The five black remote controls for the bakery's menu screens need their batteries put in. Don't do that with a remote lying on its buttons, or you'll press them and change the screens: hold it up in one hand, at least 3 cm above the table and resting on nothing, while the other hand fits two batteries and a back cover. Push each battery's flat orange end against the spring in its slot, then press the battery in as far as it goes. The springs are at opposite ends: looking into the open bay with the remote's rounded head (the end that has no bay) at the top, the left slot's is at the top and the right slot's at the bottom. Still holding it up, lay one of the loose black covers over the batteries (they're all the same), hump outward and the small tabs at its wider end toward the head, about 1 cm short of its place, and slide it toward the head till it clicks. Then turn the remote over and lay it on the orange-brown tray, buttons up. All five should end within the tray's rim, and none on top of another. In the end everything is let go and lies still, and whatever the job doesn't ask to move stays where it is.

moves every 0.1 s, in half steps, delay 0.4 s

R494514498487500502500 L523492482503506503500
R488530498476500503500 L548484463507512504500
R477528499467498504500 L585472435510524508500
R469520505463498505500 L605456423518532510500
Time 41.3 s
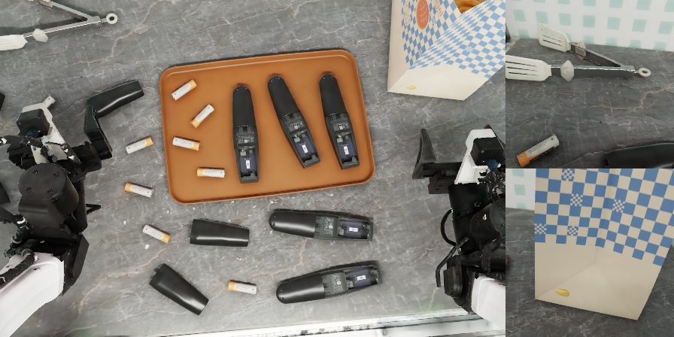C578 R586686306500521598599489502093 L423687315475530592597503525093

R464516507456500505500 L617448414520538509469
R461522504451502503500 L620454411520542509469
R458532499443502500469 L620452411521544507483
R458538493437502498469 L621454409522546505500
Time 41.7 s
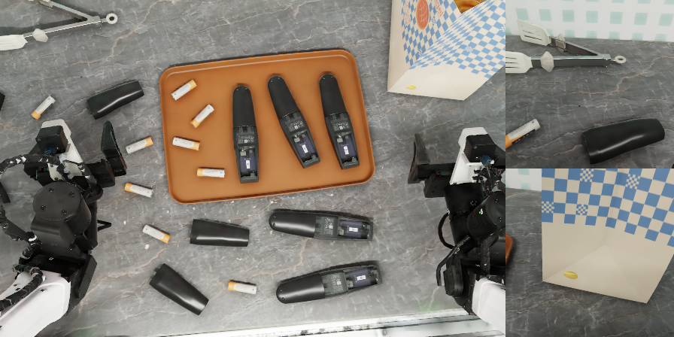C578 R583689306498531595599490505093 L433686308485529595599504515093

R457536490434504495482 L619454409523546499500
R455534489433502493500 L619452407525546496500
R451540488428502489500 L619450409527544490500
R453544482424502488500 L619440409527542483500
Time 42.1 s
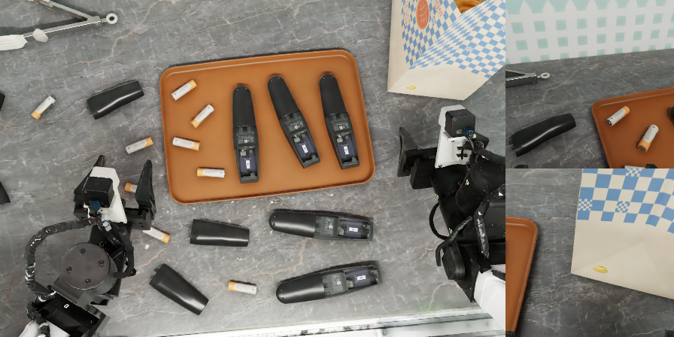C578 R575688308494549587599493511072 L456678292512516598599505487062

R454540481425502486500 L615450412523538482500
R455534477425502486500 L613464413519534487500
R459528476424504488500 L602466426515526486500
R461524472423506489500 L594452438514520482500
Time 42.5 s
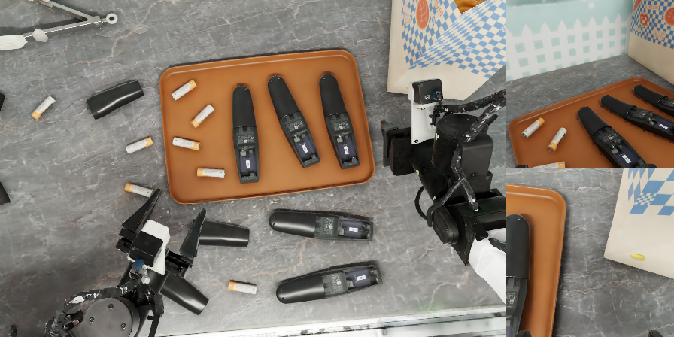C578 R565689311493571570598493516063 L479673275543506590590507457062

R466520470425508492500 L576448456513512479500
R468518464427508493500 L560458465509508484500
R472518463432510495500 L533466483506502487500
R474514464437510494500 L516466495504500487500
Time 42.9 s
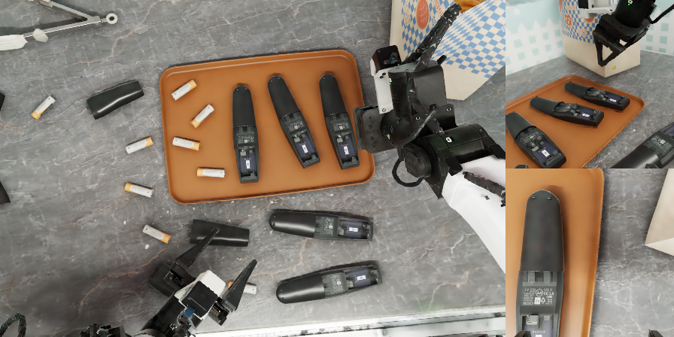C578 R555690314496589545598495520063 L498676260563505578577513437062

R481512462445508494500 L508470503504498489500
R485510461453508495500 L508476503503498491500
R492510460461506496500 L508478503503498492500
R494508466468506496500 L508478503503498492500
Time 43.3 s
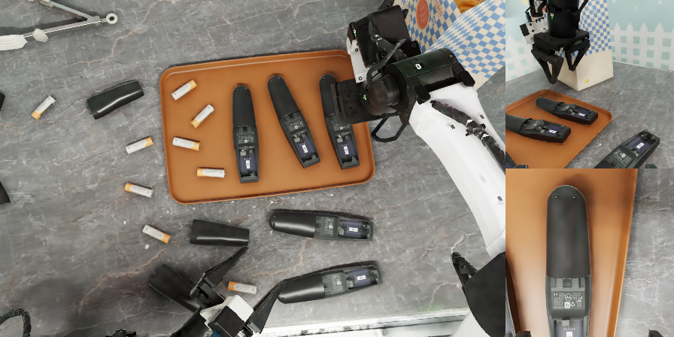C578 R547690319499598520598498518063 L506674254568501574573512433062

R498506468476504496500 L508482501503498492500
R500506468480502496500 L504488499
R503508465482502496500 L503494499
R503506472484502497500
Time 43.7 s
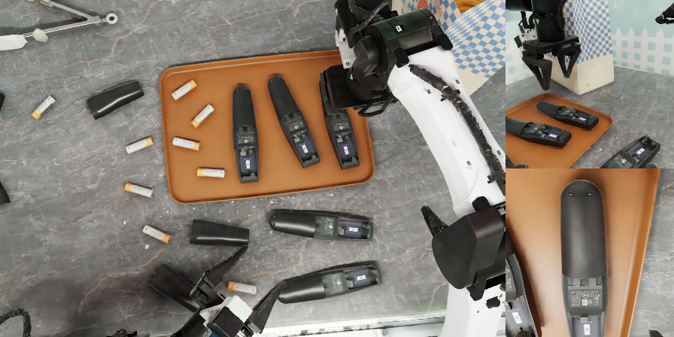C578 R544690320499600505599500515063 L507672254567499574574511433062

R502506475486502498500
R503506478488502498500
R502506480491500497500
R501506484492500497500
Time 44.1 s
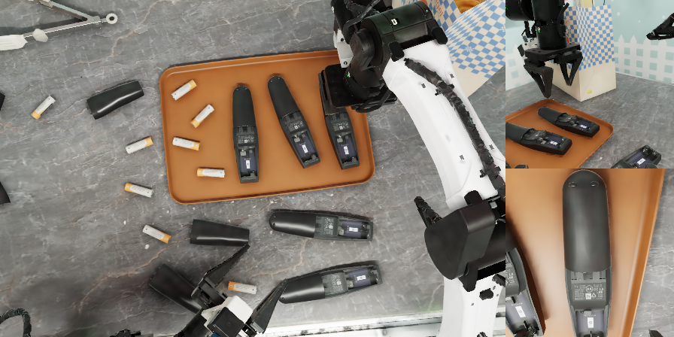C578 R543690319500600501599500515063 L507671254566496575575510435062

R501506490
R502504494
hold
hold
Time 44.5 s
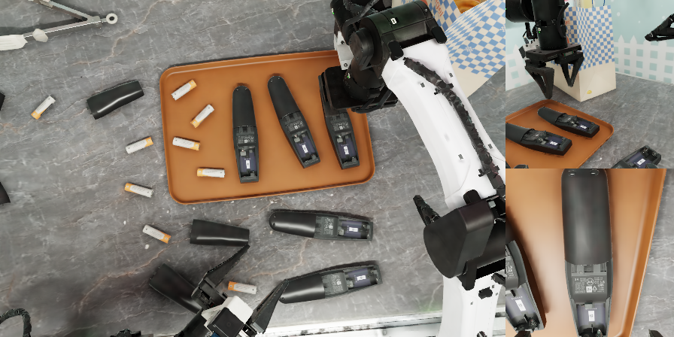C578 R543690317500600498599500514063 L507670254566496575575510435062

hold
hold
R496524513506498502500
R491548527511496506500
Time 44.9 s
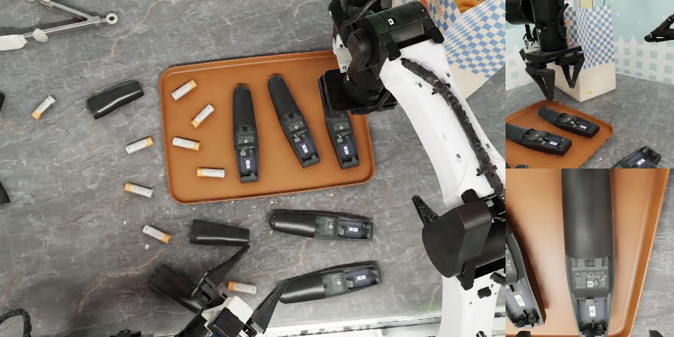C578 R543690316501600496599499514063 L507670254566496575575510435062

R492570525509496505500
R491568527511494506500
R489546526511494504500
R491540520509494503500
R495538515508494503500
R499538508504494501500
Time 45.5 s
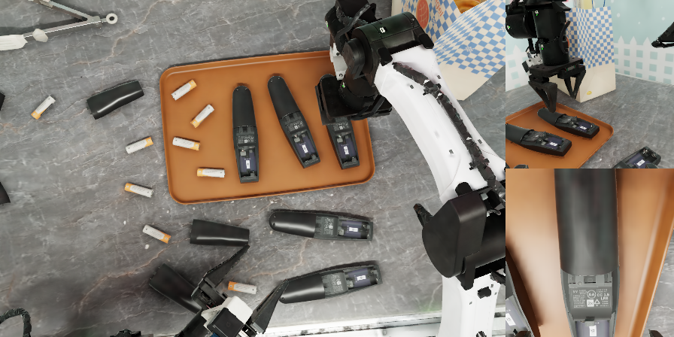C578 R543698316501600495599500514063 L507670254566496575575510435062

R498534506502494501500
R497526508504494501500
R499522504
R500522500500496500500
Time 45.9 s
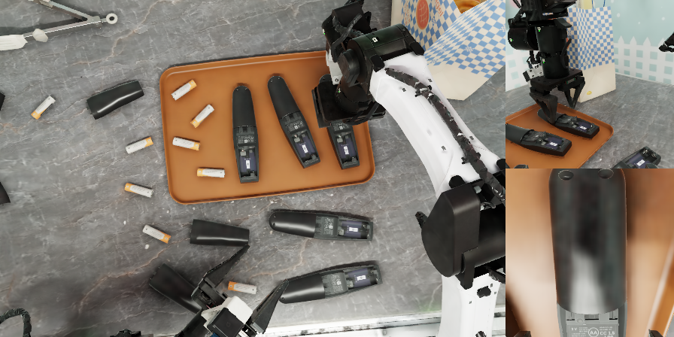C578 R543705317500600497599500515063 L507670254566496575575510435062

R500520500
R500518500500496500500
R501518498
R501516498
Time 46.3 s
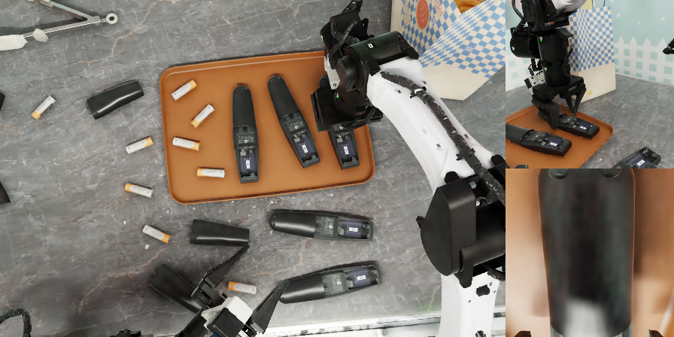C578 R543709316500600496599500516063 L507670254566496575575510435062

R500512500
R499508502
R499506504
R499506502
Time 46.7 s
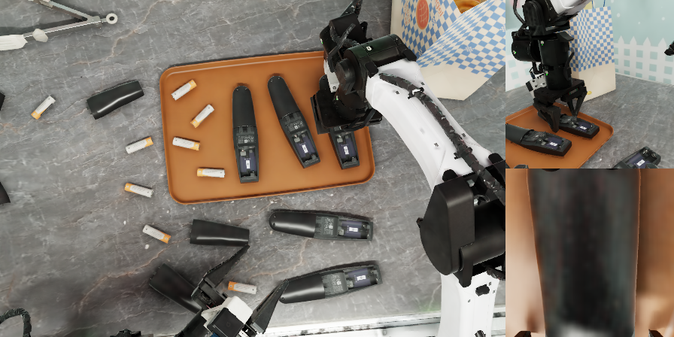C578 R543710316501600496599500516063 L507670254566496575575510435062

R499506502
R500506500
hold
hold
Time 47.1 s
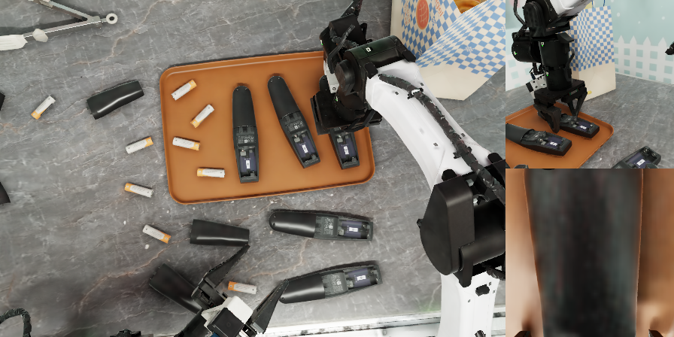C578 R543711316501600496599500516063 L507670254566496575575510435062

hold
hold
R500500500498500499466
R500500500498500499466
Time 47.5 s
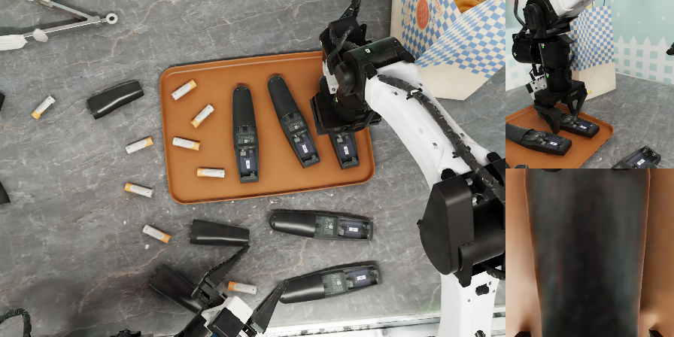C578 R543712316501600496598500517063 L507670254566496575575510435062

R502500501498500499481
R499500502500500500485
R497500501500500500485
R497500501500500500485
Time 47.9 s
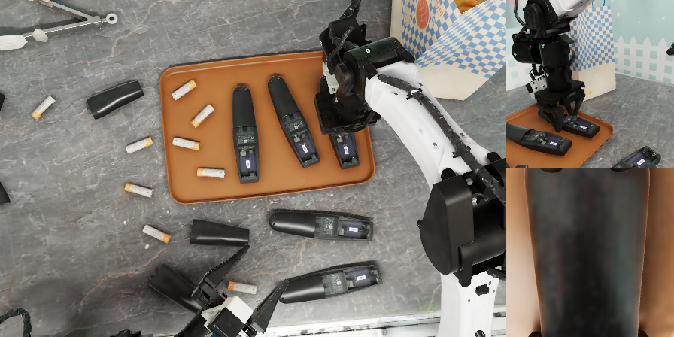C578 R544712316501600496598500517047 L507670254566496575575510435062

R499486502
R499472502
R500440500
R500412500
R492408474499514508490 L506502506504498508500
R482418446498528514490 L514502515508496515500
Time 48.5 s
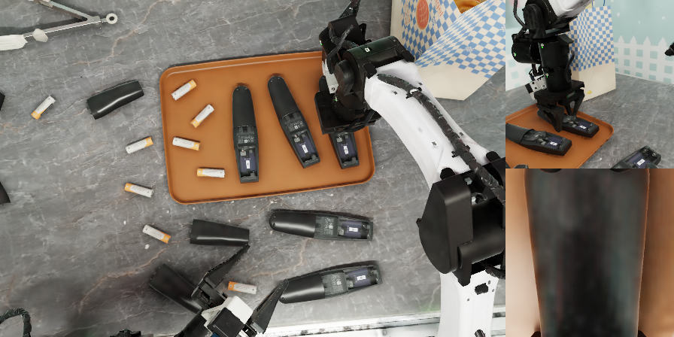C578 R543712316501600496598500518045 L507670254566496575575510435062

R478418396489548520490 L512502515508496513500
R470402368487562525490 L508504509507498511500
R457390357484576529490 L499512508503498509500
R446388356482584530490 L497512508503498509500
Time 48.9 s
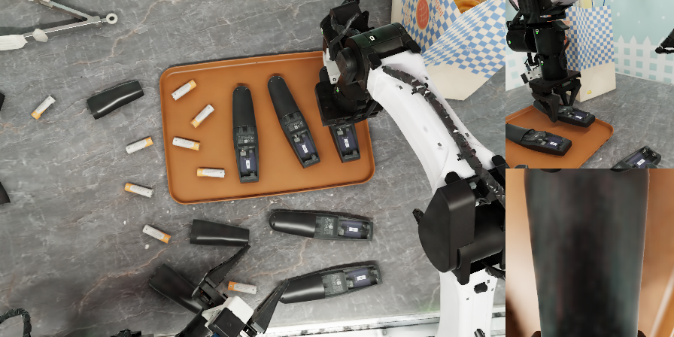C578 R542705317499600495599502516045 L508670254566496575575511435062

R438406368476586528490 L498512506502498507500
R434426373468584525490 L498510506502498507500
R438442393466576520490 L498510506
R444452408467568517490 L499508504
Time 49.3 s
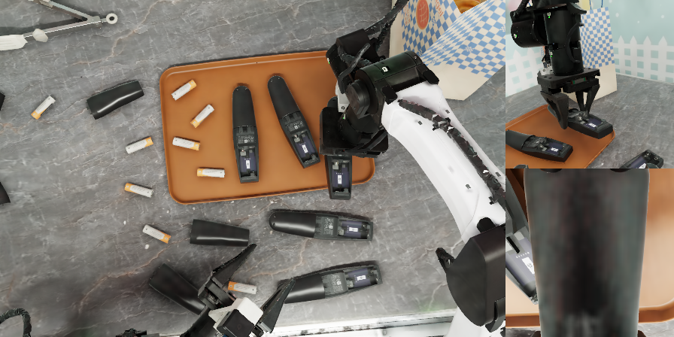C578 R538695297488599488599511489045 L509669255566496575575514435062

R458458429473554510490 L499506502
R470462444479544508490 L501504498
R484468465487530506490
R496474475494520506490
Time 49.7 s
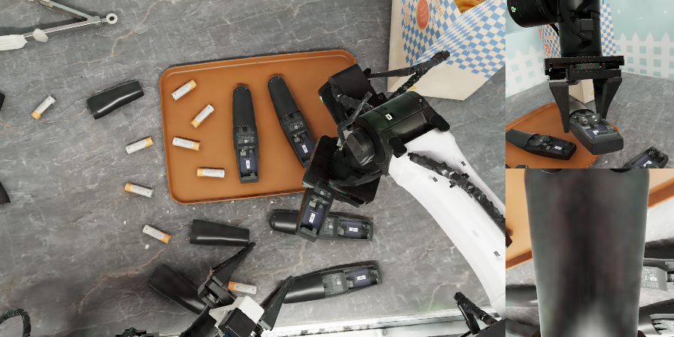C578 R527686279473595482587516453045 L509670255565497576575517436062

R502476482496512505490
R501476485501508504490
R502474488503506505490
R502474488503504505490
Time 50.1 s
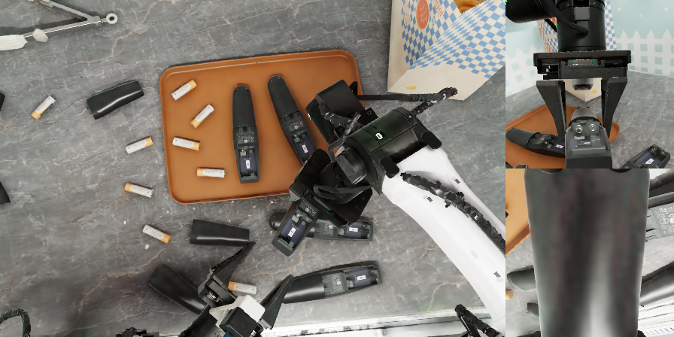C578 R522684273468592478577512437045 L509670256565498576575517436062

R501478490
R500488494
R502500494
R501504496
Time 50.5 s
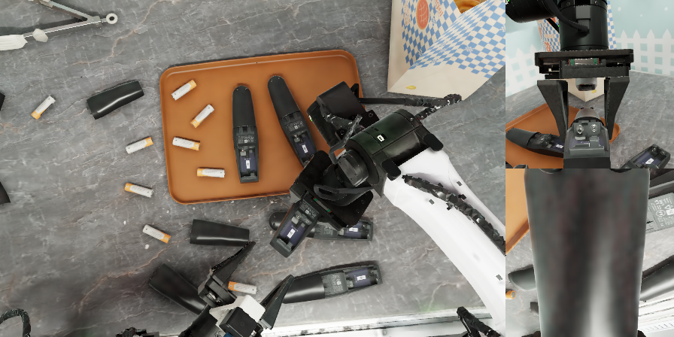C578 R522683272467592478574511434045 L509670256565498576575517436062

hold
hold
hold
hold
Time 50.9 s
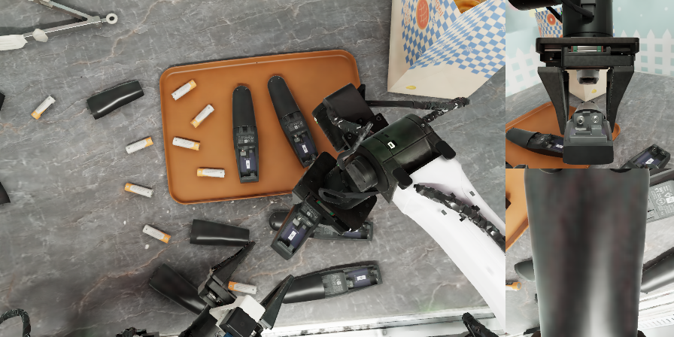C578 R522680271465591479573513433045 L509670256565498576575517436062

R487494489504500501490
R475488479
R477488480506500502490
R478484482508502503490
R483486488506504502490
R484488491504504501490
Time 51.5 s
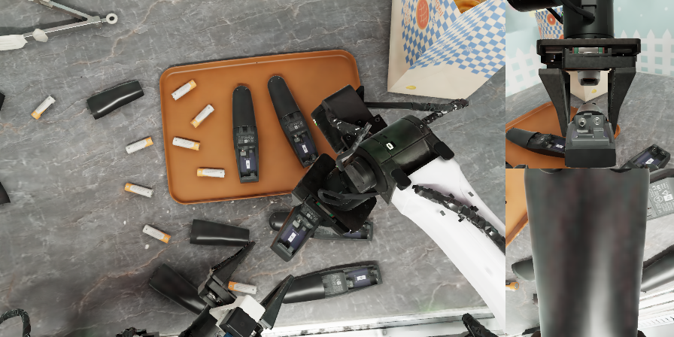C578 R521680270465591478574512433045 L509670256565498576575517436062

R485490493
R489492496
R491490497506502502490
R491490497506502502490
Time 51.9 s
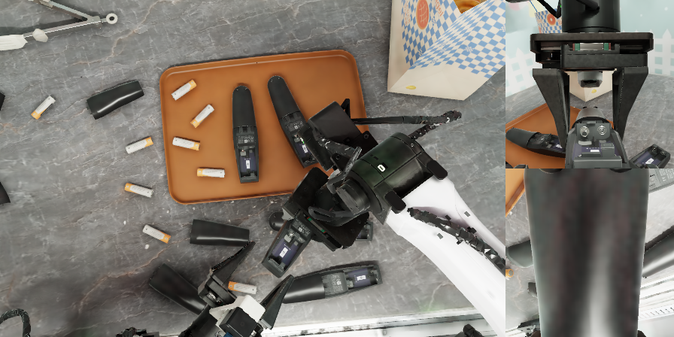C578 R518678265465591478574513434045 L509670256565498576575517436062

R489490496506502502490
R489492496
R491496501
R496496505
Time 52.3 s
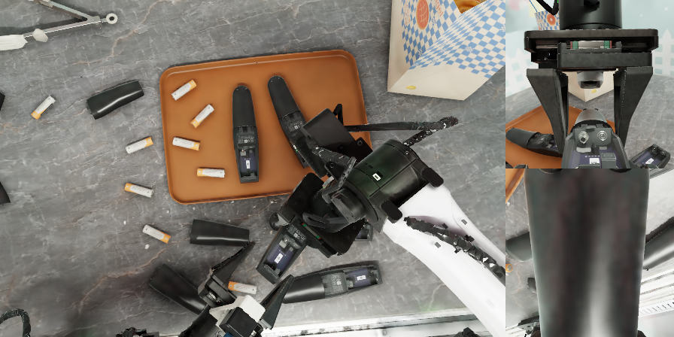C578 R516677263465591478574513434045 L509670256565498576575517436062

R497498509506502502490
R497498509506500502490
R499498510506500500490
R497498509506500502490
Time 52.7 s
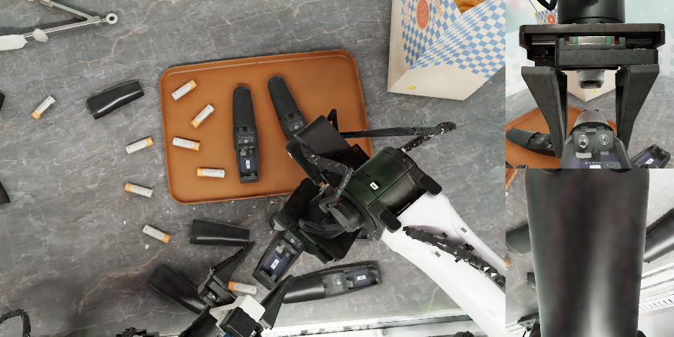C578 R515676261465591478574513433045 L509670256565498576575517436062

R499498508506500500490
R499498508
R501500504
hold
hold
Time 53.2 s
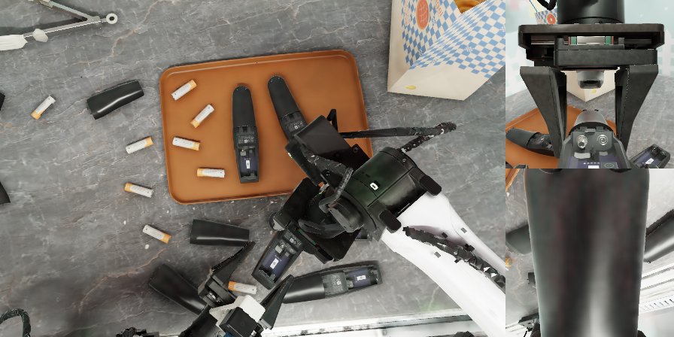C578 R515676261464591479573513433045 L509670256565498576575517436062

hold
hold
L500502500500500500460
L500500500500500500460
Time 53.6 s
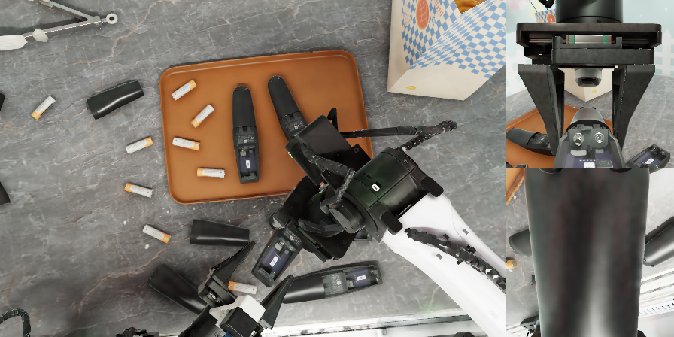C578 R515676262464591481573515434045 L509670256565498576575517436062

L499500502500500500460
L497500503500498500461
L497500501500498500461
L497500501500498500461
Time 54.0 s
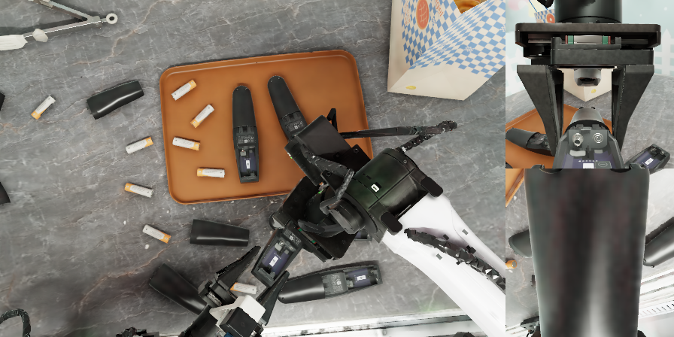C578 R515676262464591481573515434045 L509670255566498575575518436041

R501500498498500499516
R501500498498500499516
R501500498498500499514
L499494502
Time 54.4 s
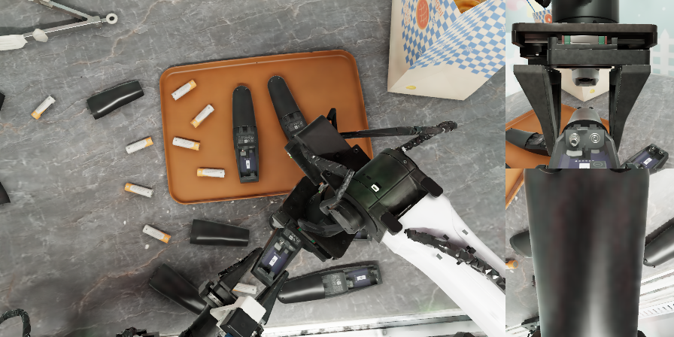C578 R515676262464591481573515433045 L509670255566498575574518435039

L502492501
L502492501
R505486504 L502492501
R508474507 L502492501
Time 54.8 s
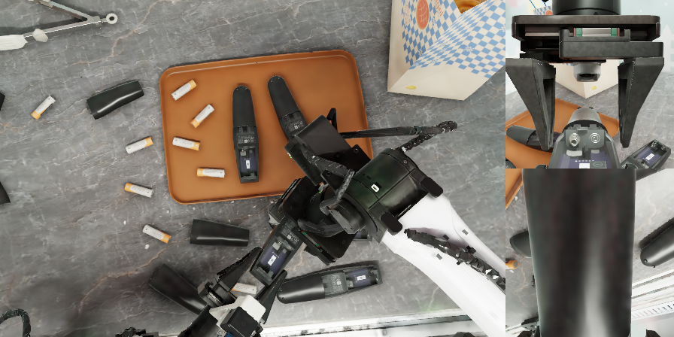C578 R515676262464591481573515433060 L509671256565499576575519436039

R520436515 L503492499
R530404523 L503492499
R527408526506480502500 L494492492496504488490
R521434520506460500500 L487492487491506482490
R491478535520426498500 L487494489490506484490
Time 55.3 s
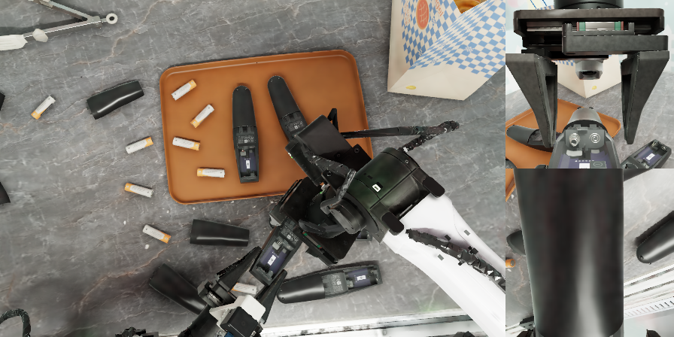C578 R515674262465592480573514433060 L509671256565499576575519436039

R469500561536404499500 L490494491494504487490
R449542572547384499466 L496488492497504489490
R441574569552372496466 L499488491499504491490
R434602558551364492481 L498492493498504493490
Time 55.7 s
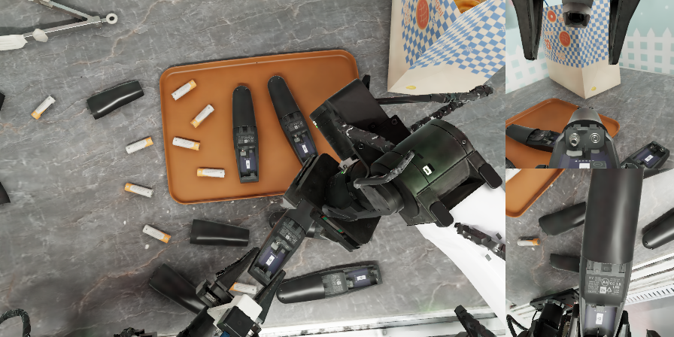C578 R518658267463591484578522442060 L508672255565499576575516436039

R428612565551360494500 L498496493
R425612574551358494500 L499496496
R426612579548356495500 L499494496
R427610575544358494500 L501494496
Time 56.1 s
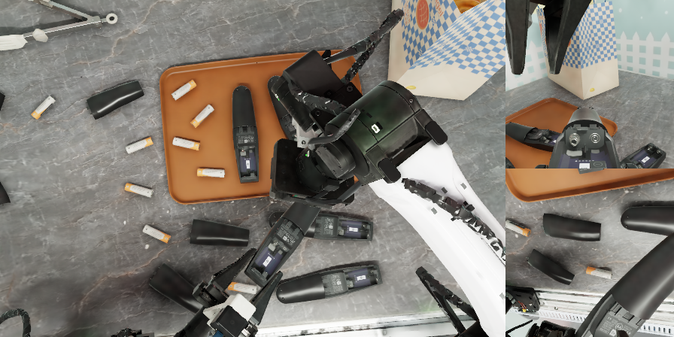C578 R512664275472594483596528494028 L507671255565497576575512435039

R431608568539360492500 L501496496
R440596560532374492500
R446586556528386492500
R458568545521410492500
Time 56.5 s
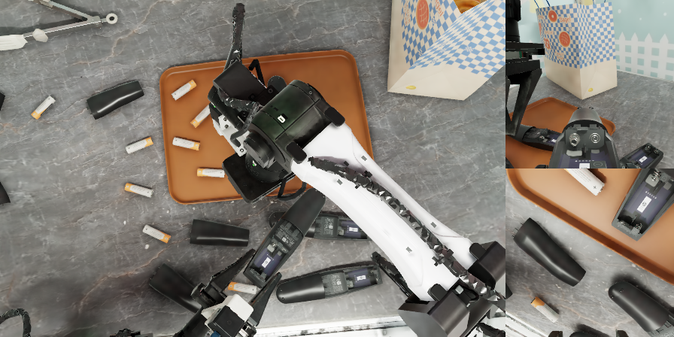C578 R502682283486598487577519560027 L507671255566497575575510435039

R464556539517428493500
R479540525512452496500
R493528515506472496500
R504520508502486494500
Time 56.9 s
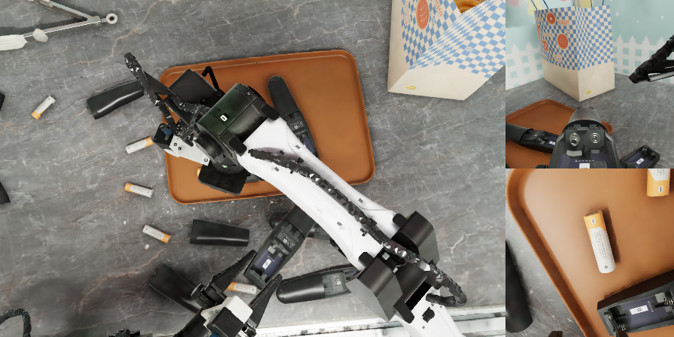C578 R493696292495600494529507595027 L507670254567496575574510434039

R504520506501492496500
R502520507501496496500
R502520507
R503518505
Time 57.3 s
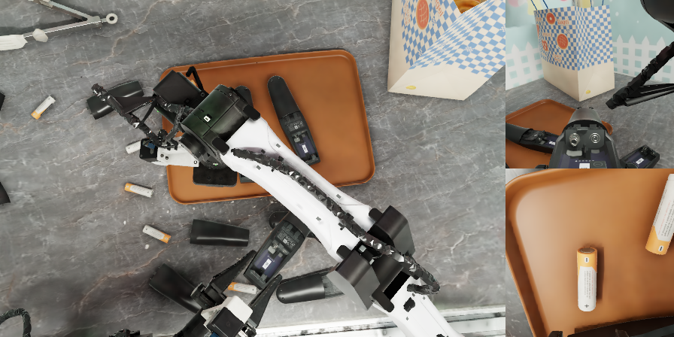C578 R489700296496600499506502600027 L507670254567496575574510434039

R503516503
R501510503
R499504502
hold
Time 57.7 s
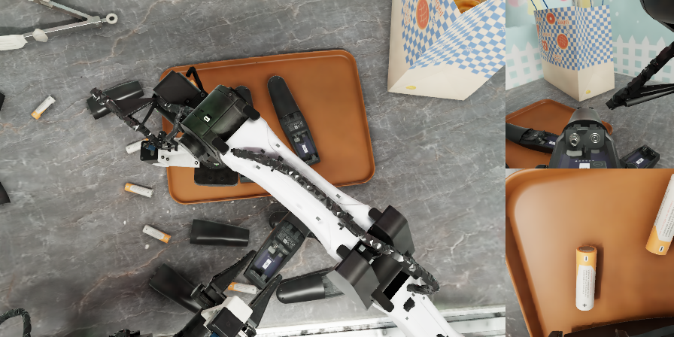C578 R489700296497600499504501600027 L507670254567497575574510434039

hold
hold
R491516501501504503500
R481528506504510506500
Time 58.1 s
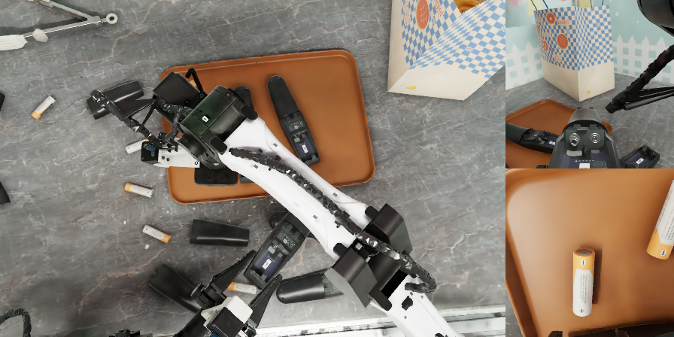C578 R489702296497600499503501600027 L507670254567497575574510434039

R483526507504510506500
R486522504504510506500
R489516501503508505500
R494516498501506503500
R492506499501506503500
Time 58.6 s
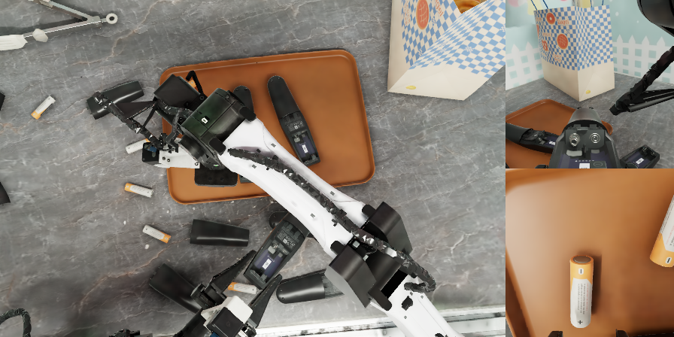C578 R489705297497600499505501600027 L507670254567497575574510434039

R492500499503506503500
R495502496
R500508494500504500500
R499502496
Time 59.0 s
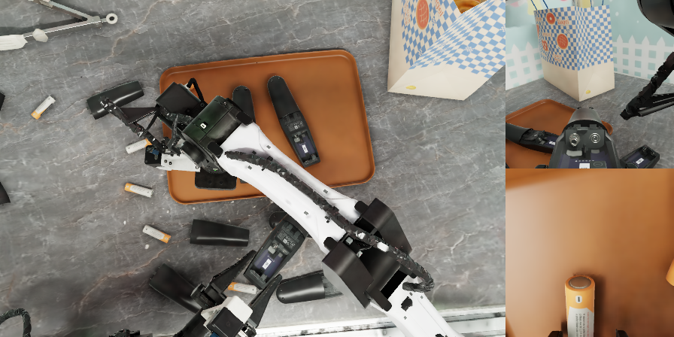C578 R489710296498600499507501600027 L507670254567497575574510434039

R500504494498504499500
R500504494
R500504494
R500504494
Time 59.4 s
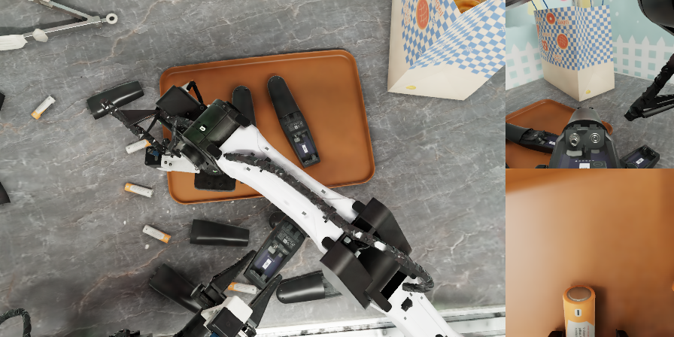C578 R488712296498600500508501600027 L507670254567497575574510434039

R500504494
R500504494
R500504494
R500504494
R502504494
R502504494
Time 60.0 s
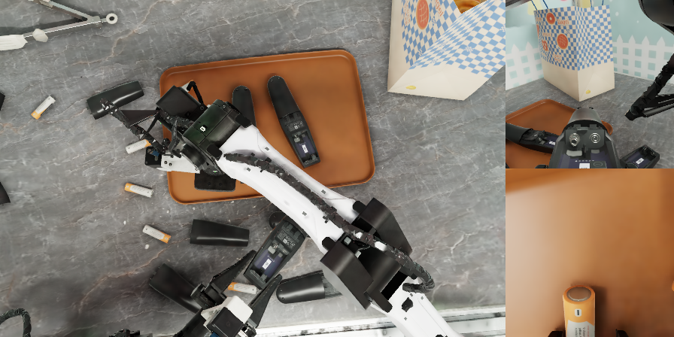C578 R488712296498600500508500600027 L507670254567497575574510434039

R502504494
R502504494
R502504494
R502504494
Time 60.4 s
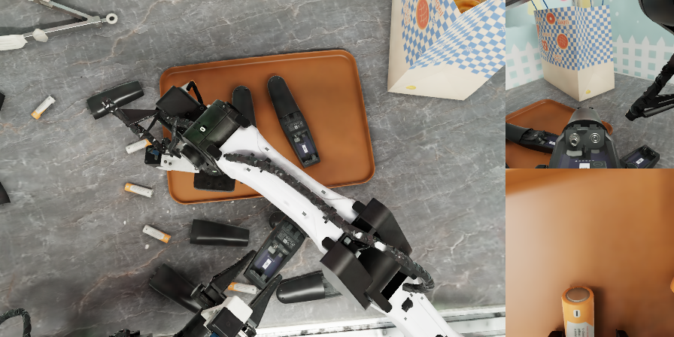C578 R488712296498600500510500600027 L507670254567497575574510434039

R502504494498498499473
R502504494498498499473
R502504494498498499488
R502504494498498499488
R502504494498498499488
R502490494
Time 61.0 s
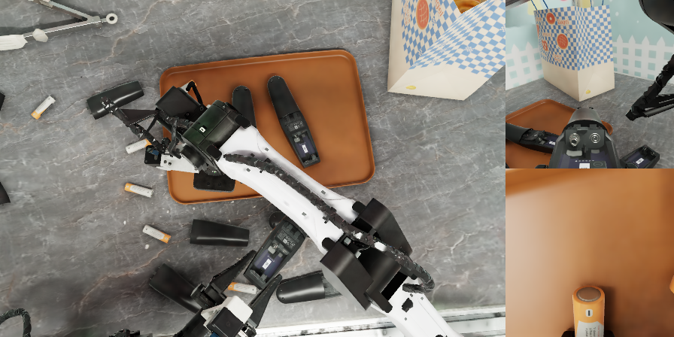C578 R488712296498600500510500600013 L507670254567497575574510434039

R502476494
R504446495
R503414497
R496406492496518511490 L499500504499498504490
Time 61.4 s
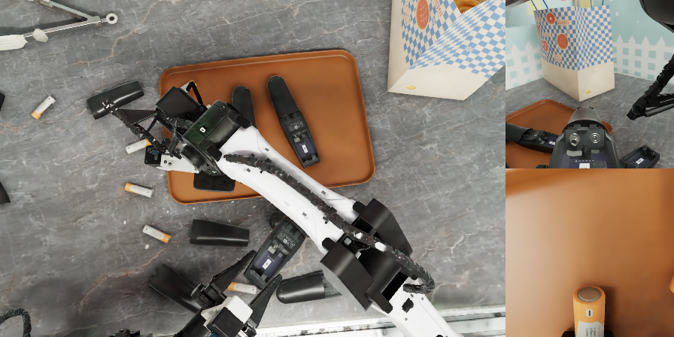C578 R488712296498600500510500600013 L507670254567497575574510434039

R495414484491536520490 L496500505498496506490
R515416454477568524490 L496492507
R524392440472594529490 L495486509
R521362437468614534490 L497488508
R518348445467626536490 L500490506
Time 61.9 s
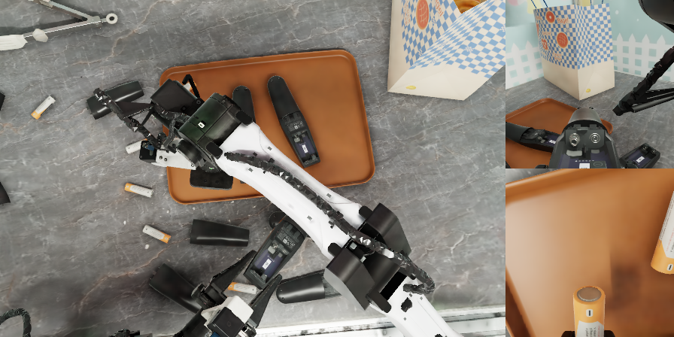C578 R488705295497600499513502599014 L507671254567498575574511434039

R518354447460630531490 L503492503
R519368443451632526490 L503490503
R518374439442630523490 L503488505
R521376435437628519490 L503486505500498494490
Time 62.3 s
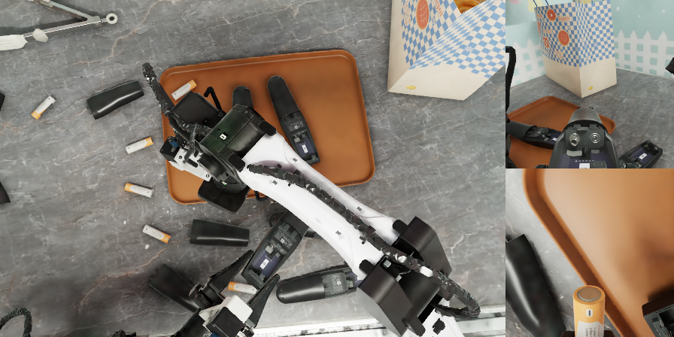C578 R494697281490598485553518583014 L506670254566499575574512434039

R521372435433626518490 L503486503500498494490
R524370434430622515490 L503486503500498494490
R523374436427614512490 L503486503
R524382439425606509490 L503488503
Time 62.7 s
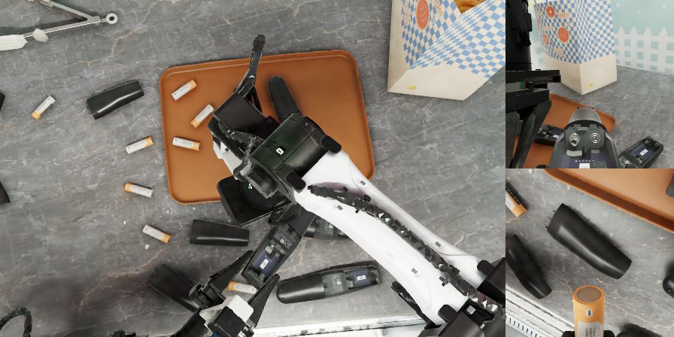C578 R499682270471593476589535529014 L506671254566500575574513434039

R516410451434588508490 L501492503
R509436459443572506490 L499496502
R500470468461544504490
R492490479476524503490
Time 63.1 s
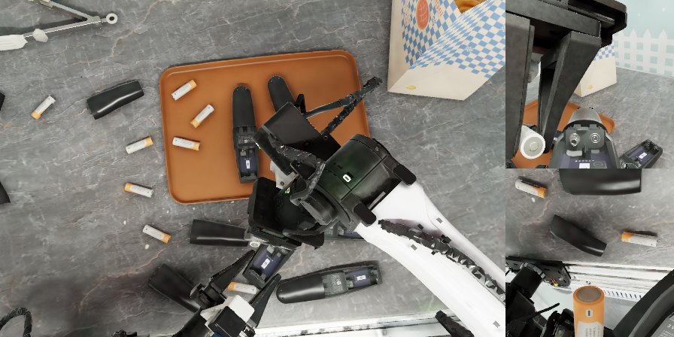C578 R502666260452583471585536462014 L507670254566500575574512434039

R490488491492510506490
R490478499501504509490
R492476504505502510490
R493474502505500510490
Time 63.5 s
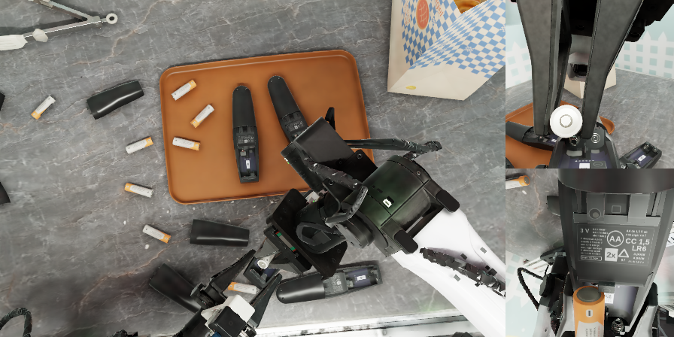C578 R505662253445576467567517428013 L507670254566499575574512434039

R495474503505500510490
R496474501505498510490
R496476501506498508490
R496478501506498508490
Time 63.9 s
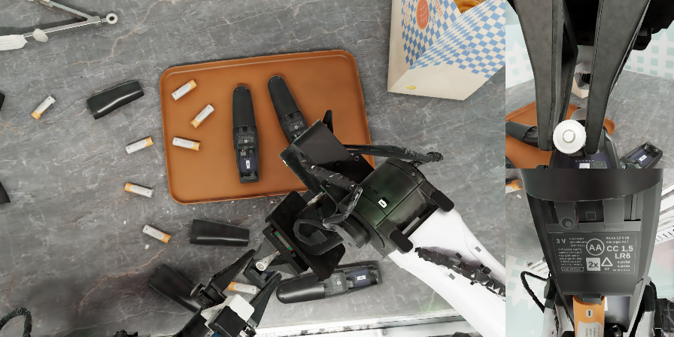C578 R504662253444575466564514425014 L507670255566499575575511435039

R497482501504498506490
R497486501503500505490 L500504500
R497490503 L500508500
R497492501 L500508500
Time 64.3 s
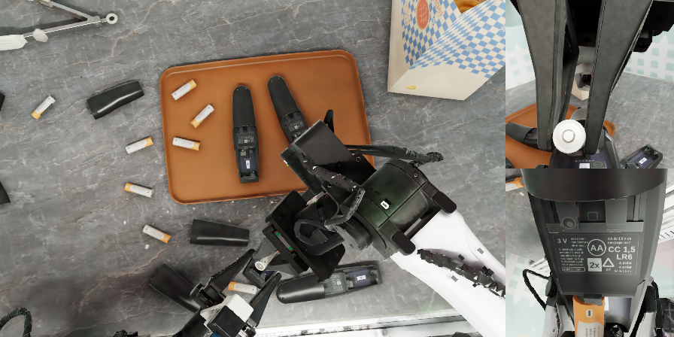C578 R504662253443575466564515425014 L507669255566498575575511435039

R499494502 L500508500
L501508498
L501508498
L501508498
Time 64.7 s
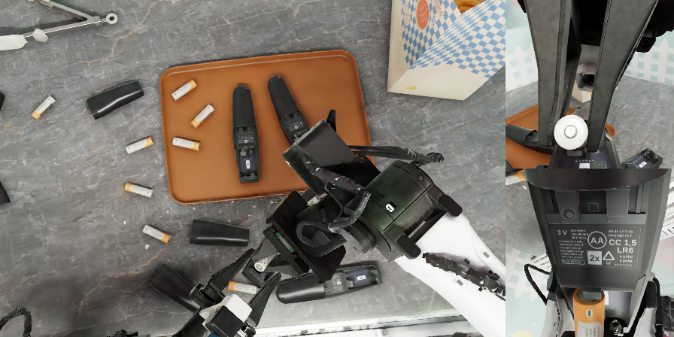C578 R503660252441574467564517425014 L507668255566497575575510435039

L501508498
L501506498
L501506498
hold
R496502499 L500498500
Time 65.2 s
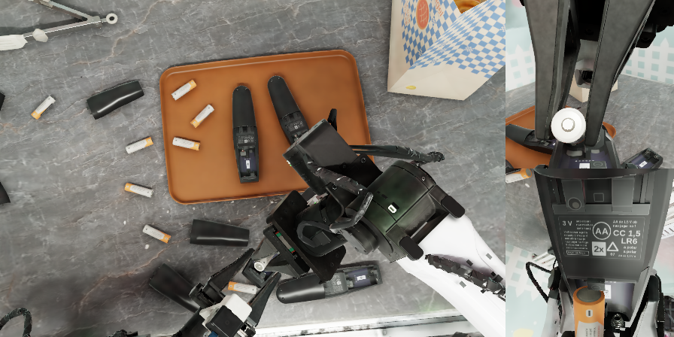C578 R503659252441574467564518425014 L507668255565497576575510435039

R493504496499500497490 L500496500501500498490
R493510496497498495490 L500496500
R494514498497498495490 L500494500
R497516501 L500494500
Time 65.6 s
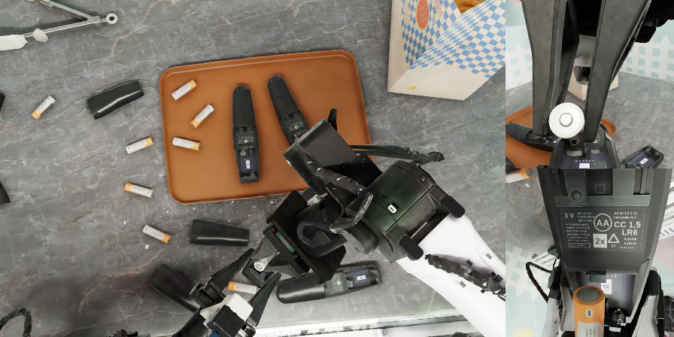C578 R503659252441574467564518425014 L507669255565498576575511435039

R499518502496500494490 L500494500
R499518502496500494490 L500494500
R499518502496500494490 L500494500
R499518502496500494490 L500494500
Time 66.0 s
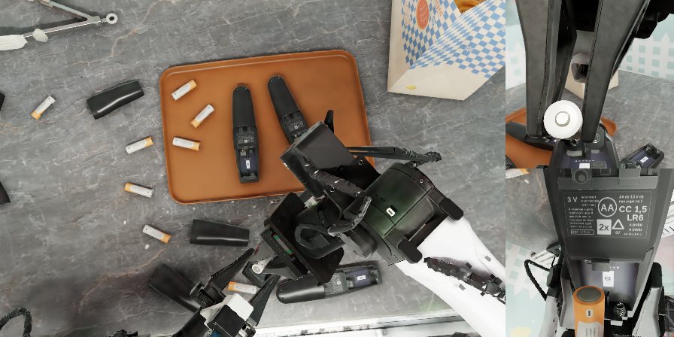C578 R503659252441574467565518426014 L507669255565499576575511435039

R499518504496500494490 L500494500
R499516502497500495490 L500496500
R499512502
R502506501
R502504501
R502504501
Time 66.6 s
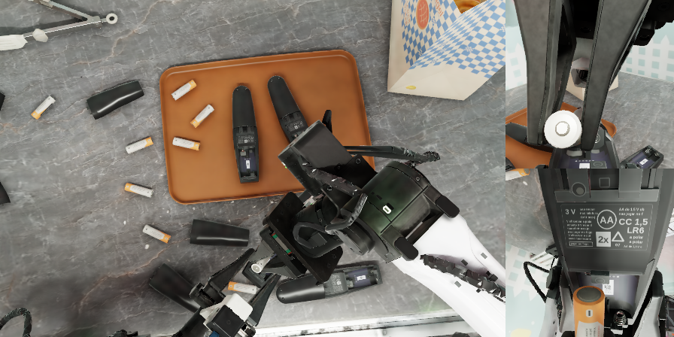C578 R502660252442574466565517426014 L507669255565498576575510435039

R502504501
R503504499
hold
R502508501501500496490
R505514504
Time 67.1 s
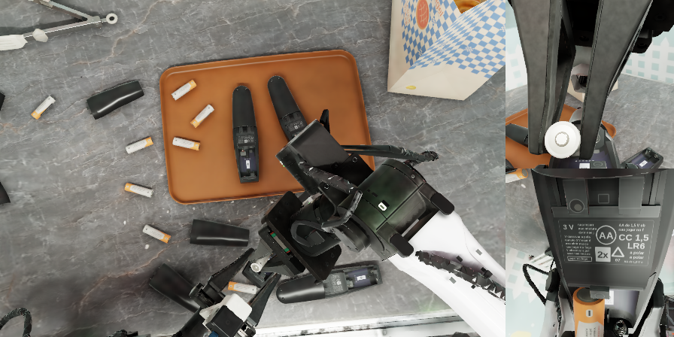C578 R502661252442574466565516426014 L507669255565498576575510435039

R510518509501500496490
R513520513501500496490
R516520516504500495490
R518520516506500494490
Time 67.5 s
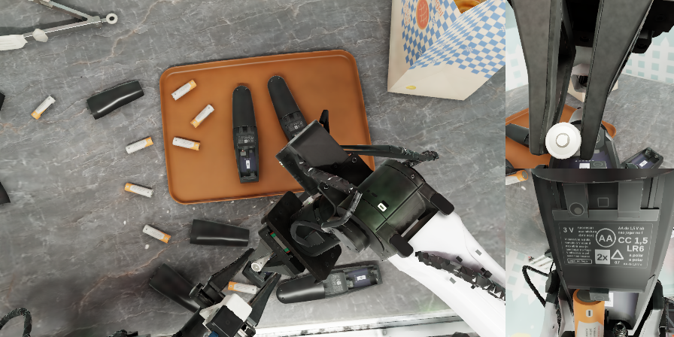C578 R502661252443575466565516426014 L507669255565498576575510435039

R515518513504502493490
R514518515508502490490
R516520516511504487490
R515522513514504484490
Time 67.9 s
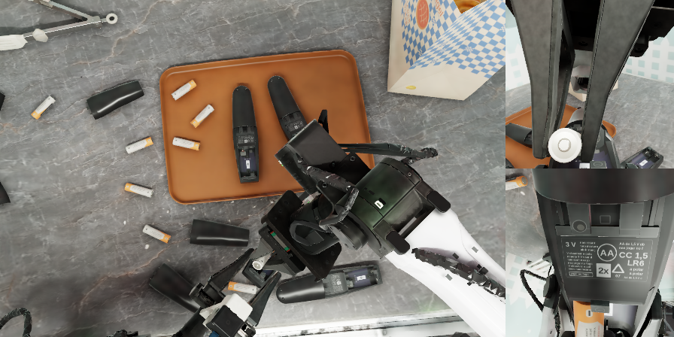C578 R503662253444576466566516427014 L507669255565498576575510435039

R511520512519504481490
R508518509520506479490 L498496499
R504512506519508481490 L498492499
R506508506518510485490 L498488499
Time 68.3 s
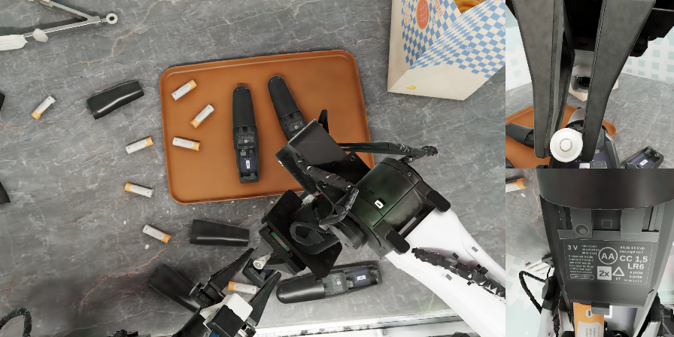C578 R503663253445577467567517428014 L507669255565498576575510435039

R508502509515510488490 L498486499502500494490
R510500509509508492490 L498484499503500492490
R510500509506508496490 L498486499503500492490
R508498509506506496490 L498486499502500494490
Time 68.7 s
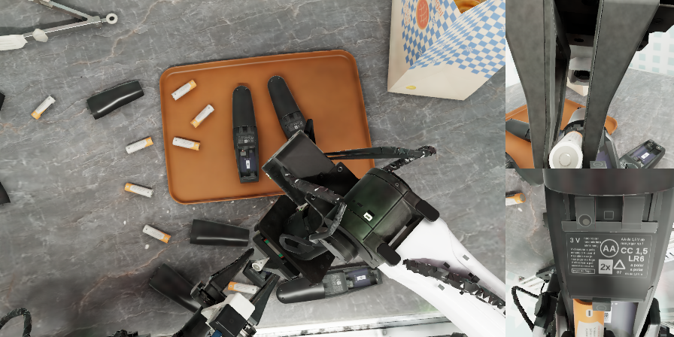C578 R503665253451583472569517430014 L507671255565500576575512435039

R508500509506506496490 L500486500502500494490
R508502507504506495490 L500488500
R508502507504504495490 L500490500
R507504504 L500492500
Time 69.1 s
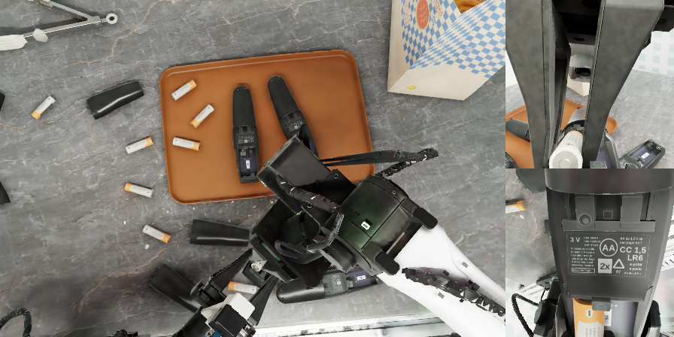C578 R503665252453584475569518429014 L507670255565500576575512435039

R507506504 L500492500
R507506504 L500494500
R507506504 L500494500
R507506504 L500494500
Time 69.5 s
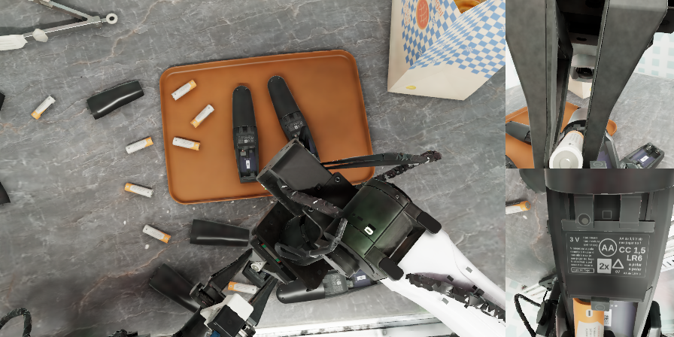C578 R502665252453585477568518429014 L507670255566499575575512435039

R507506504 L500494500
R505506504 L500494500
R505504504 L500494500
R505504504 L500494500
R505504504 L500494500
R503504503 L500494500
R503504505 L500494500
R503504505 L500494500
R503504503 L500494500
R503502503 L500494500
R501502503 L500494500
R501502503 L500494500
R501502503 L500494500
R501504503 L500496500
R502504501
R502504501
R502504501
R502504501500502500514
R502504501500502500513
R502504501500502500511
R495500490495498503500 L503504499
R489500482492496506500 L504506499
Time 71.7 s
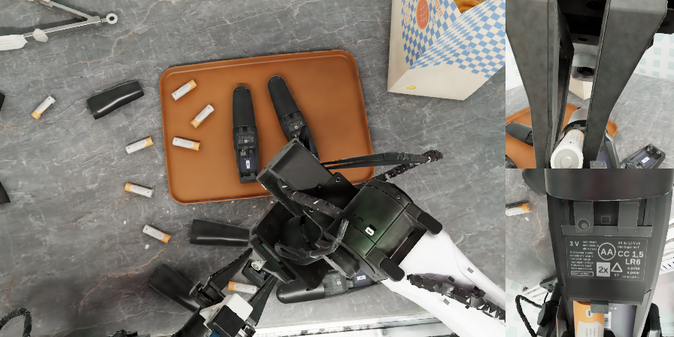C578 R503665253453585478568519429014 L506669255565499576575512435039

R489498482490496505500 L504506499
R494486485492498510500 L505506497
R497472489498500514500 L505506497
R497458489501502517500 L505506497
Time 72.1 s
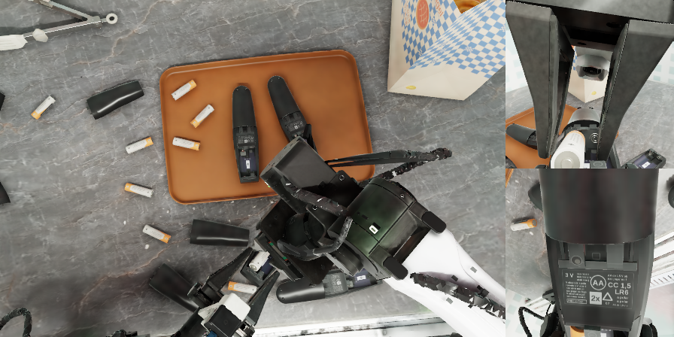C578 R505666255456588482567519428025 L506668255565497576576510436039

R496442486504502518500 L503506499
R493448489503502518500 L502510501
R490456491501500515500 L501520503497498509490
R490464491500498513500 L499526502496498511490
R489464490500498513500 L499528502496498511490
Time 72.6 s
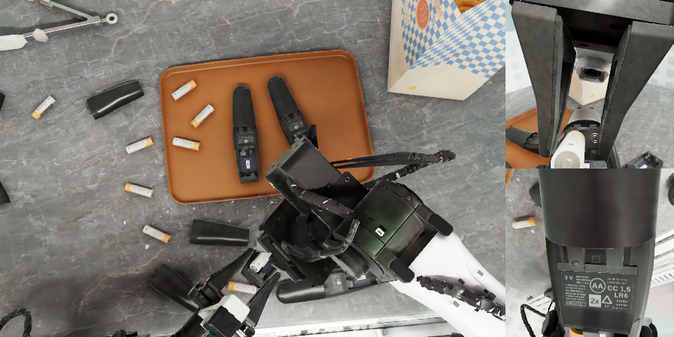C578 R505664255454587483565521427025 L506667255565495576576508435039

R488464492499496515500 L499526502496498511490
R488464492501496515500 L499526504496498511490
R488464492501496515500 L499524504497498509490
R487466494502498513500 L497518501497498508490
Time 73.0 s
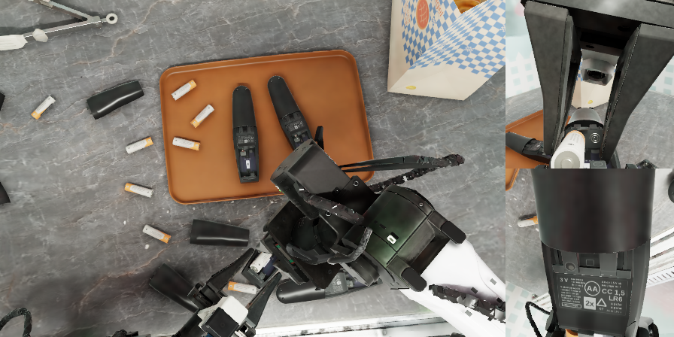C578 R506663255453587485564522426025 L507665255565493575576507435039

R488474498503498511500 L498512499
R492486499502498507500 L498508499
R494498500 L497504501
R495502503
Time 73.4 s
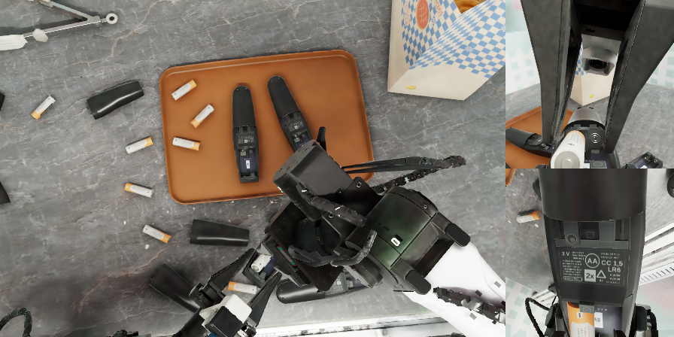C578 R506661254451586484564523426025 L507667255565496576576510435039

R497502503
R497502503
R497502503
R497502503
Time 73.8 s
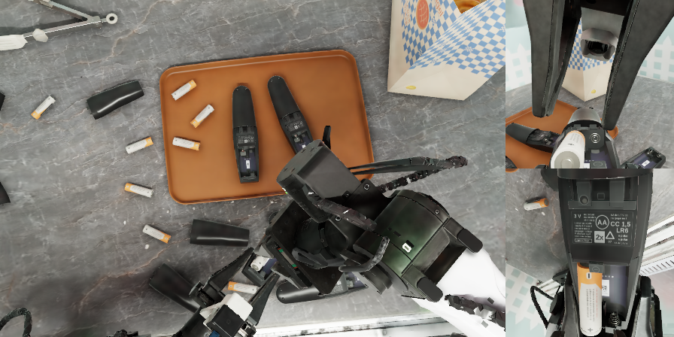C578 R505658253448584484563525427025 L506669255565498576576511436039

hold
hold
hold
hold
hold
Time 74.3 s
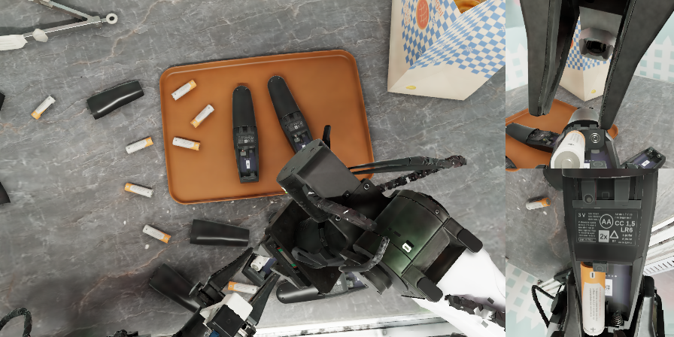C578 R504658254448584485563526427025 L506669255565498576576510436039

R502504501518470504483
R500504500537440508483
R500514494544422508491
R500526487540416505500
R500534487525438500500
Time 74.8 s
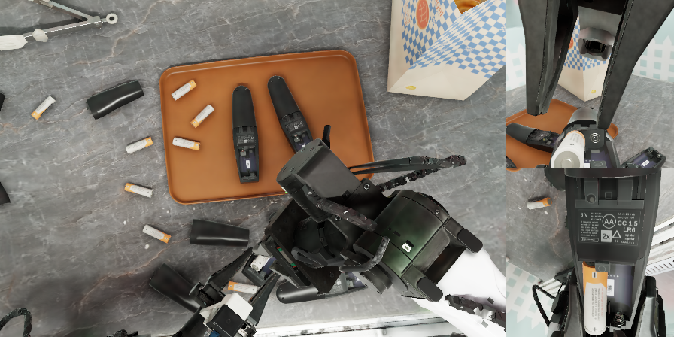C578 R504658254448584485564527428021 L506669255565498576576510436039

R497542489511460493500
R501544492501478490500
R506542494497486491500
R513540500495492490500
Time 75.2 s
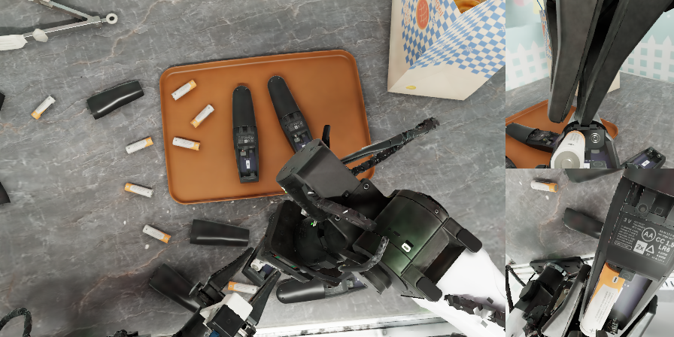C578 R505659253449584484581541458006 L506669255565498576576510436039

R516540503493494489500 L503494499
R515538501493496489500 L504494499
R514534496493496489500 L504492501
R511530493492498491500 L504490501
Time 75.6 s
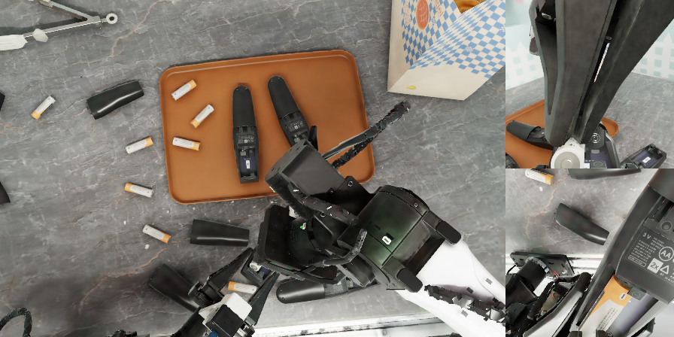C578 R504662253451585481586542470006 L506669255565499576576511436039

R511530491490498491500 L504490499
R511530491490498491500 L504490499
R511530491490498491500 L504490499
R511528491492500491500 L504488499
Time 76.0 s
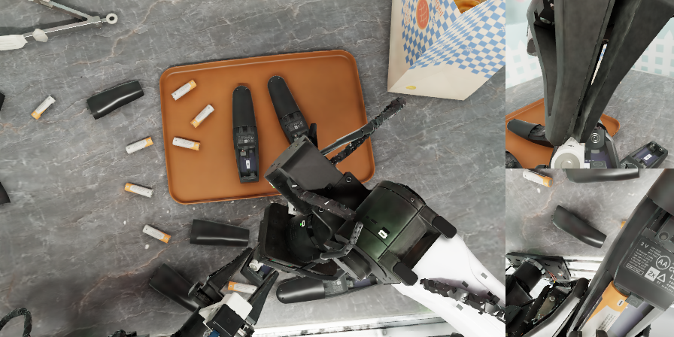C578 R504663254452586481586542472006 L506670255565500576576512436039

R509524492492500491500 L503486499502502494490
R506514494496500492500 L502482501503500492490
R503508497 L503480499501500490490
R501502498 L503480499501502490490
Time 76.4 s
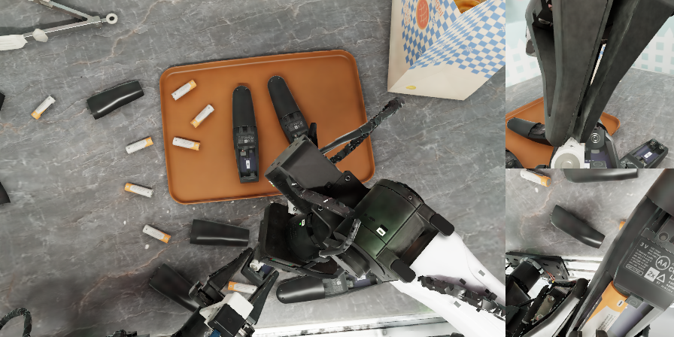C578 R505664254453586479587541472006 L506671255565501576576513436039

R501502498 L502480501501500490490
L502480501501500490490
L503480499501502490490
L503480499501500490490
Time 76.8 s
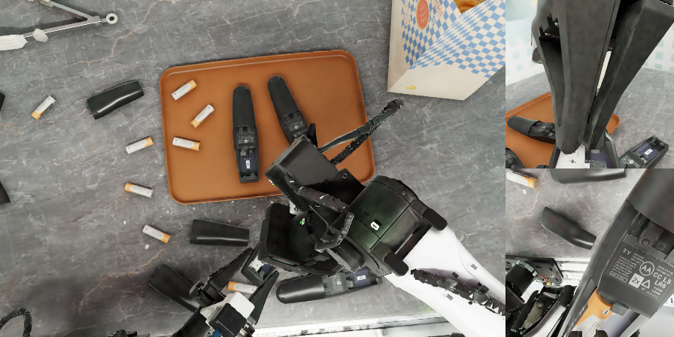C578 R506666254455586478588538471006 L506672255565501576576513436039

R503480497503502503500 L503480499501502492490
R505458497508506509500 L503480499503502492490
R509442503512508515500 L502480501503500492490
R514428509515510518500 L503484499503500492490
R515430511515510518500 L500494500
R513434513513510517500 L497510503500498506490
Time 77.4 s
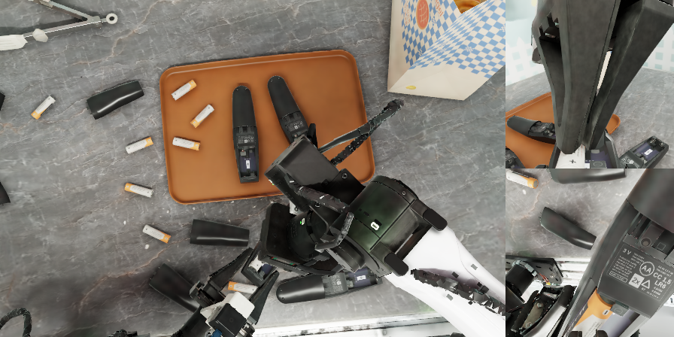C578 R506666254455586478588538471006 L506671255565501576575513436039

R511448512510508514500 L475524523498490512490
R507454511509508511500 L458534543497482516490
R501458511509506511500 L430540572497470516490
R499458508509504511500 L409550590496460520490
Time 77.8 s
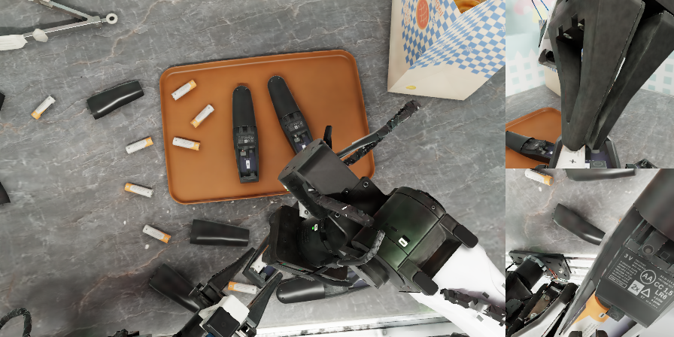C578 R507661253450585483585544471006 L507665255566493575576506435039

R494480506523488514500 L385554607496450520490
R481494513542470518500 L381562606492448523490
R477526507564444517500 L388576598489450528490
R472550501577424515500 L397580590484452529490
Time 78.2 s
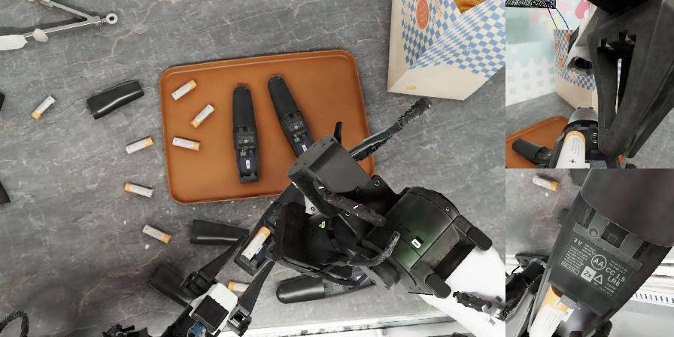C578 R508659254449585485584545471006 L502662262559489580581503441039

R469564498586408514521 L414588577482460530490
R466566501590398515521 L425586568480464529490
R461564504594394516512 L443580553479472527490
R459562503593390518500 L456568544479478525490
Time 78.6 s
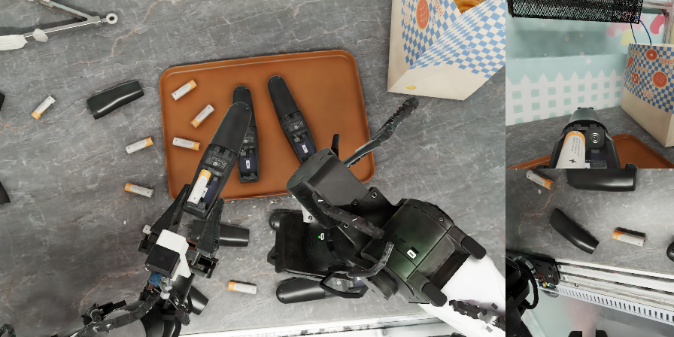C578 R509665252451586487587548489006 L483659280532485593594500467039

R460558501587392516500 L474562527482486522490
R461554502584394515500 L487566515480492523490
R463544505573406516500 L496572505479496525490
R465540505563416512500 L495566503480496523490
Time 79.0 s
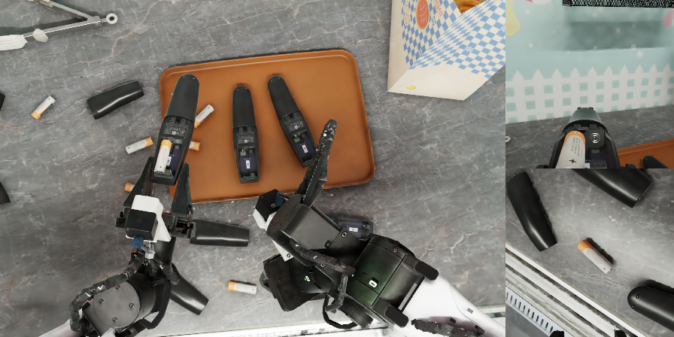C578 R510684247459591491579540547026 L471663291515487598599502486039

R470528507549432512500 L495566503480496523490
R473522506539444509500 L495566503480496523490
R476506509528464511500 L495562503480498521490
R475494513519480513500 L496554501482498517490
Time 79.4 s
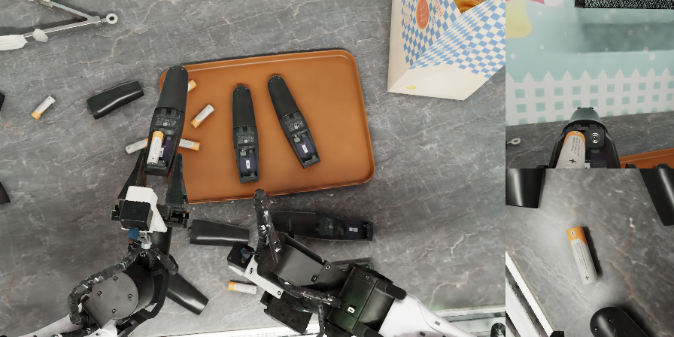C578 R511699243463593498542519589026 L470662293511487599599502489039

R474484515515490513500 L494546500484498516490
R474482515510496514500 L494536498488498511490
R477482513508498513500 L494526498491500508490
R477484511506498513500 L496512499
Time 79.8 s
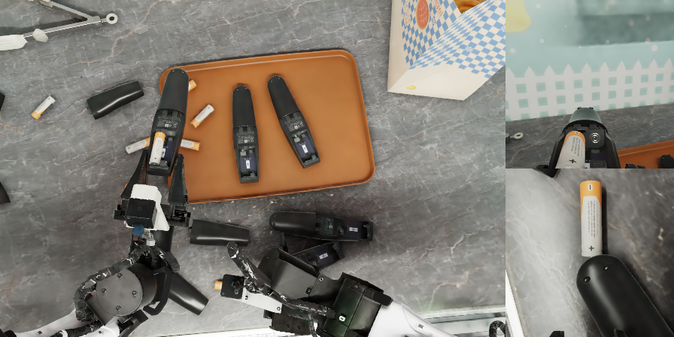C578 R511705242465594501517506598026 L470665293511490599599506490039

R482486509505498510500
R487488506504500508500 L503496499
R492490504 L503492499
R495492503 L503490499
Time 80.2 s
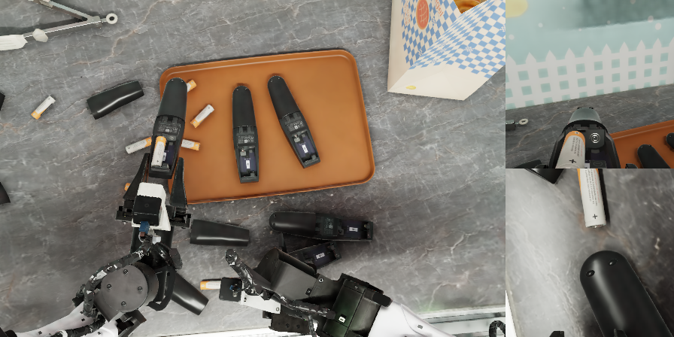C578 R509705243463593503514503599026 L469671293510497599599511490039

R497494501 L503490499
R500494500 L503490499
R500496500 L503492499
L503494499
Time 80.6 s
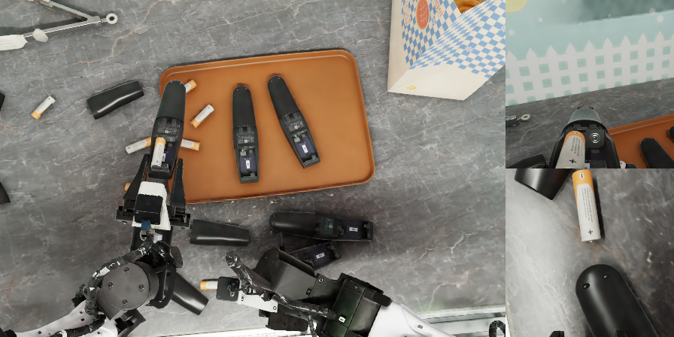C578 R508704244460592504513501599026 L469672293510498599599513490039

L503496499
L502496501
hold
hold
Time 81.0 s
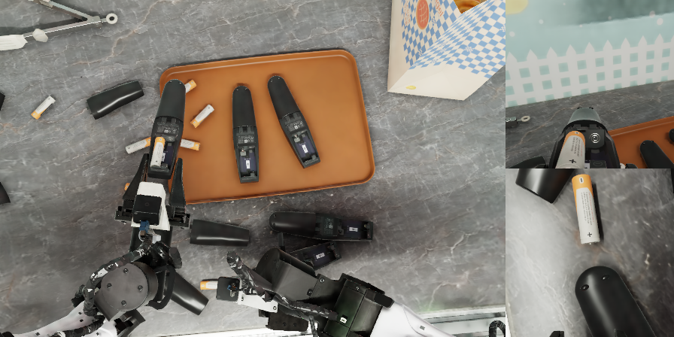C578 R507703244459591505513501599026 L469671293510498599599512490039

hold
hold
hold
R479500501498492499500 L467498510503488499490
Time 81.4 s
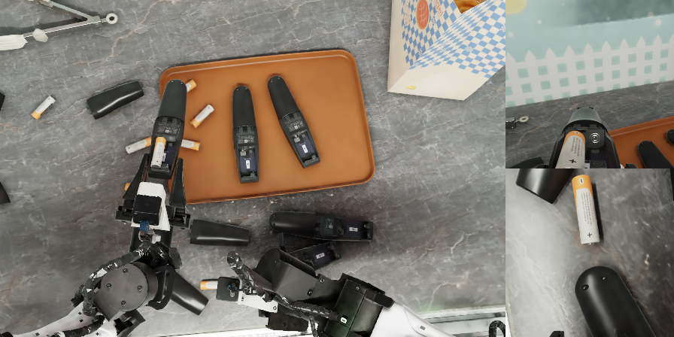C578 R507703244459591505513501599026 L469671293511498599599511489039

R457498503496486499500 L432498520503478499490
R437496507498478499500 L386498532502462501490
R426492507498474499500 L362500536500454500490
R438492503498474499500 L365498533500454500490
R449496500498476499500 L378500531500458500490
R473502493499482497500 L408506522497468501490
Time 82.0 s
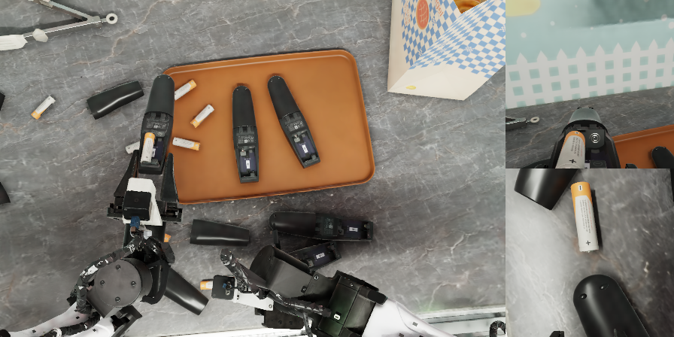C578 R504704245459591504512501599026 L463670296504497600599511497039

R486504491497488497500 L430506521497474501490
R495504490497490497500 L465506516497486501490
R496504492497492497500 L485504512497492501490
R496502494496494499500 L499498510
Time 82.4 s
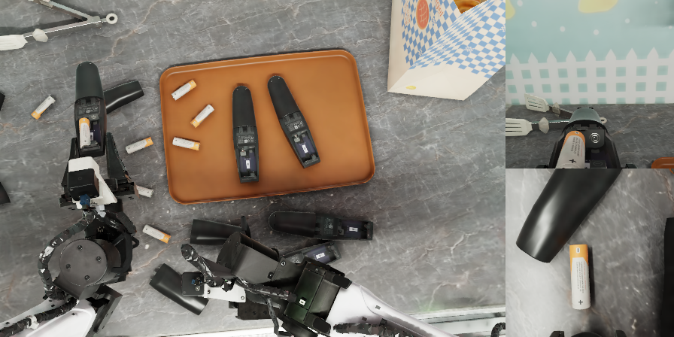C578 R495702248458591501503500600026 L440670301478496597597510523039

R494502494496494499500 L501496511
R496502494 L501496509
R497502497 L501498509
L500500506
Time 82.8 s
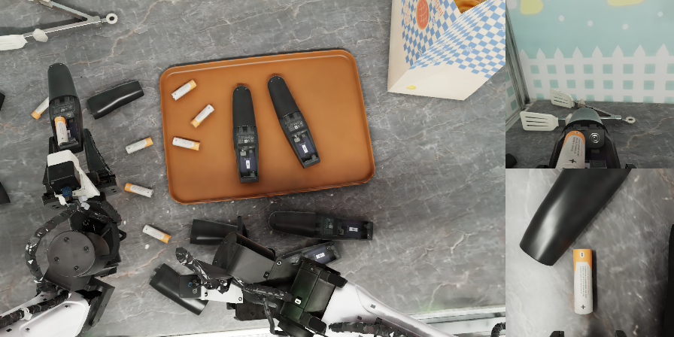C578 R494702247459591500500500600026 L433671302470497595595511530039

L499504504
L499506502
L499506502
L500506500
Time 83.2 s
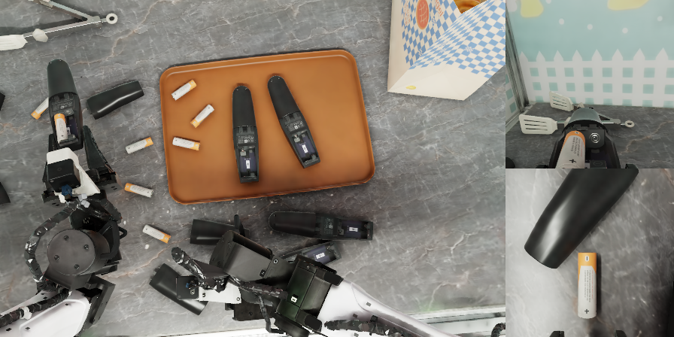C578 R493703246459591498498502600026 L433670303470496595595510530039

hold
hold
hold
hold
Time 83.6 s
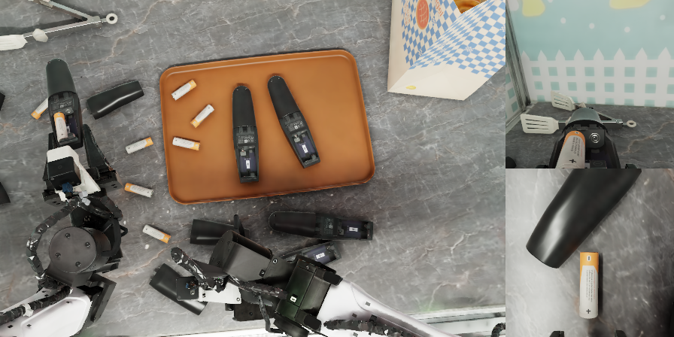C578 R494703246459591497497502600026 L433670303469496595594510531039

hold
R487514502501502503507
R474524502503504505507
R467530504504504506500
R466526506506506508500
R476514509506508508500
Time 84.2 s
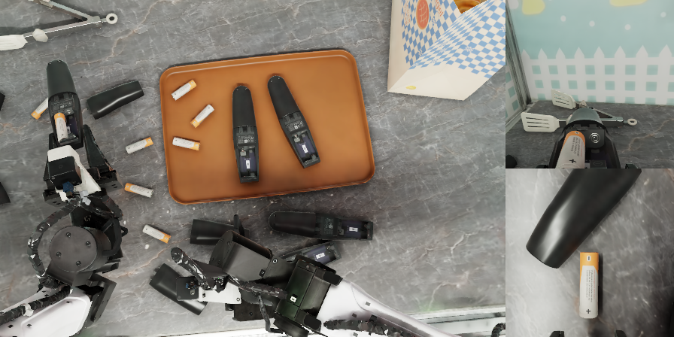C578 R493703246459591497497502600027 L433670303469497595594511531039

R486514510504508506500
R496518507504506501500
R503524503501506498500
R508528501501504496500
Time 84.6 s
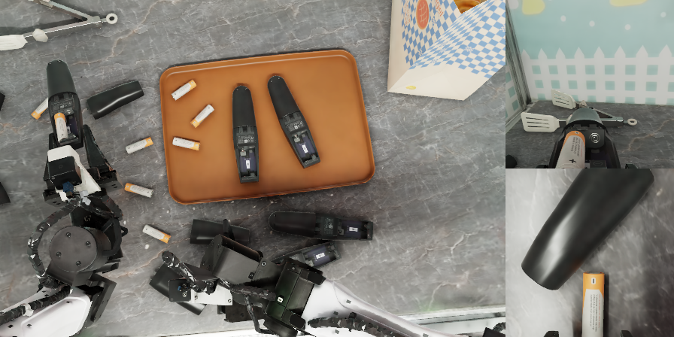C578 R490707246458591497497502600032 L433670303469497595594511531039

R511528499499504496500
R511530497500504494500
R511526497500504494500
R511520499501504496500
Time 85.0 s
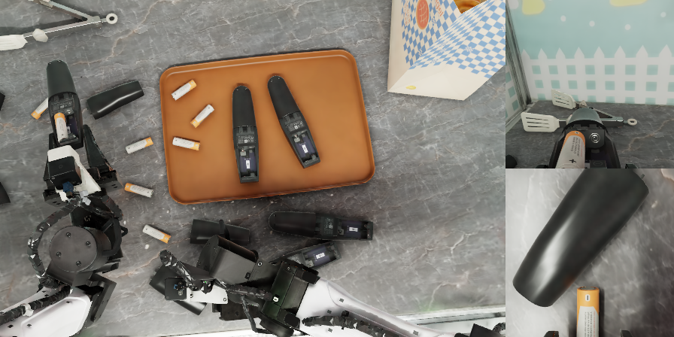C578 R488709246457590498498502600032 L433670303469497595594511531039

R510514501
R510512501
R510514501
R510514501
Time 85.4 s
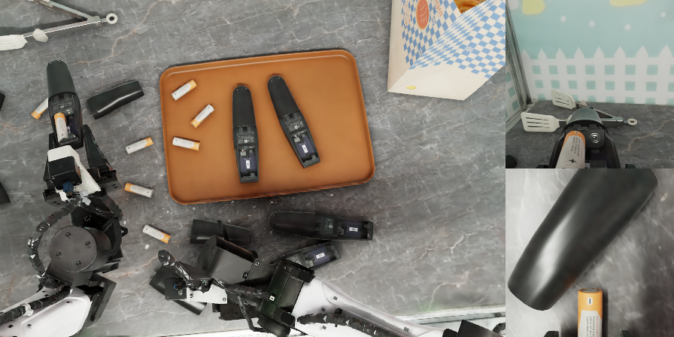C578 R488711246458591497497502600032 L433670303469497595594511531039

R508510501
R504504501
hold
hold
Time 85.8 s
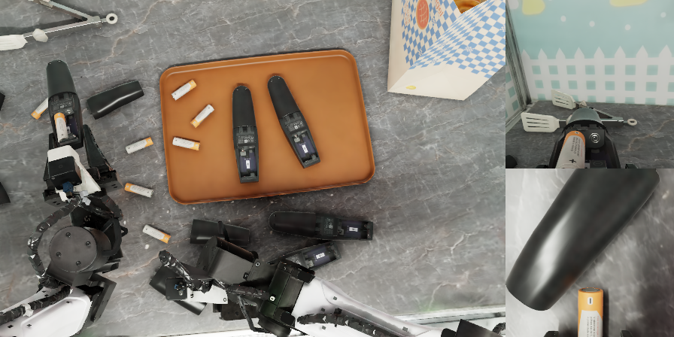C578 R489712246459591497498502600032 L433670303469497595594511531039

hold
hold
hold
R500498500500500500469
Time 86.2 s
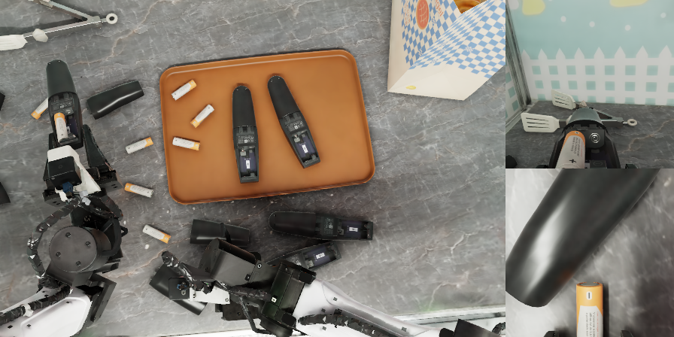C578 R489713246459591498499501600032 L433670303469497595594511531039

R500498500500500500469
R500498500500500500486
R500498500500500500488
R500498500500500500488
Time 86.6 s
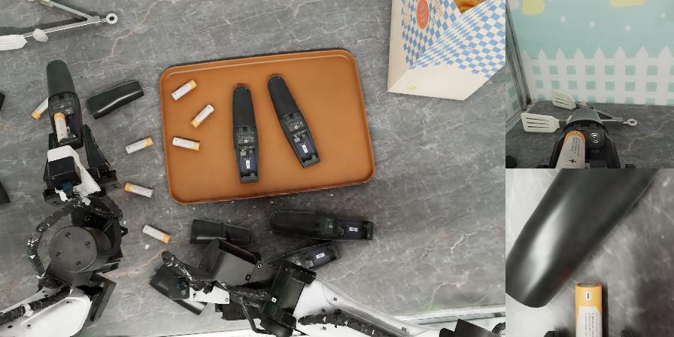C578 R489713246459591499500501600024 L433670303469497595594511531039

R500498500500500500488
R504484499
R506472500
R515442501
R518414502
R534402505500484500490 L527502483497512501490
R549404506499468496490 L553504467495524503490
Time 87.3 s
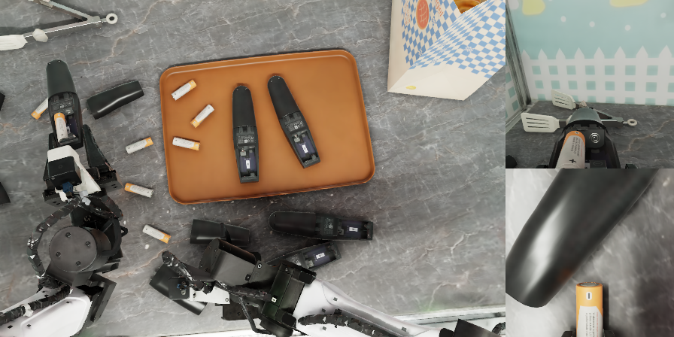C578 R490713246460591498500502600013 L433670303469497595594511531039

R571396515504446495490 L591500442493540502490
R584386519507430498490 L617500427493552502490
R590366521513416506490 L631500417493562502490
R590356521516410514490 L634502414493564502490
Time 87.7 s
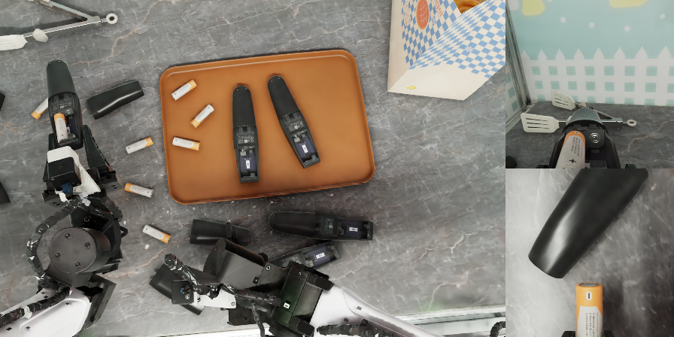C578 R493702246459591498497501600013 L434670302471496596595510530039

R585362516518410516490 L636508412491566501490
R581374510518414516490 L639510411494566500490
R563404506520424517490 L639518411494564500490
R549428506520434517490 L638518409497562497490
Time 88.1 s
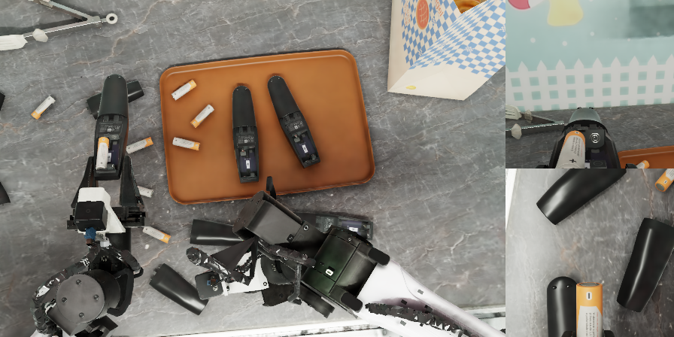C578 R503684255459591494472494596013 L453664290499493600600507501039

R528476484508452509490 L633526411496556499490
R513506468496466501490 L629526414497550497490
R504514468490480499490 L612514428496540494490
R502512473488488498490 L600494438498534487490
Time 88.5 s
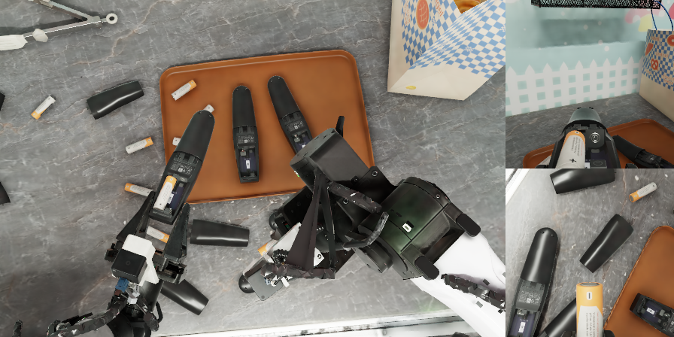C578 R512665264454588492443477579013 L477661274536491593593503465039

R503510478487492500490 L580478455499524483490
R502508480489494501490 L567486463498518487490
R502508480487494500490 L541486478499512489490
R502506482490494499490 L525482489499506489490
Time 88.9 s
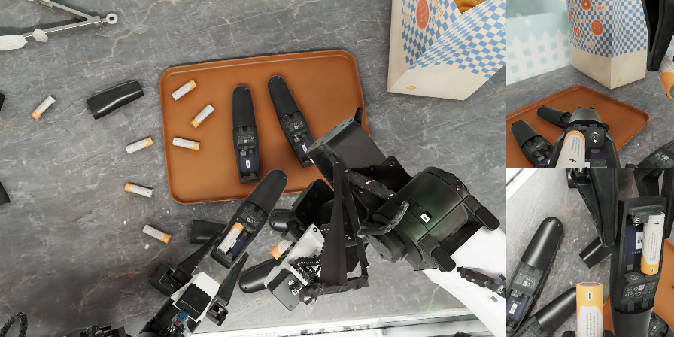C578 R515663263454588490433473569014 L497672260560501580579509440039

R501504485492496499490 L513482498499502489490
R501502490494498500490 L511484497499502491490
R500500494 L511486497501502492490
L511486497501502492490
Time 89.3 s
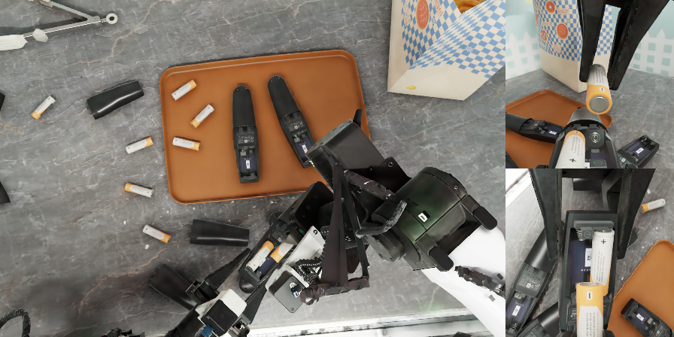C578 R515664262454588488432474568014 L505672255568500574574507433039

L511488497500502494490
L507490498
L504494499
hold
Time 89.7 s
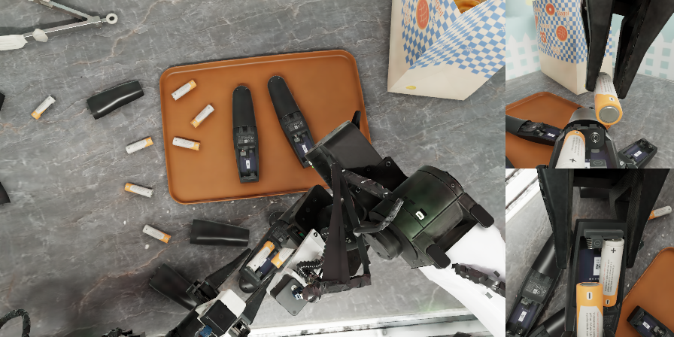C578 R515664261454587484431476568014 L506672255568499574574506432039

hold
hold
R498508499497500497490
R494512498496500494490
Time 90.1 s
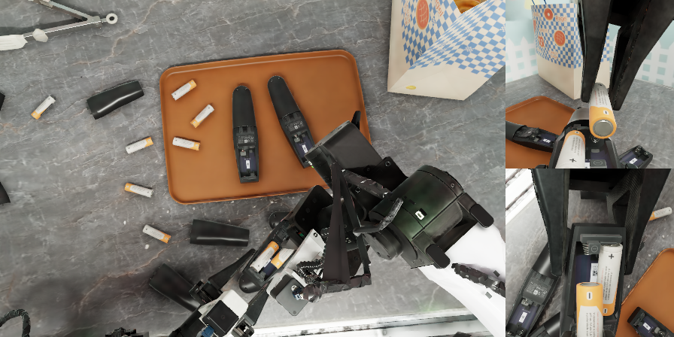C578 R515665261454587484431476568014 L507670255568498573573504432039

R491516497496498494490
R491512497497498495490
R492508497499500496490
R492508497499502496490
R494508498497502495490
R496508501
R499506504
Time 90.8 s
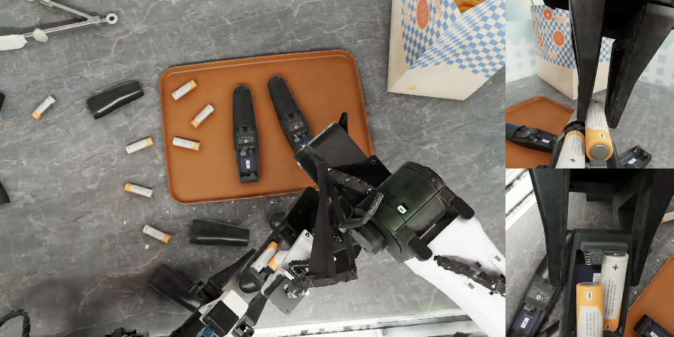C578 R513667260457588480429480567014 L507670255568498573573504432039

hold
hold
hold
hold
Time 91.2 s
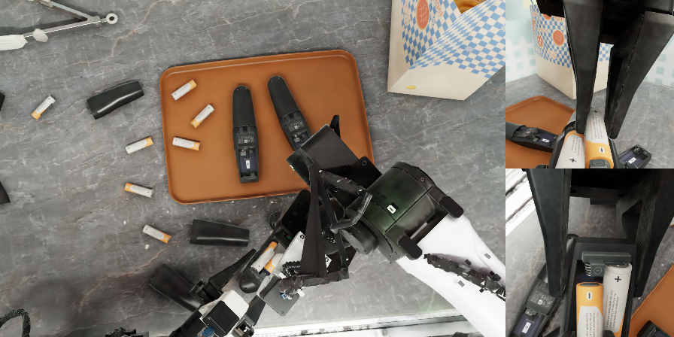C578 R512669259458588479428482567014 L507671254568498573573504432039

hold
hold
hold
hold
hold
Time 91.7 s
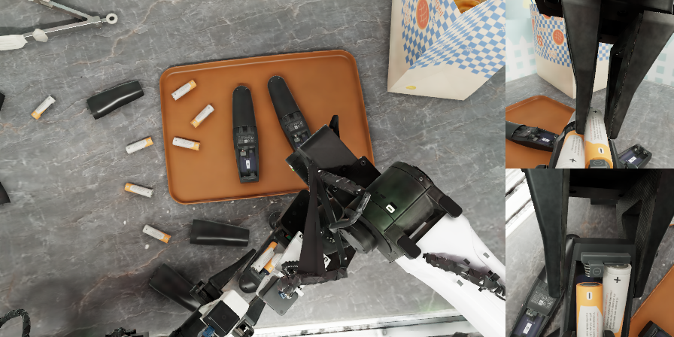C578 R512669259458588478428483568014 L507671254568498573573505432039

hold
hold
R498500499
R497502497499500502490
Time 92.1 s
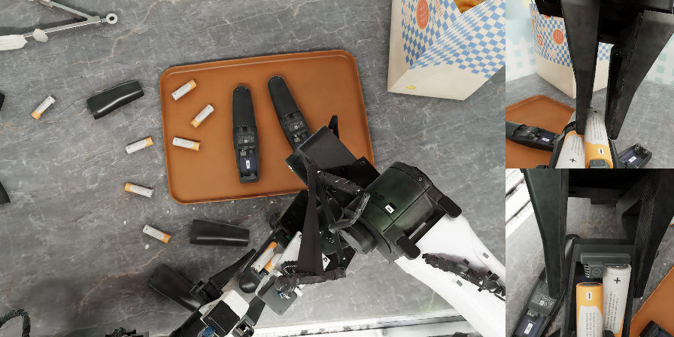C578 R512669259459588478429483568014 L507671254568498573573505432039

R490498491
R486494485500500500490
R481494481499500504490
R477490475496498507490 L498496499
R478490476490498511490 L500494500
R478492478488498517490 L501492498
R480494479482496522490 L501492498
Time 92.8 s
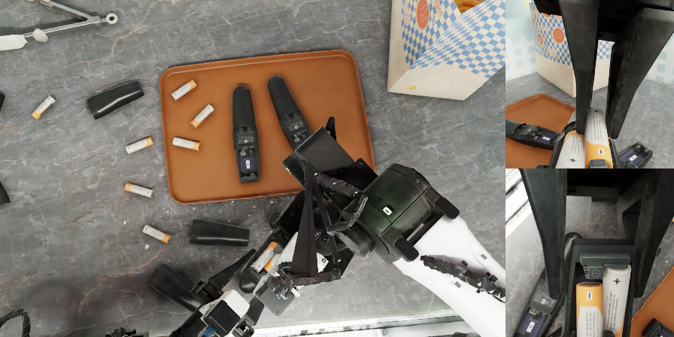C578 R512669259460589479429484569014 L507671255568499573573505432039

R480496479476496528490 L501492498
R485500482473496531490 L501492498
R486504485472494533490 L501494498
R490502491480492527490 L501494498
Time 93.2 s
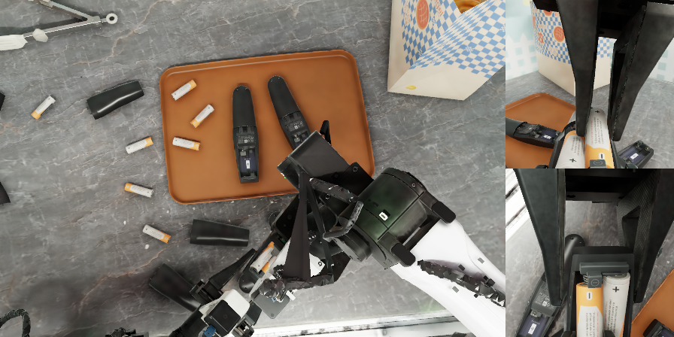C578 R512669258460589479430485570014 L507672255568500573573505432039

R494504494487492519490 L501494498
R499506497494492513490 L501494498
R502508501497494508490 L501494498
R501508498496494507490 L501494498
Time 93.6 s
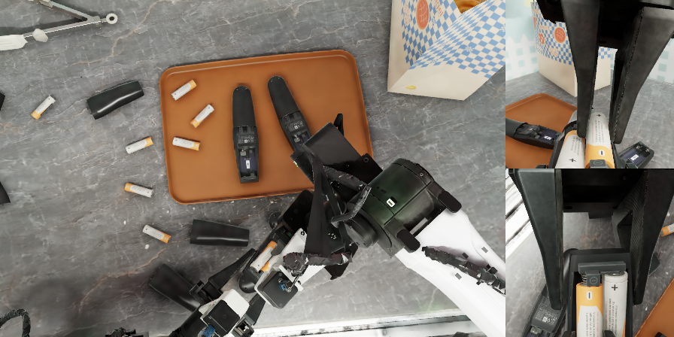C578 R511669258452583472433485573014 L507671255568499573573505432039

R499508496496496505490 L501496498
R499508496496496505490 L501496498
R499508496496496505490 L501496498
R499508496496496505490 L501496498
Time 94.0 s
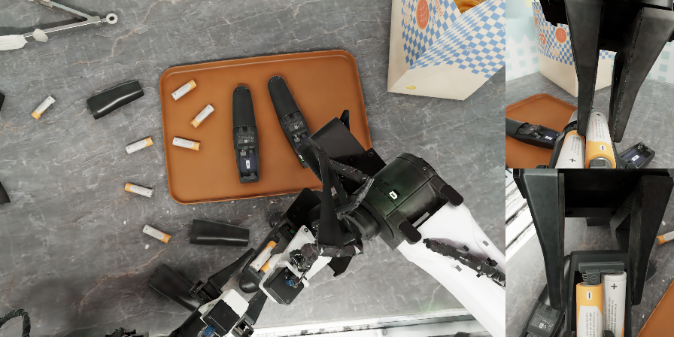C578 R511669258449581470432484571014 L507671255568499574574505433039

R499508496496496505490 L501496498
R499510496
R499510497
R499508497 L503496499
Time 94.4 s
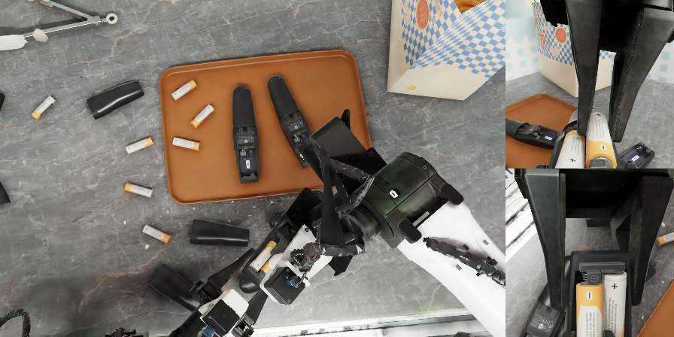C578 R511669258449580470432483571014 L507671255568499574574505433039

R500506500 L502494501
R500504500 L502494501
R501504503 L502494501
R501504503 L503494499
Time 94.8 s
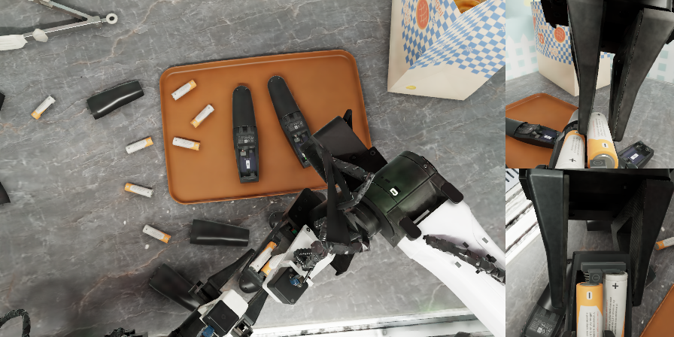C578 R511669258447579468431482570014 L507671255568499573573505432039

R501504503 L503494499
R502504501 L503494499
R501504503 L502494501
R501504503 L502494501
R501504503 L503494499
R501504503 L503494499
R503498503509502490490 L503492499
R504490506518502485490 L503492499
R516476516529502482490 L502492501
R525460527540504482490 L502492501
R531444533542506488490 L502492501
R534436537542508493490
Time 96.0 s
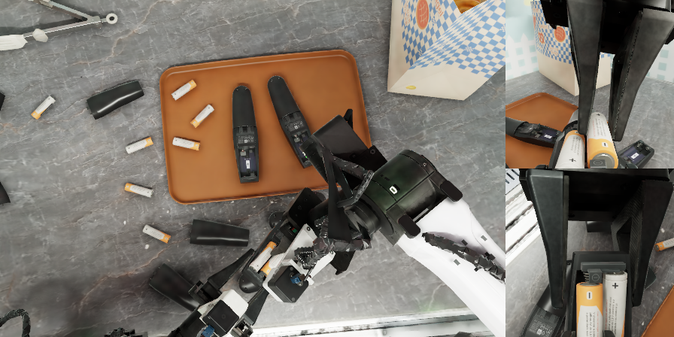C578 R511670258447579468431483570014 L507672255568499573573505432039

R530446529531508495490 L499510502
R523460525522506497490 L497522503499498510490
R515476518514506496490 L495530503498496514490
R511484512512506496490 L495532503498496514490
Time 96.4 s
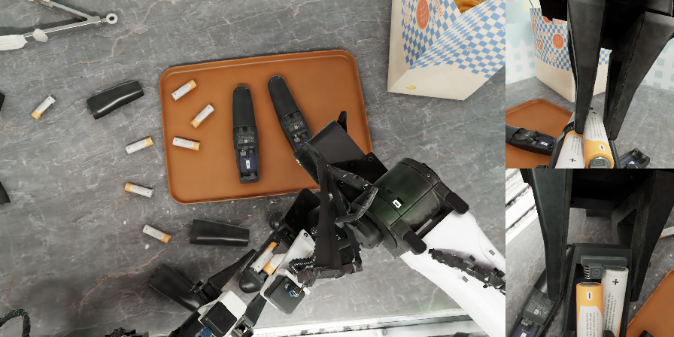C578 R512666259453585477429478567014 L507669254569495573573502431039

R508490509510504495490 L495532503498496514490
R506492506508504496490 L495532503498496514490
R504496506506504496490 L495530503498496514490
R501498503504504495490 L495528503498496512490
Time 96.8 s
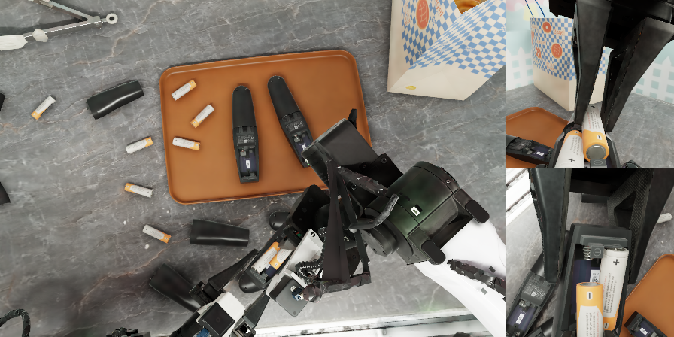C578 R514664261454587482429476566014 L508666254569493572572500431039

R499498502502504494490 L495524503499498510490
R500492500503504497490 L495520503497498508490
R500488500504506499490 L496514501
R502482501504506501490 L496510501
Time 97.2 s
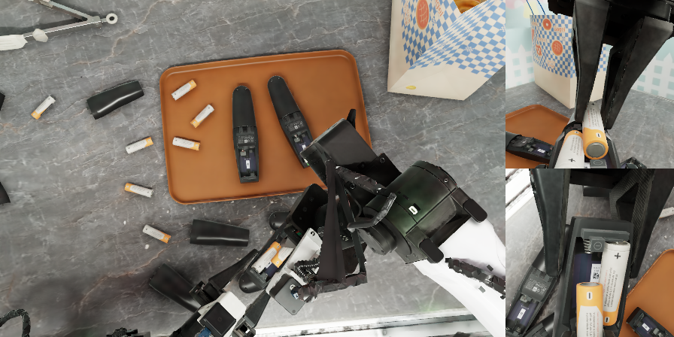C578 R515665261456588483428477566014 L508668254569494572573502431039

R502480501504506501490 L496508501
R502478501505504504490 L496504501
R502478501505504504490 L498504499
R502478501505504504490
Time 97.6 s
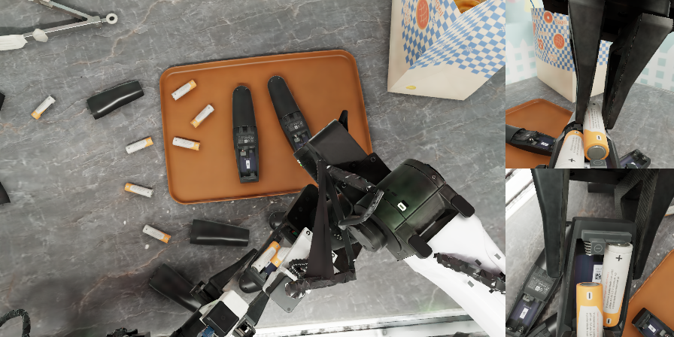C578 R514667261459589482428480566014 L507670255568497573573503432039

R502478501505502504490
R501480498
R500484500
R500490500
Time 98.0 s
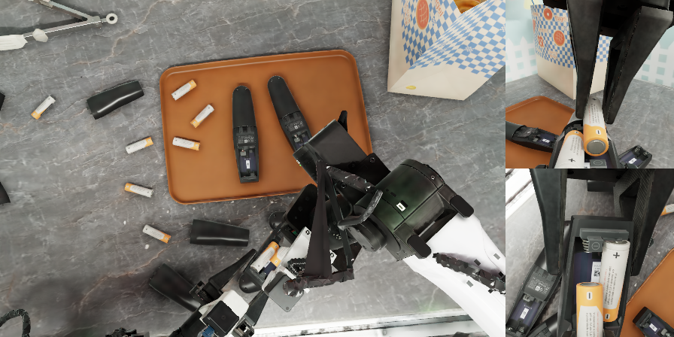C578 R514668261459590483428480567014 L507670254568498573573504432039

R500494500
hold
hold
hold
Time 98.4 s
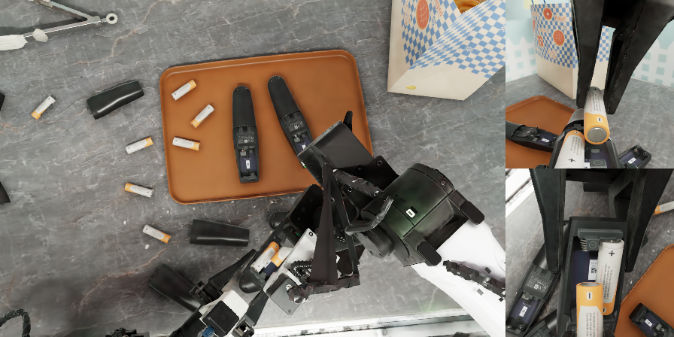C578 R515665261458589485429478567014 L507671254568498573573504432039

hold
hold
R496506494497500497490
R495508490495502496490
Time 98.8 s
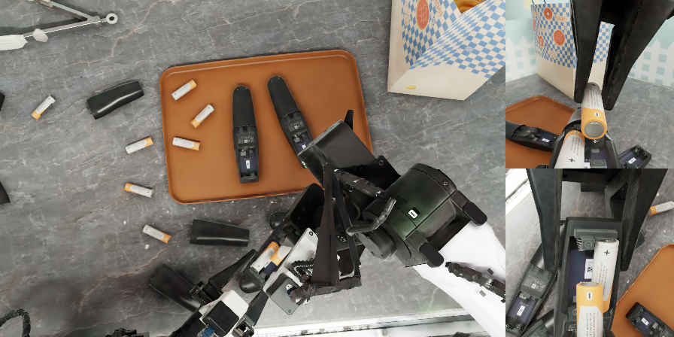C578 R514665262457589486429477567014 L507671254568498573573504432039

R492512487494502494490
R493514489494502494490
R492518491494502492490
R494522494494502492490
R494524494494502492490
R496522499494502494490
R498522499494504494490
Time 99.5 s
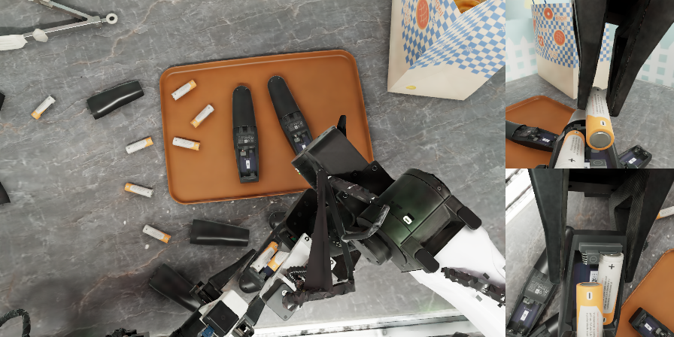C578 R513665260458589484429478567014 L507671254568498573573504432039

R500522500494502494490
R500520500494502494490
R500522500494502494490
R500520500494502494490
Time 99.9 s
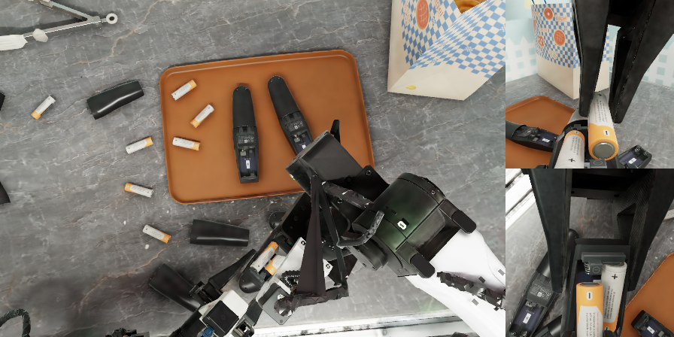C578 R513665259459590484429480567014 L507670254568498573573504432039

R500518500495502496490
R501512498
R501508496
R501504498
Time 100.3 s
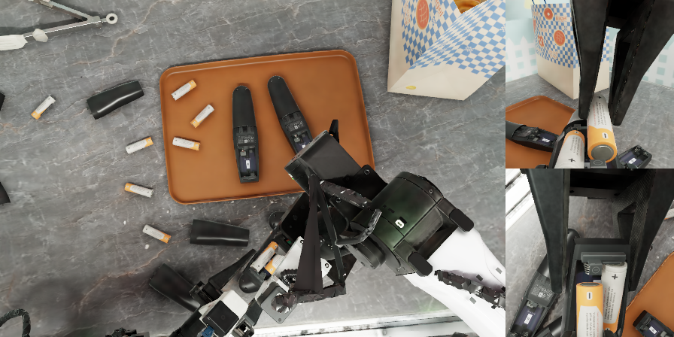C578 R513666259460590483429481568014 L507670254568498573573504432039

hold
hold
hold
hold
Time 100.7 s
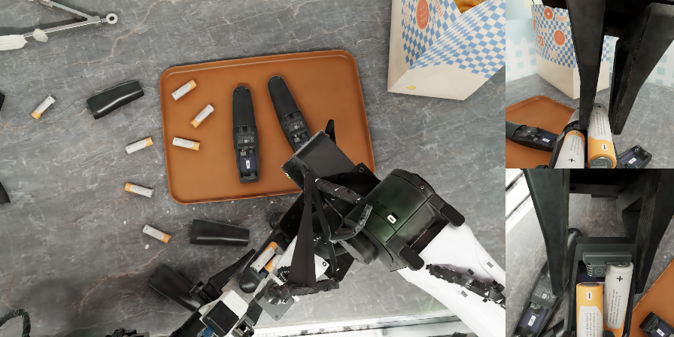C578 R513668259461590482429483569014 L507671254568498573573504432039

hold
R496500499497498501490
R493502496
R487500489494498504490
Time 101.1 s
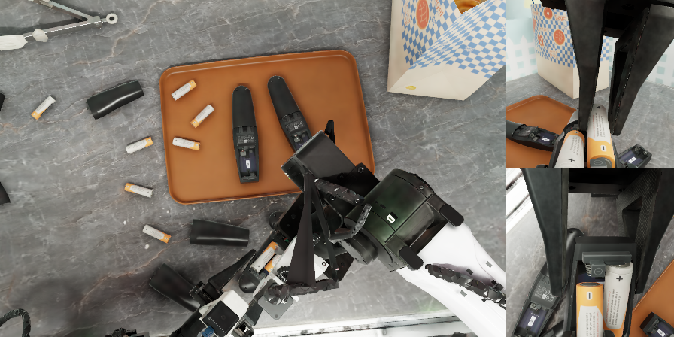C578 R513668259461590482429483569014 L507671254568498573573504432039

R480498483492498506490
R479496480489500507490
R478494478489500509490
R481496481485500512490
R481496481482500515490 L499496502
R481496481479498520490 L501494503
R482496484475498525490 L502492501
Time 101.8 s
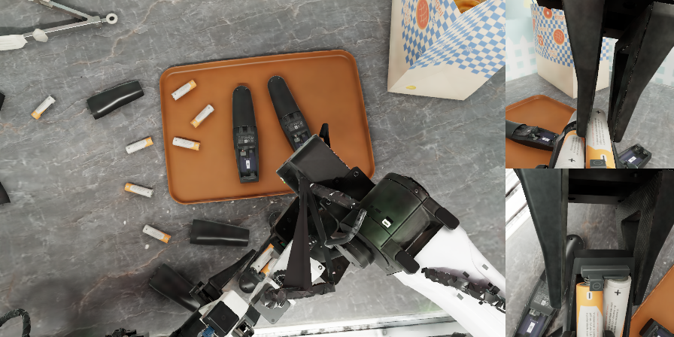C578 R511668257461590481429484569014 L507671254568498573573504432039

R484498486472496529490 L503490499
R487498489471494530490 L502490501
R490496492480492523490 L502490501
R493496496488492517490 L502490501
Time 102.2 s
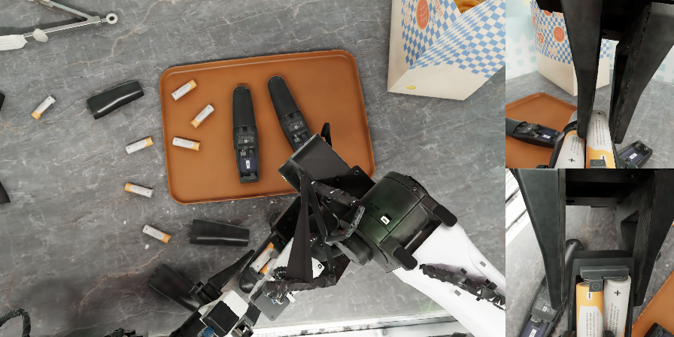C578 R511669257458588478431485571014 L507672254568499573573505432039

R497496501494494511490 L503490499
R501496503497496508490 L504490499
R499498502496496507490 L504490499
R499498502496496505490 L504492499
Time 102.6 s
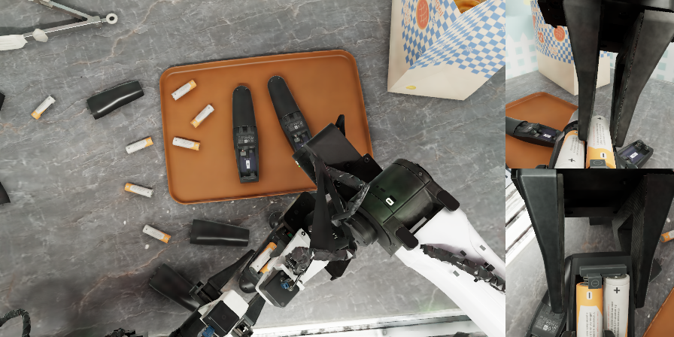C578 R511670257450582470433485573014 L507672254568500573573505432039

L504492499
L505494497
L505494497
L504494499
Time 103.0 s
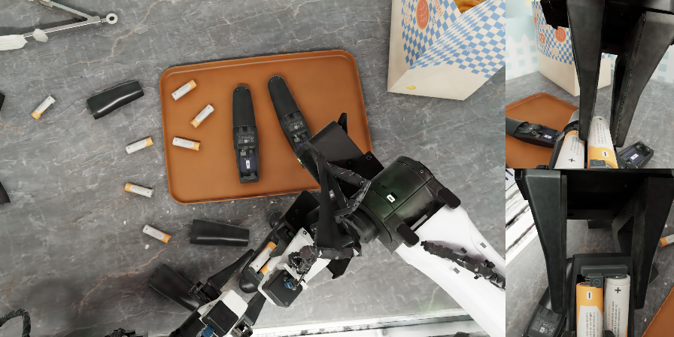C578 R511670257449580469432484571014 L506671254568499574574505432039

L504494499
L504494499
L504494499
L503494499
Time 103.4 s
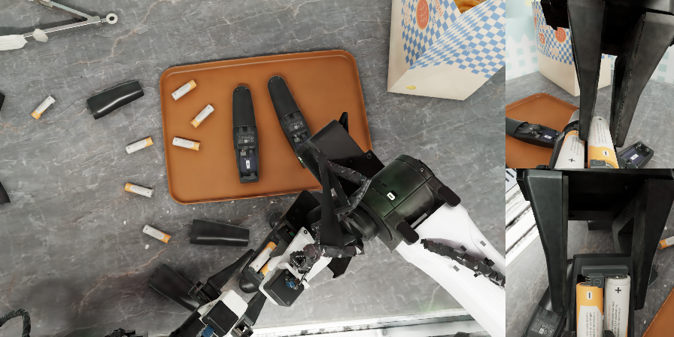C578 R511670257448580468432484571014 L506671255568499574574505432039

L503496499
L503496497
L503496499
L503496499
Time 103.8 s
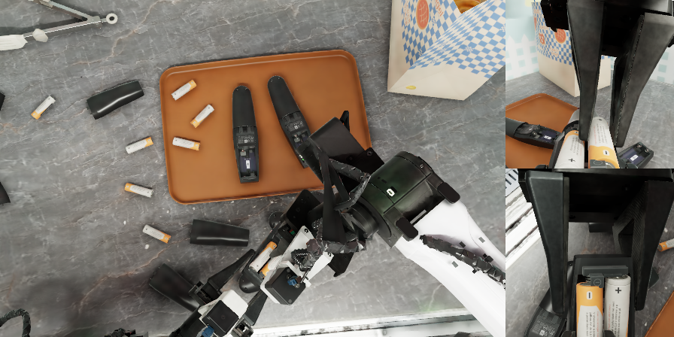C578 R511670257448579467431484571014 L507671255568499574574504432039

L503496499
L503496499
L503496499
L503496499
L503496499
L503496499
L501496498
R499502502500502500514 L501496498
R499502502500502500510
R500502500502500501508
R497502503 L503498497
R499502504 L503498497
R499502504 L503498497
R496496499 L503498497
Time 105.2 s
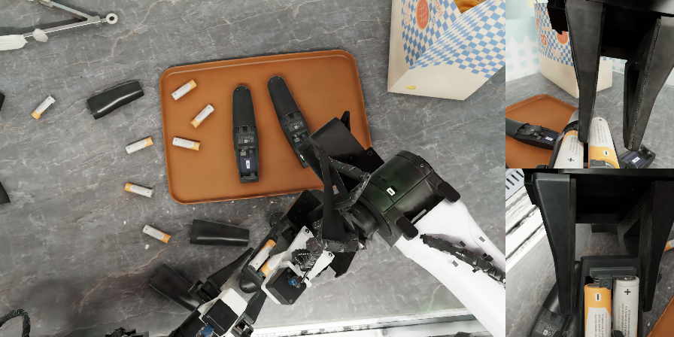C578 R511670257449579466431485571023 L506671255567498574574504433039

R492490491 L503498497
R500468500510506508500 L503498497
R508448509515508513500 L503498497
R506452508515506513500
R501464504509504511500 L499512497500502506490
R498478506506502508500 L494526498499500510490
R497482508504502508500 L494530498498500512490
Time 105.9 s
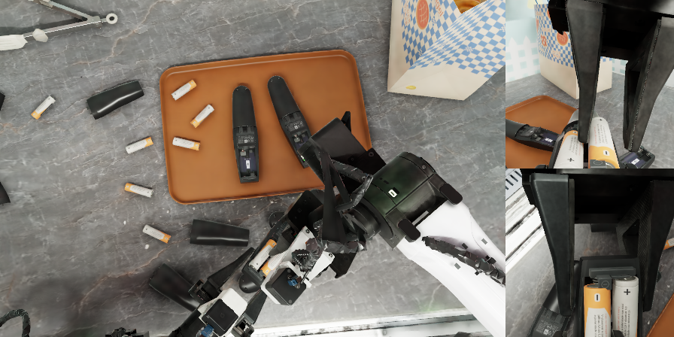C578 R512668257448579468432484572023 L507670255567497574574503433039

R498482506504502508500 L494530498498500512490
R498482506504502508500 L494528498498500512490
R496482505504502506500 L494528498498500512490
R498486499 L493526502499498510490
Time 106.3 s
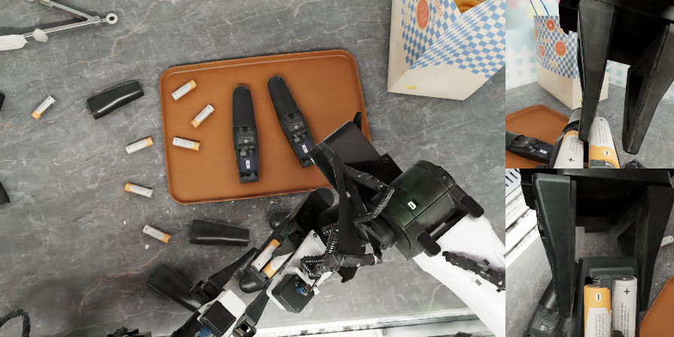C578 R512665256446579471433480572023 L507667255568494573574500432039

R503488492 L486526510499492510490
R505488491 L487522513499490508490
R506492489 L487516513499490508490
R506496489 L489510513499490504490
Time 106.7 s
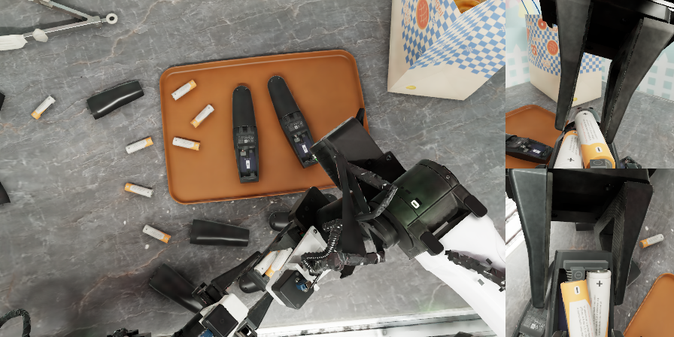C578 R511665258443578474435476572023 L509667253570494571571501430039

R506502489494500498500 L490504511499492502490
R504502493 L493498508500494500490
R502502494 L496498505
R503502497 L497498501
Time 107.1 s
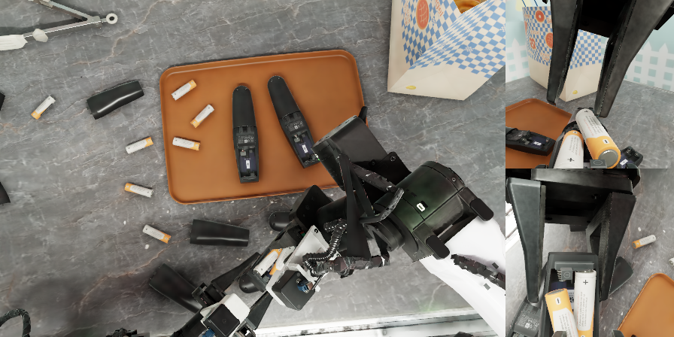C578 R511663259442578476435474571023 L508670253570497571571503430039

L500496500
hold
hold
hold
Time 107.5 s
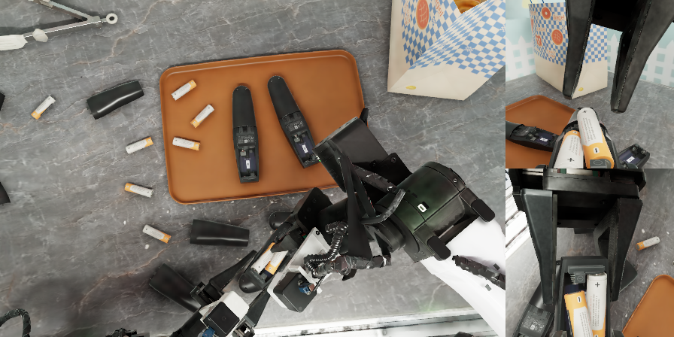C578 R511663258442578474435476572023 L507671254569498573573504432039

hold
hold
hold
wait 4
R509508505504490489505
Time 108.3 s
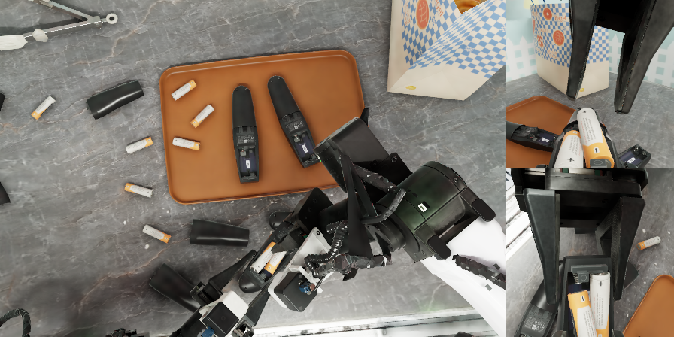C578 R512663258442578474435476572023 L507671254568498573573504432039

R518512510508482477505
R511514523514476475500
R507520530518474477500
R504524525520476479500
R507522517514482484500
R507522504509488486500
R505524497504492487500
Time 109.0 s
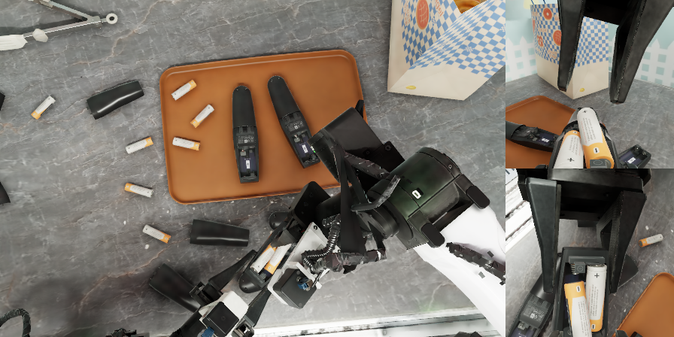C578 R512662260448581473430477567027 L507671254568498573573504432039

R504528493502494488500
R503530491500494487500
R503534491498494487500
R502530494500496487500
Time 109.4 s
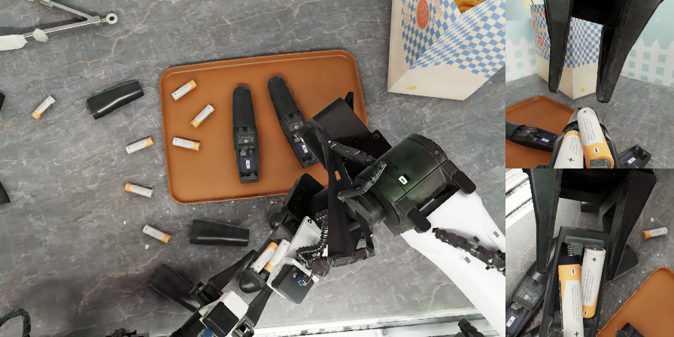C578 R512663262453584475424476561027 L507671254568498573573504432039

R503528497499496489500
R504526501499498489500
R503524503501498490500
R503524503501498490500
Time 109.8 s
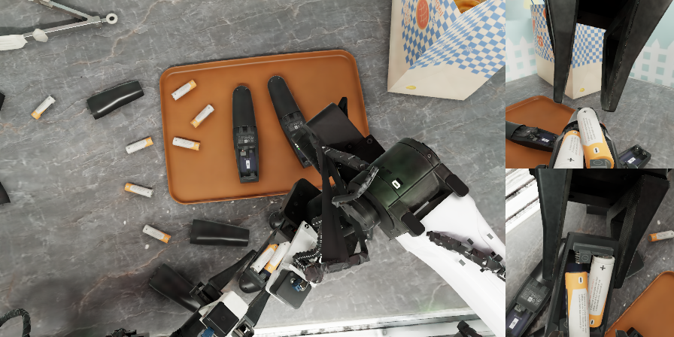C578 R512664261455585473423478559027 L507671254568498573573504432039

R503524503501498490500
R503522503501498492500
R503514503
R502506501
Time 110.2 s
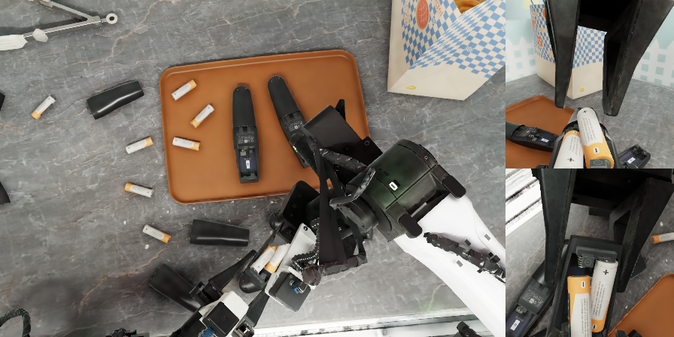C578 R512665260456585473422478559027 L507671254568498573573504432039

hold
hold
hold
hold
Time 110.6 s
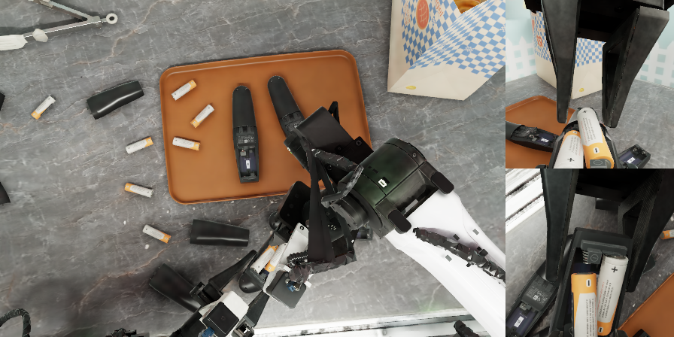C578 R512668261459587472421482559027 L507671254568498573573504432039

R500498500499500502474
R500498500499500502474
R500498500499500502488
R498496499499500502488
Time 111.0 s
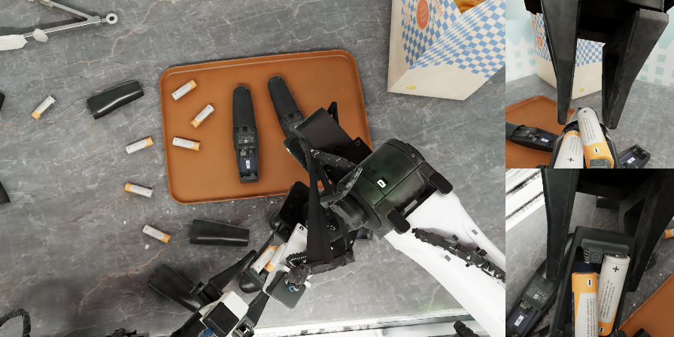C578 R512668261460587473421482558027 L507671254568498573573504432039

R498496499499500502488
R499492502
R501488503
R503476505
R506464506
R511446512
R518438514
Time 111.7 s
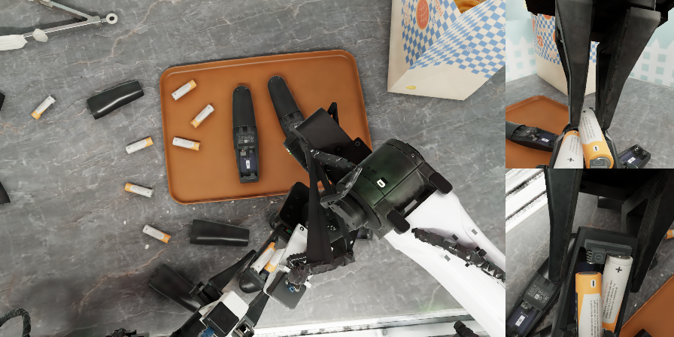C578 R512668261460587472421482558013 L507671254568498573573504432039

R511452518508510507490
R504470520517520512490
R506500500514526509490
R508510488509528505490
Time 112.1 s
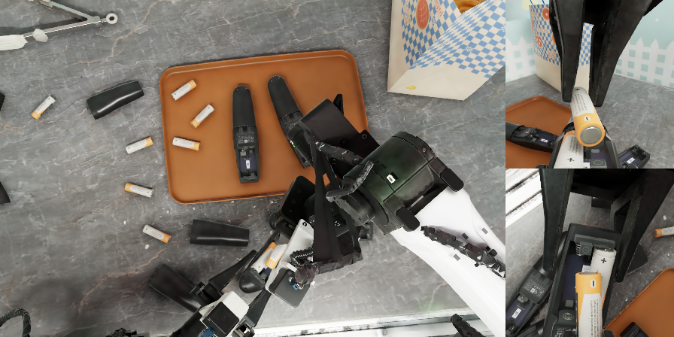C578 R512663263458587474421479557013 L507670254569498573573504432039

R502518486502522501490
R497524491497514497490
R492516499499510497490
R495506503501508498490
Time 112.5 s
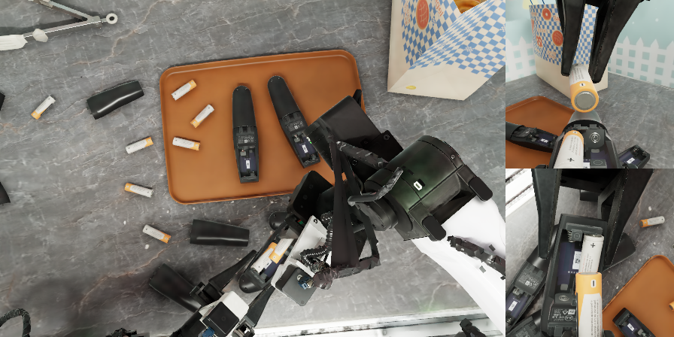C578 R515661263454587481426475562013 L507670254569498573573504432039

R496498505503506499490
R498496506
R499496504
R499496504
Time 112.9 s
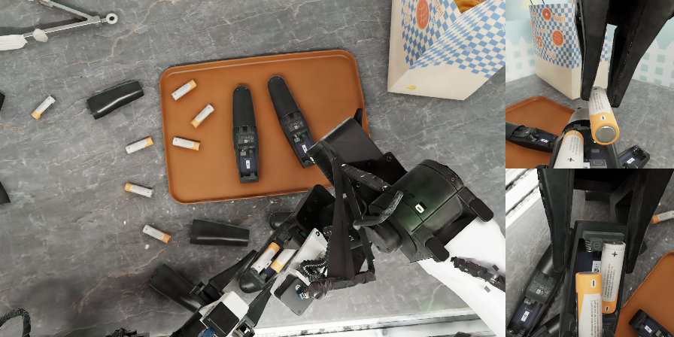C578 R515664260455587482429477567013 L507670254569498573573504432039

R499496504
R499496504
R499496502
R499496502
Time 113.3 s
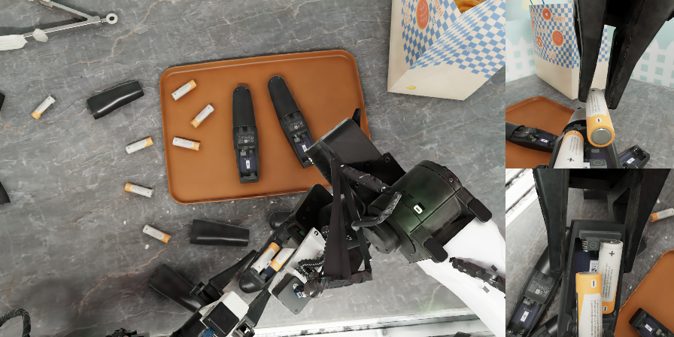C578 R515665261455587482430477567013 L507670254569498573573504432039

R500496500
R500496500
R500494500
R499500497500500500490
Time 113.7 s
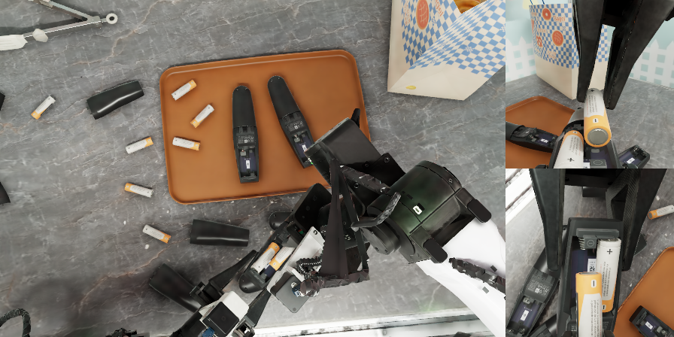C578 R515665261455588483430478568013 L507670254569498573573504432039

R496506494497500497490
R496510492495502496490
R494514492494502494490
R494518492494502494490
R496518494494500494490
R497518497496500494490
R500518500496502494490
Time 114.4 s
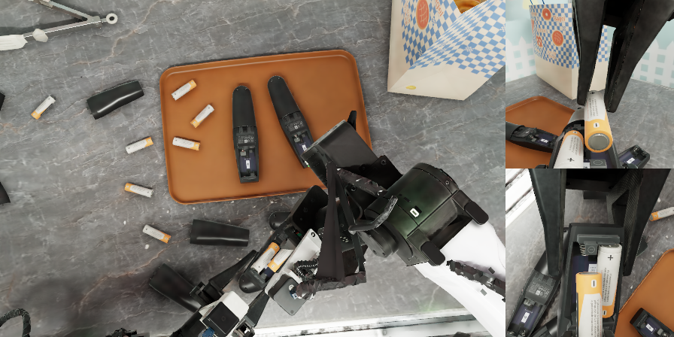C578 R514665260456588483430478568013 L507670254569498573573504432039

R500518500496502494490
R500516500495500496490
R500516500495500496490
R500516500495500496490
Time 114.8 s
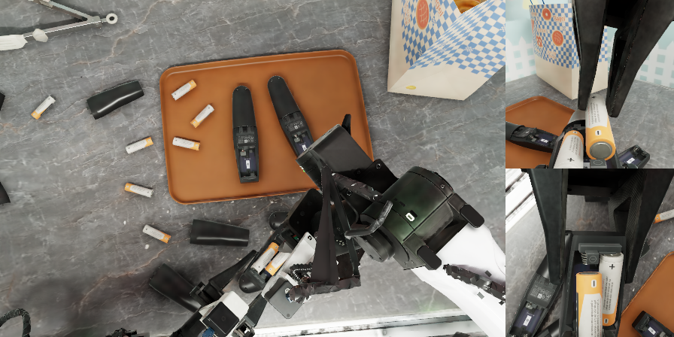C578 R514665259456588482430479568013 L507670254569498573573504432039

R501512498
R503508499
hold
hold
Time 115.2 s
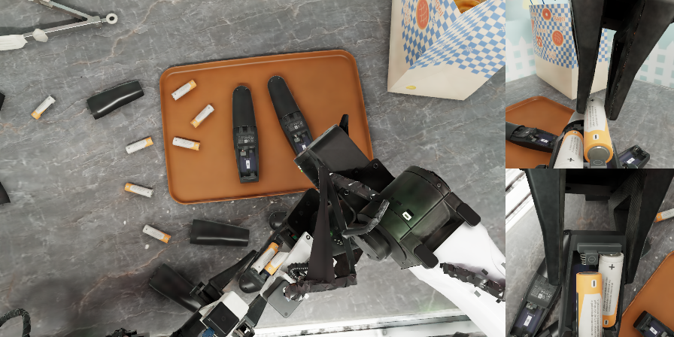C578 R514666259457589482430480569013 L507670254569498573573504432039

hold
hold
R496502494497500501490
R492502491495500503490
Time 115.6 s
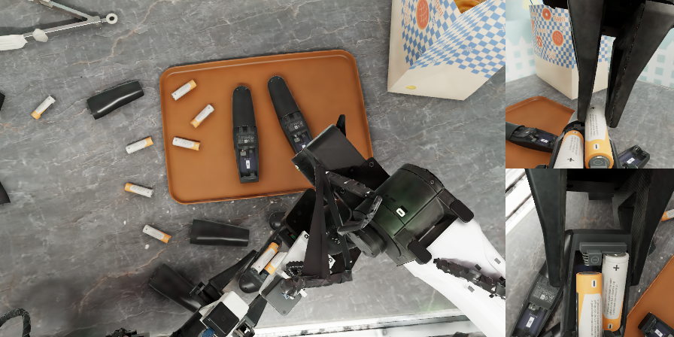C578 R514667259458589481430482569013 L507670254569498573573504432039

R486498485497500501490
R479492480
R478490478497500503490
R480490479494500504490
R482490479491500510490 L500494500
R480490479487498513490 L500494500
R480492479483496520490 L500494500
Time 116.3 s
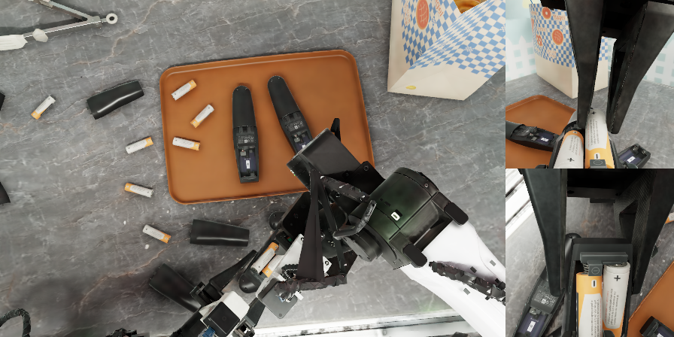C578 R513668258459589480430483569013 L507671254568498573573504432039

R480494479477496524490 L501494498
R483498482474496529490 L501494498
R484498484473494531490 L501494498
R484496484479492527490 L500494500
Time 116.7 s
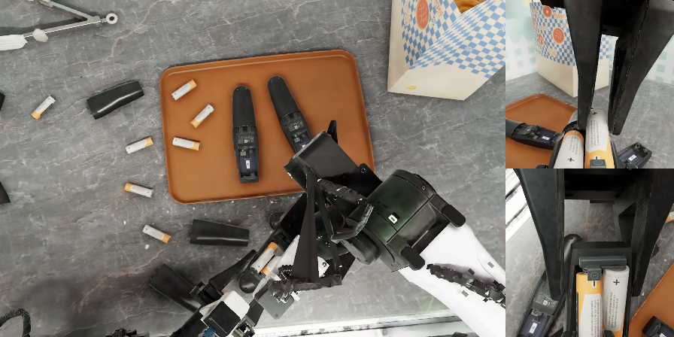C578 R512668258459589480431484571013 L507671254568499573573505432039

R487494489487492519490 L501494498
R494494494494492513490 L501494498
R498494499497494508490 L501496498
R502496501498496506490
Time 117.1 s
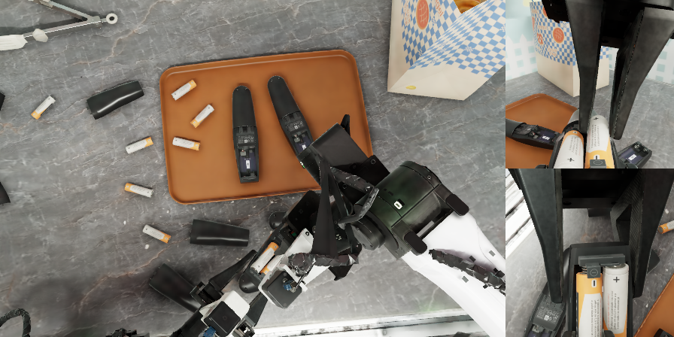C578 R513669258451583473434485574013 L507671254568499573573505432039

R498496499498496506490
R498496499498496506490
hold
hold
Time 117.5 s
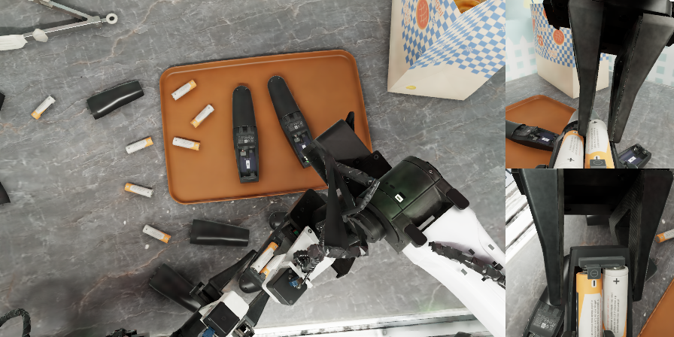C578 R512669258448580471433483572013 L507671254568498573573504432039

hold
hold
R498498499497498501514
R498498499497498501510
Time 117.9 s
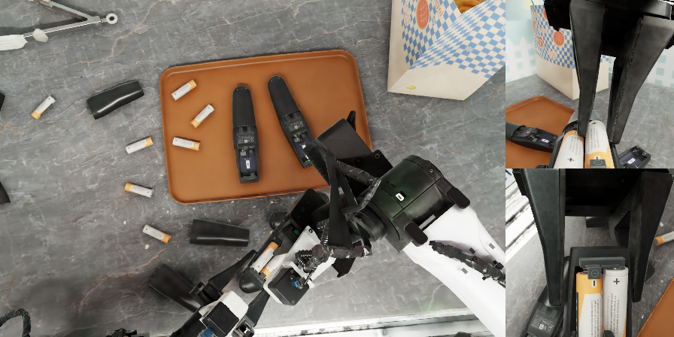C578 R512669258447580470433482572013 L507670254568498573573504432039

R498498499500500500508
R495498503
R495498503
R496498505
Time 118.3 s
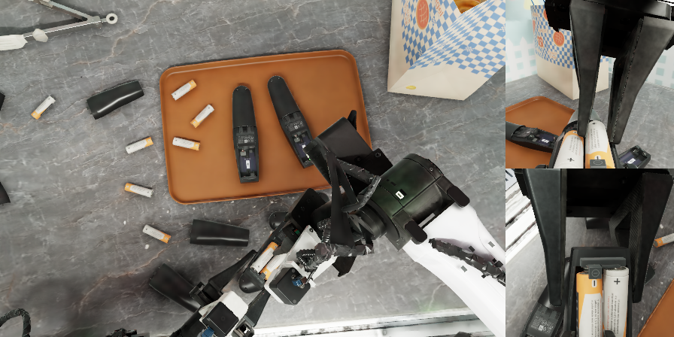C578 R512669257447579469432483571019 L507670254568498573573504432039

R494492500
R492486493
R497468501508504507500
R504452508513506513500
R504454508513506513500
R503460503511504510500 L500506500
R503472499506504506500 L497510503498498506490
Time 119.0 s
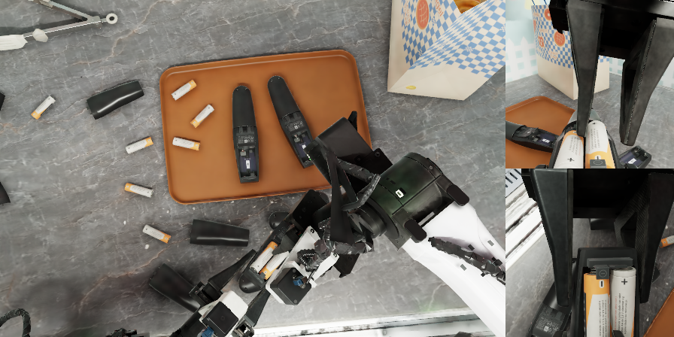C578 R512669257448579468432484572023 L507670254568498573573504432039

R503478497 L496512505498496506490
R503478497 L496512505498496506490
R505480497 L496512505498496506490
R503482497 L496512505498496506490
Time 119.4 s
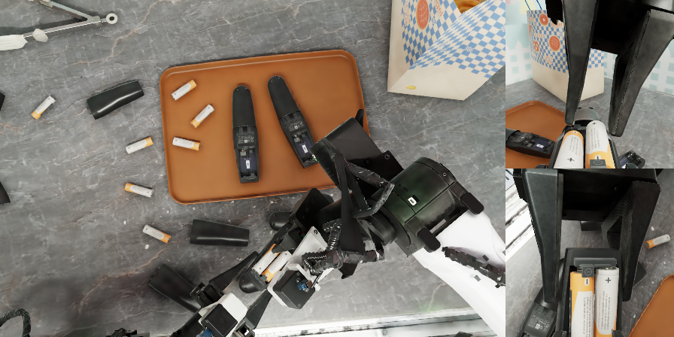C578 R512666258445578472433479571023 L508669254570496572572502430039

R503486499 L497510503
R502494501 L497504503
L497500503
L497498503
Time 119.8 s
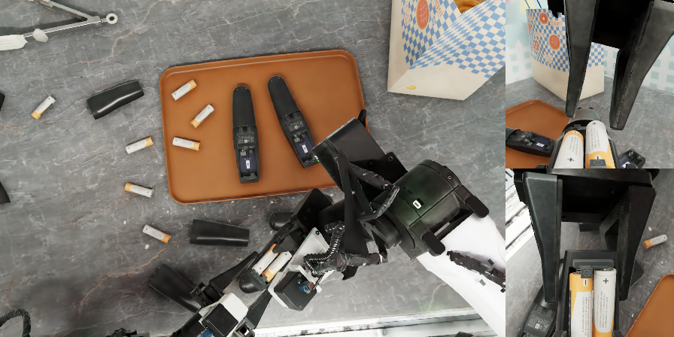C578 R512664257444578473434477572023 L508669254570496572572503430039

hold
hold
hold
R501502498478526491485
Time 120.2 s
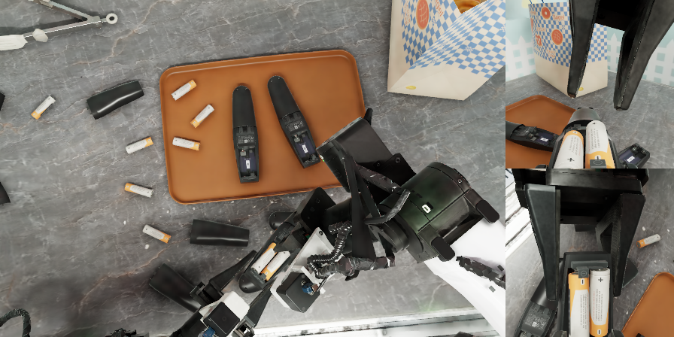C578 R512663258442578475435475572023 L507671254569498573573504431039

R501502498456554481485
R495514496444566473493
R491524495440568470500
R488534492454548474500
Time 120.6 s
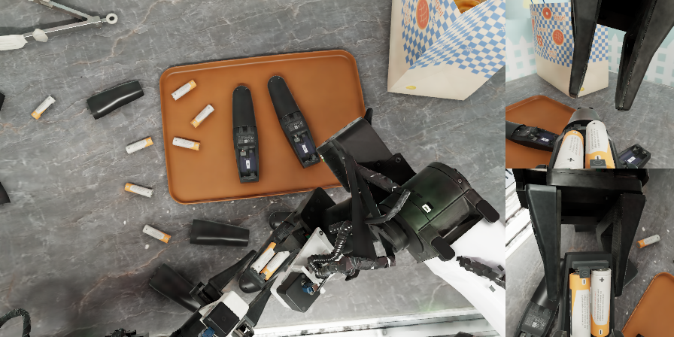C578 R512663258442578475436476573019 L507671254568498573573504432039

R488542492467528479500
R485542487478512484500
R485538487485504487500
R484530484490500491500
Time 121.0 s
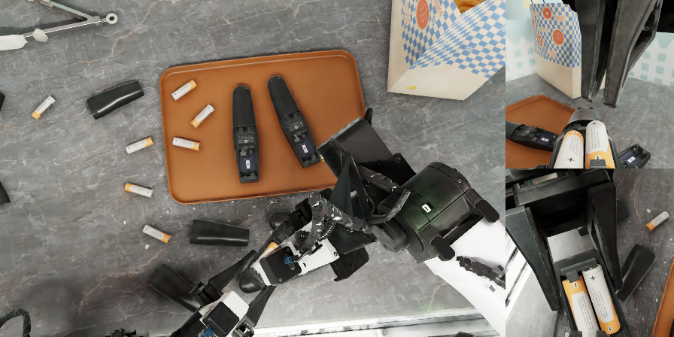C578 R513663257443578474458500591006 L507671254568498573573504432039

R484526484494500492500
R489524490496500492500
R494524494498500493500
R499524497498500493500
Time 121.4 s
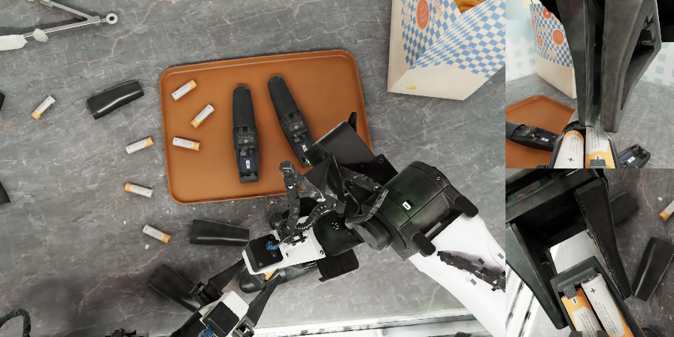C578 R511666255446578469466513593006 L507671254568498573573504432039

R501524498498498493500
R501524498498498493500
R501524498498498493500
R501522498498498493500
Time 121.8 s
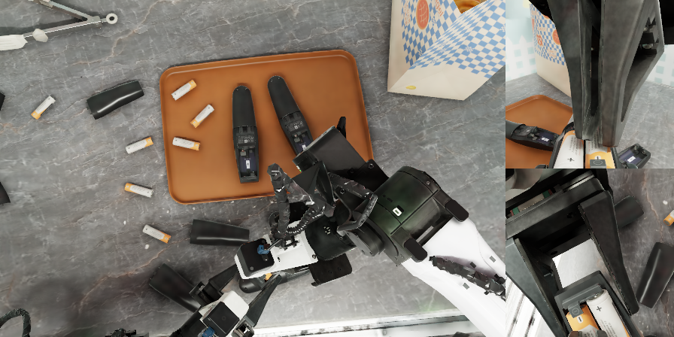C578 R509666254446578468467515593006 L507671254568498573573504432039

R503520499 L501496498
R503516499 L501492498
R503512499 L500488500502500494490
R503510499 L499486502503500492490
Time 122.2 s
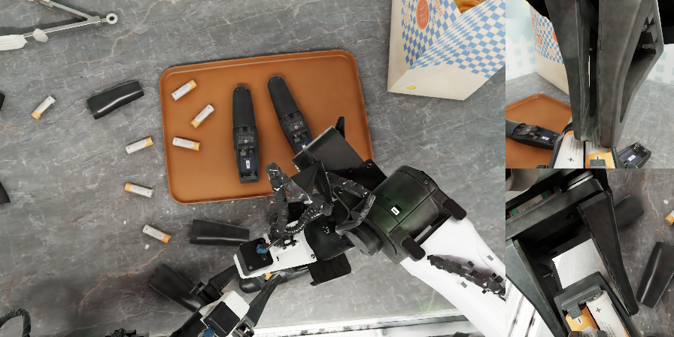C578 R509667254446578468467515593006 L507671254568499573573505432039

R503508499 L500486500503500492490
R504506499 L503484499503500492490
R503504499 L501482498503500491490
L500480500503500491490
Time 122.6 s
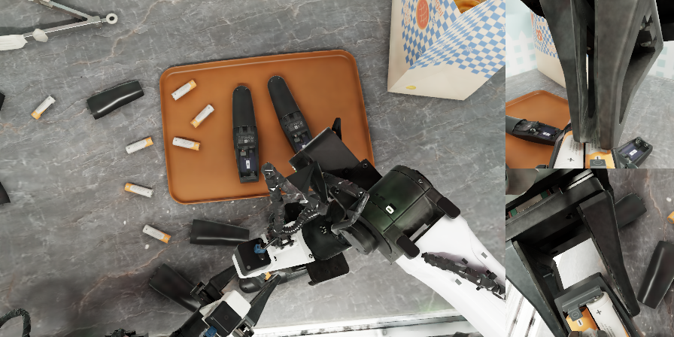C578 R509668254447578467466516593006 L507672254568501573573506432039

L499480502503500492490
L499480502503500492490
L500480500501500492490
R511484510505504504500 L501482498501500492490
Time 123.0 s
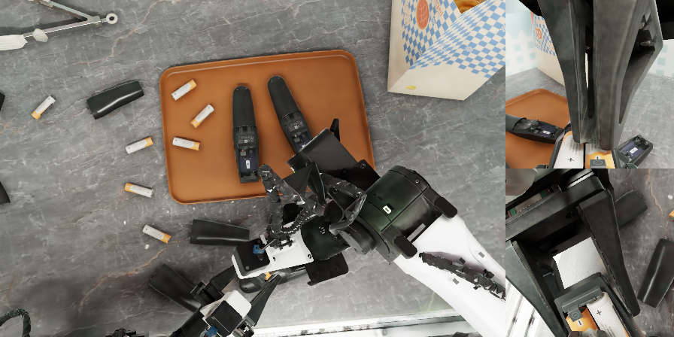C578 R509669254448579467466516593006 L507673254568501573573506432039

R521468520511506510500 L501482498501500492490
R523452525514508515500 L500482500501500492490
R525438525518508516500 L499484502500500494490
R521438520518508516500
R516438514516506516500 L504510501
R511448510512504515500 L482524517498496514490
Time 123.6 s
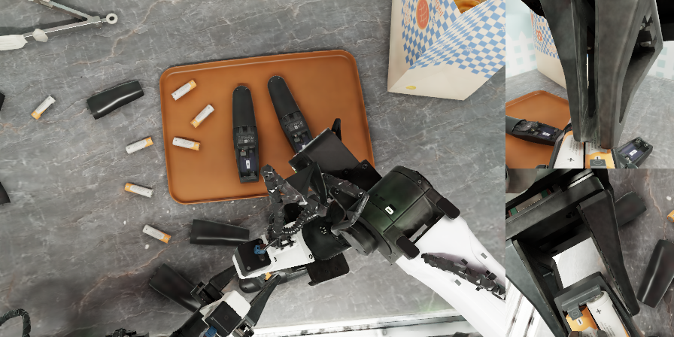C578 R510667254446578469467515593006 L507672254568499573573505432039

R508454507511502512500 L457534534496490524490
R503458505509500511500 L417532561497478528490
R501458503509500511500 L387540574495472534490
R498458506508500513500 L374560581490466543490
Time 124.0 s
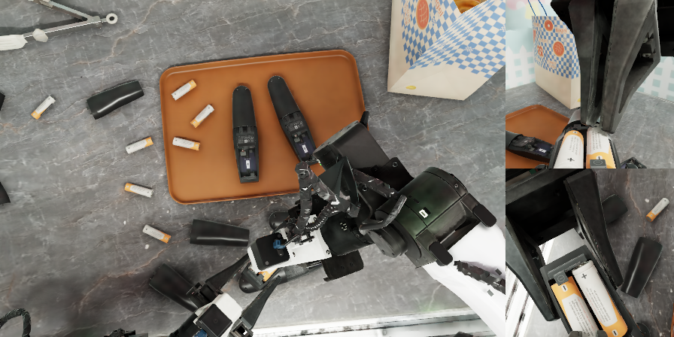C578 R512663257442578475470508595006 L507667254568493573573500431039

R498456506510500514500 L378578584484464549490
R480482502502510494500 L383588581479462552490
R462512494492518474500 L385600580475460551490
R432560482480534447540 L384604576472460548490
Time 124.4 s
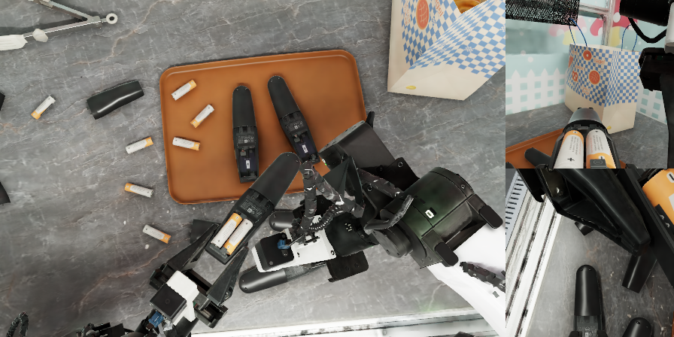C578 R514663257443578475470509595006 L491655265555483582582494443039

R412598473471550427540 L381596572472458539490
R403620474477570417532 L377592567474458534490
R402620478488584414510 L374582562479458525490
R404610483505592422505 L371582554482458522490
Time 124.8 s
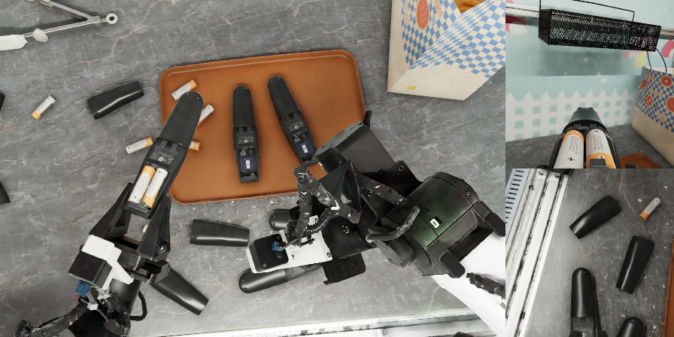C578 R510661256445581477473509596014 L466647278529479594595495470039

R406604484515596429500 L370580548486458516490
R421594484523592442500 L374590543482462515490
R432584488526586454500 L378590538479466512490
R452566493524572466500 L395586531478472510490
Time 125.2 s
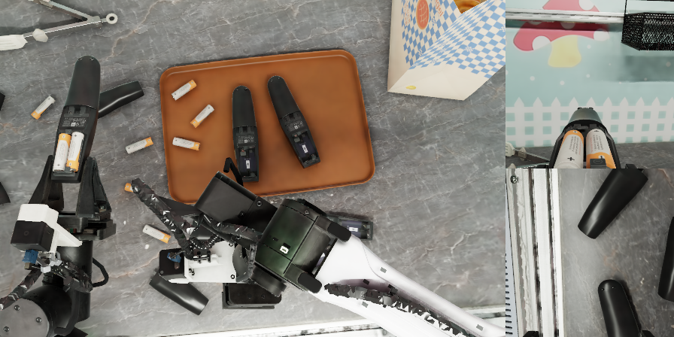C578 R494677247476594476502525597054 L441648289498479598600500502039

R461552496521560475500 L410580523479478508490
R482534503516542484500 L435568519481486506490
R498520506512528489500 L445564520480490504490
R506514508507516492500 L472546516482496503490
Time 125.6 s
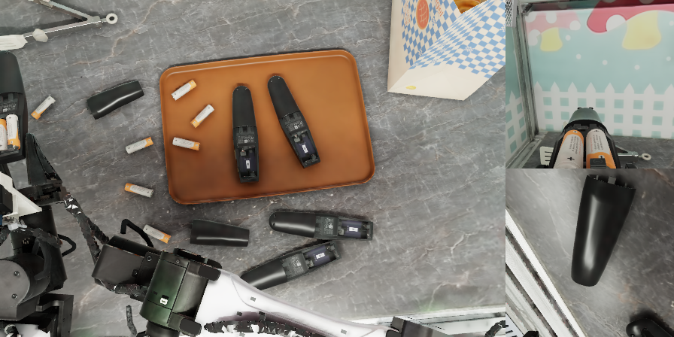C578 R478690241496599490541511591054 L416659297472485595596506529039

R506512508506510494500 L491534510487502502490
R502512507504506495500 L503530505487504502490
R502512507504506495500 L503536505483504501490
R501512504503504497500 L501540504483502501490
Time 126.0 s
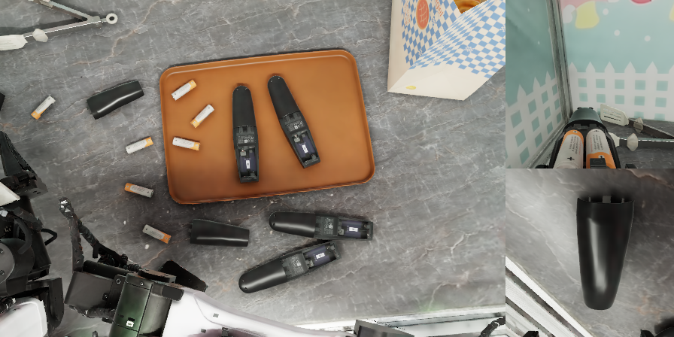C578 R474694239501600496557503582054 L404666299461490592591510540039

R501512503 L501544504481502500490
R502508501 L499542504482502498490
R500506500 L499540502484500499490
R500506500 L499536502486500498490
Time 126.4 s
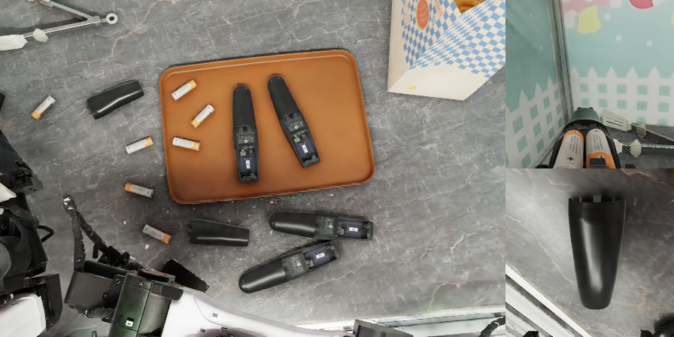C578 R474694240503600497560501580054 L403665300462488592591510539039

R501506498 L502528501488500498490
R503504499 L500520500492500497490
L501508498
hold
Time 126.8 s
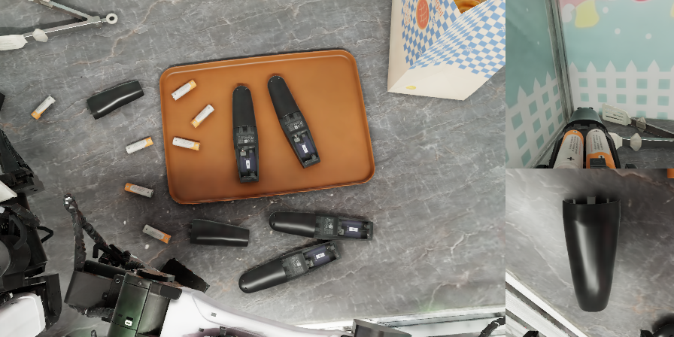C578 R474695240503600498560500580054 L403667300462491592591512539039

hold
hold
L501498496
L501498498
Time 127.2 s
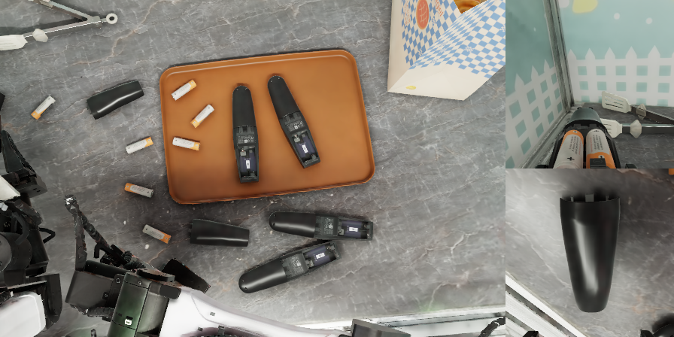C578 R475696240504600498560499580054 L403671301462496592592513538039

L501498496
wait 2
L501496498
L500494500
L500492500
R485522508501498504500 L498494499
R473544512502498507500 L498494499
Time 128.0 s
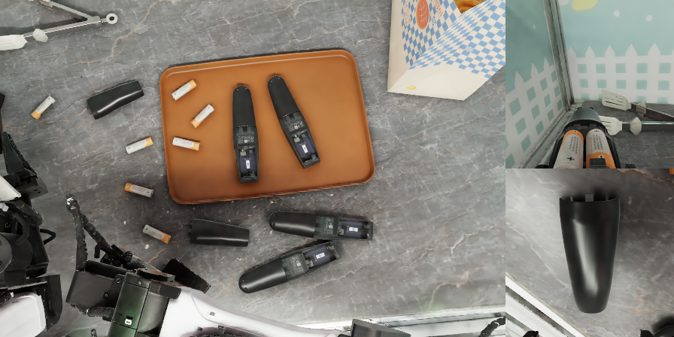C578 R475696240504600498560499580054 L403671300462496593592513538039

R471548511502498507500 L498496499
R477558511
R486560510
R491556508
R491550508500496500500
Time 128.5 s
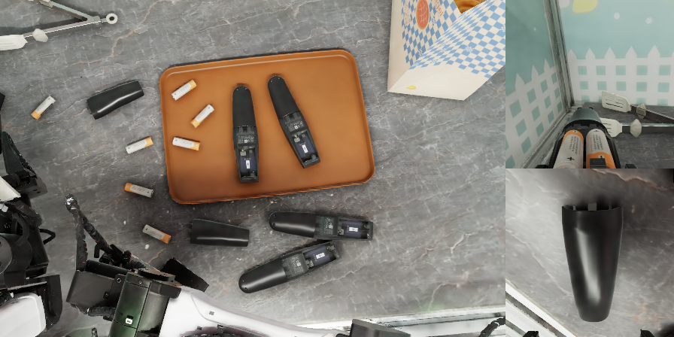C578 R473698240502600498560500580054 L403671300462495592592513538039

R491538508
R496534507
R503532505499498497500
R507532504
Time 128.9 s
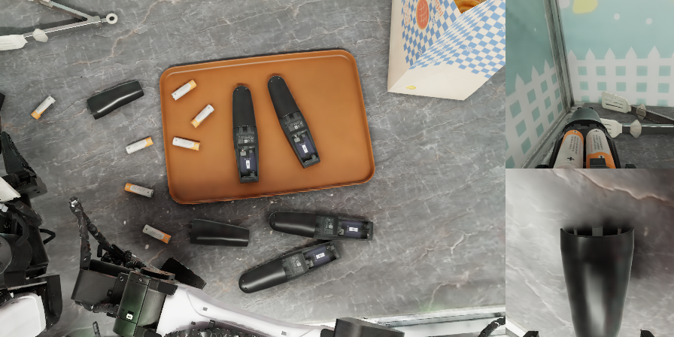C578 R472705241501600498560500580054 L403670300462495592592513538039

R507530504497498495500
R508530503498498493500
R505526504498498493500
R505524504
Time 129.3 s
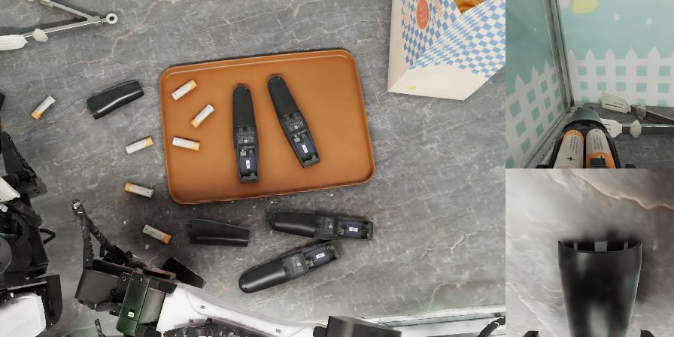C578 R472708241501600499559500580054 L403670300462495592592513538039

R503518503
R503514503
R503512505
R501512504
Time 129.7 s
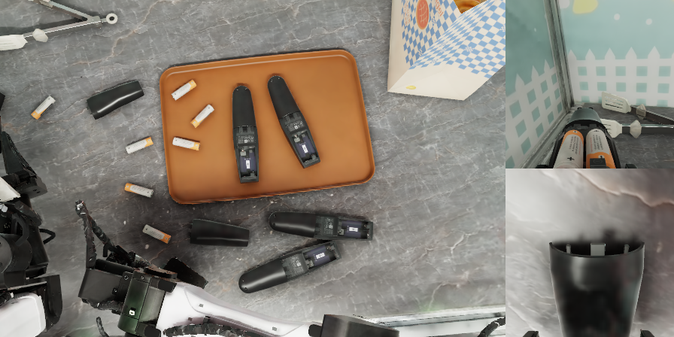C578 R472711241503600498559500581054 L403670300462495592592513538039

R501510503
R499506504
hold
R497500503
hold
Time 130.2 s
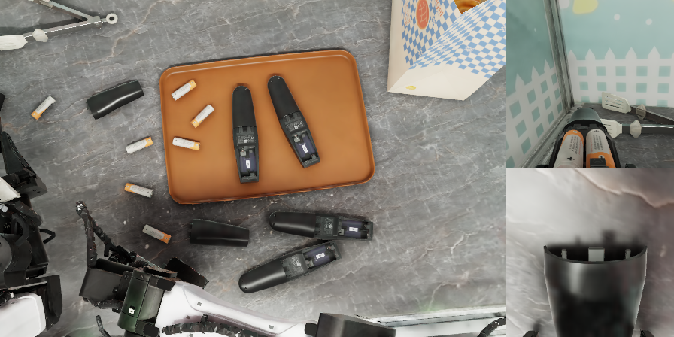C578 R473712241504600498559499581054 L403670300462495592592513538039

hold
hold
R500500500499502502474
R500500500499502502474
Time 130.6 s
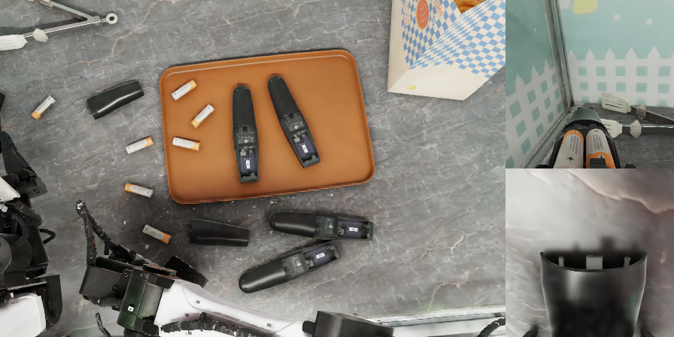C578 R473713241505600498558499581054 L403670300462495592592513538039

R500500500500502500485
R501500498500500500488
R501500496500500500488
R501500496500500500488
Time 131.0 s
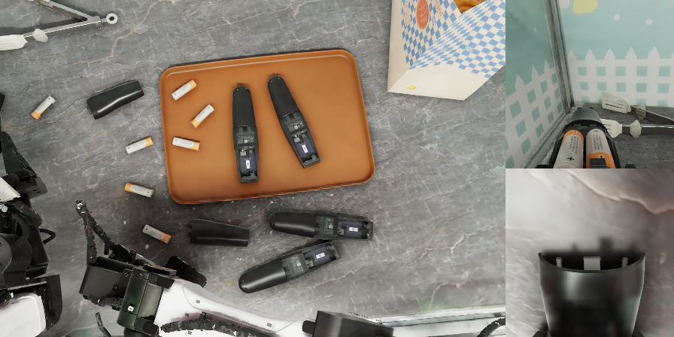C578 R473713242504600498559499581042 L403670300462495592592513538039

R501486496
R501472496
R501442498
R498412499
R509408499494514504490 L526512492492506499490
R528418499488528504490 L552522483484512499490
R556422502479548506490 L590524471477524499490
R567412507474564508490 L611532465473530499490
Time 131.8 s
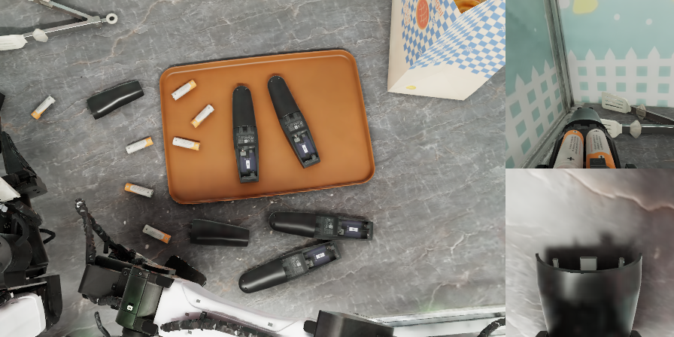C578 R472710242505600497559499581041 L403670300462495592592513538039

R572398511471578511490 L622538462468536502490
R570392512468586513490 L624550461462538506490
R573394507467590510490 L635554456463544509490
R575398504463592509490 L645552451467548512490
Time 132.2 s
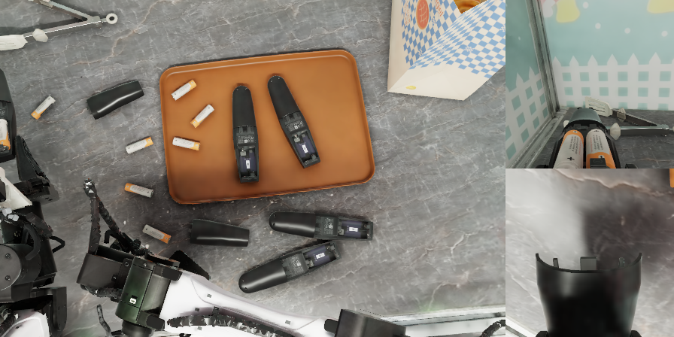C578 R476702243503600492569504572041 L413666297471493595595512530039

R575402502461592508490 L648542446475552513490
R573404501460592508490 L648528441483552513490
R571404500458592507490 L643506436496550505490
R570406500458590507490 L641486429506550496490
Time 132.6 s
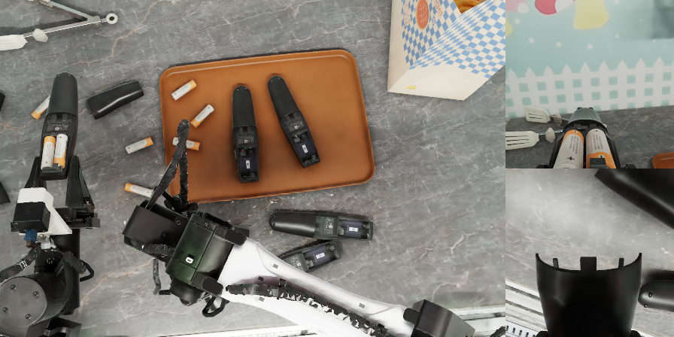C578 R487689247492598480592515536041 L437661290498493600599510503039

R566412499458586507490 L636480425509546490490
R563416495458580507490 L633476422512542483490
R552426496462572506490 L624490423507536485490
R544434495466564508490 L617498427506532487490
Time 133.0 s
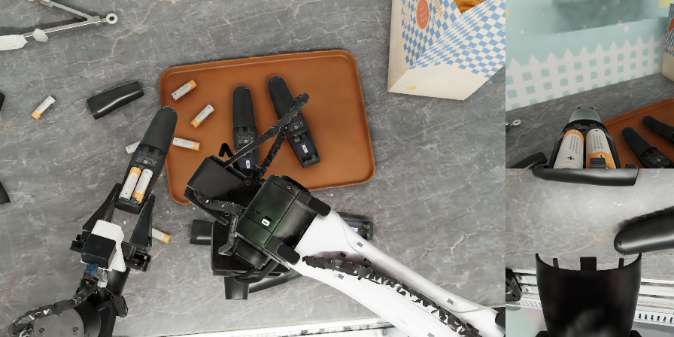C578 R497676252477593472597520487041 L464664278533499595594512468039

R527458490474548508490 L598492438504524487490
R514480484479536506490 L591480448505518485490
R502496473484522503490 L576472460503512484490
R496504473489512503490 L566482467504508489490
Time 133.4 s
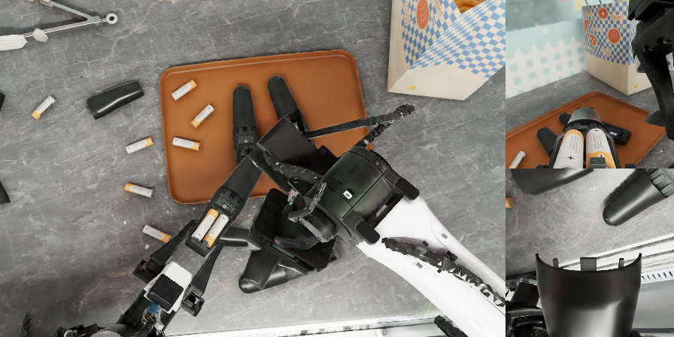C578 R506665256462588470582517446041 L489669264559501581580513442039

R494496481494506504490 L539490483502502494490
R494486487497502508490 L521492494
R493480489499500508490 L508490503
R494480487499500508490 L508490501
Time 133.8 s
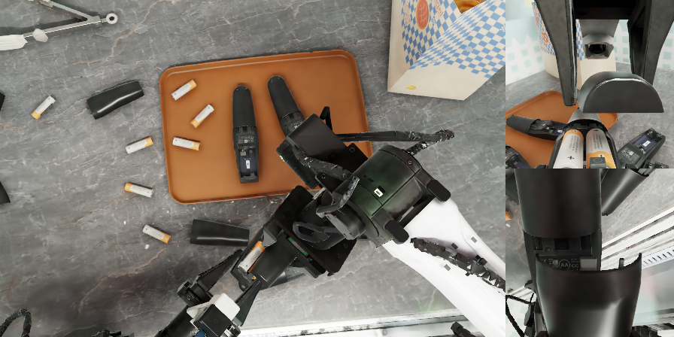C578 R510665255458585469571509430041 L503672254569501573572513432039

R494480487499500508490 L509492499
R494480487499500508490 L509494499
R496482488502500507490 L508496501
R497486491 L506500500
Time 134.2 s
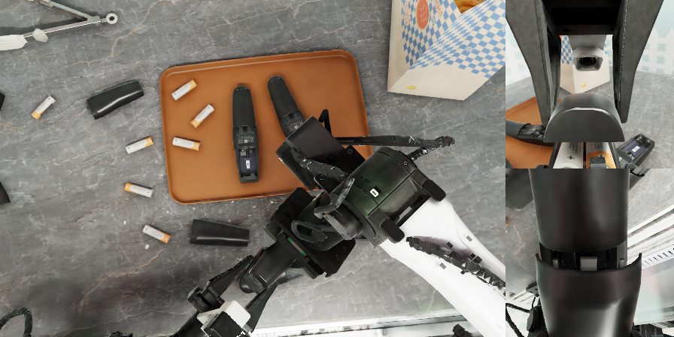C578 R510666254458585468569507428041 L506672252569500572572512432039

R499494496 L504504499
L503506499
R499506502 L501506498
R499504502 L500504500
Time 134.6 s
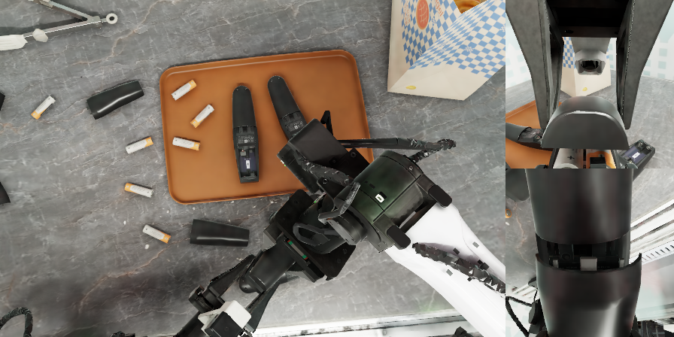C578 R509664253456584468569510428041 L507670253568498573573511432039

R499504502
hold
hold
hold
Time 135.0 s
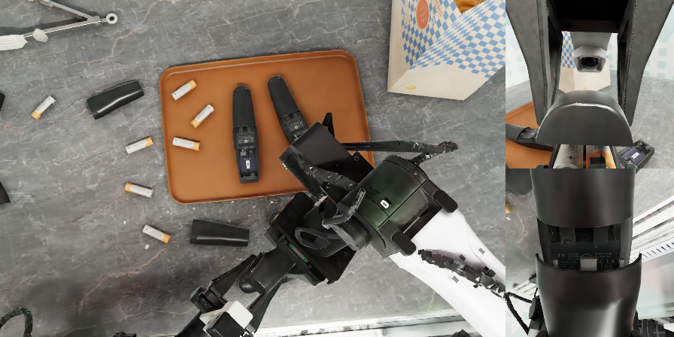C578 R509663253455584469569510428041 L507670253568498573573512432039

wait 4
R497506497497498501490
R494510494499496502490
R488512492
R488510492499494502490
R487510494497496501490
R491510497
R492512497496496499490
R494508498
R496504499
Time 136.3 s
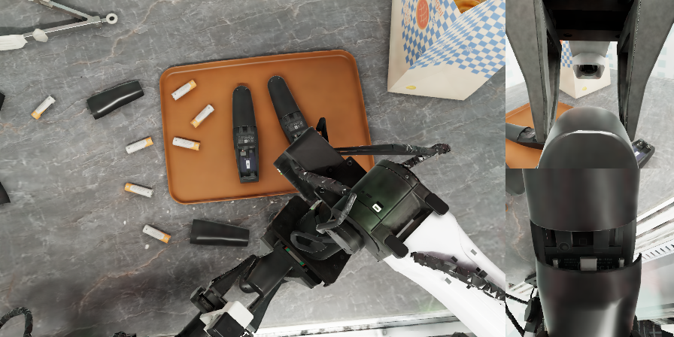C578 R508665252455584468570510430041 L507670253568499573572512432039

R496500499
R497500497
hold
hold
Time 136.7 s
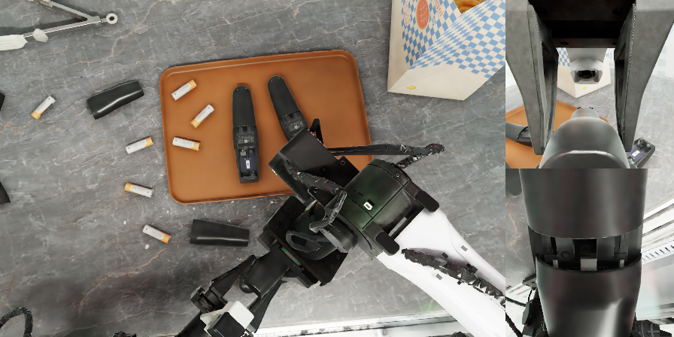C578 R507667251456584467571509430041 L507671253568499573572513432039

hold
hold
hold
hold
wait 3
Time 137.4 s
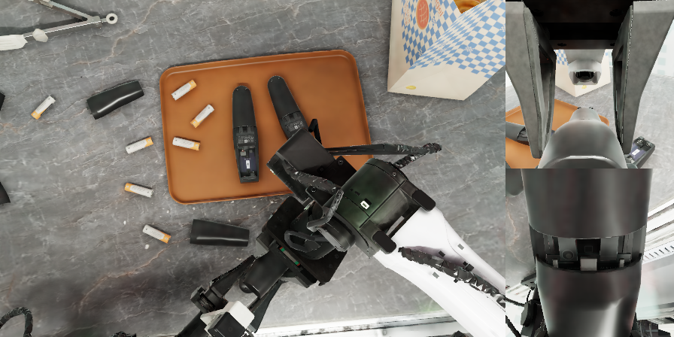C578 R507667251457583466571509430041 L507671252569499573572513432039

R499498502
R499500502497500503490
R504504506
R507508511
R510510514498500499490
R514514515
R514516515
R517516518504502495490 L500496500
R518518521504504493490 L500496500
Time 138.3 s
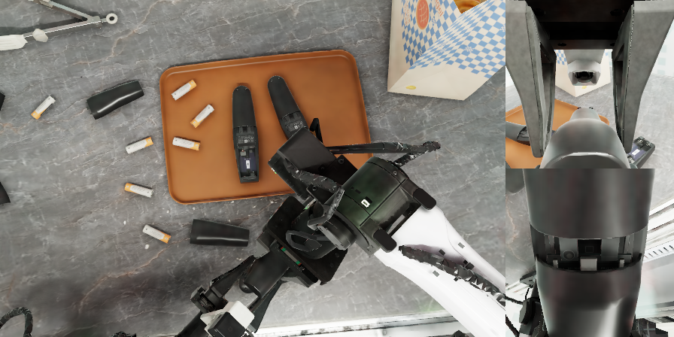C578 R507667251456583465572509431041 L507671252569499573572513432039

R520518521505504491490 L501496498
R522520522508504490490
R522522522511504487490
R520522521511504487490
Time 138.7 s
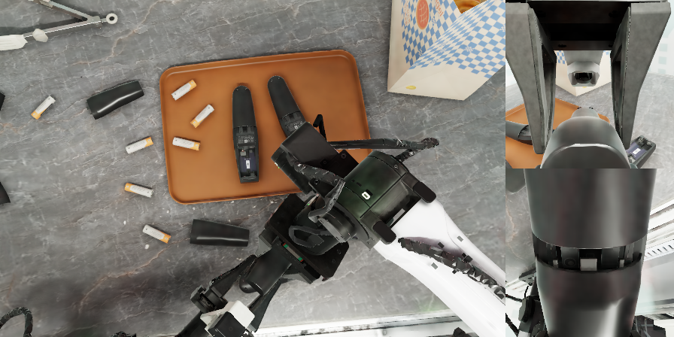C578 R508667252455582464573509432041 L507671253568500573572513432039

R520522521511504487490
R520522521510504489490
R518520521510504489490
R519520519510504489490
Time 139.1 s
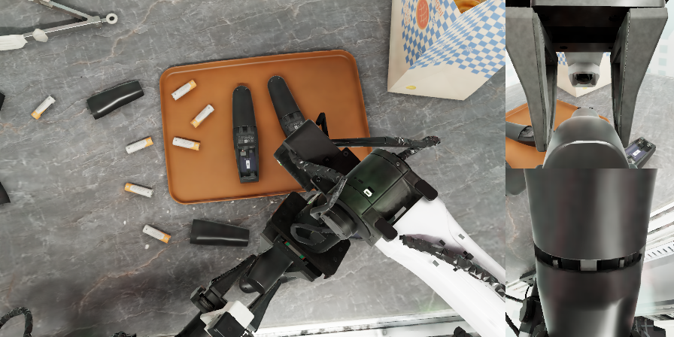C578 R508668253455582464573510432041 L507671253568499573573513432039

R519520519510504489490
R519520519508504488490
R517516518508504488490
R515514518508504490490 L500494500
R514512515507504492490 L500496500
R515512513507504492490 L500494500
R515510513505504491490 L501494498
R515508511505504491490 L501494498
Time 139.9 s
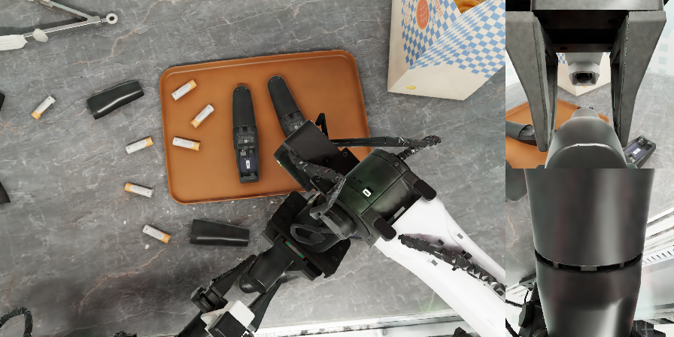C578 R508669253456583465573509432041 L507671253568500573572513432039

R513508511505502491490 L501492498
R513508511505502491490 L501494498
R513508511505502491490 L501492498
R513508511505502491490 L501494498
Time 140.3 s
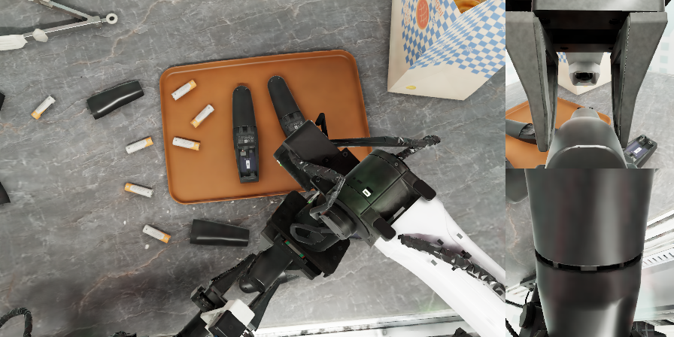C578 R508669254456583465573510432041 L507672253568500573573513433039

R513508511505502491490 L501494498
R513508511505502491490 L501494498
R513508511505502491490 L501494498
R513508511505502491490 L501494498
R513508511505502491490 L501494498
R513508511505502491515 L501494498
R513508511505502491515 L501494498
R510506508503502492512 L501494498
R485490480491498508500 L496514505
R473482468486496516500 L497536508497496516490
R470480469486496518500 L499540508496496518490
R477468474486496518500 L499540508496496518490
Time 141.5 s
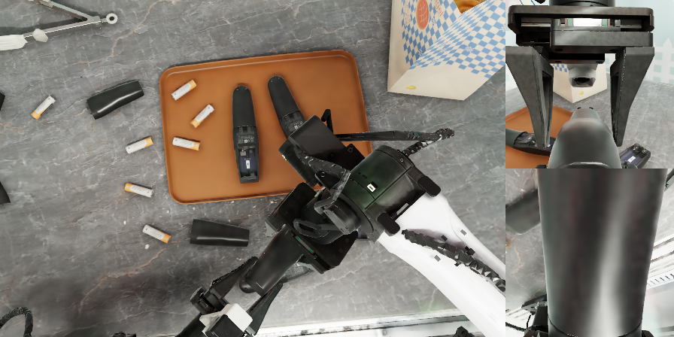C578 R513672259463589474571509430054 L507668252570495571572510431039

R485454482486498516500 L500536506497496516490
R499438485492500506500 L499528504498496512490
R505422485494500498500 L497516503498498506490
R507420485497500495513 L497506503
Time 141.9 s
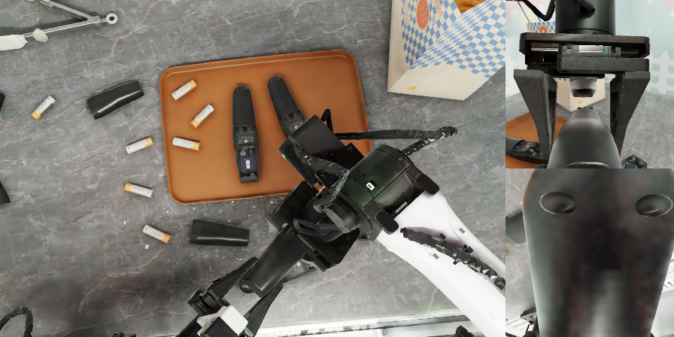C578 R513673259465590474572508431054 L507666252570493571572509431039

R508426488499502491513 L497500503
R506442487498502493507
R502452486497502495500
R501470485494502498500
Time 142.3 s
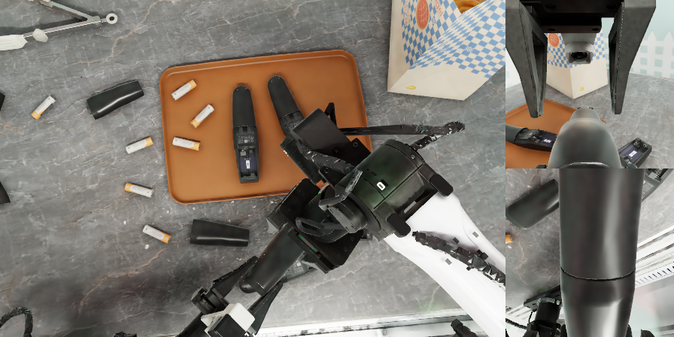C578 R513665259464590474572509431057 L508671252570499572571513431039

R498482487492502499500
R496490488491500503500
R493490489492500504500
R490488491494500506500
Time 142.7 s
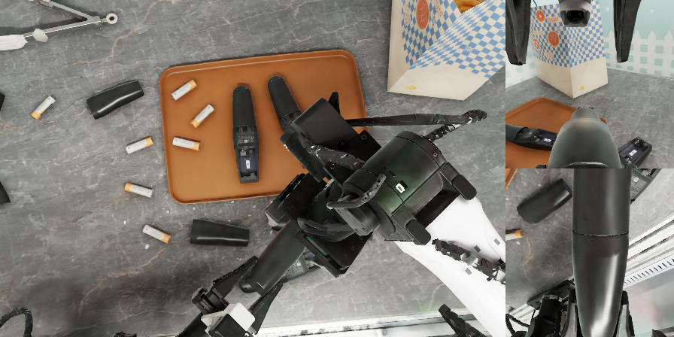C578 R514656259468592478572509431066 L508671252570499572571513431039

R490486491496500507500
R490488491496500507500
R492492491496500507500 L500496500
R494494494496500505500
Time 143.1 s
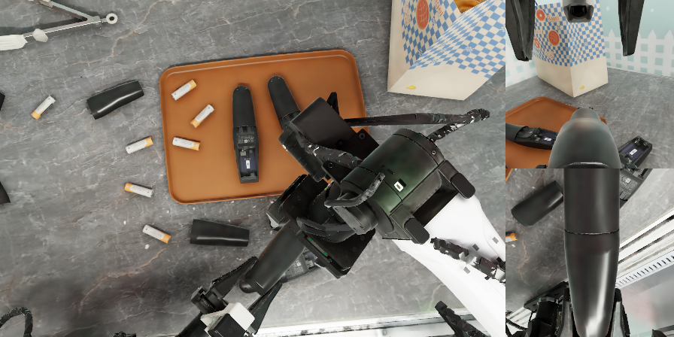C578 R515656259470593477572506430066 L507671252569499572571513431039

R497496497 L501496498
L501496498
L501496498
L501496498
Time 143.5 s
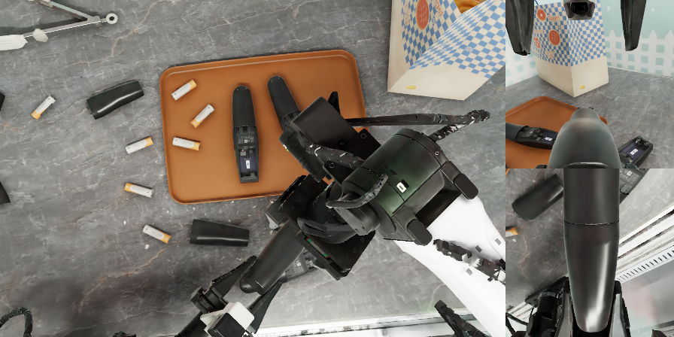C578 R514655258468592476571507430066 L507671252569499572572513431039

L501496498
R504510512508494496500 L501512503506498521490
R507518523513486492500 L503528505512496542490
R509530537521476486500 L505538510524494569490
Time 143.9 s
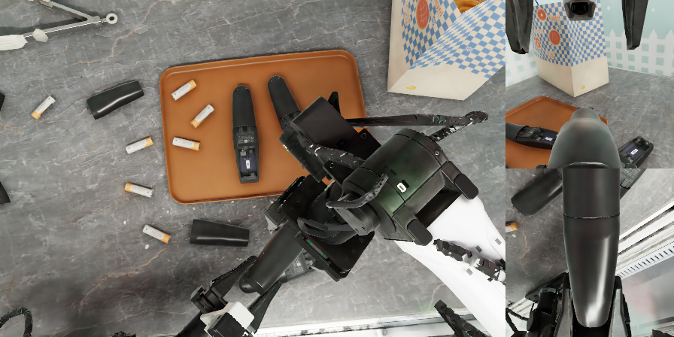C578 R513655257467591475571507430066 L507671252569499572572513431039

R510540547527466483500 L508546513533492591490
R511550556530458478500 L513546517543494611490
R512552561533450477500 L510544520547496625490
R510552564533446477500 L507546523552502637490
R510550564533444477500 L504546525554504644490
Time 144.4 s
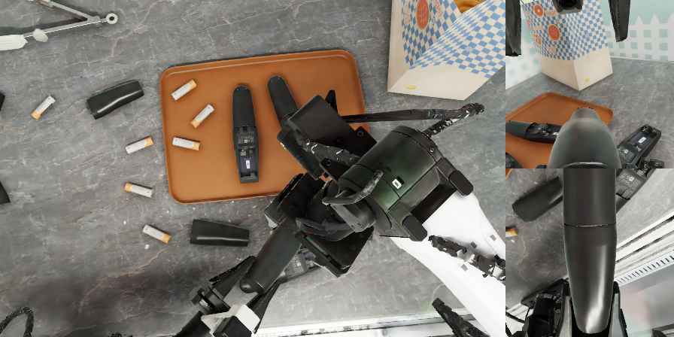C578 R514657259471593477575507434066 L507673252569505573569527433039

R512546561528446478500 L499546527554508650490
R510544558526448477500 L498544531553510652490
R510540554524452478500 L495542534550514655490
R509536549521456480500 L490538537547516657490
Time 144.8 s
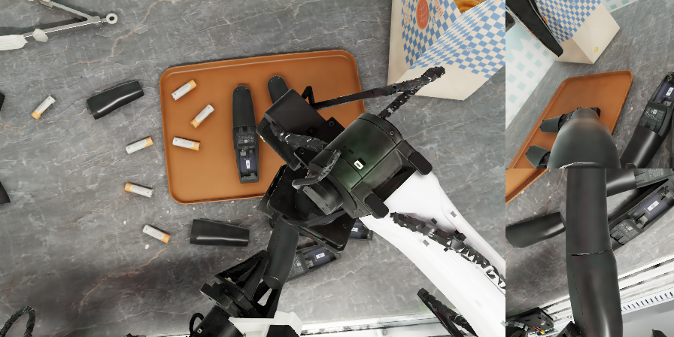C578 R516664266485597482588505452066 L511676255562522575544570444039

R509530543518460483500 L485530539545518658490
R508528540516464482500 L483526539541520657490
R508524534513470485500 L483522539538524654490
R505522529511474487500 L481516538535526650490
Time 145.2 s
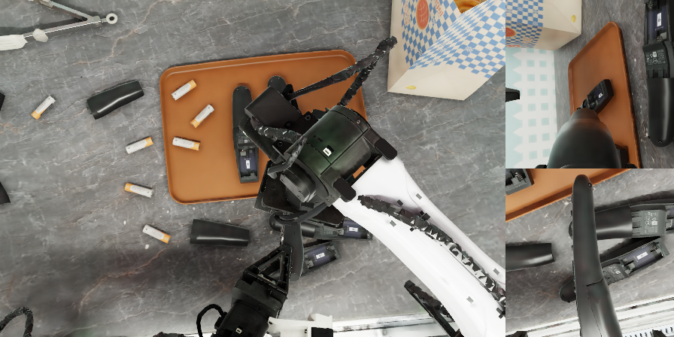C578 R517671272497599489596500474066 L515680258548539579485592463039

R504514525508480490500 L480512535528524638490
R504510518507486492500 L479508533524522626490
R503506516506490494500 L476504528521516604490
R504506514506494494500 L474502523517514588490
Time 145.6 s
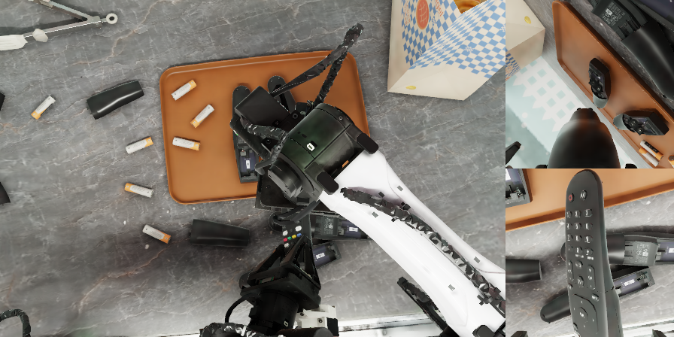C578 R518675275504600493599495488066 L519683262529550582428568485039

R504506512506496494500 L469500517514506566490
R503506511506496496500 L468496515512502548490
R503506511506496496500 L467494512511498535490
R502504507 L468492513511496529490
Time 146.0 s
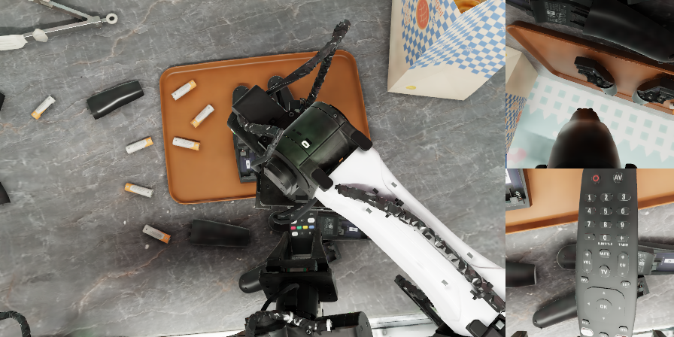C578 R518676277506600494600493493066 L522685266516554583404528501039

R501504504 L470492513513494525490
L471492511511494525490
L473494510510494520490
L477496507507496517490
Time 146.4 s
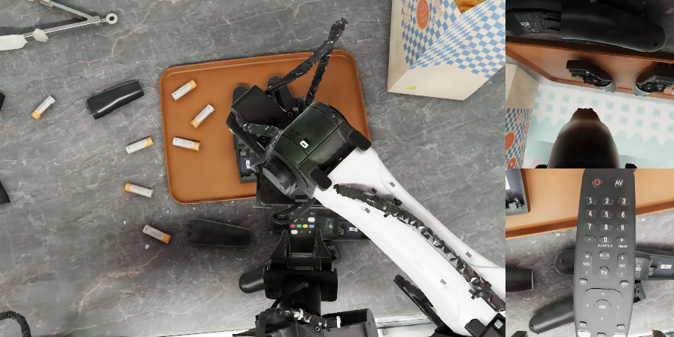C578 R519676278508600497600492495066 L522686266513554583401515505039

L480500504504498514490
L487502502503498509490
L494502500
hold
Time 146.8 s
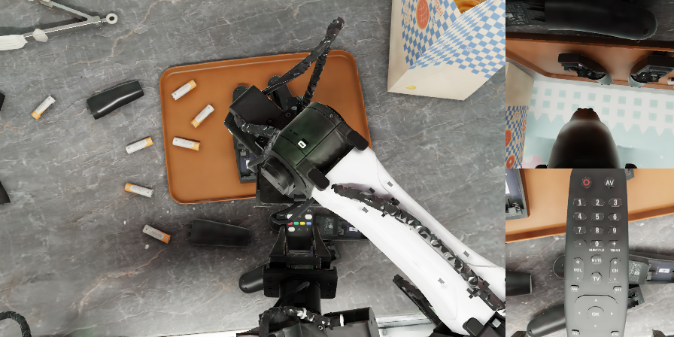C578 R519676278509600498599491495066 L520685267508552585400509504039

hold
hold
hold
hold
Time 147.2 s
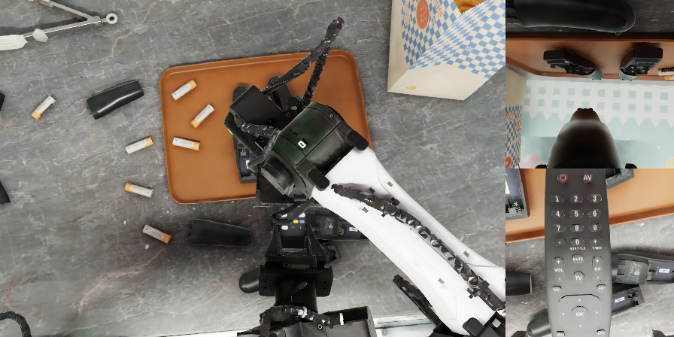C578 R519676278509600498599491495066 L518685268504551586400503503039

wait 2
R492518506501500503500
R484532511504500506500
R480540517506500508500
R477536518506500508500
R478522516506502508500
R487518508503502505500
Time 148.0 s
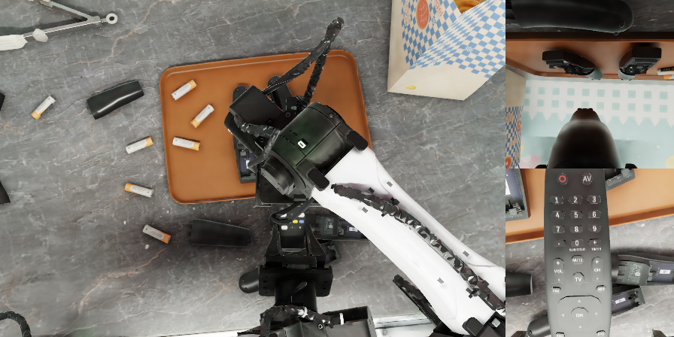C578 R519677279509600498600491495066 L518685268504551586400503503039

R496518499
R502520494498500499500
R504518493
R502512494497502501500
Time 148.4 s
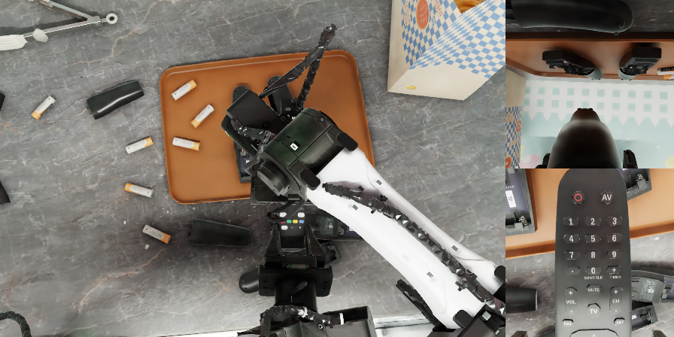C578 R517682281507600500600493495066 L518685268504551586400503503039

R504512495
R501506496497502501500
R501504496
hold
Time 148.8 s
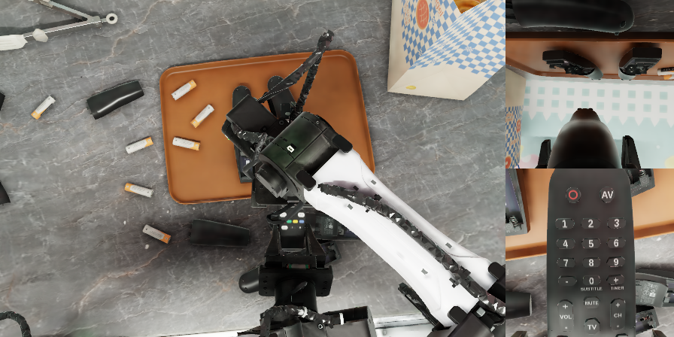C578 R517686280508600499600492496066 L518685268504551586400503503039

hold
hold
R501500498499502502462
R501500498499500502462
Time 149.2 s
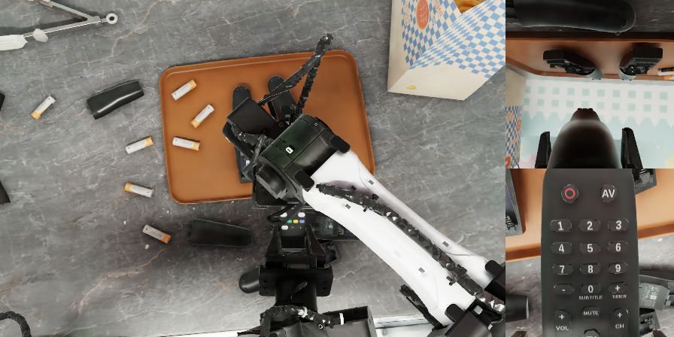C578 R518687279509600498600491496066 L518685268504551586400503503039

R501500498499500502478
R499498497499500502484
R499498497499500502484
R499498497499500502484
L502498501500500500527
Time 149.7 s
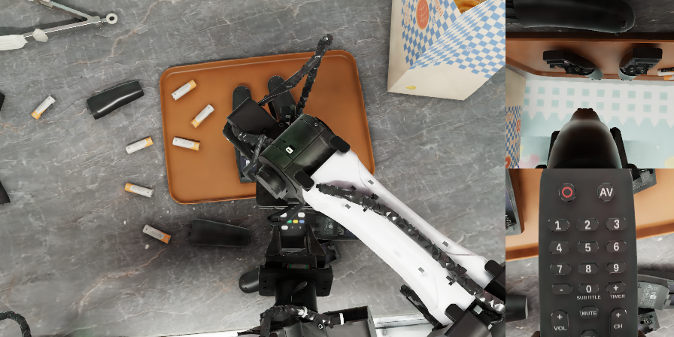C578 R518687279509600498600491496045 L518685268504551586400503503039

L502498501500500500527
R498496499 L502498501500500500525
R499492502 L496506499
R501490504 L492510497
R501492504 L492510497
R499492504 L492510497
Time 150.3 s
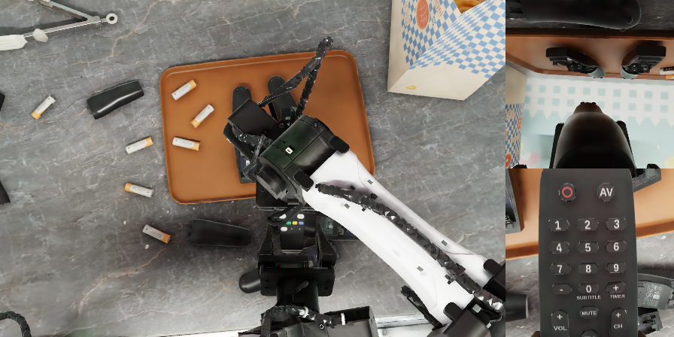C578 R518688279508600497600492496045 L519684268505550586400505503064

R499486504 L492510493
R499480504 L493512489
R500468506 L494514481
R501460504 L494514475
R513476530502500501490 L495514477
R529500552501498503490 L494512485
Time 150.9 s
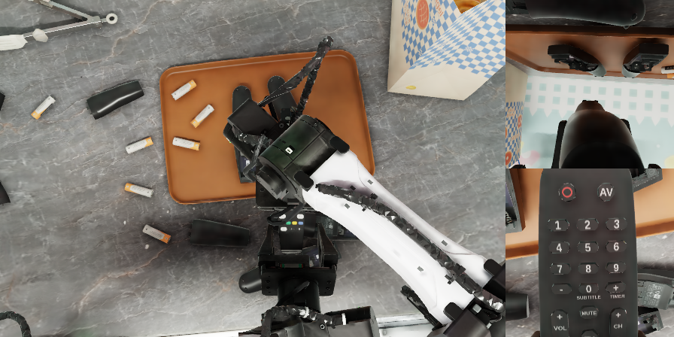C578 R517688279507600497600492496045 L519684268505550587400505503065

R557528584499494502490 L493510496
R571542610497492501490 L492510497
R576552626497486503490 L494510498
R572554631498480506490 L494510498
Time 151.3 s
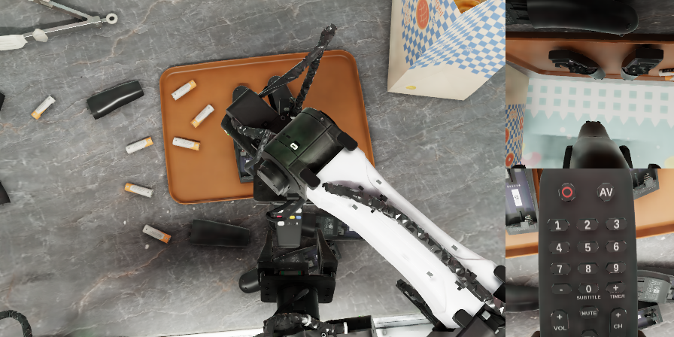C578 R517682281505600499600495495045 L519684265505551586400505503065

R566554631504474508490 L494508498
R559552633510472509490 L496508499
R540564604510474508490 L496506499
R521578576509478505490 L498504499
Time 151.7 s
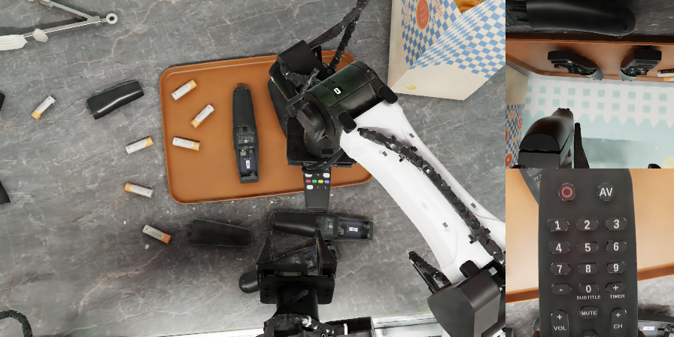C578 R530686297504600498600496494045 L518685265505551586400505503065

R508580532499482502490
R501580503494486500490
R500572494492490499490
R499560496494494500490
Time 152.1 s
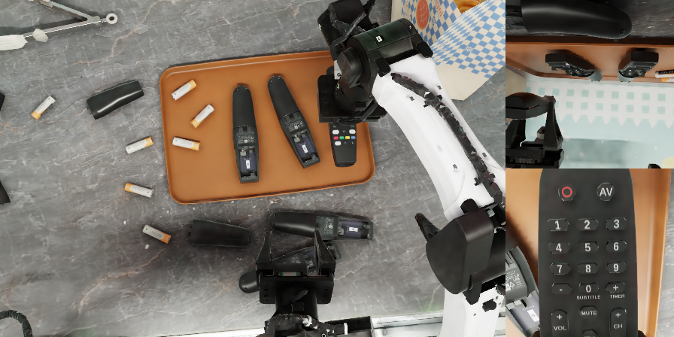C578 R541694316501600502600499501045 L518685265504551586400504502065

R497548503
R494544504
R496540501
R498536499
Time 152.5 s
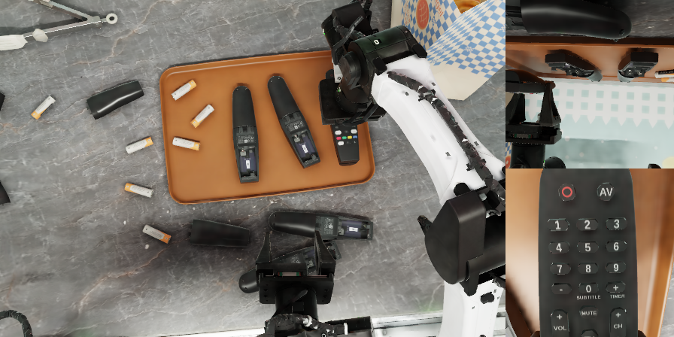C578 R543702317501600500600499506045 L518685265504551586400504502065

R499532497
R499530496
R499530496
R499530496
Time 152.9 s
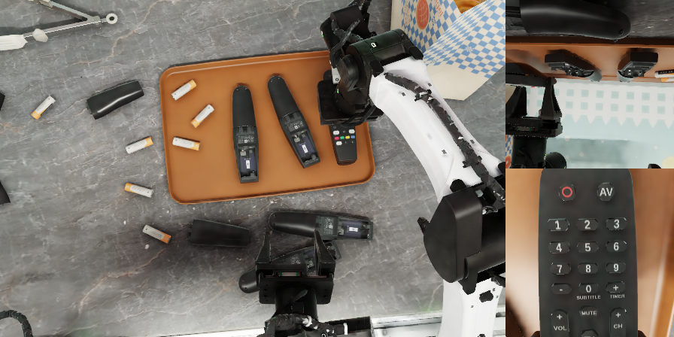C578 R543704318501600501600499506045 L518685265504551586400504502065

R499526496
R499518497
R498506499
R498504499
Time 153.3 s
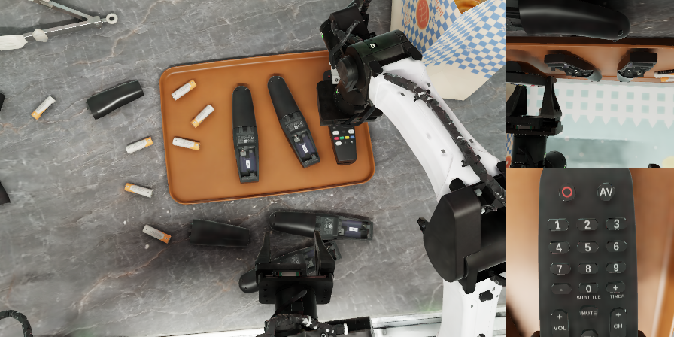C578 R542705318501600501600499507045 L518686265504551586400504502065

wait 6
R501502498500500500514
R501502498500500500507
R501502498500500500505
hold
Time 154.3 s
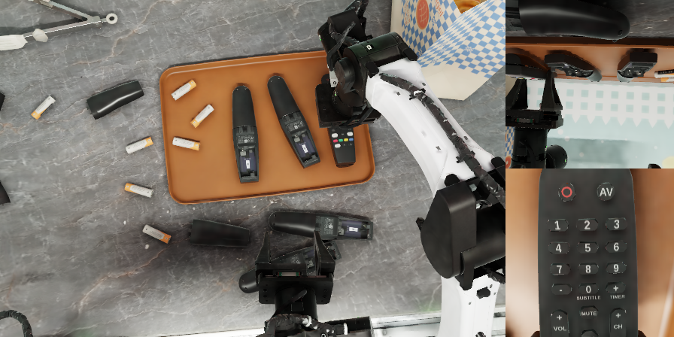C578 R542708317501600499600499507045 L518686265504551586400504502065

R502496501
R502496501
R502496501
R502484501
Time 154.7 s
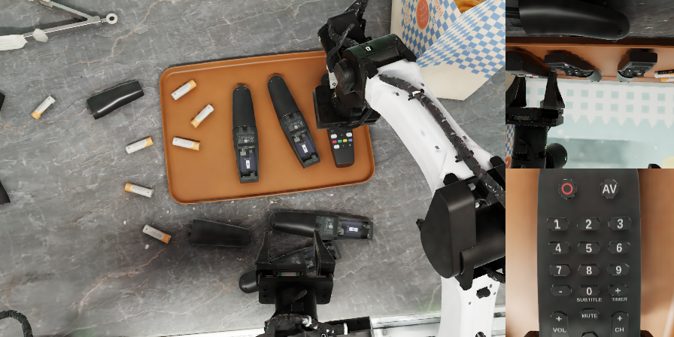C578 R542709317500600499600500508053 L518686265504551586400504502065

R502472501
R500444500 L485502512493486483500
R499418504 L468502525485470468500
R499398504 L449498546479444443500
R501390496 L433490562475424422500
R504422489 L427480569478408406500
R508456484495500496500 L432468566481398397500
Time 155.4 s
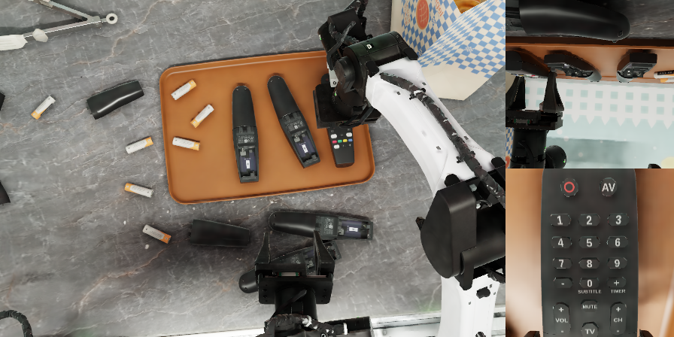C578 R542706318500600499600500508053 L517686265503551586400506501065

R509484480493500496500 L441460563488392391500
R507488485 L446460562492388390500
R504488493 L447462558500386392500
R503488497 L448464555503384396500
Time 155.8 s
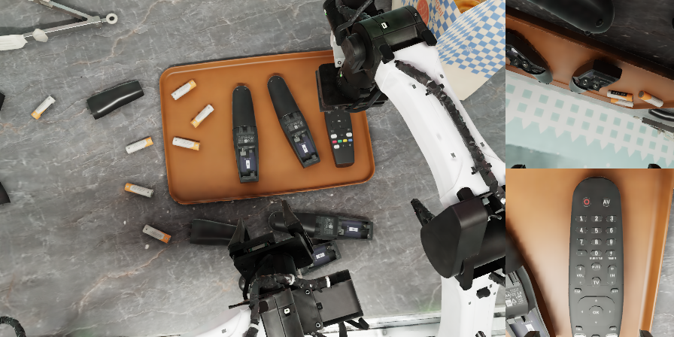C578 R541693320499600502600501508053 L506688276488559580412531464065

R494484513516498501500 L453464552509382398500
R483480526530494504500 L456468551512382401500
R474476515542490506500 L458474549514380406500
R466460508554484507500 L461482548516378408500
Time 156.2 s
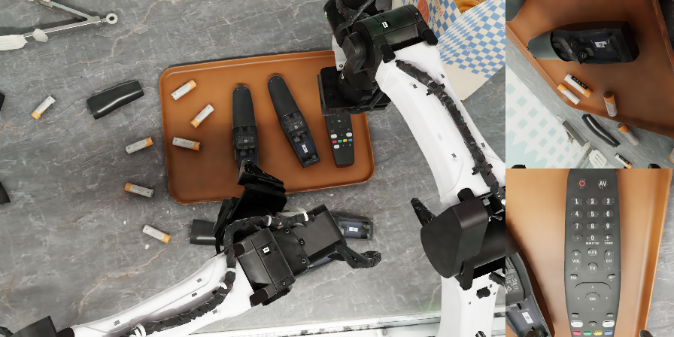C578 R542692318500600499600500508053 L495685287476568569465560429065

R459446497564480511500 L463486547519376411500
R455440496570476511500 L464484545520376414500
R450438492576474512510 L467480544523374417500
R447440489582474514510 L467478544527372418500
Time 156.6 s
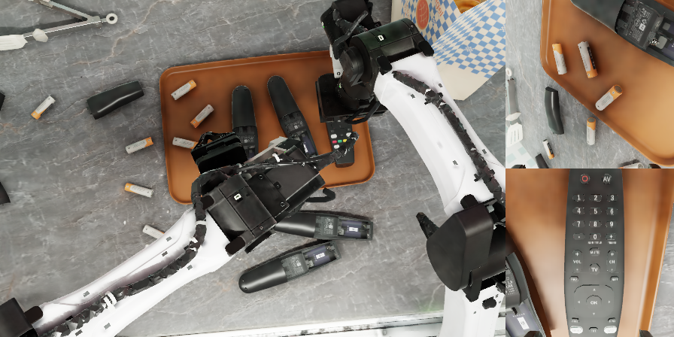C578 R541694315501600504599499511053 L487680297470574560535567434065

R443436481587474518507 L467480542528374423500
R440428478590474521500 L468482540526376427500
R435418472592474526500 L472482535526388435500
R433410467595474531500 L477482532524398440500
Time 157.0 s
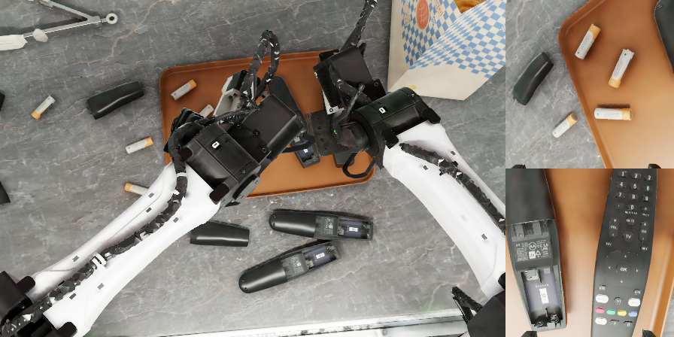C578 R536691306496596528597497524059 L480678306466580550585549479065

R434406457593476537500 L482486522518418451500
R434402451590476540500 L486486518516432459500
R433396446586478545500 L493490508509456472500
R437392443582480550500 L497492503504474480500
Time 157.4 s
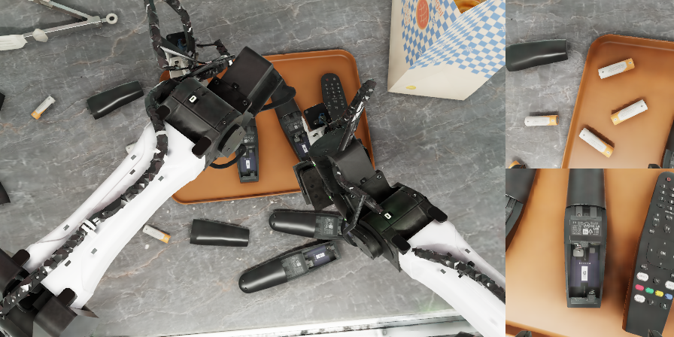C578 R530690294484582556592492539062 L474676314465584542591519537065

R440390440574484556500 L501492498500486487500
R445388438567486558500 L502492501499492489500
R450384439558490561500 L502492501499494491500
R457386438551492563500 L502492501499494491500
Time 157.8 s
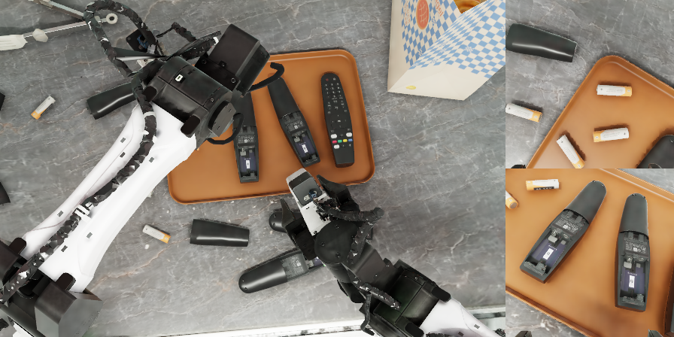C578 R521687280463557574584486553062 L472675317466585540577501564065

R464404442539494559500 L502494501498496493500
R470420444532494555500 L500496500497498495500
R478428453524496548500
R484434459519498544500
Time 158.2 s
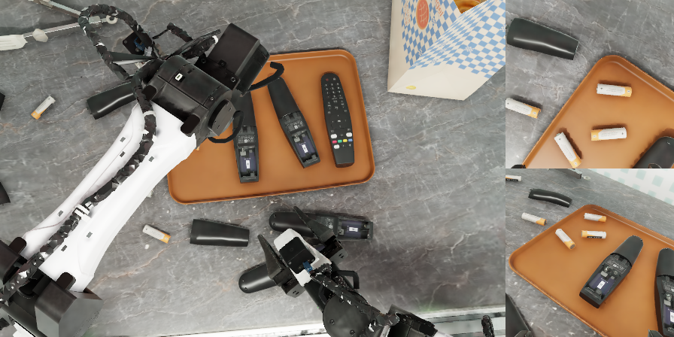C578 R511682268445530578578484561062 L472674317467586539575498566065

R497436478515502539500
R506444494510504533500
R514450502506506527500
R514458502504504525500
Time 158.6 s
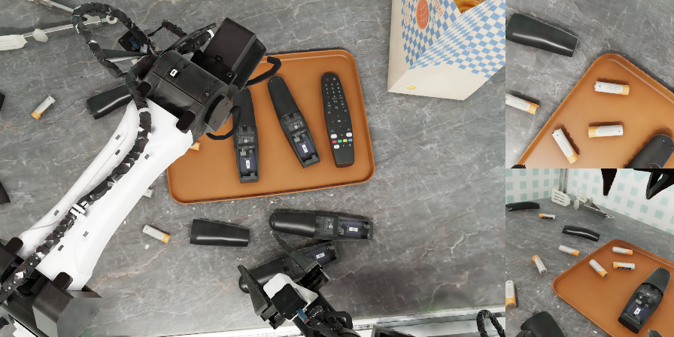C578 R504679258435513575574486566062 L472674317469587538574497568065

R512466502504502520500
R512468502503502518500
R508472501503502516500
R506476502502502513500
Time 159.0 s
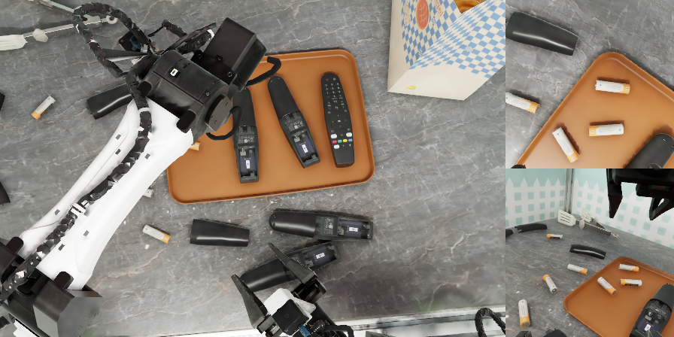C578 R502676255434505575574489566062 L472674316469587538574497567065

R504480501501500511500
R502488501500500506500
R500494500
hold
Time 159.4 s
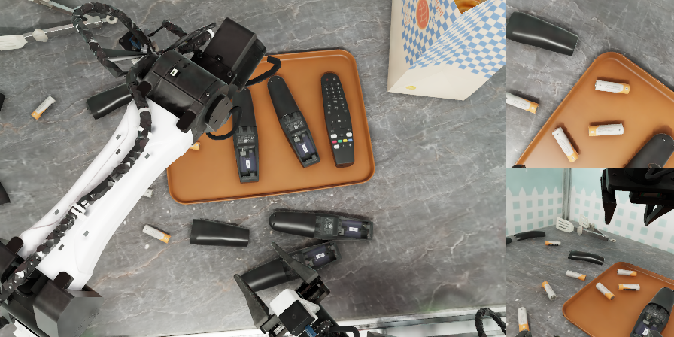C578 R503674256435501576575491565062 L472674316469587538574497567065

hold
R494508492501498498500
R487516483501496496500
R489518484500496494500 L530512499503506499500
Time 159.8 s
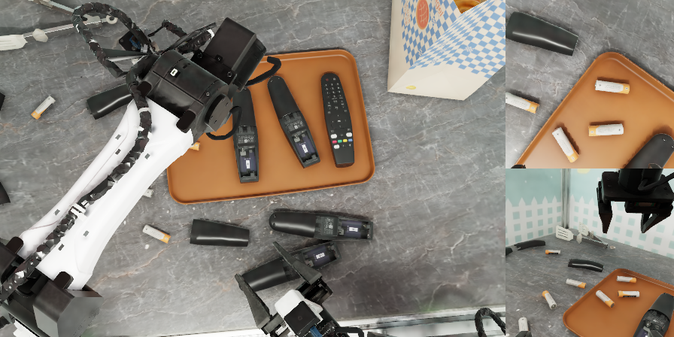C578 R503672256435499576576494565062 L472674316469587538574497567065

R491516489500496494500 L562524497505514497500
R496508494 L604546486503524497500
R497508497 L637564474503532499500
R497508497 L651578464499534502500
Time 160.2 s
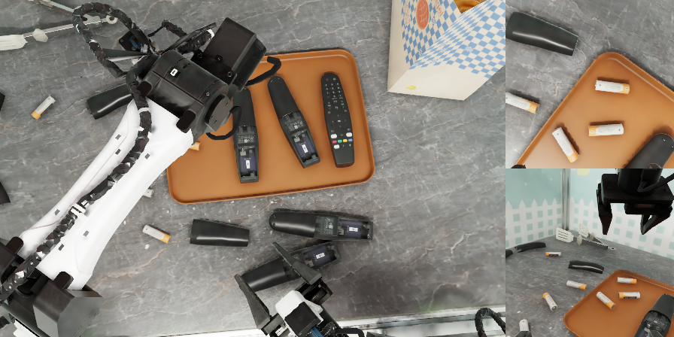C578 R503672255435498576576494565062 L472674316469587538574497567065

R497508497 L651584464497534503500
R497508497 L645578468499530502500
R497508497 L642564473503526499500
R497506497 L626550476503522497500
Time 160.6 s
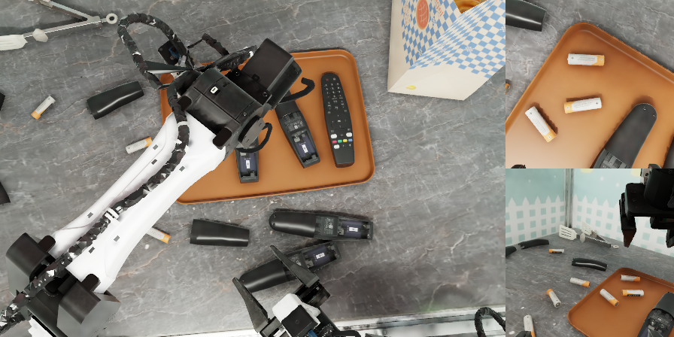C578 R502673254434499575575494566062 L486680314474587542581496558065

L611542478503520497500
L584532481503514497500
L564526485501510498500
L537516489501506498500
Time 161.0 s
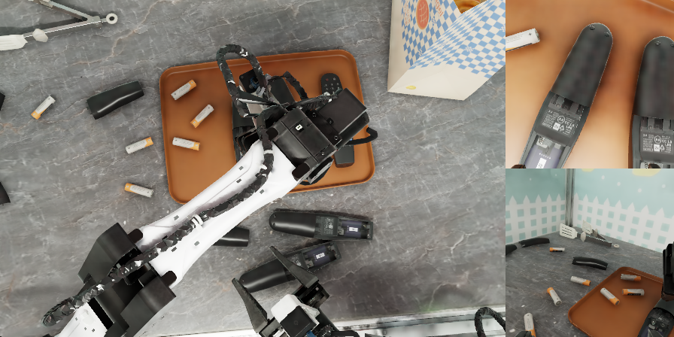C578 R502674254434499575575493566062 L510693308479587544590500544065

L519508494
L503504491
L503504492
L503504492
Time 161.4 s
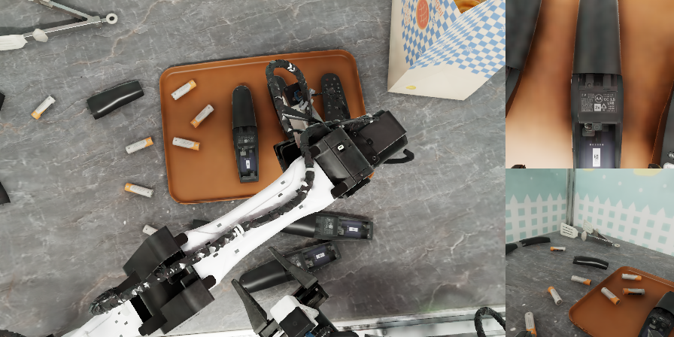C578 R502674254434499575575492566062 L524699306485587547593497537065

L501504492
L503504492
L503504492
L501504492
L500504494
L497504497
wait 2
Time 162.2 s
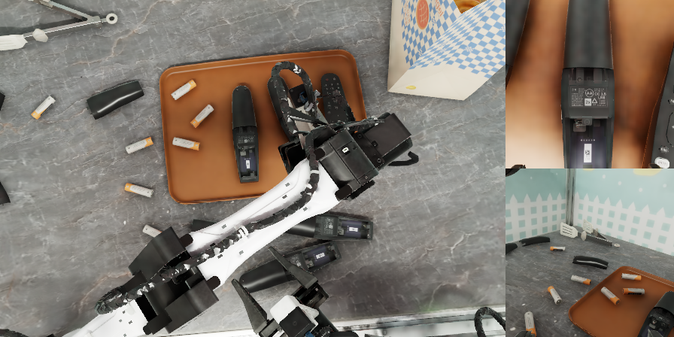C578 R502674254434499575575492566062 L525699306485587547593496536065

hold
L500496500
L499496502
L502494501
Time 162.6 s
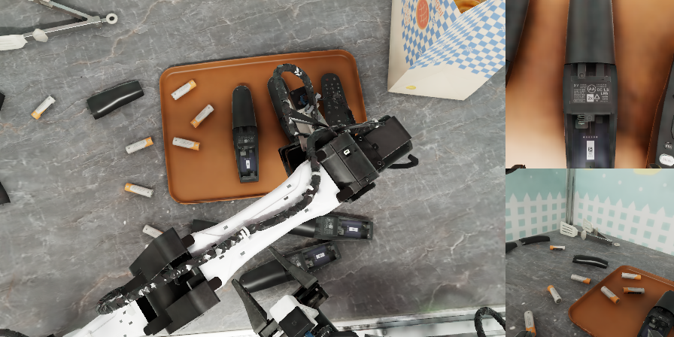C578 R502674254434500575575492566062 L525700305485587546593498535065

L502494501
L501494503
L499504523
L496514545501500496500
L494524561502500494500
L491532573504500495500
L492534563
L500538546
L508534534
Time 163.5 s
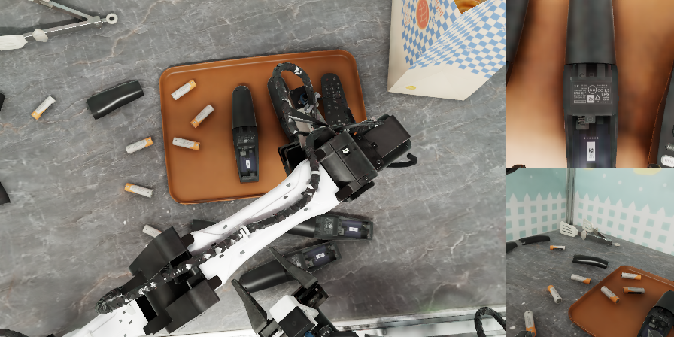C578 R502674254434500575575492566062 L525700306485587546594497535065

L509534530
L506536527
L500534525
L496536520
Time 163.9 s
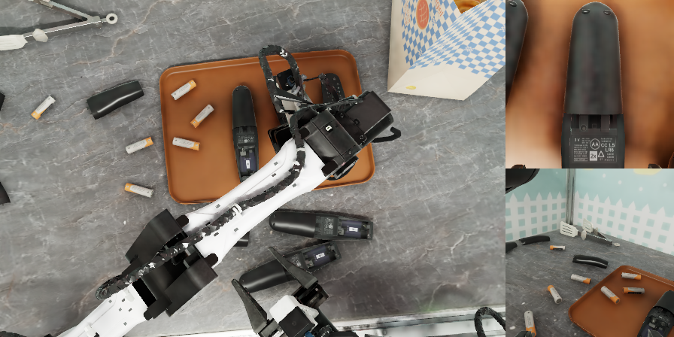C578 R502674254434500575575492566062 L522704314485587546593497537065

L494540513497500503500
L493544508
L491544508
L491538508
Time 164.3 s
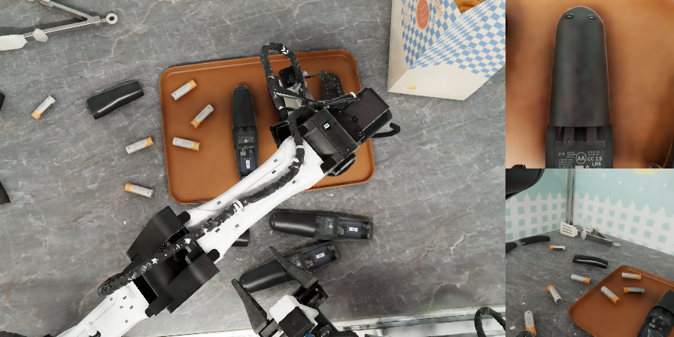C578 R502674254434500575575492566062 L523706317487587548593494535065

L492532510
L498518512
L500514513
L499514510
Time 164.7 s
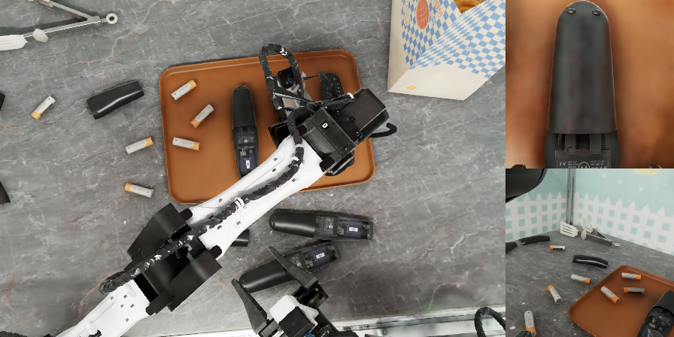C578 R502674254434500575575492566062 L522709317486587546593496535065

L499516510
L497516509
L498516506
L497512501
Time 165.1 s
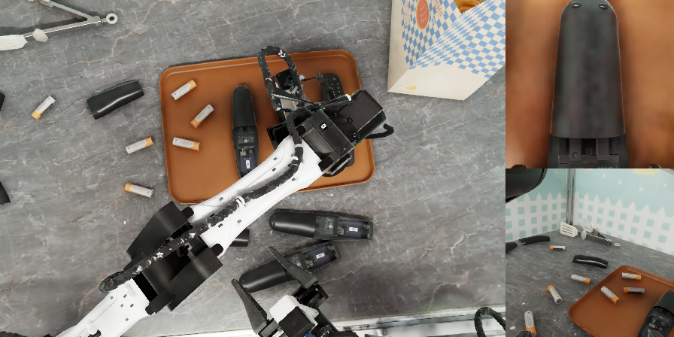C578 R502674254434500575575492566062 L522710317486588546593496535065

L501506498
hold
hold
L501500498499500502462
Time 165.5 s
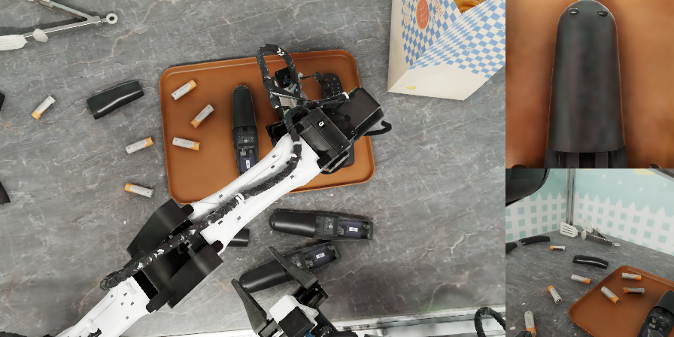C578 R502674254434500575575492566062 L521712318486587547593496536065

L501500498499500502462
L501500498499500502479
L501500498499500502483
L501500498499500502483
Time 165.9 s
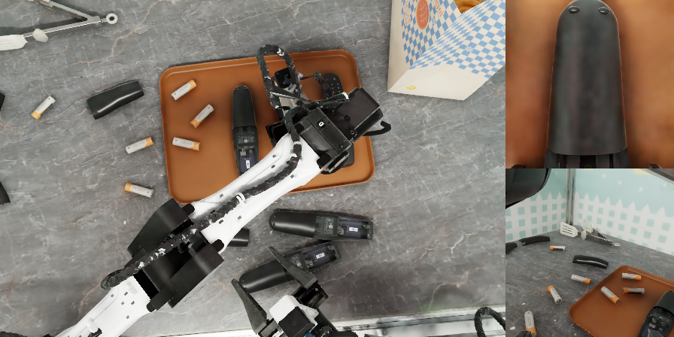C578 R502674254434500575575492566062 L521712318486587546593496535057

L501500498500500500483
L499486496
L501472492
L502444486
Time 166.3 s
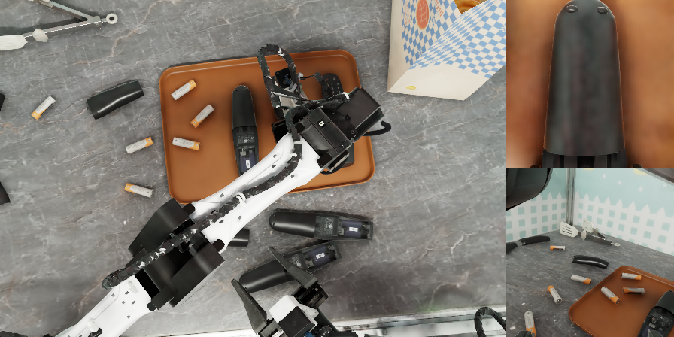C578 R502674254434500575575492566062 L521712318486588546593497535045

L504414480
L505410478501498492490
L504424470499496485490
L470428437489492482490
L446404415485488476490
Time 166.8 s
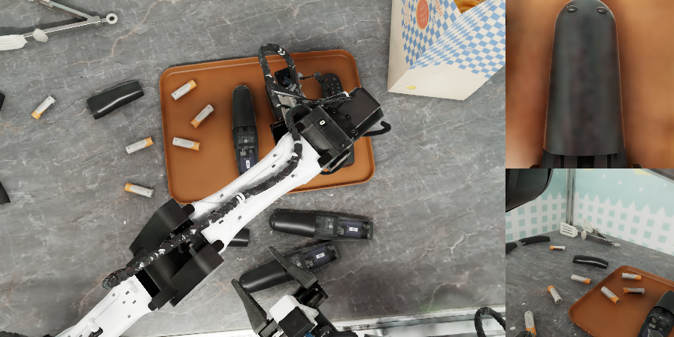C578 R502674254434500575575492566062 L520710317484588545593499535045

L431372397485482463490
L430354393488476454490
L425376389486472453490
L421408388483470456490
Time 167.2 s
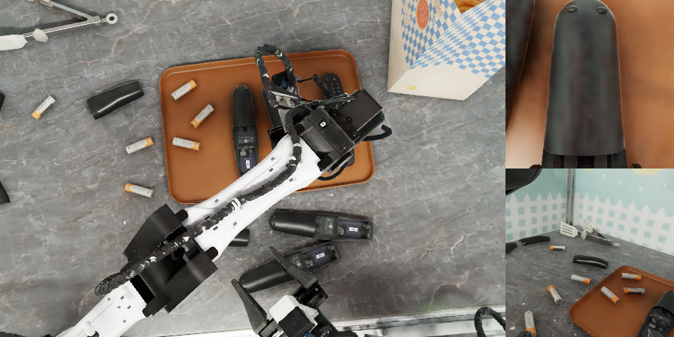C578 R502674254434500575575492566062 L517707310483591538593502537045

R517498520499510496500 L425444402480470464490
R531498540499522491500 L432466412480472470490
R523510533499518489500 L452472436487476475490
R508528520498510487500 L462476450492480479490
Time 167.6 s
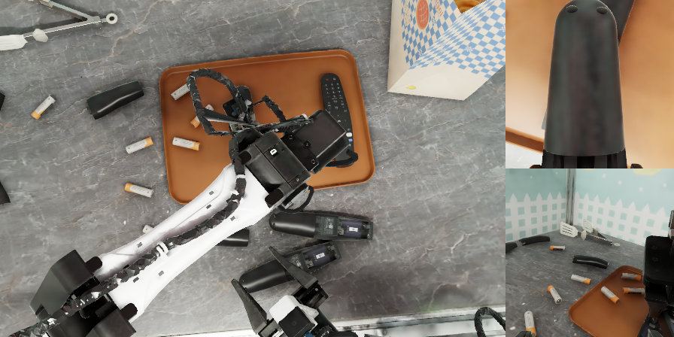C578 R502674254434500575575492566062 L503691291493596527589493545045

R498536506499502485500 L480476472497486482490
R499528504498500487500 L492478487501490485490
R501516504498500493500 L499480497502492488490
R501512503 L499482497503494491490
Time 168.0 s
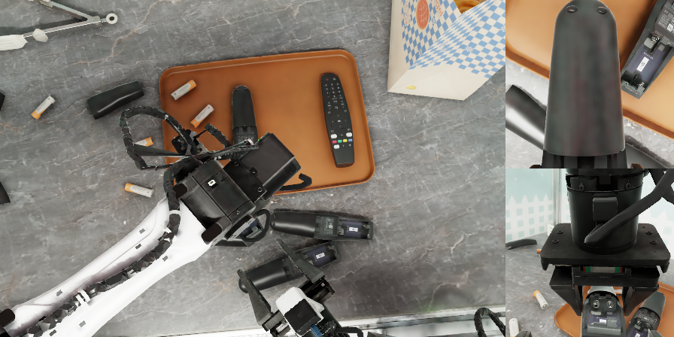C578 R504672257438500579578492561062 L492687278500599517582490556045

R501508503 L499482497503494491490
R501508503 L498482499503496492490
R501506503 L498482499503496492490
R501504503 L498488499502498494490
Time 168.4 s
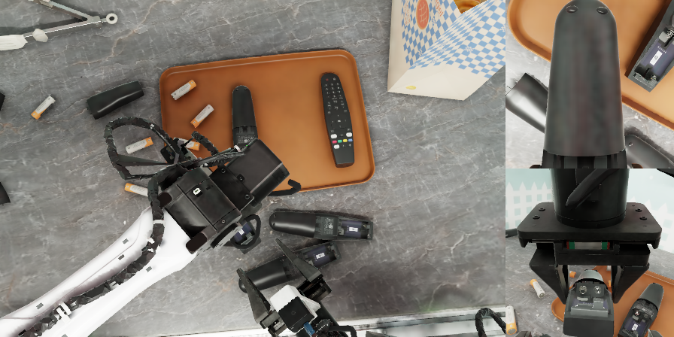C578 R504675257439503579578489561062 L491687276503599515580489559045

L498494499
hold
hold
hold
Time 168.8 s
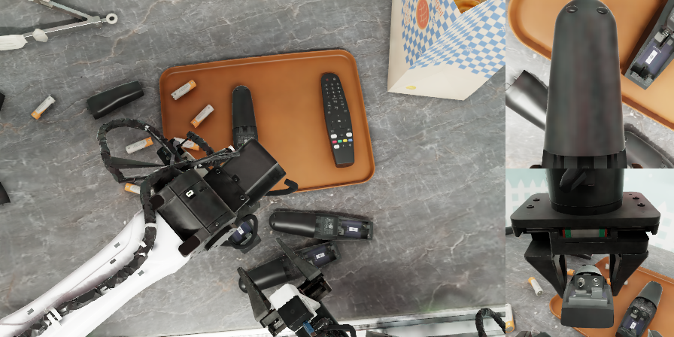C578 R504676257439504579579488561062 L490685276505599516578486560045

L512504489503500499490
L524506478503498497490
L524504478
L525494477
L521486482
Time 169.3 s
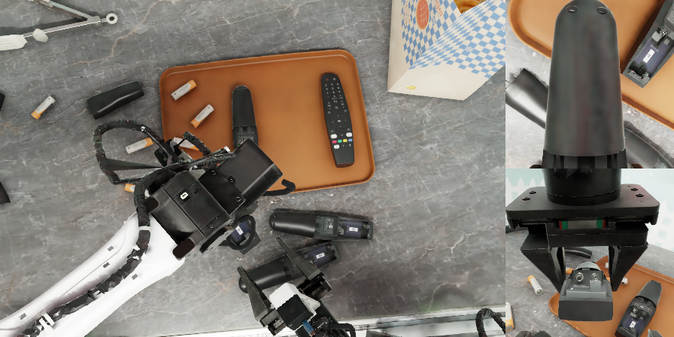C578 R504676258439505579578488561062 L490684275507598517578485561045

L517484480
L516484482
L510482489
L509480490
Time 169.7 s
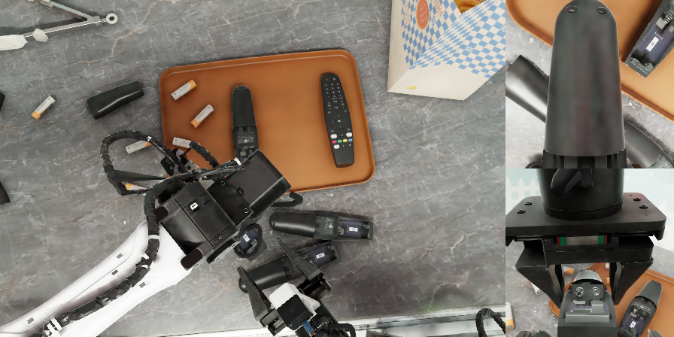C578 R504676258439505579578488561062 L493685272507598516577484562045

L511478491506500500490
L514476490507502498490
L513474492507502498490
L509476497506500500490
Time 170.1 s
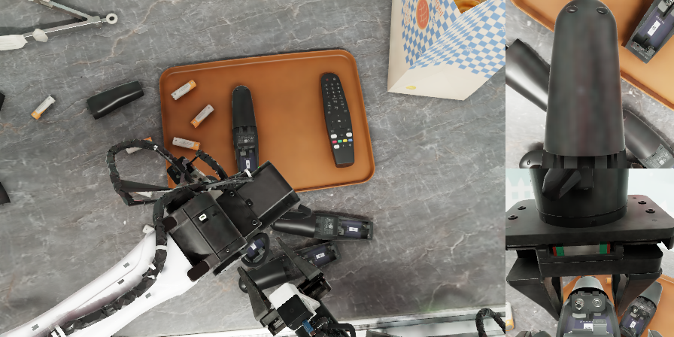C578 R504676258439505579578488561062 L495685270508598516577483562045

L506478502506500500490
L505480504506500500490
L505480504506502500490
L505480504506502500490
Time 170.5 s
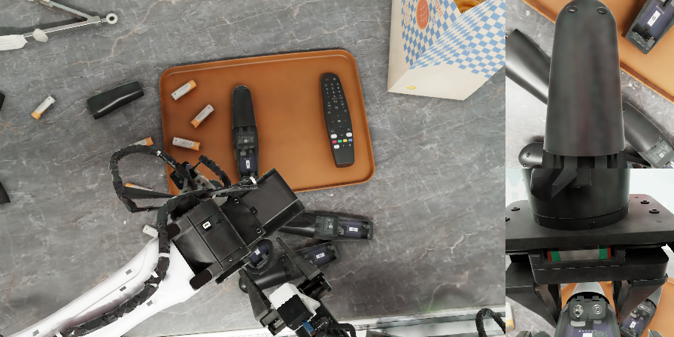C578 R504676258439504579578488561062 L497685268509598516577483562045

L505484504
L503490503
L500496500
hold
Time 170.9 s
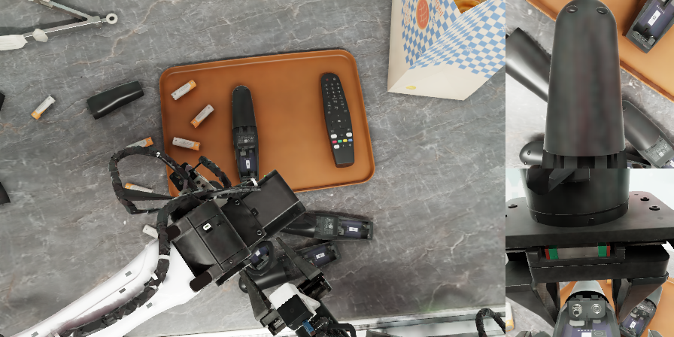C578 R504676258439504579578488561062 L497684268508598517577483562045

hold
hold
hold
hold
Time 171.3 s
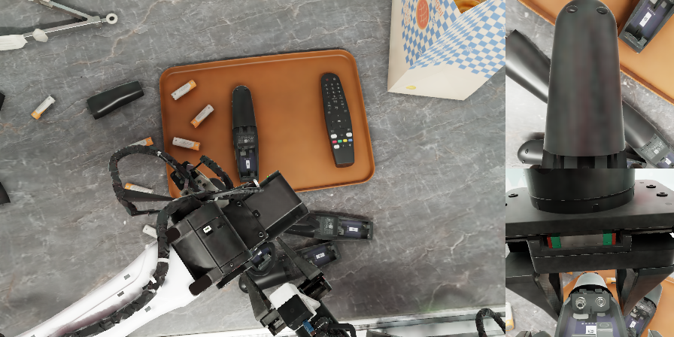C578 R505676258439504579578488561062 L497682268508598519577482561045

R500500500502500501460
R500500500502500501460
R500500500502500501460
R498500499500500500463
R498500499500500500463
R498500499500500500463
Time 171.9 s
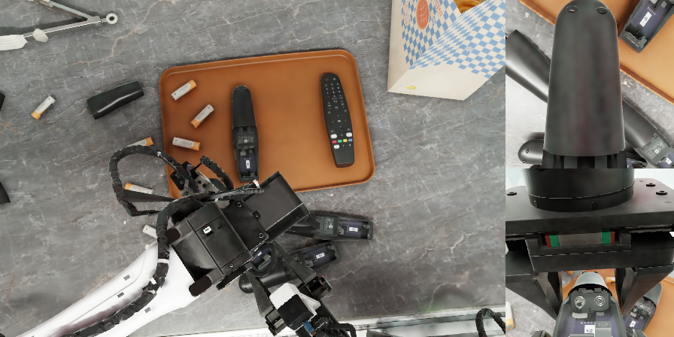C578 R505676258439505579578488561042 L497682268508598519577482561045

L500500500500500500516
L500500500500500500516
L500500500500500500513
hold
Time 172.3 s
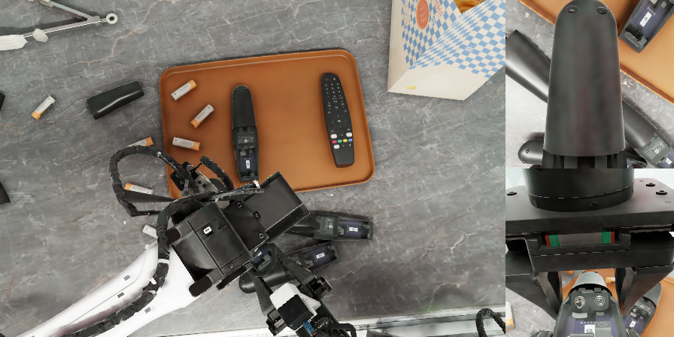C578 R505676258439504579578488561039 L497682268508598519577482561045

hold
L500504500
L495492503
L489478507
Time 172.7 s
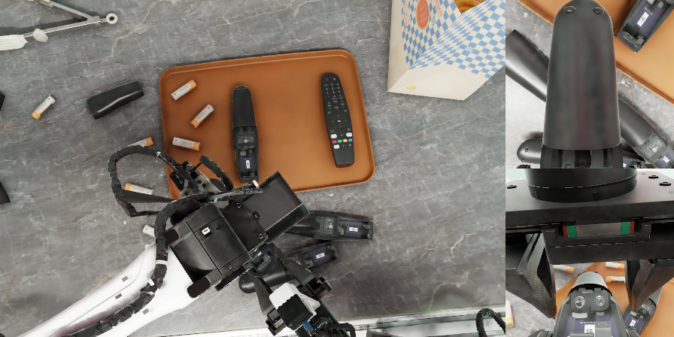C578 R505677258439505579578488561039 L497682268509598519577481561059

L476444515
L463414522
R523498526501516503490 L463432517
R546500551501530503490 L467466504494502506500
R572502583501544503490 L460522499489496509500
R587504600501552503490 L452550512489486507500
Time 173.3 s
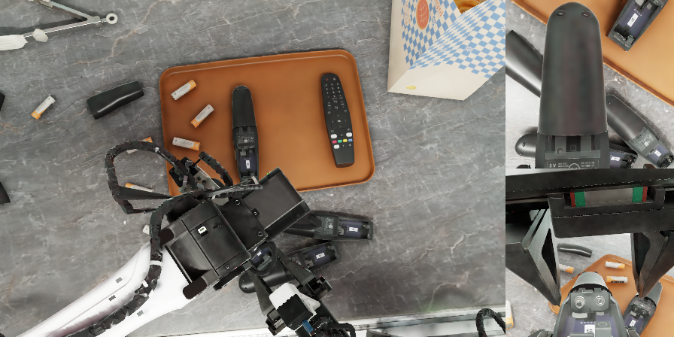C578 R505677258439505579578488561039 L497676270510597520577479561059

R584494595503544505490 L425578528487470506466
R576484584505532510490 L409596533485460506466
R561474564506522513490 L398602540484450505481
R547472549506514513490 L398604542482446503500
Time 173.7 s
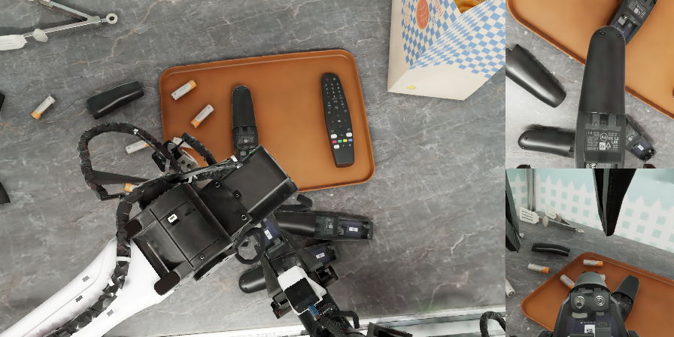C578 R511677266450505586586488550039 L493669273510597522575478562059

R523480525506504508490 L401602539483446501500
R510482509504500508490 L403604531482446503500
R500484500504498508490 L415600522480452502500
R501486498504498506490 L425594515480458504500
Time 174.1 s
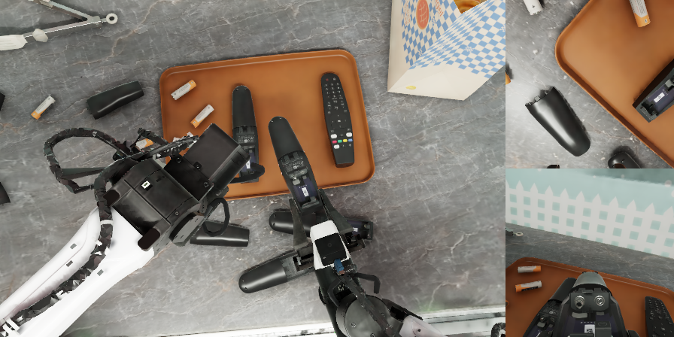C578 R523676280469503595595489531039 L477682279501599516561487578026

R503486499504498506490 L441580506480466502500
R503486499504498506490 L453568497482472503500
R504490499 L470550488485482501500
R504494499 L482538484485488501500
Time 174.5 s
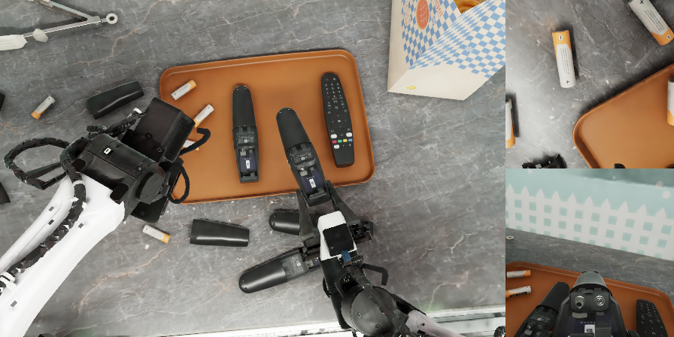C578 R525676282470502596595490530039 L462694286496599510537492592026

R504496501 L492532480487494500500
L492530479487494500500
L492528479487496500500
L490528478487496502500
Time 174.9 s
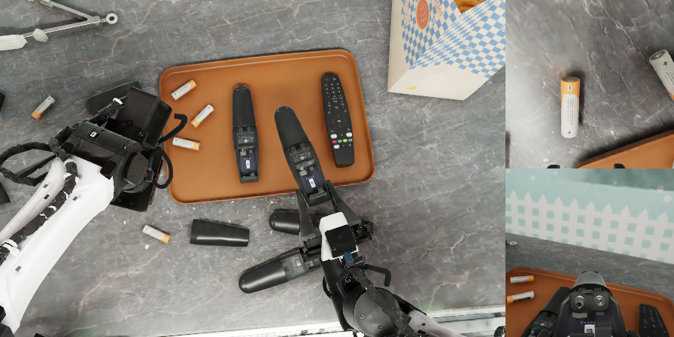C578 R525674282469500595595492530039 L455700288494600506526495597026

L492526480487496502500
L494518485491498501500
L497508491
L498500493
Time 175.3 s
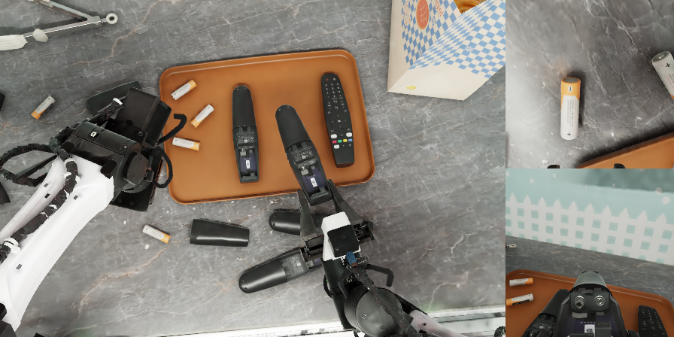C578 R525674282470499595595492530039 L455701288494600505525496597026

hold
hold
hold
hold
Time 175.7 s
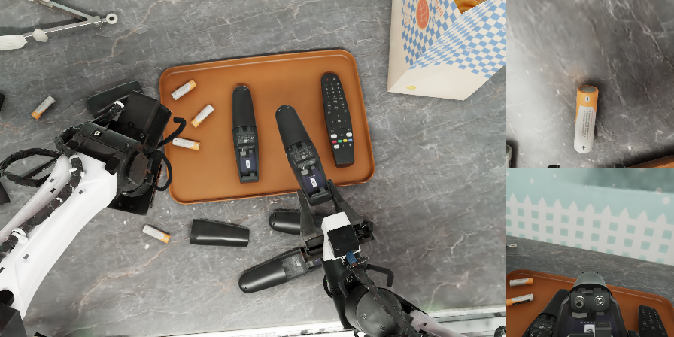C578 R525674282470499595595492530039 L454704286494600501523501597026

hold
L501514504503506499504
L501528509504510499500
L503538511507512498500
L504536518509514497500
L505528523508512496500
L504524518505510497500
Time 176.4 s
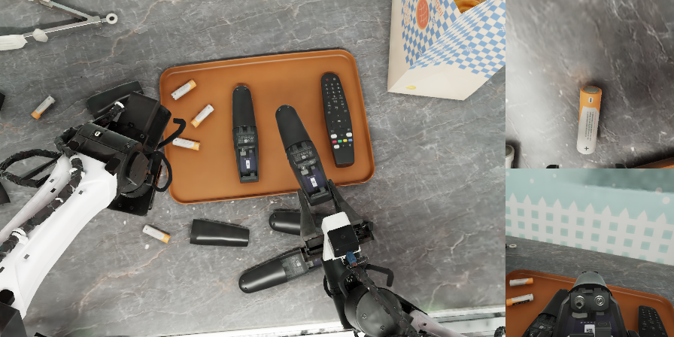C578 R525674282470499595595492530039 L454705285494600500524502597028

L502522513503506499500
L501522504
L499524502500504500500
L499524502497504501500
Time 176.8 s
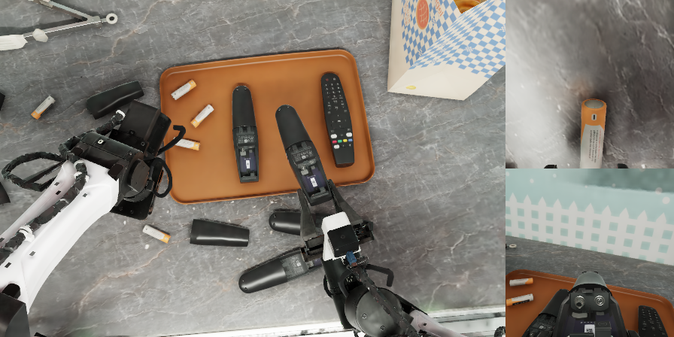C578 R525674282470499595595492530039 L454709285494600501527500596029

L501522504
L501516504
L502510507
L502508507
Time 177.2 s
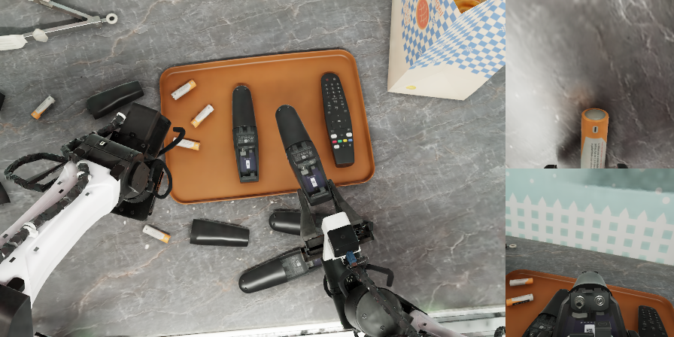C578 R525674282470499595595492530039 L453712285494600501528501596029

L501506509
L502506507
L502506507
L502506507
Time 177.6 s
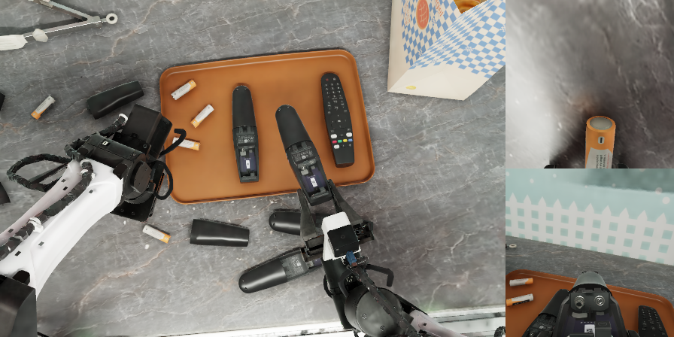C578 R525674282470499595595492530039 L453713284493600500528502596029

L501506504
hold
hold
hold
L499502502500500500470
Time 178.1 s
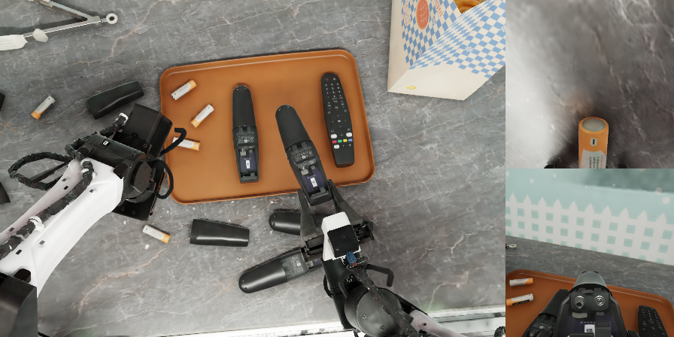C578 R525674282470499595595492530039 L453714285494600500529501596029

L499502502500500500470
L499502497500500500487
L499502497500500500487
L499502497500500500487
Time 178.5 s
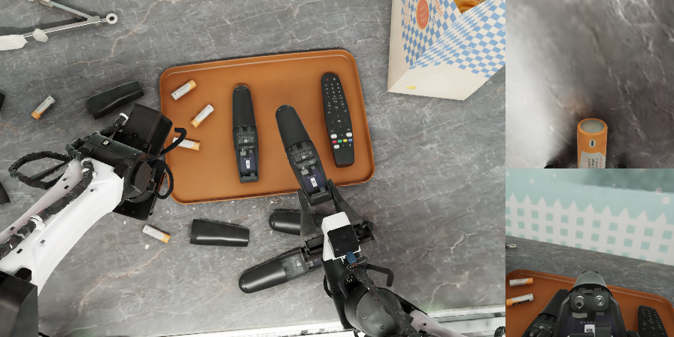C578 R525674282470499595595492530039 L453714285494600501530501595021

L499488496
L501474496
L501442496
L503412497
R485504476499490497490 L523398482498506493490
R470506452497480497490 L544396464496512486490
R449508420496466494490 L563398430490524480490
R431506395495456496490 L580396411485532474490
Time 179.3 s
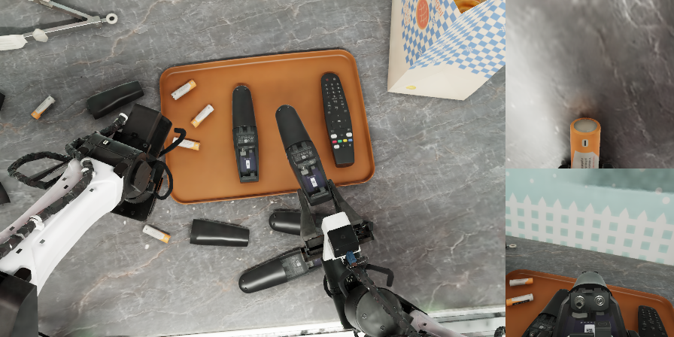C578 R525674282470499595595492530039 L453713284493600499530504595013

R429508390496452494490 L595384405485536468490
R431512391496452494490 L601376405485538463490
R440512407496460494490 L606374402480538458490
R448512415496464494490 L607374398475536454490
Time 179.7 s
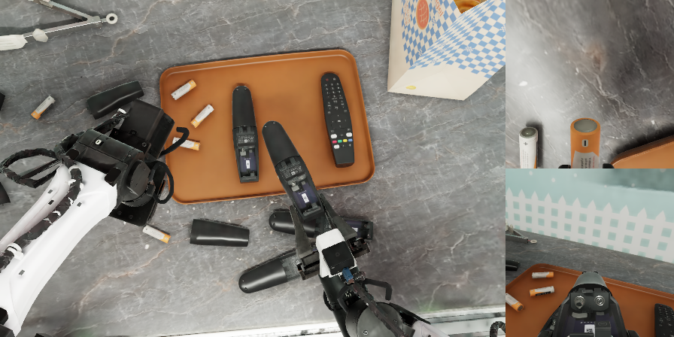C578 R520674274459500591591491541039 L458701279498600496536504593013

R460508436497474497490 L609374399469532448490
R466504449496480499490 L611370400465530440490
R478502470497488501490 L606374409464526437490
R487502483497494501490 L600384415463524439490
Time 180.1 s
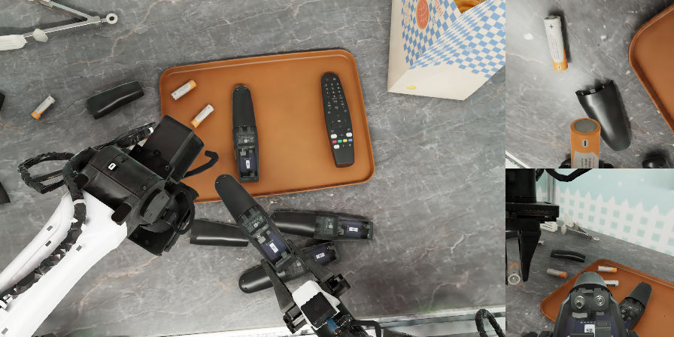C578 R509674257437502578577490563039 L474686267513598488554503584013

R492498493 L588420432468522451490
R493498496 L581450447475520462490
R493498496 L556480457480516477490
R493498496 L540492467486512485490
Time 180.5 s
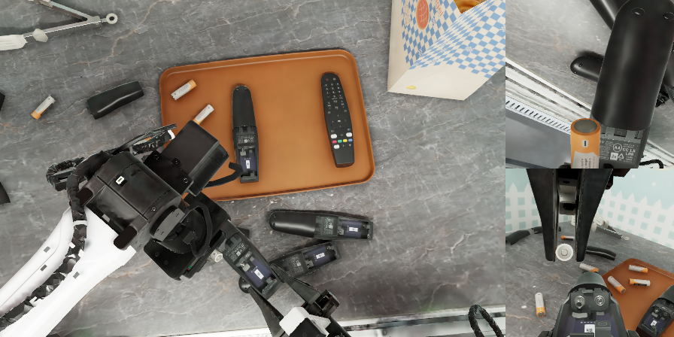C578 R505675249429504570569489571039 L490670255535589472566498575013

R494498498 L526488479492506487490
R496498501 L518486485495504490490
R496498501 L515484486497502491490
R496498501 L513484487497502491490
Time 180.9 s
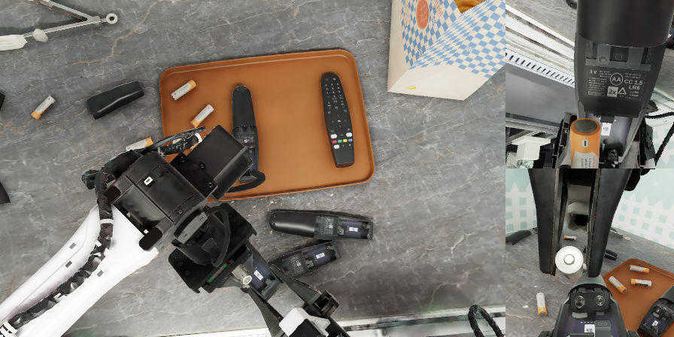C578 R505675249428504570569489571039 L499667248542580457573498569013

L513484487496502492490
R500496500 L511484485496502492490
R502496501 L510484489496502492490
L507486492498502493490
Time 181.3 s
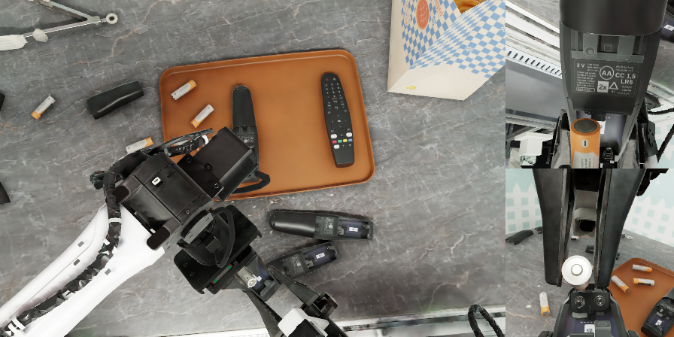C578 R504676249428504569569490572039 L500667248543579456573498568013

R502496501 L503488497
R502496501 L503492499
L500492500
L500494500
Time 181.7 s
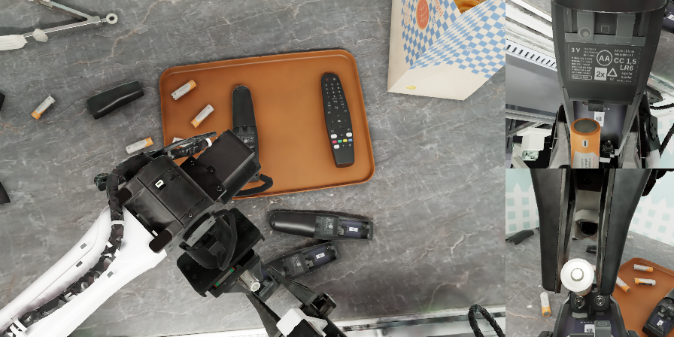C578 R504676249428504569569490572039 L502667246544577454574498567013

L499494502
L499494502
L499494502
L499494502
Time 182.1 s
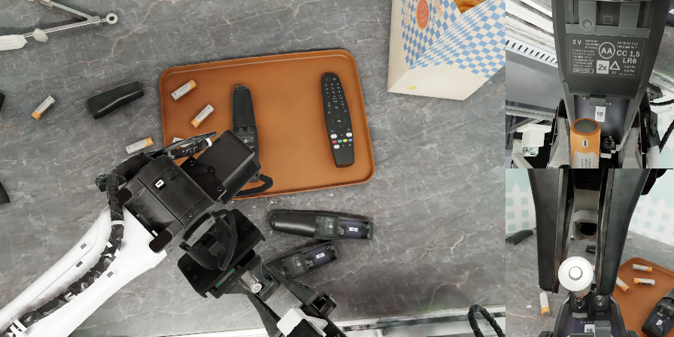C578 R504675249428504570569490572039 L502666246545576453574498567013

L500496500
L499496502
hold
hold
hold
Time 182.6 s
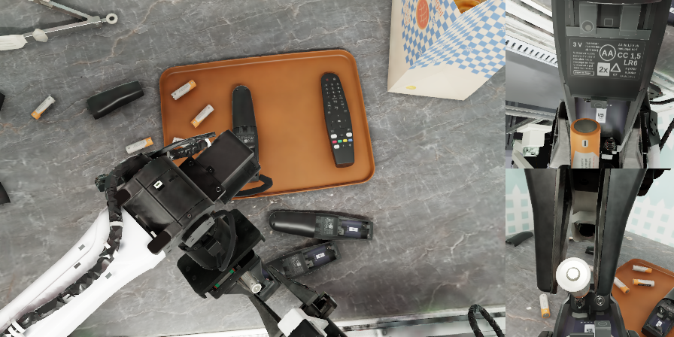C578 R504675249428504570569490572039 L502666246546576453574497567013

hold
hold
L501508498499502504490
L502512494499504504490
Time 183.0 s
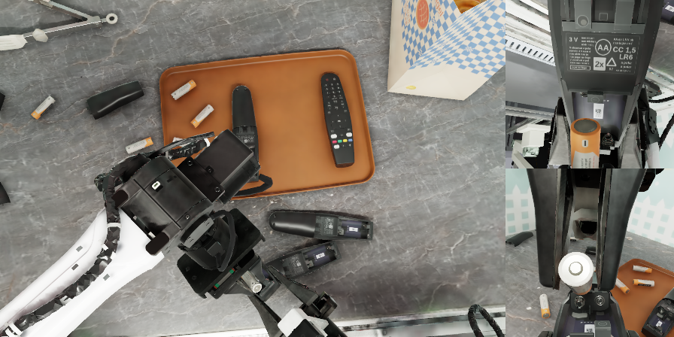C578 R504675249428504570569490572039 L502665246546576454574496567013

L504516493499506504490
L504524493498506506490
L503528497496506507490
L502530501496504507490
L502528501496504507490
L500524500496502507490
L500522500497502508490
L500520500496502507490
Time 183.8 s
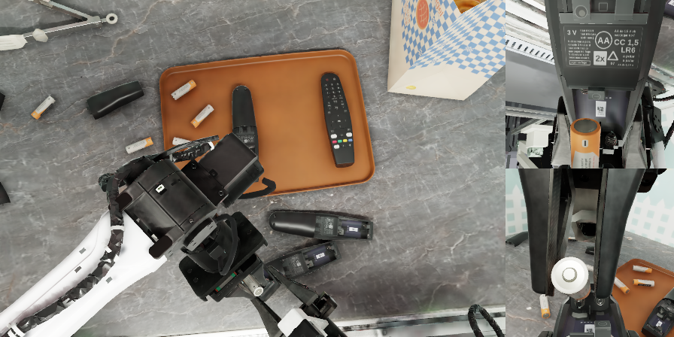C578 R504675249428504570569490572039 L503665245545576453576495565013

L500520500496502507490
L500518500498500506490
L498510499
L496506499
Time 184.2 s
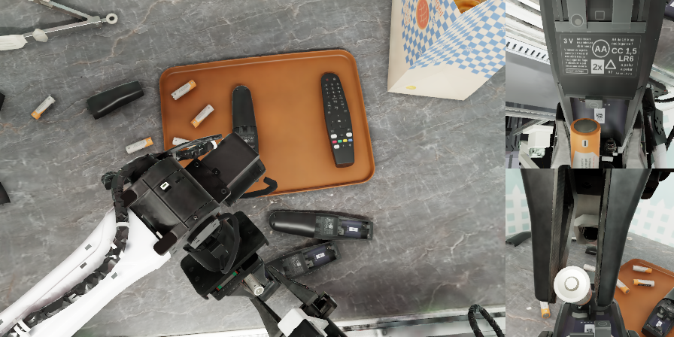C578 R504675249428504570569490572039 L503666245544576452577496564013

L496506501
L496504501
L498504499
hold
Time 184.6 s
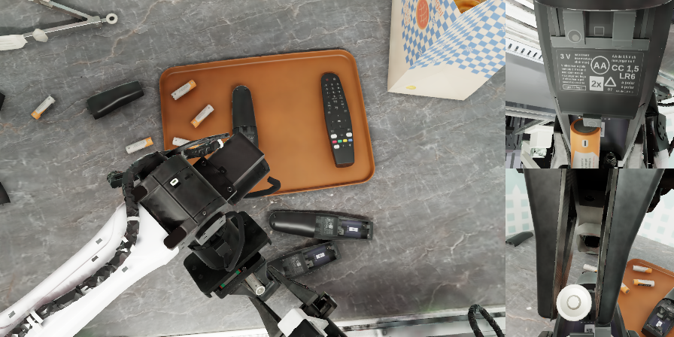C578 R504675249428504570569490572039 L503668245543576451577498564013

hold
hold
hold
hold
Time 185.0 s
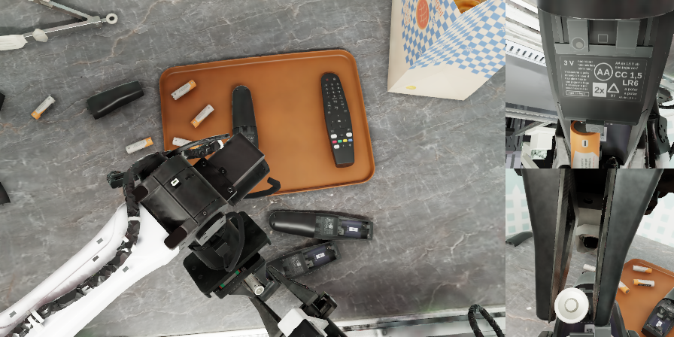C578 R504675249428504570569490572039 L503669245542576451577499564013

hold
hold
hold
hold
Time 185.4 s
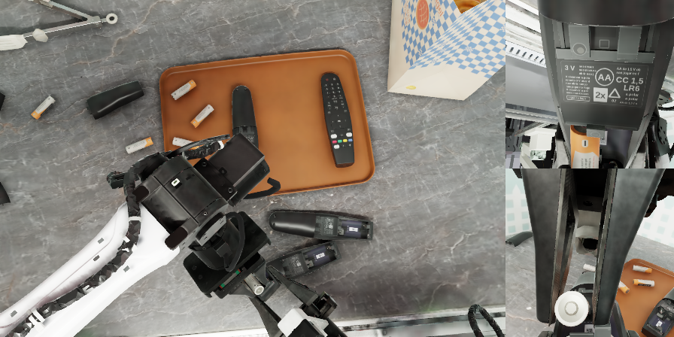C578 R504675249428504570569490572039 L503669245542577451577499564013

hold
hold
hold
L497504503499500502490
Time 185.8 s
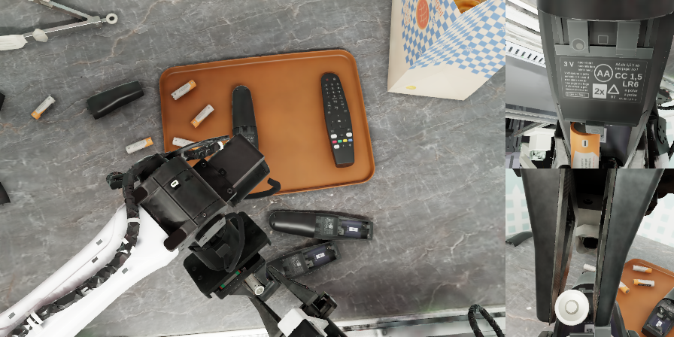C578 R504675249428504570569490572039 L503669245542577452577498564013

L496508505501502504490
L490512511
L484514516499502502490
L484518518501502504490
L482520517502500507490
L485518514500500506490
L485520512503500509490
L485522514508500513490
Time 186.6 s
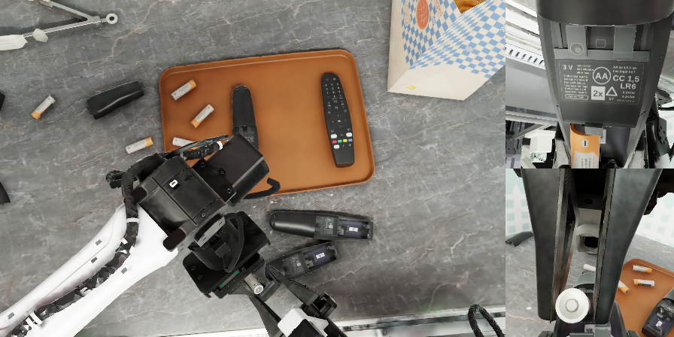C578 R504675249428504570569490572039 L503669246542577452577498564013

L487522513511498518490
L490522511514498521490
L493520508517496525490
R500494500 L496514507517496525490
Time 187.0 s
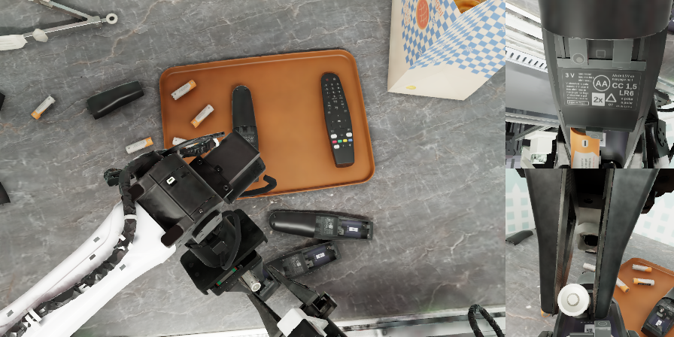C578 R504675249428504570569490572038 L502670246542578453577497564013

R500492500 L497510508517496520490
R500490500 L496506513514494515490
R501490503 L495504515510494509490
R501492503 L495502515508496509490
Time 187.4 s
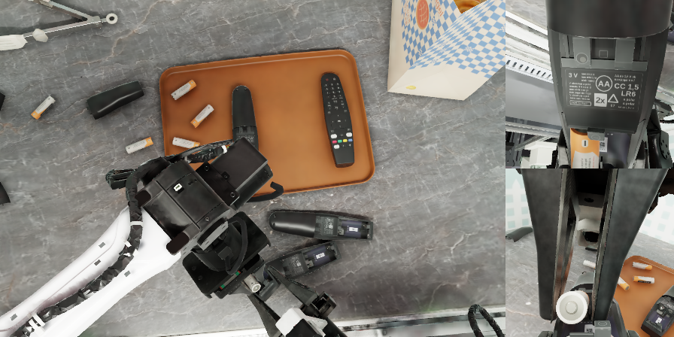C578 R504676249428505569569489572038 L502672246537582456577499563013

R501492503 L495502515506498506490
R500492500 L495502515506498506490
R500494500 L496504513504498506490
L497506509
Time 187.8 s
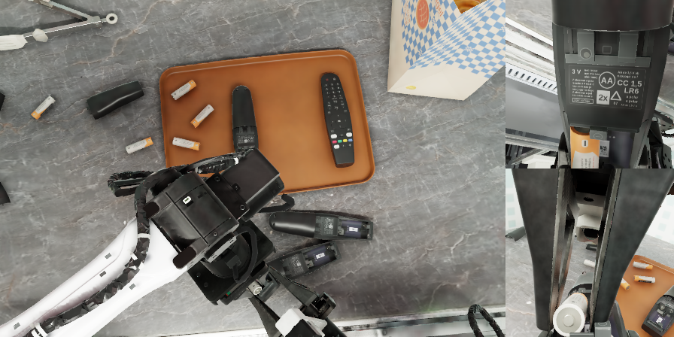C578 R504676249428506569569489572038 L502672245533585459577501564013

L496506507
L496508505
L498508506
L499508504
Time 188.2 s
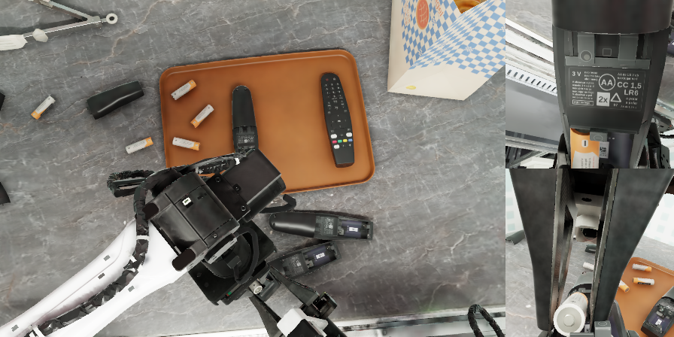C578 R504675249428504570569490572038 L502671246533586461576500564013

L499506504
L499506504
L499504504
L499504502
L499504502
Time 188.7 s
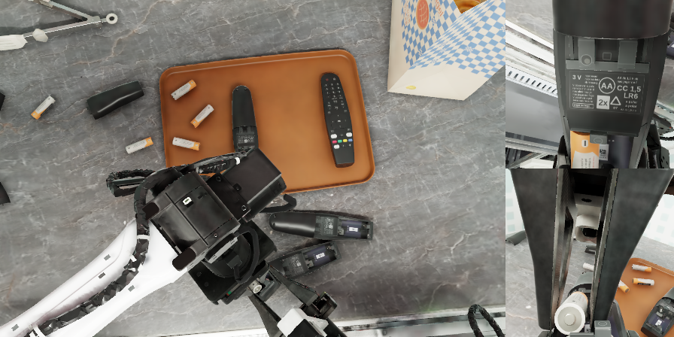C578 R504675249428504570569490572038 L502672246532587461576501565013

L499504502
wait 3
L499502502500500500514
L499502502500500500512
L499502502500500500510
R498504499 L507494492496502494500
R498504499 L508492490496502494500
R498504499 L508492490496502494500
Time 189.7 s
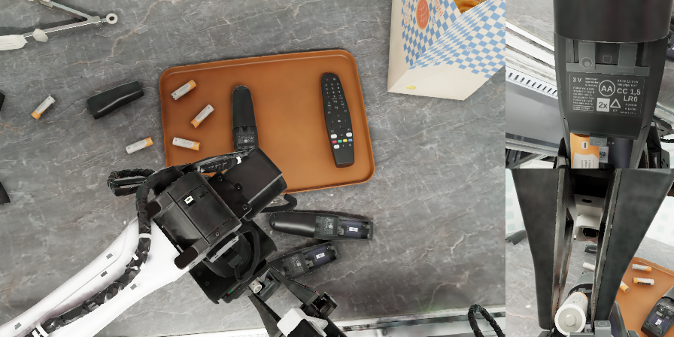C578 R504675249429504570569490571038 L501673247530588462576502565019

R500504500 L503480492499500489500
R500504500 L497466495502498486500
L497450495506496483500
R498504499 L497436491508494482500
R498508499 L499444489506496483500
R499510502 L501458490502496488500
R499508502 L503470491501498492500
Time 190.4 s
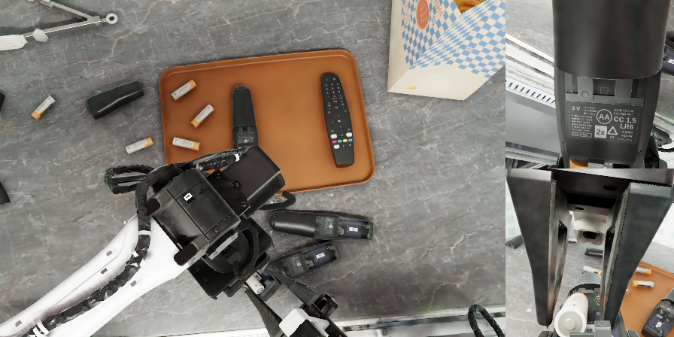C578 R504674249428503570569491571038 L500673248530589465576501565025

R499508502 L503474491499498491500
R498508499 L503474491499498491500
R498508499 L505474491501498492500
R498506499 L503476492501500492500
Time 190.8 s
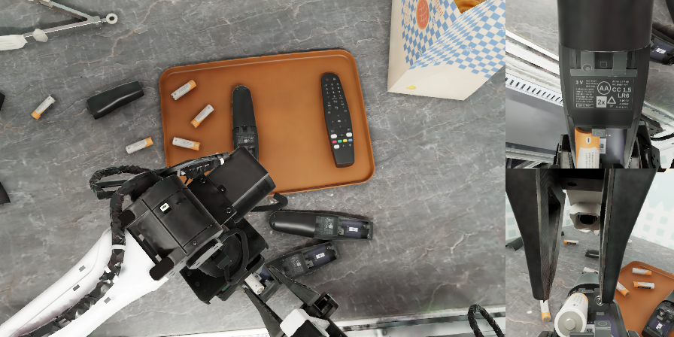C578 R504674249428502570569492572038 L500668248534589468575495566025

R500504500 L504480493500500494500
L504486495
L503494497
hold
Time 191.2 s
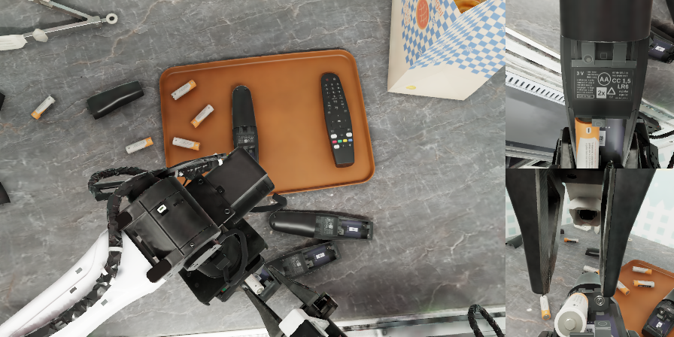C578 R504675249428503570569491572038 L500667248535588468574495567025

hold
hold
hold
L499500502514532490483
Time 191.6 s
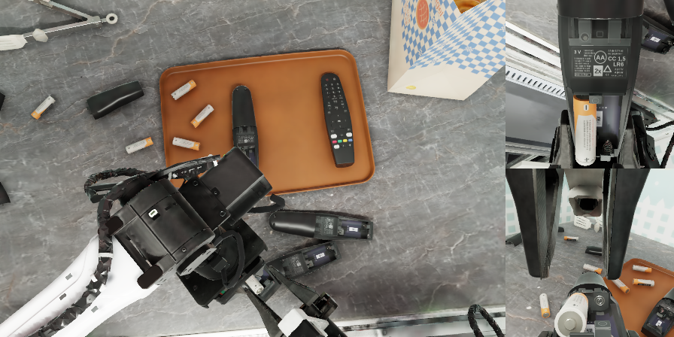C578 R504675249428504570569490572038 L500665247538587469574493567025

L499502502528564478483
L503512497532582475491
L505524491529588476500
L508534490517566487500
L511542491506544496500
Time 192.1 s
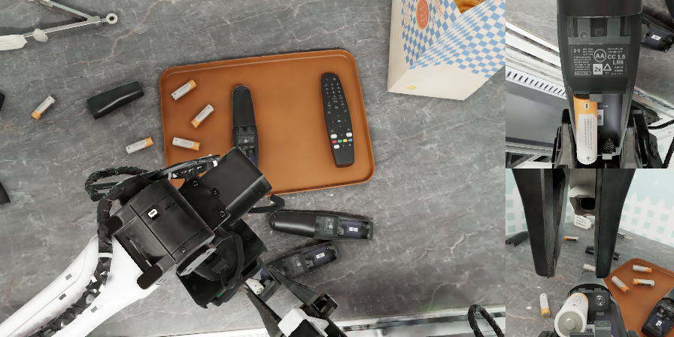C578 R504675249428504570569490572038 L500665247537587468577490563011

L508544496499526504500
L504542501496518505500
L498538506496512505500
L493538508496510505500
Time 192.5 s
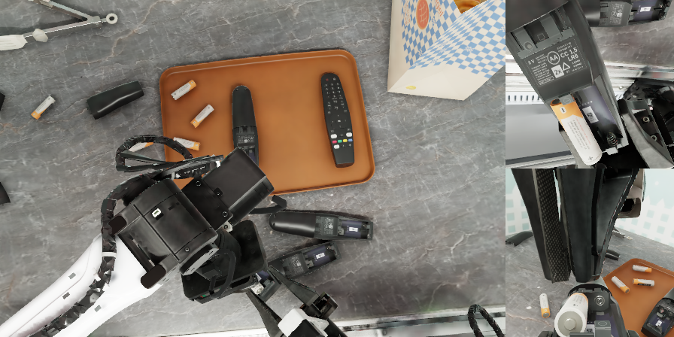C578 R504675249428504570569490572038 L501666247536587467591475532005

R500494500 L494534506496508505500
R500492500 L495532503496506505500
R500492500 L495530503496504507500
R500492500 L496530501496504507500
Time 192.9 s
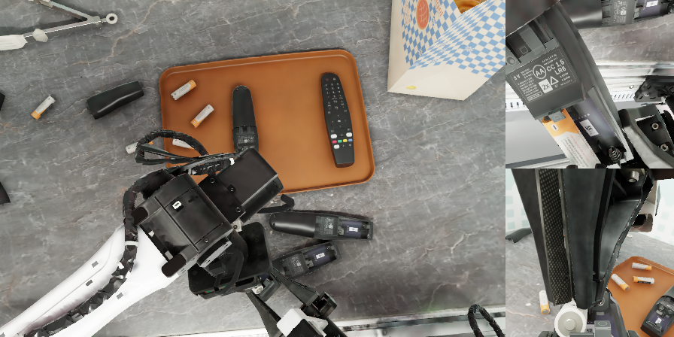C578 R504676249428505570569489572038 L502669247533588464594475525005

R500492500 L496530501496504507500
R500492500 L496530501496504507500
R500492500 L494528500496502507500
R500492500 L494520500
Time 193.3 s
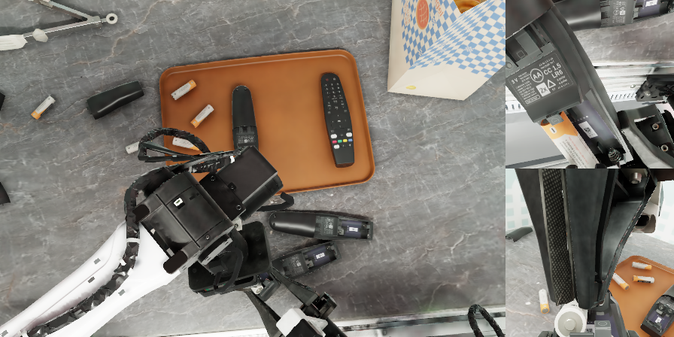C578 R504676249428505570569489572038 L502669247533587464594475523005

R500488500 L496514501
R501486503500500506490 L497510501
R501484503500500506490 L497510501
R502484501502500507490 L497508501
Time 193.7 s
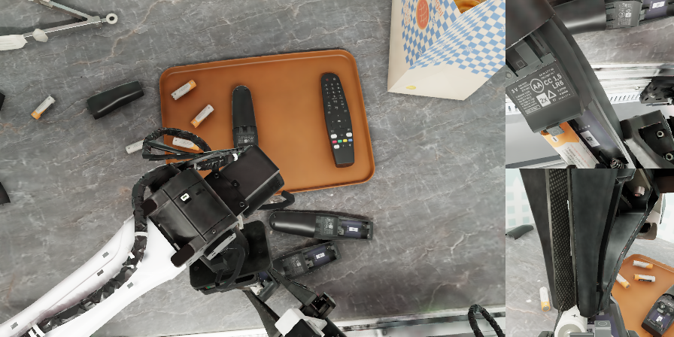C578 R504677248428506569568488572038 L501672247531587462594476523005

R500484500501500509490 L497506501
R500482500501500509490 L499504502
R502482501501500509490
R500482500501500509490
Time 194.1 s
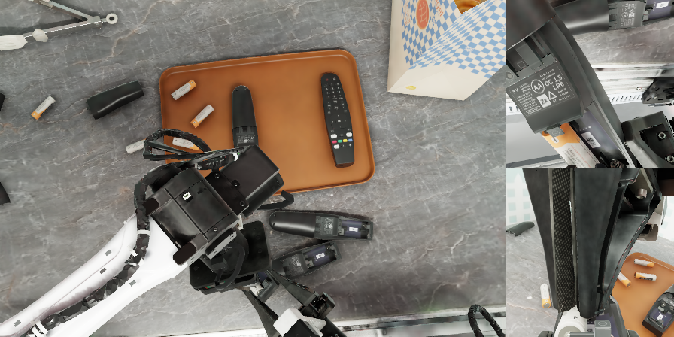C578 R504678248428507569568488572038 L501672247530587461595477523005

R502484501499500508490
R502484501499500508490 L495480503506498496500
R500484500499500508490 L491458501511494491500
R500484500499500508490 L486442504515492486500
R500488500500502506490 L480432508518490483500
L480434510516490484500
R497520501499500491490 L480440510513490485500
R515532532497514482490 L461470523512478496500
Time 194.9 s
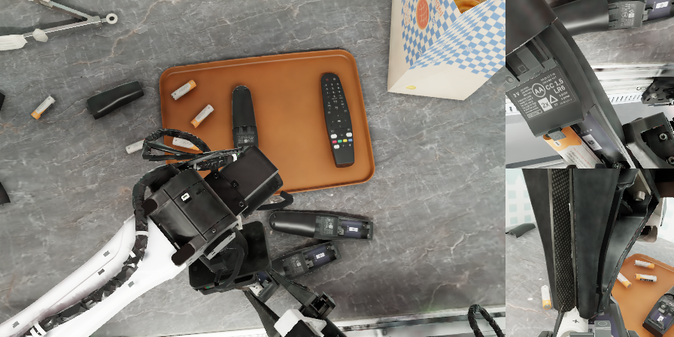C578 R504676248427505569568489573038 L501671247531587463594476523005

R532538561497528478490 L440492535511466506500
R558524599497544482490 L411522553510446514520
R572512621498554487490 L398538567511434518520
R564522614497550489490 L391558574510426520512
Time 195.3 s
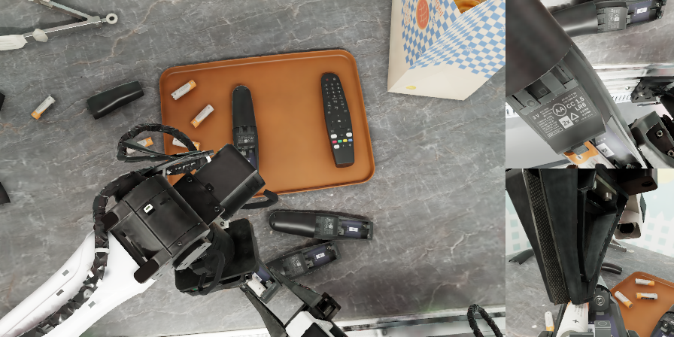C578 R504670249428497569569495572038 L498666249536588470592470525005

R546534595497540489490 L392568578512424521500
R521560564494524479490 L400576574510426520500
R507572542492514474490 L407580570510430520500
R500560519493504477490 L420570562510438516500
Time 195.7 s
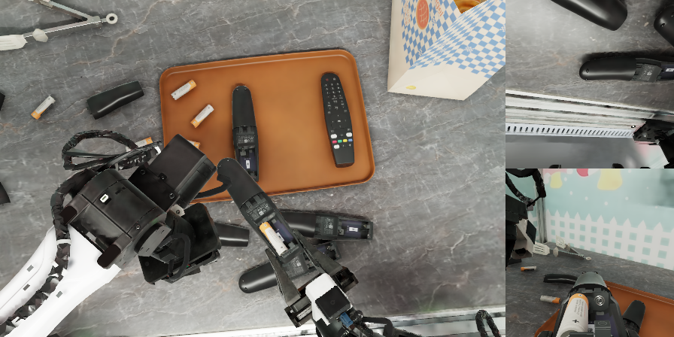C578 R513665264447493584585499553038 L483675256531593478586482548024

R497550509492502479490 L434562554508446513500
R497542503494500481490 L450546543505458510500
R497542501492498479490 L462534532504466508500
R497546501492498479490 L481510525505478504500
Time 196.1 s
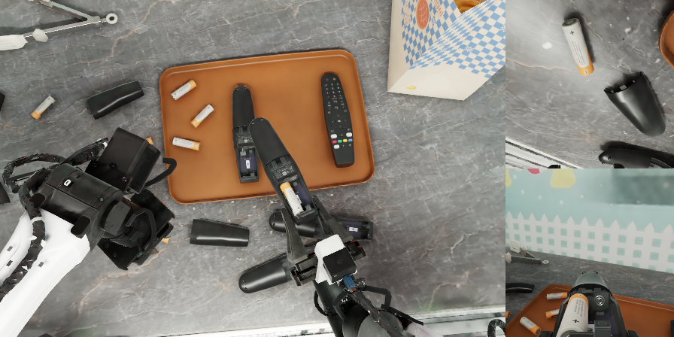C578 R518668275460493592592499540038 L464692263522597485564497576025

R497548503491498476490 L495494522508486501500
R496548501491498476490 L502484520509492497500
R496542499492498479490 L505482516508494496500
R496536499493498483490 L504482512506494496500
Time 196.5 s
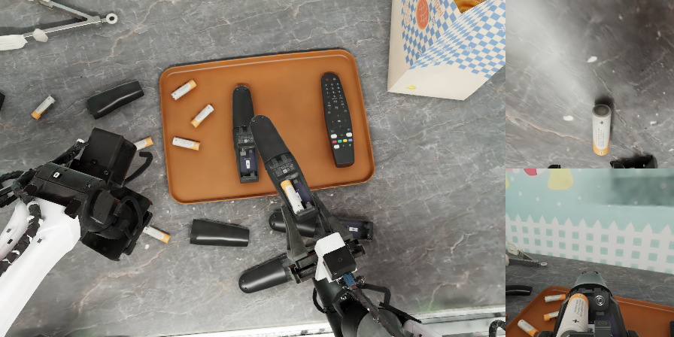C578 R518668276461492592592500539038 L454703266516598487548504588025

R498528499494500487490 L504482512506494496500
R501520498496500492490 L504482512506496496500
R503510499 L504482512506498496500
R503504499 L505482510507498498500
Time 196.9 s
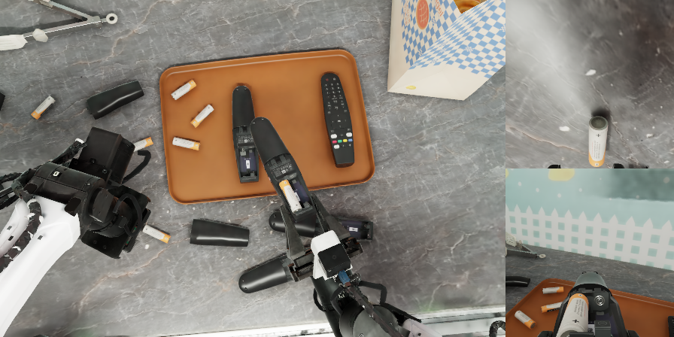C578 R518671276460496592592496539038 L454704268516598488545504589025

L503484509505500497500
R503496499 L503490505
R503496499
R503496499
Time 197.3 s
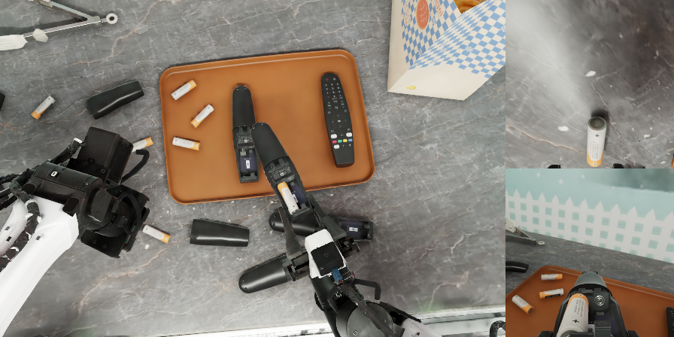C578 R518674276460500592591492540038 L453703268516598489543503590025

R500494500 L501502496
R500494500
R500494500
R500494500
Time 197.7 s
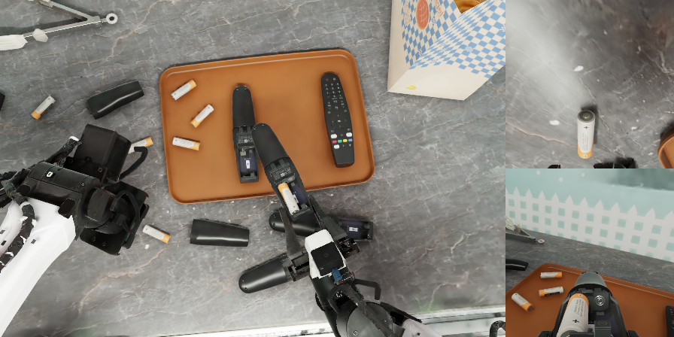C578 R518675276460500592591492540038 L454701269517598492543500590025

R500494500
R500494500 L511518506503502497505
R500496500 L518534510508502496506
L519538513508504496500
L514548502
L510546495500502500500
L508542490
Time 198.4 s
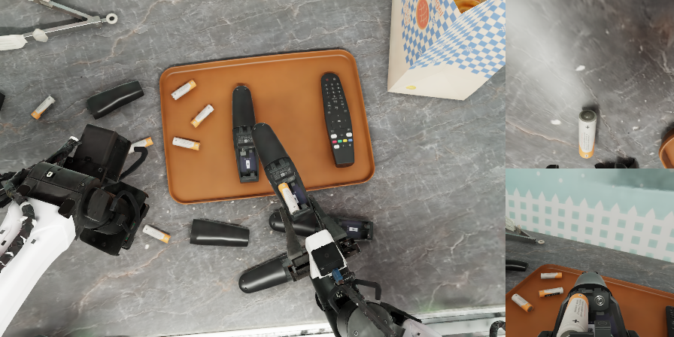C578 R518674276460500592591492540038 L454701270517598492543500590028

L506538489
L505532491
L503530491496498501500
L502530486
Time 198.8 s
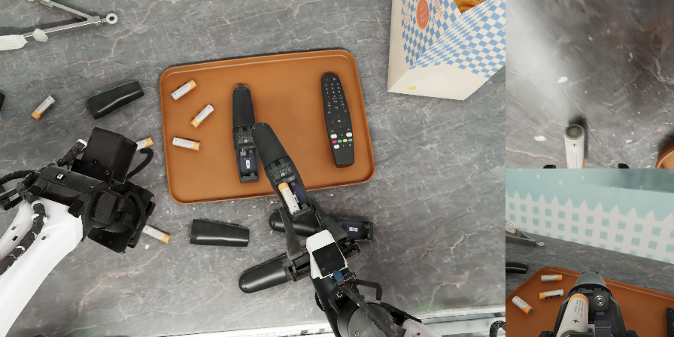C578 R518674276460499592591493540038 L455706271518598494544497590030

L501532484493498502500
L500530481493498502500
L501524484
L502520486
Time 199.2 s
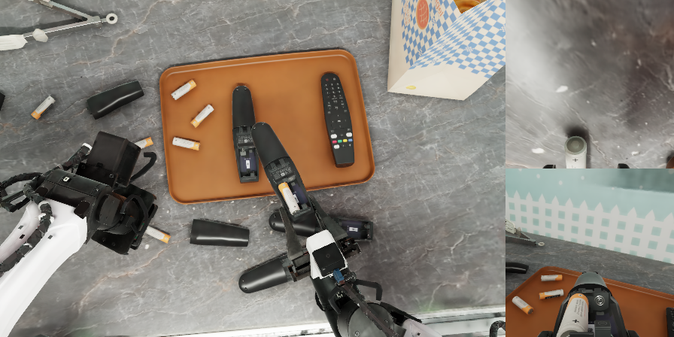C578 R518674276460499592591493540038 L456709271518598494544498590030

L502516486
L502516486
L501516485
L501516485
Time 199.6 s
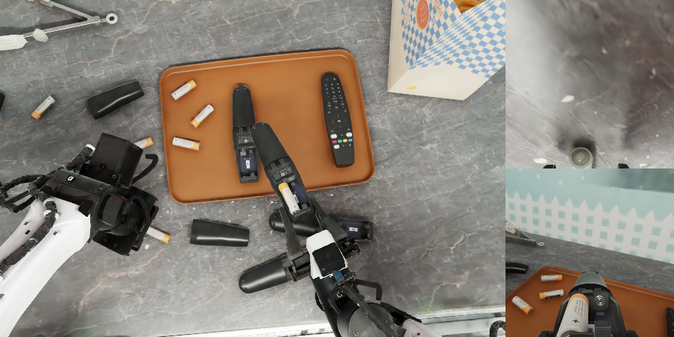C578 R518674276460499592591493540038 L456711270517598492544499590030

L501512490
L501508496
hold
hold
hold
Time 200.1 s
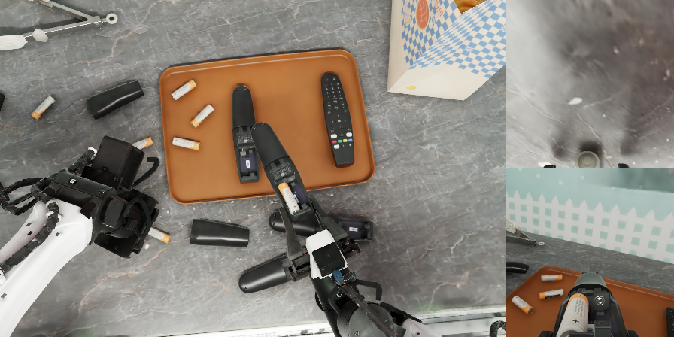C578 R518674276460499592591492540038 L456712268517598491544501590030

hold
hold
L501500498500502500469
L501500498500502500469
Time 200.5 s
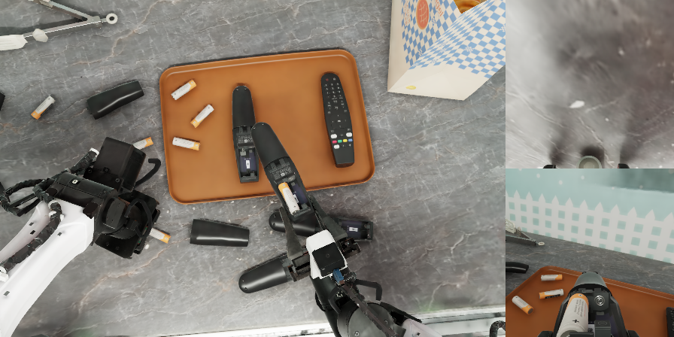C578 R518674276460499592591492540038 L456713268517598491544501590030

L501500498500502500487
L498500499500500500487
L498500499500500500487
L498486499
L496472501
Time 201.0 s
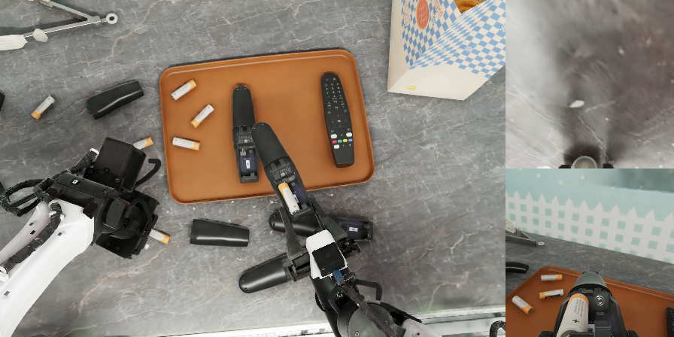C578 R518674276460499592591492540038 L456713268517598491544501590013

L493442502
L494410506
R483502473500488494490 L517394499504508499490
R469506446501476490490 L535396482503516499490
R452508408503462484490 L562394459498524499490
R445510387504454480490 L581384451499528497490
R444510389506454481490 L597368456502526494490
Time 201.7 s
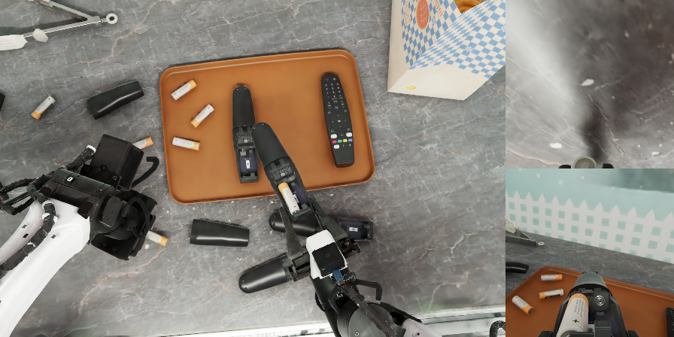C578 R518674276460499592591492540038 L456707268517598490544502590013

R450510401506458481490 L602360458505522491490
R464512425508468482490 L598364459503518491490
R471510440507474485490 L592376459500514494490
R485508463506484489490 L584410469497508495490
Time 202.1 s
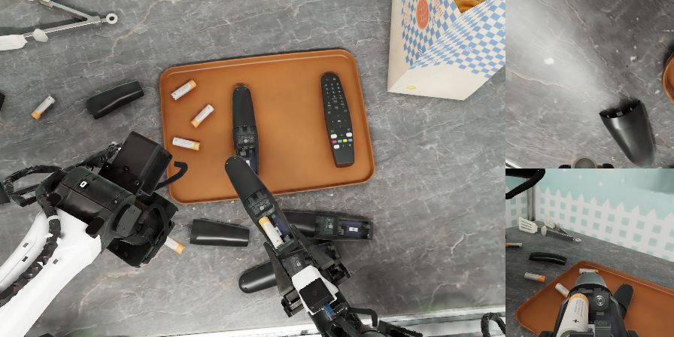C578 R511674262443500582581488557038 L468692264517598489558499582013

R494508481503492491490 L580438476497506495490
R500508494503496492490 L551478481494500500490
R501506496 L528506484492496506490
R501504496 L509508492494494504490
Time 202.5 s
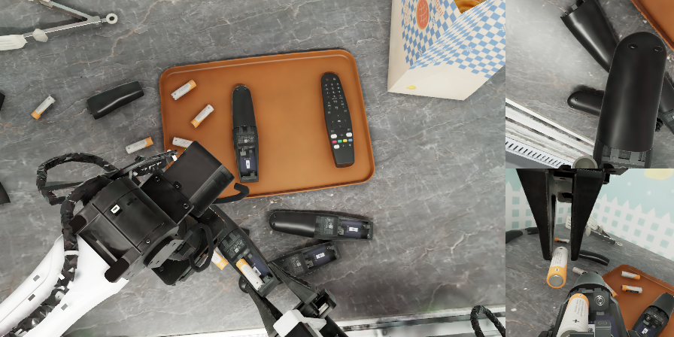C578 R504675250429501571569481569038 L486671259522597491569491572013

R501504496 L505500497497494501490
L502492501
L500492500
L500492500
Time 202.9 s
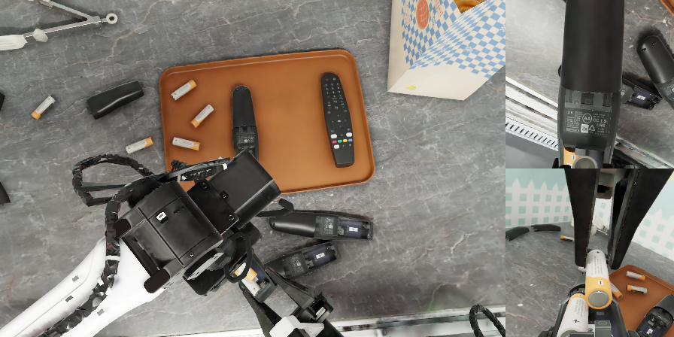C578 R503675249428502570568479570038 L495669255520597488571494570013

L502492501
L502492501
L502492501
L502492501
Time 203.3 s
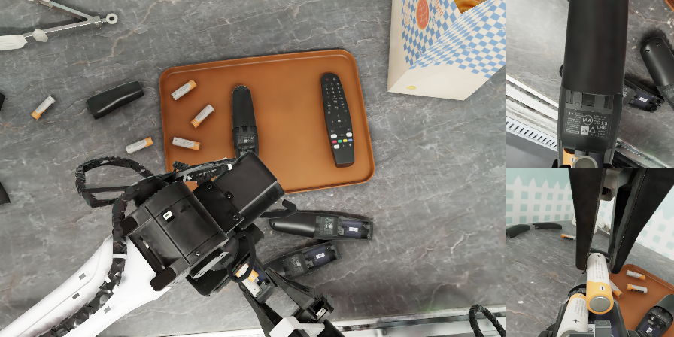C578 R504676248428503569567478571038 L495669255520597487570495571013

L502492501
L502492501
L502492501
L502494501
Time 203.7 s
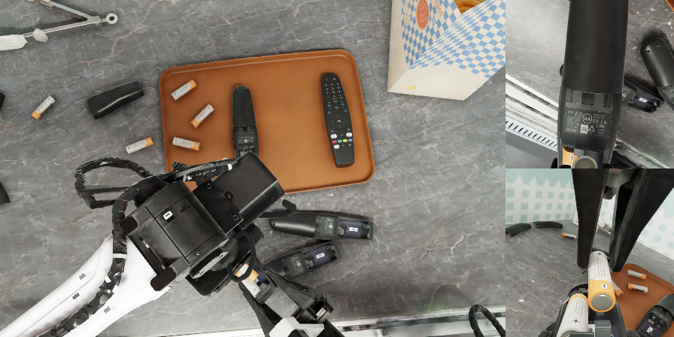C578 R504676248428503569567478571038 L495669255520597487570495572013

L502496501
hold
hold
L502504501499502502490
L504510501
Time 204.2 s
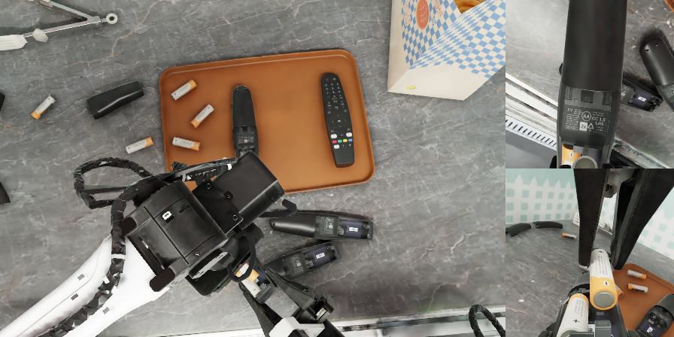C578 R504676248428503569567478571038 L495669255520597487570495572013

L504514501497502503490
L506520500494502504490
L509524499494502506490
L509524499494502506490
L507520498496500507490
L504514501
L504512501
L501512503
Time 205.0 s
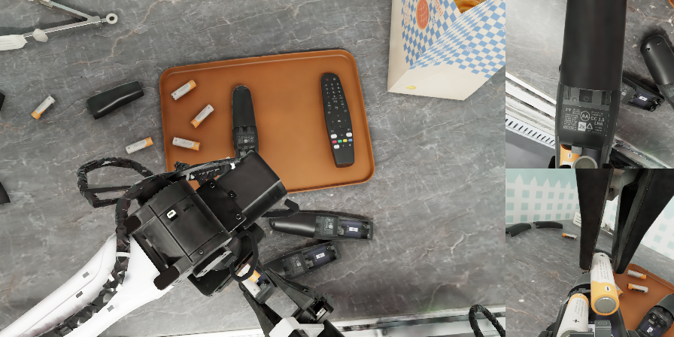C578 R504676248428503569567478571038 L496670255519597486570496571013

L501514503
L501512503
L499506502
hold
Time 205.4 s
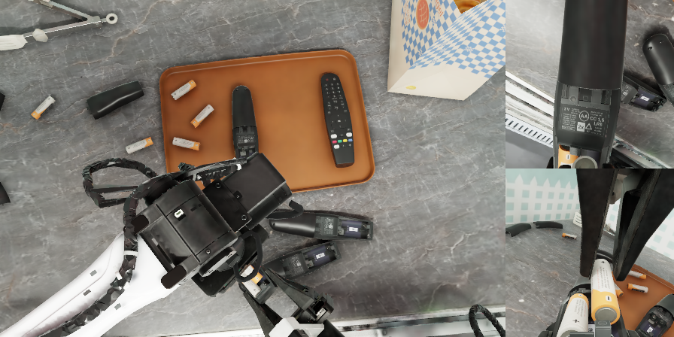C578 R504676248428503569567478571038 L496670255519597485570497571013

hold
hold
hold
hold
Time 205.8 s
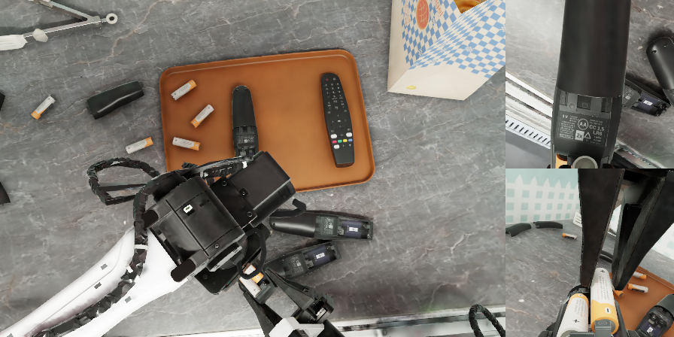C578 R504676248428503569567478571038 L497672255517597484570499572013

L504502495498502499490
L508502490497502497490
L514500484496502494490
L520498479492502491490
L522496478490502491490
L522494478489502488490
L521496480488504485490
L524496478485504482490
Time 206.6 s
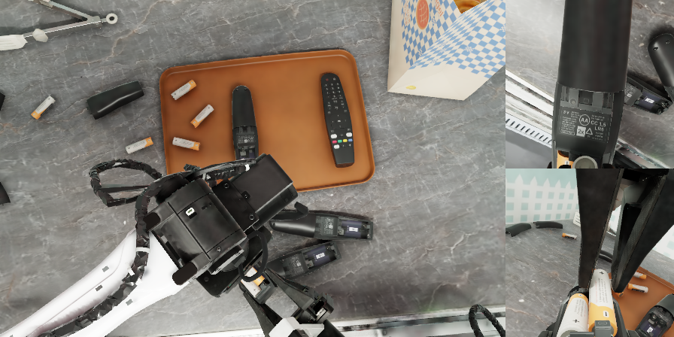C578 R504676248427503569566478571038 L497672254517597484571500571013

L523500480480506479490
L523504482475508473490
L520508485472510470490
L520512485471512467490
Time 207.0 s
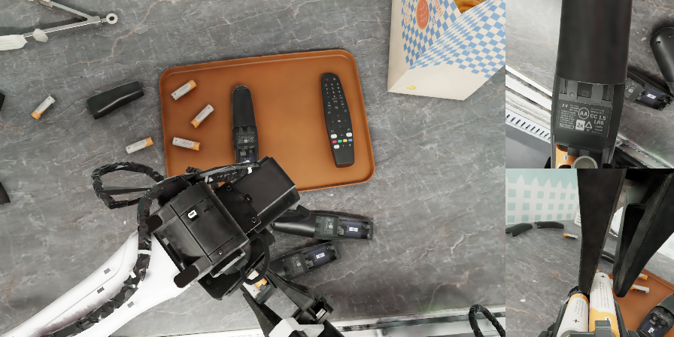C578 R504676248427503568566478572038 L498672253518597482571500571013

L520508485478512472490
L515506488484510478490
L511504493490508484490
L504504499494504487490
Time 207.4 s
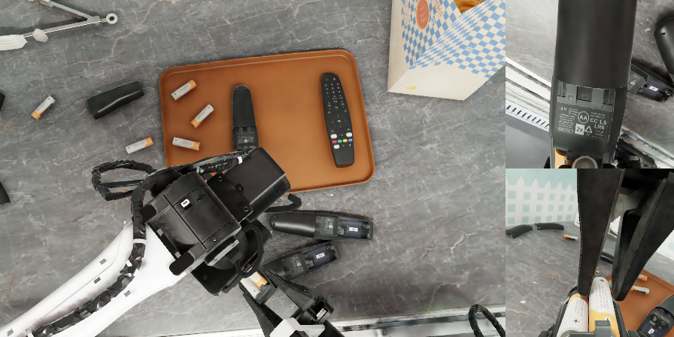C578 R504675248427503568566478572038 L498672253523594476571501570013

L503506499493504489490
L503506499494502492490
L503506499494502492490
L503506499496502492490
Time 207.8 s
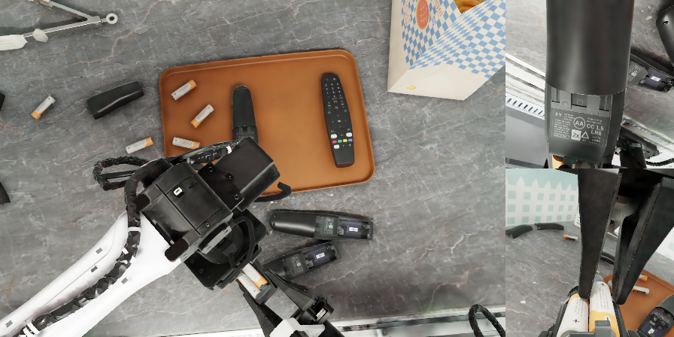C578 R504675248427503568566478572038 L498673253528592471573499568013

L503506499496502492490
L503506499496502492490
L503506499496502492490
L503504499496502494490
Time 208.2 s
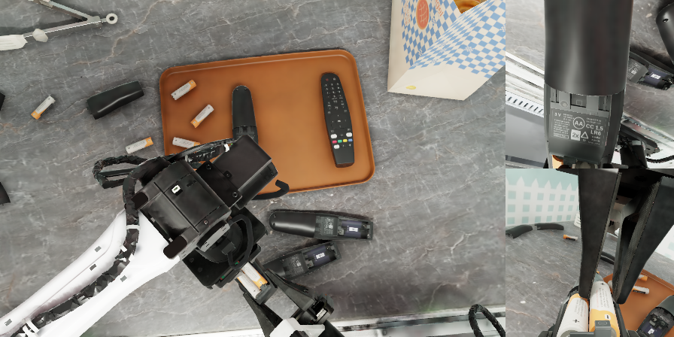C578 R504675248427503568566478572038 L498673253529591470573499568013

hold
R500496500
R500494500
R500494500
R500496500
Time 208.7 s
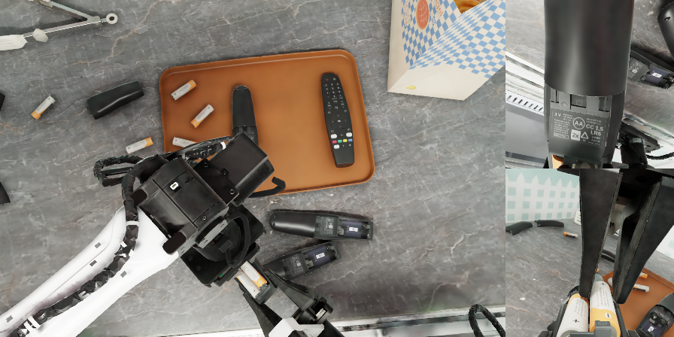C578 R504676248427504568566477572038 L498673253530590469574499568013

R498496499
R498496499 L501500498500500500514
R500496500 L501500498500500500509
R500496500 L501500498500500500507
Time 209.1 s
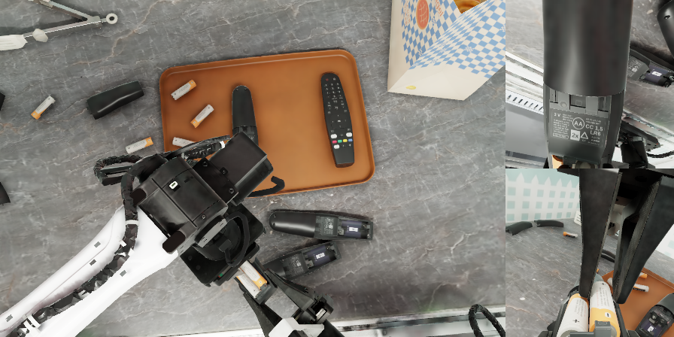C578 R504676248427504569566477571038 L499673253531590468574498567013

R500496500
L494502498
L494502498
L494502500
L499496497
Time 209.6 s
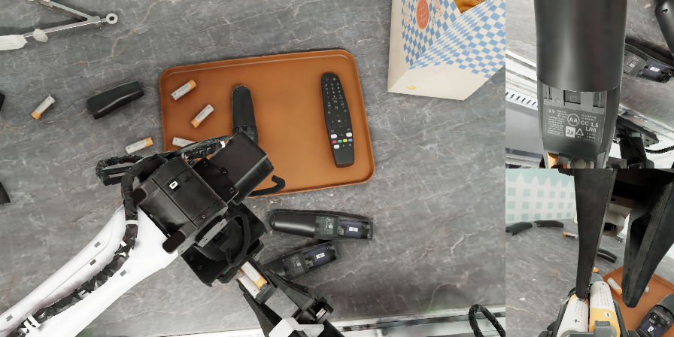C578 R504676248427504569566477571038 L499673253533589468574497567022

L503490492504498501500
L495474496507496498500
L487460502511492493500
L486462504509492492500
L489474503508494496500
L491490503
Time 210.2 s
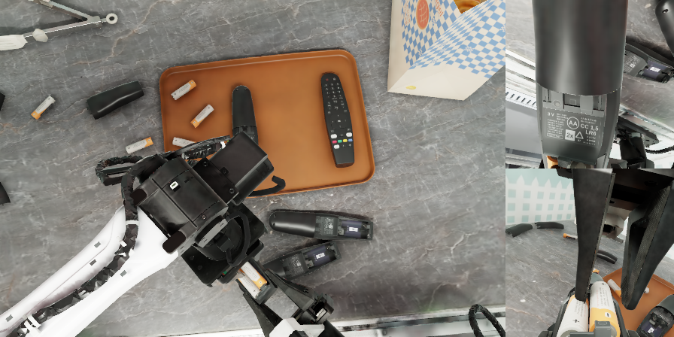C578 R504676248427503568566478572038 L500673253532589468574497567022

L494500504
L494500504
L494500504
L494500504
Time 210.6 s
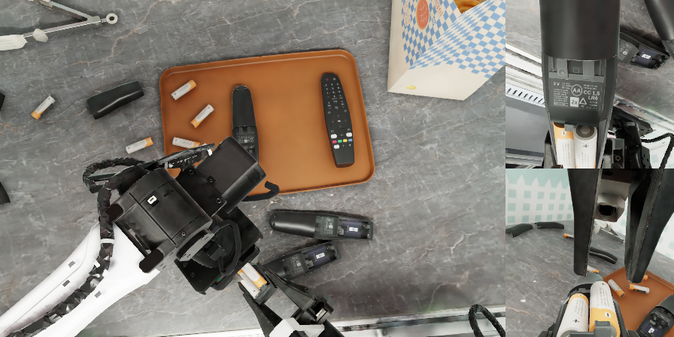C578 R504676248427503568566478572038 L499668252537589472573491567022

L494500504
L497500503
hold
hold
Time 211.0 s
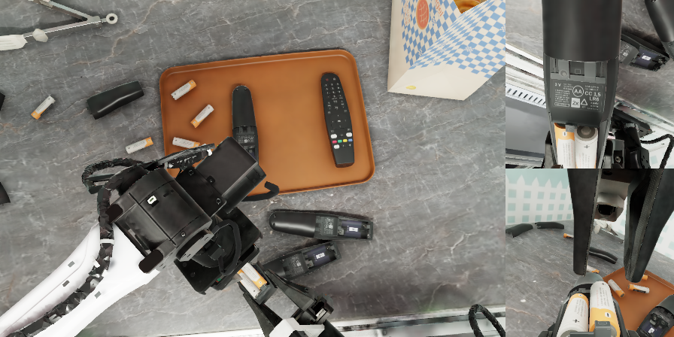C578 R504676248427503568566478572038 L499668252536589472573492568022

hold
L500498500512532489485
L500498500525566481485
L503510499531582477493
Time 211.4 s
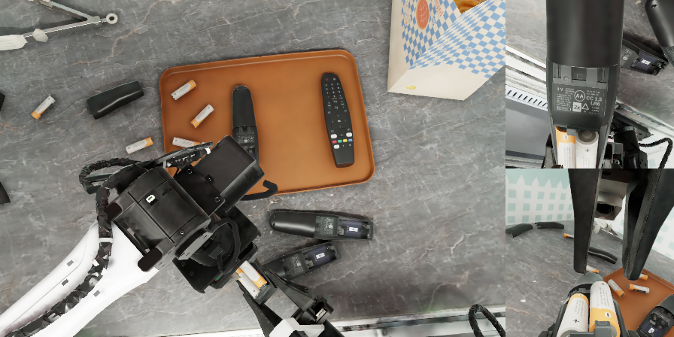C578 R504676248427503568566478572038 L498668253536589473572492569022

L505522497532588475500
L512530496520566483500
L518532496511546491500
L527526496503528497500
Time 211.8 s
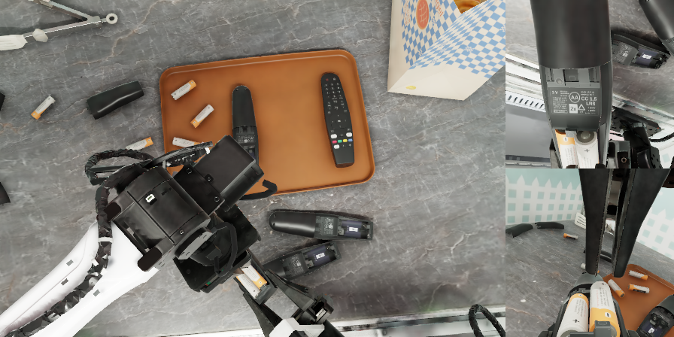C578 R504676248427503568566478572038 L498668253535589473581486557005

L527526494500518500500
R500496500 L531520489500514500500
R498492499 L535514489501512498500
R498492499 L529508495501508498500
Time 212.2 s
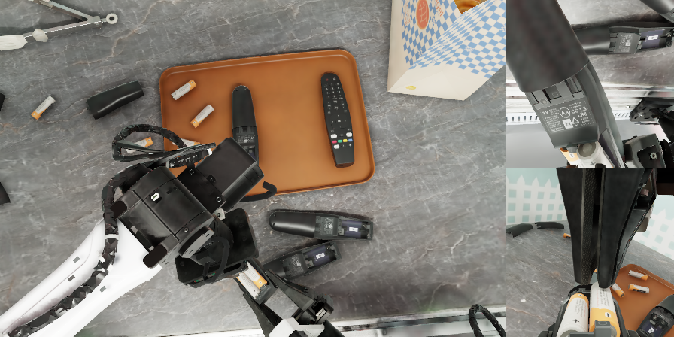C578 R504676248427504568566477572038 L497671252533590471592477532005

R498492499 L524508497501506498500
R500492500 L521510499501506498500
R500492500 L521510499
R498492499 L521510499
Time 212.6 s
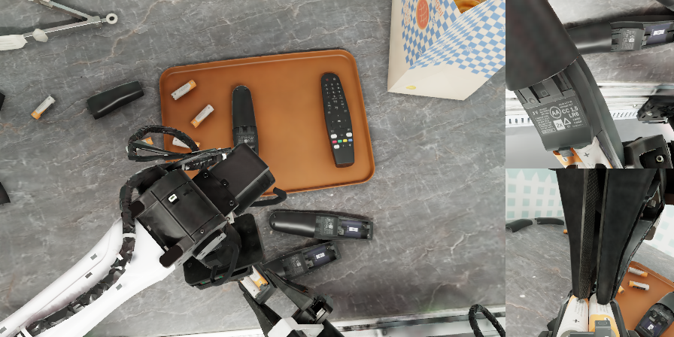C578 R504677248427505568566477572038 L499673250531590469593478528005

R500492500 L521510499
R498492499 L520508498
R498490499 L516506497
R496486499500500506490 L511504497
R497484501499500508490 L507504498
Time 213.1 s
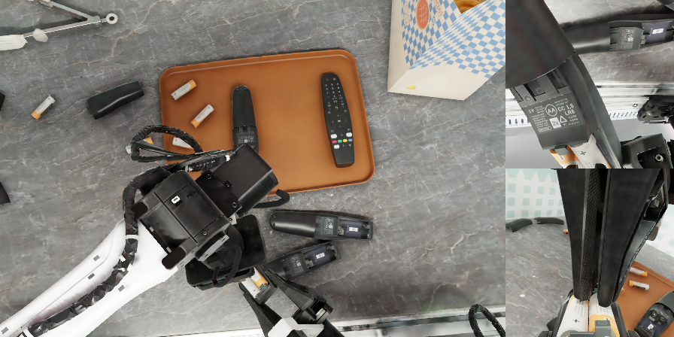C578 R504677248427505569566476571038 L500673250530590469594478527005

R497484501499500508490 L507504498
R496484501500500506490 L505504497
R496484499500500506490 L505502497
R496484499500500506490 L505502497
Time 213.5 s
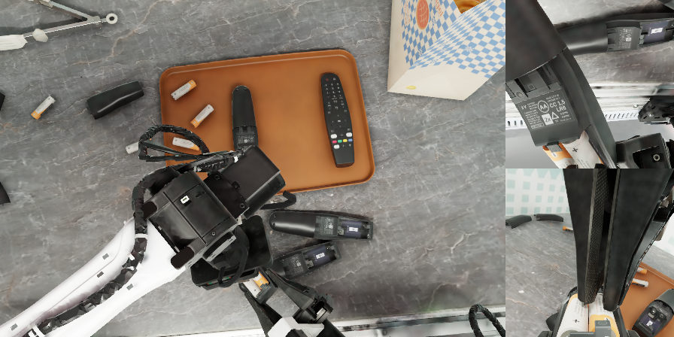C578 R504678248428506569566476571038 L501674250529590469594478526005

R497486501500500506490 L505502497
R496486501500500506490 L505504497
R496486501500500506490 L505504497
R496486499500500506490 L505504497
R496486499500500506490 L503504497
R497486501500500506490 L503504497
R496486501 L503504497
R496486501 L504504495
R496486499 L503504497
R496486499 L503504497
R497488501 L491488503502498494500
R498488499 L478472510506496489500
R498488499 L471456511509492484500
R501496498 L465448511512492483500
R505512497 L468454508511492485500
R507530498499498489490 L465464510509492490500
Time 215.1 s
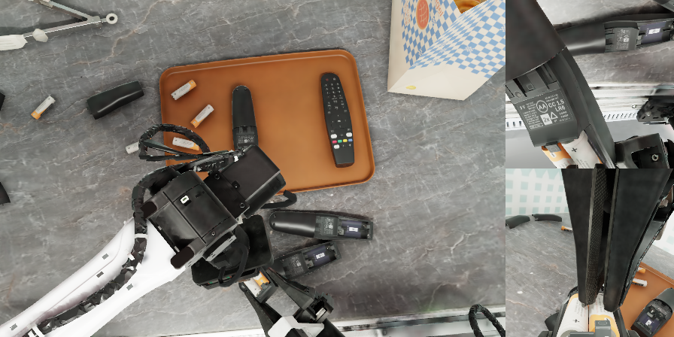C578 R504677248428506569567477571038 L501673251530590470594477526005

R531544527497514482490 L467486512520516492500
R553554557496530480490 L467500517532538492500
R584560597492550480490 L465514516548570488500
R607564624489566482490 L459524516560594490500
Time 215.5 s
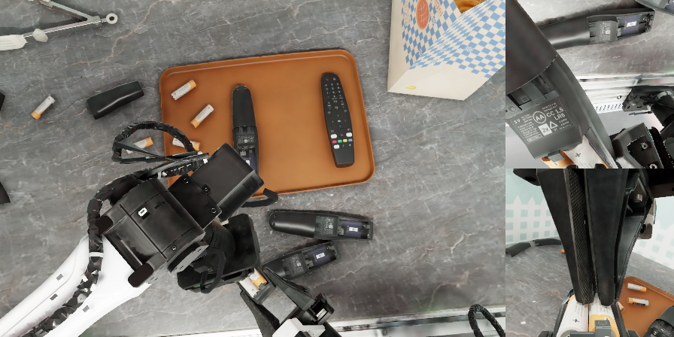C578 R502670248428497569569484571038 L499666251539588475591467527005

R616562635488570485490 L453532520569612489540
R612568632484566484490 L455528529576622485540
R599562615485554489490 L452532543579630484530
R584546602485544495490 L450538555581632485510
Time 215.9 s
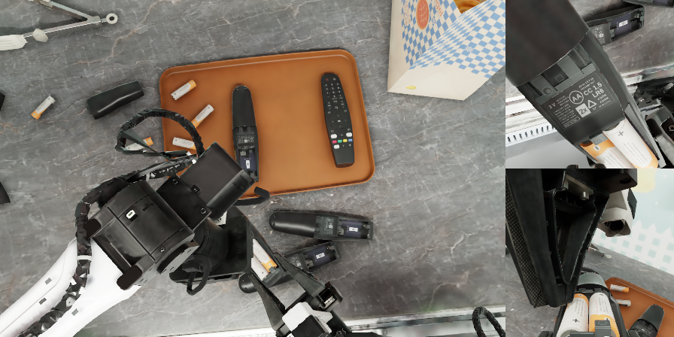C578 R508669257437494578577486562038 L498667252539589477592461504005

R563540576487532496490 L441552569580632488505
R550542559487522496490 L435562575577632492500
R525554532483512488490 L436558574569622495500
R512560515482504484490 L441552571562612497500
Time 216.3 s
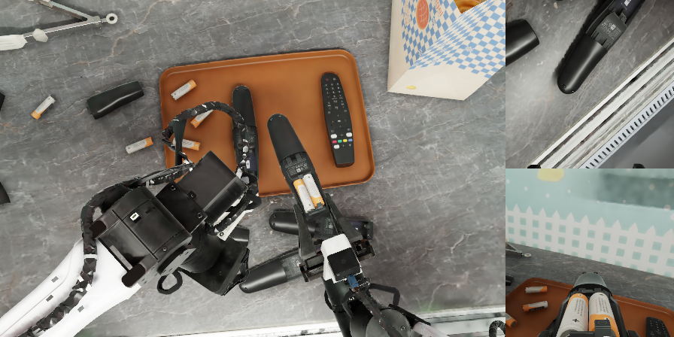C578 R525669278468493594594492532038 L493675254533593482573463443050

R503558505483500482490 L450540555549592499500
R503560503483500480490 L454534544537576502500
R505562504482502479490 L467520531527550502500
R505560504482504479490 L474506521518530502500
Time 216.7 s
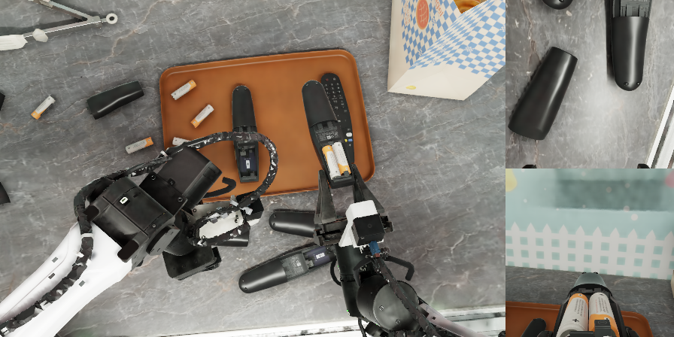C578 R532667287480490598598498520038 L485687261528595489525482405053

R506560502483504480490 L480498517512514502500
R506556502483504482490 L481496513509506503500
R506550500485504482490 L479496512508500503500
R507534498489502488490 L479494512508498503500
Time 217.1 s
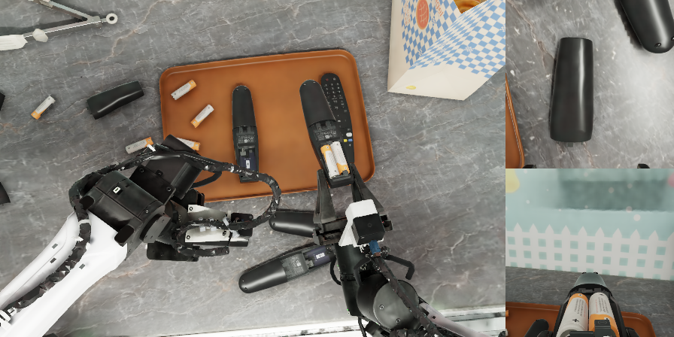C578 R532667287479490597598499521038 L481693266527596493490496401053

R506522500494502492490 L482494509
R504510499 L490492505
L496490501
L498494499
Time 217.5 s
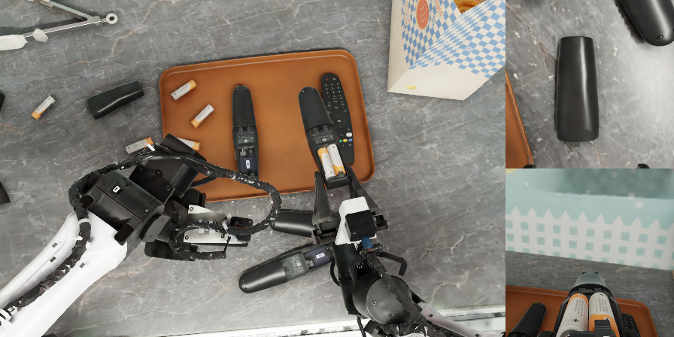C578 R532672287479497598598494521038 L480693267526596494485498401053

hold
hold
hold
hold
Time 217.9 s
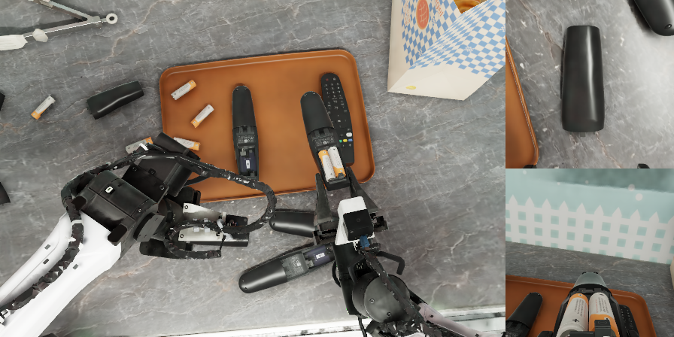C578 R532674287479499598598492520038 L478692268526597497485501401053

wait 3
L522520509503500497500
L544538519506500494500
L544540519506500494500
L552554515
L553556511
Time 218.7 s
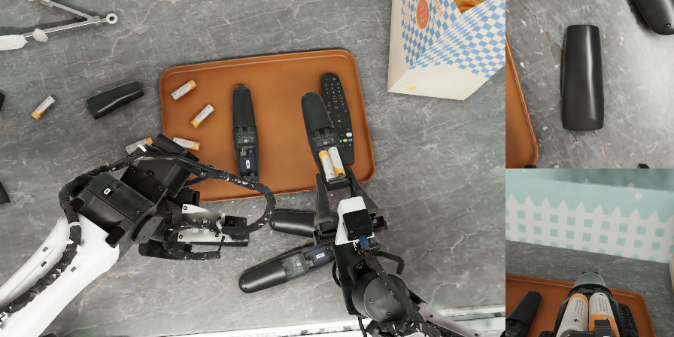C578 R533674287480500598598492520038 L478692268526597498486501401053

L546548509
L537548504
L530542506
L527544501500498500500
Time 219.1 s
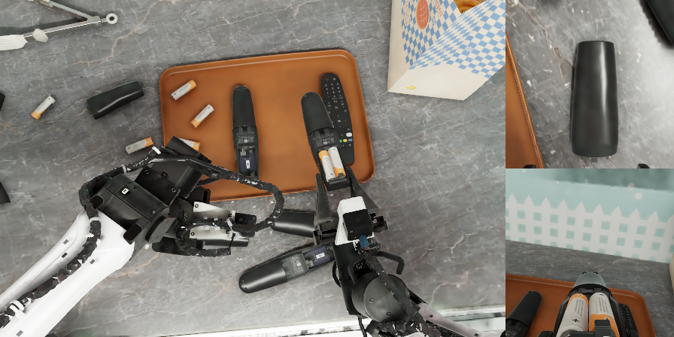C578 R533674287480500598598492520038 L483698270528596500486504401053

L525542500
L519532500
L513526498499498502500
L508524496
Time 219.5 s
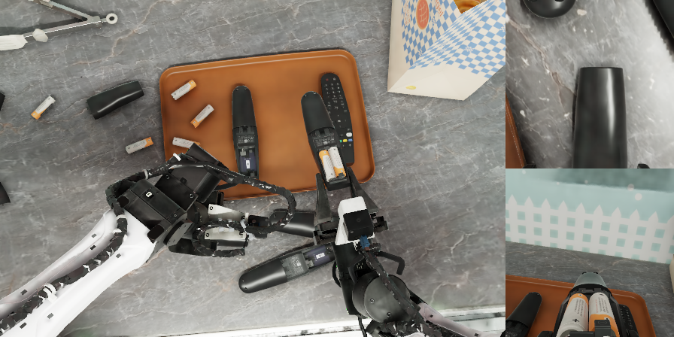C578 R533674287480499598598492520038 L487705270528596500486504401053

L505526491497500503500
L501528490494500504500
L504528489494500504500
L503526491494500504500
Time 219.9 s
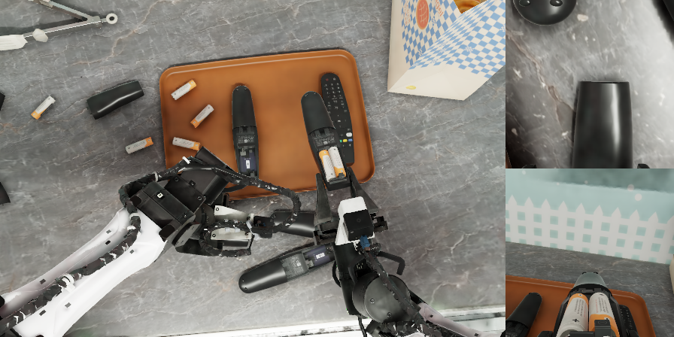C578 R533674287480499598598492520038 L489709270528596500486504401053

L503522491
L504516493
L506512494
L506512494
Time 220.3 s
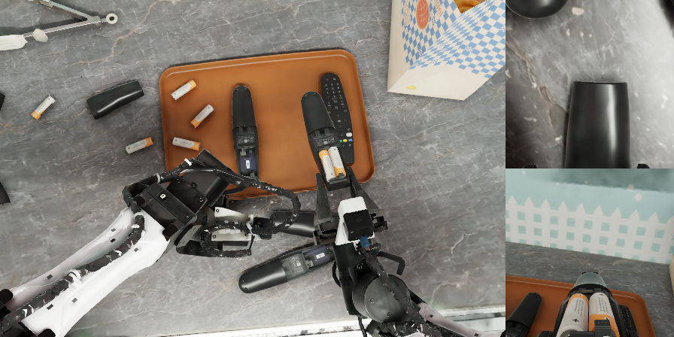C578 R533674287480499598598492520038 L489712269527596499487502401053

L506512494
L506512494
L504510495
L503504499
hold
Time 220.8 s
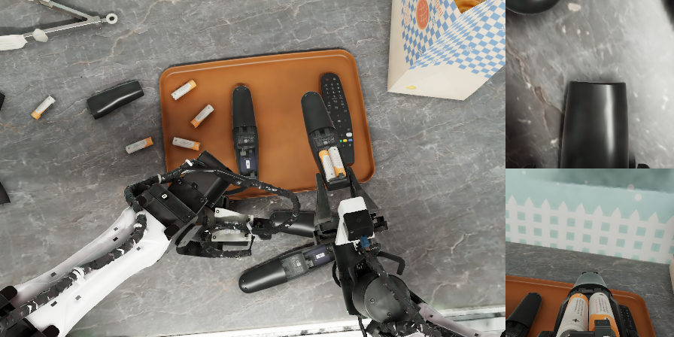C578 R533674287480499598598492520038 L489713269526596498487502401053

hold
L501502498500500500473
L501502498500500500474
L499502497499500502485
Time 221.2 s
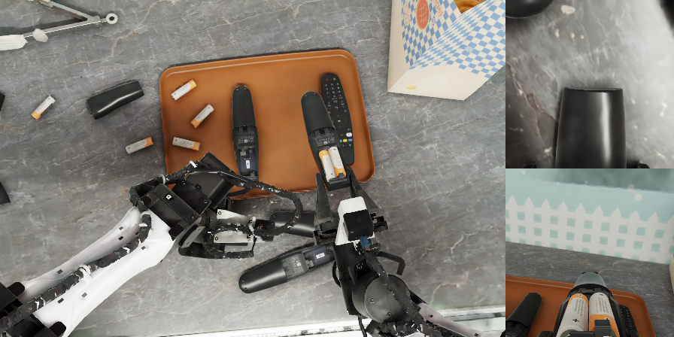C578 R533674287480499598598492520038 L489714268526597497487501401053

L497500497499500502487
L497500497499500502487
L497500497499500502487
L494488498
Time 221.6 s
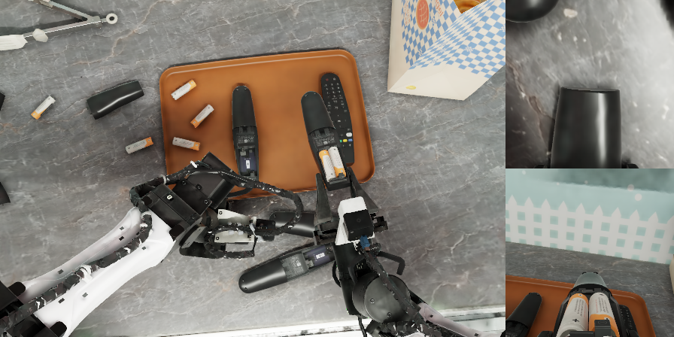C578 R533674287480499598598492520038 L490714268526596498487501401041

L492474497
L489442501
L489412503
R481502475498488499490 L501382484490518486490
R459504451498478499490 L514366463478534472490
R432502412497460501490 L525346445469556454490
R410496388497450503490 L530328434466570438490
R405494378497446503490 L536316434474576426490
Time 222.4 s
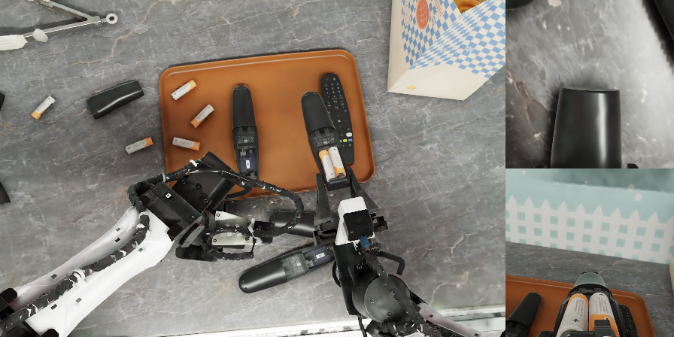C578 R533674287480499598598492520038 L488709266523597494486498401041

R407498379497446503490 L538314435483576418490
R421506396496454501490 L539346445495568420490
R431508408494462498490 L541374459504560425490
R445506429494470500490 L532430460499540447490
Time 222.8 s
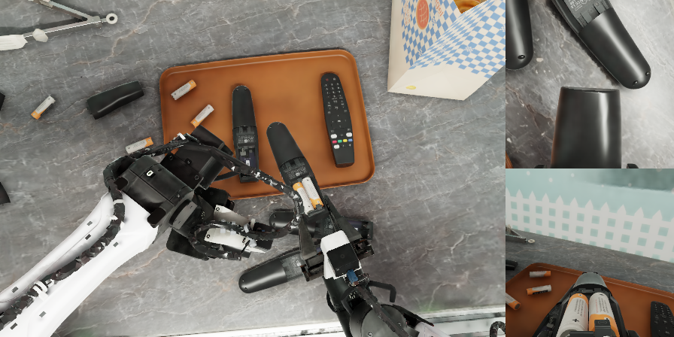C578 R521674273459499591591492541038 L492689263537590478463493407041

R453504444496476501490 L524468459492524468490
R468500468496486501490 L515484467490514480490
R478498484497492501490 L508488475490508486490
R484492492 L508484484492504487490
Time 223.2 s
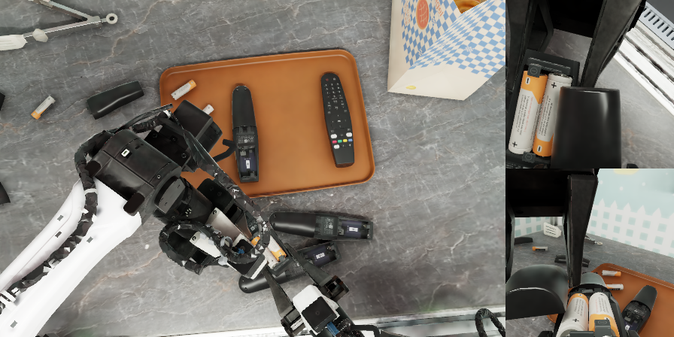C578 R508674256437499577577493563038 L498670258554576463436508424041

R485492493 L507482485492502487490
R487492496 L507482485491502489490
R487492496 L507482485493502489490
R489494496 L506484489493502489490
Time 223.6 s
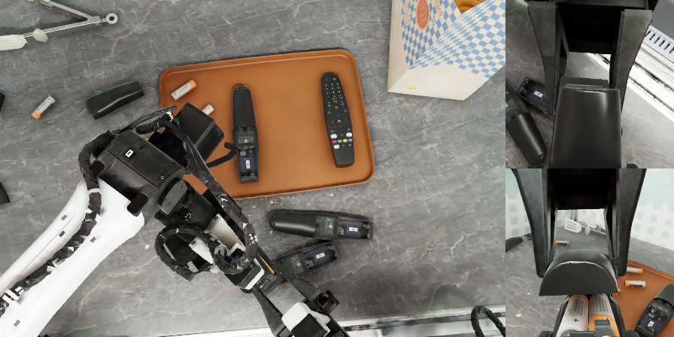C578 R505675251432501573573492568038 L499669255555572459431512428041

R493498496 L503486491496502492490
R497500497 L500490494
L499494496
hold
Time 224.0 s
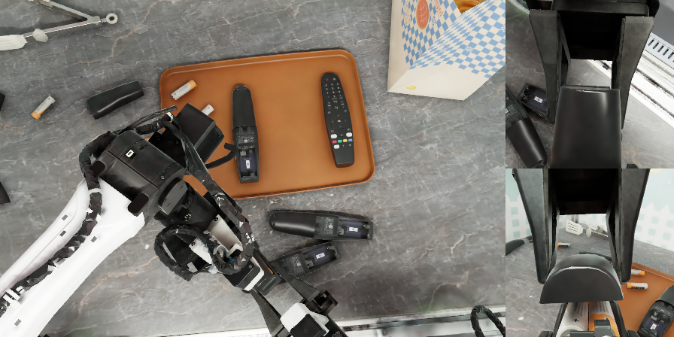C578 R504674251431501573573494568038 L500668254557570457431512428041

hold
R500496500
R500496500
R500496500
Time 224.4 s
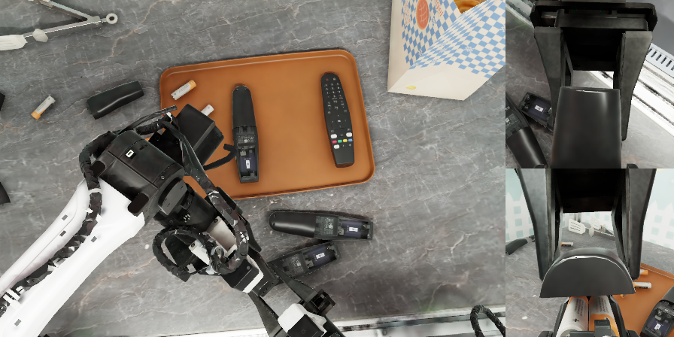C578 R504674250431501572572494569038 L500667253559567455431513429041

R500496500
hold
hold
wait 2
L503510499497498503490
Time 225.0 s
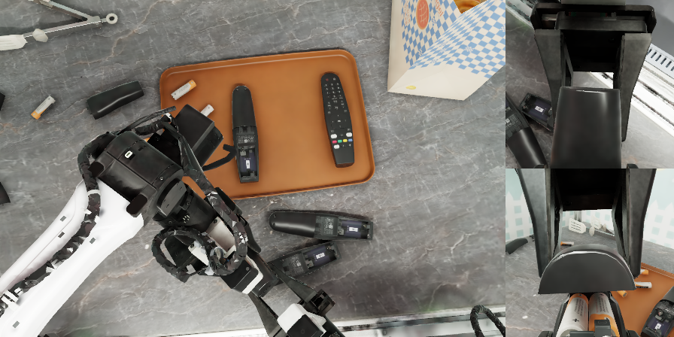C578 R504675250431501572572494569038 L500666253559567455431513429040

L503514497497496503490
L506518494497494503490
L509516497497494501490
L513512500499496502490
L513510504
L513510504499500502490
L509514503
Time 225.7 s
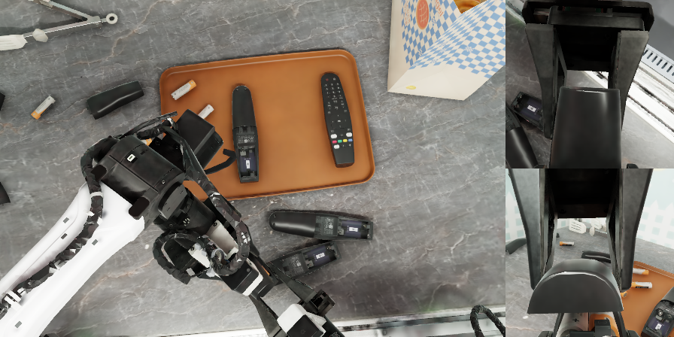C578 R503674250431501572572494569038 L499669252558567454432509428040

L509512505
L508512507
L508512507
L506512506
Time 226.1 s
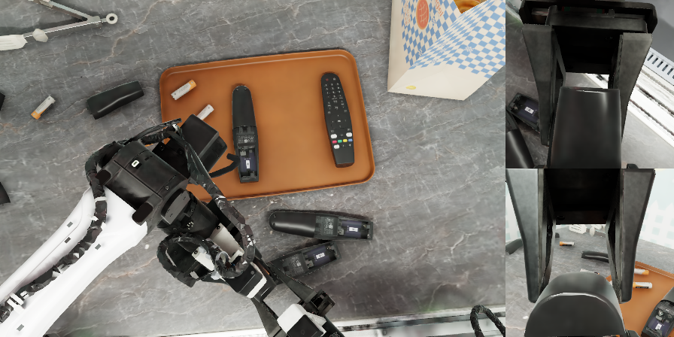C578 R503674250431501572572494569038 L500669251558567454432509427040

L506512506
L506512506
L505510504
L502506501
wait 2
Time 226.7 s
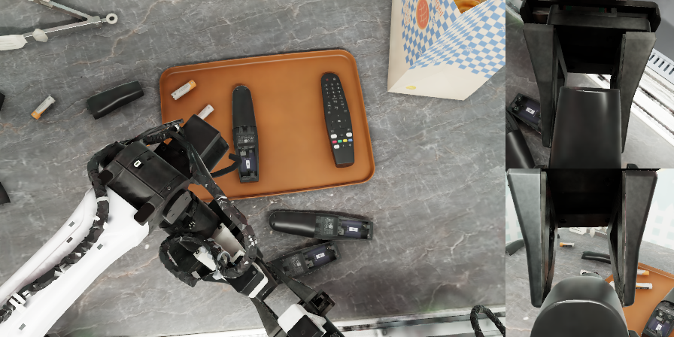C578 R503674250430501572572494569038 L501670251558567454432509427040

hold
L500504500
L498504499
L494508504
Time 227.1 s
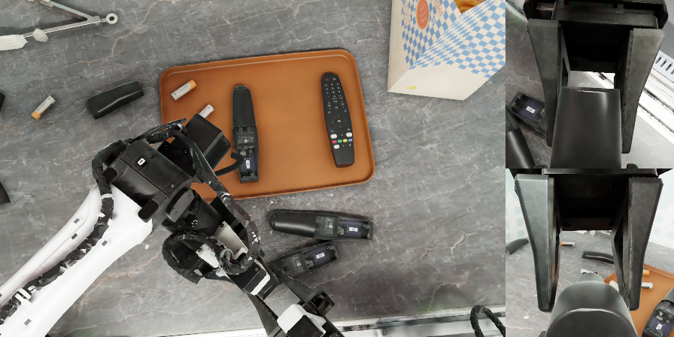C578 R503674250430501572572494570038 L501671252558567454432508427040

L491512510
L485516514
L482516517
R502494501 L482514515501502503490
R500494500 L480512517
R500494500 L480512517505500504490
R500492500 L477514520504498506490
R500492500 L476516522508498509490
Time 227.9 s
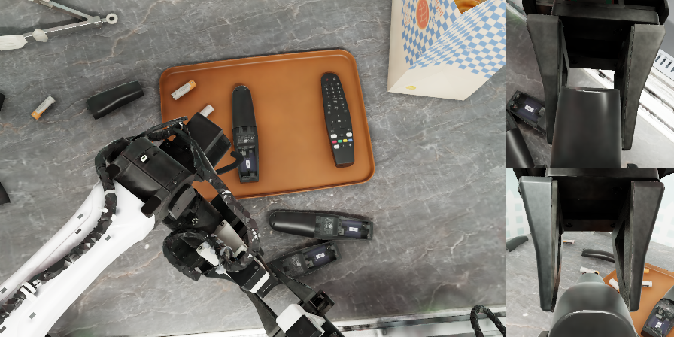C578 R503675250430502572572493570038 L501672252557567453432508427040

R500492500 L475518523511498512490
R500494500 L475516523511498512490
R500494500 L475516523509498511490
R500494500 L475516523509498511490
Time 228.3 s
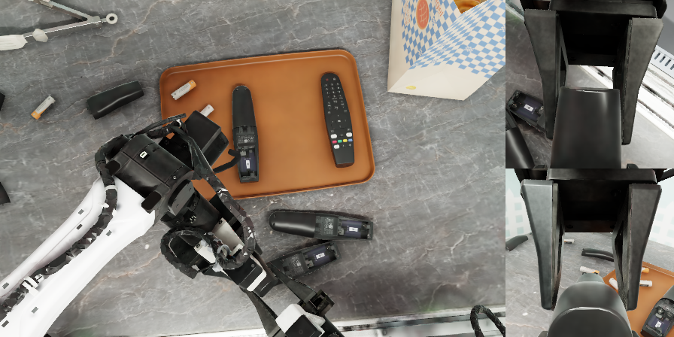C578 R503675250430502572572493570038 L501672253557567453431509428040

R500494500 L475516523509498511490
R502494501 L475516523509496511490
R500494500 L475516523509496511490
R500496500 L479516520509498511490
L484516518510500509490
L486516518510498509490
L486516516509498511490
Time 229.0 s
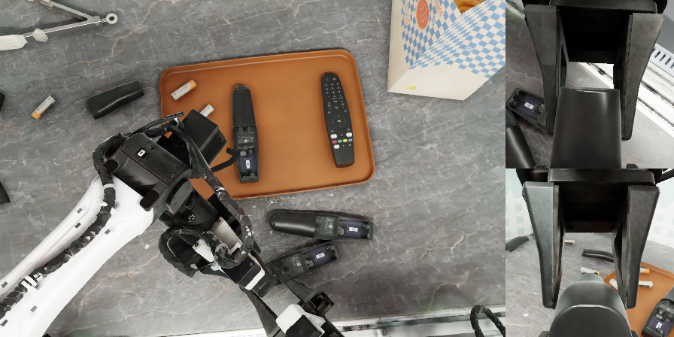C578 R503675250430502572571493570038 L500672253558567453431508428040

L486516516509498511490
L486516516509498511490
L486516516509498511490
L486516516509498511490
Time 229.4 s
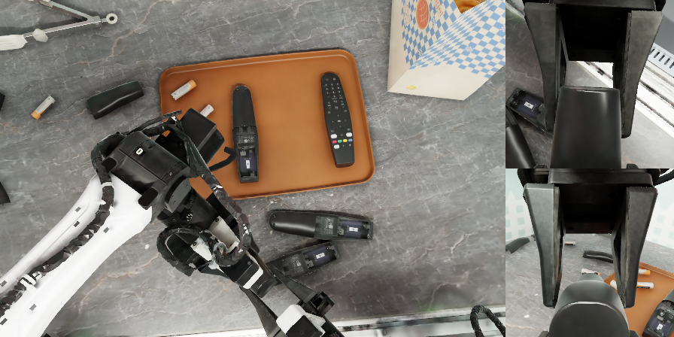C578 R503675250430502571571493570038 L500672253558567453431508428040

L486516516509498511490
L486516516509498511490
L486516516509498511490
L486516516509498511514
L486516516509498511514
L486514516510498509511
R500516500499500491490 L505494497
R498530499497500484490 L516482484497502491500
R498532499497500482490 L518478483496502488500
R497534501497500482490 L510466489494502487500
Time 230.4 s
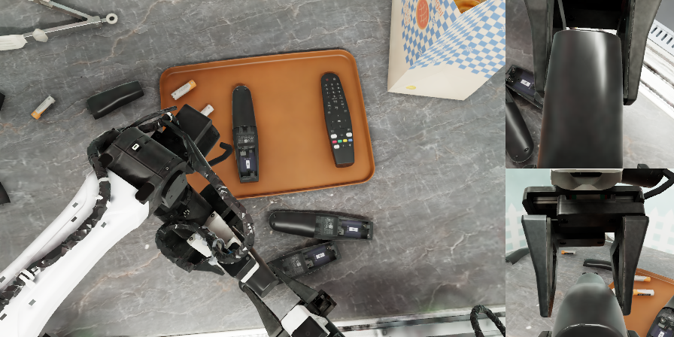C578 R503671250430497572572497570038 L496676257552574457432506427053

R496532501497500482490 L504454493494502487500
R496528499499500485490 L482432503500502500500
R496522499499500489490 L463418511507506511500
R498512499 L460420518511506512512
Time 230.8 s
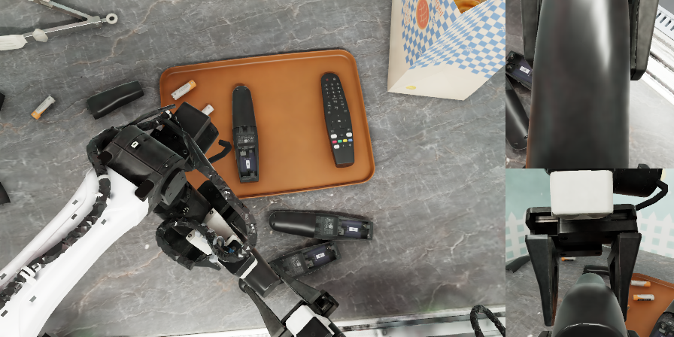C578 R504670250431495572572499569038 L495677258551576459432506427053

R498506499 L460436518511506512512
R498506499 L469470505501504511507
R498504499 L478494497495504509500
L483506494493502508500
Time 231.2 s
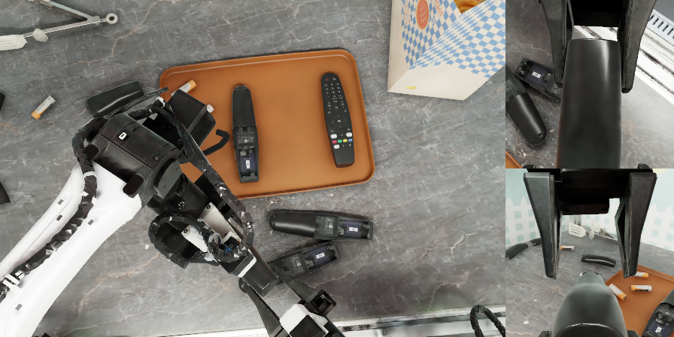C578 R504673250431500572572495569038 L495668260551577462431511429056

L491506497494502504500
L492502497
L494502500
L496502501
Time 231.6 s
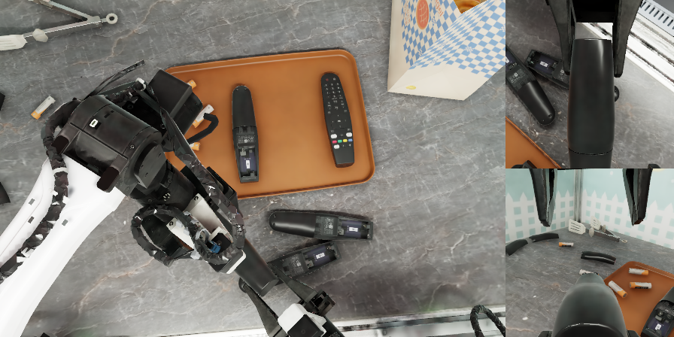C578 R504674250431501572572494569038 L491661262548580464429512431065

R500496500
R500496500
R500496500
R500496500
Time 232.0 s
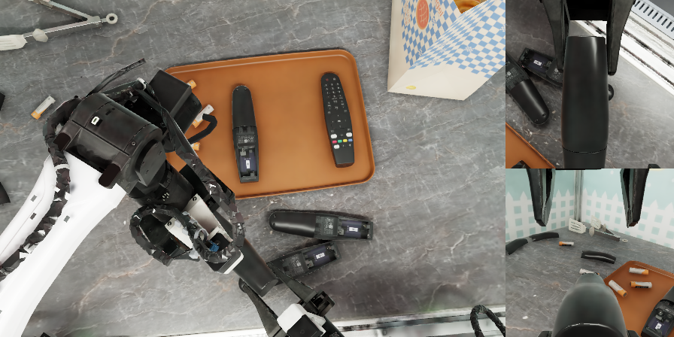C578 R503675250431501572572494569038 L490662262547580463428510431065

R500496500
hold
hold
hold
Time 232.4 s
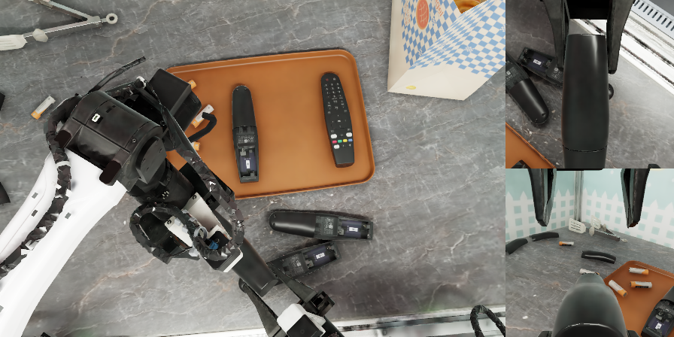C578 R503675250431501572572494569038 L490662262547580463428510431065

hold
hold
R501510504494496492490
R501522509488492485490
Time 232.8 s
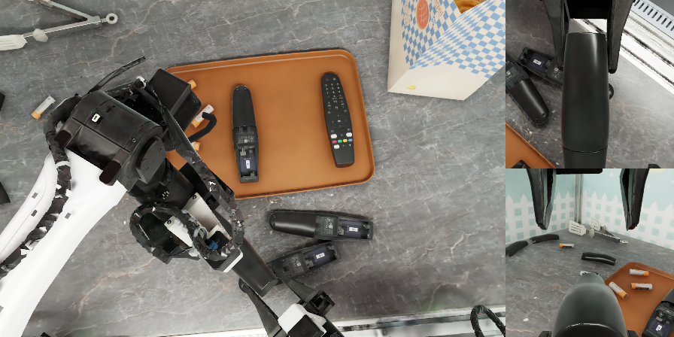C578 R503674250431501572572495569038 L490662262547580463428510431065

R506522519478490484490
R512524527470490484490
R515528532461492483490
R515536530453490482490
R515542530443492481490
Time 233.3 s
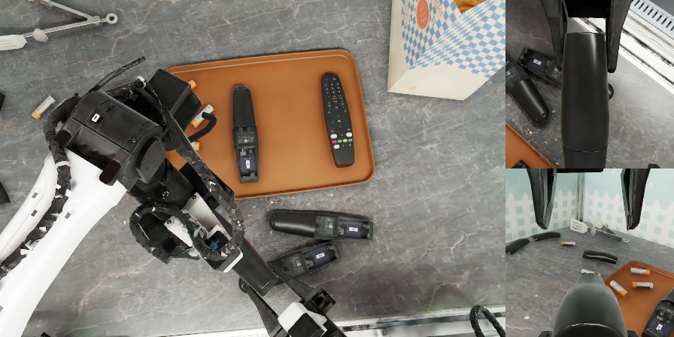C578 R504674251430503571571495570038 L490662262547580463428510431065

R519546532434494482490
R523546531421498484490 L504506520523486514500
R528546530412500486490 L509512543546474526500
R533546528399506488490 L520504555568448524500
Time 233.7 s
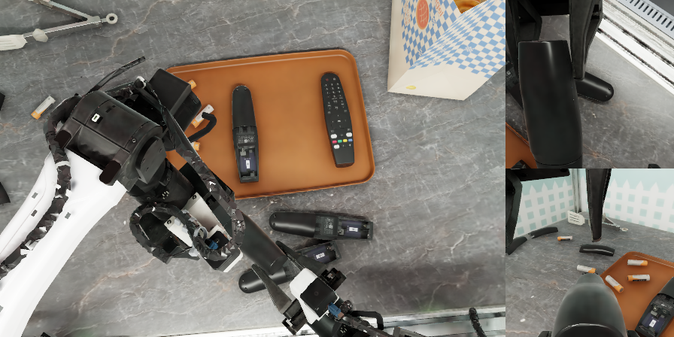C578 R507670258430512570571506570038 L490662262547580463428510431065

R537548523389512491490 L530492556582426519500
R536554518376520493490 L536492556580406499500
R539560511367526494490 L547490568576396479500
R540560507357534499490 L556498580566394459500
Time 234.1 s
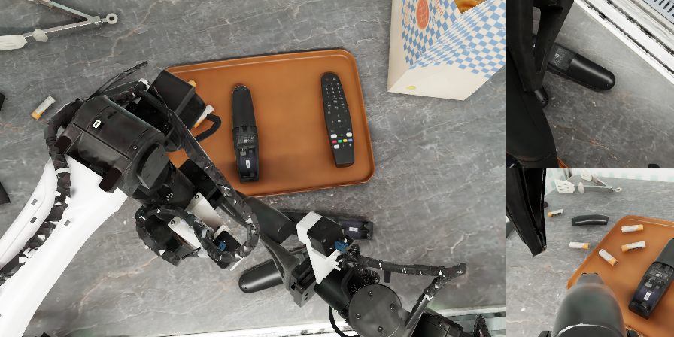C578 R510670267433536565574526563038 L490663264542586472432509428065

R542554501352540502490 L565494589561398444500
R540548499355546507490 L573488591555404430500
R536540493358548510490 L576478588552410420500
R532534481372546512490 L577470585546418412500
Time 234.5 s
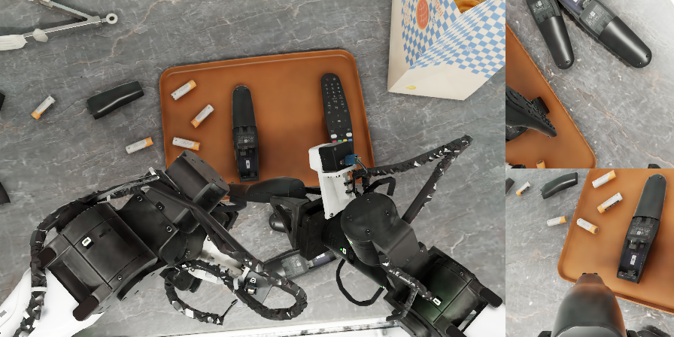C578 R514670278441565548580551530038 L491666262536593512456528415065

R527526475382542512490 L579462581543422407500
R522520465404534510490 L571460572539430408500
R518512464419528509490 L565462564534436410500
R513506454439518507490 L555466556527444418500
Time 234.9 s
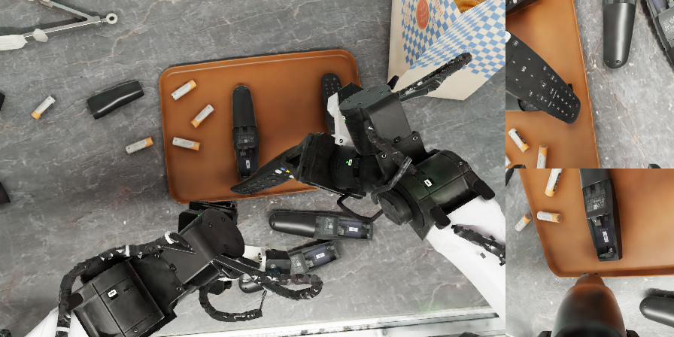C578 R518674289446582518578557475038 L496676267537582543497548412065

R509500448454510506490 L548468547523452425500
R506498445465504505490 L538466538521460437500
R505496447469502505490 L530468529518468447500
R506498451472502503490 L526462523516476457500
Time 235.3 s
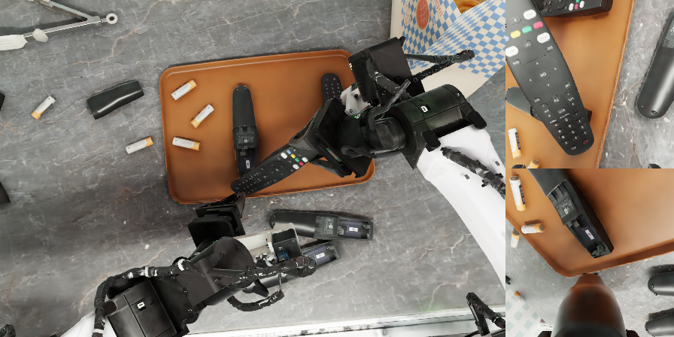C578 R520677294443582499568546443038 L502682273541566562534552422065

R507498452474500502490 L520456521516484463500
R508498456476500503490 L519452519517488468500
R507500465479500499490 L518454516516490471500
R508500471484500499490 L515458513515492473500
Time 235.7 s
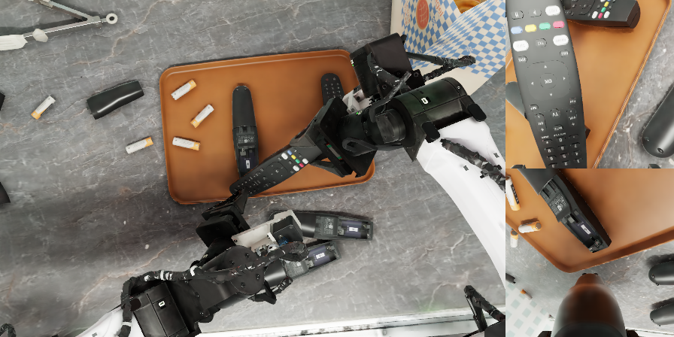C578 R520677294442581495566543438038 L505686276540559570553547430065

R507500479490500499490 L515460513516492476500
R504500489 L515460511514494477500
R503500497 L519458513514496477500
L519458513511498480500
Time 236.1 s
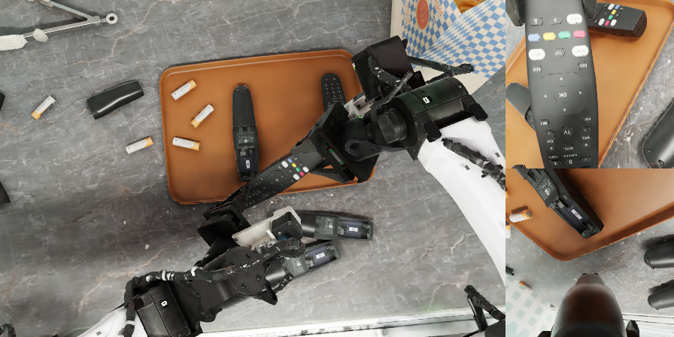C578 R521676290441580489565540435038 L505685277540557572558545432065

L516466509509498484500
L513474504506500487500
L509480503505500491500
L506488502502502494500
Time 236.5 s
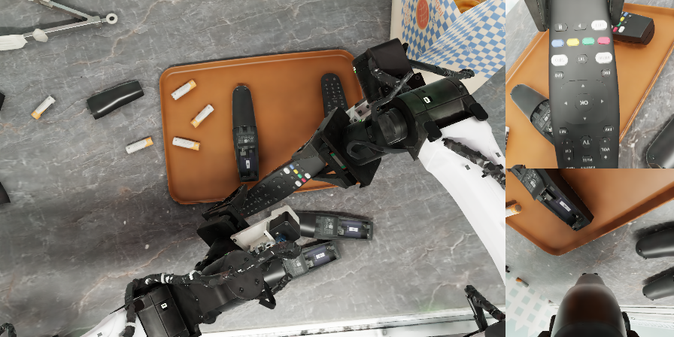C578 R521676288441579486565537433038 L505684278540552575561545435065

L502494501
hold
hold
L499504497
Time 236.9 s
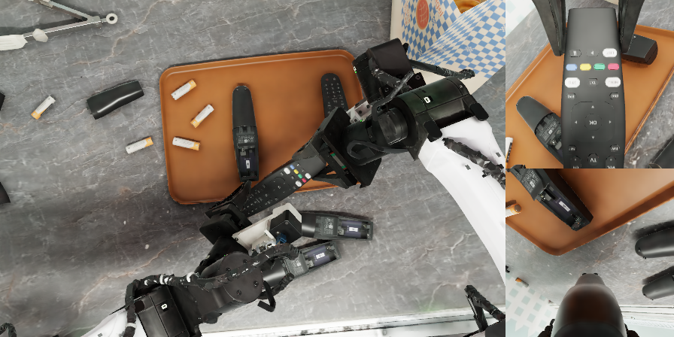C578 R521676288441579486565537433038 L507681279543548577564544437065

L501504498
L501504498
L501504498
L501504498
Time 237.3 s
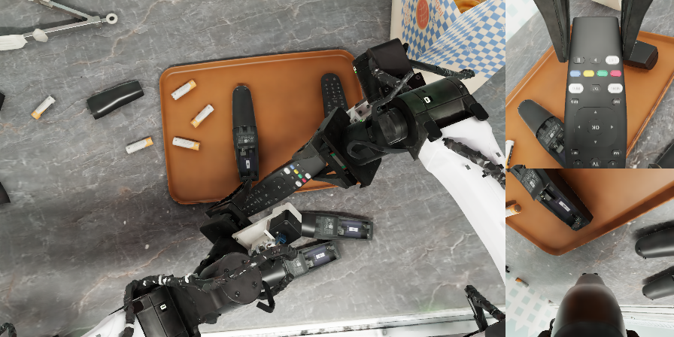C578 R521676288441579486565537433038 L507680279543547577565543437065

L499504497
L499504497
L498504499
L509508511501500498500
L518514523503500492500
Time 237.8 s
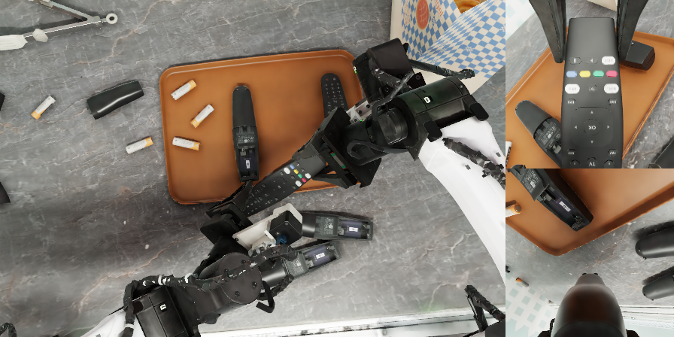C578 R521676288441579486565537433038 L508680278544547577565543437065

L520514523503500492500
L518518527
L515514526501498496500
L515514526
L515512526
L514504521
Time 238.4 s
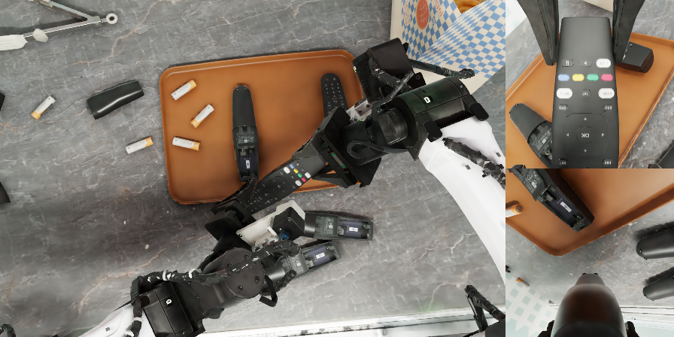C578 R521676288441579487565537433038 L509682280545546576565542436065

L516500522501500496500
L515498524501500498500
L517500527
L517496525
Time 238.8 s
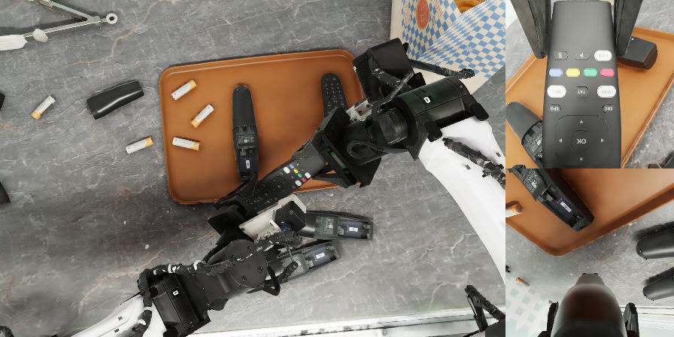C578 R521676288441579487565537433038 L510686282544548576565541436065

L518490521
L518486516504498495500
L518484516504498495500
L516482516504498495500
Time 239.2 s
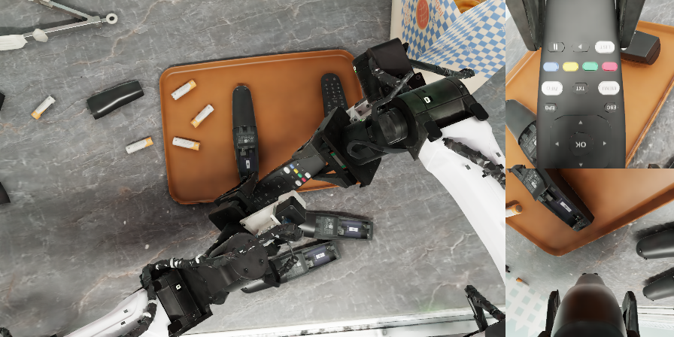C578 R521676288441579487565537433038 L510688284544549575564541436065

L516484516504498495500
L512486515504498495500
L505492510
L500496506
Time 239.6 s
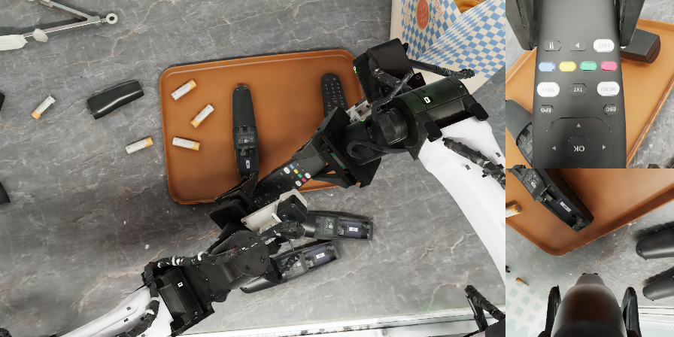C578 R521676288441579487565537433038 L510689284544549575564542435065

hold
hold
hold
hold
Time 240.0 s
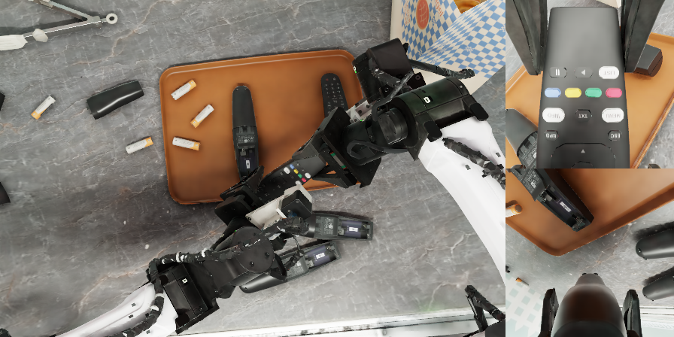C578 R521676288441579487565537433038 L512687286545548576565541436065

hold
L498500499502500501462
L498500499502500501462
L498500499500500500479
L498500499500498500484
L498502499499498502484
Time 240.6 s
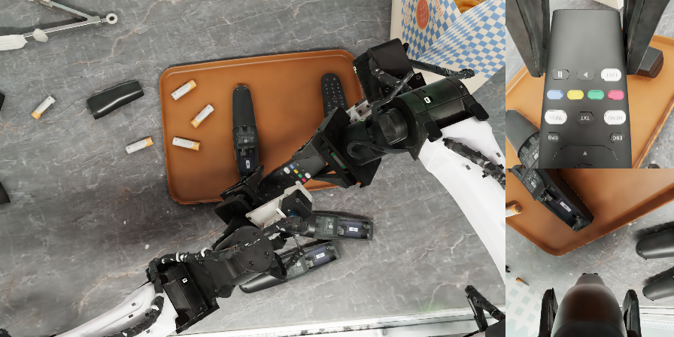C578 R521676288441579487565537434038 L512687286545547576565541436057

L498502499499498502484
R501502498499500497529
R501502498499500497529
R501502498499500497527
L503496499
L504492499
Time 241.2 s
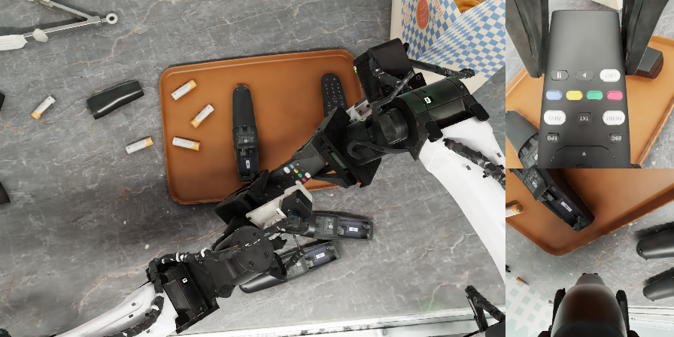C578 R521676288441579487565537434039 L512687286545547576565541436045

L506490502
L506490502
R504500501 L505486497
R504498506 L504482493
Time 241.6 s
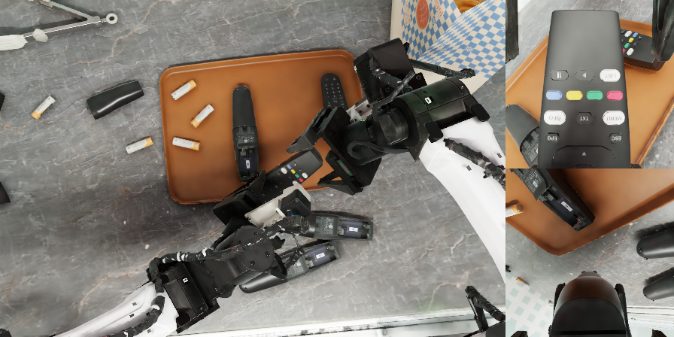C578 R521676288441579487565538434066 L511688286543549576565542437045

R511496512 L499472485
R517494518 L495462477
R542480512503508503500 L496462480502500494490
R565470502503516505500 L497468489503500492490
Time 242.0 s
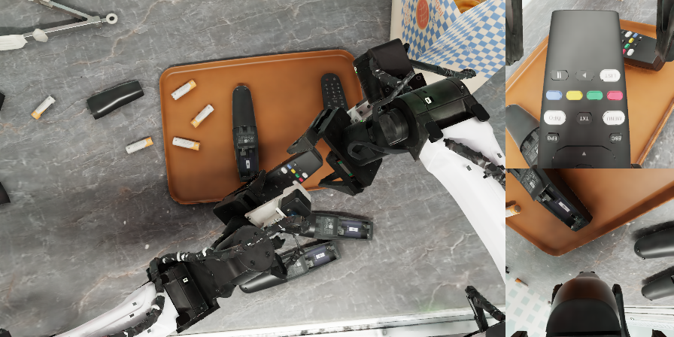C578 R522676288441580486565537433066 L511688286543549576565542437045

R599448488506530508500 L497494509488488498490
R622428475509538511500 L496512524474480502490
R631418467506544508500 L507510549459464497490
R630420465498544506500 L510516566449452494490
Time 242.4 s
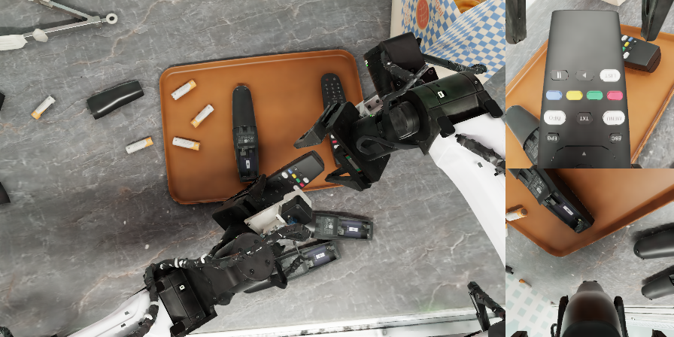C578 R525673290441580489563538432066 L511685284543548576564543437045

R608436466489540503500 L507528576444442492490
R592446471480534502500 L502538570440438491490
R568452480485526501500 L497552560442436491490
R553460486487520500500 L495562553444436492490
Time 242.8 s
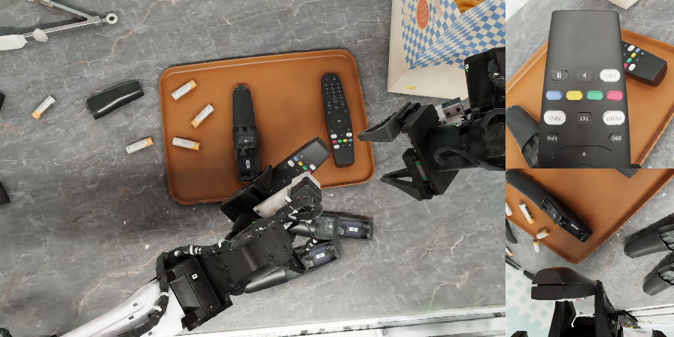C578 R546661288439579509545544422066 L515682289537554575571535439045

R529484489487510500500 L492568544447438495490
R513498494489504501500 L489572539451440496490
R504508499491500501500 L486568531456444500490
R503512503493500502500 L481564525460446501490
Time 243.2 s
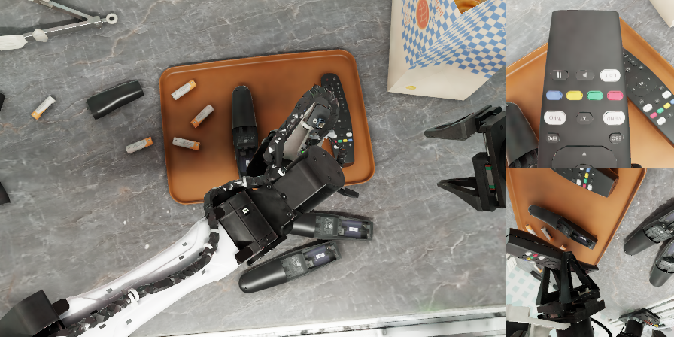C578 R561651285442579519528541413066 L520682305521568570589516458045

R504510508 L479562518463452503490
R504510508 L479560514467458504490
R504508508 L482572511474466502490
R503502505 L490580511481474500490
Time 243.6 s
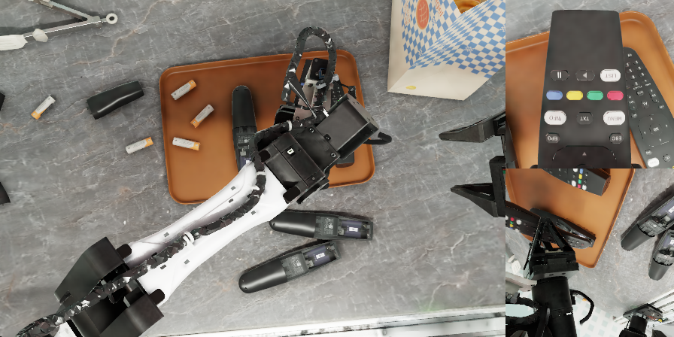C578 R563648283442580518525539411066 L525688316508579561599504483045

L477590492481482506490
L469590479479490512490
L468572477483494513490
L469564479485496512490
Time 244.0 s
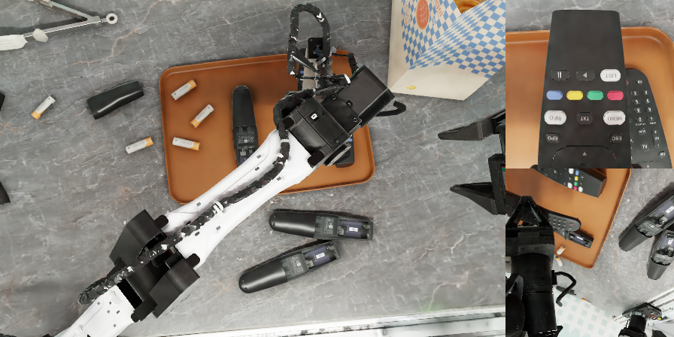C578 R564650284442580517525537410066 L528694323501583556600497502045

L473558485489496509490
L475554486489496509490
L475544486489498507490
L477536486489498507490
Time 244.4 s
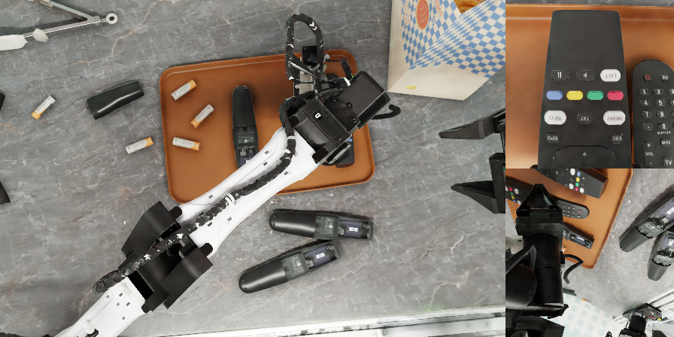C578 R564649284442580517525537411066 L527703323498585552600499507045

L475536486489498509490
L475528486489498509490
L475528487491498510490
L475526487491498510490
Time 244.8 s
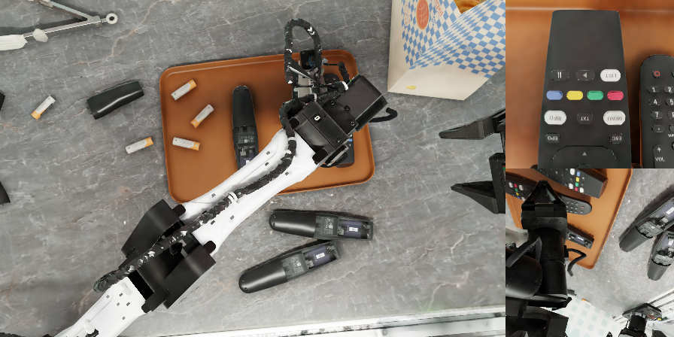C578 R564649284442580517525537411066 L527706323497586552600499508045

L477526486491498510490
L481522487491498508490
L487516489494498506490
L490514491494500504490
L494512494
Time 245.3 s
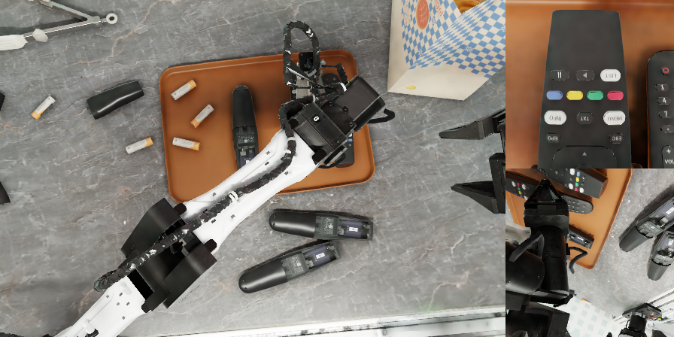C578 R564649284442580517525537411066 L526708323496586551600500508045

L497508497
L499506497
L499506497
L499504497
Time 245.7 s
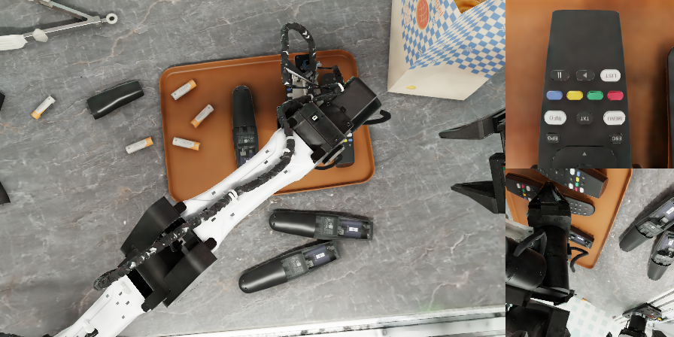C578 R564649284442580517525537411066 L524709322494587548600502509045

L499504497
L499504497
L499504497
L499504497
L499504497
L499504497
L499504497
L499504497499500502514
L499504497499500502508
L498502499500500500505
L502496501
L503492503
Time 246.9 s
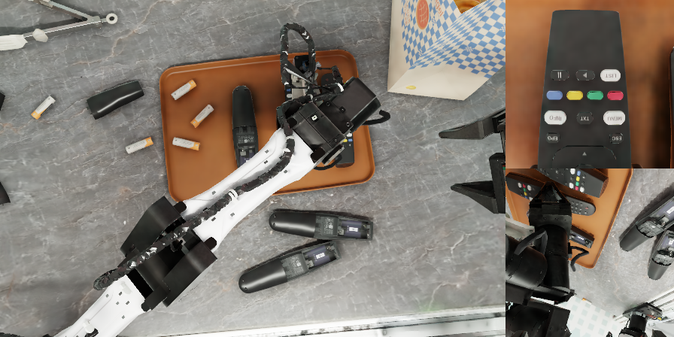C578 R564649284442580517525537411066 L524709321494588548600502509045

L506488506
L506484506
L506474506
L507462504
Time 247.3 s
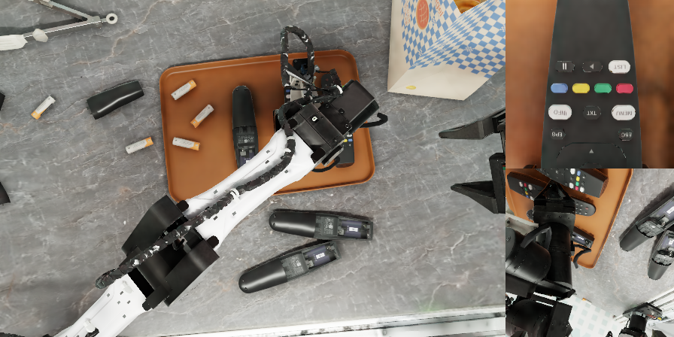C578 R564649284442580517525537411066 L523712320492588546600505509052

L505434504
L505406504
L507386504506500494500
L500388500507500492500
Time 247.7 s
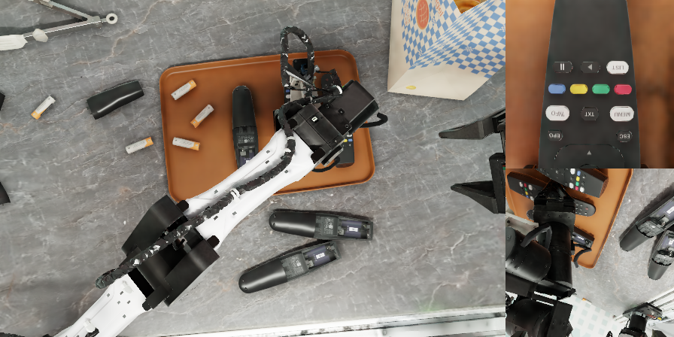C578 R564649284442580517525537411066 L523712321492588547600504509052

R491506508520486483500 L480426472489506494500
R483510513540472467500 L464450450474512496500
R462516506562450451500 L422450430453512497514
R445514494578436442500 L387450423437510498514
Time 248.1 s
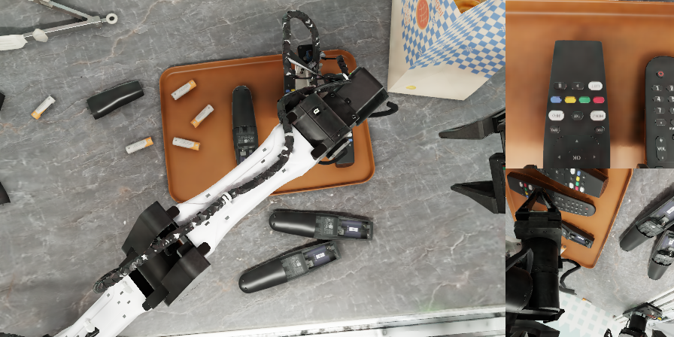C578 R564649284442580517525537411066 L525700322496587549600500509052

R436510489592428438500 L378462435431504498508
R433508493600426438500 L387476442431498498500
R430504500609428443500 L417488452442498496500
R426496507616432450500 L442496458453498495500
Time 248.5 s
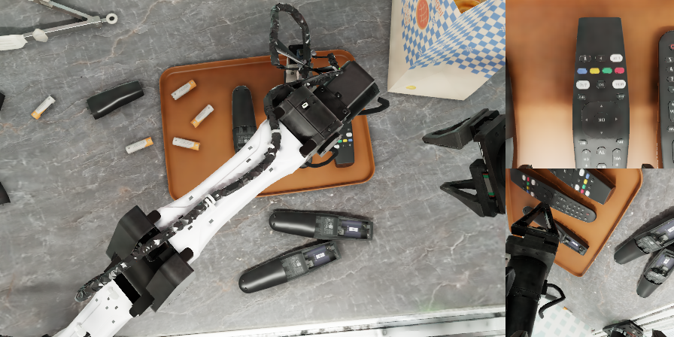C578 R559652283448583520544546423066 L518695316497593537600501506061

R420490505623438459500 L468510462465500499500
R413480503626442468500 L487512468475502500500
R413474501625450480500 L498508474483504501500
R415464502621460491500 L501502479490504499500
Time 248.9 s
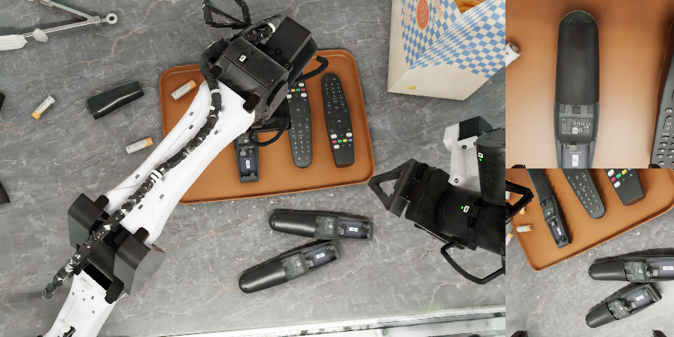C578 R546658273457583535581553474066 L500690313498599511600501510065

R423458502610472505500 L503500484492504499500
R429452500603480513500 L502500486494502500500
R439446501592490522500 L500500487494502500500
R444442498583496529500 L500502494
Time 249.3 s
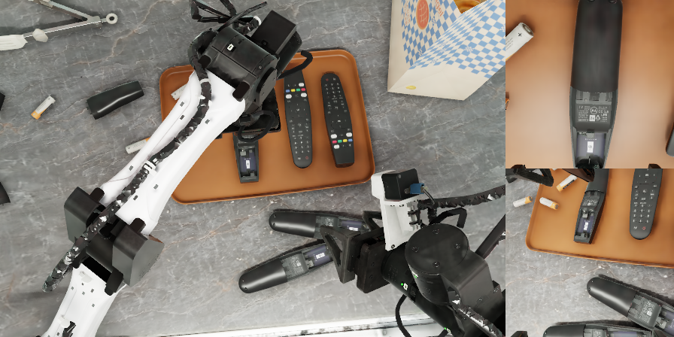C578 R532665265450568554587537534066 L498692310498600502599501510065

R450438498571502534500
R456436498561506537500
R465434497555508539500
R472436495548510541500
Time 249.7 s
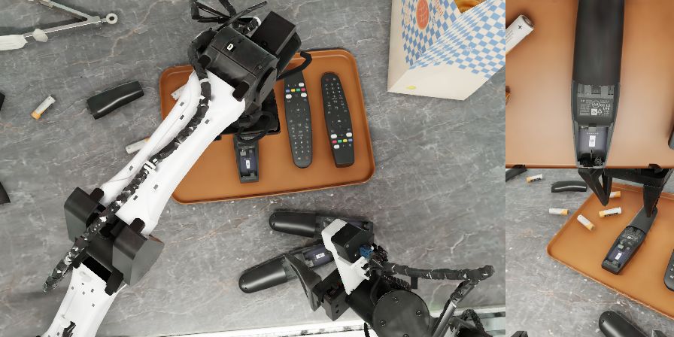C578 R520671261438545565576514563066 L497691309498600500600502509065

R479436493543512542500
R483436494539514542500
R487442494533514540500
R492450493528514537500
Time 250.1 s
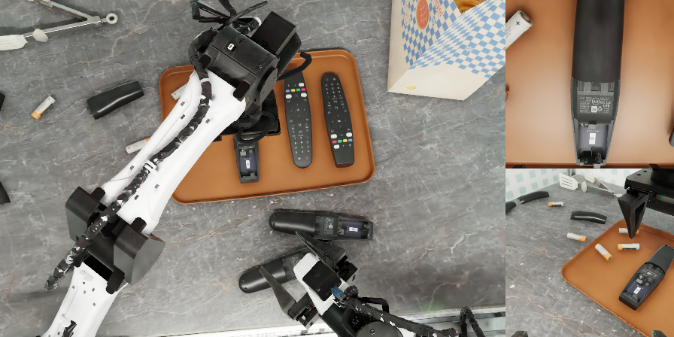C578 R511674258432527569571501570066 L498692309498600499600502509065

R496456494523514533500
R498462493518512529500
R502470494515512524500
R504476495511510518500
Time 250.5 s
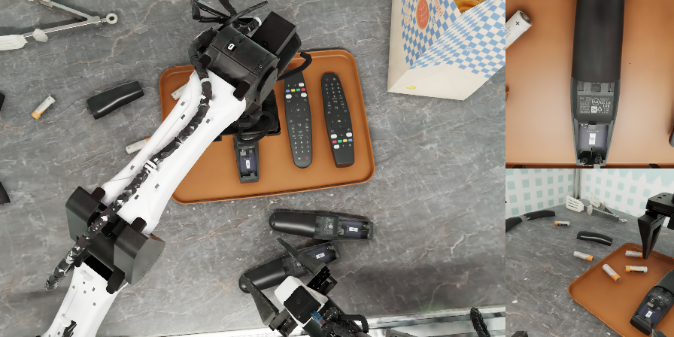C578 R505676256431514571571493570066 L498692309498600499600502509065

R508472501508510520500
R513464504506510521500
R515460505503508522500
R516462503502508520500
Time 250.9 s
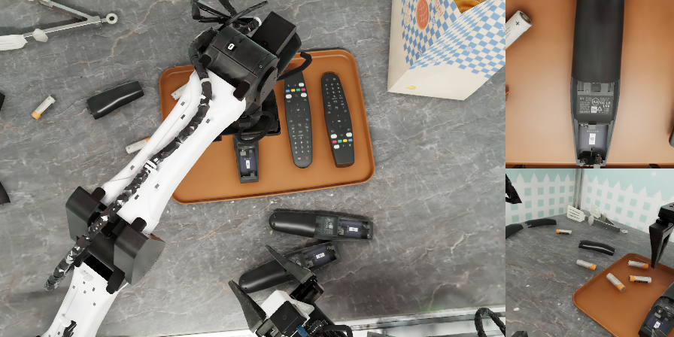C578 R501678254431508572571488569066 L498692309498600499600502509065

R514466502502508520500
R514466502502508520500
R514468502503506518500
R512478502502504513500
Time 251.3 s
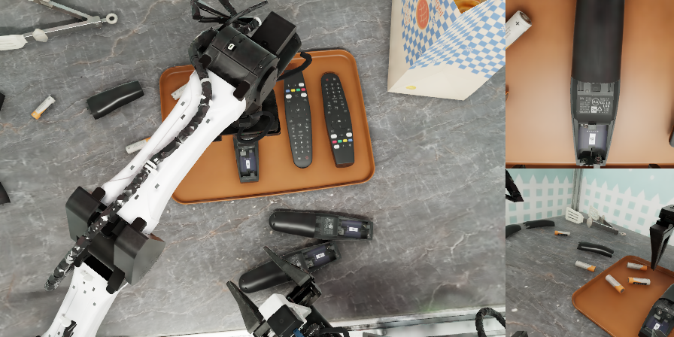C578 R500678254432506573572487568066 L498692309498600499600502509065

R508486501500502506500
R504494499
hold
R498506499
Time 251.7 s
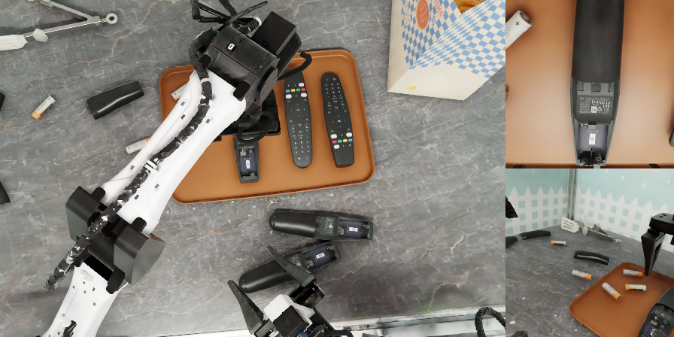C578 R501675254434501575574491566066 L498692309498600499600502509065

R498508499
R498508499
R498508499
R498508499
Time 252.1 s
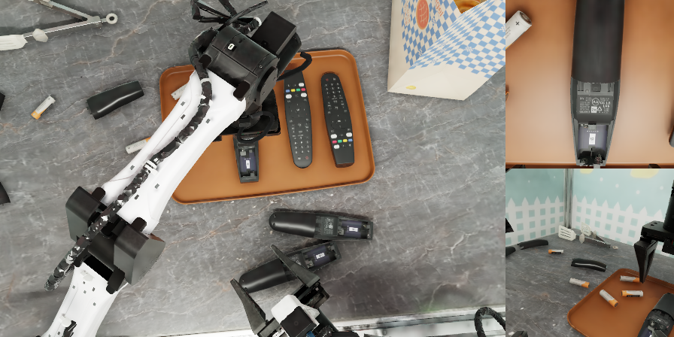C578 R502673254434498575575493565066 L498692309498600499600502509065

R498506499
R498504499
hold
hold
hold
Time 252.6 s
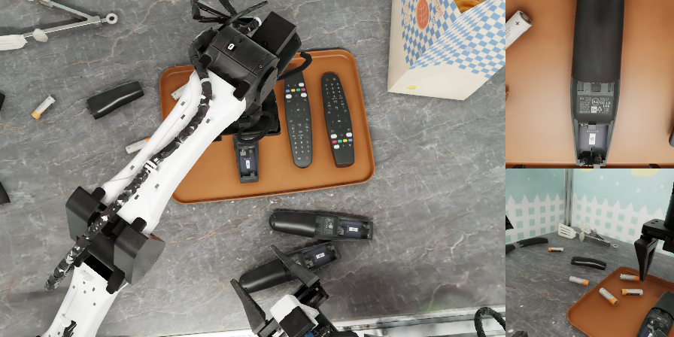C578 R502673254434499575575492565066 L498692309498600499600502509065

hold
L506522513503502497500
L513546523506502496500
L513572525
L509578524501504498500
L506562519
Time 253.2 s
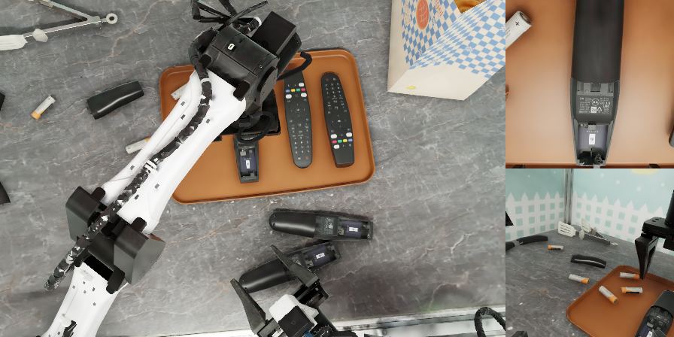C578 R502674254434500575575492565066 L498692309499600499600501509065

L502554513
L496546507498502499500
L492542504
L492536504497502501500
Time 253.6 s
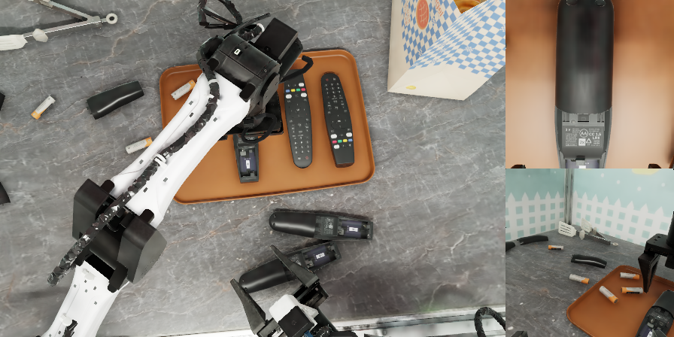C578 R502674254434500575575492565066 L500700312500600501600500508065

L491532501
L491530497
L486530491494500504500
L483528488494500504500
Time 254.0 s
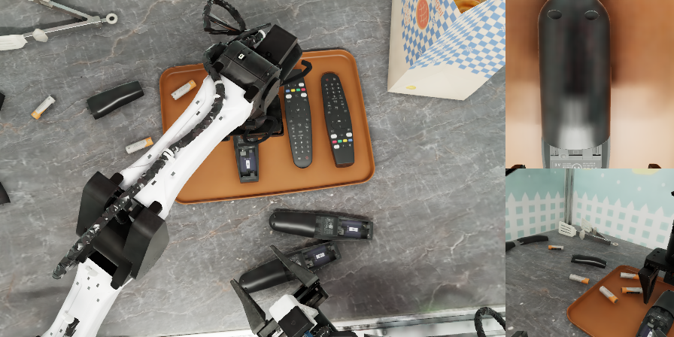C578 R502674254434500575575492566066 L501706313500600501600499507065

L485526489494500504500
L483524488494500504500
L488514492
L487512494
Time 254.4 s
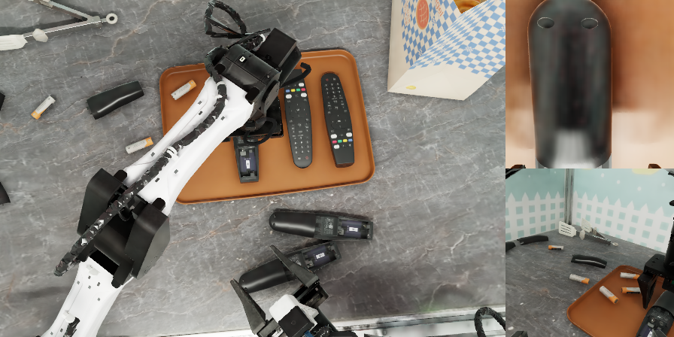C578 R502674254434500575575492566066 L501710313500600501600500506065

L489508494
L487508494
L487508494
L487506494
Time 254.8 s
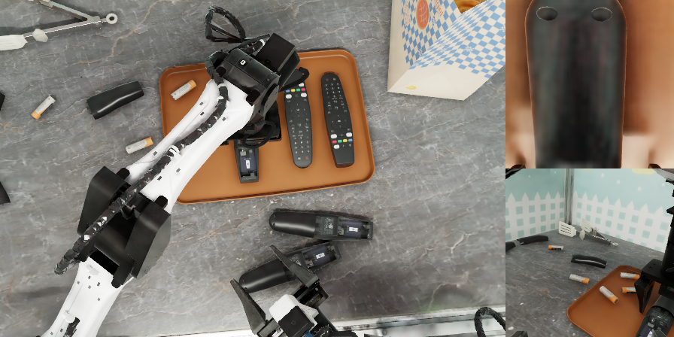C578 R502674254434500575575492566066 L500712313499600499600501506065

L489502494
L492498497
L496498499
L497498497
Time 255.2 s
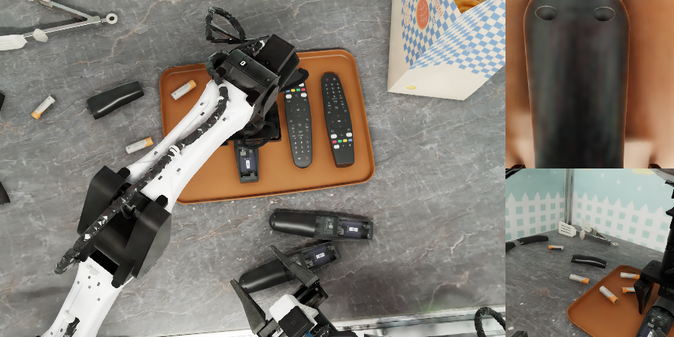C578 R502674254434500575575492566066 L500713312499600499600501506065

L497498497
L497496497
L497498497
L499498497
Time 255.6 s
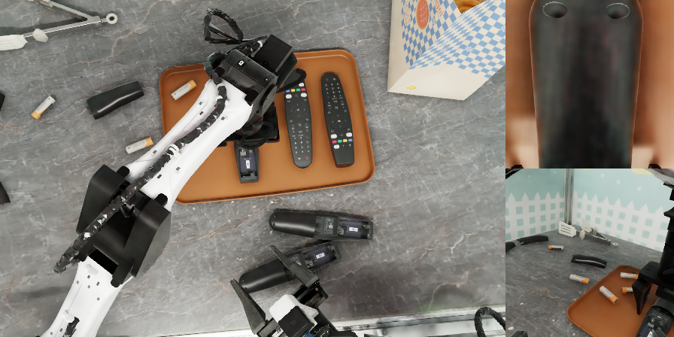C578 R502674254434500575575492566066 L499713312499600498600501506065

hold
hold
hold
hold
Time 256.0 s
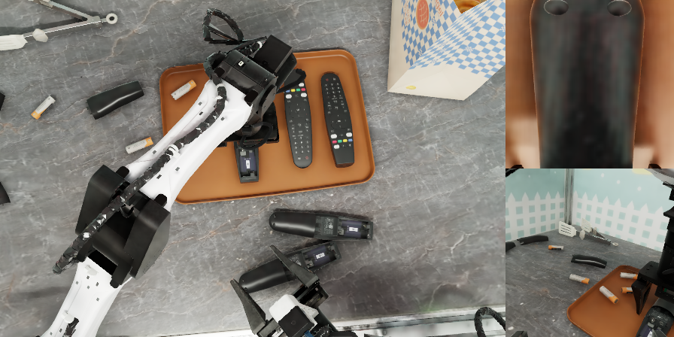C578 R502674254434500575575492566066 L499713312499600498600501506065

L498498499499500502462
L498498499499500502462
L500498500499500502479
L501498504500500500483
L501498504500500500483
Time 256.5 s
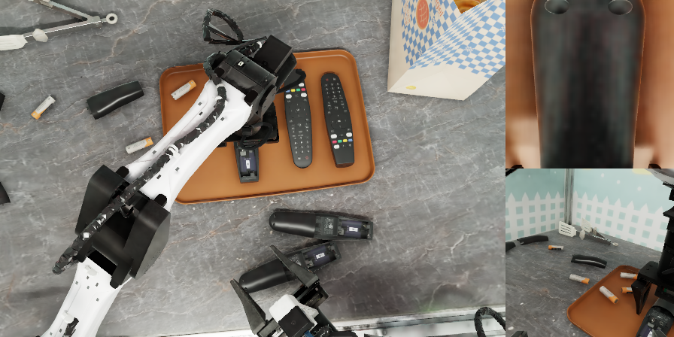C578 R502674254434500575575492566066 L499713312499600498600501506057

L503498505502500501483
L506484508
L506474508
L504446506
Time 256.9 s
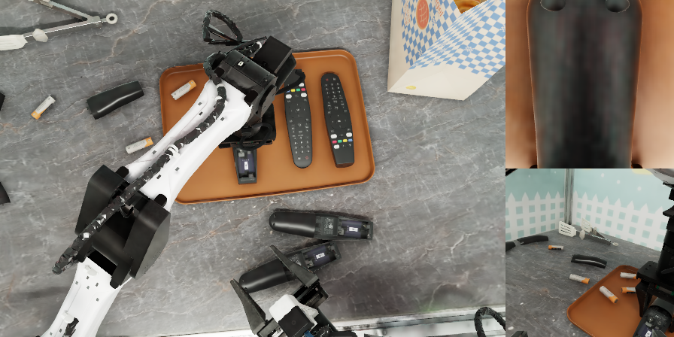C578 R502674254434500575575492566066 L498713311498600496600502506045

L502428501
R499502497501498496500 L503440491498496493490
R497506495501496492500 L503464478497490489490
R497506495501496492500 L490478440486478485490
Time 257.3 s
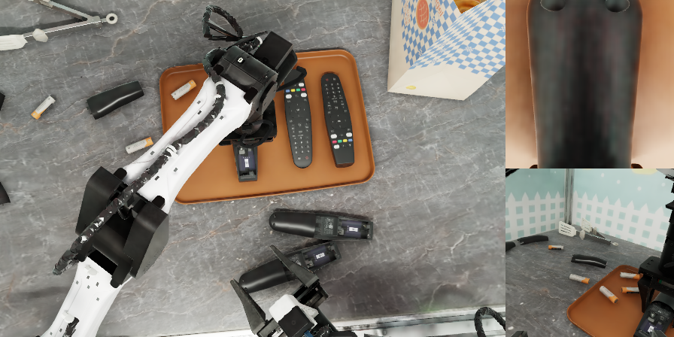C578 R502674254434500575575492566066 L499710312499600498600502506045

R499506497501498492500 L490458423485466476490
R499506497500498494500 L488422403486452466490
R501504498 L488404391485440461490
L483406379481434462490
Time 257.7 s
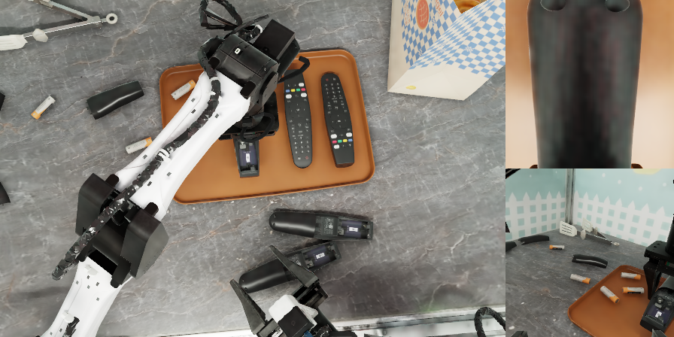C578 R502674254434500575575491566066 L498704310499600496600502508045

L483418374476432465490
L486438388474440470490
R500504500 L490450404473446474490
L498462430478456478490
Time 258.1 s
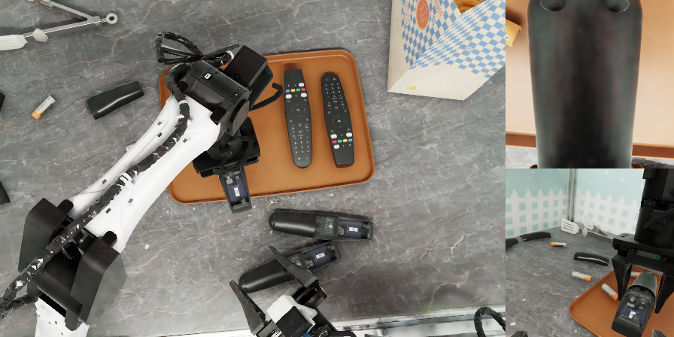C578 R502675254433501574574491567066 L491696293508599486596496529045

L501472446483464482490
L507480466488476485490
L511488480492486487490
L512492489495492490490
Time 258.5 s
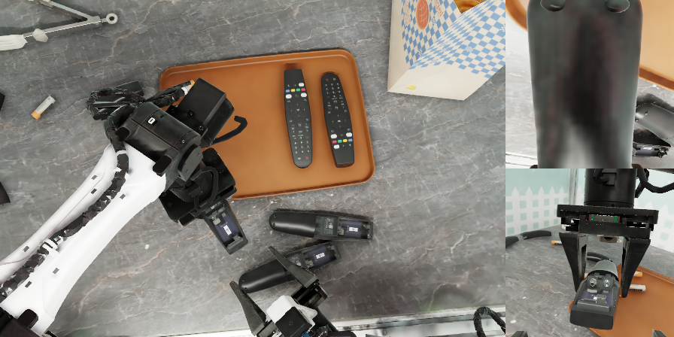C578 R502675253433502574574490567066 L486686275523595480583492555045

L511494491495494490490
L511496491497496491490
L511496491497496491490
L509494492499498491490
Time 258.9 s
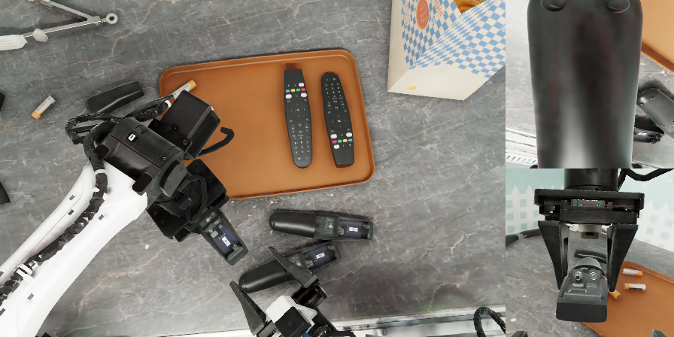C578 R502675253433503574573489567066 L485684271528594478577492564045

L506492496500498494490
L505494497
hold
hold
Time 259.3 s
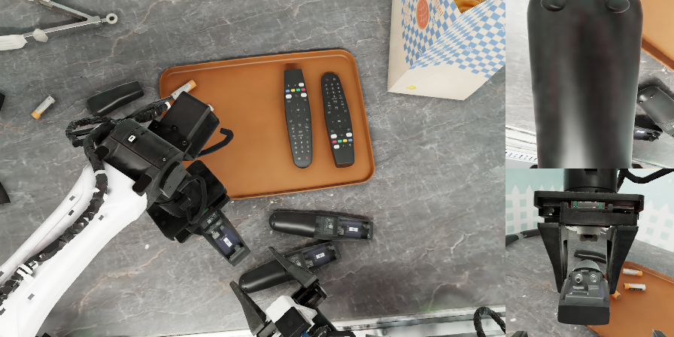C578 R502675253433503574573489567066 L486684270530593477575492565045

hold
hold
hold
L514504490501502498490
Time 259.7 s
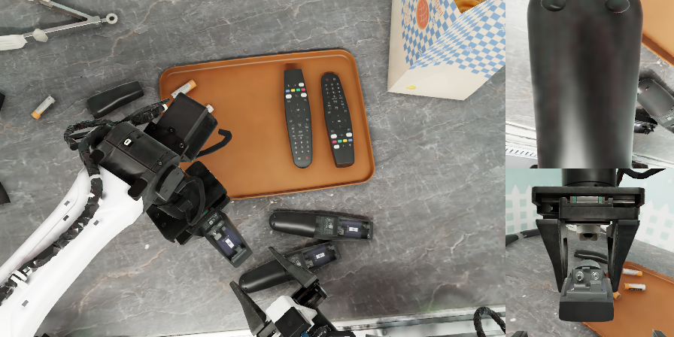C578 R502675253433503574573489567066 L486683269533592478574489566045

L527508483500502494490
L527506483501500492490
L529496482500500494490
L527488483
L525486483
L520486483
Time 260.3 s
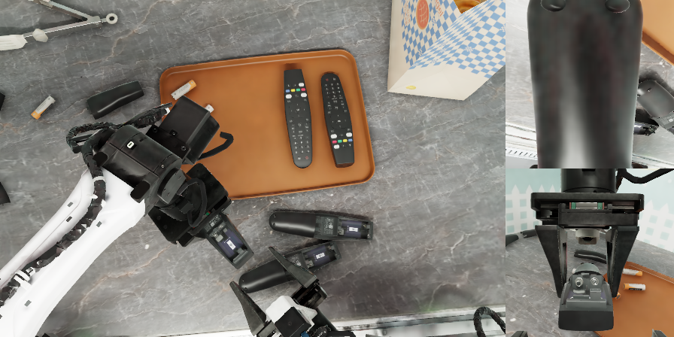C578 R502675253433503574573489567066 L487685268533592477574489566045

L515488488
L515490488
L515490488
L516490484
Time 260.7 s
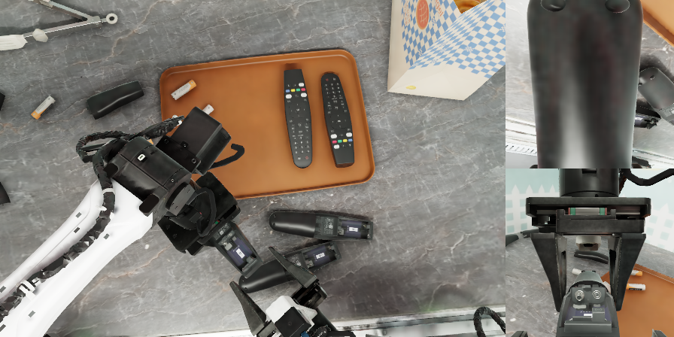C578 R502675253433503574573489567066 L491684265535591477574488566045

L513490487
L509490492
L507494498
L505496497
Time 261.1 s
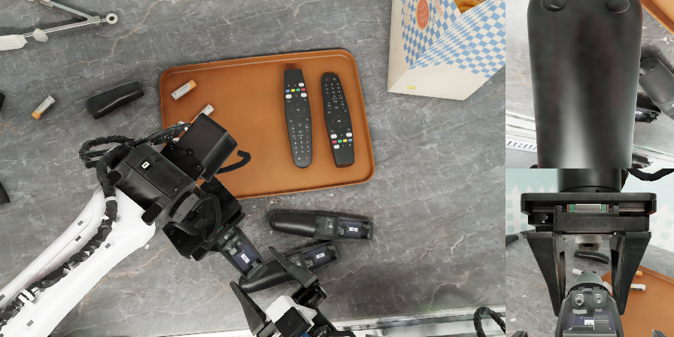C578 R502675253433503574573489567066 L492683264535591477574488566045

L505496497
L504496499
L504496499
L504496501
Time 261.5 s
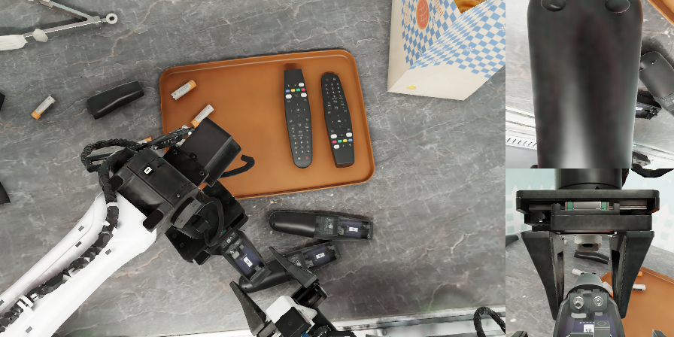C578 R502675253433503574573489567066 L493682263535591477574488567045

L504496501
L502496501
L501496503
L501496503
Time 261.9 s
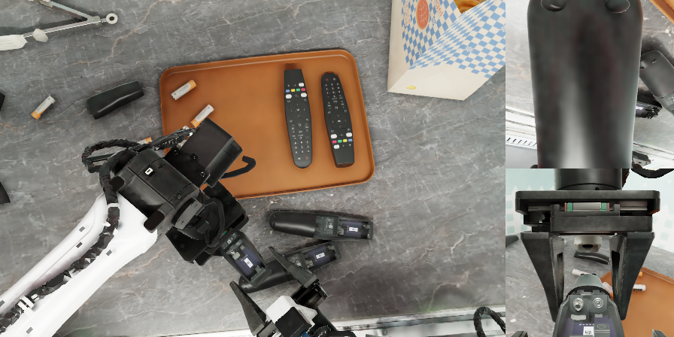C578 R502675253433502574573489567066 L493682262535591477574488566045

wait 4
R500500500500500500460
R500500500500500500460
R500500500500500500460
R500500500500500500463
R500500500500500500463
R500500500500500500463
L501498503500502500516
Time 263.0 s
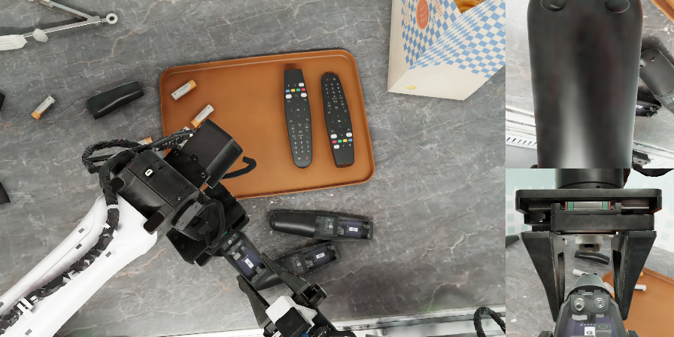C578 R502675253433502574573489567039 L494682262535591477574488566045

L501498503500502500516
L502500501500500500513
L497508495
L494512494
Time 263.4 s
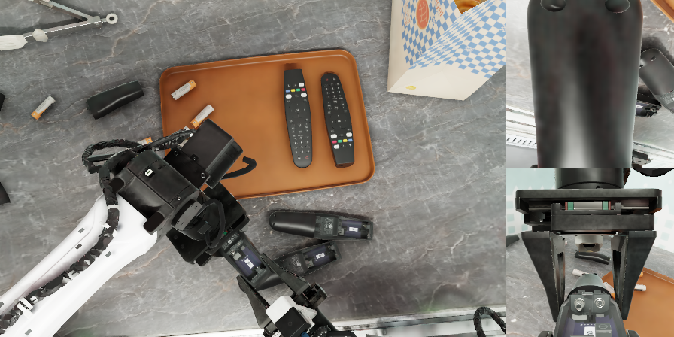C578 R502675253433502574573489567039 L494682262535591477574488566046

L494512494
L491498497
L485486499
L472448508
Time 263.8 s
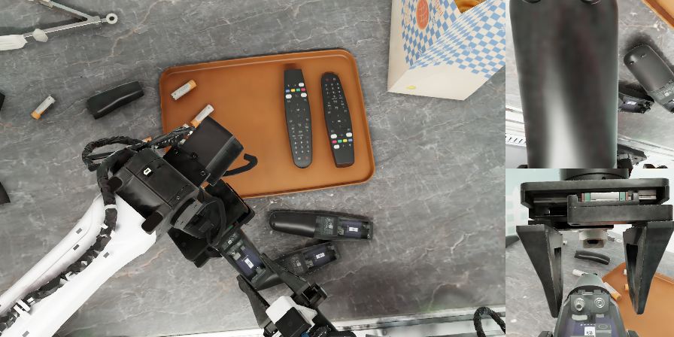C578 R502675253433502574573489567039 L495680263537591479574486566059

L465410518
R503512497500498487490 L460436556515518499500
R504524493497498476490 L458490575529534501500
R511522491496496467490 L447554598537562510500
R516520489495496463490 L440582625547582516500
R521510488494496462490 L433588651556600516466
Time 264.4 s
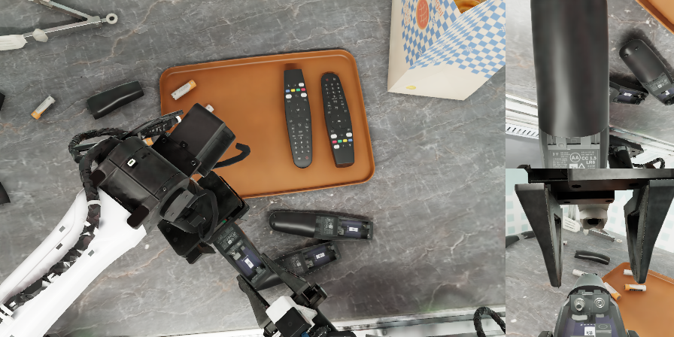C578 R502675253433503574573489567039 L492672266538590480573484566059

R521504488494496460490 L435580664560612516466
R520488490495498463490 L435574666558624517482
R523478489497500465490 L435574666554630522500
R524474491498500468490 L433576659547632524500
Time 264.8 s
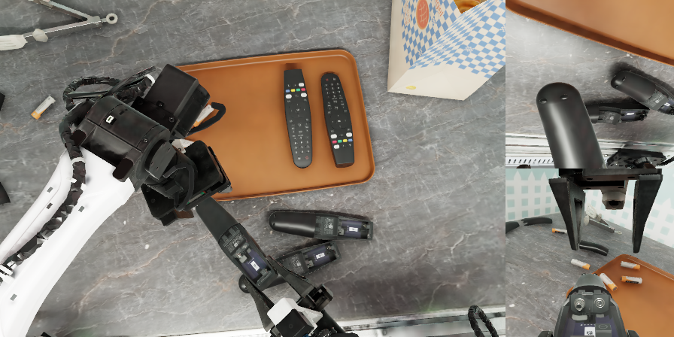C578 R504674252432510573571484568039 L484677279532593484588478543052

R525474494497502470490 L432574655542632526500
R524478497499504477490 L440564638534622526500
R518478497500504481490 L445556621527610526500
R513488500500504487490 L457542591520588521500
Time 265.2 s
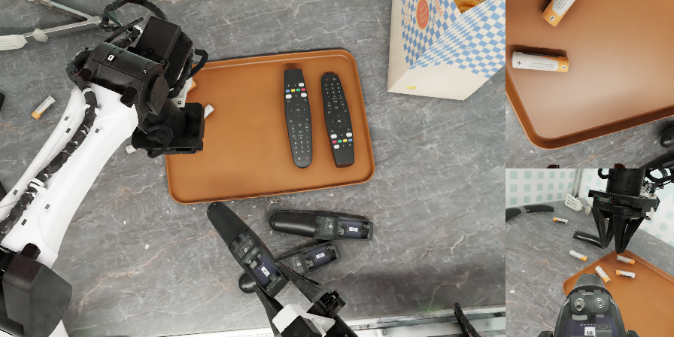C578 R508668250432518571568478570039 L476689303520598493597479486026

R509492503501504490490 L464532566513570519500
R507492504502504494490 L471520537508544515500
R504488506 L477512520504526512500
R503484505 L481510506501514509500
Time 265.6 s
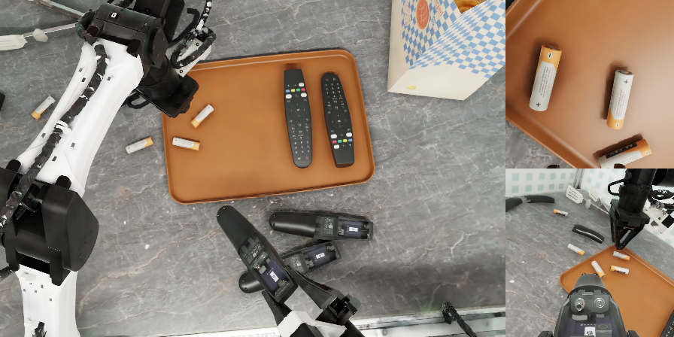C578 R510663249433524570565473571039 L470699325510599501575493434026

R501480504 L483508507501506509500
R501482504 L482508509502504507500
R501486504 L485508508500500506500
R501496503 L489508507
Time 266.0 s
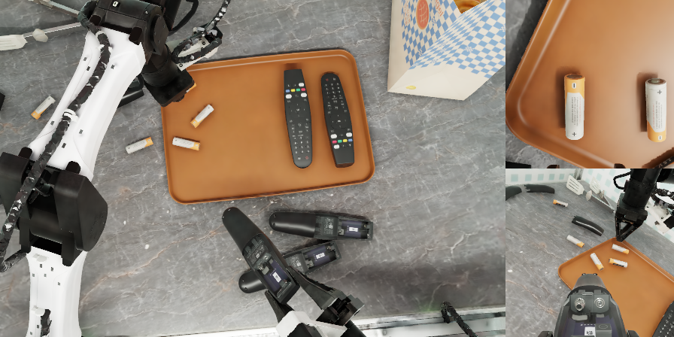C578 R511664249434527570564471571039 L468702330507600503559499419026

L494506504
hold
hold
hold
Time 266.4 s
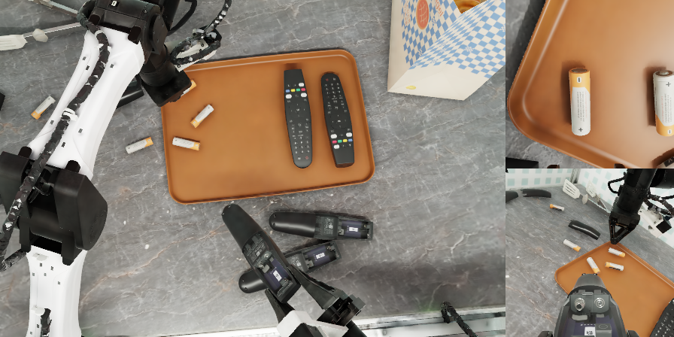C578 R511662249435526571565471570039 L466702331504600504557501418026

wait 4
L511512512503498499500
L518524521505498497500
L523532525508496496500
L522536522507496498500
L520526521507496498500
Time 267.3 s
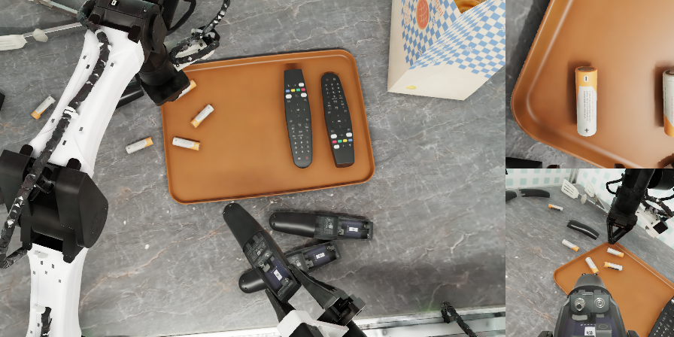C578 R511662249435526572565470570039 L465703331503600503557501418026

L516526509503498499500
L512526502
L509522497498500499500
L508524494
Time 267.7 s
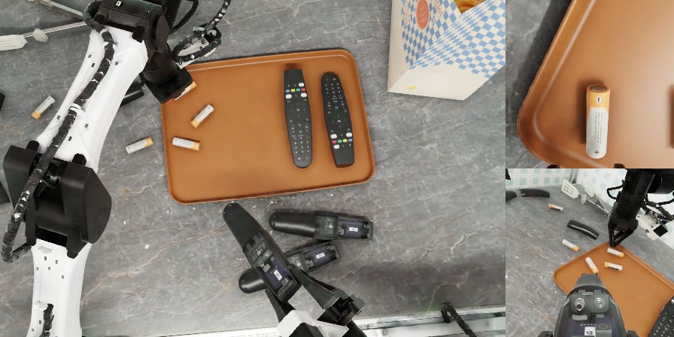C578 R511662249435526572565470570039 L466706334504600505558502419026

L506528487496500501500
L505532485493500502500
L506528487
L507520492
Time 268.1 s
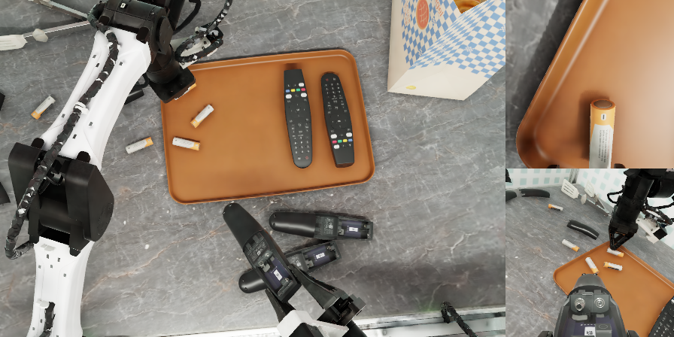C578 R511662249435526572565470570039 L467708335504600506559502419026

L507516492
L506514494
L508512494
L508512494
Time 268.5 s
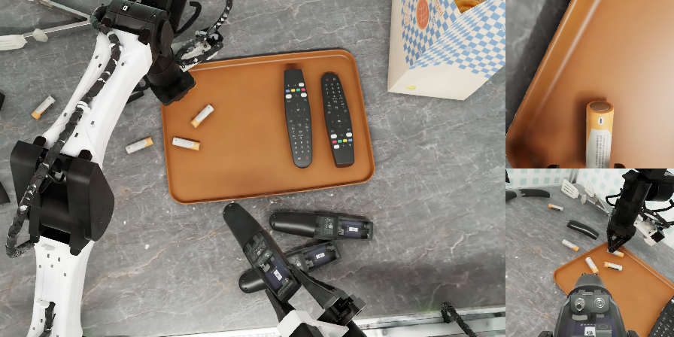C578 R511662249435526572565470570039 L467710334503600504559501419026

L506512494
L506510496
L501506496
hold
hold
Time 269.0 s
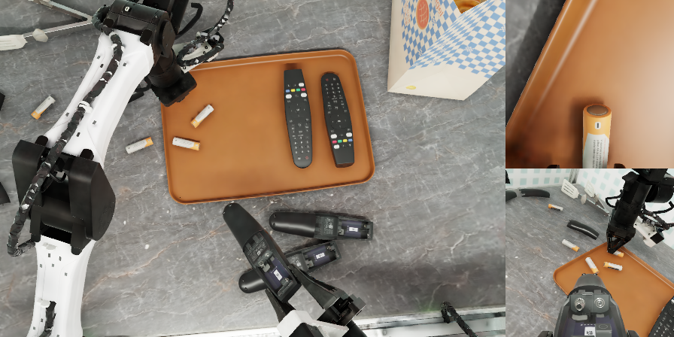C578 R511662249435526572565470570039 L467711334503600504559501419026

hold
hold
hold
L500498500501500498473
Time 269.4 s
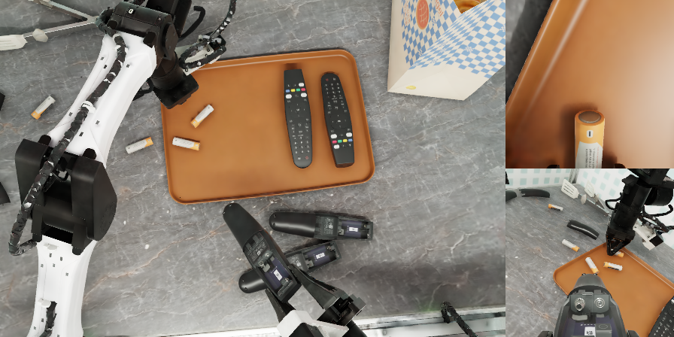C578 R511662249435526572565470570039 L467712333503600503559500419026

L500498500501500498473
L500496500503500499487
L500496500503500499487
L500496500500500500487
L500482500
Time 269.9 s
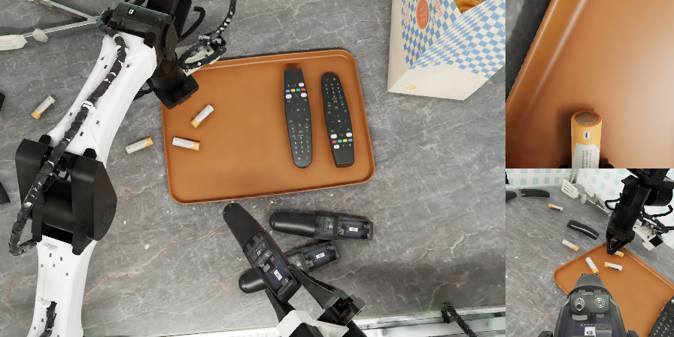C578 R511662249435526572565470570039 L467713333503600503559500419013

L500468500
L499438502
L499414504
R490486499500498519490 L498434499
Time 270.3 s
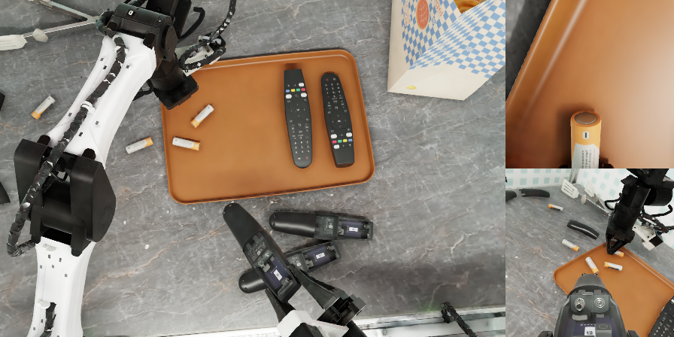C578 R511662249435526572565470570039 L467713333503600503559501419013

R480474498502498539490 L497466491
R476486496501496547490 L503492472491490497490
R476500496503496549490 L514492465493480489490
R478504495501494549490 L531468430488458479490
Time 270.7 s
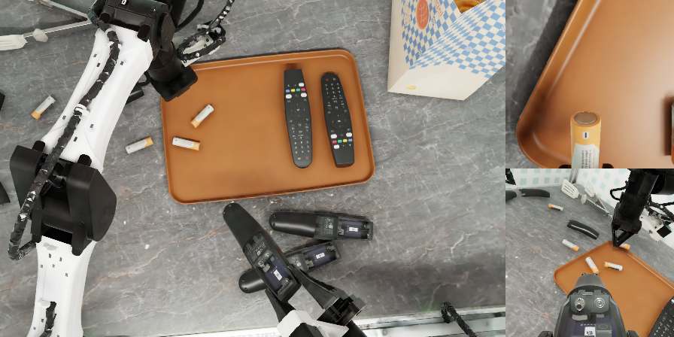C578 R511662249435525572565471570039 L468703335505600507559503419013

R480498496501494549490 L548424411490440472490
R483494494500494546490 L565386393490422467490
R485494495501494542490 L571374380484410465490
R489498494499496535490 L570388371473404468490
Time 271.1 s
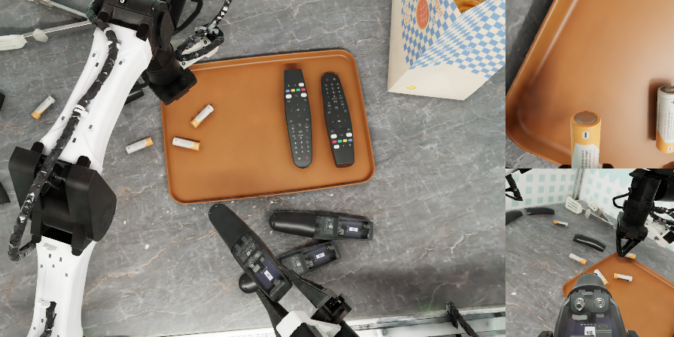C578 R508666249431516571568478570039 L467705329504600498564496423013

R493502496499496529490 L566404364464402469490
R495500496499496523490 L565412361454402474490
R499506497497498516490 L564412357447404476490
R501500498498498514490 L565408359443408481490
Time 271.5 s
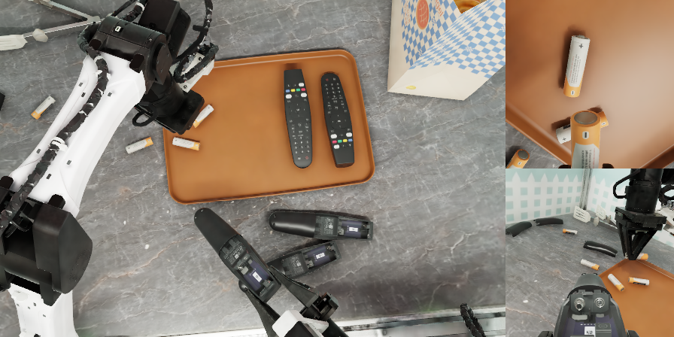C578 R504673249428509569568485572039 L474693311517598493585482450013

R503494497498498512490 L562408352435412487490
R504490499499498510490 L558410349429416493490
R505490497497498509490 L556412344423420498490
R505494497497500508490 L547418351421428503490
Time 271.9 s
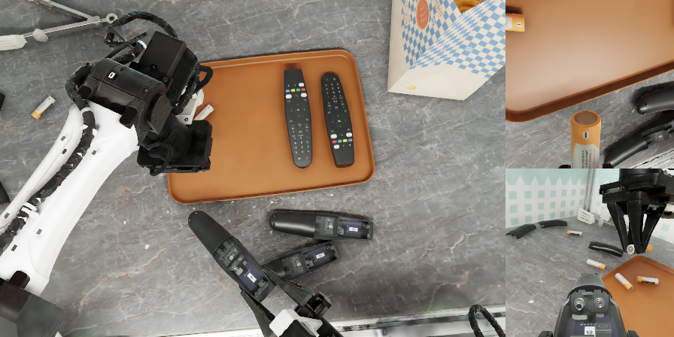C578 R503677248427506568567488573039 L483682289532594485594467497013

R505496497498500506490 L543422358423436508490
R504496499 L540448387436450510490
L539472408446462512490
L525498437458476512490
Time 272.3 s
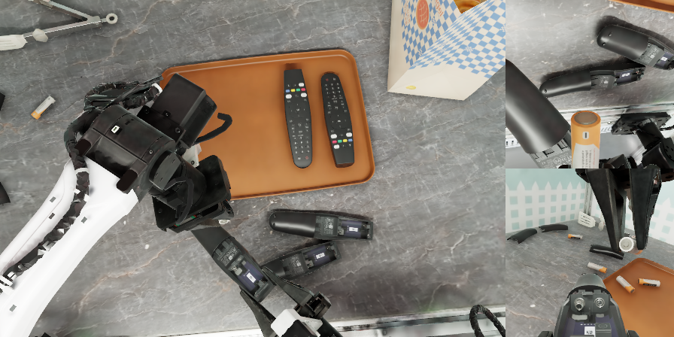C578 R502676248427504568568490573039 L493670267543586473586469541013

L516512457470486509490
L510508476482492504490
L507502485487494502490
L508494490492496499490
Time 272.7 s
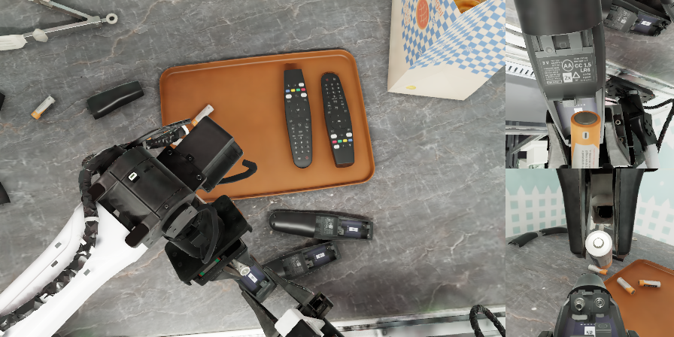C578 R503676248427503568568492573039 L499665250546579460576488564013

L505494491492498499490
L505494491492500499490
L504494489492500499490
L503494491492500499490
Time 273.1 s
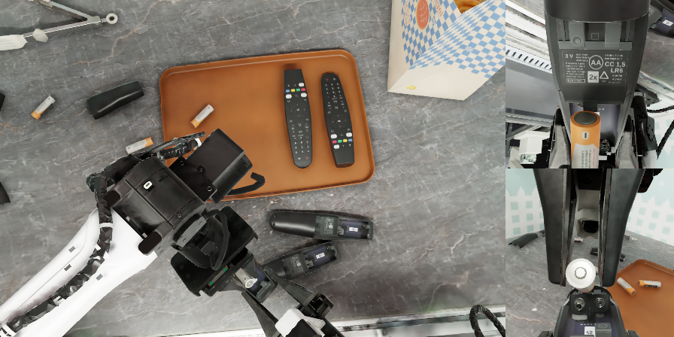C578 R503676248427503568568492573039 L500667247545578457573496568013

L501494492
L500496494
L499496497
hold
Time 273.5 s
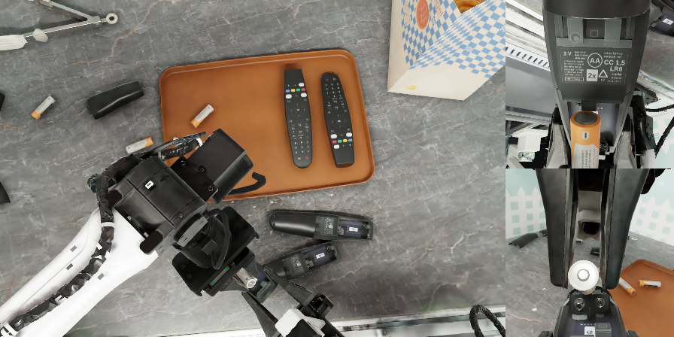C578 R503676248427503568568492573039 L501667247546577456573496569013

hold
L501496503
L503496503
L503496503
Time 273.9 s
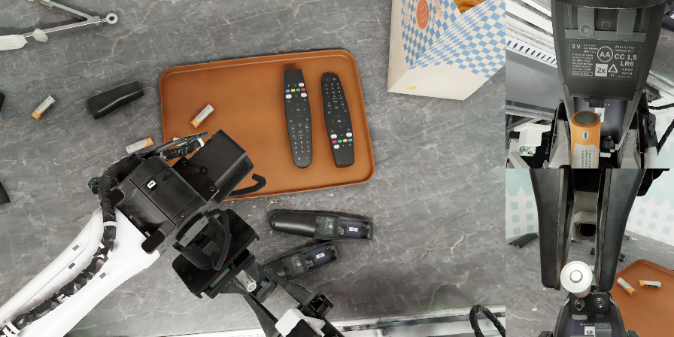C578 R503676248427503568568492573039 L500666246546576453572498569013

L501498503
hold
hold
hold
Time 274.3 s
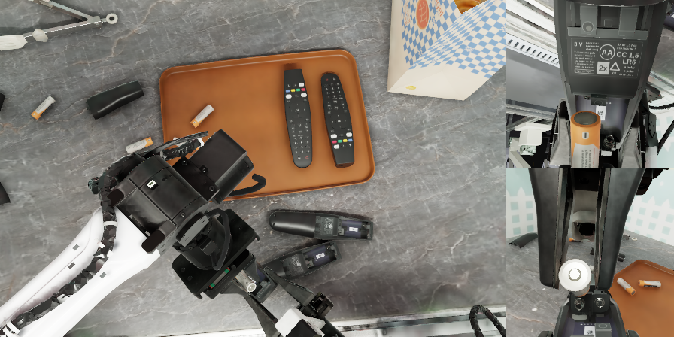C578 R503676248427503568568492573039 L501666246546576453572499569013

L503506497502504501490
L504510493500506500490
L508512490499508502490
L507512492499506502490
L504514495499506502490
L503516499499506502490
L502514501
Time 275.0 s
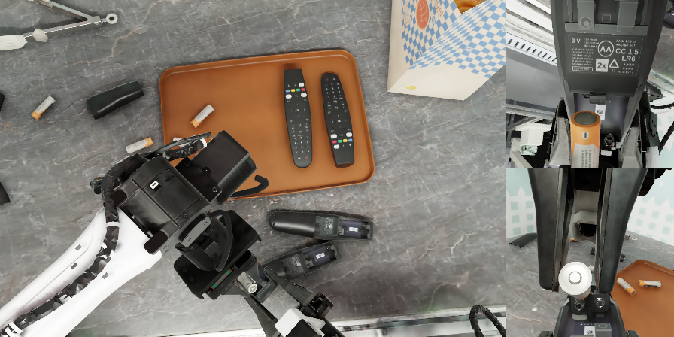C578 R503676248427503568568492573039 L501666245545576453573499568013

L500512500
L501506498
hold
hold
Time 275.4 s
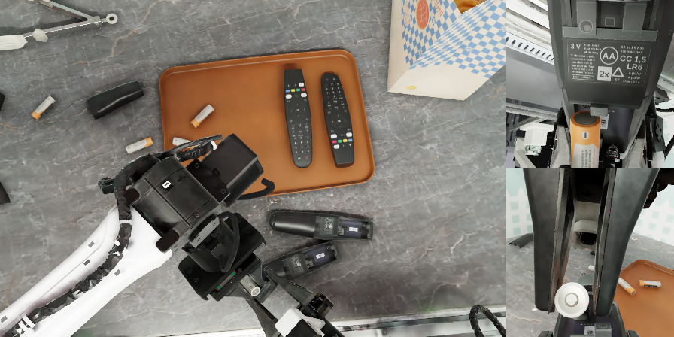C578 R503676248427503568568492573039 L502668244543576451574502567013

hold
hold
hold
hold
hold
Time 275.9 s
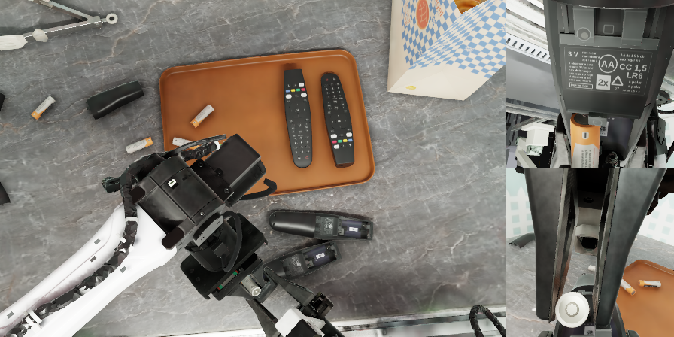C578 R503676248427503568568492573039 L502669244542576450575502566013

L498504499
L498504499
L496502499
hold
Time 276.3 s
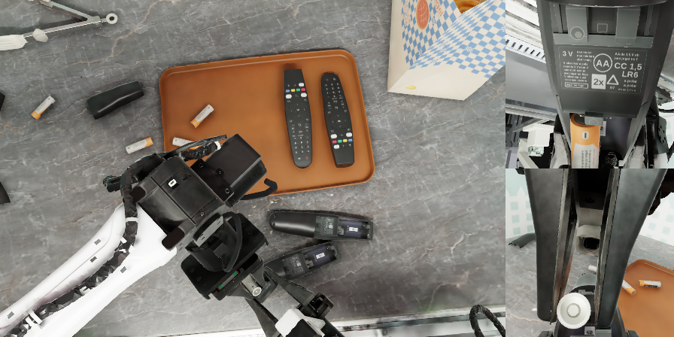C578 R503676248427503568568492573039 L502669244542576450576501565013

hold
hold
L495506503501500503490
L494510506503500505490
L488512511501500503490
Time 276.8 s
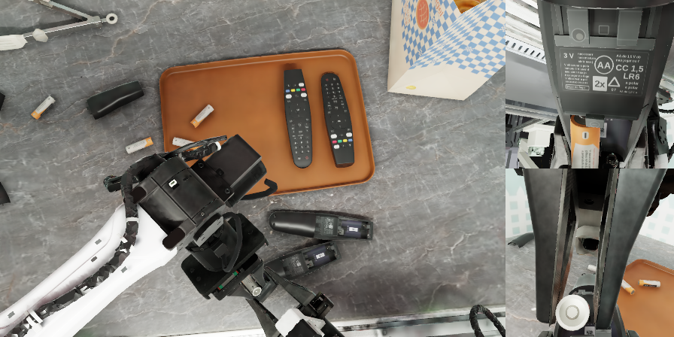C578 R503676248427503569568492573039 L502669244542576450576501565013

L484514518498500499490
L482516517499500502490
L479516518503500505490
R500496500 L485512514
L485516514505498510490
L484518516508496515490
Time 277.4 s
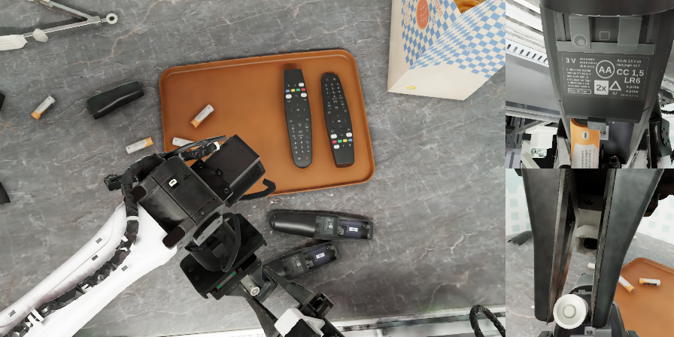C578 R503676248427504568568491573039 L501670245542576450577500564013

R500496500 L487520515512496521490
R500496500 L489520513519494525490
R500496500 L492518510520494528490
R500492500 L497514509522492528490
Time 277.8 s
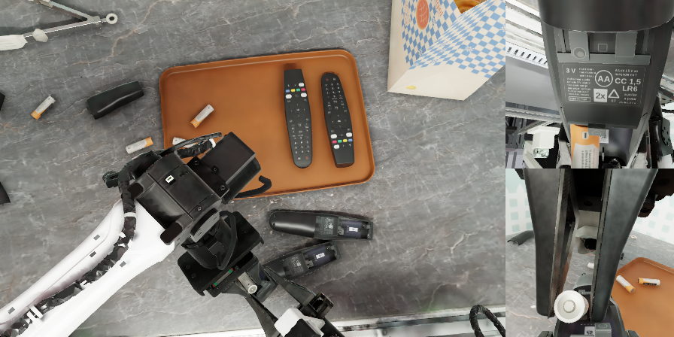C578 R503676248427504569568491573039 L501671245542576450577499563013

R500488500 L496508511521490526490
R500486500500500506490 L493504515517490520490
R499486502500500506490 L493500515512492515490
R499486502500500506490 L491500516509492511490
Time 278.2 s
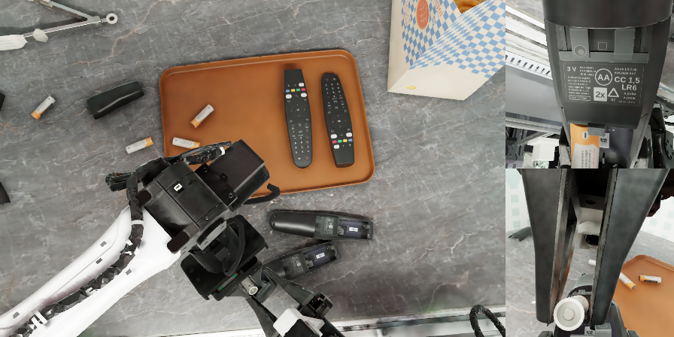C578 R503678248427505568567490573039 L501673245537580453578501563013

R498486499500500506490 L491498516508494509490
R498486499 L491498516508494509490
R498488499 L491498514508494509490
R500488500 L492500512506496506490
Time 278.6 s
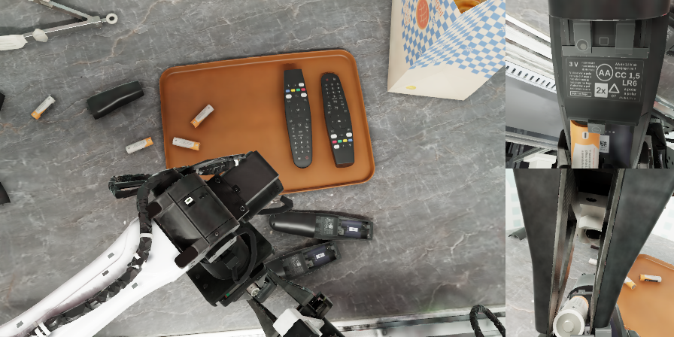C578 R503678248427506568567490573039 L502673244532585458577503564013

R498492499 L492502510504496506490
R498494499 L493502508
R498494499 L493502508
R498494499 L494502506
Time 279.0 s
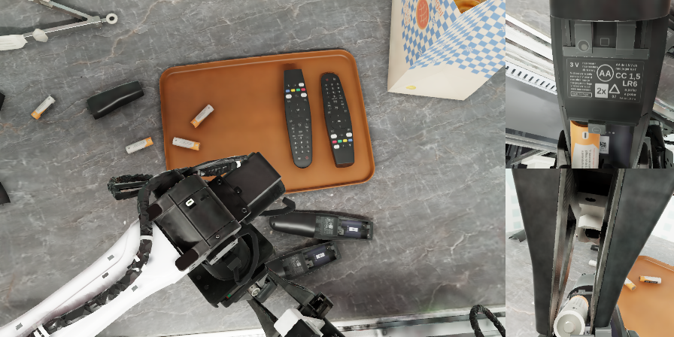C578 R503677248427505568567491573039 L502673244531586459576503565013

R499496502 L494502504
R499496502 L494502504
R498496499 L494502504
R498496499 L494502504
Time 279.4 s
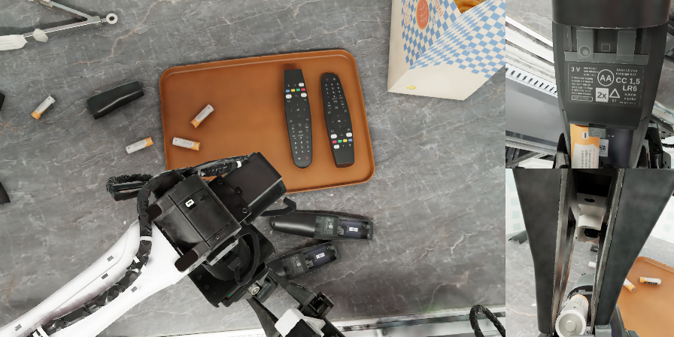C578 R503677248427504568568491573039 L501673245531586460575503566013

L494502504
L497504503
L497504503
L497504503
L497504503
L497504503
L497504503
L497504503
L497504501
L497504501
L497504501
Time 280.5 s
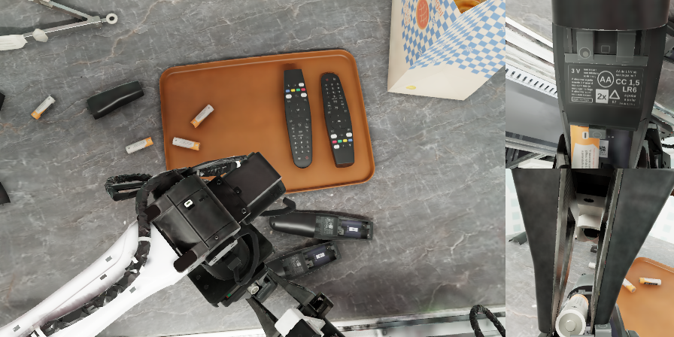C578 R503676248427504568568491573039 L501673245531587461575503566013

L497504501501500503514
L497504501501500503512
L497504501499500502510
R498514499500500494490 L513496485494504494500
R498514499501500492490 L520494479490504491500
R498514499501500492490 L520494479490504491500
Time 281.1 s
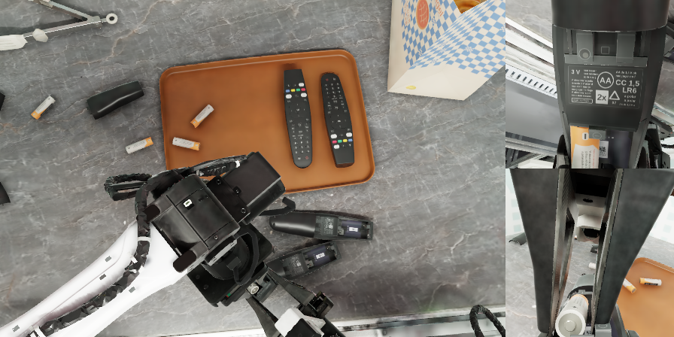C578 R503676248427503568568492573039 L500673246529588463575503566019

R498514499500500494490 L513482485494502487500
R498514499500500494490 L508468490497500484500
R498514499500500494490 L506454487502498482500
R500514500500500494490 L506440487505496478500
R500516500501500492490 L506446487504496482500
R502516501501500492490 L508460490501498485500
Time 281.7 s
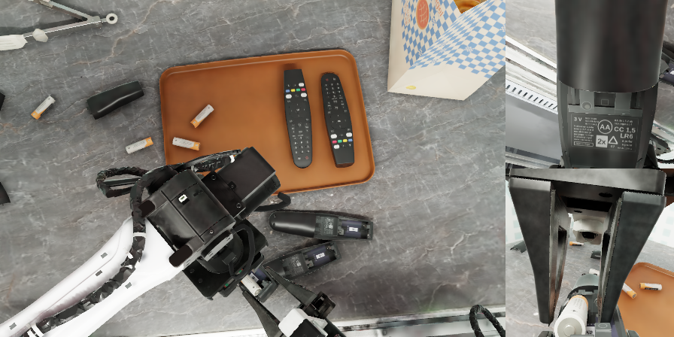C578 R503674248427501568568494573039 L498674248527590466574504567024

R502514501500500494490 L509474492499498489500
R502512501500500494490 L511478493499500489500
R503512499500500494490 L513478494499500489500
R503510499 L510478495499500489500
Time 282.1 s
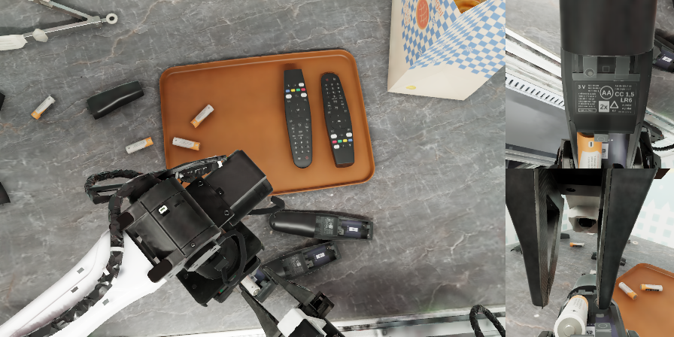C578 R503674248427501568568494573039 L498669247532589468573498568024

R502510501 L509478497499500491500
R503508499 L509480499501500492500
R503504499 L506486500
R503504499 L503494499
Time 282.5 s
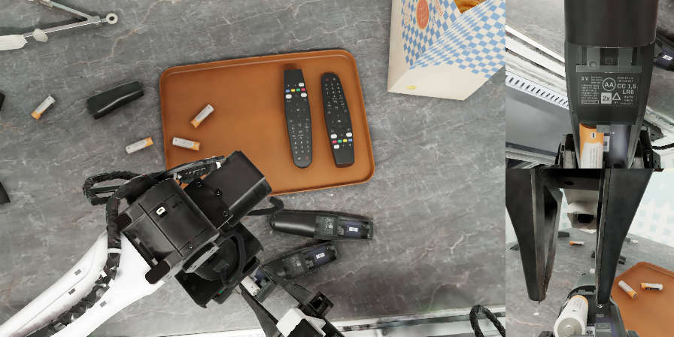C578 R503675248427502568568493573039 L498669247532589468573498569024

hold
hold
hold
hold
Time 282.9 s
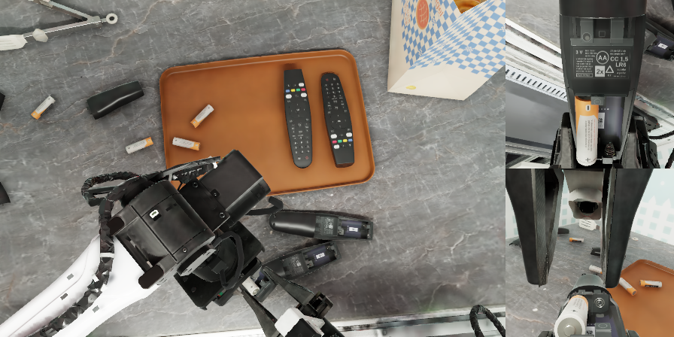C578 R503676248427503568568492573039 L499666247536588468573496569024

hold
hold
hold
L501502503514530490483
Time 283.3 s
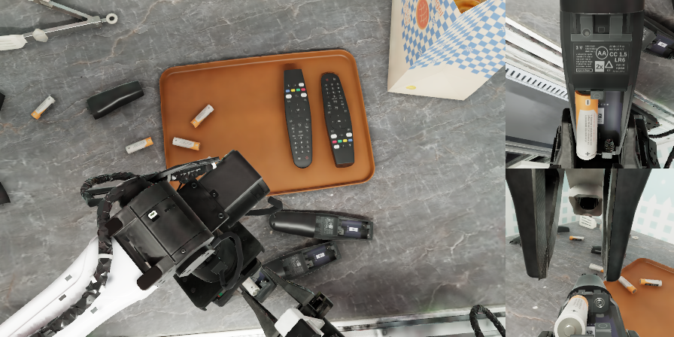C578 R503676248427504568568492573039 L499666247536588468573495569024

L501502503526562477483
R501496503 L503512497530582474491
L507522492529588476500
L509532490518566485500
L511540491506546496500
L507542498499526502500
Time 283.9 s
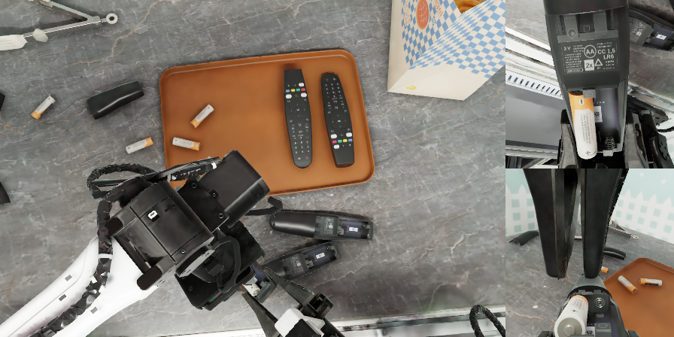C578 R503676248427504568567492573039 L499666247536588468581488558006

L504540501497518503500
L499536504497512503500
L494534506495510503500
R498496499 L494532504494508504500
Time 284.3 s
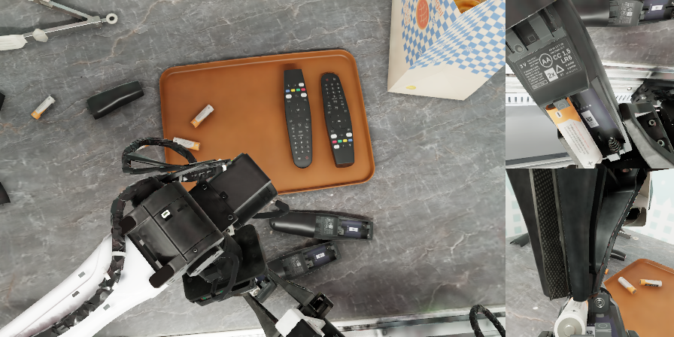C578 R503676248427503568568492573039 L500668246533588465592478531005

R498494499 L495530503494506504500
R498494499 L494528500496504505500
R498492499 L494526500496504505500
R498492499 L494526500496504505500
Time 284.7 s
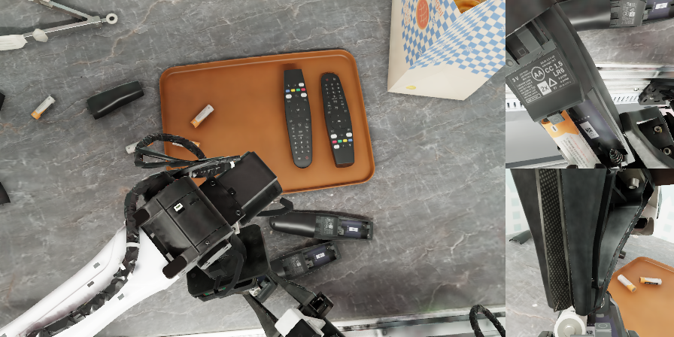C578 R503677248427504568567491573039 L501670246531588464594478526005

R498492499 L494526500496504505500
R498492499 L494526498496502505500
R498492499 L496520499
R498488499500500506490 L496514499
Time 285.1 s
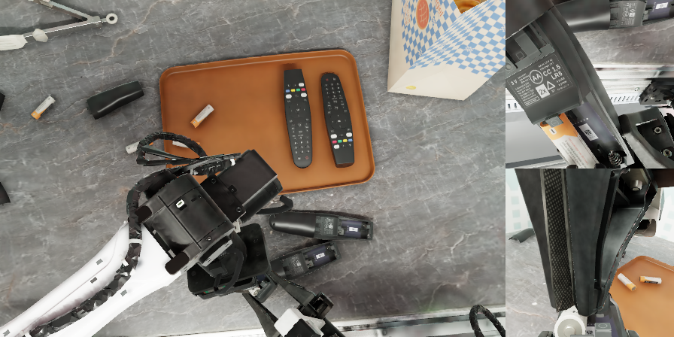C578 R503677248427505568567491573039 L501671246531588463594477525005

R499484502501500509490 L496510499
R499484502501500509490 L496508499
R497482501501500509490 L496506499
R498482499501500509490 L496504499
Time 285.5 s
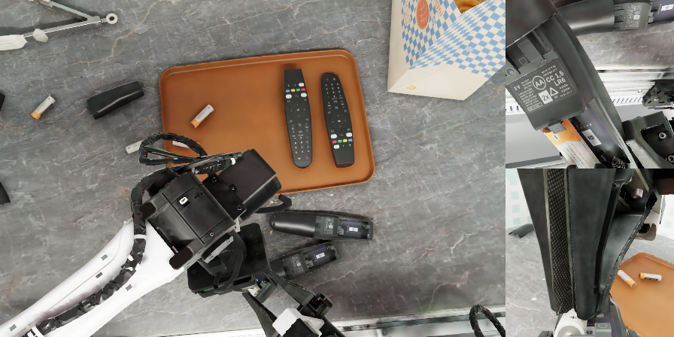C578 R503678248427507568567490573039 L500673246530587462594478525005

R498480499501500511490 L496504499
R498482499501500511490 L496504499
R499482502501502509490
R499480502501502509490
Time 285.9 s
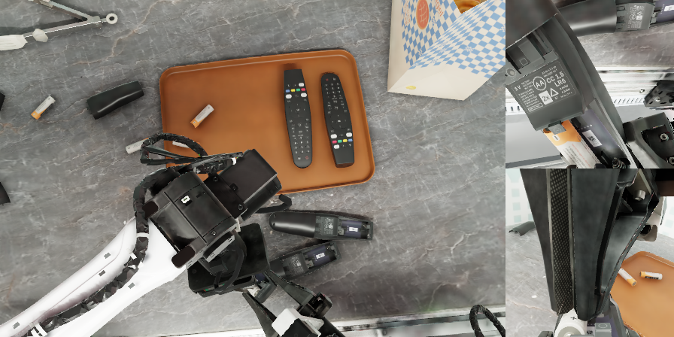C578 R503679248427507567567489574039 L500674246530587461595479525005

R499480502501502509490
R499480502501502509490
R499482502499502508490
R501482503499502508490
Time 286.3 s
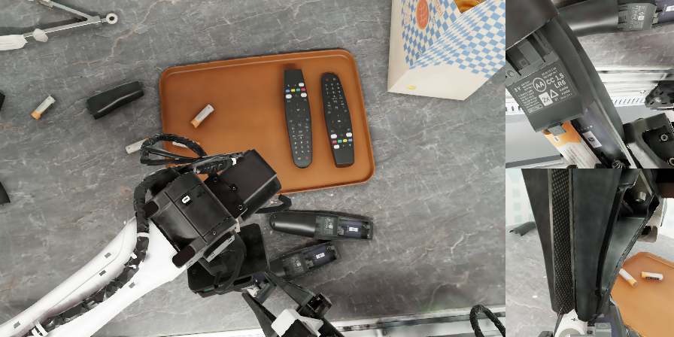C578 R503679248426507567566489574039 L500674246530587461595479525004

R501482503499502508490
R501482503499502508490
R499482502499502508490 L496478501506498496500
R499482502499500508490 L491456501511494491500
R499484502499500508490 L486442504515492488500
R497490501 L482432509516490484500
R497506501 L482436509513490485500
R500522500499500491490 L482440509513490487500
R520534530499516485490 L477468537511478493500
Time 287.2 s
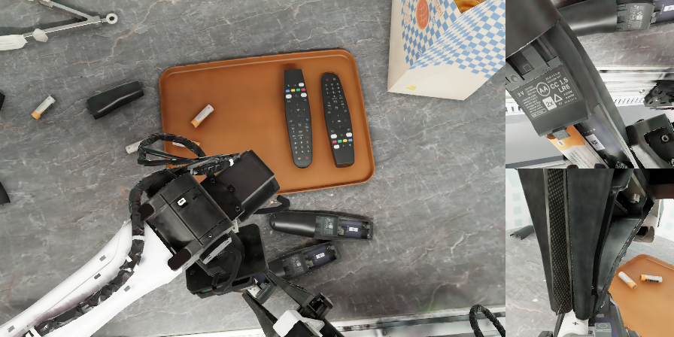C578 R503677248426505568567491574039 L500672246531588463594477525004

R539542559499534483490 L472490565509466497500
R557552590499548479490 L455518603506446502500
R562564605496552473490 L447536623503434505500
R555554600496544473490 L443550641501428509521
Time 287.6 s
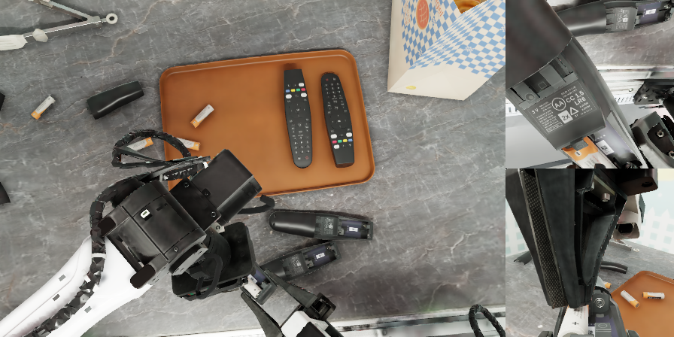C578 R503671248427497568569497573039 L497667248535588470592472527004

R546542589497532476490 L443560648498426512521
R533534566497520476490 L446566651499428515512
R523538552496512475490 L445566653501428517500
R504548525495502471490 L452562651504432520500
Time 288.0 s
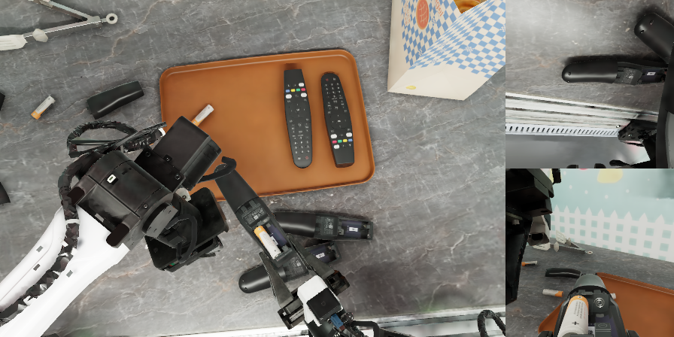C578 R511670263447495585585500553039 L487674262536591478583480552009

R492556506494494468490 L460554653508434521500
R485560495492490468490 L471538644513442519500
R483562494490490467490 L478528632513448517500
R485560495489492469490 L483514608513458511500
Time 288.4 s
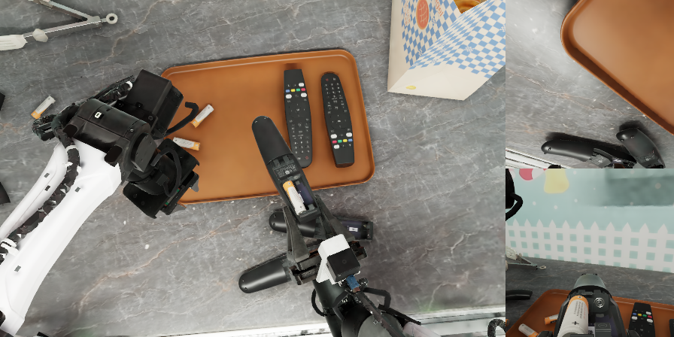C578 R519667276464491593593503536039 L475690282529594483560496580025

R487562496489492469490 L489504591513466506500
R489560496489494469490 L496486564512476502500
R493556496490494472490 L503474547511484497500
R497546497492498479490 L507466536512490496500
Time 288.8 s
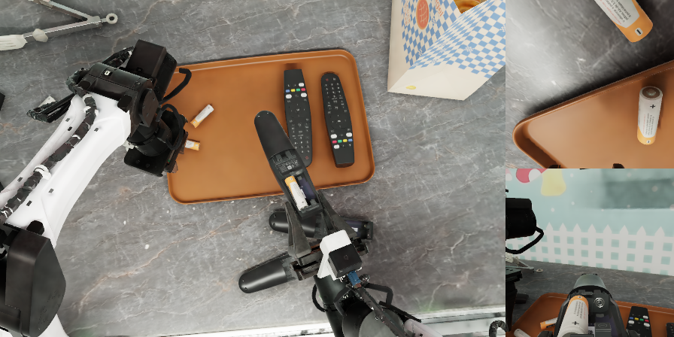C578 R519666276464490593593503536039 L469703299519597487537505593025

R501536498492500485490 L509466530511494493500
R503524499495500490490 L508468528511496493500
R503510499 L508468526511496493500
L507472523508496494500
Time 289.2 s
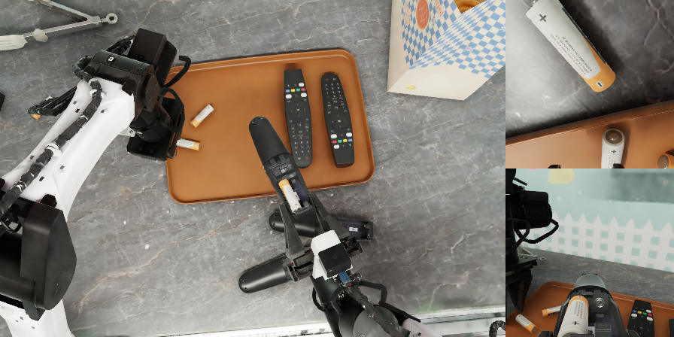C578 R518670276460495592592496539039 L467706305516598489527506596025

R502494501 L504480514506498496500
R502492501 L504486508
R502492501 L503492499
R502492501 L503494497
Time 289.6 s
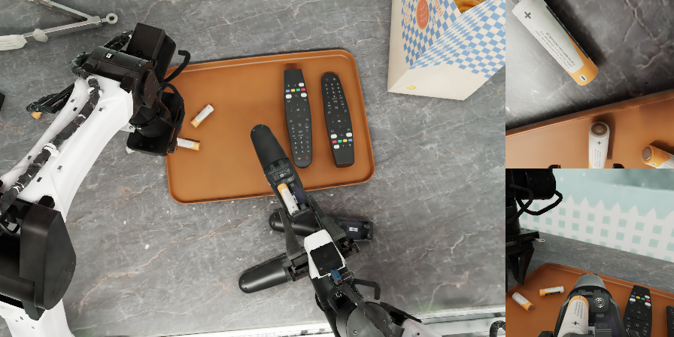C578 R518675276460501592591491540039 L467705308517598492526503597025

R502492501 L503494497
R502492501 L503494497
R502494501 L503494499
R502496501 L501494498
L501494498
L500494500
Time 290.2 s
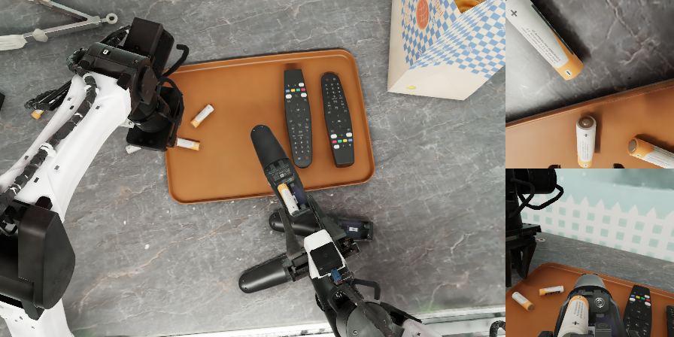C578 R518675276460500592591491540039 L467703309518598494525502597025

L500494500
L500496500
hold
hold
hold
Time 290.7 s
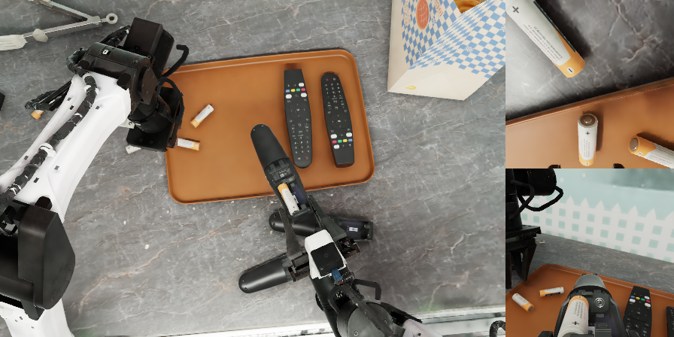C578 R518674276460500592591491540039 L468703309518598493525502597025

hold
hold
hold
L503518503502500501505
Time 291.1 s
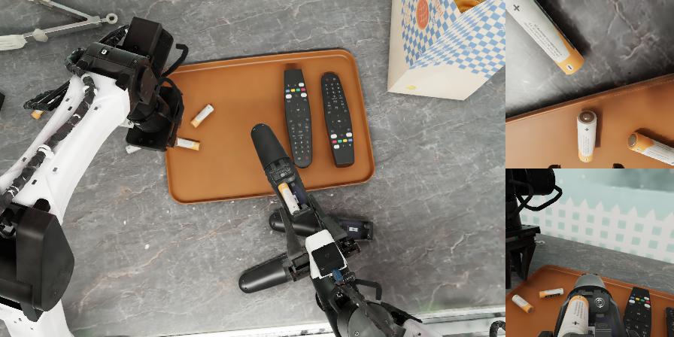C578 R518674276460500592591492540039 L468702309518598494525501597025

L506530508504500499505
L507538511
L509540511
L509536511
L508538503
L504544495
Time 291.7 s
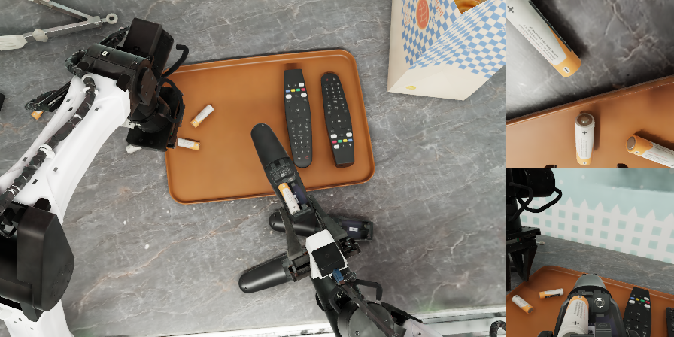C578 R518674276460499592591492540039 L468704309519598495525500597029

L504546489493500502500
L503546491493500502500
L503544491493500502500
L503542491492500504500
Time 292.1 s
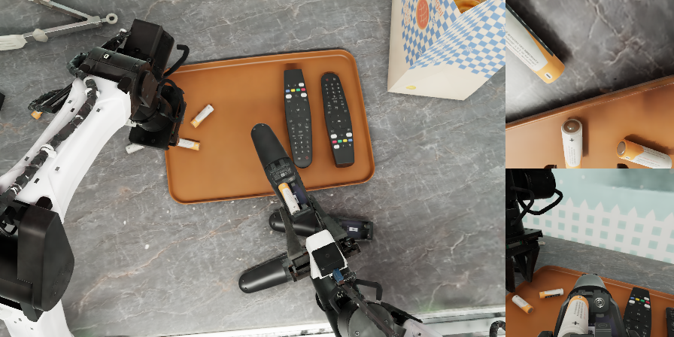C578 R518674276460499592591492540039 L468705311520598498525497597029

L503540491492500504500
L503538492493500502500
L501538492493498502500
L501538492493498502500
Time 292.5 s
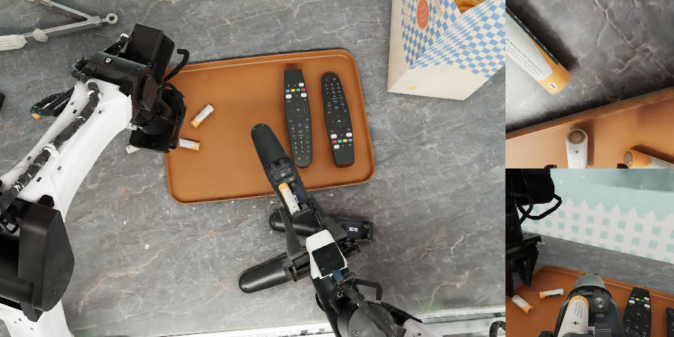C578 R518674276460499592591492540038 L468707310519598498525497597029

L503536491492500504500
L502530494493500502500
L501520496
L503508499
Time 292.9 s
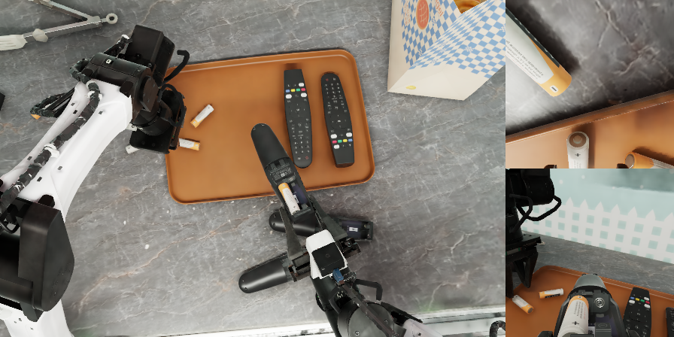C578 R518674276460499592591492540038 L468708310519598497525498597029

hold
hold
hold
hold
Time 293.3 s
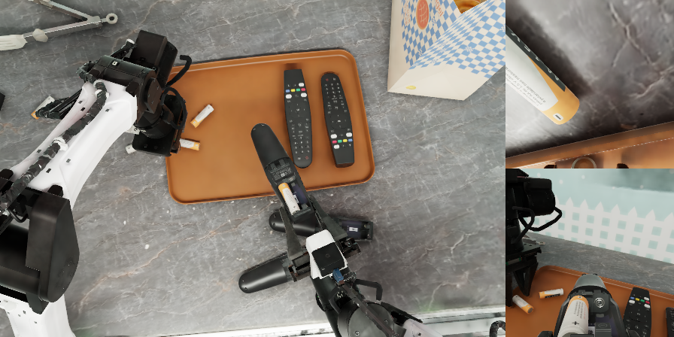C578 R518674276460499592591492540038 L468712309518598494525501597029

L501498498500500500470
L501498498500500500470
L501498498500500500488
L501498498500500500487
L500498500500500500487
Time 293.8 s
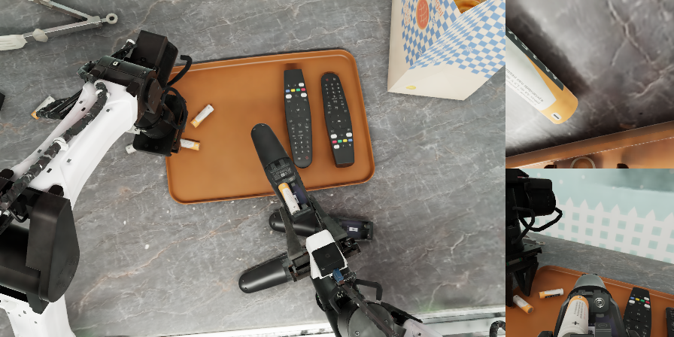C578 R518674276460499592591492540038 L468712309518598494525501597021

L498484499
L496470499
L494440500
L492410504
L504396487505506497490
L514396458508512496490
L528392415506522496490
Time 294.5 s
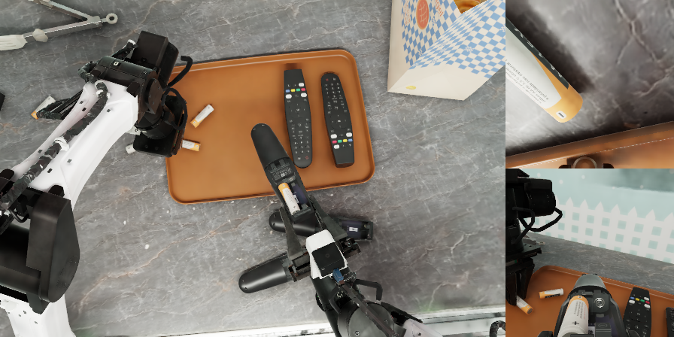C578 R518674276460499592591492540038 L468712308518598493525502597013

L542390385504532495490
R481502475501490496490 L547390370504538495490
R463506452501480492490 L546390368504542493490
R442508422504468487490 L544392367503544492490
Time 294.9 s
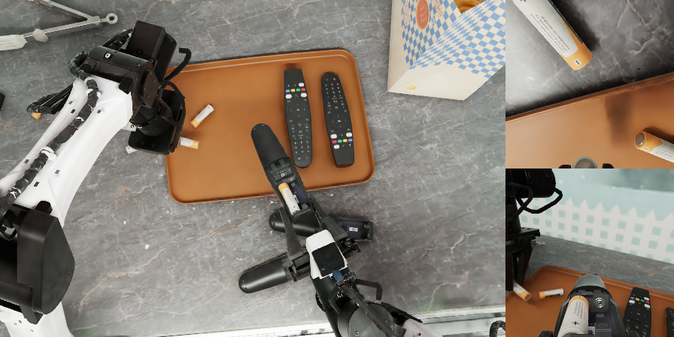C578 R518674276460499592591492540038 L469701306518598494527501596013

R429508403506462483490 L542394366503546492490
R430506405508462484490 L539402374502546494490
R438506414508466484490 L536404384503546492490
R452506434507474485490 L540424412505540491490
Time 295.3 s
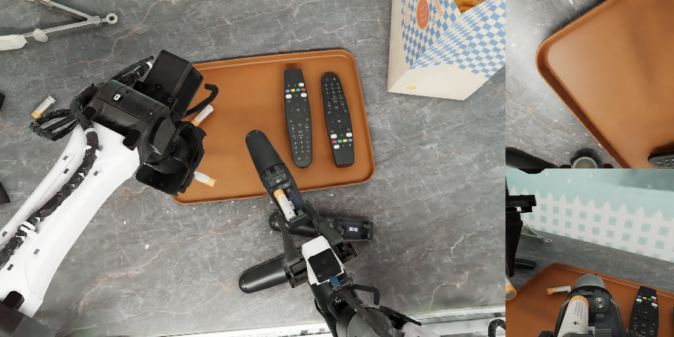C578 R515675272455500589589491545038 L479685287520598493545497589013

R459508446507480485490 L545440435508534490490
R471506467506488489490 L533474458504522495490
R480504483503494492490 L521498475500512500490
R485500493 L509500492
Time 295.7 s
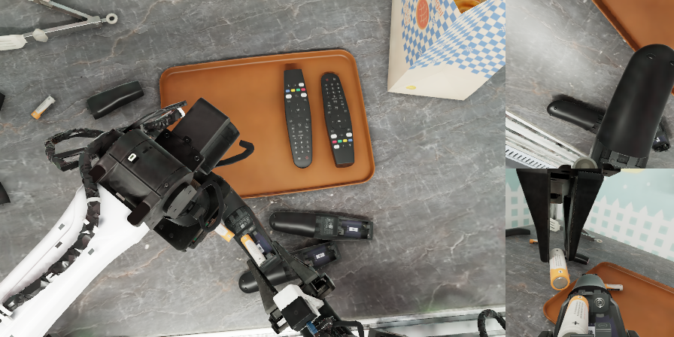C578 R505675257437501578577484562038 L487672267520597488565496576013

R487498496
R487496496
R487494496
R491494497
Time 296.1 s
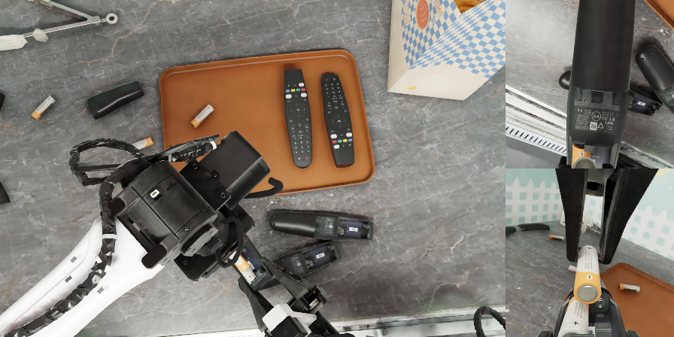C578 R502676252433502574572480566038 L492669259520597486574494567013

R494498498
hold
hold
L499496502
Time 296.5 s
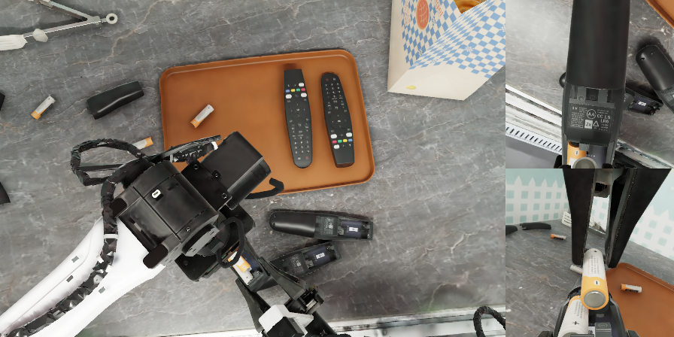C578 R501676252432503573571479567038 L492669259520597486574495567013

L501496503
hold
hold
hold
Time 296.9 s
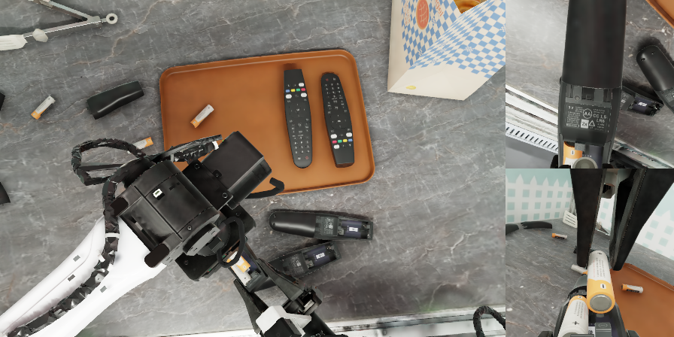C578 R500676252432503573571479567038 L492670259520597486574495567013

L501502503499498502490
L501510504497498503490
L503516505494496504490
L501514504494496504490
L504512499
L508508496497498503490
L506506496
L505506497
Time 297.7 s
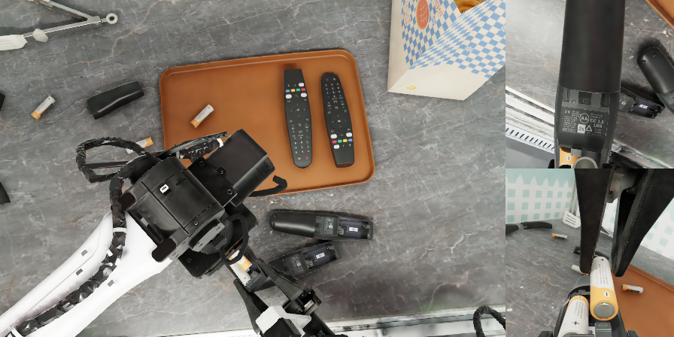C578 R500676252432503573571479567038 L493671260518597485574497567013

L503502497
hold
hold
L508502490496498499490
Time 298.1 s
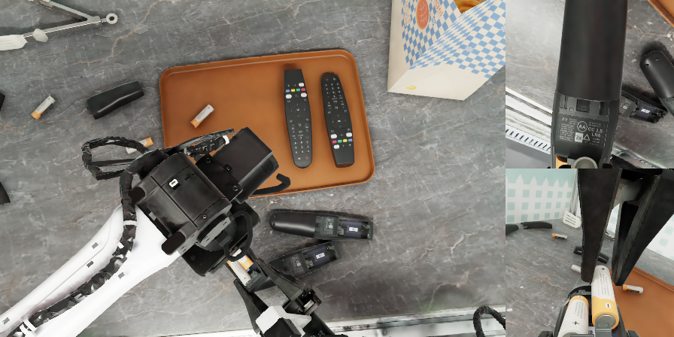C578 R500676252432503573571479567038 L493673260517597483574499568013

L512502483
L518500478493500496490
L521498475490502492490
L520498479490502492490
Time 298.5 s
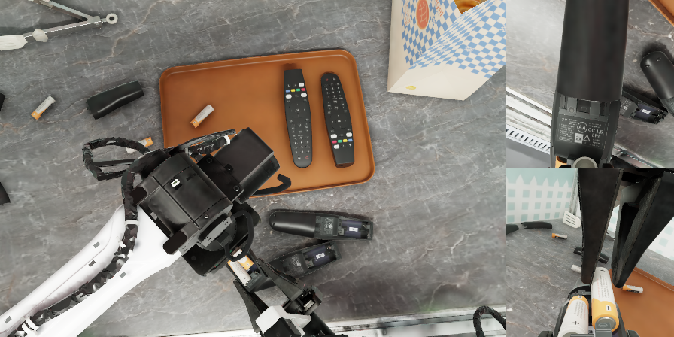C578 R500676252432503573571479567038 L493673260517597483573499568013

L520496477489502490490
L523496476485502487490
L523498474482504484490
L523500476477506480490
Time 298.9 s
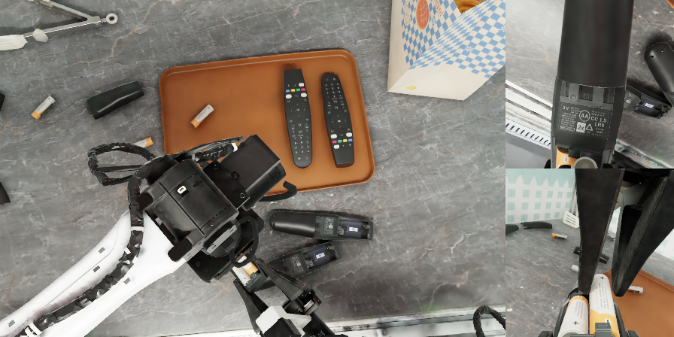C578 R500676252432503573571479567038 L495673258517597482574500568013

L522504478473506474490
L519508481470508471490
L516512484468510470490
L516508484475510475490
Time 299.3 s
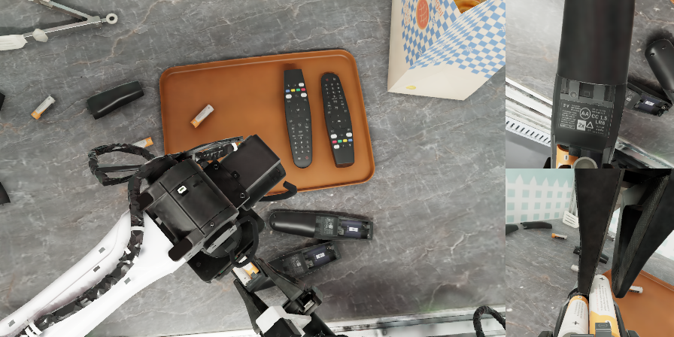C578 R500676252432503573571479567038 L495672257518596480574500568013

L513506487483508482490
L507504492490506486490
L502504494493504489490
L499506496492502491490
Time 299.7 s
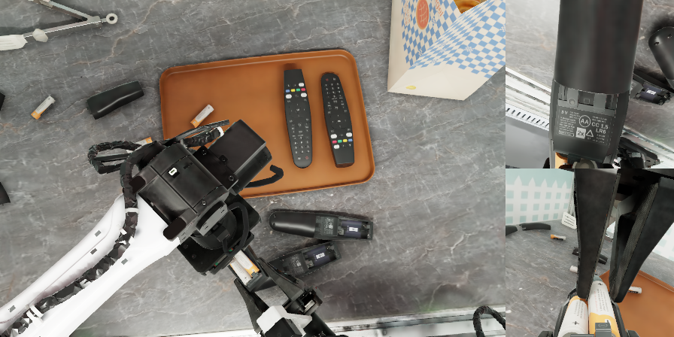C578 R501676252432503574572479566038 L496673258525592471574500567013

L500506494492502493490
L502506494494502494490
L502506494494502494490
L500506494494502494490
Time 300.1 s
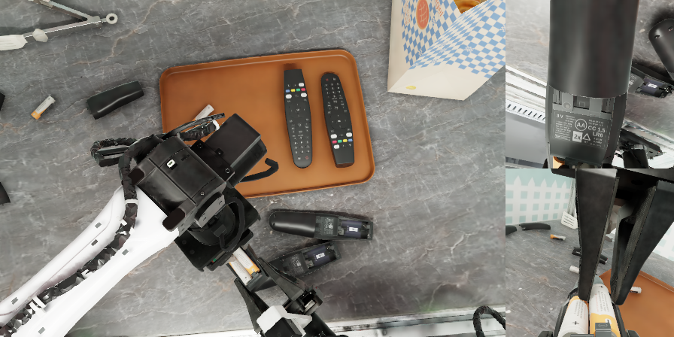C578 R501676252433503574572479566038 L496674258528591469576499565013

L502506494494502494490
L502506494495500496490
L502504494
L502504494
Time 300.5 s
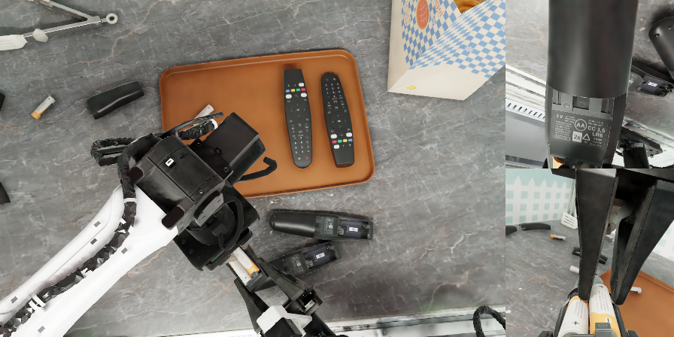C578 R501676252433503574572479566038 L496674258528591468576499565013

L502502494
L501500496
R502496501
R502496501
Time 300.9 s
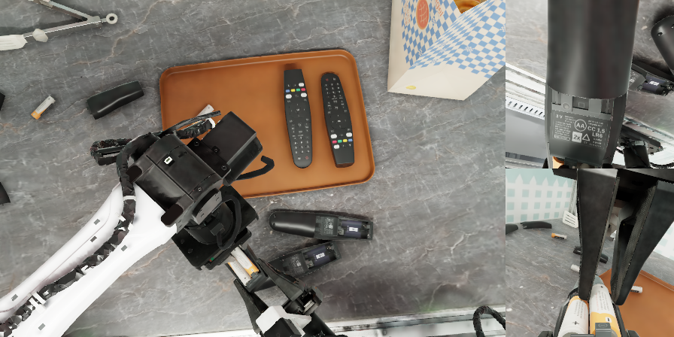C578 R501676252432503573571478567038 L496674257529590467576499565013

hold
R502496501
L500498500501500498514
L500498500501500498509
L501498498501500498507
R501498503 L496498499
L494500500
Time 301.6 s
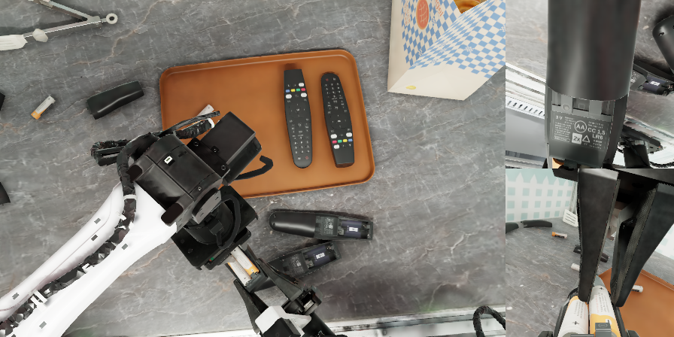C578 R500677252432504573571478567038 L496675257530589466576500565014

L494500500
L494500500
L499494496
L504490493
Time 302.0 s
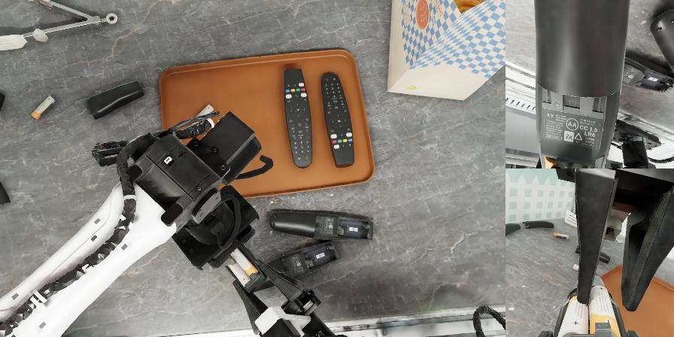C578 R500676252431504573570478568038 L497674257531588466576498565022

L497476497505498497500
L487462500508494494500
L487464502508494494500
R502506501 L491474501505496497500
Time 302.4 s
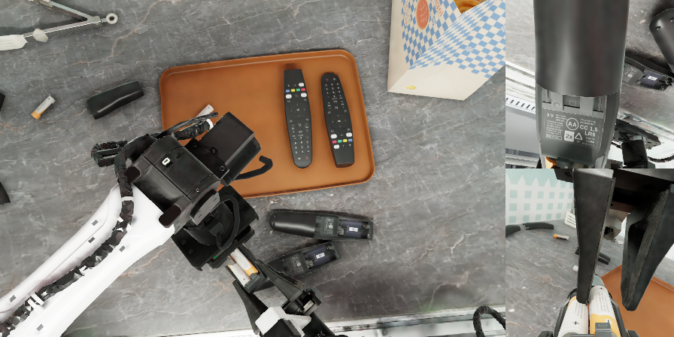C578 R500676252431503573571479568038 L497674257532589466576498565022

R500508500 L495492503
R500508500 L498500506
R501508498 L497500508
R501508498 L499500508
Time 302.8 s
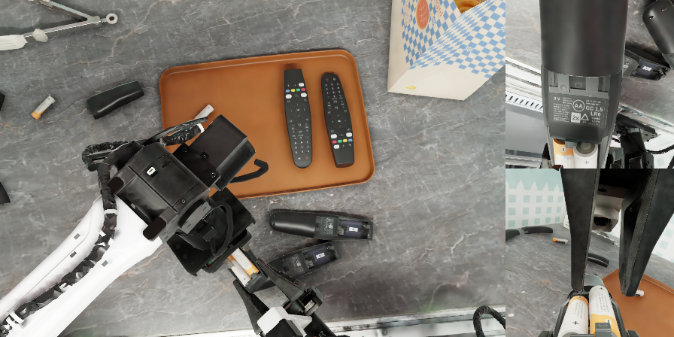C578 R500675252432502573571480567038 L496670256535589469576493565022

R500508500 L499500508
R500508500 L501500509
R500506500 L501500509
L502500507
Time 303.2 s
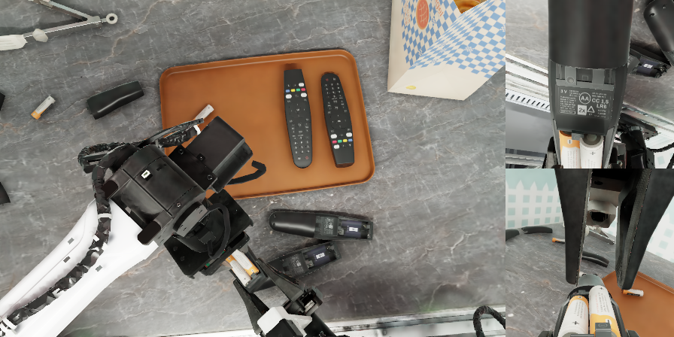C578 R500675252432502573571480567038 L495669256535589469576493565022

L501500504
hold
hold
hold
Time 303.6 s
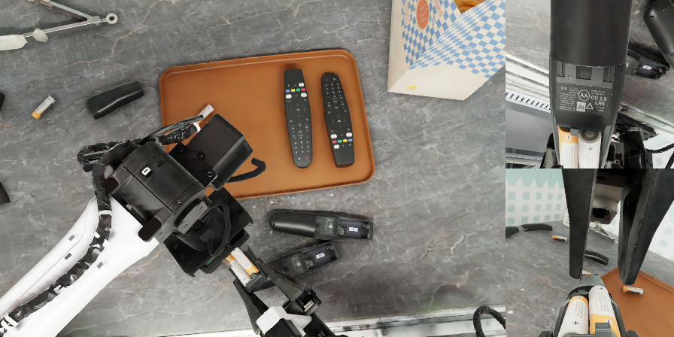C578 R500676252432503573571479567038 L495669256535589469575493566022

hold
L500500500512532489485
L500500500526564479485
L501512498530582474493
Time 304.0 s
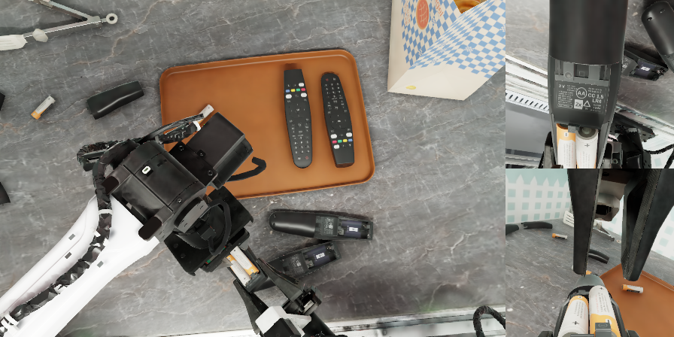C578 R500676252432503573571479567038 L495669257534589470575493566022

L503526497532586473500
L508532494521564482500
L511538491509544492500
L516534489503528499500
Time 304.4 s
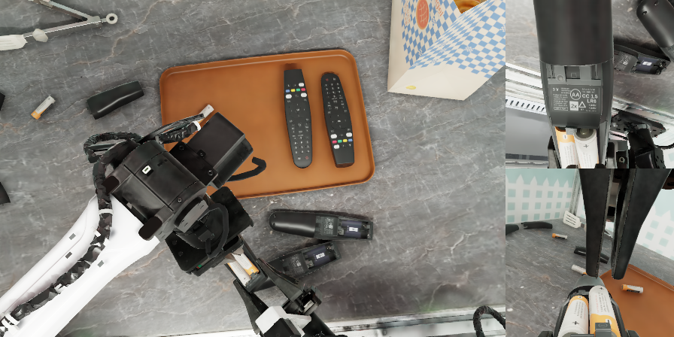C578 R500676252432503573571479567038 L495669257534589470583487554005

L517528487500518500500
R500494500 L521518482500514500500
R500492500 L523512480500510500500
R501490498 L520510485501508498500
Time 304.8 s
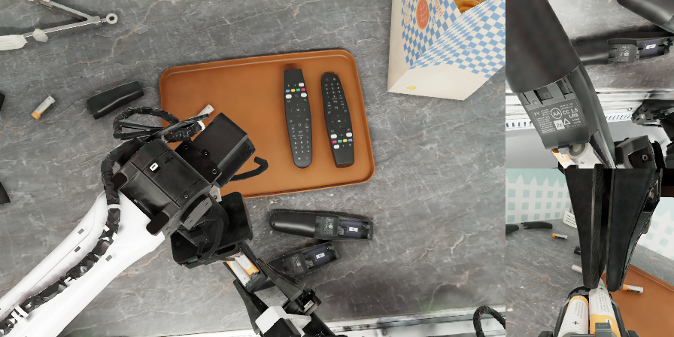C578 R500677252432504573571478567038 L496672257532589468593477529004

R501490498 L516508490501506498500
R500488500502500507490 L513508492
R500488500502500507490 L513508492
R500488500502500507490 L513508492
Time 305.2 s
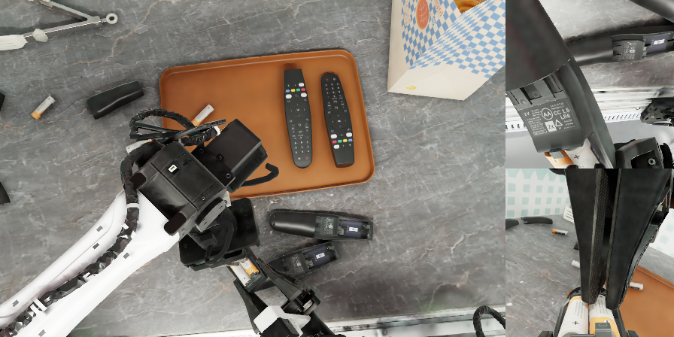C578 R501678252432505573570477567038 L497674255529589466595478524004

R498488499502500507490 L511508493
R497488501 L511508493
R498488499 L508508494
R498486499 L506508496
R498486499 L503508497
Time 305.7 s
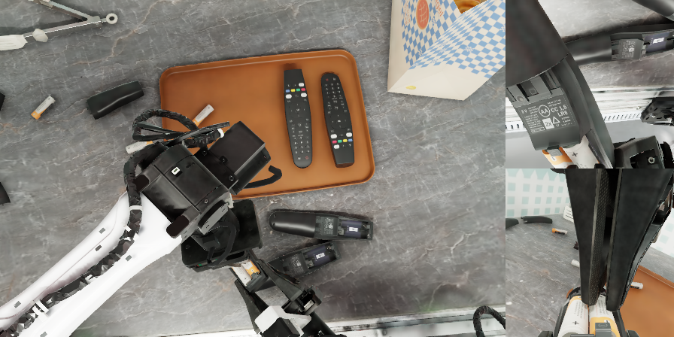C578 R501678252432505573571477567038 L498674255529590466595478524004

R497486501 L501508496
R498486499 L502508494
R498486499 L500508494
R496484499 L500506494
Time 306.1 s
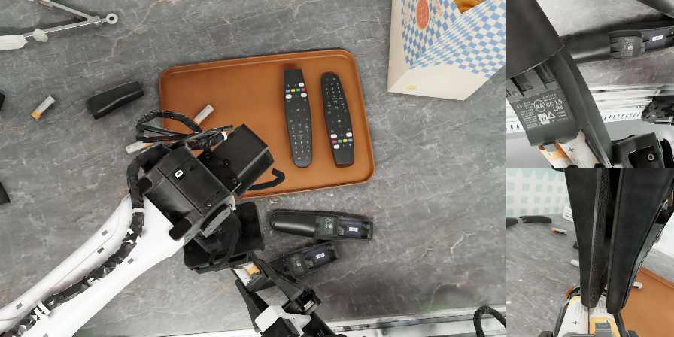C578 R501678252432505573571477567038 L499674254529590466595478523004

R498484499500500506490 L500506494
R498484499500500506490 L500506494
R498486499 L500506494
R497486501 L500506494
R498486499 L500506494
R497486501 L487490502502498494500
R497486501 L473474510506496489500
R497486501 L467458512509494486500
R496488499 L463444515514492484500
L463446515515492486500
R500516500500498494490 L464450513513492487500
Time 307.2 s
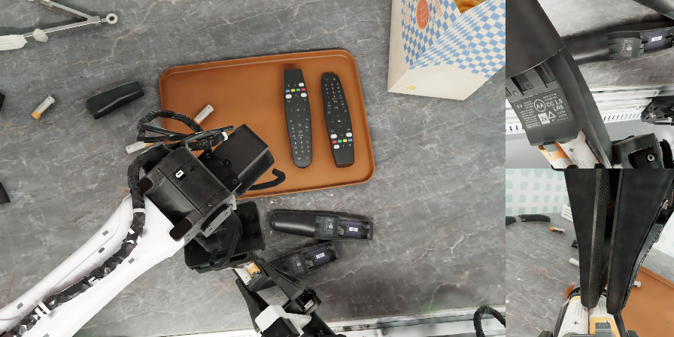C578 R501678252433505574571477566038 L499674255530589467595477523004

R507526504496500492490 L451470534520500490500
R510530508491502495490 L437484557528508490500
R510534508489502496490 L412496589541522490500
R513536511487504496490 L395498608553534492500
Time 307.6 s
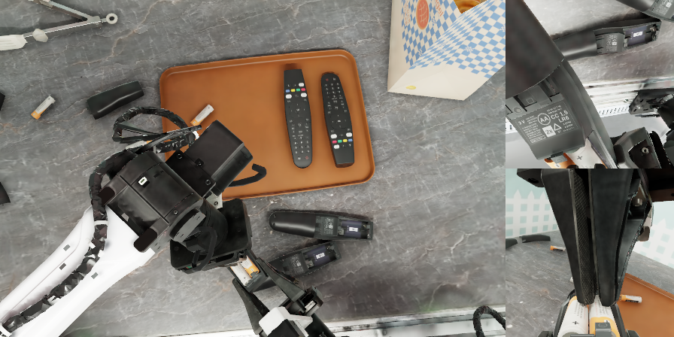C578 R500672252433498574573483566038 L497668256538588472592468524004

R513544511485504493490 L381502625563546495540
R511546510486504491490 L377506630568554499540
R510550509488504485490 L377516630565562507531
R510554509491504482490 L378522633564568511510
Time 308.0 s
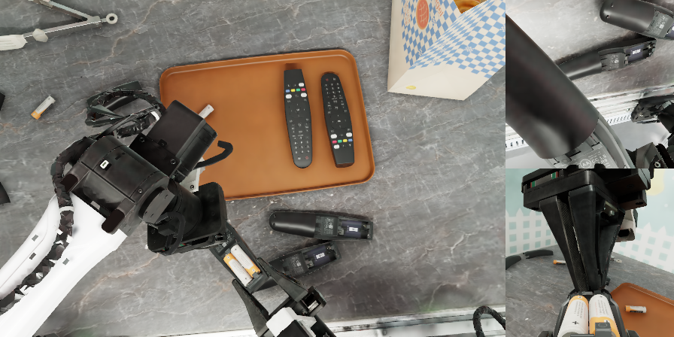C578 R500669252433493573574490567038 L488669264541589478591463518004

R508554507492504479490 L378524634563574514505
R508556507495502477490 L378518639565576515500
R506556506495502477490 L379518637561580518500
R506556506495502477490 L378522633558582521500
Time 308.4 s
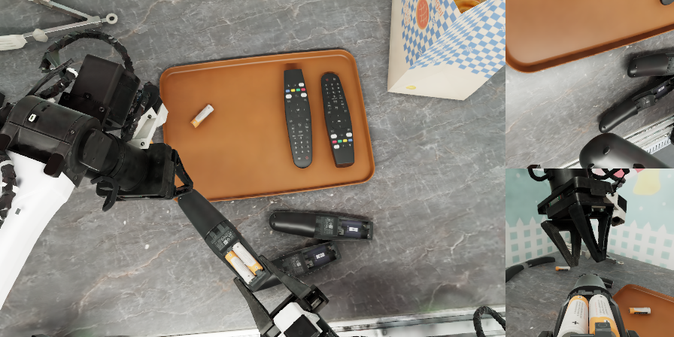C578 R500667253433491574574497567038 L471673283540591492591459490050

R505556504495502477490 L381526625553584524500
R504554501495502477490 L381526617549582525500
R502548501496502480490 L394518604543576523500
R502534501497500484490 L404510593537568521500
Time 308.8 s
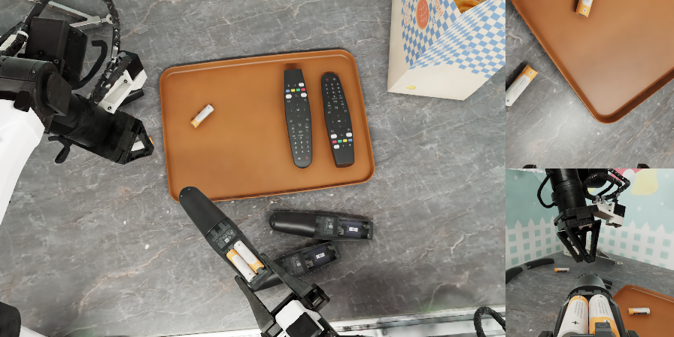C578 R501667253434491574575498566038 L455682303535594500583469453053

R500522500497500489490 L421498575532556519500
R500510500 L431490562527546515500
L448480537521530513500
R500492500 L457472522516516509500
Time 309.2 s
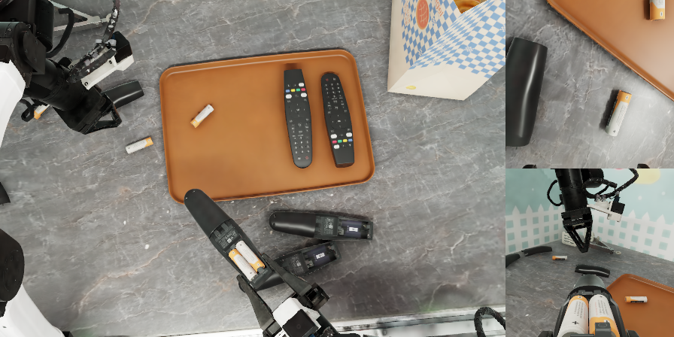C578 R501672253433496575575494566038 L441692319529596504561485422053

R500488500 L465468510512508508500
R500488500 L468468508510502508500
R500492500 L468466508509500505500
R500494500 L468468508509498505500
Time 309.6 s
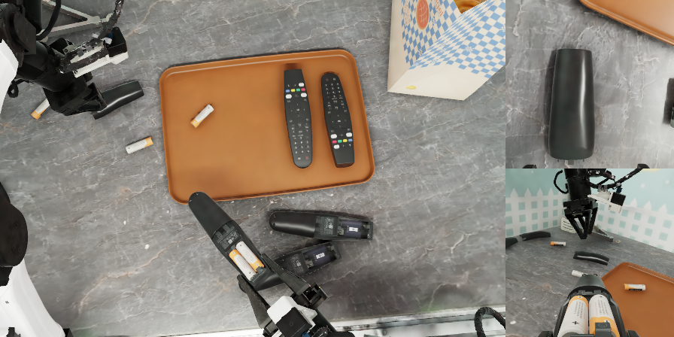C578 R502675253433501575574491566038 L435696328526596508543495410053

R500494500 L472468508509498505500
R500496500 L482474504505498504500
L494478500
L500478500
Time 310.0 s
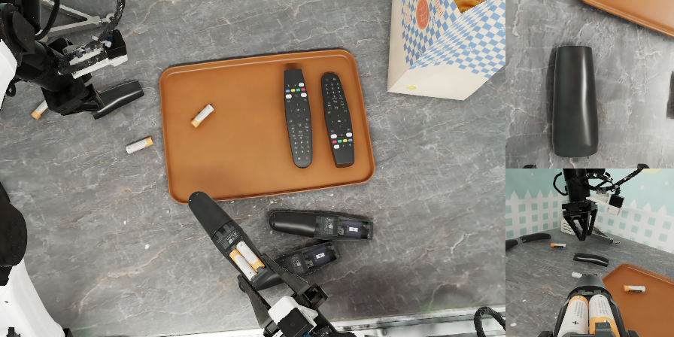C578 R502675253433501575574491566038 L434695328525596508540497408053

L503486499
L503488499
L502492501
L502496501
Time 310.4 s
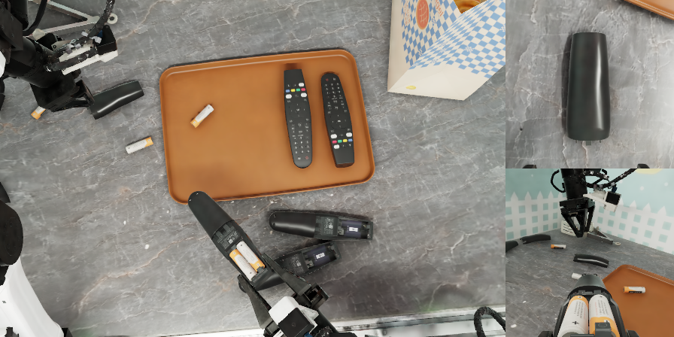C578 R502674253433500575574492566038 L431694329523597510541500409053

hold
hold
hold
hold
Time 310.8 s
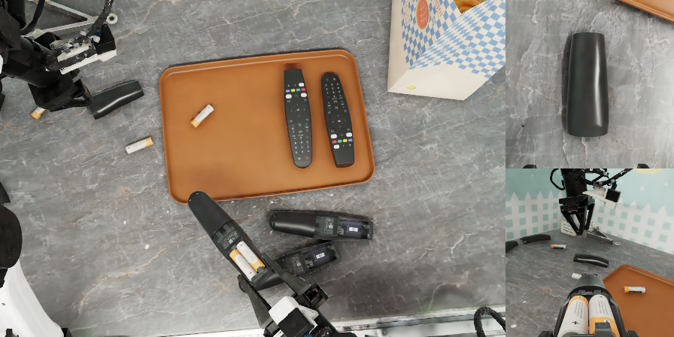C578 R502674253433500575574492566038 L431692329523597511541500409053

hold
hold
hold
hold
L513520517506500500500
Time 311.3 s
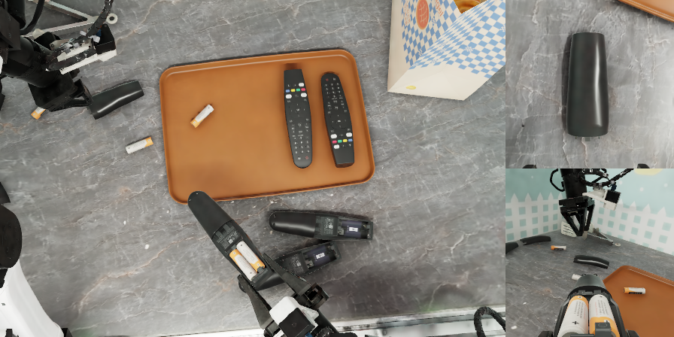C578 R502674253433500575574492566038 L431692329523597511541500409053

L523542531510500501500
L534566532508498501500
L541580524
L533572515
L522574511
L515578507494496500500
L513584500490496499500
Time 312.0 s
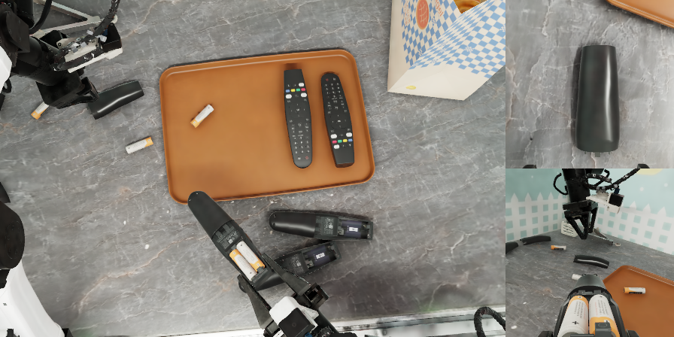C578 R502674253433500575574492566038 L433695332523596515541505409053

L514584496489498501500
L513580494487498500500
L510574489487498500500
L506572487487498500500
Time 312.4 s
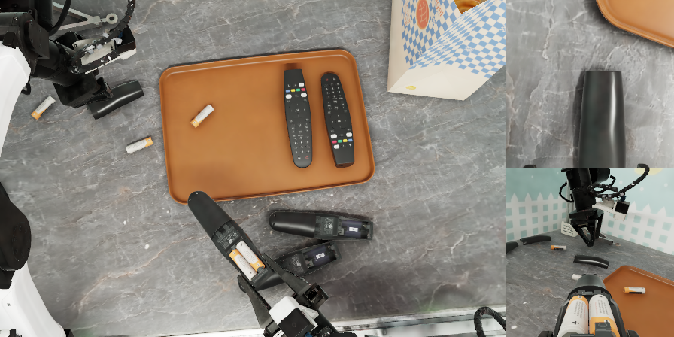C578 R502674253433500575574492566038 L437699334523595519541508409053

L506572483485498501500
L504572480485500501500
L504574480483500501500
L504570480485500501500
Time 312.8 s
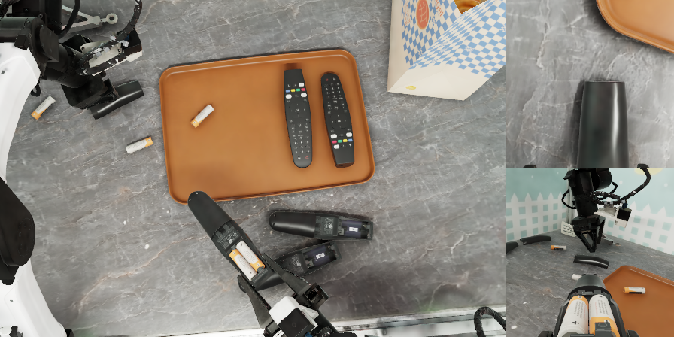C578 R502674253433500575574492566038 L438703335524595518541507409053

L504564482485500501500
L504560482487500500500
L504556482487500500500
L506556483487500500500
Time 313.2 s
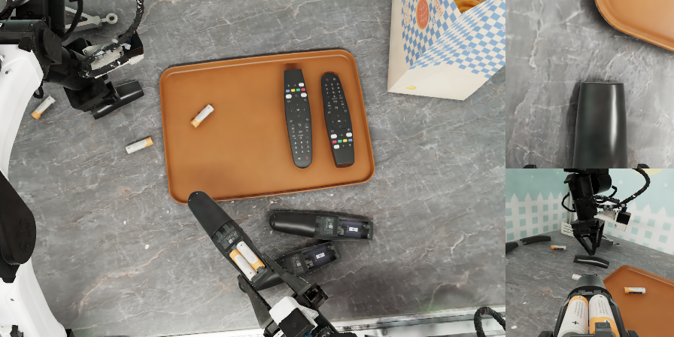C578 R502674253433500575574492566038 L438705334524596517541506409053

L506554483487500500500
L503548484489500501500
L501532490491498501500
L501510498
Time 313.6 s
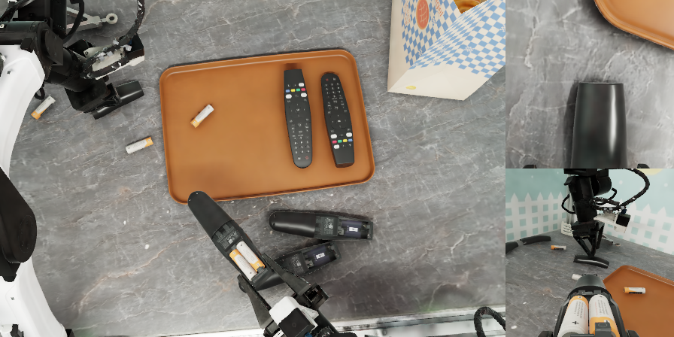C578 R502674253433500575574492566038 L438706334524596516541505409053

L499498504
L499496504
L499496504
L499496504
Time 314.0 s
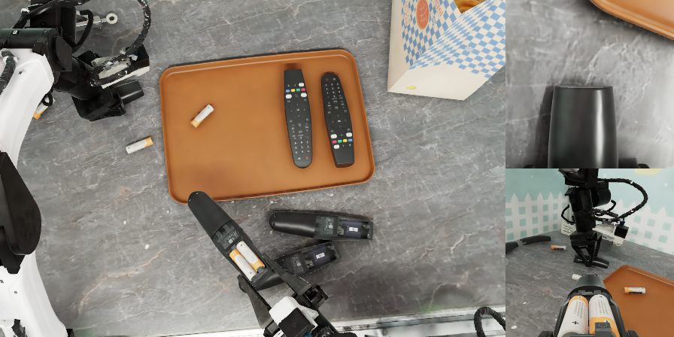C578 R502674253433500575574492566038 L439713332524597510541500409053

L499496504
L499496504
L499496504
L499496504
L501496503
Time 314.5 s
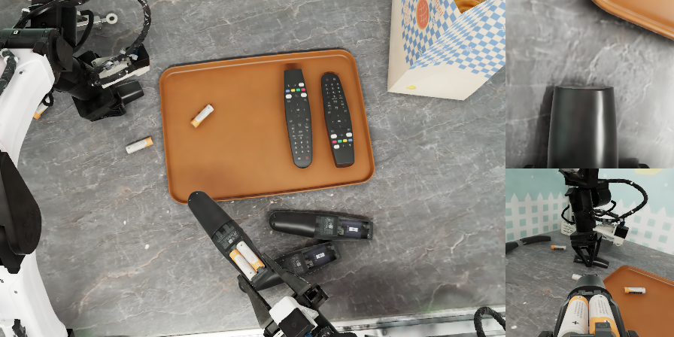C578 R502674253433500575574492566038 L439713332523597510542500409053

hold
hold
hold
hold
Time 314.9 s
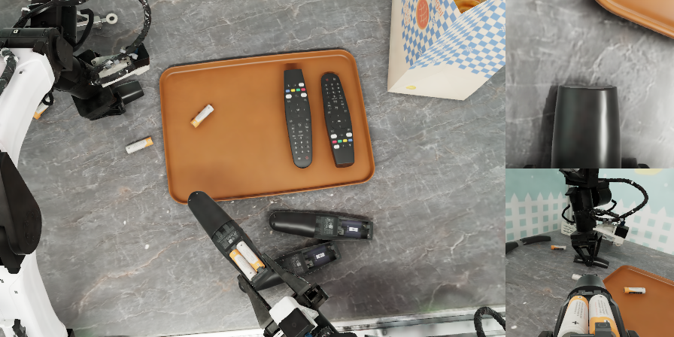C578 R502674253433500575574492566038 L439713332523597511542500409053

L501500498501500498474
L501500498501500498474
L501500498501500498485
L501500498501500498487
L501500498501500498487
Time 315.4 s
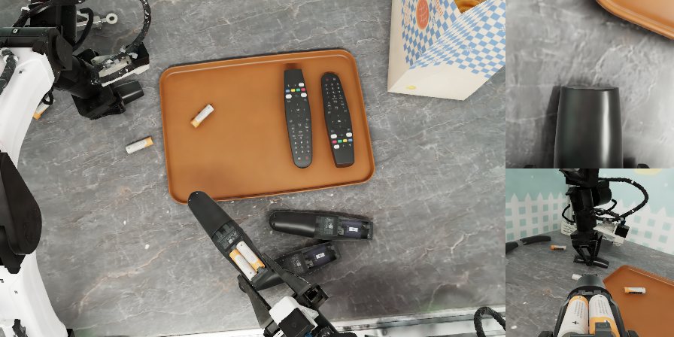C578 R502674253433500575574492566038 L439713332523597511542501409047

L501500498501500498487
L499486497
L499472496
L496442494
L494412494
R497502489498494499490 L514400477503508492490
R496504475494486498490 L533402456504516487490
R495504477494488498490 L558402420504526480490
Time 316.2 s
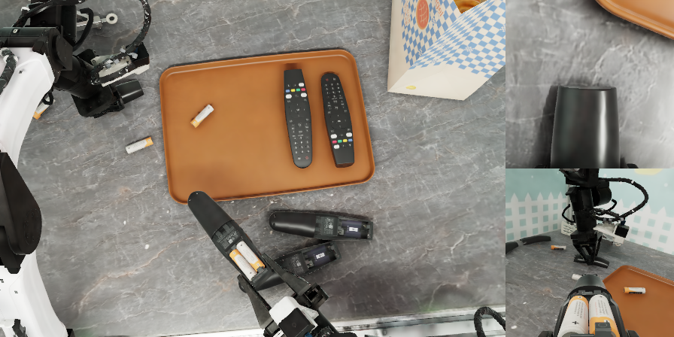C578 R502674253433500575574492566038 L439713332523597511542500409040

R499506483496490499490 L574408392499534477490
R500512487497494497490 L590410374498540474490
R501514490497496495490 L599408373499544472490
R503514491499496496490 L598408368499546470490
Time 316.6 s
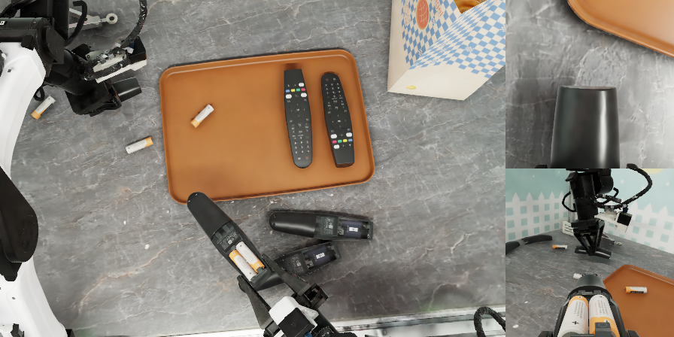C578 R502674253432500574574493567038 L440704329525596510540499408040

R503512492499496496490 L594410367500548468490
R502510494 L593412364500550468490
R501504496 L594414362499552466490
L596416361499556464490
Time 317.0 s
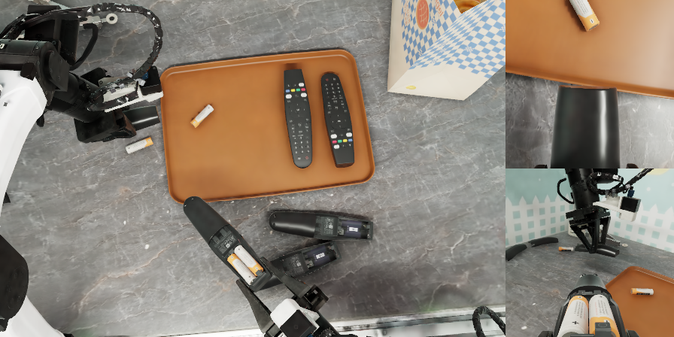C578 R501673252431500572572494569038 L453692311536593503523494403040

L597420359498560461490
L598424357499566458490
L598428357502572454490
L591436366505574453490
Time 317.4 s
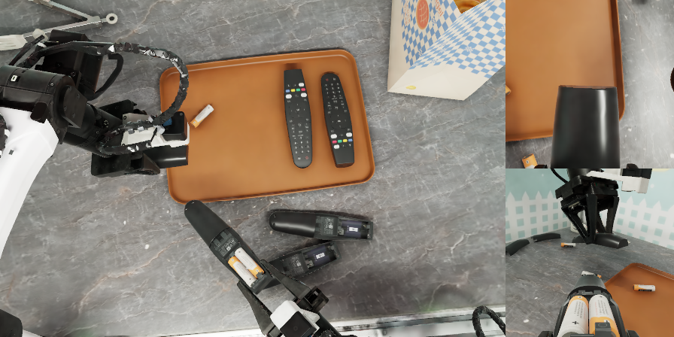C578 R501675251430501571571493570038 L467680293548588493497494400040

L586442375506574451490
L573462400508564456490
L566478421511552461490
L543498440502532475490
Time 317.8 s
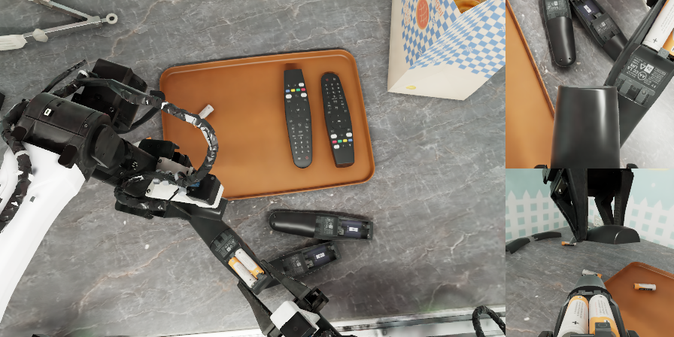C578 R501675251430502571571493570038 L483670273557579477463499407040

L526510454496518486490
L512504470495508490490
L506496481497504491490
L506488487499504491490
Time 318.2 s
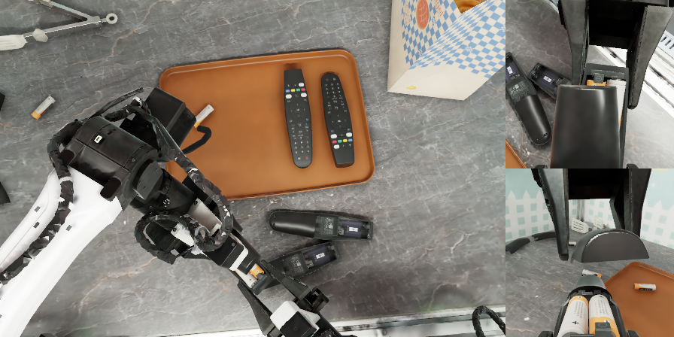C578 R502675251430502571571493570038 L495667259560570461437511423040

L506486487499504491490
L504486487499504491490
L504486487499502491490
L502486488498502493490
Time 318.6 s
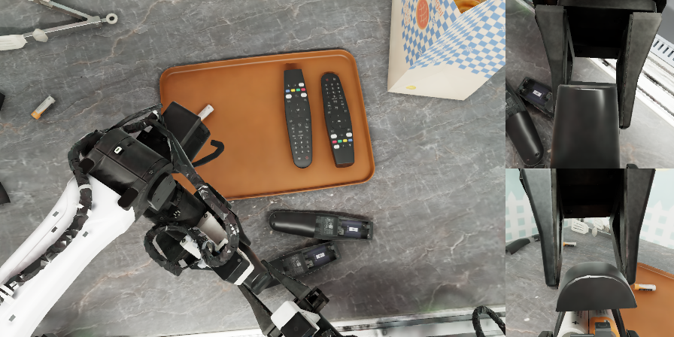C578 R502675251430502571571493570038 L497669256559569458433512426040

L501488492
L500492494
L499496496
hold
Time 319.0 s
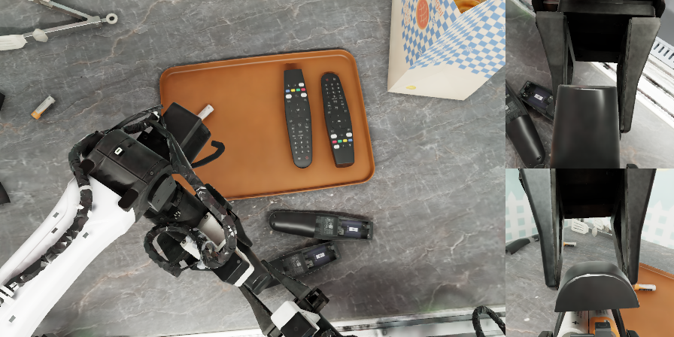C578 R502675251430502571571493570038 L497669255560568457433513427040

hold
hold
hold
hold
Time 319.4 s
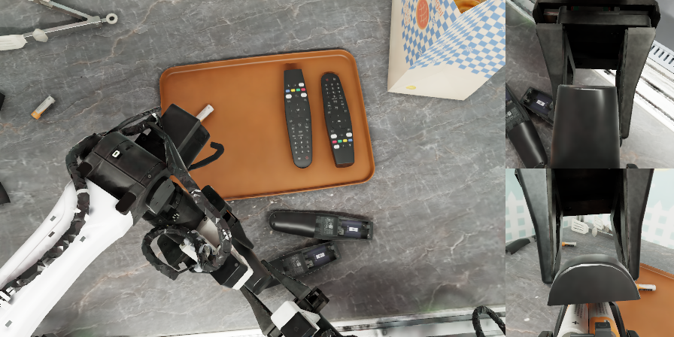C578 R502675251430502571571493570038 L498668254561566457433515427040

hold
hold
L503506497
L504510493499498502490
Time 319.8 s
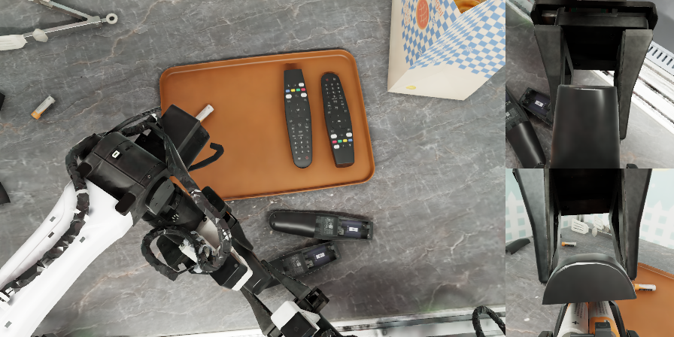C578 R502675251430502571571493570038 L497668254561566456433514427040

L506514489
L506512496
L508514501499498504490
L509516503
L509518503496500505490
L507520504
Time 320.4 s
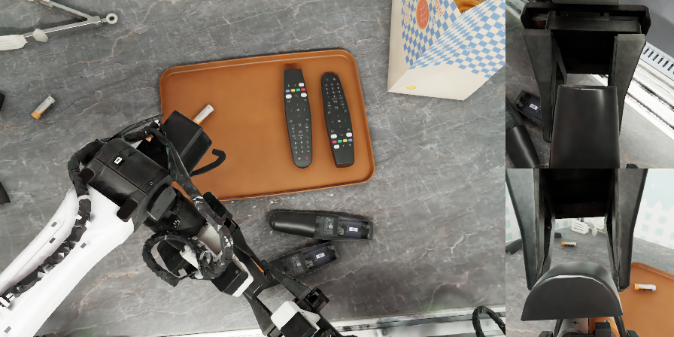C578 R502675251430502571571493570038 L498668252560566455432513428040

L506520508
L506520508
L506520508
L504518508
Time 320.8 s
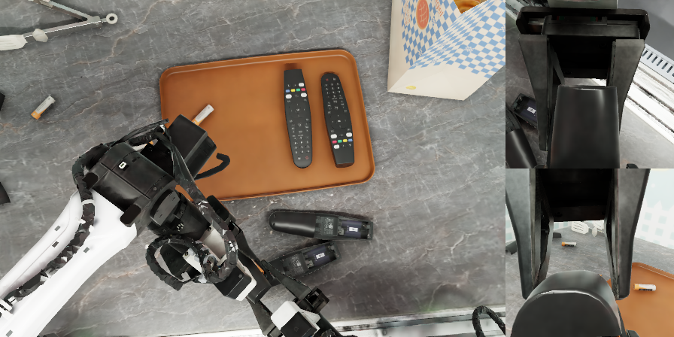C578 R502675251430502571571493570038 L498668251560566455432513428040

L503518509
L503518509
L504516508
L502512507
R498494499 L499506504
R498494499 L497504501
R498494499
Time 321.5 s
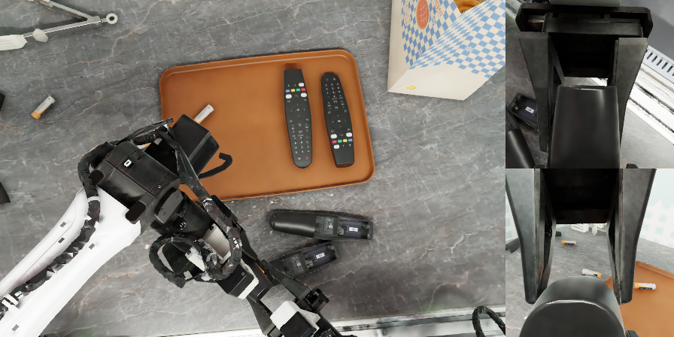C578 R502675251430502571571493570038 L499670251559566454432511428040

R498494499
R498494499
R498494499
R498494499 L498506499
R498496499 L498508499
R498496499 L494512506
R499494502 L490512511
R499494502 L485514514
R499494502 L482516515501502503490
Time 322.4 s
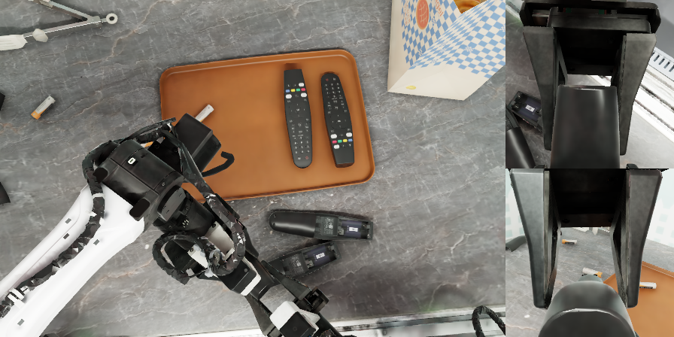C578 R502675251430503571571493570038 L499671252559566454432511427040

R499494502 L484514511
R499494502 L484512510505504504490
R499494502 L483512513504502506490
R498494499 L479516518504500506490
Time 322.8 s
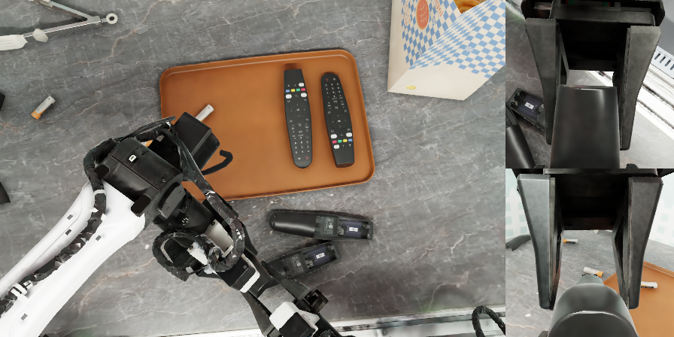C578 R501676251429503571570492571038 L499672253559566454432510427040

R498494499 L479516520508500509490
R500494500 L478518522511500512490
R501494503 L482516517513500513490
R501494503 L482514517511500510490
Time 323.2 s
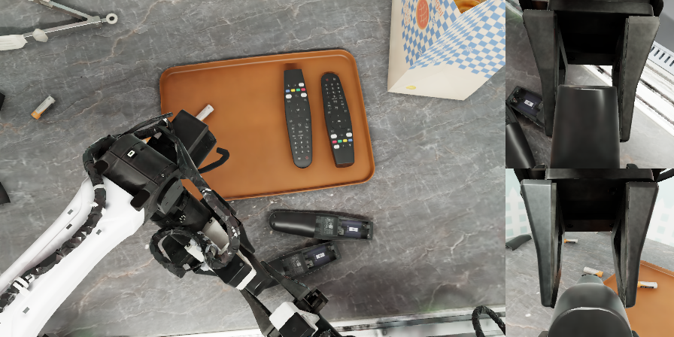C578 R501676251429503571570492571038 L498673253559566453432510428040

R500496500 L482514517511500510490
R500496500 L482514517511500510490
R501496503 L482514517511500512490
R501494503 L482514517511500510490
R501496503 L484514518511500510490
R500496500 L484512516510500509490
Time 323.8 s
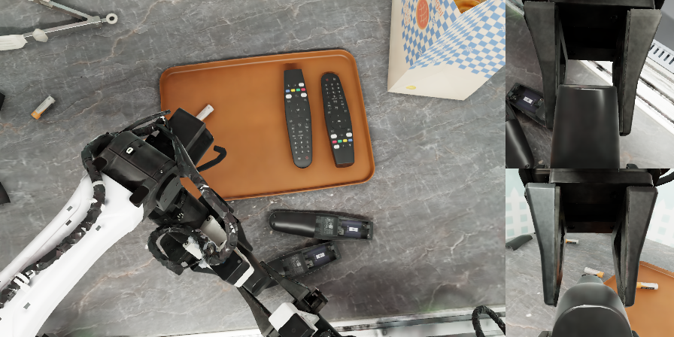C578 R501675250429503570570492571038 L497673254559566453432510427040

R501496503 L486512516510500509490
R502494501 L487510515510500509490
R504496501 L487510515510498509490
R502496501 L487510515510498509490
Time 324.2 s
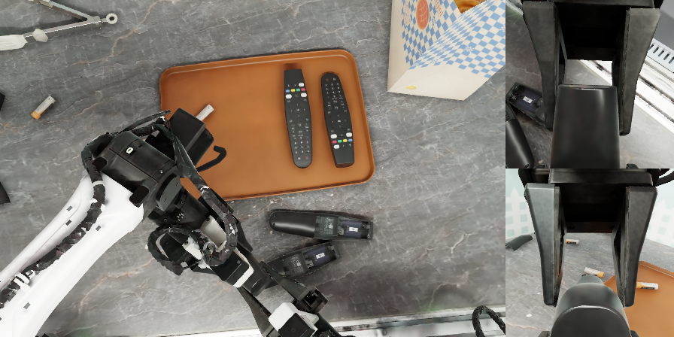C578 R501676250429503570570492571038 L497673254559566453432510428040

R504496501 L487510515510498509490
R502496501 L487510515510500509490
R502496501 L487510515510500509490
R502496501 L487510515510500509490
R503496503 L487510515510498509490
R503496503 L487510515510498509490
R502496501 L487510515510498509514
R501496498 L487510515510500509514
R502496501 L489510515508500507511
R500510500500500494490 L506494496
R496526499498498487490 L516484484494502492500
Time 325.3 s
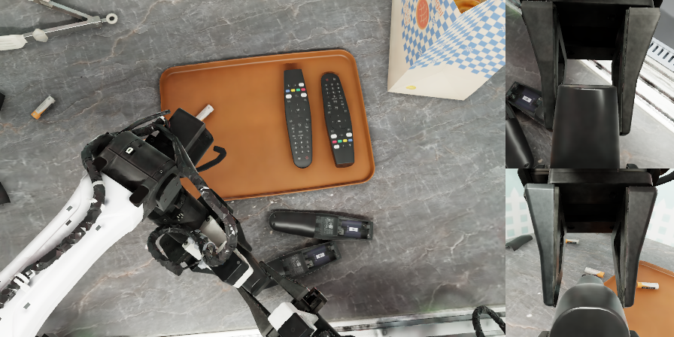C578 R501676250429503570570492571038 L497674254558567454431510428041

R494530498499498485490 L516484484492502491500
R496528499499498485490 L509470490492502491500
R496528499499498485490 L504458493492502491500
R496526499499498485490 L484438503497502501500
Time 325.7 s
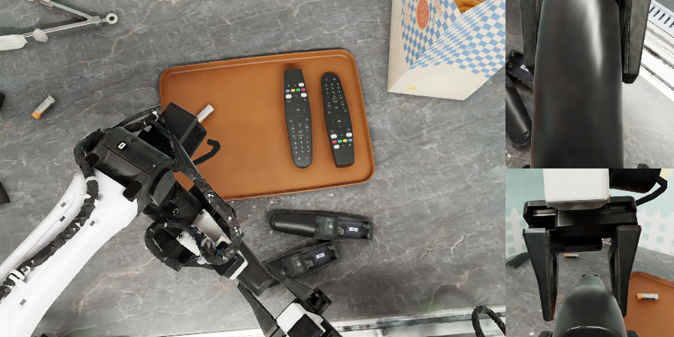C578 R501671251430497571571498570038 L493677258553575460432509428053

R497518497499498489490 L463428509503502511500
R497510497 L461430517506502515512
R497502497 L461444521508502515512
L474474508503502511507
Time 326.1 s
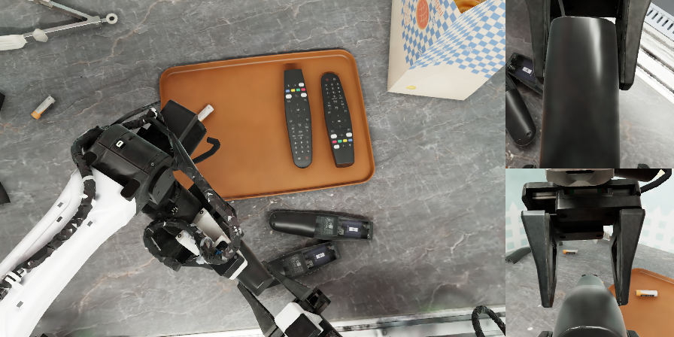C578 R501673251430499571571496570038 L493674258553575460431510428053

R498496499 L483496501497502509500
R498496499 L489506496494500506500
R498496499 L494506498
R499496497 L497504501
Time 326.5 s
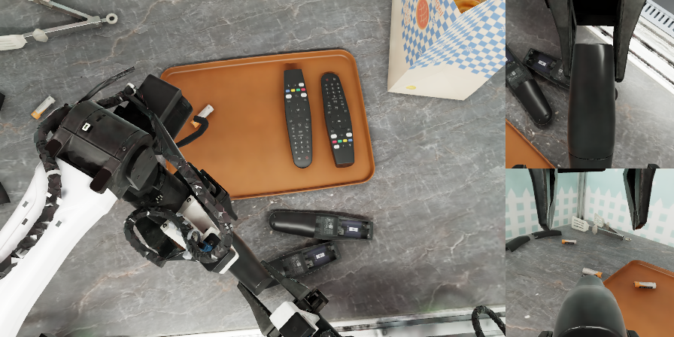C578 R501675251430503571571493570038 L489662262550579465431513429064

R499496497 L497504501
R498496499 L497504501
hold
hold
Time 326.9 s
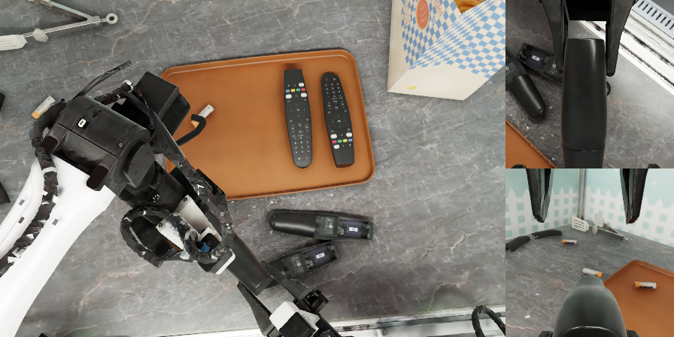C578 R501675251430503571571493570038 L488662262548580464430510429065

hold
hold
hold
R500514513507508479490
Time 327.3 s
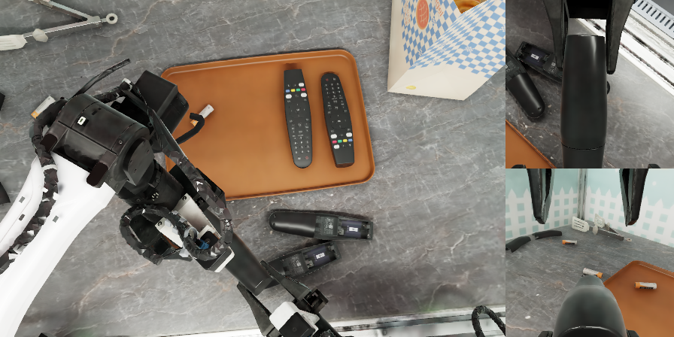C578 R501675251430503571571493570038 L487662262547580464430509429065

R499530527514516456490
R495540547525526424490 L501506523502484520500
R496548564536534398490 L501510549505470537500
R498554575541536377490 L510508585511440556500
R504562577541534362490 L515504606517416564500
R508572578539528349490 L520504612523394564500
R514578578534524341490 L520506618529378560500
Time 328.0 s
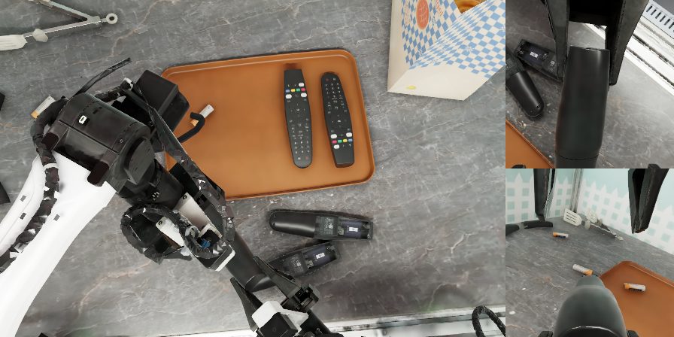C578 R499675254434508575572476565038 L487663264546582465432507427065

R521572576529518337490 L520512618536368552500
R526562576524514337490 L522512619543362542500
R529556577517508335490 L521516608553360532500
R534552576511506333490 L524516605562360523500
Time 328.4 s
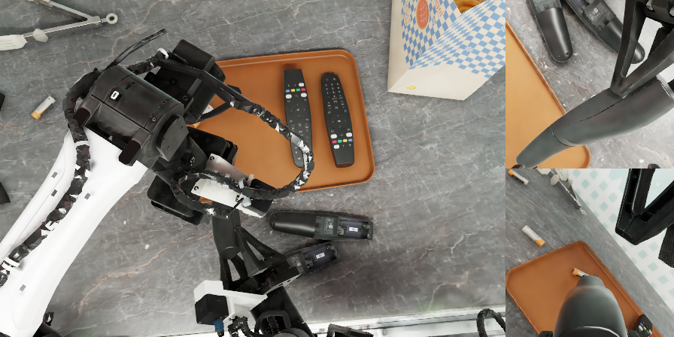C578 R495676265454522586553429546038 L491664278529594483461496408065

R537548573505502337490 L525518590570364512500
R539544568500500340490 L524522580572370505500
R540542557495498355490 L520522568570384498500
R542536552493498367490 L515522558568398493500
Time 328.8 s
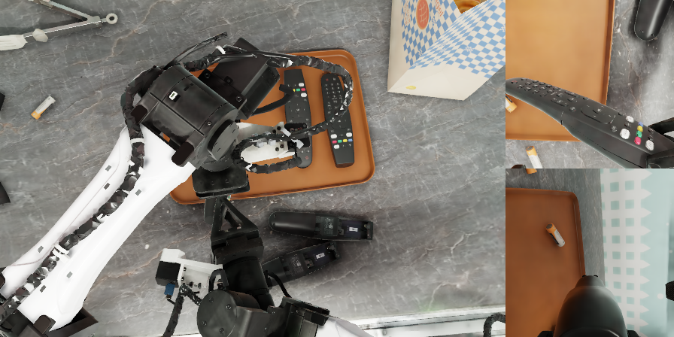C578 R491678278477534591497406534038 L493669291506600508520507402065

R544532538495498389490 L510516547558418492500
R542528531495500406490 L508510539550434489500
R545524517498502430490 L510500533539456490500
R544520508499506447490 L508494528532472494500
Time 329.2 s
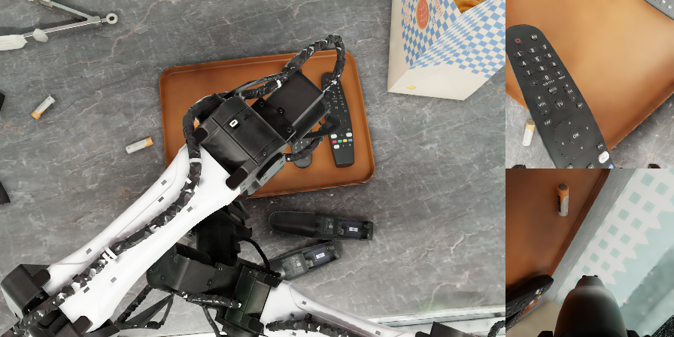C578 R488679290497540591443424532038 L496675297486594531565532431065

R546518500501508460490 L507490523525484496500
R544514502502508467490 L508490520520490498500
R542514501504508470490 L509492518517492499500
R542514501504510470490 L510492516517494499500
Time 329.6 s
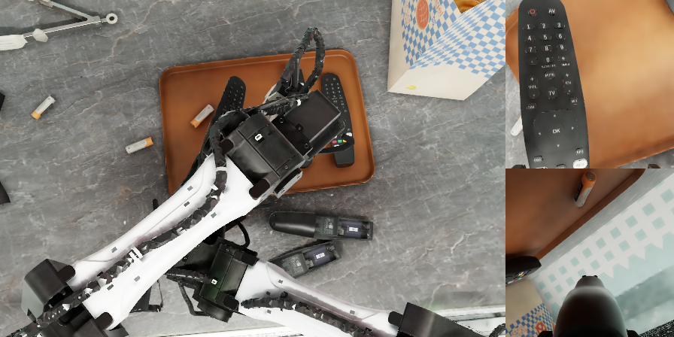C578 R487681294505542590422446530038 L496678300478589540582540458065

R539516502502510473490 L508492513515496499500
R534514501501508477490 L505492510511498499500
R521506501501504485490 L500494506
R511498499502502494490 L499494504
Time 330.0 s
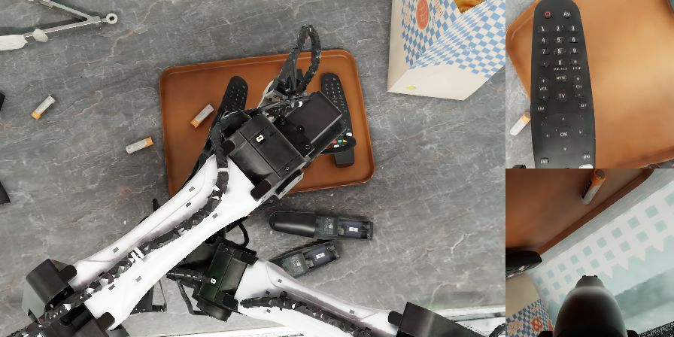C578 R488681294507542590419450530038 L496678301477587543584541463065

R504498499
hold
hold
hold
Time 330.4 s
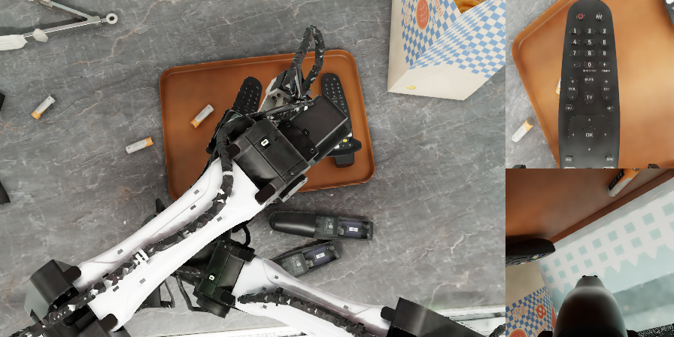C578 R492683295514541590415458532038 L497677303476585547584542467065

L506512515506502496500
L512522527511502493500
L513522530511502493500
L510514528510502495500
R496496499 L506512527508504496500
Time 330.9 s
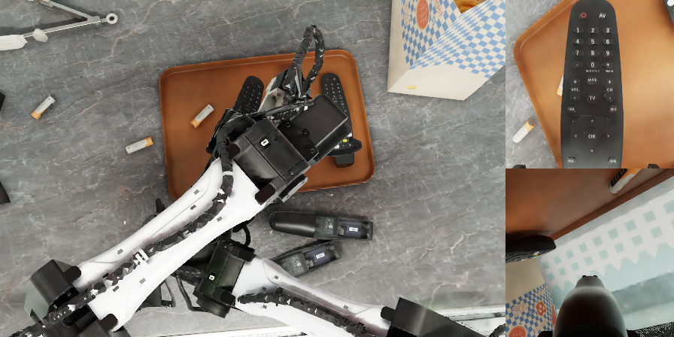C578 R492682295515540590415459532038 L497677303476585548584543467065

R496496499 L495522522
R498496499 L491522520501502503500
R498496499 L492512518
R498496499 L494508517
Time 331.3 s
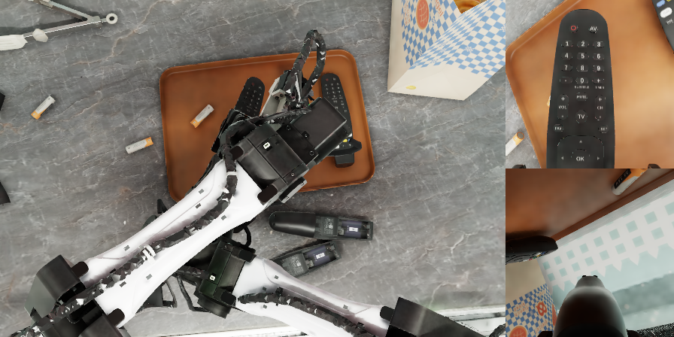C578 R492683295515540590415459532038 L499681305478583551585542468065

L491514514499502504500
L485520512498502506500
L484522511496502507500
L486522510496502505500
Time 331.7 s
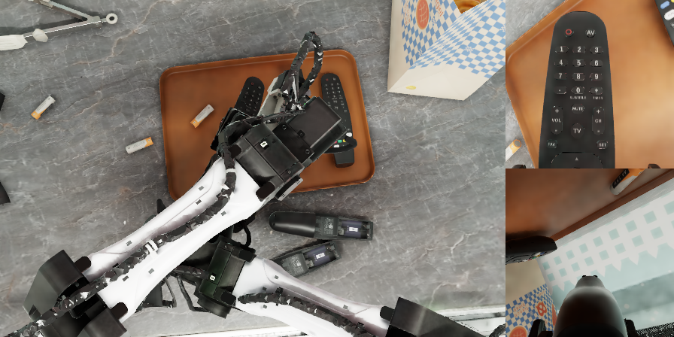C578 R492683295515540590415459532038 L499684307479583552585542468065

L491516510
L494516506
L496512505
L496510505
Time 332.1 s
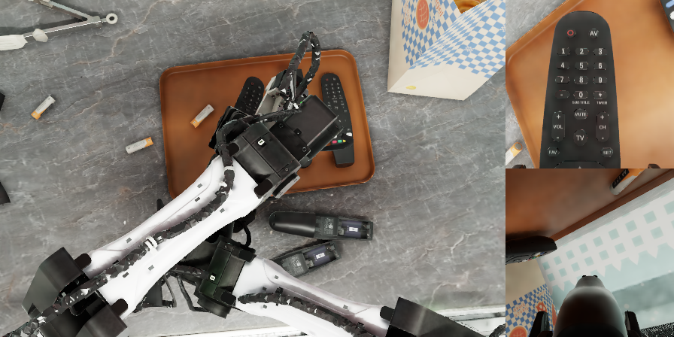C578 R492683295515540590415459532038 L498685308478583551584543467065

L494510504
L497510503
L497506501
hold
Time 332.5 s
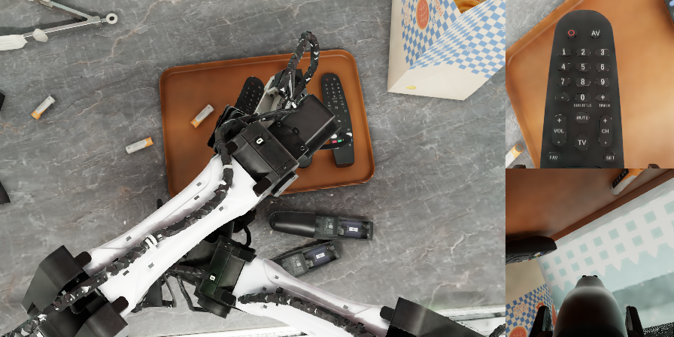C578 R492683295515540590415459532038 L497686308478583551584543467065

hold
hold
L501500498500500500462
L501500498500498500462
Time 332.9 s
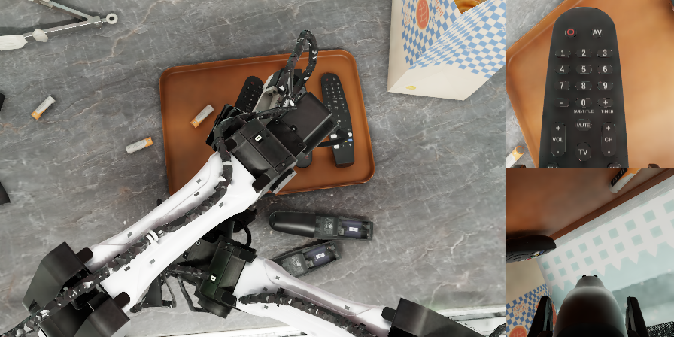C578 R492682295515540591415458532038 L496687309477583551583544466065

L501500498500498500480
L503500499500500500483
L503500499500500500483
L503500499500500500483
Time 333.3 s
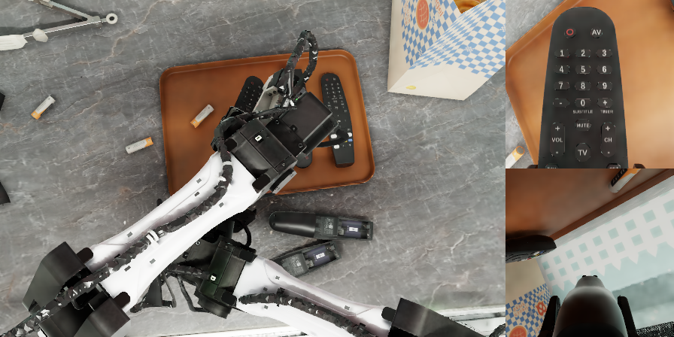C578 R492682295515540591415458532038 L496687309477583551583544466047

R498502499498500499529
R498502499498500499529
R498500499500500500526
R500502500 L500494500
L500488500
L500488500
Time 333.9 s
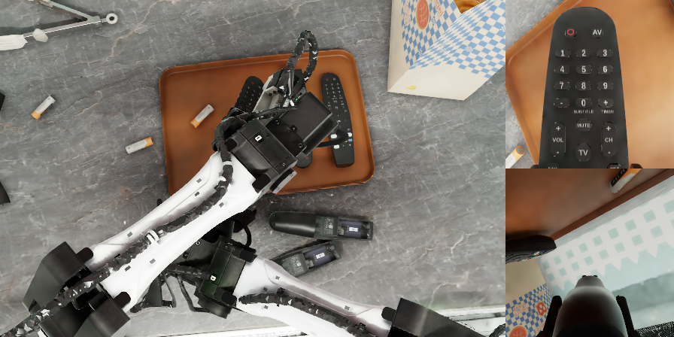C578 R492682295515540591415458532052 L496687309477583551583544466045

L500488500
R497504497 L503484499
R496504492 L505478497
R492506485 L509466497
R492508480 L515452499
R483498475504502533500 L518456502
R478488472508504566500 L515472501
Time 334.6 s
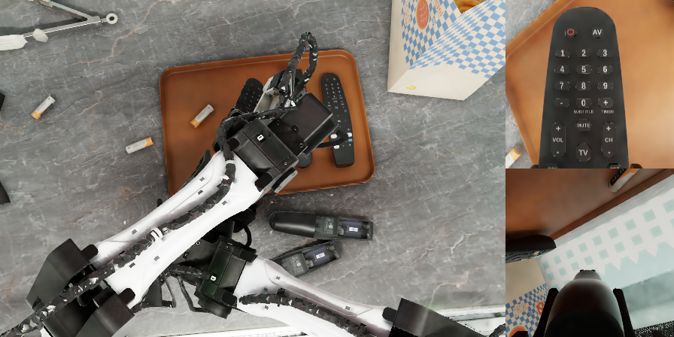C578 R492682295515540591415458532066 L496689309476583550583545466045

R490480459509506600500 L505492497
R496472448507506625500
R499468439502504642500 L504498501
R494464435498502653500 L506496502
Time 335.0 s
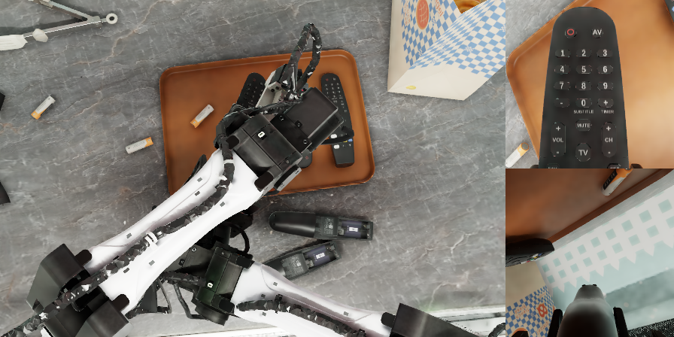C578 R491682292512540591418452532066 L497683309477583551584544467045

R492462434490500659500 L523518508492484480490
R492460434487496662500 L538540513483468463490
R493454432480490664500 L555562531477444442490
R493450430475486666500 L561578543473426428490
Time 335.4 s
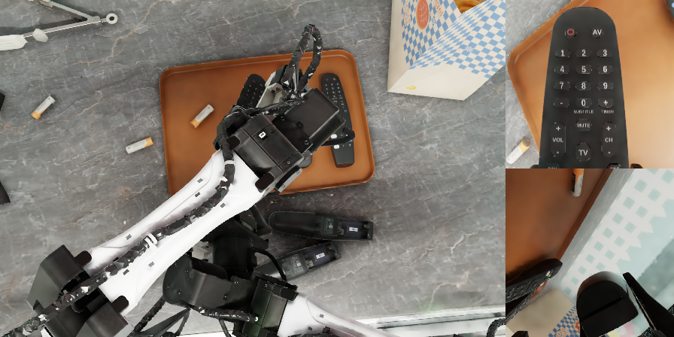C578 R496679283495538592454417531066 L497683308476583550583544467045

R496444429471480665500 L546588551477428436490
R499440428468476662500 L534592545484438446490
R502446431466474649500 L516584516487460468490
R504450436464472635500 L509574497489478482490
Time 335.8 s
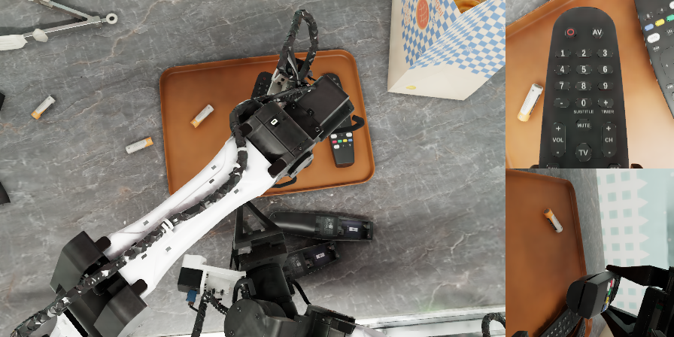C578 R500677273470530591518408536066 L505688311484589543594527478045

R503456446467472613500 L503552491492490491490
R503466453471474596500 L501536492494494494490
R500482462475478570500 L503520499496498494490
R498500468477480549500 L502516501497498495490
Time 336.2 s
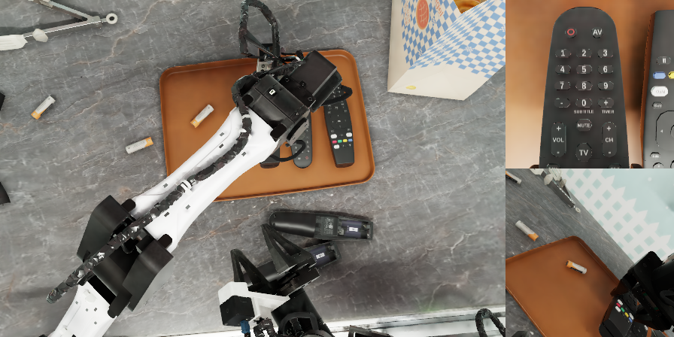C578 R502676262449515585566443550066 L508701317493594532600506506045

R497498478485484533500 L501524498
R495498484491488522500 L499532497
R494500487495490515500 L497534497
R495502490497492509500 L499532497
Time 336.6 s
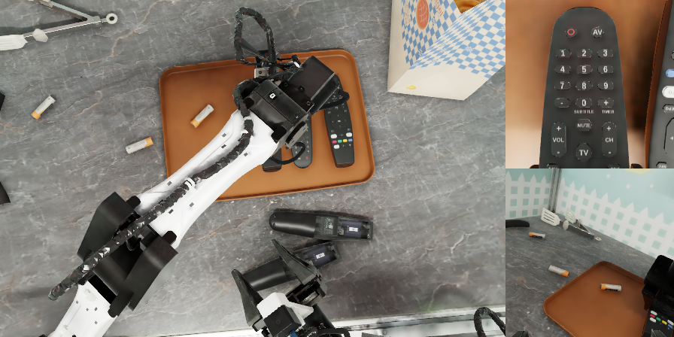C578 R503674256439503579577479560066 L508704316494595531600504509045

R495504490497492508500 L500524500
R495504490498492506500 L500520500
R497504491499492504500 L498516499
R498502493499494504500 L497516497
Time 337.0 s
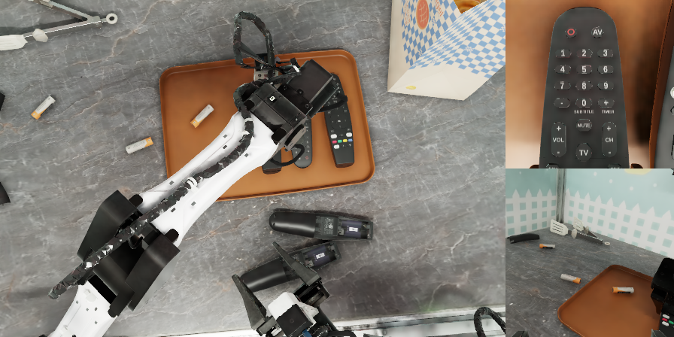C578 R503673255437501578577489563066 L508707316494595530600503509045

R499498496 L495514496
L494510498
L496510499
L494508498
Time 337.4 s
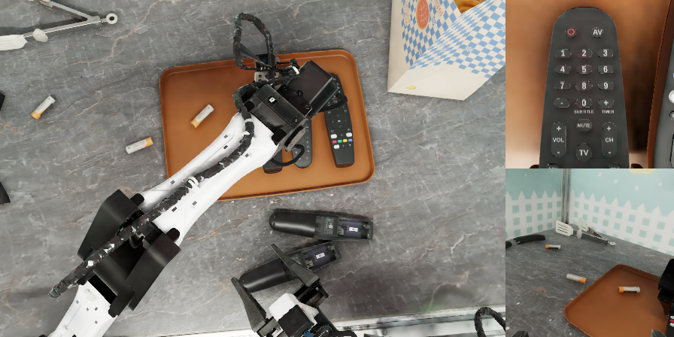C578 R502674254435500576576491565066 L509708316495595531600502509045

L495508496
L495508496
L495506496
L495504496
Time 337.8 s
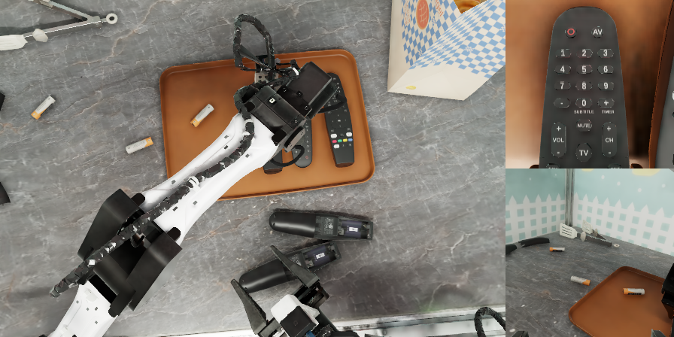C578 R502673254434499575575493566066 L509709316495595531600502509045

L494504498
L494504498
L494504498
L494504498
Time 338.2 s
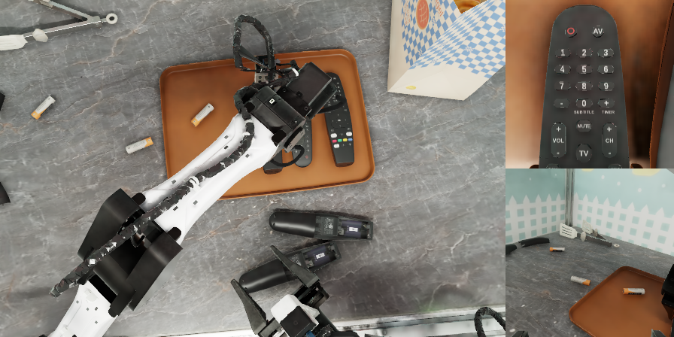C578 R502674254434499575575493566066 L509709317495595531600502509045

L494502498
L495502496
L495502496
L496502499
L496502499
L498502499497500501514
L498502499497500501508
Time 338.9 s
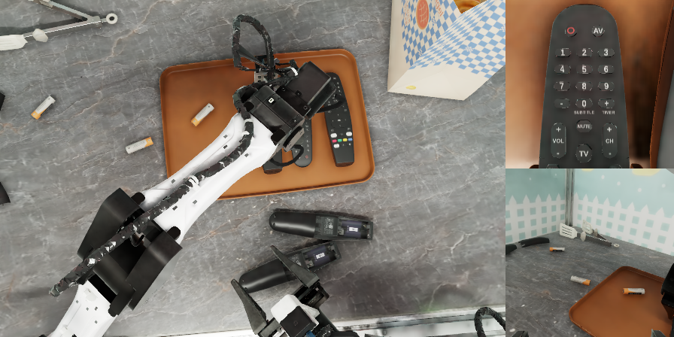C578 R502674254434499575575493566066 L509709317496595531600501510045

L500500500500500500505
L509488503
L516482503507504498500
L516482503507504498500
L513482506507502498500
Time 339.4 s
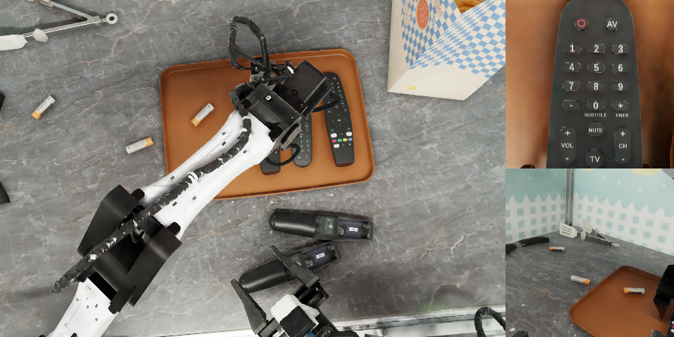C578 R502674254434499575575493566066 L507711316494596527599503511054

L510470508507502498500
L510458508507502498500
L510432508507500498500
L506408506507500498500
L503392503
L499390497
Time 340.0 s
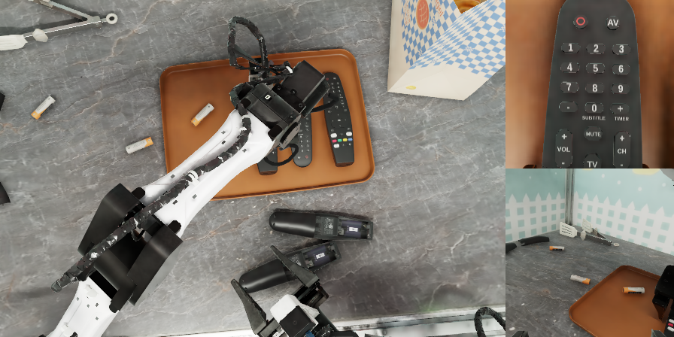C578 R502674254434500575575493566066 L507711316494596526599504510052

R522506516499508491500 L494418494
R544512531498514480500 L490454491
R576504550497524478500 L488494485496500507500
R594502565496532475500 L491500489496500505500
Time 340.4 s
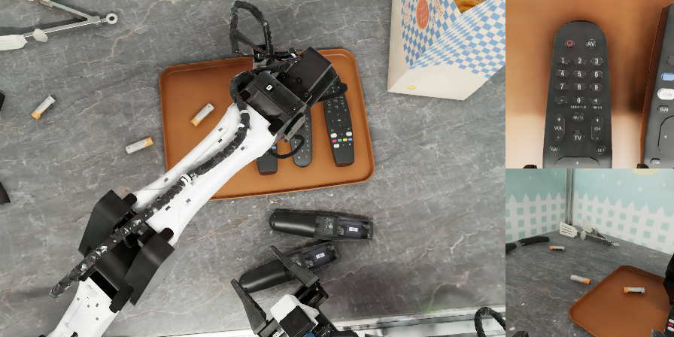C578 R502674254434500575575493566066 L509700318496596529599501510052

R607504571493538470500 L507498479498508499500
R612510575490542467500 L520498466499518496500
R623512581487550464500 L526500422496536494500
R629508587485558463500 L534488389492550491500
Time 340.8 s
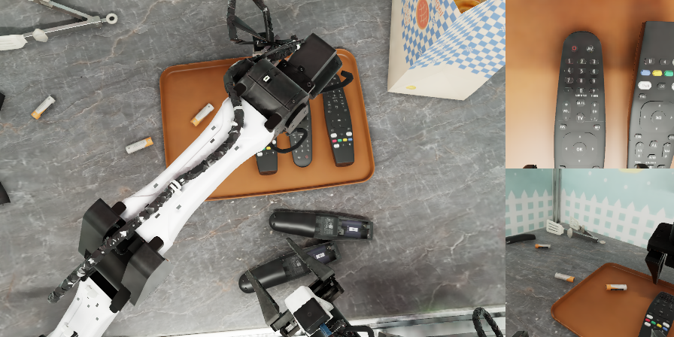C578 R510671258439501579579491561066 L508693317496596529599501510052

R632496586482560465500 L539476361490564486513
R632486584479560468500 L547474351489570484513
R622486570478552472500 L546486347489580484508
R610490557477546475500 L548498347490586486500
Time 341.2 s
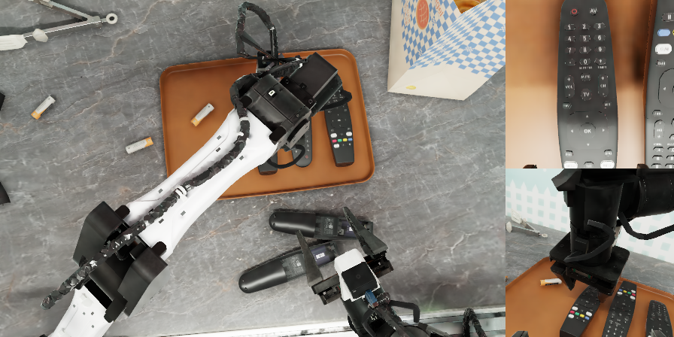C578 R529667270460507591591487540066 L508698308494597524600506500052

R584494540479534480500 L546512353493598489500
R563492531484526486500 L546518361497604491500
R534494520488514492500 L540520385501602492500
R515492511493506496500 L534520404503594492500
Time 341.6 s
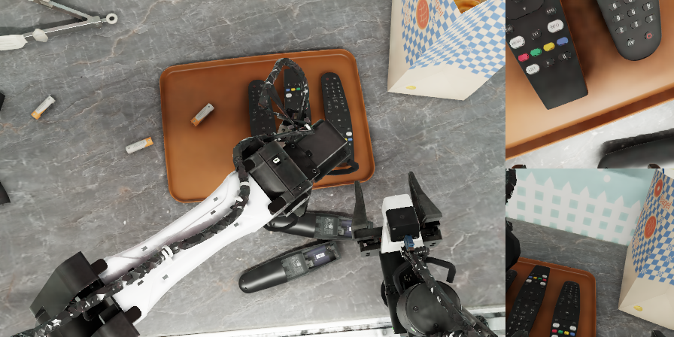C578 R551663283493517598597478510066 L511697283503599516593503465065

R504490508 L527514431503578492500
R502486507 L520508446501562492500
R502482507 L517498468501540492500
R500480506 L514490484499524489500
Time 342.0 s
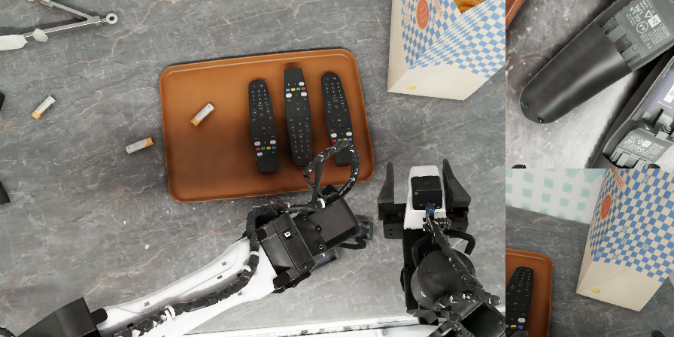C578 R561663287508525596596471499066 L515702261507599510565503424065

R500482506 L513486494499512489500
R501490504 L510488495499506489500
L508488494499504491500
L508490494496502492500
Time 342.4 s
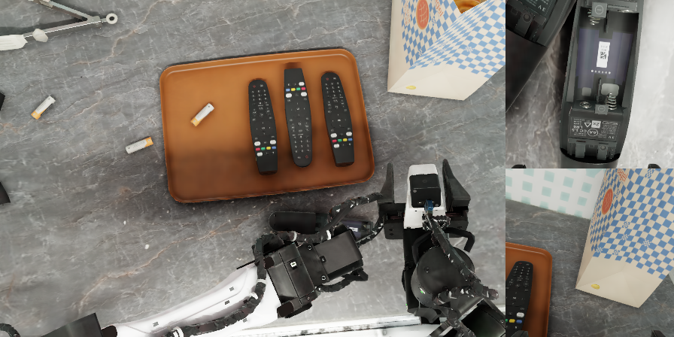C578 R561663287508527596596470500066 L517705253509599508540504408065

L508490496498502493500
L505494497
L503496499
hold
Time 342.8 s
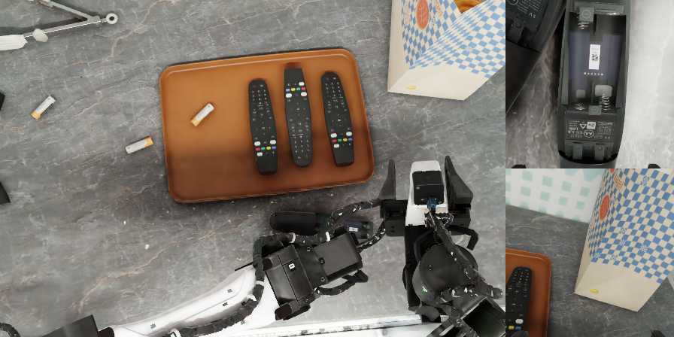C578 R561662288509526596596471499066 L518705252511599508536504407065

hold
hold
L507518504501502496500
L512532508502504494500
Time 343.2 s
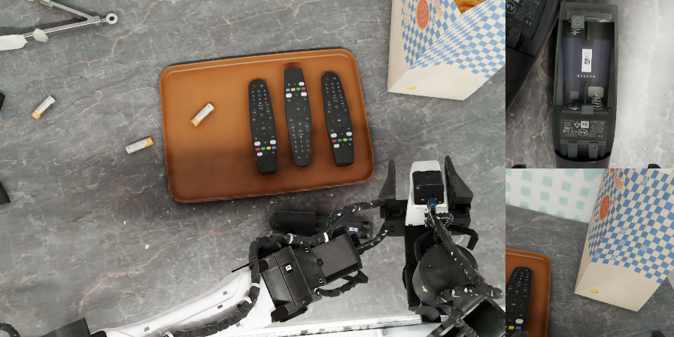C578 R561662288509526596596471499066 L519703252514599507536502407065

L516538509503506492500
L520538511503506492500
L518532508502504494500
L511534506
L501538503499502504500
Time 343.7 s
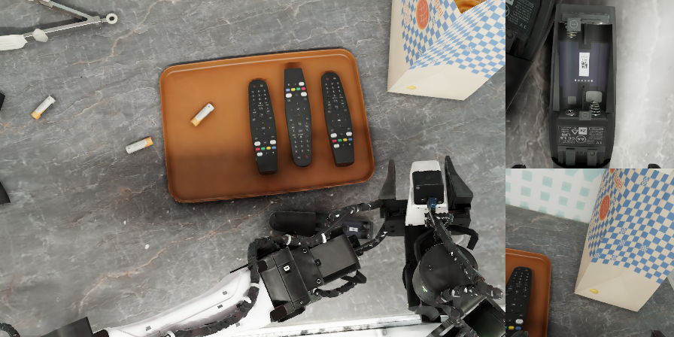C578 R561662288509526596596471499066 L519705252515599507534502406065

L494542500496500507500
L492544499495500509500
L490542499495500509500
L489542501497500509500
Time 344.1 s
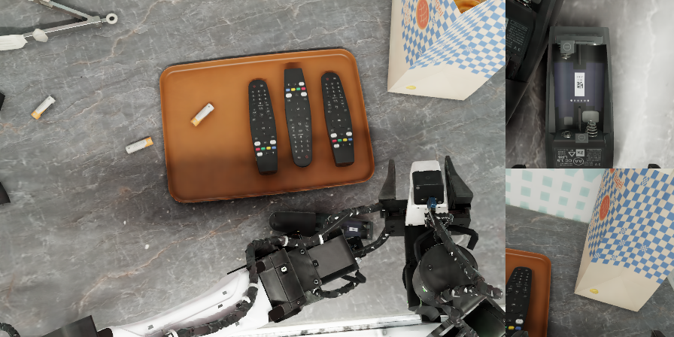C578 R561662288509526596596471499066 L522707252520598509532502405065

L491536501497500508500
L493530502497500508500
L493526502498498506500
L493526502498498506500
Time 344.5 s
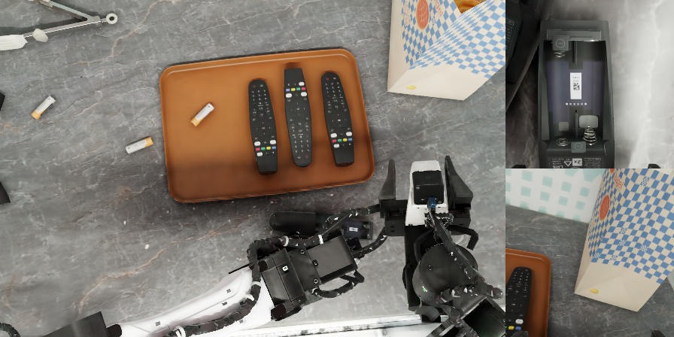C578 R561662288509526596596471499066 L521710252519598507532501405065

L493526502498498506500
L493524502498498506500
L495520503498498506500
L495514503
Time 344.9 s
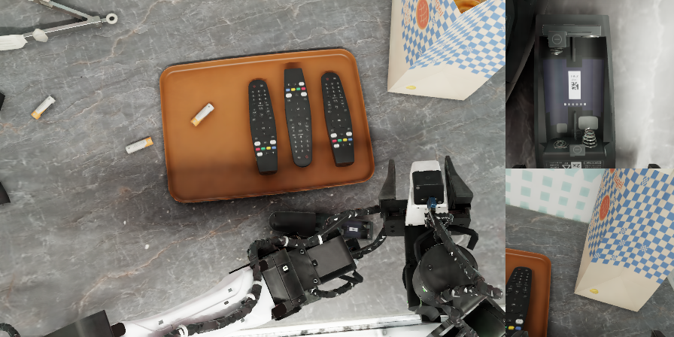C578 R561662288509526596596471499066 L521711252519598507531501405065

L497506503
hold
hold
hold
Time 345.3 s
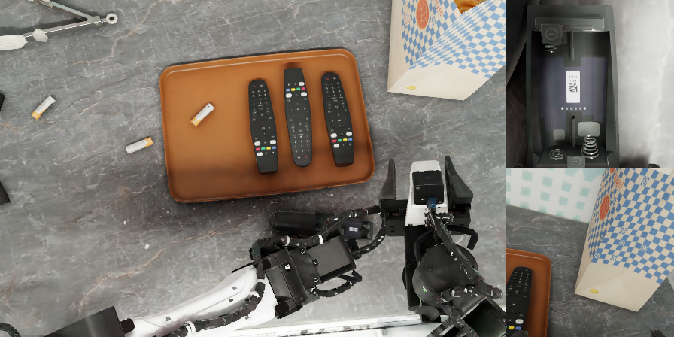C578 R561662288509526596596471499066 L520713252517598506531501405065

hold
L499498502500500500462
L499498502500500500462
L500498500500500500479
L501498498500500500484
L501498498500500500484
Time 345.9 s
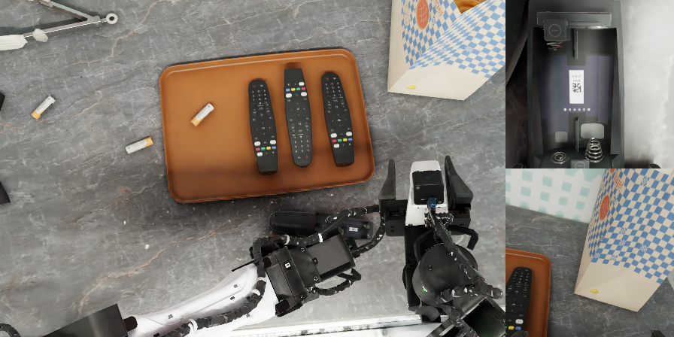C578 R561662288509526596596471499066 L520714252516599506532501405057

L501498498500500500484
L501484498
L499472497
L497440497
L494410498
L481396500491526495490
L468390502481550487490
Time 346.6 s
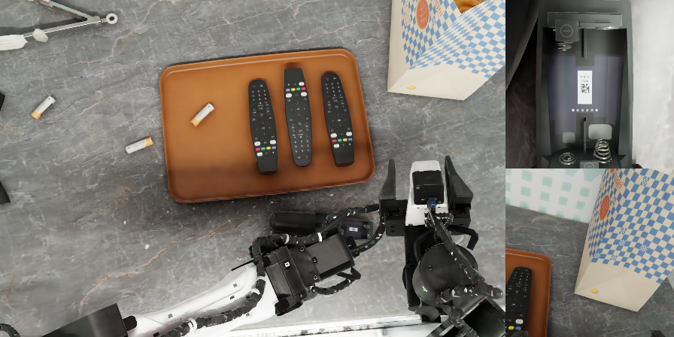C578 R561662288509526596596471499066 L520714252516599506532501405045

R475502479502488501500 L441386514478584476490
R448504460504474501500 L423384523478608465490
R409502430507454504500 L422378527489622450490
R389512409507442504500 L427374529498628436490
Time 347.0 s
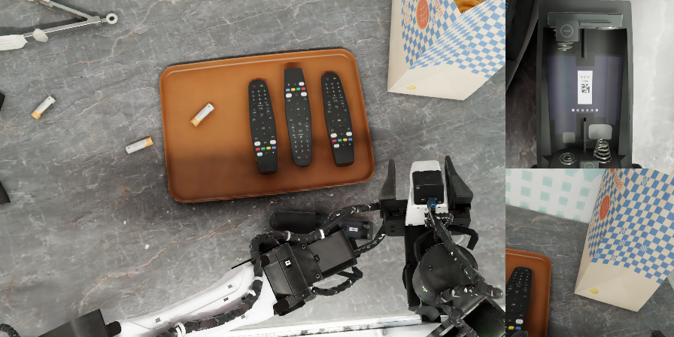C578 R561662288509526596596471499066 L517707252514599503528499404045

R374514397508434509500 L443386519510618432490
R366508395510430514500 L454396512516604432490
R368502395513430523500 L468416500518584440490
R368500395515430532500 L480426498519566449490
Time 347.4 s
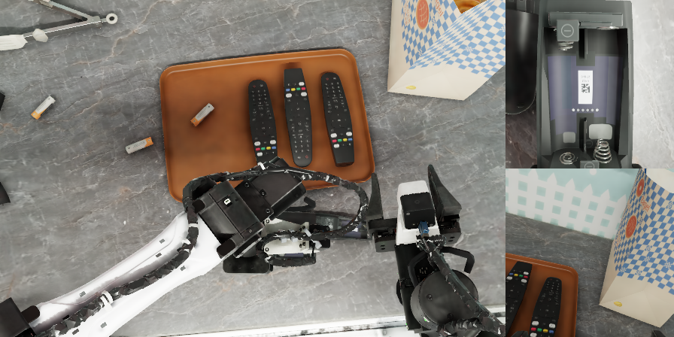C578 R550658281491520597596475514066 L504693261524596485487488402045

R392518414511440529500 L497440491513546462490
R416528430510448527500 L507450485509530472490
R443528450508462521500 L512456483505518478490
R457520456506468519500 L511460485501510484490
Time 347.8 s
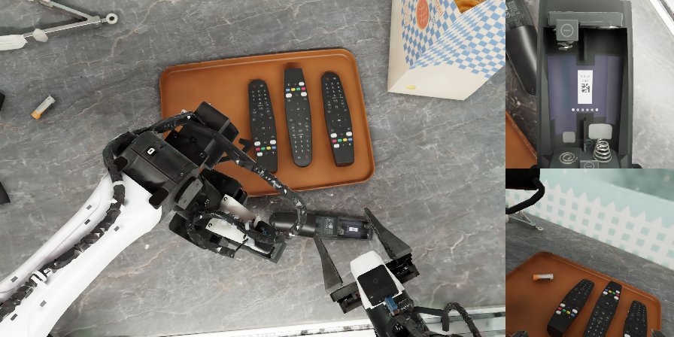C578 R528657264452511587585482549066 L495683267539589477446502416045

R468518464504476512500 L511462485499506485490
R478524472502480507500 L511464485498504487490
R490518480501486504500 L510466489500504487490
R497514484501490503500 L507476492499502491490
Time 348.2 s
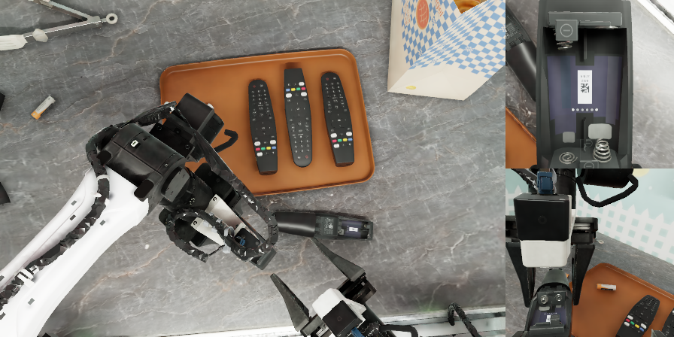C578 R515664255433506574572486567066 L494681267543587475435511425045

R500508487501492503500 L504488495
R501512490
R501518490499494497500 L500504500
R503522491499496496500 L501506503
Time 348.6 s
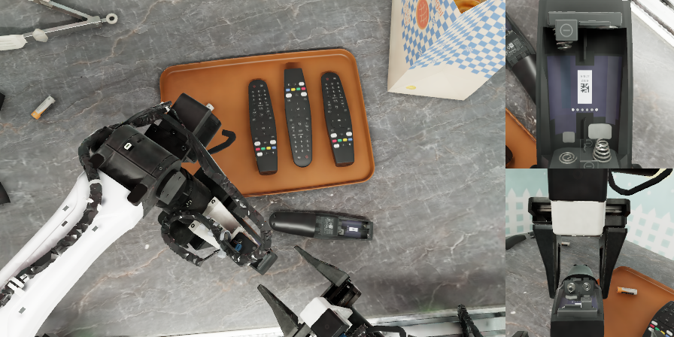C578 R511667253427504568568487573066 L495677266547584475434514426045

R503518492 L501506504
R502512494 L501506504
R501504498 L501506503
L501504503
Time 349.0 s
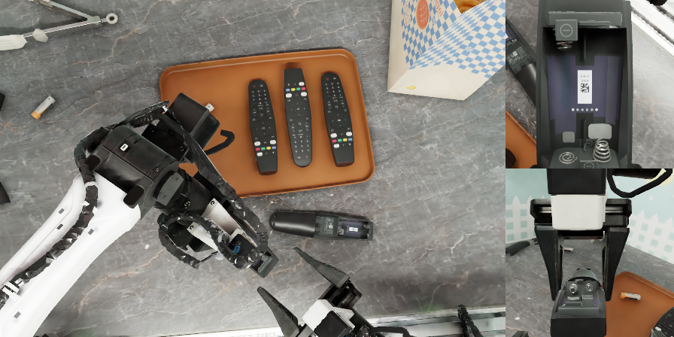C578 R510666252426502567567488573066 L495676265548583473434515426045

L501504503
L501504503
L501504503
L515506494502500501490
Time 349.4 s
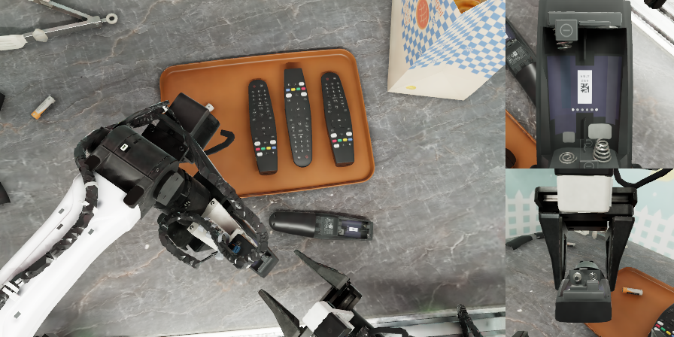C578 R511668251425503567566487574066 L495676265548583473434515426045

L527504488
L532504485503500499490
L530504485503500499490
L523502489
L516500489
L513498485
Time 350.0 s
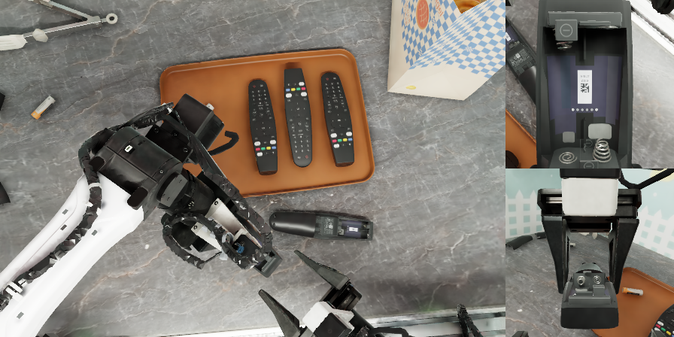C578 R511668251425503566566487574066 L497676265549583474434516427045

L511498485
L509496484
L507494485
L504494489
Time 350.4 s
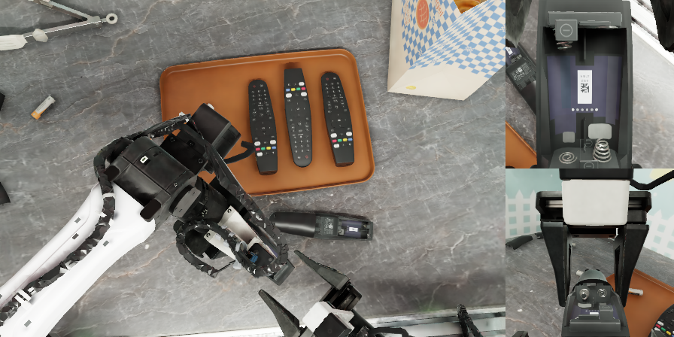C578 R511668251425503566566487574066 L501675262549583473434516427045

L500494494
L499494496
L497494497
L497494497
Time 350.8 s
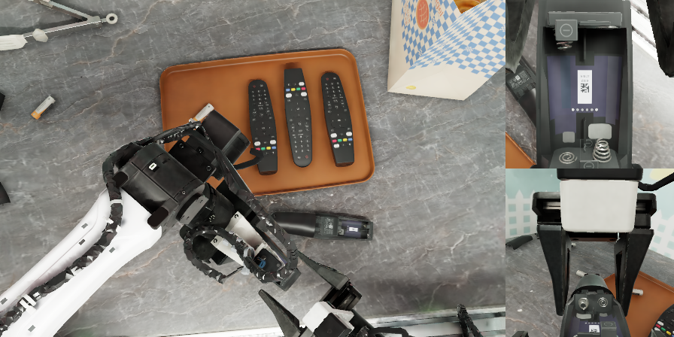C578 R511668251425503566566487574066 L503675260549583472434515427045

L497494497
L497496497
L497500497
L494506498
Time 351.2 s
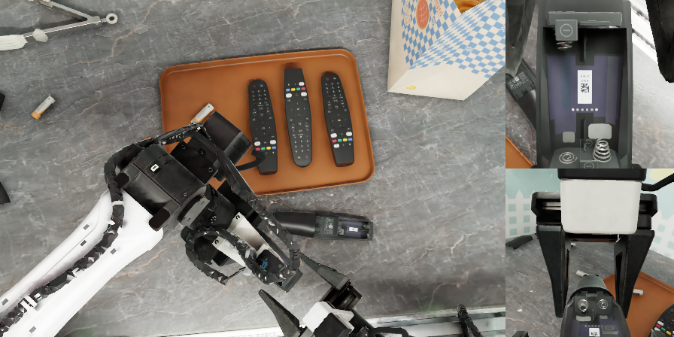C578 R511668251425503566566487574066 L503675260549583472434514426045

L496510501
L497508501
L499504502
hold
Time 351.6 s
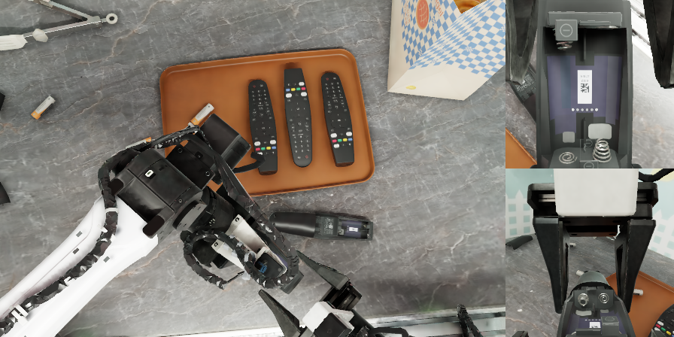C578 R511668251425503566566487574066 L503674260550583474434517427045

hold
hold
R500500500500500500460
R500500500500500500460
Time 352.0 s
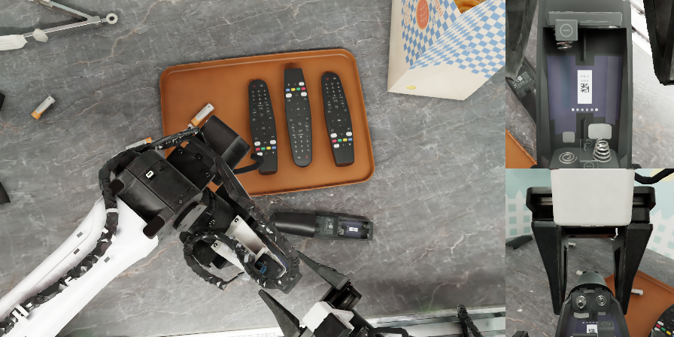C578 R511668251425503566566487574066 L503674260549583475434516426045

R500500500500500500460
R498500499500498500463
R498500499500498500463
R499500497500498500463
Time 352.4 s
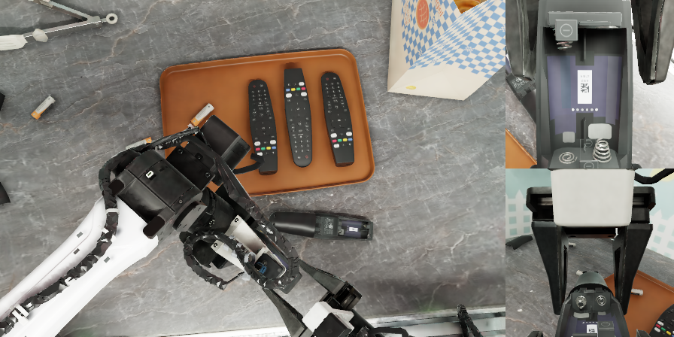C578 R511668251425503567566487574044 L503674260549583475434516426045

R497500497 L500502500498500499516
R497500497 L500502500498500499516
L500502500498500499513
R500496500
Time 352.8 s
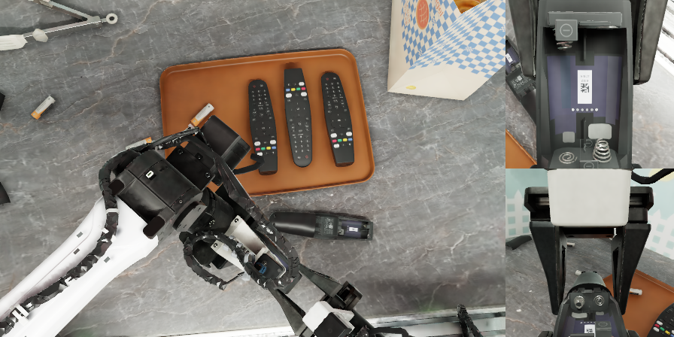C578 R511668252426503567566487574039 L503674260549583475434516426045

R501494503
R501494503
R501494503 L496488501
R501494503 L491476503
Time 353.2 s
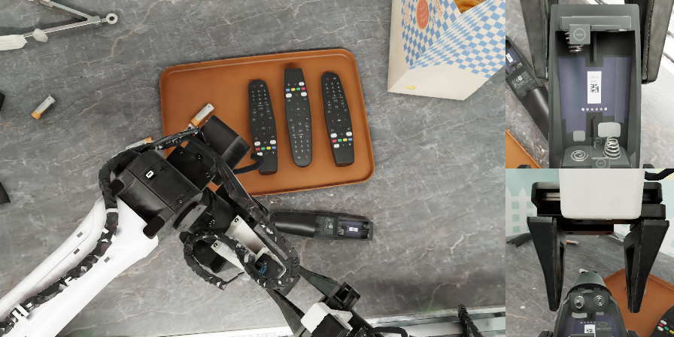C578 R510669251424504565564486575039 L503674260549583475434516426059

R501494503 L477438507
R502494501 L463402515
R500508500497504491490 L448432542504486506500
R498524499494504479490 L436486553505474516500
R497524501492508468490 L411548565499454529500
R494514500493510464490 L393576583498438539500
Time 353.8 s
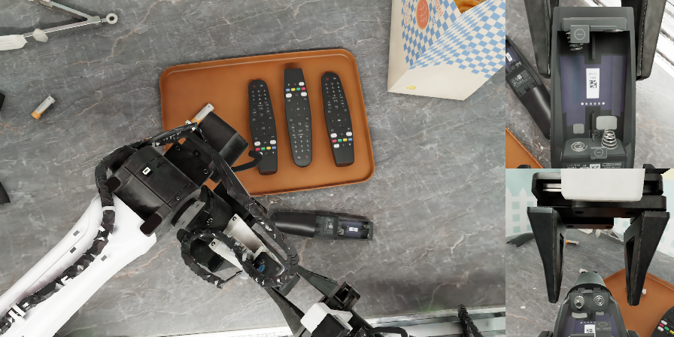C578 R510669251424504565564486575039 L501671261549584475435516426059

R498490499494512466490 L379586599499424542466
R506480500495514469490 L377584611503418543466
R514476502497514472490 L378586615505418544482
R518474504497514476490 L375592617502418545500
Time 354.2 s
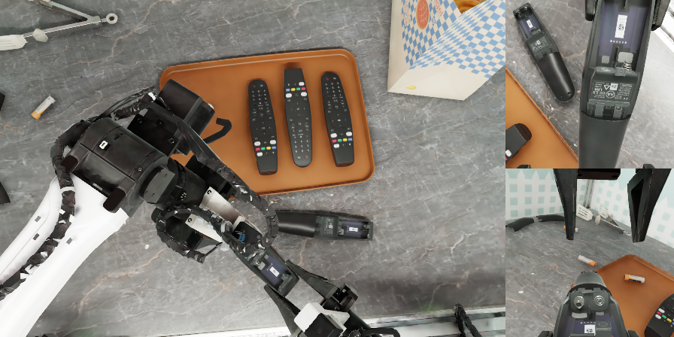C578 R510671250426512566564482575039 L492669270547586482445512417059

R516478503498512480490 L377594611500420544500
R512478502499512485490 L377592605499422542500
R509486503499510489490 L390578590500432538500
R507492504500508494490 L402566579499440534500
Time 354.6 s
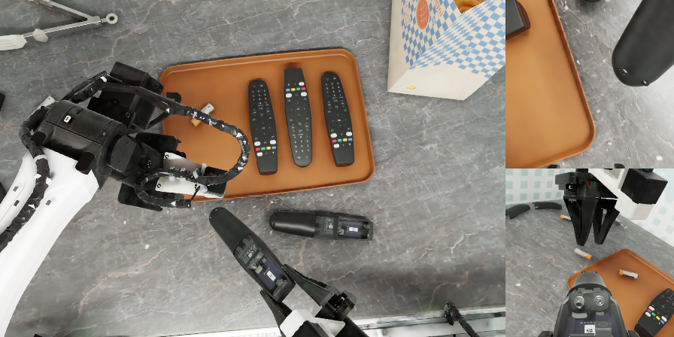C578 R510665249430520568563475573039 L474682285534594495481502402026

R508496507499508497490 L424546565501452528500
R506496506498506499490 L439528558503462522500
R504492506 L460506544507476517500
R503490505 L473494531508484513500
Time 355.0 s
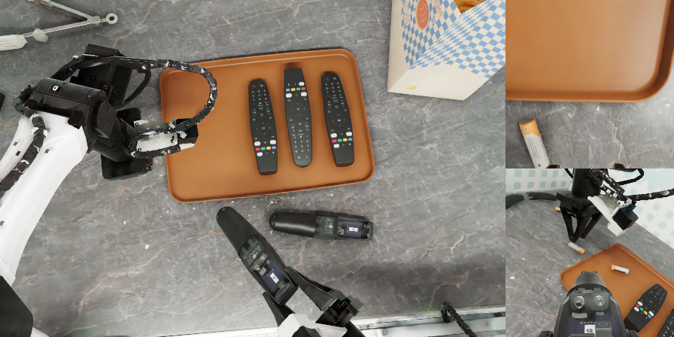C578 R511662248433525570563471572039 L457698299517599500517497402026

R503488505 L482488523508492509500
R501490504 L485488520508494509500
R501496503 L486488518506496508500
L486488518506496506500
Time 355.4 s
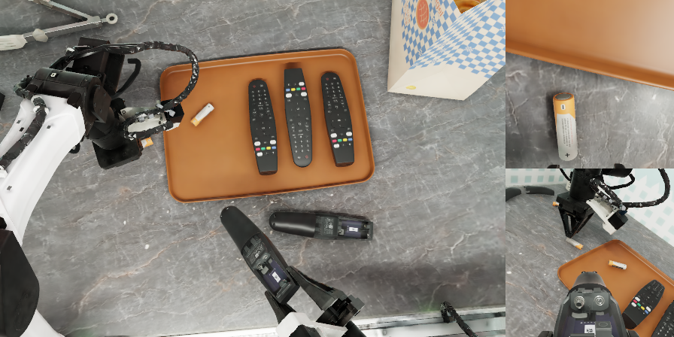C578 R511663249434527570564470571039 L450705305509600500534497406026

L489490515504498506500
L489496507
L493500502
L497502497
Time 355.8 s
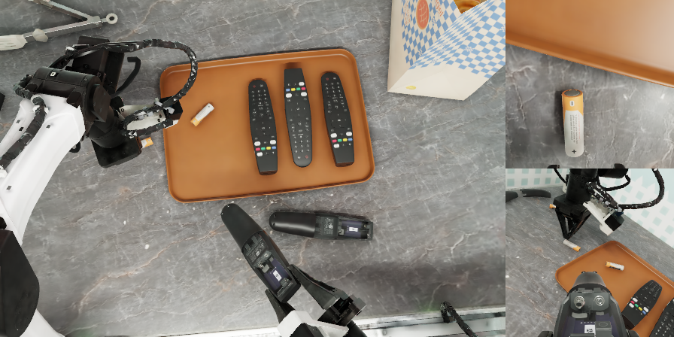C578 R511662249435526571565471570039 L449704306507600501536499407026

L499502496
L499500496
hold
hold
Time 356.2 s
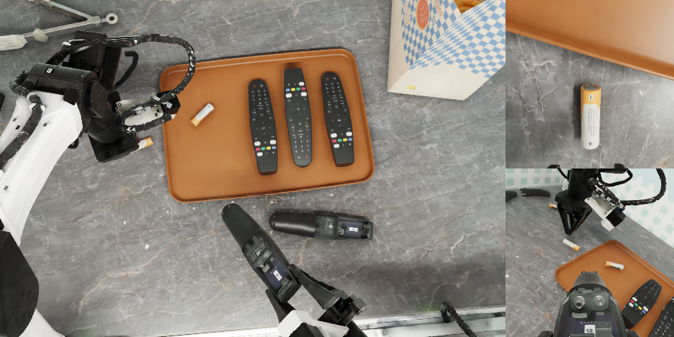C578 R512662249435526571565471570039 L448703308505600504537502407026

hold
hold
hold
L504516506503500499500
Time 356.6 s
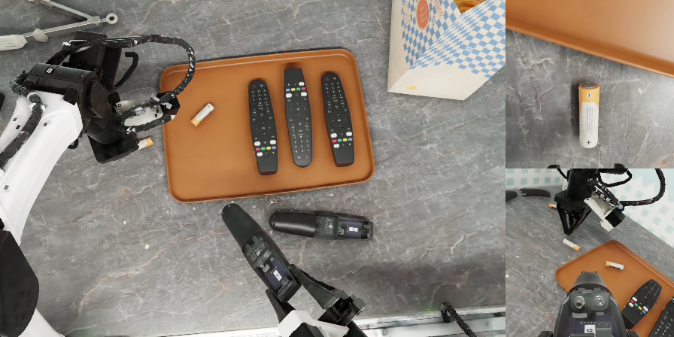C578 R512662249435526571565471570039 L447703307504600503537501407026

L506530508505498497500
L507540511507498498500
L508544507
L507536504
L506530500
L504526493500500500500
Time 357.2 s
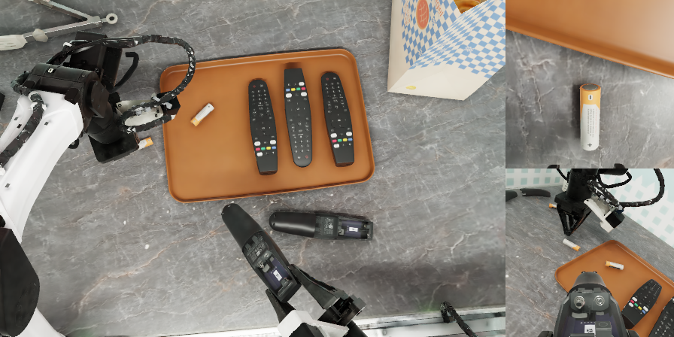C578 R512662249435526571565471570039 L447704308504600503537501407026

L504528487496500499500
L503530484
L504532482494500500500
L504528482
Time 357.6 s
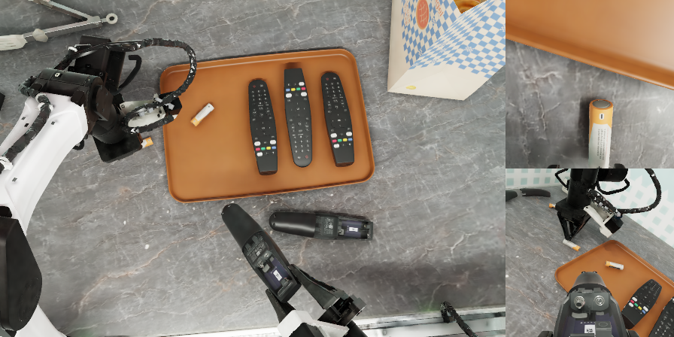C578 R512662249435526571565471570039 L448708309505600505538503407026

L504522487
L504516487
L504514489
L504514487
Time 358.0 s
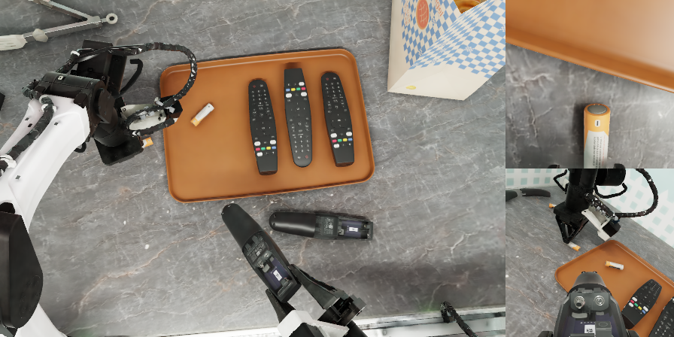C578 R512662249435526571565471570039 L447711308504600504538502407026

L505510491
L504504495
hold
hold
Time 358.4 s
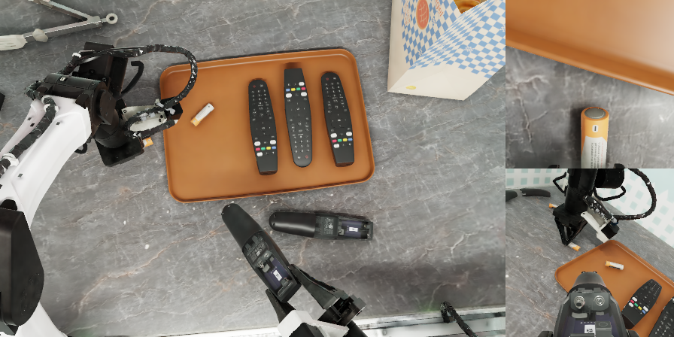C578 R512662249435526571565471570039 L447712308504600503538501407026

hold
hold
hold
L502498501501500498474
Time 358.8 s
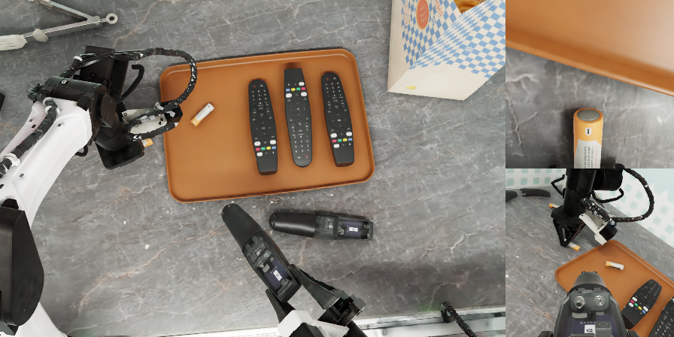C578 R512662249435526571565471570039 L447713307504600502538500408026

L502498501501500498474
L502498501500500500488
L503498499500500500487
L500498500500500500487
L500484500
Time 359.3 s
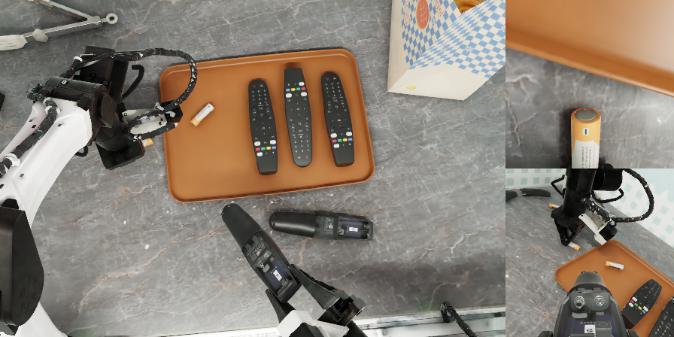C578 R512662249435526571565471570039 L447713307504600502538500408013

L500470500
L499440502
L499410504
R488484498502498520490 L509394492504480493490
R478468497504496539490 L521394475503460484490
R474480496505494548490 L530394447497430478490
R477500494505494548490 L538394430490410472490
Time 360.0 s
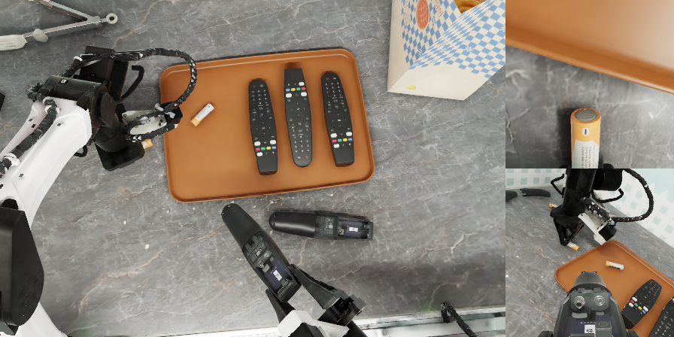C578 R511662249435526571565471570039 L447712306504600500538498408013

R481510494505492544490 L548394413482394467490
R484504492505492544490 L552392406474384464490
R486500491505492542490 L565396397464380463490
R488502492505494537490 L576400392454380462490
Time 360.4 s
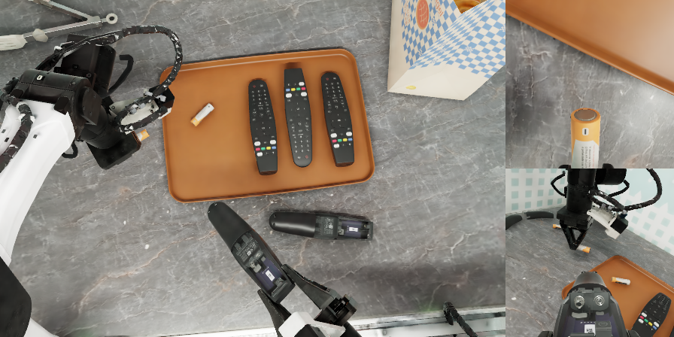C578 R508661249431516571568479570039 L450697304511599504556497417013

R492506493505494529490 L589412384442386464490
R496506494504496525490 L595422380433392467490
R498506493503496518490 L599432379425402473490
R500514494501496511490 L603434380420412480490
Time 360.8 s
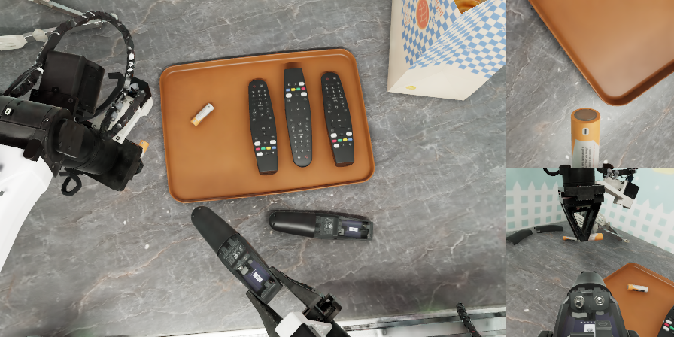C578 R504668249428507569568486572039 L458680290526597505588479458013

R506506496502496507490 L604434383418420488490
R508502494501496504490 L607430388417426496490
R508500494 L601434399422434501490
R508500494 L592442406423440508490
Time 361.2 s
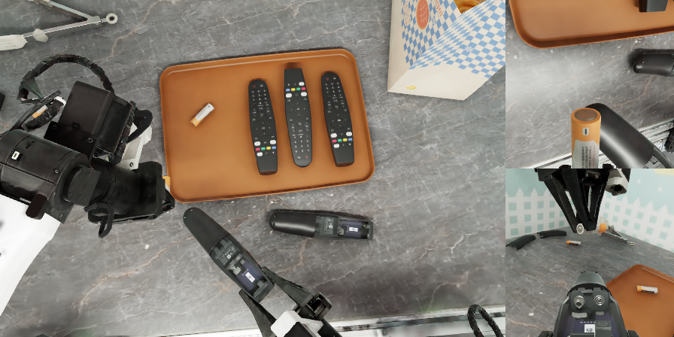C578 R502673249428502569568489572039 L473670272540591492591461512013

R508502496 L578470429434452514490
R508504496 L568492447448464517490
R508502496 L545510466463476515490
R505500497 L528518480475486511490
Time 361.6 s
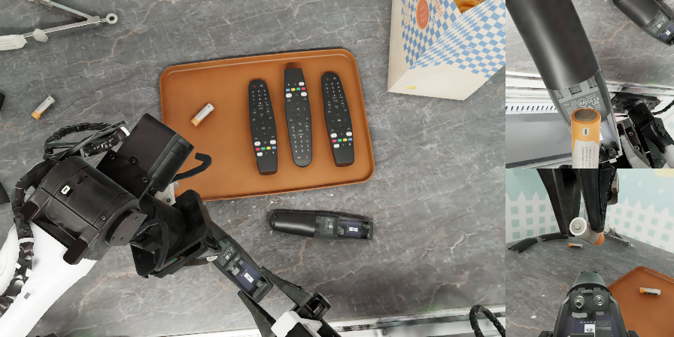C578 R502673248427501568568490573038 L490662255548584474581470551013

L515508492488492504490
L508504494493496502490
L504502493493498502490
L504502493494500500490
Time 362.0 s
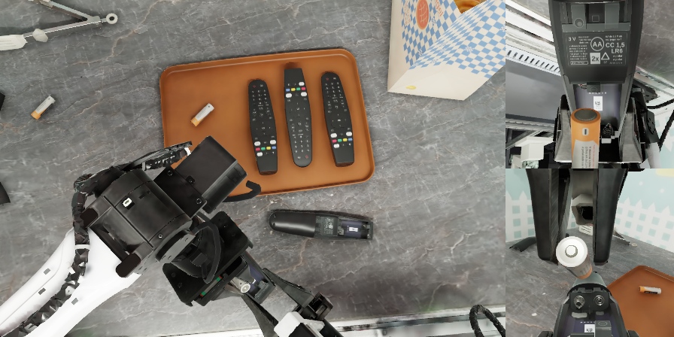C578 R502674248426501568567490573038 L499662246546580461573491568013

L503502492
L503502492
L502502494
L501502496
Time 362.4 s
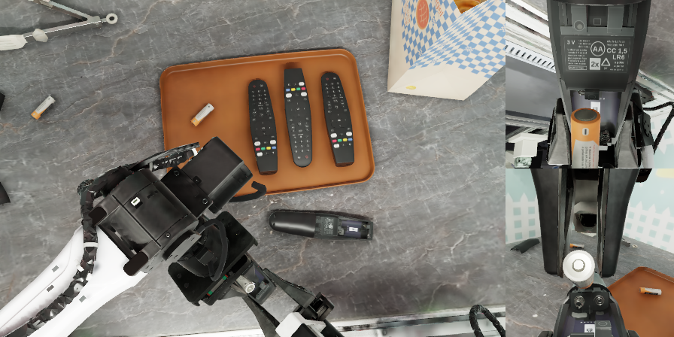C578 R502674248426500568567490573038 L500663246546579460571494570013

hold
hold
hold
hold
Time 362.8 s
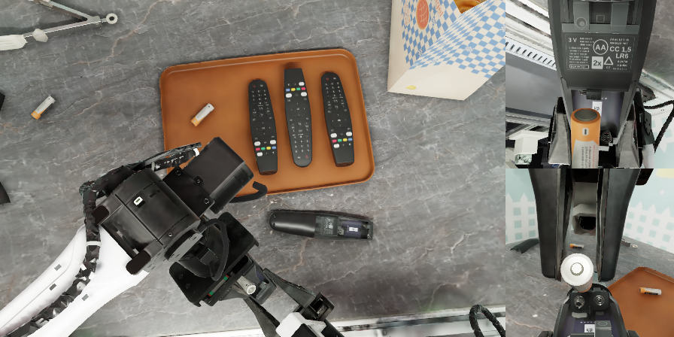C578 R503673248426500568567490573038 L500663245546579459571495570013

L500504494499502504490
L503508491499504504490
L504512487496504505490
L503512491498504506490
L501514496498504506490
L500516500498504506490
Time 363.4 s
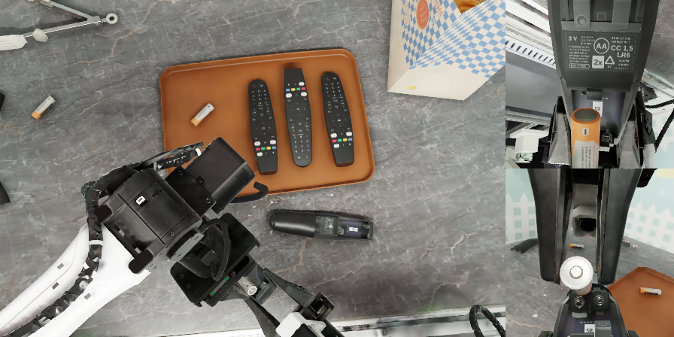C578 R503673248426500568567490573038 L501663245546578458572495569013

L499514502
L497508501
L497504501
L497502501
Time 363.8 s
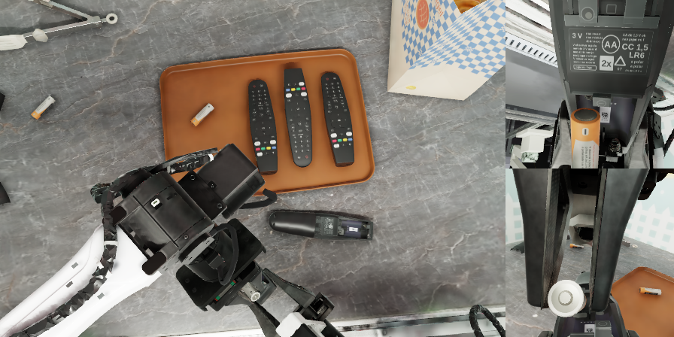C578 R503673248426500568567490573038 L502665243543578455574498568013

L497502501
L497502501
L497502501
hold
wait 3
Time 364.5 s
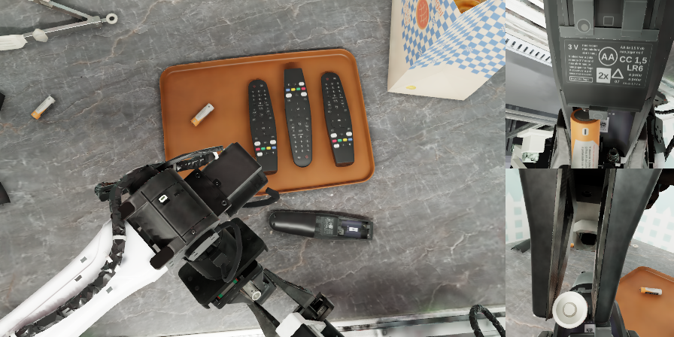C578 R503674248426500567567490574038 L502666243542578454574500567013

hold
L496506505
L493510508503500505490
L489512513499500502490
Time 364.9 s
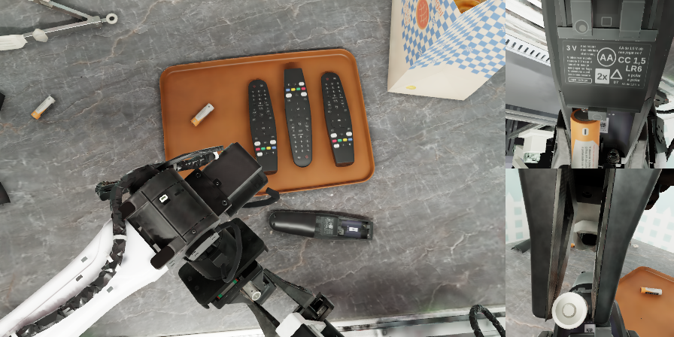C578 R502674248426500567567490574038 L502666243542578454574499567013

L484514518498500499490
L481514519500500500490
L480516521501498503490
L484514516506498508490
L486516516509496511490
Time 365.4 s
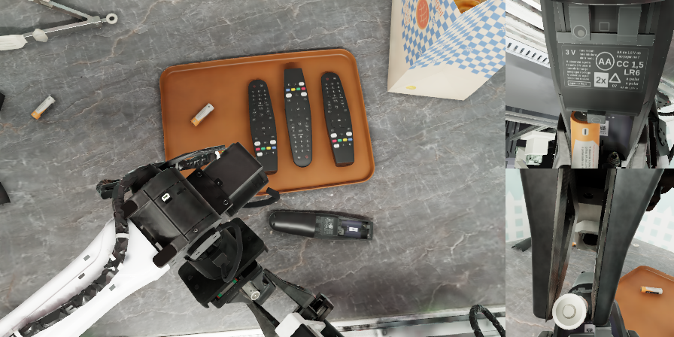C578 R502674248426501567567490574038 L501667243541579454575500566013

L487518515515494520490
L490520511521492526490
R500496500 L494518511524490529490
R501492503 L499514510526490530490
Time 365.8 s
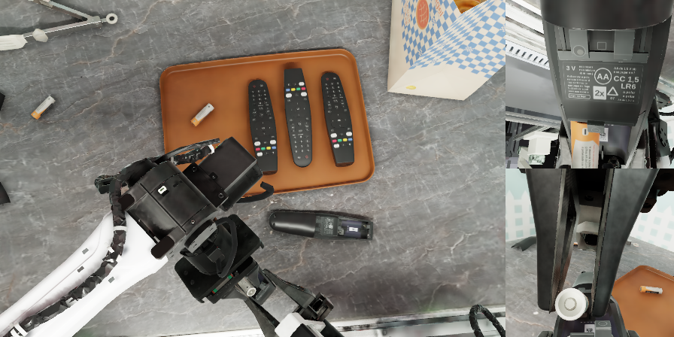C578 R502674248426501567567490574038 L500668244541579454576499565013

R501490503500502506490 L498508512523488525490
R501490503500502506490 L497506516517488518490
R502490501500502506490 L494504517511488512490
R501490503 L494502517508490509490
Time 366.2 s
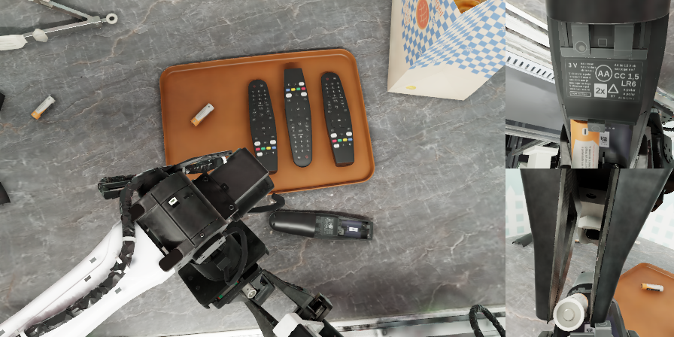C578 R502675247426503567566489574038 L500670244534584459576501565013

R501492503 L495502515506492506490
R501492503 L496504513506494506490
R501494503 L494504513504494506490
R500494500 L494504511504496506490
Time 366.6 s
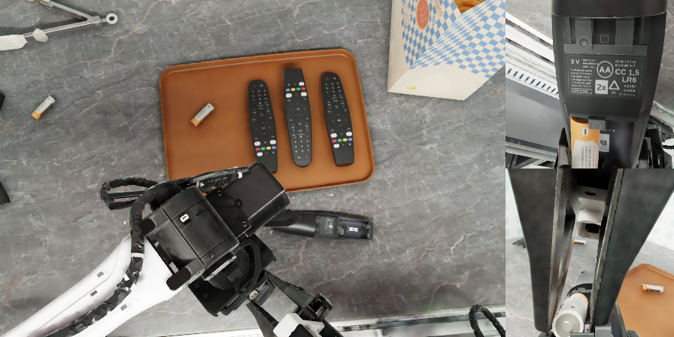C578 R502675247426502567566489574038 L501670244529589464575502566013

R500494500 L496504507
R500496500 L496504507
L494506504
L494506504
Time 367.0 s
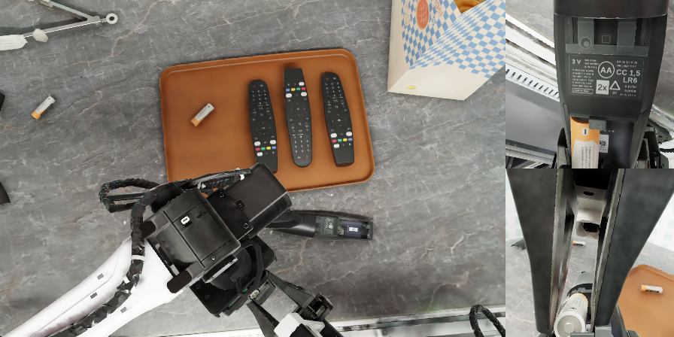C578 R502674248426501567567490574038 L501670244529590466574502568013

L494506504
L495506503
L495504503
L496504501
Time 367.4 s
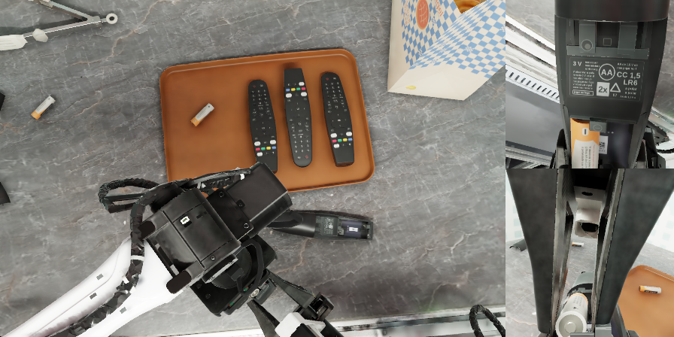C578 R503674248426501568567490573038 L501670244529590467573502568013

L496502501
L496502501
L496502501
L496502501
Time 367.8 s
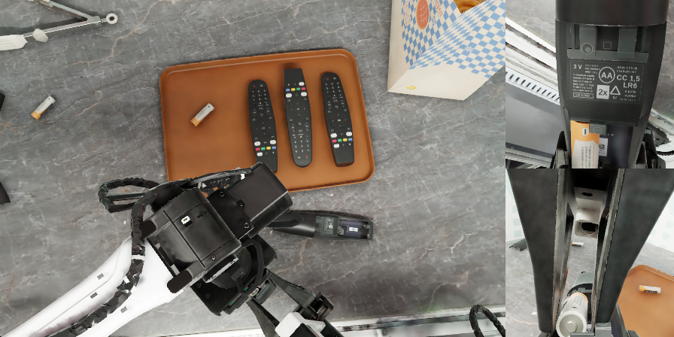C578 R503674248426501568567490573038 L501670245528590467573502568013

L496502501
L496502501
L496502501
L496502501
L496502501
L496502501500500500514
L497502501500500500512
L498502499500500500510
R499510502 L514494490494502492500
R499510502500500494490 L520492485493504489500
R499510502500500494490 L520492485495504490500
R499510502500500494490 L514480490498502487500
R499510502500500494490 L508468494501498484500
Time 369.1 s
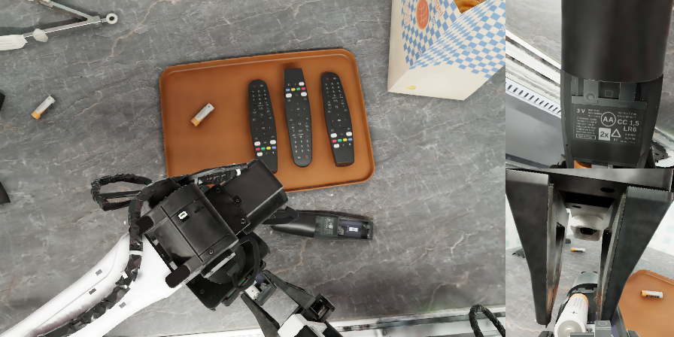C578 R502673247426498567567492574038 L498671247524592470572504570024

R498510499500500494490 L506454494504496480500
R498510499500500494490 L508440490508496477500
R498512499500500494490 L508444490507498479500
R499516502501500492490 L509454490506498483500
R499516502501500492490 L511466493502496486500
R500514500500500494490 L512470496502496488500
R500512500500500494490 L511470497502498488500
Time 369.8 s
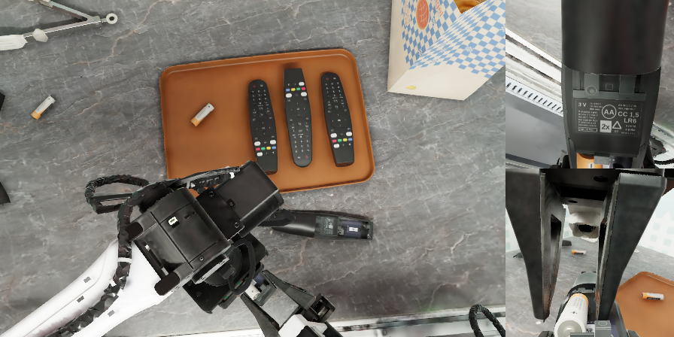C578 R502672247426498567567493574038 L498669246527592472572500570024

R500510500 L511470497502498488500
R500508500 L511470497502498488500
R500504500 L511474497502498488500
L509482499501500492500
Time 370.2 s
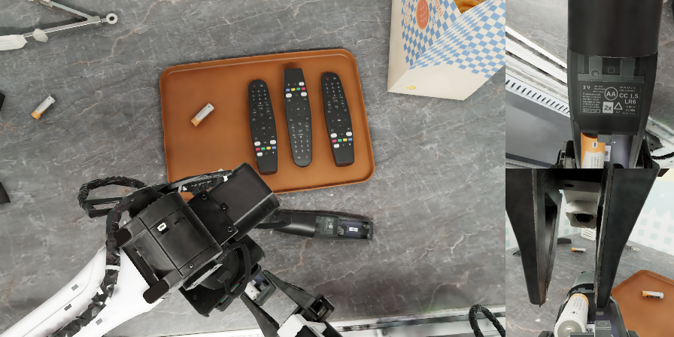C578 R502672247426499567567492574038 L497667246528592473571499570024

L508492501
L508500503
L504504501
L502508501
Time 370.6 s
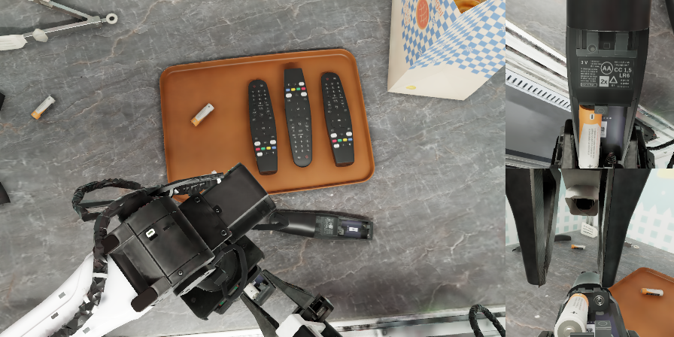C578 R502673247426500567567491574038 L498664246532591474570495571024

L502508501
L502508501
L501508503
L499506502
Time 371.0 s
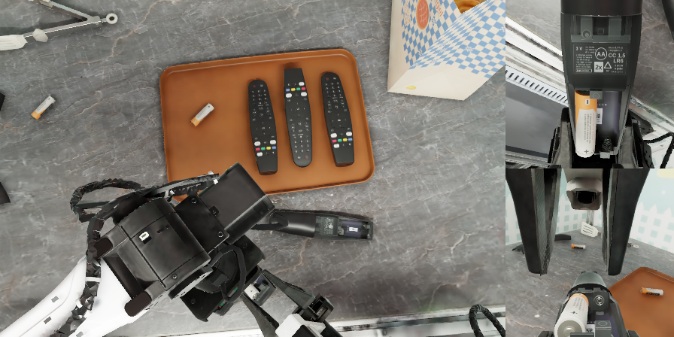C578 R502673247426500567567491574038 L499663246534591475570494571024

hold
hold
hold
L500502500513532492483
L500502500525566483483
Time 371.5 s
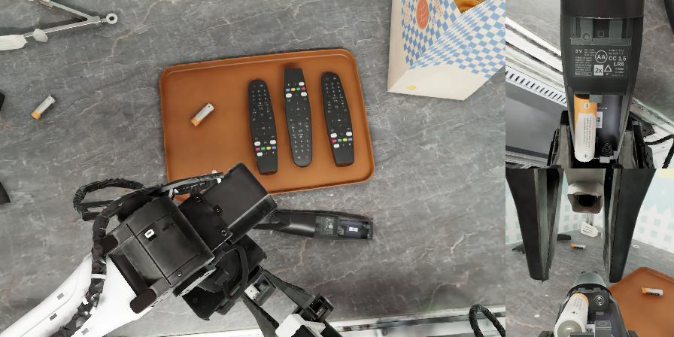C578 R502673247426500567567491574038 L499664246533591474570495571024

L501512496528584480491
L503524491525588481500
L506532489514566490500
L506538489505544497500
L504534495499524502500
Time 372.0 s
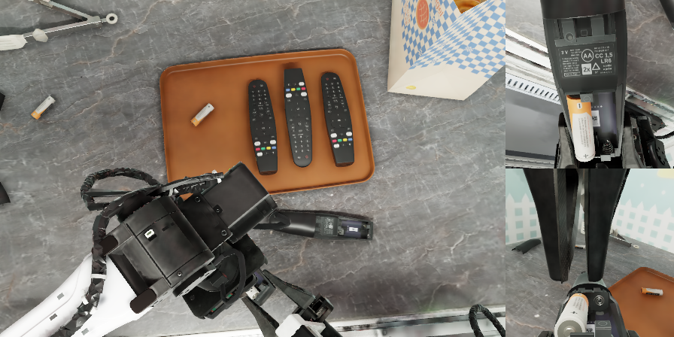C578 R502673247426500567567491574038 L499664246533591474580488559006

L499530497497514503500
L496526501497510503500
R500494500 L492528504494506504500
R500492500 L493524502494504504500
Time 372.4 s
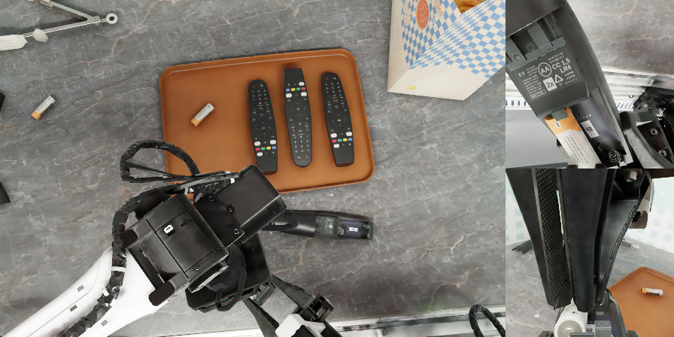C578 R502674247426500567567490574038 L500667245529591471593480532005

R500490500 L494520500494504504500
R501488498500500506490 L494516498
R503488499500500506490 L494516500
R500486500500500506490 L494516500
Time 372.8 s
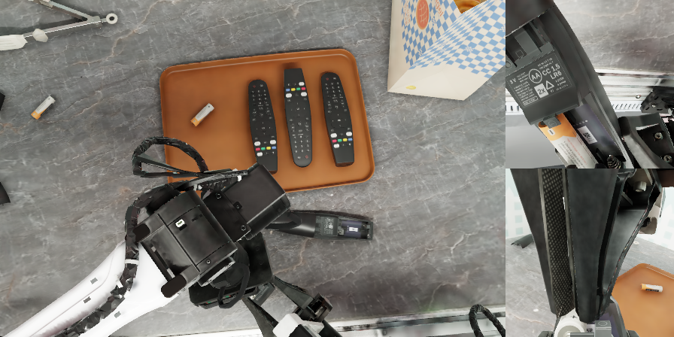C578 R502675247426502567567489574038 L500669245527591469594481527005

R500486500500500506490 L494516500
R501486498500498506490 L494514500
R501486498502498507490 L494514500
R500484500501500509490 L496510501
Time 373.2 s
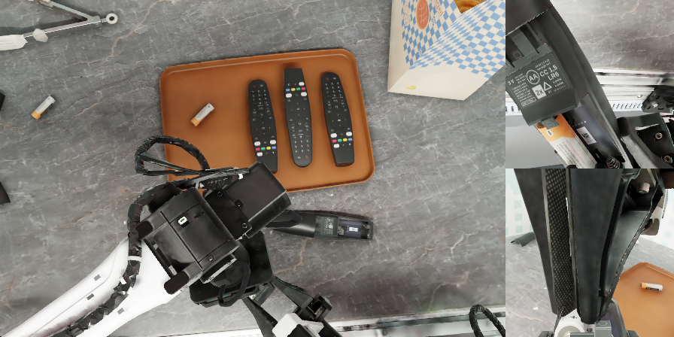C578 R502675247426503567567489574038 L500670245527591468595481526005

R500480500501500509490 L496506501
R499480502501500511490 L496504501
R499480502501500511490 L496502501
R499480502501500511490 L496502501
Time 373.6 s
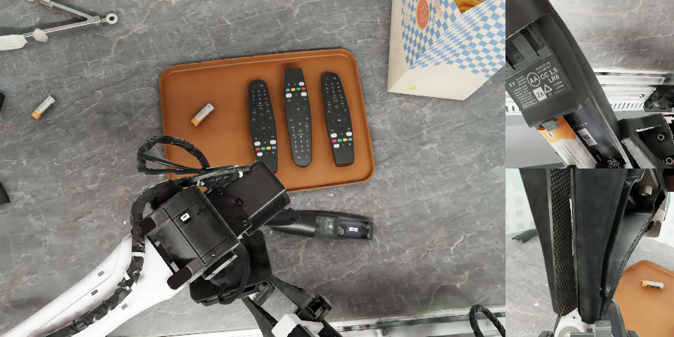C578 R502676247425504567566488574038 L500671245527590467595481526005

R499480502501502509490 L496502501
R499482502501502509490 L496502499
R499482502501502509490 L496502499
R499482502499502508490 L496502499
R499482502499502508490
R499484502499502508490
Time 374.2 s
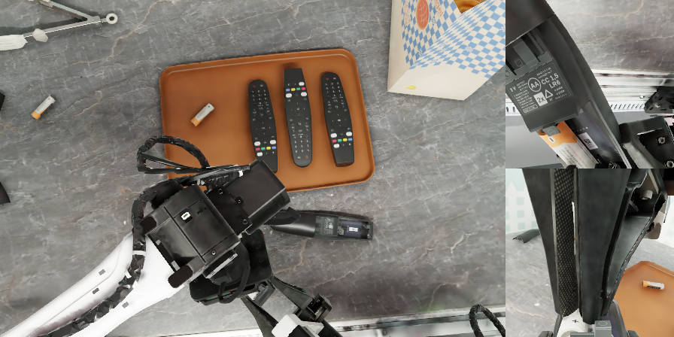C578 R502676247425504566566488575038 L500671245527591467595481526005

R499484502499502508490
R499484502499502508490
R499484502499500508490
R499484502499500508490
R499484502499500508490
R499484502499502508490
R499484502500500506490 L494480498506496496500
R499484502500500506490 L491458497509494490500
R500484500500500506490 L485444501515492486500
R502492501 L480434504516490484500
R502506501 L482440504513490485500
R503524499501500490490 L485444508511490487500
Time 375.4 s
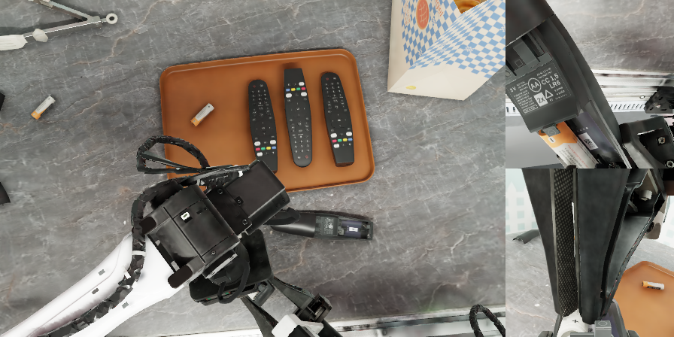C578 R502676247425503566566488574038 L500671245527591468595481526005

R503546499498500474490 L483468539518498491500
R503562497498498461490 L483486570527508494500
R503568497497498453490 L479504613537524495500
R505574497495498444490 L480520643542538499500
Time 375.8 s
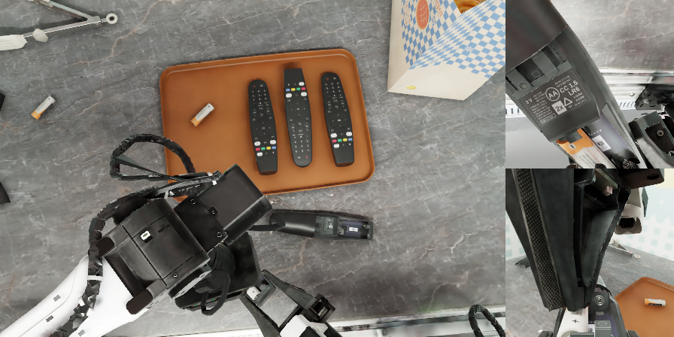C578 R502669248426495567567495574038 L497664246532591475593475527005

R505572497495498439490 L482532663546552502521
R509568497493498437490 L483534671547562503521
R511550491494496443490 L478542682549568506511
R515542492495496444490 L479544678546572507500
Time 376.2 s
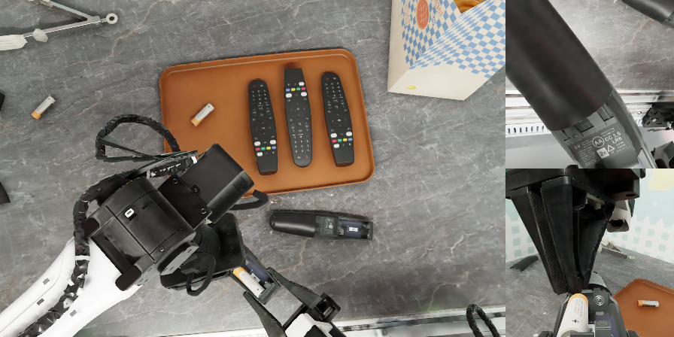C578 R503667248428496569569495572038 L491668255527594481595478523005

R519542494495498444490 L480550670540578507500
R521544492494500441490 L481552666533580509500
R521556492495500437490 L483550661529578508500
R523562495495500439490 L484550657525578508500
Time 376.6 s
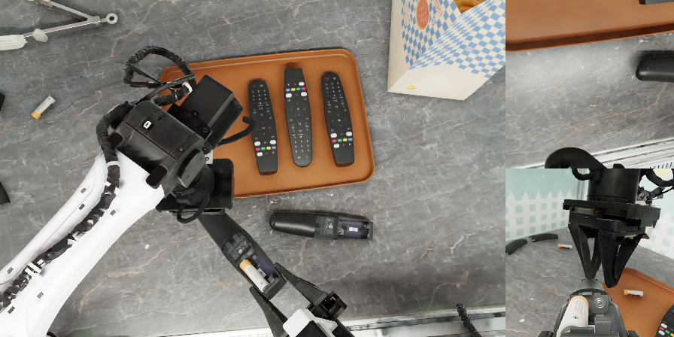C578 R506664250430505571570488570039 L486679279515598486599484496025

R518564496495500444490 L487540635522570505500
R515564494496500448490 L490528619518562504500
R511568493497498453490 L495508591515550501500
R509572492497498457490 L499494573513538498500
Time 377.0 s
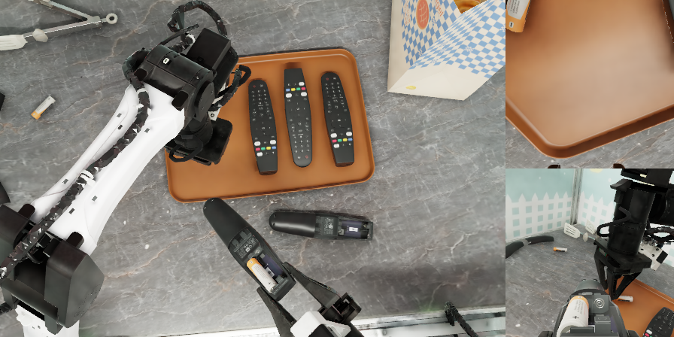C578 R508655250431508572570485569038 L481695301502599490592494461025

R509572492498498461490 L501478547512524496500
R506570494497498463490 L505470529511514493500
R504566493497498465490 L506466521511506493500
R504566493499496466490 L510466522511504491500
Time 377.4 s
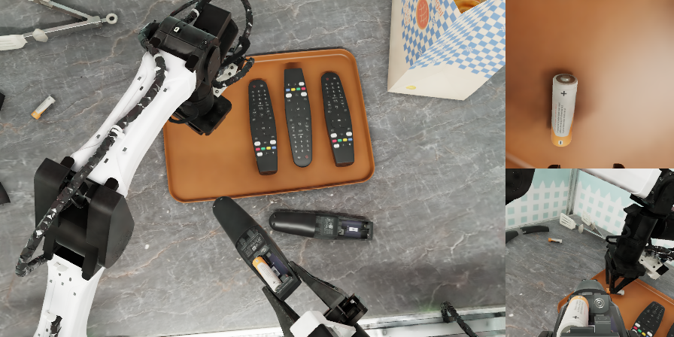C578 R510653250433514573570481569038 L479706317495600493577499436025

R504560493498498468490 L509466524511502491500
R506552496499498472490 L509466524511500491500
R505544497499498477490 L510468522511500491500
R506532500499500483490 L506476515508498494500
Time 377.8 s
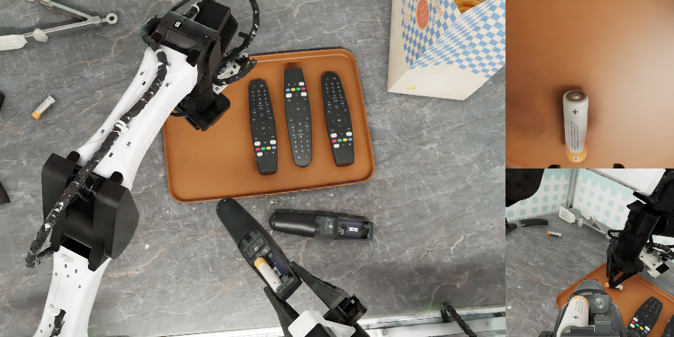C578 R510655250433517572569478569038 L478707319494600493572500430025

R504522499499500489490 L504484508506500496500
R503516499500500494490 L506484506506500496500
R502508501 L506484506506500496500
R500504500 L504486506
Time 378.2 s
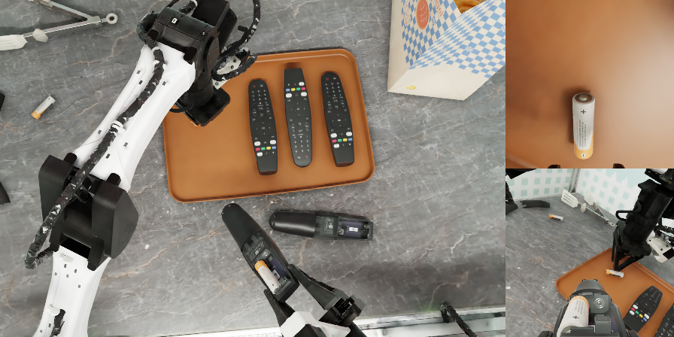C578 R511660249434523572567473570038 L478704321495600496571501430025

R500504500 L504486506
L503488503
L503494499
hold
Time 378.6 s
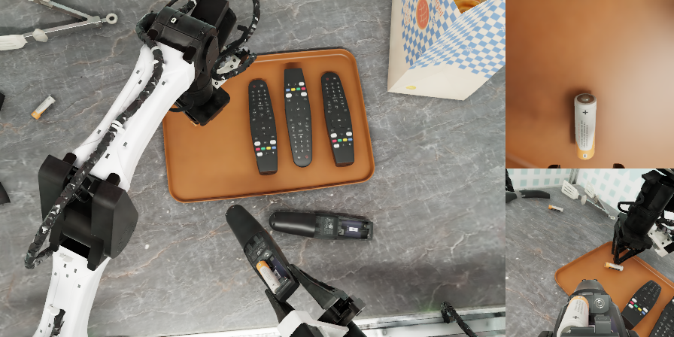C578 R511661249435526572566471570038 L478704321495600497571501430025

L499506496
L497508495
L497508495
L497508495
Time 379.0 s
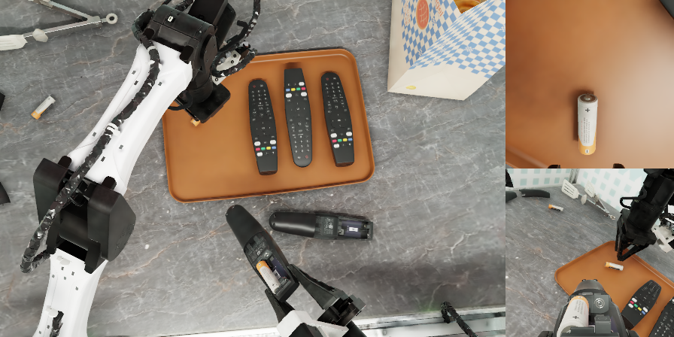C578 R511662249435526572565471570038 L479702323497600500571502430025

L499506497
hold
hold
hold
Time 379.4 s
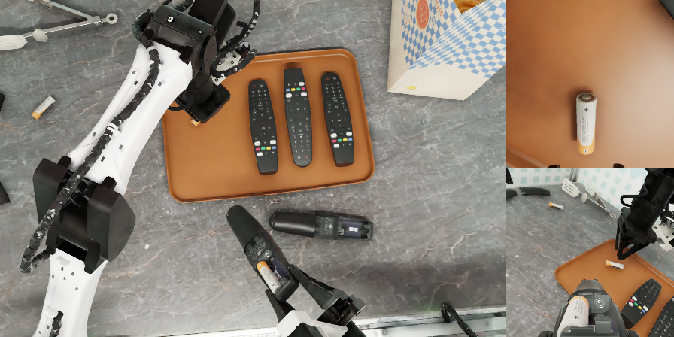C578 R511662249435526572565470570038 L479702322497600499571502430025

hold
hold
hold
hold
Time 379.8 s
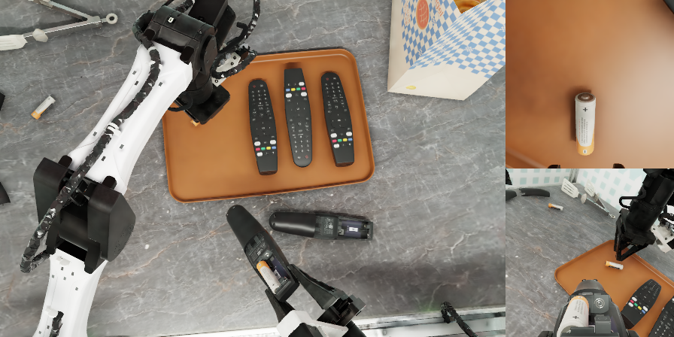C578 R511662249435526572565471570038 L479702322497600499571501430025

L509510511500500500505
L518520523500500500505
L518520523
L513544511497500501500
L508556496492500504500
L508558496492500504500
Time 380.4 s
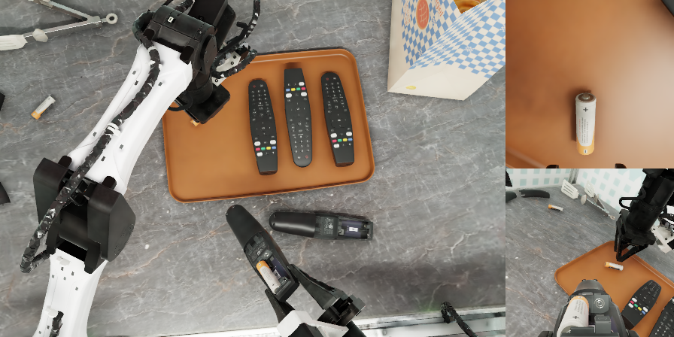C578 R511662249435526572566471570038 L479701323498600500571502430028

L511550504
L511550504
L509550499
L506544496
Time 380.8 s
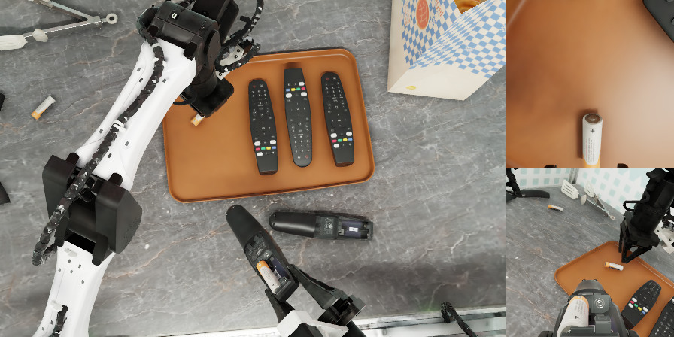C578 R511662249435526572566471570038 L481703326498600502571502430030

L503542491495500503500
L501540485492500504500
L505526491
L506520494
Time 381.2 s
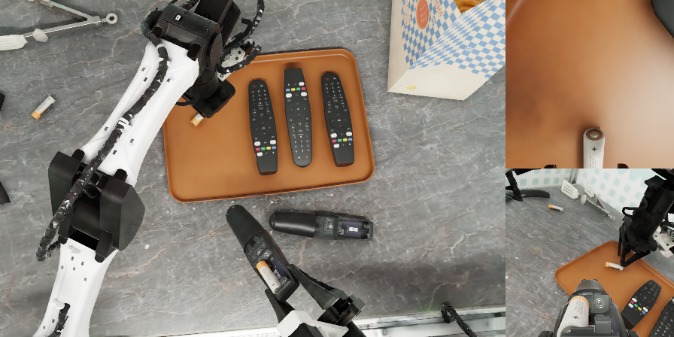C578 R511662249435526572566471570038 L481707327498600501571502430030

L506518494
L504518493
L504518493
L504518493
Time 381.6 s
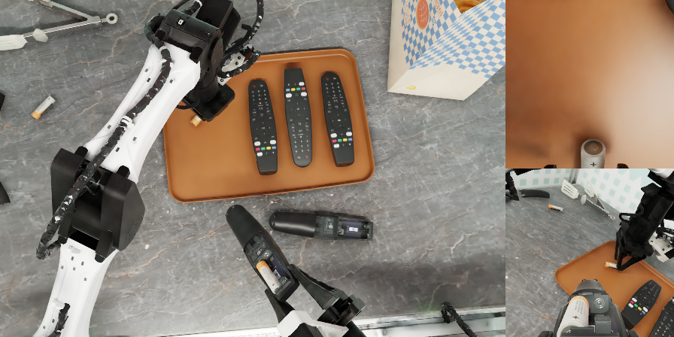C578 R511662249435526572566471570038 L481710326497600499571502430030

L503518492
L500518494
L500518494
L501512496
L501510496
L501506498
hold
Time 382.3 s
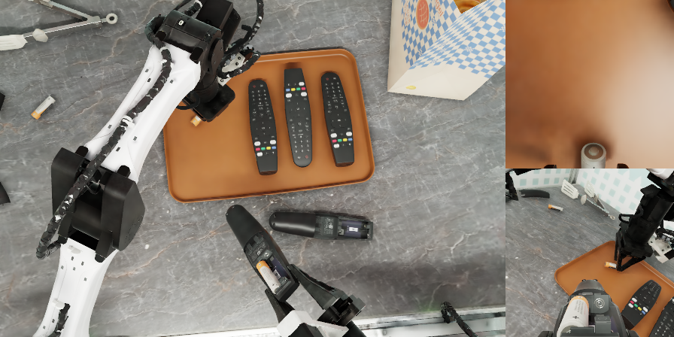C578 R511662249435526572566471570038 L481711326497600499571502430030

hold
hold
hold
hold
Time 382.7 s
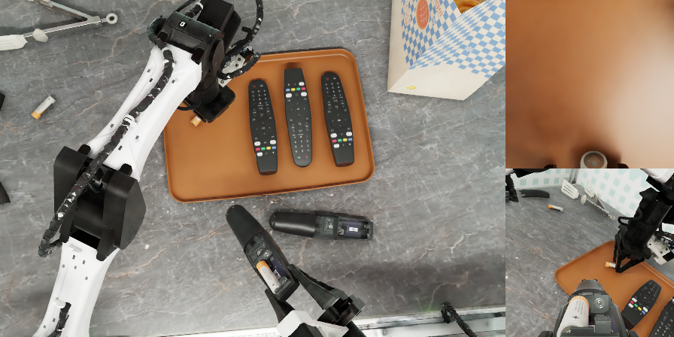C578 R511662249435526572566471570038 L481712326497600499572501430030

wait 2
L500498500500500500470
L500498500500500500470
L500498500500500500487
L500498500500500500487
L500498500500500500487
L500484500
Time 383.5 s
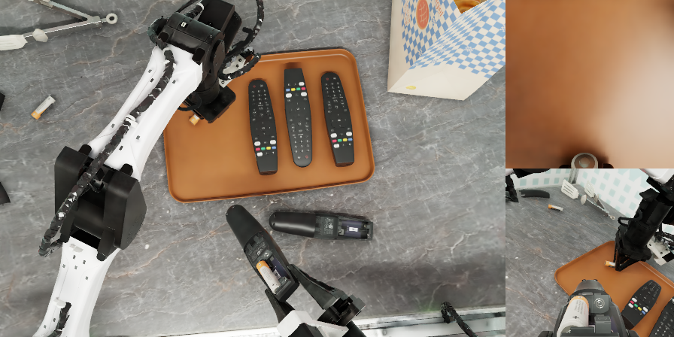C578 R511662249435526572566471570038 L481713325497600498572501430013

L500470500
L501440503505500497490
L500418500508500496490
R493488502502500513490 L499432497
R484478503506500527490 L499446496
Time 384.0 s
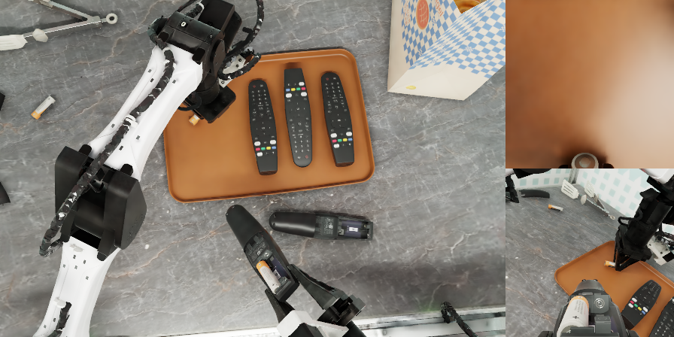C578 R511662249435526572566471570038 L481712325497600498572501430013

R479486506508500534490 L499460497
R477490507510500535490 L499468497
R479494508510500535490 L500468500
R479490506511500535490 L499468502
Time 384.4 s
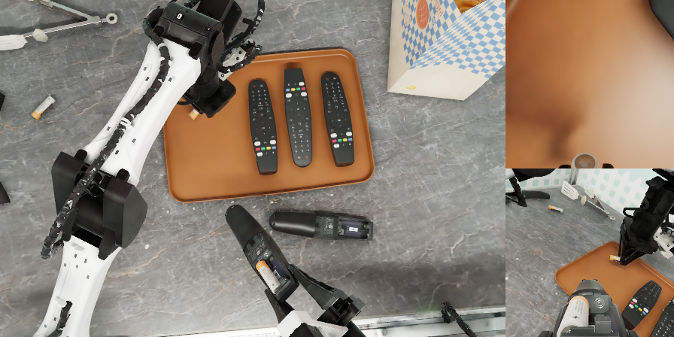C578 R511662249435524572566472570038 L481706326497600500572502430013

R481488506511500535490 L501468503
R483486507510500535490 L501470503
R487486508508500532490 L510470501510492495490
R489488507510502528490 L521472501514482490490
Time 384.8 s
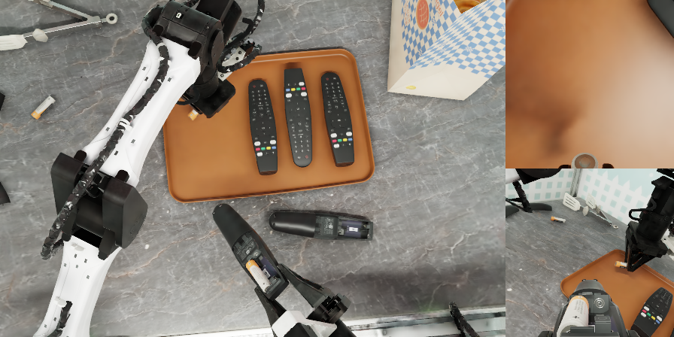C578 R507668250433516572568475569038 L481705325497600499572501430013

R490492505507500523490 L530460468513460485490
R490496505506500519490 L538446443514440482490
R492496504506500515490 L543426407510416476490
R494502504506500508490 L546410387507398473490
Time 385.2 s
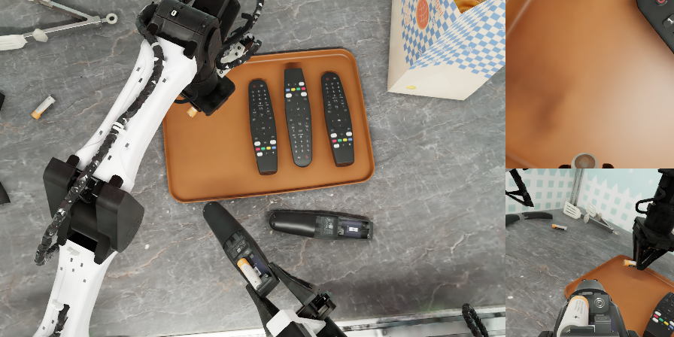C578 R505673250432509573570477568038 L481700325498600502573502432013

R499496504504500508490 L541414375499386472490
R501488504502500507490 L535424368490380473490
R501484504502500507490 L524440363480378479490
R501488504500500506490 L514452355470378484490
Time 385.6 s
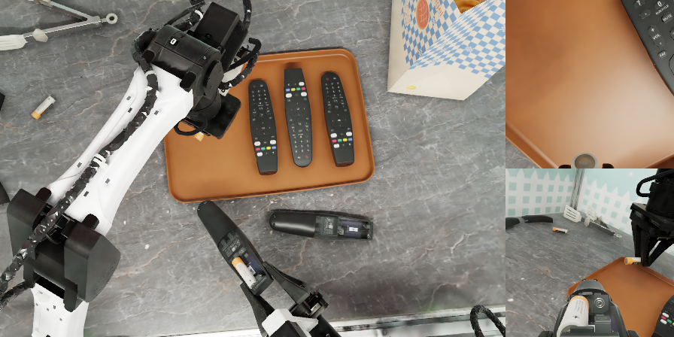C578 R503677251432506573570478568038 L485690310503600505588500453013

R501488504 L507462357463384492490
R501488504 L501466361461390496490
R499490502 L508486387464408501490
R498492499 L514506408467422504490
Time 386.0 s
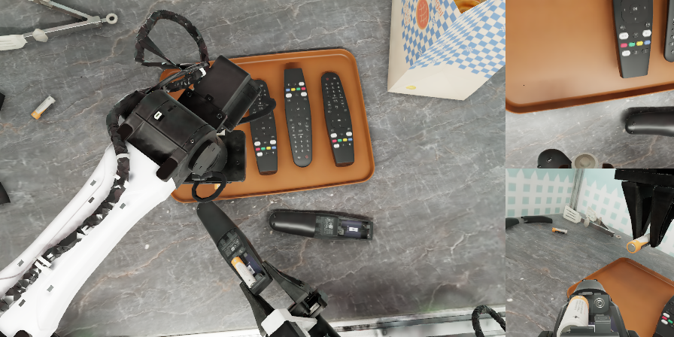C578 R503678251432505573570477567038 L490673287513599508599486504013

R497494497 L517534442473446510490
R499496497 L513554466476466515490
L506552487483480513490
L505544497488488511490
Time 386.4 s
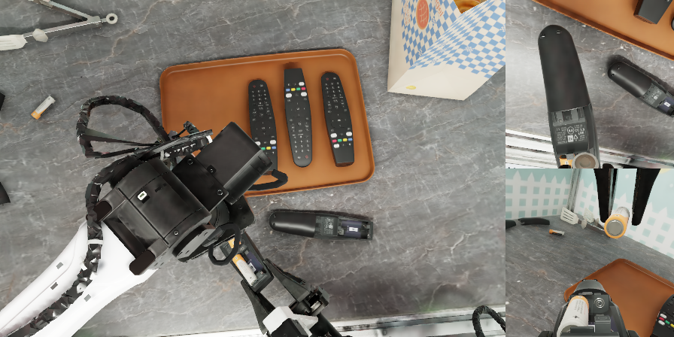C578 R503677252433504574571478566038 L492664266518598502585483549013

L506540502491492510490
L508534503493496508490
L507534504493498508490
L507534504493500508490
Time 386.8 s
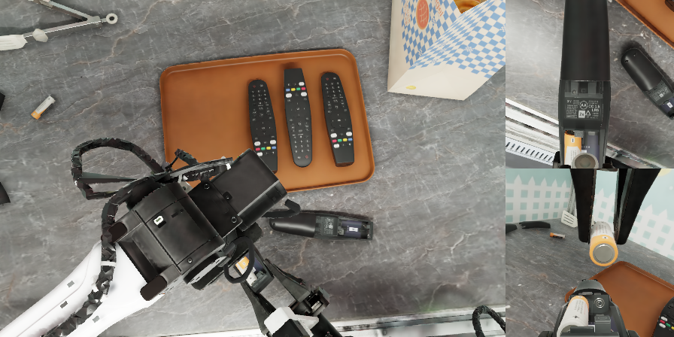C578 R503676252432503573571479567038 L494665259516599498576489564013

L505530504493500508490
L503520503496500505490
L502506501
hold
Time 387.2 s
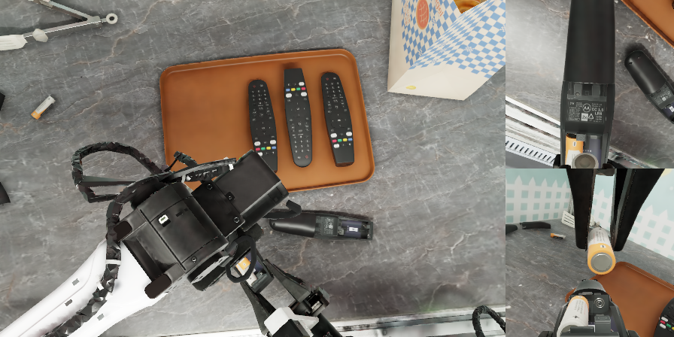C578 R503676252432503573571479567038 L494667259515599496575491566013

hold
hold
L501504496497500501490
L504508495497498503490
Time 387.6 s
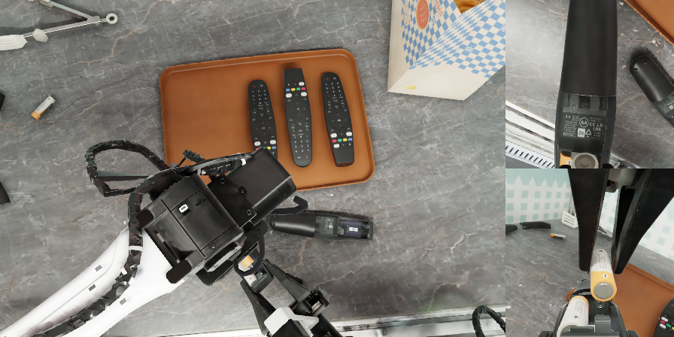C578 R503676252432503573571479567038 L495670260512599494575494566013

L509512492495498503490
L506514494497498503490
L508514494496498505490
L508514494496500505490
L508514494496500505490
L505508497
L504502499
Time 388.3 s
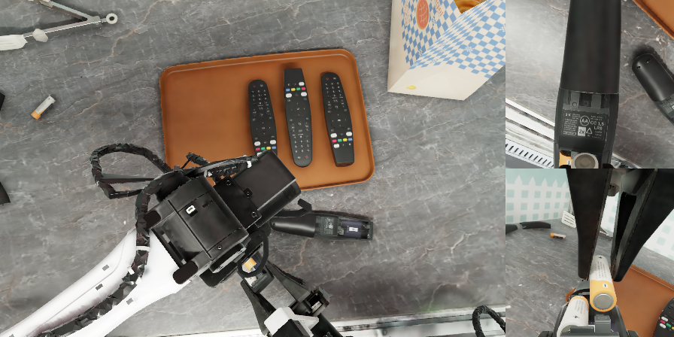C578 R503676252432503573571479567038 L495671259512599493574496567013

hold
hold
L508500494497500501490
L515500488494500500490
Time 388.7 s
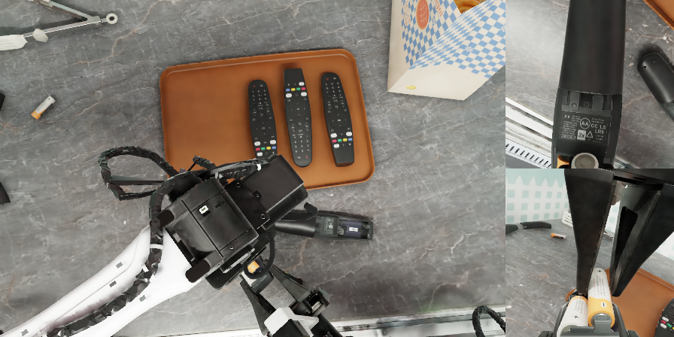C578 R503676251432503573571479567038 L496673258510599492574498567013

L520496483493502496490
L522490478490502492490
R497496501 L523486476489504490490
R497494501 L526484473489504488490
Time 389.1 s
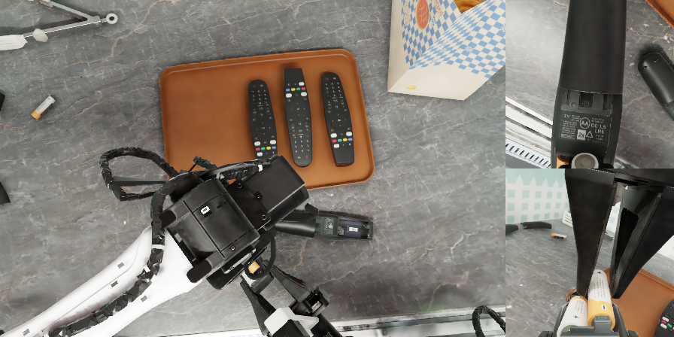C578 R503676251432503573571479567038 L497674258509599491574499567013

R497494501 L523486476487504487490
R497494501 L523488476484506484490
R497494501 L525490477478506478490
R497494501 L525494477473508474490
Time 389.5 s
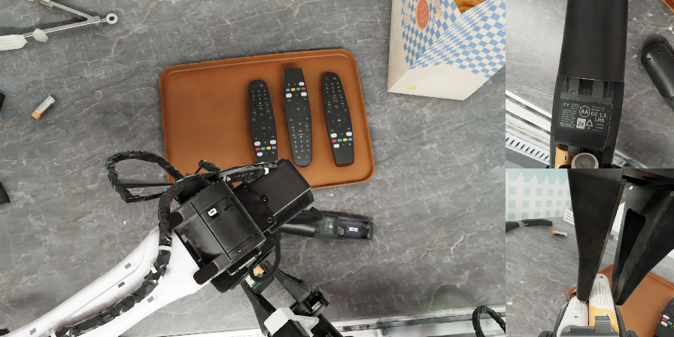C578 R503677251432504573571479568038 L498674256510599489574500567013

R497496501 L521498482471510472490
R497498501 L520502485470512469490
L520500485477512474490
R497496501 L515498488483510480490
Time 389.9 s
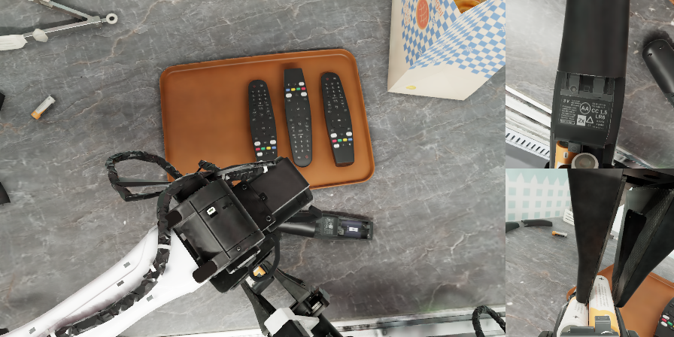C578 R503677251432504573571479567038 L499674256512598486574500567013

R497496501 L511498491492508487490
R497496501 L506498496493506489490
L505498497494504492490
R498496499 L505498497494504492490
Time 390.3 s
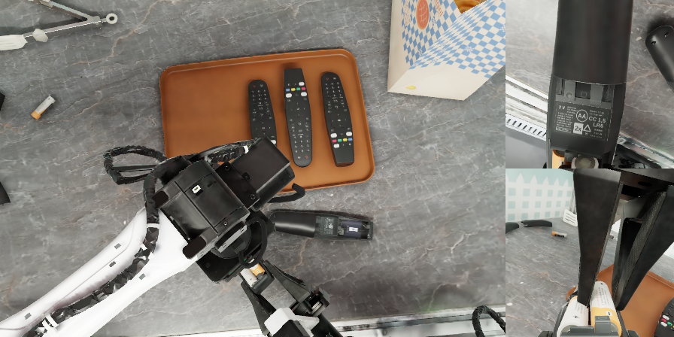C578 R503677251432504573571479567038 L499675256520595477576500565013

L506498494494504492490
L506498494494504494490
L507498492496502494490
L507498492496502494490
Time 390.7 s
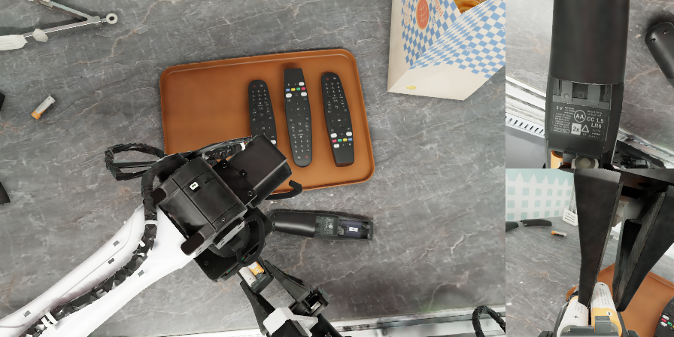C578 R503677251432504573571479567038 L499675256521595476577499564013

L506498494496502494490
L506498496496502494490
L504498495
L503498497
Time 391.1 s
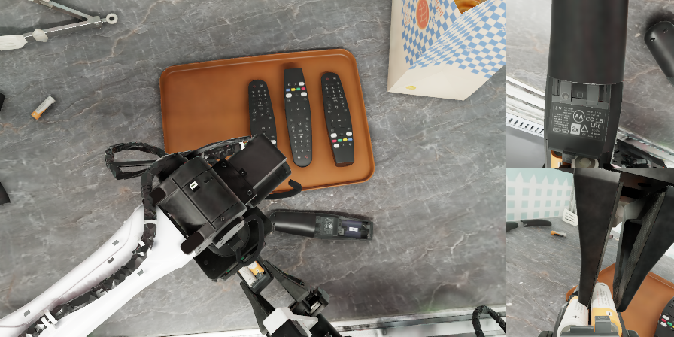C578 R503677251432504573571479567038 L499675256521595476577499564013

L503498497
L503498497
L503498497
L503498497
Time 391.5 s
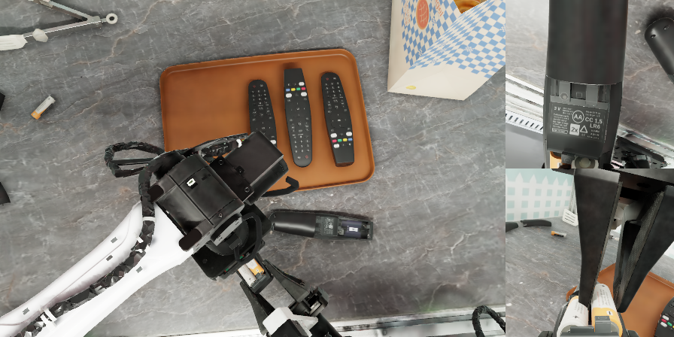C578 R503677251432504573571479567038 L499675256523594474577498563013

L503498497
L503498497
L503498497
L503498497
L503498497
L503498497500500500514
L503498497500500500509
L503498499500500500507
R503498503 L494502498
R503498503 L493502502
R503500503 L493502502
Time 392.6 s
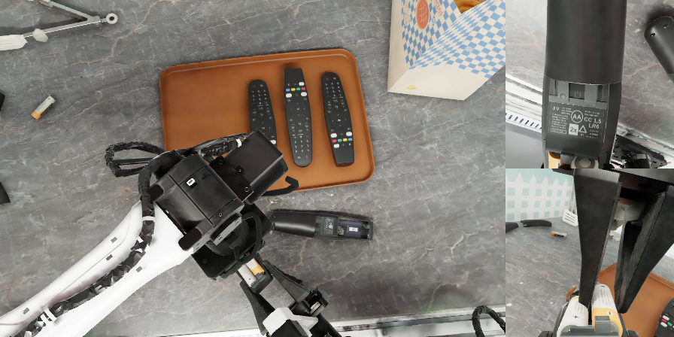C578 R502677251432504573571479568038 L499675256524593474577498563019

R503500503 L493502502
R503500503 L496496499
L500488494503498503500
L489470501508494496500
L479454506509492490500
R503502503 L479456506509492490500
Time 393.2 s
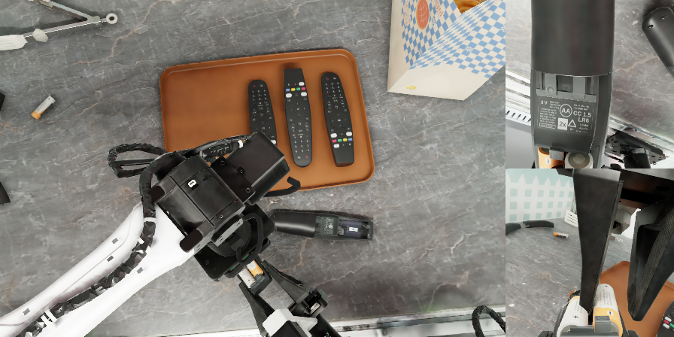C578 R502677251431504572570479568038 L500674256525593473577497563022

R503510503 L479470508508494496500
R501516498501500492490 L484490511504496501500
R499518497501500492490 L487502515503496503500
R499518497501498492490 L489502515503496503500
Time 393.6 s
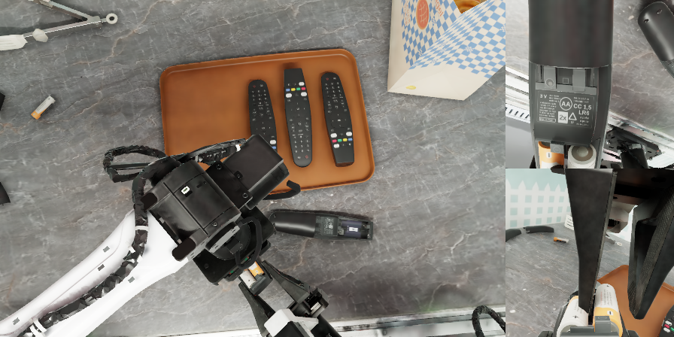C578 R502675251431501573571481568038 L500671255528593475577494564022

R499514496501498492490 L488502517505496504500
R499506496 L488502517505496504500
R499506496 L491502516505498504500
R501506498 L492502510
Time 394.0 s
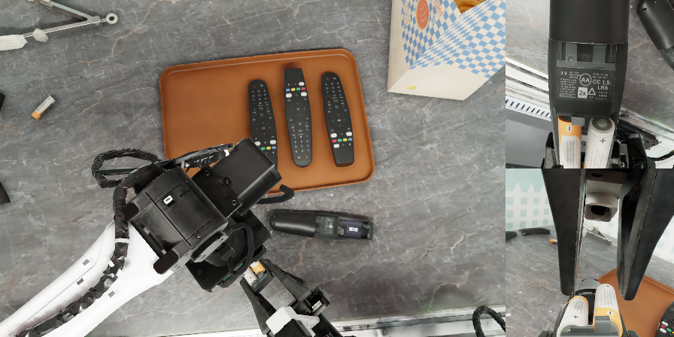C578 R503675252432501574572481567038 L500668253530592476576492564022

R501504498 L496502507
L499500504
hold
hold
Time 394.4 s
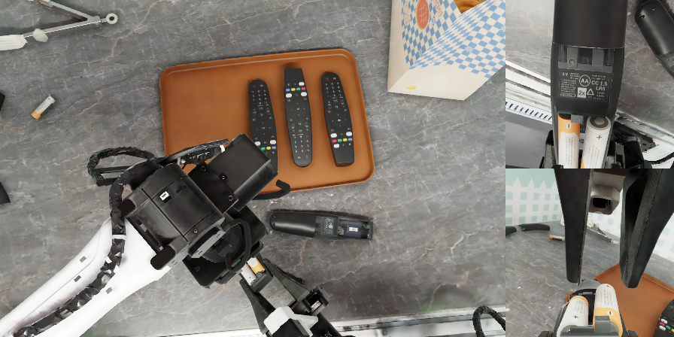C578 R503676252432502574572479567038 L499668255530593477575492565022

hold
hold
L502498501511534491485
L502498501522568484485
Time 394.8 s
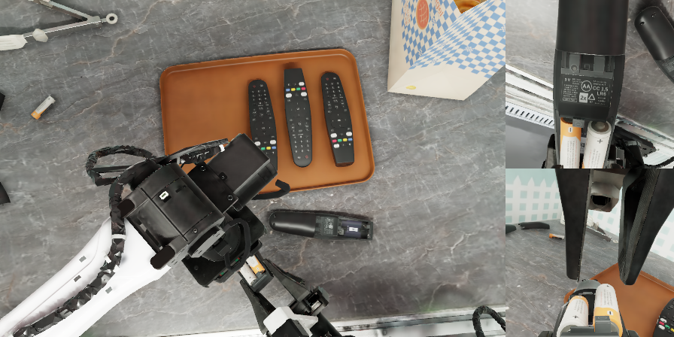C578 R503676252432503574572479566038 L498669255529593478575492565022

L505512504525584481493
L506526508523590482500
L511532504514566490500
L515538501505544497500
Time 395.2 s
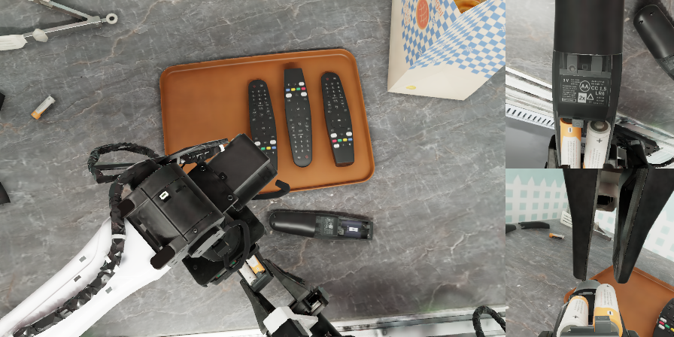C578 R503676252432503574572479567038 L498669255529593478579490560009

L517532493500524500500
L519524487499514502500
R498492499 L522518484497510501500
R498490499 L523514480497508503500
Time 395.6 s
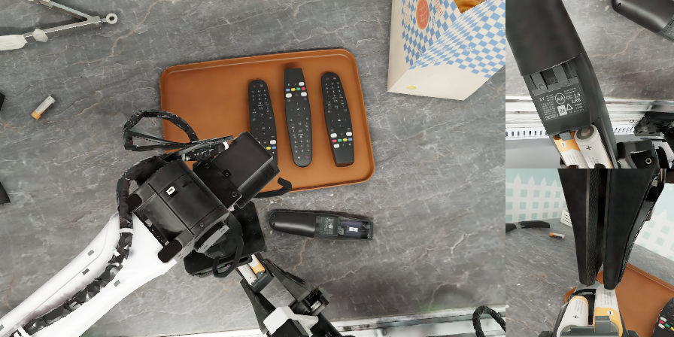C578 R503676252432503574571478567038 L498671256526594477594480526004

R498488499500500506490 L521512486497506501500
R497484501499500508490 L516510489
R497484501499500508490 L511510491
R497484501499500508490 L511512493
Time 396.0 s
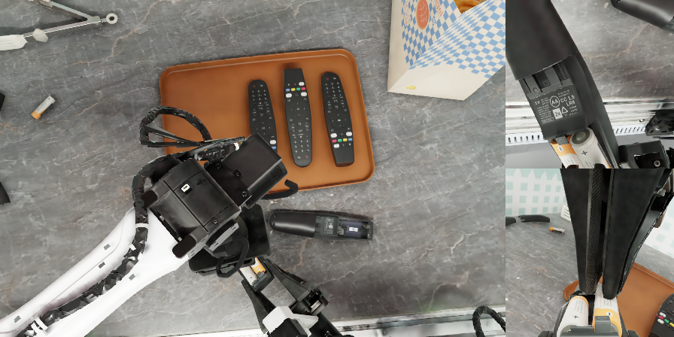C578 R503678252432505574571476567038 L499673255524594475596481520004

R498484499499500508490 L511512493
R498484499499500508490 L511512493
R498486499499500508490 L511512493
R497484501499500508490 L509510492
R497484501501500509490 L506510496
R497482501501500509490 L506508496
R498482499501500509490 L504508495
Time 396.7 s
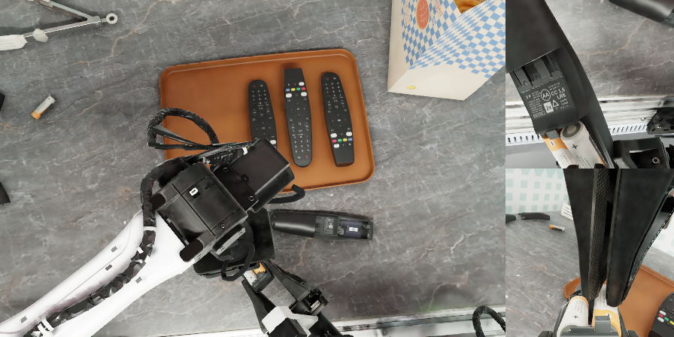C578 R503679252432506573571476567038 L501673254523594475596481518004

R498482499501500509490 L504506495
R498482499501500509490 L504506495
R497482501502500507490 L504508495
R497482501502500507490 L504506495
R498484499502500507490 L504506495
R498484499502500507490 L504506495
R498484499502500507490 L504506495
R497484501502500507490 L504506495
R497484501501500509490 L494496504499498497500
R498484499501500509490 L485484512503494492500
R498484499501500509490 L478476522506494489500
R498484499501500509490 L473468531509492486500
R499490502 L472476527508494490500
L477486520506496496500
R503512499 L484494510
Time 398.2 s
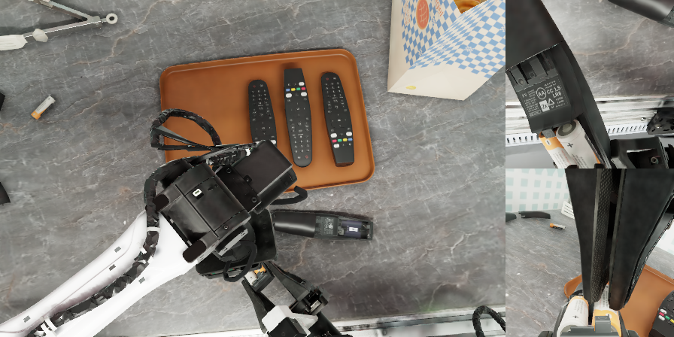C578 R503679252432506574571477567038 L501673254524594475596480518004

R501514498500498494490 L487496508
R501514498500500494490 L487496508
R501514498500500494490 L487496508
R501514498500500494490 L487496508
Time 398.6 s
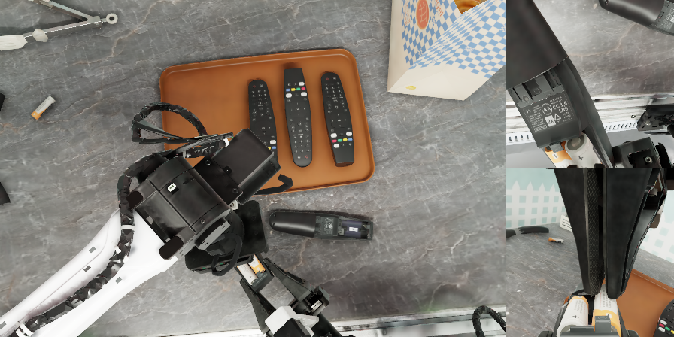C578 R503675252433501574572481566038 L499670257528593477595476521004

R502514501500500494490 L487498506
R502516501499500491490 L491498503
R502518501499500491490 L496498501
R503518499499500491490
R502518501499500491490
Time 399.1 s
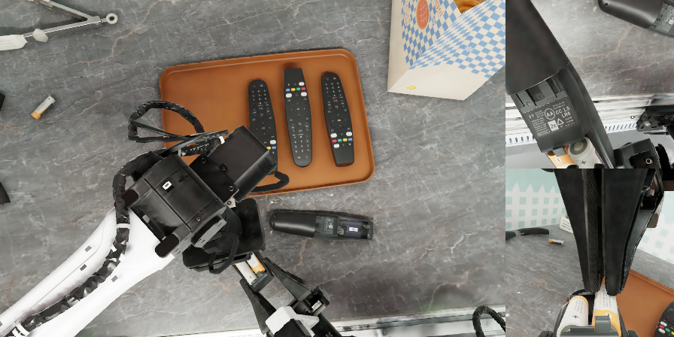C578 R503674252433500574572481566038 L499670258529593477595475521004

R504518501499500491490
R504516501499500491490 L501498503
R503516499498500493490 L505498504
R503516499498500493490 L511508499497502501500
R503516499498500493490 L516516497494504504500
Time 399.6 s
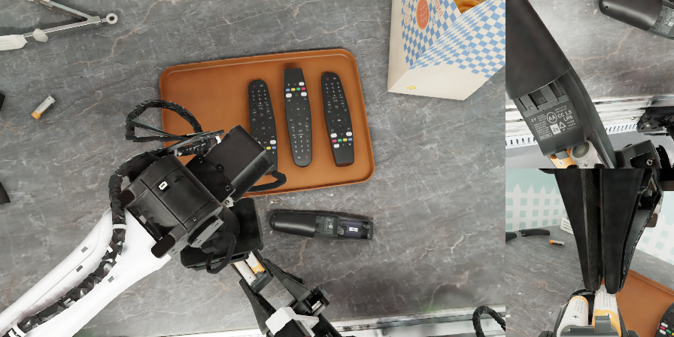C578 R502674252432500574572481567038 L498670258529593478595475520004

R504516501498502493490 L518522491494504506500
R504512501500502494490 L519524487492506506500
R504504501 L519516487495504503500
L518512483495504503500
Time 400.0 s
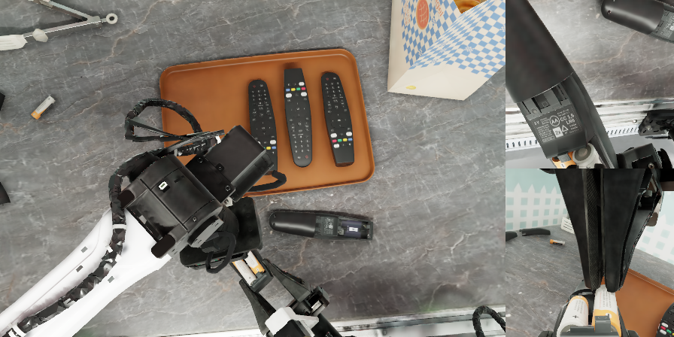C578 R502675252432501573572481567038 L498670258528594479595476520004

R500494500 L519514481492504504500
R500494500 L517516480492504504500
R500492500 L517518480492502506500
R499490502 L520516479492502506500
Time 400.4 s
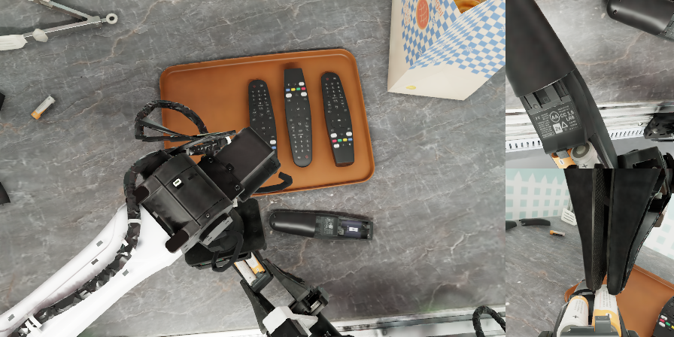C578 R503677252432504573571478567038 L498673258525594477596479519004

R499490502 L519516481490500505500
R499488502500500506490 L518514483491500503500
R499486502500500506490 L515514486491500503500
R499486502500500506490 L515512486491500501500
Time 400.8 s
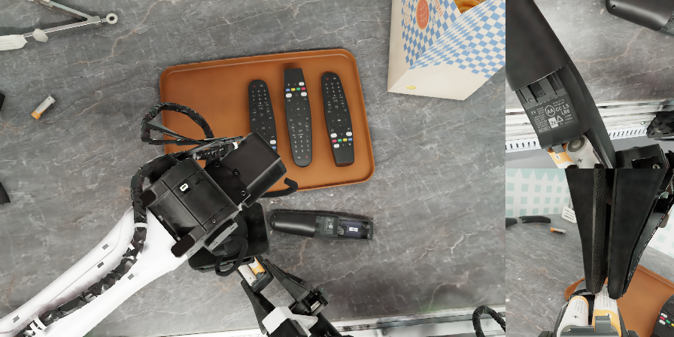C578 R503678252432505573571477567038 L499673257524594477596480517004

R498486499500500506490 L515512486491500501500
R498486499500500506490 L515512486491500501500
R497486501500500506490 L515512486493502502500
R497482501501500509490 L513508487493502502500
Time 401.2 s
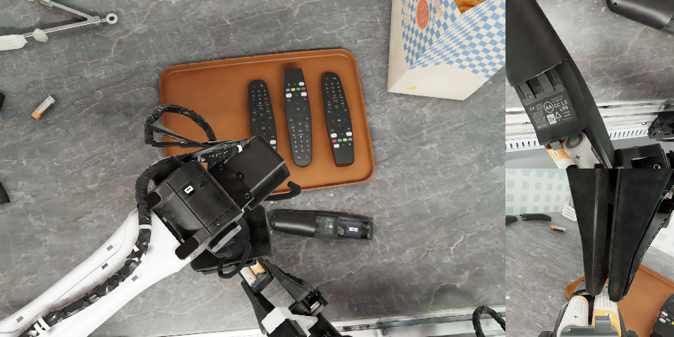C578 R503678251432506573570477567038 L500674256523594477596480518004

R497478501501500511490 L509504490
R496476499502500513490 L507502492
R496476499503500511490 L507502492
R496476499501500511490 L507502492
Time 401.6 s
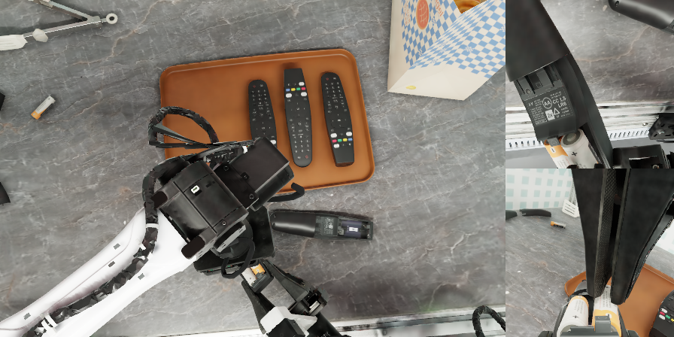C578 R503680251432507573570475567038 L500675255522594476597482518004

R497478501501500511490 L507504492
R497478501501500511490 L507504492
R497478501501500511490 L507504492
R496478499501498511490 L505504491
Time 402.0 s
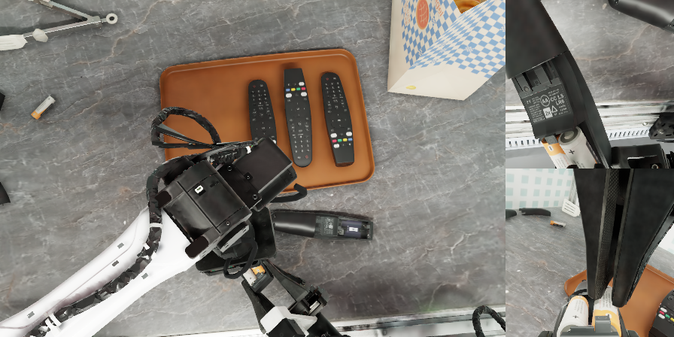C578 R503680252432507573570475567038 L501675255522594475597482518004

R496478499501498511490 L507504492
R496480499501498511490 L507504492
R496480499501498511490 L507504492
R496480499501500511490 L507506492
R498480499501500511490 L507506492
R498480499501500511490 L507506492
R497480501501500511490 L505506491
R496480499501500509490 L507504485
R498480499501500509490 L506502481
R498480499501500509490 L505502478
R497480501501500509490 L506502475
R497482501501500509490 L505502472
R497484501501500509490 L505504472494502498500
R499486502502500507490 L505506472494504498500
R499486502502500507490 L506508475492504497500
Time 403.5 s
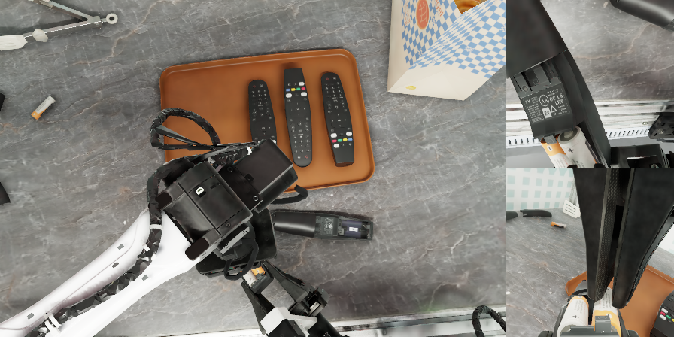C578 R503679251432507573570476567038 L501674255522595475597483519004

R501488503502500507490 L506508477492504497500
R501488503502502507490 L506508477492504497500
R501486503502502507490 L506508477492504497500
R501486503501502509490 L506508477492504497500
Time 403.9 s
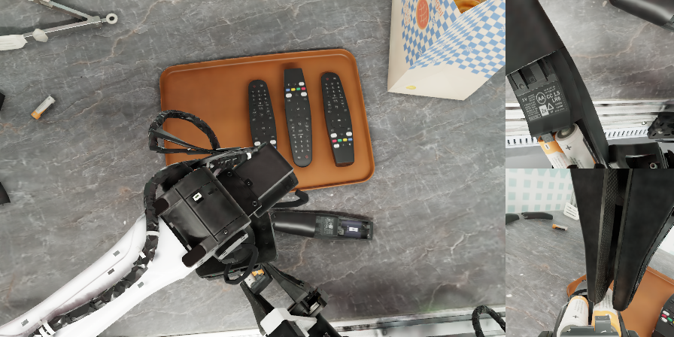C578 R503679251432506573570476568038 L501674254522595477597482519004

R501486503501500509490 L506508477492504499500
R501486503501500509490 L504508476492504499500
R501486503501500509490 L506508477492504497500
R501486503501502509490 L506508477492504497500
R502484501501500509490 L506508477492504497500
R502482501501500509490 L505506478492504497500
R502482501501500509490 L505506478492504497500
R503482499501500509490 L503506478492504497500
R503482499501500509490 L503506478492504497500
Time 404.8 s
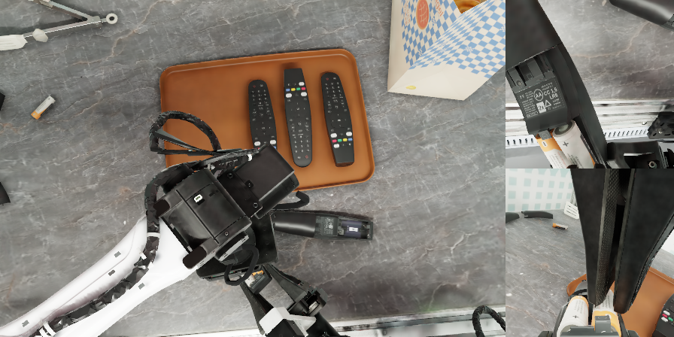C578 R503679251432507573570476568038 L501674254522595477597482519004

R503482499501500509490 L503506478492504499500
R503482499501500509490 L503506478492504499500
R503482499501500509490 L503506478492504499500
R503482499501500509490 L503506478492504499500
R503482499501500509490 L502508475492504499500
R503482499501500509490 L499510472492504499500
R503482499501500509490 L497512470492504499500
R503484499501500509490 L496516467491504501500
R502484501501500509490 L496516467489504503500
R502486501501500509490 L496518467488506504500
R502486501501500509490 L497516470488506504500
R502484501501500509490 L497516470488506504500
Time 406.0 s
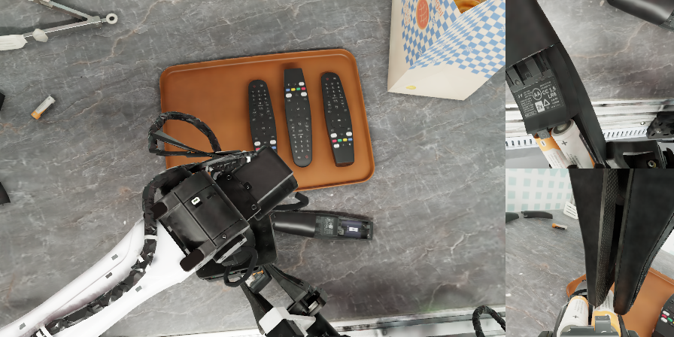C578 R503679251432507573570476567038 L501674254523595478596481519004

R502484501501500509490 L497516470488506504500
R502484501501500509490 L497516470488506504500
R502484501501500509490 L498516468488506504500
R502484501501500509490 L497516470488506504500
R502484501501500511490 L497516470488506504500
R502484501501502511490 L495516469488506504500
R502484501501502511490 L497516470488506504500
R502484501501502511490 L497516470488504504500
R502484501501502511490 L495516469488504504500
R502484501501502511490 L499510483489504503500
R502482501501502511490 L502502494491502501500
R502482501501502511490 L497494501492502497500
R500482500501500511490 L492486506496500494500
R499484497501498509490 L482480509497498491500
R497486497499498508490 L475472513501496490500
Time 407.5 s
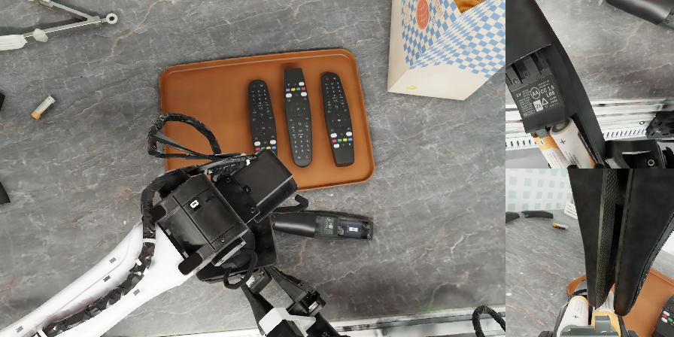C578 R503679251432507573569475567038 L501674254523595478596481519004

R497488497500498506490 L473470512494464498520
R497494497 L470472515485430508520
R497504497 L470478515479412514512
R499518497499496491490 L473480512476410515500
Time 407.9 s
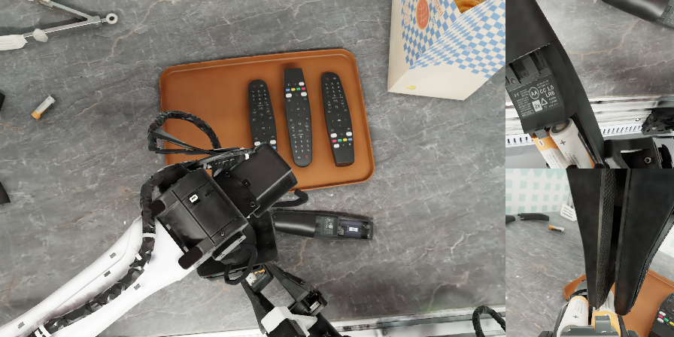C578 R503678252433505574571477566038 L502672254526594476596478520004

R497524497497496489490 L477482507484434511500
R499526497498498487490 L480484504492458506500
R499526497498498487490 L480484504497476501500
R499526497498498487490 L482482504500486500500
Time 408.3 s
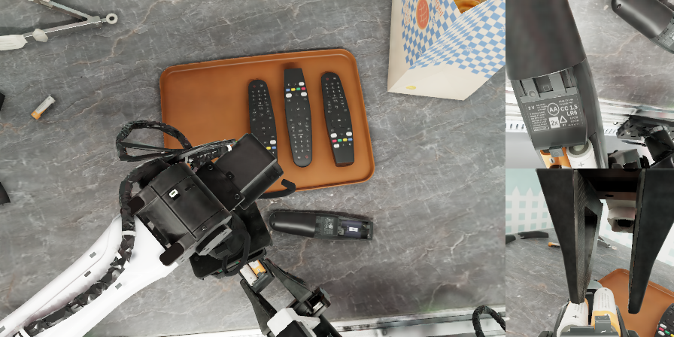C578 R503674252433499574573482566038 L500670256530593478587483546024

R501524498497498489490 L484482505503490499500
R500522500499500489490 L484480505503492497500
R500520500499500491490 L484482503505494497500
R502514501500500494490 L489488503
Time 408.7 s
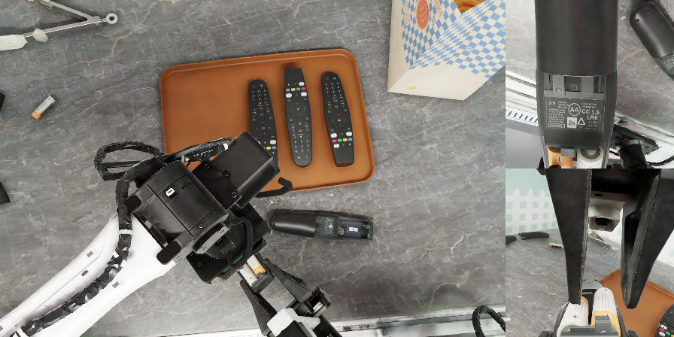C578 R503674252432499574573481566038 L499670256530593477577491563024

R502512501 L494496500
R502510501 L497504501
R502508501 L499506502
R504506501 L499506502
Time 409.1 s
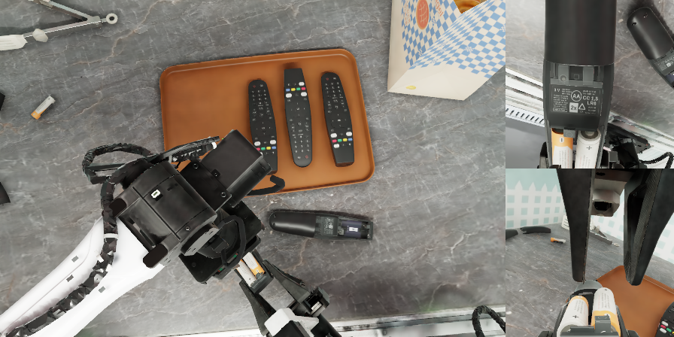C578 R502675251432501573572480567038 L498668257532593480574489566024

R504504501 L501506503
R504502501 L501504503
R503502499 L501502503
hold
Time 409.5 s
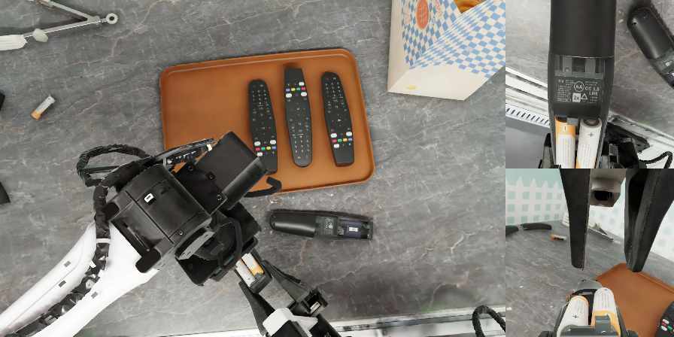C578 R502676251432502573571479567038 L497667256532593480574489566024

hold
hold
hold
L500506506511534493483
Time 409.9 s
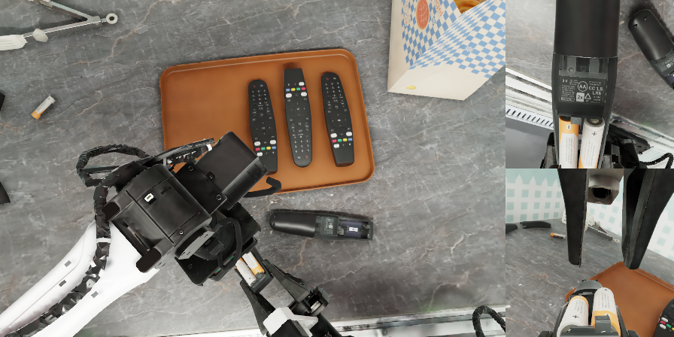C578 R503676252432503573571478567038 L497668256531593480574489566024

L498510512521568486483
L499516515526586485491
L503520511526592485500
L507518504518568489500
L508512501511544493500
L506504500506524494500
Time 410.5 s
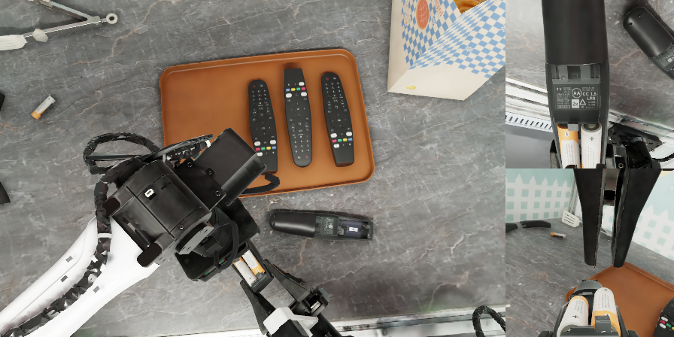C578 R503677252432503573571478567038 L496669258531593480583484554006

L506500500504514495500
L506500500503510497500
L506498500503506497500
L506498500501506498500
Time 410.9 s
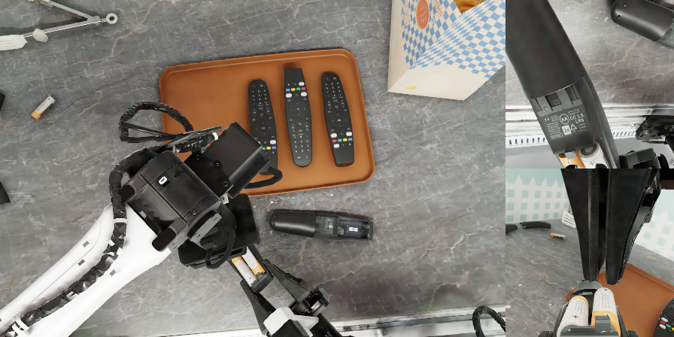C578 R503676252432503573571479567038 L497672259528593478594478525005

L506498500
L506498500
L506494500
L504492499
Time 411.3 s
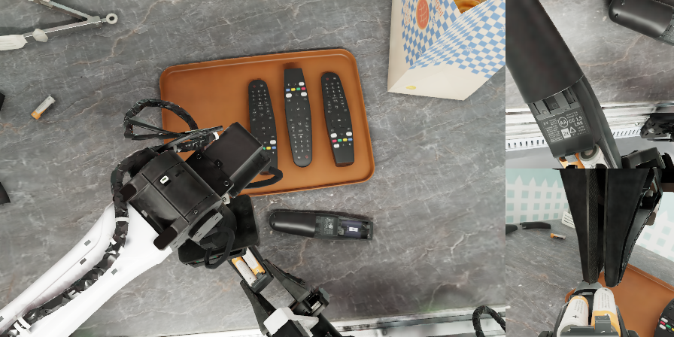C578 R503676252432503573571479567038 L497672259527593478595477522005

L504492501
L504492501
L503494499
hold
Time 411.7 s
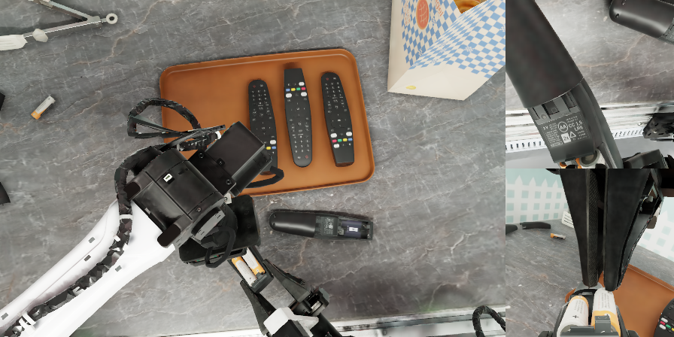C578 R503676252432503573571479567038 L497673259527594477595478520005

hold
hold
L504508493497500501500
L510516489496502505500
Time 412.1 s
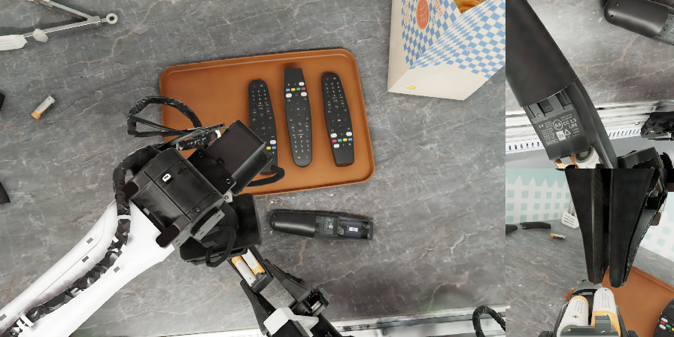C578 R503676252432503573571479567038 L497672259528593478595477520005

L513522485494502506500
L514526482493504508500
L511520487496502507500
R497494501 L511516487496500507500
R497490501 L511516487496500507500
R497490501 L511518485496500507500
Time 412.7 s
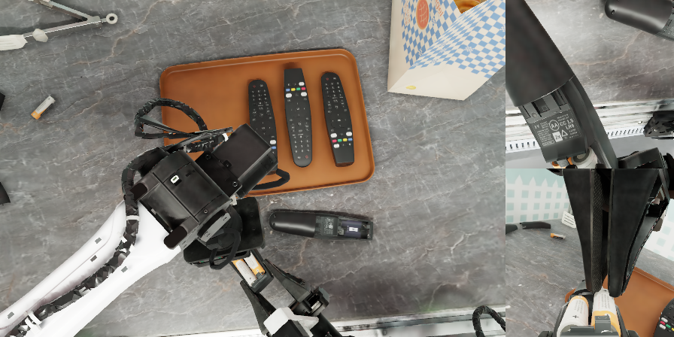C578 R503677252432503573571478567038 L498673258526594476596478518005

R496488501 L510518482496500507500
R497488501500500506490 L511518480495500509500
R497486501500502506490 L508518484495500509500
R497486501500502506490 L506518487496500507500
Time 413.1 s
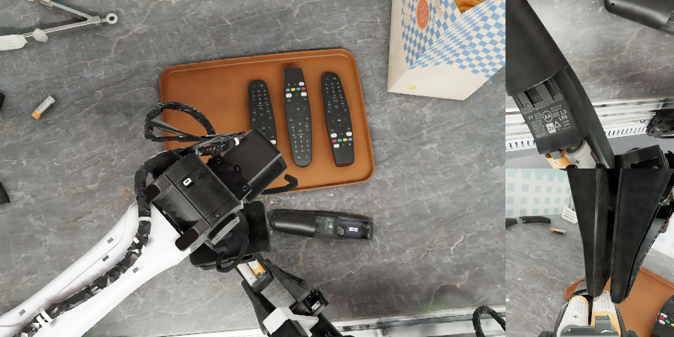C578 R503678251432505573570477567038 L500674257525594475596479517005

R497484501500502506490 L503518491496498507500
R499484502500502506490 L503518491496498507500
R499486502500502506490 L503518491496500505500
R499486502500502506490 L503518491496500505500
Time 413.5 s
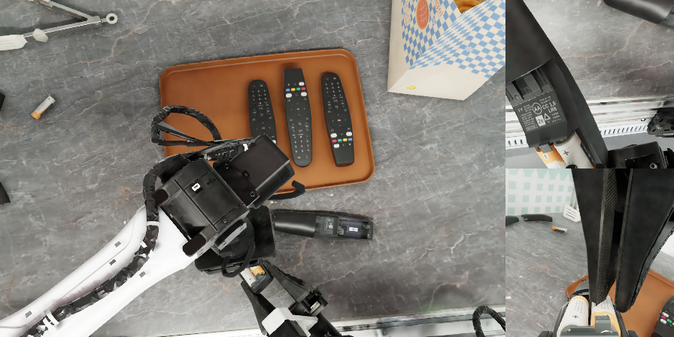C578 R503678251432505573570476567038 L501674255524594474597480517005

R499486502500502506490 L503518491496500505500
R497486501500500506490 L503516492
R497484501499500508490 L501512492
R497482501501500509490 L500510494
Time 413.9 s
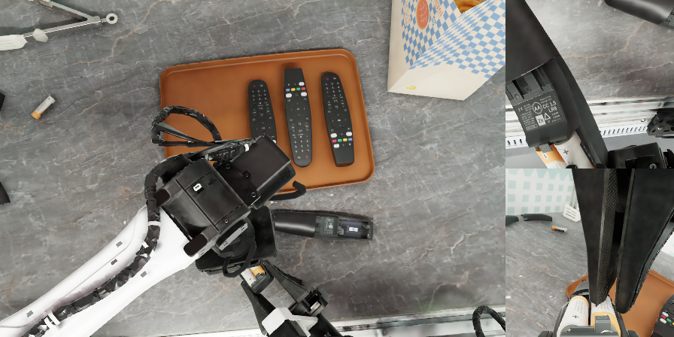C578 R503678251432505573570476567038 L501674255523594474597481517005

R497480501501500509490 L500510494
R497480501501500509490 L500510494
R497482501501500509490 L500510494
R497482501501500509490 L500508494
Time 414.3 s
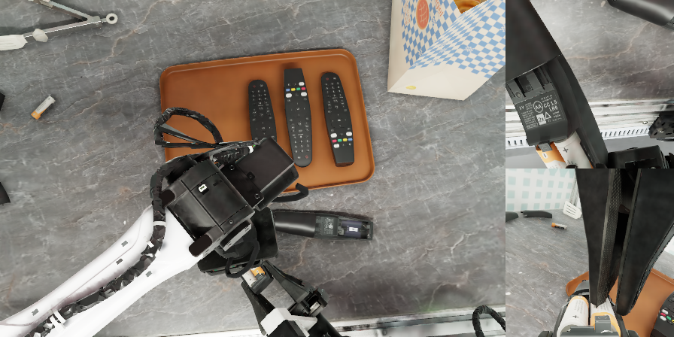C578 R503679251432507573570475567038 L501675255522594474597482518005

R497482501501500509490 L500510494
R497482501501500509490 L500508494
R497482501501500509490 L500508494
R497482501501500509490 L500510494
R497482501501500509490 L500508494
R497482501501500509490 L493496502499498497500
R497482501501500509490 L487484508503496492500
R497482501501500509490 L479468514506494487500
R500484500499500508490 L471458518509492484500
R503492497 L467448518510490482500
R508504496 L464444520513490481500
R508520496500498494490 L446466531520490483500
R508536496498500487490 L428490539527490483500
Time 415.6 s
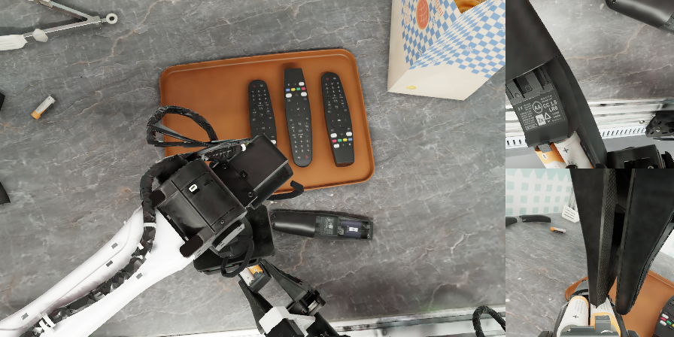C578 R502677252432504573571477567038 L500673256525594476596480519005

R505546497498500480490 L390512546533488488500
R505550497497500478490 L368520555542486488500
R502542507490502491490 L349524562549480493540
R499532516482504504490 L343522566556478495540
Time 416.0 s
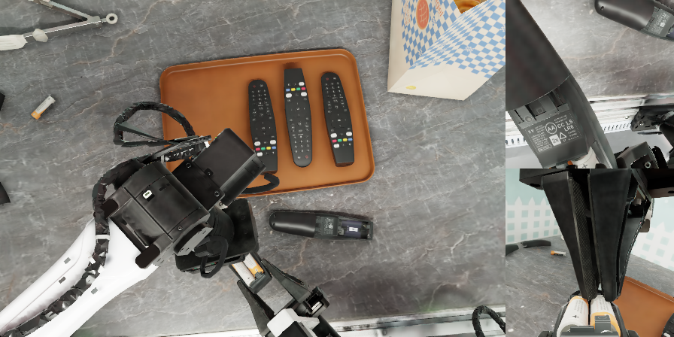C578 R502671252432496573573484567038 L496668258533592481593471523005

R499526515484502505490 L343522568558476502530
R499514510488502504490 L340526571559476511509
R497512503494500500490 L337526573561476520505
R496512501 L333528573560476528500
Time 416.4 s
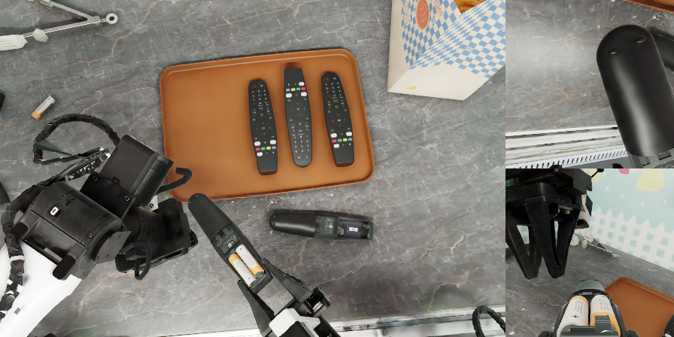C578 R502671252432496574573486567038 L474676261537593494589467532034

R496512501 L327524571559478538500
R496512501 L322522572558480547500
R496512501497500495490 L316518572555486556500
R496512501498500493490 L310516570552490566500
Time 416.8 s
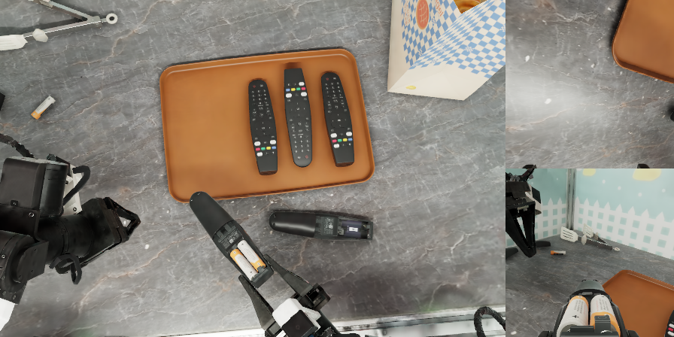C578 R502672253434497575575493566038 L449684268532593519583463542053

R496510501500500494490 L313512563542496571500
R497510501 L317514556533500572500
R497506501 L336510545524504567500
L351506537519506563500
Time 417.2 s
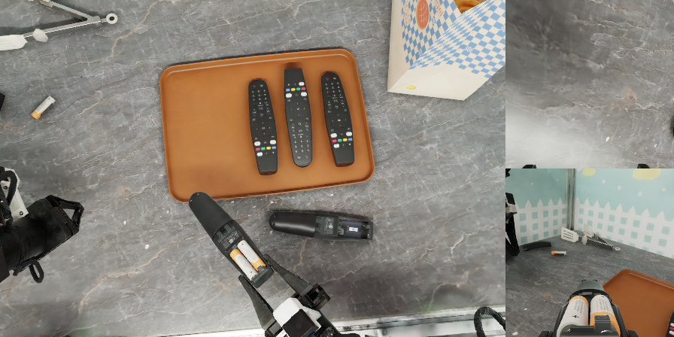C578 R502673253433498575575494566038 L424693274513592538582468548053

L381498528514506553500
L403494521509506543500
L427480518510504535500
L442472517511502529500
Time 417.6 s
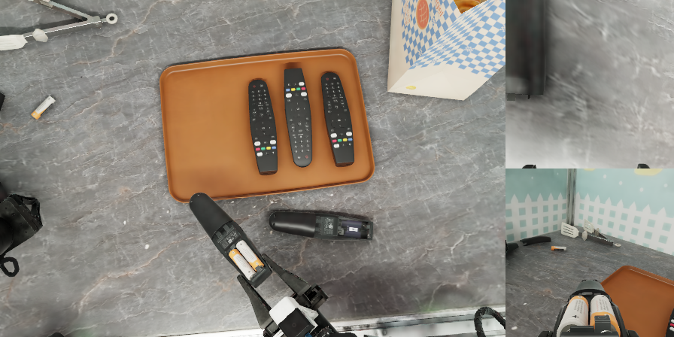C578 R502674253433499575574492566038 L402702277491589544586485549053

L455466517513500523500
L458468512512498521500
L461470510511496518500
L461470508511496518500
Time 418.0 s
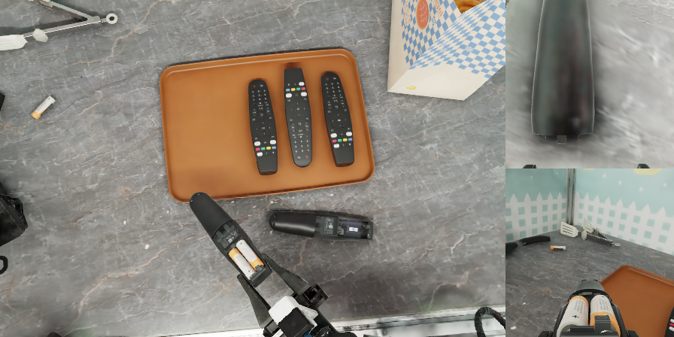C578 R502674254434500575575492566038 L393707278482588543589496545053

L468472508510496516500
L479478508509498511500
L489486507504498506500
L495494503
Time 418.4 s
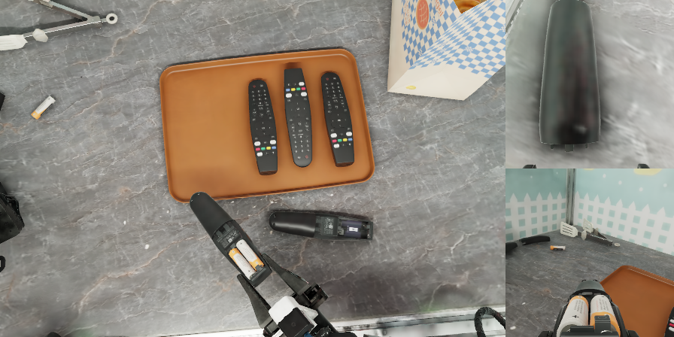C578 R502674254434500575575492566038 L391706279479587545590498544053

hold
hold
hold
L490500524502500501500
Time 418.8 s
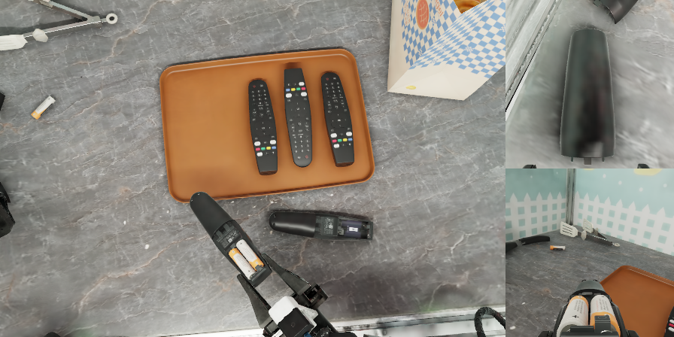C578 R502674254434500575575492566038 L388703280474584548589502545053

L479504546506500502500
L468508565508500503500
L465500575509502505500
L469488568513500506500
L475494555511500506500
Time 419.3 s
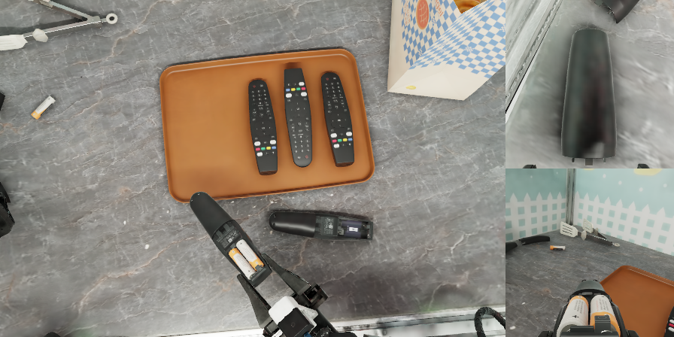C578 R502674254434500575575492566038 L387704280474584547589502546053

L484504543508500503500
L488514536
L491512533
L495506528
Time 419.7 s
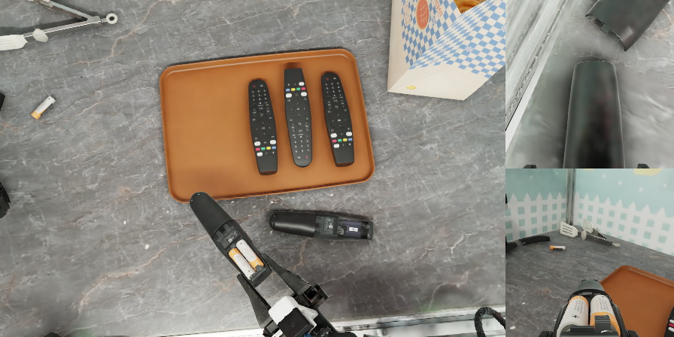C578 R502674254434500575575492566038 L383707287473584548589503546053

L496504524504500501500
L498508518
L501512515501500498500
L502512513
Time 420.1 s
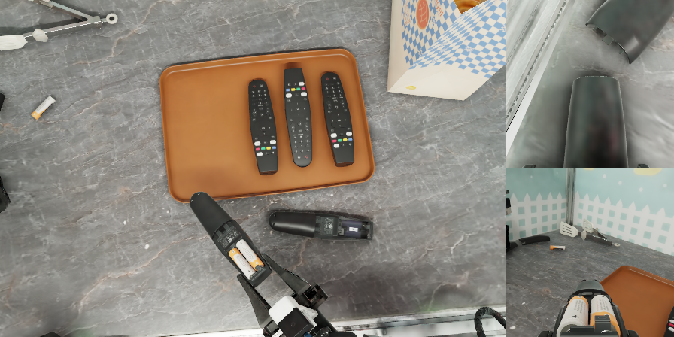C578 R502674254434500575575492566038 L381710290473584547589503545053

L503508511
L503504511
L503502509
L504504508
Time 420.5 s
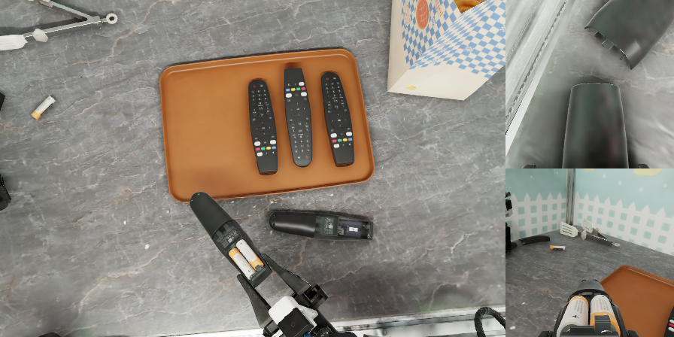C578 R502674254434500575575492566038 L381712291473584548589503545053

L504502508
L502500507
L501498504
L499498504
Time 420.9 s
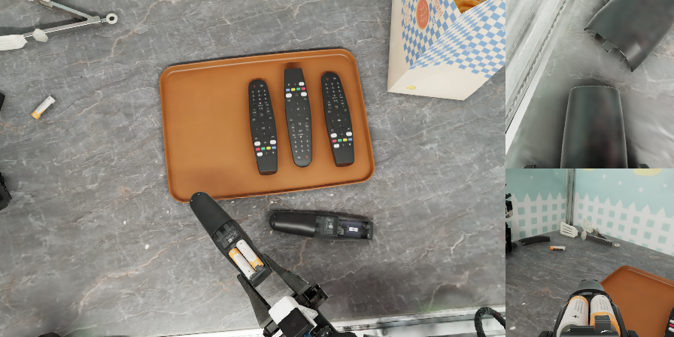C578 R502674254434499575575492566038 L381712291473584548589503545053

L499496504
L499496504
L499498504
hold
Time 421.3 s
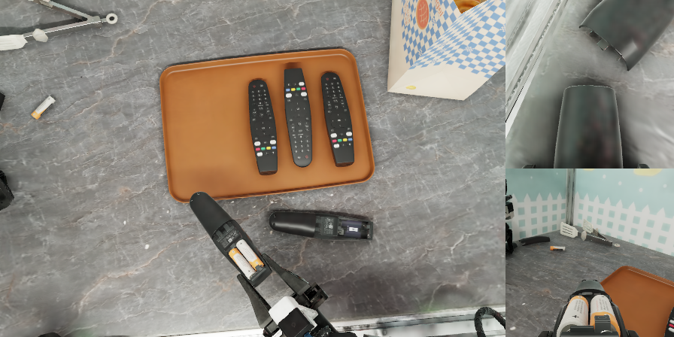C578 R502674254434499575575492566038 L381713292474584548589502545053

hold
hold
hold
hold
L501500498498500499473
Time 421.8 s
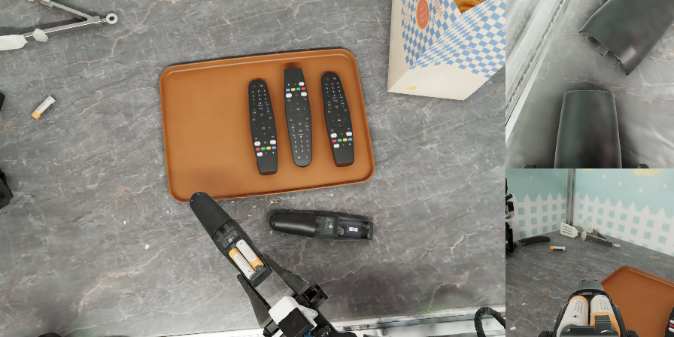C578 R502674254434499575575492566038 L381712292474583548589502545053

L500500500498500499473
L501500498498500499485
L501502496498500499487
L502502494498500499487
L502502494498500499487
L505490491
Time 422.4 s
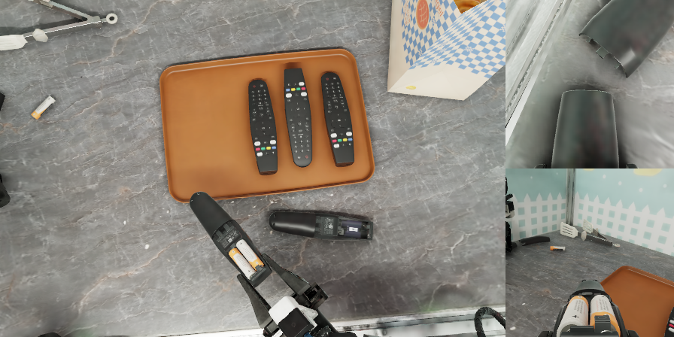C578 R502674254434499575575492566038 L381712293473583549589502545040

L506474489
L521448467
L538424447
L569432438494518498490
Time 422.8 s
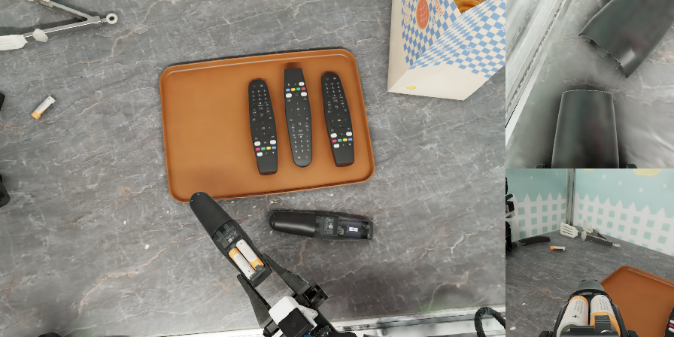C578 R502674254434499575575492566038 L381712292474584548589502545040

L597470429483536494490
L634502418469562492490
L660508412465584493490
L676486413472604495490
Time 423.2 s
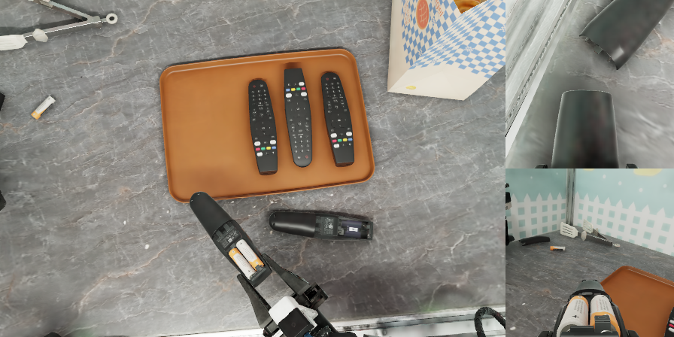C578 R502674254434499575575492566038 L383702290472582551589502545040

L678474413478616495490
L678466413482626490490
L676456415488632485490
L670440419499636479490
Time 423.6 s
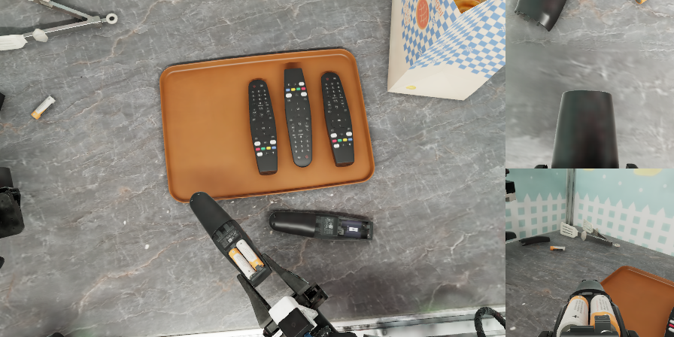C578 R502674254434499575575492566038 L401695282486585550598506518040

L671436417505638472490
L667434416509638465490
L667432416512638458490
R499500470496484499490 L664426419515634448490
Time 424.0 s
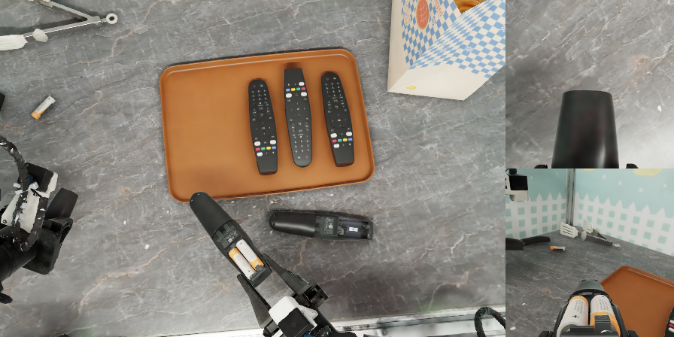C578 R502674254434499575575492566038 L427688272516588544591505458040

R496498442494468498490 L663424421514632439490
R500494430494464500490 L662416425511626428490
R502502431494466498490 L663408427505620420490
R502520456494478492490 L655410438502604417490
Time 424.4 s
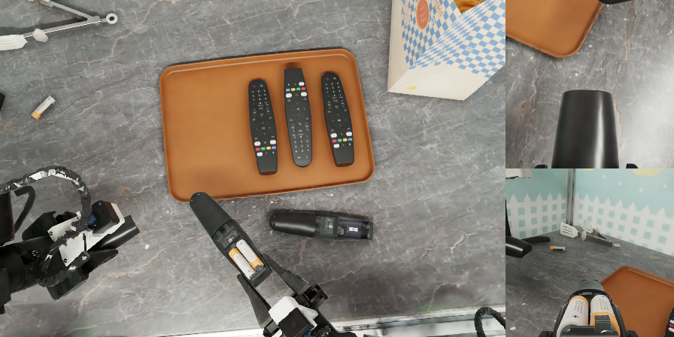C578 R502674254434499575574492566038 L451678263551583525543501410040

R502530475496486488490 L646408447498590415490
R502530488497492489490 L618436457496566429490
R503528492497494491490 L595462466496546442490
R504526493497496491490 L556482464489524463490
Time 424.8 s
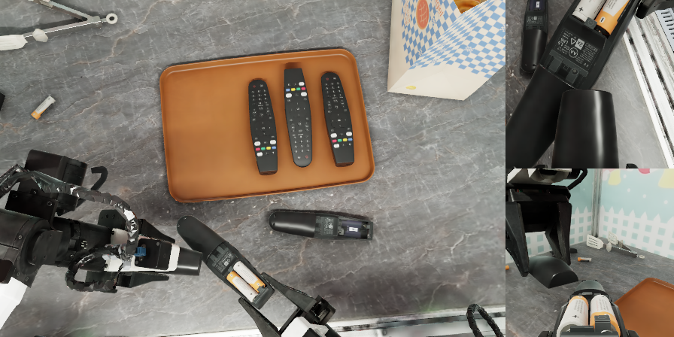C578 R501668246424495565565497576038 L476670254574566484478500402040

R504524493496496492490 L532488468485510476490
R504520495498498493490 L513488475484502484490
R503510497 L505490478483500488490
L501490479482500492490
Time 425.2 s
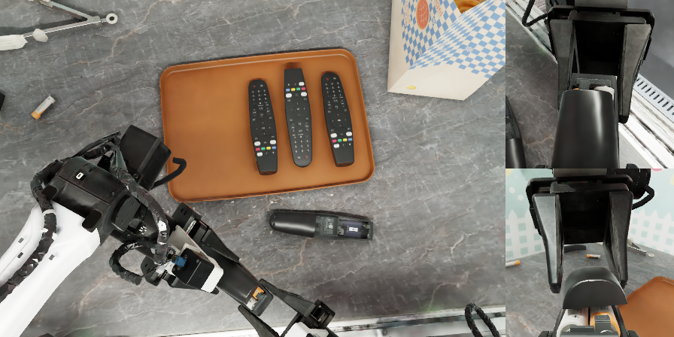C578 R501669244421497562562496578038 L495665249577546455445512417040

L500486481482498492490
L500488481482498492490
L500488481482500492490
L499486483484500492490
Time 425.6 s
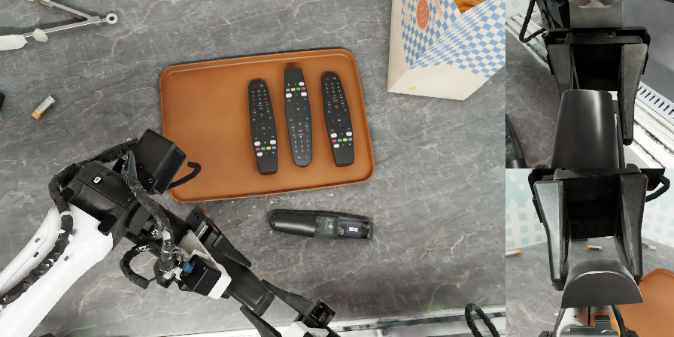C578 R502672244421501561561495579038 L498666248577543453443516420040

L500486487487500494490
L499492489491500497490
L498496493
L497498495
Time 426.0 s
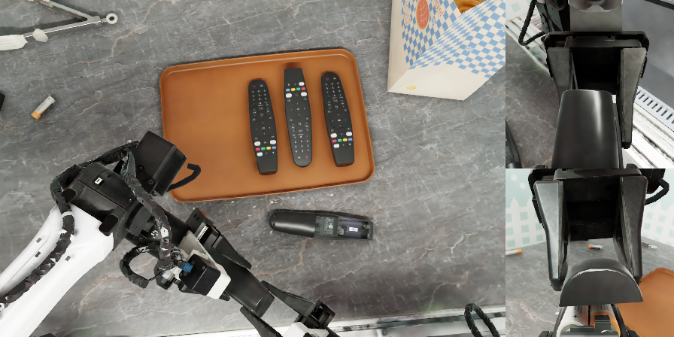C578 R502672243421501561561495579038 L498665247578540452443514419040

L498500499
hold
hold
hold
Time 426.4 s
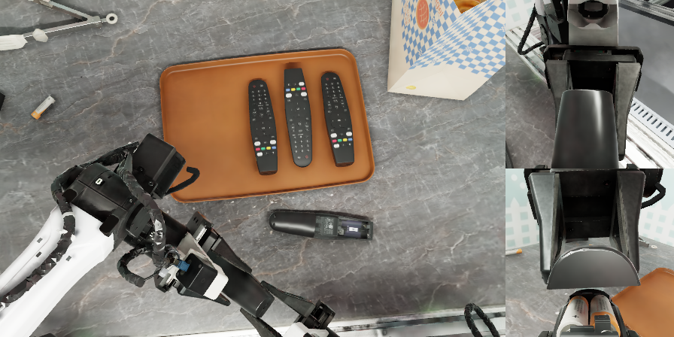C578 R502672243421501561561495579038 L498664245579536450444511418040

L503508499
L505514497503498499490
L506518496
L507512498503496497490
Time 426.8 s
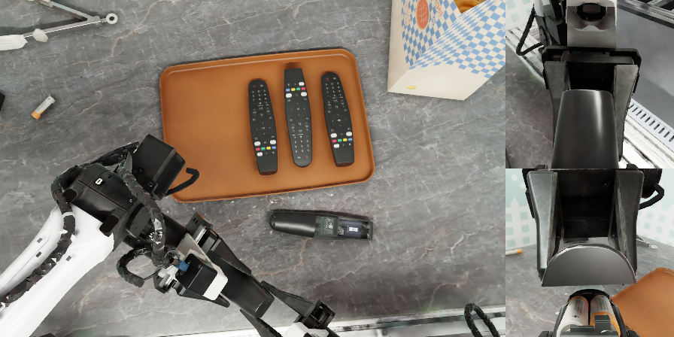C578 R502672243421501561561495579038 L498664245579535450443510418040

L509506503503498497490
L511506504501498498490
L511506504
L509510503497500501490
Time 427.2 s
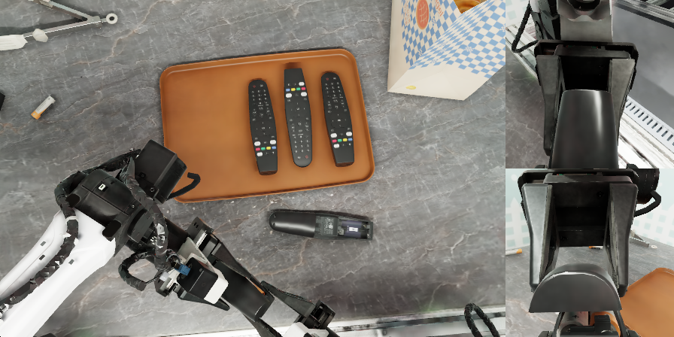C578 R502672243421501561561495579038 L498666244579536450443509418040

L508508503
R498496499 L505506504
R497496501 L505506504
R497496501 L505506504
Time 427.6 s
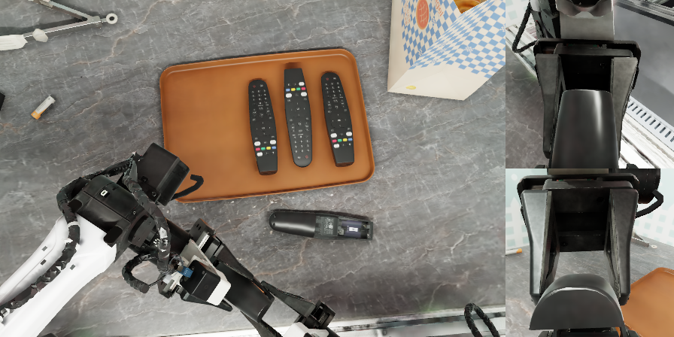C578 R502673243421501561561494579038 L499667244579535450444510418040

R497496501 L505506504
R499496502 L505506504
R497496501 L505506504
R498496499 L504504501
R498496499
R499494502
R499496502
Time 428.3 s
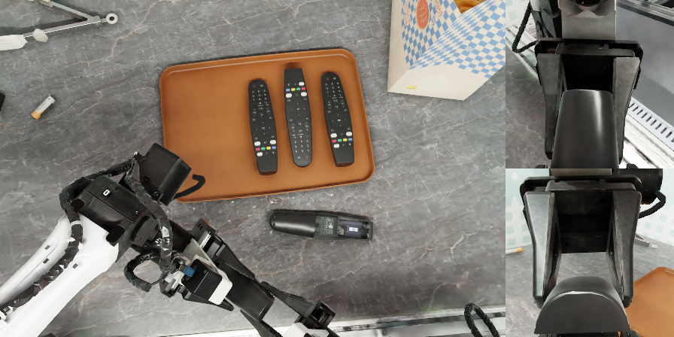C578 R502673243421501561561494579038 L499668244579535450444510418040

R498496499
R498496499
R498496499 L498502499
R499496502 L497504501
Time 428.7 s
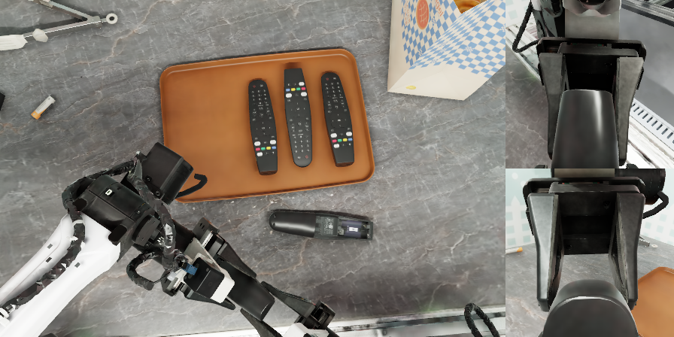C578 R502673243420501561560494579038 L499668244579535450444509418040

R498496499 L494508504
R499496502 L489512509
R500494500 L483514513501500503490
R499492502 L481514513
R500490500 L481510513
R501490503 L481510513506500506490
R499490502 L480510515506500506490
R502490501 L477512518508498509490
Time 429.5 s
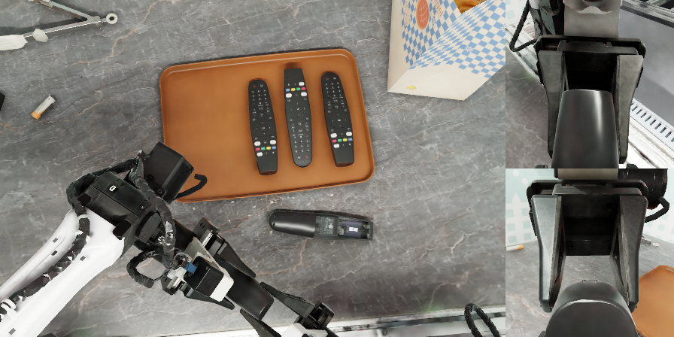C578 R502674243420502560560494580038 L499669244579534449443509418040

R502492501 L479516520509498511490
R502494501 L479520520512498515490
R503498503 L482518517512500515490
R502498501 L482520517512498515490
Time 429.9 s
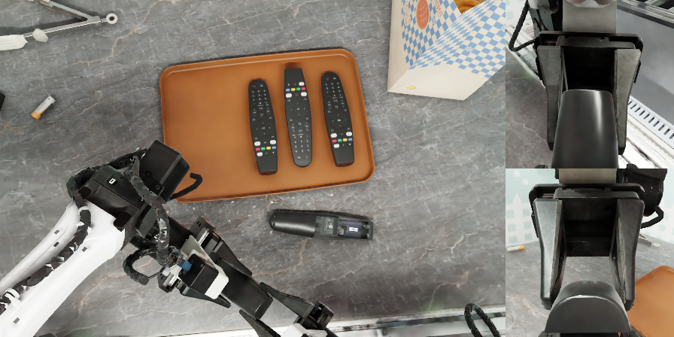C578 R501673243420502560560494580038 L498669245579533448442509419040

L482520515512498515490
L482520515512498515490
R503500503 L482520515512498515490
R503498503 L482520515512498515490
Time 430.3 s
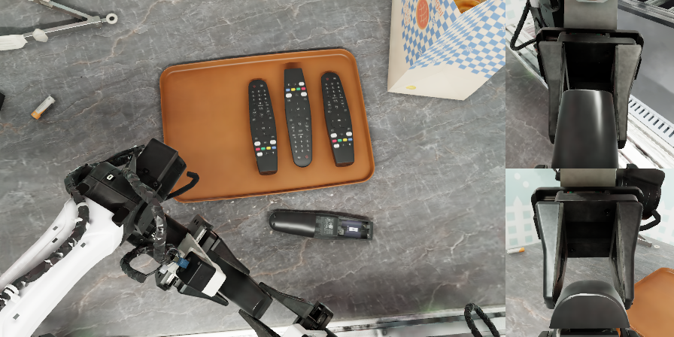C578 R501673243420501560560494580038 L497669245579534448443509419040

L482520515512498515490
L482520515510498514490
L484520516510498514490
L484520516511498512490
L484520516510498514490
L484520516510498514490
L484520516510498514490
L482522515511498512490
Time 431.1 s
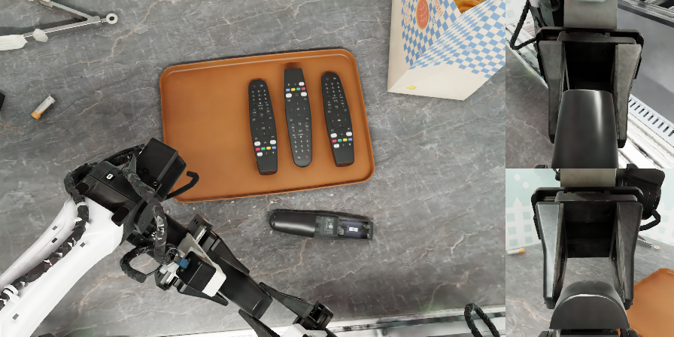C578 R501673243420501560560494580038 L497669245578534448443509419040

L485522514511498512490
L485522514511498512514
L484522516511498512514
L485520514511498512511
R499516497500498494490 L496506501505502504500
R495528496500496487490 L504496493
R497530497500498487490 L506492494
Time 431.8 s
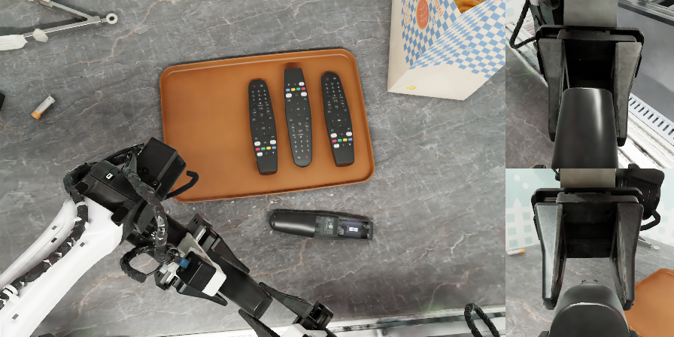C578 R501671243420499561561495579038 L496670246578537449443508418047

R495528496500498487490 L501478498
R497526497499498489490 L495466503
R499520497499498491490 L477462507508502520500
R501514498500498494490 L460466508517504544500
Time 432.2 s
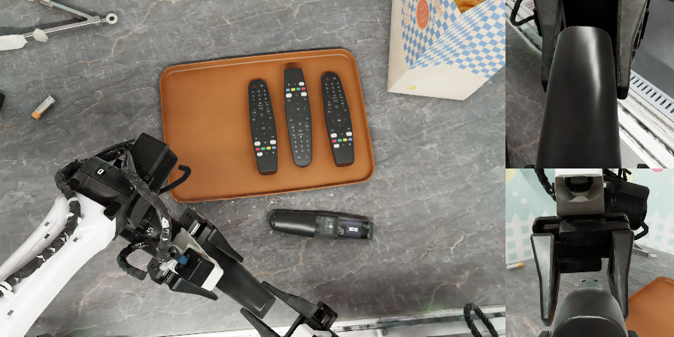C578 R502669243421496561561498579038 L494673248576543452444508418053

R501512498500498494490 L453460514528502556513
R501508498 L453452516531498559513
R501504498 L461456510526496549507
L471464505518494540500
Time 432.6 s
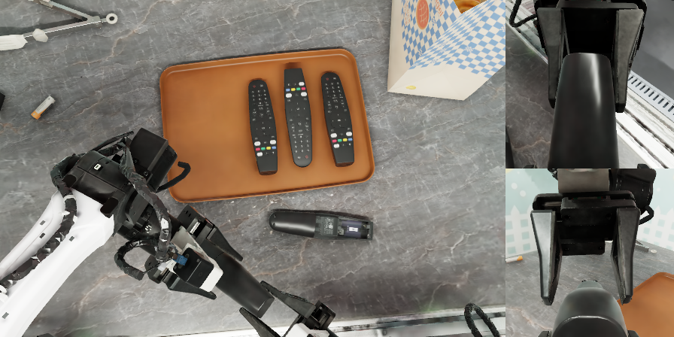C578 R501671243421499561561496579038 L493670249574547452441510419053

L478484497506494527500
R501494498 L485494495501494517500
R500494500 L492498493497494509500
L496496494496496505500
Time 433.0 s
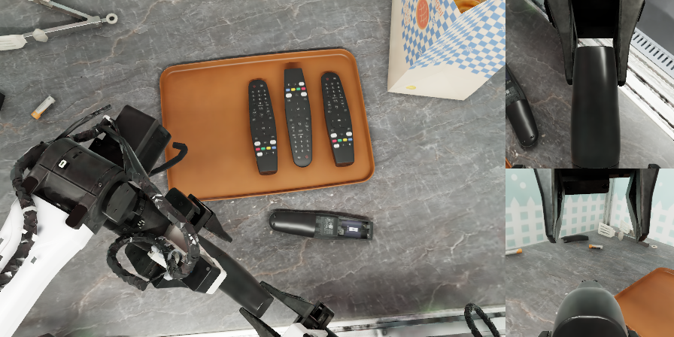C578 R502673243421501561561494579038 L488662254561571464439512422065

L500494494
L500492494
L501492496
L503492499
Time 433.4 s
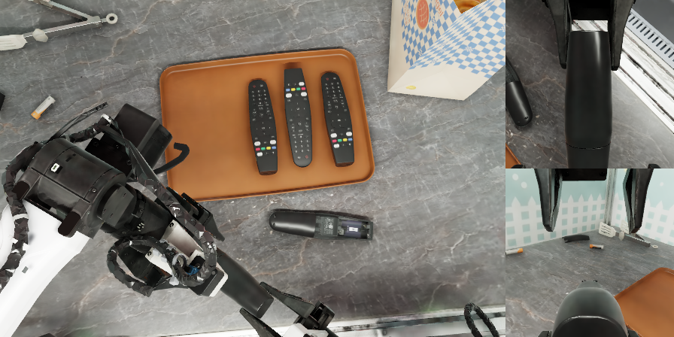C578 R502673243420501561560494579038 L486661254554577466439508421065

L503492499
L503494499
hold
hold
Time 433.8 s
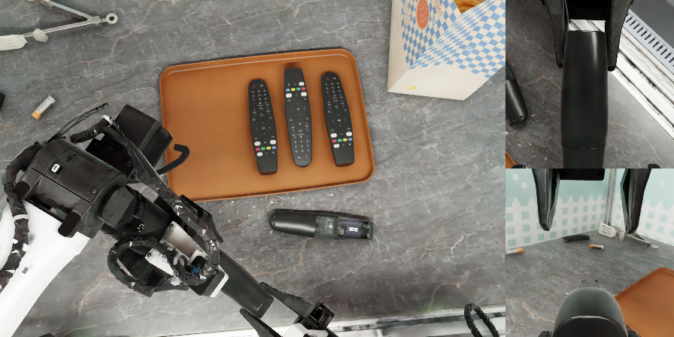C578 R502673243420501561560494579038 L486661253553577466440506420065

hold
hold
R500512506505504485490 L505506516497490508500
R501526515509508467490 L508510532494480519500
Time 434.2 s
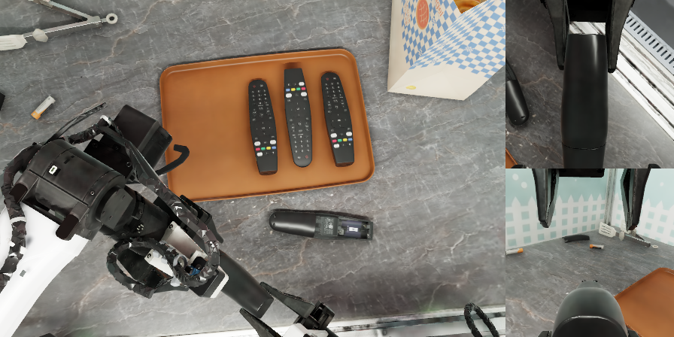C578 R502673243420501561560494579038 L486661253554577466440507420065

R500532525518514447490 L515518556489464532500
R496532537524518432490 L519528571484452541500
R497534547532522416490 L522538585479438550500
R501540553536522402490 L524540594478428554500
R506546559542520385490 L523540596481420553500
R509546562544518373490 L518540592481416553500
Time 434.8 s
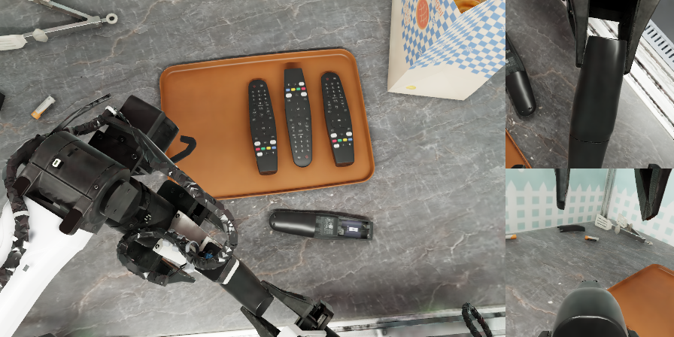C578 R502673244422507562560483578038 L488660258552580469448501415065

R512546565545514363490 L512540584485412552500
R516548566544512354490 L513538582488410549500
R522550568541506349490 L508540572491406546500
R526546568538502346490 L505540569494404542500
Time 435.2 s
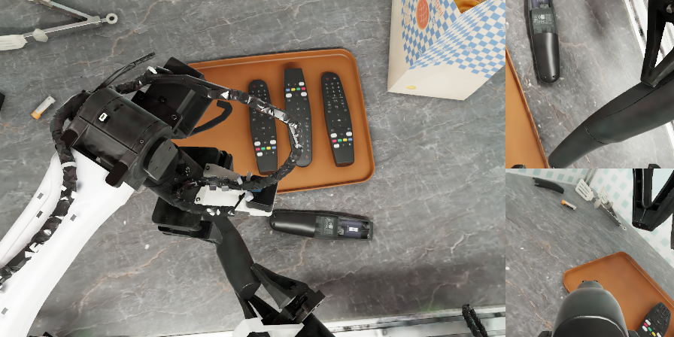C578 R500674251434524571552447567038 L493663271542588476479484404065

R531540567532498344490 L502538564500402538500
R534536564529494343490 L502538564505402535500
R536532564525490342490 L499536554507404530500
R543528562521488341490 L499534554511406525500
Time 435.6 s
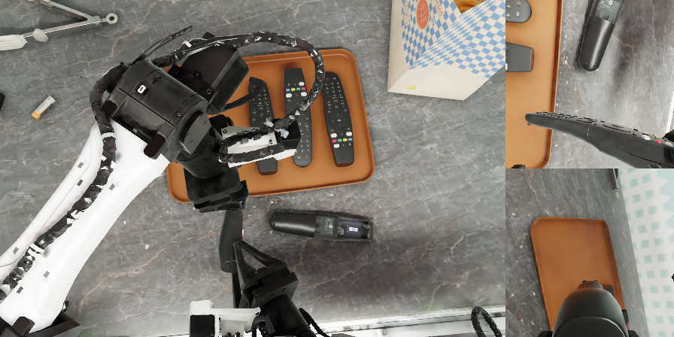C578 R497676261457543579509415551038 L497666282531594486524478405065

R543526561514486342490 L498532550513412519500
R542520558511484346490 L499534548513418517500
R542514552507484359490 L499536542512428515500
R544510546505486371490 L496538537511438512500
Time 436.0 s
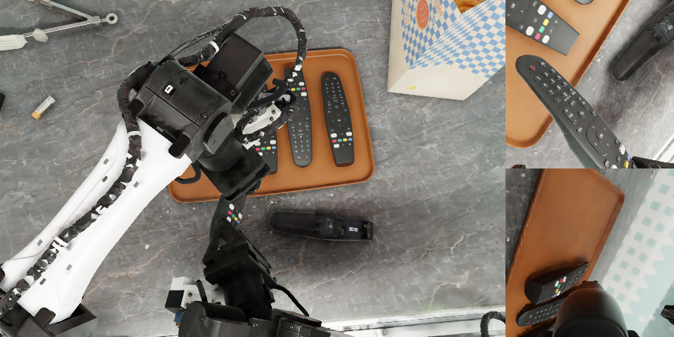C578 R494678270483553583451422539038 L497669288520598496565484426065

R545506536503488389490 L494540530509448511500
R543502529504490406490 L493538527507456511500
R546496519505494428490 L494530523508470509500
R547494511506498445490 L497526522506482506500
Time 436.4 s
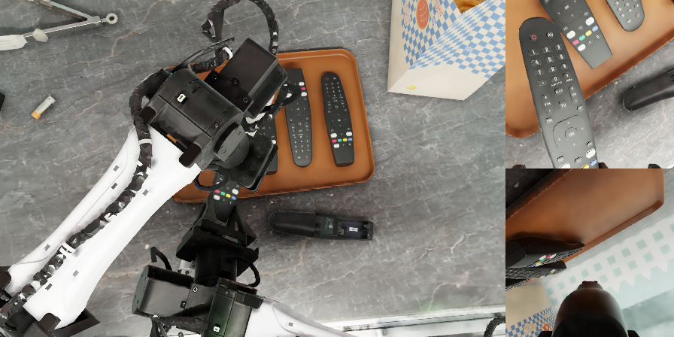C578 R490681279506554584413462530038 L497670291514599506588490454065

R546492509508500456490 L496526520506490508500
R542492507508502463490 L496524518506494508500
R539492509509504465490 L496524518506496508500
R539492509509504465490 L497524516504498508500
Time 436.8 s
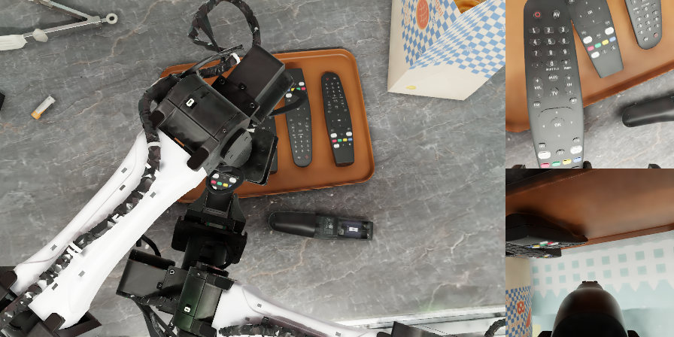C578 R489683282515552584404489524038 L497671292511599509595492471065

R537492508508504469490 L496524513502498507500
R534492505506502475490 L497520509
R527490502504502480490 L498514506
R517494499504502487490 L499504504
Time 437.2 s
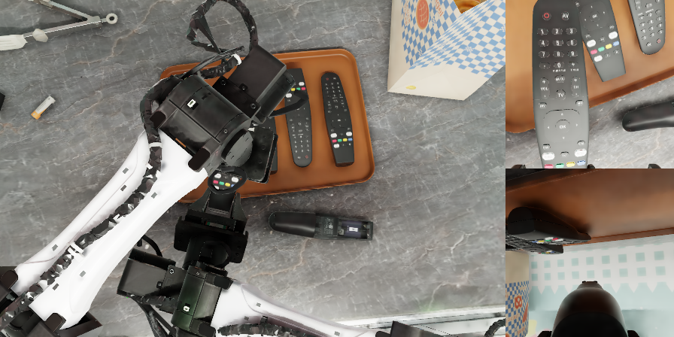C578 R490683282517551584403494524038 L497672293510599511596494473065

R509496499501500492490
R503500499
hold
hold
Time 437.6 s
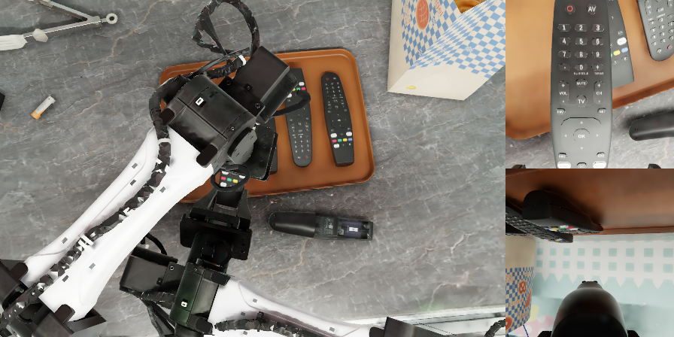C578 R493682283523546586403503525038 L497675295507599511596496474065

hold
L508514509501502498500
L515526518499502496500
L517530518
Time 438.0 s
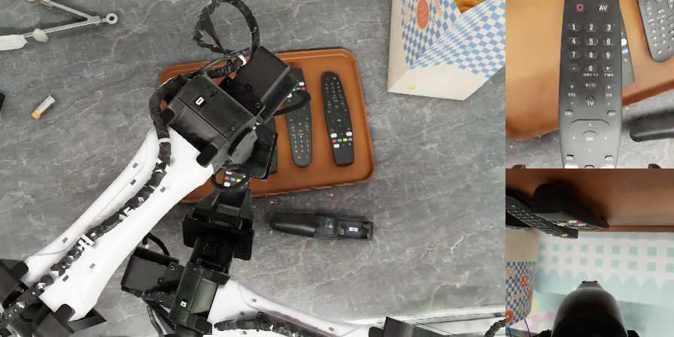C578 R494681283525545586403505525038 L497675295507599512596497474065

L516536514
L513532511
L511526510
L511524510
L508518507
L504518501
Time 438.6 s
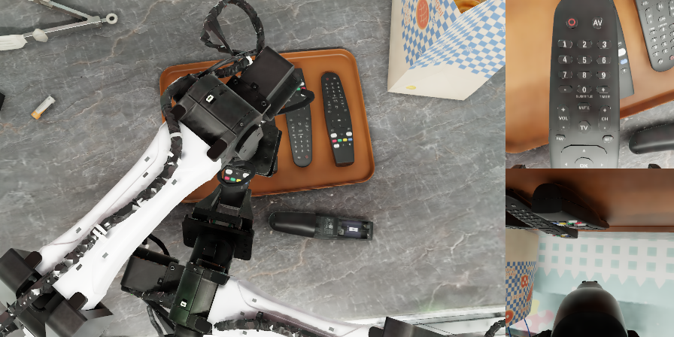C578 R494681283525545586403505525038 L498679297506599512596497474065

L503516499496502499500
L499518497
L499514497
L499512497
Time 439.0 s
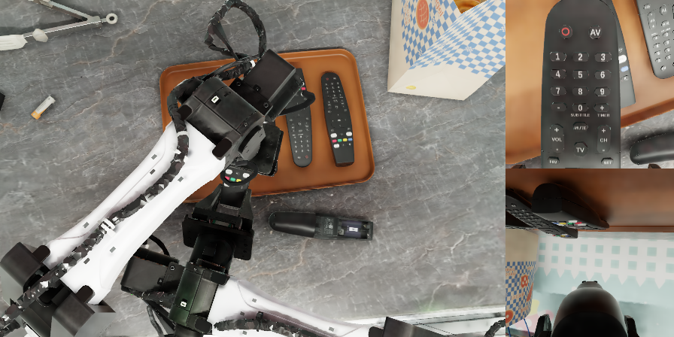C578 R494681283525545586403506525038 L499683298507599512596497474065

L501506498
L504498501
L502496501
L503496499
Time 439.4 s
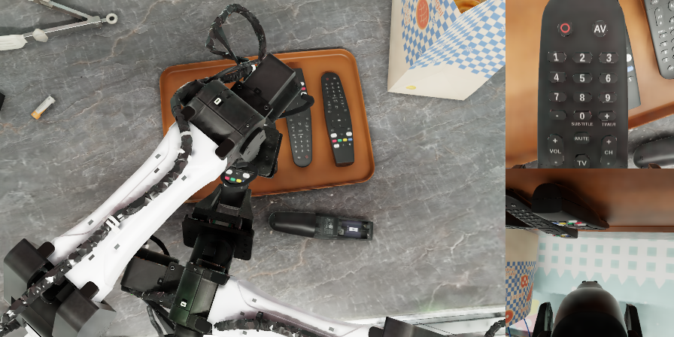C578 R494681283525545586403506525038 L499686297505599511597497474065

L503496499
L501496498
L500494500
L499494502
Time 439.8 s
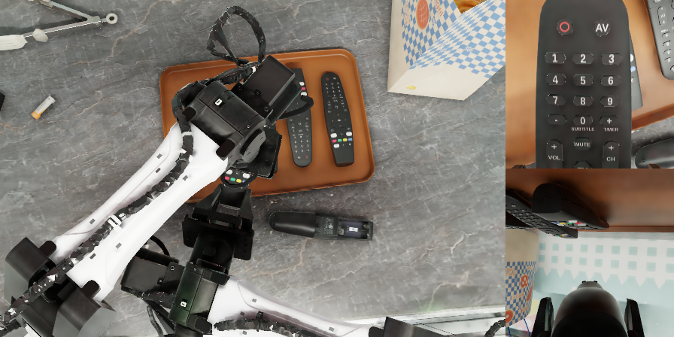C578 R494681283525545586403506525038 L499686297506599511596497474065

L499492502
L500492500
L500494500
L500494500
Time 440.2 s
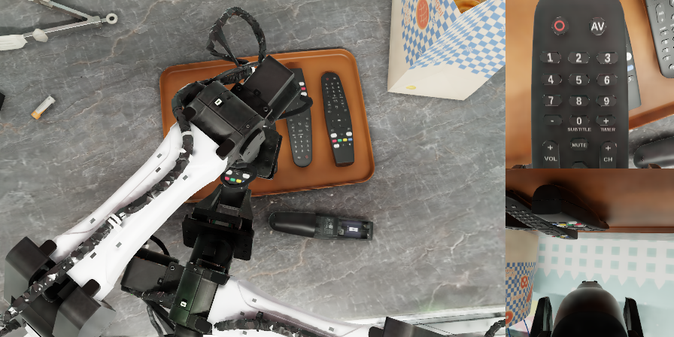C578 R494681283524546586403506525038 L499687297507599510596496473065

L500494500500500500462
L500494500500500500462
L500494500500500500479
L502494501500500500483
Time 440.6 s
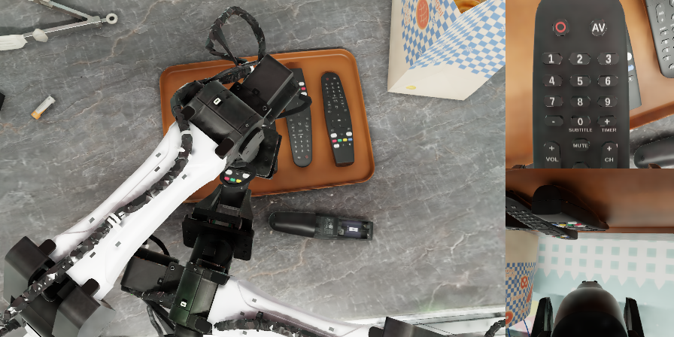C578 R494681283524546586403506525038 L499687297507599509596496473065

L502494501500500500483
L502494501500500500483
R500500500502500501529 L502494501
R503502499500500500529 L503494499
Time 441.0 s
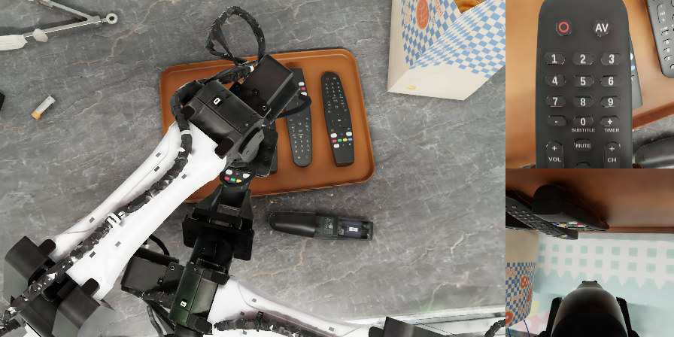C578 R494681283524546586403506525038 L499687297507599510596496473045

R503502499500500500527 L504496499
R504502499
R505502497
R505502497
R505504497
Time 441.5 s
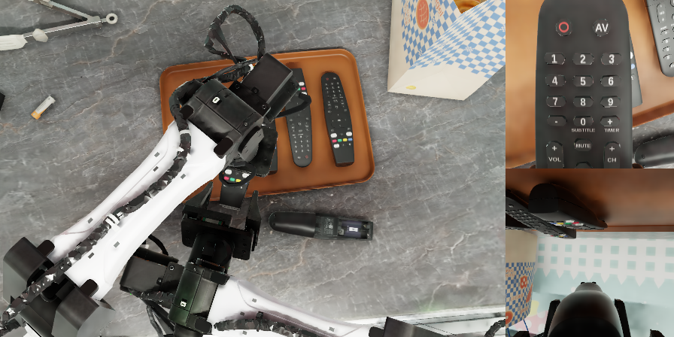C578 R494681284524545586403504525065 L499686297506599509596496473045

R506504496 L501498503
R504506493 L499492502
R501506484 L499478502
R499506479 L498470499
R487502477504506533500 L494496517502490494490
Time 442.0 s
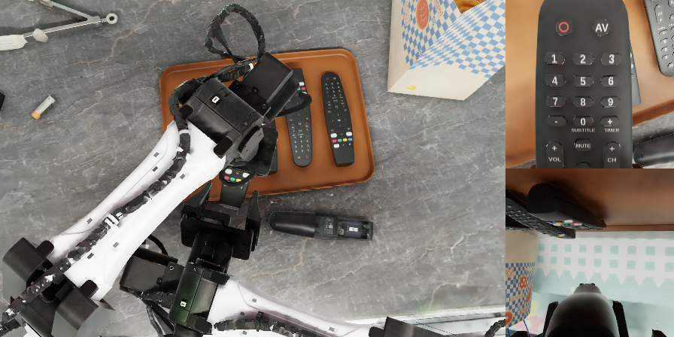C578 R494681284524545586403504525066 L499685297507599510596496473045

R475496479510510566500 L491532535504480487490
R481488475510518602500 L465572548492462497490
R482468471510520630500 L443586557482448509490
R478454465505522649500 L458570570485448514490
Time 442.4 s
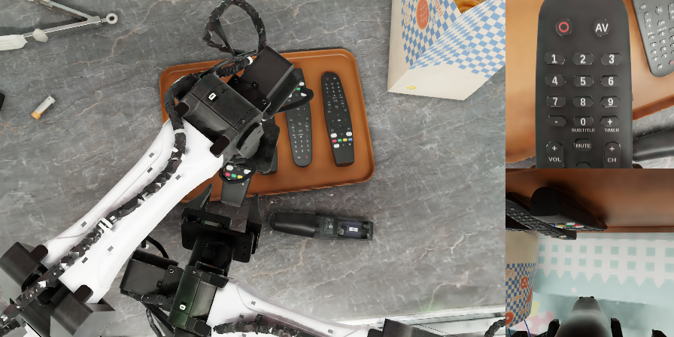C578 R493682282523546586403503525066 L499681298508599512596495473045

R473450461502520659500 L476566572484456516490
R471454461496520665500 L495568559492468512490
R469456460492516666500 L499572548497476509490
R469450460484512670500 L489572515494484511490
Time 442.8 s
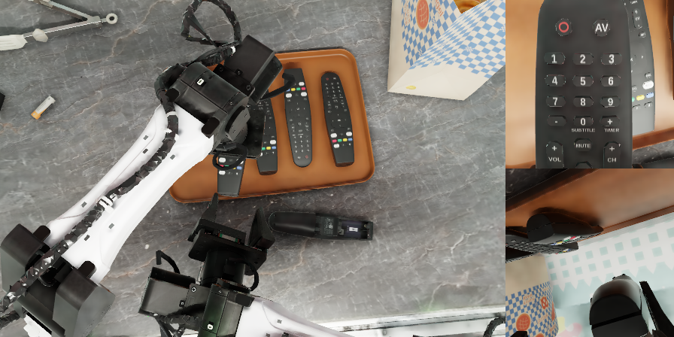C578 R497682278513547587411467531066 L494689305507599508599494490045

R465440459481510673500 L479570499492488512490
R468434458476504673500 L478548497495492509490
R468428458475500673500 L478536497495494509490
R472428457472496668500 L480526498497494508490
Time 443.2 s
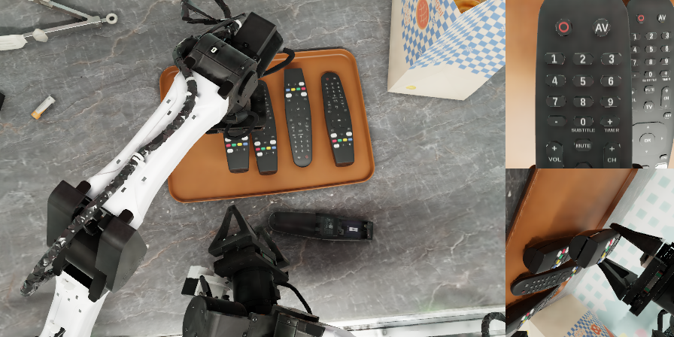C578 R501679271490546588454419537066 L495699314503600505600497504045

R472420457471492663500 L481522500497494508490
R474416458472486655500 L482522498497494508490
R480412460472482649500 L482522498497496508490
R483416463472480636500 L482522496497496508490
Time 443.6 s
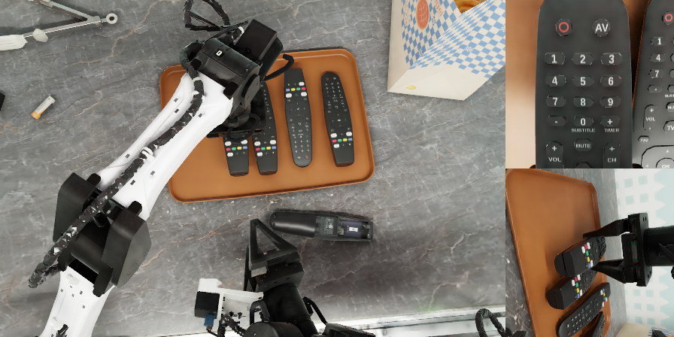C578 R504679265466537587517412544066 L495704314501600503600499506045

R485422463474480624500 L488516498498498506490
R484438465476478604500 L494508498
R487450468479478588500 L498504499
R487456475481482570500
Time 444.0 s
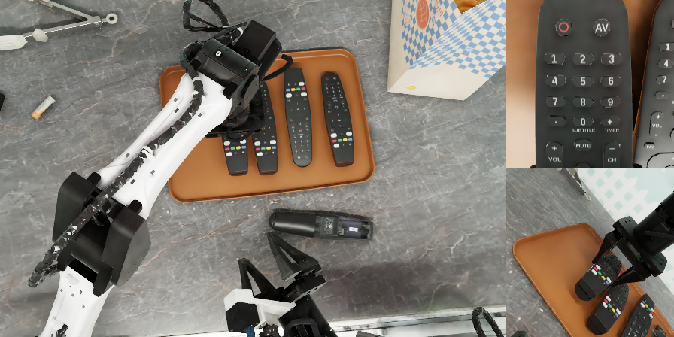C578 R505678260448521583561441553066 L494705314500600503600500508045

R484464478486482556500
R483462480489484545500 L501510498
R487466483493486534500 L501518498
R486462485496488530500 L501522498
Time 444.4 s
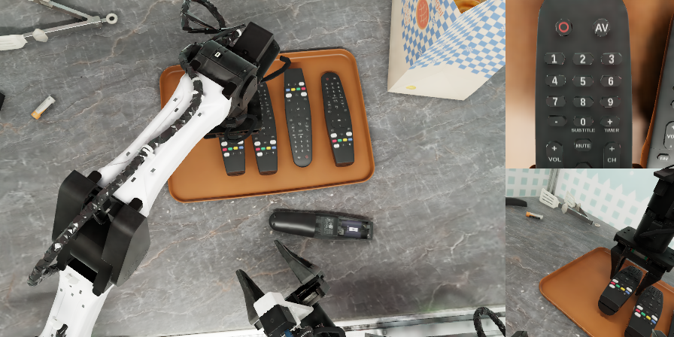C578 R504678257440509580575472560066 L493706315498600503600501509045

R485464487498488527500 L500522500
R485466487498488525500 L503512503
R487470487499488523500 L503504503
R489474488498490518500
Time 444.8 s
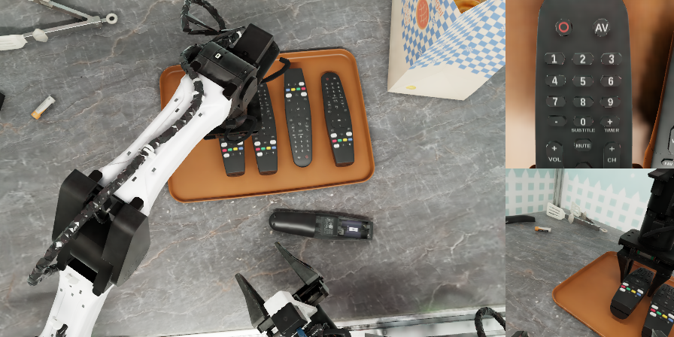C578 R504678256438506578577483562066 L492707314498600503600502509045

R492480491500492513500
R496486494499496508500
R499490497
R500494500
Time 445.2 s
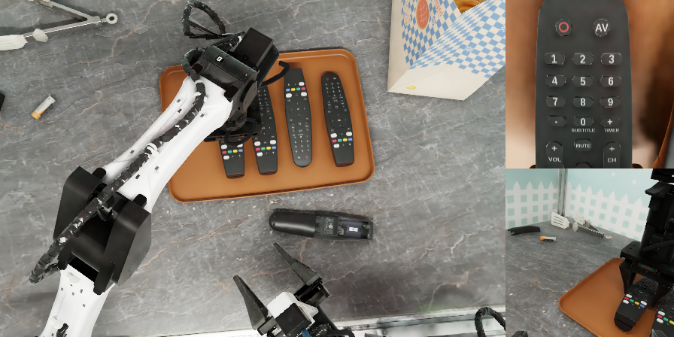C578 R503676255436502577576489564066 L492710314498600503600502509045

hold
hold
hold
L500498500500500500514
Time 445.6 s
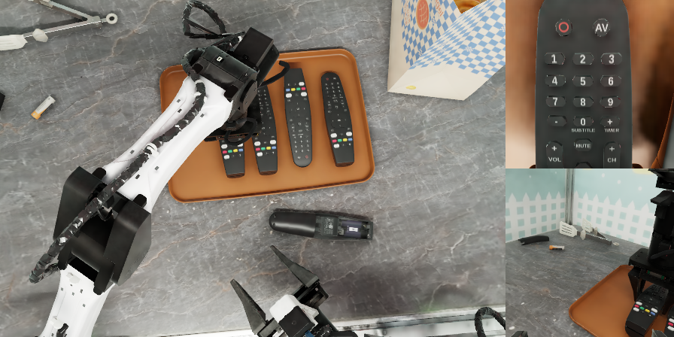C578 R502674254434500575575492566066 L492710314498600503600502509045

L502498501500500500508
L500498500500500500505
hold
hold
hold
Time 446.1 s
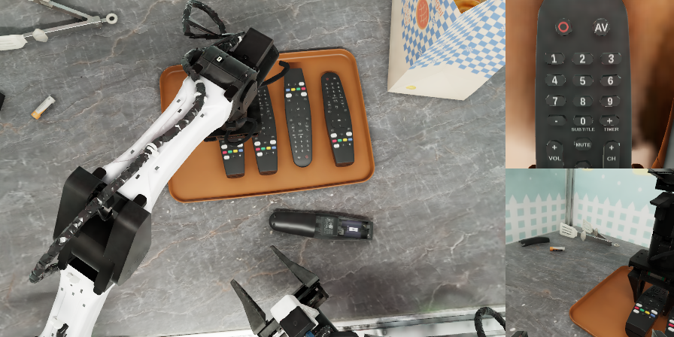C578 R502674254434499575575493566066 L492710314498600503600502509050

hold
L500486500
L502474501
L502446501
L503422503
L501410498
L496408492
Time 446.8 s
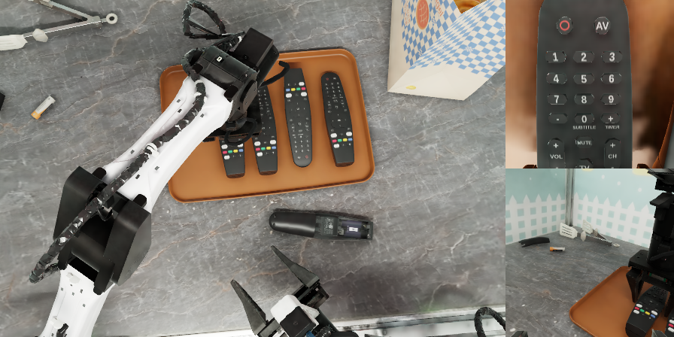C578 R502674254434499575575493566066 L492710314498600502600502509052

R518498514500506494500 L492446485492500504500
R539496528499512489500 L489484482489500507500
R570480544497520489500 L487514477487500508500
R593478558497528484500 L490520484489500507500
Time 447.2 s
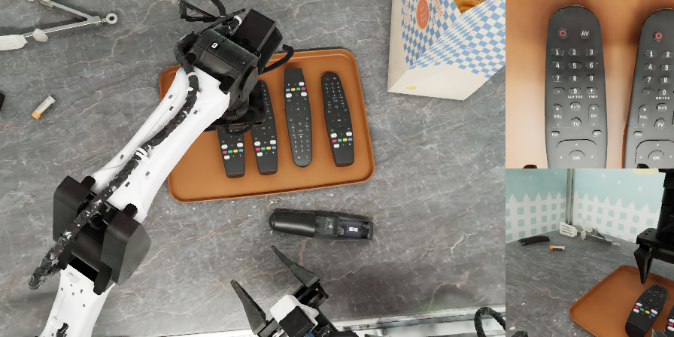C578 R502674254434500575575492566066 L494696317501600506600499509052

R610474568496536482500 L513510473491522503500
R615478574494540479500 L530504453489544501500
R619478579493546477500 L556500426487576500500
R618466583492550480500 L579494402486602498500
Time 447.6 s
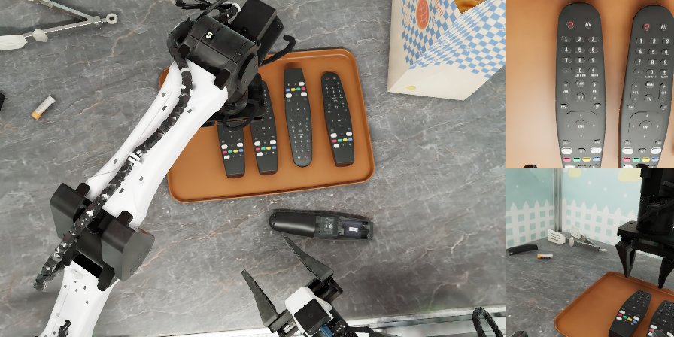C578 R508667258439497579579495561066 L493691315500600504600500509052

R620452584492554485500 L603490391492622493513
R620446584492556487500 L612486396499632485513
R619446581491556489500 L616490404507636479508
R615444578492554491500 L621492416514636469500
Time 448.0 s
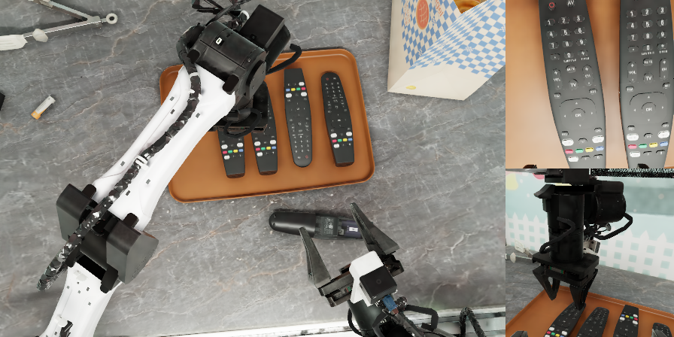C578 R529656270460496592592496540066 L496692310497600501599503490052

R602450567494548492500 L616502418518632466500
R587458560494540494500 L609514418520628465500
R564470549494530494500 L594518426517614468500
R551472538495524496500 L585516435517602468500
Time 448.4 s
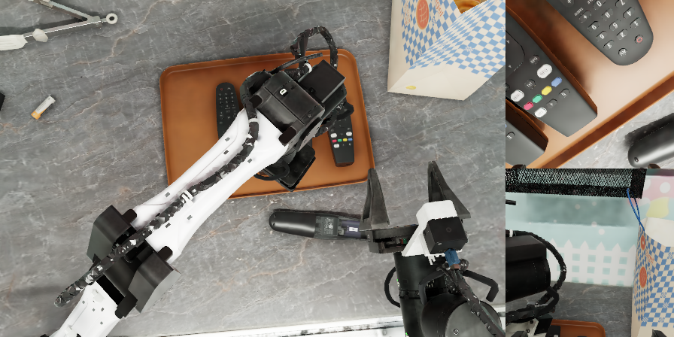C578 R550642284492496600600496508066 L512696292498600496574499433065

R527484521497512497500 L570504454514582471500
R513490513499506497500 L553496461510566476500
R504498508 L541480478509544480500
R500500506 L532474487506528481500
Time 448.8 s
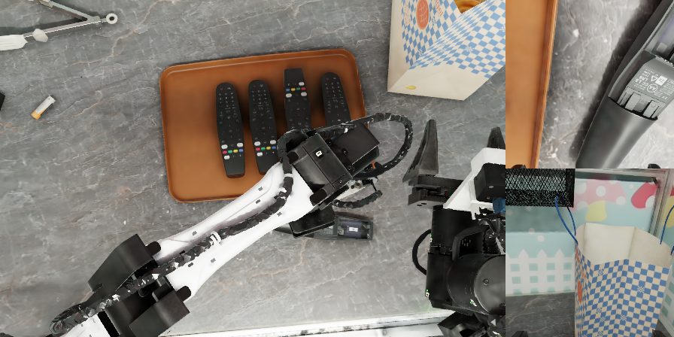C578 R565636293516498599599493484066 L524703277504600497523496403065

R500498506 L525468494504516482500
R500498506 L521468494503510484500
R501496504 L519468494502508486500
R499496502 L519468494502506486500
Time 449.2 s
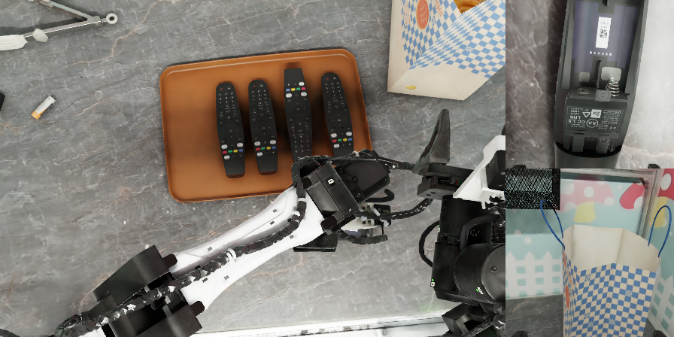C578 R568634295519499598598493481066 L529708271508600498494498400065

L517472493502506488500
L513482494501504492500
L506496494
L501506496
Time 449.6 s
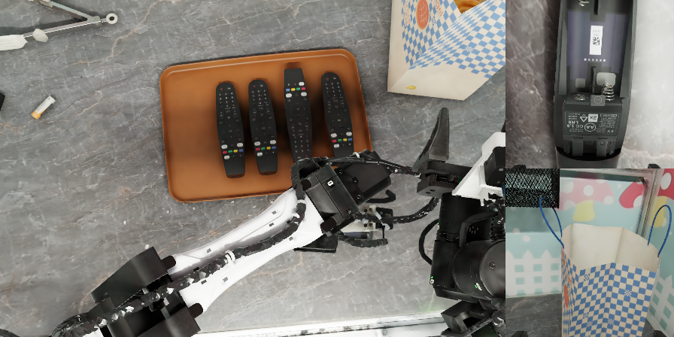C578 R568634295520499598598492480066 L530706271510599499491500400065

L498508499
L497506501
L497506501
L499506502
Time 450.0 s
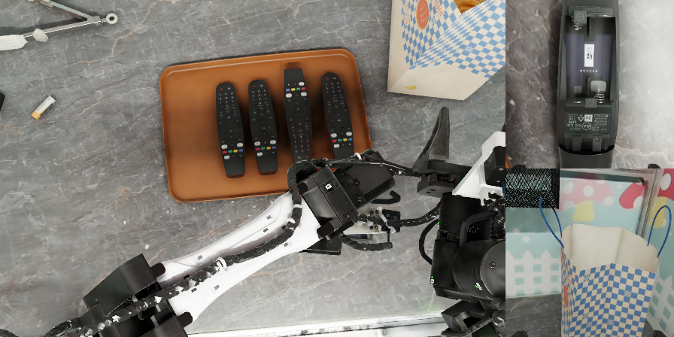C578 R568634295520499598598492480066 L532703271516599499488501401065

L499506502
L499506502
L499506502
L499506502
L499506502
L508522503501500498500
L516534503501502496500
L520544502502502494500
L520548502500502494500
L517540499
L513532498
L508528496498502499500
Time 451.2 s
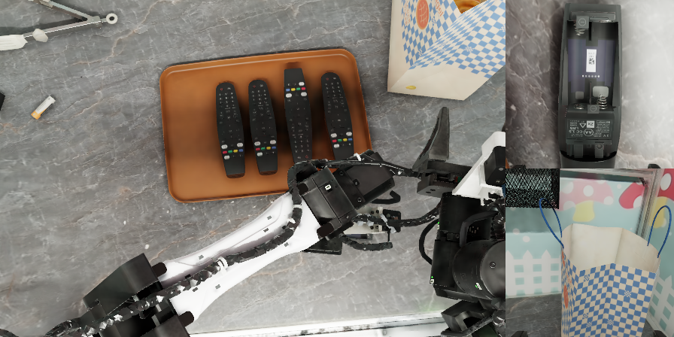C578 R568634295520499598598492480066 L533704271517599500488502401065

L503528492
L497532491497502503500
L496534488496502505500
L496532488496502505500
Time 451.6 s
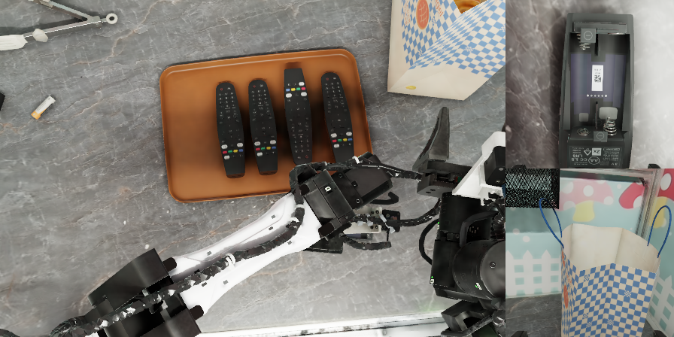C578 R568634295520499598598492480066 L535708272519598500488503401065

L499526491
L498520493
L500516494
L500516494
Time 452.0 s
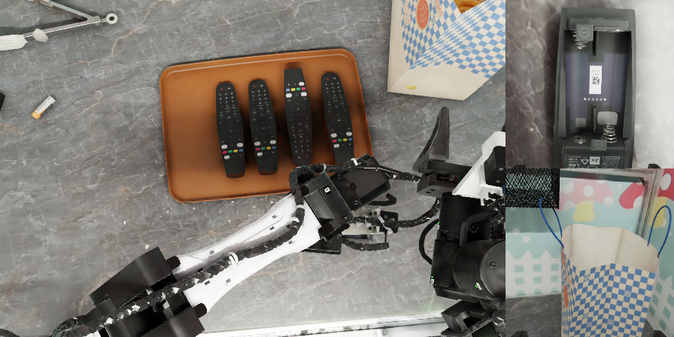C578 R568634295520499598598492480066 L535711271518598500488502401065

L500516494
L499514496
L497510495
L499504497
hold
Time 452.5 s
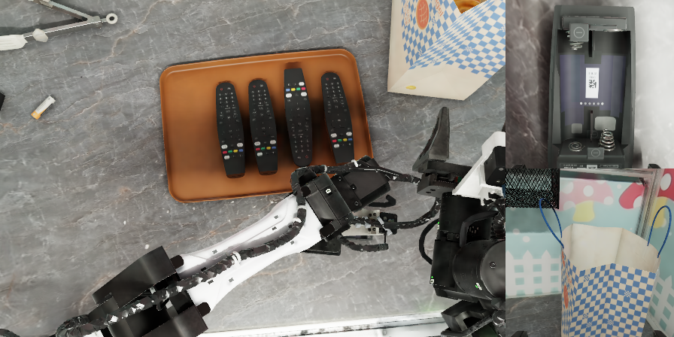C578 R568634295520499598598492480066 L535712271518598499488502401065

hold
hold
L502498501500500500462
L500498500500500500462
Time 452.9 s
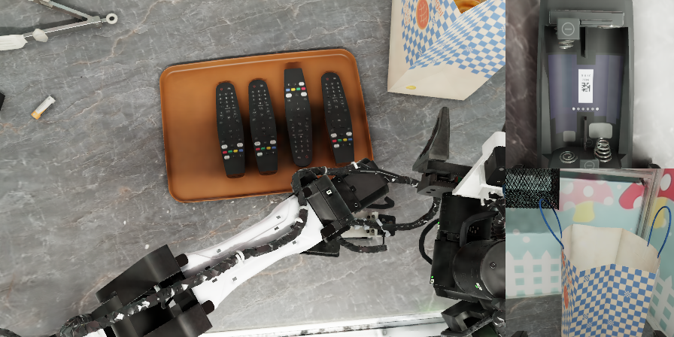C578 R568634295520499598598492480066 L534714270517599498487500401065

L500498500500500500480
L500498500500500500484
L500498500500500500484
L500498500500500500484
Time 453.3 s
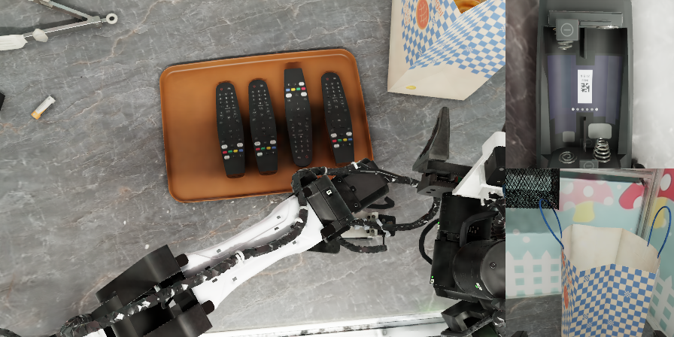C578 R568634295520499598598492480066 L534714270517599498487500401046

L500484500
L497470501
L496440501
L495410503
R478514478498486499500 L472396497493518489490
R454528455497474497500 L446394486487534483490
R423548420495454496500 L400386478482556471490
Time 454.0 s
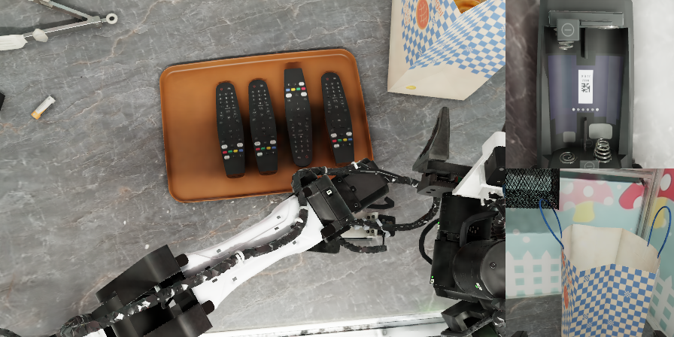C578 R568634295520499598598492480066 L534714270516599498487500401045

R402574400490440491500 L365380483481568462490
R392588395491432489500 L353380487488574452490
R385590397494428487500 L360382485495574444490
R378586403499430491500 L383398478502566444490
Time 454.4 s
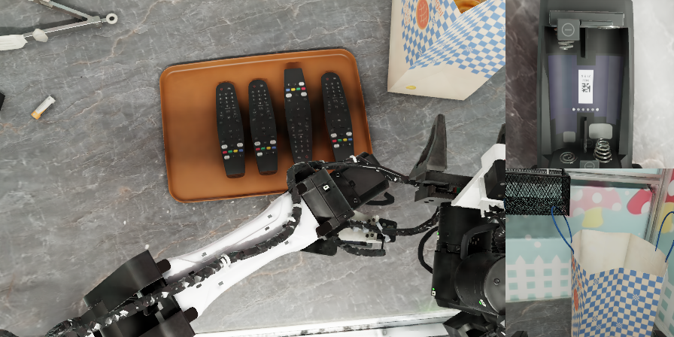C578 R564632291512496599599494488066 L530705267518598491477496403045

R375582408502434494500 L401414474506558445490
R376580417503440497500 L428434476506546456490
R380570423507448504500 L446450480507536465490
R390574436504458501500 L470462482504524474490
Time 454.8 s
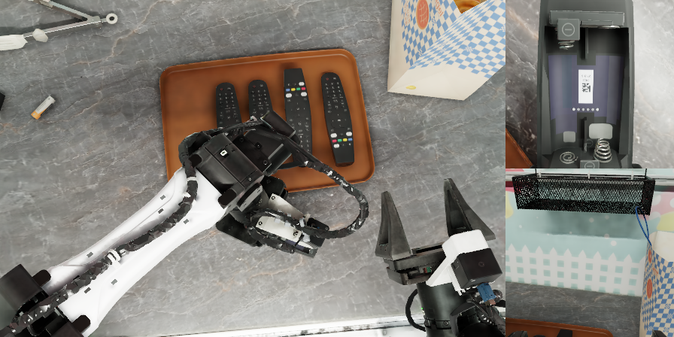C578 R546638273474493596597497526066 L506689268532592478449497414045

R402576447503466497500 L485472480501514484490
R426558457503474499500 L494478481497508489490
R443544462504480501500 L497478484497504491490
R461540470503484499500 L495480484496500492490
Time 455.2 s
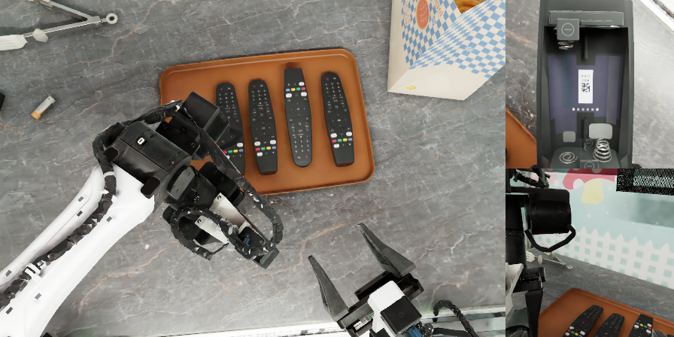C578 R525652259442495582582493557066 L494681268543587475434512426045

R474536477501488498500 L494480485496500492490
R490524486501494498500 L496482488497498495490
R499518491 L498486493
R506510494 L499494496
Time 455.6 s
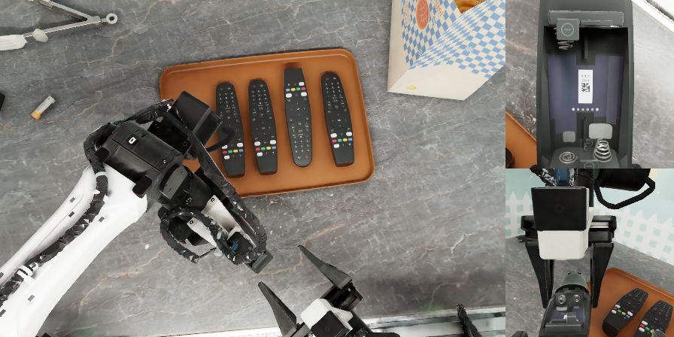C578 R510666253431503572572486568066 L494681267545585474430515430045

R508512496
R508516496
R508516496
R507516498
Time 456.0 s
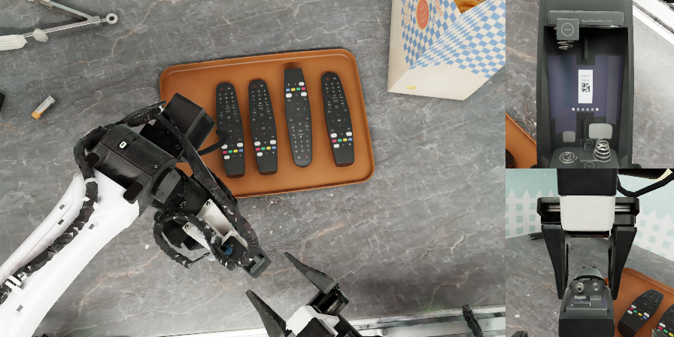C578 R507668251429502570569486571066 L493678265548584473431517430045

R504512499
R503506499
hold
hold
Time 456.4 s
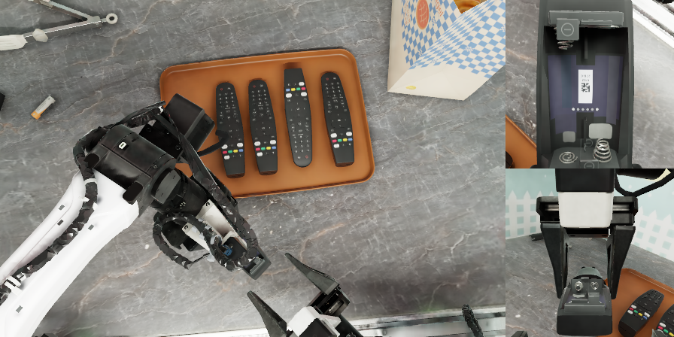C578 R507669251428502570569486571066 L493678265548584473431516430045

hold
L515500494
L525500487501500496490
L533500483
L535498482504502495490
L532492485504500495490
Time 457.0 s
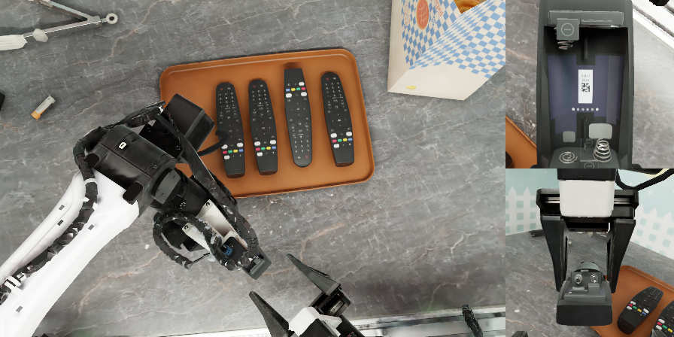C578 R508670251428503570569485571066 L493678265548584473431516429045

L527488488504500495490
L523488489
L523488487
L521490486
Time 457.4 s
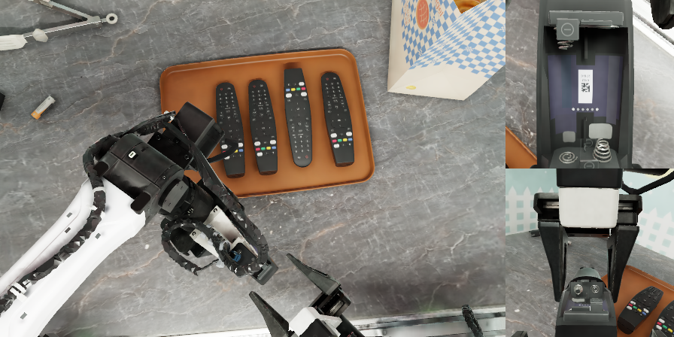C578 R508670250428503570569485571066 L496679263548583472431516429045

L519490487
L515492492
L513494498
L511496499
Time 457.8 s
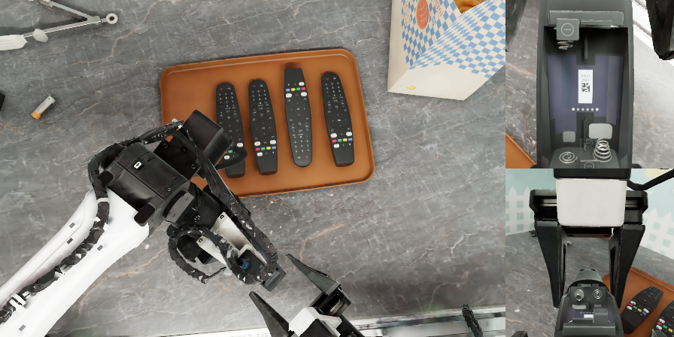C578 R508670250428503570569485571066 L498677261548583473432516428045

L511496499
L511496499
L511496499
L508498501
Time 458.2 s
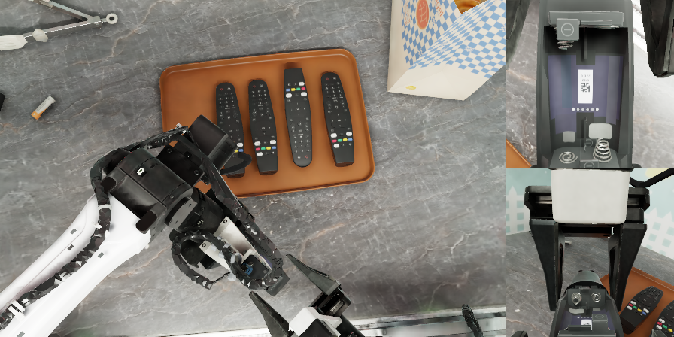C578 R508670250428503570569485571066 L499677259548583472432515428045

L506498502
L504498501
hold
hold
hold
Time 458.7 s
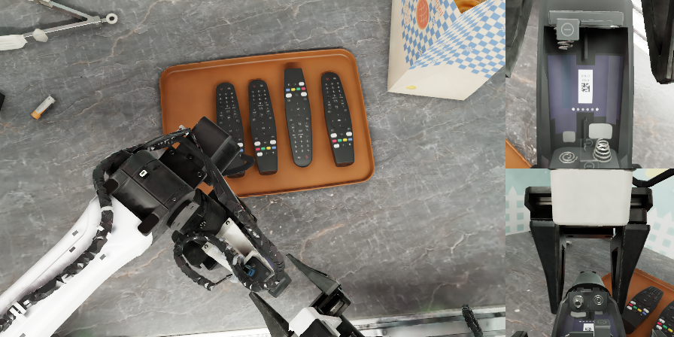C578 R508670250428503570569485571066 L500676259549583473432517429045

hold
R500500500500500500460
R500500500500500500460
R500500500500500500460
R500500500500500500463
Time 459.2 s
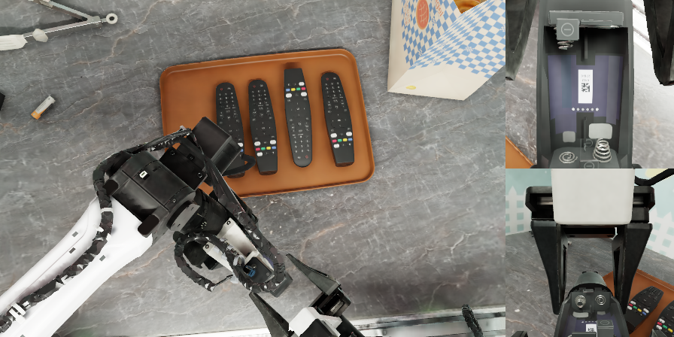C578 R508670250428503570569485571066 L500676259549583473432518429045

R500500500500500500463
R500500500500500500463
L499500502500500500516
L499500502500500500516
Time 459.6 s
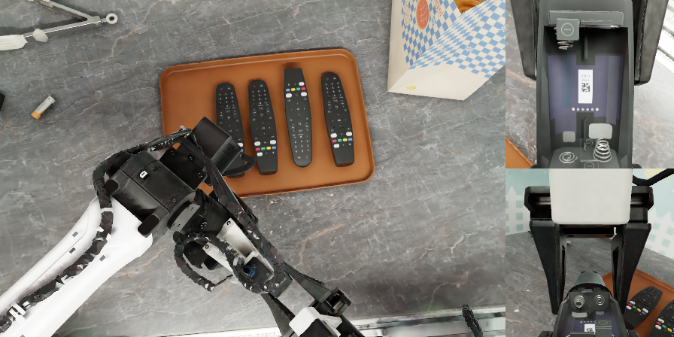C578 R508670251429503570569485571039 L500676259549583473432518429045

L500500500500500500513
hold
R499496502
R497496501
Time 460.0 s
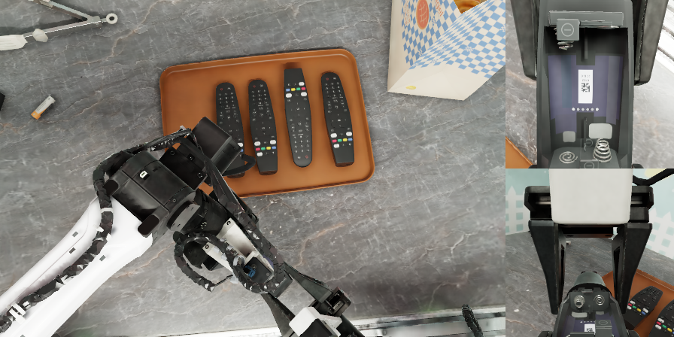C578 R508670251429503570569485571039 L500676259549583473432518429052

L495488503
R498496499 L490476505
R499496502 L475438513
R500496500 L462402519
R507494517500510506490 L435428519501488503500
R515490532501520511490 L412476505497478508500
R520500549501530511490 L373528483490458518500
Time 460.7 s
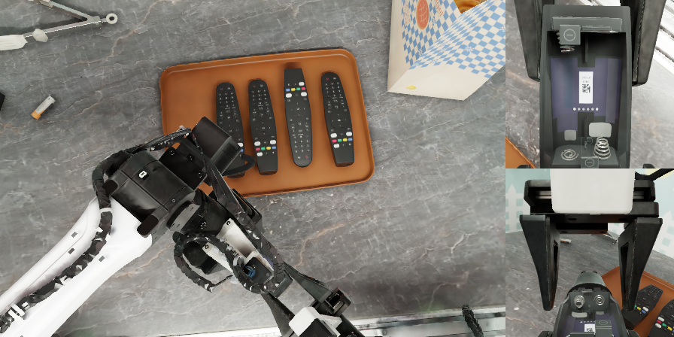C578 R508671250428504570569485571039 L500675259549583473432518429059

R528500562501538511490 L348550481487444521500
R525498565499538515490 L331556488486424523466
R521488564501534517490 L329556496488414523466
R512476559501526523490 L328560498488402523482
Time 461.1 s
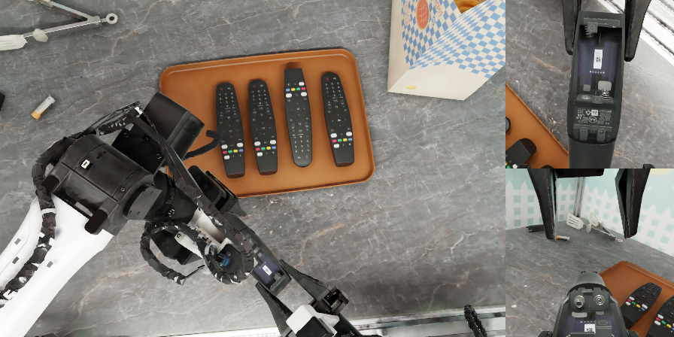C578 R508673252430505572570484569039 L491664263553582480439521424059

R507468555501520528490 L327562500486396523500
R506468546502514526490 L325564501484386522500
R502474539501510521490 L322562504482382522500
R499476523503506518490 L318566503482382523500
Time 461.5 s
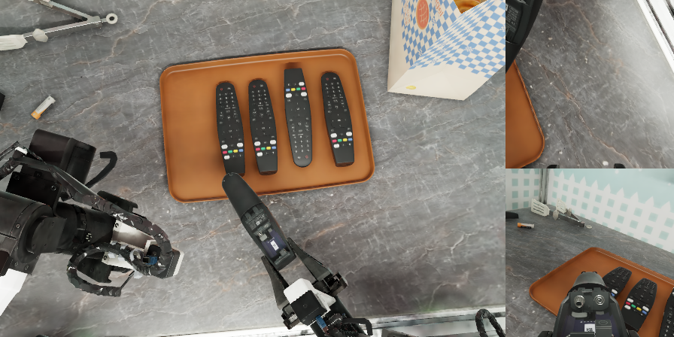C578 R511677261443507582580482557039 L465671260553585496473512404026

R496480511501502515490 L312566503479384525500
R496482505502500513490 L308570500476390528500
R499482504500500513490 L303572496472394533500
R499484504501500511490 L313576493469404536500
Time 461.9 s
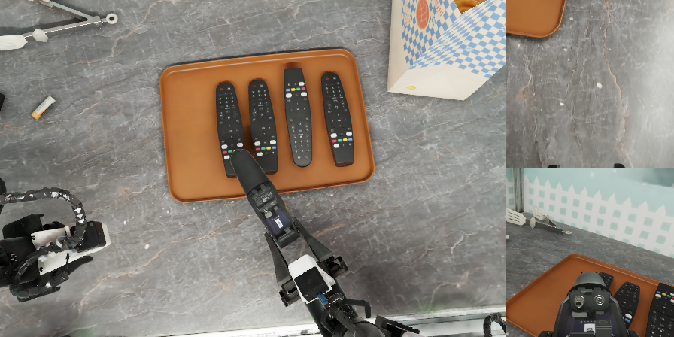C578 R513676268450503587586487550039 L438679261541588522535506407026

R499486504501502509490 L320578489465408537500
R499486504501502509490 L342572486465420535500
R499490504500502506490 L360560483470428534500
R501496503 L392550481474442527500
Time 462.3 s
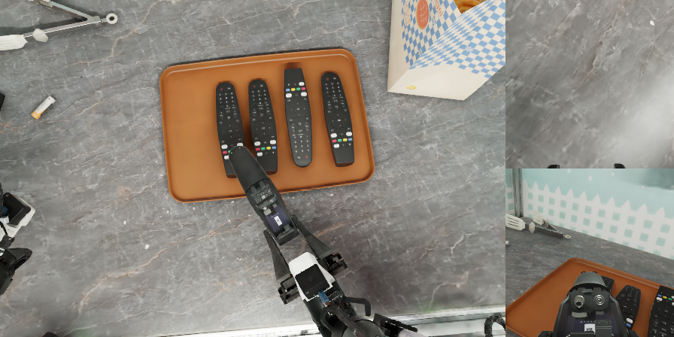C578 R512676268450502587586489550039 L410688261516594530581505442026

L416540481476452522500
L440526482482468517500
L459514484487480513500
L466506487490488511500
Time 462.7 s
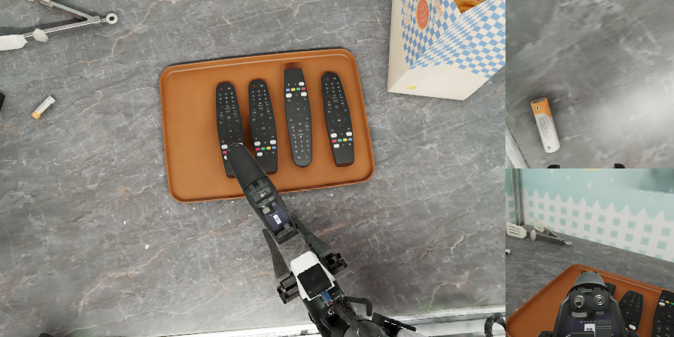C578 R512674269450499587587492550039 L390698261497598517596508475026

L473504487491492510500
L477504488491494510500
L477504488491494508500
L480504489492496506500
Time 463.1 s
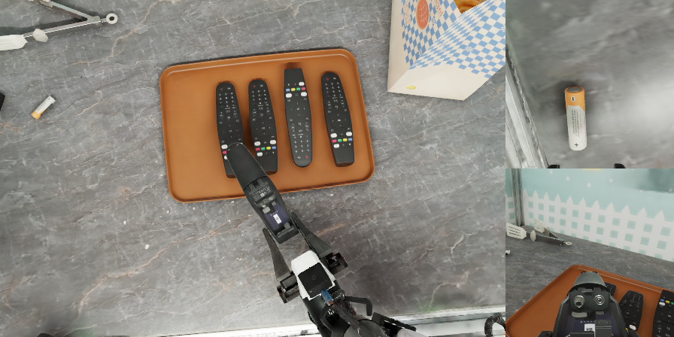C578 R512674269450499587587492549039 L384702260490599511599511488026

L485502493494496504500
L492498499
L494494504
L496494505
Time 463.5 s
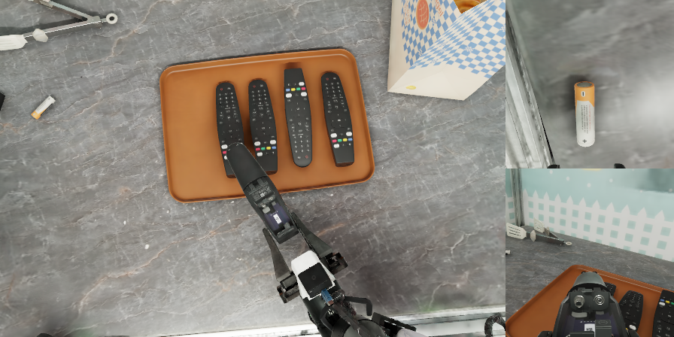C578 R512674269450499587587492549039 L382703259488599508599513490026

L499496504
hold
L504502501
L504502501
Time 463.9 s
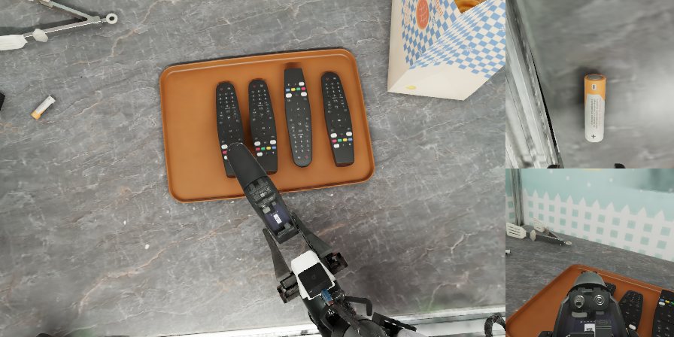C578 R512674269450499587587492549039 L380703258486599506599514491026

L504502501
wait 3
L501518511504500501500
L498530518505500504500
L498540520505498504500
L501544517504498501500
L501530511
L503526503
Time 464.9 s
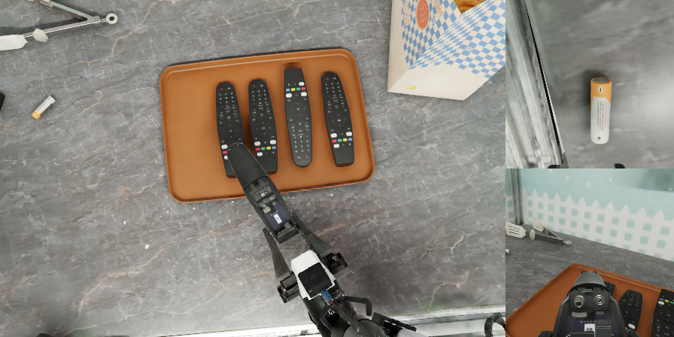C578 R512674269451500587587492549039 L379703259485599507598516492026

L509524497500500500500
L514528490497500497500
L516528489496500494500
L515528488496500494500
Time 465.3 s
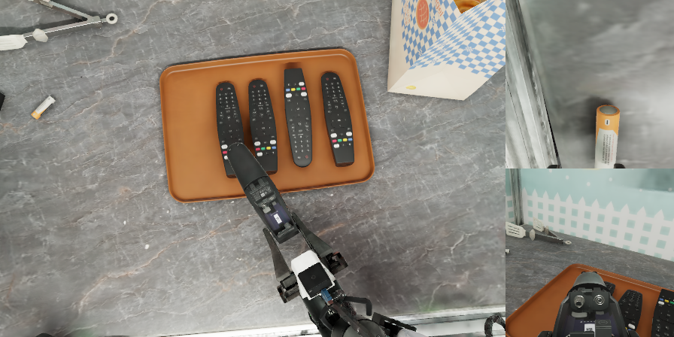C578 R512674269451500587587492549039 L378707261483598509598517493026

L515528486494500494500
L515524486496500494500
L514518490
L512514489
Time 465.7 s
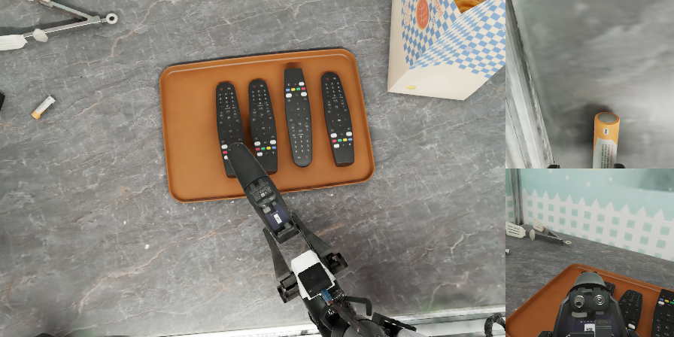C578 R512674269451500587587492549039 L379710261483598509598517493026

L511512491
L511512491
L511512491
L511510491
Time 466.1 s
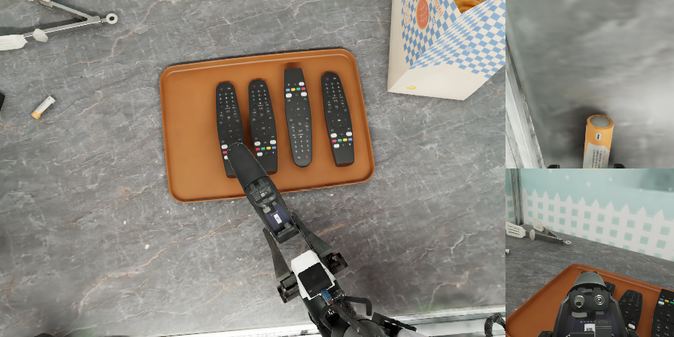C578 R512674269451500587587492549039 L379711261485599508598516493026

L508506496
L503502499
hold
hold
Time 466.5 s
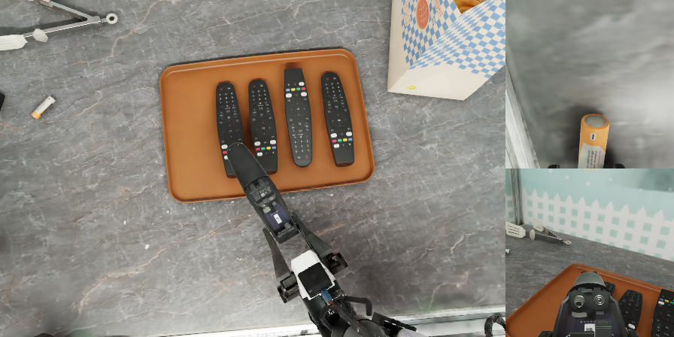C578 R512674269451500587587492549039 L380712260485599507599515493026

L502500501500502500474
L502500501500500500474
L500500500500500500487
L500500500500500500487
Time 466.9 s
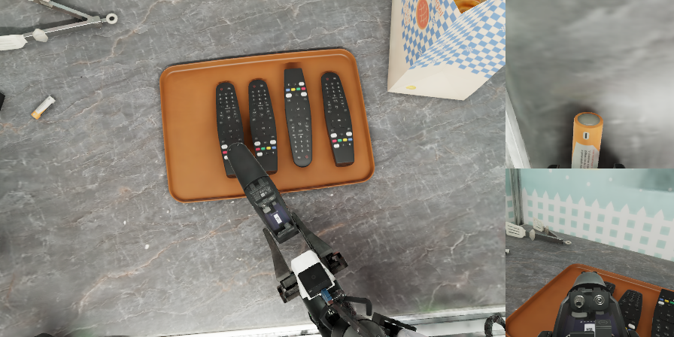C578 R512674269451500587587492549039 L381713259486599506599515493026

L500500500500500500487
L502486501
L503472499
L505442497
L504412499
R487504470499486497490 L530414497509492499490
R471508440499474497490 L565434488513484492490
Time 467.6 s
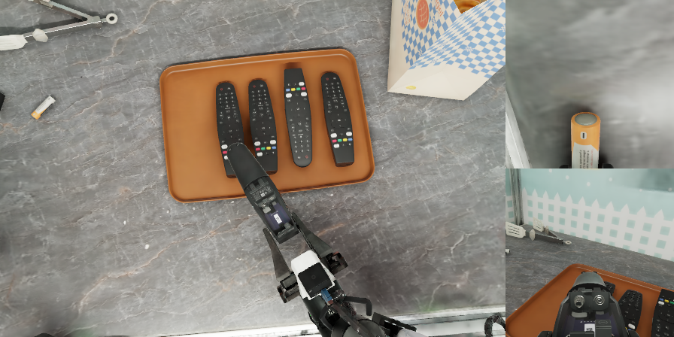C578 R512674269451500587587492549039 L381713259486599506599514493013

R461512413497462495490 L617458465515474480490
R453518400498456493490 L647472450518466470490
R463514414497462495490 L663472446518464464490
R468514431497470495490 L665468447519464462490
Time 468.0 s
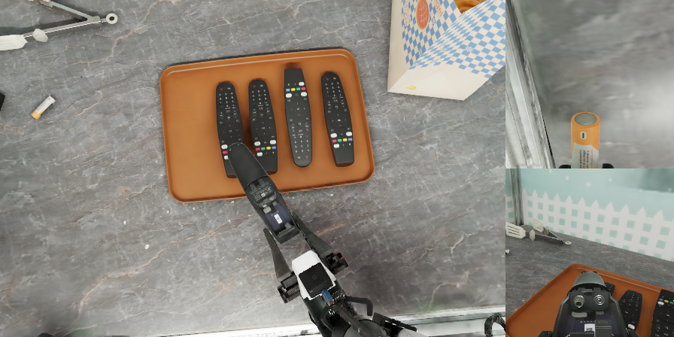C578 R512674268449499586586492550039 L383703260485598509599516494013

R480512458497482495490 L665466453514474456490
R489510477497490497490 L666468451510482451490
R495510490499494497490 L660466456499494447490
R496508492499494497490 L653466458489500444490
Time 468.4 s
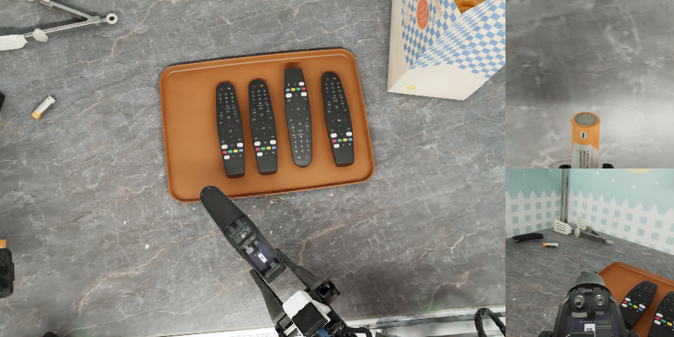C578 R506674254434500575574492566039 L403697255492598521600507506013

R496508492499494497490 L648458467478504446490
R494508492 L646442479475504448490
R496506492 L647424488461494453490
R497506495 L649420490447484457490
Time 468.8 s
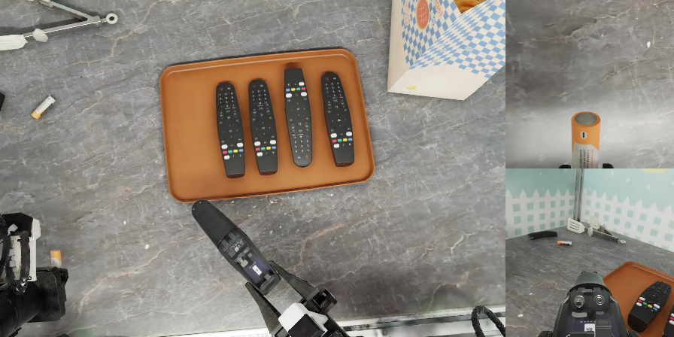C578 R504675251430501572571491569039 L429691250513595529599486504013

R499506497 L648414498430468469490
R499504497 L647410502423456477490
L646404510417444489490
L641402507410438500490
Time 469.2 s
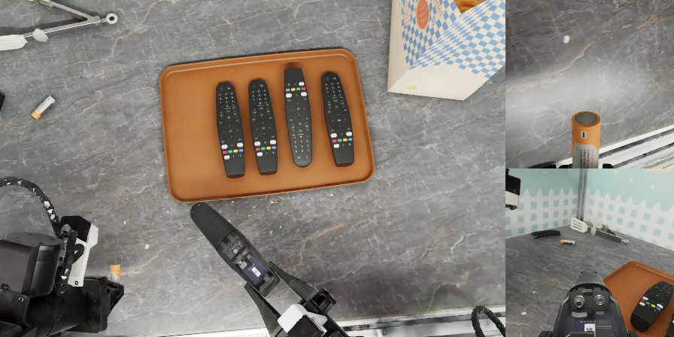C578 R504675250429502571570491571039 L453685244537593510593463498013

L627404506413436509490
L613410502415438514490
L592440497429448517490
L578464494442460517490
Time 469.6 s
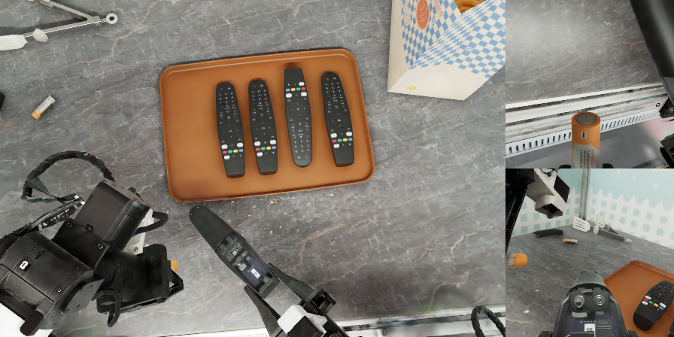C578 R504676250428502570569491571039 L477674246544588481588461527013

L546494482456474517490
L523508476470486515490
L506504477480492510490
L499496483486496504490
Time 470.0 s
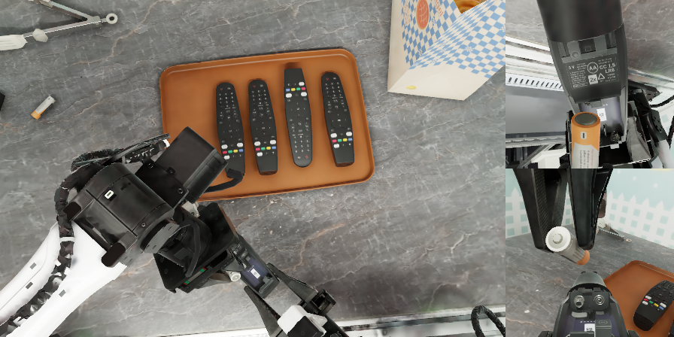C578 R504676250428502570569491571039 L497664250548580464578480559013

L496494486489498503490
L496496486491498503490
L496496488491498503490
L496496488491498503490
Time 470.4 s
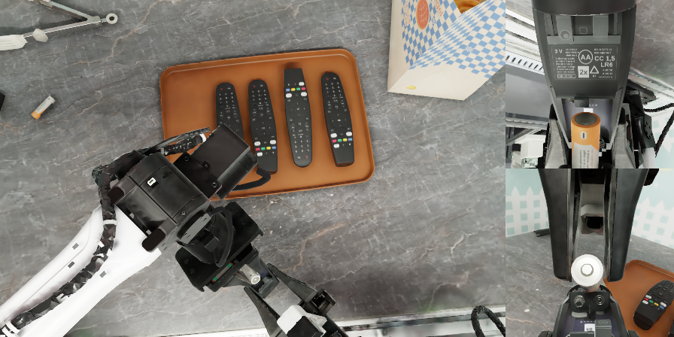C578 R504676250428502570569491571039 L502666249546578458574492566013

L496496488491500501490
L497496491493500502490
L497496495
hold
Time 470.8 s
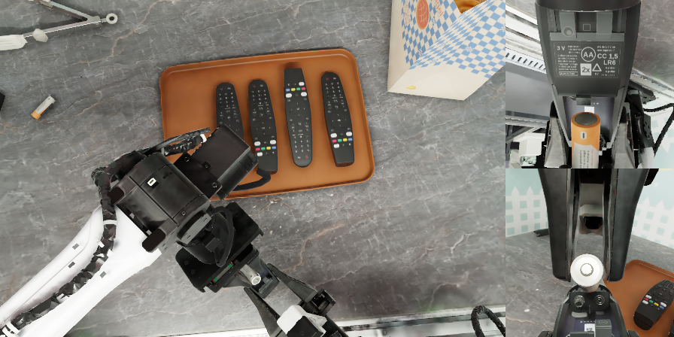C578 R504676250428502570569491571039 L502666249546578457574493567013

hold
L501496503
L503496503
L503496503
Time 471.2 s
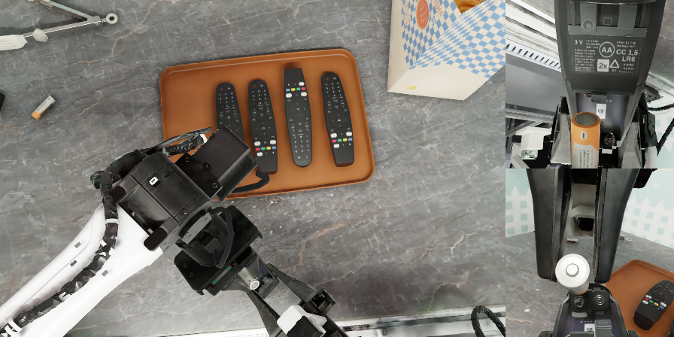C578 R504676250428502570569491571039 L501665247545577454574497567013

L503496503
L501498503
hold
hold
hold
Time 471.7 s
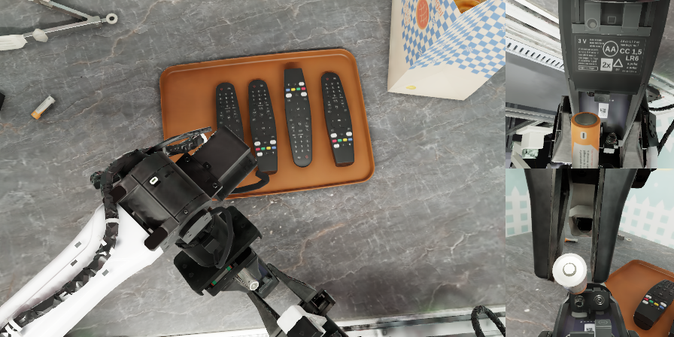C578 R504676250428502570569491571039 L501665247545577454574497568013

L503506499500502500490
L506510496500506500490
L508516494500508500490
L508514496500508500490
L505516497500508500490
L504518499500506500490
L504516499502506501490
L503512499
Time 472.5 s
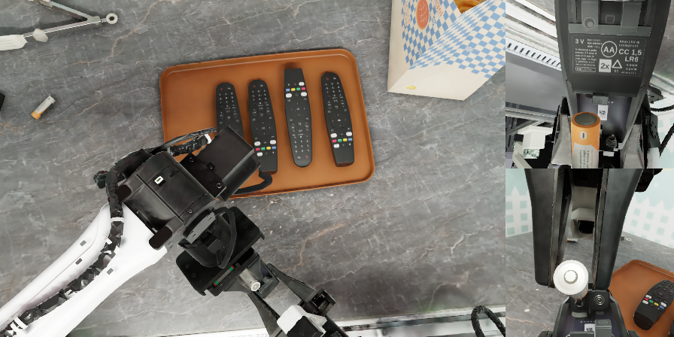C578 R504676250428502570569491571039 L502666247544577453575498567013

L503510499
L500508500
L500508500
L500508500
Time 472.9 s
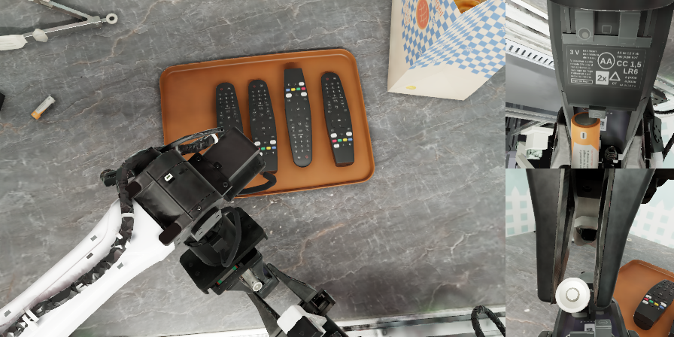C578 R504676250428502570569491571039 L502668246542577452576499566013

L500508500
L498508499
L498508499
L496508499
L496508499
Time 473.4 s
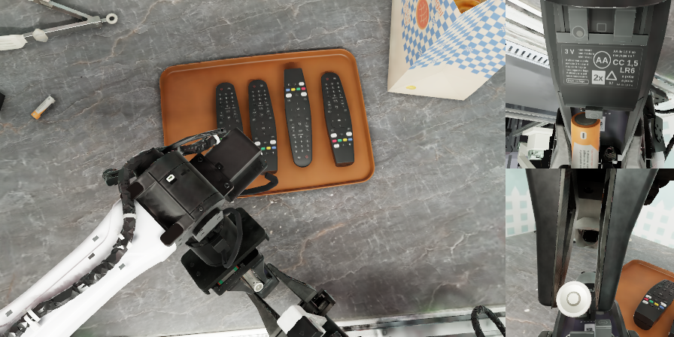C578 R504676250428502570569491571039 L503668246542577452576498565013

L496506499
hold
hold
hold
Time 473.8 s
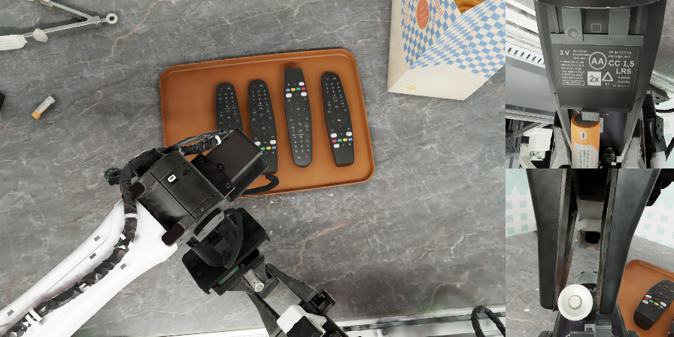C578 R504676250428502570569491571039 L503668246542577452577498564013

L497506503501500503490
L494510506501500504490
L490512511
L484514516498500499490
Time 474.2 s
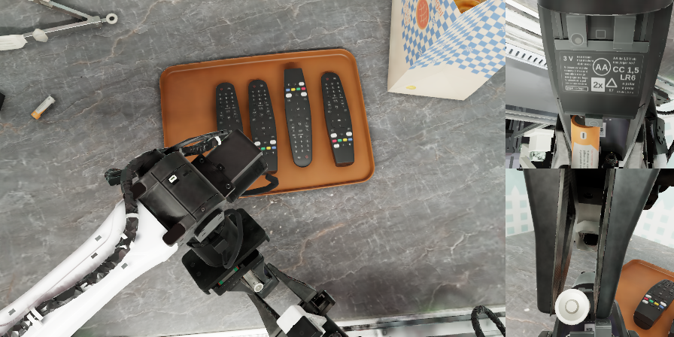C578 R504676250428503570569491571039 L502669246542577452577498564013

L482514517499500502490
R500494500 L480516521501500504490
R500492500 L484514516506498508490
R500492500 L486514518509496511490
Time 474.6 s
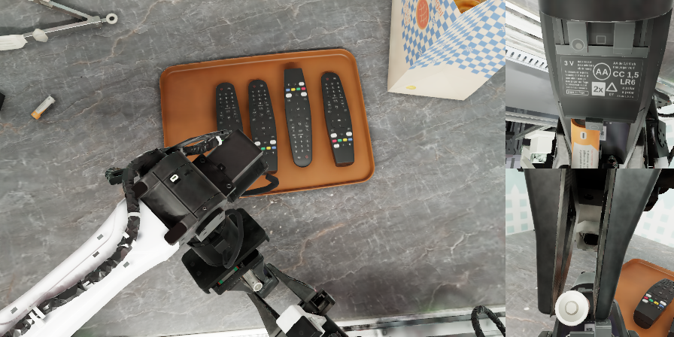C578 R504676250428503570569490571039 L502670246541577452577499563013

R500490500 L487514515515494520490
R500490500 L489516513521494526490
R500490500 L494514511527492528490
R499486502500502506490 L496508511529492528490
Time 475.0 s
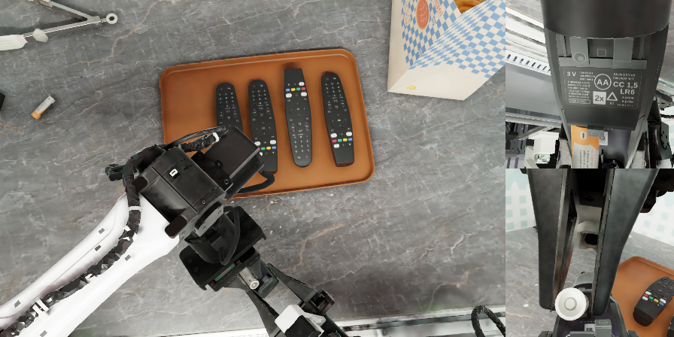C578 R504677250428504570569489571039 L501671247540577451578498562013

R499482502501502509490 L496502511525490525490
R499480502501502511490 L493498515519490519490
R499480502501502511490 L492496516513490513490
R499482502501502509490 L492494516510490508490
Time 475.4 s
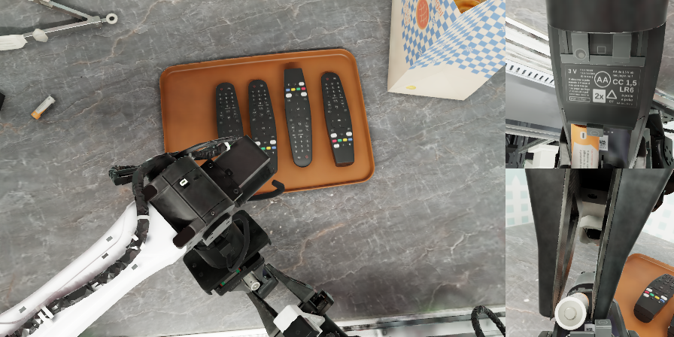C578 R504678249428506569568488572039 L501673247534583456578501562013

R499482502501502509490 L493494515508492507490
R499484502499502508490 L491496514509494505490
R499484502500502506490 L491496514509494505490
R497486501500500506490 L492498512507496504490
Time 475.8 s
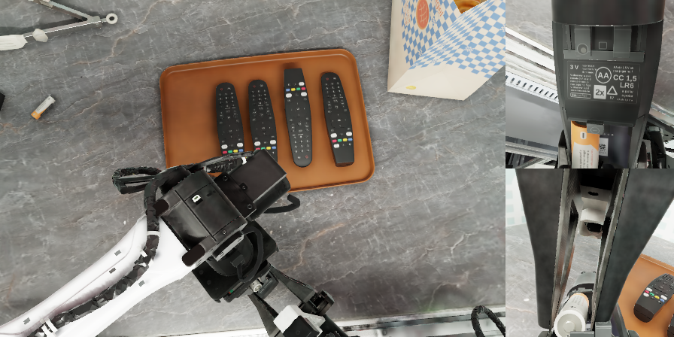C578 R504678249428506569569488572039 L502674246529588461578502563013

R497488501 L491500510504496506490
R497490501 L491500508504498506490
R498492499 L491502508503498505490
R496494499 L492504506
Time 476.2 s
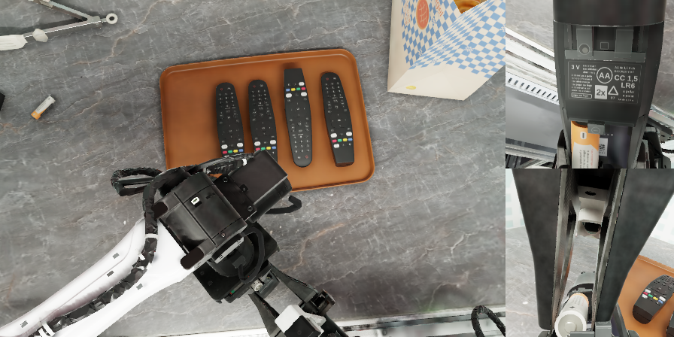C578 R504678250429505570569489571039 L502673247529588463577502564013

R498494499 L492504506
R498496499 L492504504
R498496499 L494504504
R497496497 L494504504
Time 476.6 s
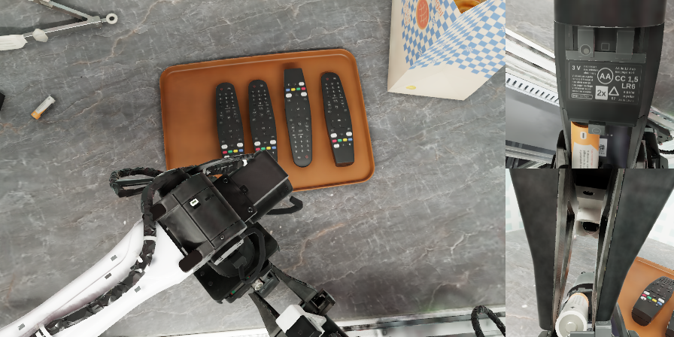C578 R504677250429504570570490571039 L502672247529589464576501565013

R499496497 L495504503
L495504503
L495506503
L495506503
L495506503
L497506503
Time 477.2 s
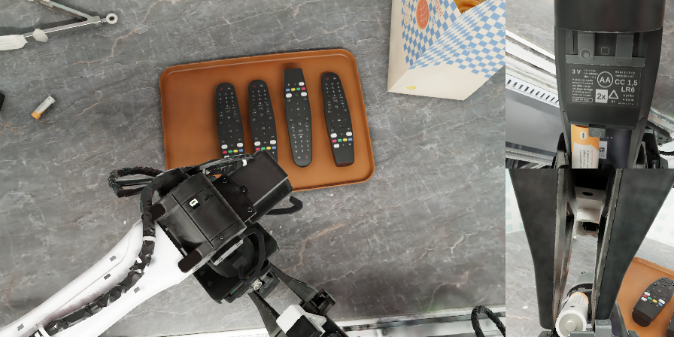C578 R504677250429503570570490571039 L502672247529589465576501565013

L497506503
L497506503501500503514
L497506503501500503512
L497504503501500503510
R500514500 L509500490495502496500
R499514502500500494490 L513498485492502493500
R500514500500500494490 L515498486492502493500
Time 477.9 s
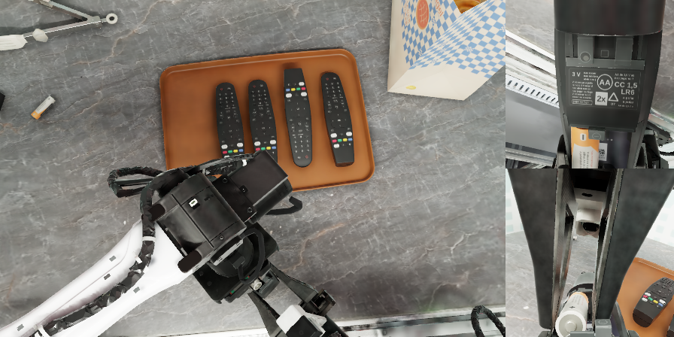C578 R504676250429502570570491571039 L501673248527590466576502565019

R500514500500500494490 L510486489495500490500
R498514499500500494490 L503474492500498487500
R500514500500500494490 L503458492503498484500
R500514500500500494490 L501444490506496481500
R502518501501502492490 L503450491504496482500
R502526501500502487490 L505460491502496486500
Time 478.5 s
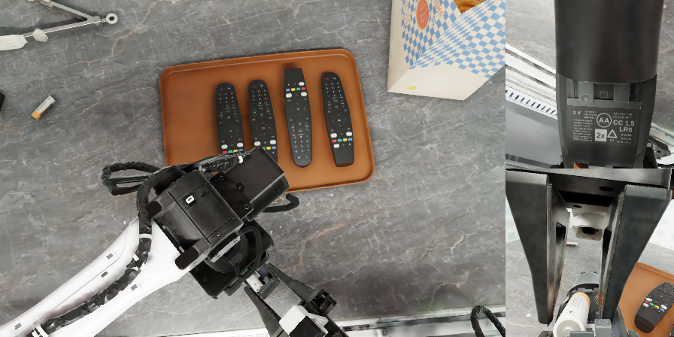C578 R504674250428501570570493571039 L499673250525592469575502566024

R502532501499502485490 L507470492500498487500
R504528501498502487490 L506474494499498489500
R504524501500500487490 L508474494500498487500
R504522501499500489490 L509474492499498489500
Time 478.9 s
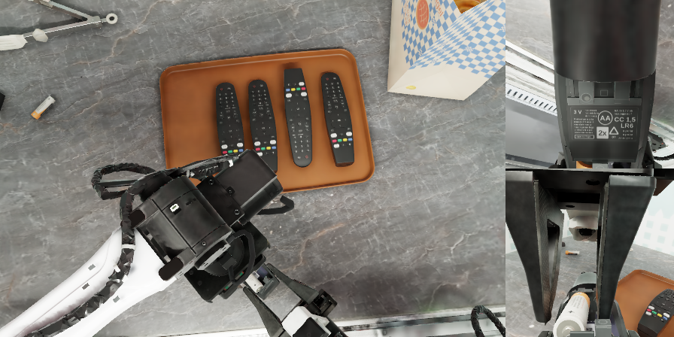C578 R503672250428498570570495572039 L499670249528592471574498567024

R504516501499500491490 L508474494499498489500
R503512499500500494490 L508480494499500489500
R503508499 L508486496499500491500
L507490498
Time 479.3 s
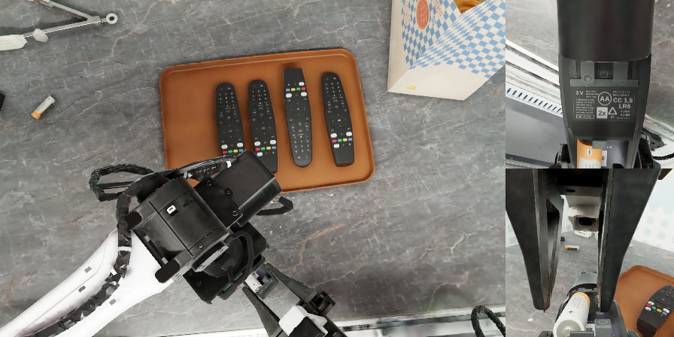C578 R503674250428500570570493572039 L499669249529592472574497567024

L506494502
L505498504
L505498504
R502496501 L503498503
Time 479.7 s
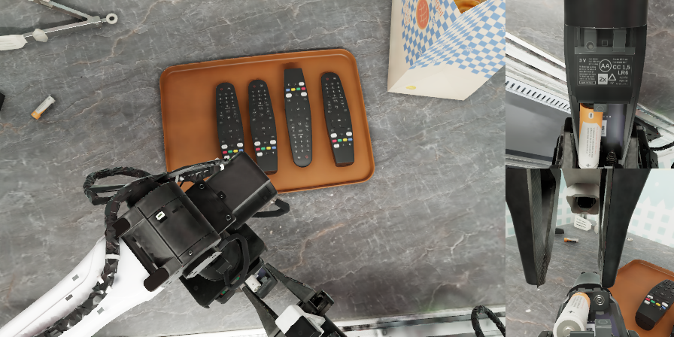C578 R503676250428503570569491572039 L499667248532590472574495568024

R502496501 L503500503
R502496501
R500494500
R500494500
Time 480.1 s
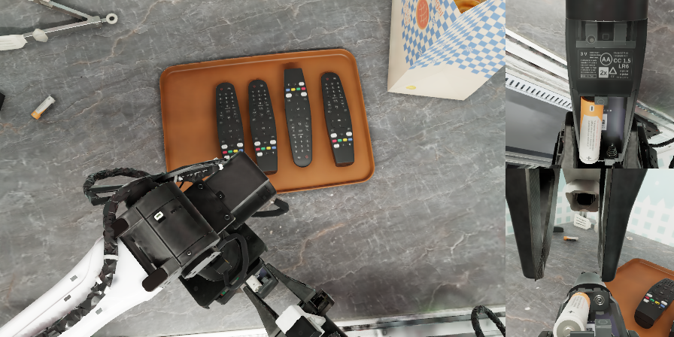C578 R504676250428503570569491572039 L499666248533590471573495568024

R500494500
R499496502
R499494502 L500500500511534491483
R500496500 L500500500525566483483
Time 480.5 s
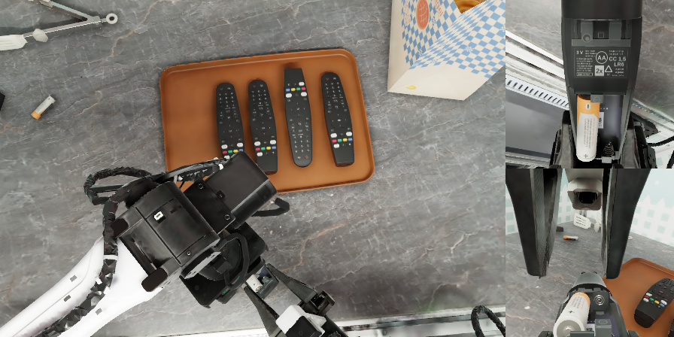C578 R504676250428503570569490572039 L500666248534590472573494568024

L502512494528584480491
L504526489525590481500
L504536487513568492500
L506544489502546501500
L505546491496528505500
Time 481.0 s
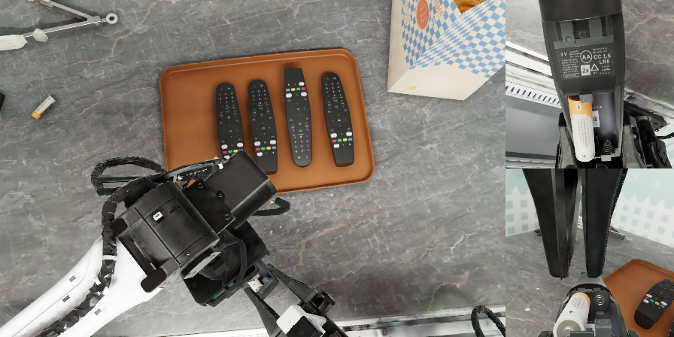C578 R504676250428503570569491572039 L500666249534590472582486556006

L503540492494520506500
L498534493494514504500
L493534496494512506500
L493530496494508506500
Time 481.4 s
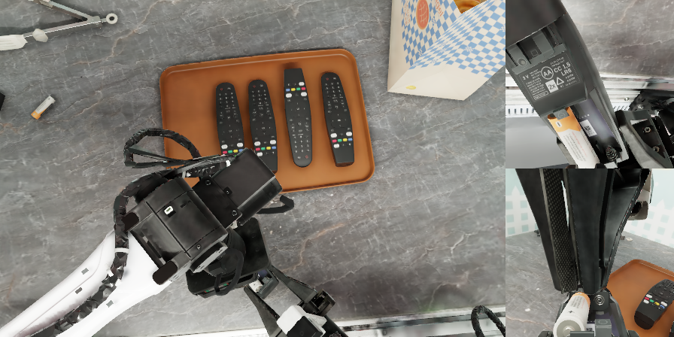C578 R504676250428503570569491572039 L501669249531590470593478530005

L494530492494508506500
L494528492494506506500
L494528492494506506500
L494528492494506506500
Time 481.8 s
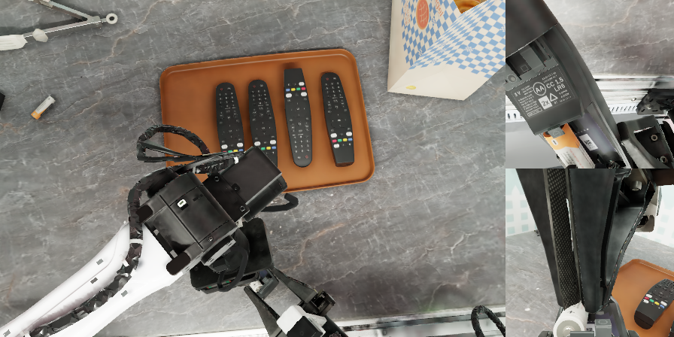C578 R504676250428503570569491572039 L501670249530590468594478525005

L494528492494506506500
R499496502 L494526492494504506500
R499492502 L494520492496504507500
R498486499500500506490 L494512494496502505500
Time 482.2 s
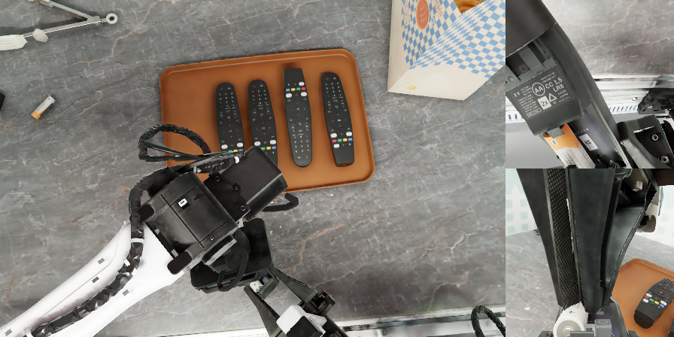C578 R504676250428503570569490572039 L501671249529590468594478524005

R496482499501500509490 L495508496
R498480499501500509490 L495506496
R497480501501500511490 L495506496
R497480501501500511490 L495504496
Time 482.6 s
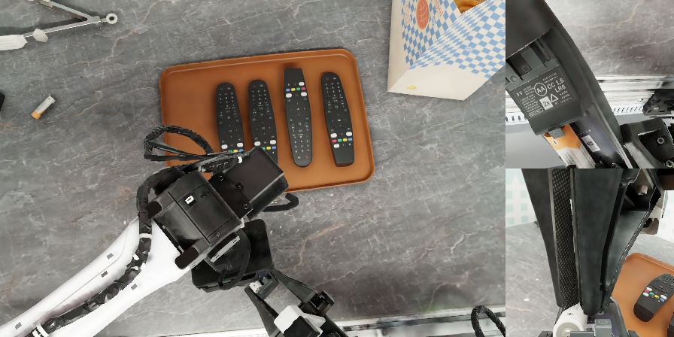C578 R504678249428506569569488572039 L501673249528590466595479523005

R497480501501500511490 L494504498
R497480501501500511490 L496504499
R497480501501500511490 L496502499
R499480502501500511490 L496502499
R499480502501502511490 L496502501
R499480502501502511490
R499480502501502511490
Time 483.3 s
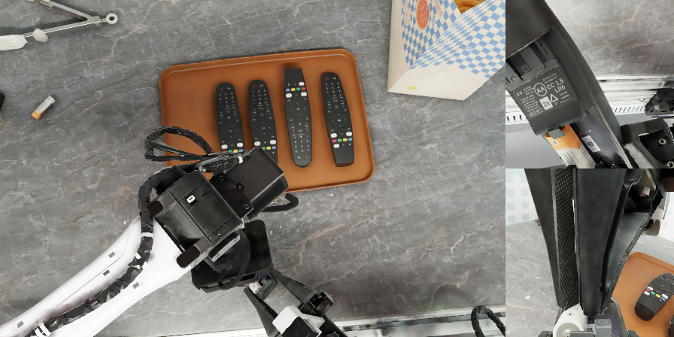C578 R504679249428506569568488572039 L501674248527590466595480522005

R499478502501502511490
R499478502501502511490
R499478502501502511490
R499478502501502511490 L496490501503498499500
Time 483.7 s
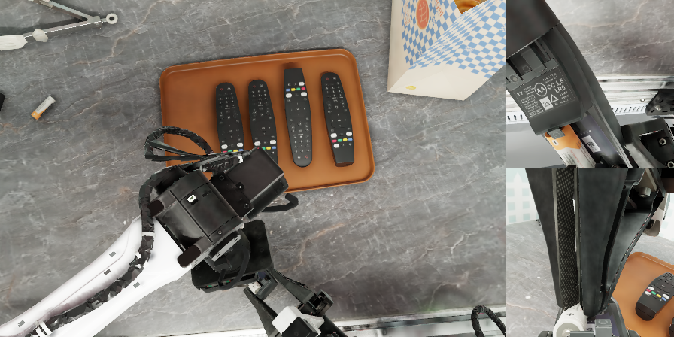C578 R504679249428506569568488572039 L501674248527590465595480523005

R499478502501502511490 L493480502506496496500
R499478502501502511490 L492466499509496492500
R499480502501502511490 L491454497511494491500
R501484503499502508490 L494454492511494491500
R504492501 L502462488508494494500
R504502499 L505472491506496496500
R503510499 L507476492504498495500
R503510499 L506478494504500493500
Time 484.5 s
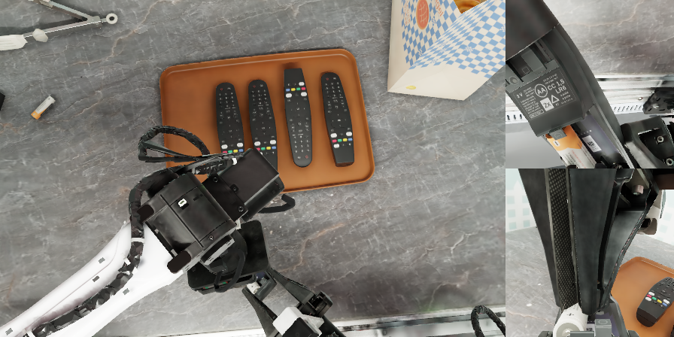C578 R503677249428503569569490572039 L500671248529590468595478523005

R503510499 L506478494504500493500
R503510499 L506476494504500493500
R503510499 L506478494504500493500
R503510499 L506478494504502493500
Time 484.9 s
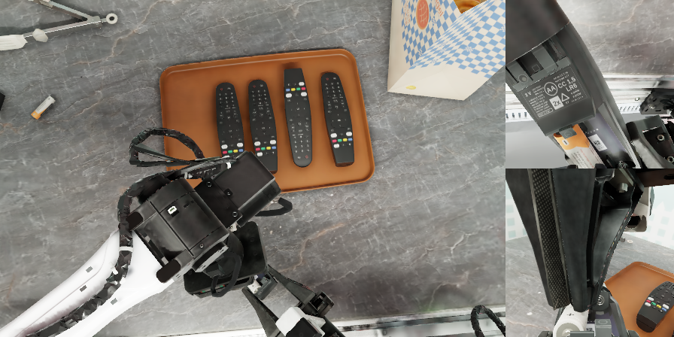C578 R503675249428501570569492571039 L499670248529591470594478525005

R502512501500498494490 L506482496502502494500
R502516501501498492490 L507486498
R500518500501498492490 L508490503
R501518498501498492490 L508492503
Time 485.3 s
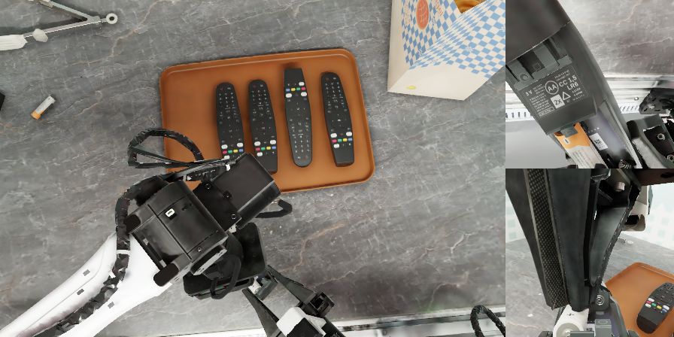C578 R503674249428501570570493571039 L499669248530591470594477525005

R499518497501498492490 L507492504
R499520497501498492490 L507494504
R499520497499498489490 L507496504
R499520497499498489490 L507496504
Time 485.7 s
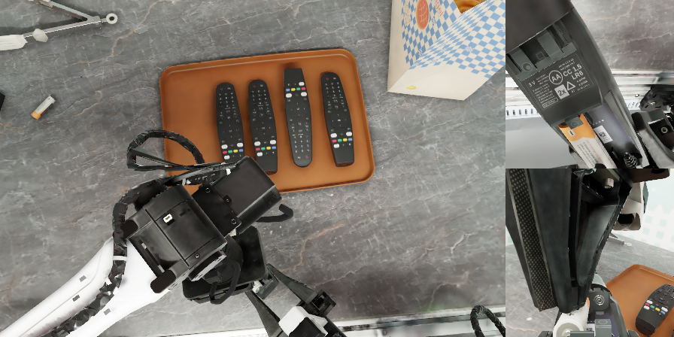C578 R503674250429500570570494571039 L499668247530591470594477524005

R499520496499498489490 L505496504
R501520498499498489490 L504498506
R501520498499498489490 L504498506
R501516498501498492490 L504498506
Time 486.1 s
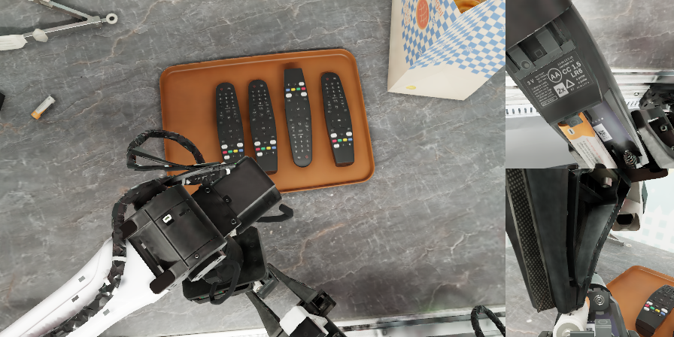C578 R503673250429499570570494571039 L499668247530591470594477524005

R499508497 L503498505
hold
hold
hold
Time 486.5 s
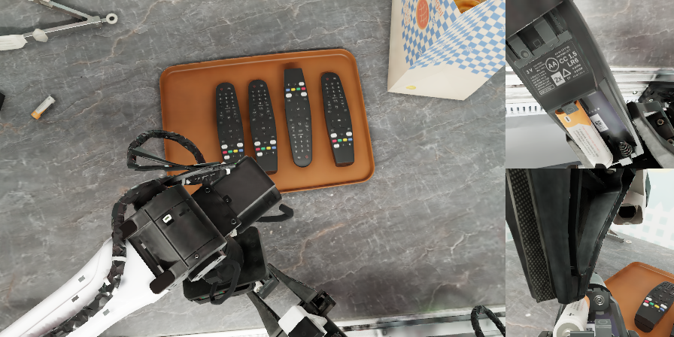C578 R504675250429502570570492571039 L500667247531590470594476524005

hold
hold
L503510499499500502500
L508518496496502505500
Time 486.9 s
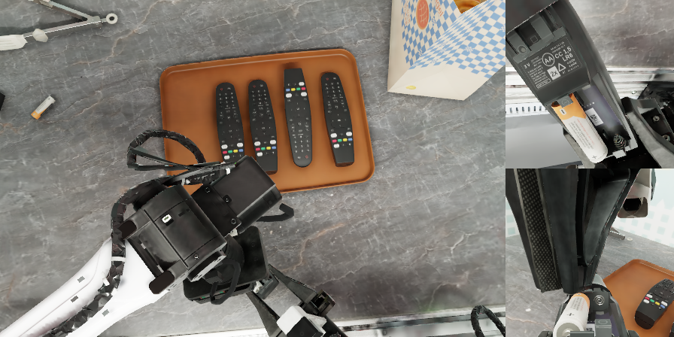C578 R504676249428503570569491572039 L500667247531590470594476524005

L508524496494502506500
L508530496493504508500
L508524496494504506500
L506522496494504504500
L504522495494504504500
R500496500 L504520495494504504500
R500494500 L501524498494504506500
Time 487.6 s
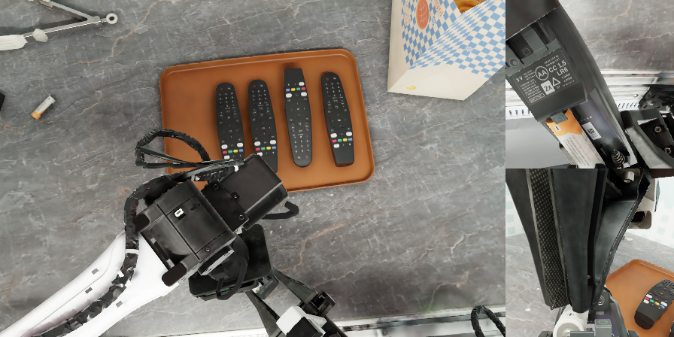C578 R504676249428503570569491572039 L501670247529590469594478524005

R500492500 L500526500494504506500
R498488499 L498522499496504505500
R498486499500500506490 L498518499496502505500
R497484501499500508490 L499516497496502505500
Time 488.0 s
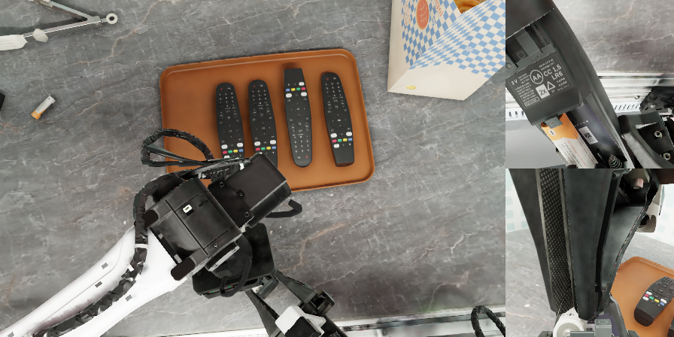C578 R504677249428504570569490572039 L502671247528590467595479524005

R497484501499500508490 L497516497496502505500
R498484499500500506490 L497516497496502505500
R498486499500500506490 L496516499496502505500
R497486501500500506490 L496516499496502505500
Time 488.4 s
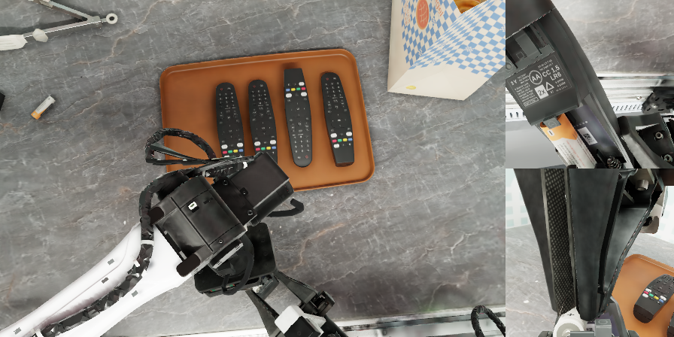C578 R504678249428505570569489572039 L502672248528590467595479523005

R497484501500500506490 L497514497
R498482499501500509490 L497512497
R498480499501500511490 L497510497
R498480499501500511490 L496508499
R498480499501500511490 L496508499
R498480499501500509490 L496508499
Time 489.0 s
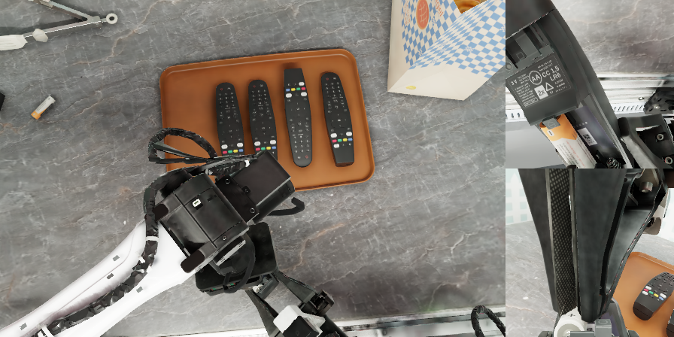C578 R504679249429506570569488572039 L502673248527590466595480523005

R497480501501500509490 L496506499
R497480501501500509490 L496506499
R497482501501500509490 L496506499
R498482499501500509490 L496506499
R498482499501500509490 L496506499
R498482499501500509490 L496506499
R497482501501500509490 L496512501
R497482501501500509490 L494518500496502505500
R497482501501500509490 L494518500
R498482499501500509490 L493522502496502505500
R498480499501500509490 L492524504497502508500
R498480499501500509490 L492524504499502508500
R497480501501500511490 L491522503499500508500
R497478501501500511490 L491520501500500506500
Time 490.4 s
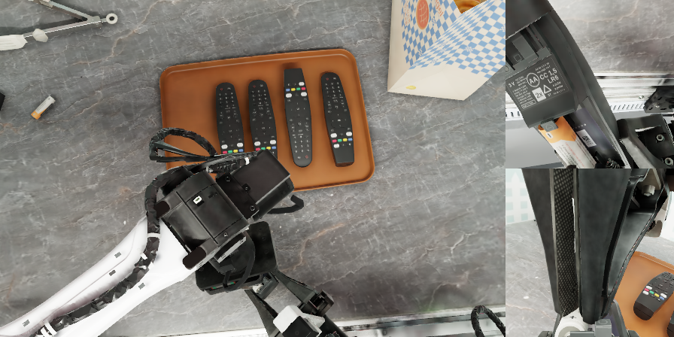C578 R504679249428507569568488572039 L502673248527589464595480523005

R498476499501500511490 L491518501502500507500
R498476499501500511490 L491518501502500507500
R498476499501500511490 L492518504502500507500
R499476502500500513490 L492518504502500507500
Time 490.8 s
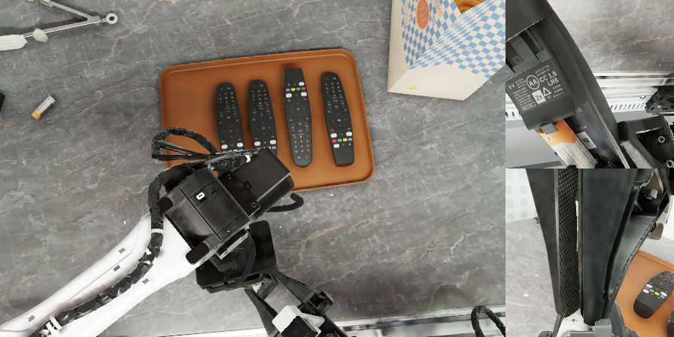C578 R504679249428507569568487572039 L502674248526589463596481522005

R499476502500500513490 L493518502502500507500
R500476500500500513490 L493516502
R500476500500500513490 L493516502
R500478500500500513490 L493516502
R500478500500500513490 L493518502503500505500
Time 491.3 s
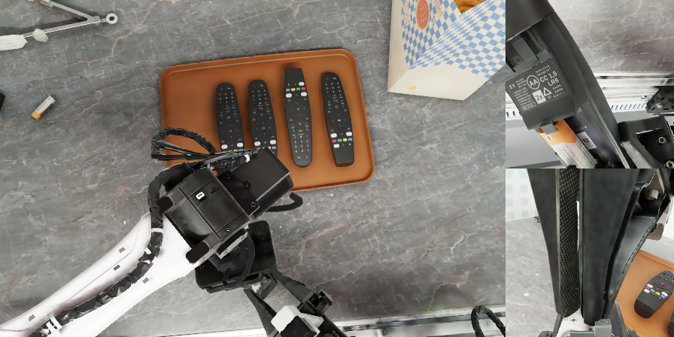C578 R504680249428508569568487572039 L502674248526589463596481522005

R500478500500500513490 L493516502503500505500
R500478500502500513490 L491496503506498500500
R500476500502500513490 L486474504512494496500
R500476500502500513490 L479456508516492490500
R502482501501500511490 L475444513519490487500
R506496500 L472442516519488487500
R509512499 L470442515518486489500
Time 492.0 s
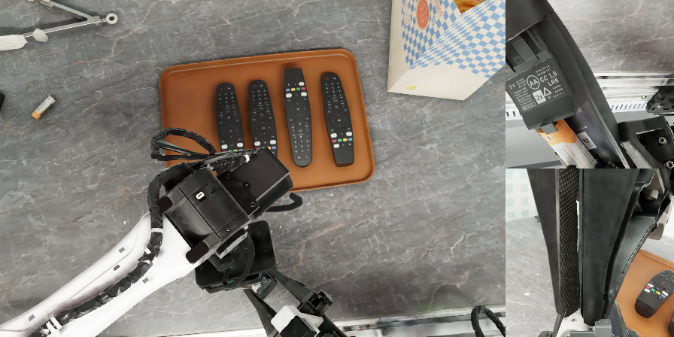C578 R504679249428508569568487572039 L502674248527589463596481523005

R508528501500502487490 L450468536525494494500
R508540501500502481490 L430488553532502498500
R506552500499502477490 L399510576541514503500
R504556499498500474490 L381518591547524505500
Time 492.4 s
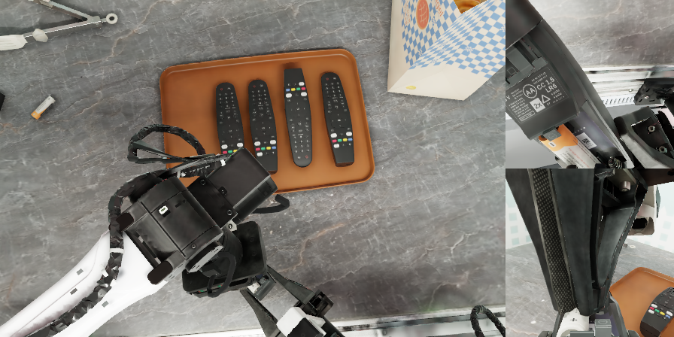C578 R502672249428498569569495572039 L500667248534589470593472523005

R504556499498500474490 L371520603550534508500
R504554499498500474490 L367520608554540509500
R495542515501508479490 L367522610550544514521
R485522533502516488490 L367526610547546518521
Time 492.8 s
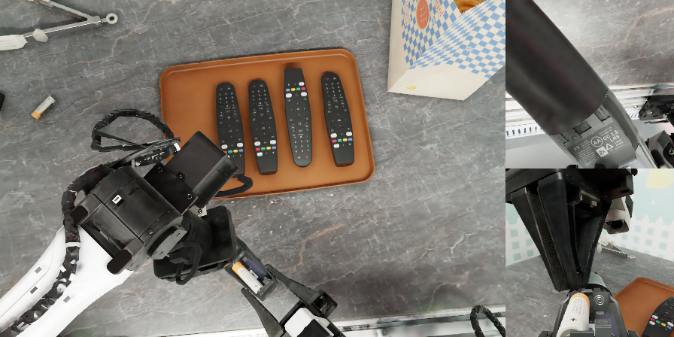C578 R503669249428494569570499572039 L489668256533592478593471521005

R487508532502516494490 L368528612539546521511
R491484522503512503490 L370538613532546525500
R497478509502506507490 L370542613525548527500
R497482508503504505490 L371532615523548526500
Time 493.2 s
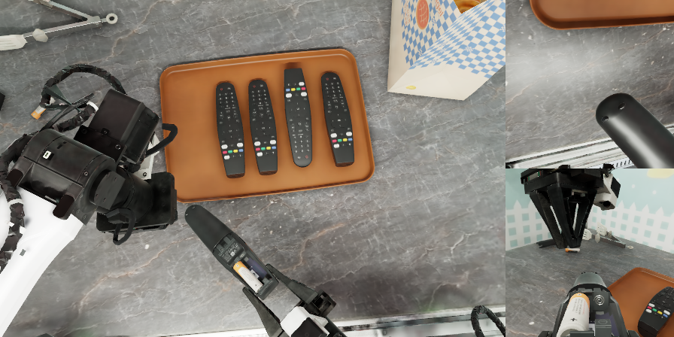C578 R503674250429500570570493571039 L468674273527596491596474504019

R496482505503502505490 L373522622522550524500
R496482505503502505490 L373520624518550523500
R496484505503502505490 L372524620511550523500
R499486504 L371526615507552523500
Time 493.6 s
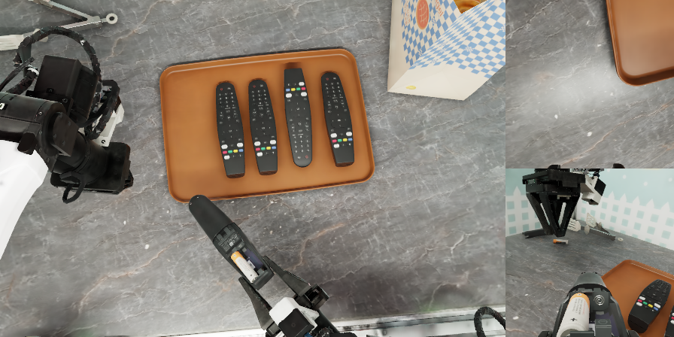C578 R502676253432502574573491567039 L448685288516599493598484486025

R499490502 L378522609504552520500
R500494500 L383518600502552520500
L402506579501544517500
L420498558499538515500
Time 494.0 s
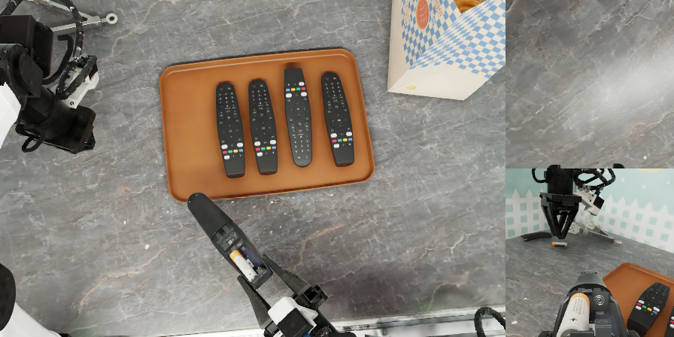C578 R502675253433501574574491567039 L429694306506600493594492466025

L441486537499530510500
L455480527501522509500
L468474513502514507500
L479472501502506507500
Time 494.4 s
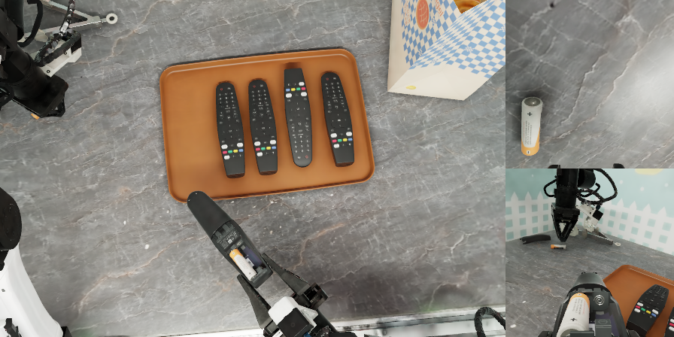C578 R502674253433500575574491566039 L413702323498600492584497446025

L483470501502502507500
L482470503504500508500
L484470503504500506500
L484472503504500506500
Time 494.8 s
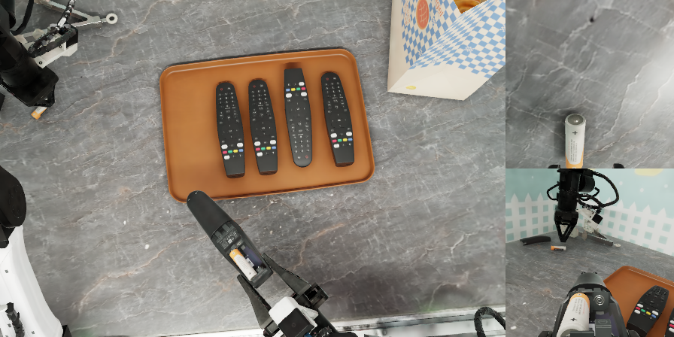C578 R502674253433499575574491566039 L409704328496600492578498437025

L486474504504498506500
L489478503
L494484500
L498488499
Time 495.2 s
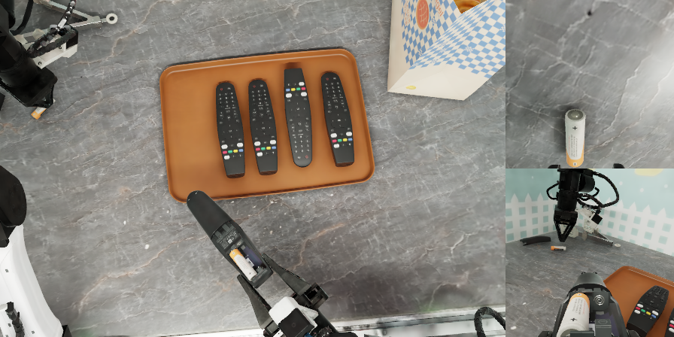C578 R502674253433499575574492566039 L408704328495599491577498436025

L499488502
L501490503
L501490504
L501490504
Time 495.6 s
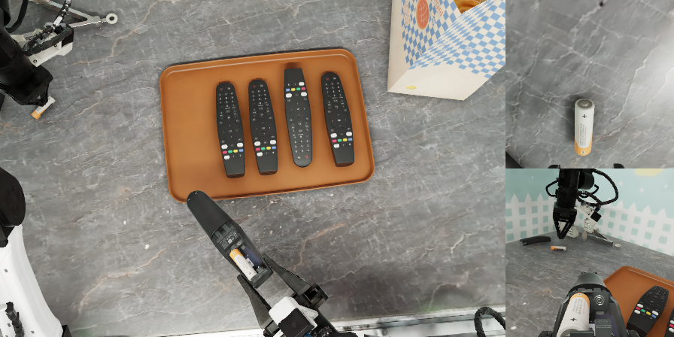C578 R502674253433499575574492566039 L406702328493599491577500436025

L501490504
L501490503
L501492503
L501494503
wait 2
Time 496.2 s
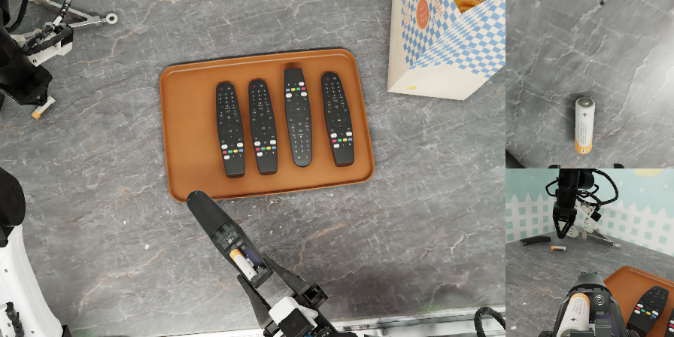C578 R502674253433499575574492566039 L406702328493599491577500436025

hold
hold
L502518513504504499506
L505532523506506500506
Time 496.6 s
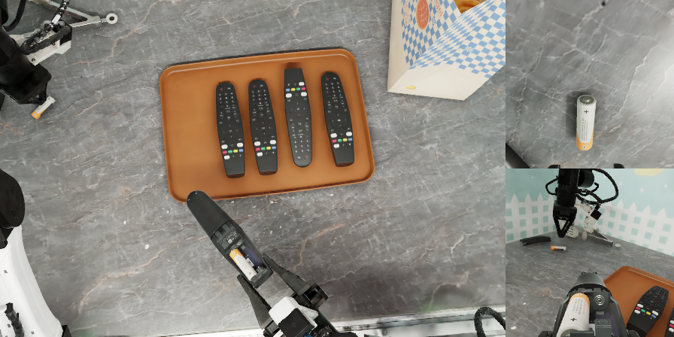C578 R502674253433499575574492566039 L406701328492599492577501437025

L506538527508506501500
L508550515503506499500
L507554504498506499500
L507554498494506498500
L507548498494506498500
L505544497494506498500
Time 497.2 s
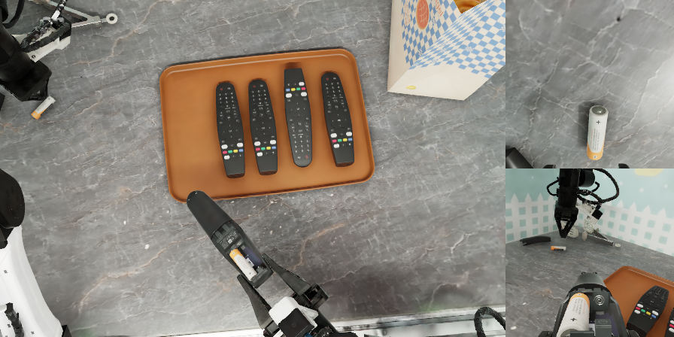C578 R502674253433499575574492566039 L406702331492600497577504437030

L505548491492506497500
L507552485491506497500
L508552484489506496500
L509546486491506497500
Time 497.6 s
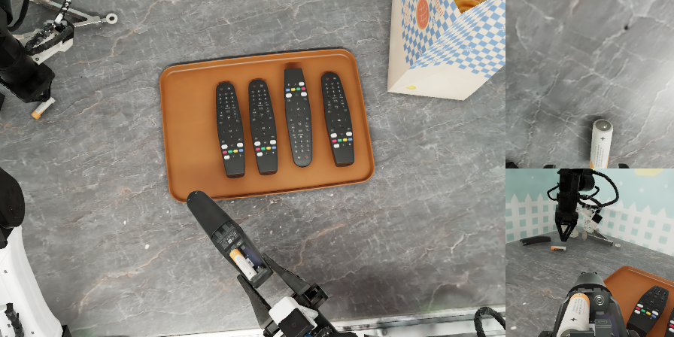C578 R502674253433499575574492566039 L406705332491600498577505437030

L508538490492504497500
L508538490492504497500
L508534490492504497500
L508534490492504497500
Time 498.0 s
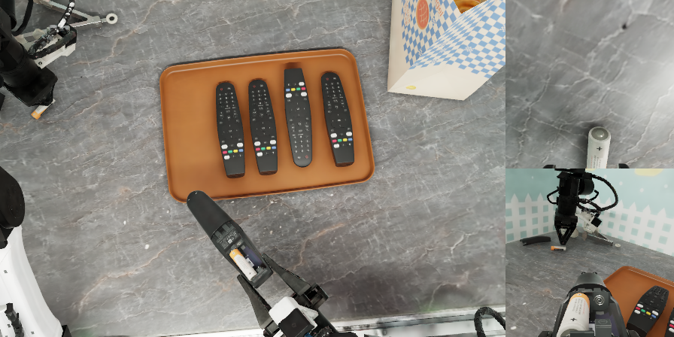C578 R502674253433499575574492566039 L406708331492600496577504436030

L508534490492504497500
L507530492492504497500
L506524496494504498500
L505520497
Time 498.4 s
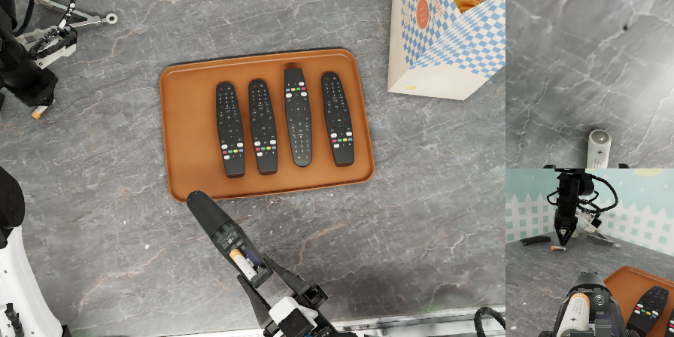C578 R502674253433499575574492566039 L406708331492600496577504436030

L505518497
L505514497
L504506499
L503500499
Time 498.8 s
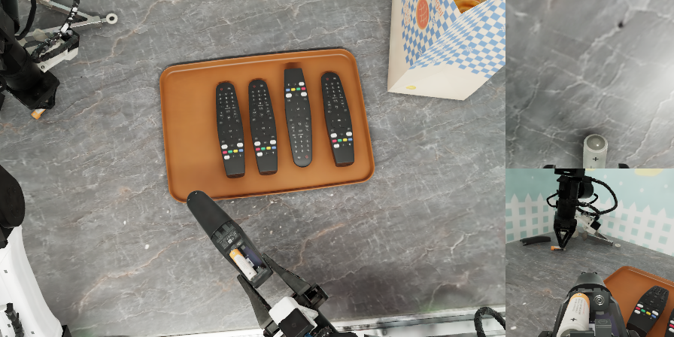C578 R502674253433499575574492566039 L406710330492600494576503436030

L502498501
hold
hold
L500496500
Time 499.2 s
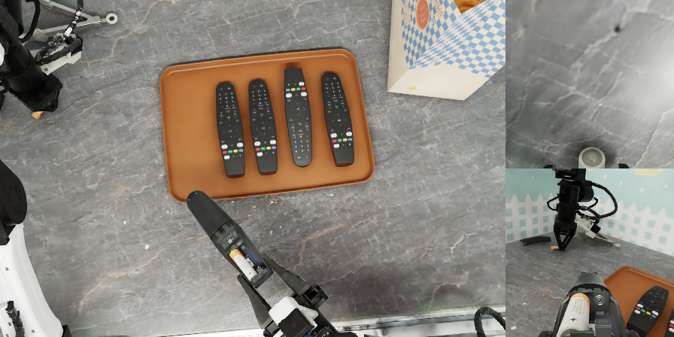C578 R502674253433499575574492566039 L406712329492599493576501435030

L502494501
L502494501500500500469
L502494501500500500469
L500494500500500500487
L500494500500500500487
L500494500500500500487
L500482500
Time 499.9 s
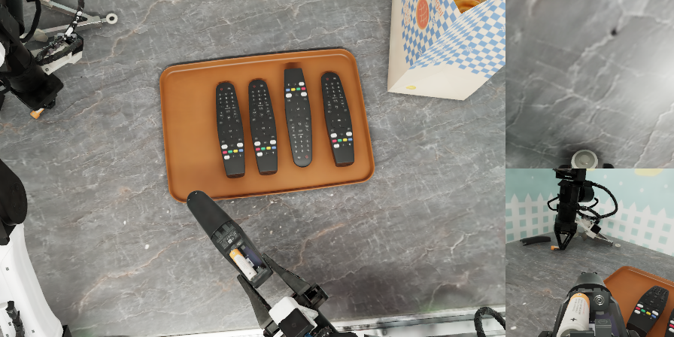C578 R502674253433499575574492566039 L407713329493599493576501435013

L498470499
L499440504
L501418504
R502510494504496489490 L513428500506490500490
R502518488508492477490 L527454488509482499490
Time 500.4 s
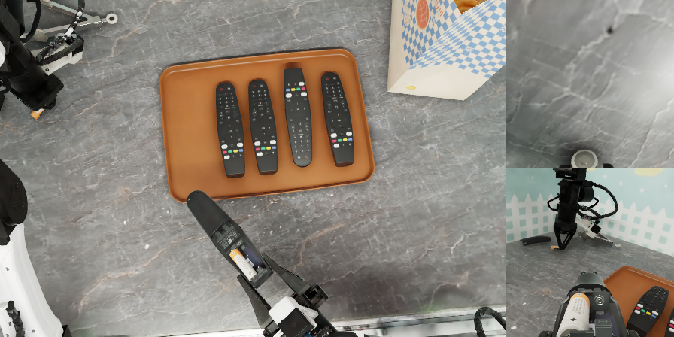C578 R502674253433499575574492566039 L407712329493599492576500435013

R504518487509492472490 L559468448506462496490
R506522487510492470490 L582446437512446496490
R508530490507494473490 L604416427522430497490
R506536494504496476490 L615402426527418496490
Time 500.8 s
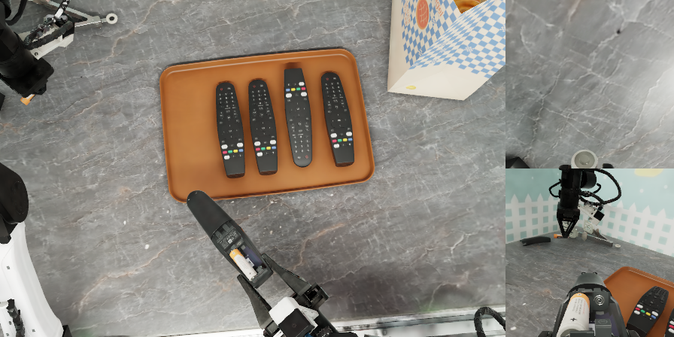C578 R502673253433499574574491566039 L407702331492600496576503436013

R504538495502496480490 L618408417523410495490
R504534495501496484490 L617422412519408494490
R506530496501498485490 L616434410513408492490
R506530496500498487490 L615438405510408489490
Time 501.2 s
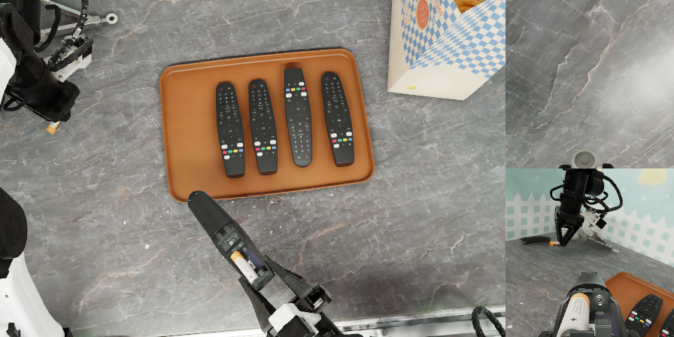C578 R502671253432500573572484567039 L421699317496599491588500453013

R505524497499498489490 L615436407508412488490
R501516498500498494490 L612434402504412487490
R498510499 L612436398499416485490
R500504500 L611438393494418485490
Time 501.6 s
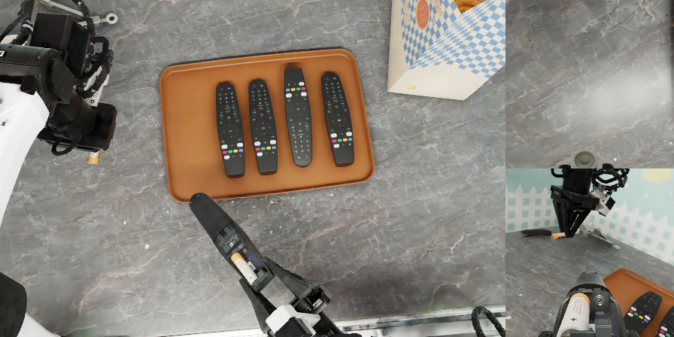C578 R503673252431502573571480568039 L441687301500600497599500487013

L607442392490420486490
L607442392485422487490
L602440403485426489490
L598434414487428487490
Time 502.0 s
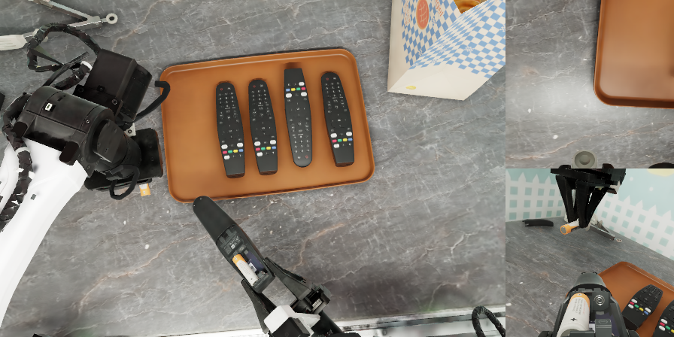C578 R503676252431505572569477568039 L462677286507600501598493520013

L587452434489438490490
L576476449488446492490
L548508470487458500490
L528526484489470507490
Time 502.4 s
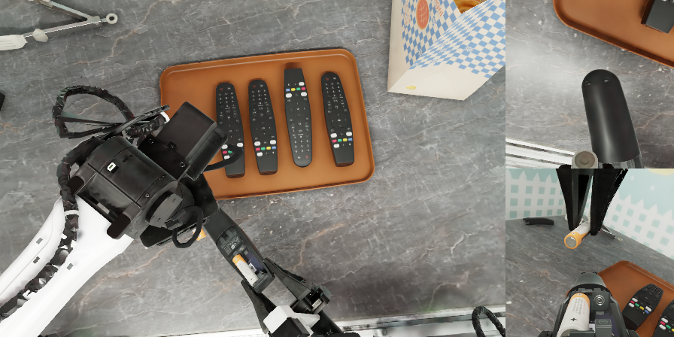C578 R503676252430505572569477569039 L482670269513599497588490547013

L514520496494480504490
L508510503497486501490
L503502503501490498490
L501502504503494499490
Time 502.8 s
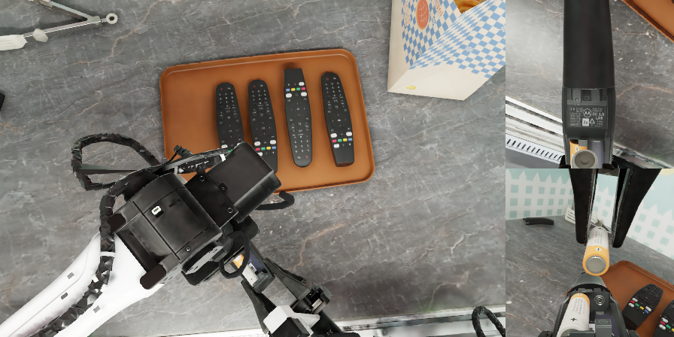C578 R503676252430505572569477569039 L493667260516599494577492564013

L501502504
hold
hold
hold
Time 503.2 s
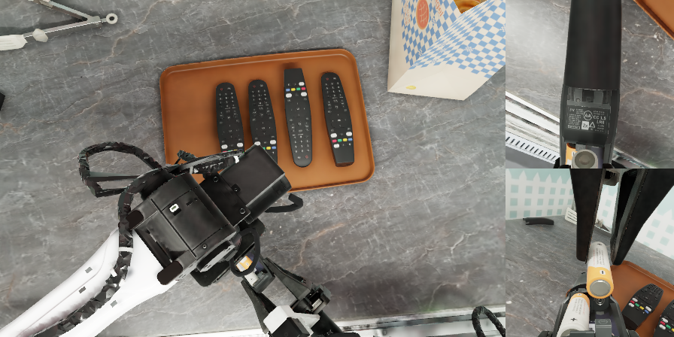C578 R503676252430505572569477569039 L494668259515599493573494568013

hold
L497496501
L497496501
L497496501
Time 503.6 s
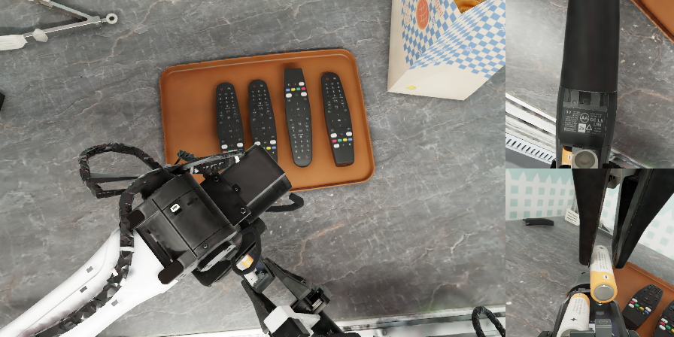C578 R503676252430505572569477569039 L495669259515599493572494569013

L498496499
L501502498499498502490
L504506495497498503490
L506512494495498503490
L511516493494500504490
L513520494494500506490
L512522496494500506490
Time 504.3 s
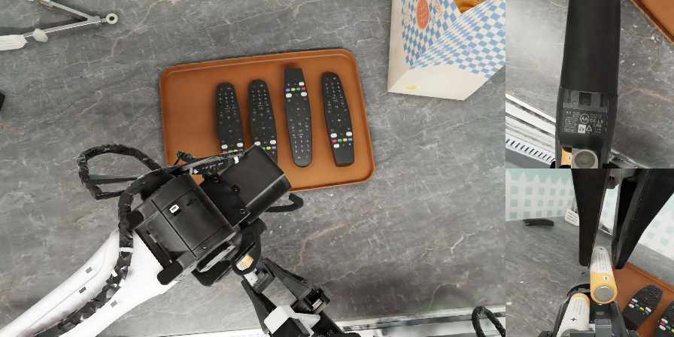C578 R503676252430505572569477569039 L495669259515599493572494569013

L509520497494500506490
L506516500496500505490
L506512500
L506512502
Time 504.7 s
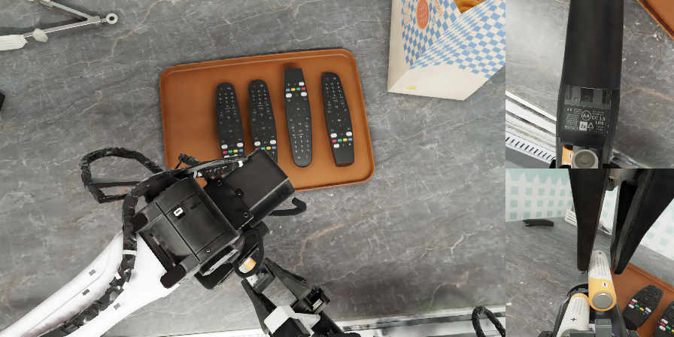C578 R503676252430505572569477569039 L495669258515599493572495570013

L504512501
L504510501
L504504501
hold
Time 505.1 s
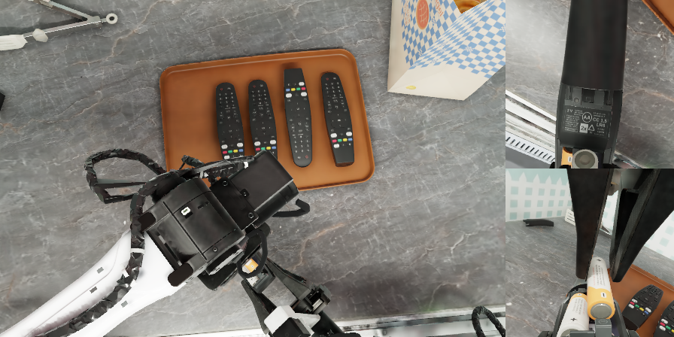C578 R503676252430505572569477569039 L496670258514599492572496570013

hold
L500496500
L500496500
L500496500
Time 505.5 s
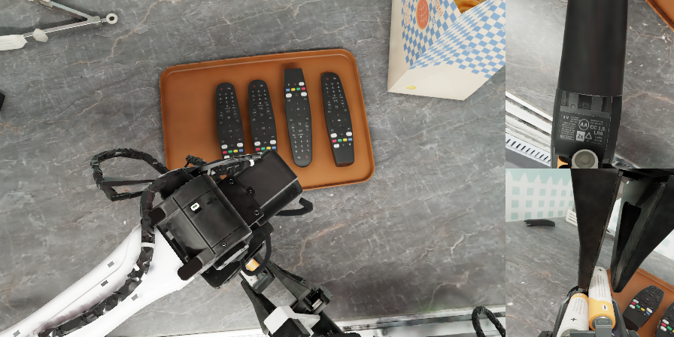C578 R503676252430505571569477569039 L496672258512599490572498570013

hold
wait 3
L505500491496500499490
L511500485
L517498480493502496490
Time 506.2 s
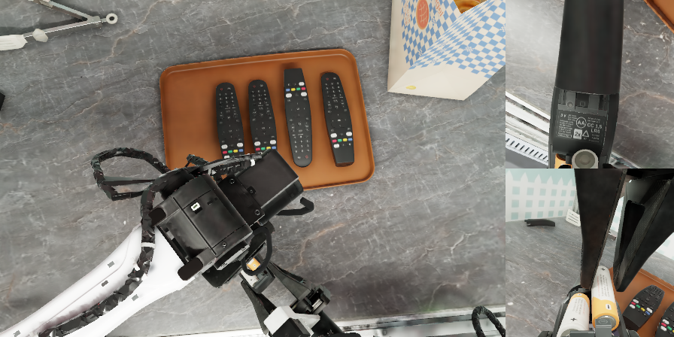C578 R503676252430505571569477569039 L496672258512599491572498570013

L520496477490502492490
L520496477489502490490
L518496477487500489490
L518496477485502487490
L521496475482504484490
L520500477477506480490
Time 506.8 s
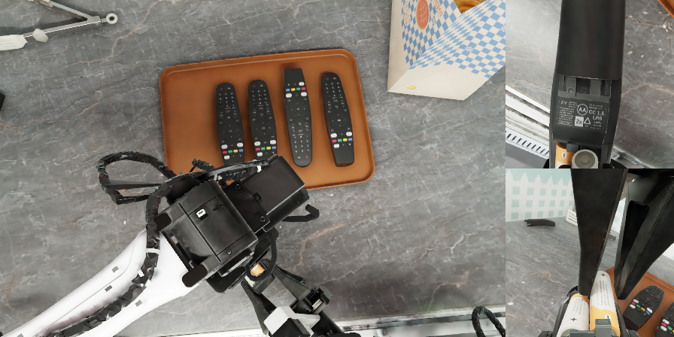C578 R503676252430505571569477569039 L498671256513599490573498569013

L520502479473506474490
L516508482470510471490
R498504499 L516512484468510470490
R498504499 L516510482475510475490
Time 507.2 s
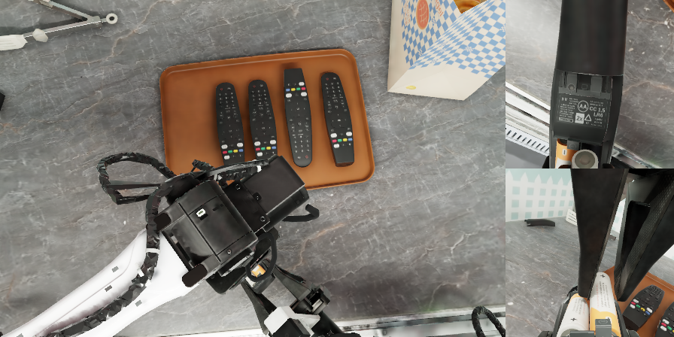C578 R503676252430504571569478569039 L498671256514598488572498569013

R498504499 L511508485483508482490
R498504499 L508508490489506488490
R498504499 L501508496492504491490
R498504499 L499508497494504492490
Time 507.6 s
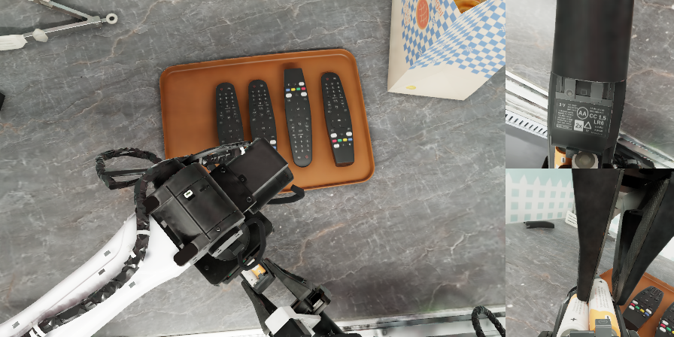C578 R503675252430504572569478569039 L499672256522595479573498568013

R498504499 L499508496494504494490
R498504499 L501508496494502494490
L501506496494502494490
L501506496494502494490
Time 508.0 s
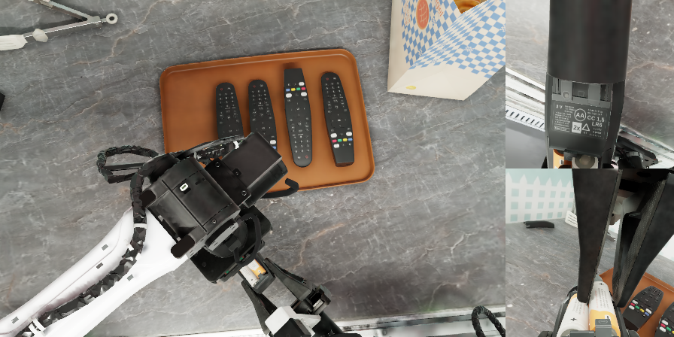C578 R503675252430504572569478569039 L499672256524594476574498567013

L499506496494502494490
L501506496494500494490
L502506494495500496490
L502502494
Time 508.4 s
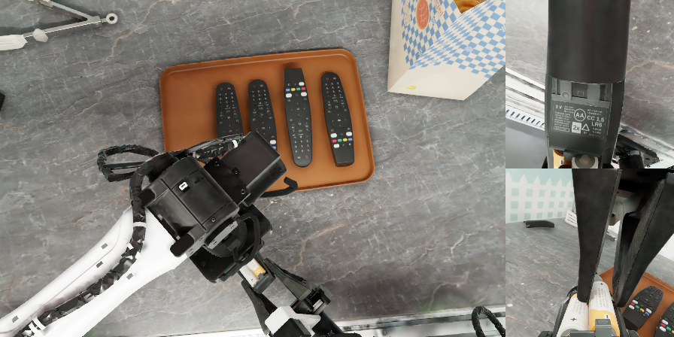C578 R503675252430504572569478569039 L499672256525594476575497566013

R500496500 L501500496
R500494500 L501498496
R500494500 L501498496
R500494500 L501498496
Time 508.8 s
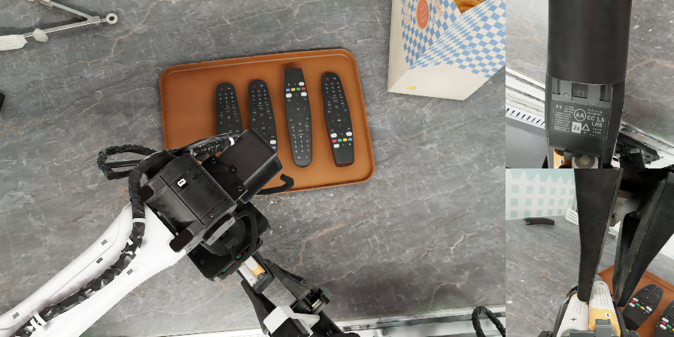C578 R503676252430505572569477569039 L499673256526593474575497566013

R500494500 L501498496
R500494500 L501498496
R500494500
R500494500 L501498498501500498514
R500496500 L500498500501500498509
R500496500 L500498500501500498507
R500496500 L497498503
L496500505
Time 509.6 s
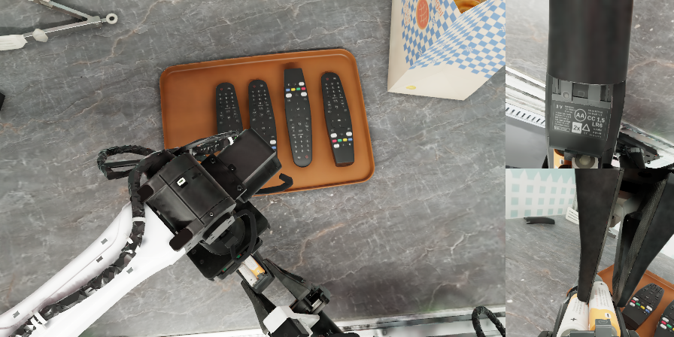C578 R503676252430505571569477569039 L499673256527593473575498566014

R500496500 L496500505
L496500505
L499494502
L505490497
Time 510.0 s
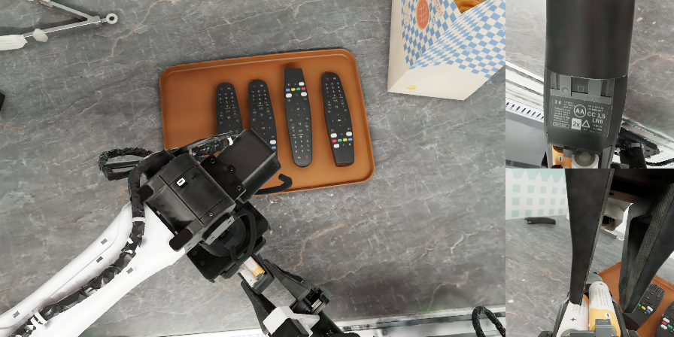C578 R503676252430505571568477569039 L499673255528592471575498566022

L496474501509496497500
L487458506511494493500
L487462506511494493500
L492476506508494496500
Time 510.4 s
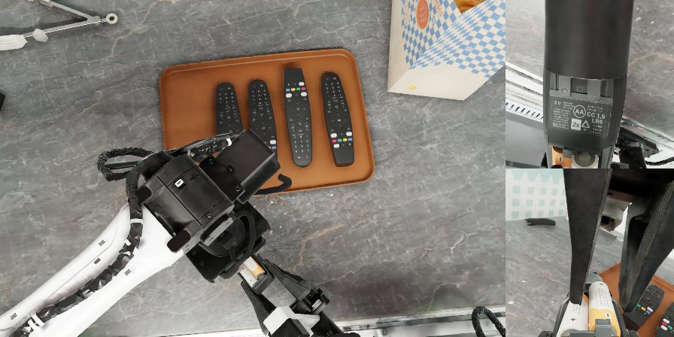C578 R503676252430505571569477569039 L499673255528592472575497566022

L496494507
L496504507499496504500
L497504508499496504500
L497504508499496504500
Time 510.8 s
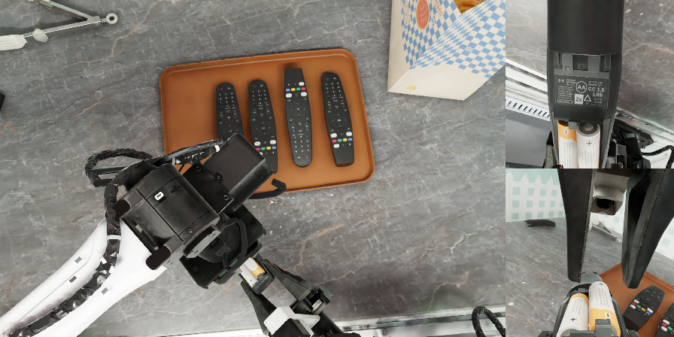C578 R503676252430504571569478569039 L499668254533592476575490566022

L497504508499496504500
L498504506
L499502504
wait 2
L503498503
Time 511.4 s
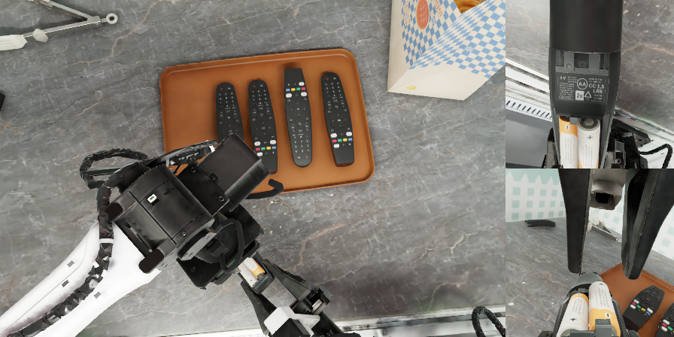C578 R503676252430504571569478569039 L498667255533592477574490567022

hold
hold
hold
hold
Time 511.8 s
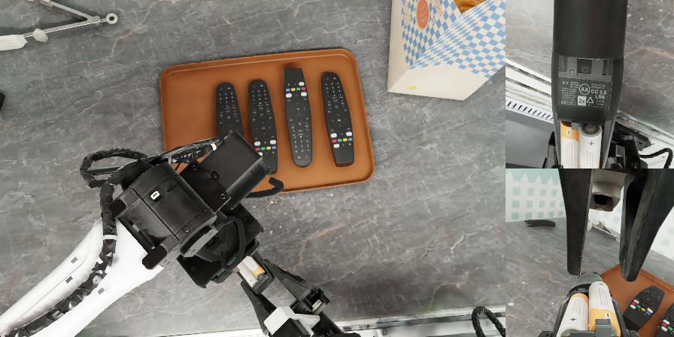C578 R503676252430504571569478569039 L498668255532592477573491567022

L500500500513532492485
L500500500524566485485
L497514503529584482493
L496530507529590482500
L501538504518568489500
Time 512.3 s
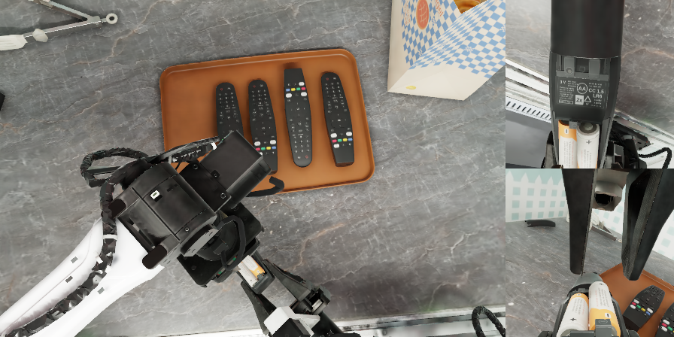C578 R503676252430504571569478569039 L498668255532592477574491567018

L506544500509546497500
L511538491501528503500
L515528486499520502500
R498496499 L518522483499514504500
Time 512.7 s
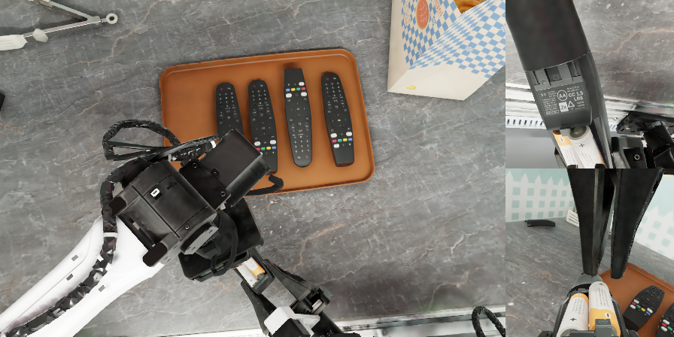C578 R503676252430504571569478569039 L498669256531592477590479538005

R499492497 L525518477499512504500
R497490497 L523514480499510502500
R499488497 L517510487500508500500
R498488499500500506490 L512512489
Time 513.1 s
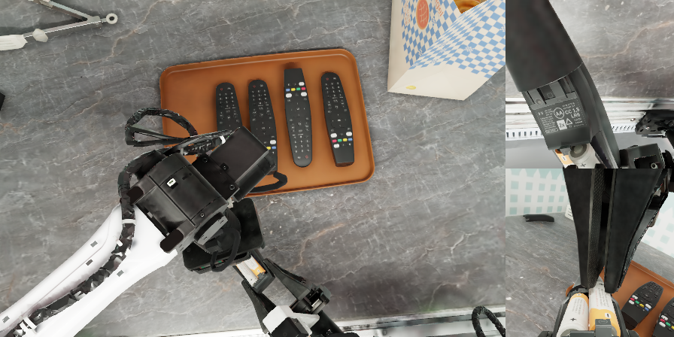C578 R503677252431506572569476569039 L498672256528593474594479527005

R498488499500500506490 L510512489
R498488499 L510512489
R500488500 L510512489
R500488500 L509512490
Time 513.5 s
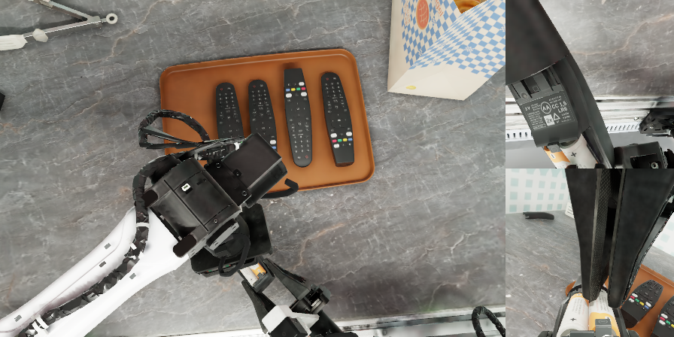C578 R503677252431507572569476569039 L500673255526593474595480524005

R498488499 L508510490
R497488501 L506510489
R497488501 L506510489
R499488502 L506510489
R498488499 L505510491
R498488499 L505510491
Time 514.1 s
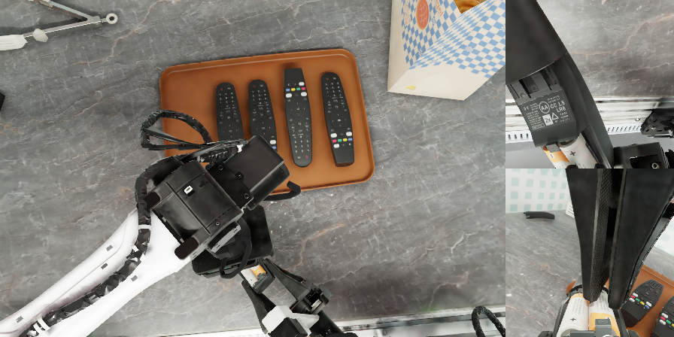C578 R503678252431507572568476569039 L500673255525593474595480523005

R498488499 L505510491
R499488502 L505510491
R499488502 L504510493
R497488501 L505508491
R498488499 L504508493
R498488499 L504508493
R498488499 L504508493
R497488501 L504508493
R499490502 L504508493
R497490501 L489492501500498494500
R498490499 L473474510506496487500
R498490499 L467460512509492484500
R498490499 L462446513513492481500
L462448513511492485500
R504522499499500491490 L463456511510492489500
R506538500499500483490 L455478529520494483500
R504546499499500479490 L444492549532494475500
R504548499497500478490 L406510568545494473500
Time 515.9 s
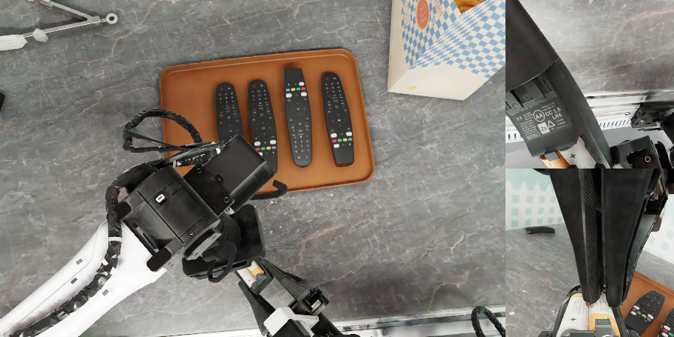C578 R502672252430501572570481569039 L499668255533592479593472523005

R504548499497500478490 L384516582556494470500
R504546499497500478490 L369520591568494474500
R504544499498500480490 L364520594575494478500
R503524505494504498490 L362520598582496489540
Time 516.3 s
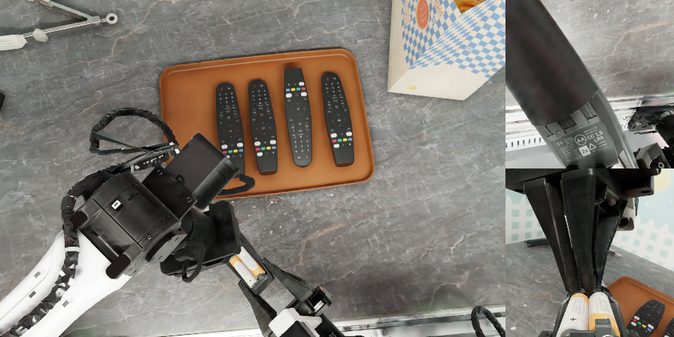C578 R502670252430498572571483568039 L491669258539591485590466525005

R501500511492506518490 L361520602585496498540
R498490514489508526490 L358518605589498510532
R498478514488508530490 L355516606590498521512
R500472513491508527490 L349512606588502533506
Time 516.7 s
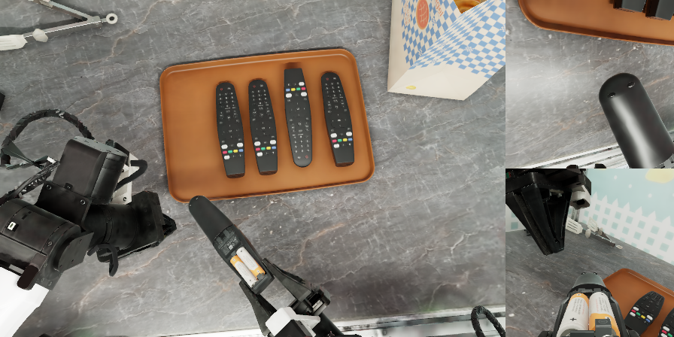C578 R502674252430502572570479569039 L469678269547588510584452525014

R499468510494506523490 L345508605585504543500
R497470509498506520490 L340504601578508551500
R497472509499506516490 L337508598569512559500
R497474508499504515490 L338508590557518563500
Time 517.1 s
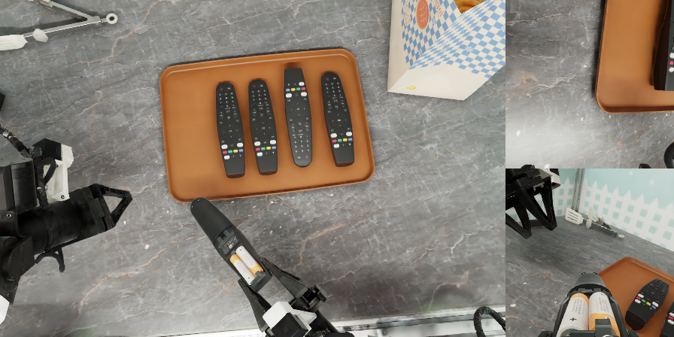C578 R502678252431505573571484568039 L445688280541582539584449518055

R496472507499504515490 L336506583550522565500
R496476505500502513490 L337498579539526566500
R499482504501502509490 L336484581535528566500
R501492503 L345462588534530564500
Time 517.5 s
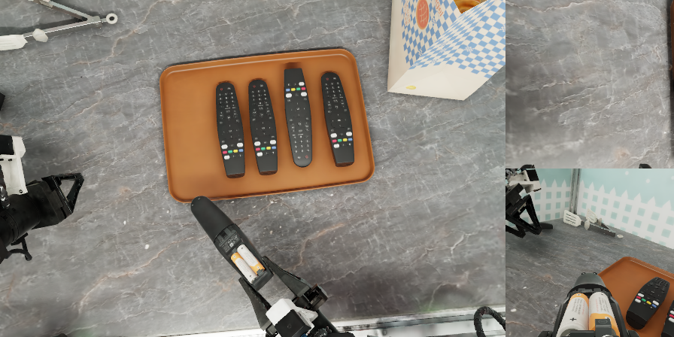C578 R502677253432504574573487568039 L422697290526577558592462509055

L355452583532530561500
L382454564527526553500
R498504499 L403458550524522544500
R498504499 L432458534519516532500
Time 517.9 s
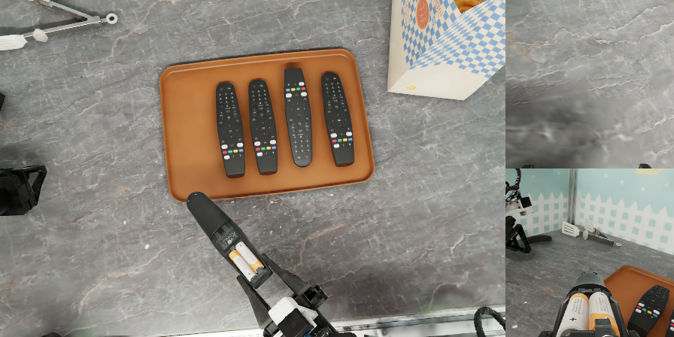C578 R502674253433500574574492567039 L400707298515578561598483498055

R498504499 L449456525517508525500
L460452520517504518500
L465454518516502516500
L465454518516500514500
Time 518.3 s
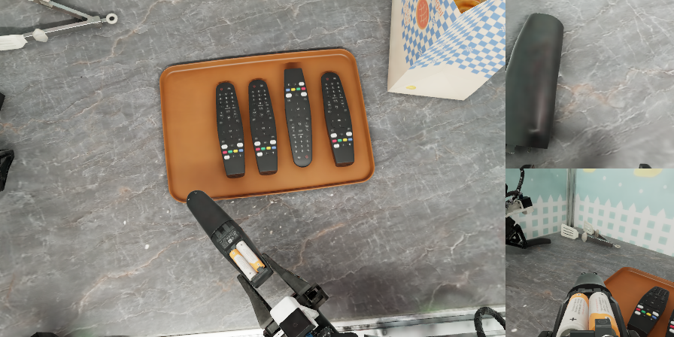C578 R502673253433499575575493566039 L386707305508576564599501486055

L465454518516500514500
L469456517515498511500
L479462514514500509500
L488472511511500506500
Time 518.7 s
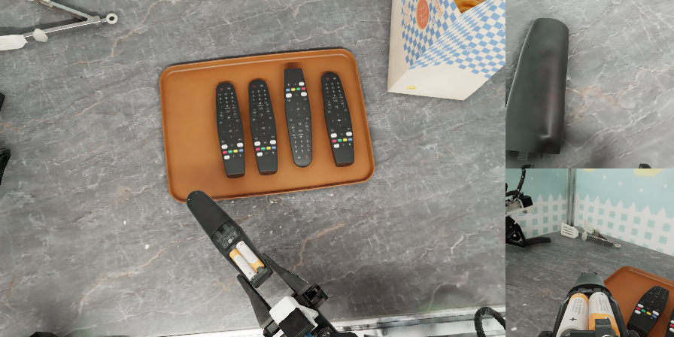C578 R502674253433499575574492566039 L385707306508576565598505482055

L494482506505500504500
L497492503
hold
hold
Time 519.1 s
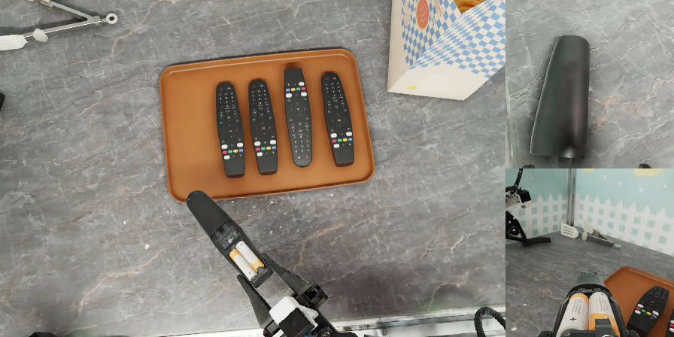C578 R502674253433499575574492566039 L381703308504573569598510483055

L503502497
L503502497
L503502497
L503504497
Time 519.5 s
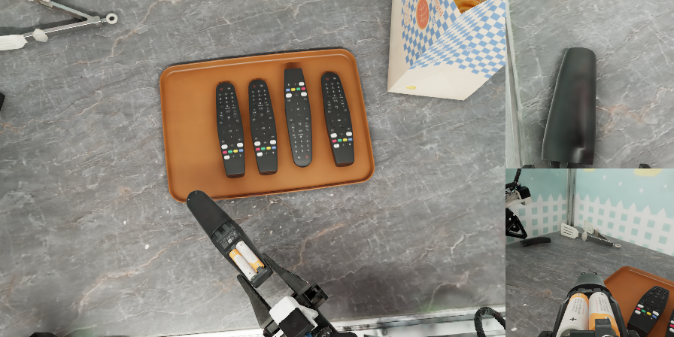C578 R502674253433499575574492566039 L380701309504571570598512483055

L503506497
L503506497
L503506497
L501506496
L501506498
L501504498
L496508520
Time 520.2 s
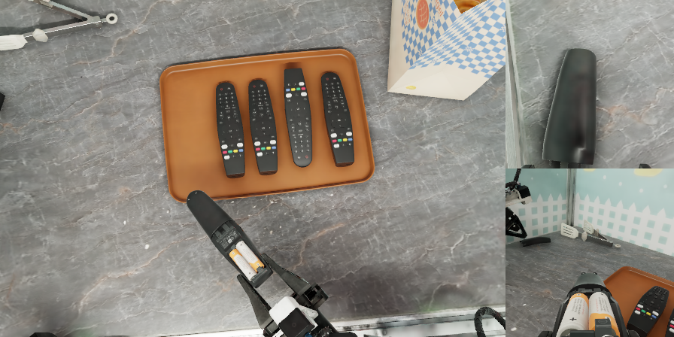C578 R502674253433499575574492566039 L381701309503571570598512483055

L489512541499498502500
L482518560501498503500
L484524566
L484522554
L486524544
L489526534
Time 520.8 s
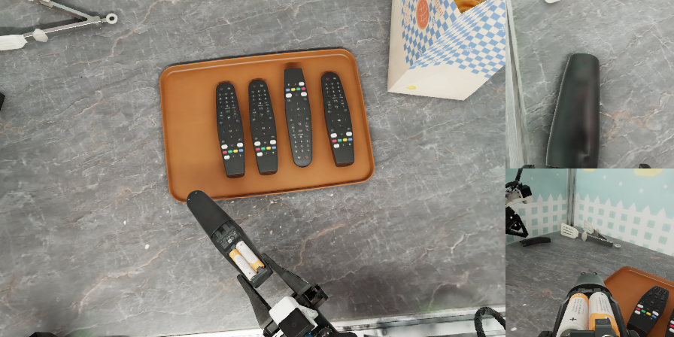C578 R502674253433499575574492566039 L380701311503571570598512483055

L492530531
L493530527
L490520524
L491516520
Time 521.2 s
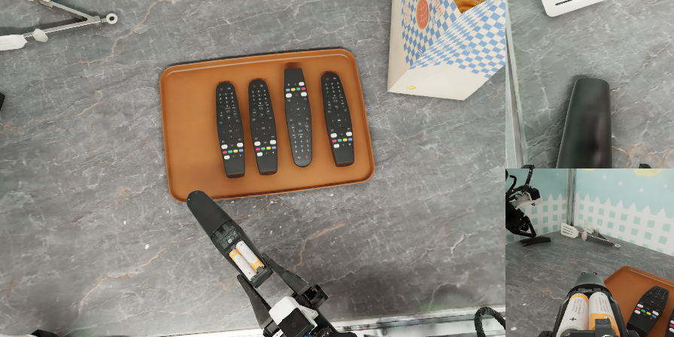C578 R502674253433499575574492566039 L379704318503571570598512483055

L492518516
L497524516502498501500
L498530512
L499528510499498497500
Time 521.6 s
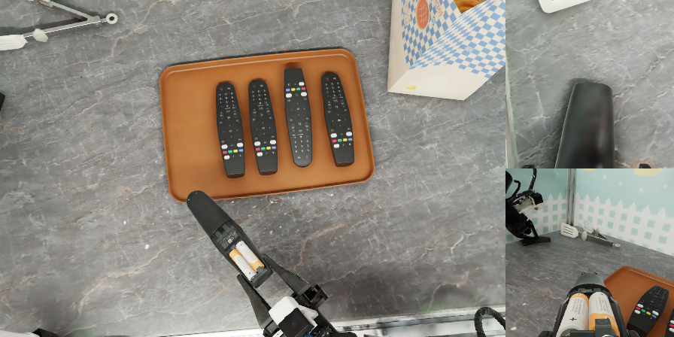C578 R502674253433499575574492566039 L379707320504572569598512483055

L497522508
L497516508
L497514508
L497514508
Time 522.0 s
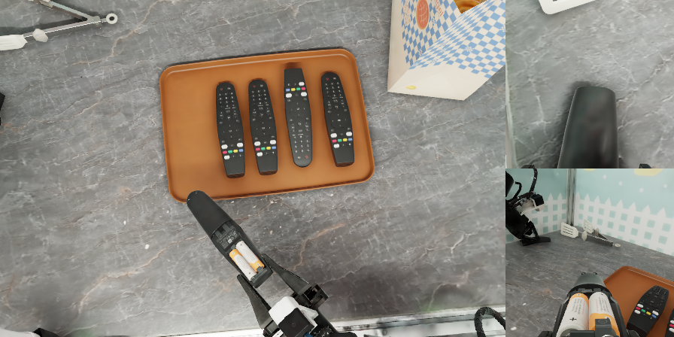C578 R502674253433499575574492566039 L379708322503571570598512483055

L497514508
L497512508
L497504508
L496498507
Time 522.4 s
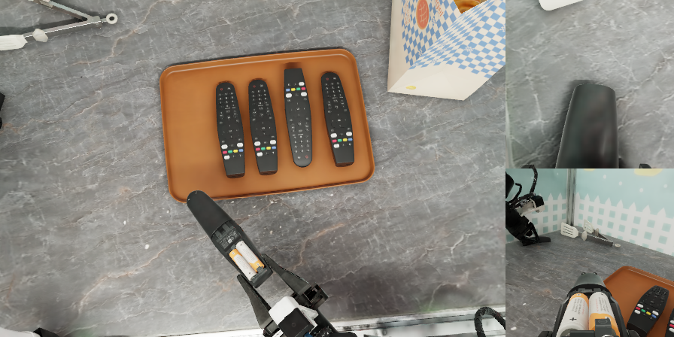C578 R502674253433499575574492566039 L379709322504572570598511483055

L496496505
hold
hold
L501502496
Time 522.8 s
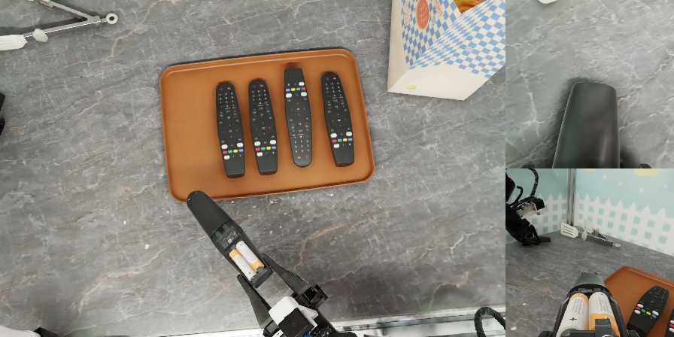C578 R502674253433499575574492566039 L379711322504572569598511484055

L501502496
L501504496
L501502498
L503504497
L503502499
L501502498
hold
L503506497
L503508497
L501508498500500500472
L501508498500500500472
L501506498500500500484
L503506497498500499488
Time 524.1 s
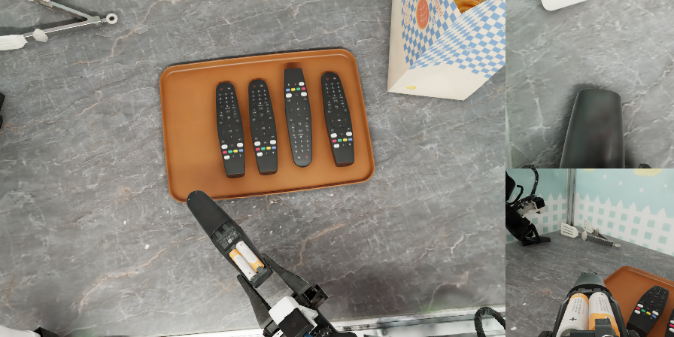C578 R502674253433499575574492566039 L378711323503571570598512484055

L503506497498500499488
L503506497498500499488
L504490489
L507476479
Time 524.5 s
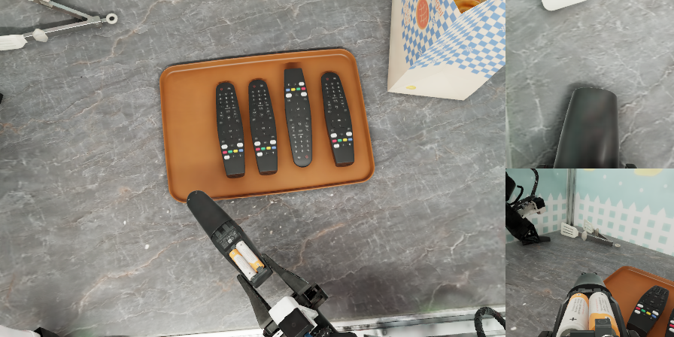C578 R502674253433499575574492566039 L378711323503571570598512484039

L526460452
L547442427
L579434408501506504490
L596434407503510509490
L611452412497524501490
L615468420490536492490
L623462421488550485490
L646456409489564482490
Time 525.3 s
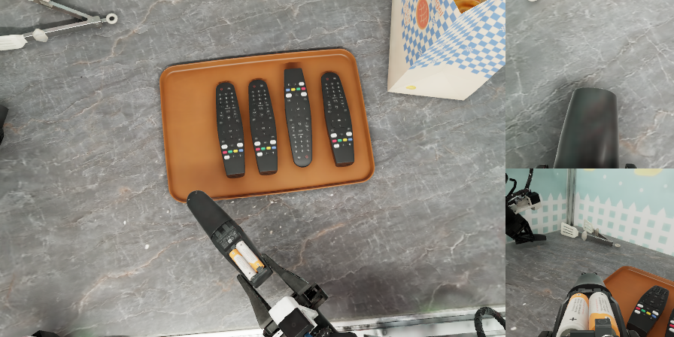C578 R502674253433499575574492566039 L386704313503572570598512484039

L668444400492576479490
L677440392496582475490
L678440388499584470490
L676434388502586467490
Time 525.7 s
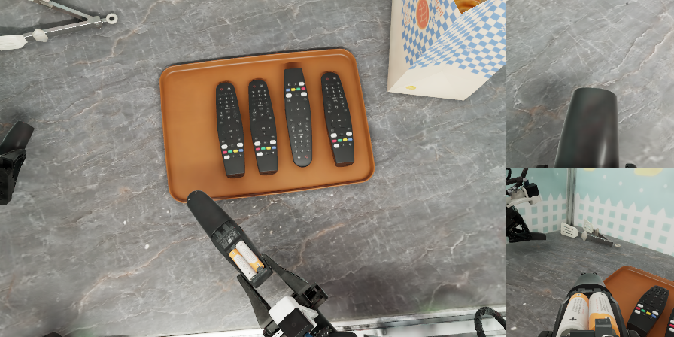C578 R502674253433499575574492566039 L401697302513573567594512469039

L673426391507588465490
L672416393510590463490
L667410395514592458490
L664406392513594454490
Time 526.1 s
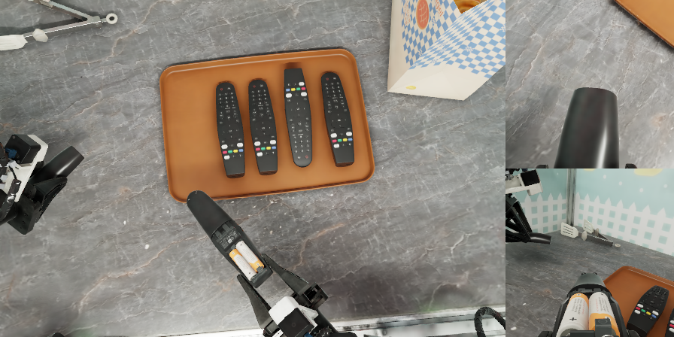C578 R502674253433499575574492566039 L425688290542572556577505436039

R503502478497488497490 L660404391512594451490
R506504458494476494490 L656404391507596447490
R513494441491468497490 L651404392504594444490
R518494434489466501490 L645404394498592442490
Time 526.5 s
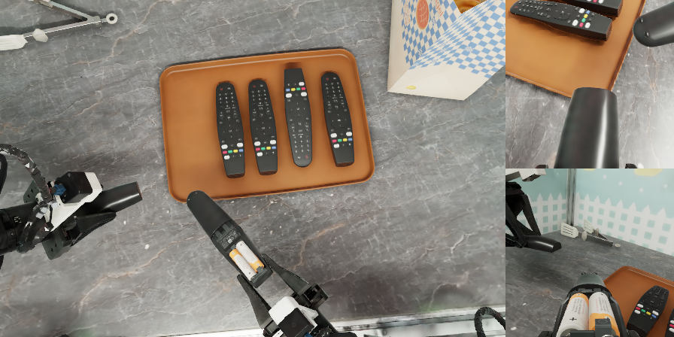C578 R502674253433499575574492566039 L450679276571563532540501408039

R514500444490470499490 L639408403502586442490
R511510455491476497490 L634412418505580441490
R506520470492484493490 L602438435501556452490
R504524480494490494490 L570464447492534466490
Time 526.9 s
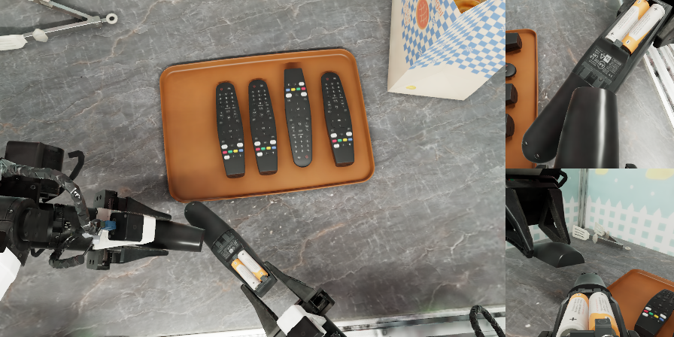C578 R503670249428499569569494572039 L476669262587548491488504401039

R502526488496494492490 L531480458485514480490
R503516491497494497490 L514488469478504489490
R503512491496494499490 L504492476477500494490
R501506490497494501490 L501488477478500495491
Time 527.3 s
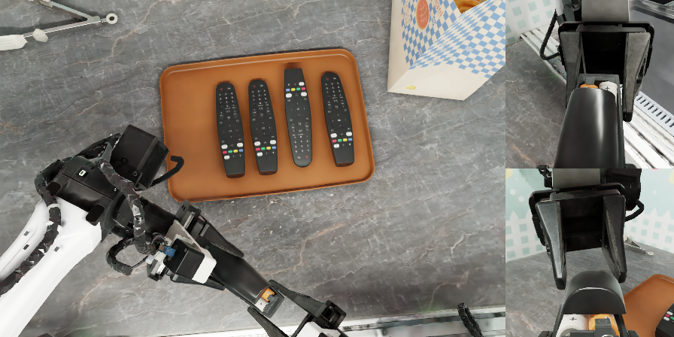C578 R504668244421499561561498579039 L497663250583532455448514416038

R503502492 L497484482481500494500
R502498494 L495482484481498494500
R501496496 L495482484483498494500
R500500500500500500490 L500500500500500500500
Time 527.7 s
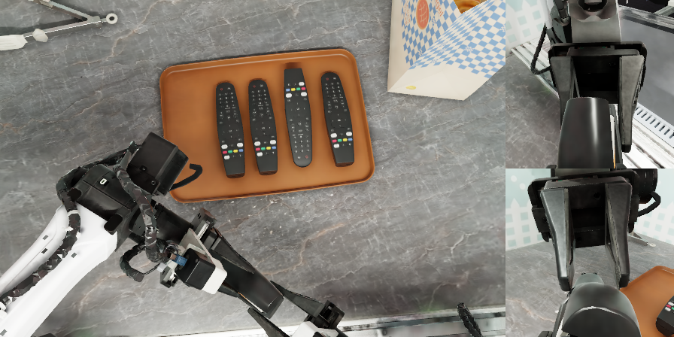C578 R504670243420503560560496580039 L500663247582529451445516418027

R500500500 L500500500500500500500
hold
hold
L500496500502500501531
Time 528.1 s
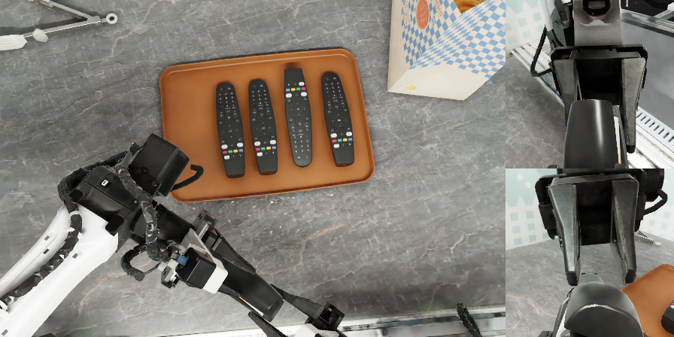C578 R504671242419503559559497581039 L500663247583527451446514417027

L500494500502500501531
L500494500500500500517
L500494500
L496500499499502510500
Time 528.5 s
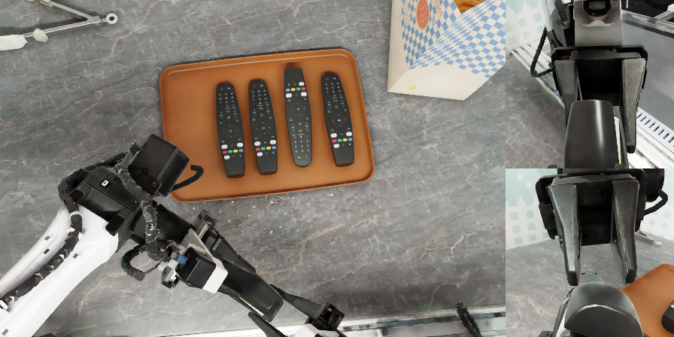C578 R504671242419503558558497581039 L500663247583527451446514417033

L495506496496502520500
L494508498496504526500
L494510498496506530500
L492512497496508532500
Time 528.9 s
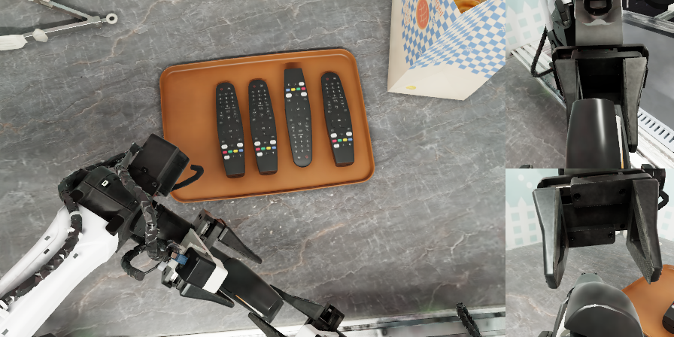C578 R504671242419503558558497581039 L500663247583527451446514417057

L491512495495510534500
L487512494497512535500
L488510492497512535500
L486510491497514535500
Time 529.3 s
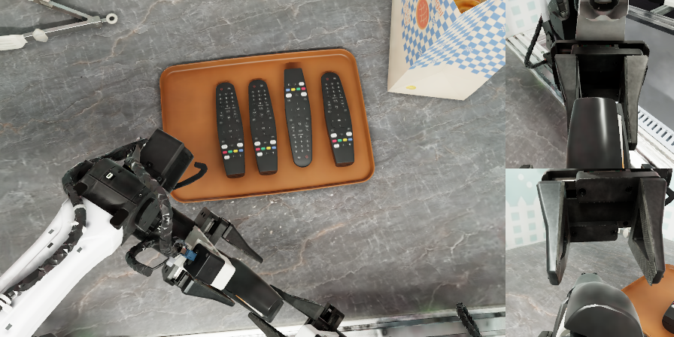C578 R504671242419503558558497581039 L501664247579533449444508418057

L484510491495516534500
L484510492494516536500
L482510490494518536500
L484506491496518530500
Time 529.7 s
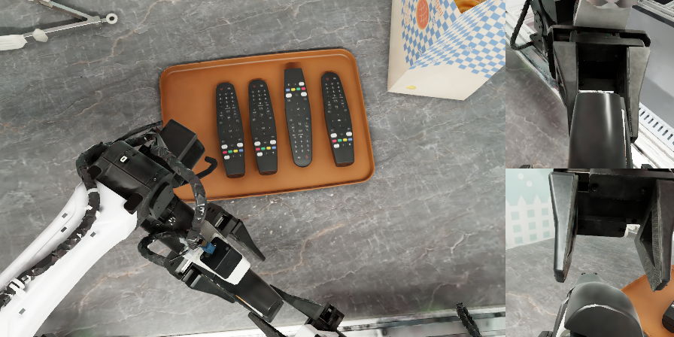C578 R504671242419503558558497581039 L501664248572543445440499420057

L486504491496516526500
L486504491496512520500
L485502489498508514500
L485502489496506511500
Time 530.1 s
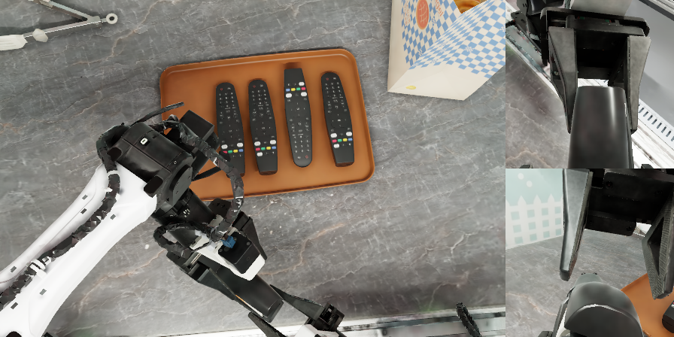C578 R504671242419503558558497581039 L501666248562551440435490424057

L486500491497506509500
L486500491497506508500
L488498492497506508500
L490500492498504506500
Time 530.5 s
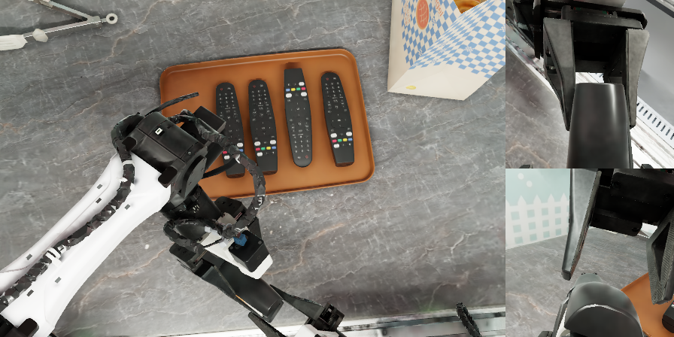C578 R504671242419503558558497581039 L501666249556554438433485427057

L494498494
L494498494
L494498494
L494496492494500504500
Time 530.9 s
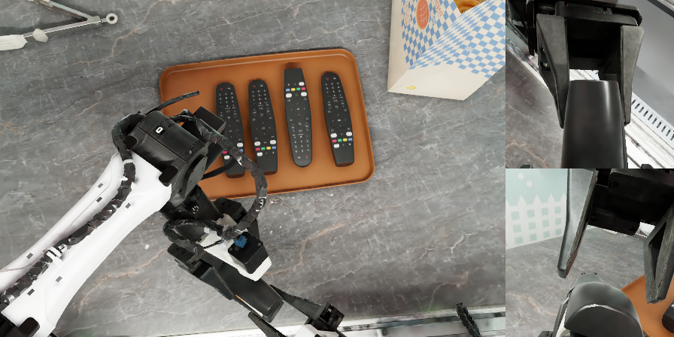C578 R504671242419503558558497581039 L500666248555555437432485428057

L494496492494500504500
L494496492494500504500
L494496492494500504500
L494496492494498504500
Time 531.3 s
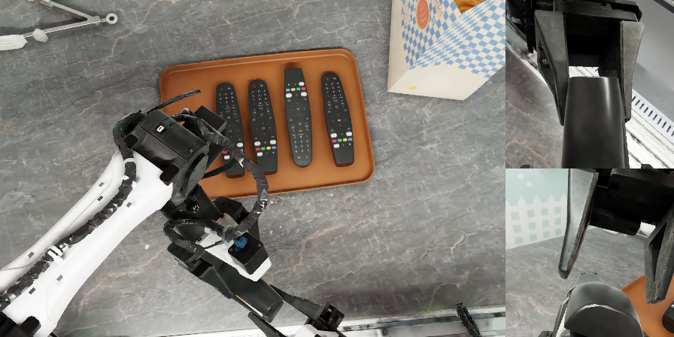C578 R504671242419503558558497581039 L500667248554556437432485429057

L494496492494500504500
L496498486495500503500
L497502482495500503500
L497502482495500503500
L497506482495498503500
L497508482
L497508482
L500504487
L502498494504496495500
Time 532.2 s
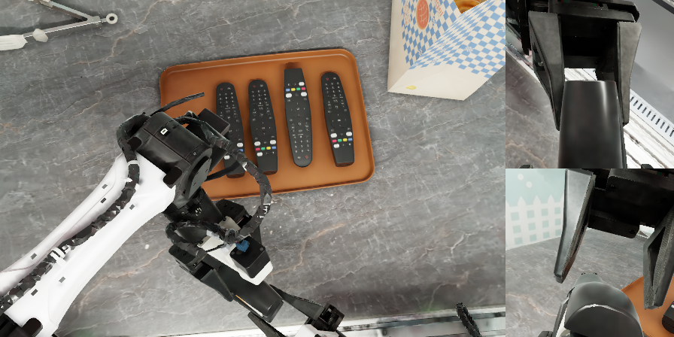C578 R504671242419503558558497581039 L500667247552556436431485430057

L504496499506496494500
L506496502506498494500
L506498502506498494500
L506498502507498492500
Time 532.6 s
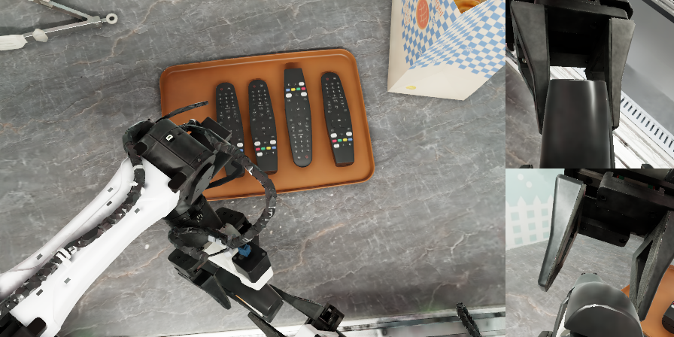C578 R504671242419503558558497581039 L499669245550555434431479430057

L505500504506498494500
L506500506507498492500
L510504509507498492500
L511504510506498494500
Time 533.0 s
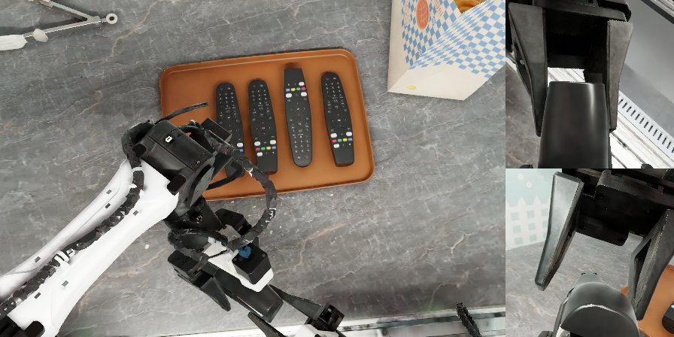C578 R504671242419503558558497581039 L499668244550556434432479430057

L511504512504498493500
L510502509504500493500
L508502509504500495500
L506502506
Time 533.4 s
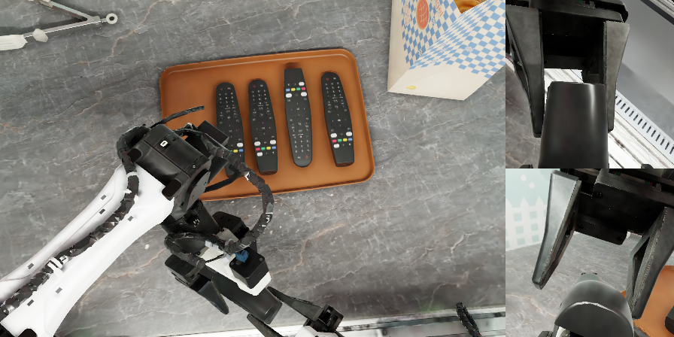C578 R504671241418503558558497582039 L499668243551556434432479430057

L505500504
L503500503
hold
hold
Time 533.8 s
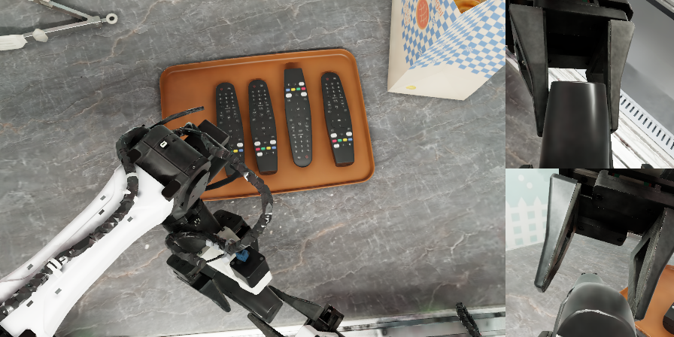C578 R504671242419503558558497581039 L500668244552556435432481429057

hold
L503500503
L503502503
L503502503500500500469
L503500503500500500469
L501502503500500500483
L499502502499500502487
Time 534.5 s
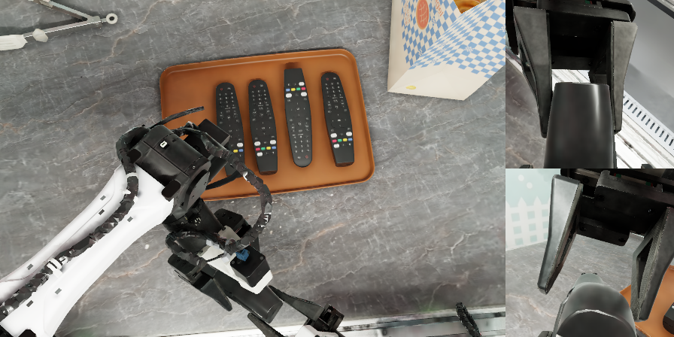C578 R504671242419503558558497581039 L500668244553556436432482429057

L499502502499500502487
L499502502499500502487
L501494503
L502484501
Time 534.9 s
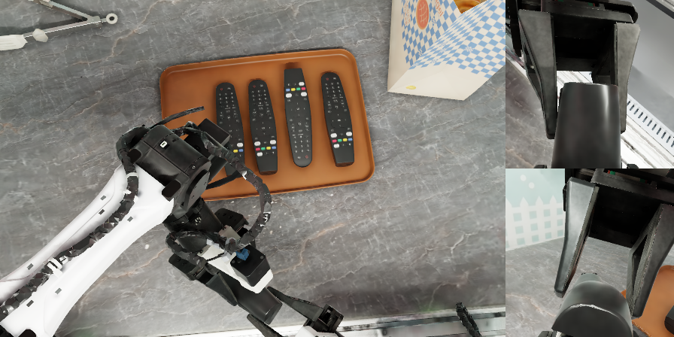C578 R504671241418503558558497582039 L500668245553555436432483429041

L498472499511492493490
L492464497521484486490
L487458496530476478490
L489452496536472474490
L494468504533472475490
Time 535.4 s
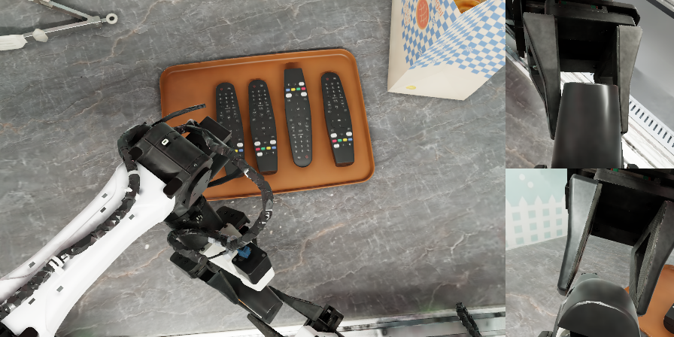C578 R504671241419503558558497581039 L501667245553556436432484429041

L499486515528474480490
L507506517517480487490
L511514518511486491490
L513516517508492494490
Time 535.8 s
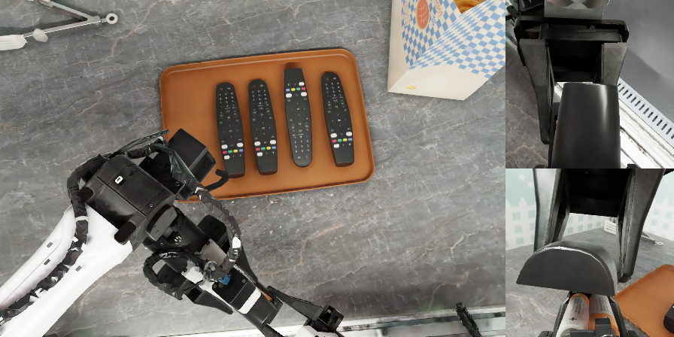C578 R504671241419503558558497581039 L499661243564558450438501422041

L511514512507496498490
L508514507
L504514506
L503514505
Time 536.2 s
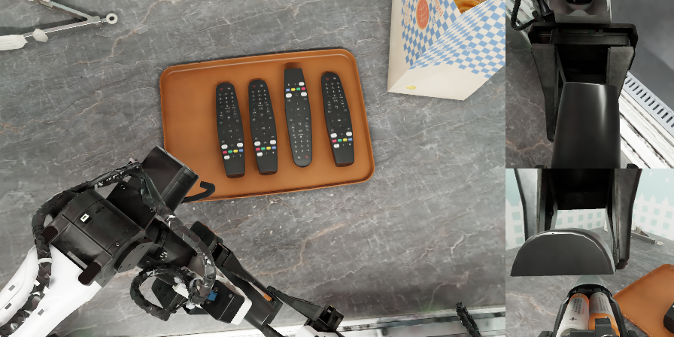C578 R504671241419503558558497581039 L499661243571557458444509417041

L503512503
L503512503
L501512503
L501512504
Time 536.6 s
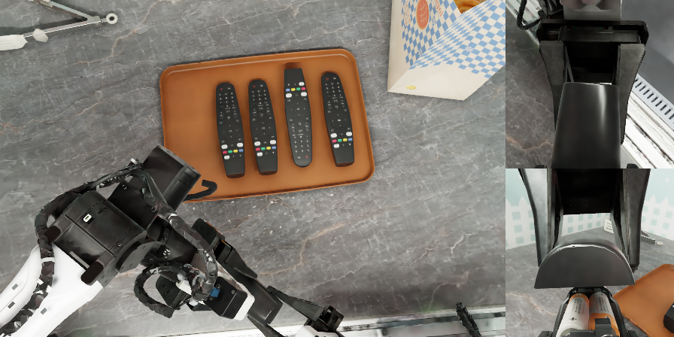C578 R504671241419503558558497581039 L499662244572557460445510417041

L499508504
L501502504
hold
hold
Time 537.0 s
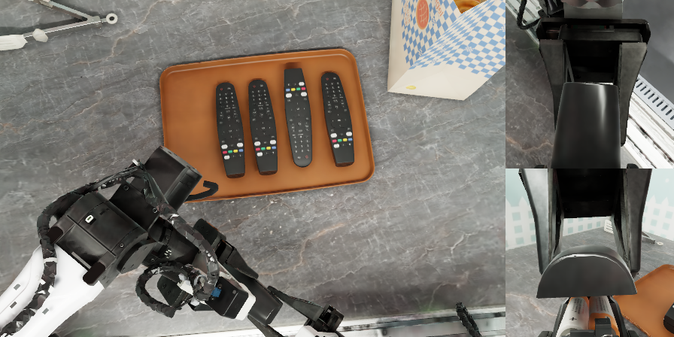C578 R504671241419503558558497581039 L500663244572557460445510417041

hold
hold
hold
hold
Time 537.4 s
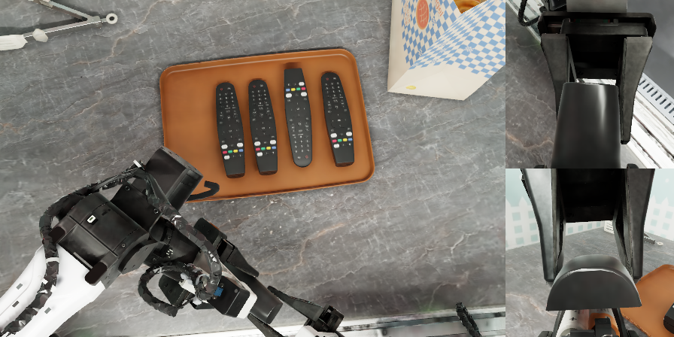C578 R504671241419503558558497581039 L500664244572558461446511417041

hold
hold
L502506494494498498490
L503508491493496496490
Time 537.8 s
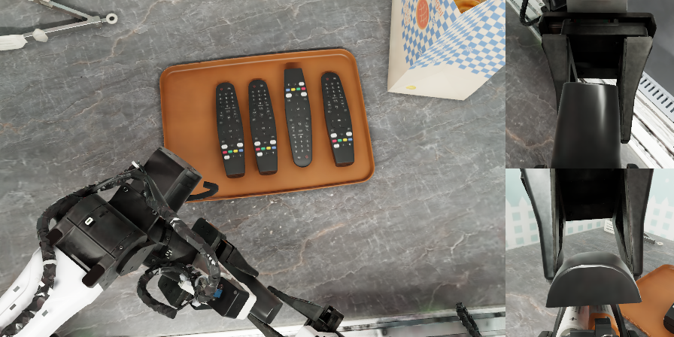C578 R504671241419503558558497581039 L500663245572558462446512417041

L506510487491494495490
L509500490494494492490
L514496496494498492490
L515498499494500494490
L515500499494502494490
L513502498493504496490
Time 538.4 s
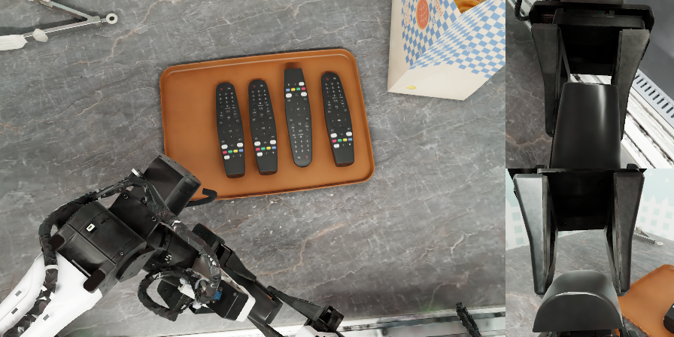C578 R504671241419503558558497581039 L499666243572558462448509415041

L511504497493502496490
L509502499493502496490
L509498499493502496490
L507496498493502496490
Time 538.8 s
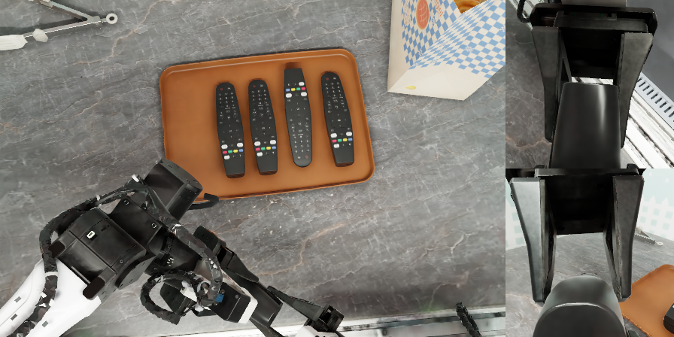C578 R504671241419503558558497581039 L500666242573557463449509415041

L507496498493502496490
L507496498495502496490
L505494497495502496490
L503494497
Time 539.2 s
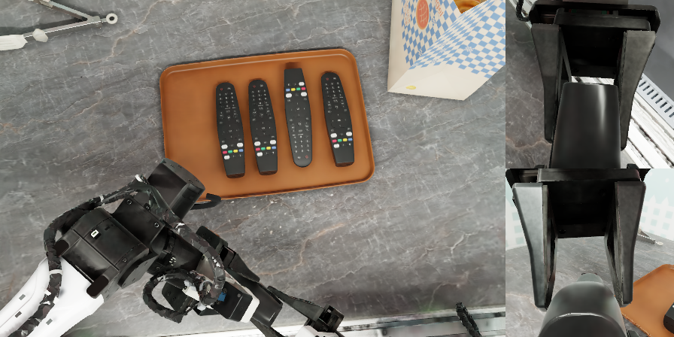C578 R504671241419503558558497581039 L501667243573557462449509415041

L503494497
R500496500 L503494499
R499496502 L501496498
R499496502
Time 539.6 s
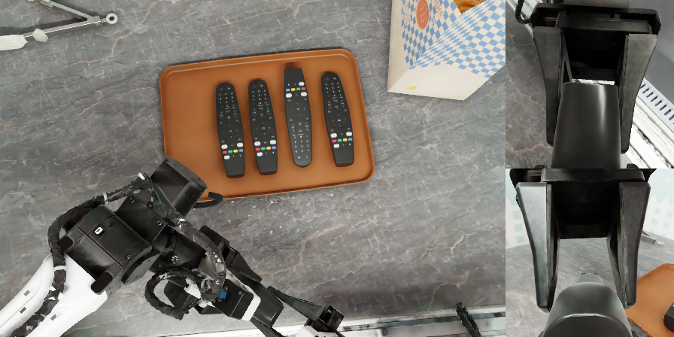C578 R504671241418504558558496582039 L501668242573556461448508415041

R499496502
R499496502
R499496502
R499496502 L499500502
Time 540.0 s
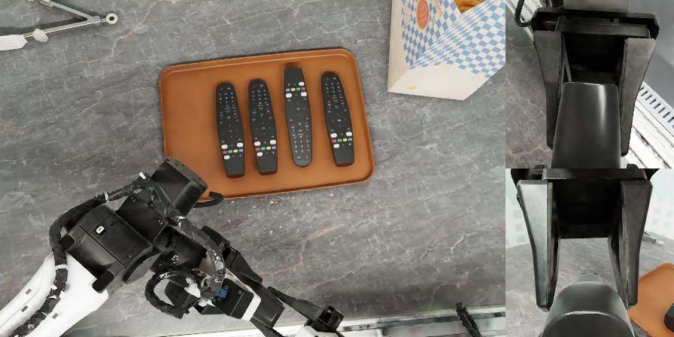C578 R504671241418504558557496582039 L502667242573555460448507415041

R499496502 L499502502
R499496502 L494506506
L489510509
L483514513
L480516515
L483516513
L484514511505500504490
L481516513506500506490
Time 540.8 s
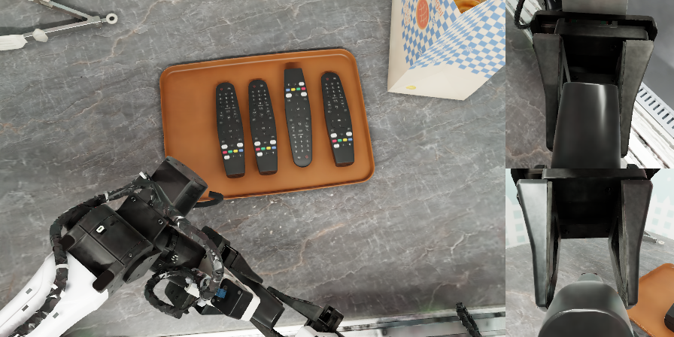C578 R504671241418504558557496582039 L501667242574554459447507415041

L478518516506498508490
L477520518507498511490
L477524520510496516490
L479524518510496516490
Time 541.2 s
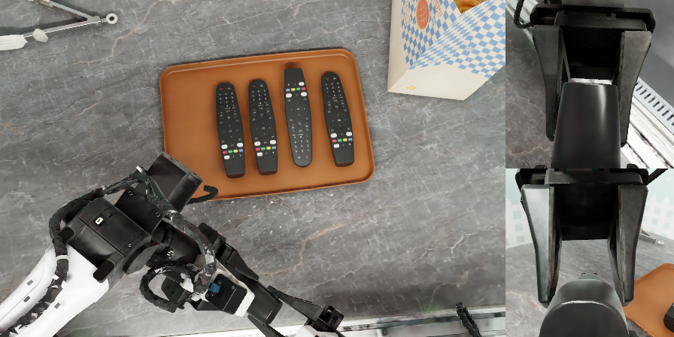C578 R504671241418504558558496582039 L500668243574553458447508416041

L481526519510496516490
L480526521510494516490
L483528520510494516490
L483528520510496514490
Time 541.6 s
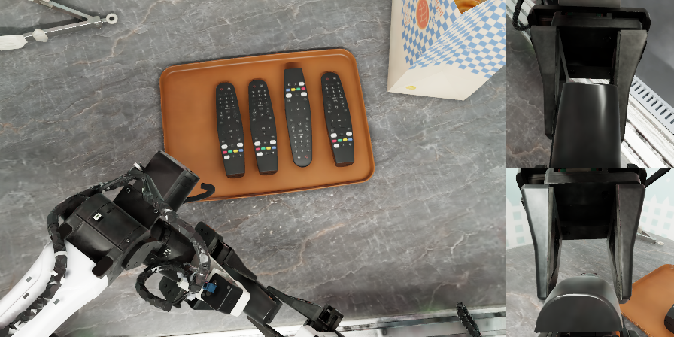C578 R504671241418503558558497582039 L499667243574552457446508416041

R499500496 L484528518510496514490
R497498495 L486526516510496514490
R497498495 L489522515509496511490
R499498496 L489522513507496511490
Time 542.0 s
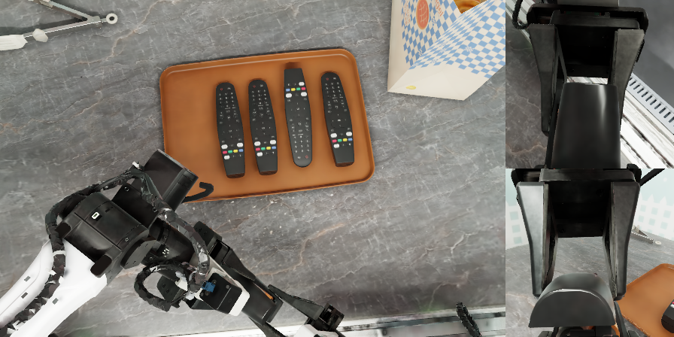C578 R504671242419504559559497581039 L499667243573553458446508416041

L491518514507496511490
L492518512505496510490
L492518512505496510490
L492516512505496510490
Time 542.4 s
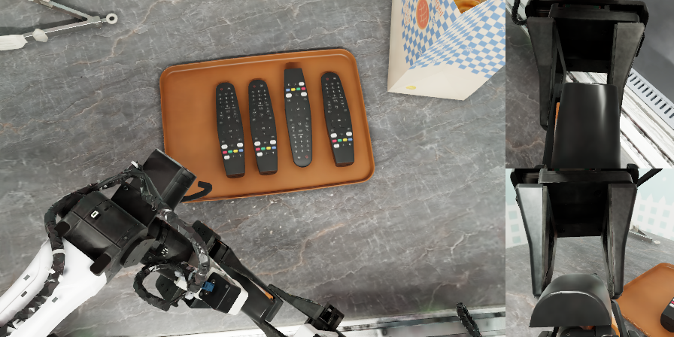C578 R504671242419504559559496581039 L498668244573554458446508416041

L492516512505496510490
L492516512505496510490
L492516512505496510490
L492516512505496510490
L492516512505496510490
L492516512505496510490
L492516512503496509490
L492516512503496509490
L501500504504494506490
R501496498 L509484497504492501490
R501496498 L510470495505490497490
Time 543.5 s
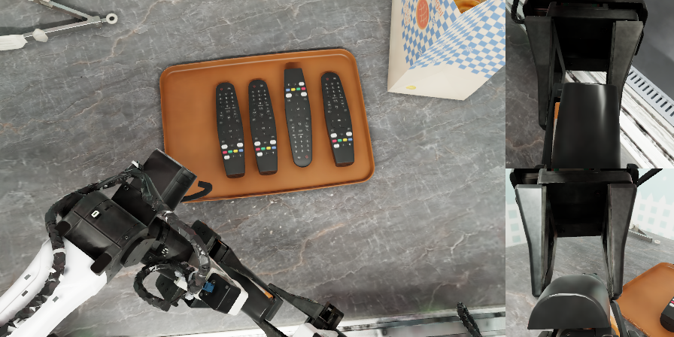C578 R504671242419504559559496581039 L498668244572555458445509417041

R501496498 L508458494505490491490
R501502504499502502490 L500454506506500494490
R498512512501508498490 L494454519505512497490
R497520522501514496490 L494460532505520497490
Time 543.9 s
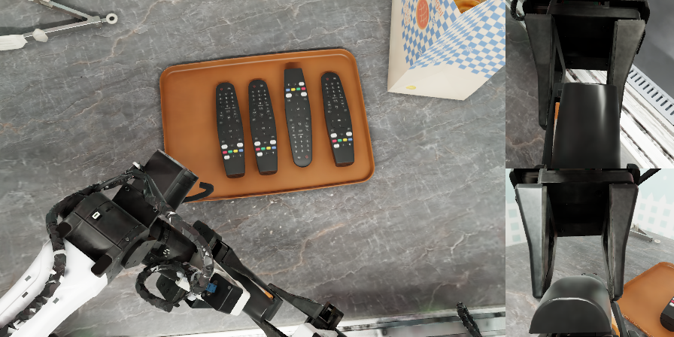C578 R504671242419504559559496581039 L498668244572557460446508416041

R496526530503518492490 L491468535504524495490
R499520535502522494490 L496478507497528491490
R498510537503522499490 L501478496495528490490
R502508532503520499490 L509480484494524487490
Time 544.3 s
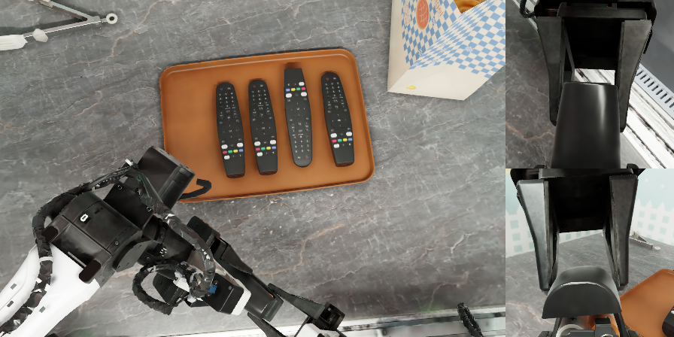C578 R504670242420501559559498580039 L498664248571560464447511416041

R504510527503516499490 L517482480494518485490
R506508519501512496490 L517486474492512485490
R505510516502510494490 L519486475492508485490
R504510514500508494490 L521488473492506485490
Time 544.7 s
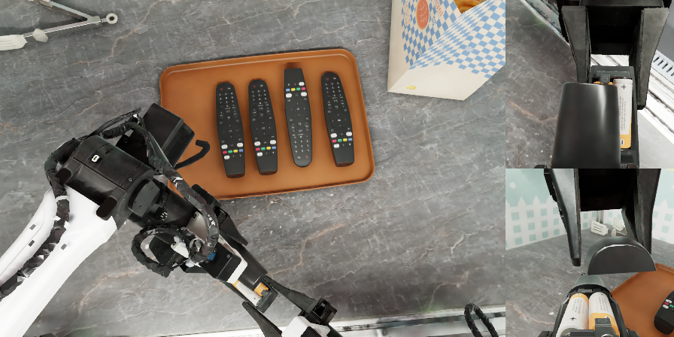C578 R503673245424501565565497576039 L496665255565564459439512422041

R503512511500506494490 L524494472489506488490
R503516511501506492490 L524498472487506487490
R503516509501506492490 L521494473487506489490
R501516509501504492490 L521492473487506487490
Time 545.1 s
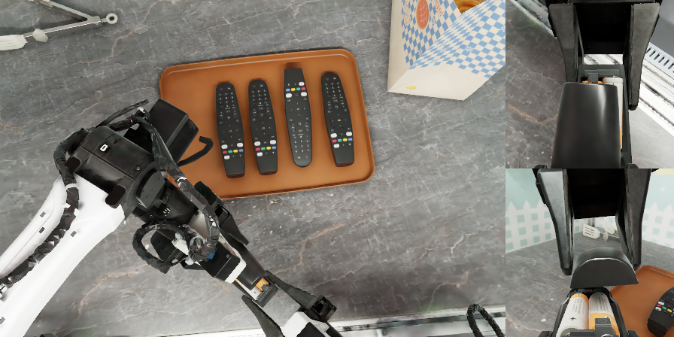C578 R503672247426499567567498574039 L496666256564564457436513425041

R501512504500502494490 L520486473489504488490
R499510502 L520484473490504486490
R500508500 L520484473489504488490
R500508500 L520482473489504488490
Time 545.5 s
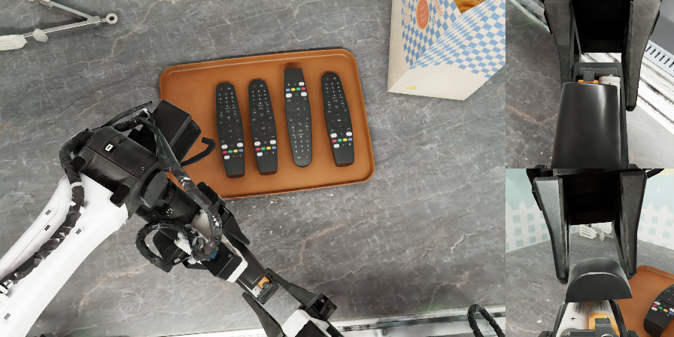C578 R503672248427500569569497573039 L496668256563564456435513425041

R500506500 L518480477489504488490
R500506500 L514480484490500486490
L510480489489498488490
L509482490493498489490
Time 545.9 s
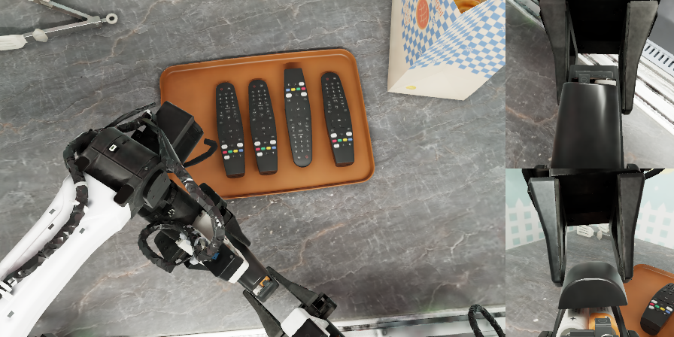C578 R503673248428500569569496572039 L497668255563564456434512426041

L508484496496500492490
L503488497
L501492498
L500494500
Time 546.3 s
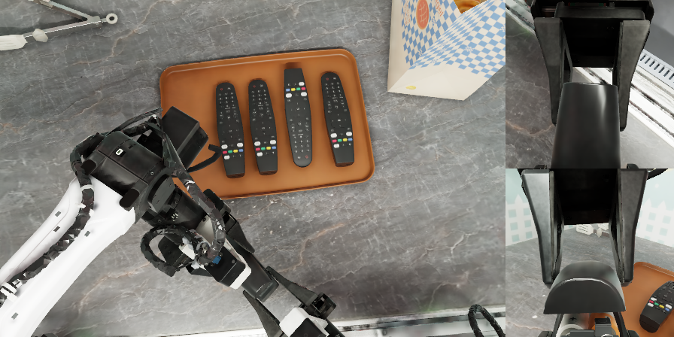C578 R503674249428501569569495572039 L498668253564561453434512426041

L498496499
hold
hold
hold
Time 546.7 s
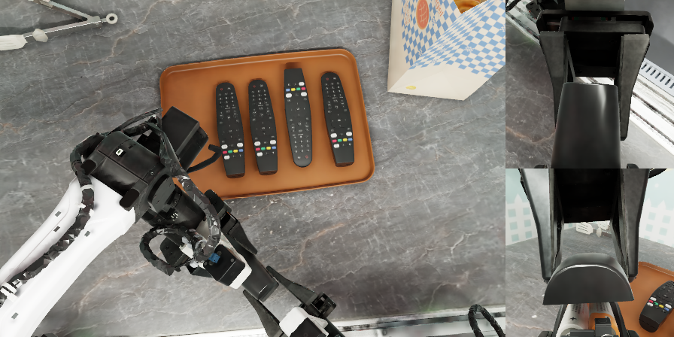C578 R503674249428502570569495572039 L499666252566558452434512426041

hold
hold
hold
hold
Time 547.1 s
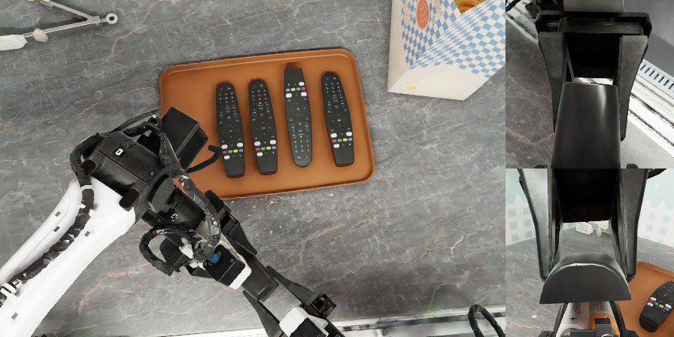C578 R503674249428502570569495572039 L499666252565558451434512425041

hold
hold
hold
L503506497500498500490
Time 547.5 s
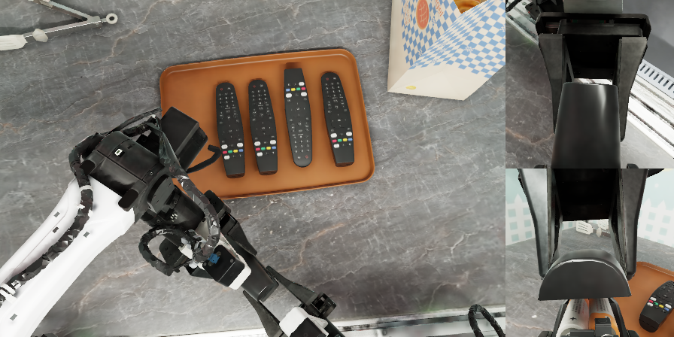C578 R503674249428502570569495572039 L499666252566558452434512426041

L506510494498496499490
L509516492496494499490
L509520492494494500490
L509526492491494503490
L510524495492496504490
L508524494491498503490
L506524496492498504490
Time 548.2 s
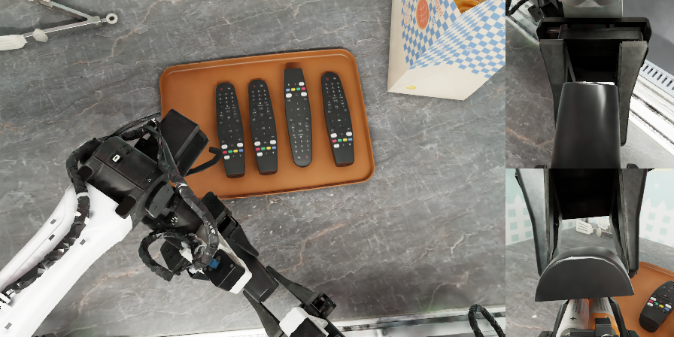C578 R503674249428502570569495572039 L499666251566558453435514426041

L503522497491498503490
L503522497491498503490
L503522497491498503490
L503522497491498503490
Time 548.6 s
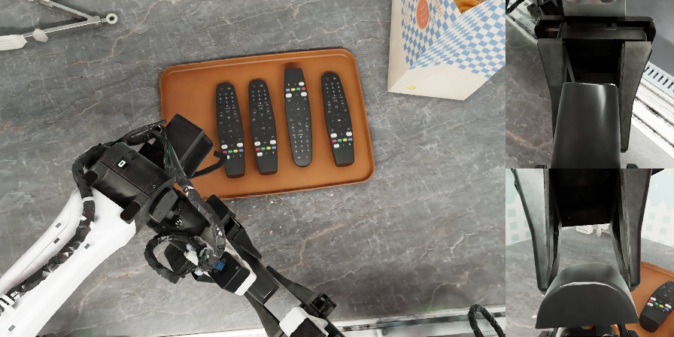C578 R503674249428502570569495572039 L501667251566558453435514425041

L503522497491498503490
L503520497492498504490
L503514499493498502490
L502506501
hold
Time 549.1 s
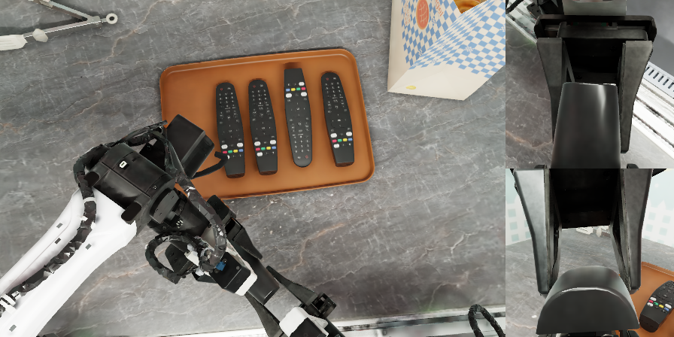C578 R503674249428502570569495572039 L501667251566558453435513425041

hold
hold
hold
L499502502
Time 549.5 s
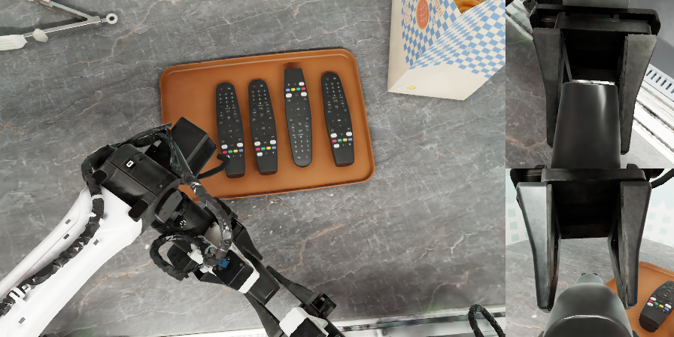C578 R503674249428502570569495572039 L501670250566558451435510424041

L494506506
L491510510
L485512512501502503490
L480514515
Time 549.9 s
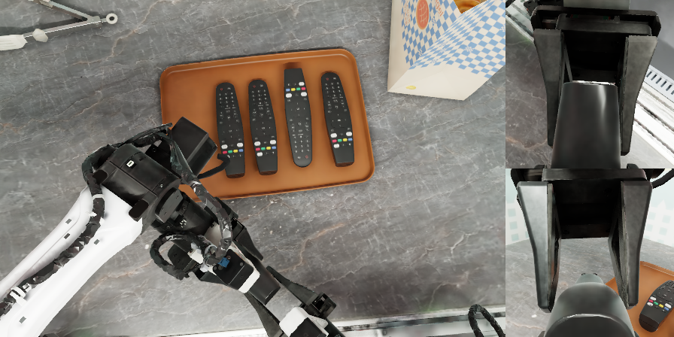C578 R503674249428502570569495572039 L501670250566557451436509424041

R499496497 L481512513505502504490
R499494497 L482510511507502504490
R498494499 L479512514508502507490
R498494499 L475514517508502509490
R498494499 L475516519511500512490
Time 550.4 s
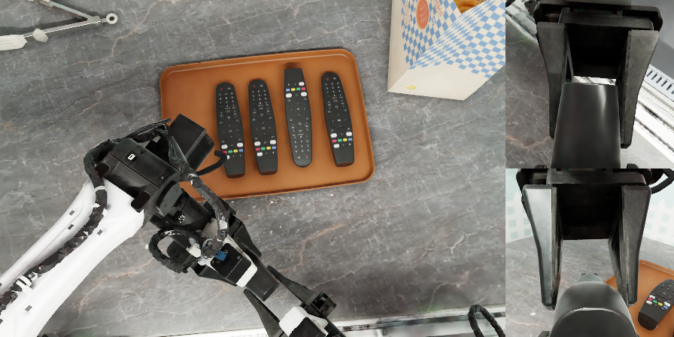C578 R504674249428502570570495572039 L501671251567556450436509424041

R498494499 L474520521513500517490
R498494499 L476518522516500516490
R498494499 L476518522516500516490
R498494499 L476518522516500516490
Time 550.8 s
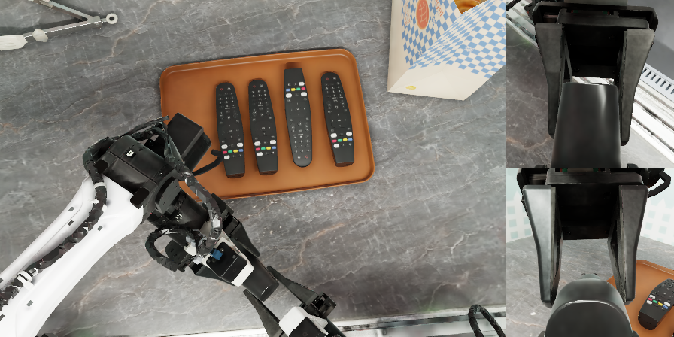C578 R504674249428502570569495572039 L500671252567554449435509424041

L479516520514500515490
R501496503 L480514521515500513490
R501496503 L481514519515500513490
L483514520515500513490
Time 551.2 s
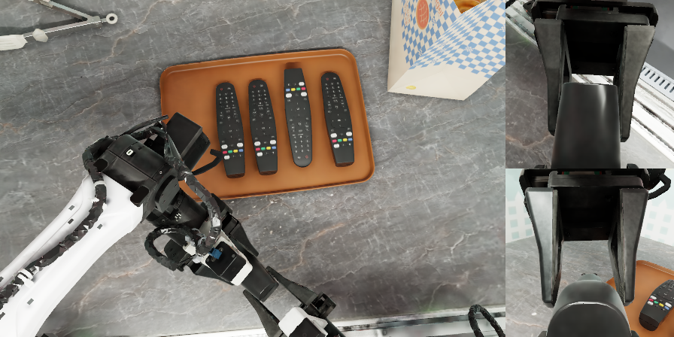C578 R503674248428502569569494572039 L499671252566555449435509424041

L484516518513500511490
L486516518513500511490
R504502501 L486516516514500509490
R504502501 L486516516514500509490
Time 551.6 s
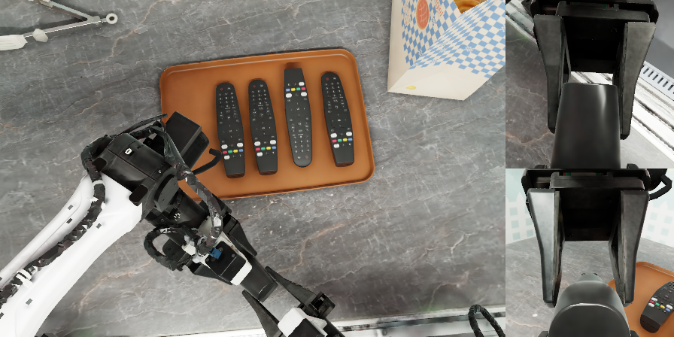C578 R503674248428502569569494572039 L499671252566556449435508424041

R504502501 L486516516512500508490
R504502501 L486516516512500508490
R504502501 L486516516511500510490
R504502501 L486516516511500510490
R505502504 L486516516511500510490
R505502504 L486516516511500510490
R506502502 L486516516512500508490
R504502501 L486518516512500508514
R504502501 L486518516511500510514
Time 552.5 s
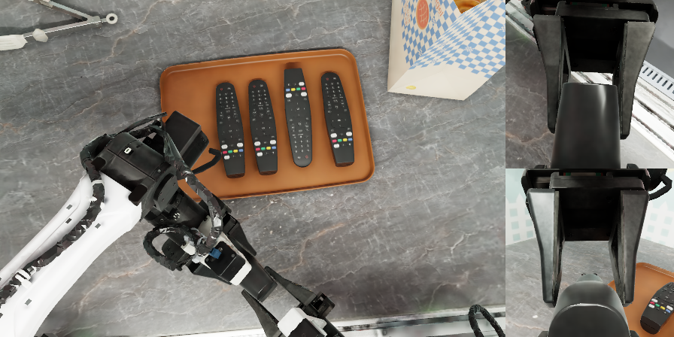C578 R503673249428502569569495572039 L499671252565556449435508425041

R506502502 L489516515511500510510
R504504501 L504502495
R502506501 L513492487
R501508498 L513490485496502494500
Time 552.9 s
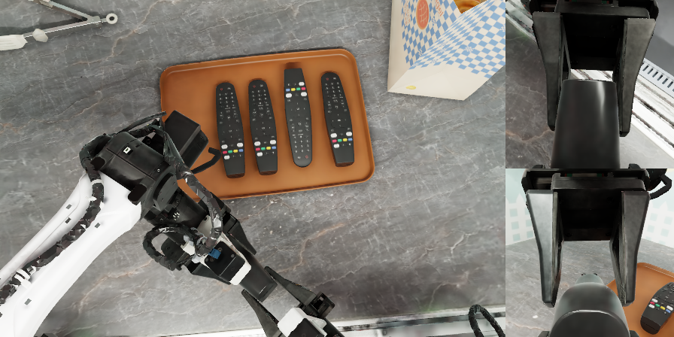C578 R503673249428501569569495572039 L497672254565559451435509424048

R501508498 L508478490496502494500
R501508498 L499466497496500494500
R502508501 L482454503501500509500
R500508500 L465450503507502523500
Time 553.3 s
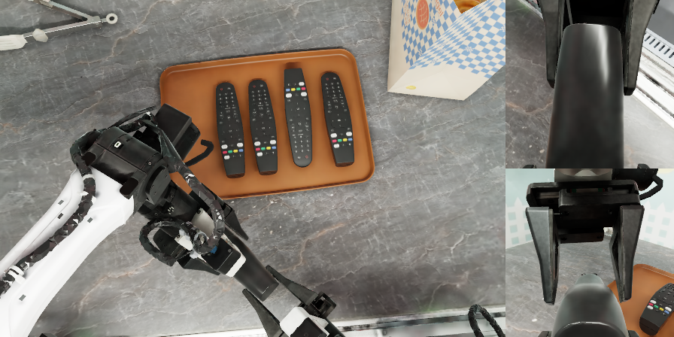C578 R503673249428501570570496572039 L495674256562565455435509424053

R500506500 L460448506513502532512
R498504499 L456450506515500532512
L463460503511500529507
L469468498509498524500
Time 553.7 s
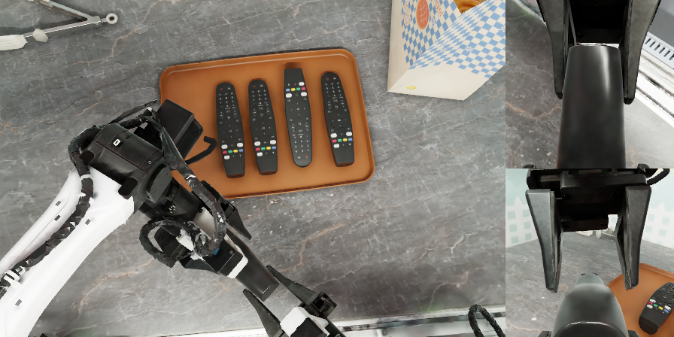C578 R503673249428501570570496572039 L496670257561566456434512426053

L475484494503498518500
L480494491496496513500
L485500489493498508500
L490500491494496506500
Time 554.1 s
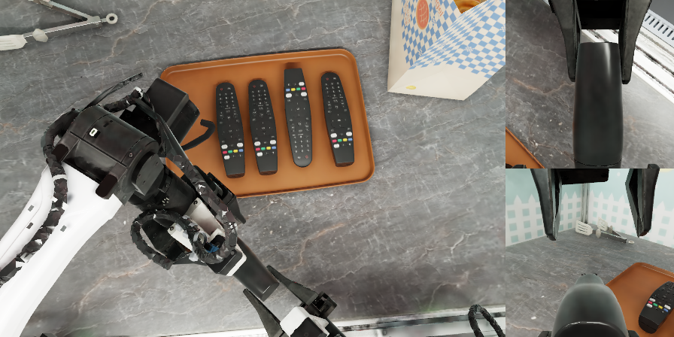C578 R503673249428501570570495572039 L492661261553577464432514428064

L494498492494496504500
L494498492496498505500
L496498494
L497498495
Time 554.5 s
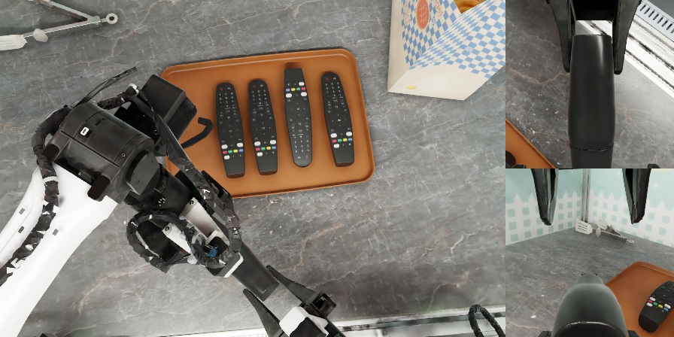C578 R503674249428502570570495572039 L490660261549580466431512428064

hold
hold
hold
hold
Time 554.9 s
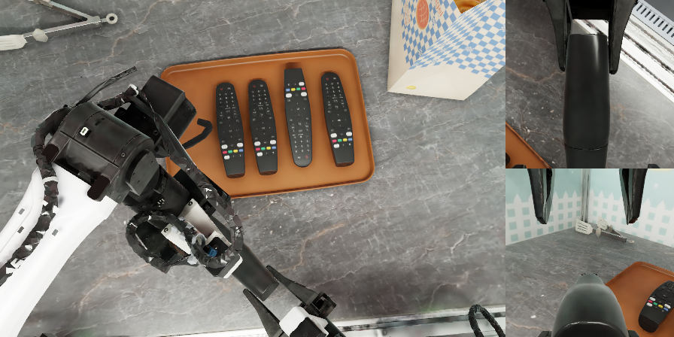C578 R503674249428502570570495572039 L490660260548580465432509428064

hold
hold
R497510508504504482490 L498502518500486506500
R493522515510508463490 L495506534500474513500
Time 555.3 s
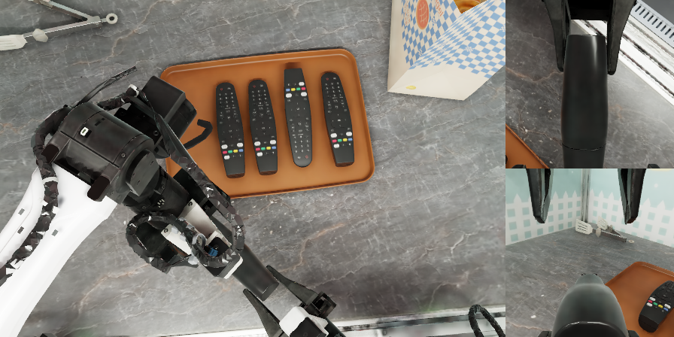C578 R503674249428502570570495572039 L490660260548580465432508427064

R487524527519512441490 L496508558497454522500
R481516538526516427490 L496512575496442526500
R481514551535516408490 L495516591492424531500
R482516555537516394490 L492520601491412533500
R484522560540514378490 L489522604489404532500
R486526563541510368490 L489520604491402533500
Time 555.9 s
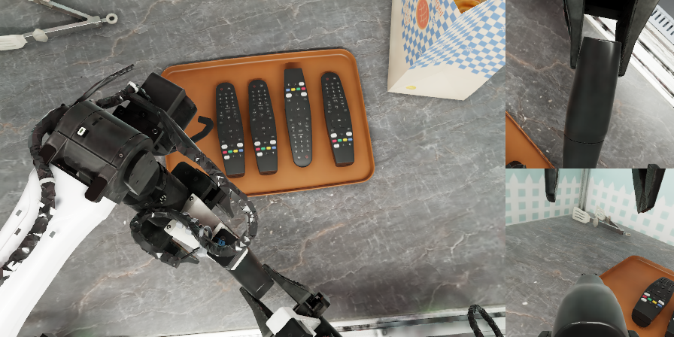C578 R502675250430509571569482570039 L489660263546583469440503420064

R487536565540506359490 L486524601492398531500
R491542566536502352490 L485528596492398529500
R495542566533496349490 L483532591493396527500
R498538565529492349490 L481534590496396526500
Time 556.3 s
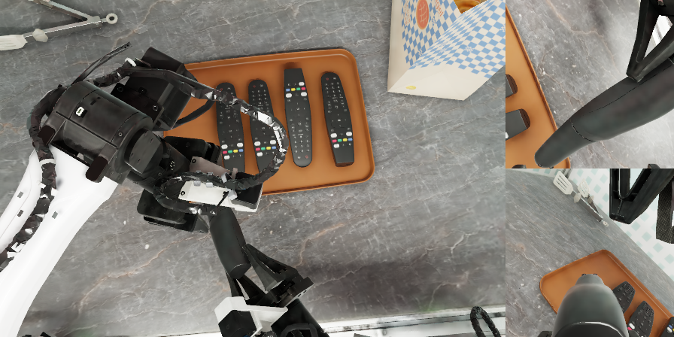C578 R496673258442523578557443559039 L488661275542589482476492403064

R502540564525488348490 L480538586498394527500
R507542563521484347490 L477542583500394525500
R509544562515480345490 L477544575504396525500
R513542561512478344490 L479544569507400523500
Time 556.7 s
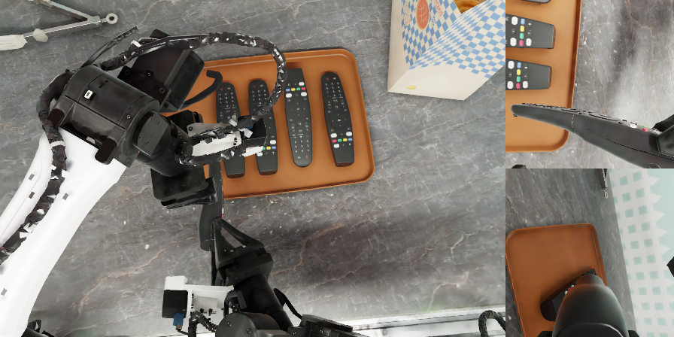C578 R489675268461540583509412547039 L486665285532594493524485404064

R515536558508476349490 L480544561508408521500
R518532554504474354490 L482546553508414520500
R525526546503476370490 L486546544510426516500
R530518542500480384490 L487542538510434514500
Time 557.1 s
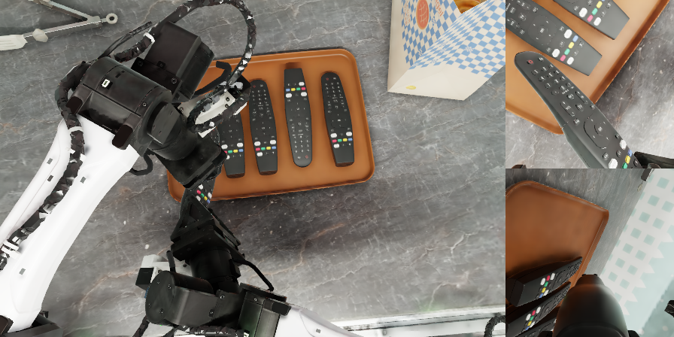C578 R482679278482551584450422537039 L483670294519598503568489428064

R536510531500484403490 L487540532509448511500
R536502525501488420490 L489538528507456511500
R542496514503494440490 L492532523504470508500
R546492509505498453490 L494528519504482506500
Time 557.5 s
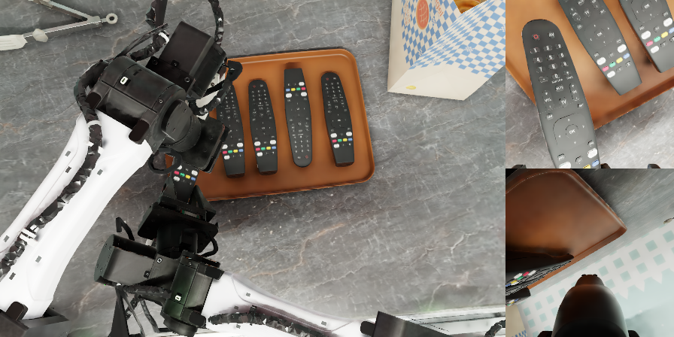C578 R474685287499556583412460526039 L480674299508599510591497459064

R546490507506500462490 L496522518504490506500
R544488508507502466490 L497520516505494504500
R544488508506504468490 L498520514503496503500
R544488508508504471490 L498520514
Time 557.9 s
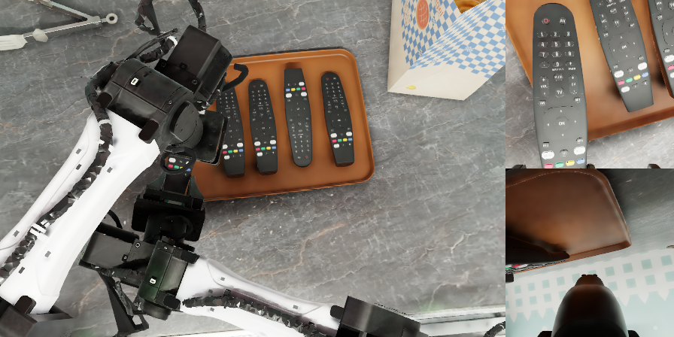C578 R472687290506557582403482519039 L479677301502599512597500477064

R540490507507504473490 L498516512
R532492504505504478490 L497514509
R523496499501502484490 L498508506
R515498499499502489490 L497502501
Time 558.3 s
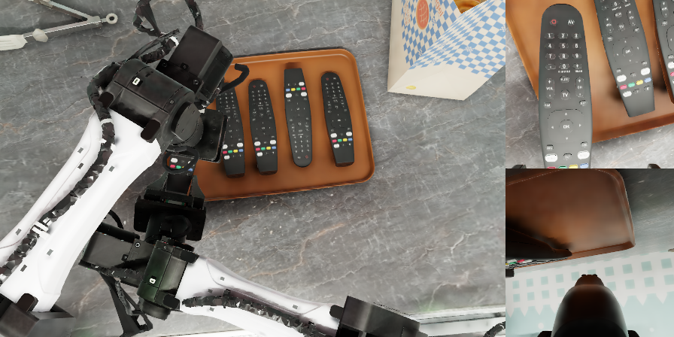C578 R473687290508556583402487518039 L479678301502599513598501480064

R507502498
R503504499
R501504498
hold
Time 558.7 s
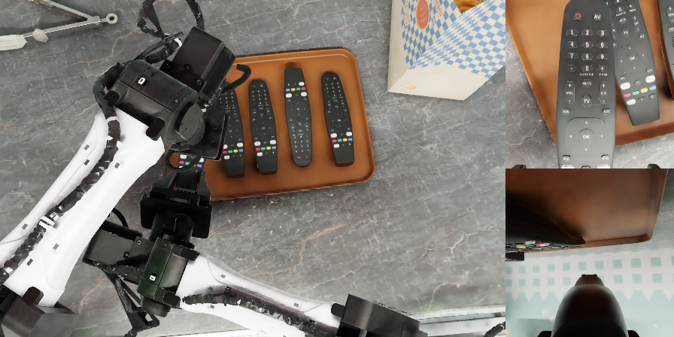C578 R476685291514553584402495519039 L479680302501599514598502481064

hold
hold
L509516511504502499500
L515530520509502497500
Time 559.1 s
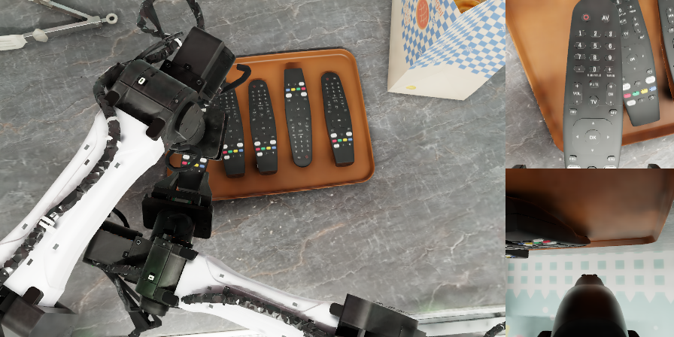C578 R477685291515553584402498519039 L479680303500599514598502481064

L516532522509502497500
L515532520507502498500
L515526518507502498500
L511528512
L508530507
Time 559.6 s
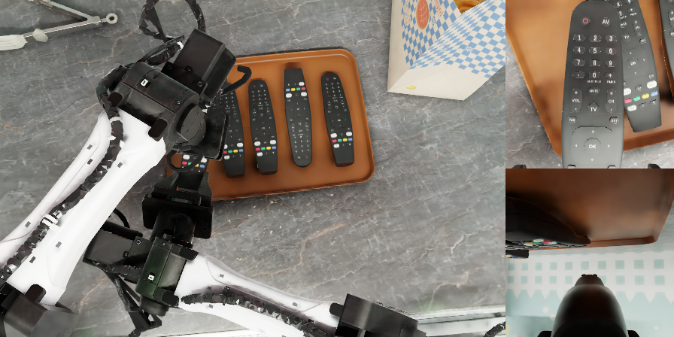C578 R477685291515553584402498519039 L479682303501599515598502481064

L508520507
L506516506
L505514504502502501500
L502518501
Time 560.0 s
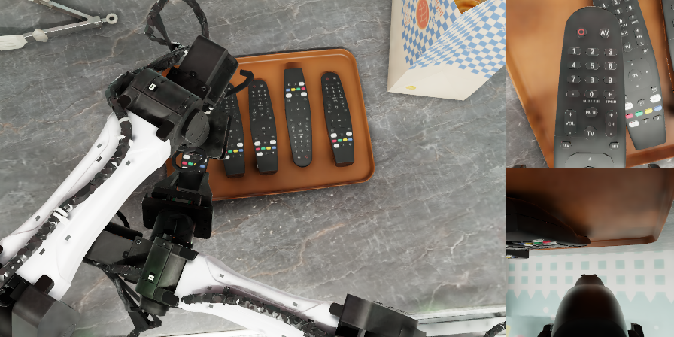C578 R477685291515553584402498519039 L480687305501599516598502481064

L502518501499502502500
L503516499
L504510501
L504506501
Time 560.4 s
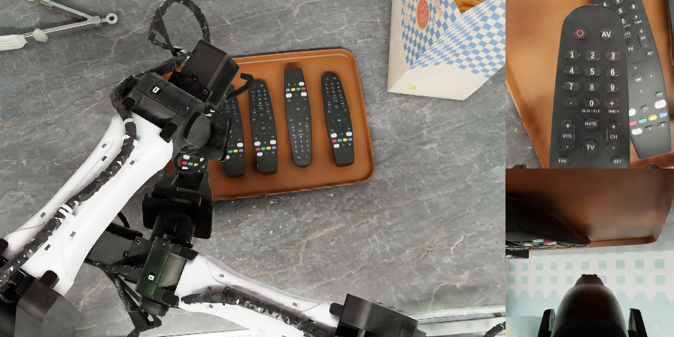C578 R477685291515553584402498520039 L480690305501599516598502481064

L504504501
L502504501
L502504501
L502504501
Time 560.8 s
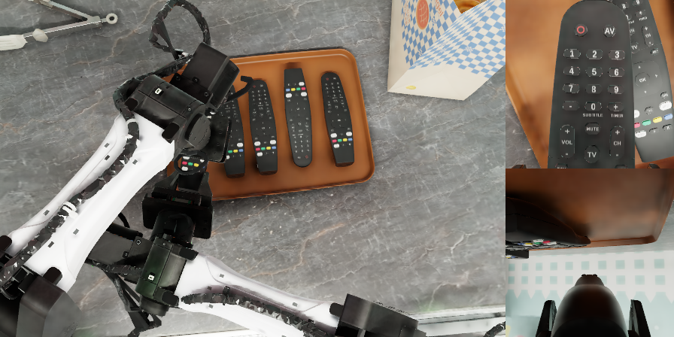C578 R477685291515553584402498520038 L480691305500599516598503481064

hold
hold
hold
hold
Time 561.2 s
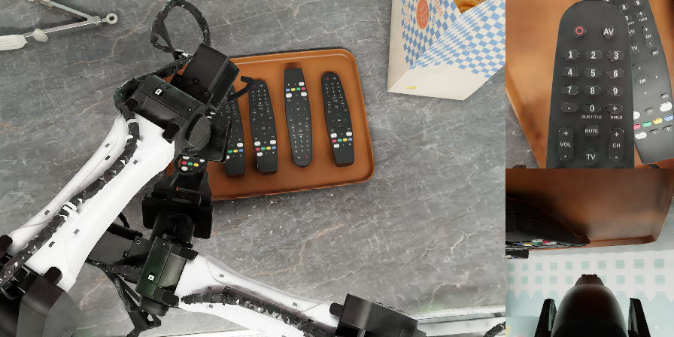C578 R477685291515553584402497520038 L480692305500599516598503481064

hold
L500500500499502502463
L500500500499502502463
L500498500498500499479
L500498500500500500484
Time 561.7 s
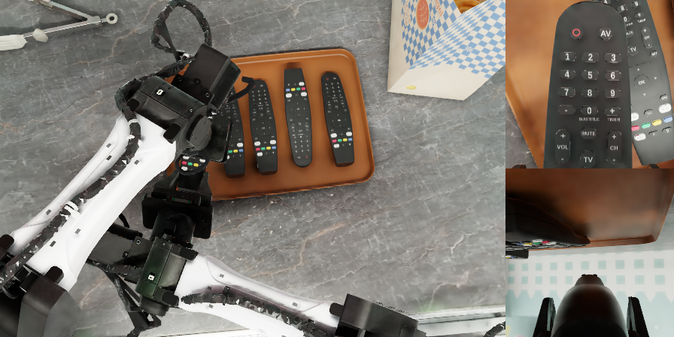C578 R477685291515553584402497520038 L480692305500599516598503480064

L500498500500500500484
L500498500500500500484
R502500501501500498529
R502500501501500498529
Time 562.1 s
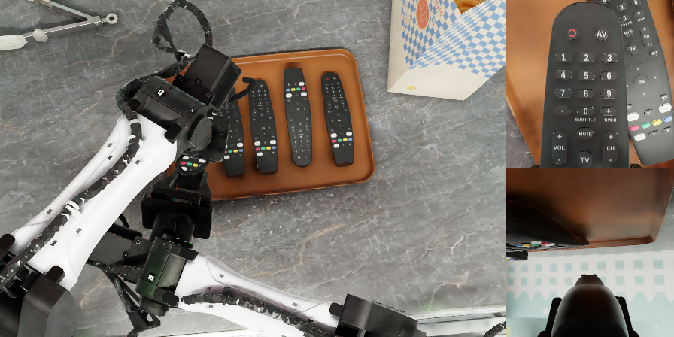C578 R477686291515553583402497520038 L480692305500599516598503480045

R502500501501500498526
L500492500
L499490502
L501490503
L501490503
R499502496 L501484503
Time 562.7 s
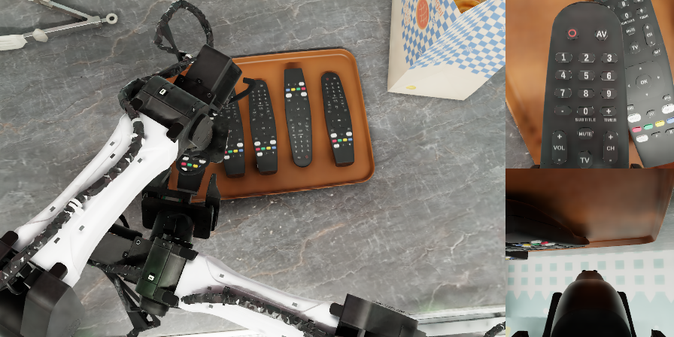C578 R477685291515553584402497520066 L480693305499599515598504480045

R499502491 L503478505
R497504482 L503464505
R497506476 L505452510
R524496485499504502500 L496482539508476494490
R549488491501506503500 L484516566511452491490
R596474502499512502500 L476566566507444492490
R621450510501514504500 L471598562504442493490
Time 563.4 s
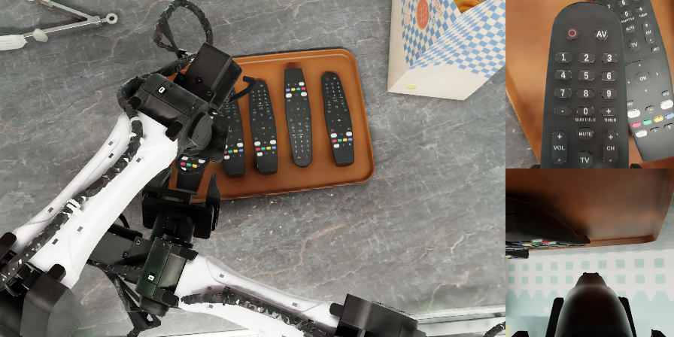C578 R477685291515553584402497520066 L480691305499599515598504480045

R646430523503522505500 L471598537503460499490
R669420530504528501500 L453598510495474509490
R667428536504532501500 L462568500493484508490
R654446532501530498500 L489532507499492502490
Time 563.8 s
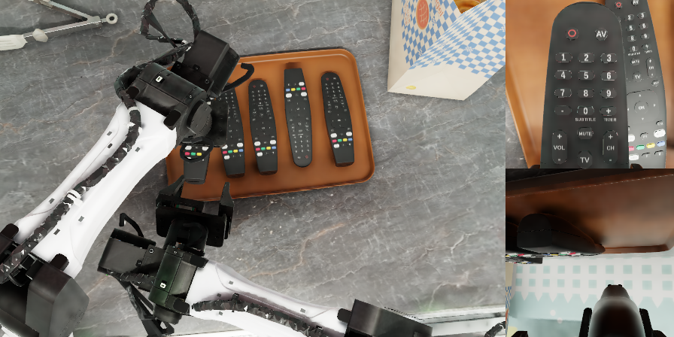C578 R484688288517554583402499521066 L481692310502598518600499496045

R646454538499534497500 L500512513505494497490
R642456547497536497500 L499508510503494499490
R634454555497538497500 L498508506503494499490
R622452557499538497500 L497510503
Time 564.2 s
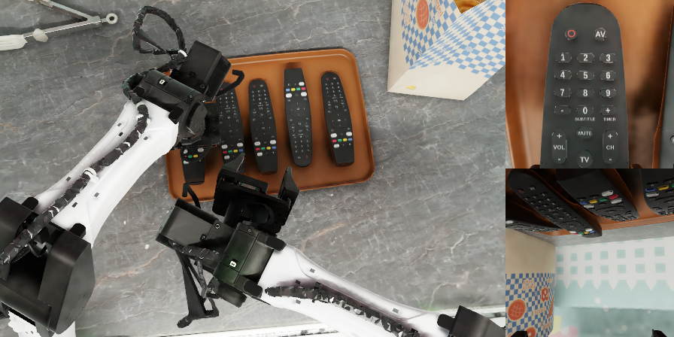C578 R509675294528553580406497535066 L476705311496599514600503507045

R596452553500532500500 L497508503
R579454549499528502500 L496510501
R560470537498522499500 L494508498
R547484530496516499500 L494506498
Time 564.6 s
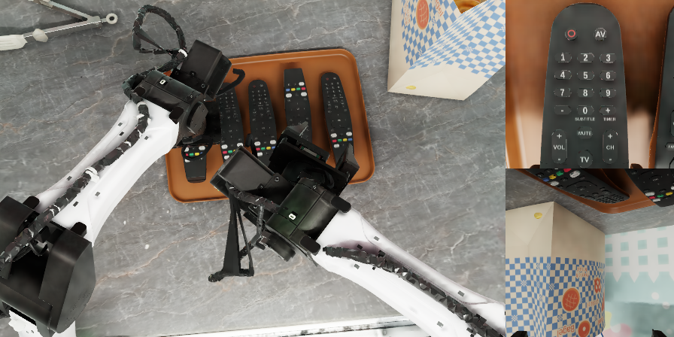C578 R532669303545553572416498554066 L476705312497599516600502508045

R527502513495510496500 L496512499
R513508504495504496500 L498518499
R502508501 L500522500
R500506500 L500520500
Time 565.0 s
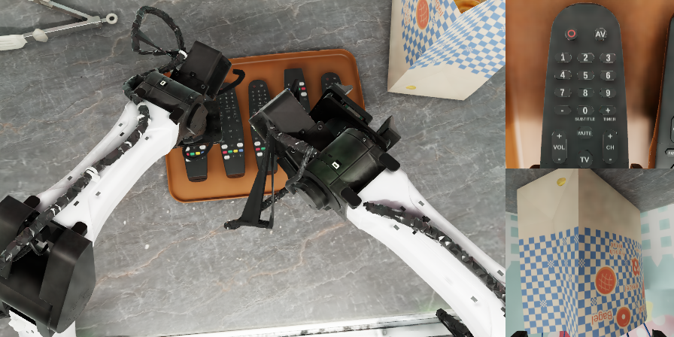C578 R545660312555552566426494566066 L476705313497599516600501510045

R500506500 L501512503
R500506500 L500512500
R500504500 L501512498
R499502502 L501512498
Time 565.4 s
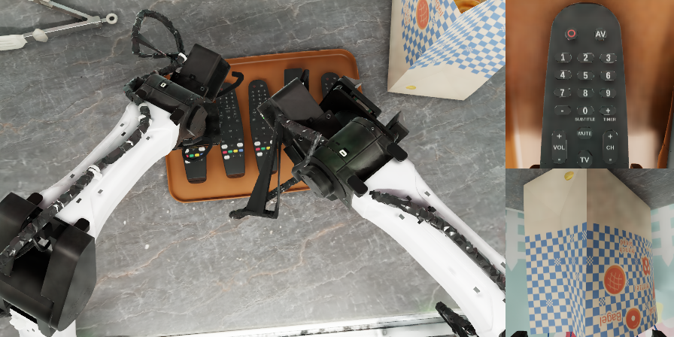C578 R548660313557552564427495569066 L476708313497599516599501510045

R500500500 L499510497
R500500500 L499510497
L499510497
L499510496
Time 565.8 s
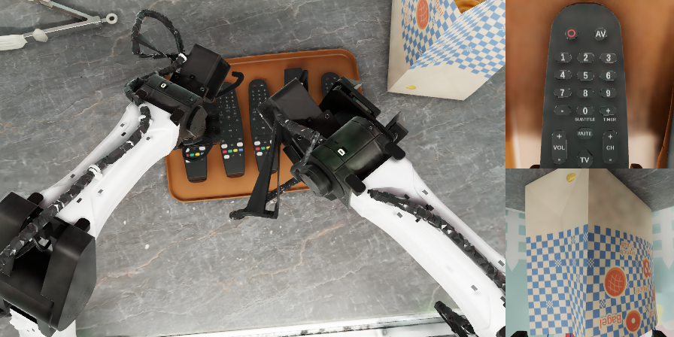C578 R548661313557552563427497569066 L476708313497599517599501510045

L499508496
L499508496
L499508496
L499508496
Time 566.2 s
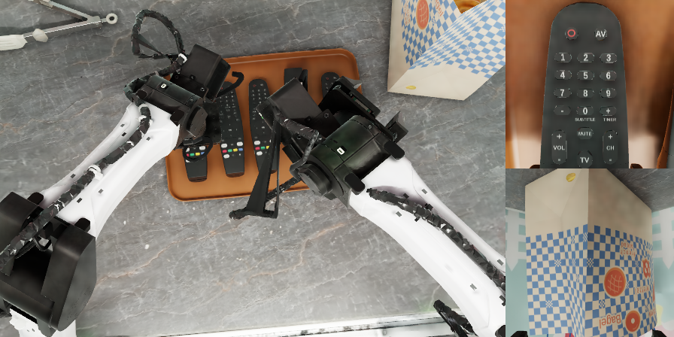C578 R548661313557552563427497569066 L476708313497598517599501510045

L499506496
L499506496
L499506496
L499506496
L499506496
L499504496
L499504496
L499504497
L497502497
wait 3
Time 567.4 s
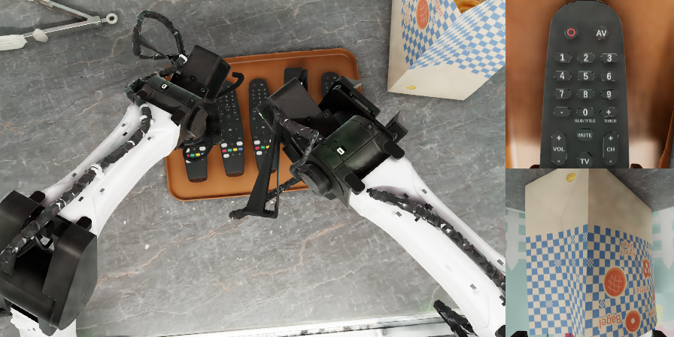C578 R548661313557552563427497569066 L476709313497598517599501510045

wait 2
L499498497500500500514
L500498500500500500508
L500496500500500500505
L508484509
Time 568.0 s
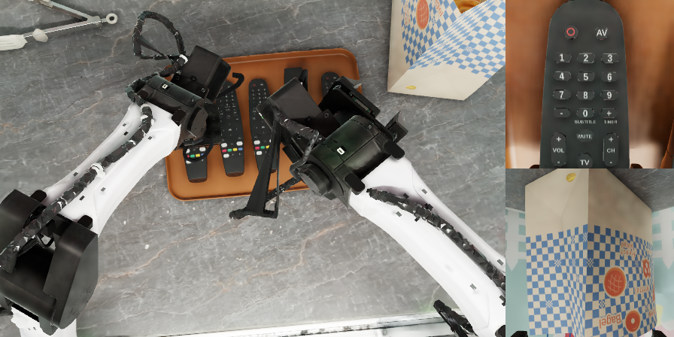C578 R548661313557552563427497569066 L476709313497599517599502510045

L509474511508500496500
L510474514509500497500
L510476514509500497500
L509464511508500496500
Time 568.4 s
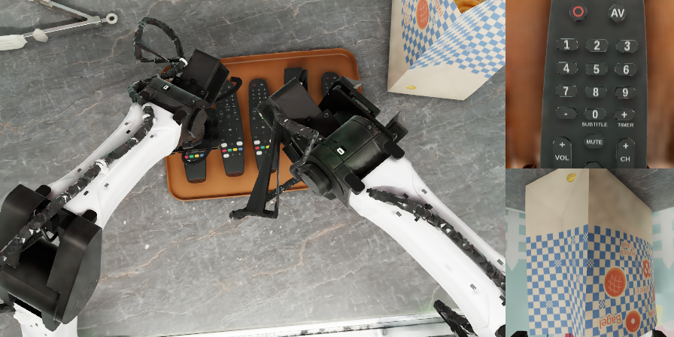C578 R548661313557552563427497569066 L474712311496599512599503510052

L509452511507500498500
L506426513507500498500
L505406510507500498500
L503392505507500498500
L499388497
L494410485508500496500
L491434476511500491500
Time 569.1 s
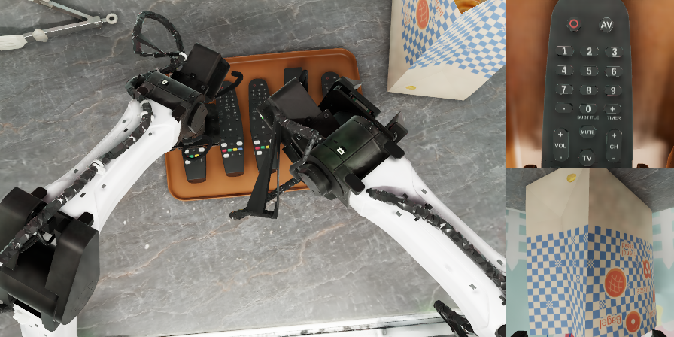C578 R548661313557552563427497569066 L475708313496599513599502510052

L478452451512500489527
L474462439512500489527
L481468449512500489515
L489470465513500487500
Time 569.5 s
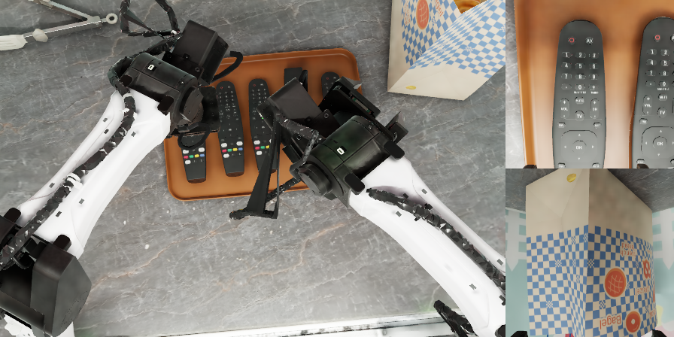C578 R548661313557552563427497569066 L476693314499598518599499511052

L494478475513500487500
L491486476509500490500
L492488480507500492500
L497490491507500492500
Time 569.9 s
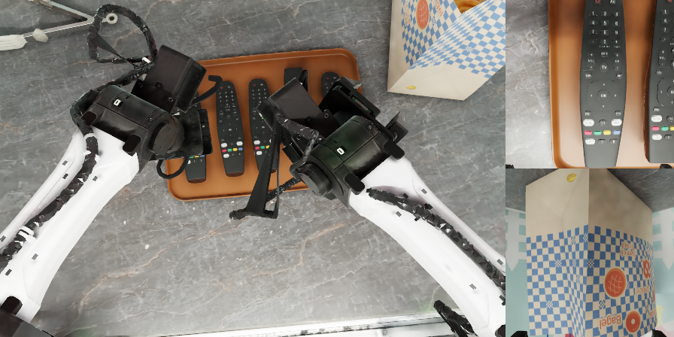C578 R548661313557552563427497569066 L471686303502598522599496510078

L496494492507500492500
L496496492506500494500
L495494490506500494500
L496492492506500494500
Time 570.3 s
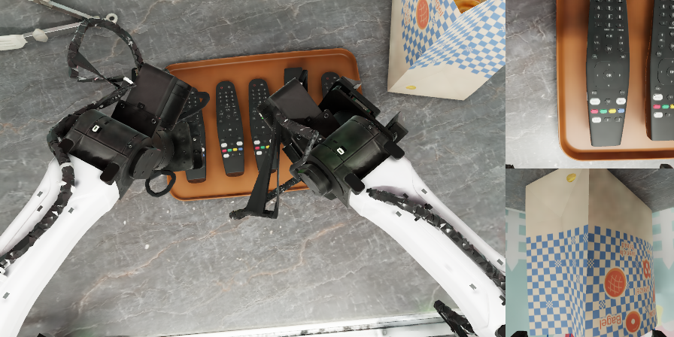C578 R548661313557552563427497569066 L469683299505597525599492510078

L496492492506500494500
L497496497506500496500
L500498500504500495500
L501500504
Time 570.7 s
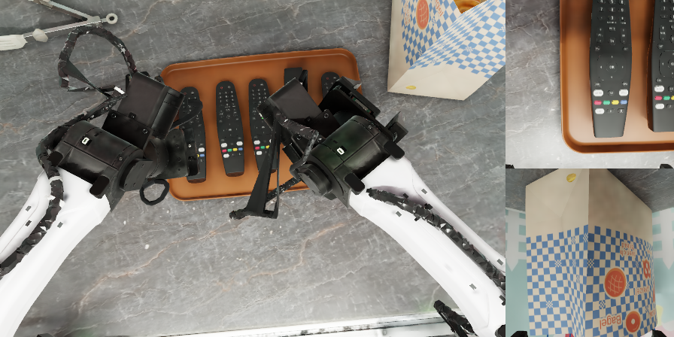C578 R548661313557552563427497569066 L468682296507596526599490510078

L503502505
L503502505
L503502505
L503500505
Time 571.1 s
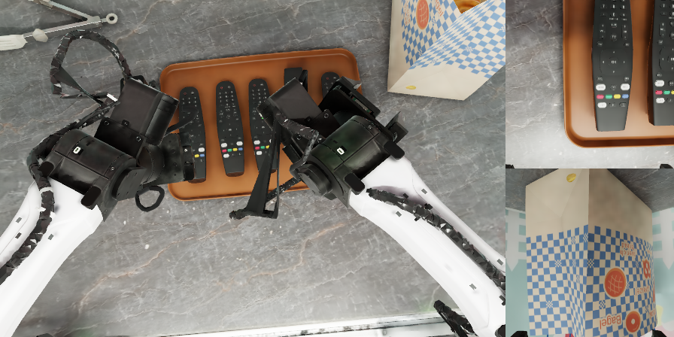C578 R548661313557552563427497569066 L467681295507596527599490510078

L501498504
L501498503
hold
hold
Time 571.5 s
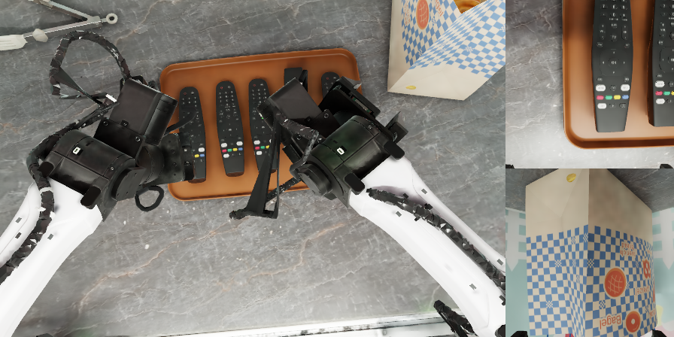C578 R548661313557552563427497569066 L467682295508596527599489510078

hold
hold
hold
hold
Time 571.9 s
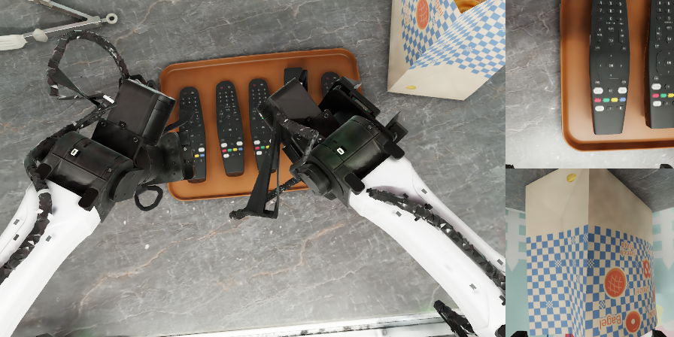C578 R548661313557552563427497569066 L467681295509595529599488510078

hold
hold
hold
hold
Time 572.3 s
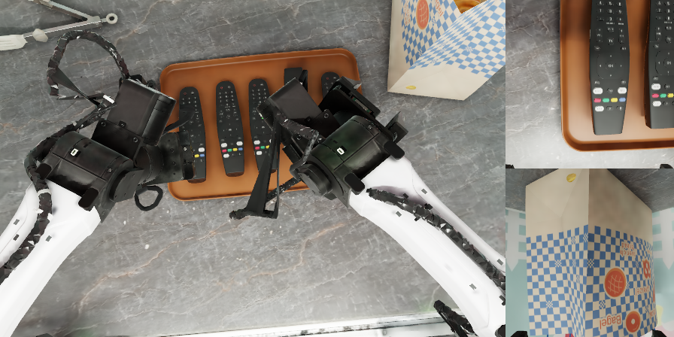C578 R548661313557552563427497569066 L467681295509595529599488510078

hold
hold
hold
hold
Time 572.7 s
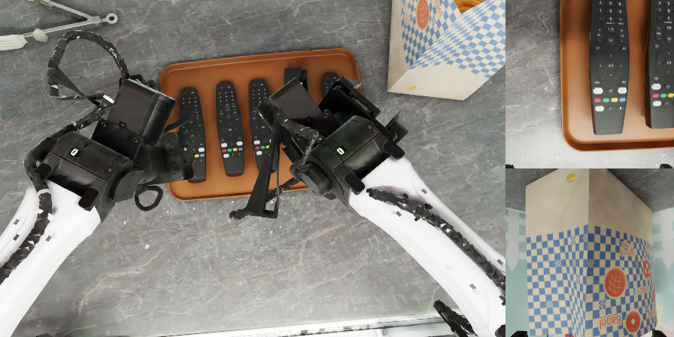C578 R548661313557552563427497569066 L467681295509595529599488510078

done
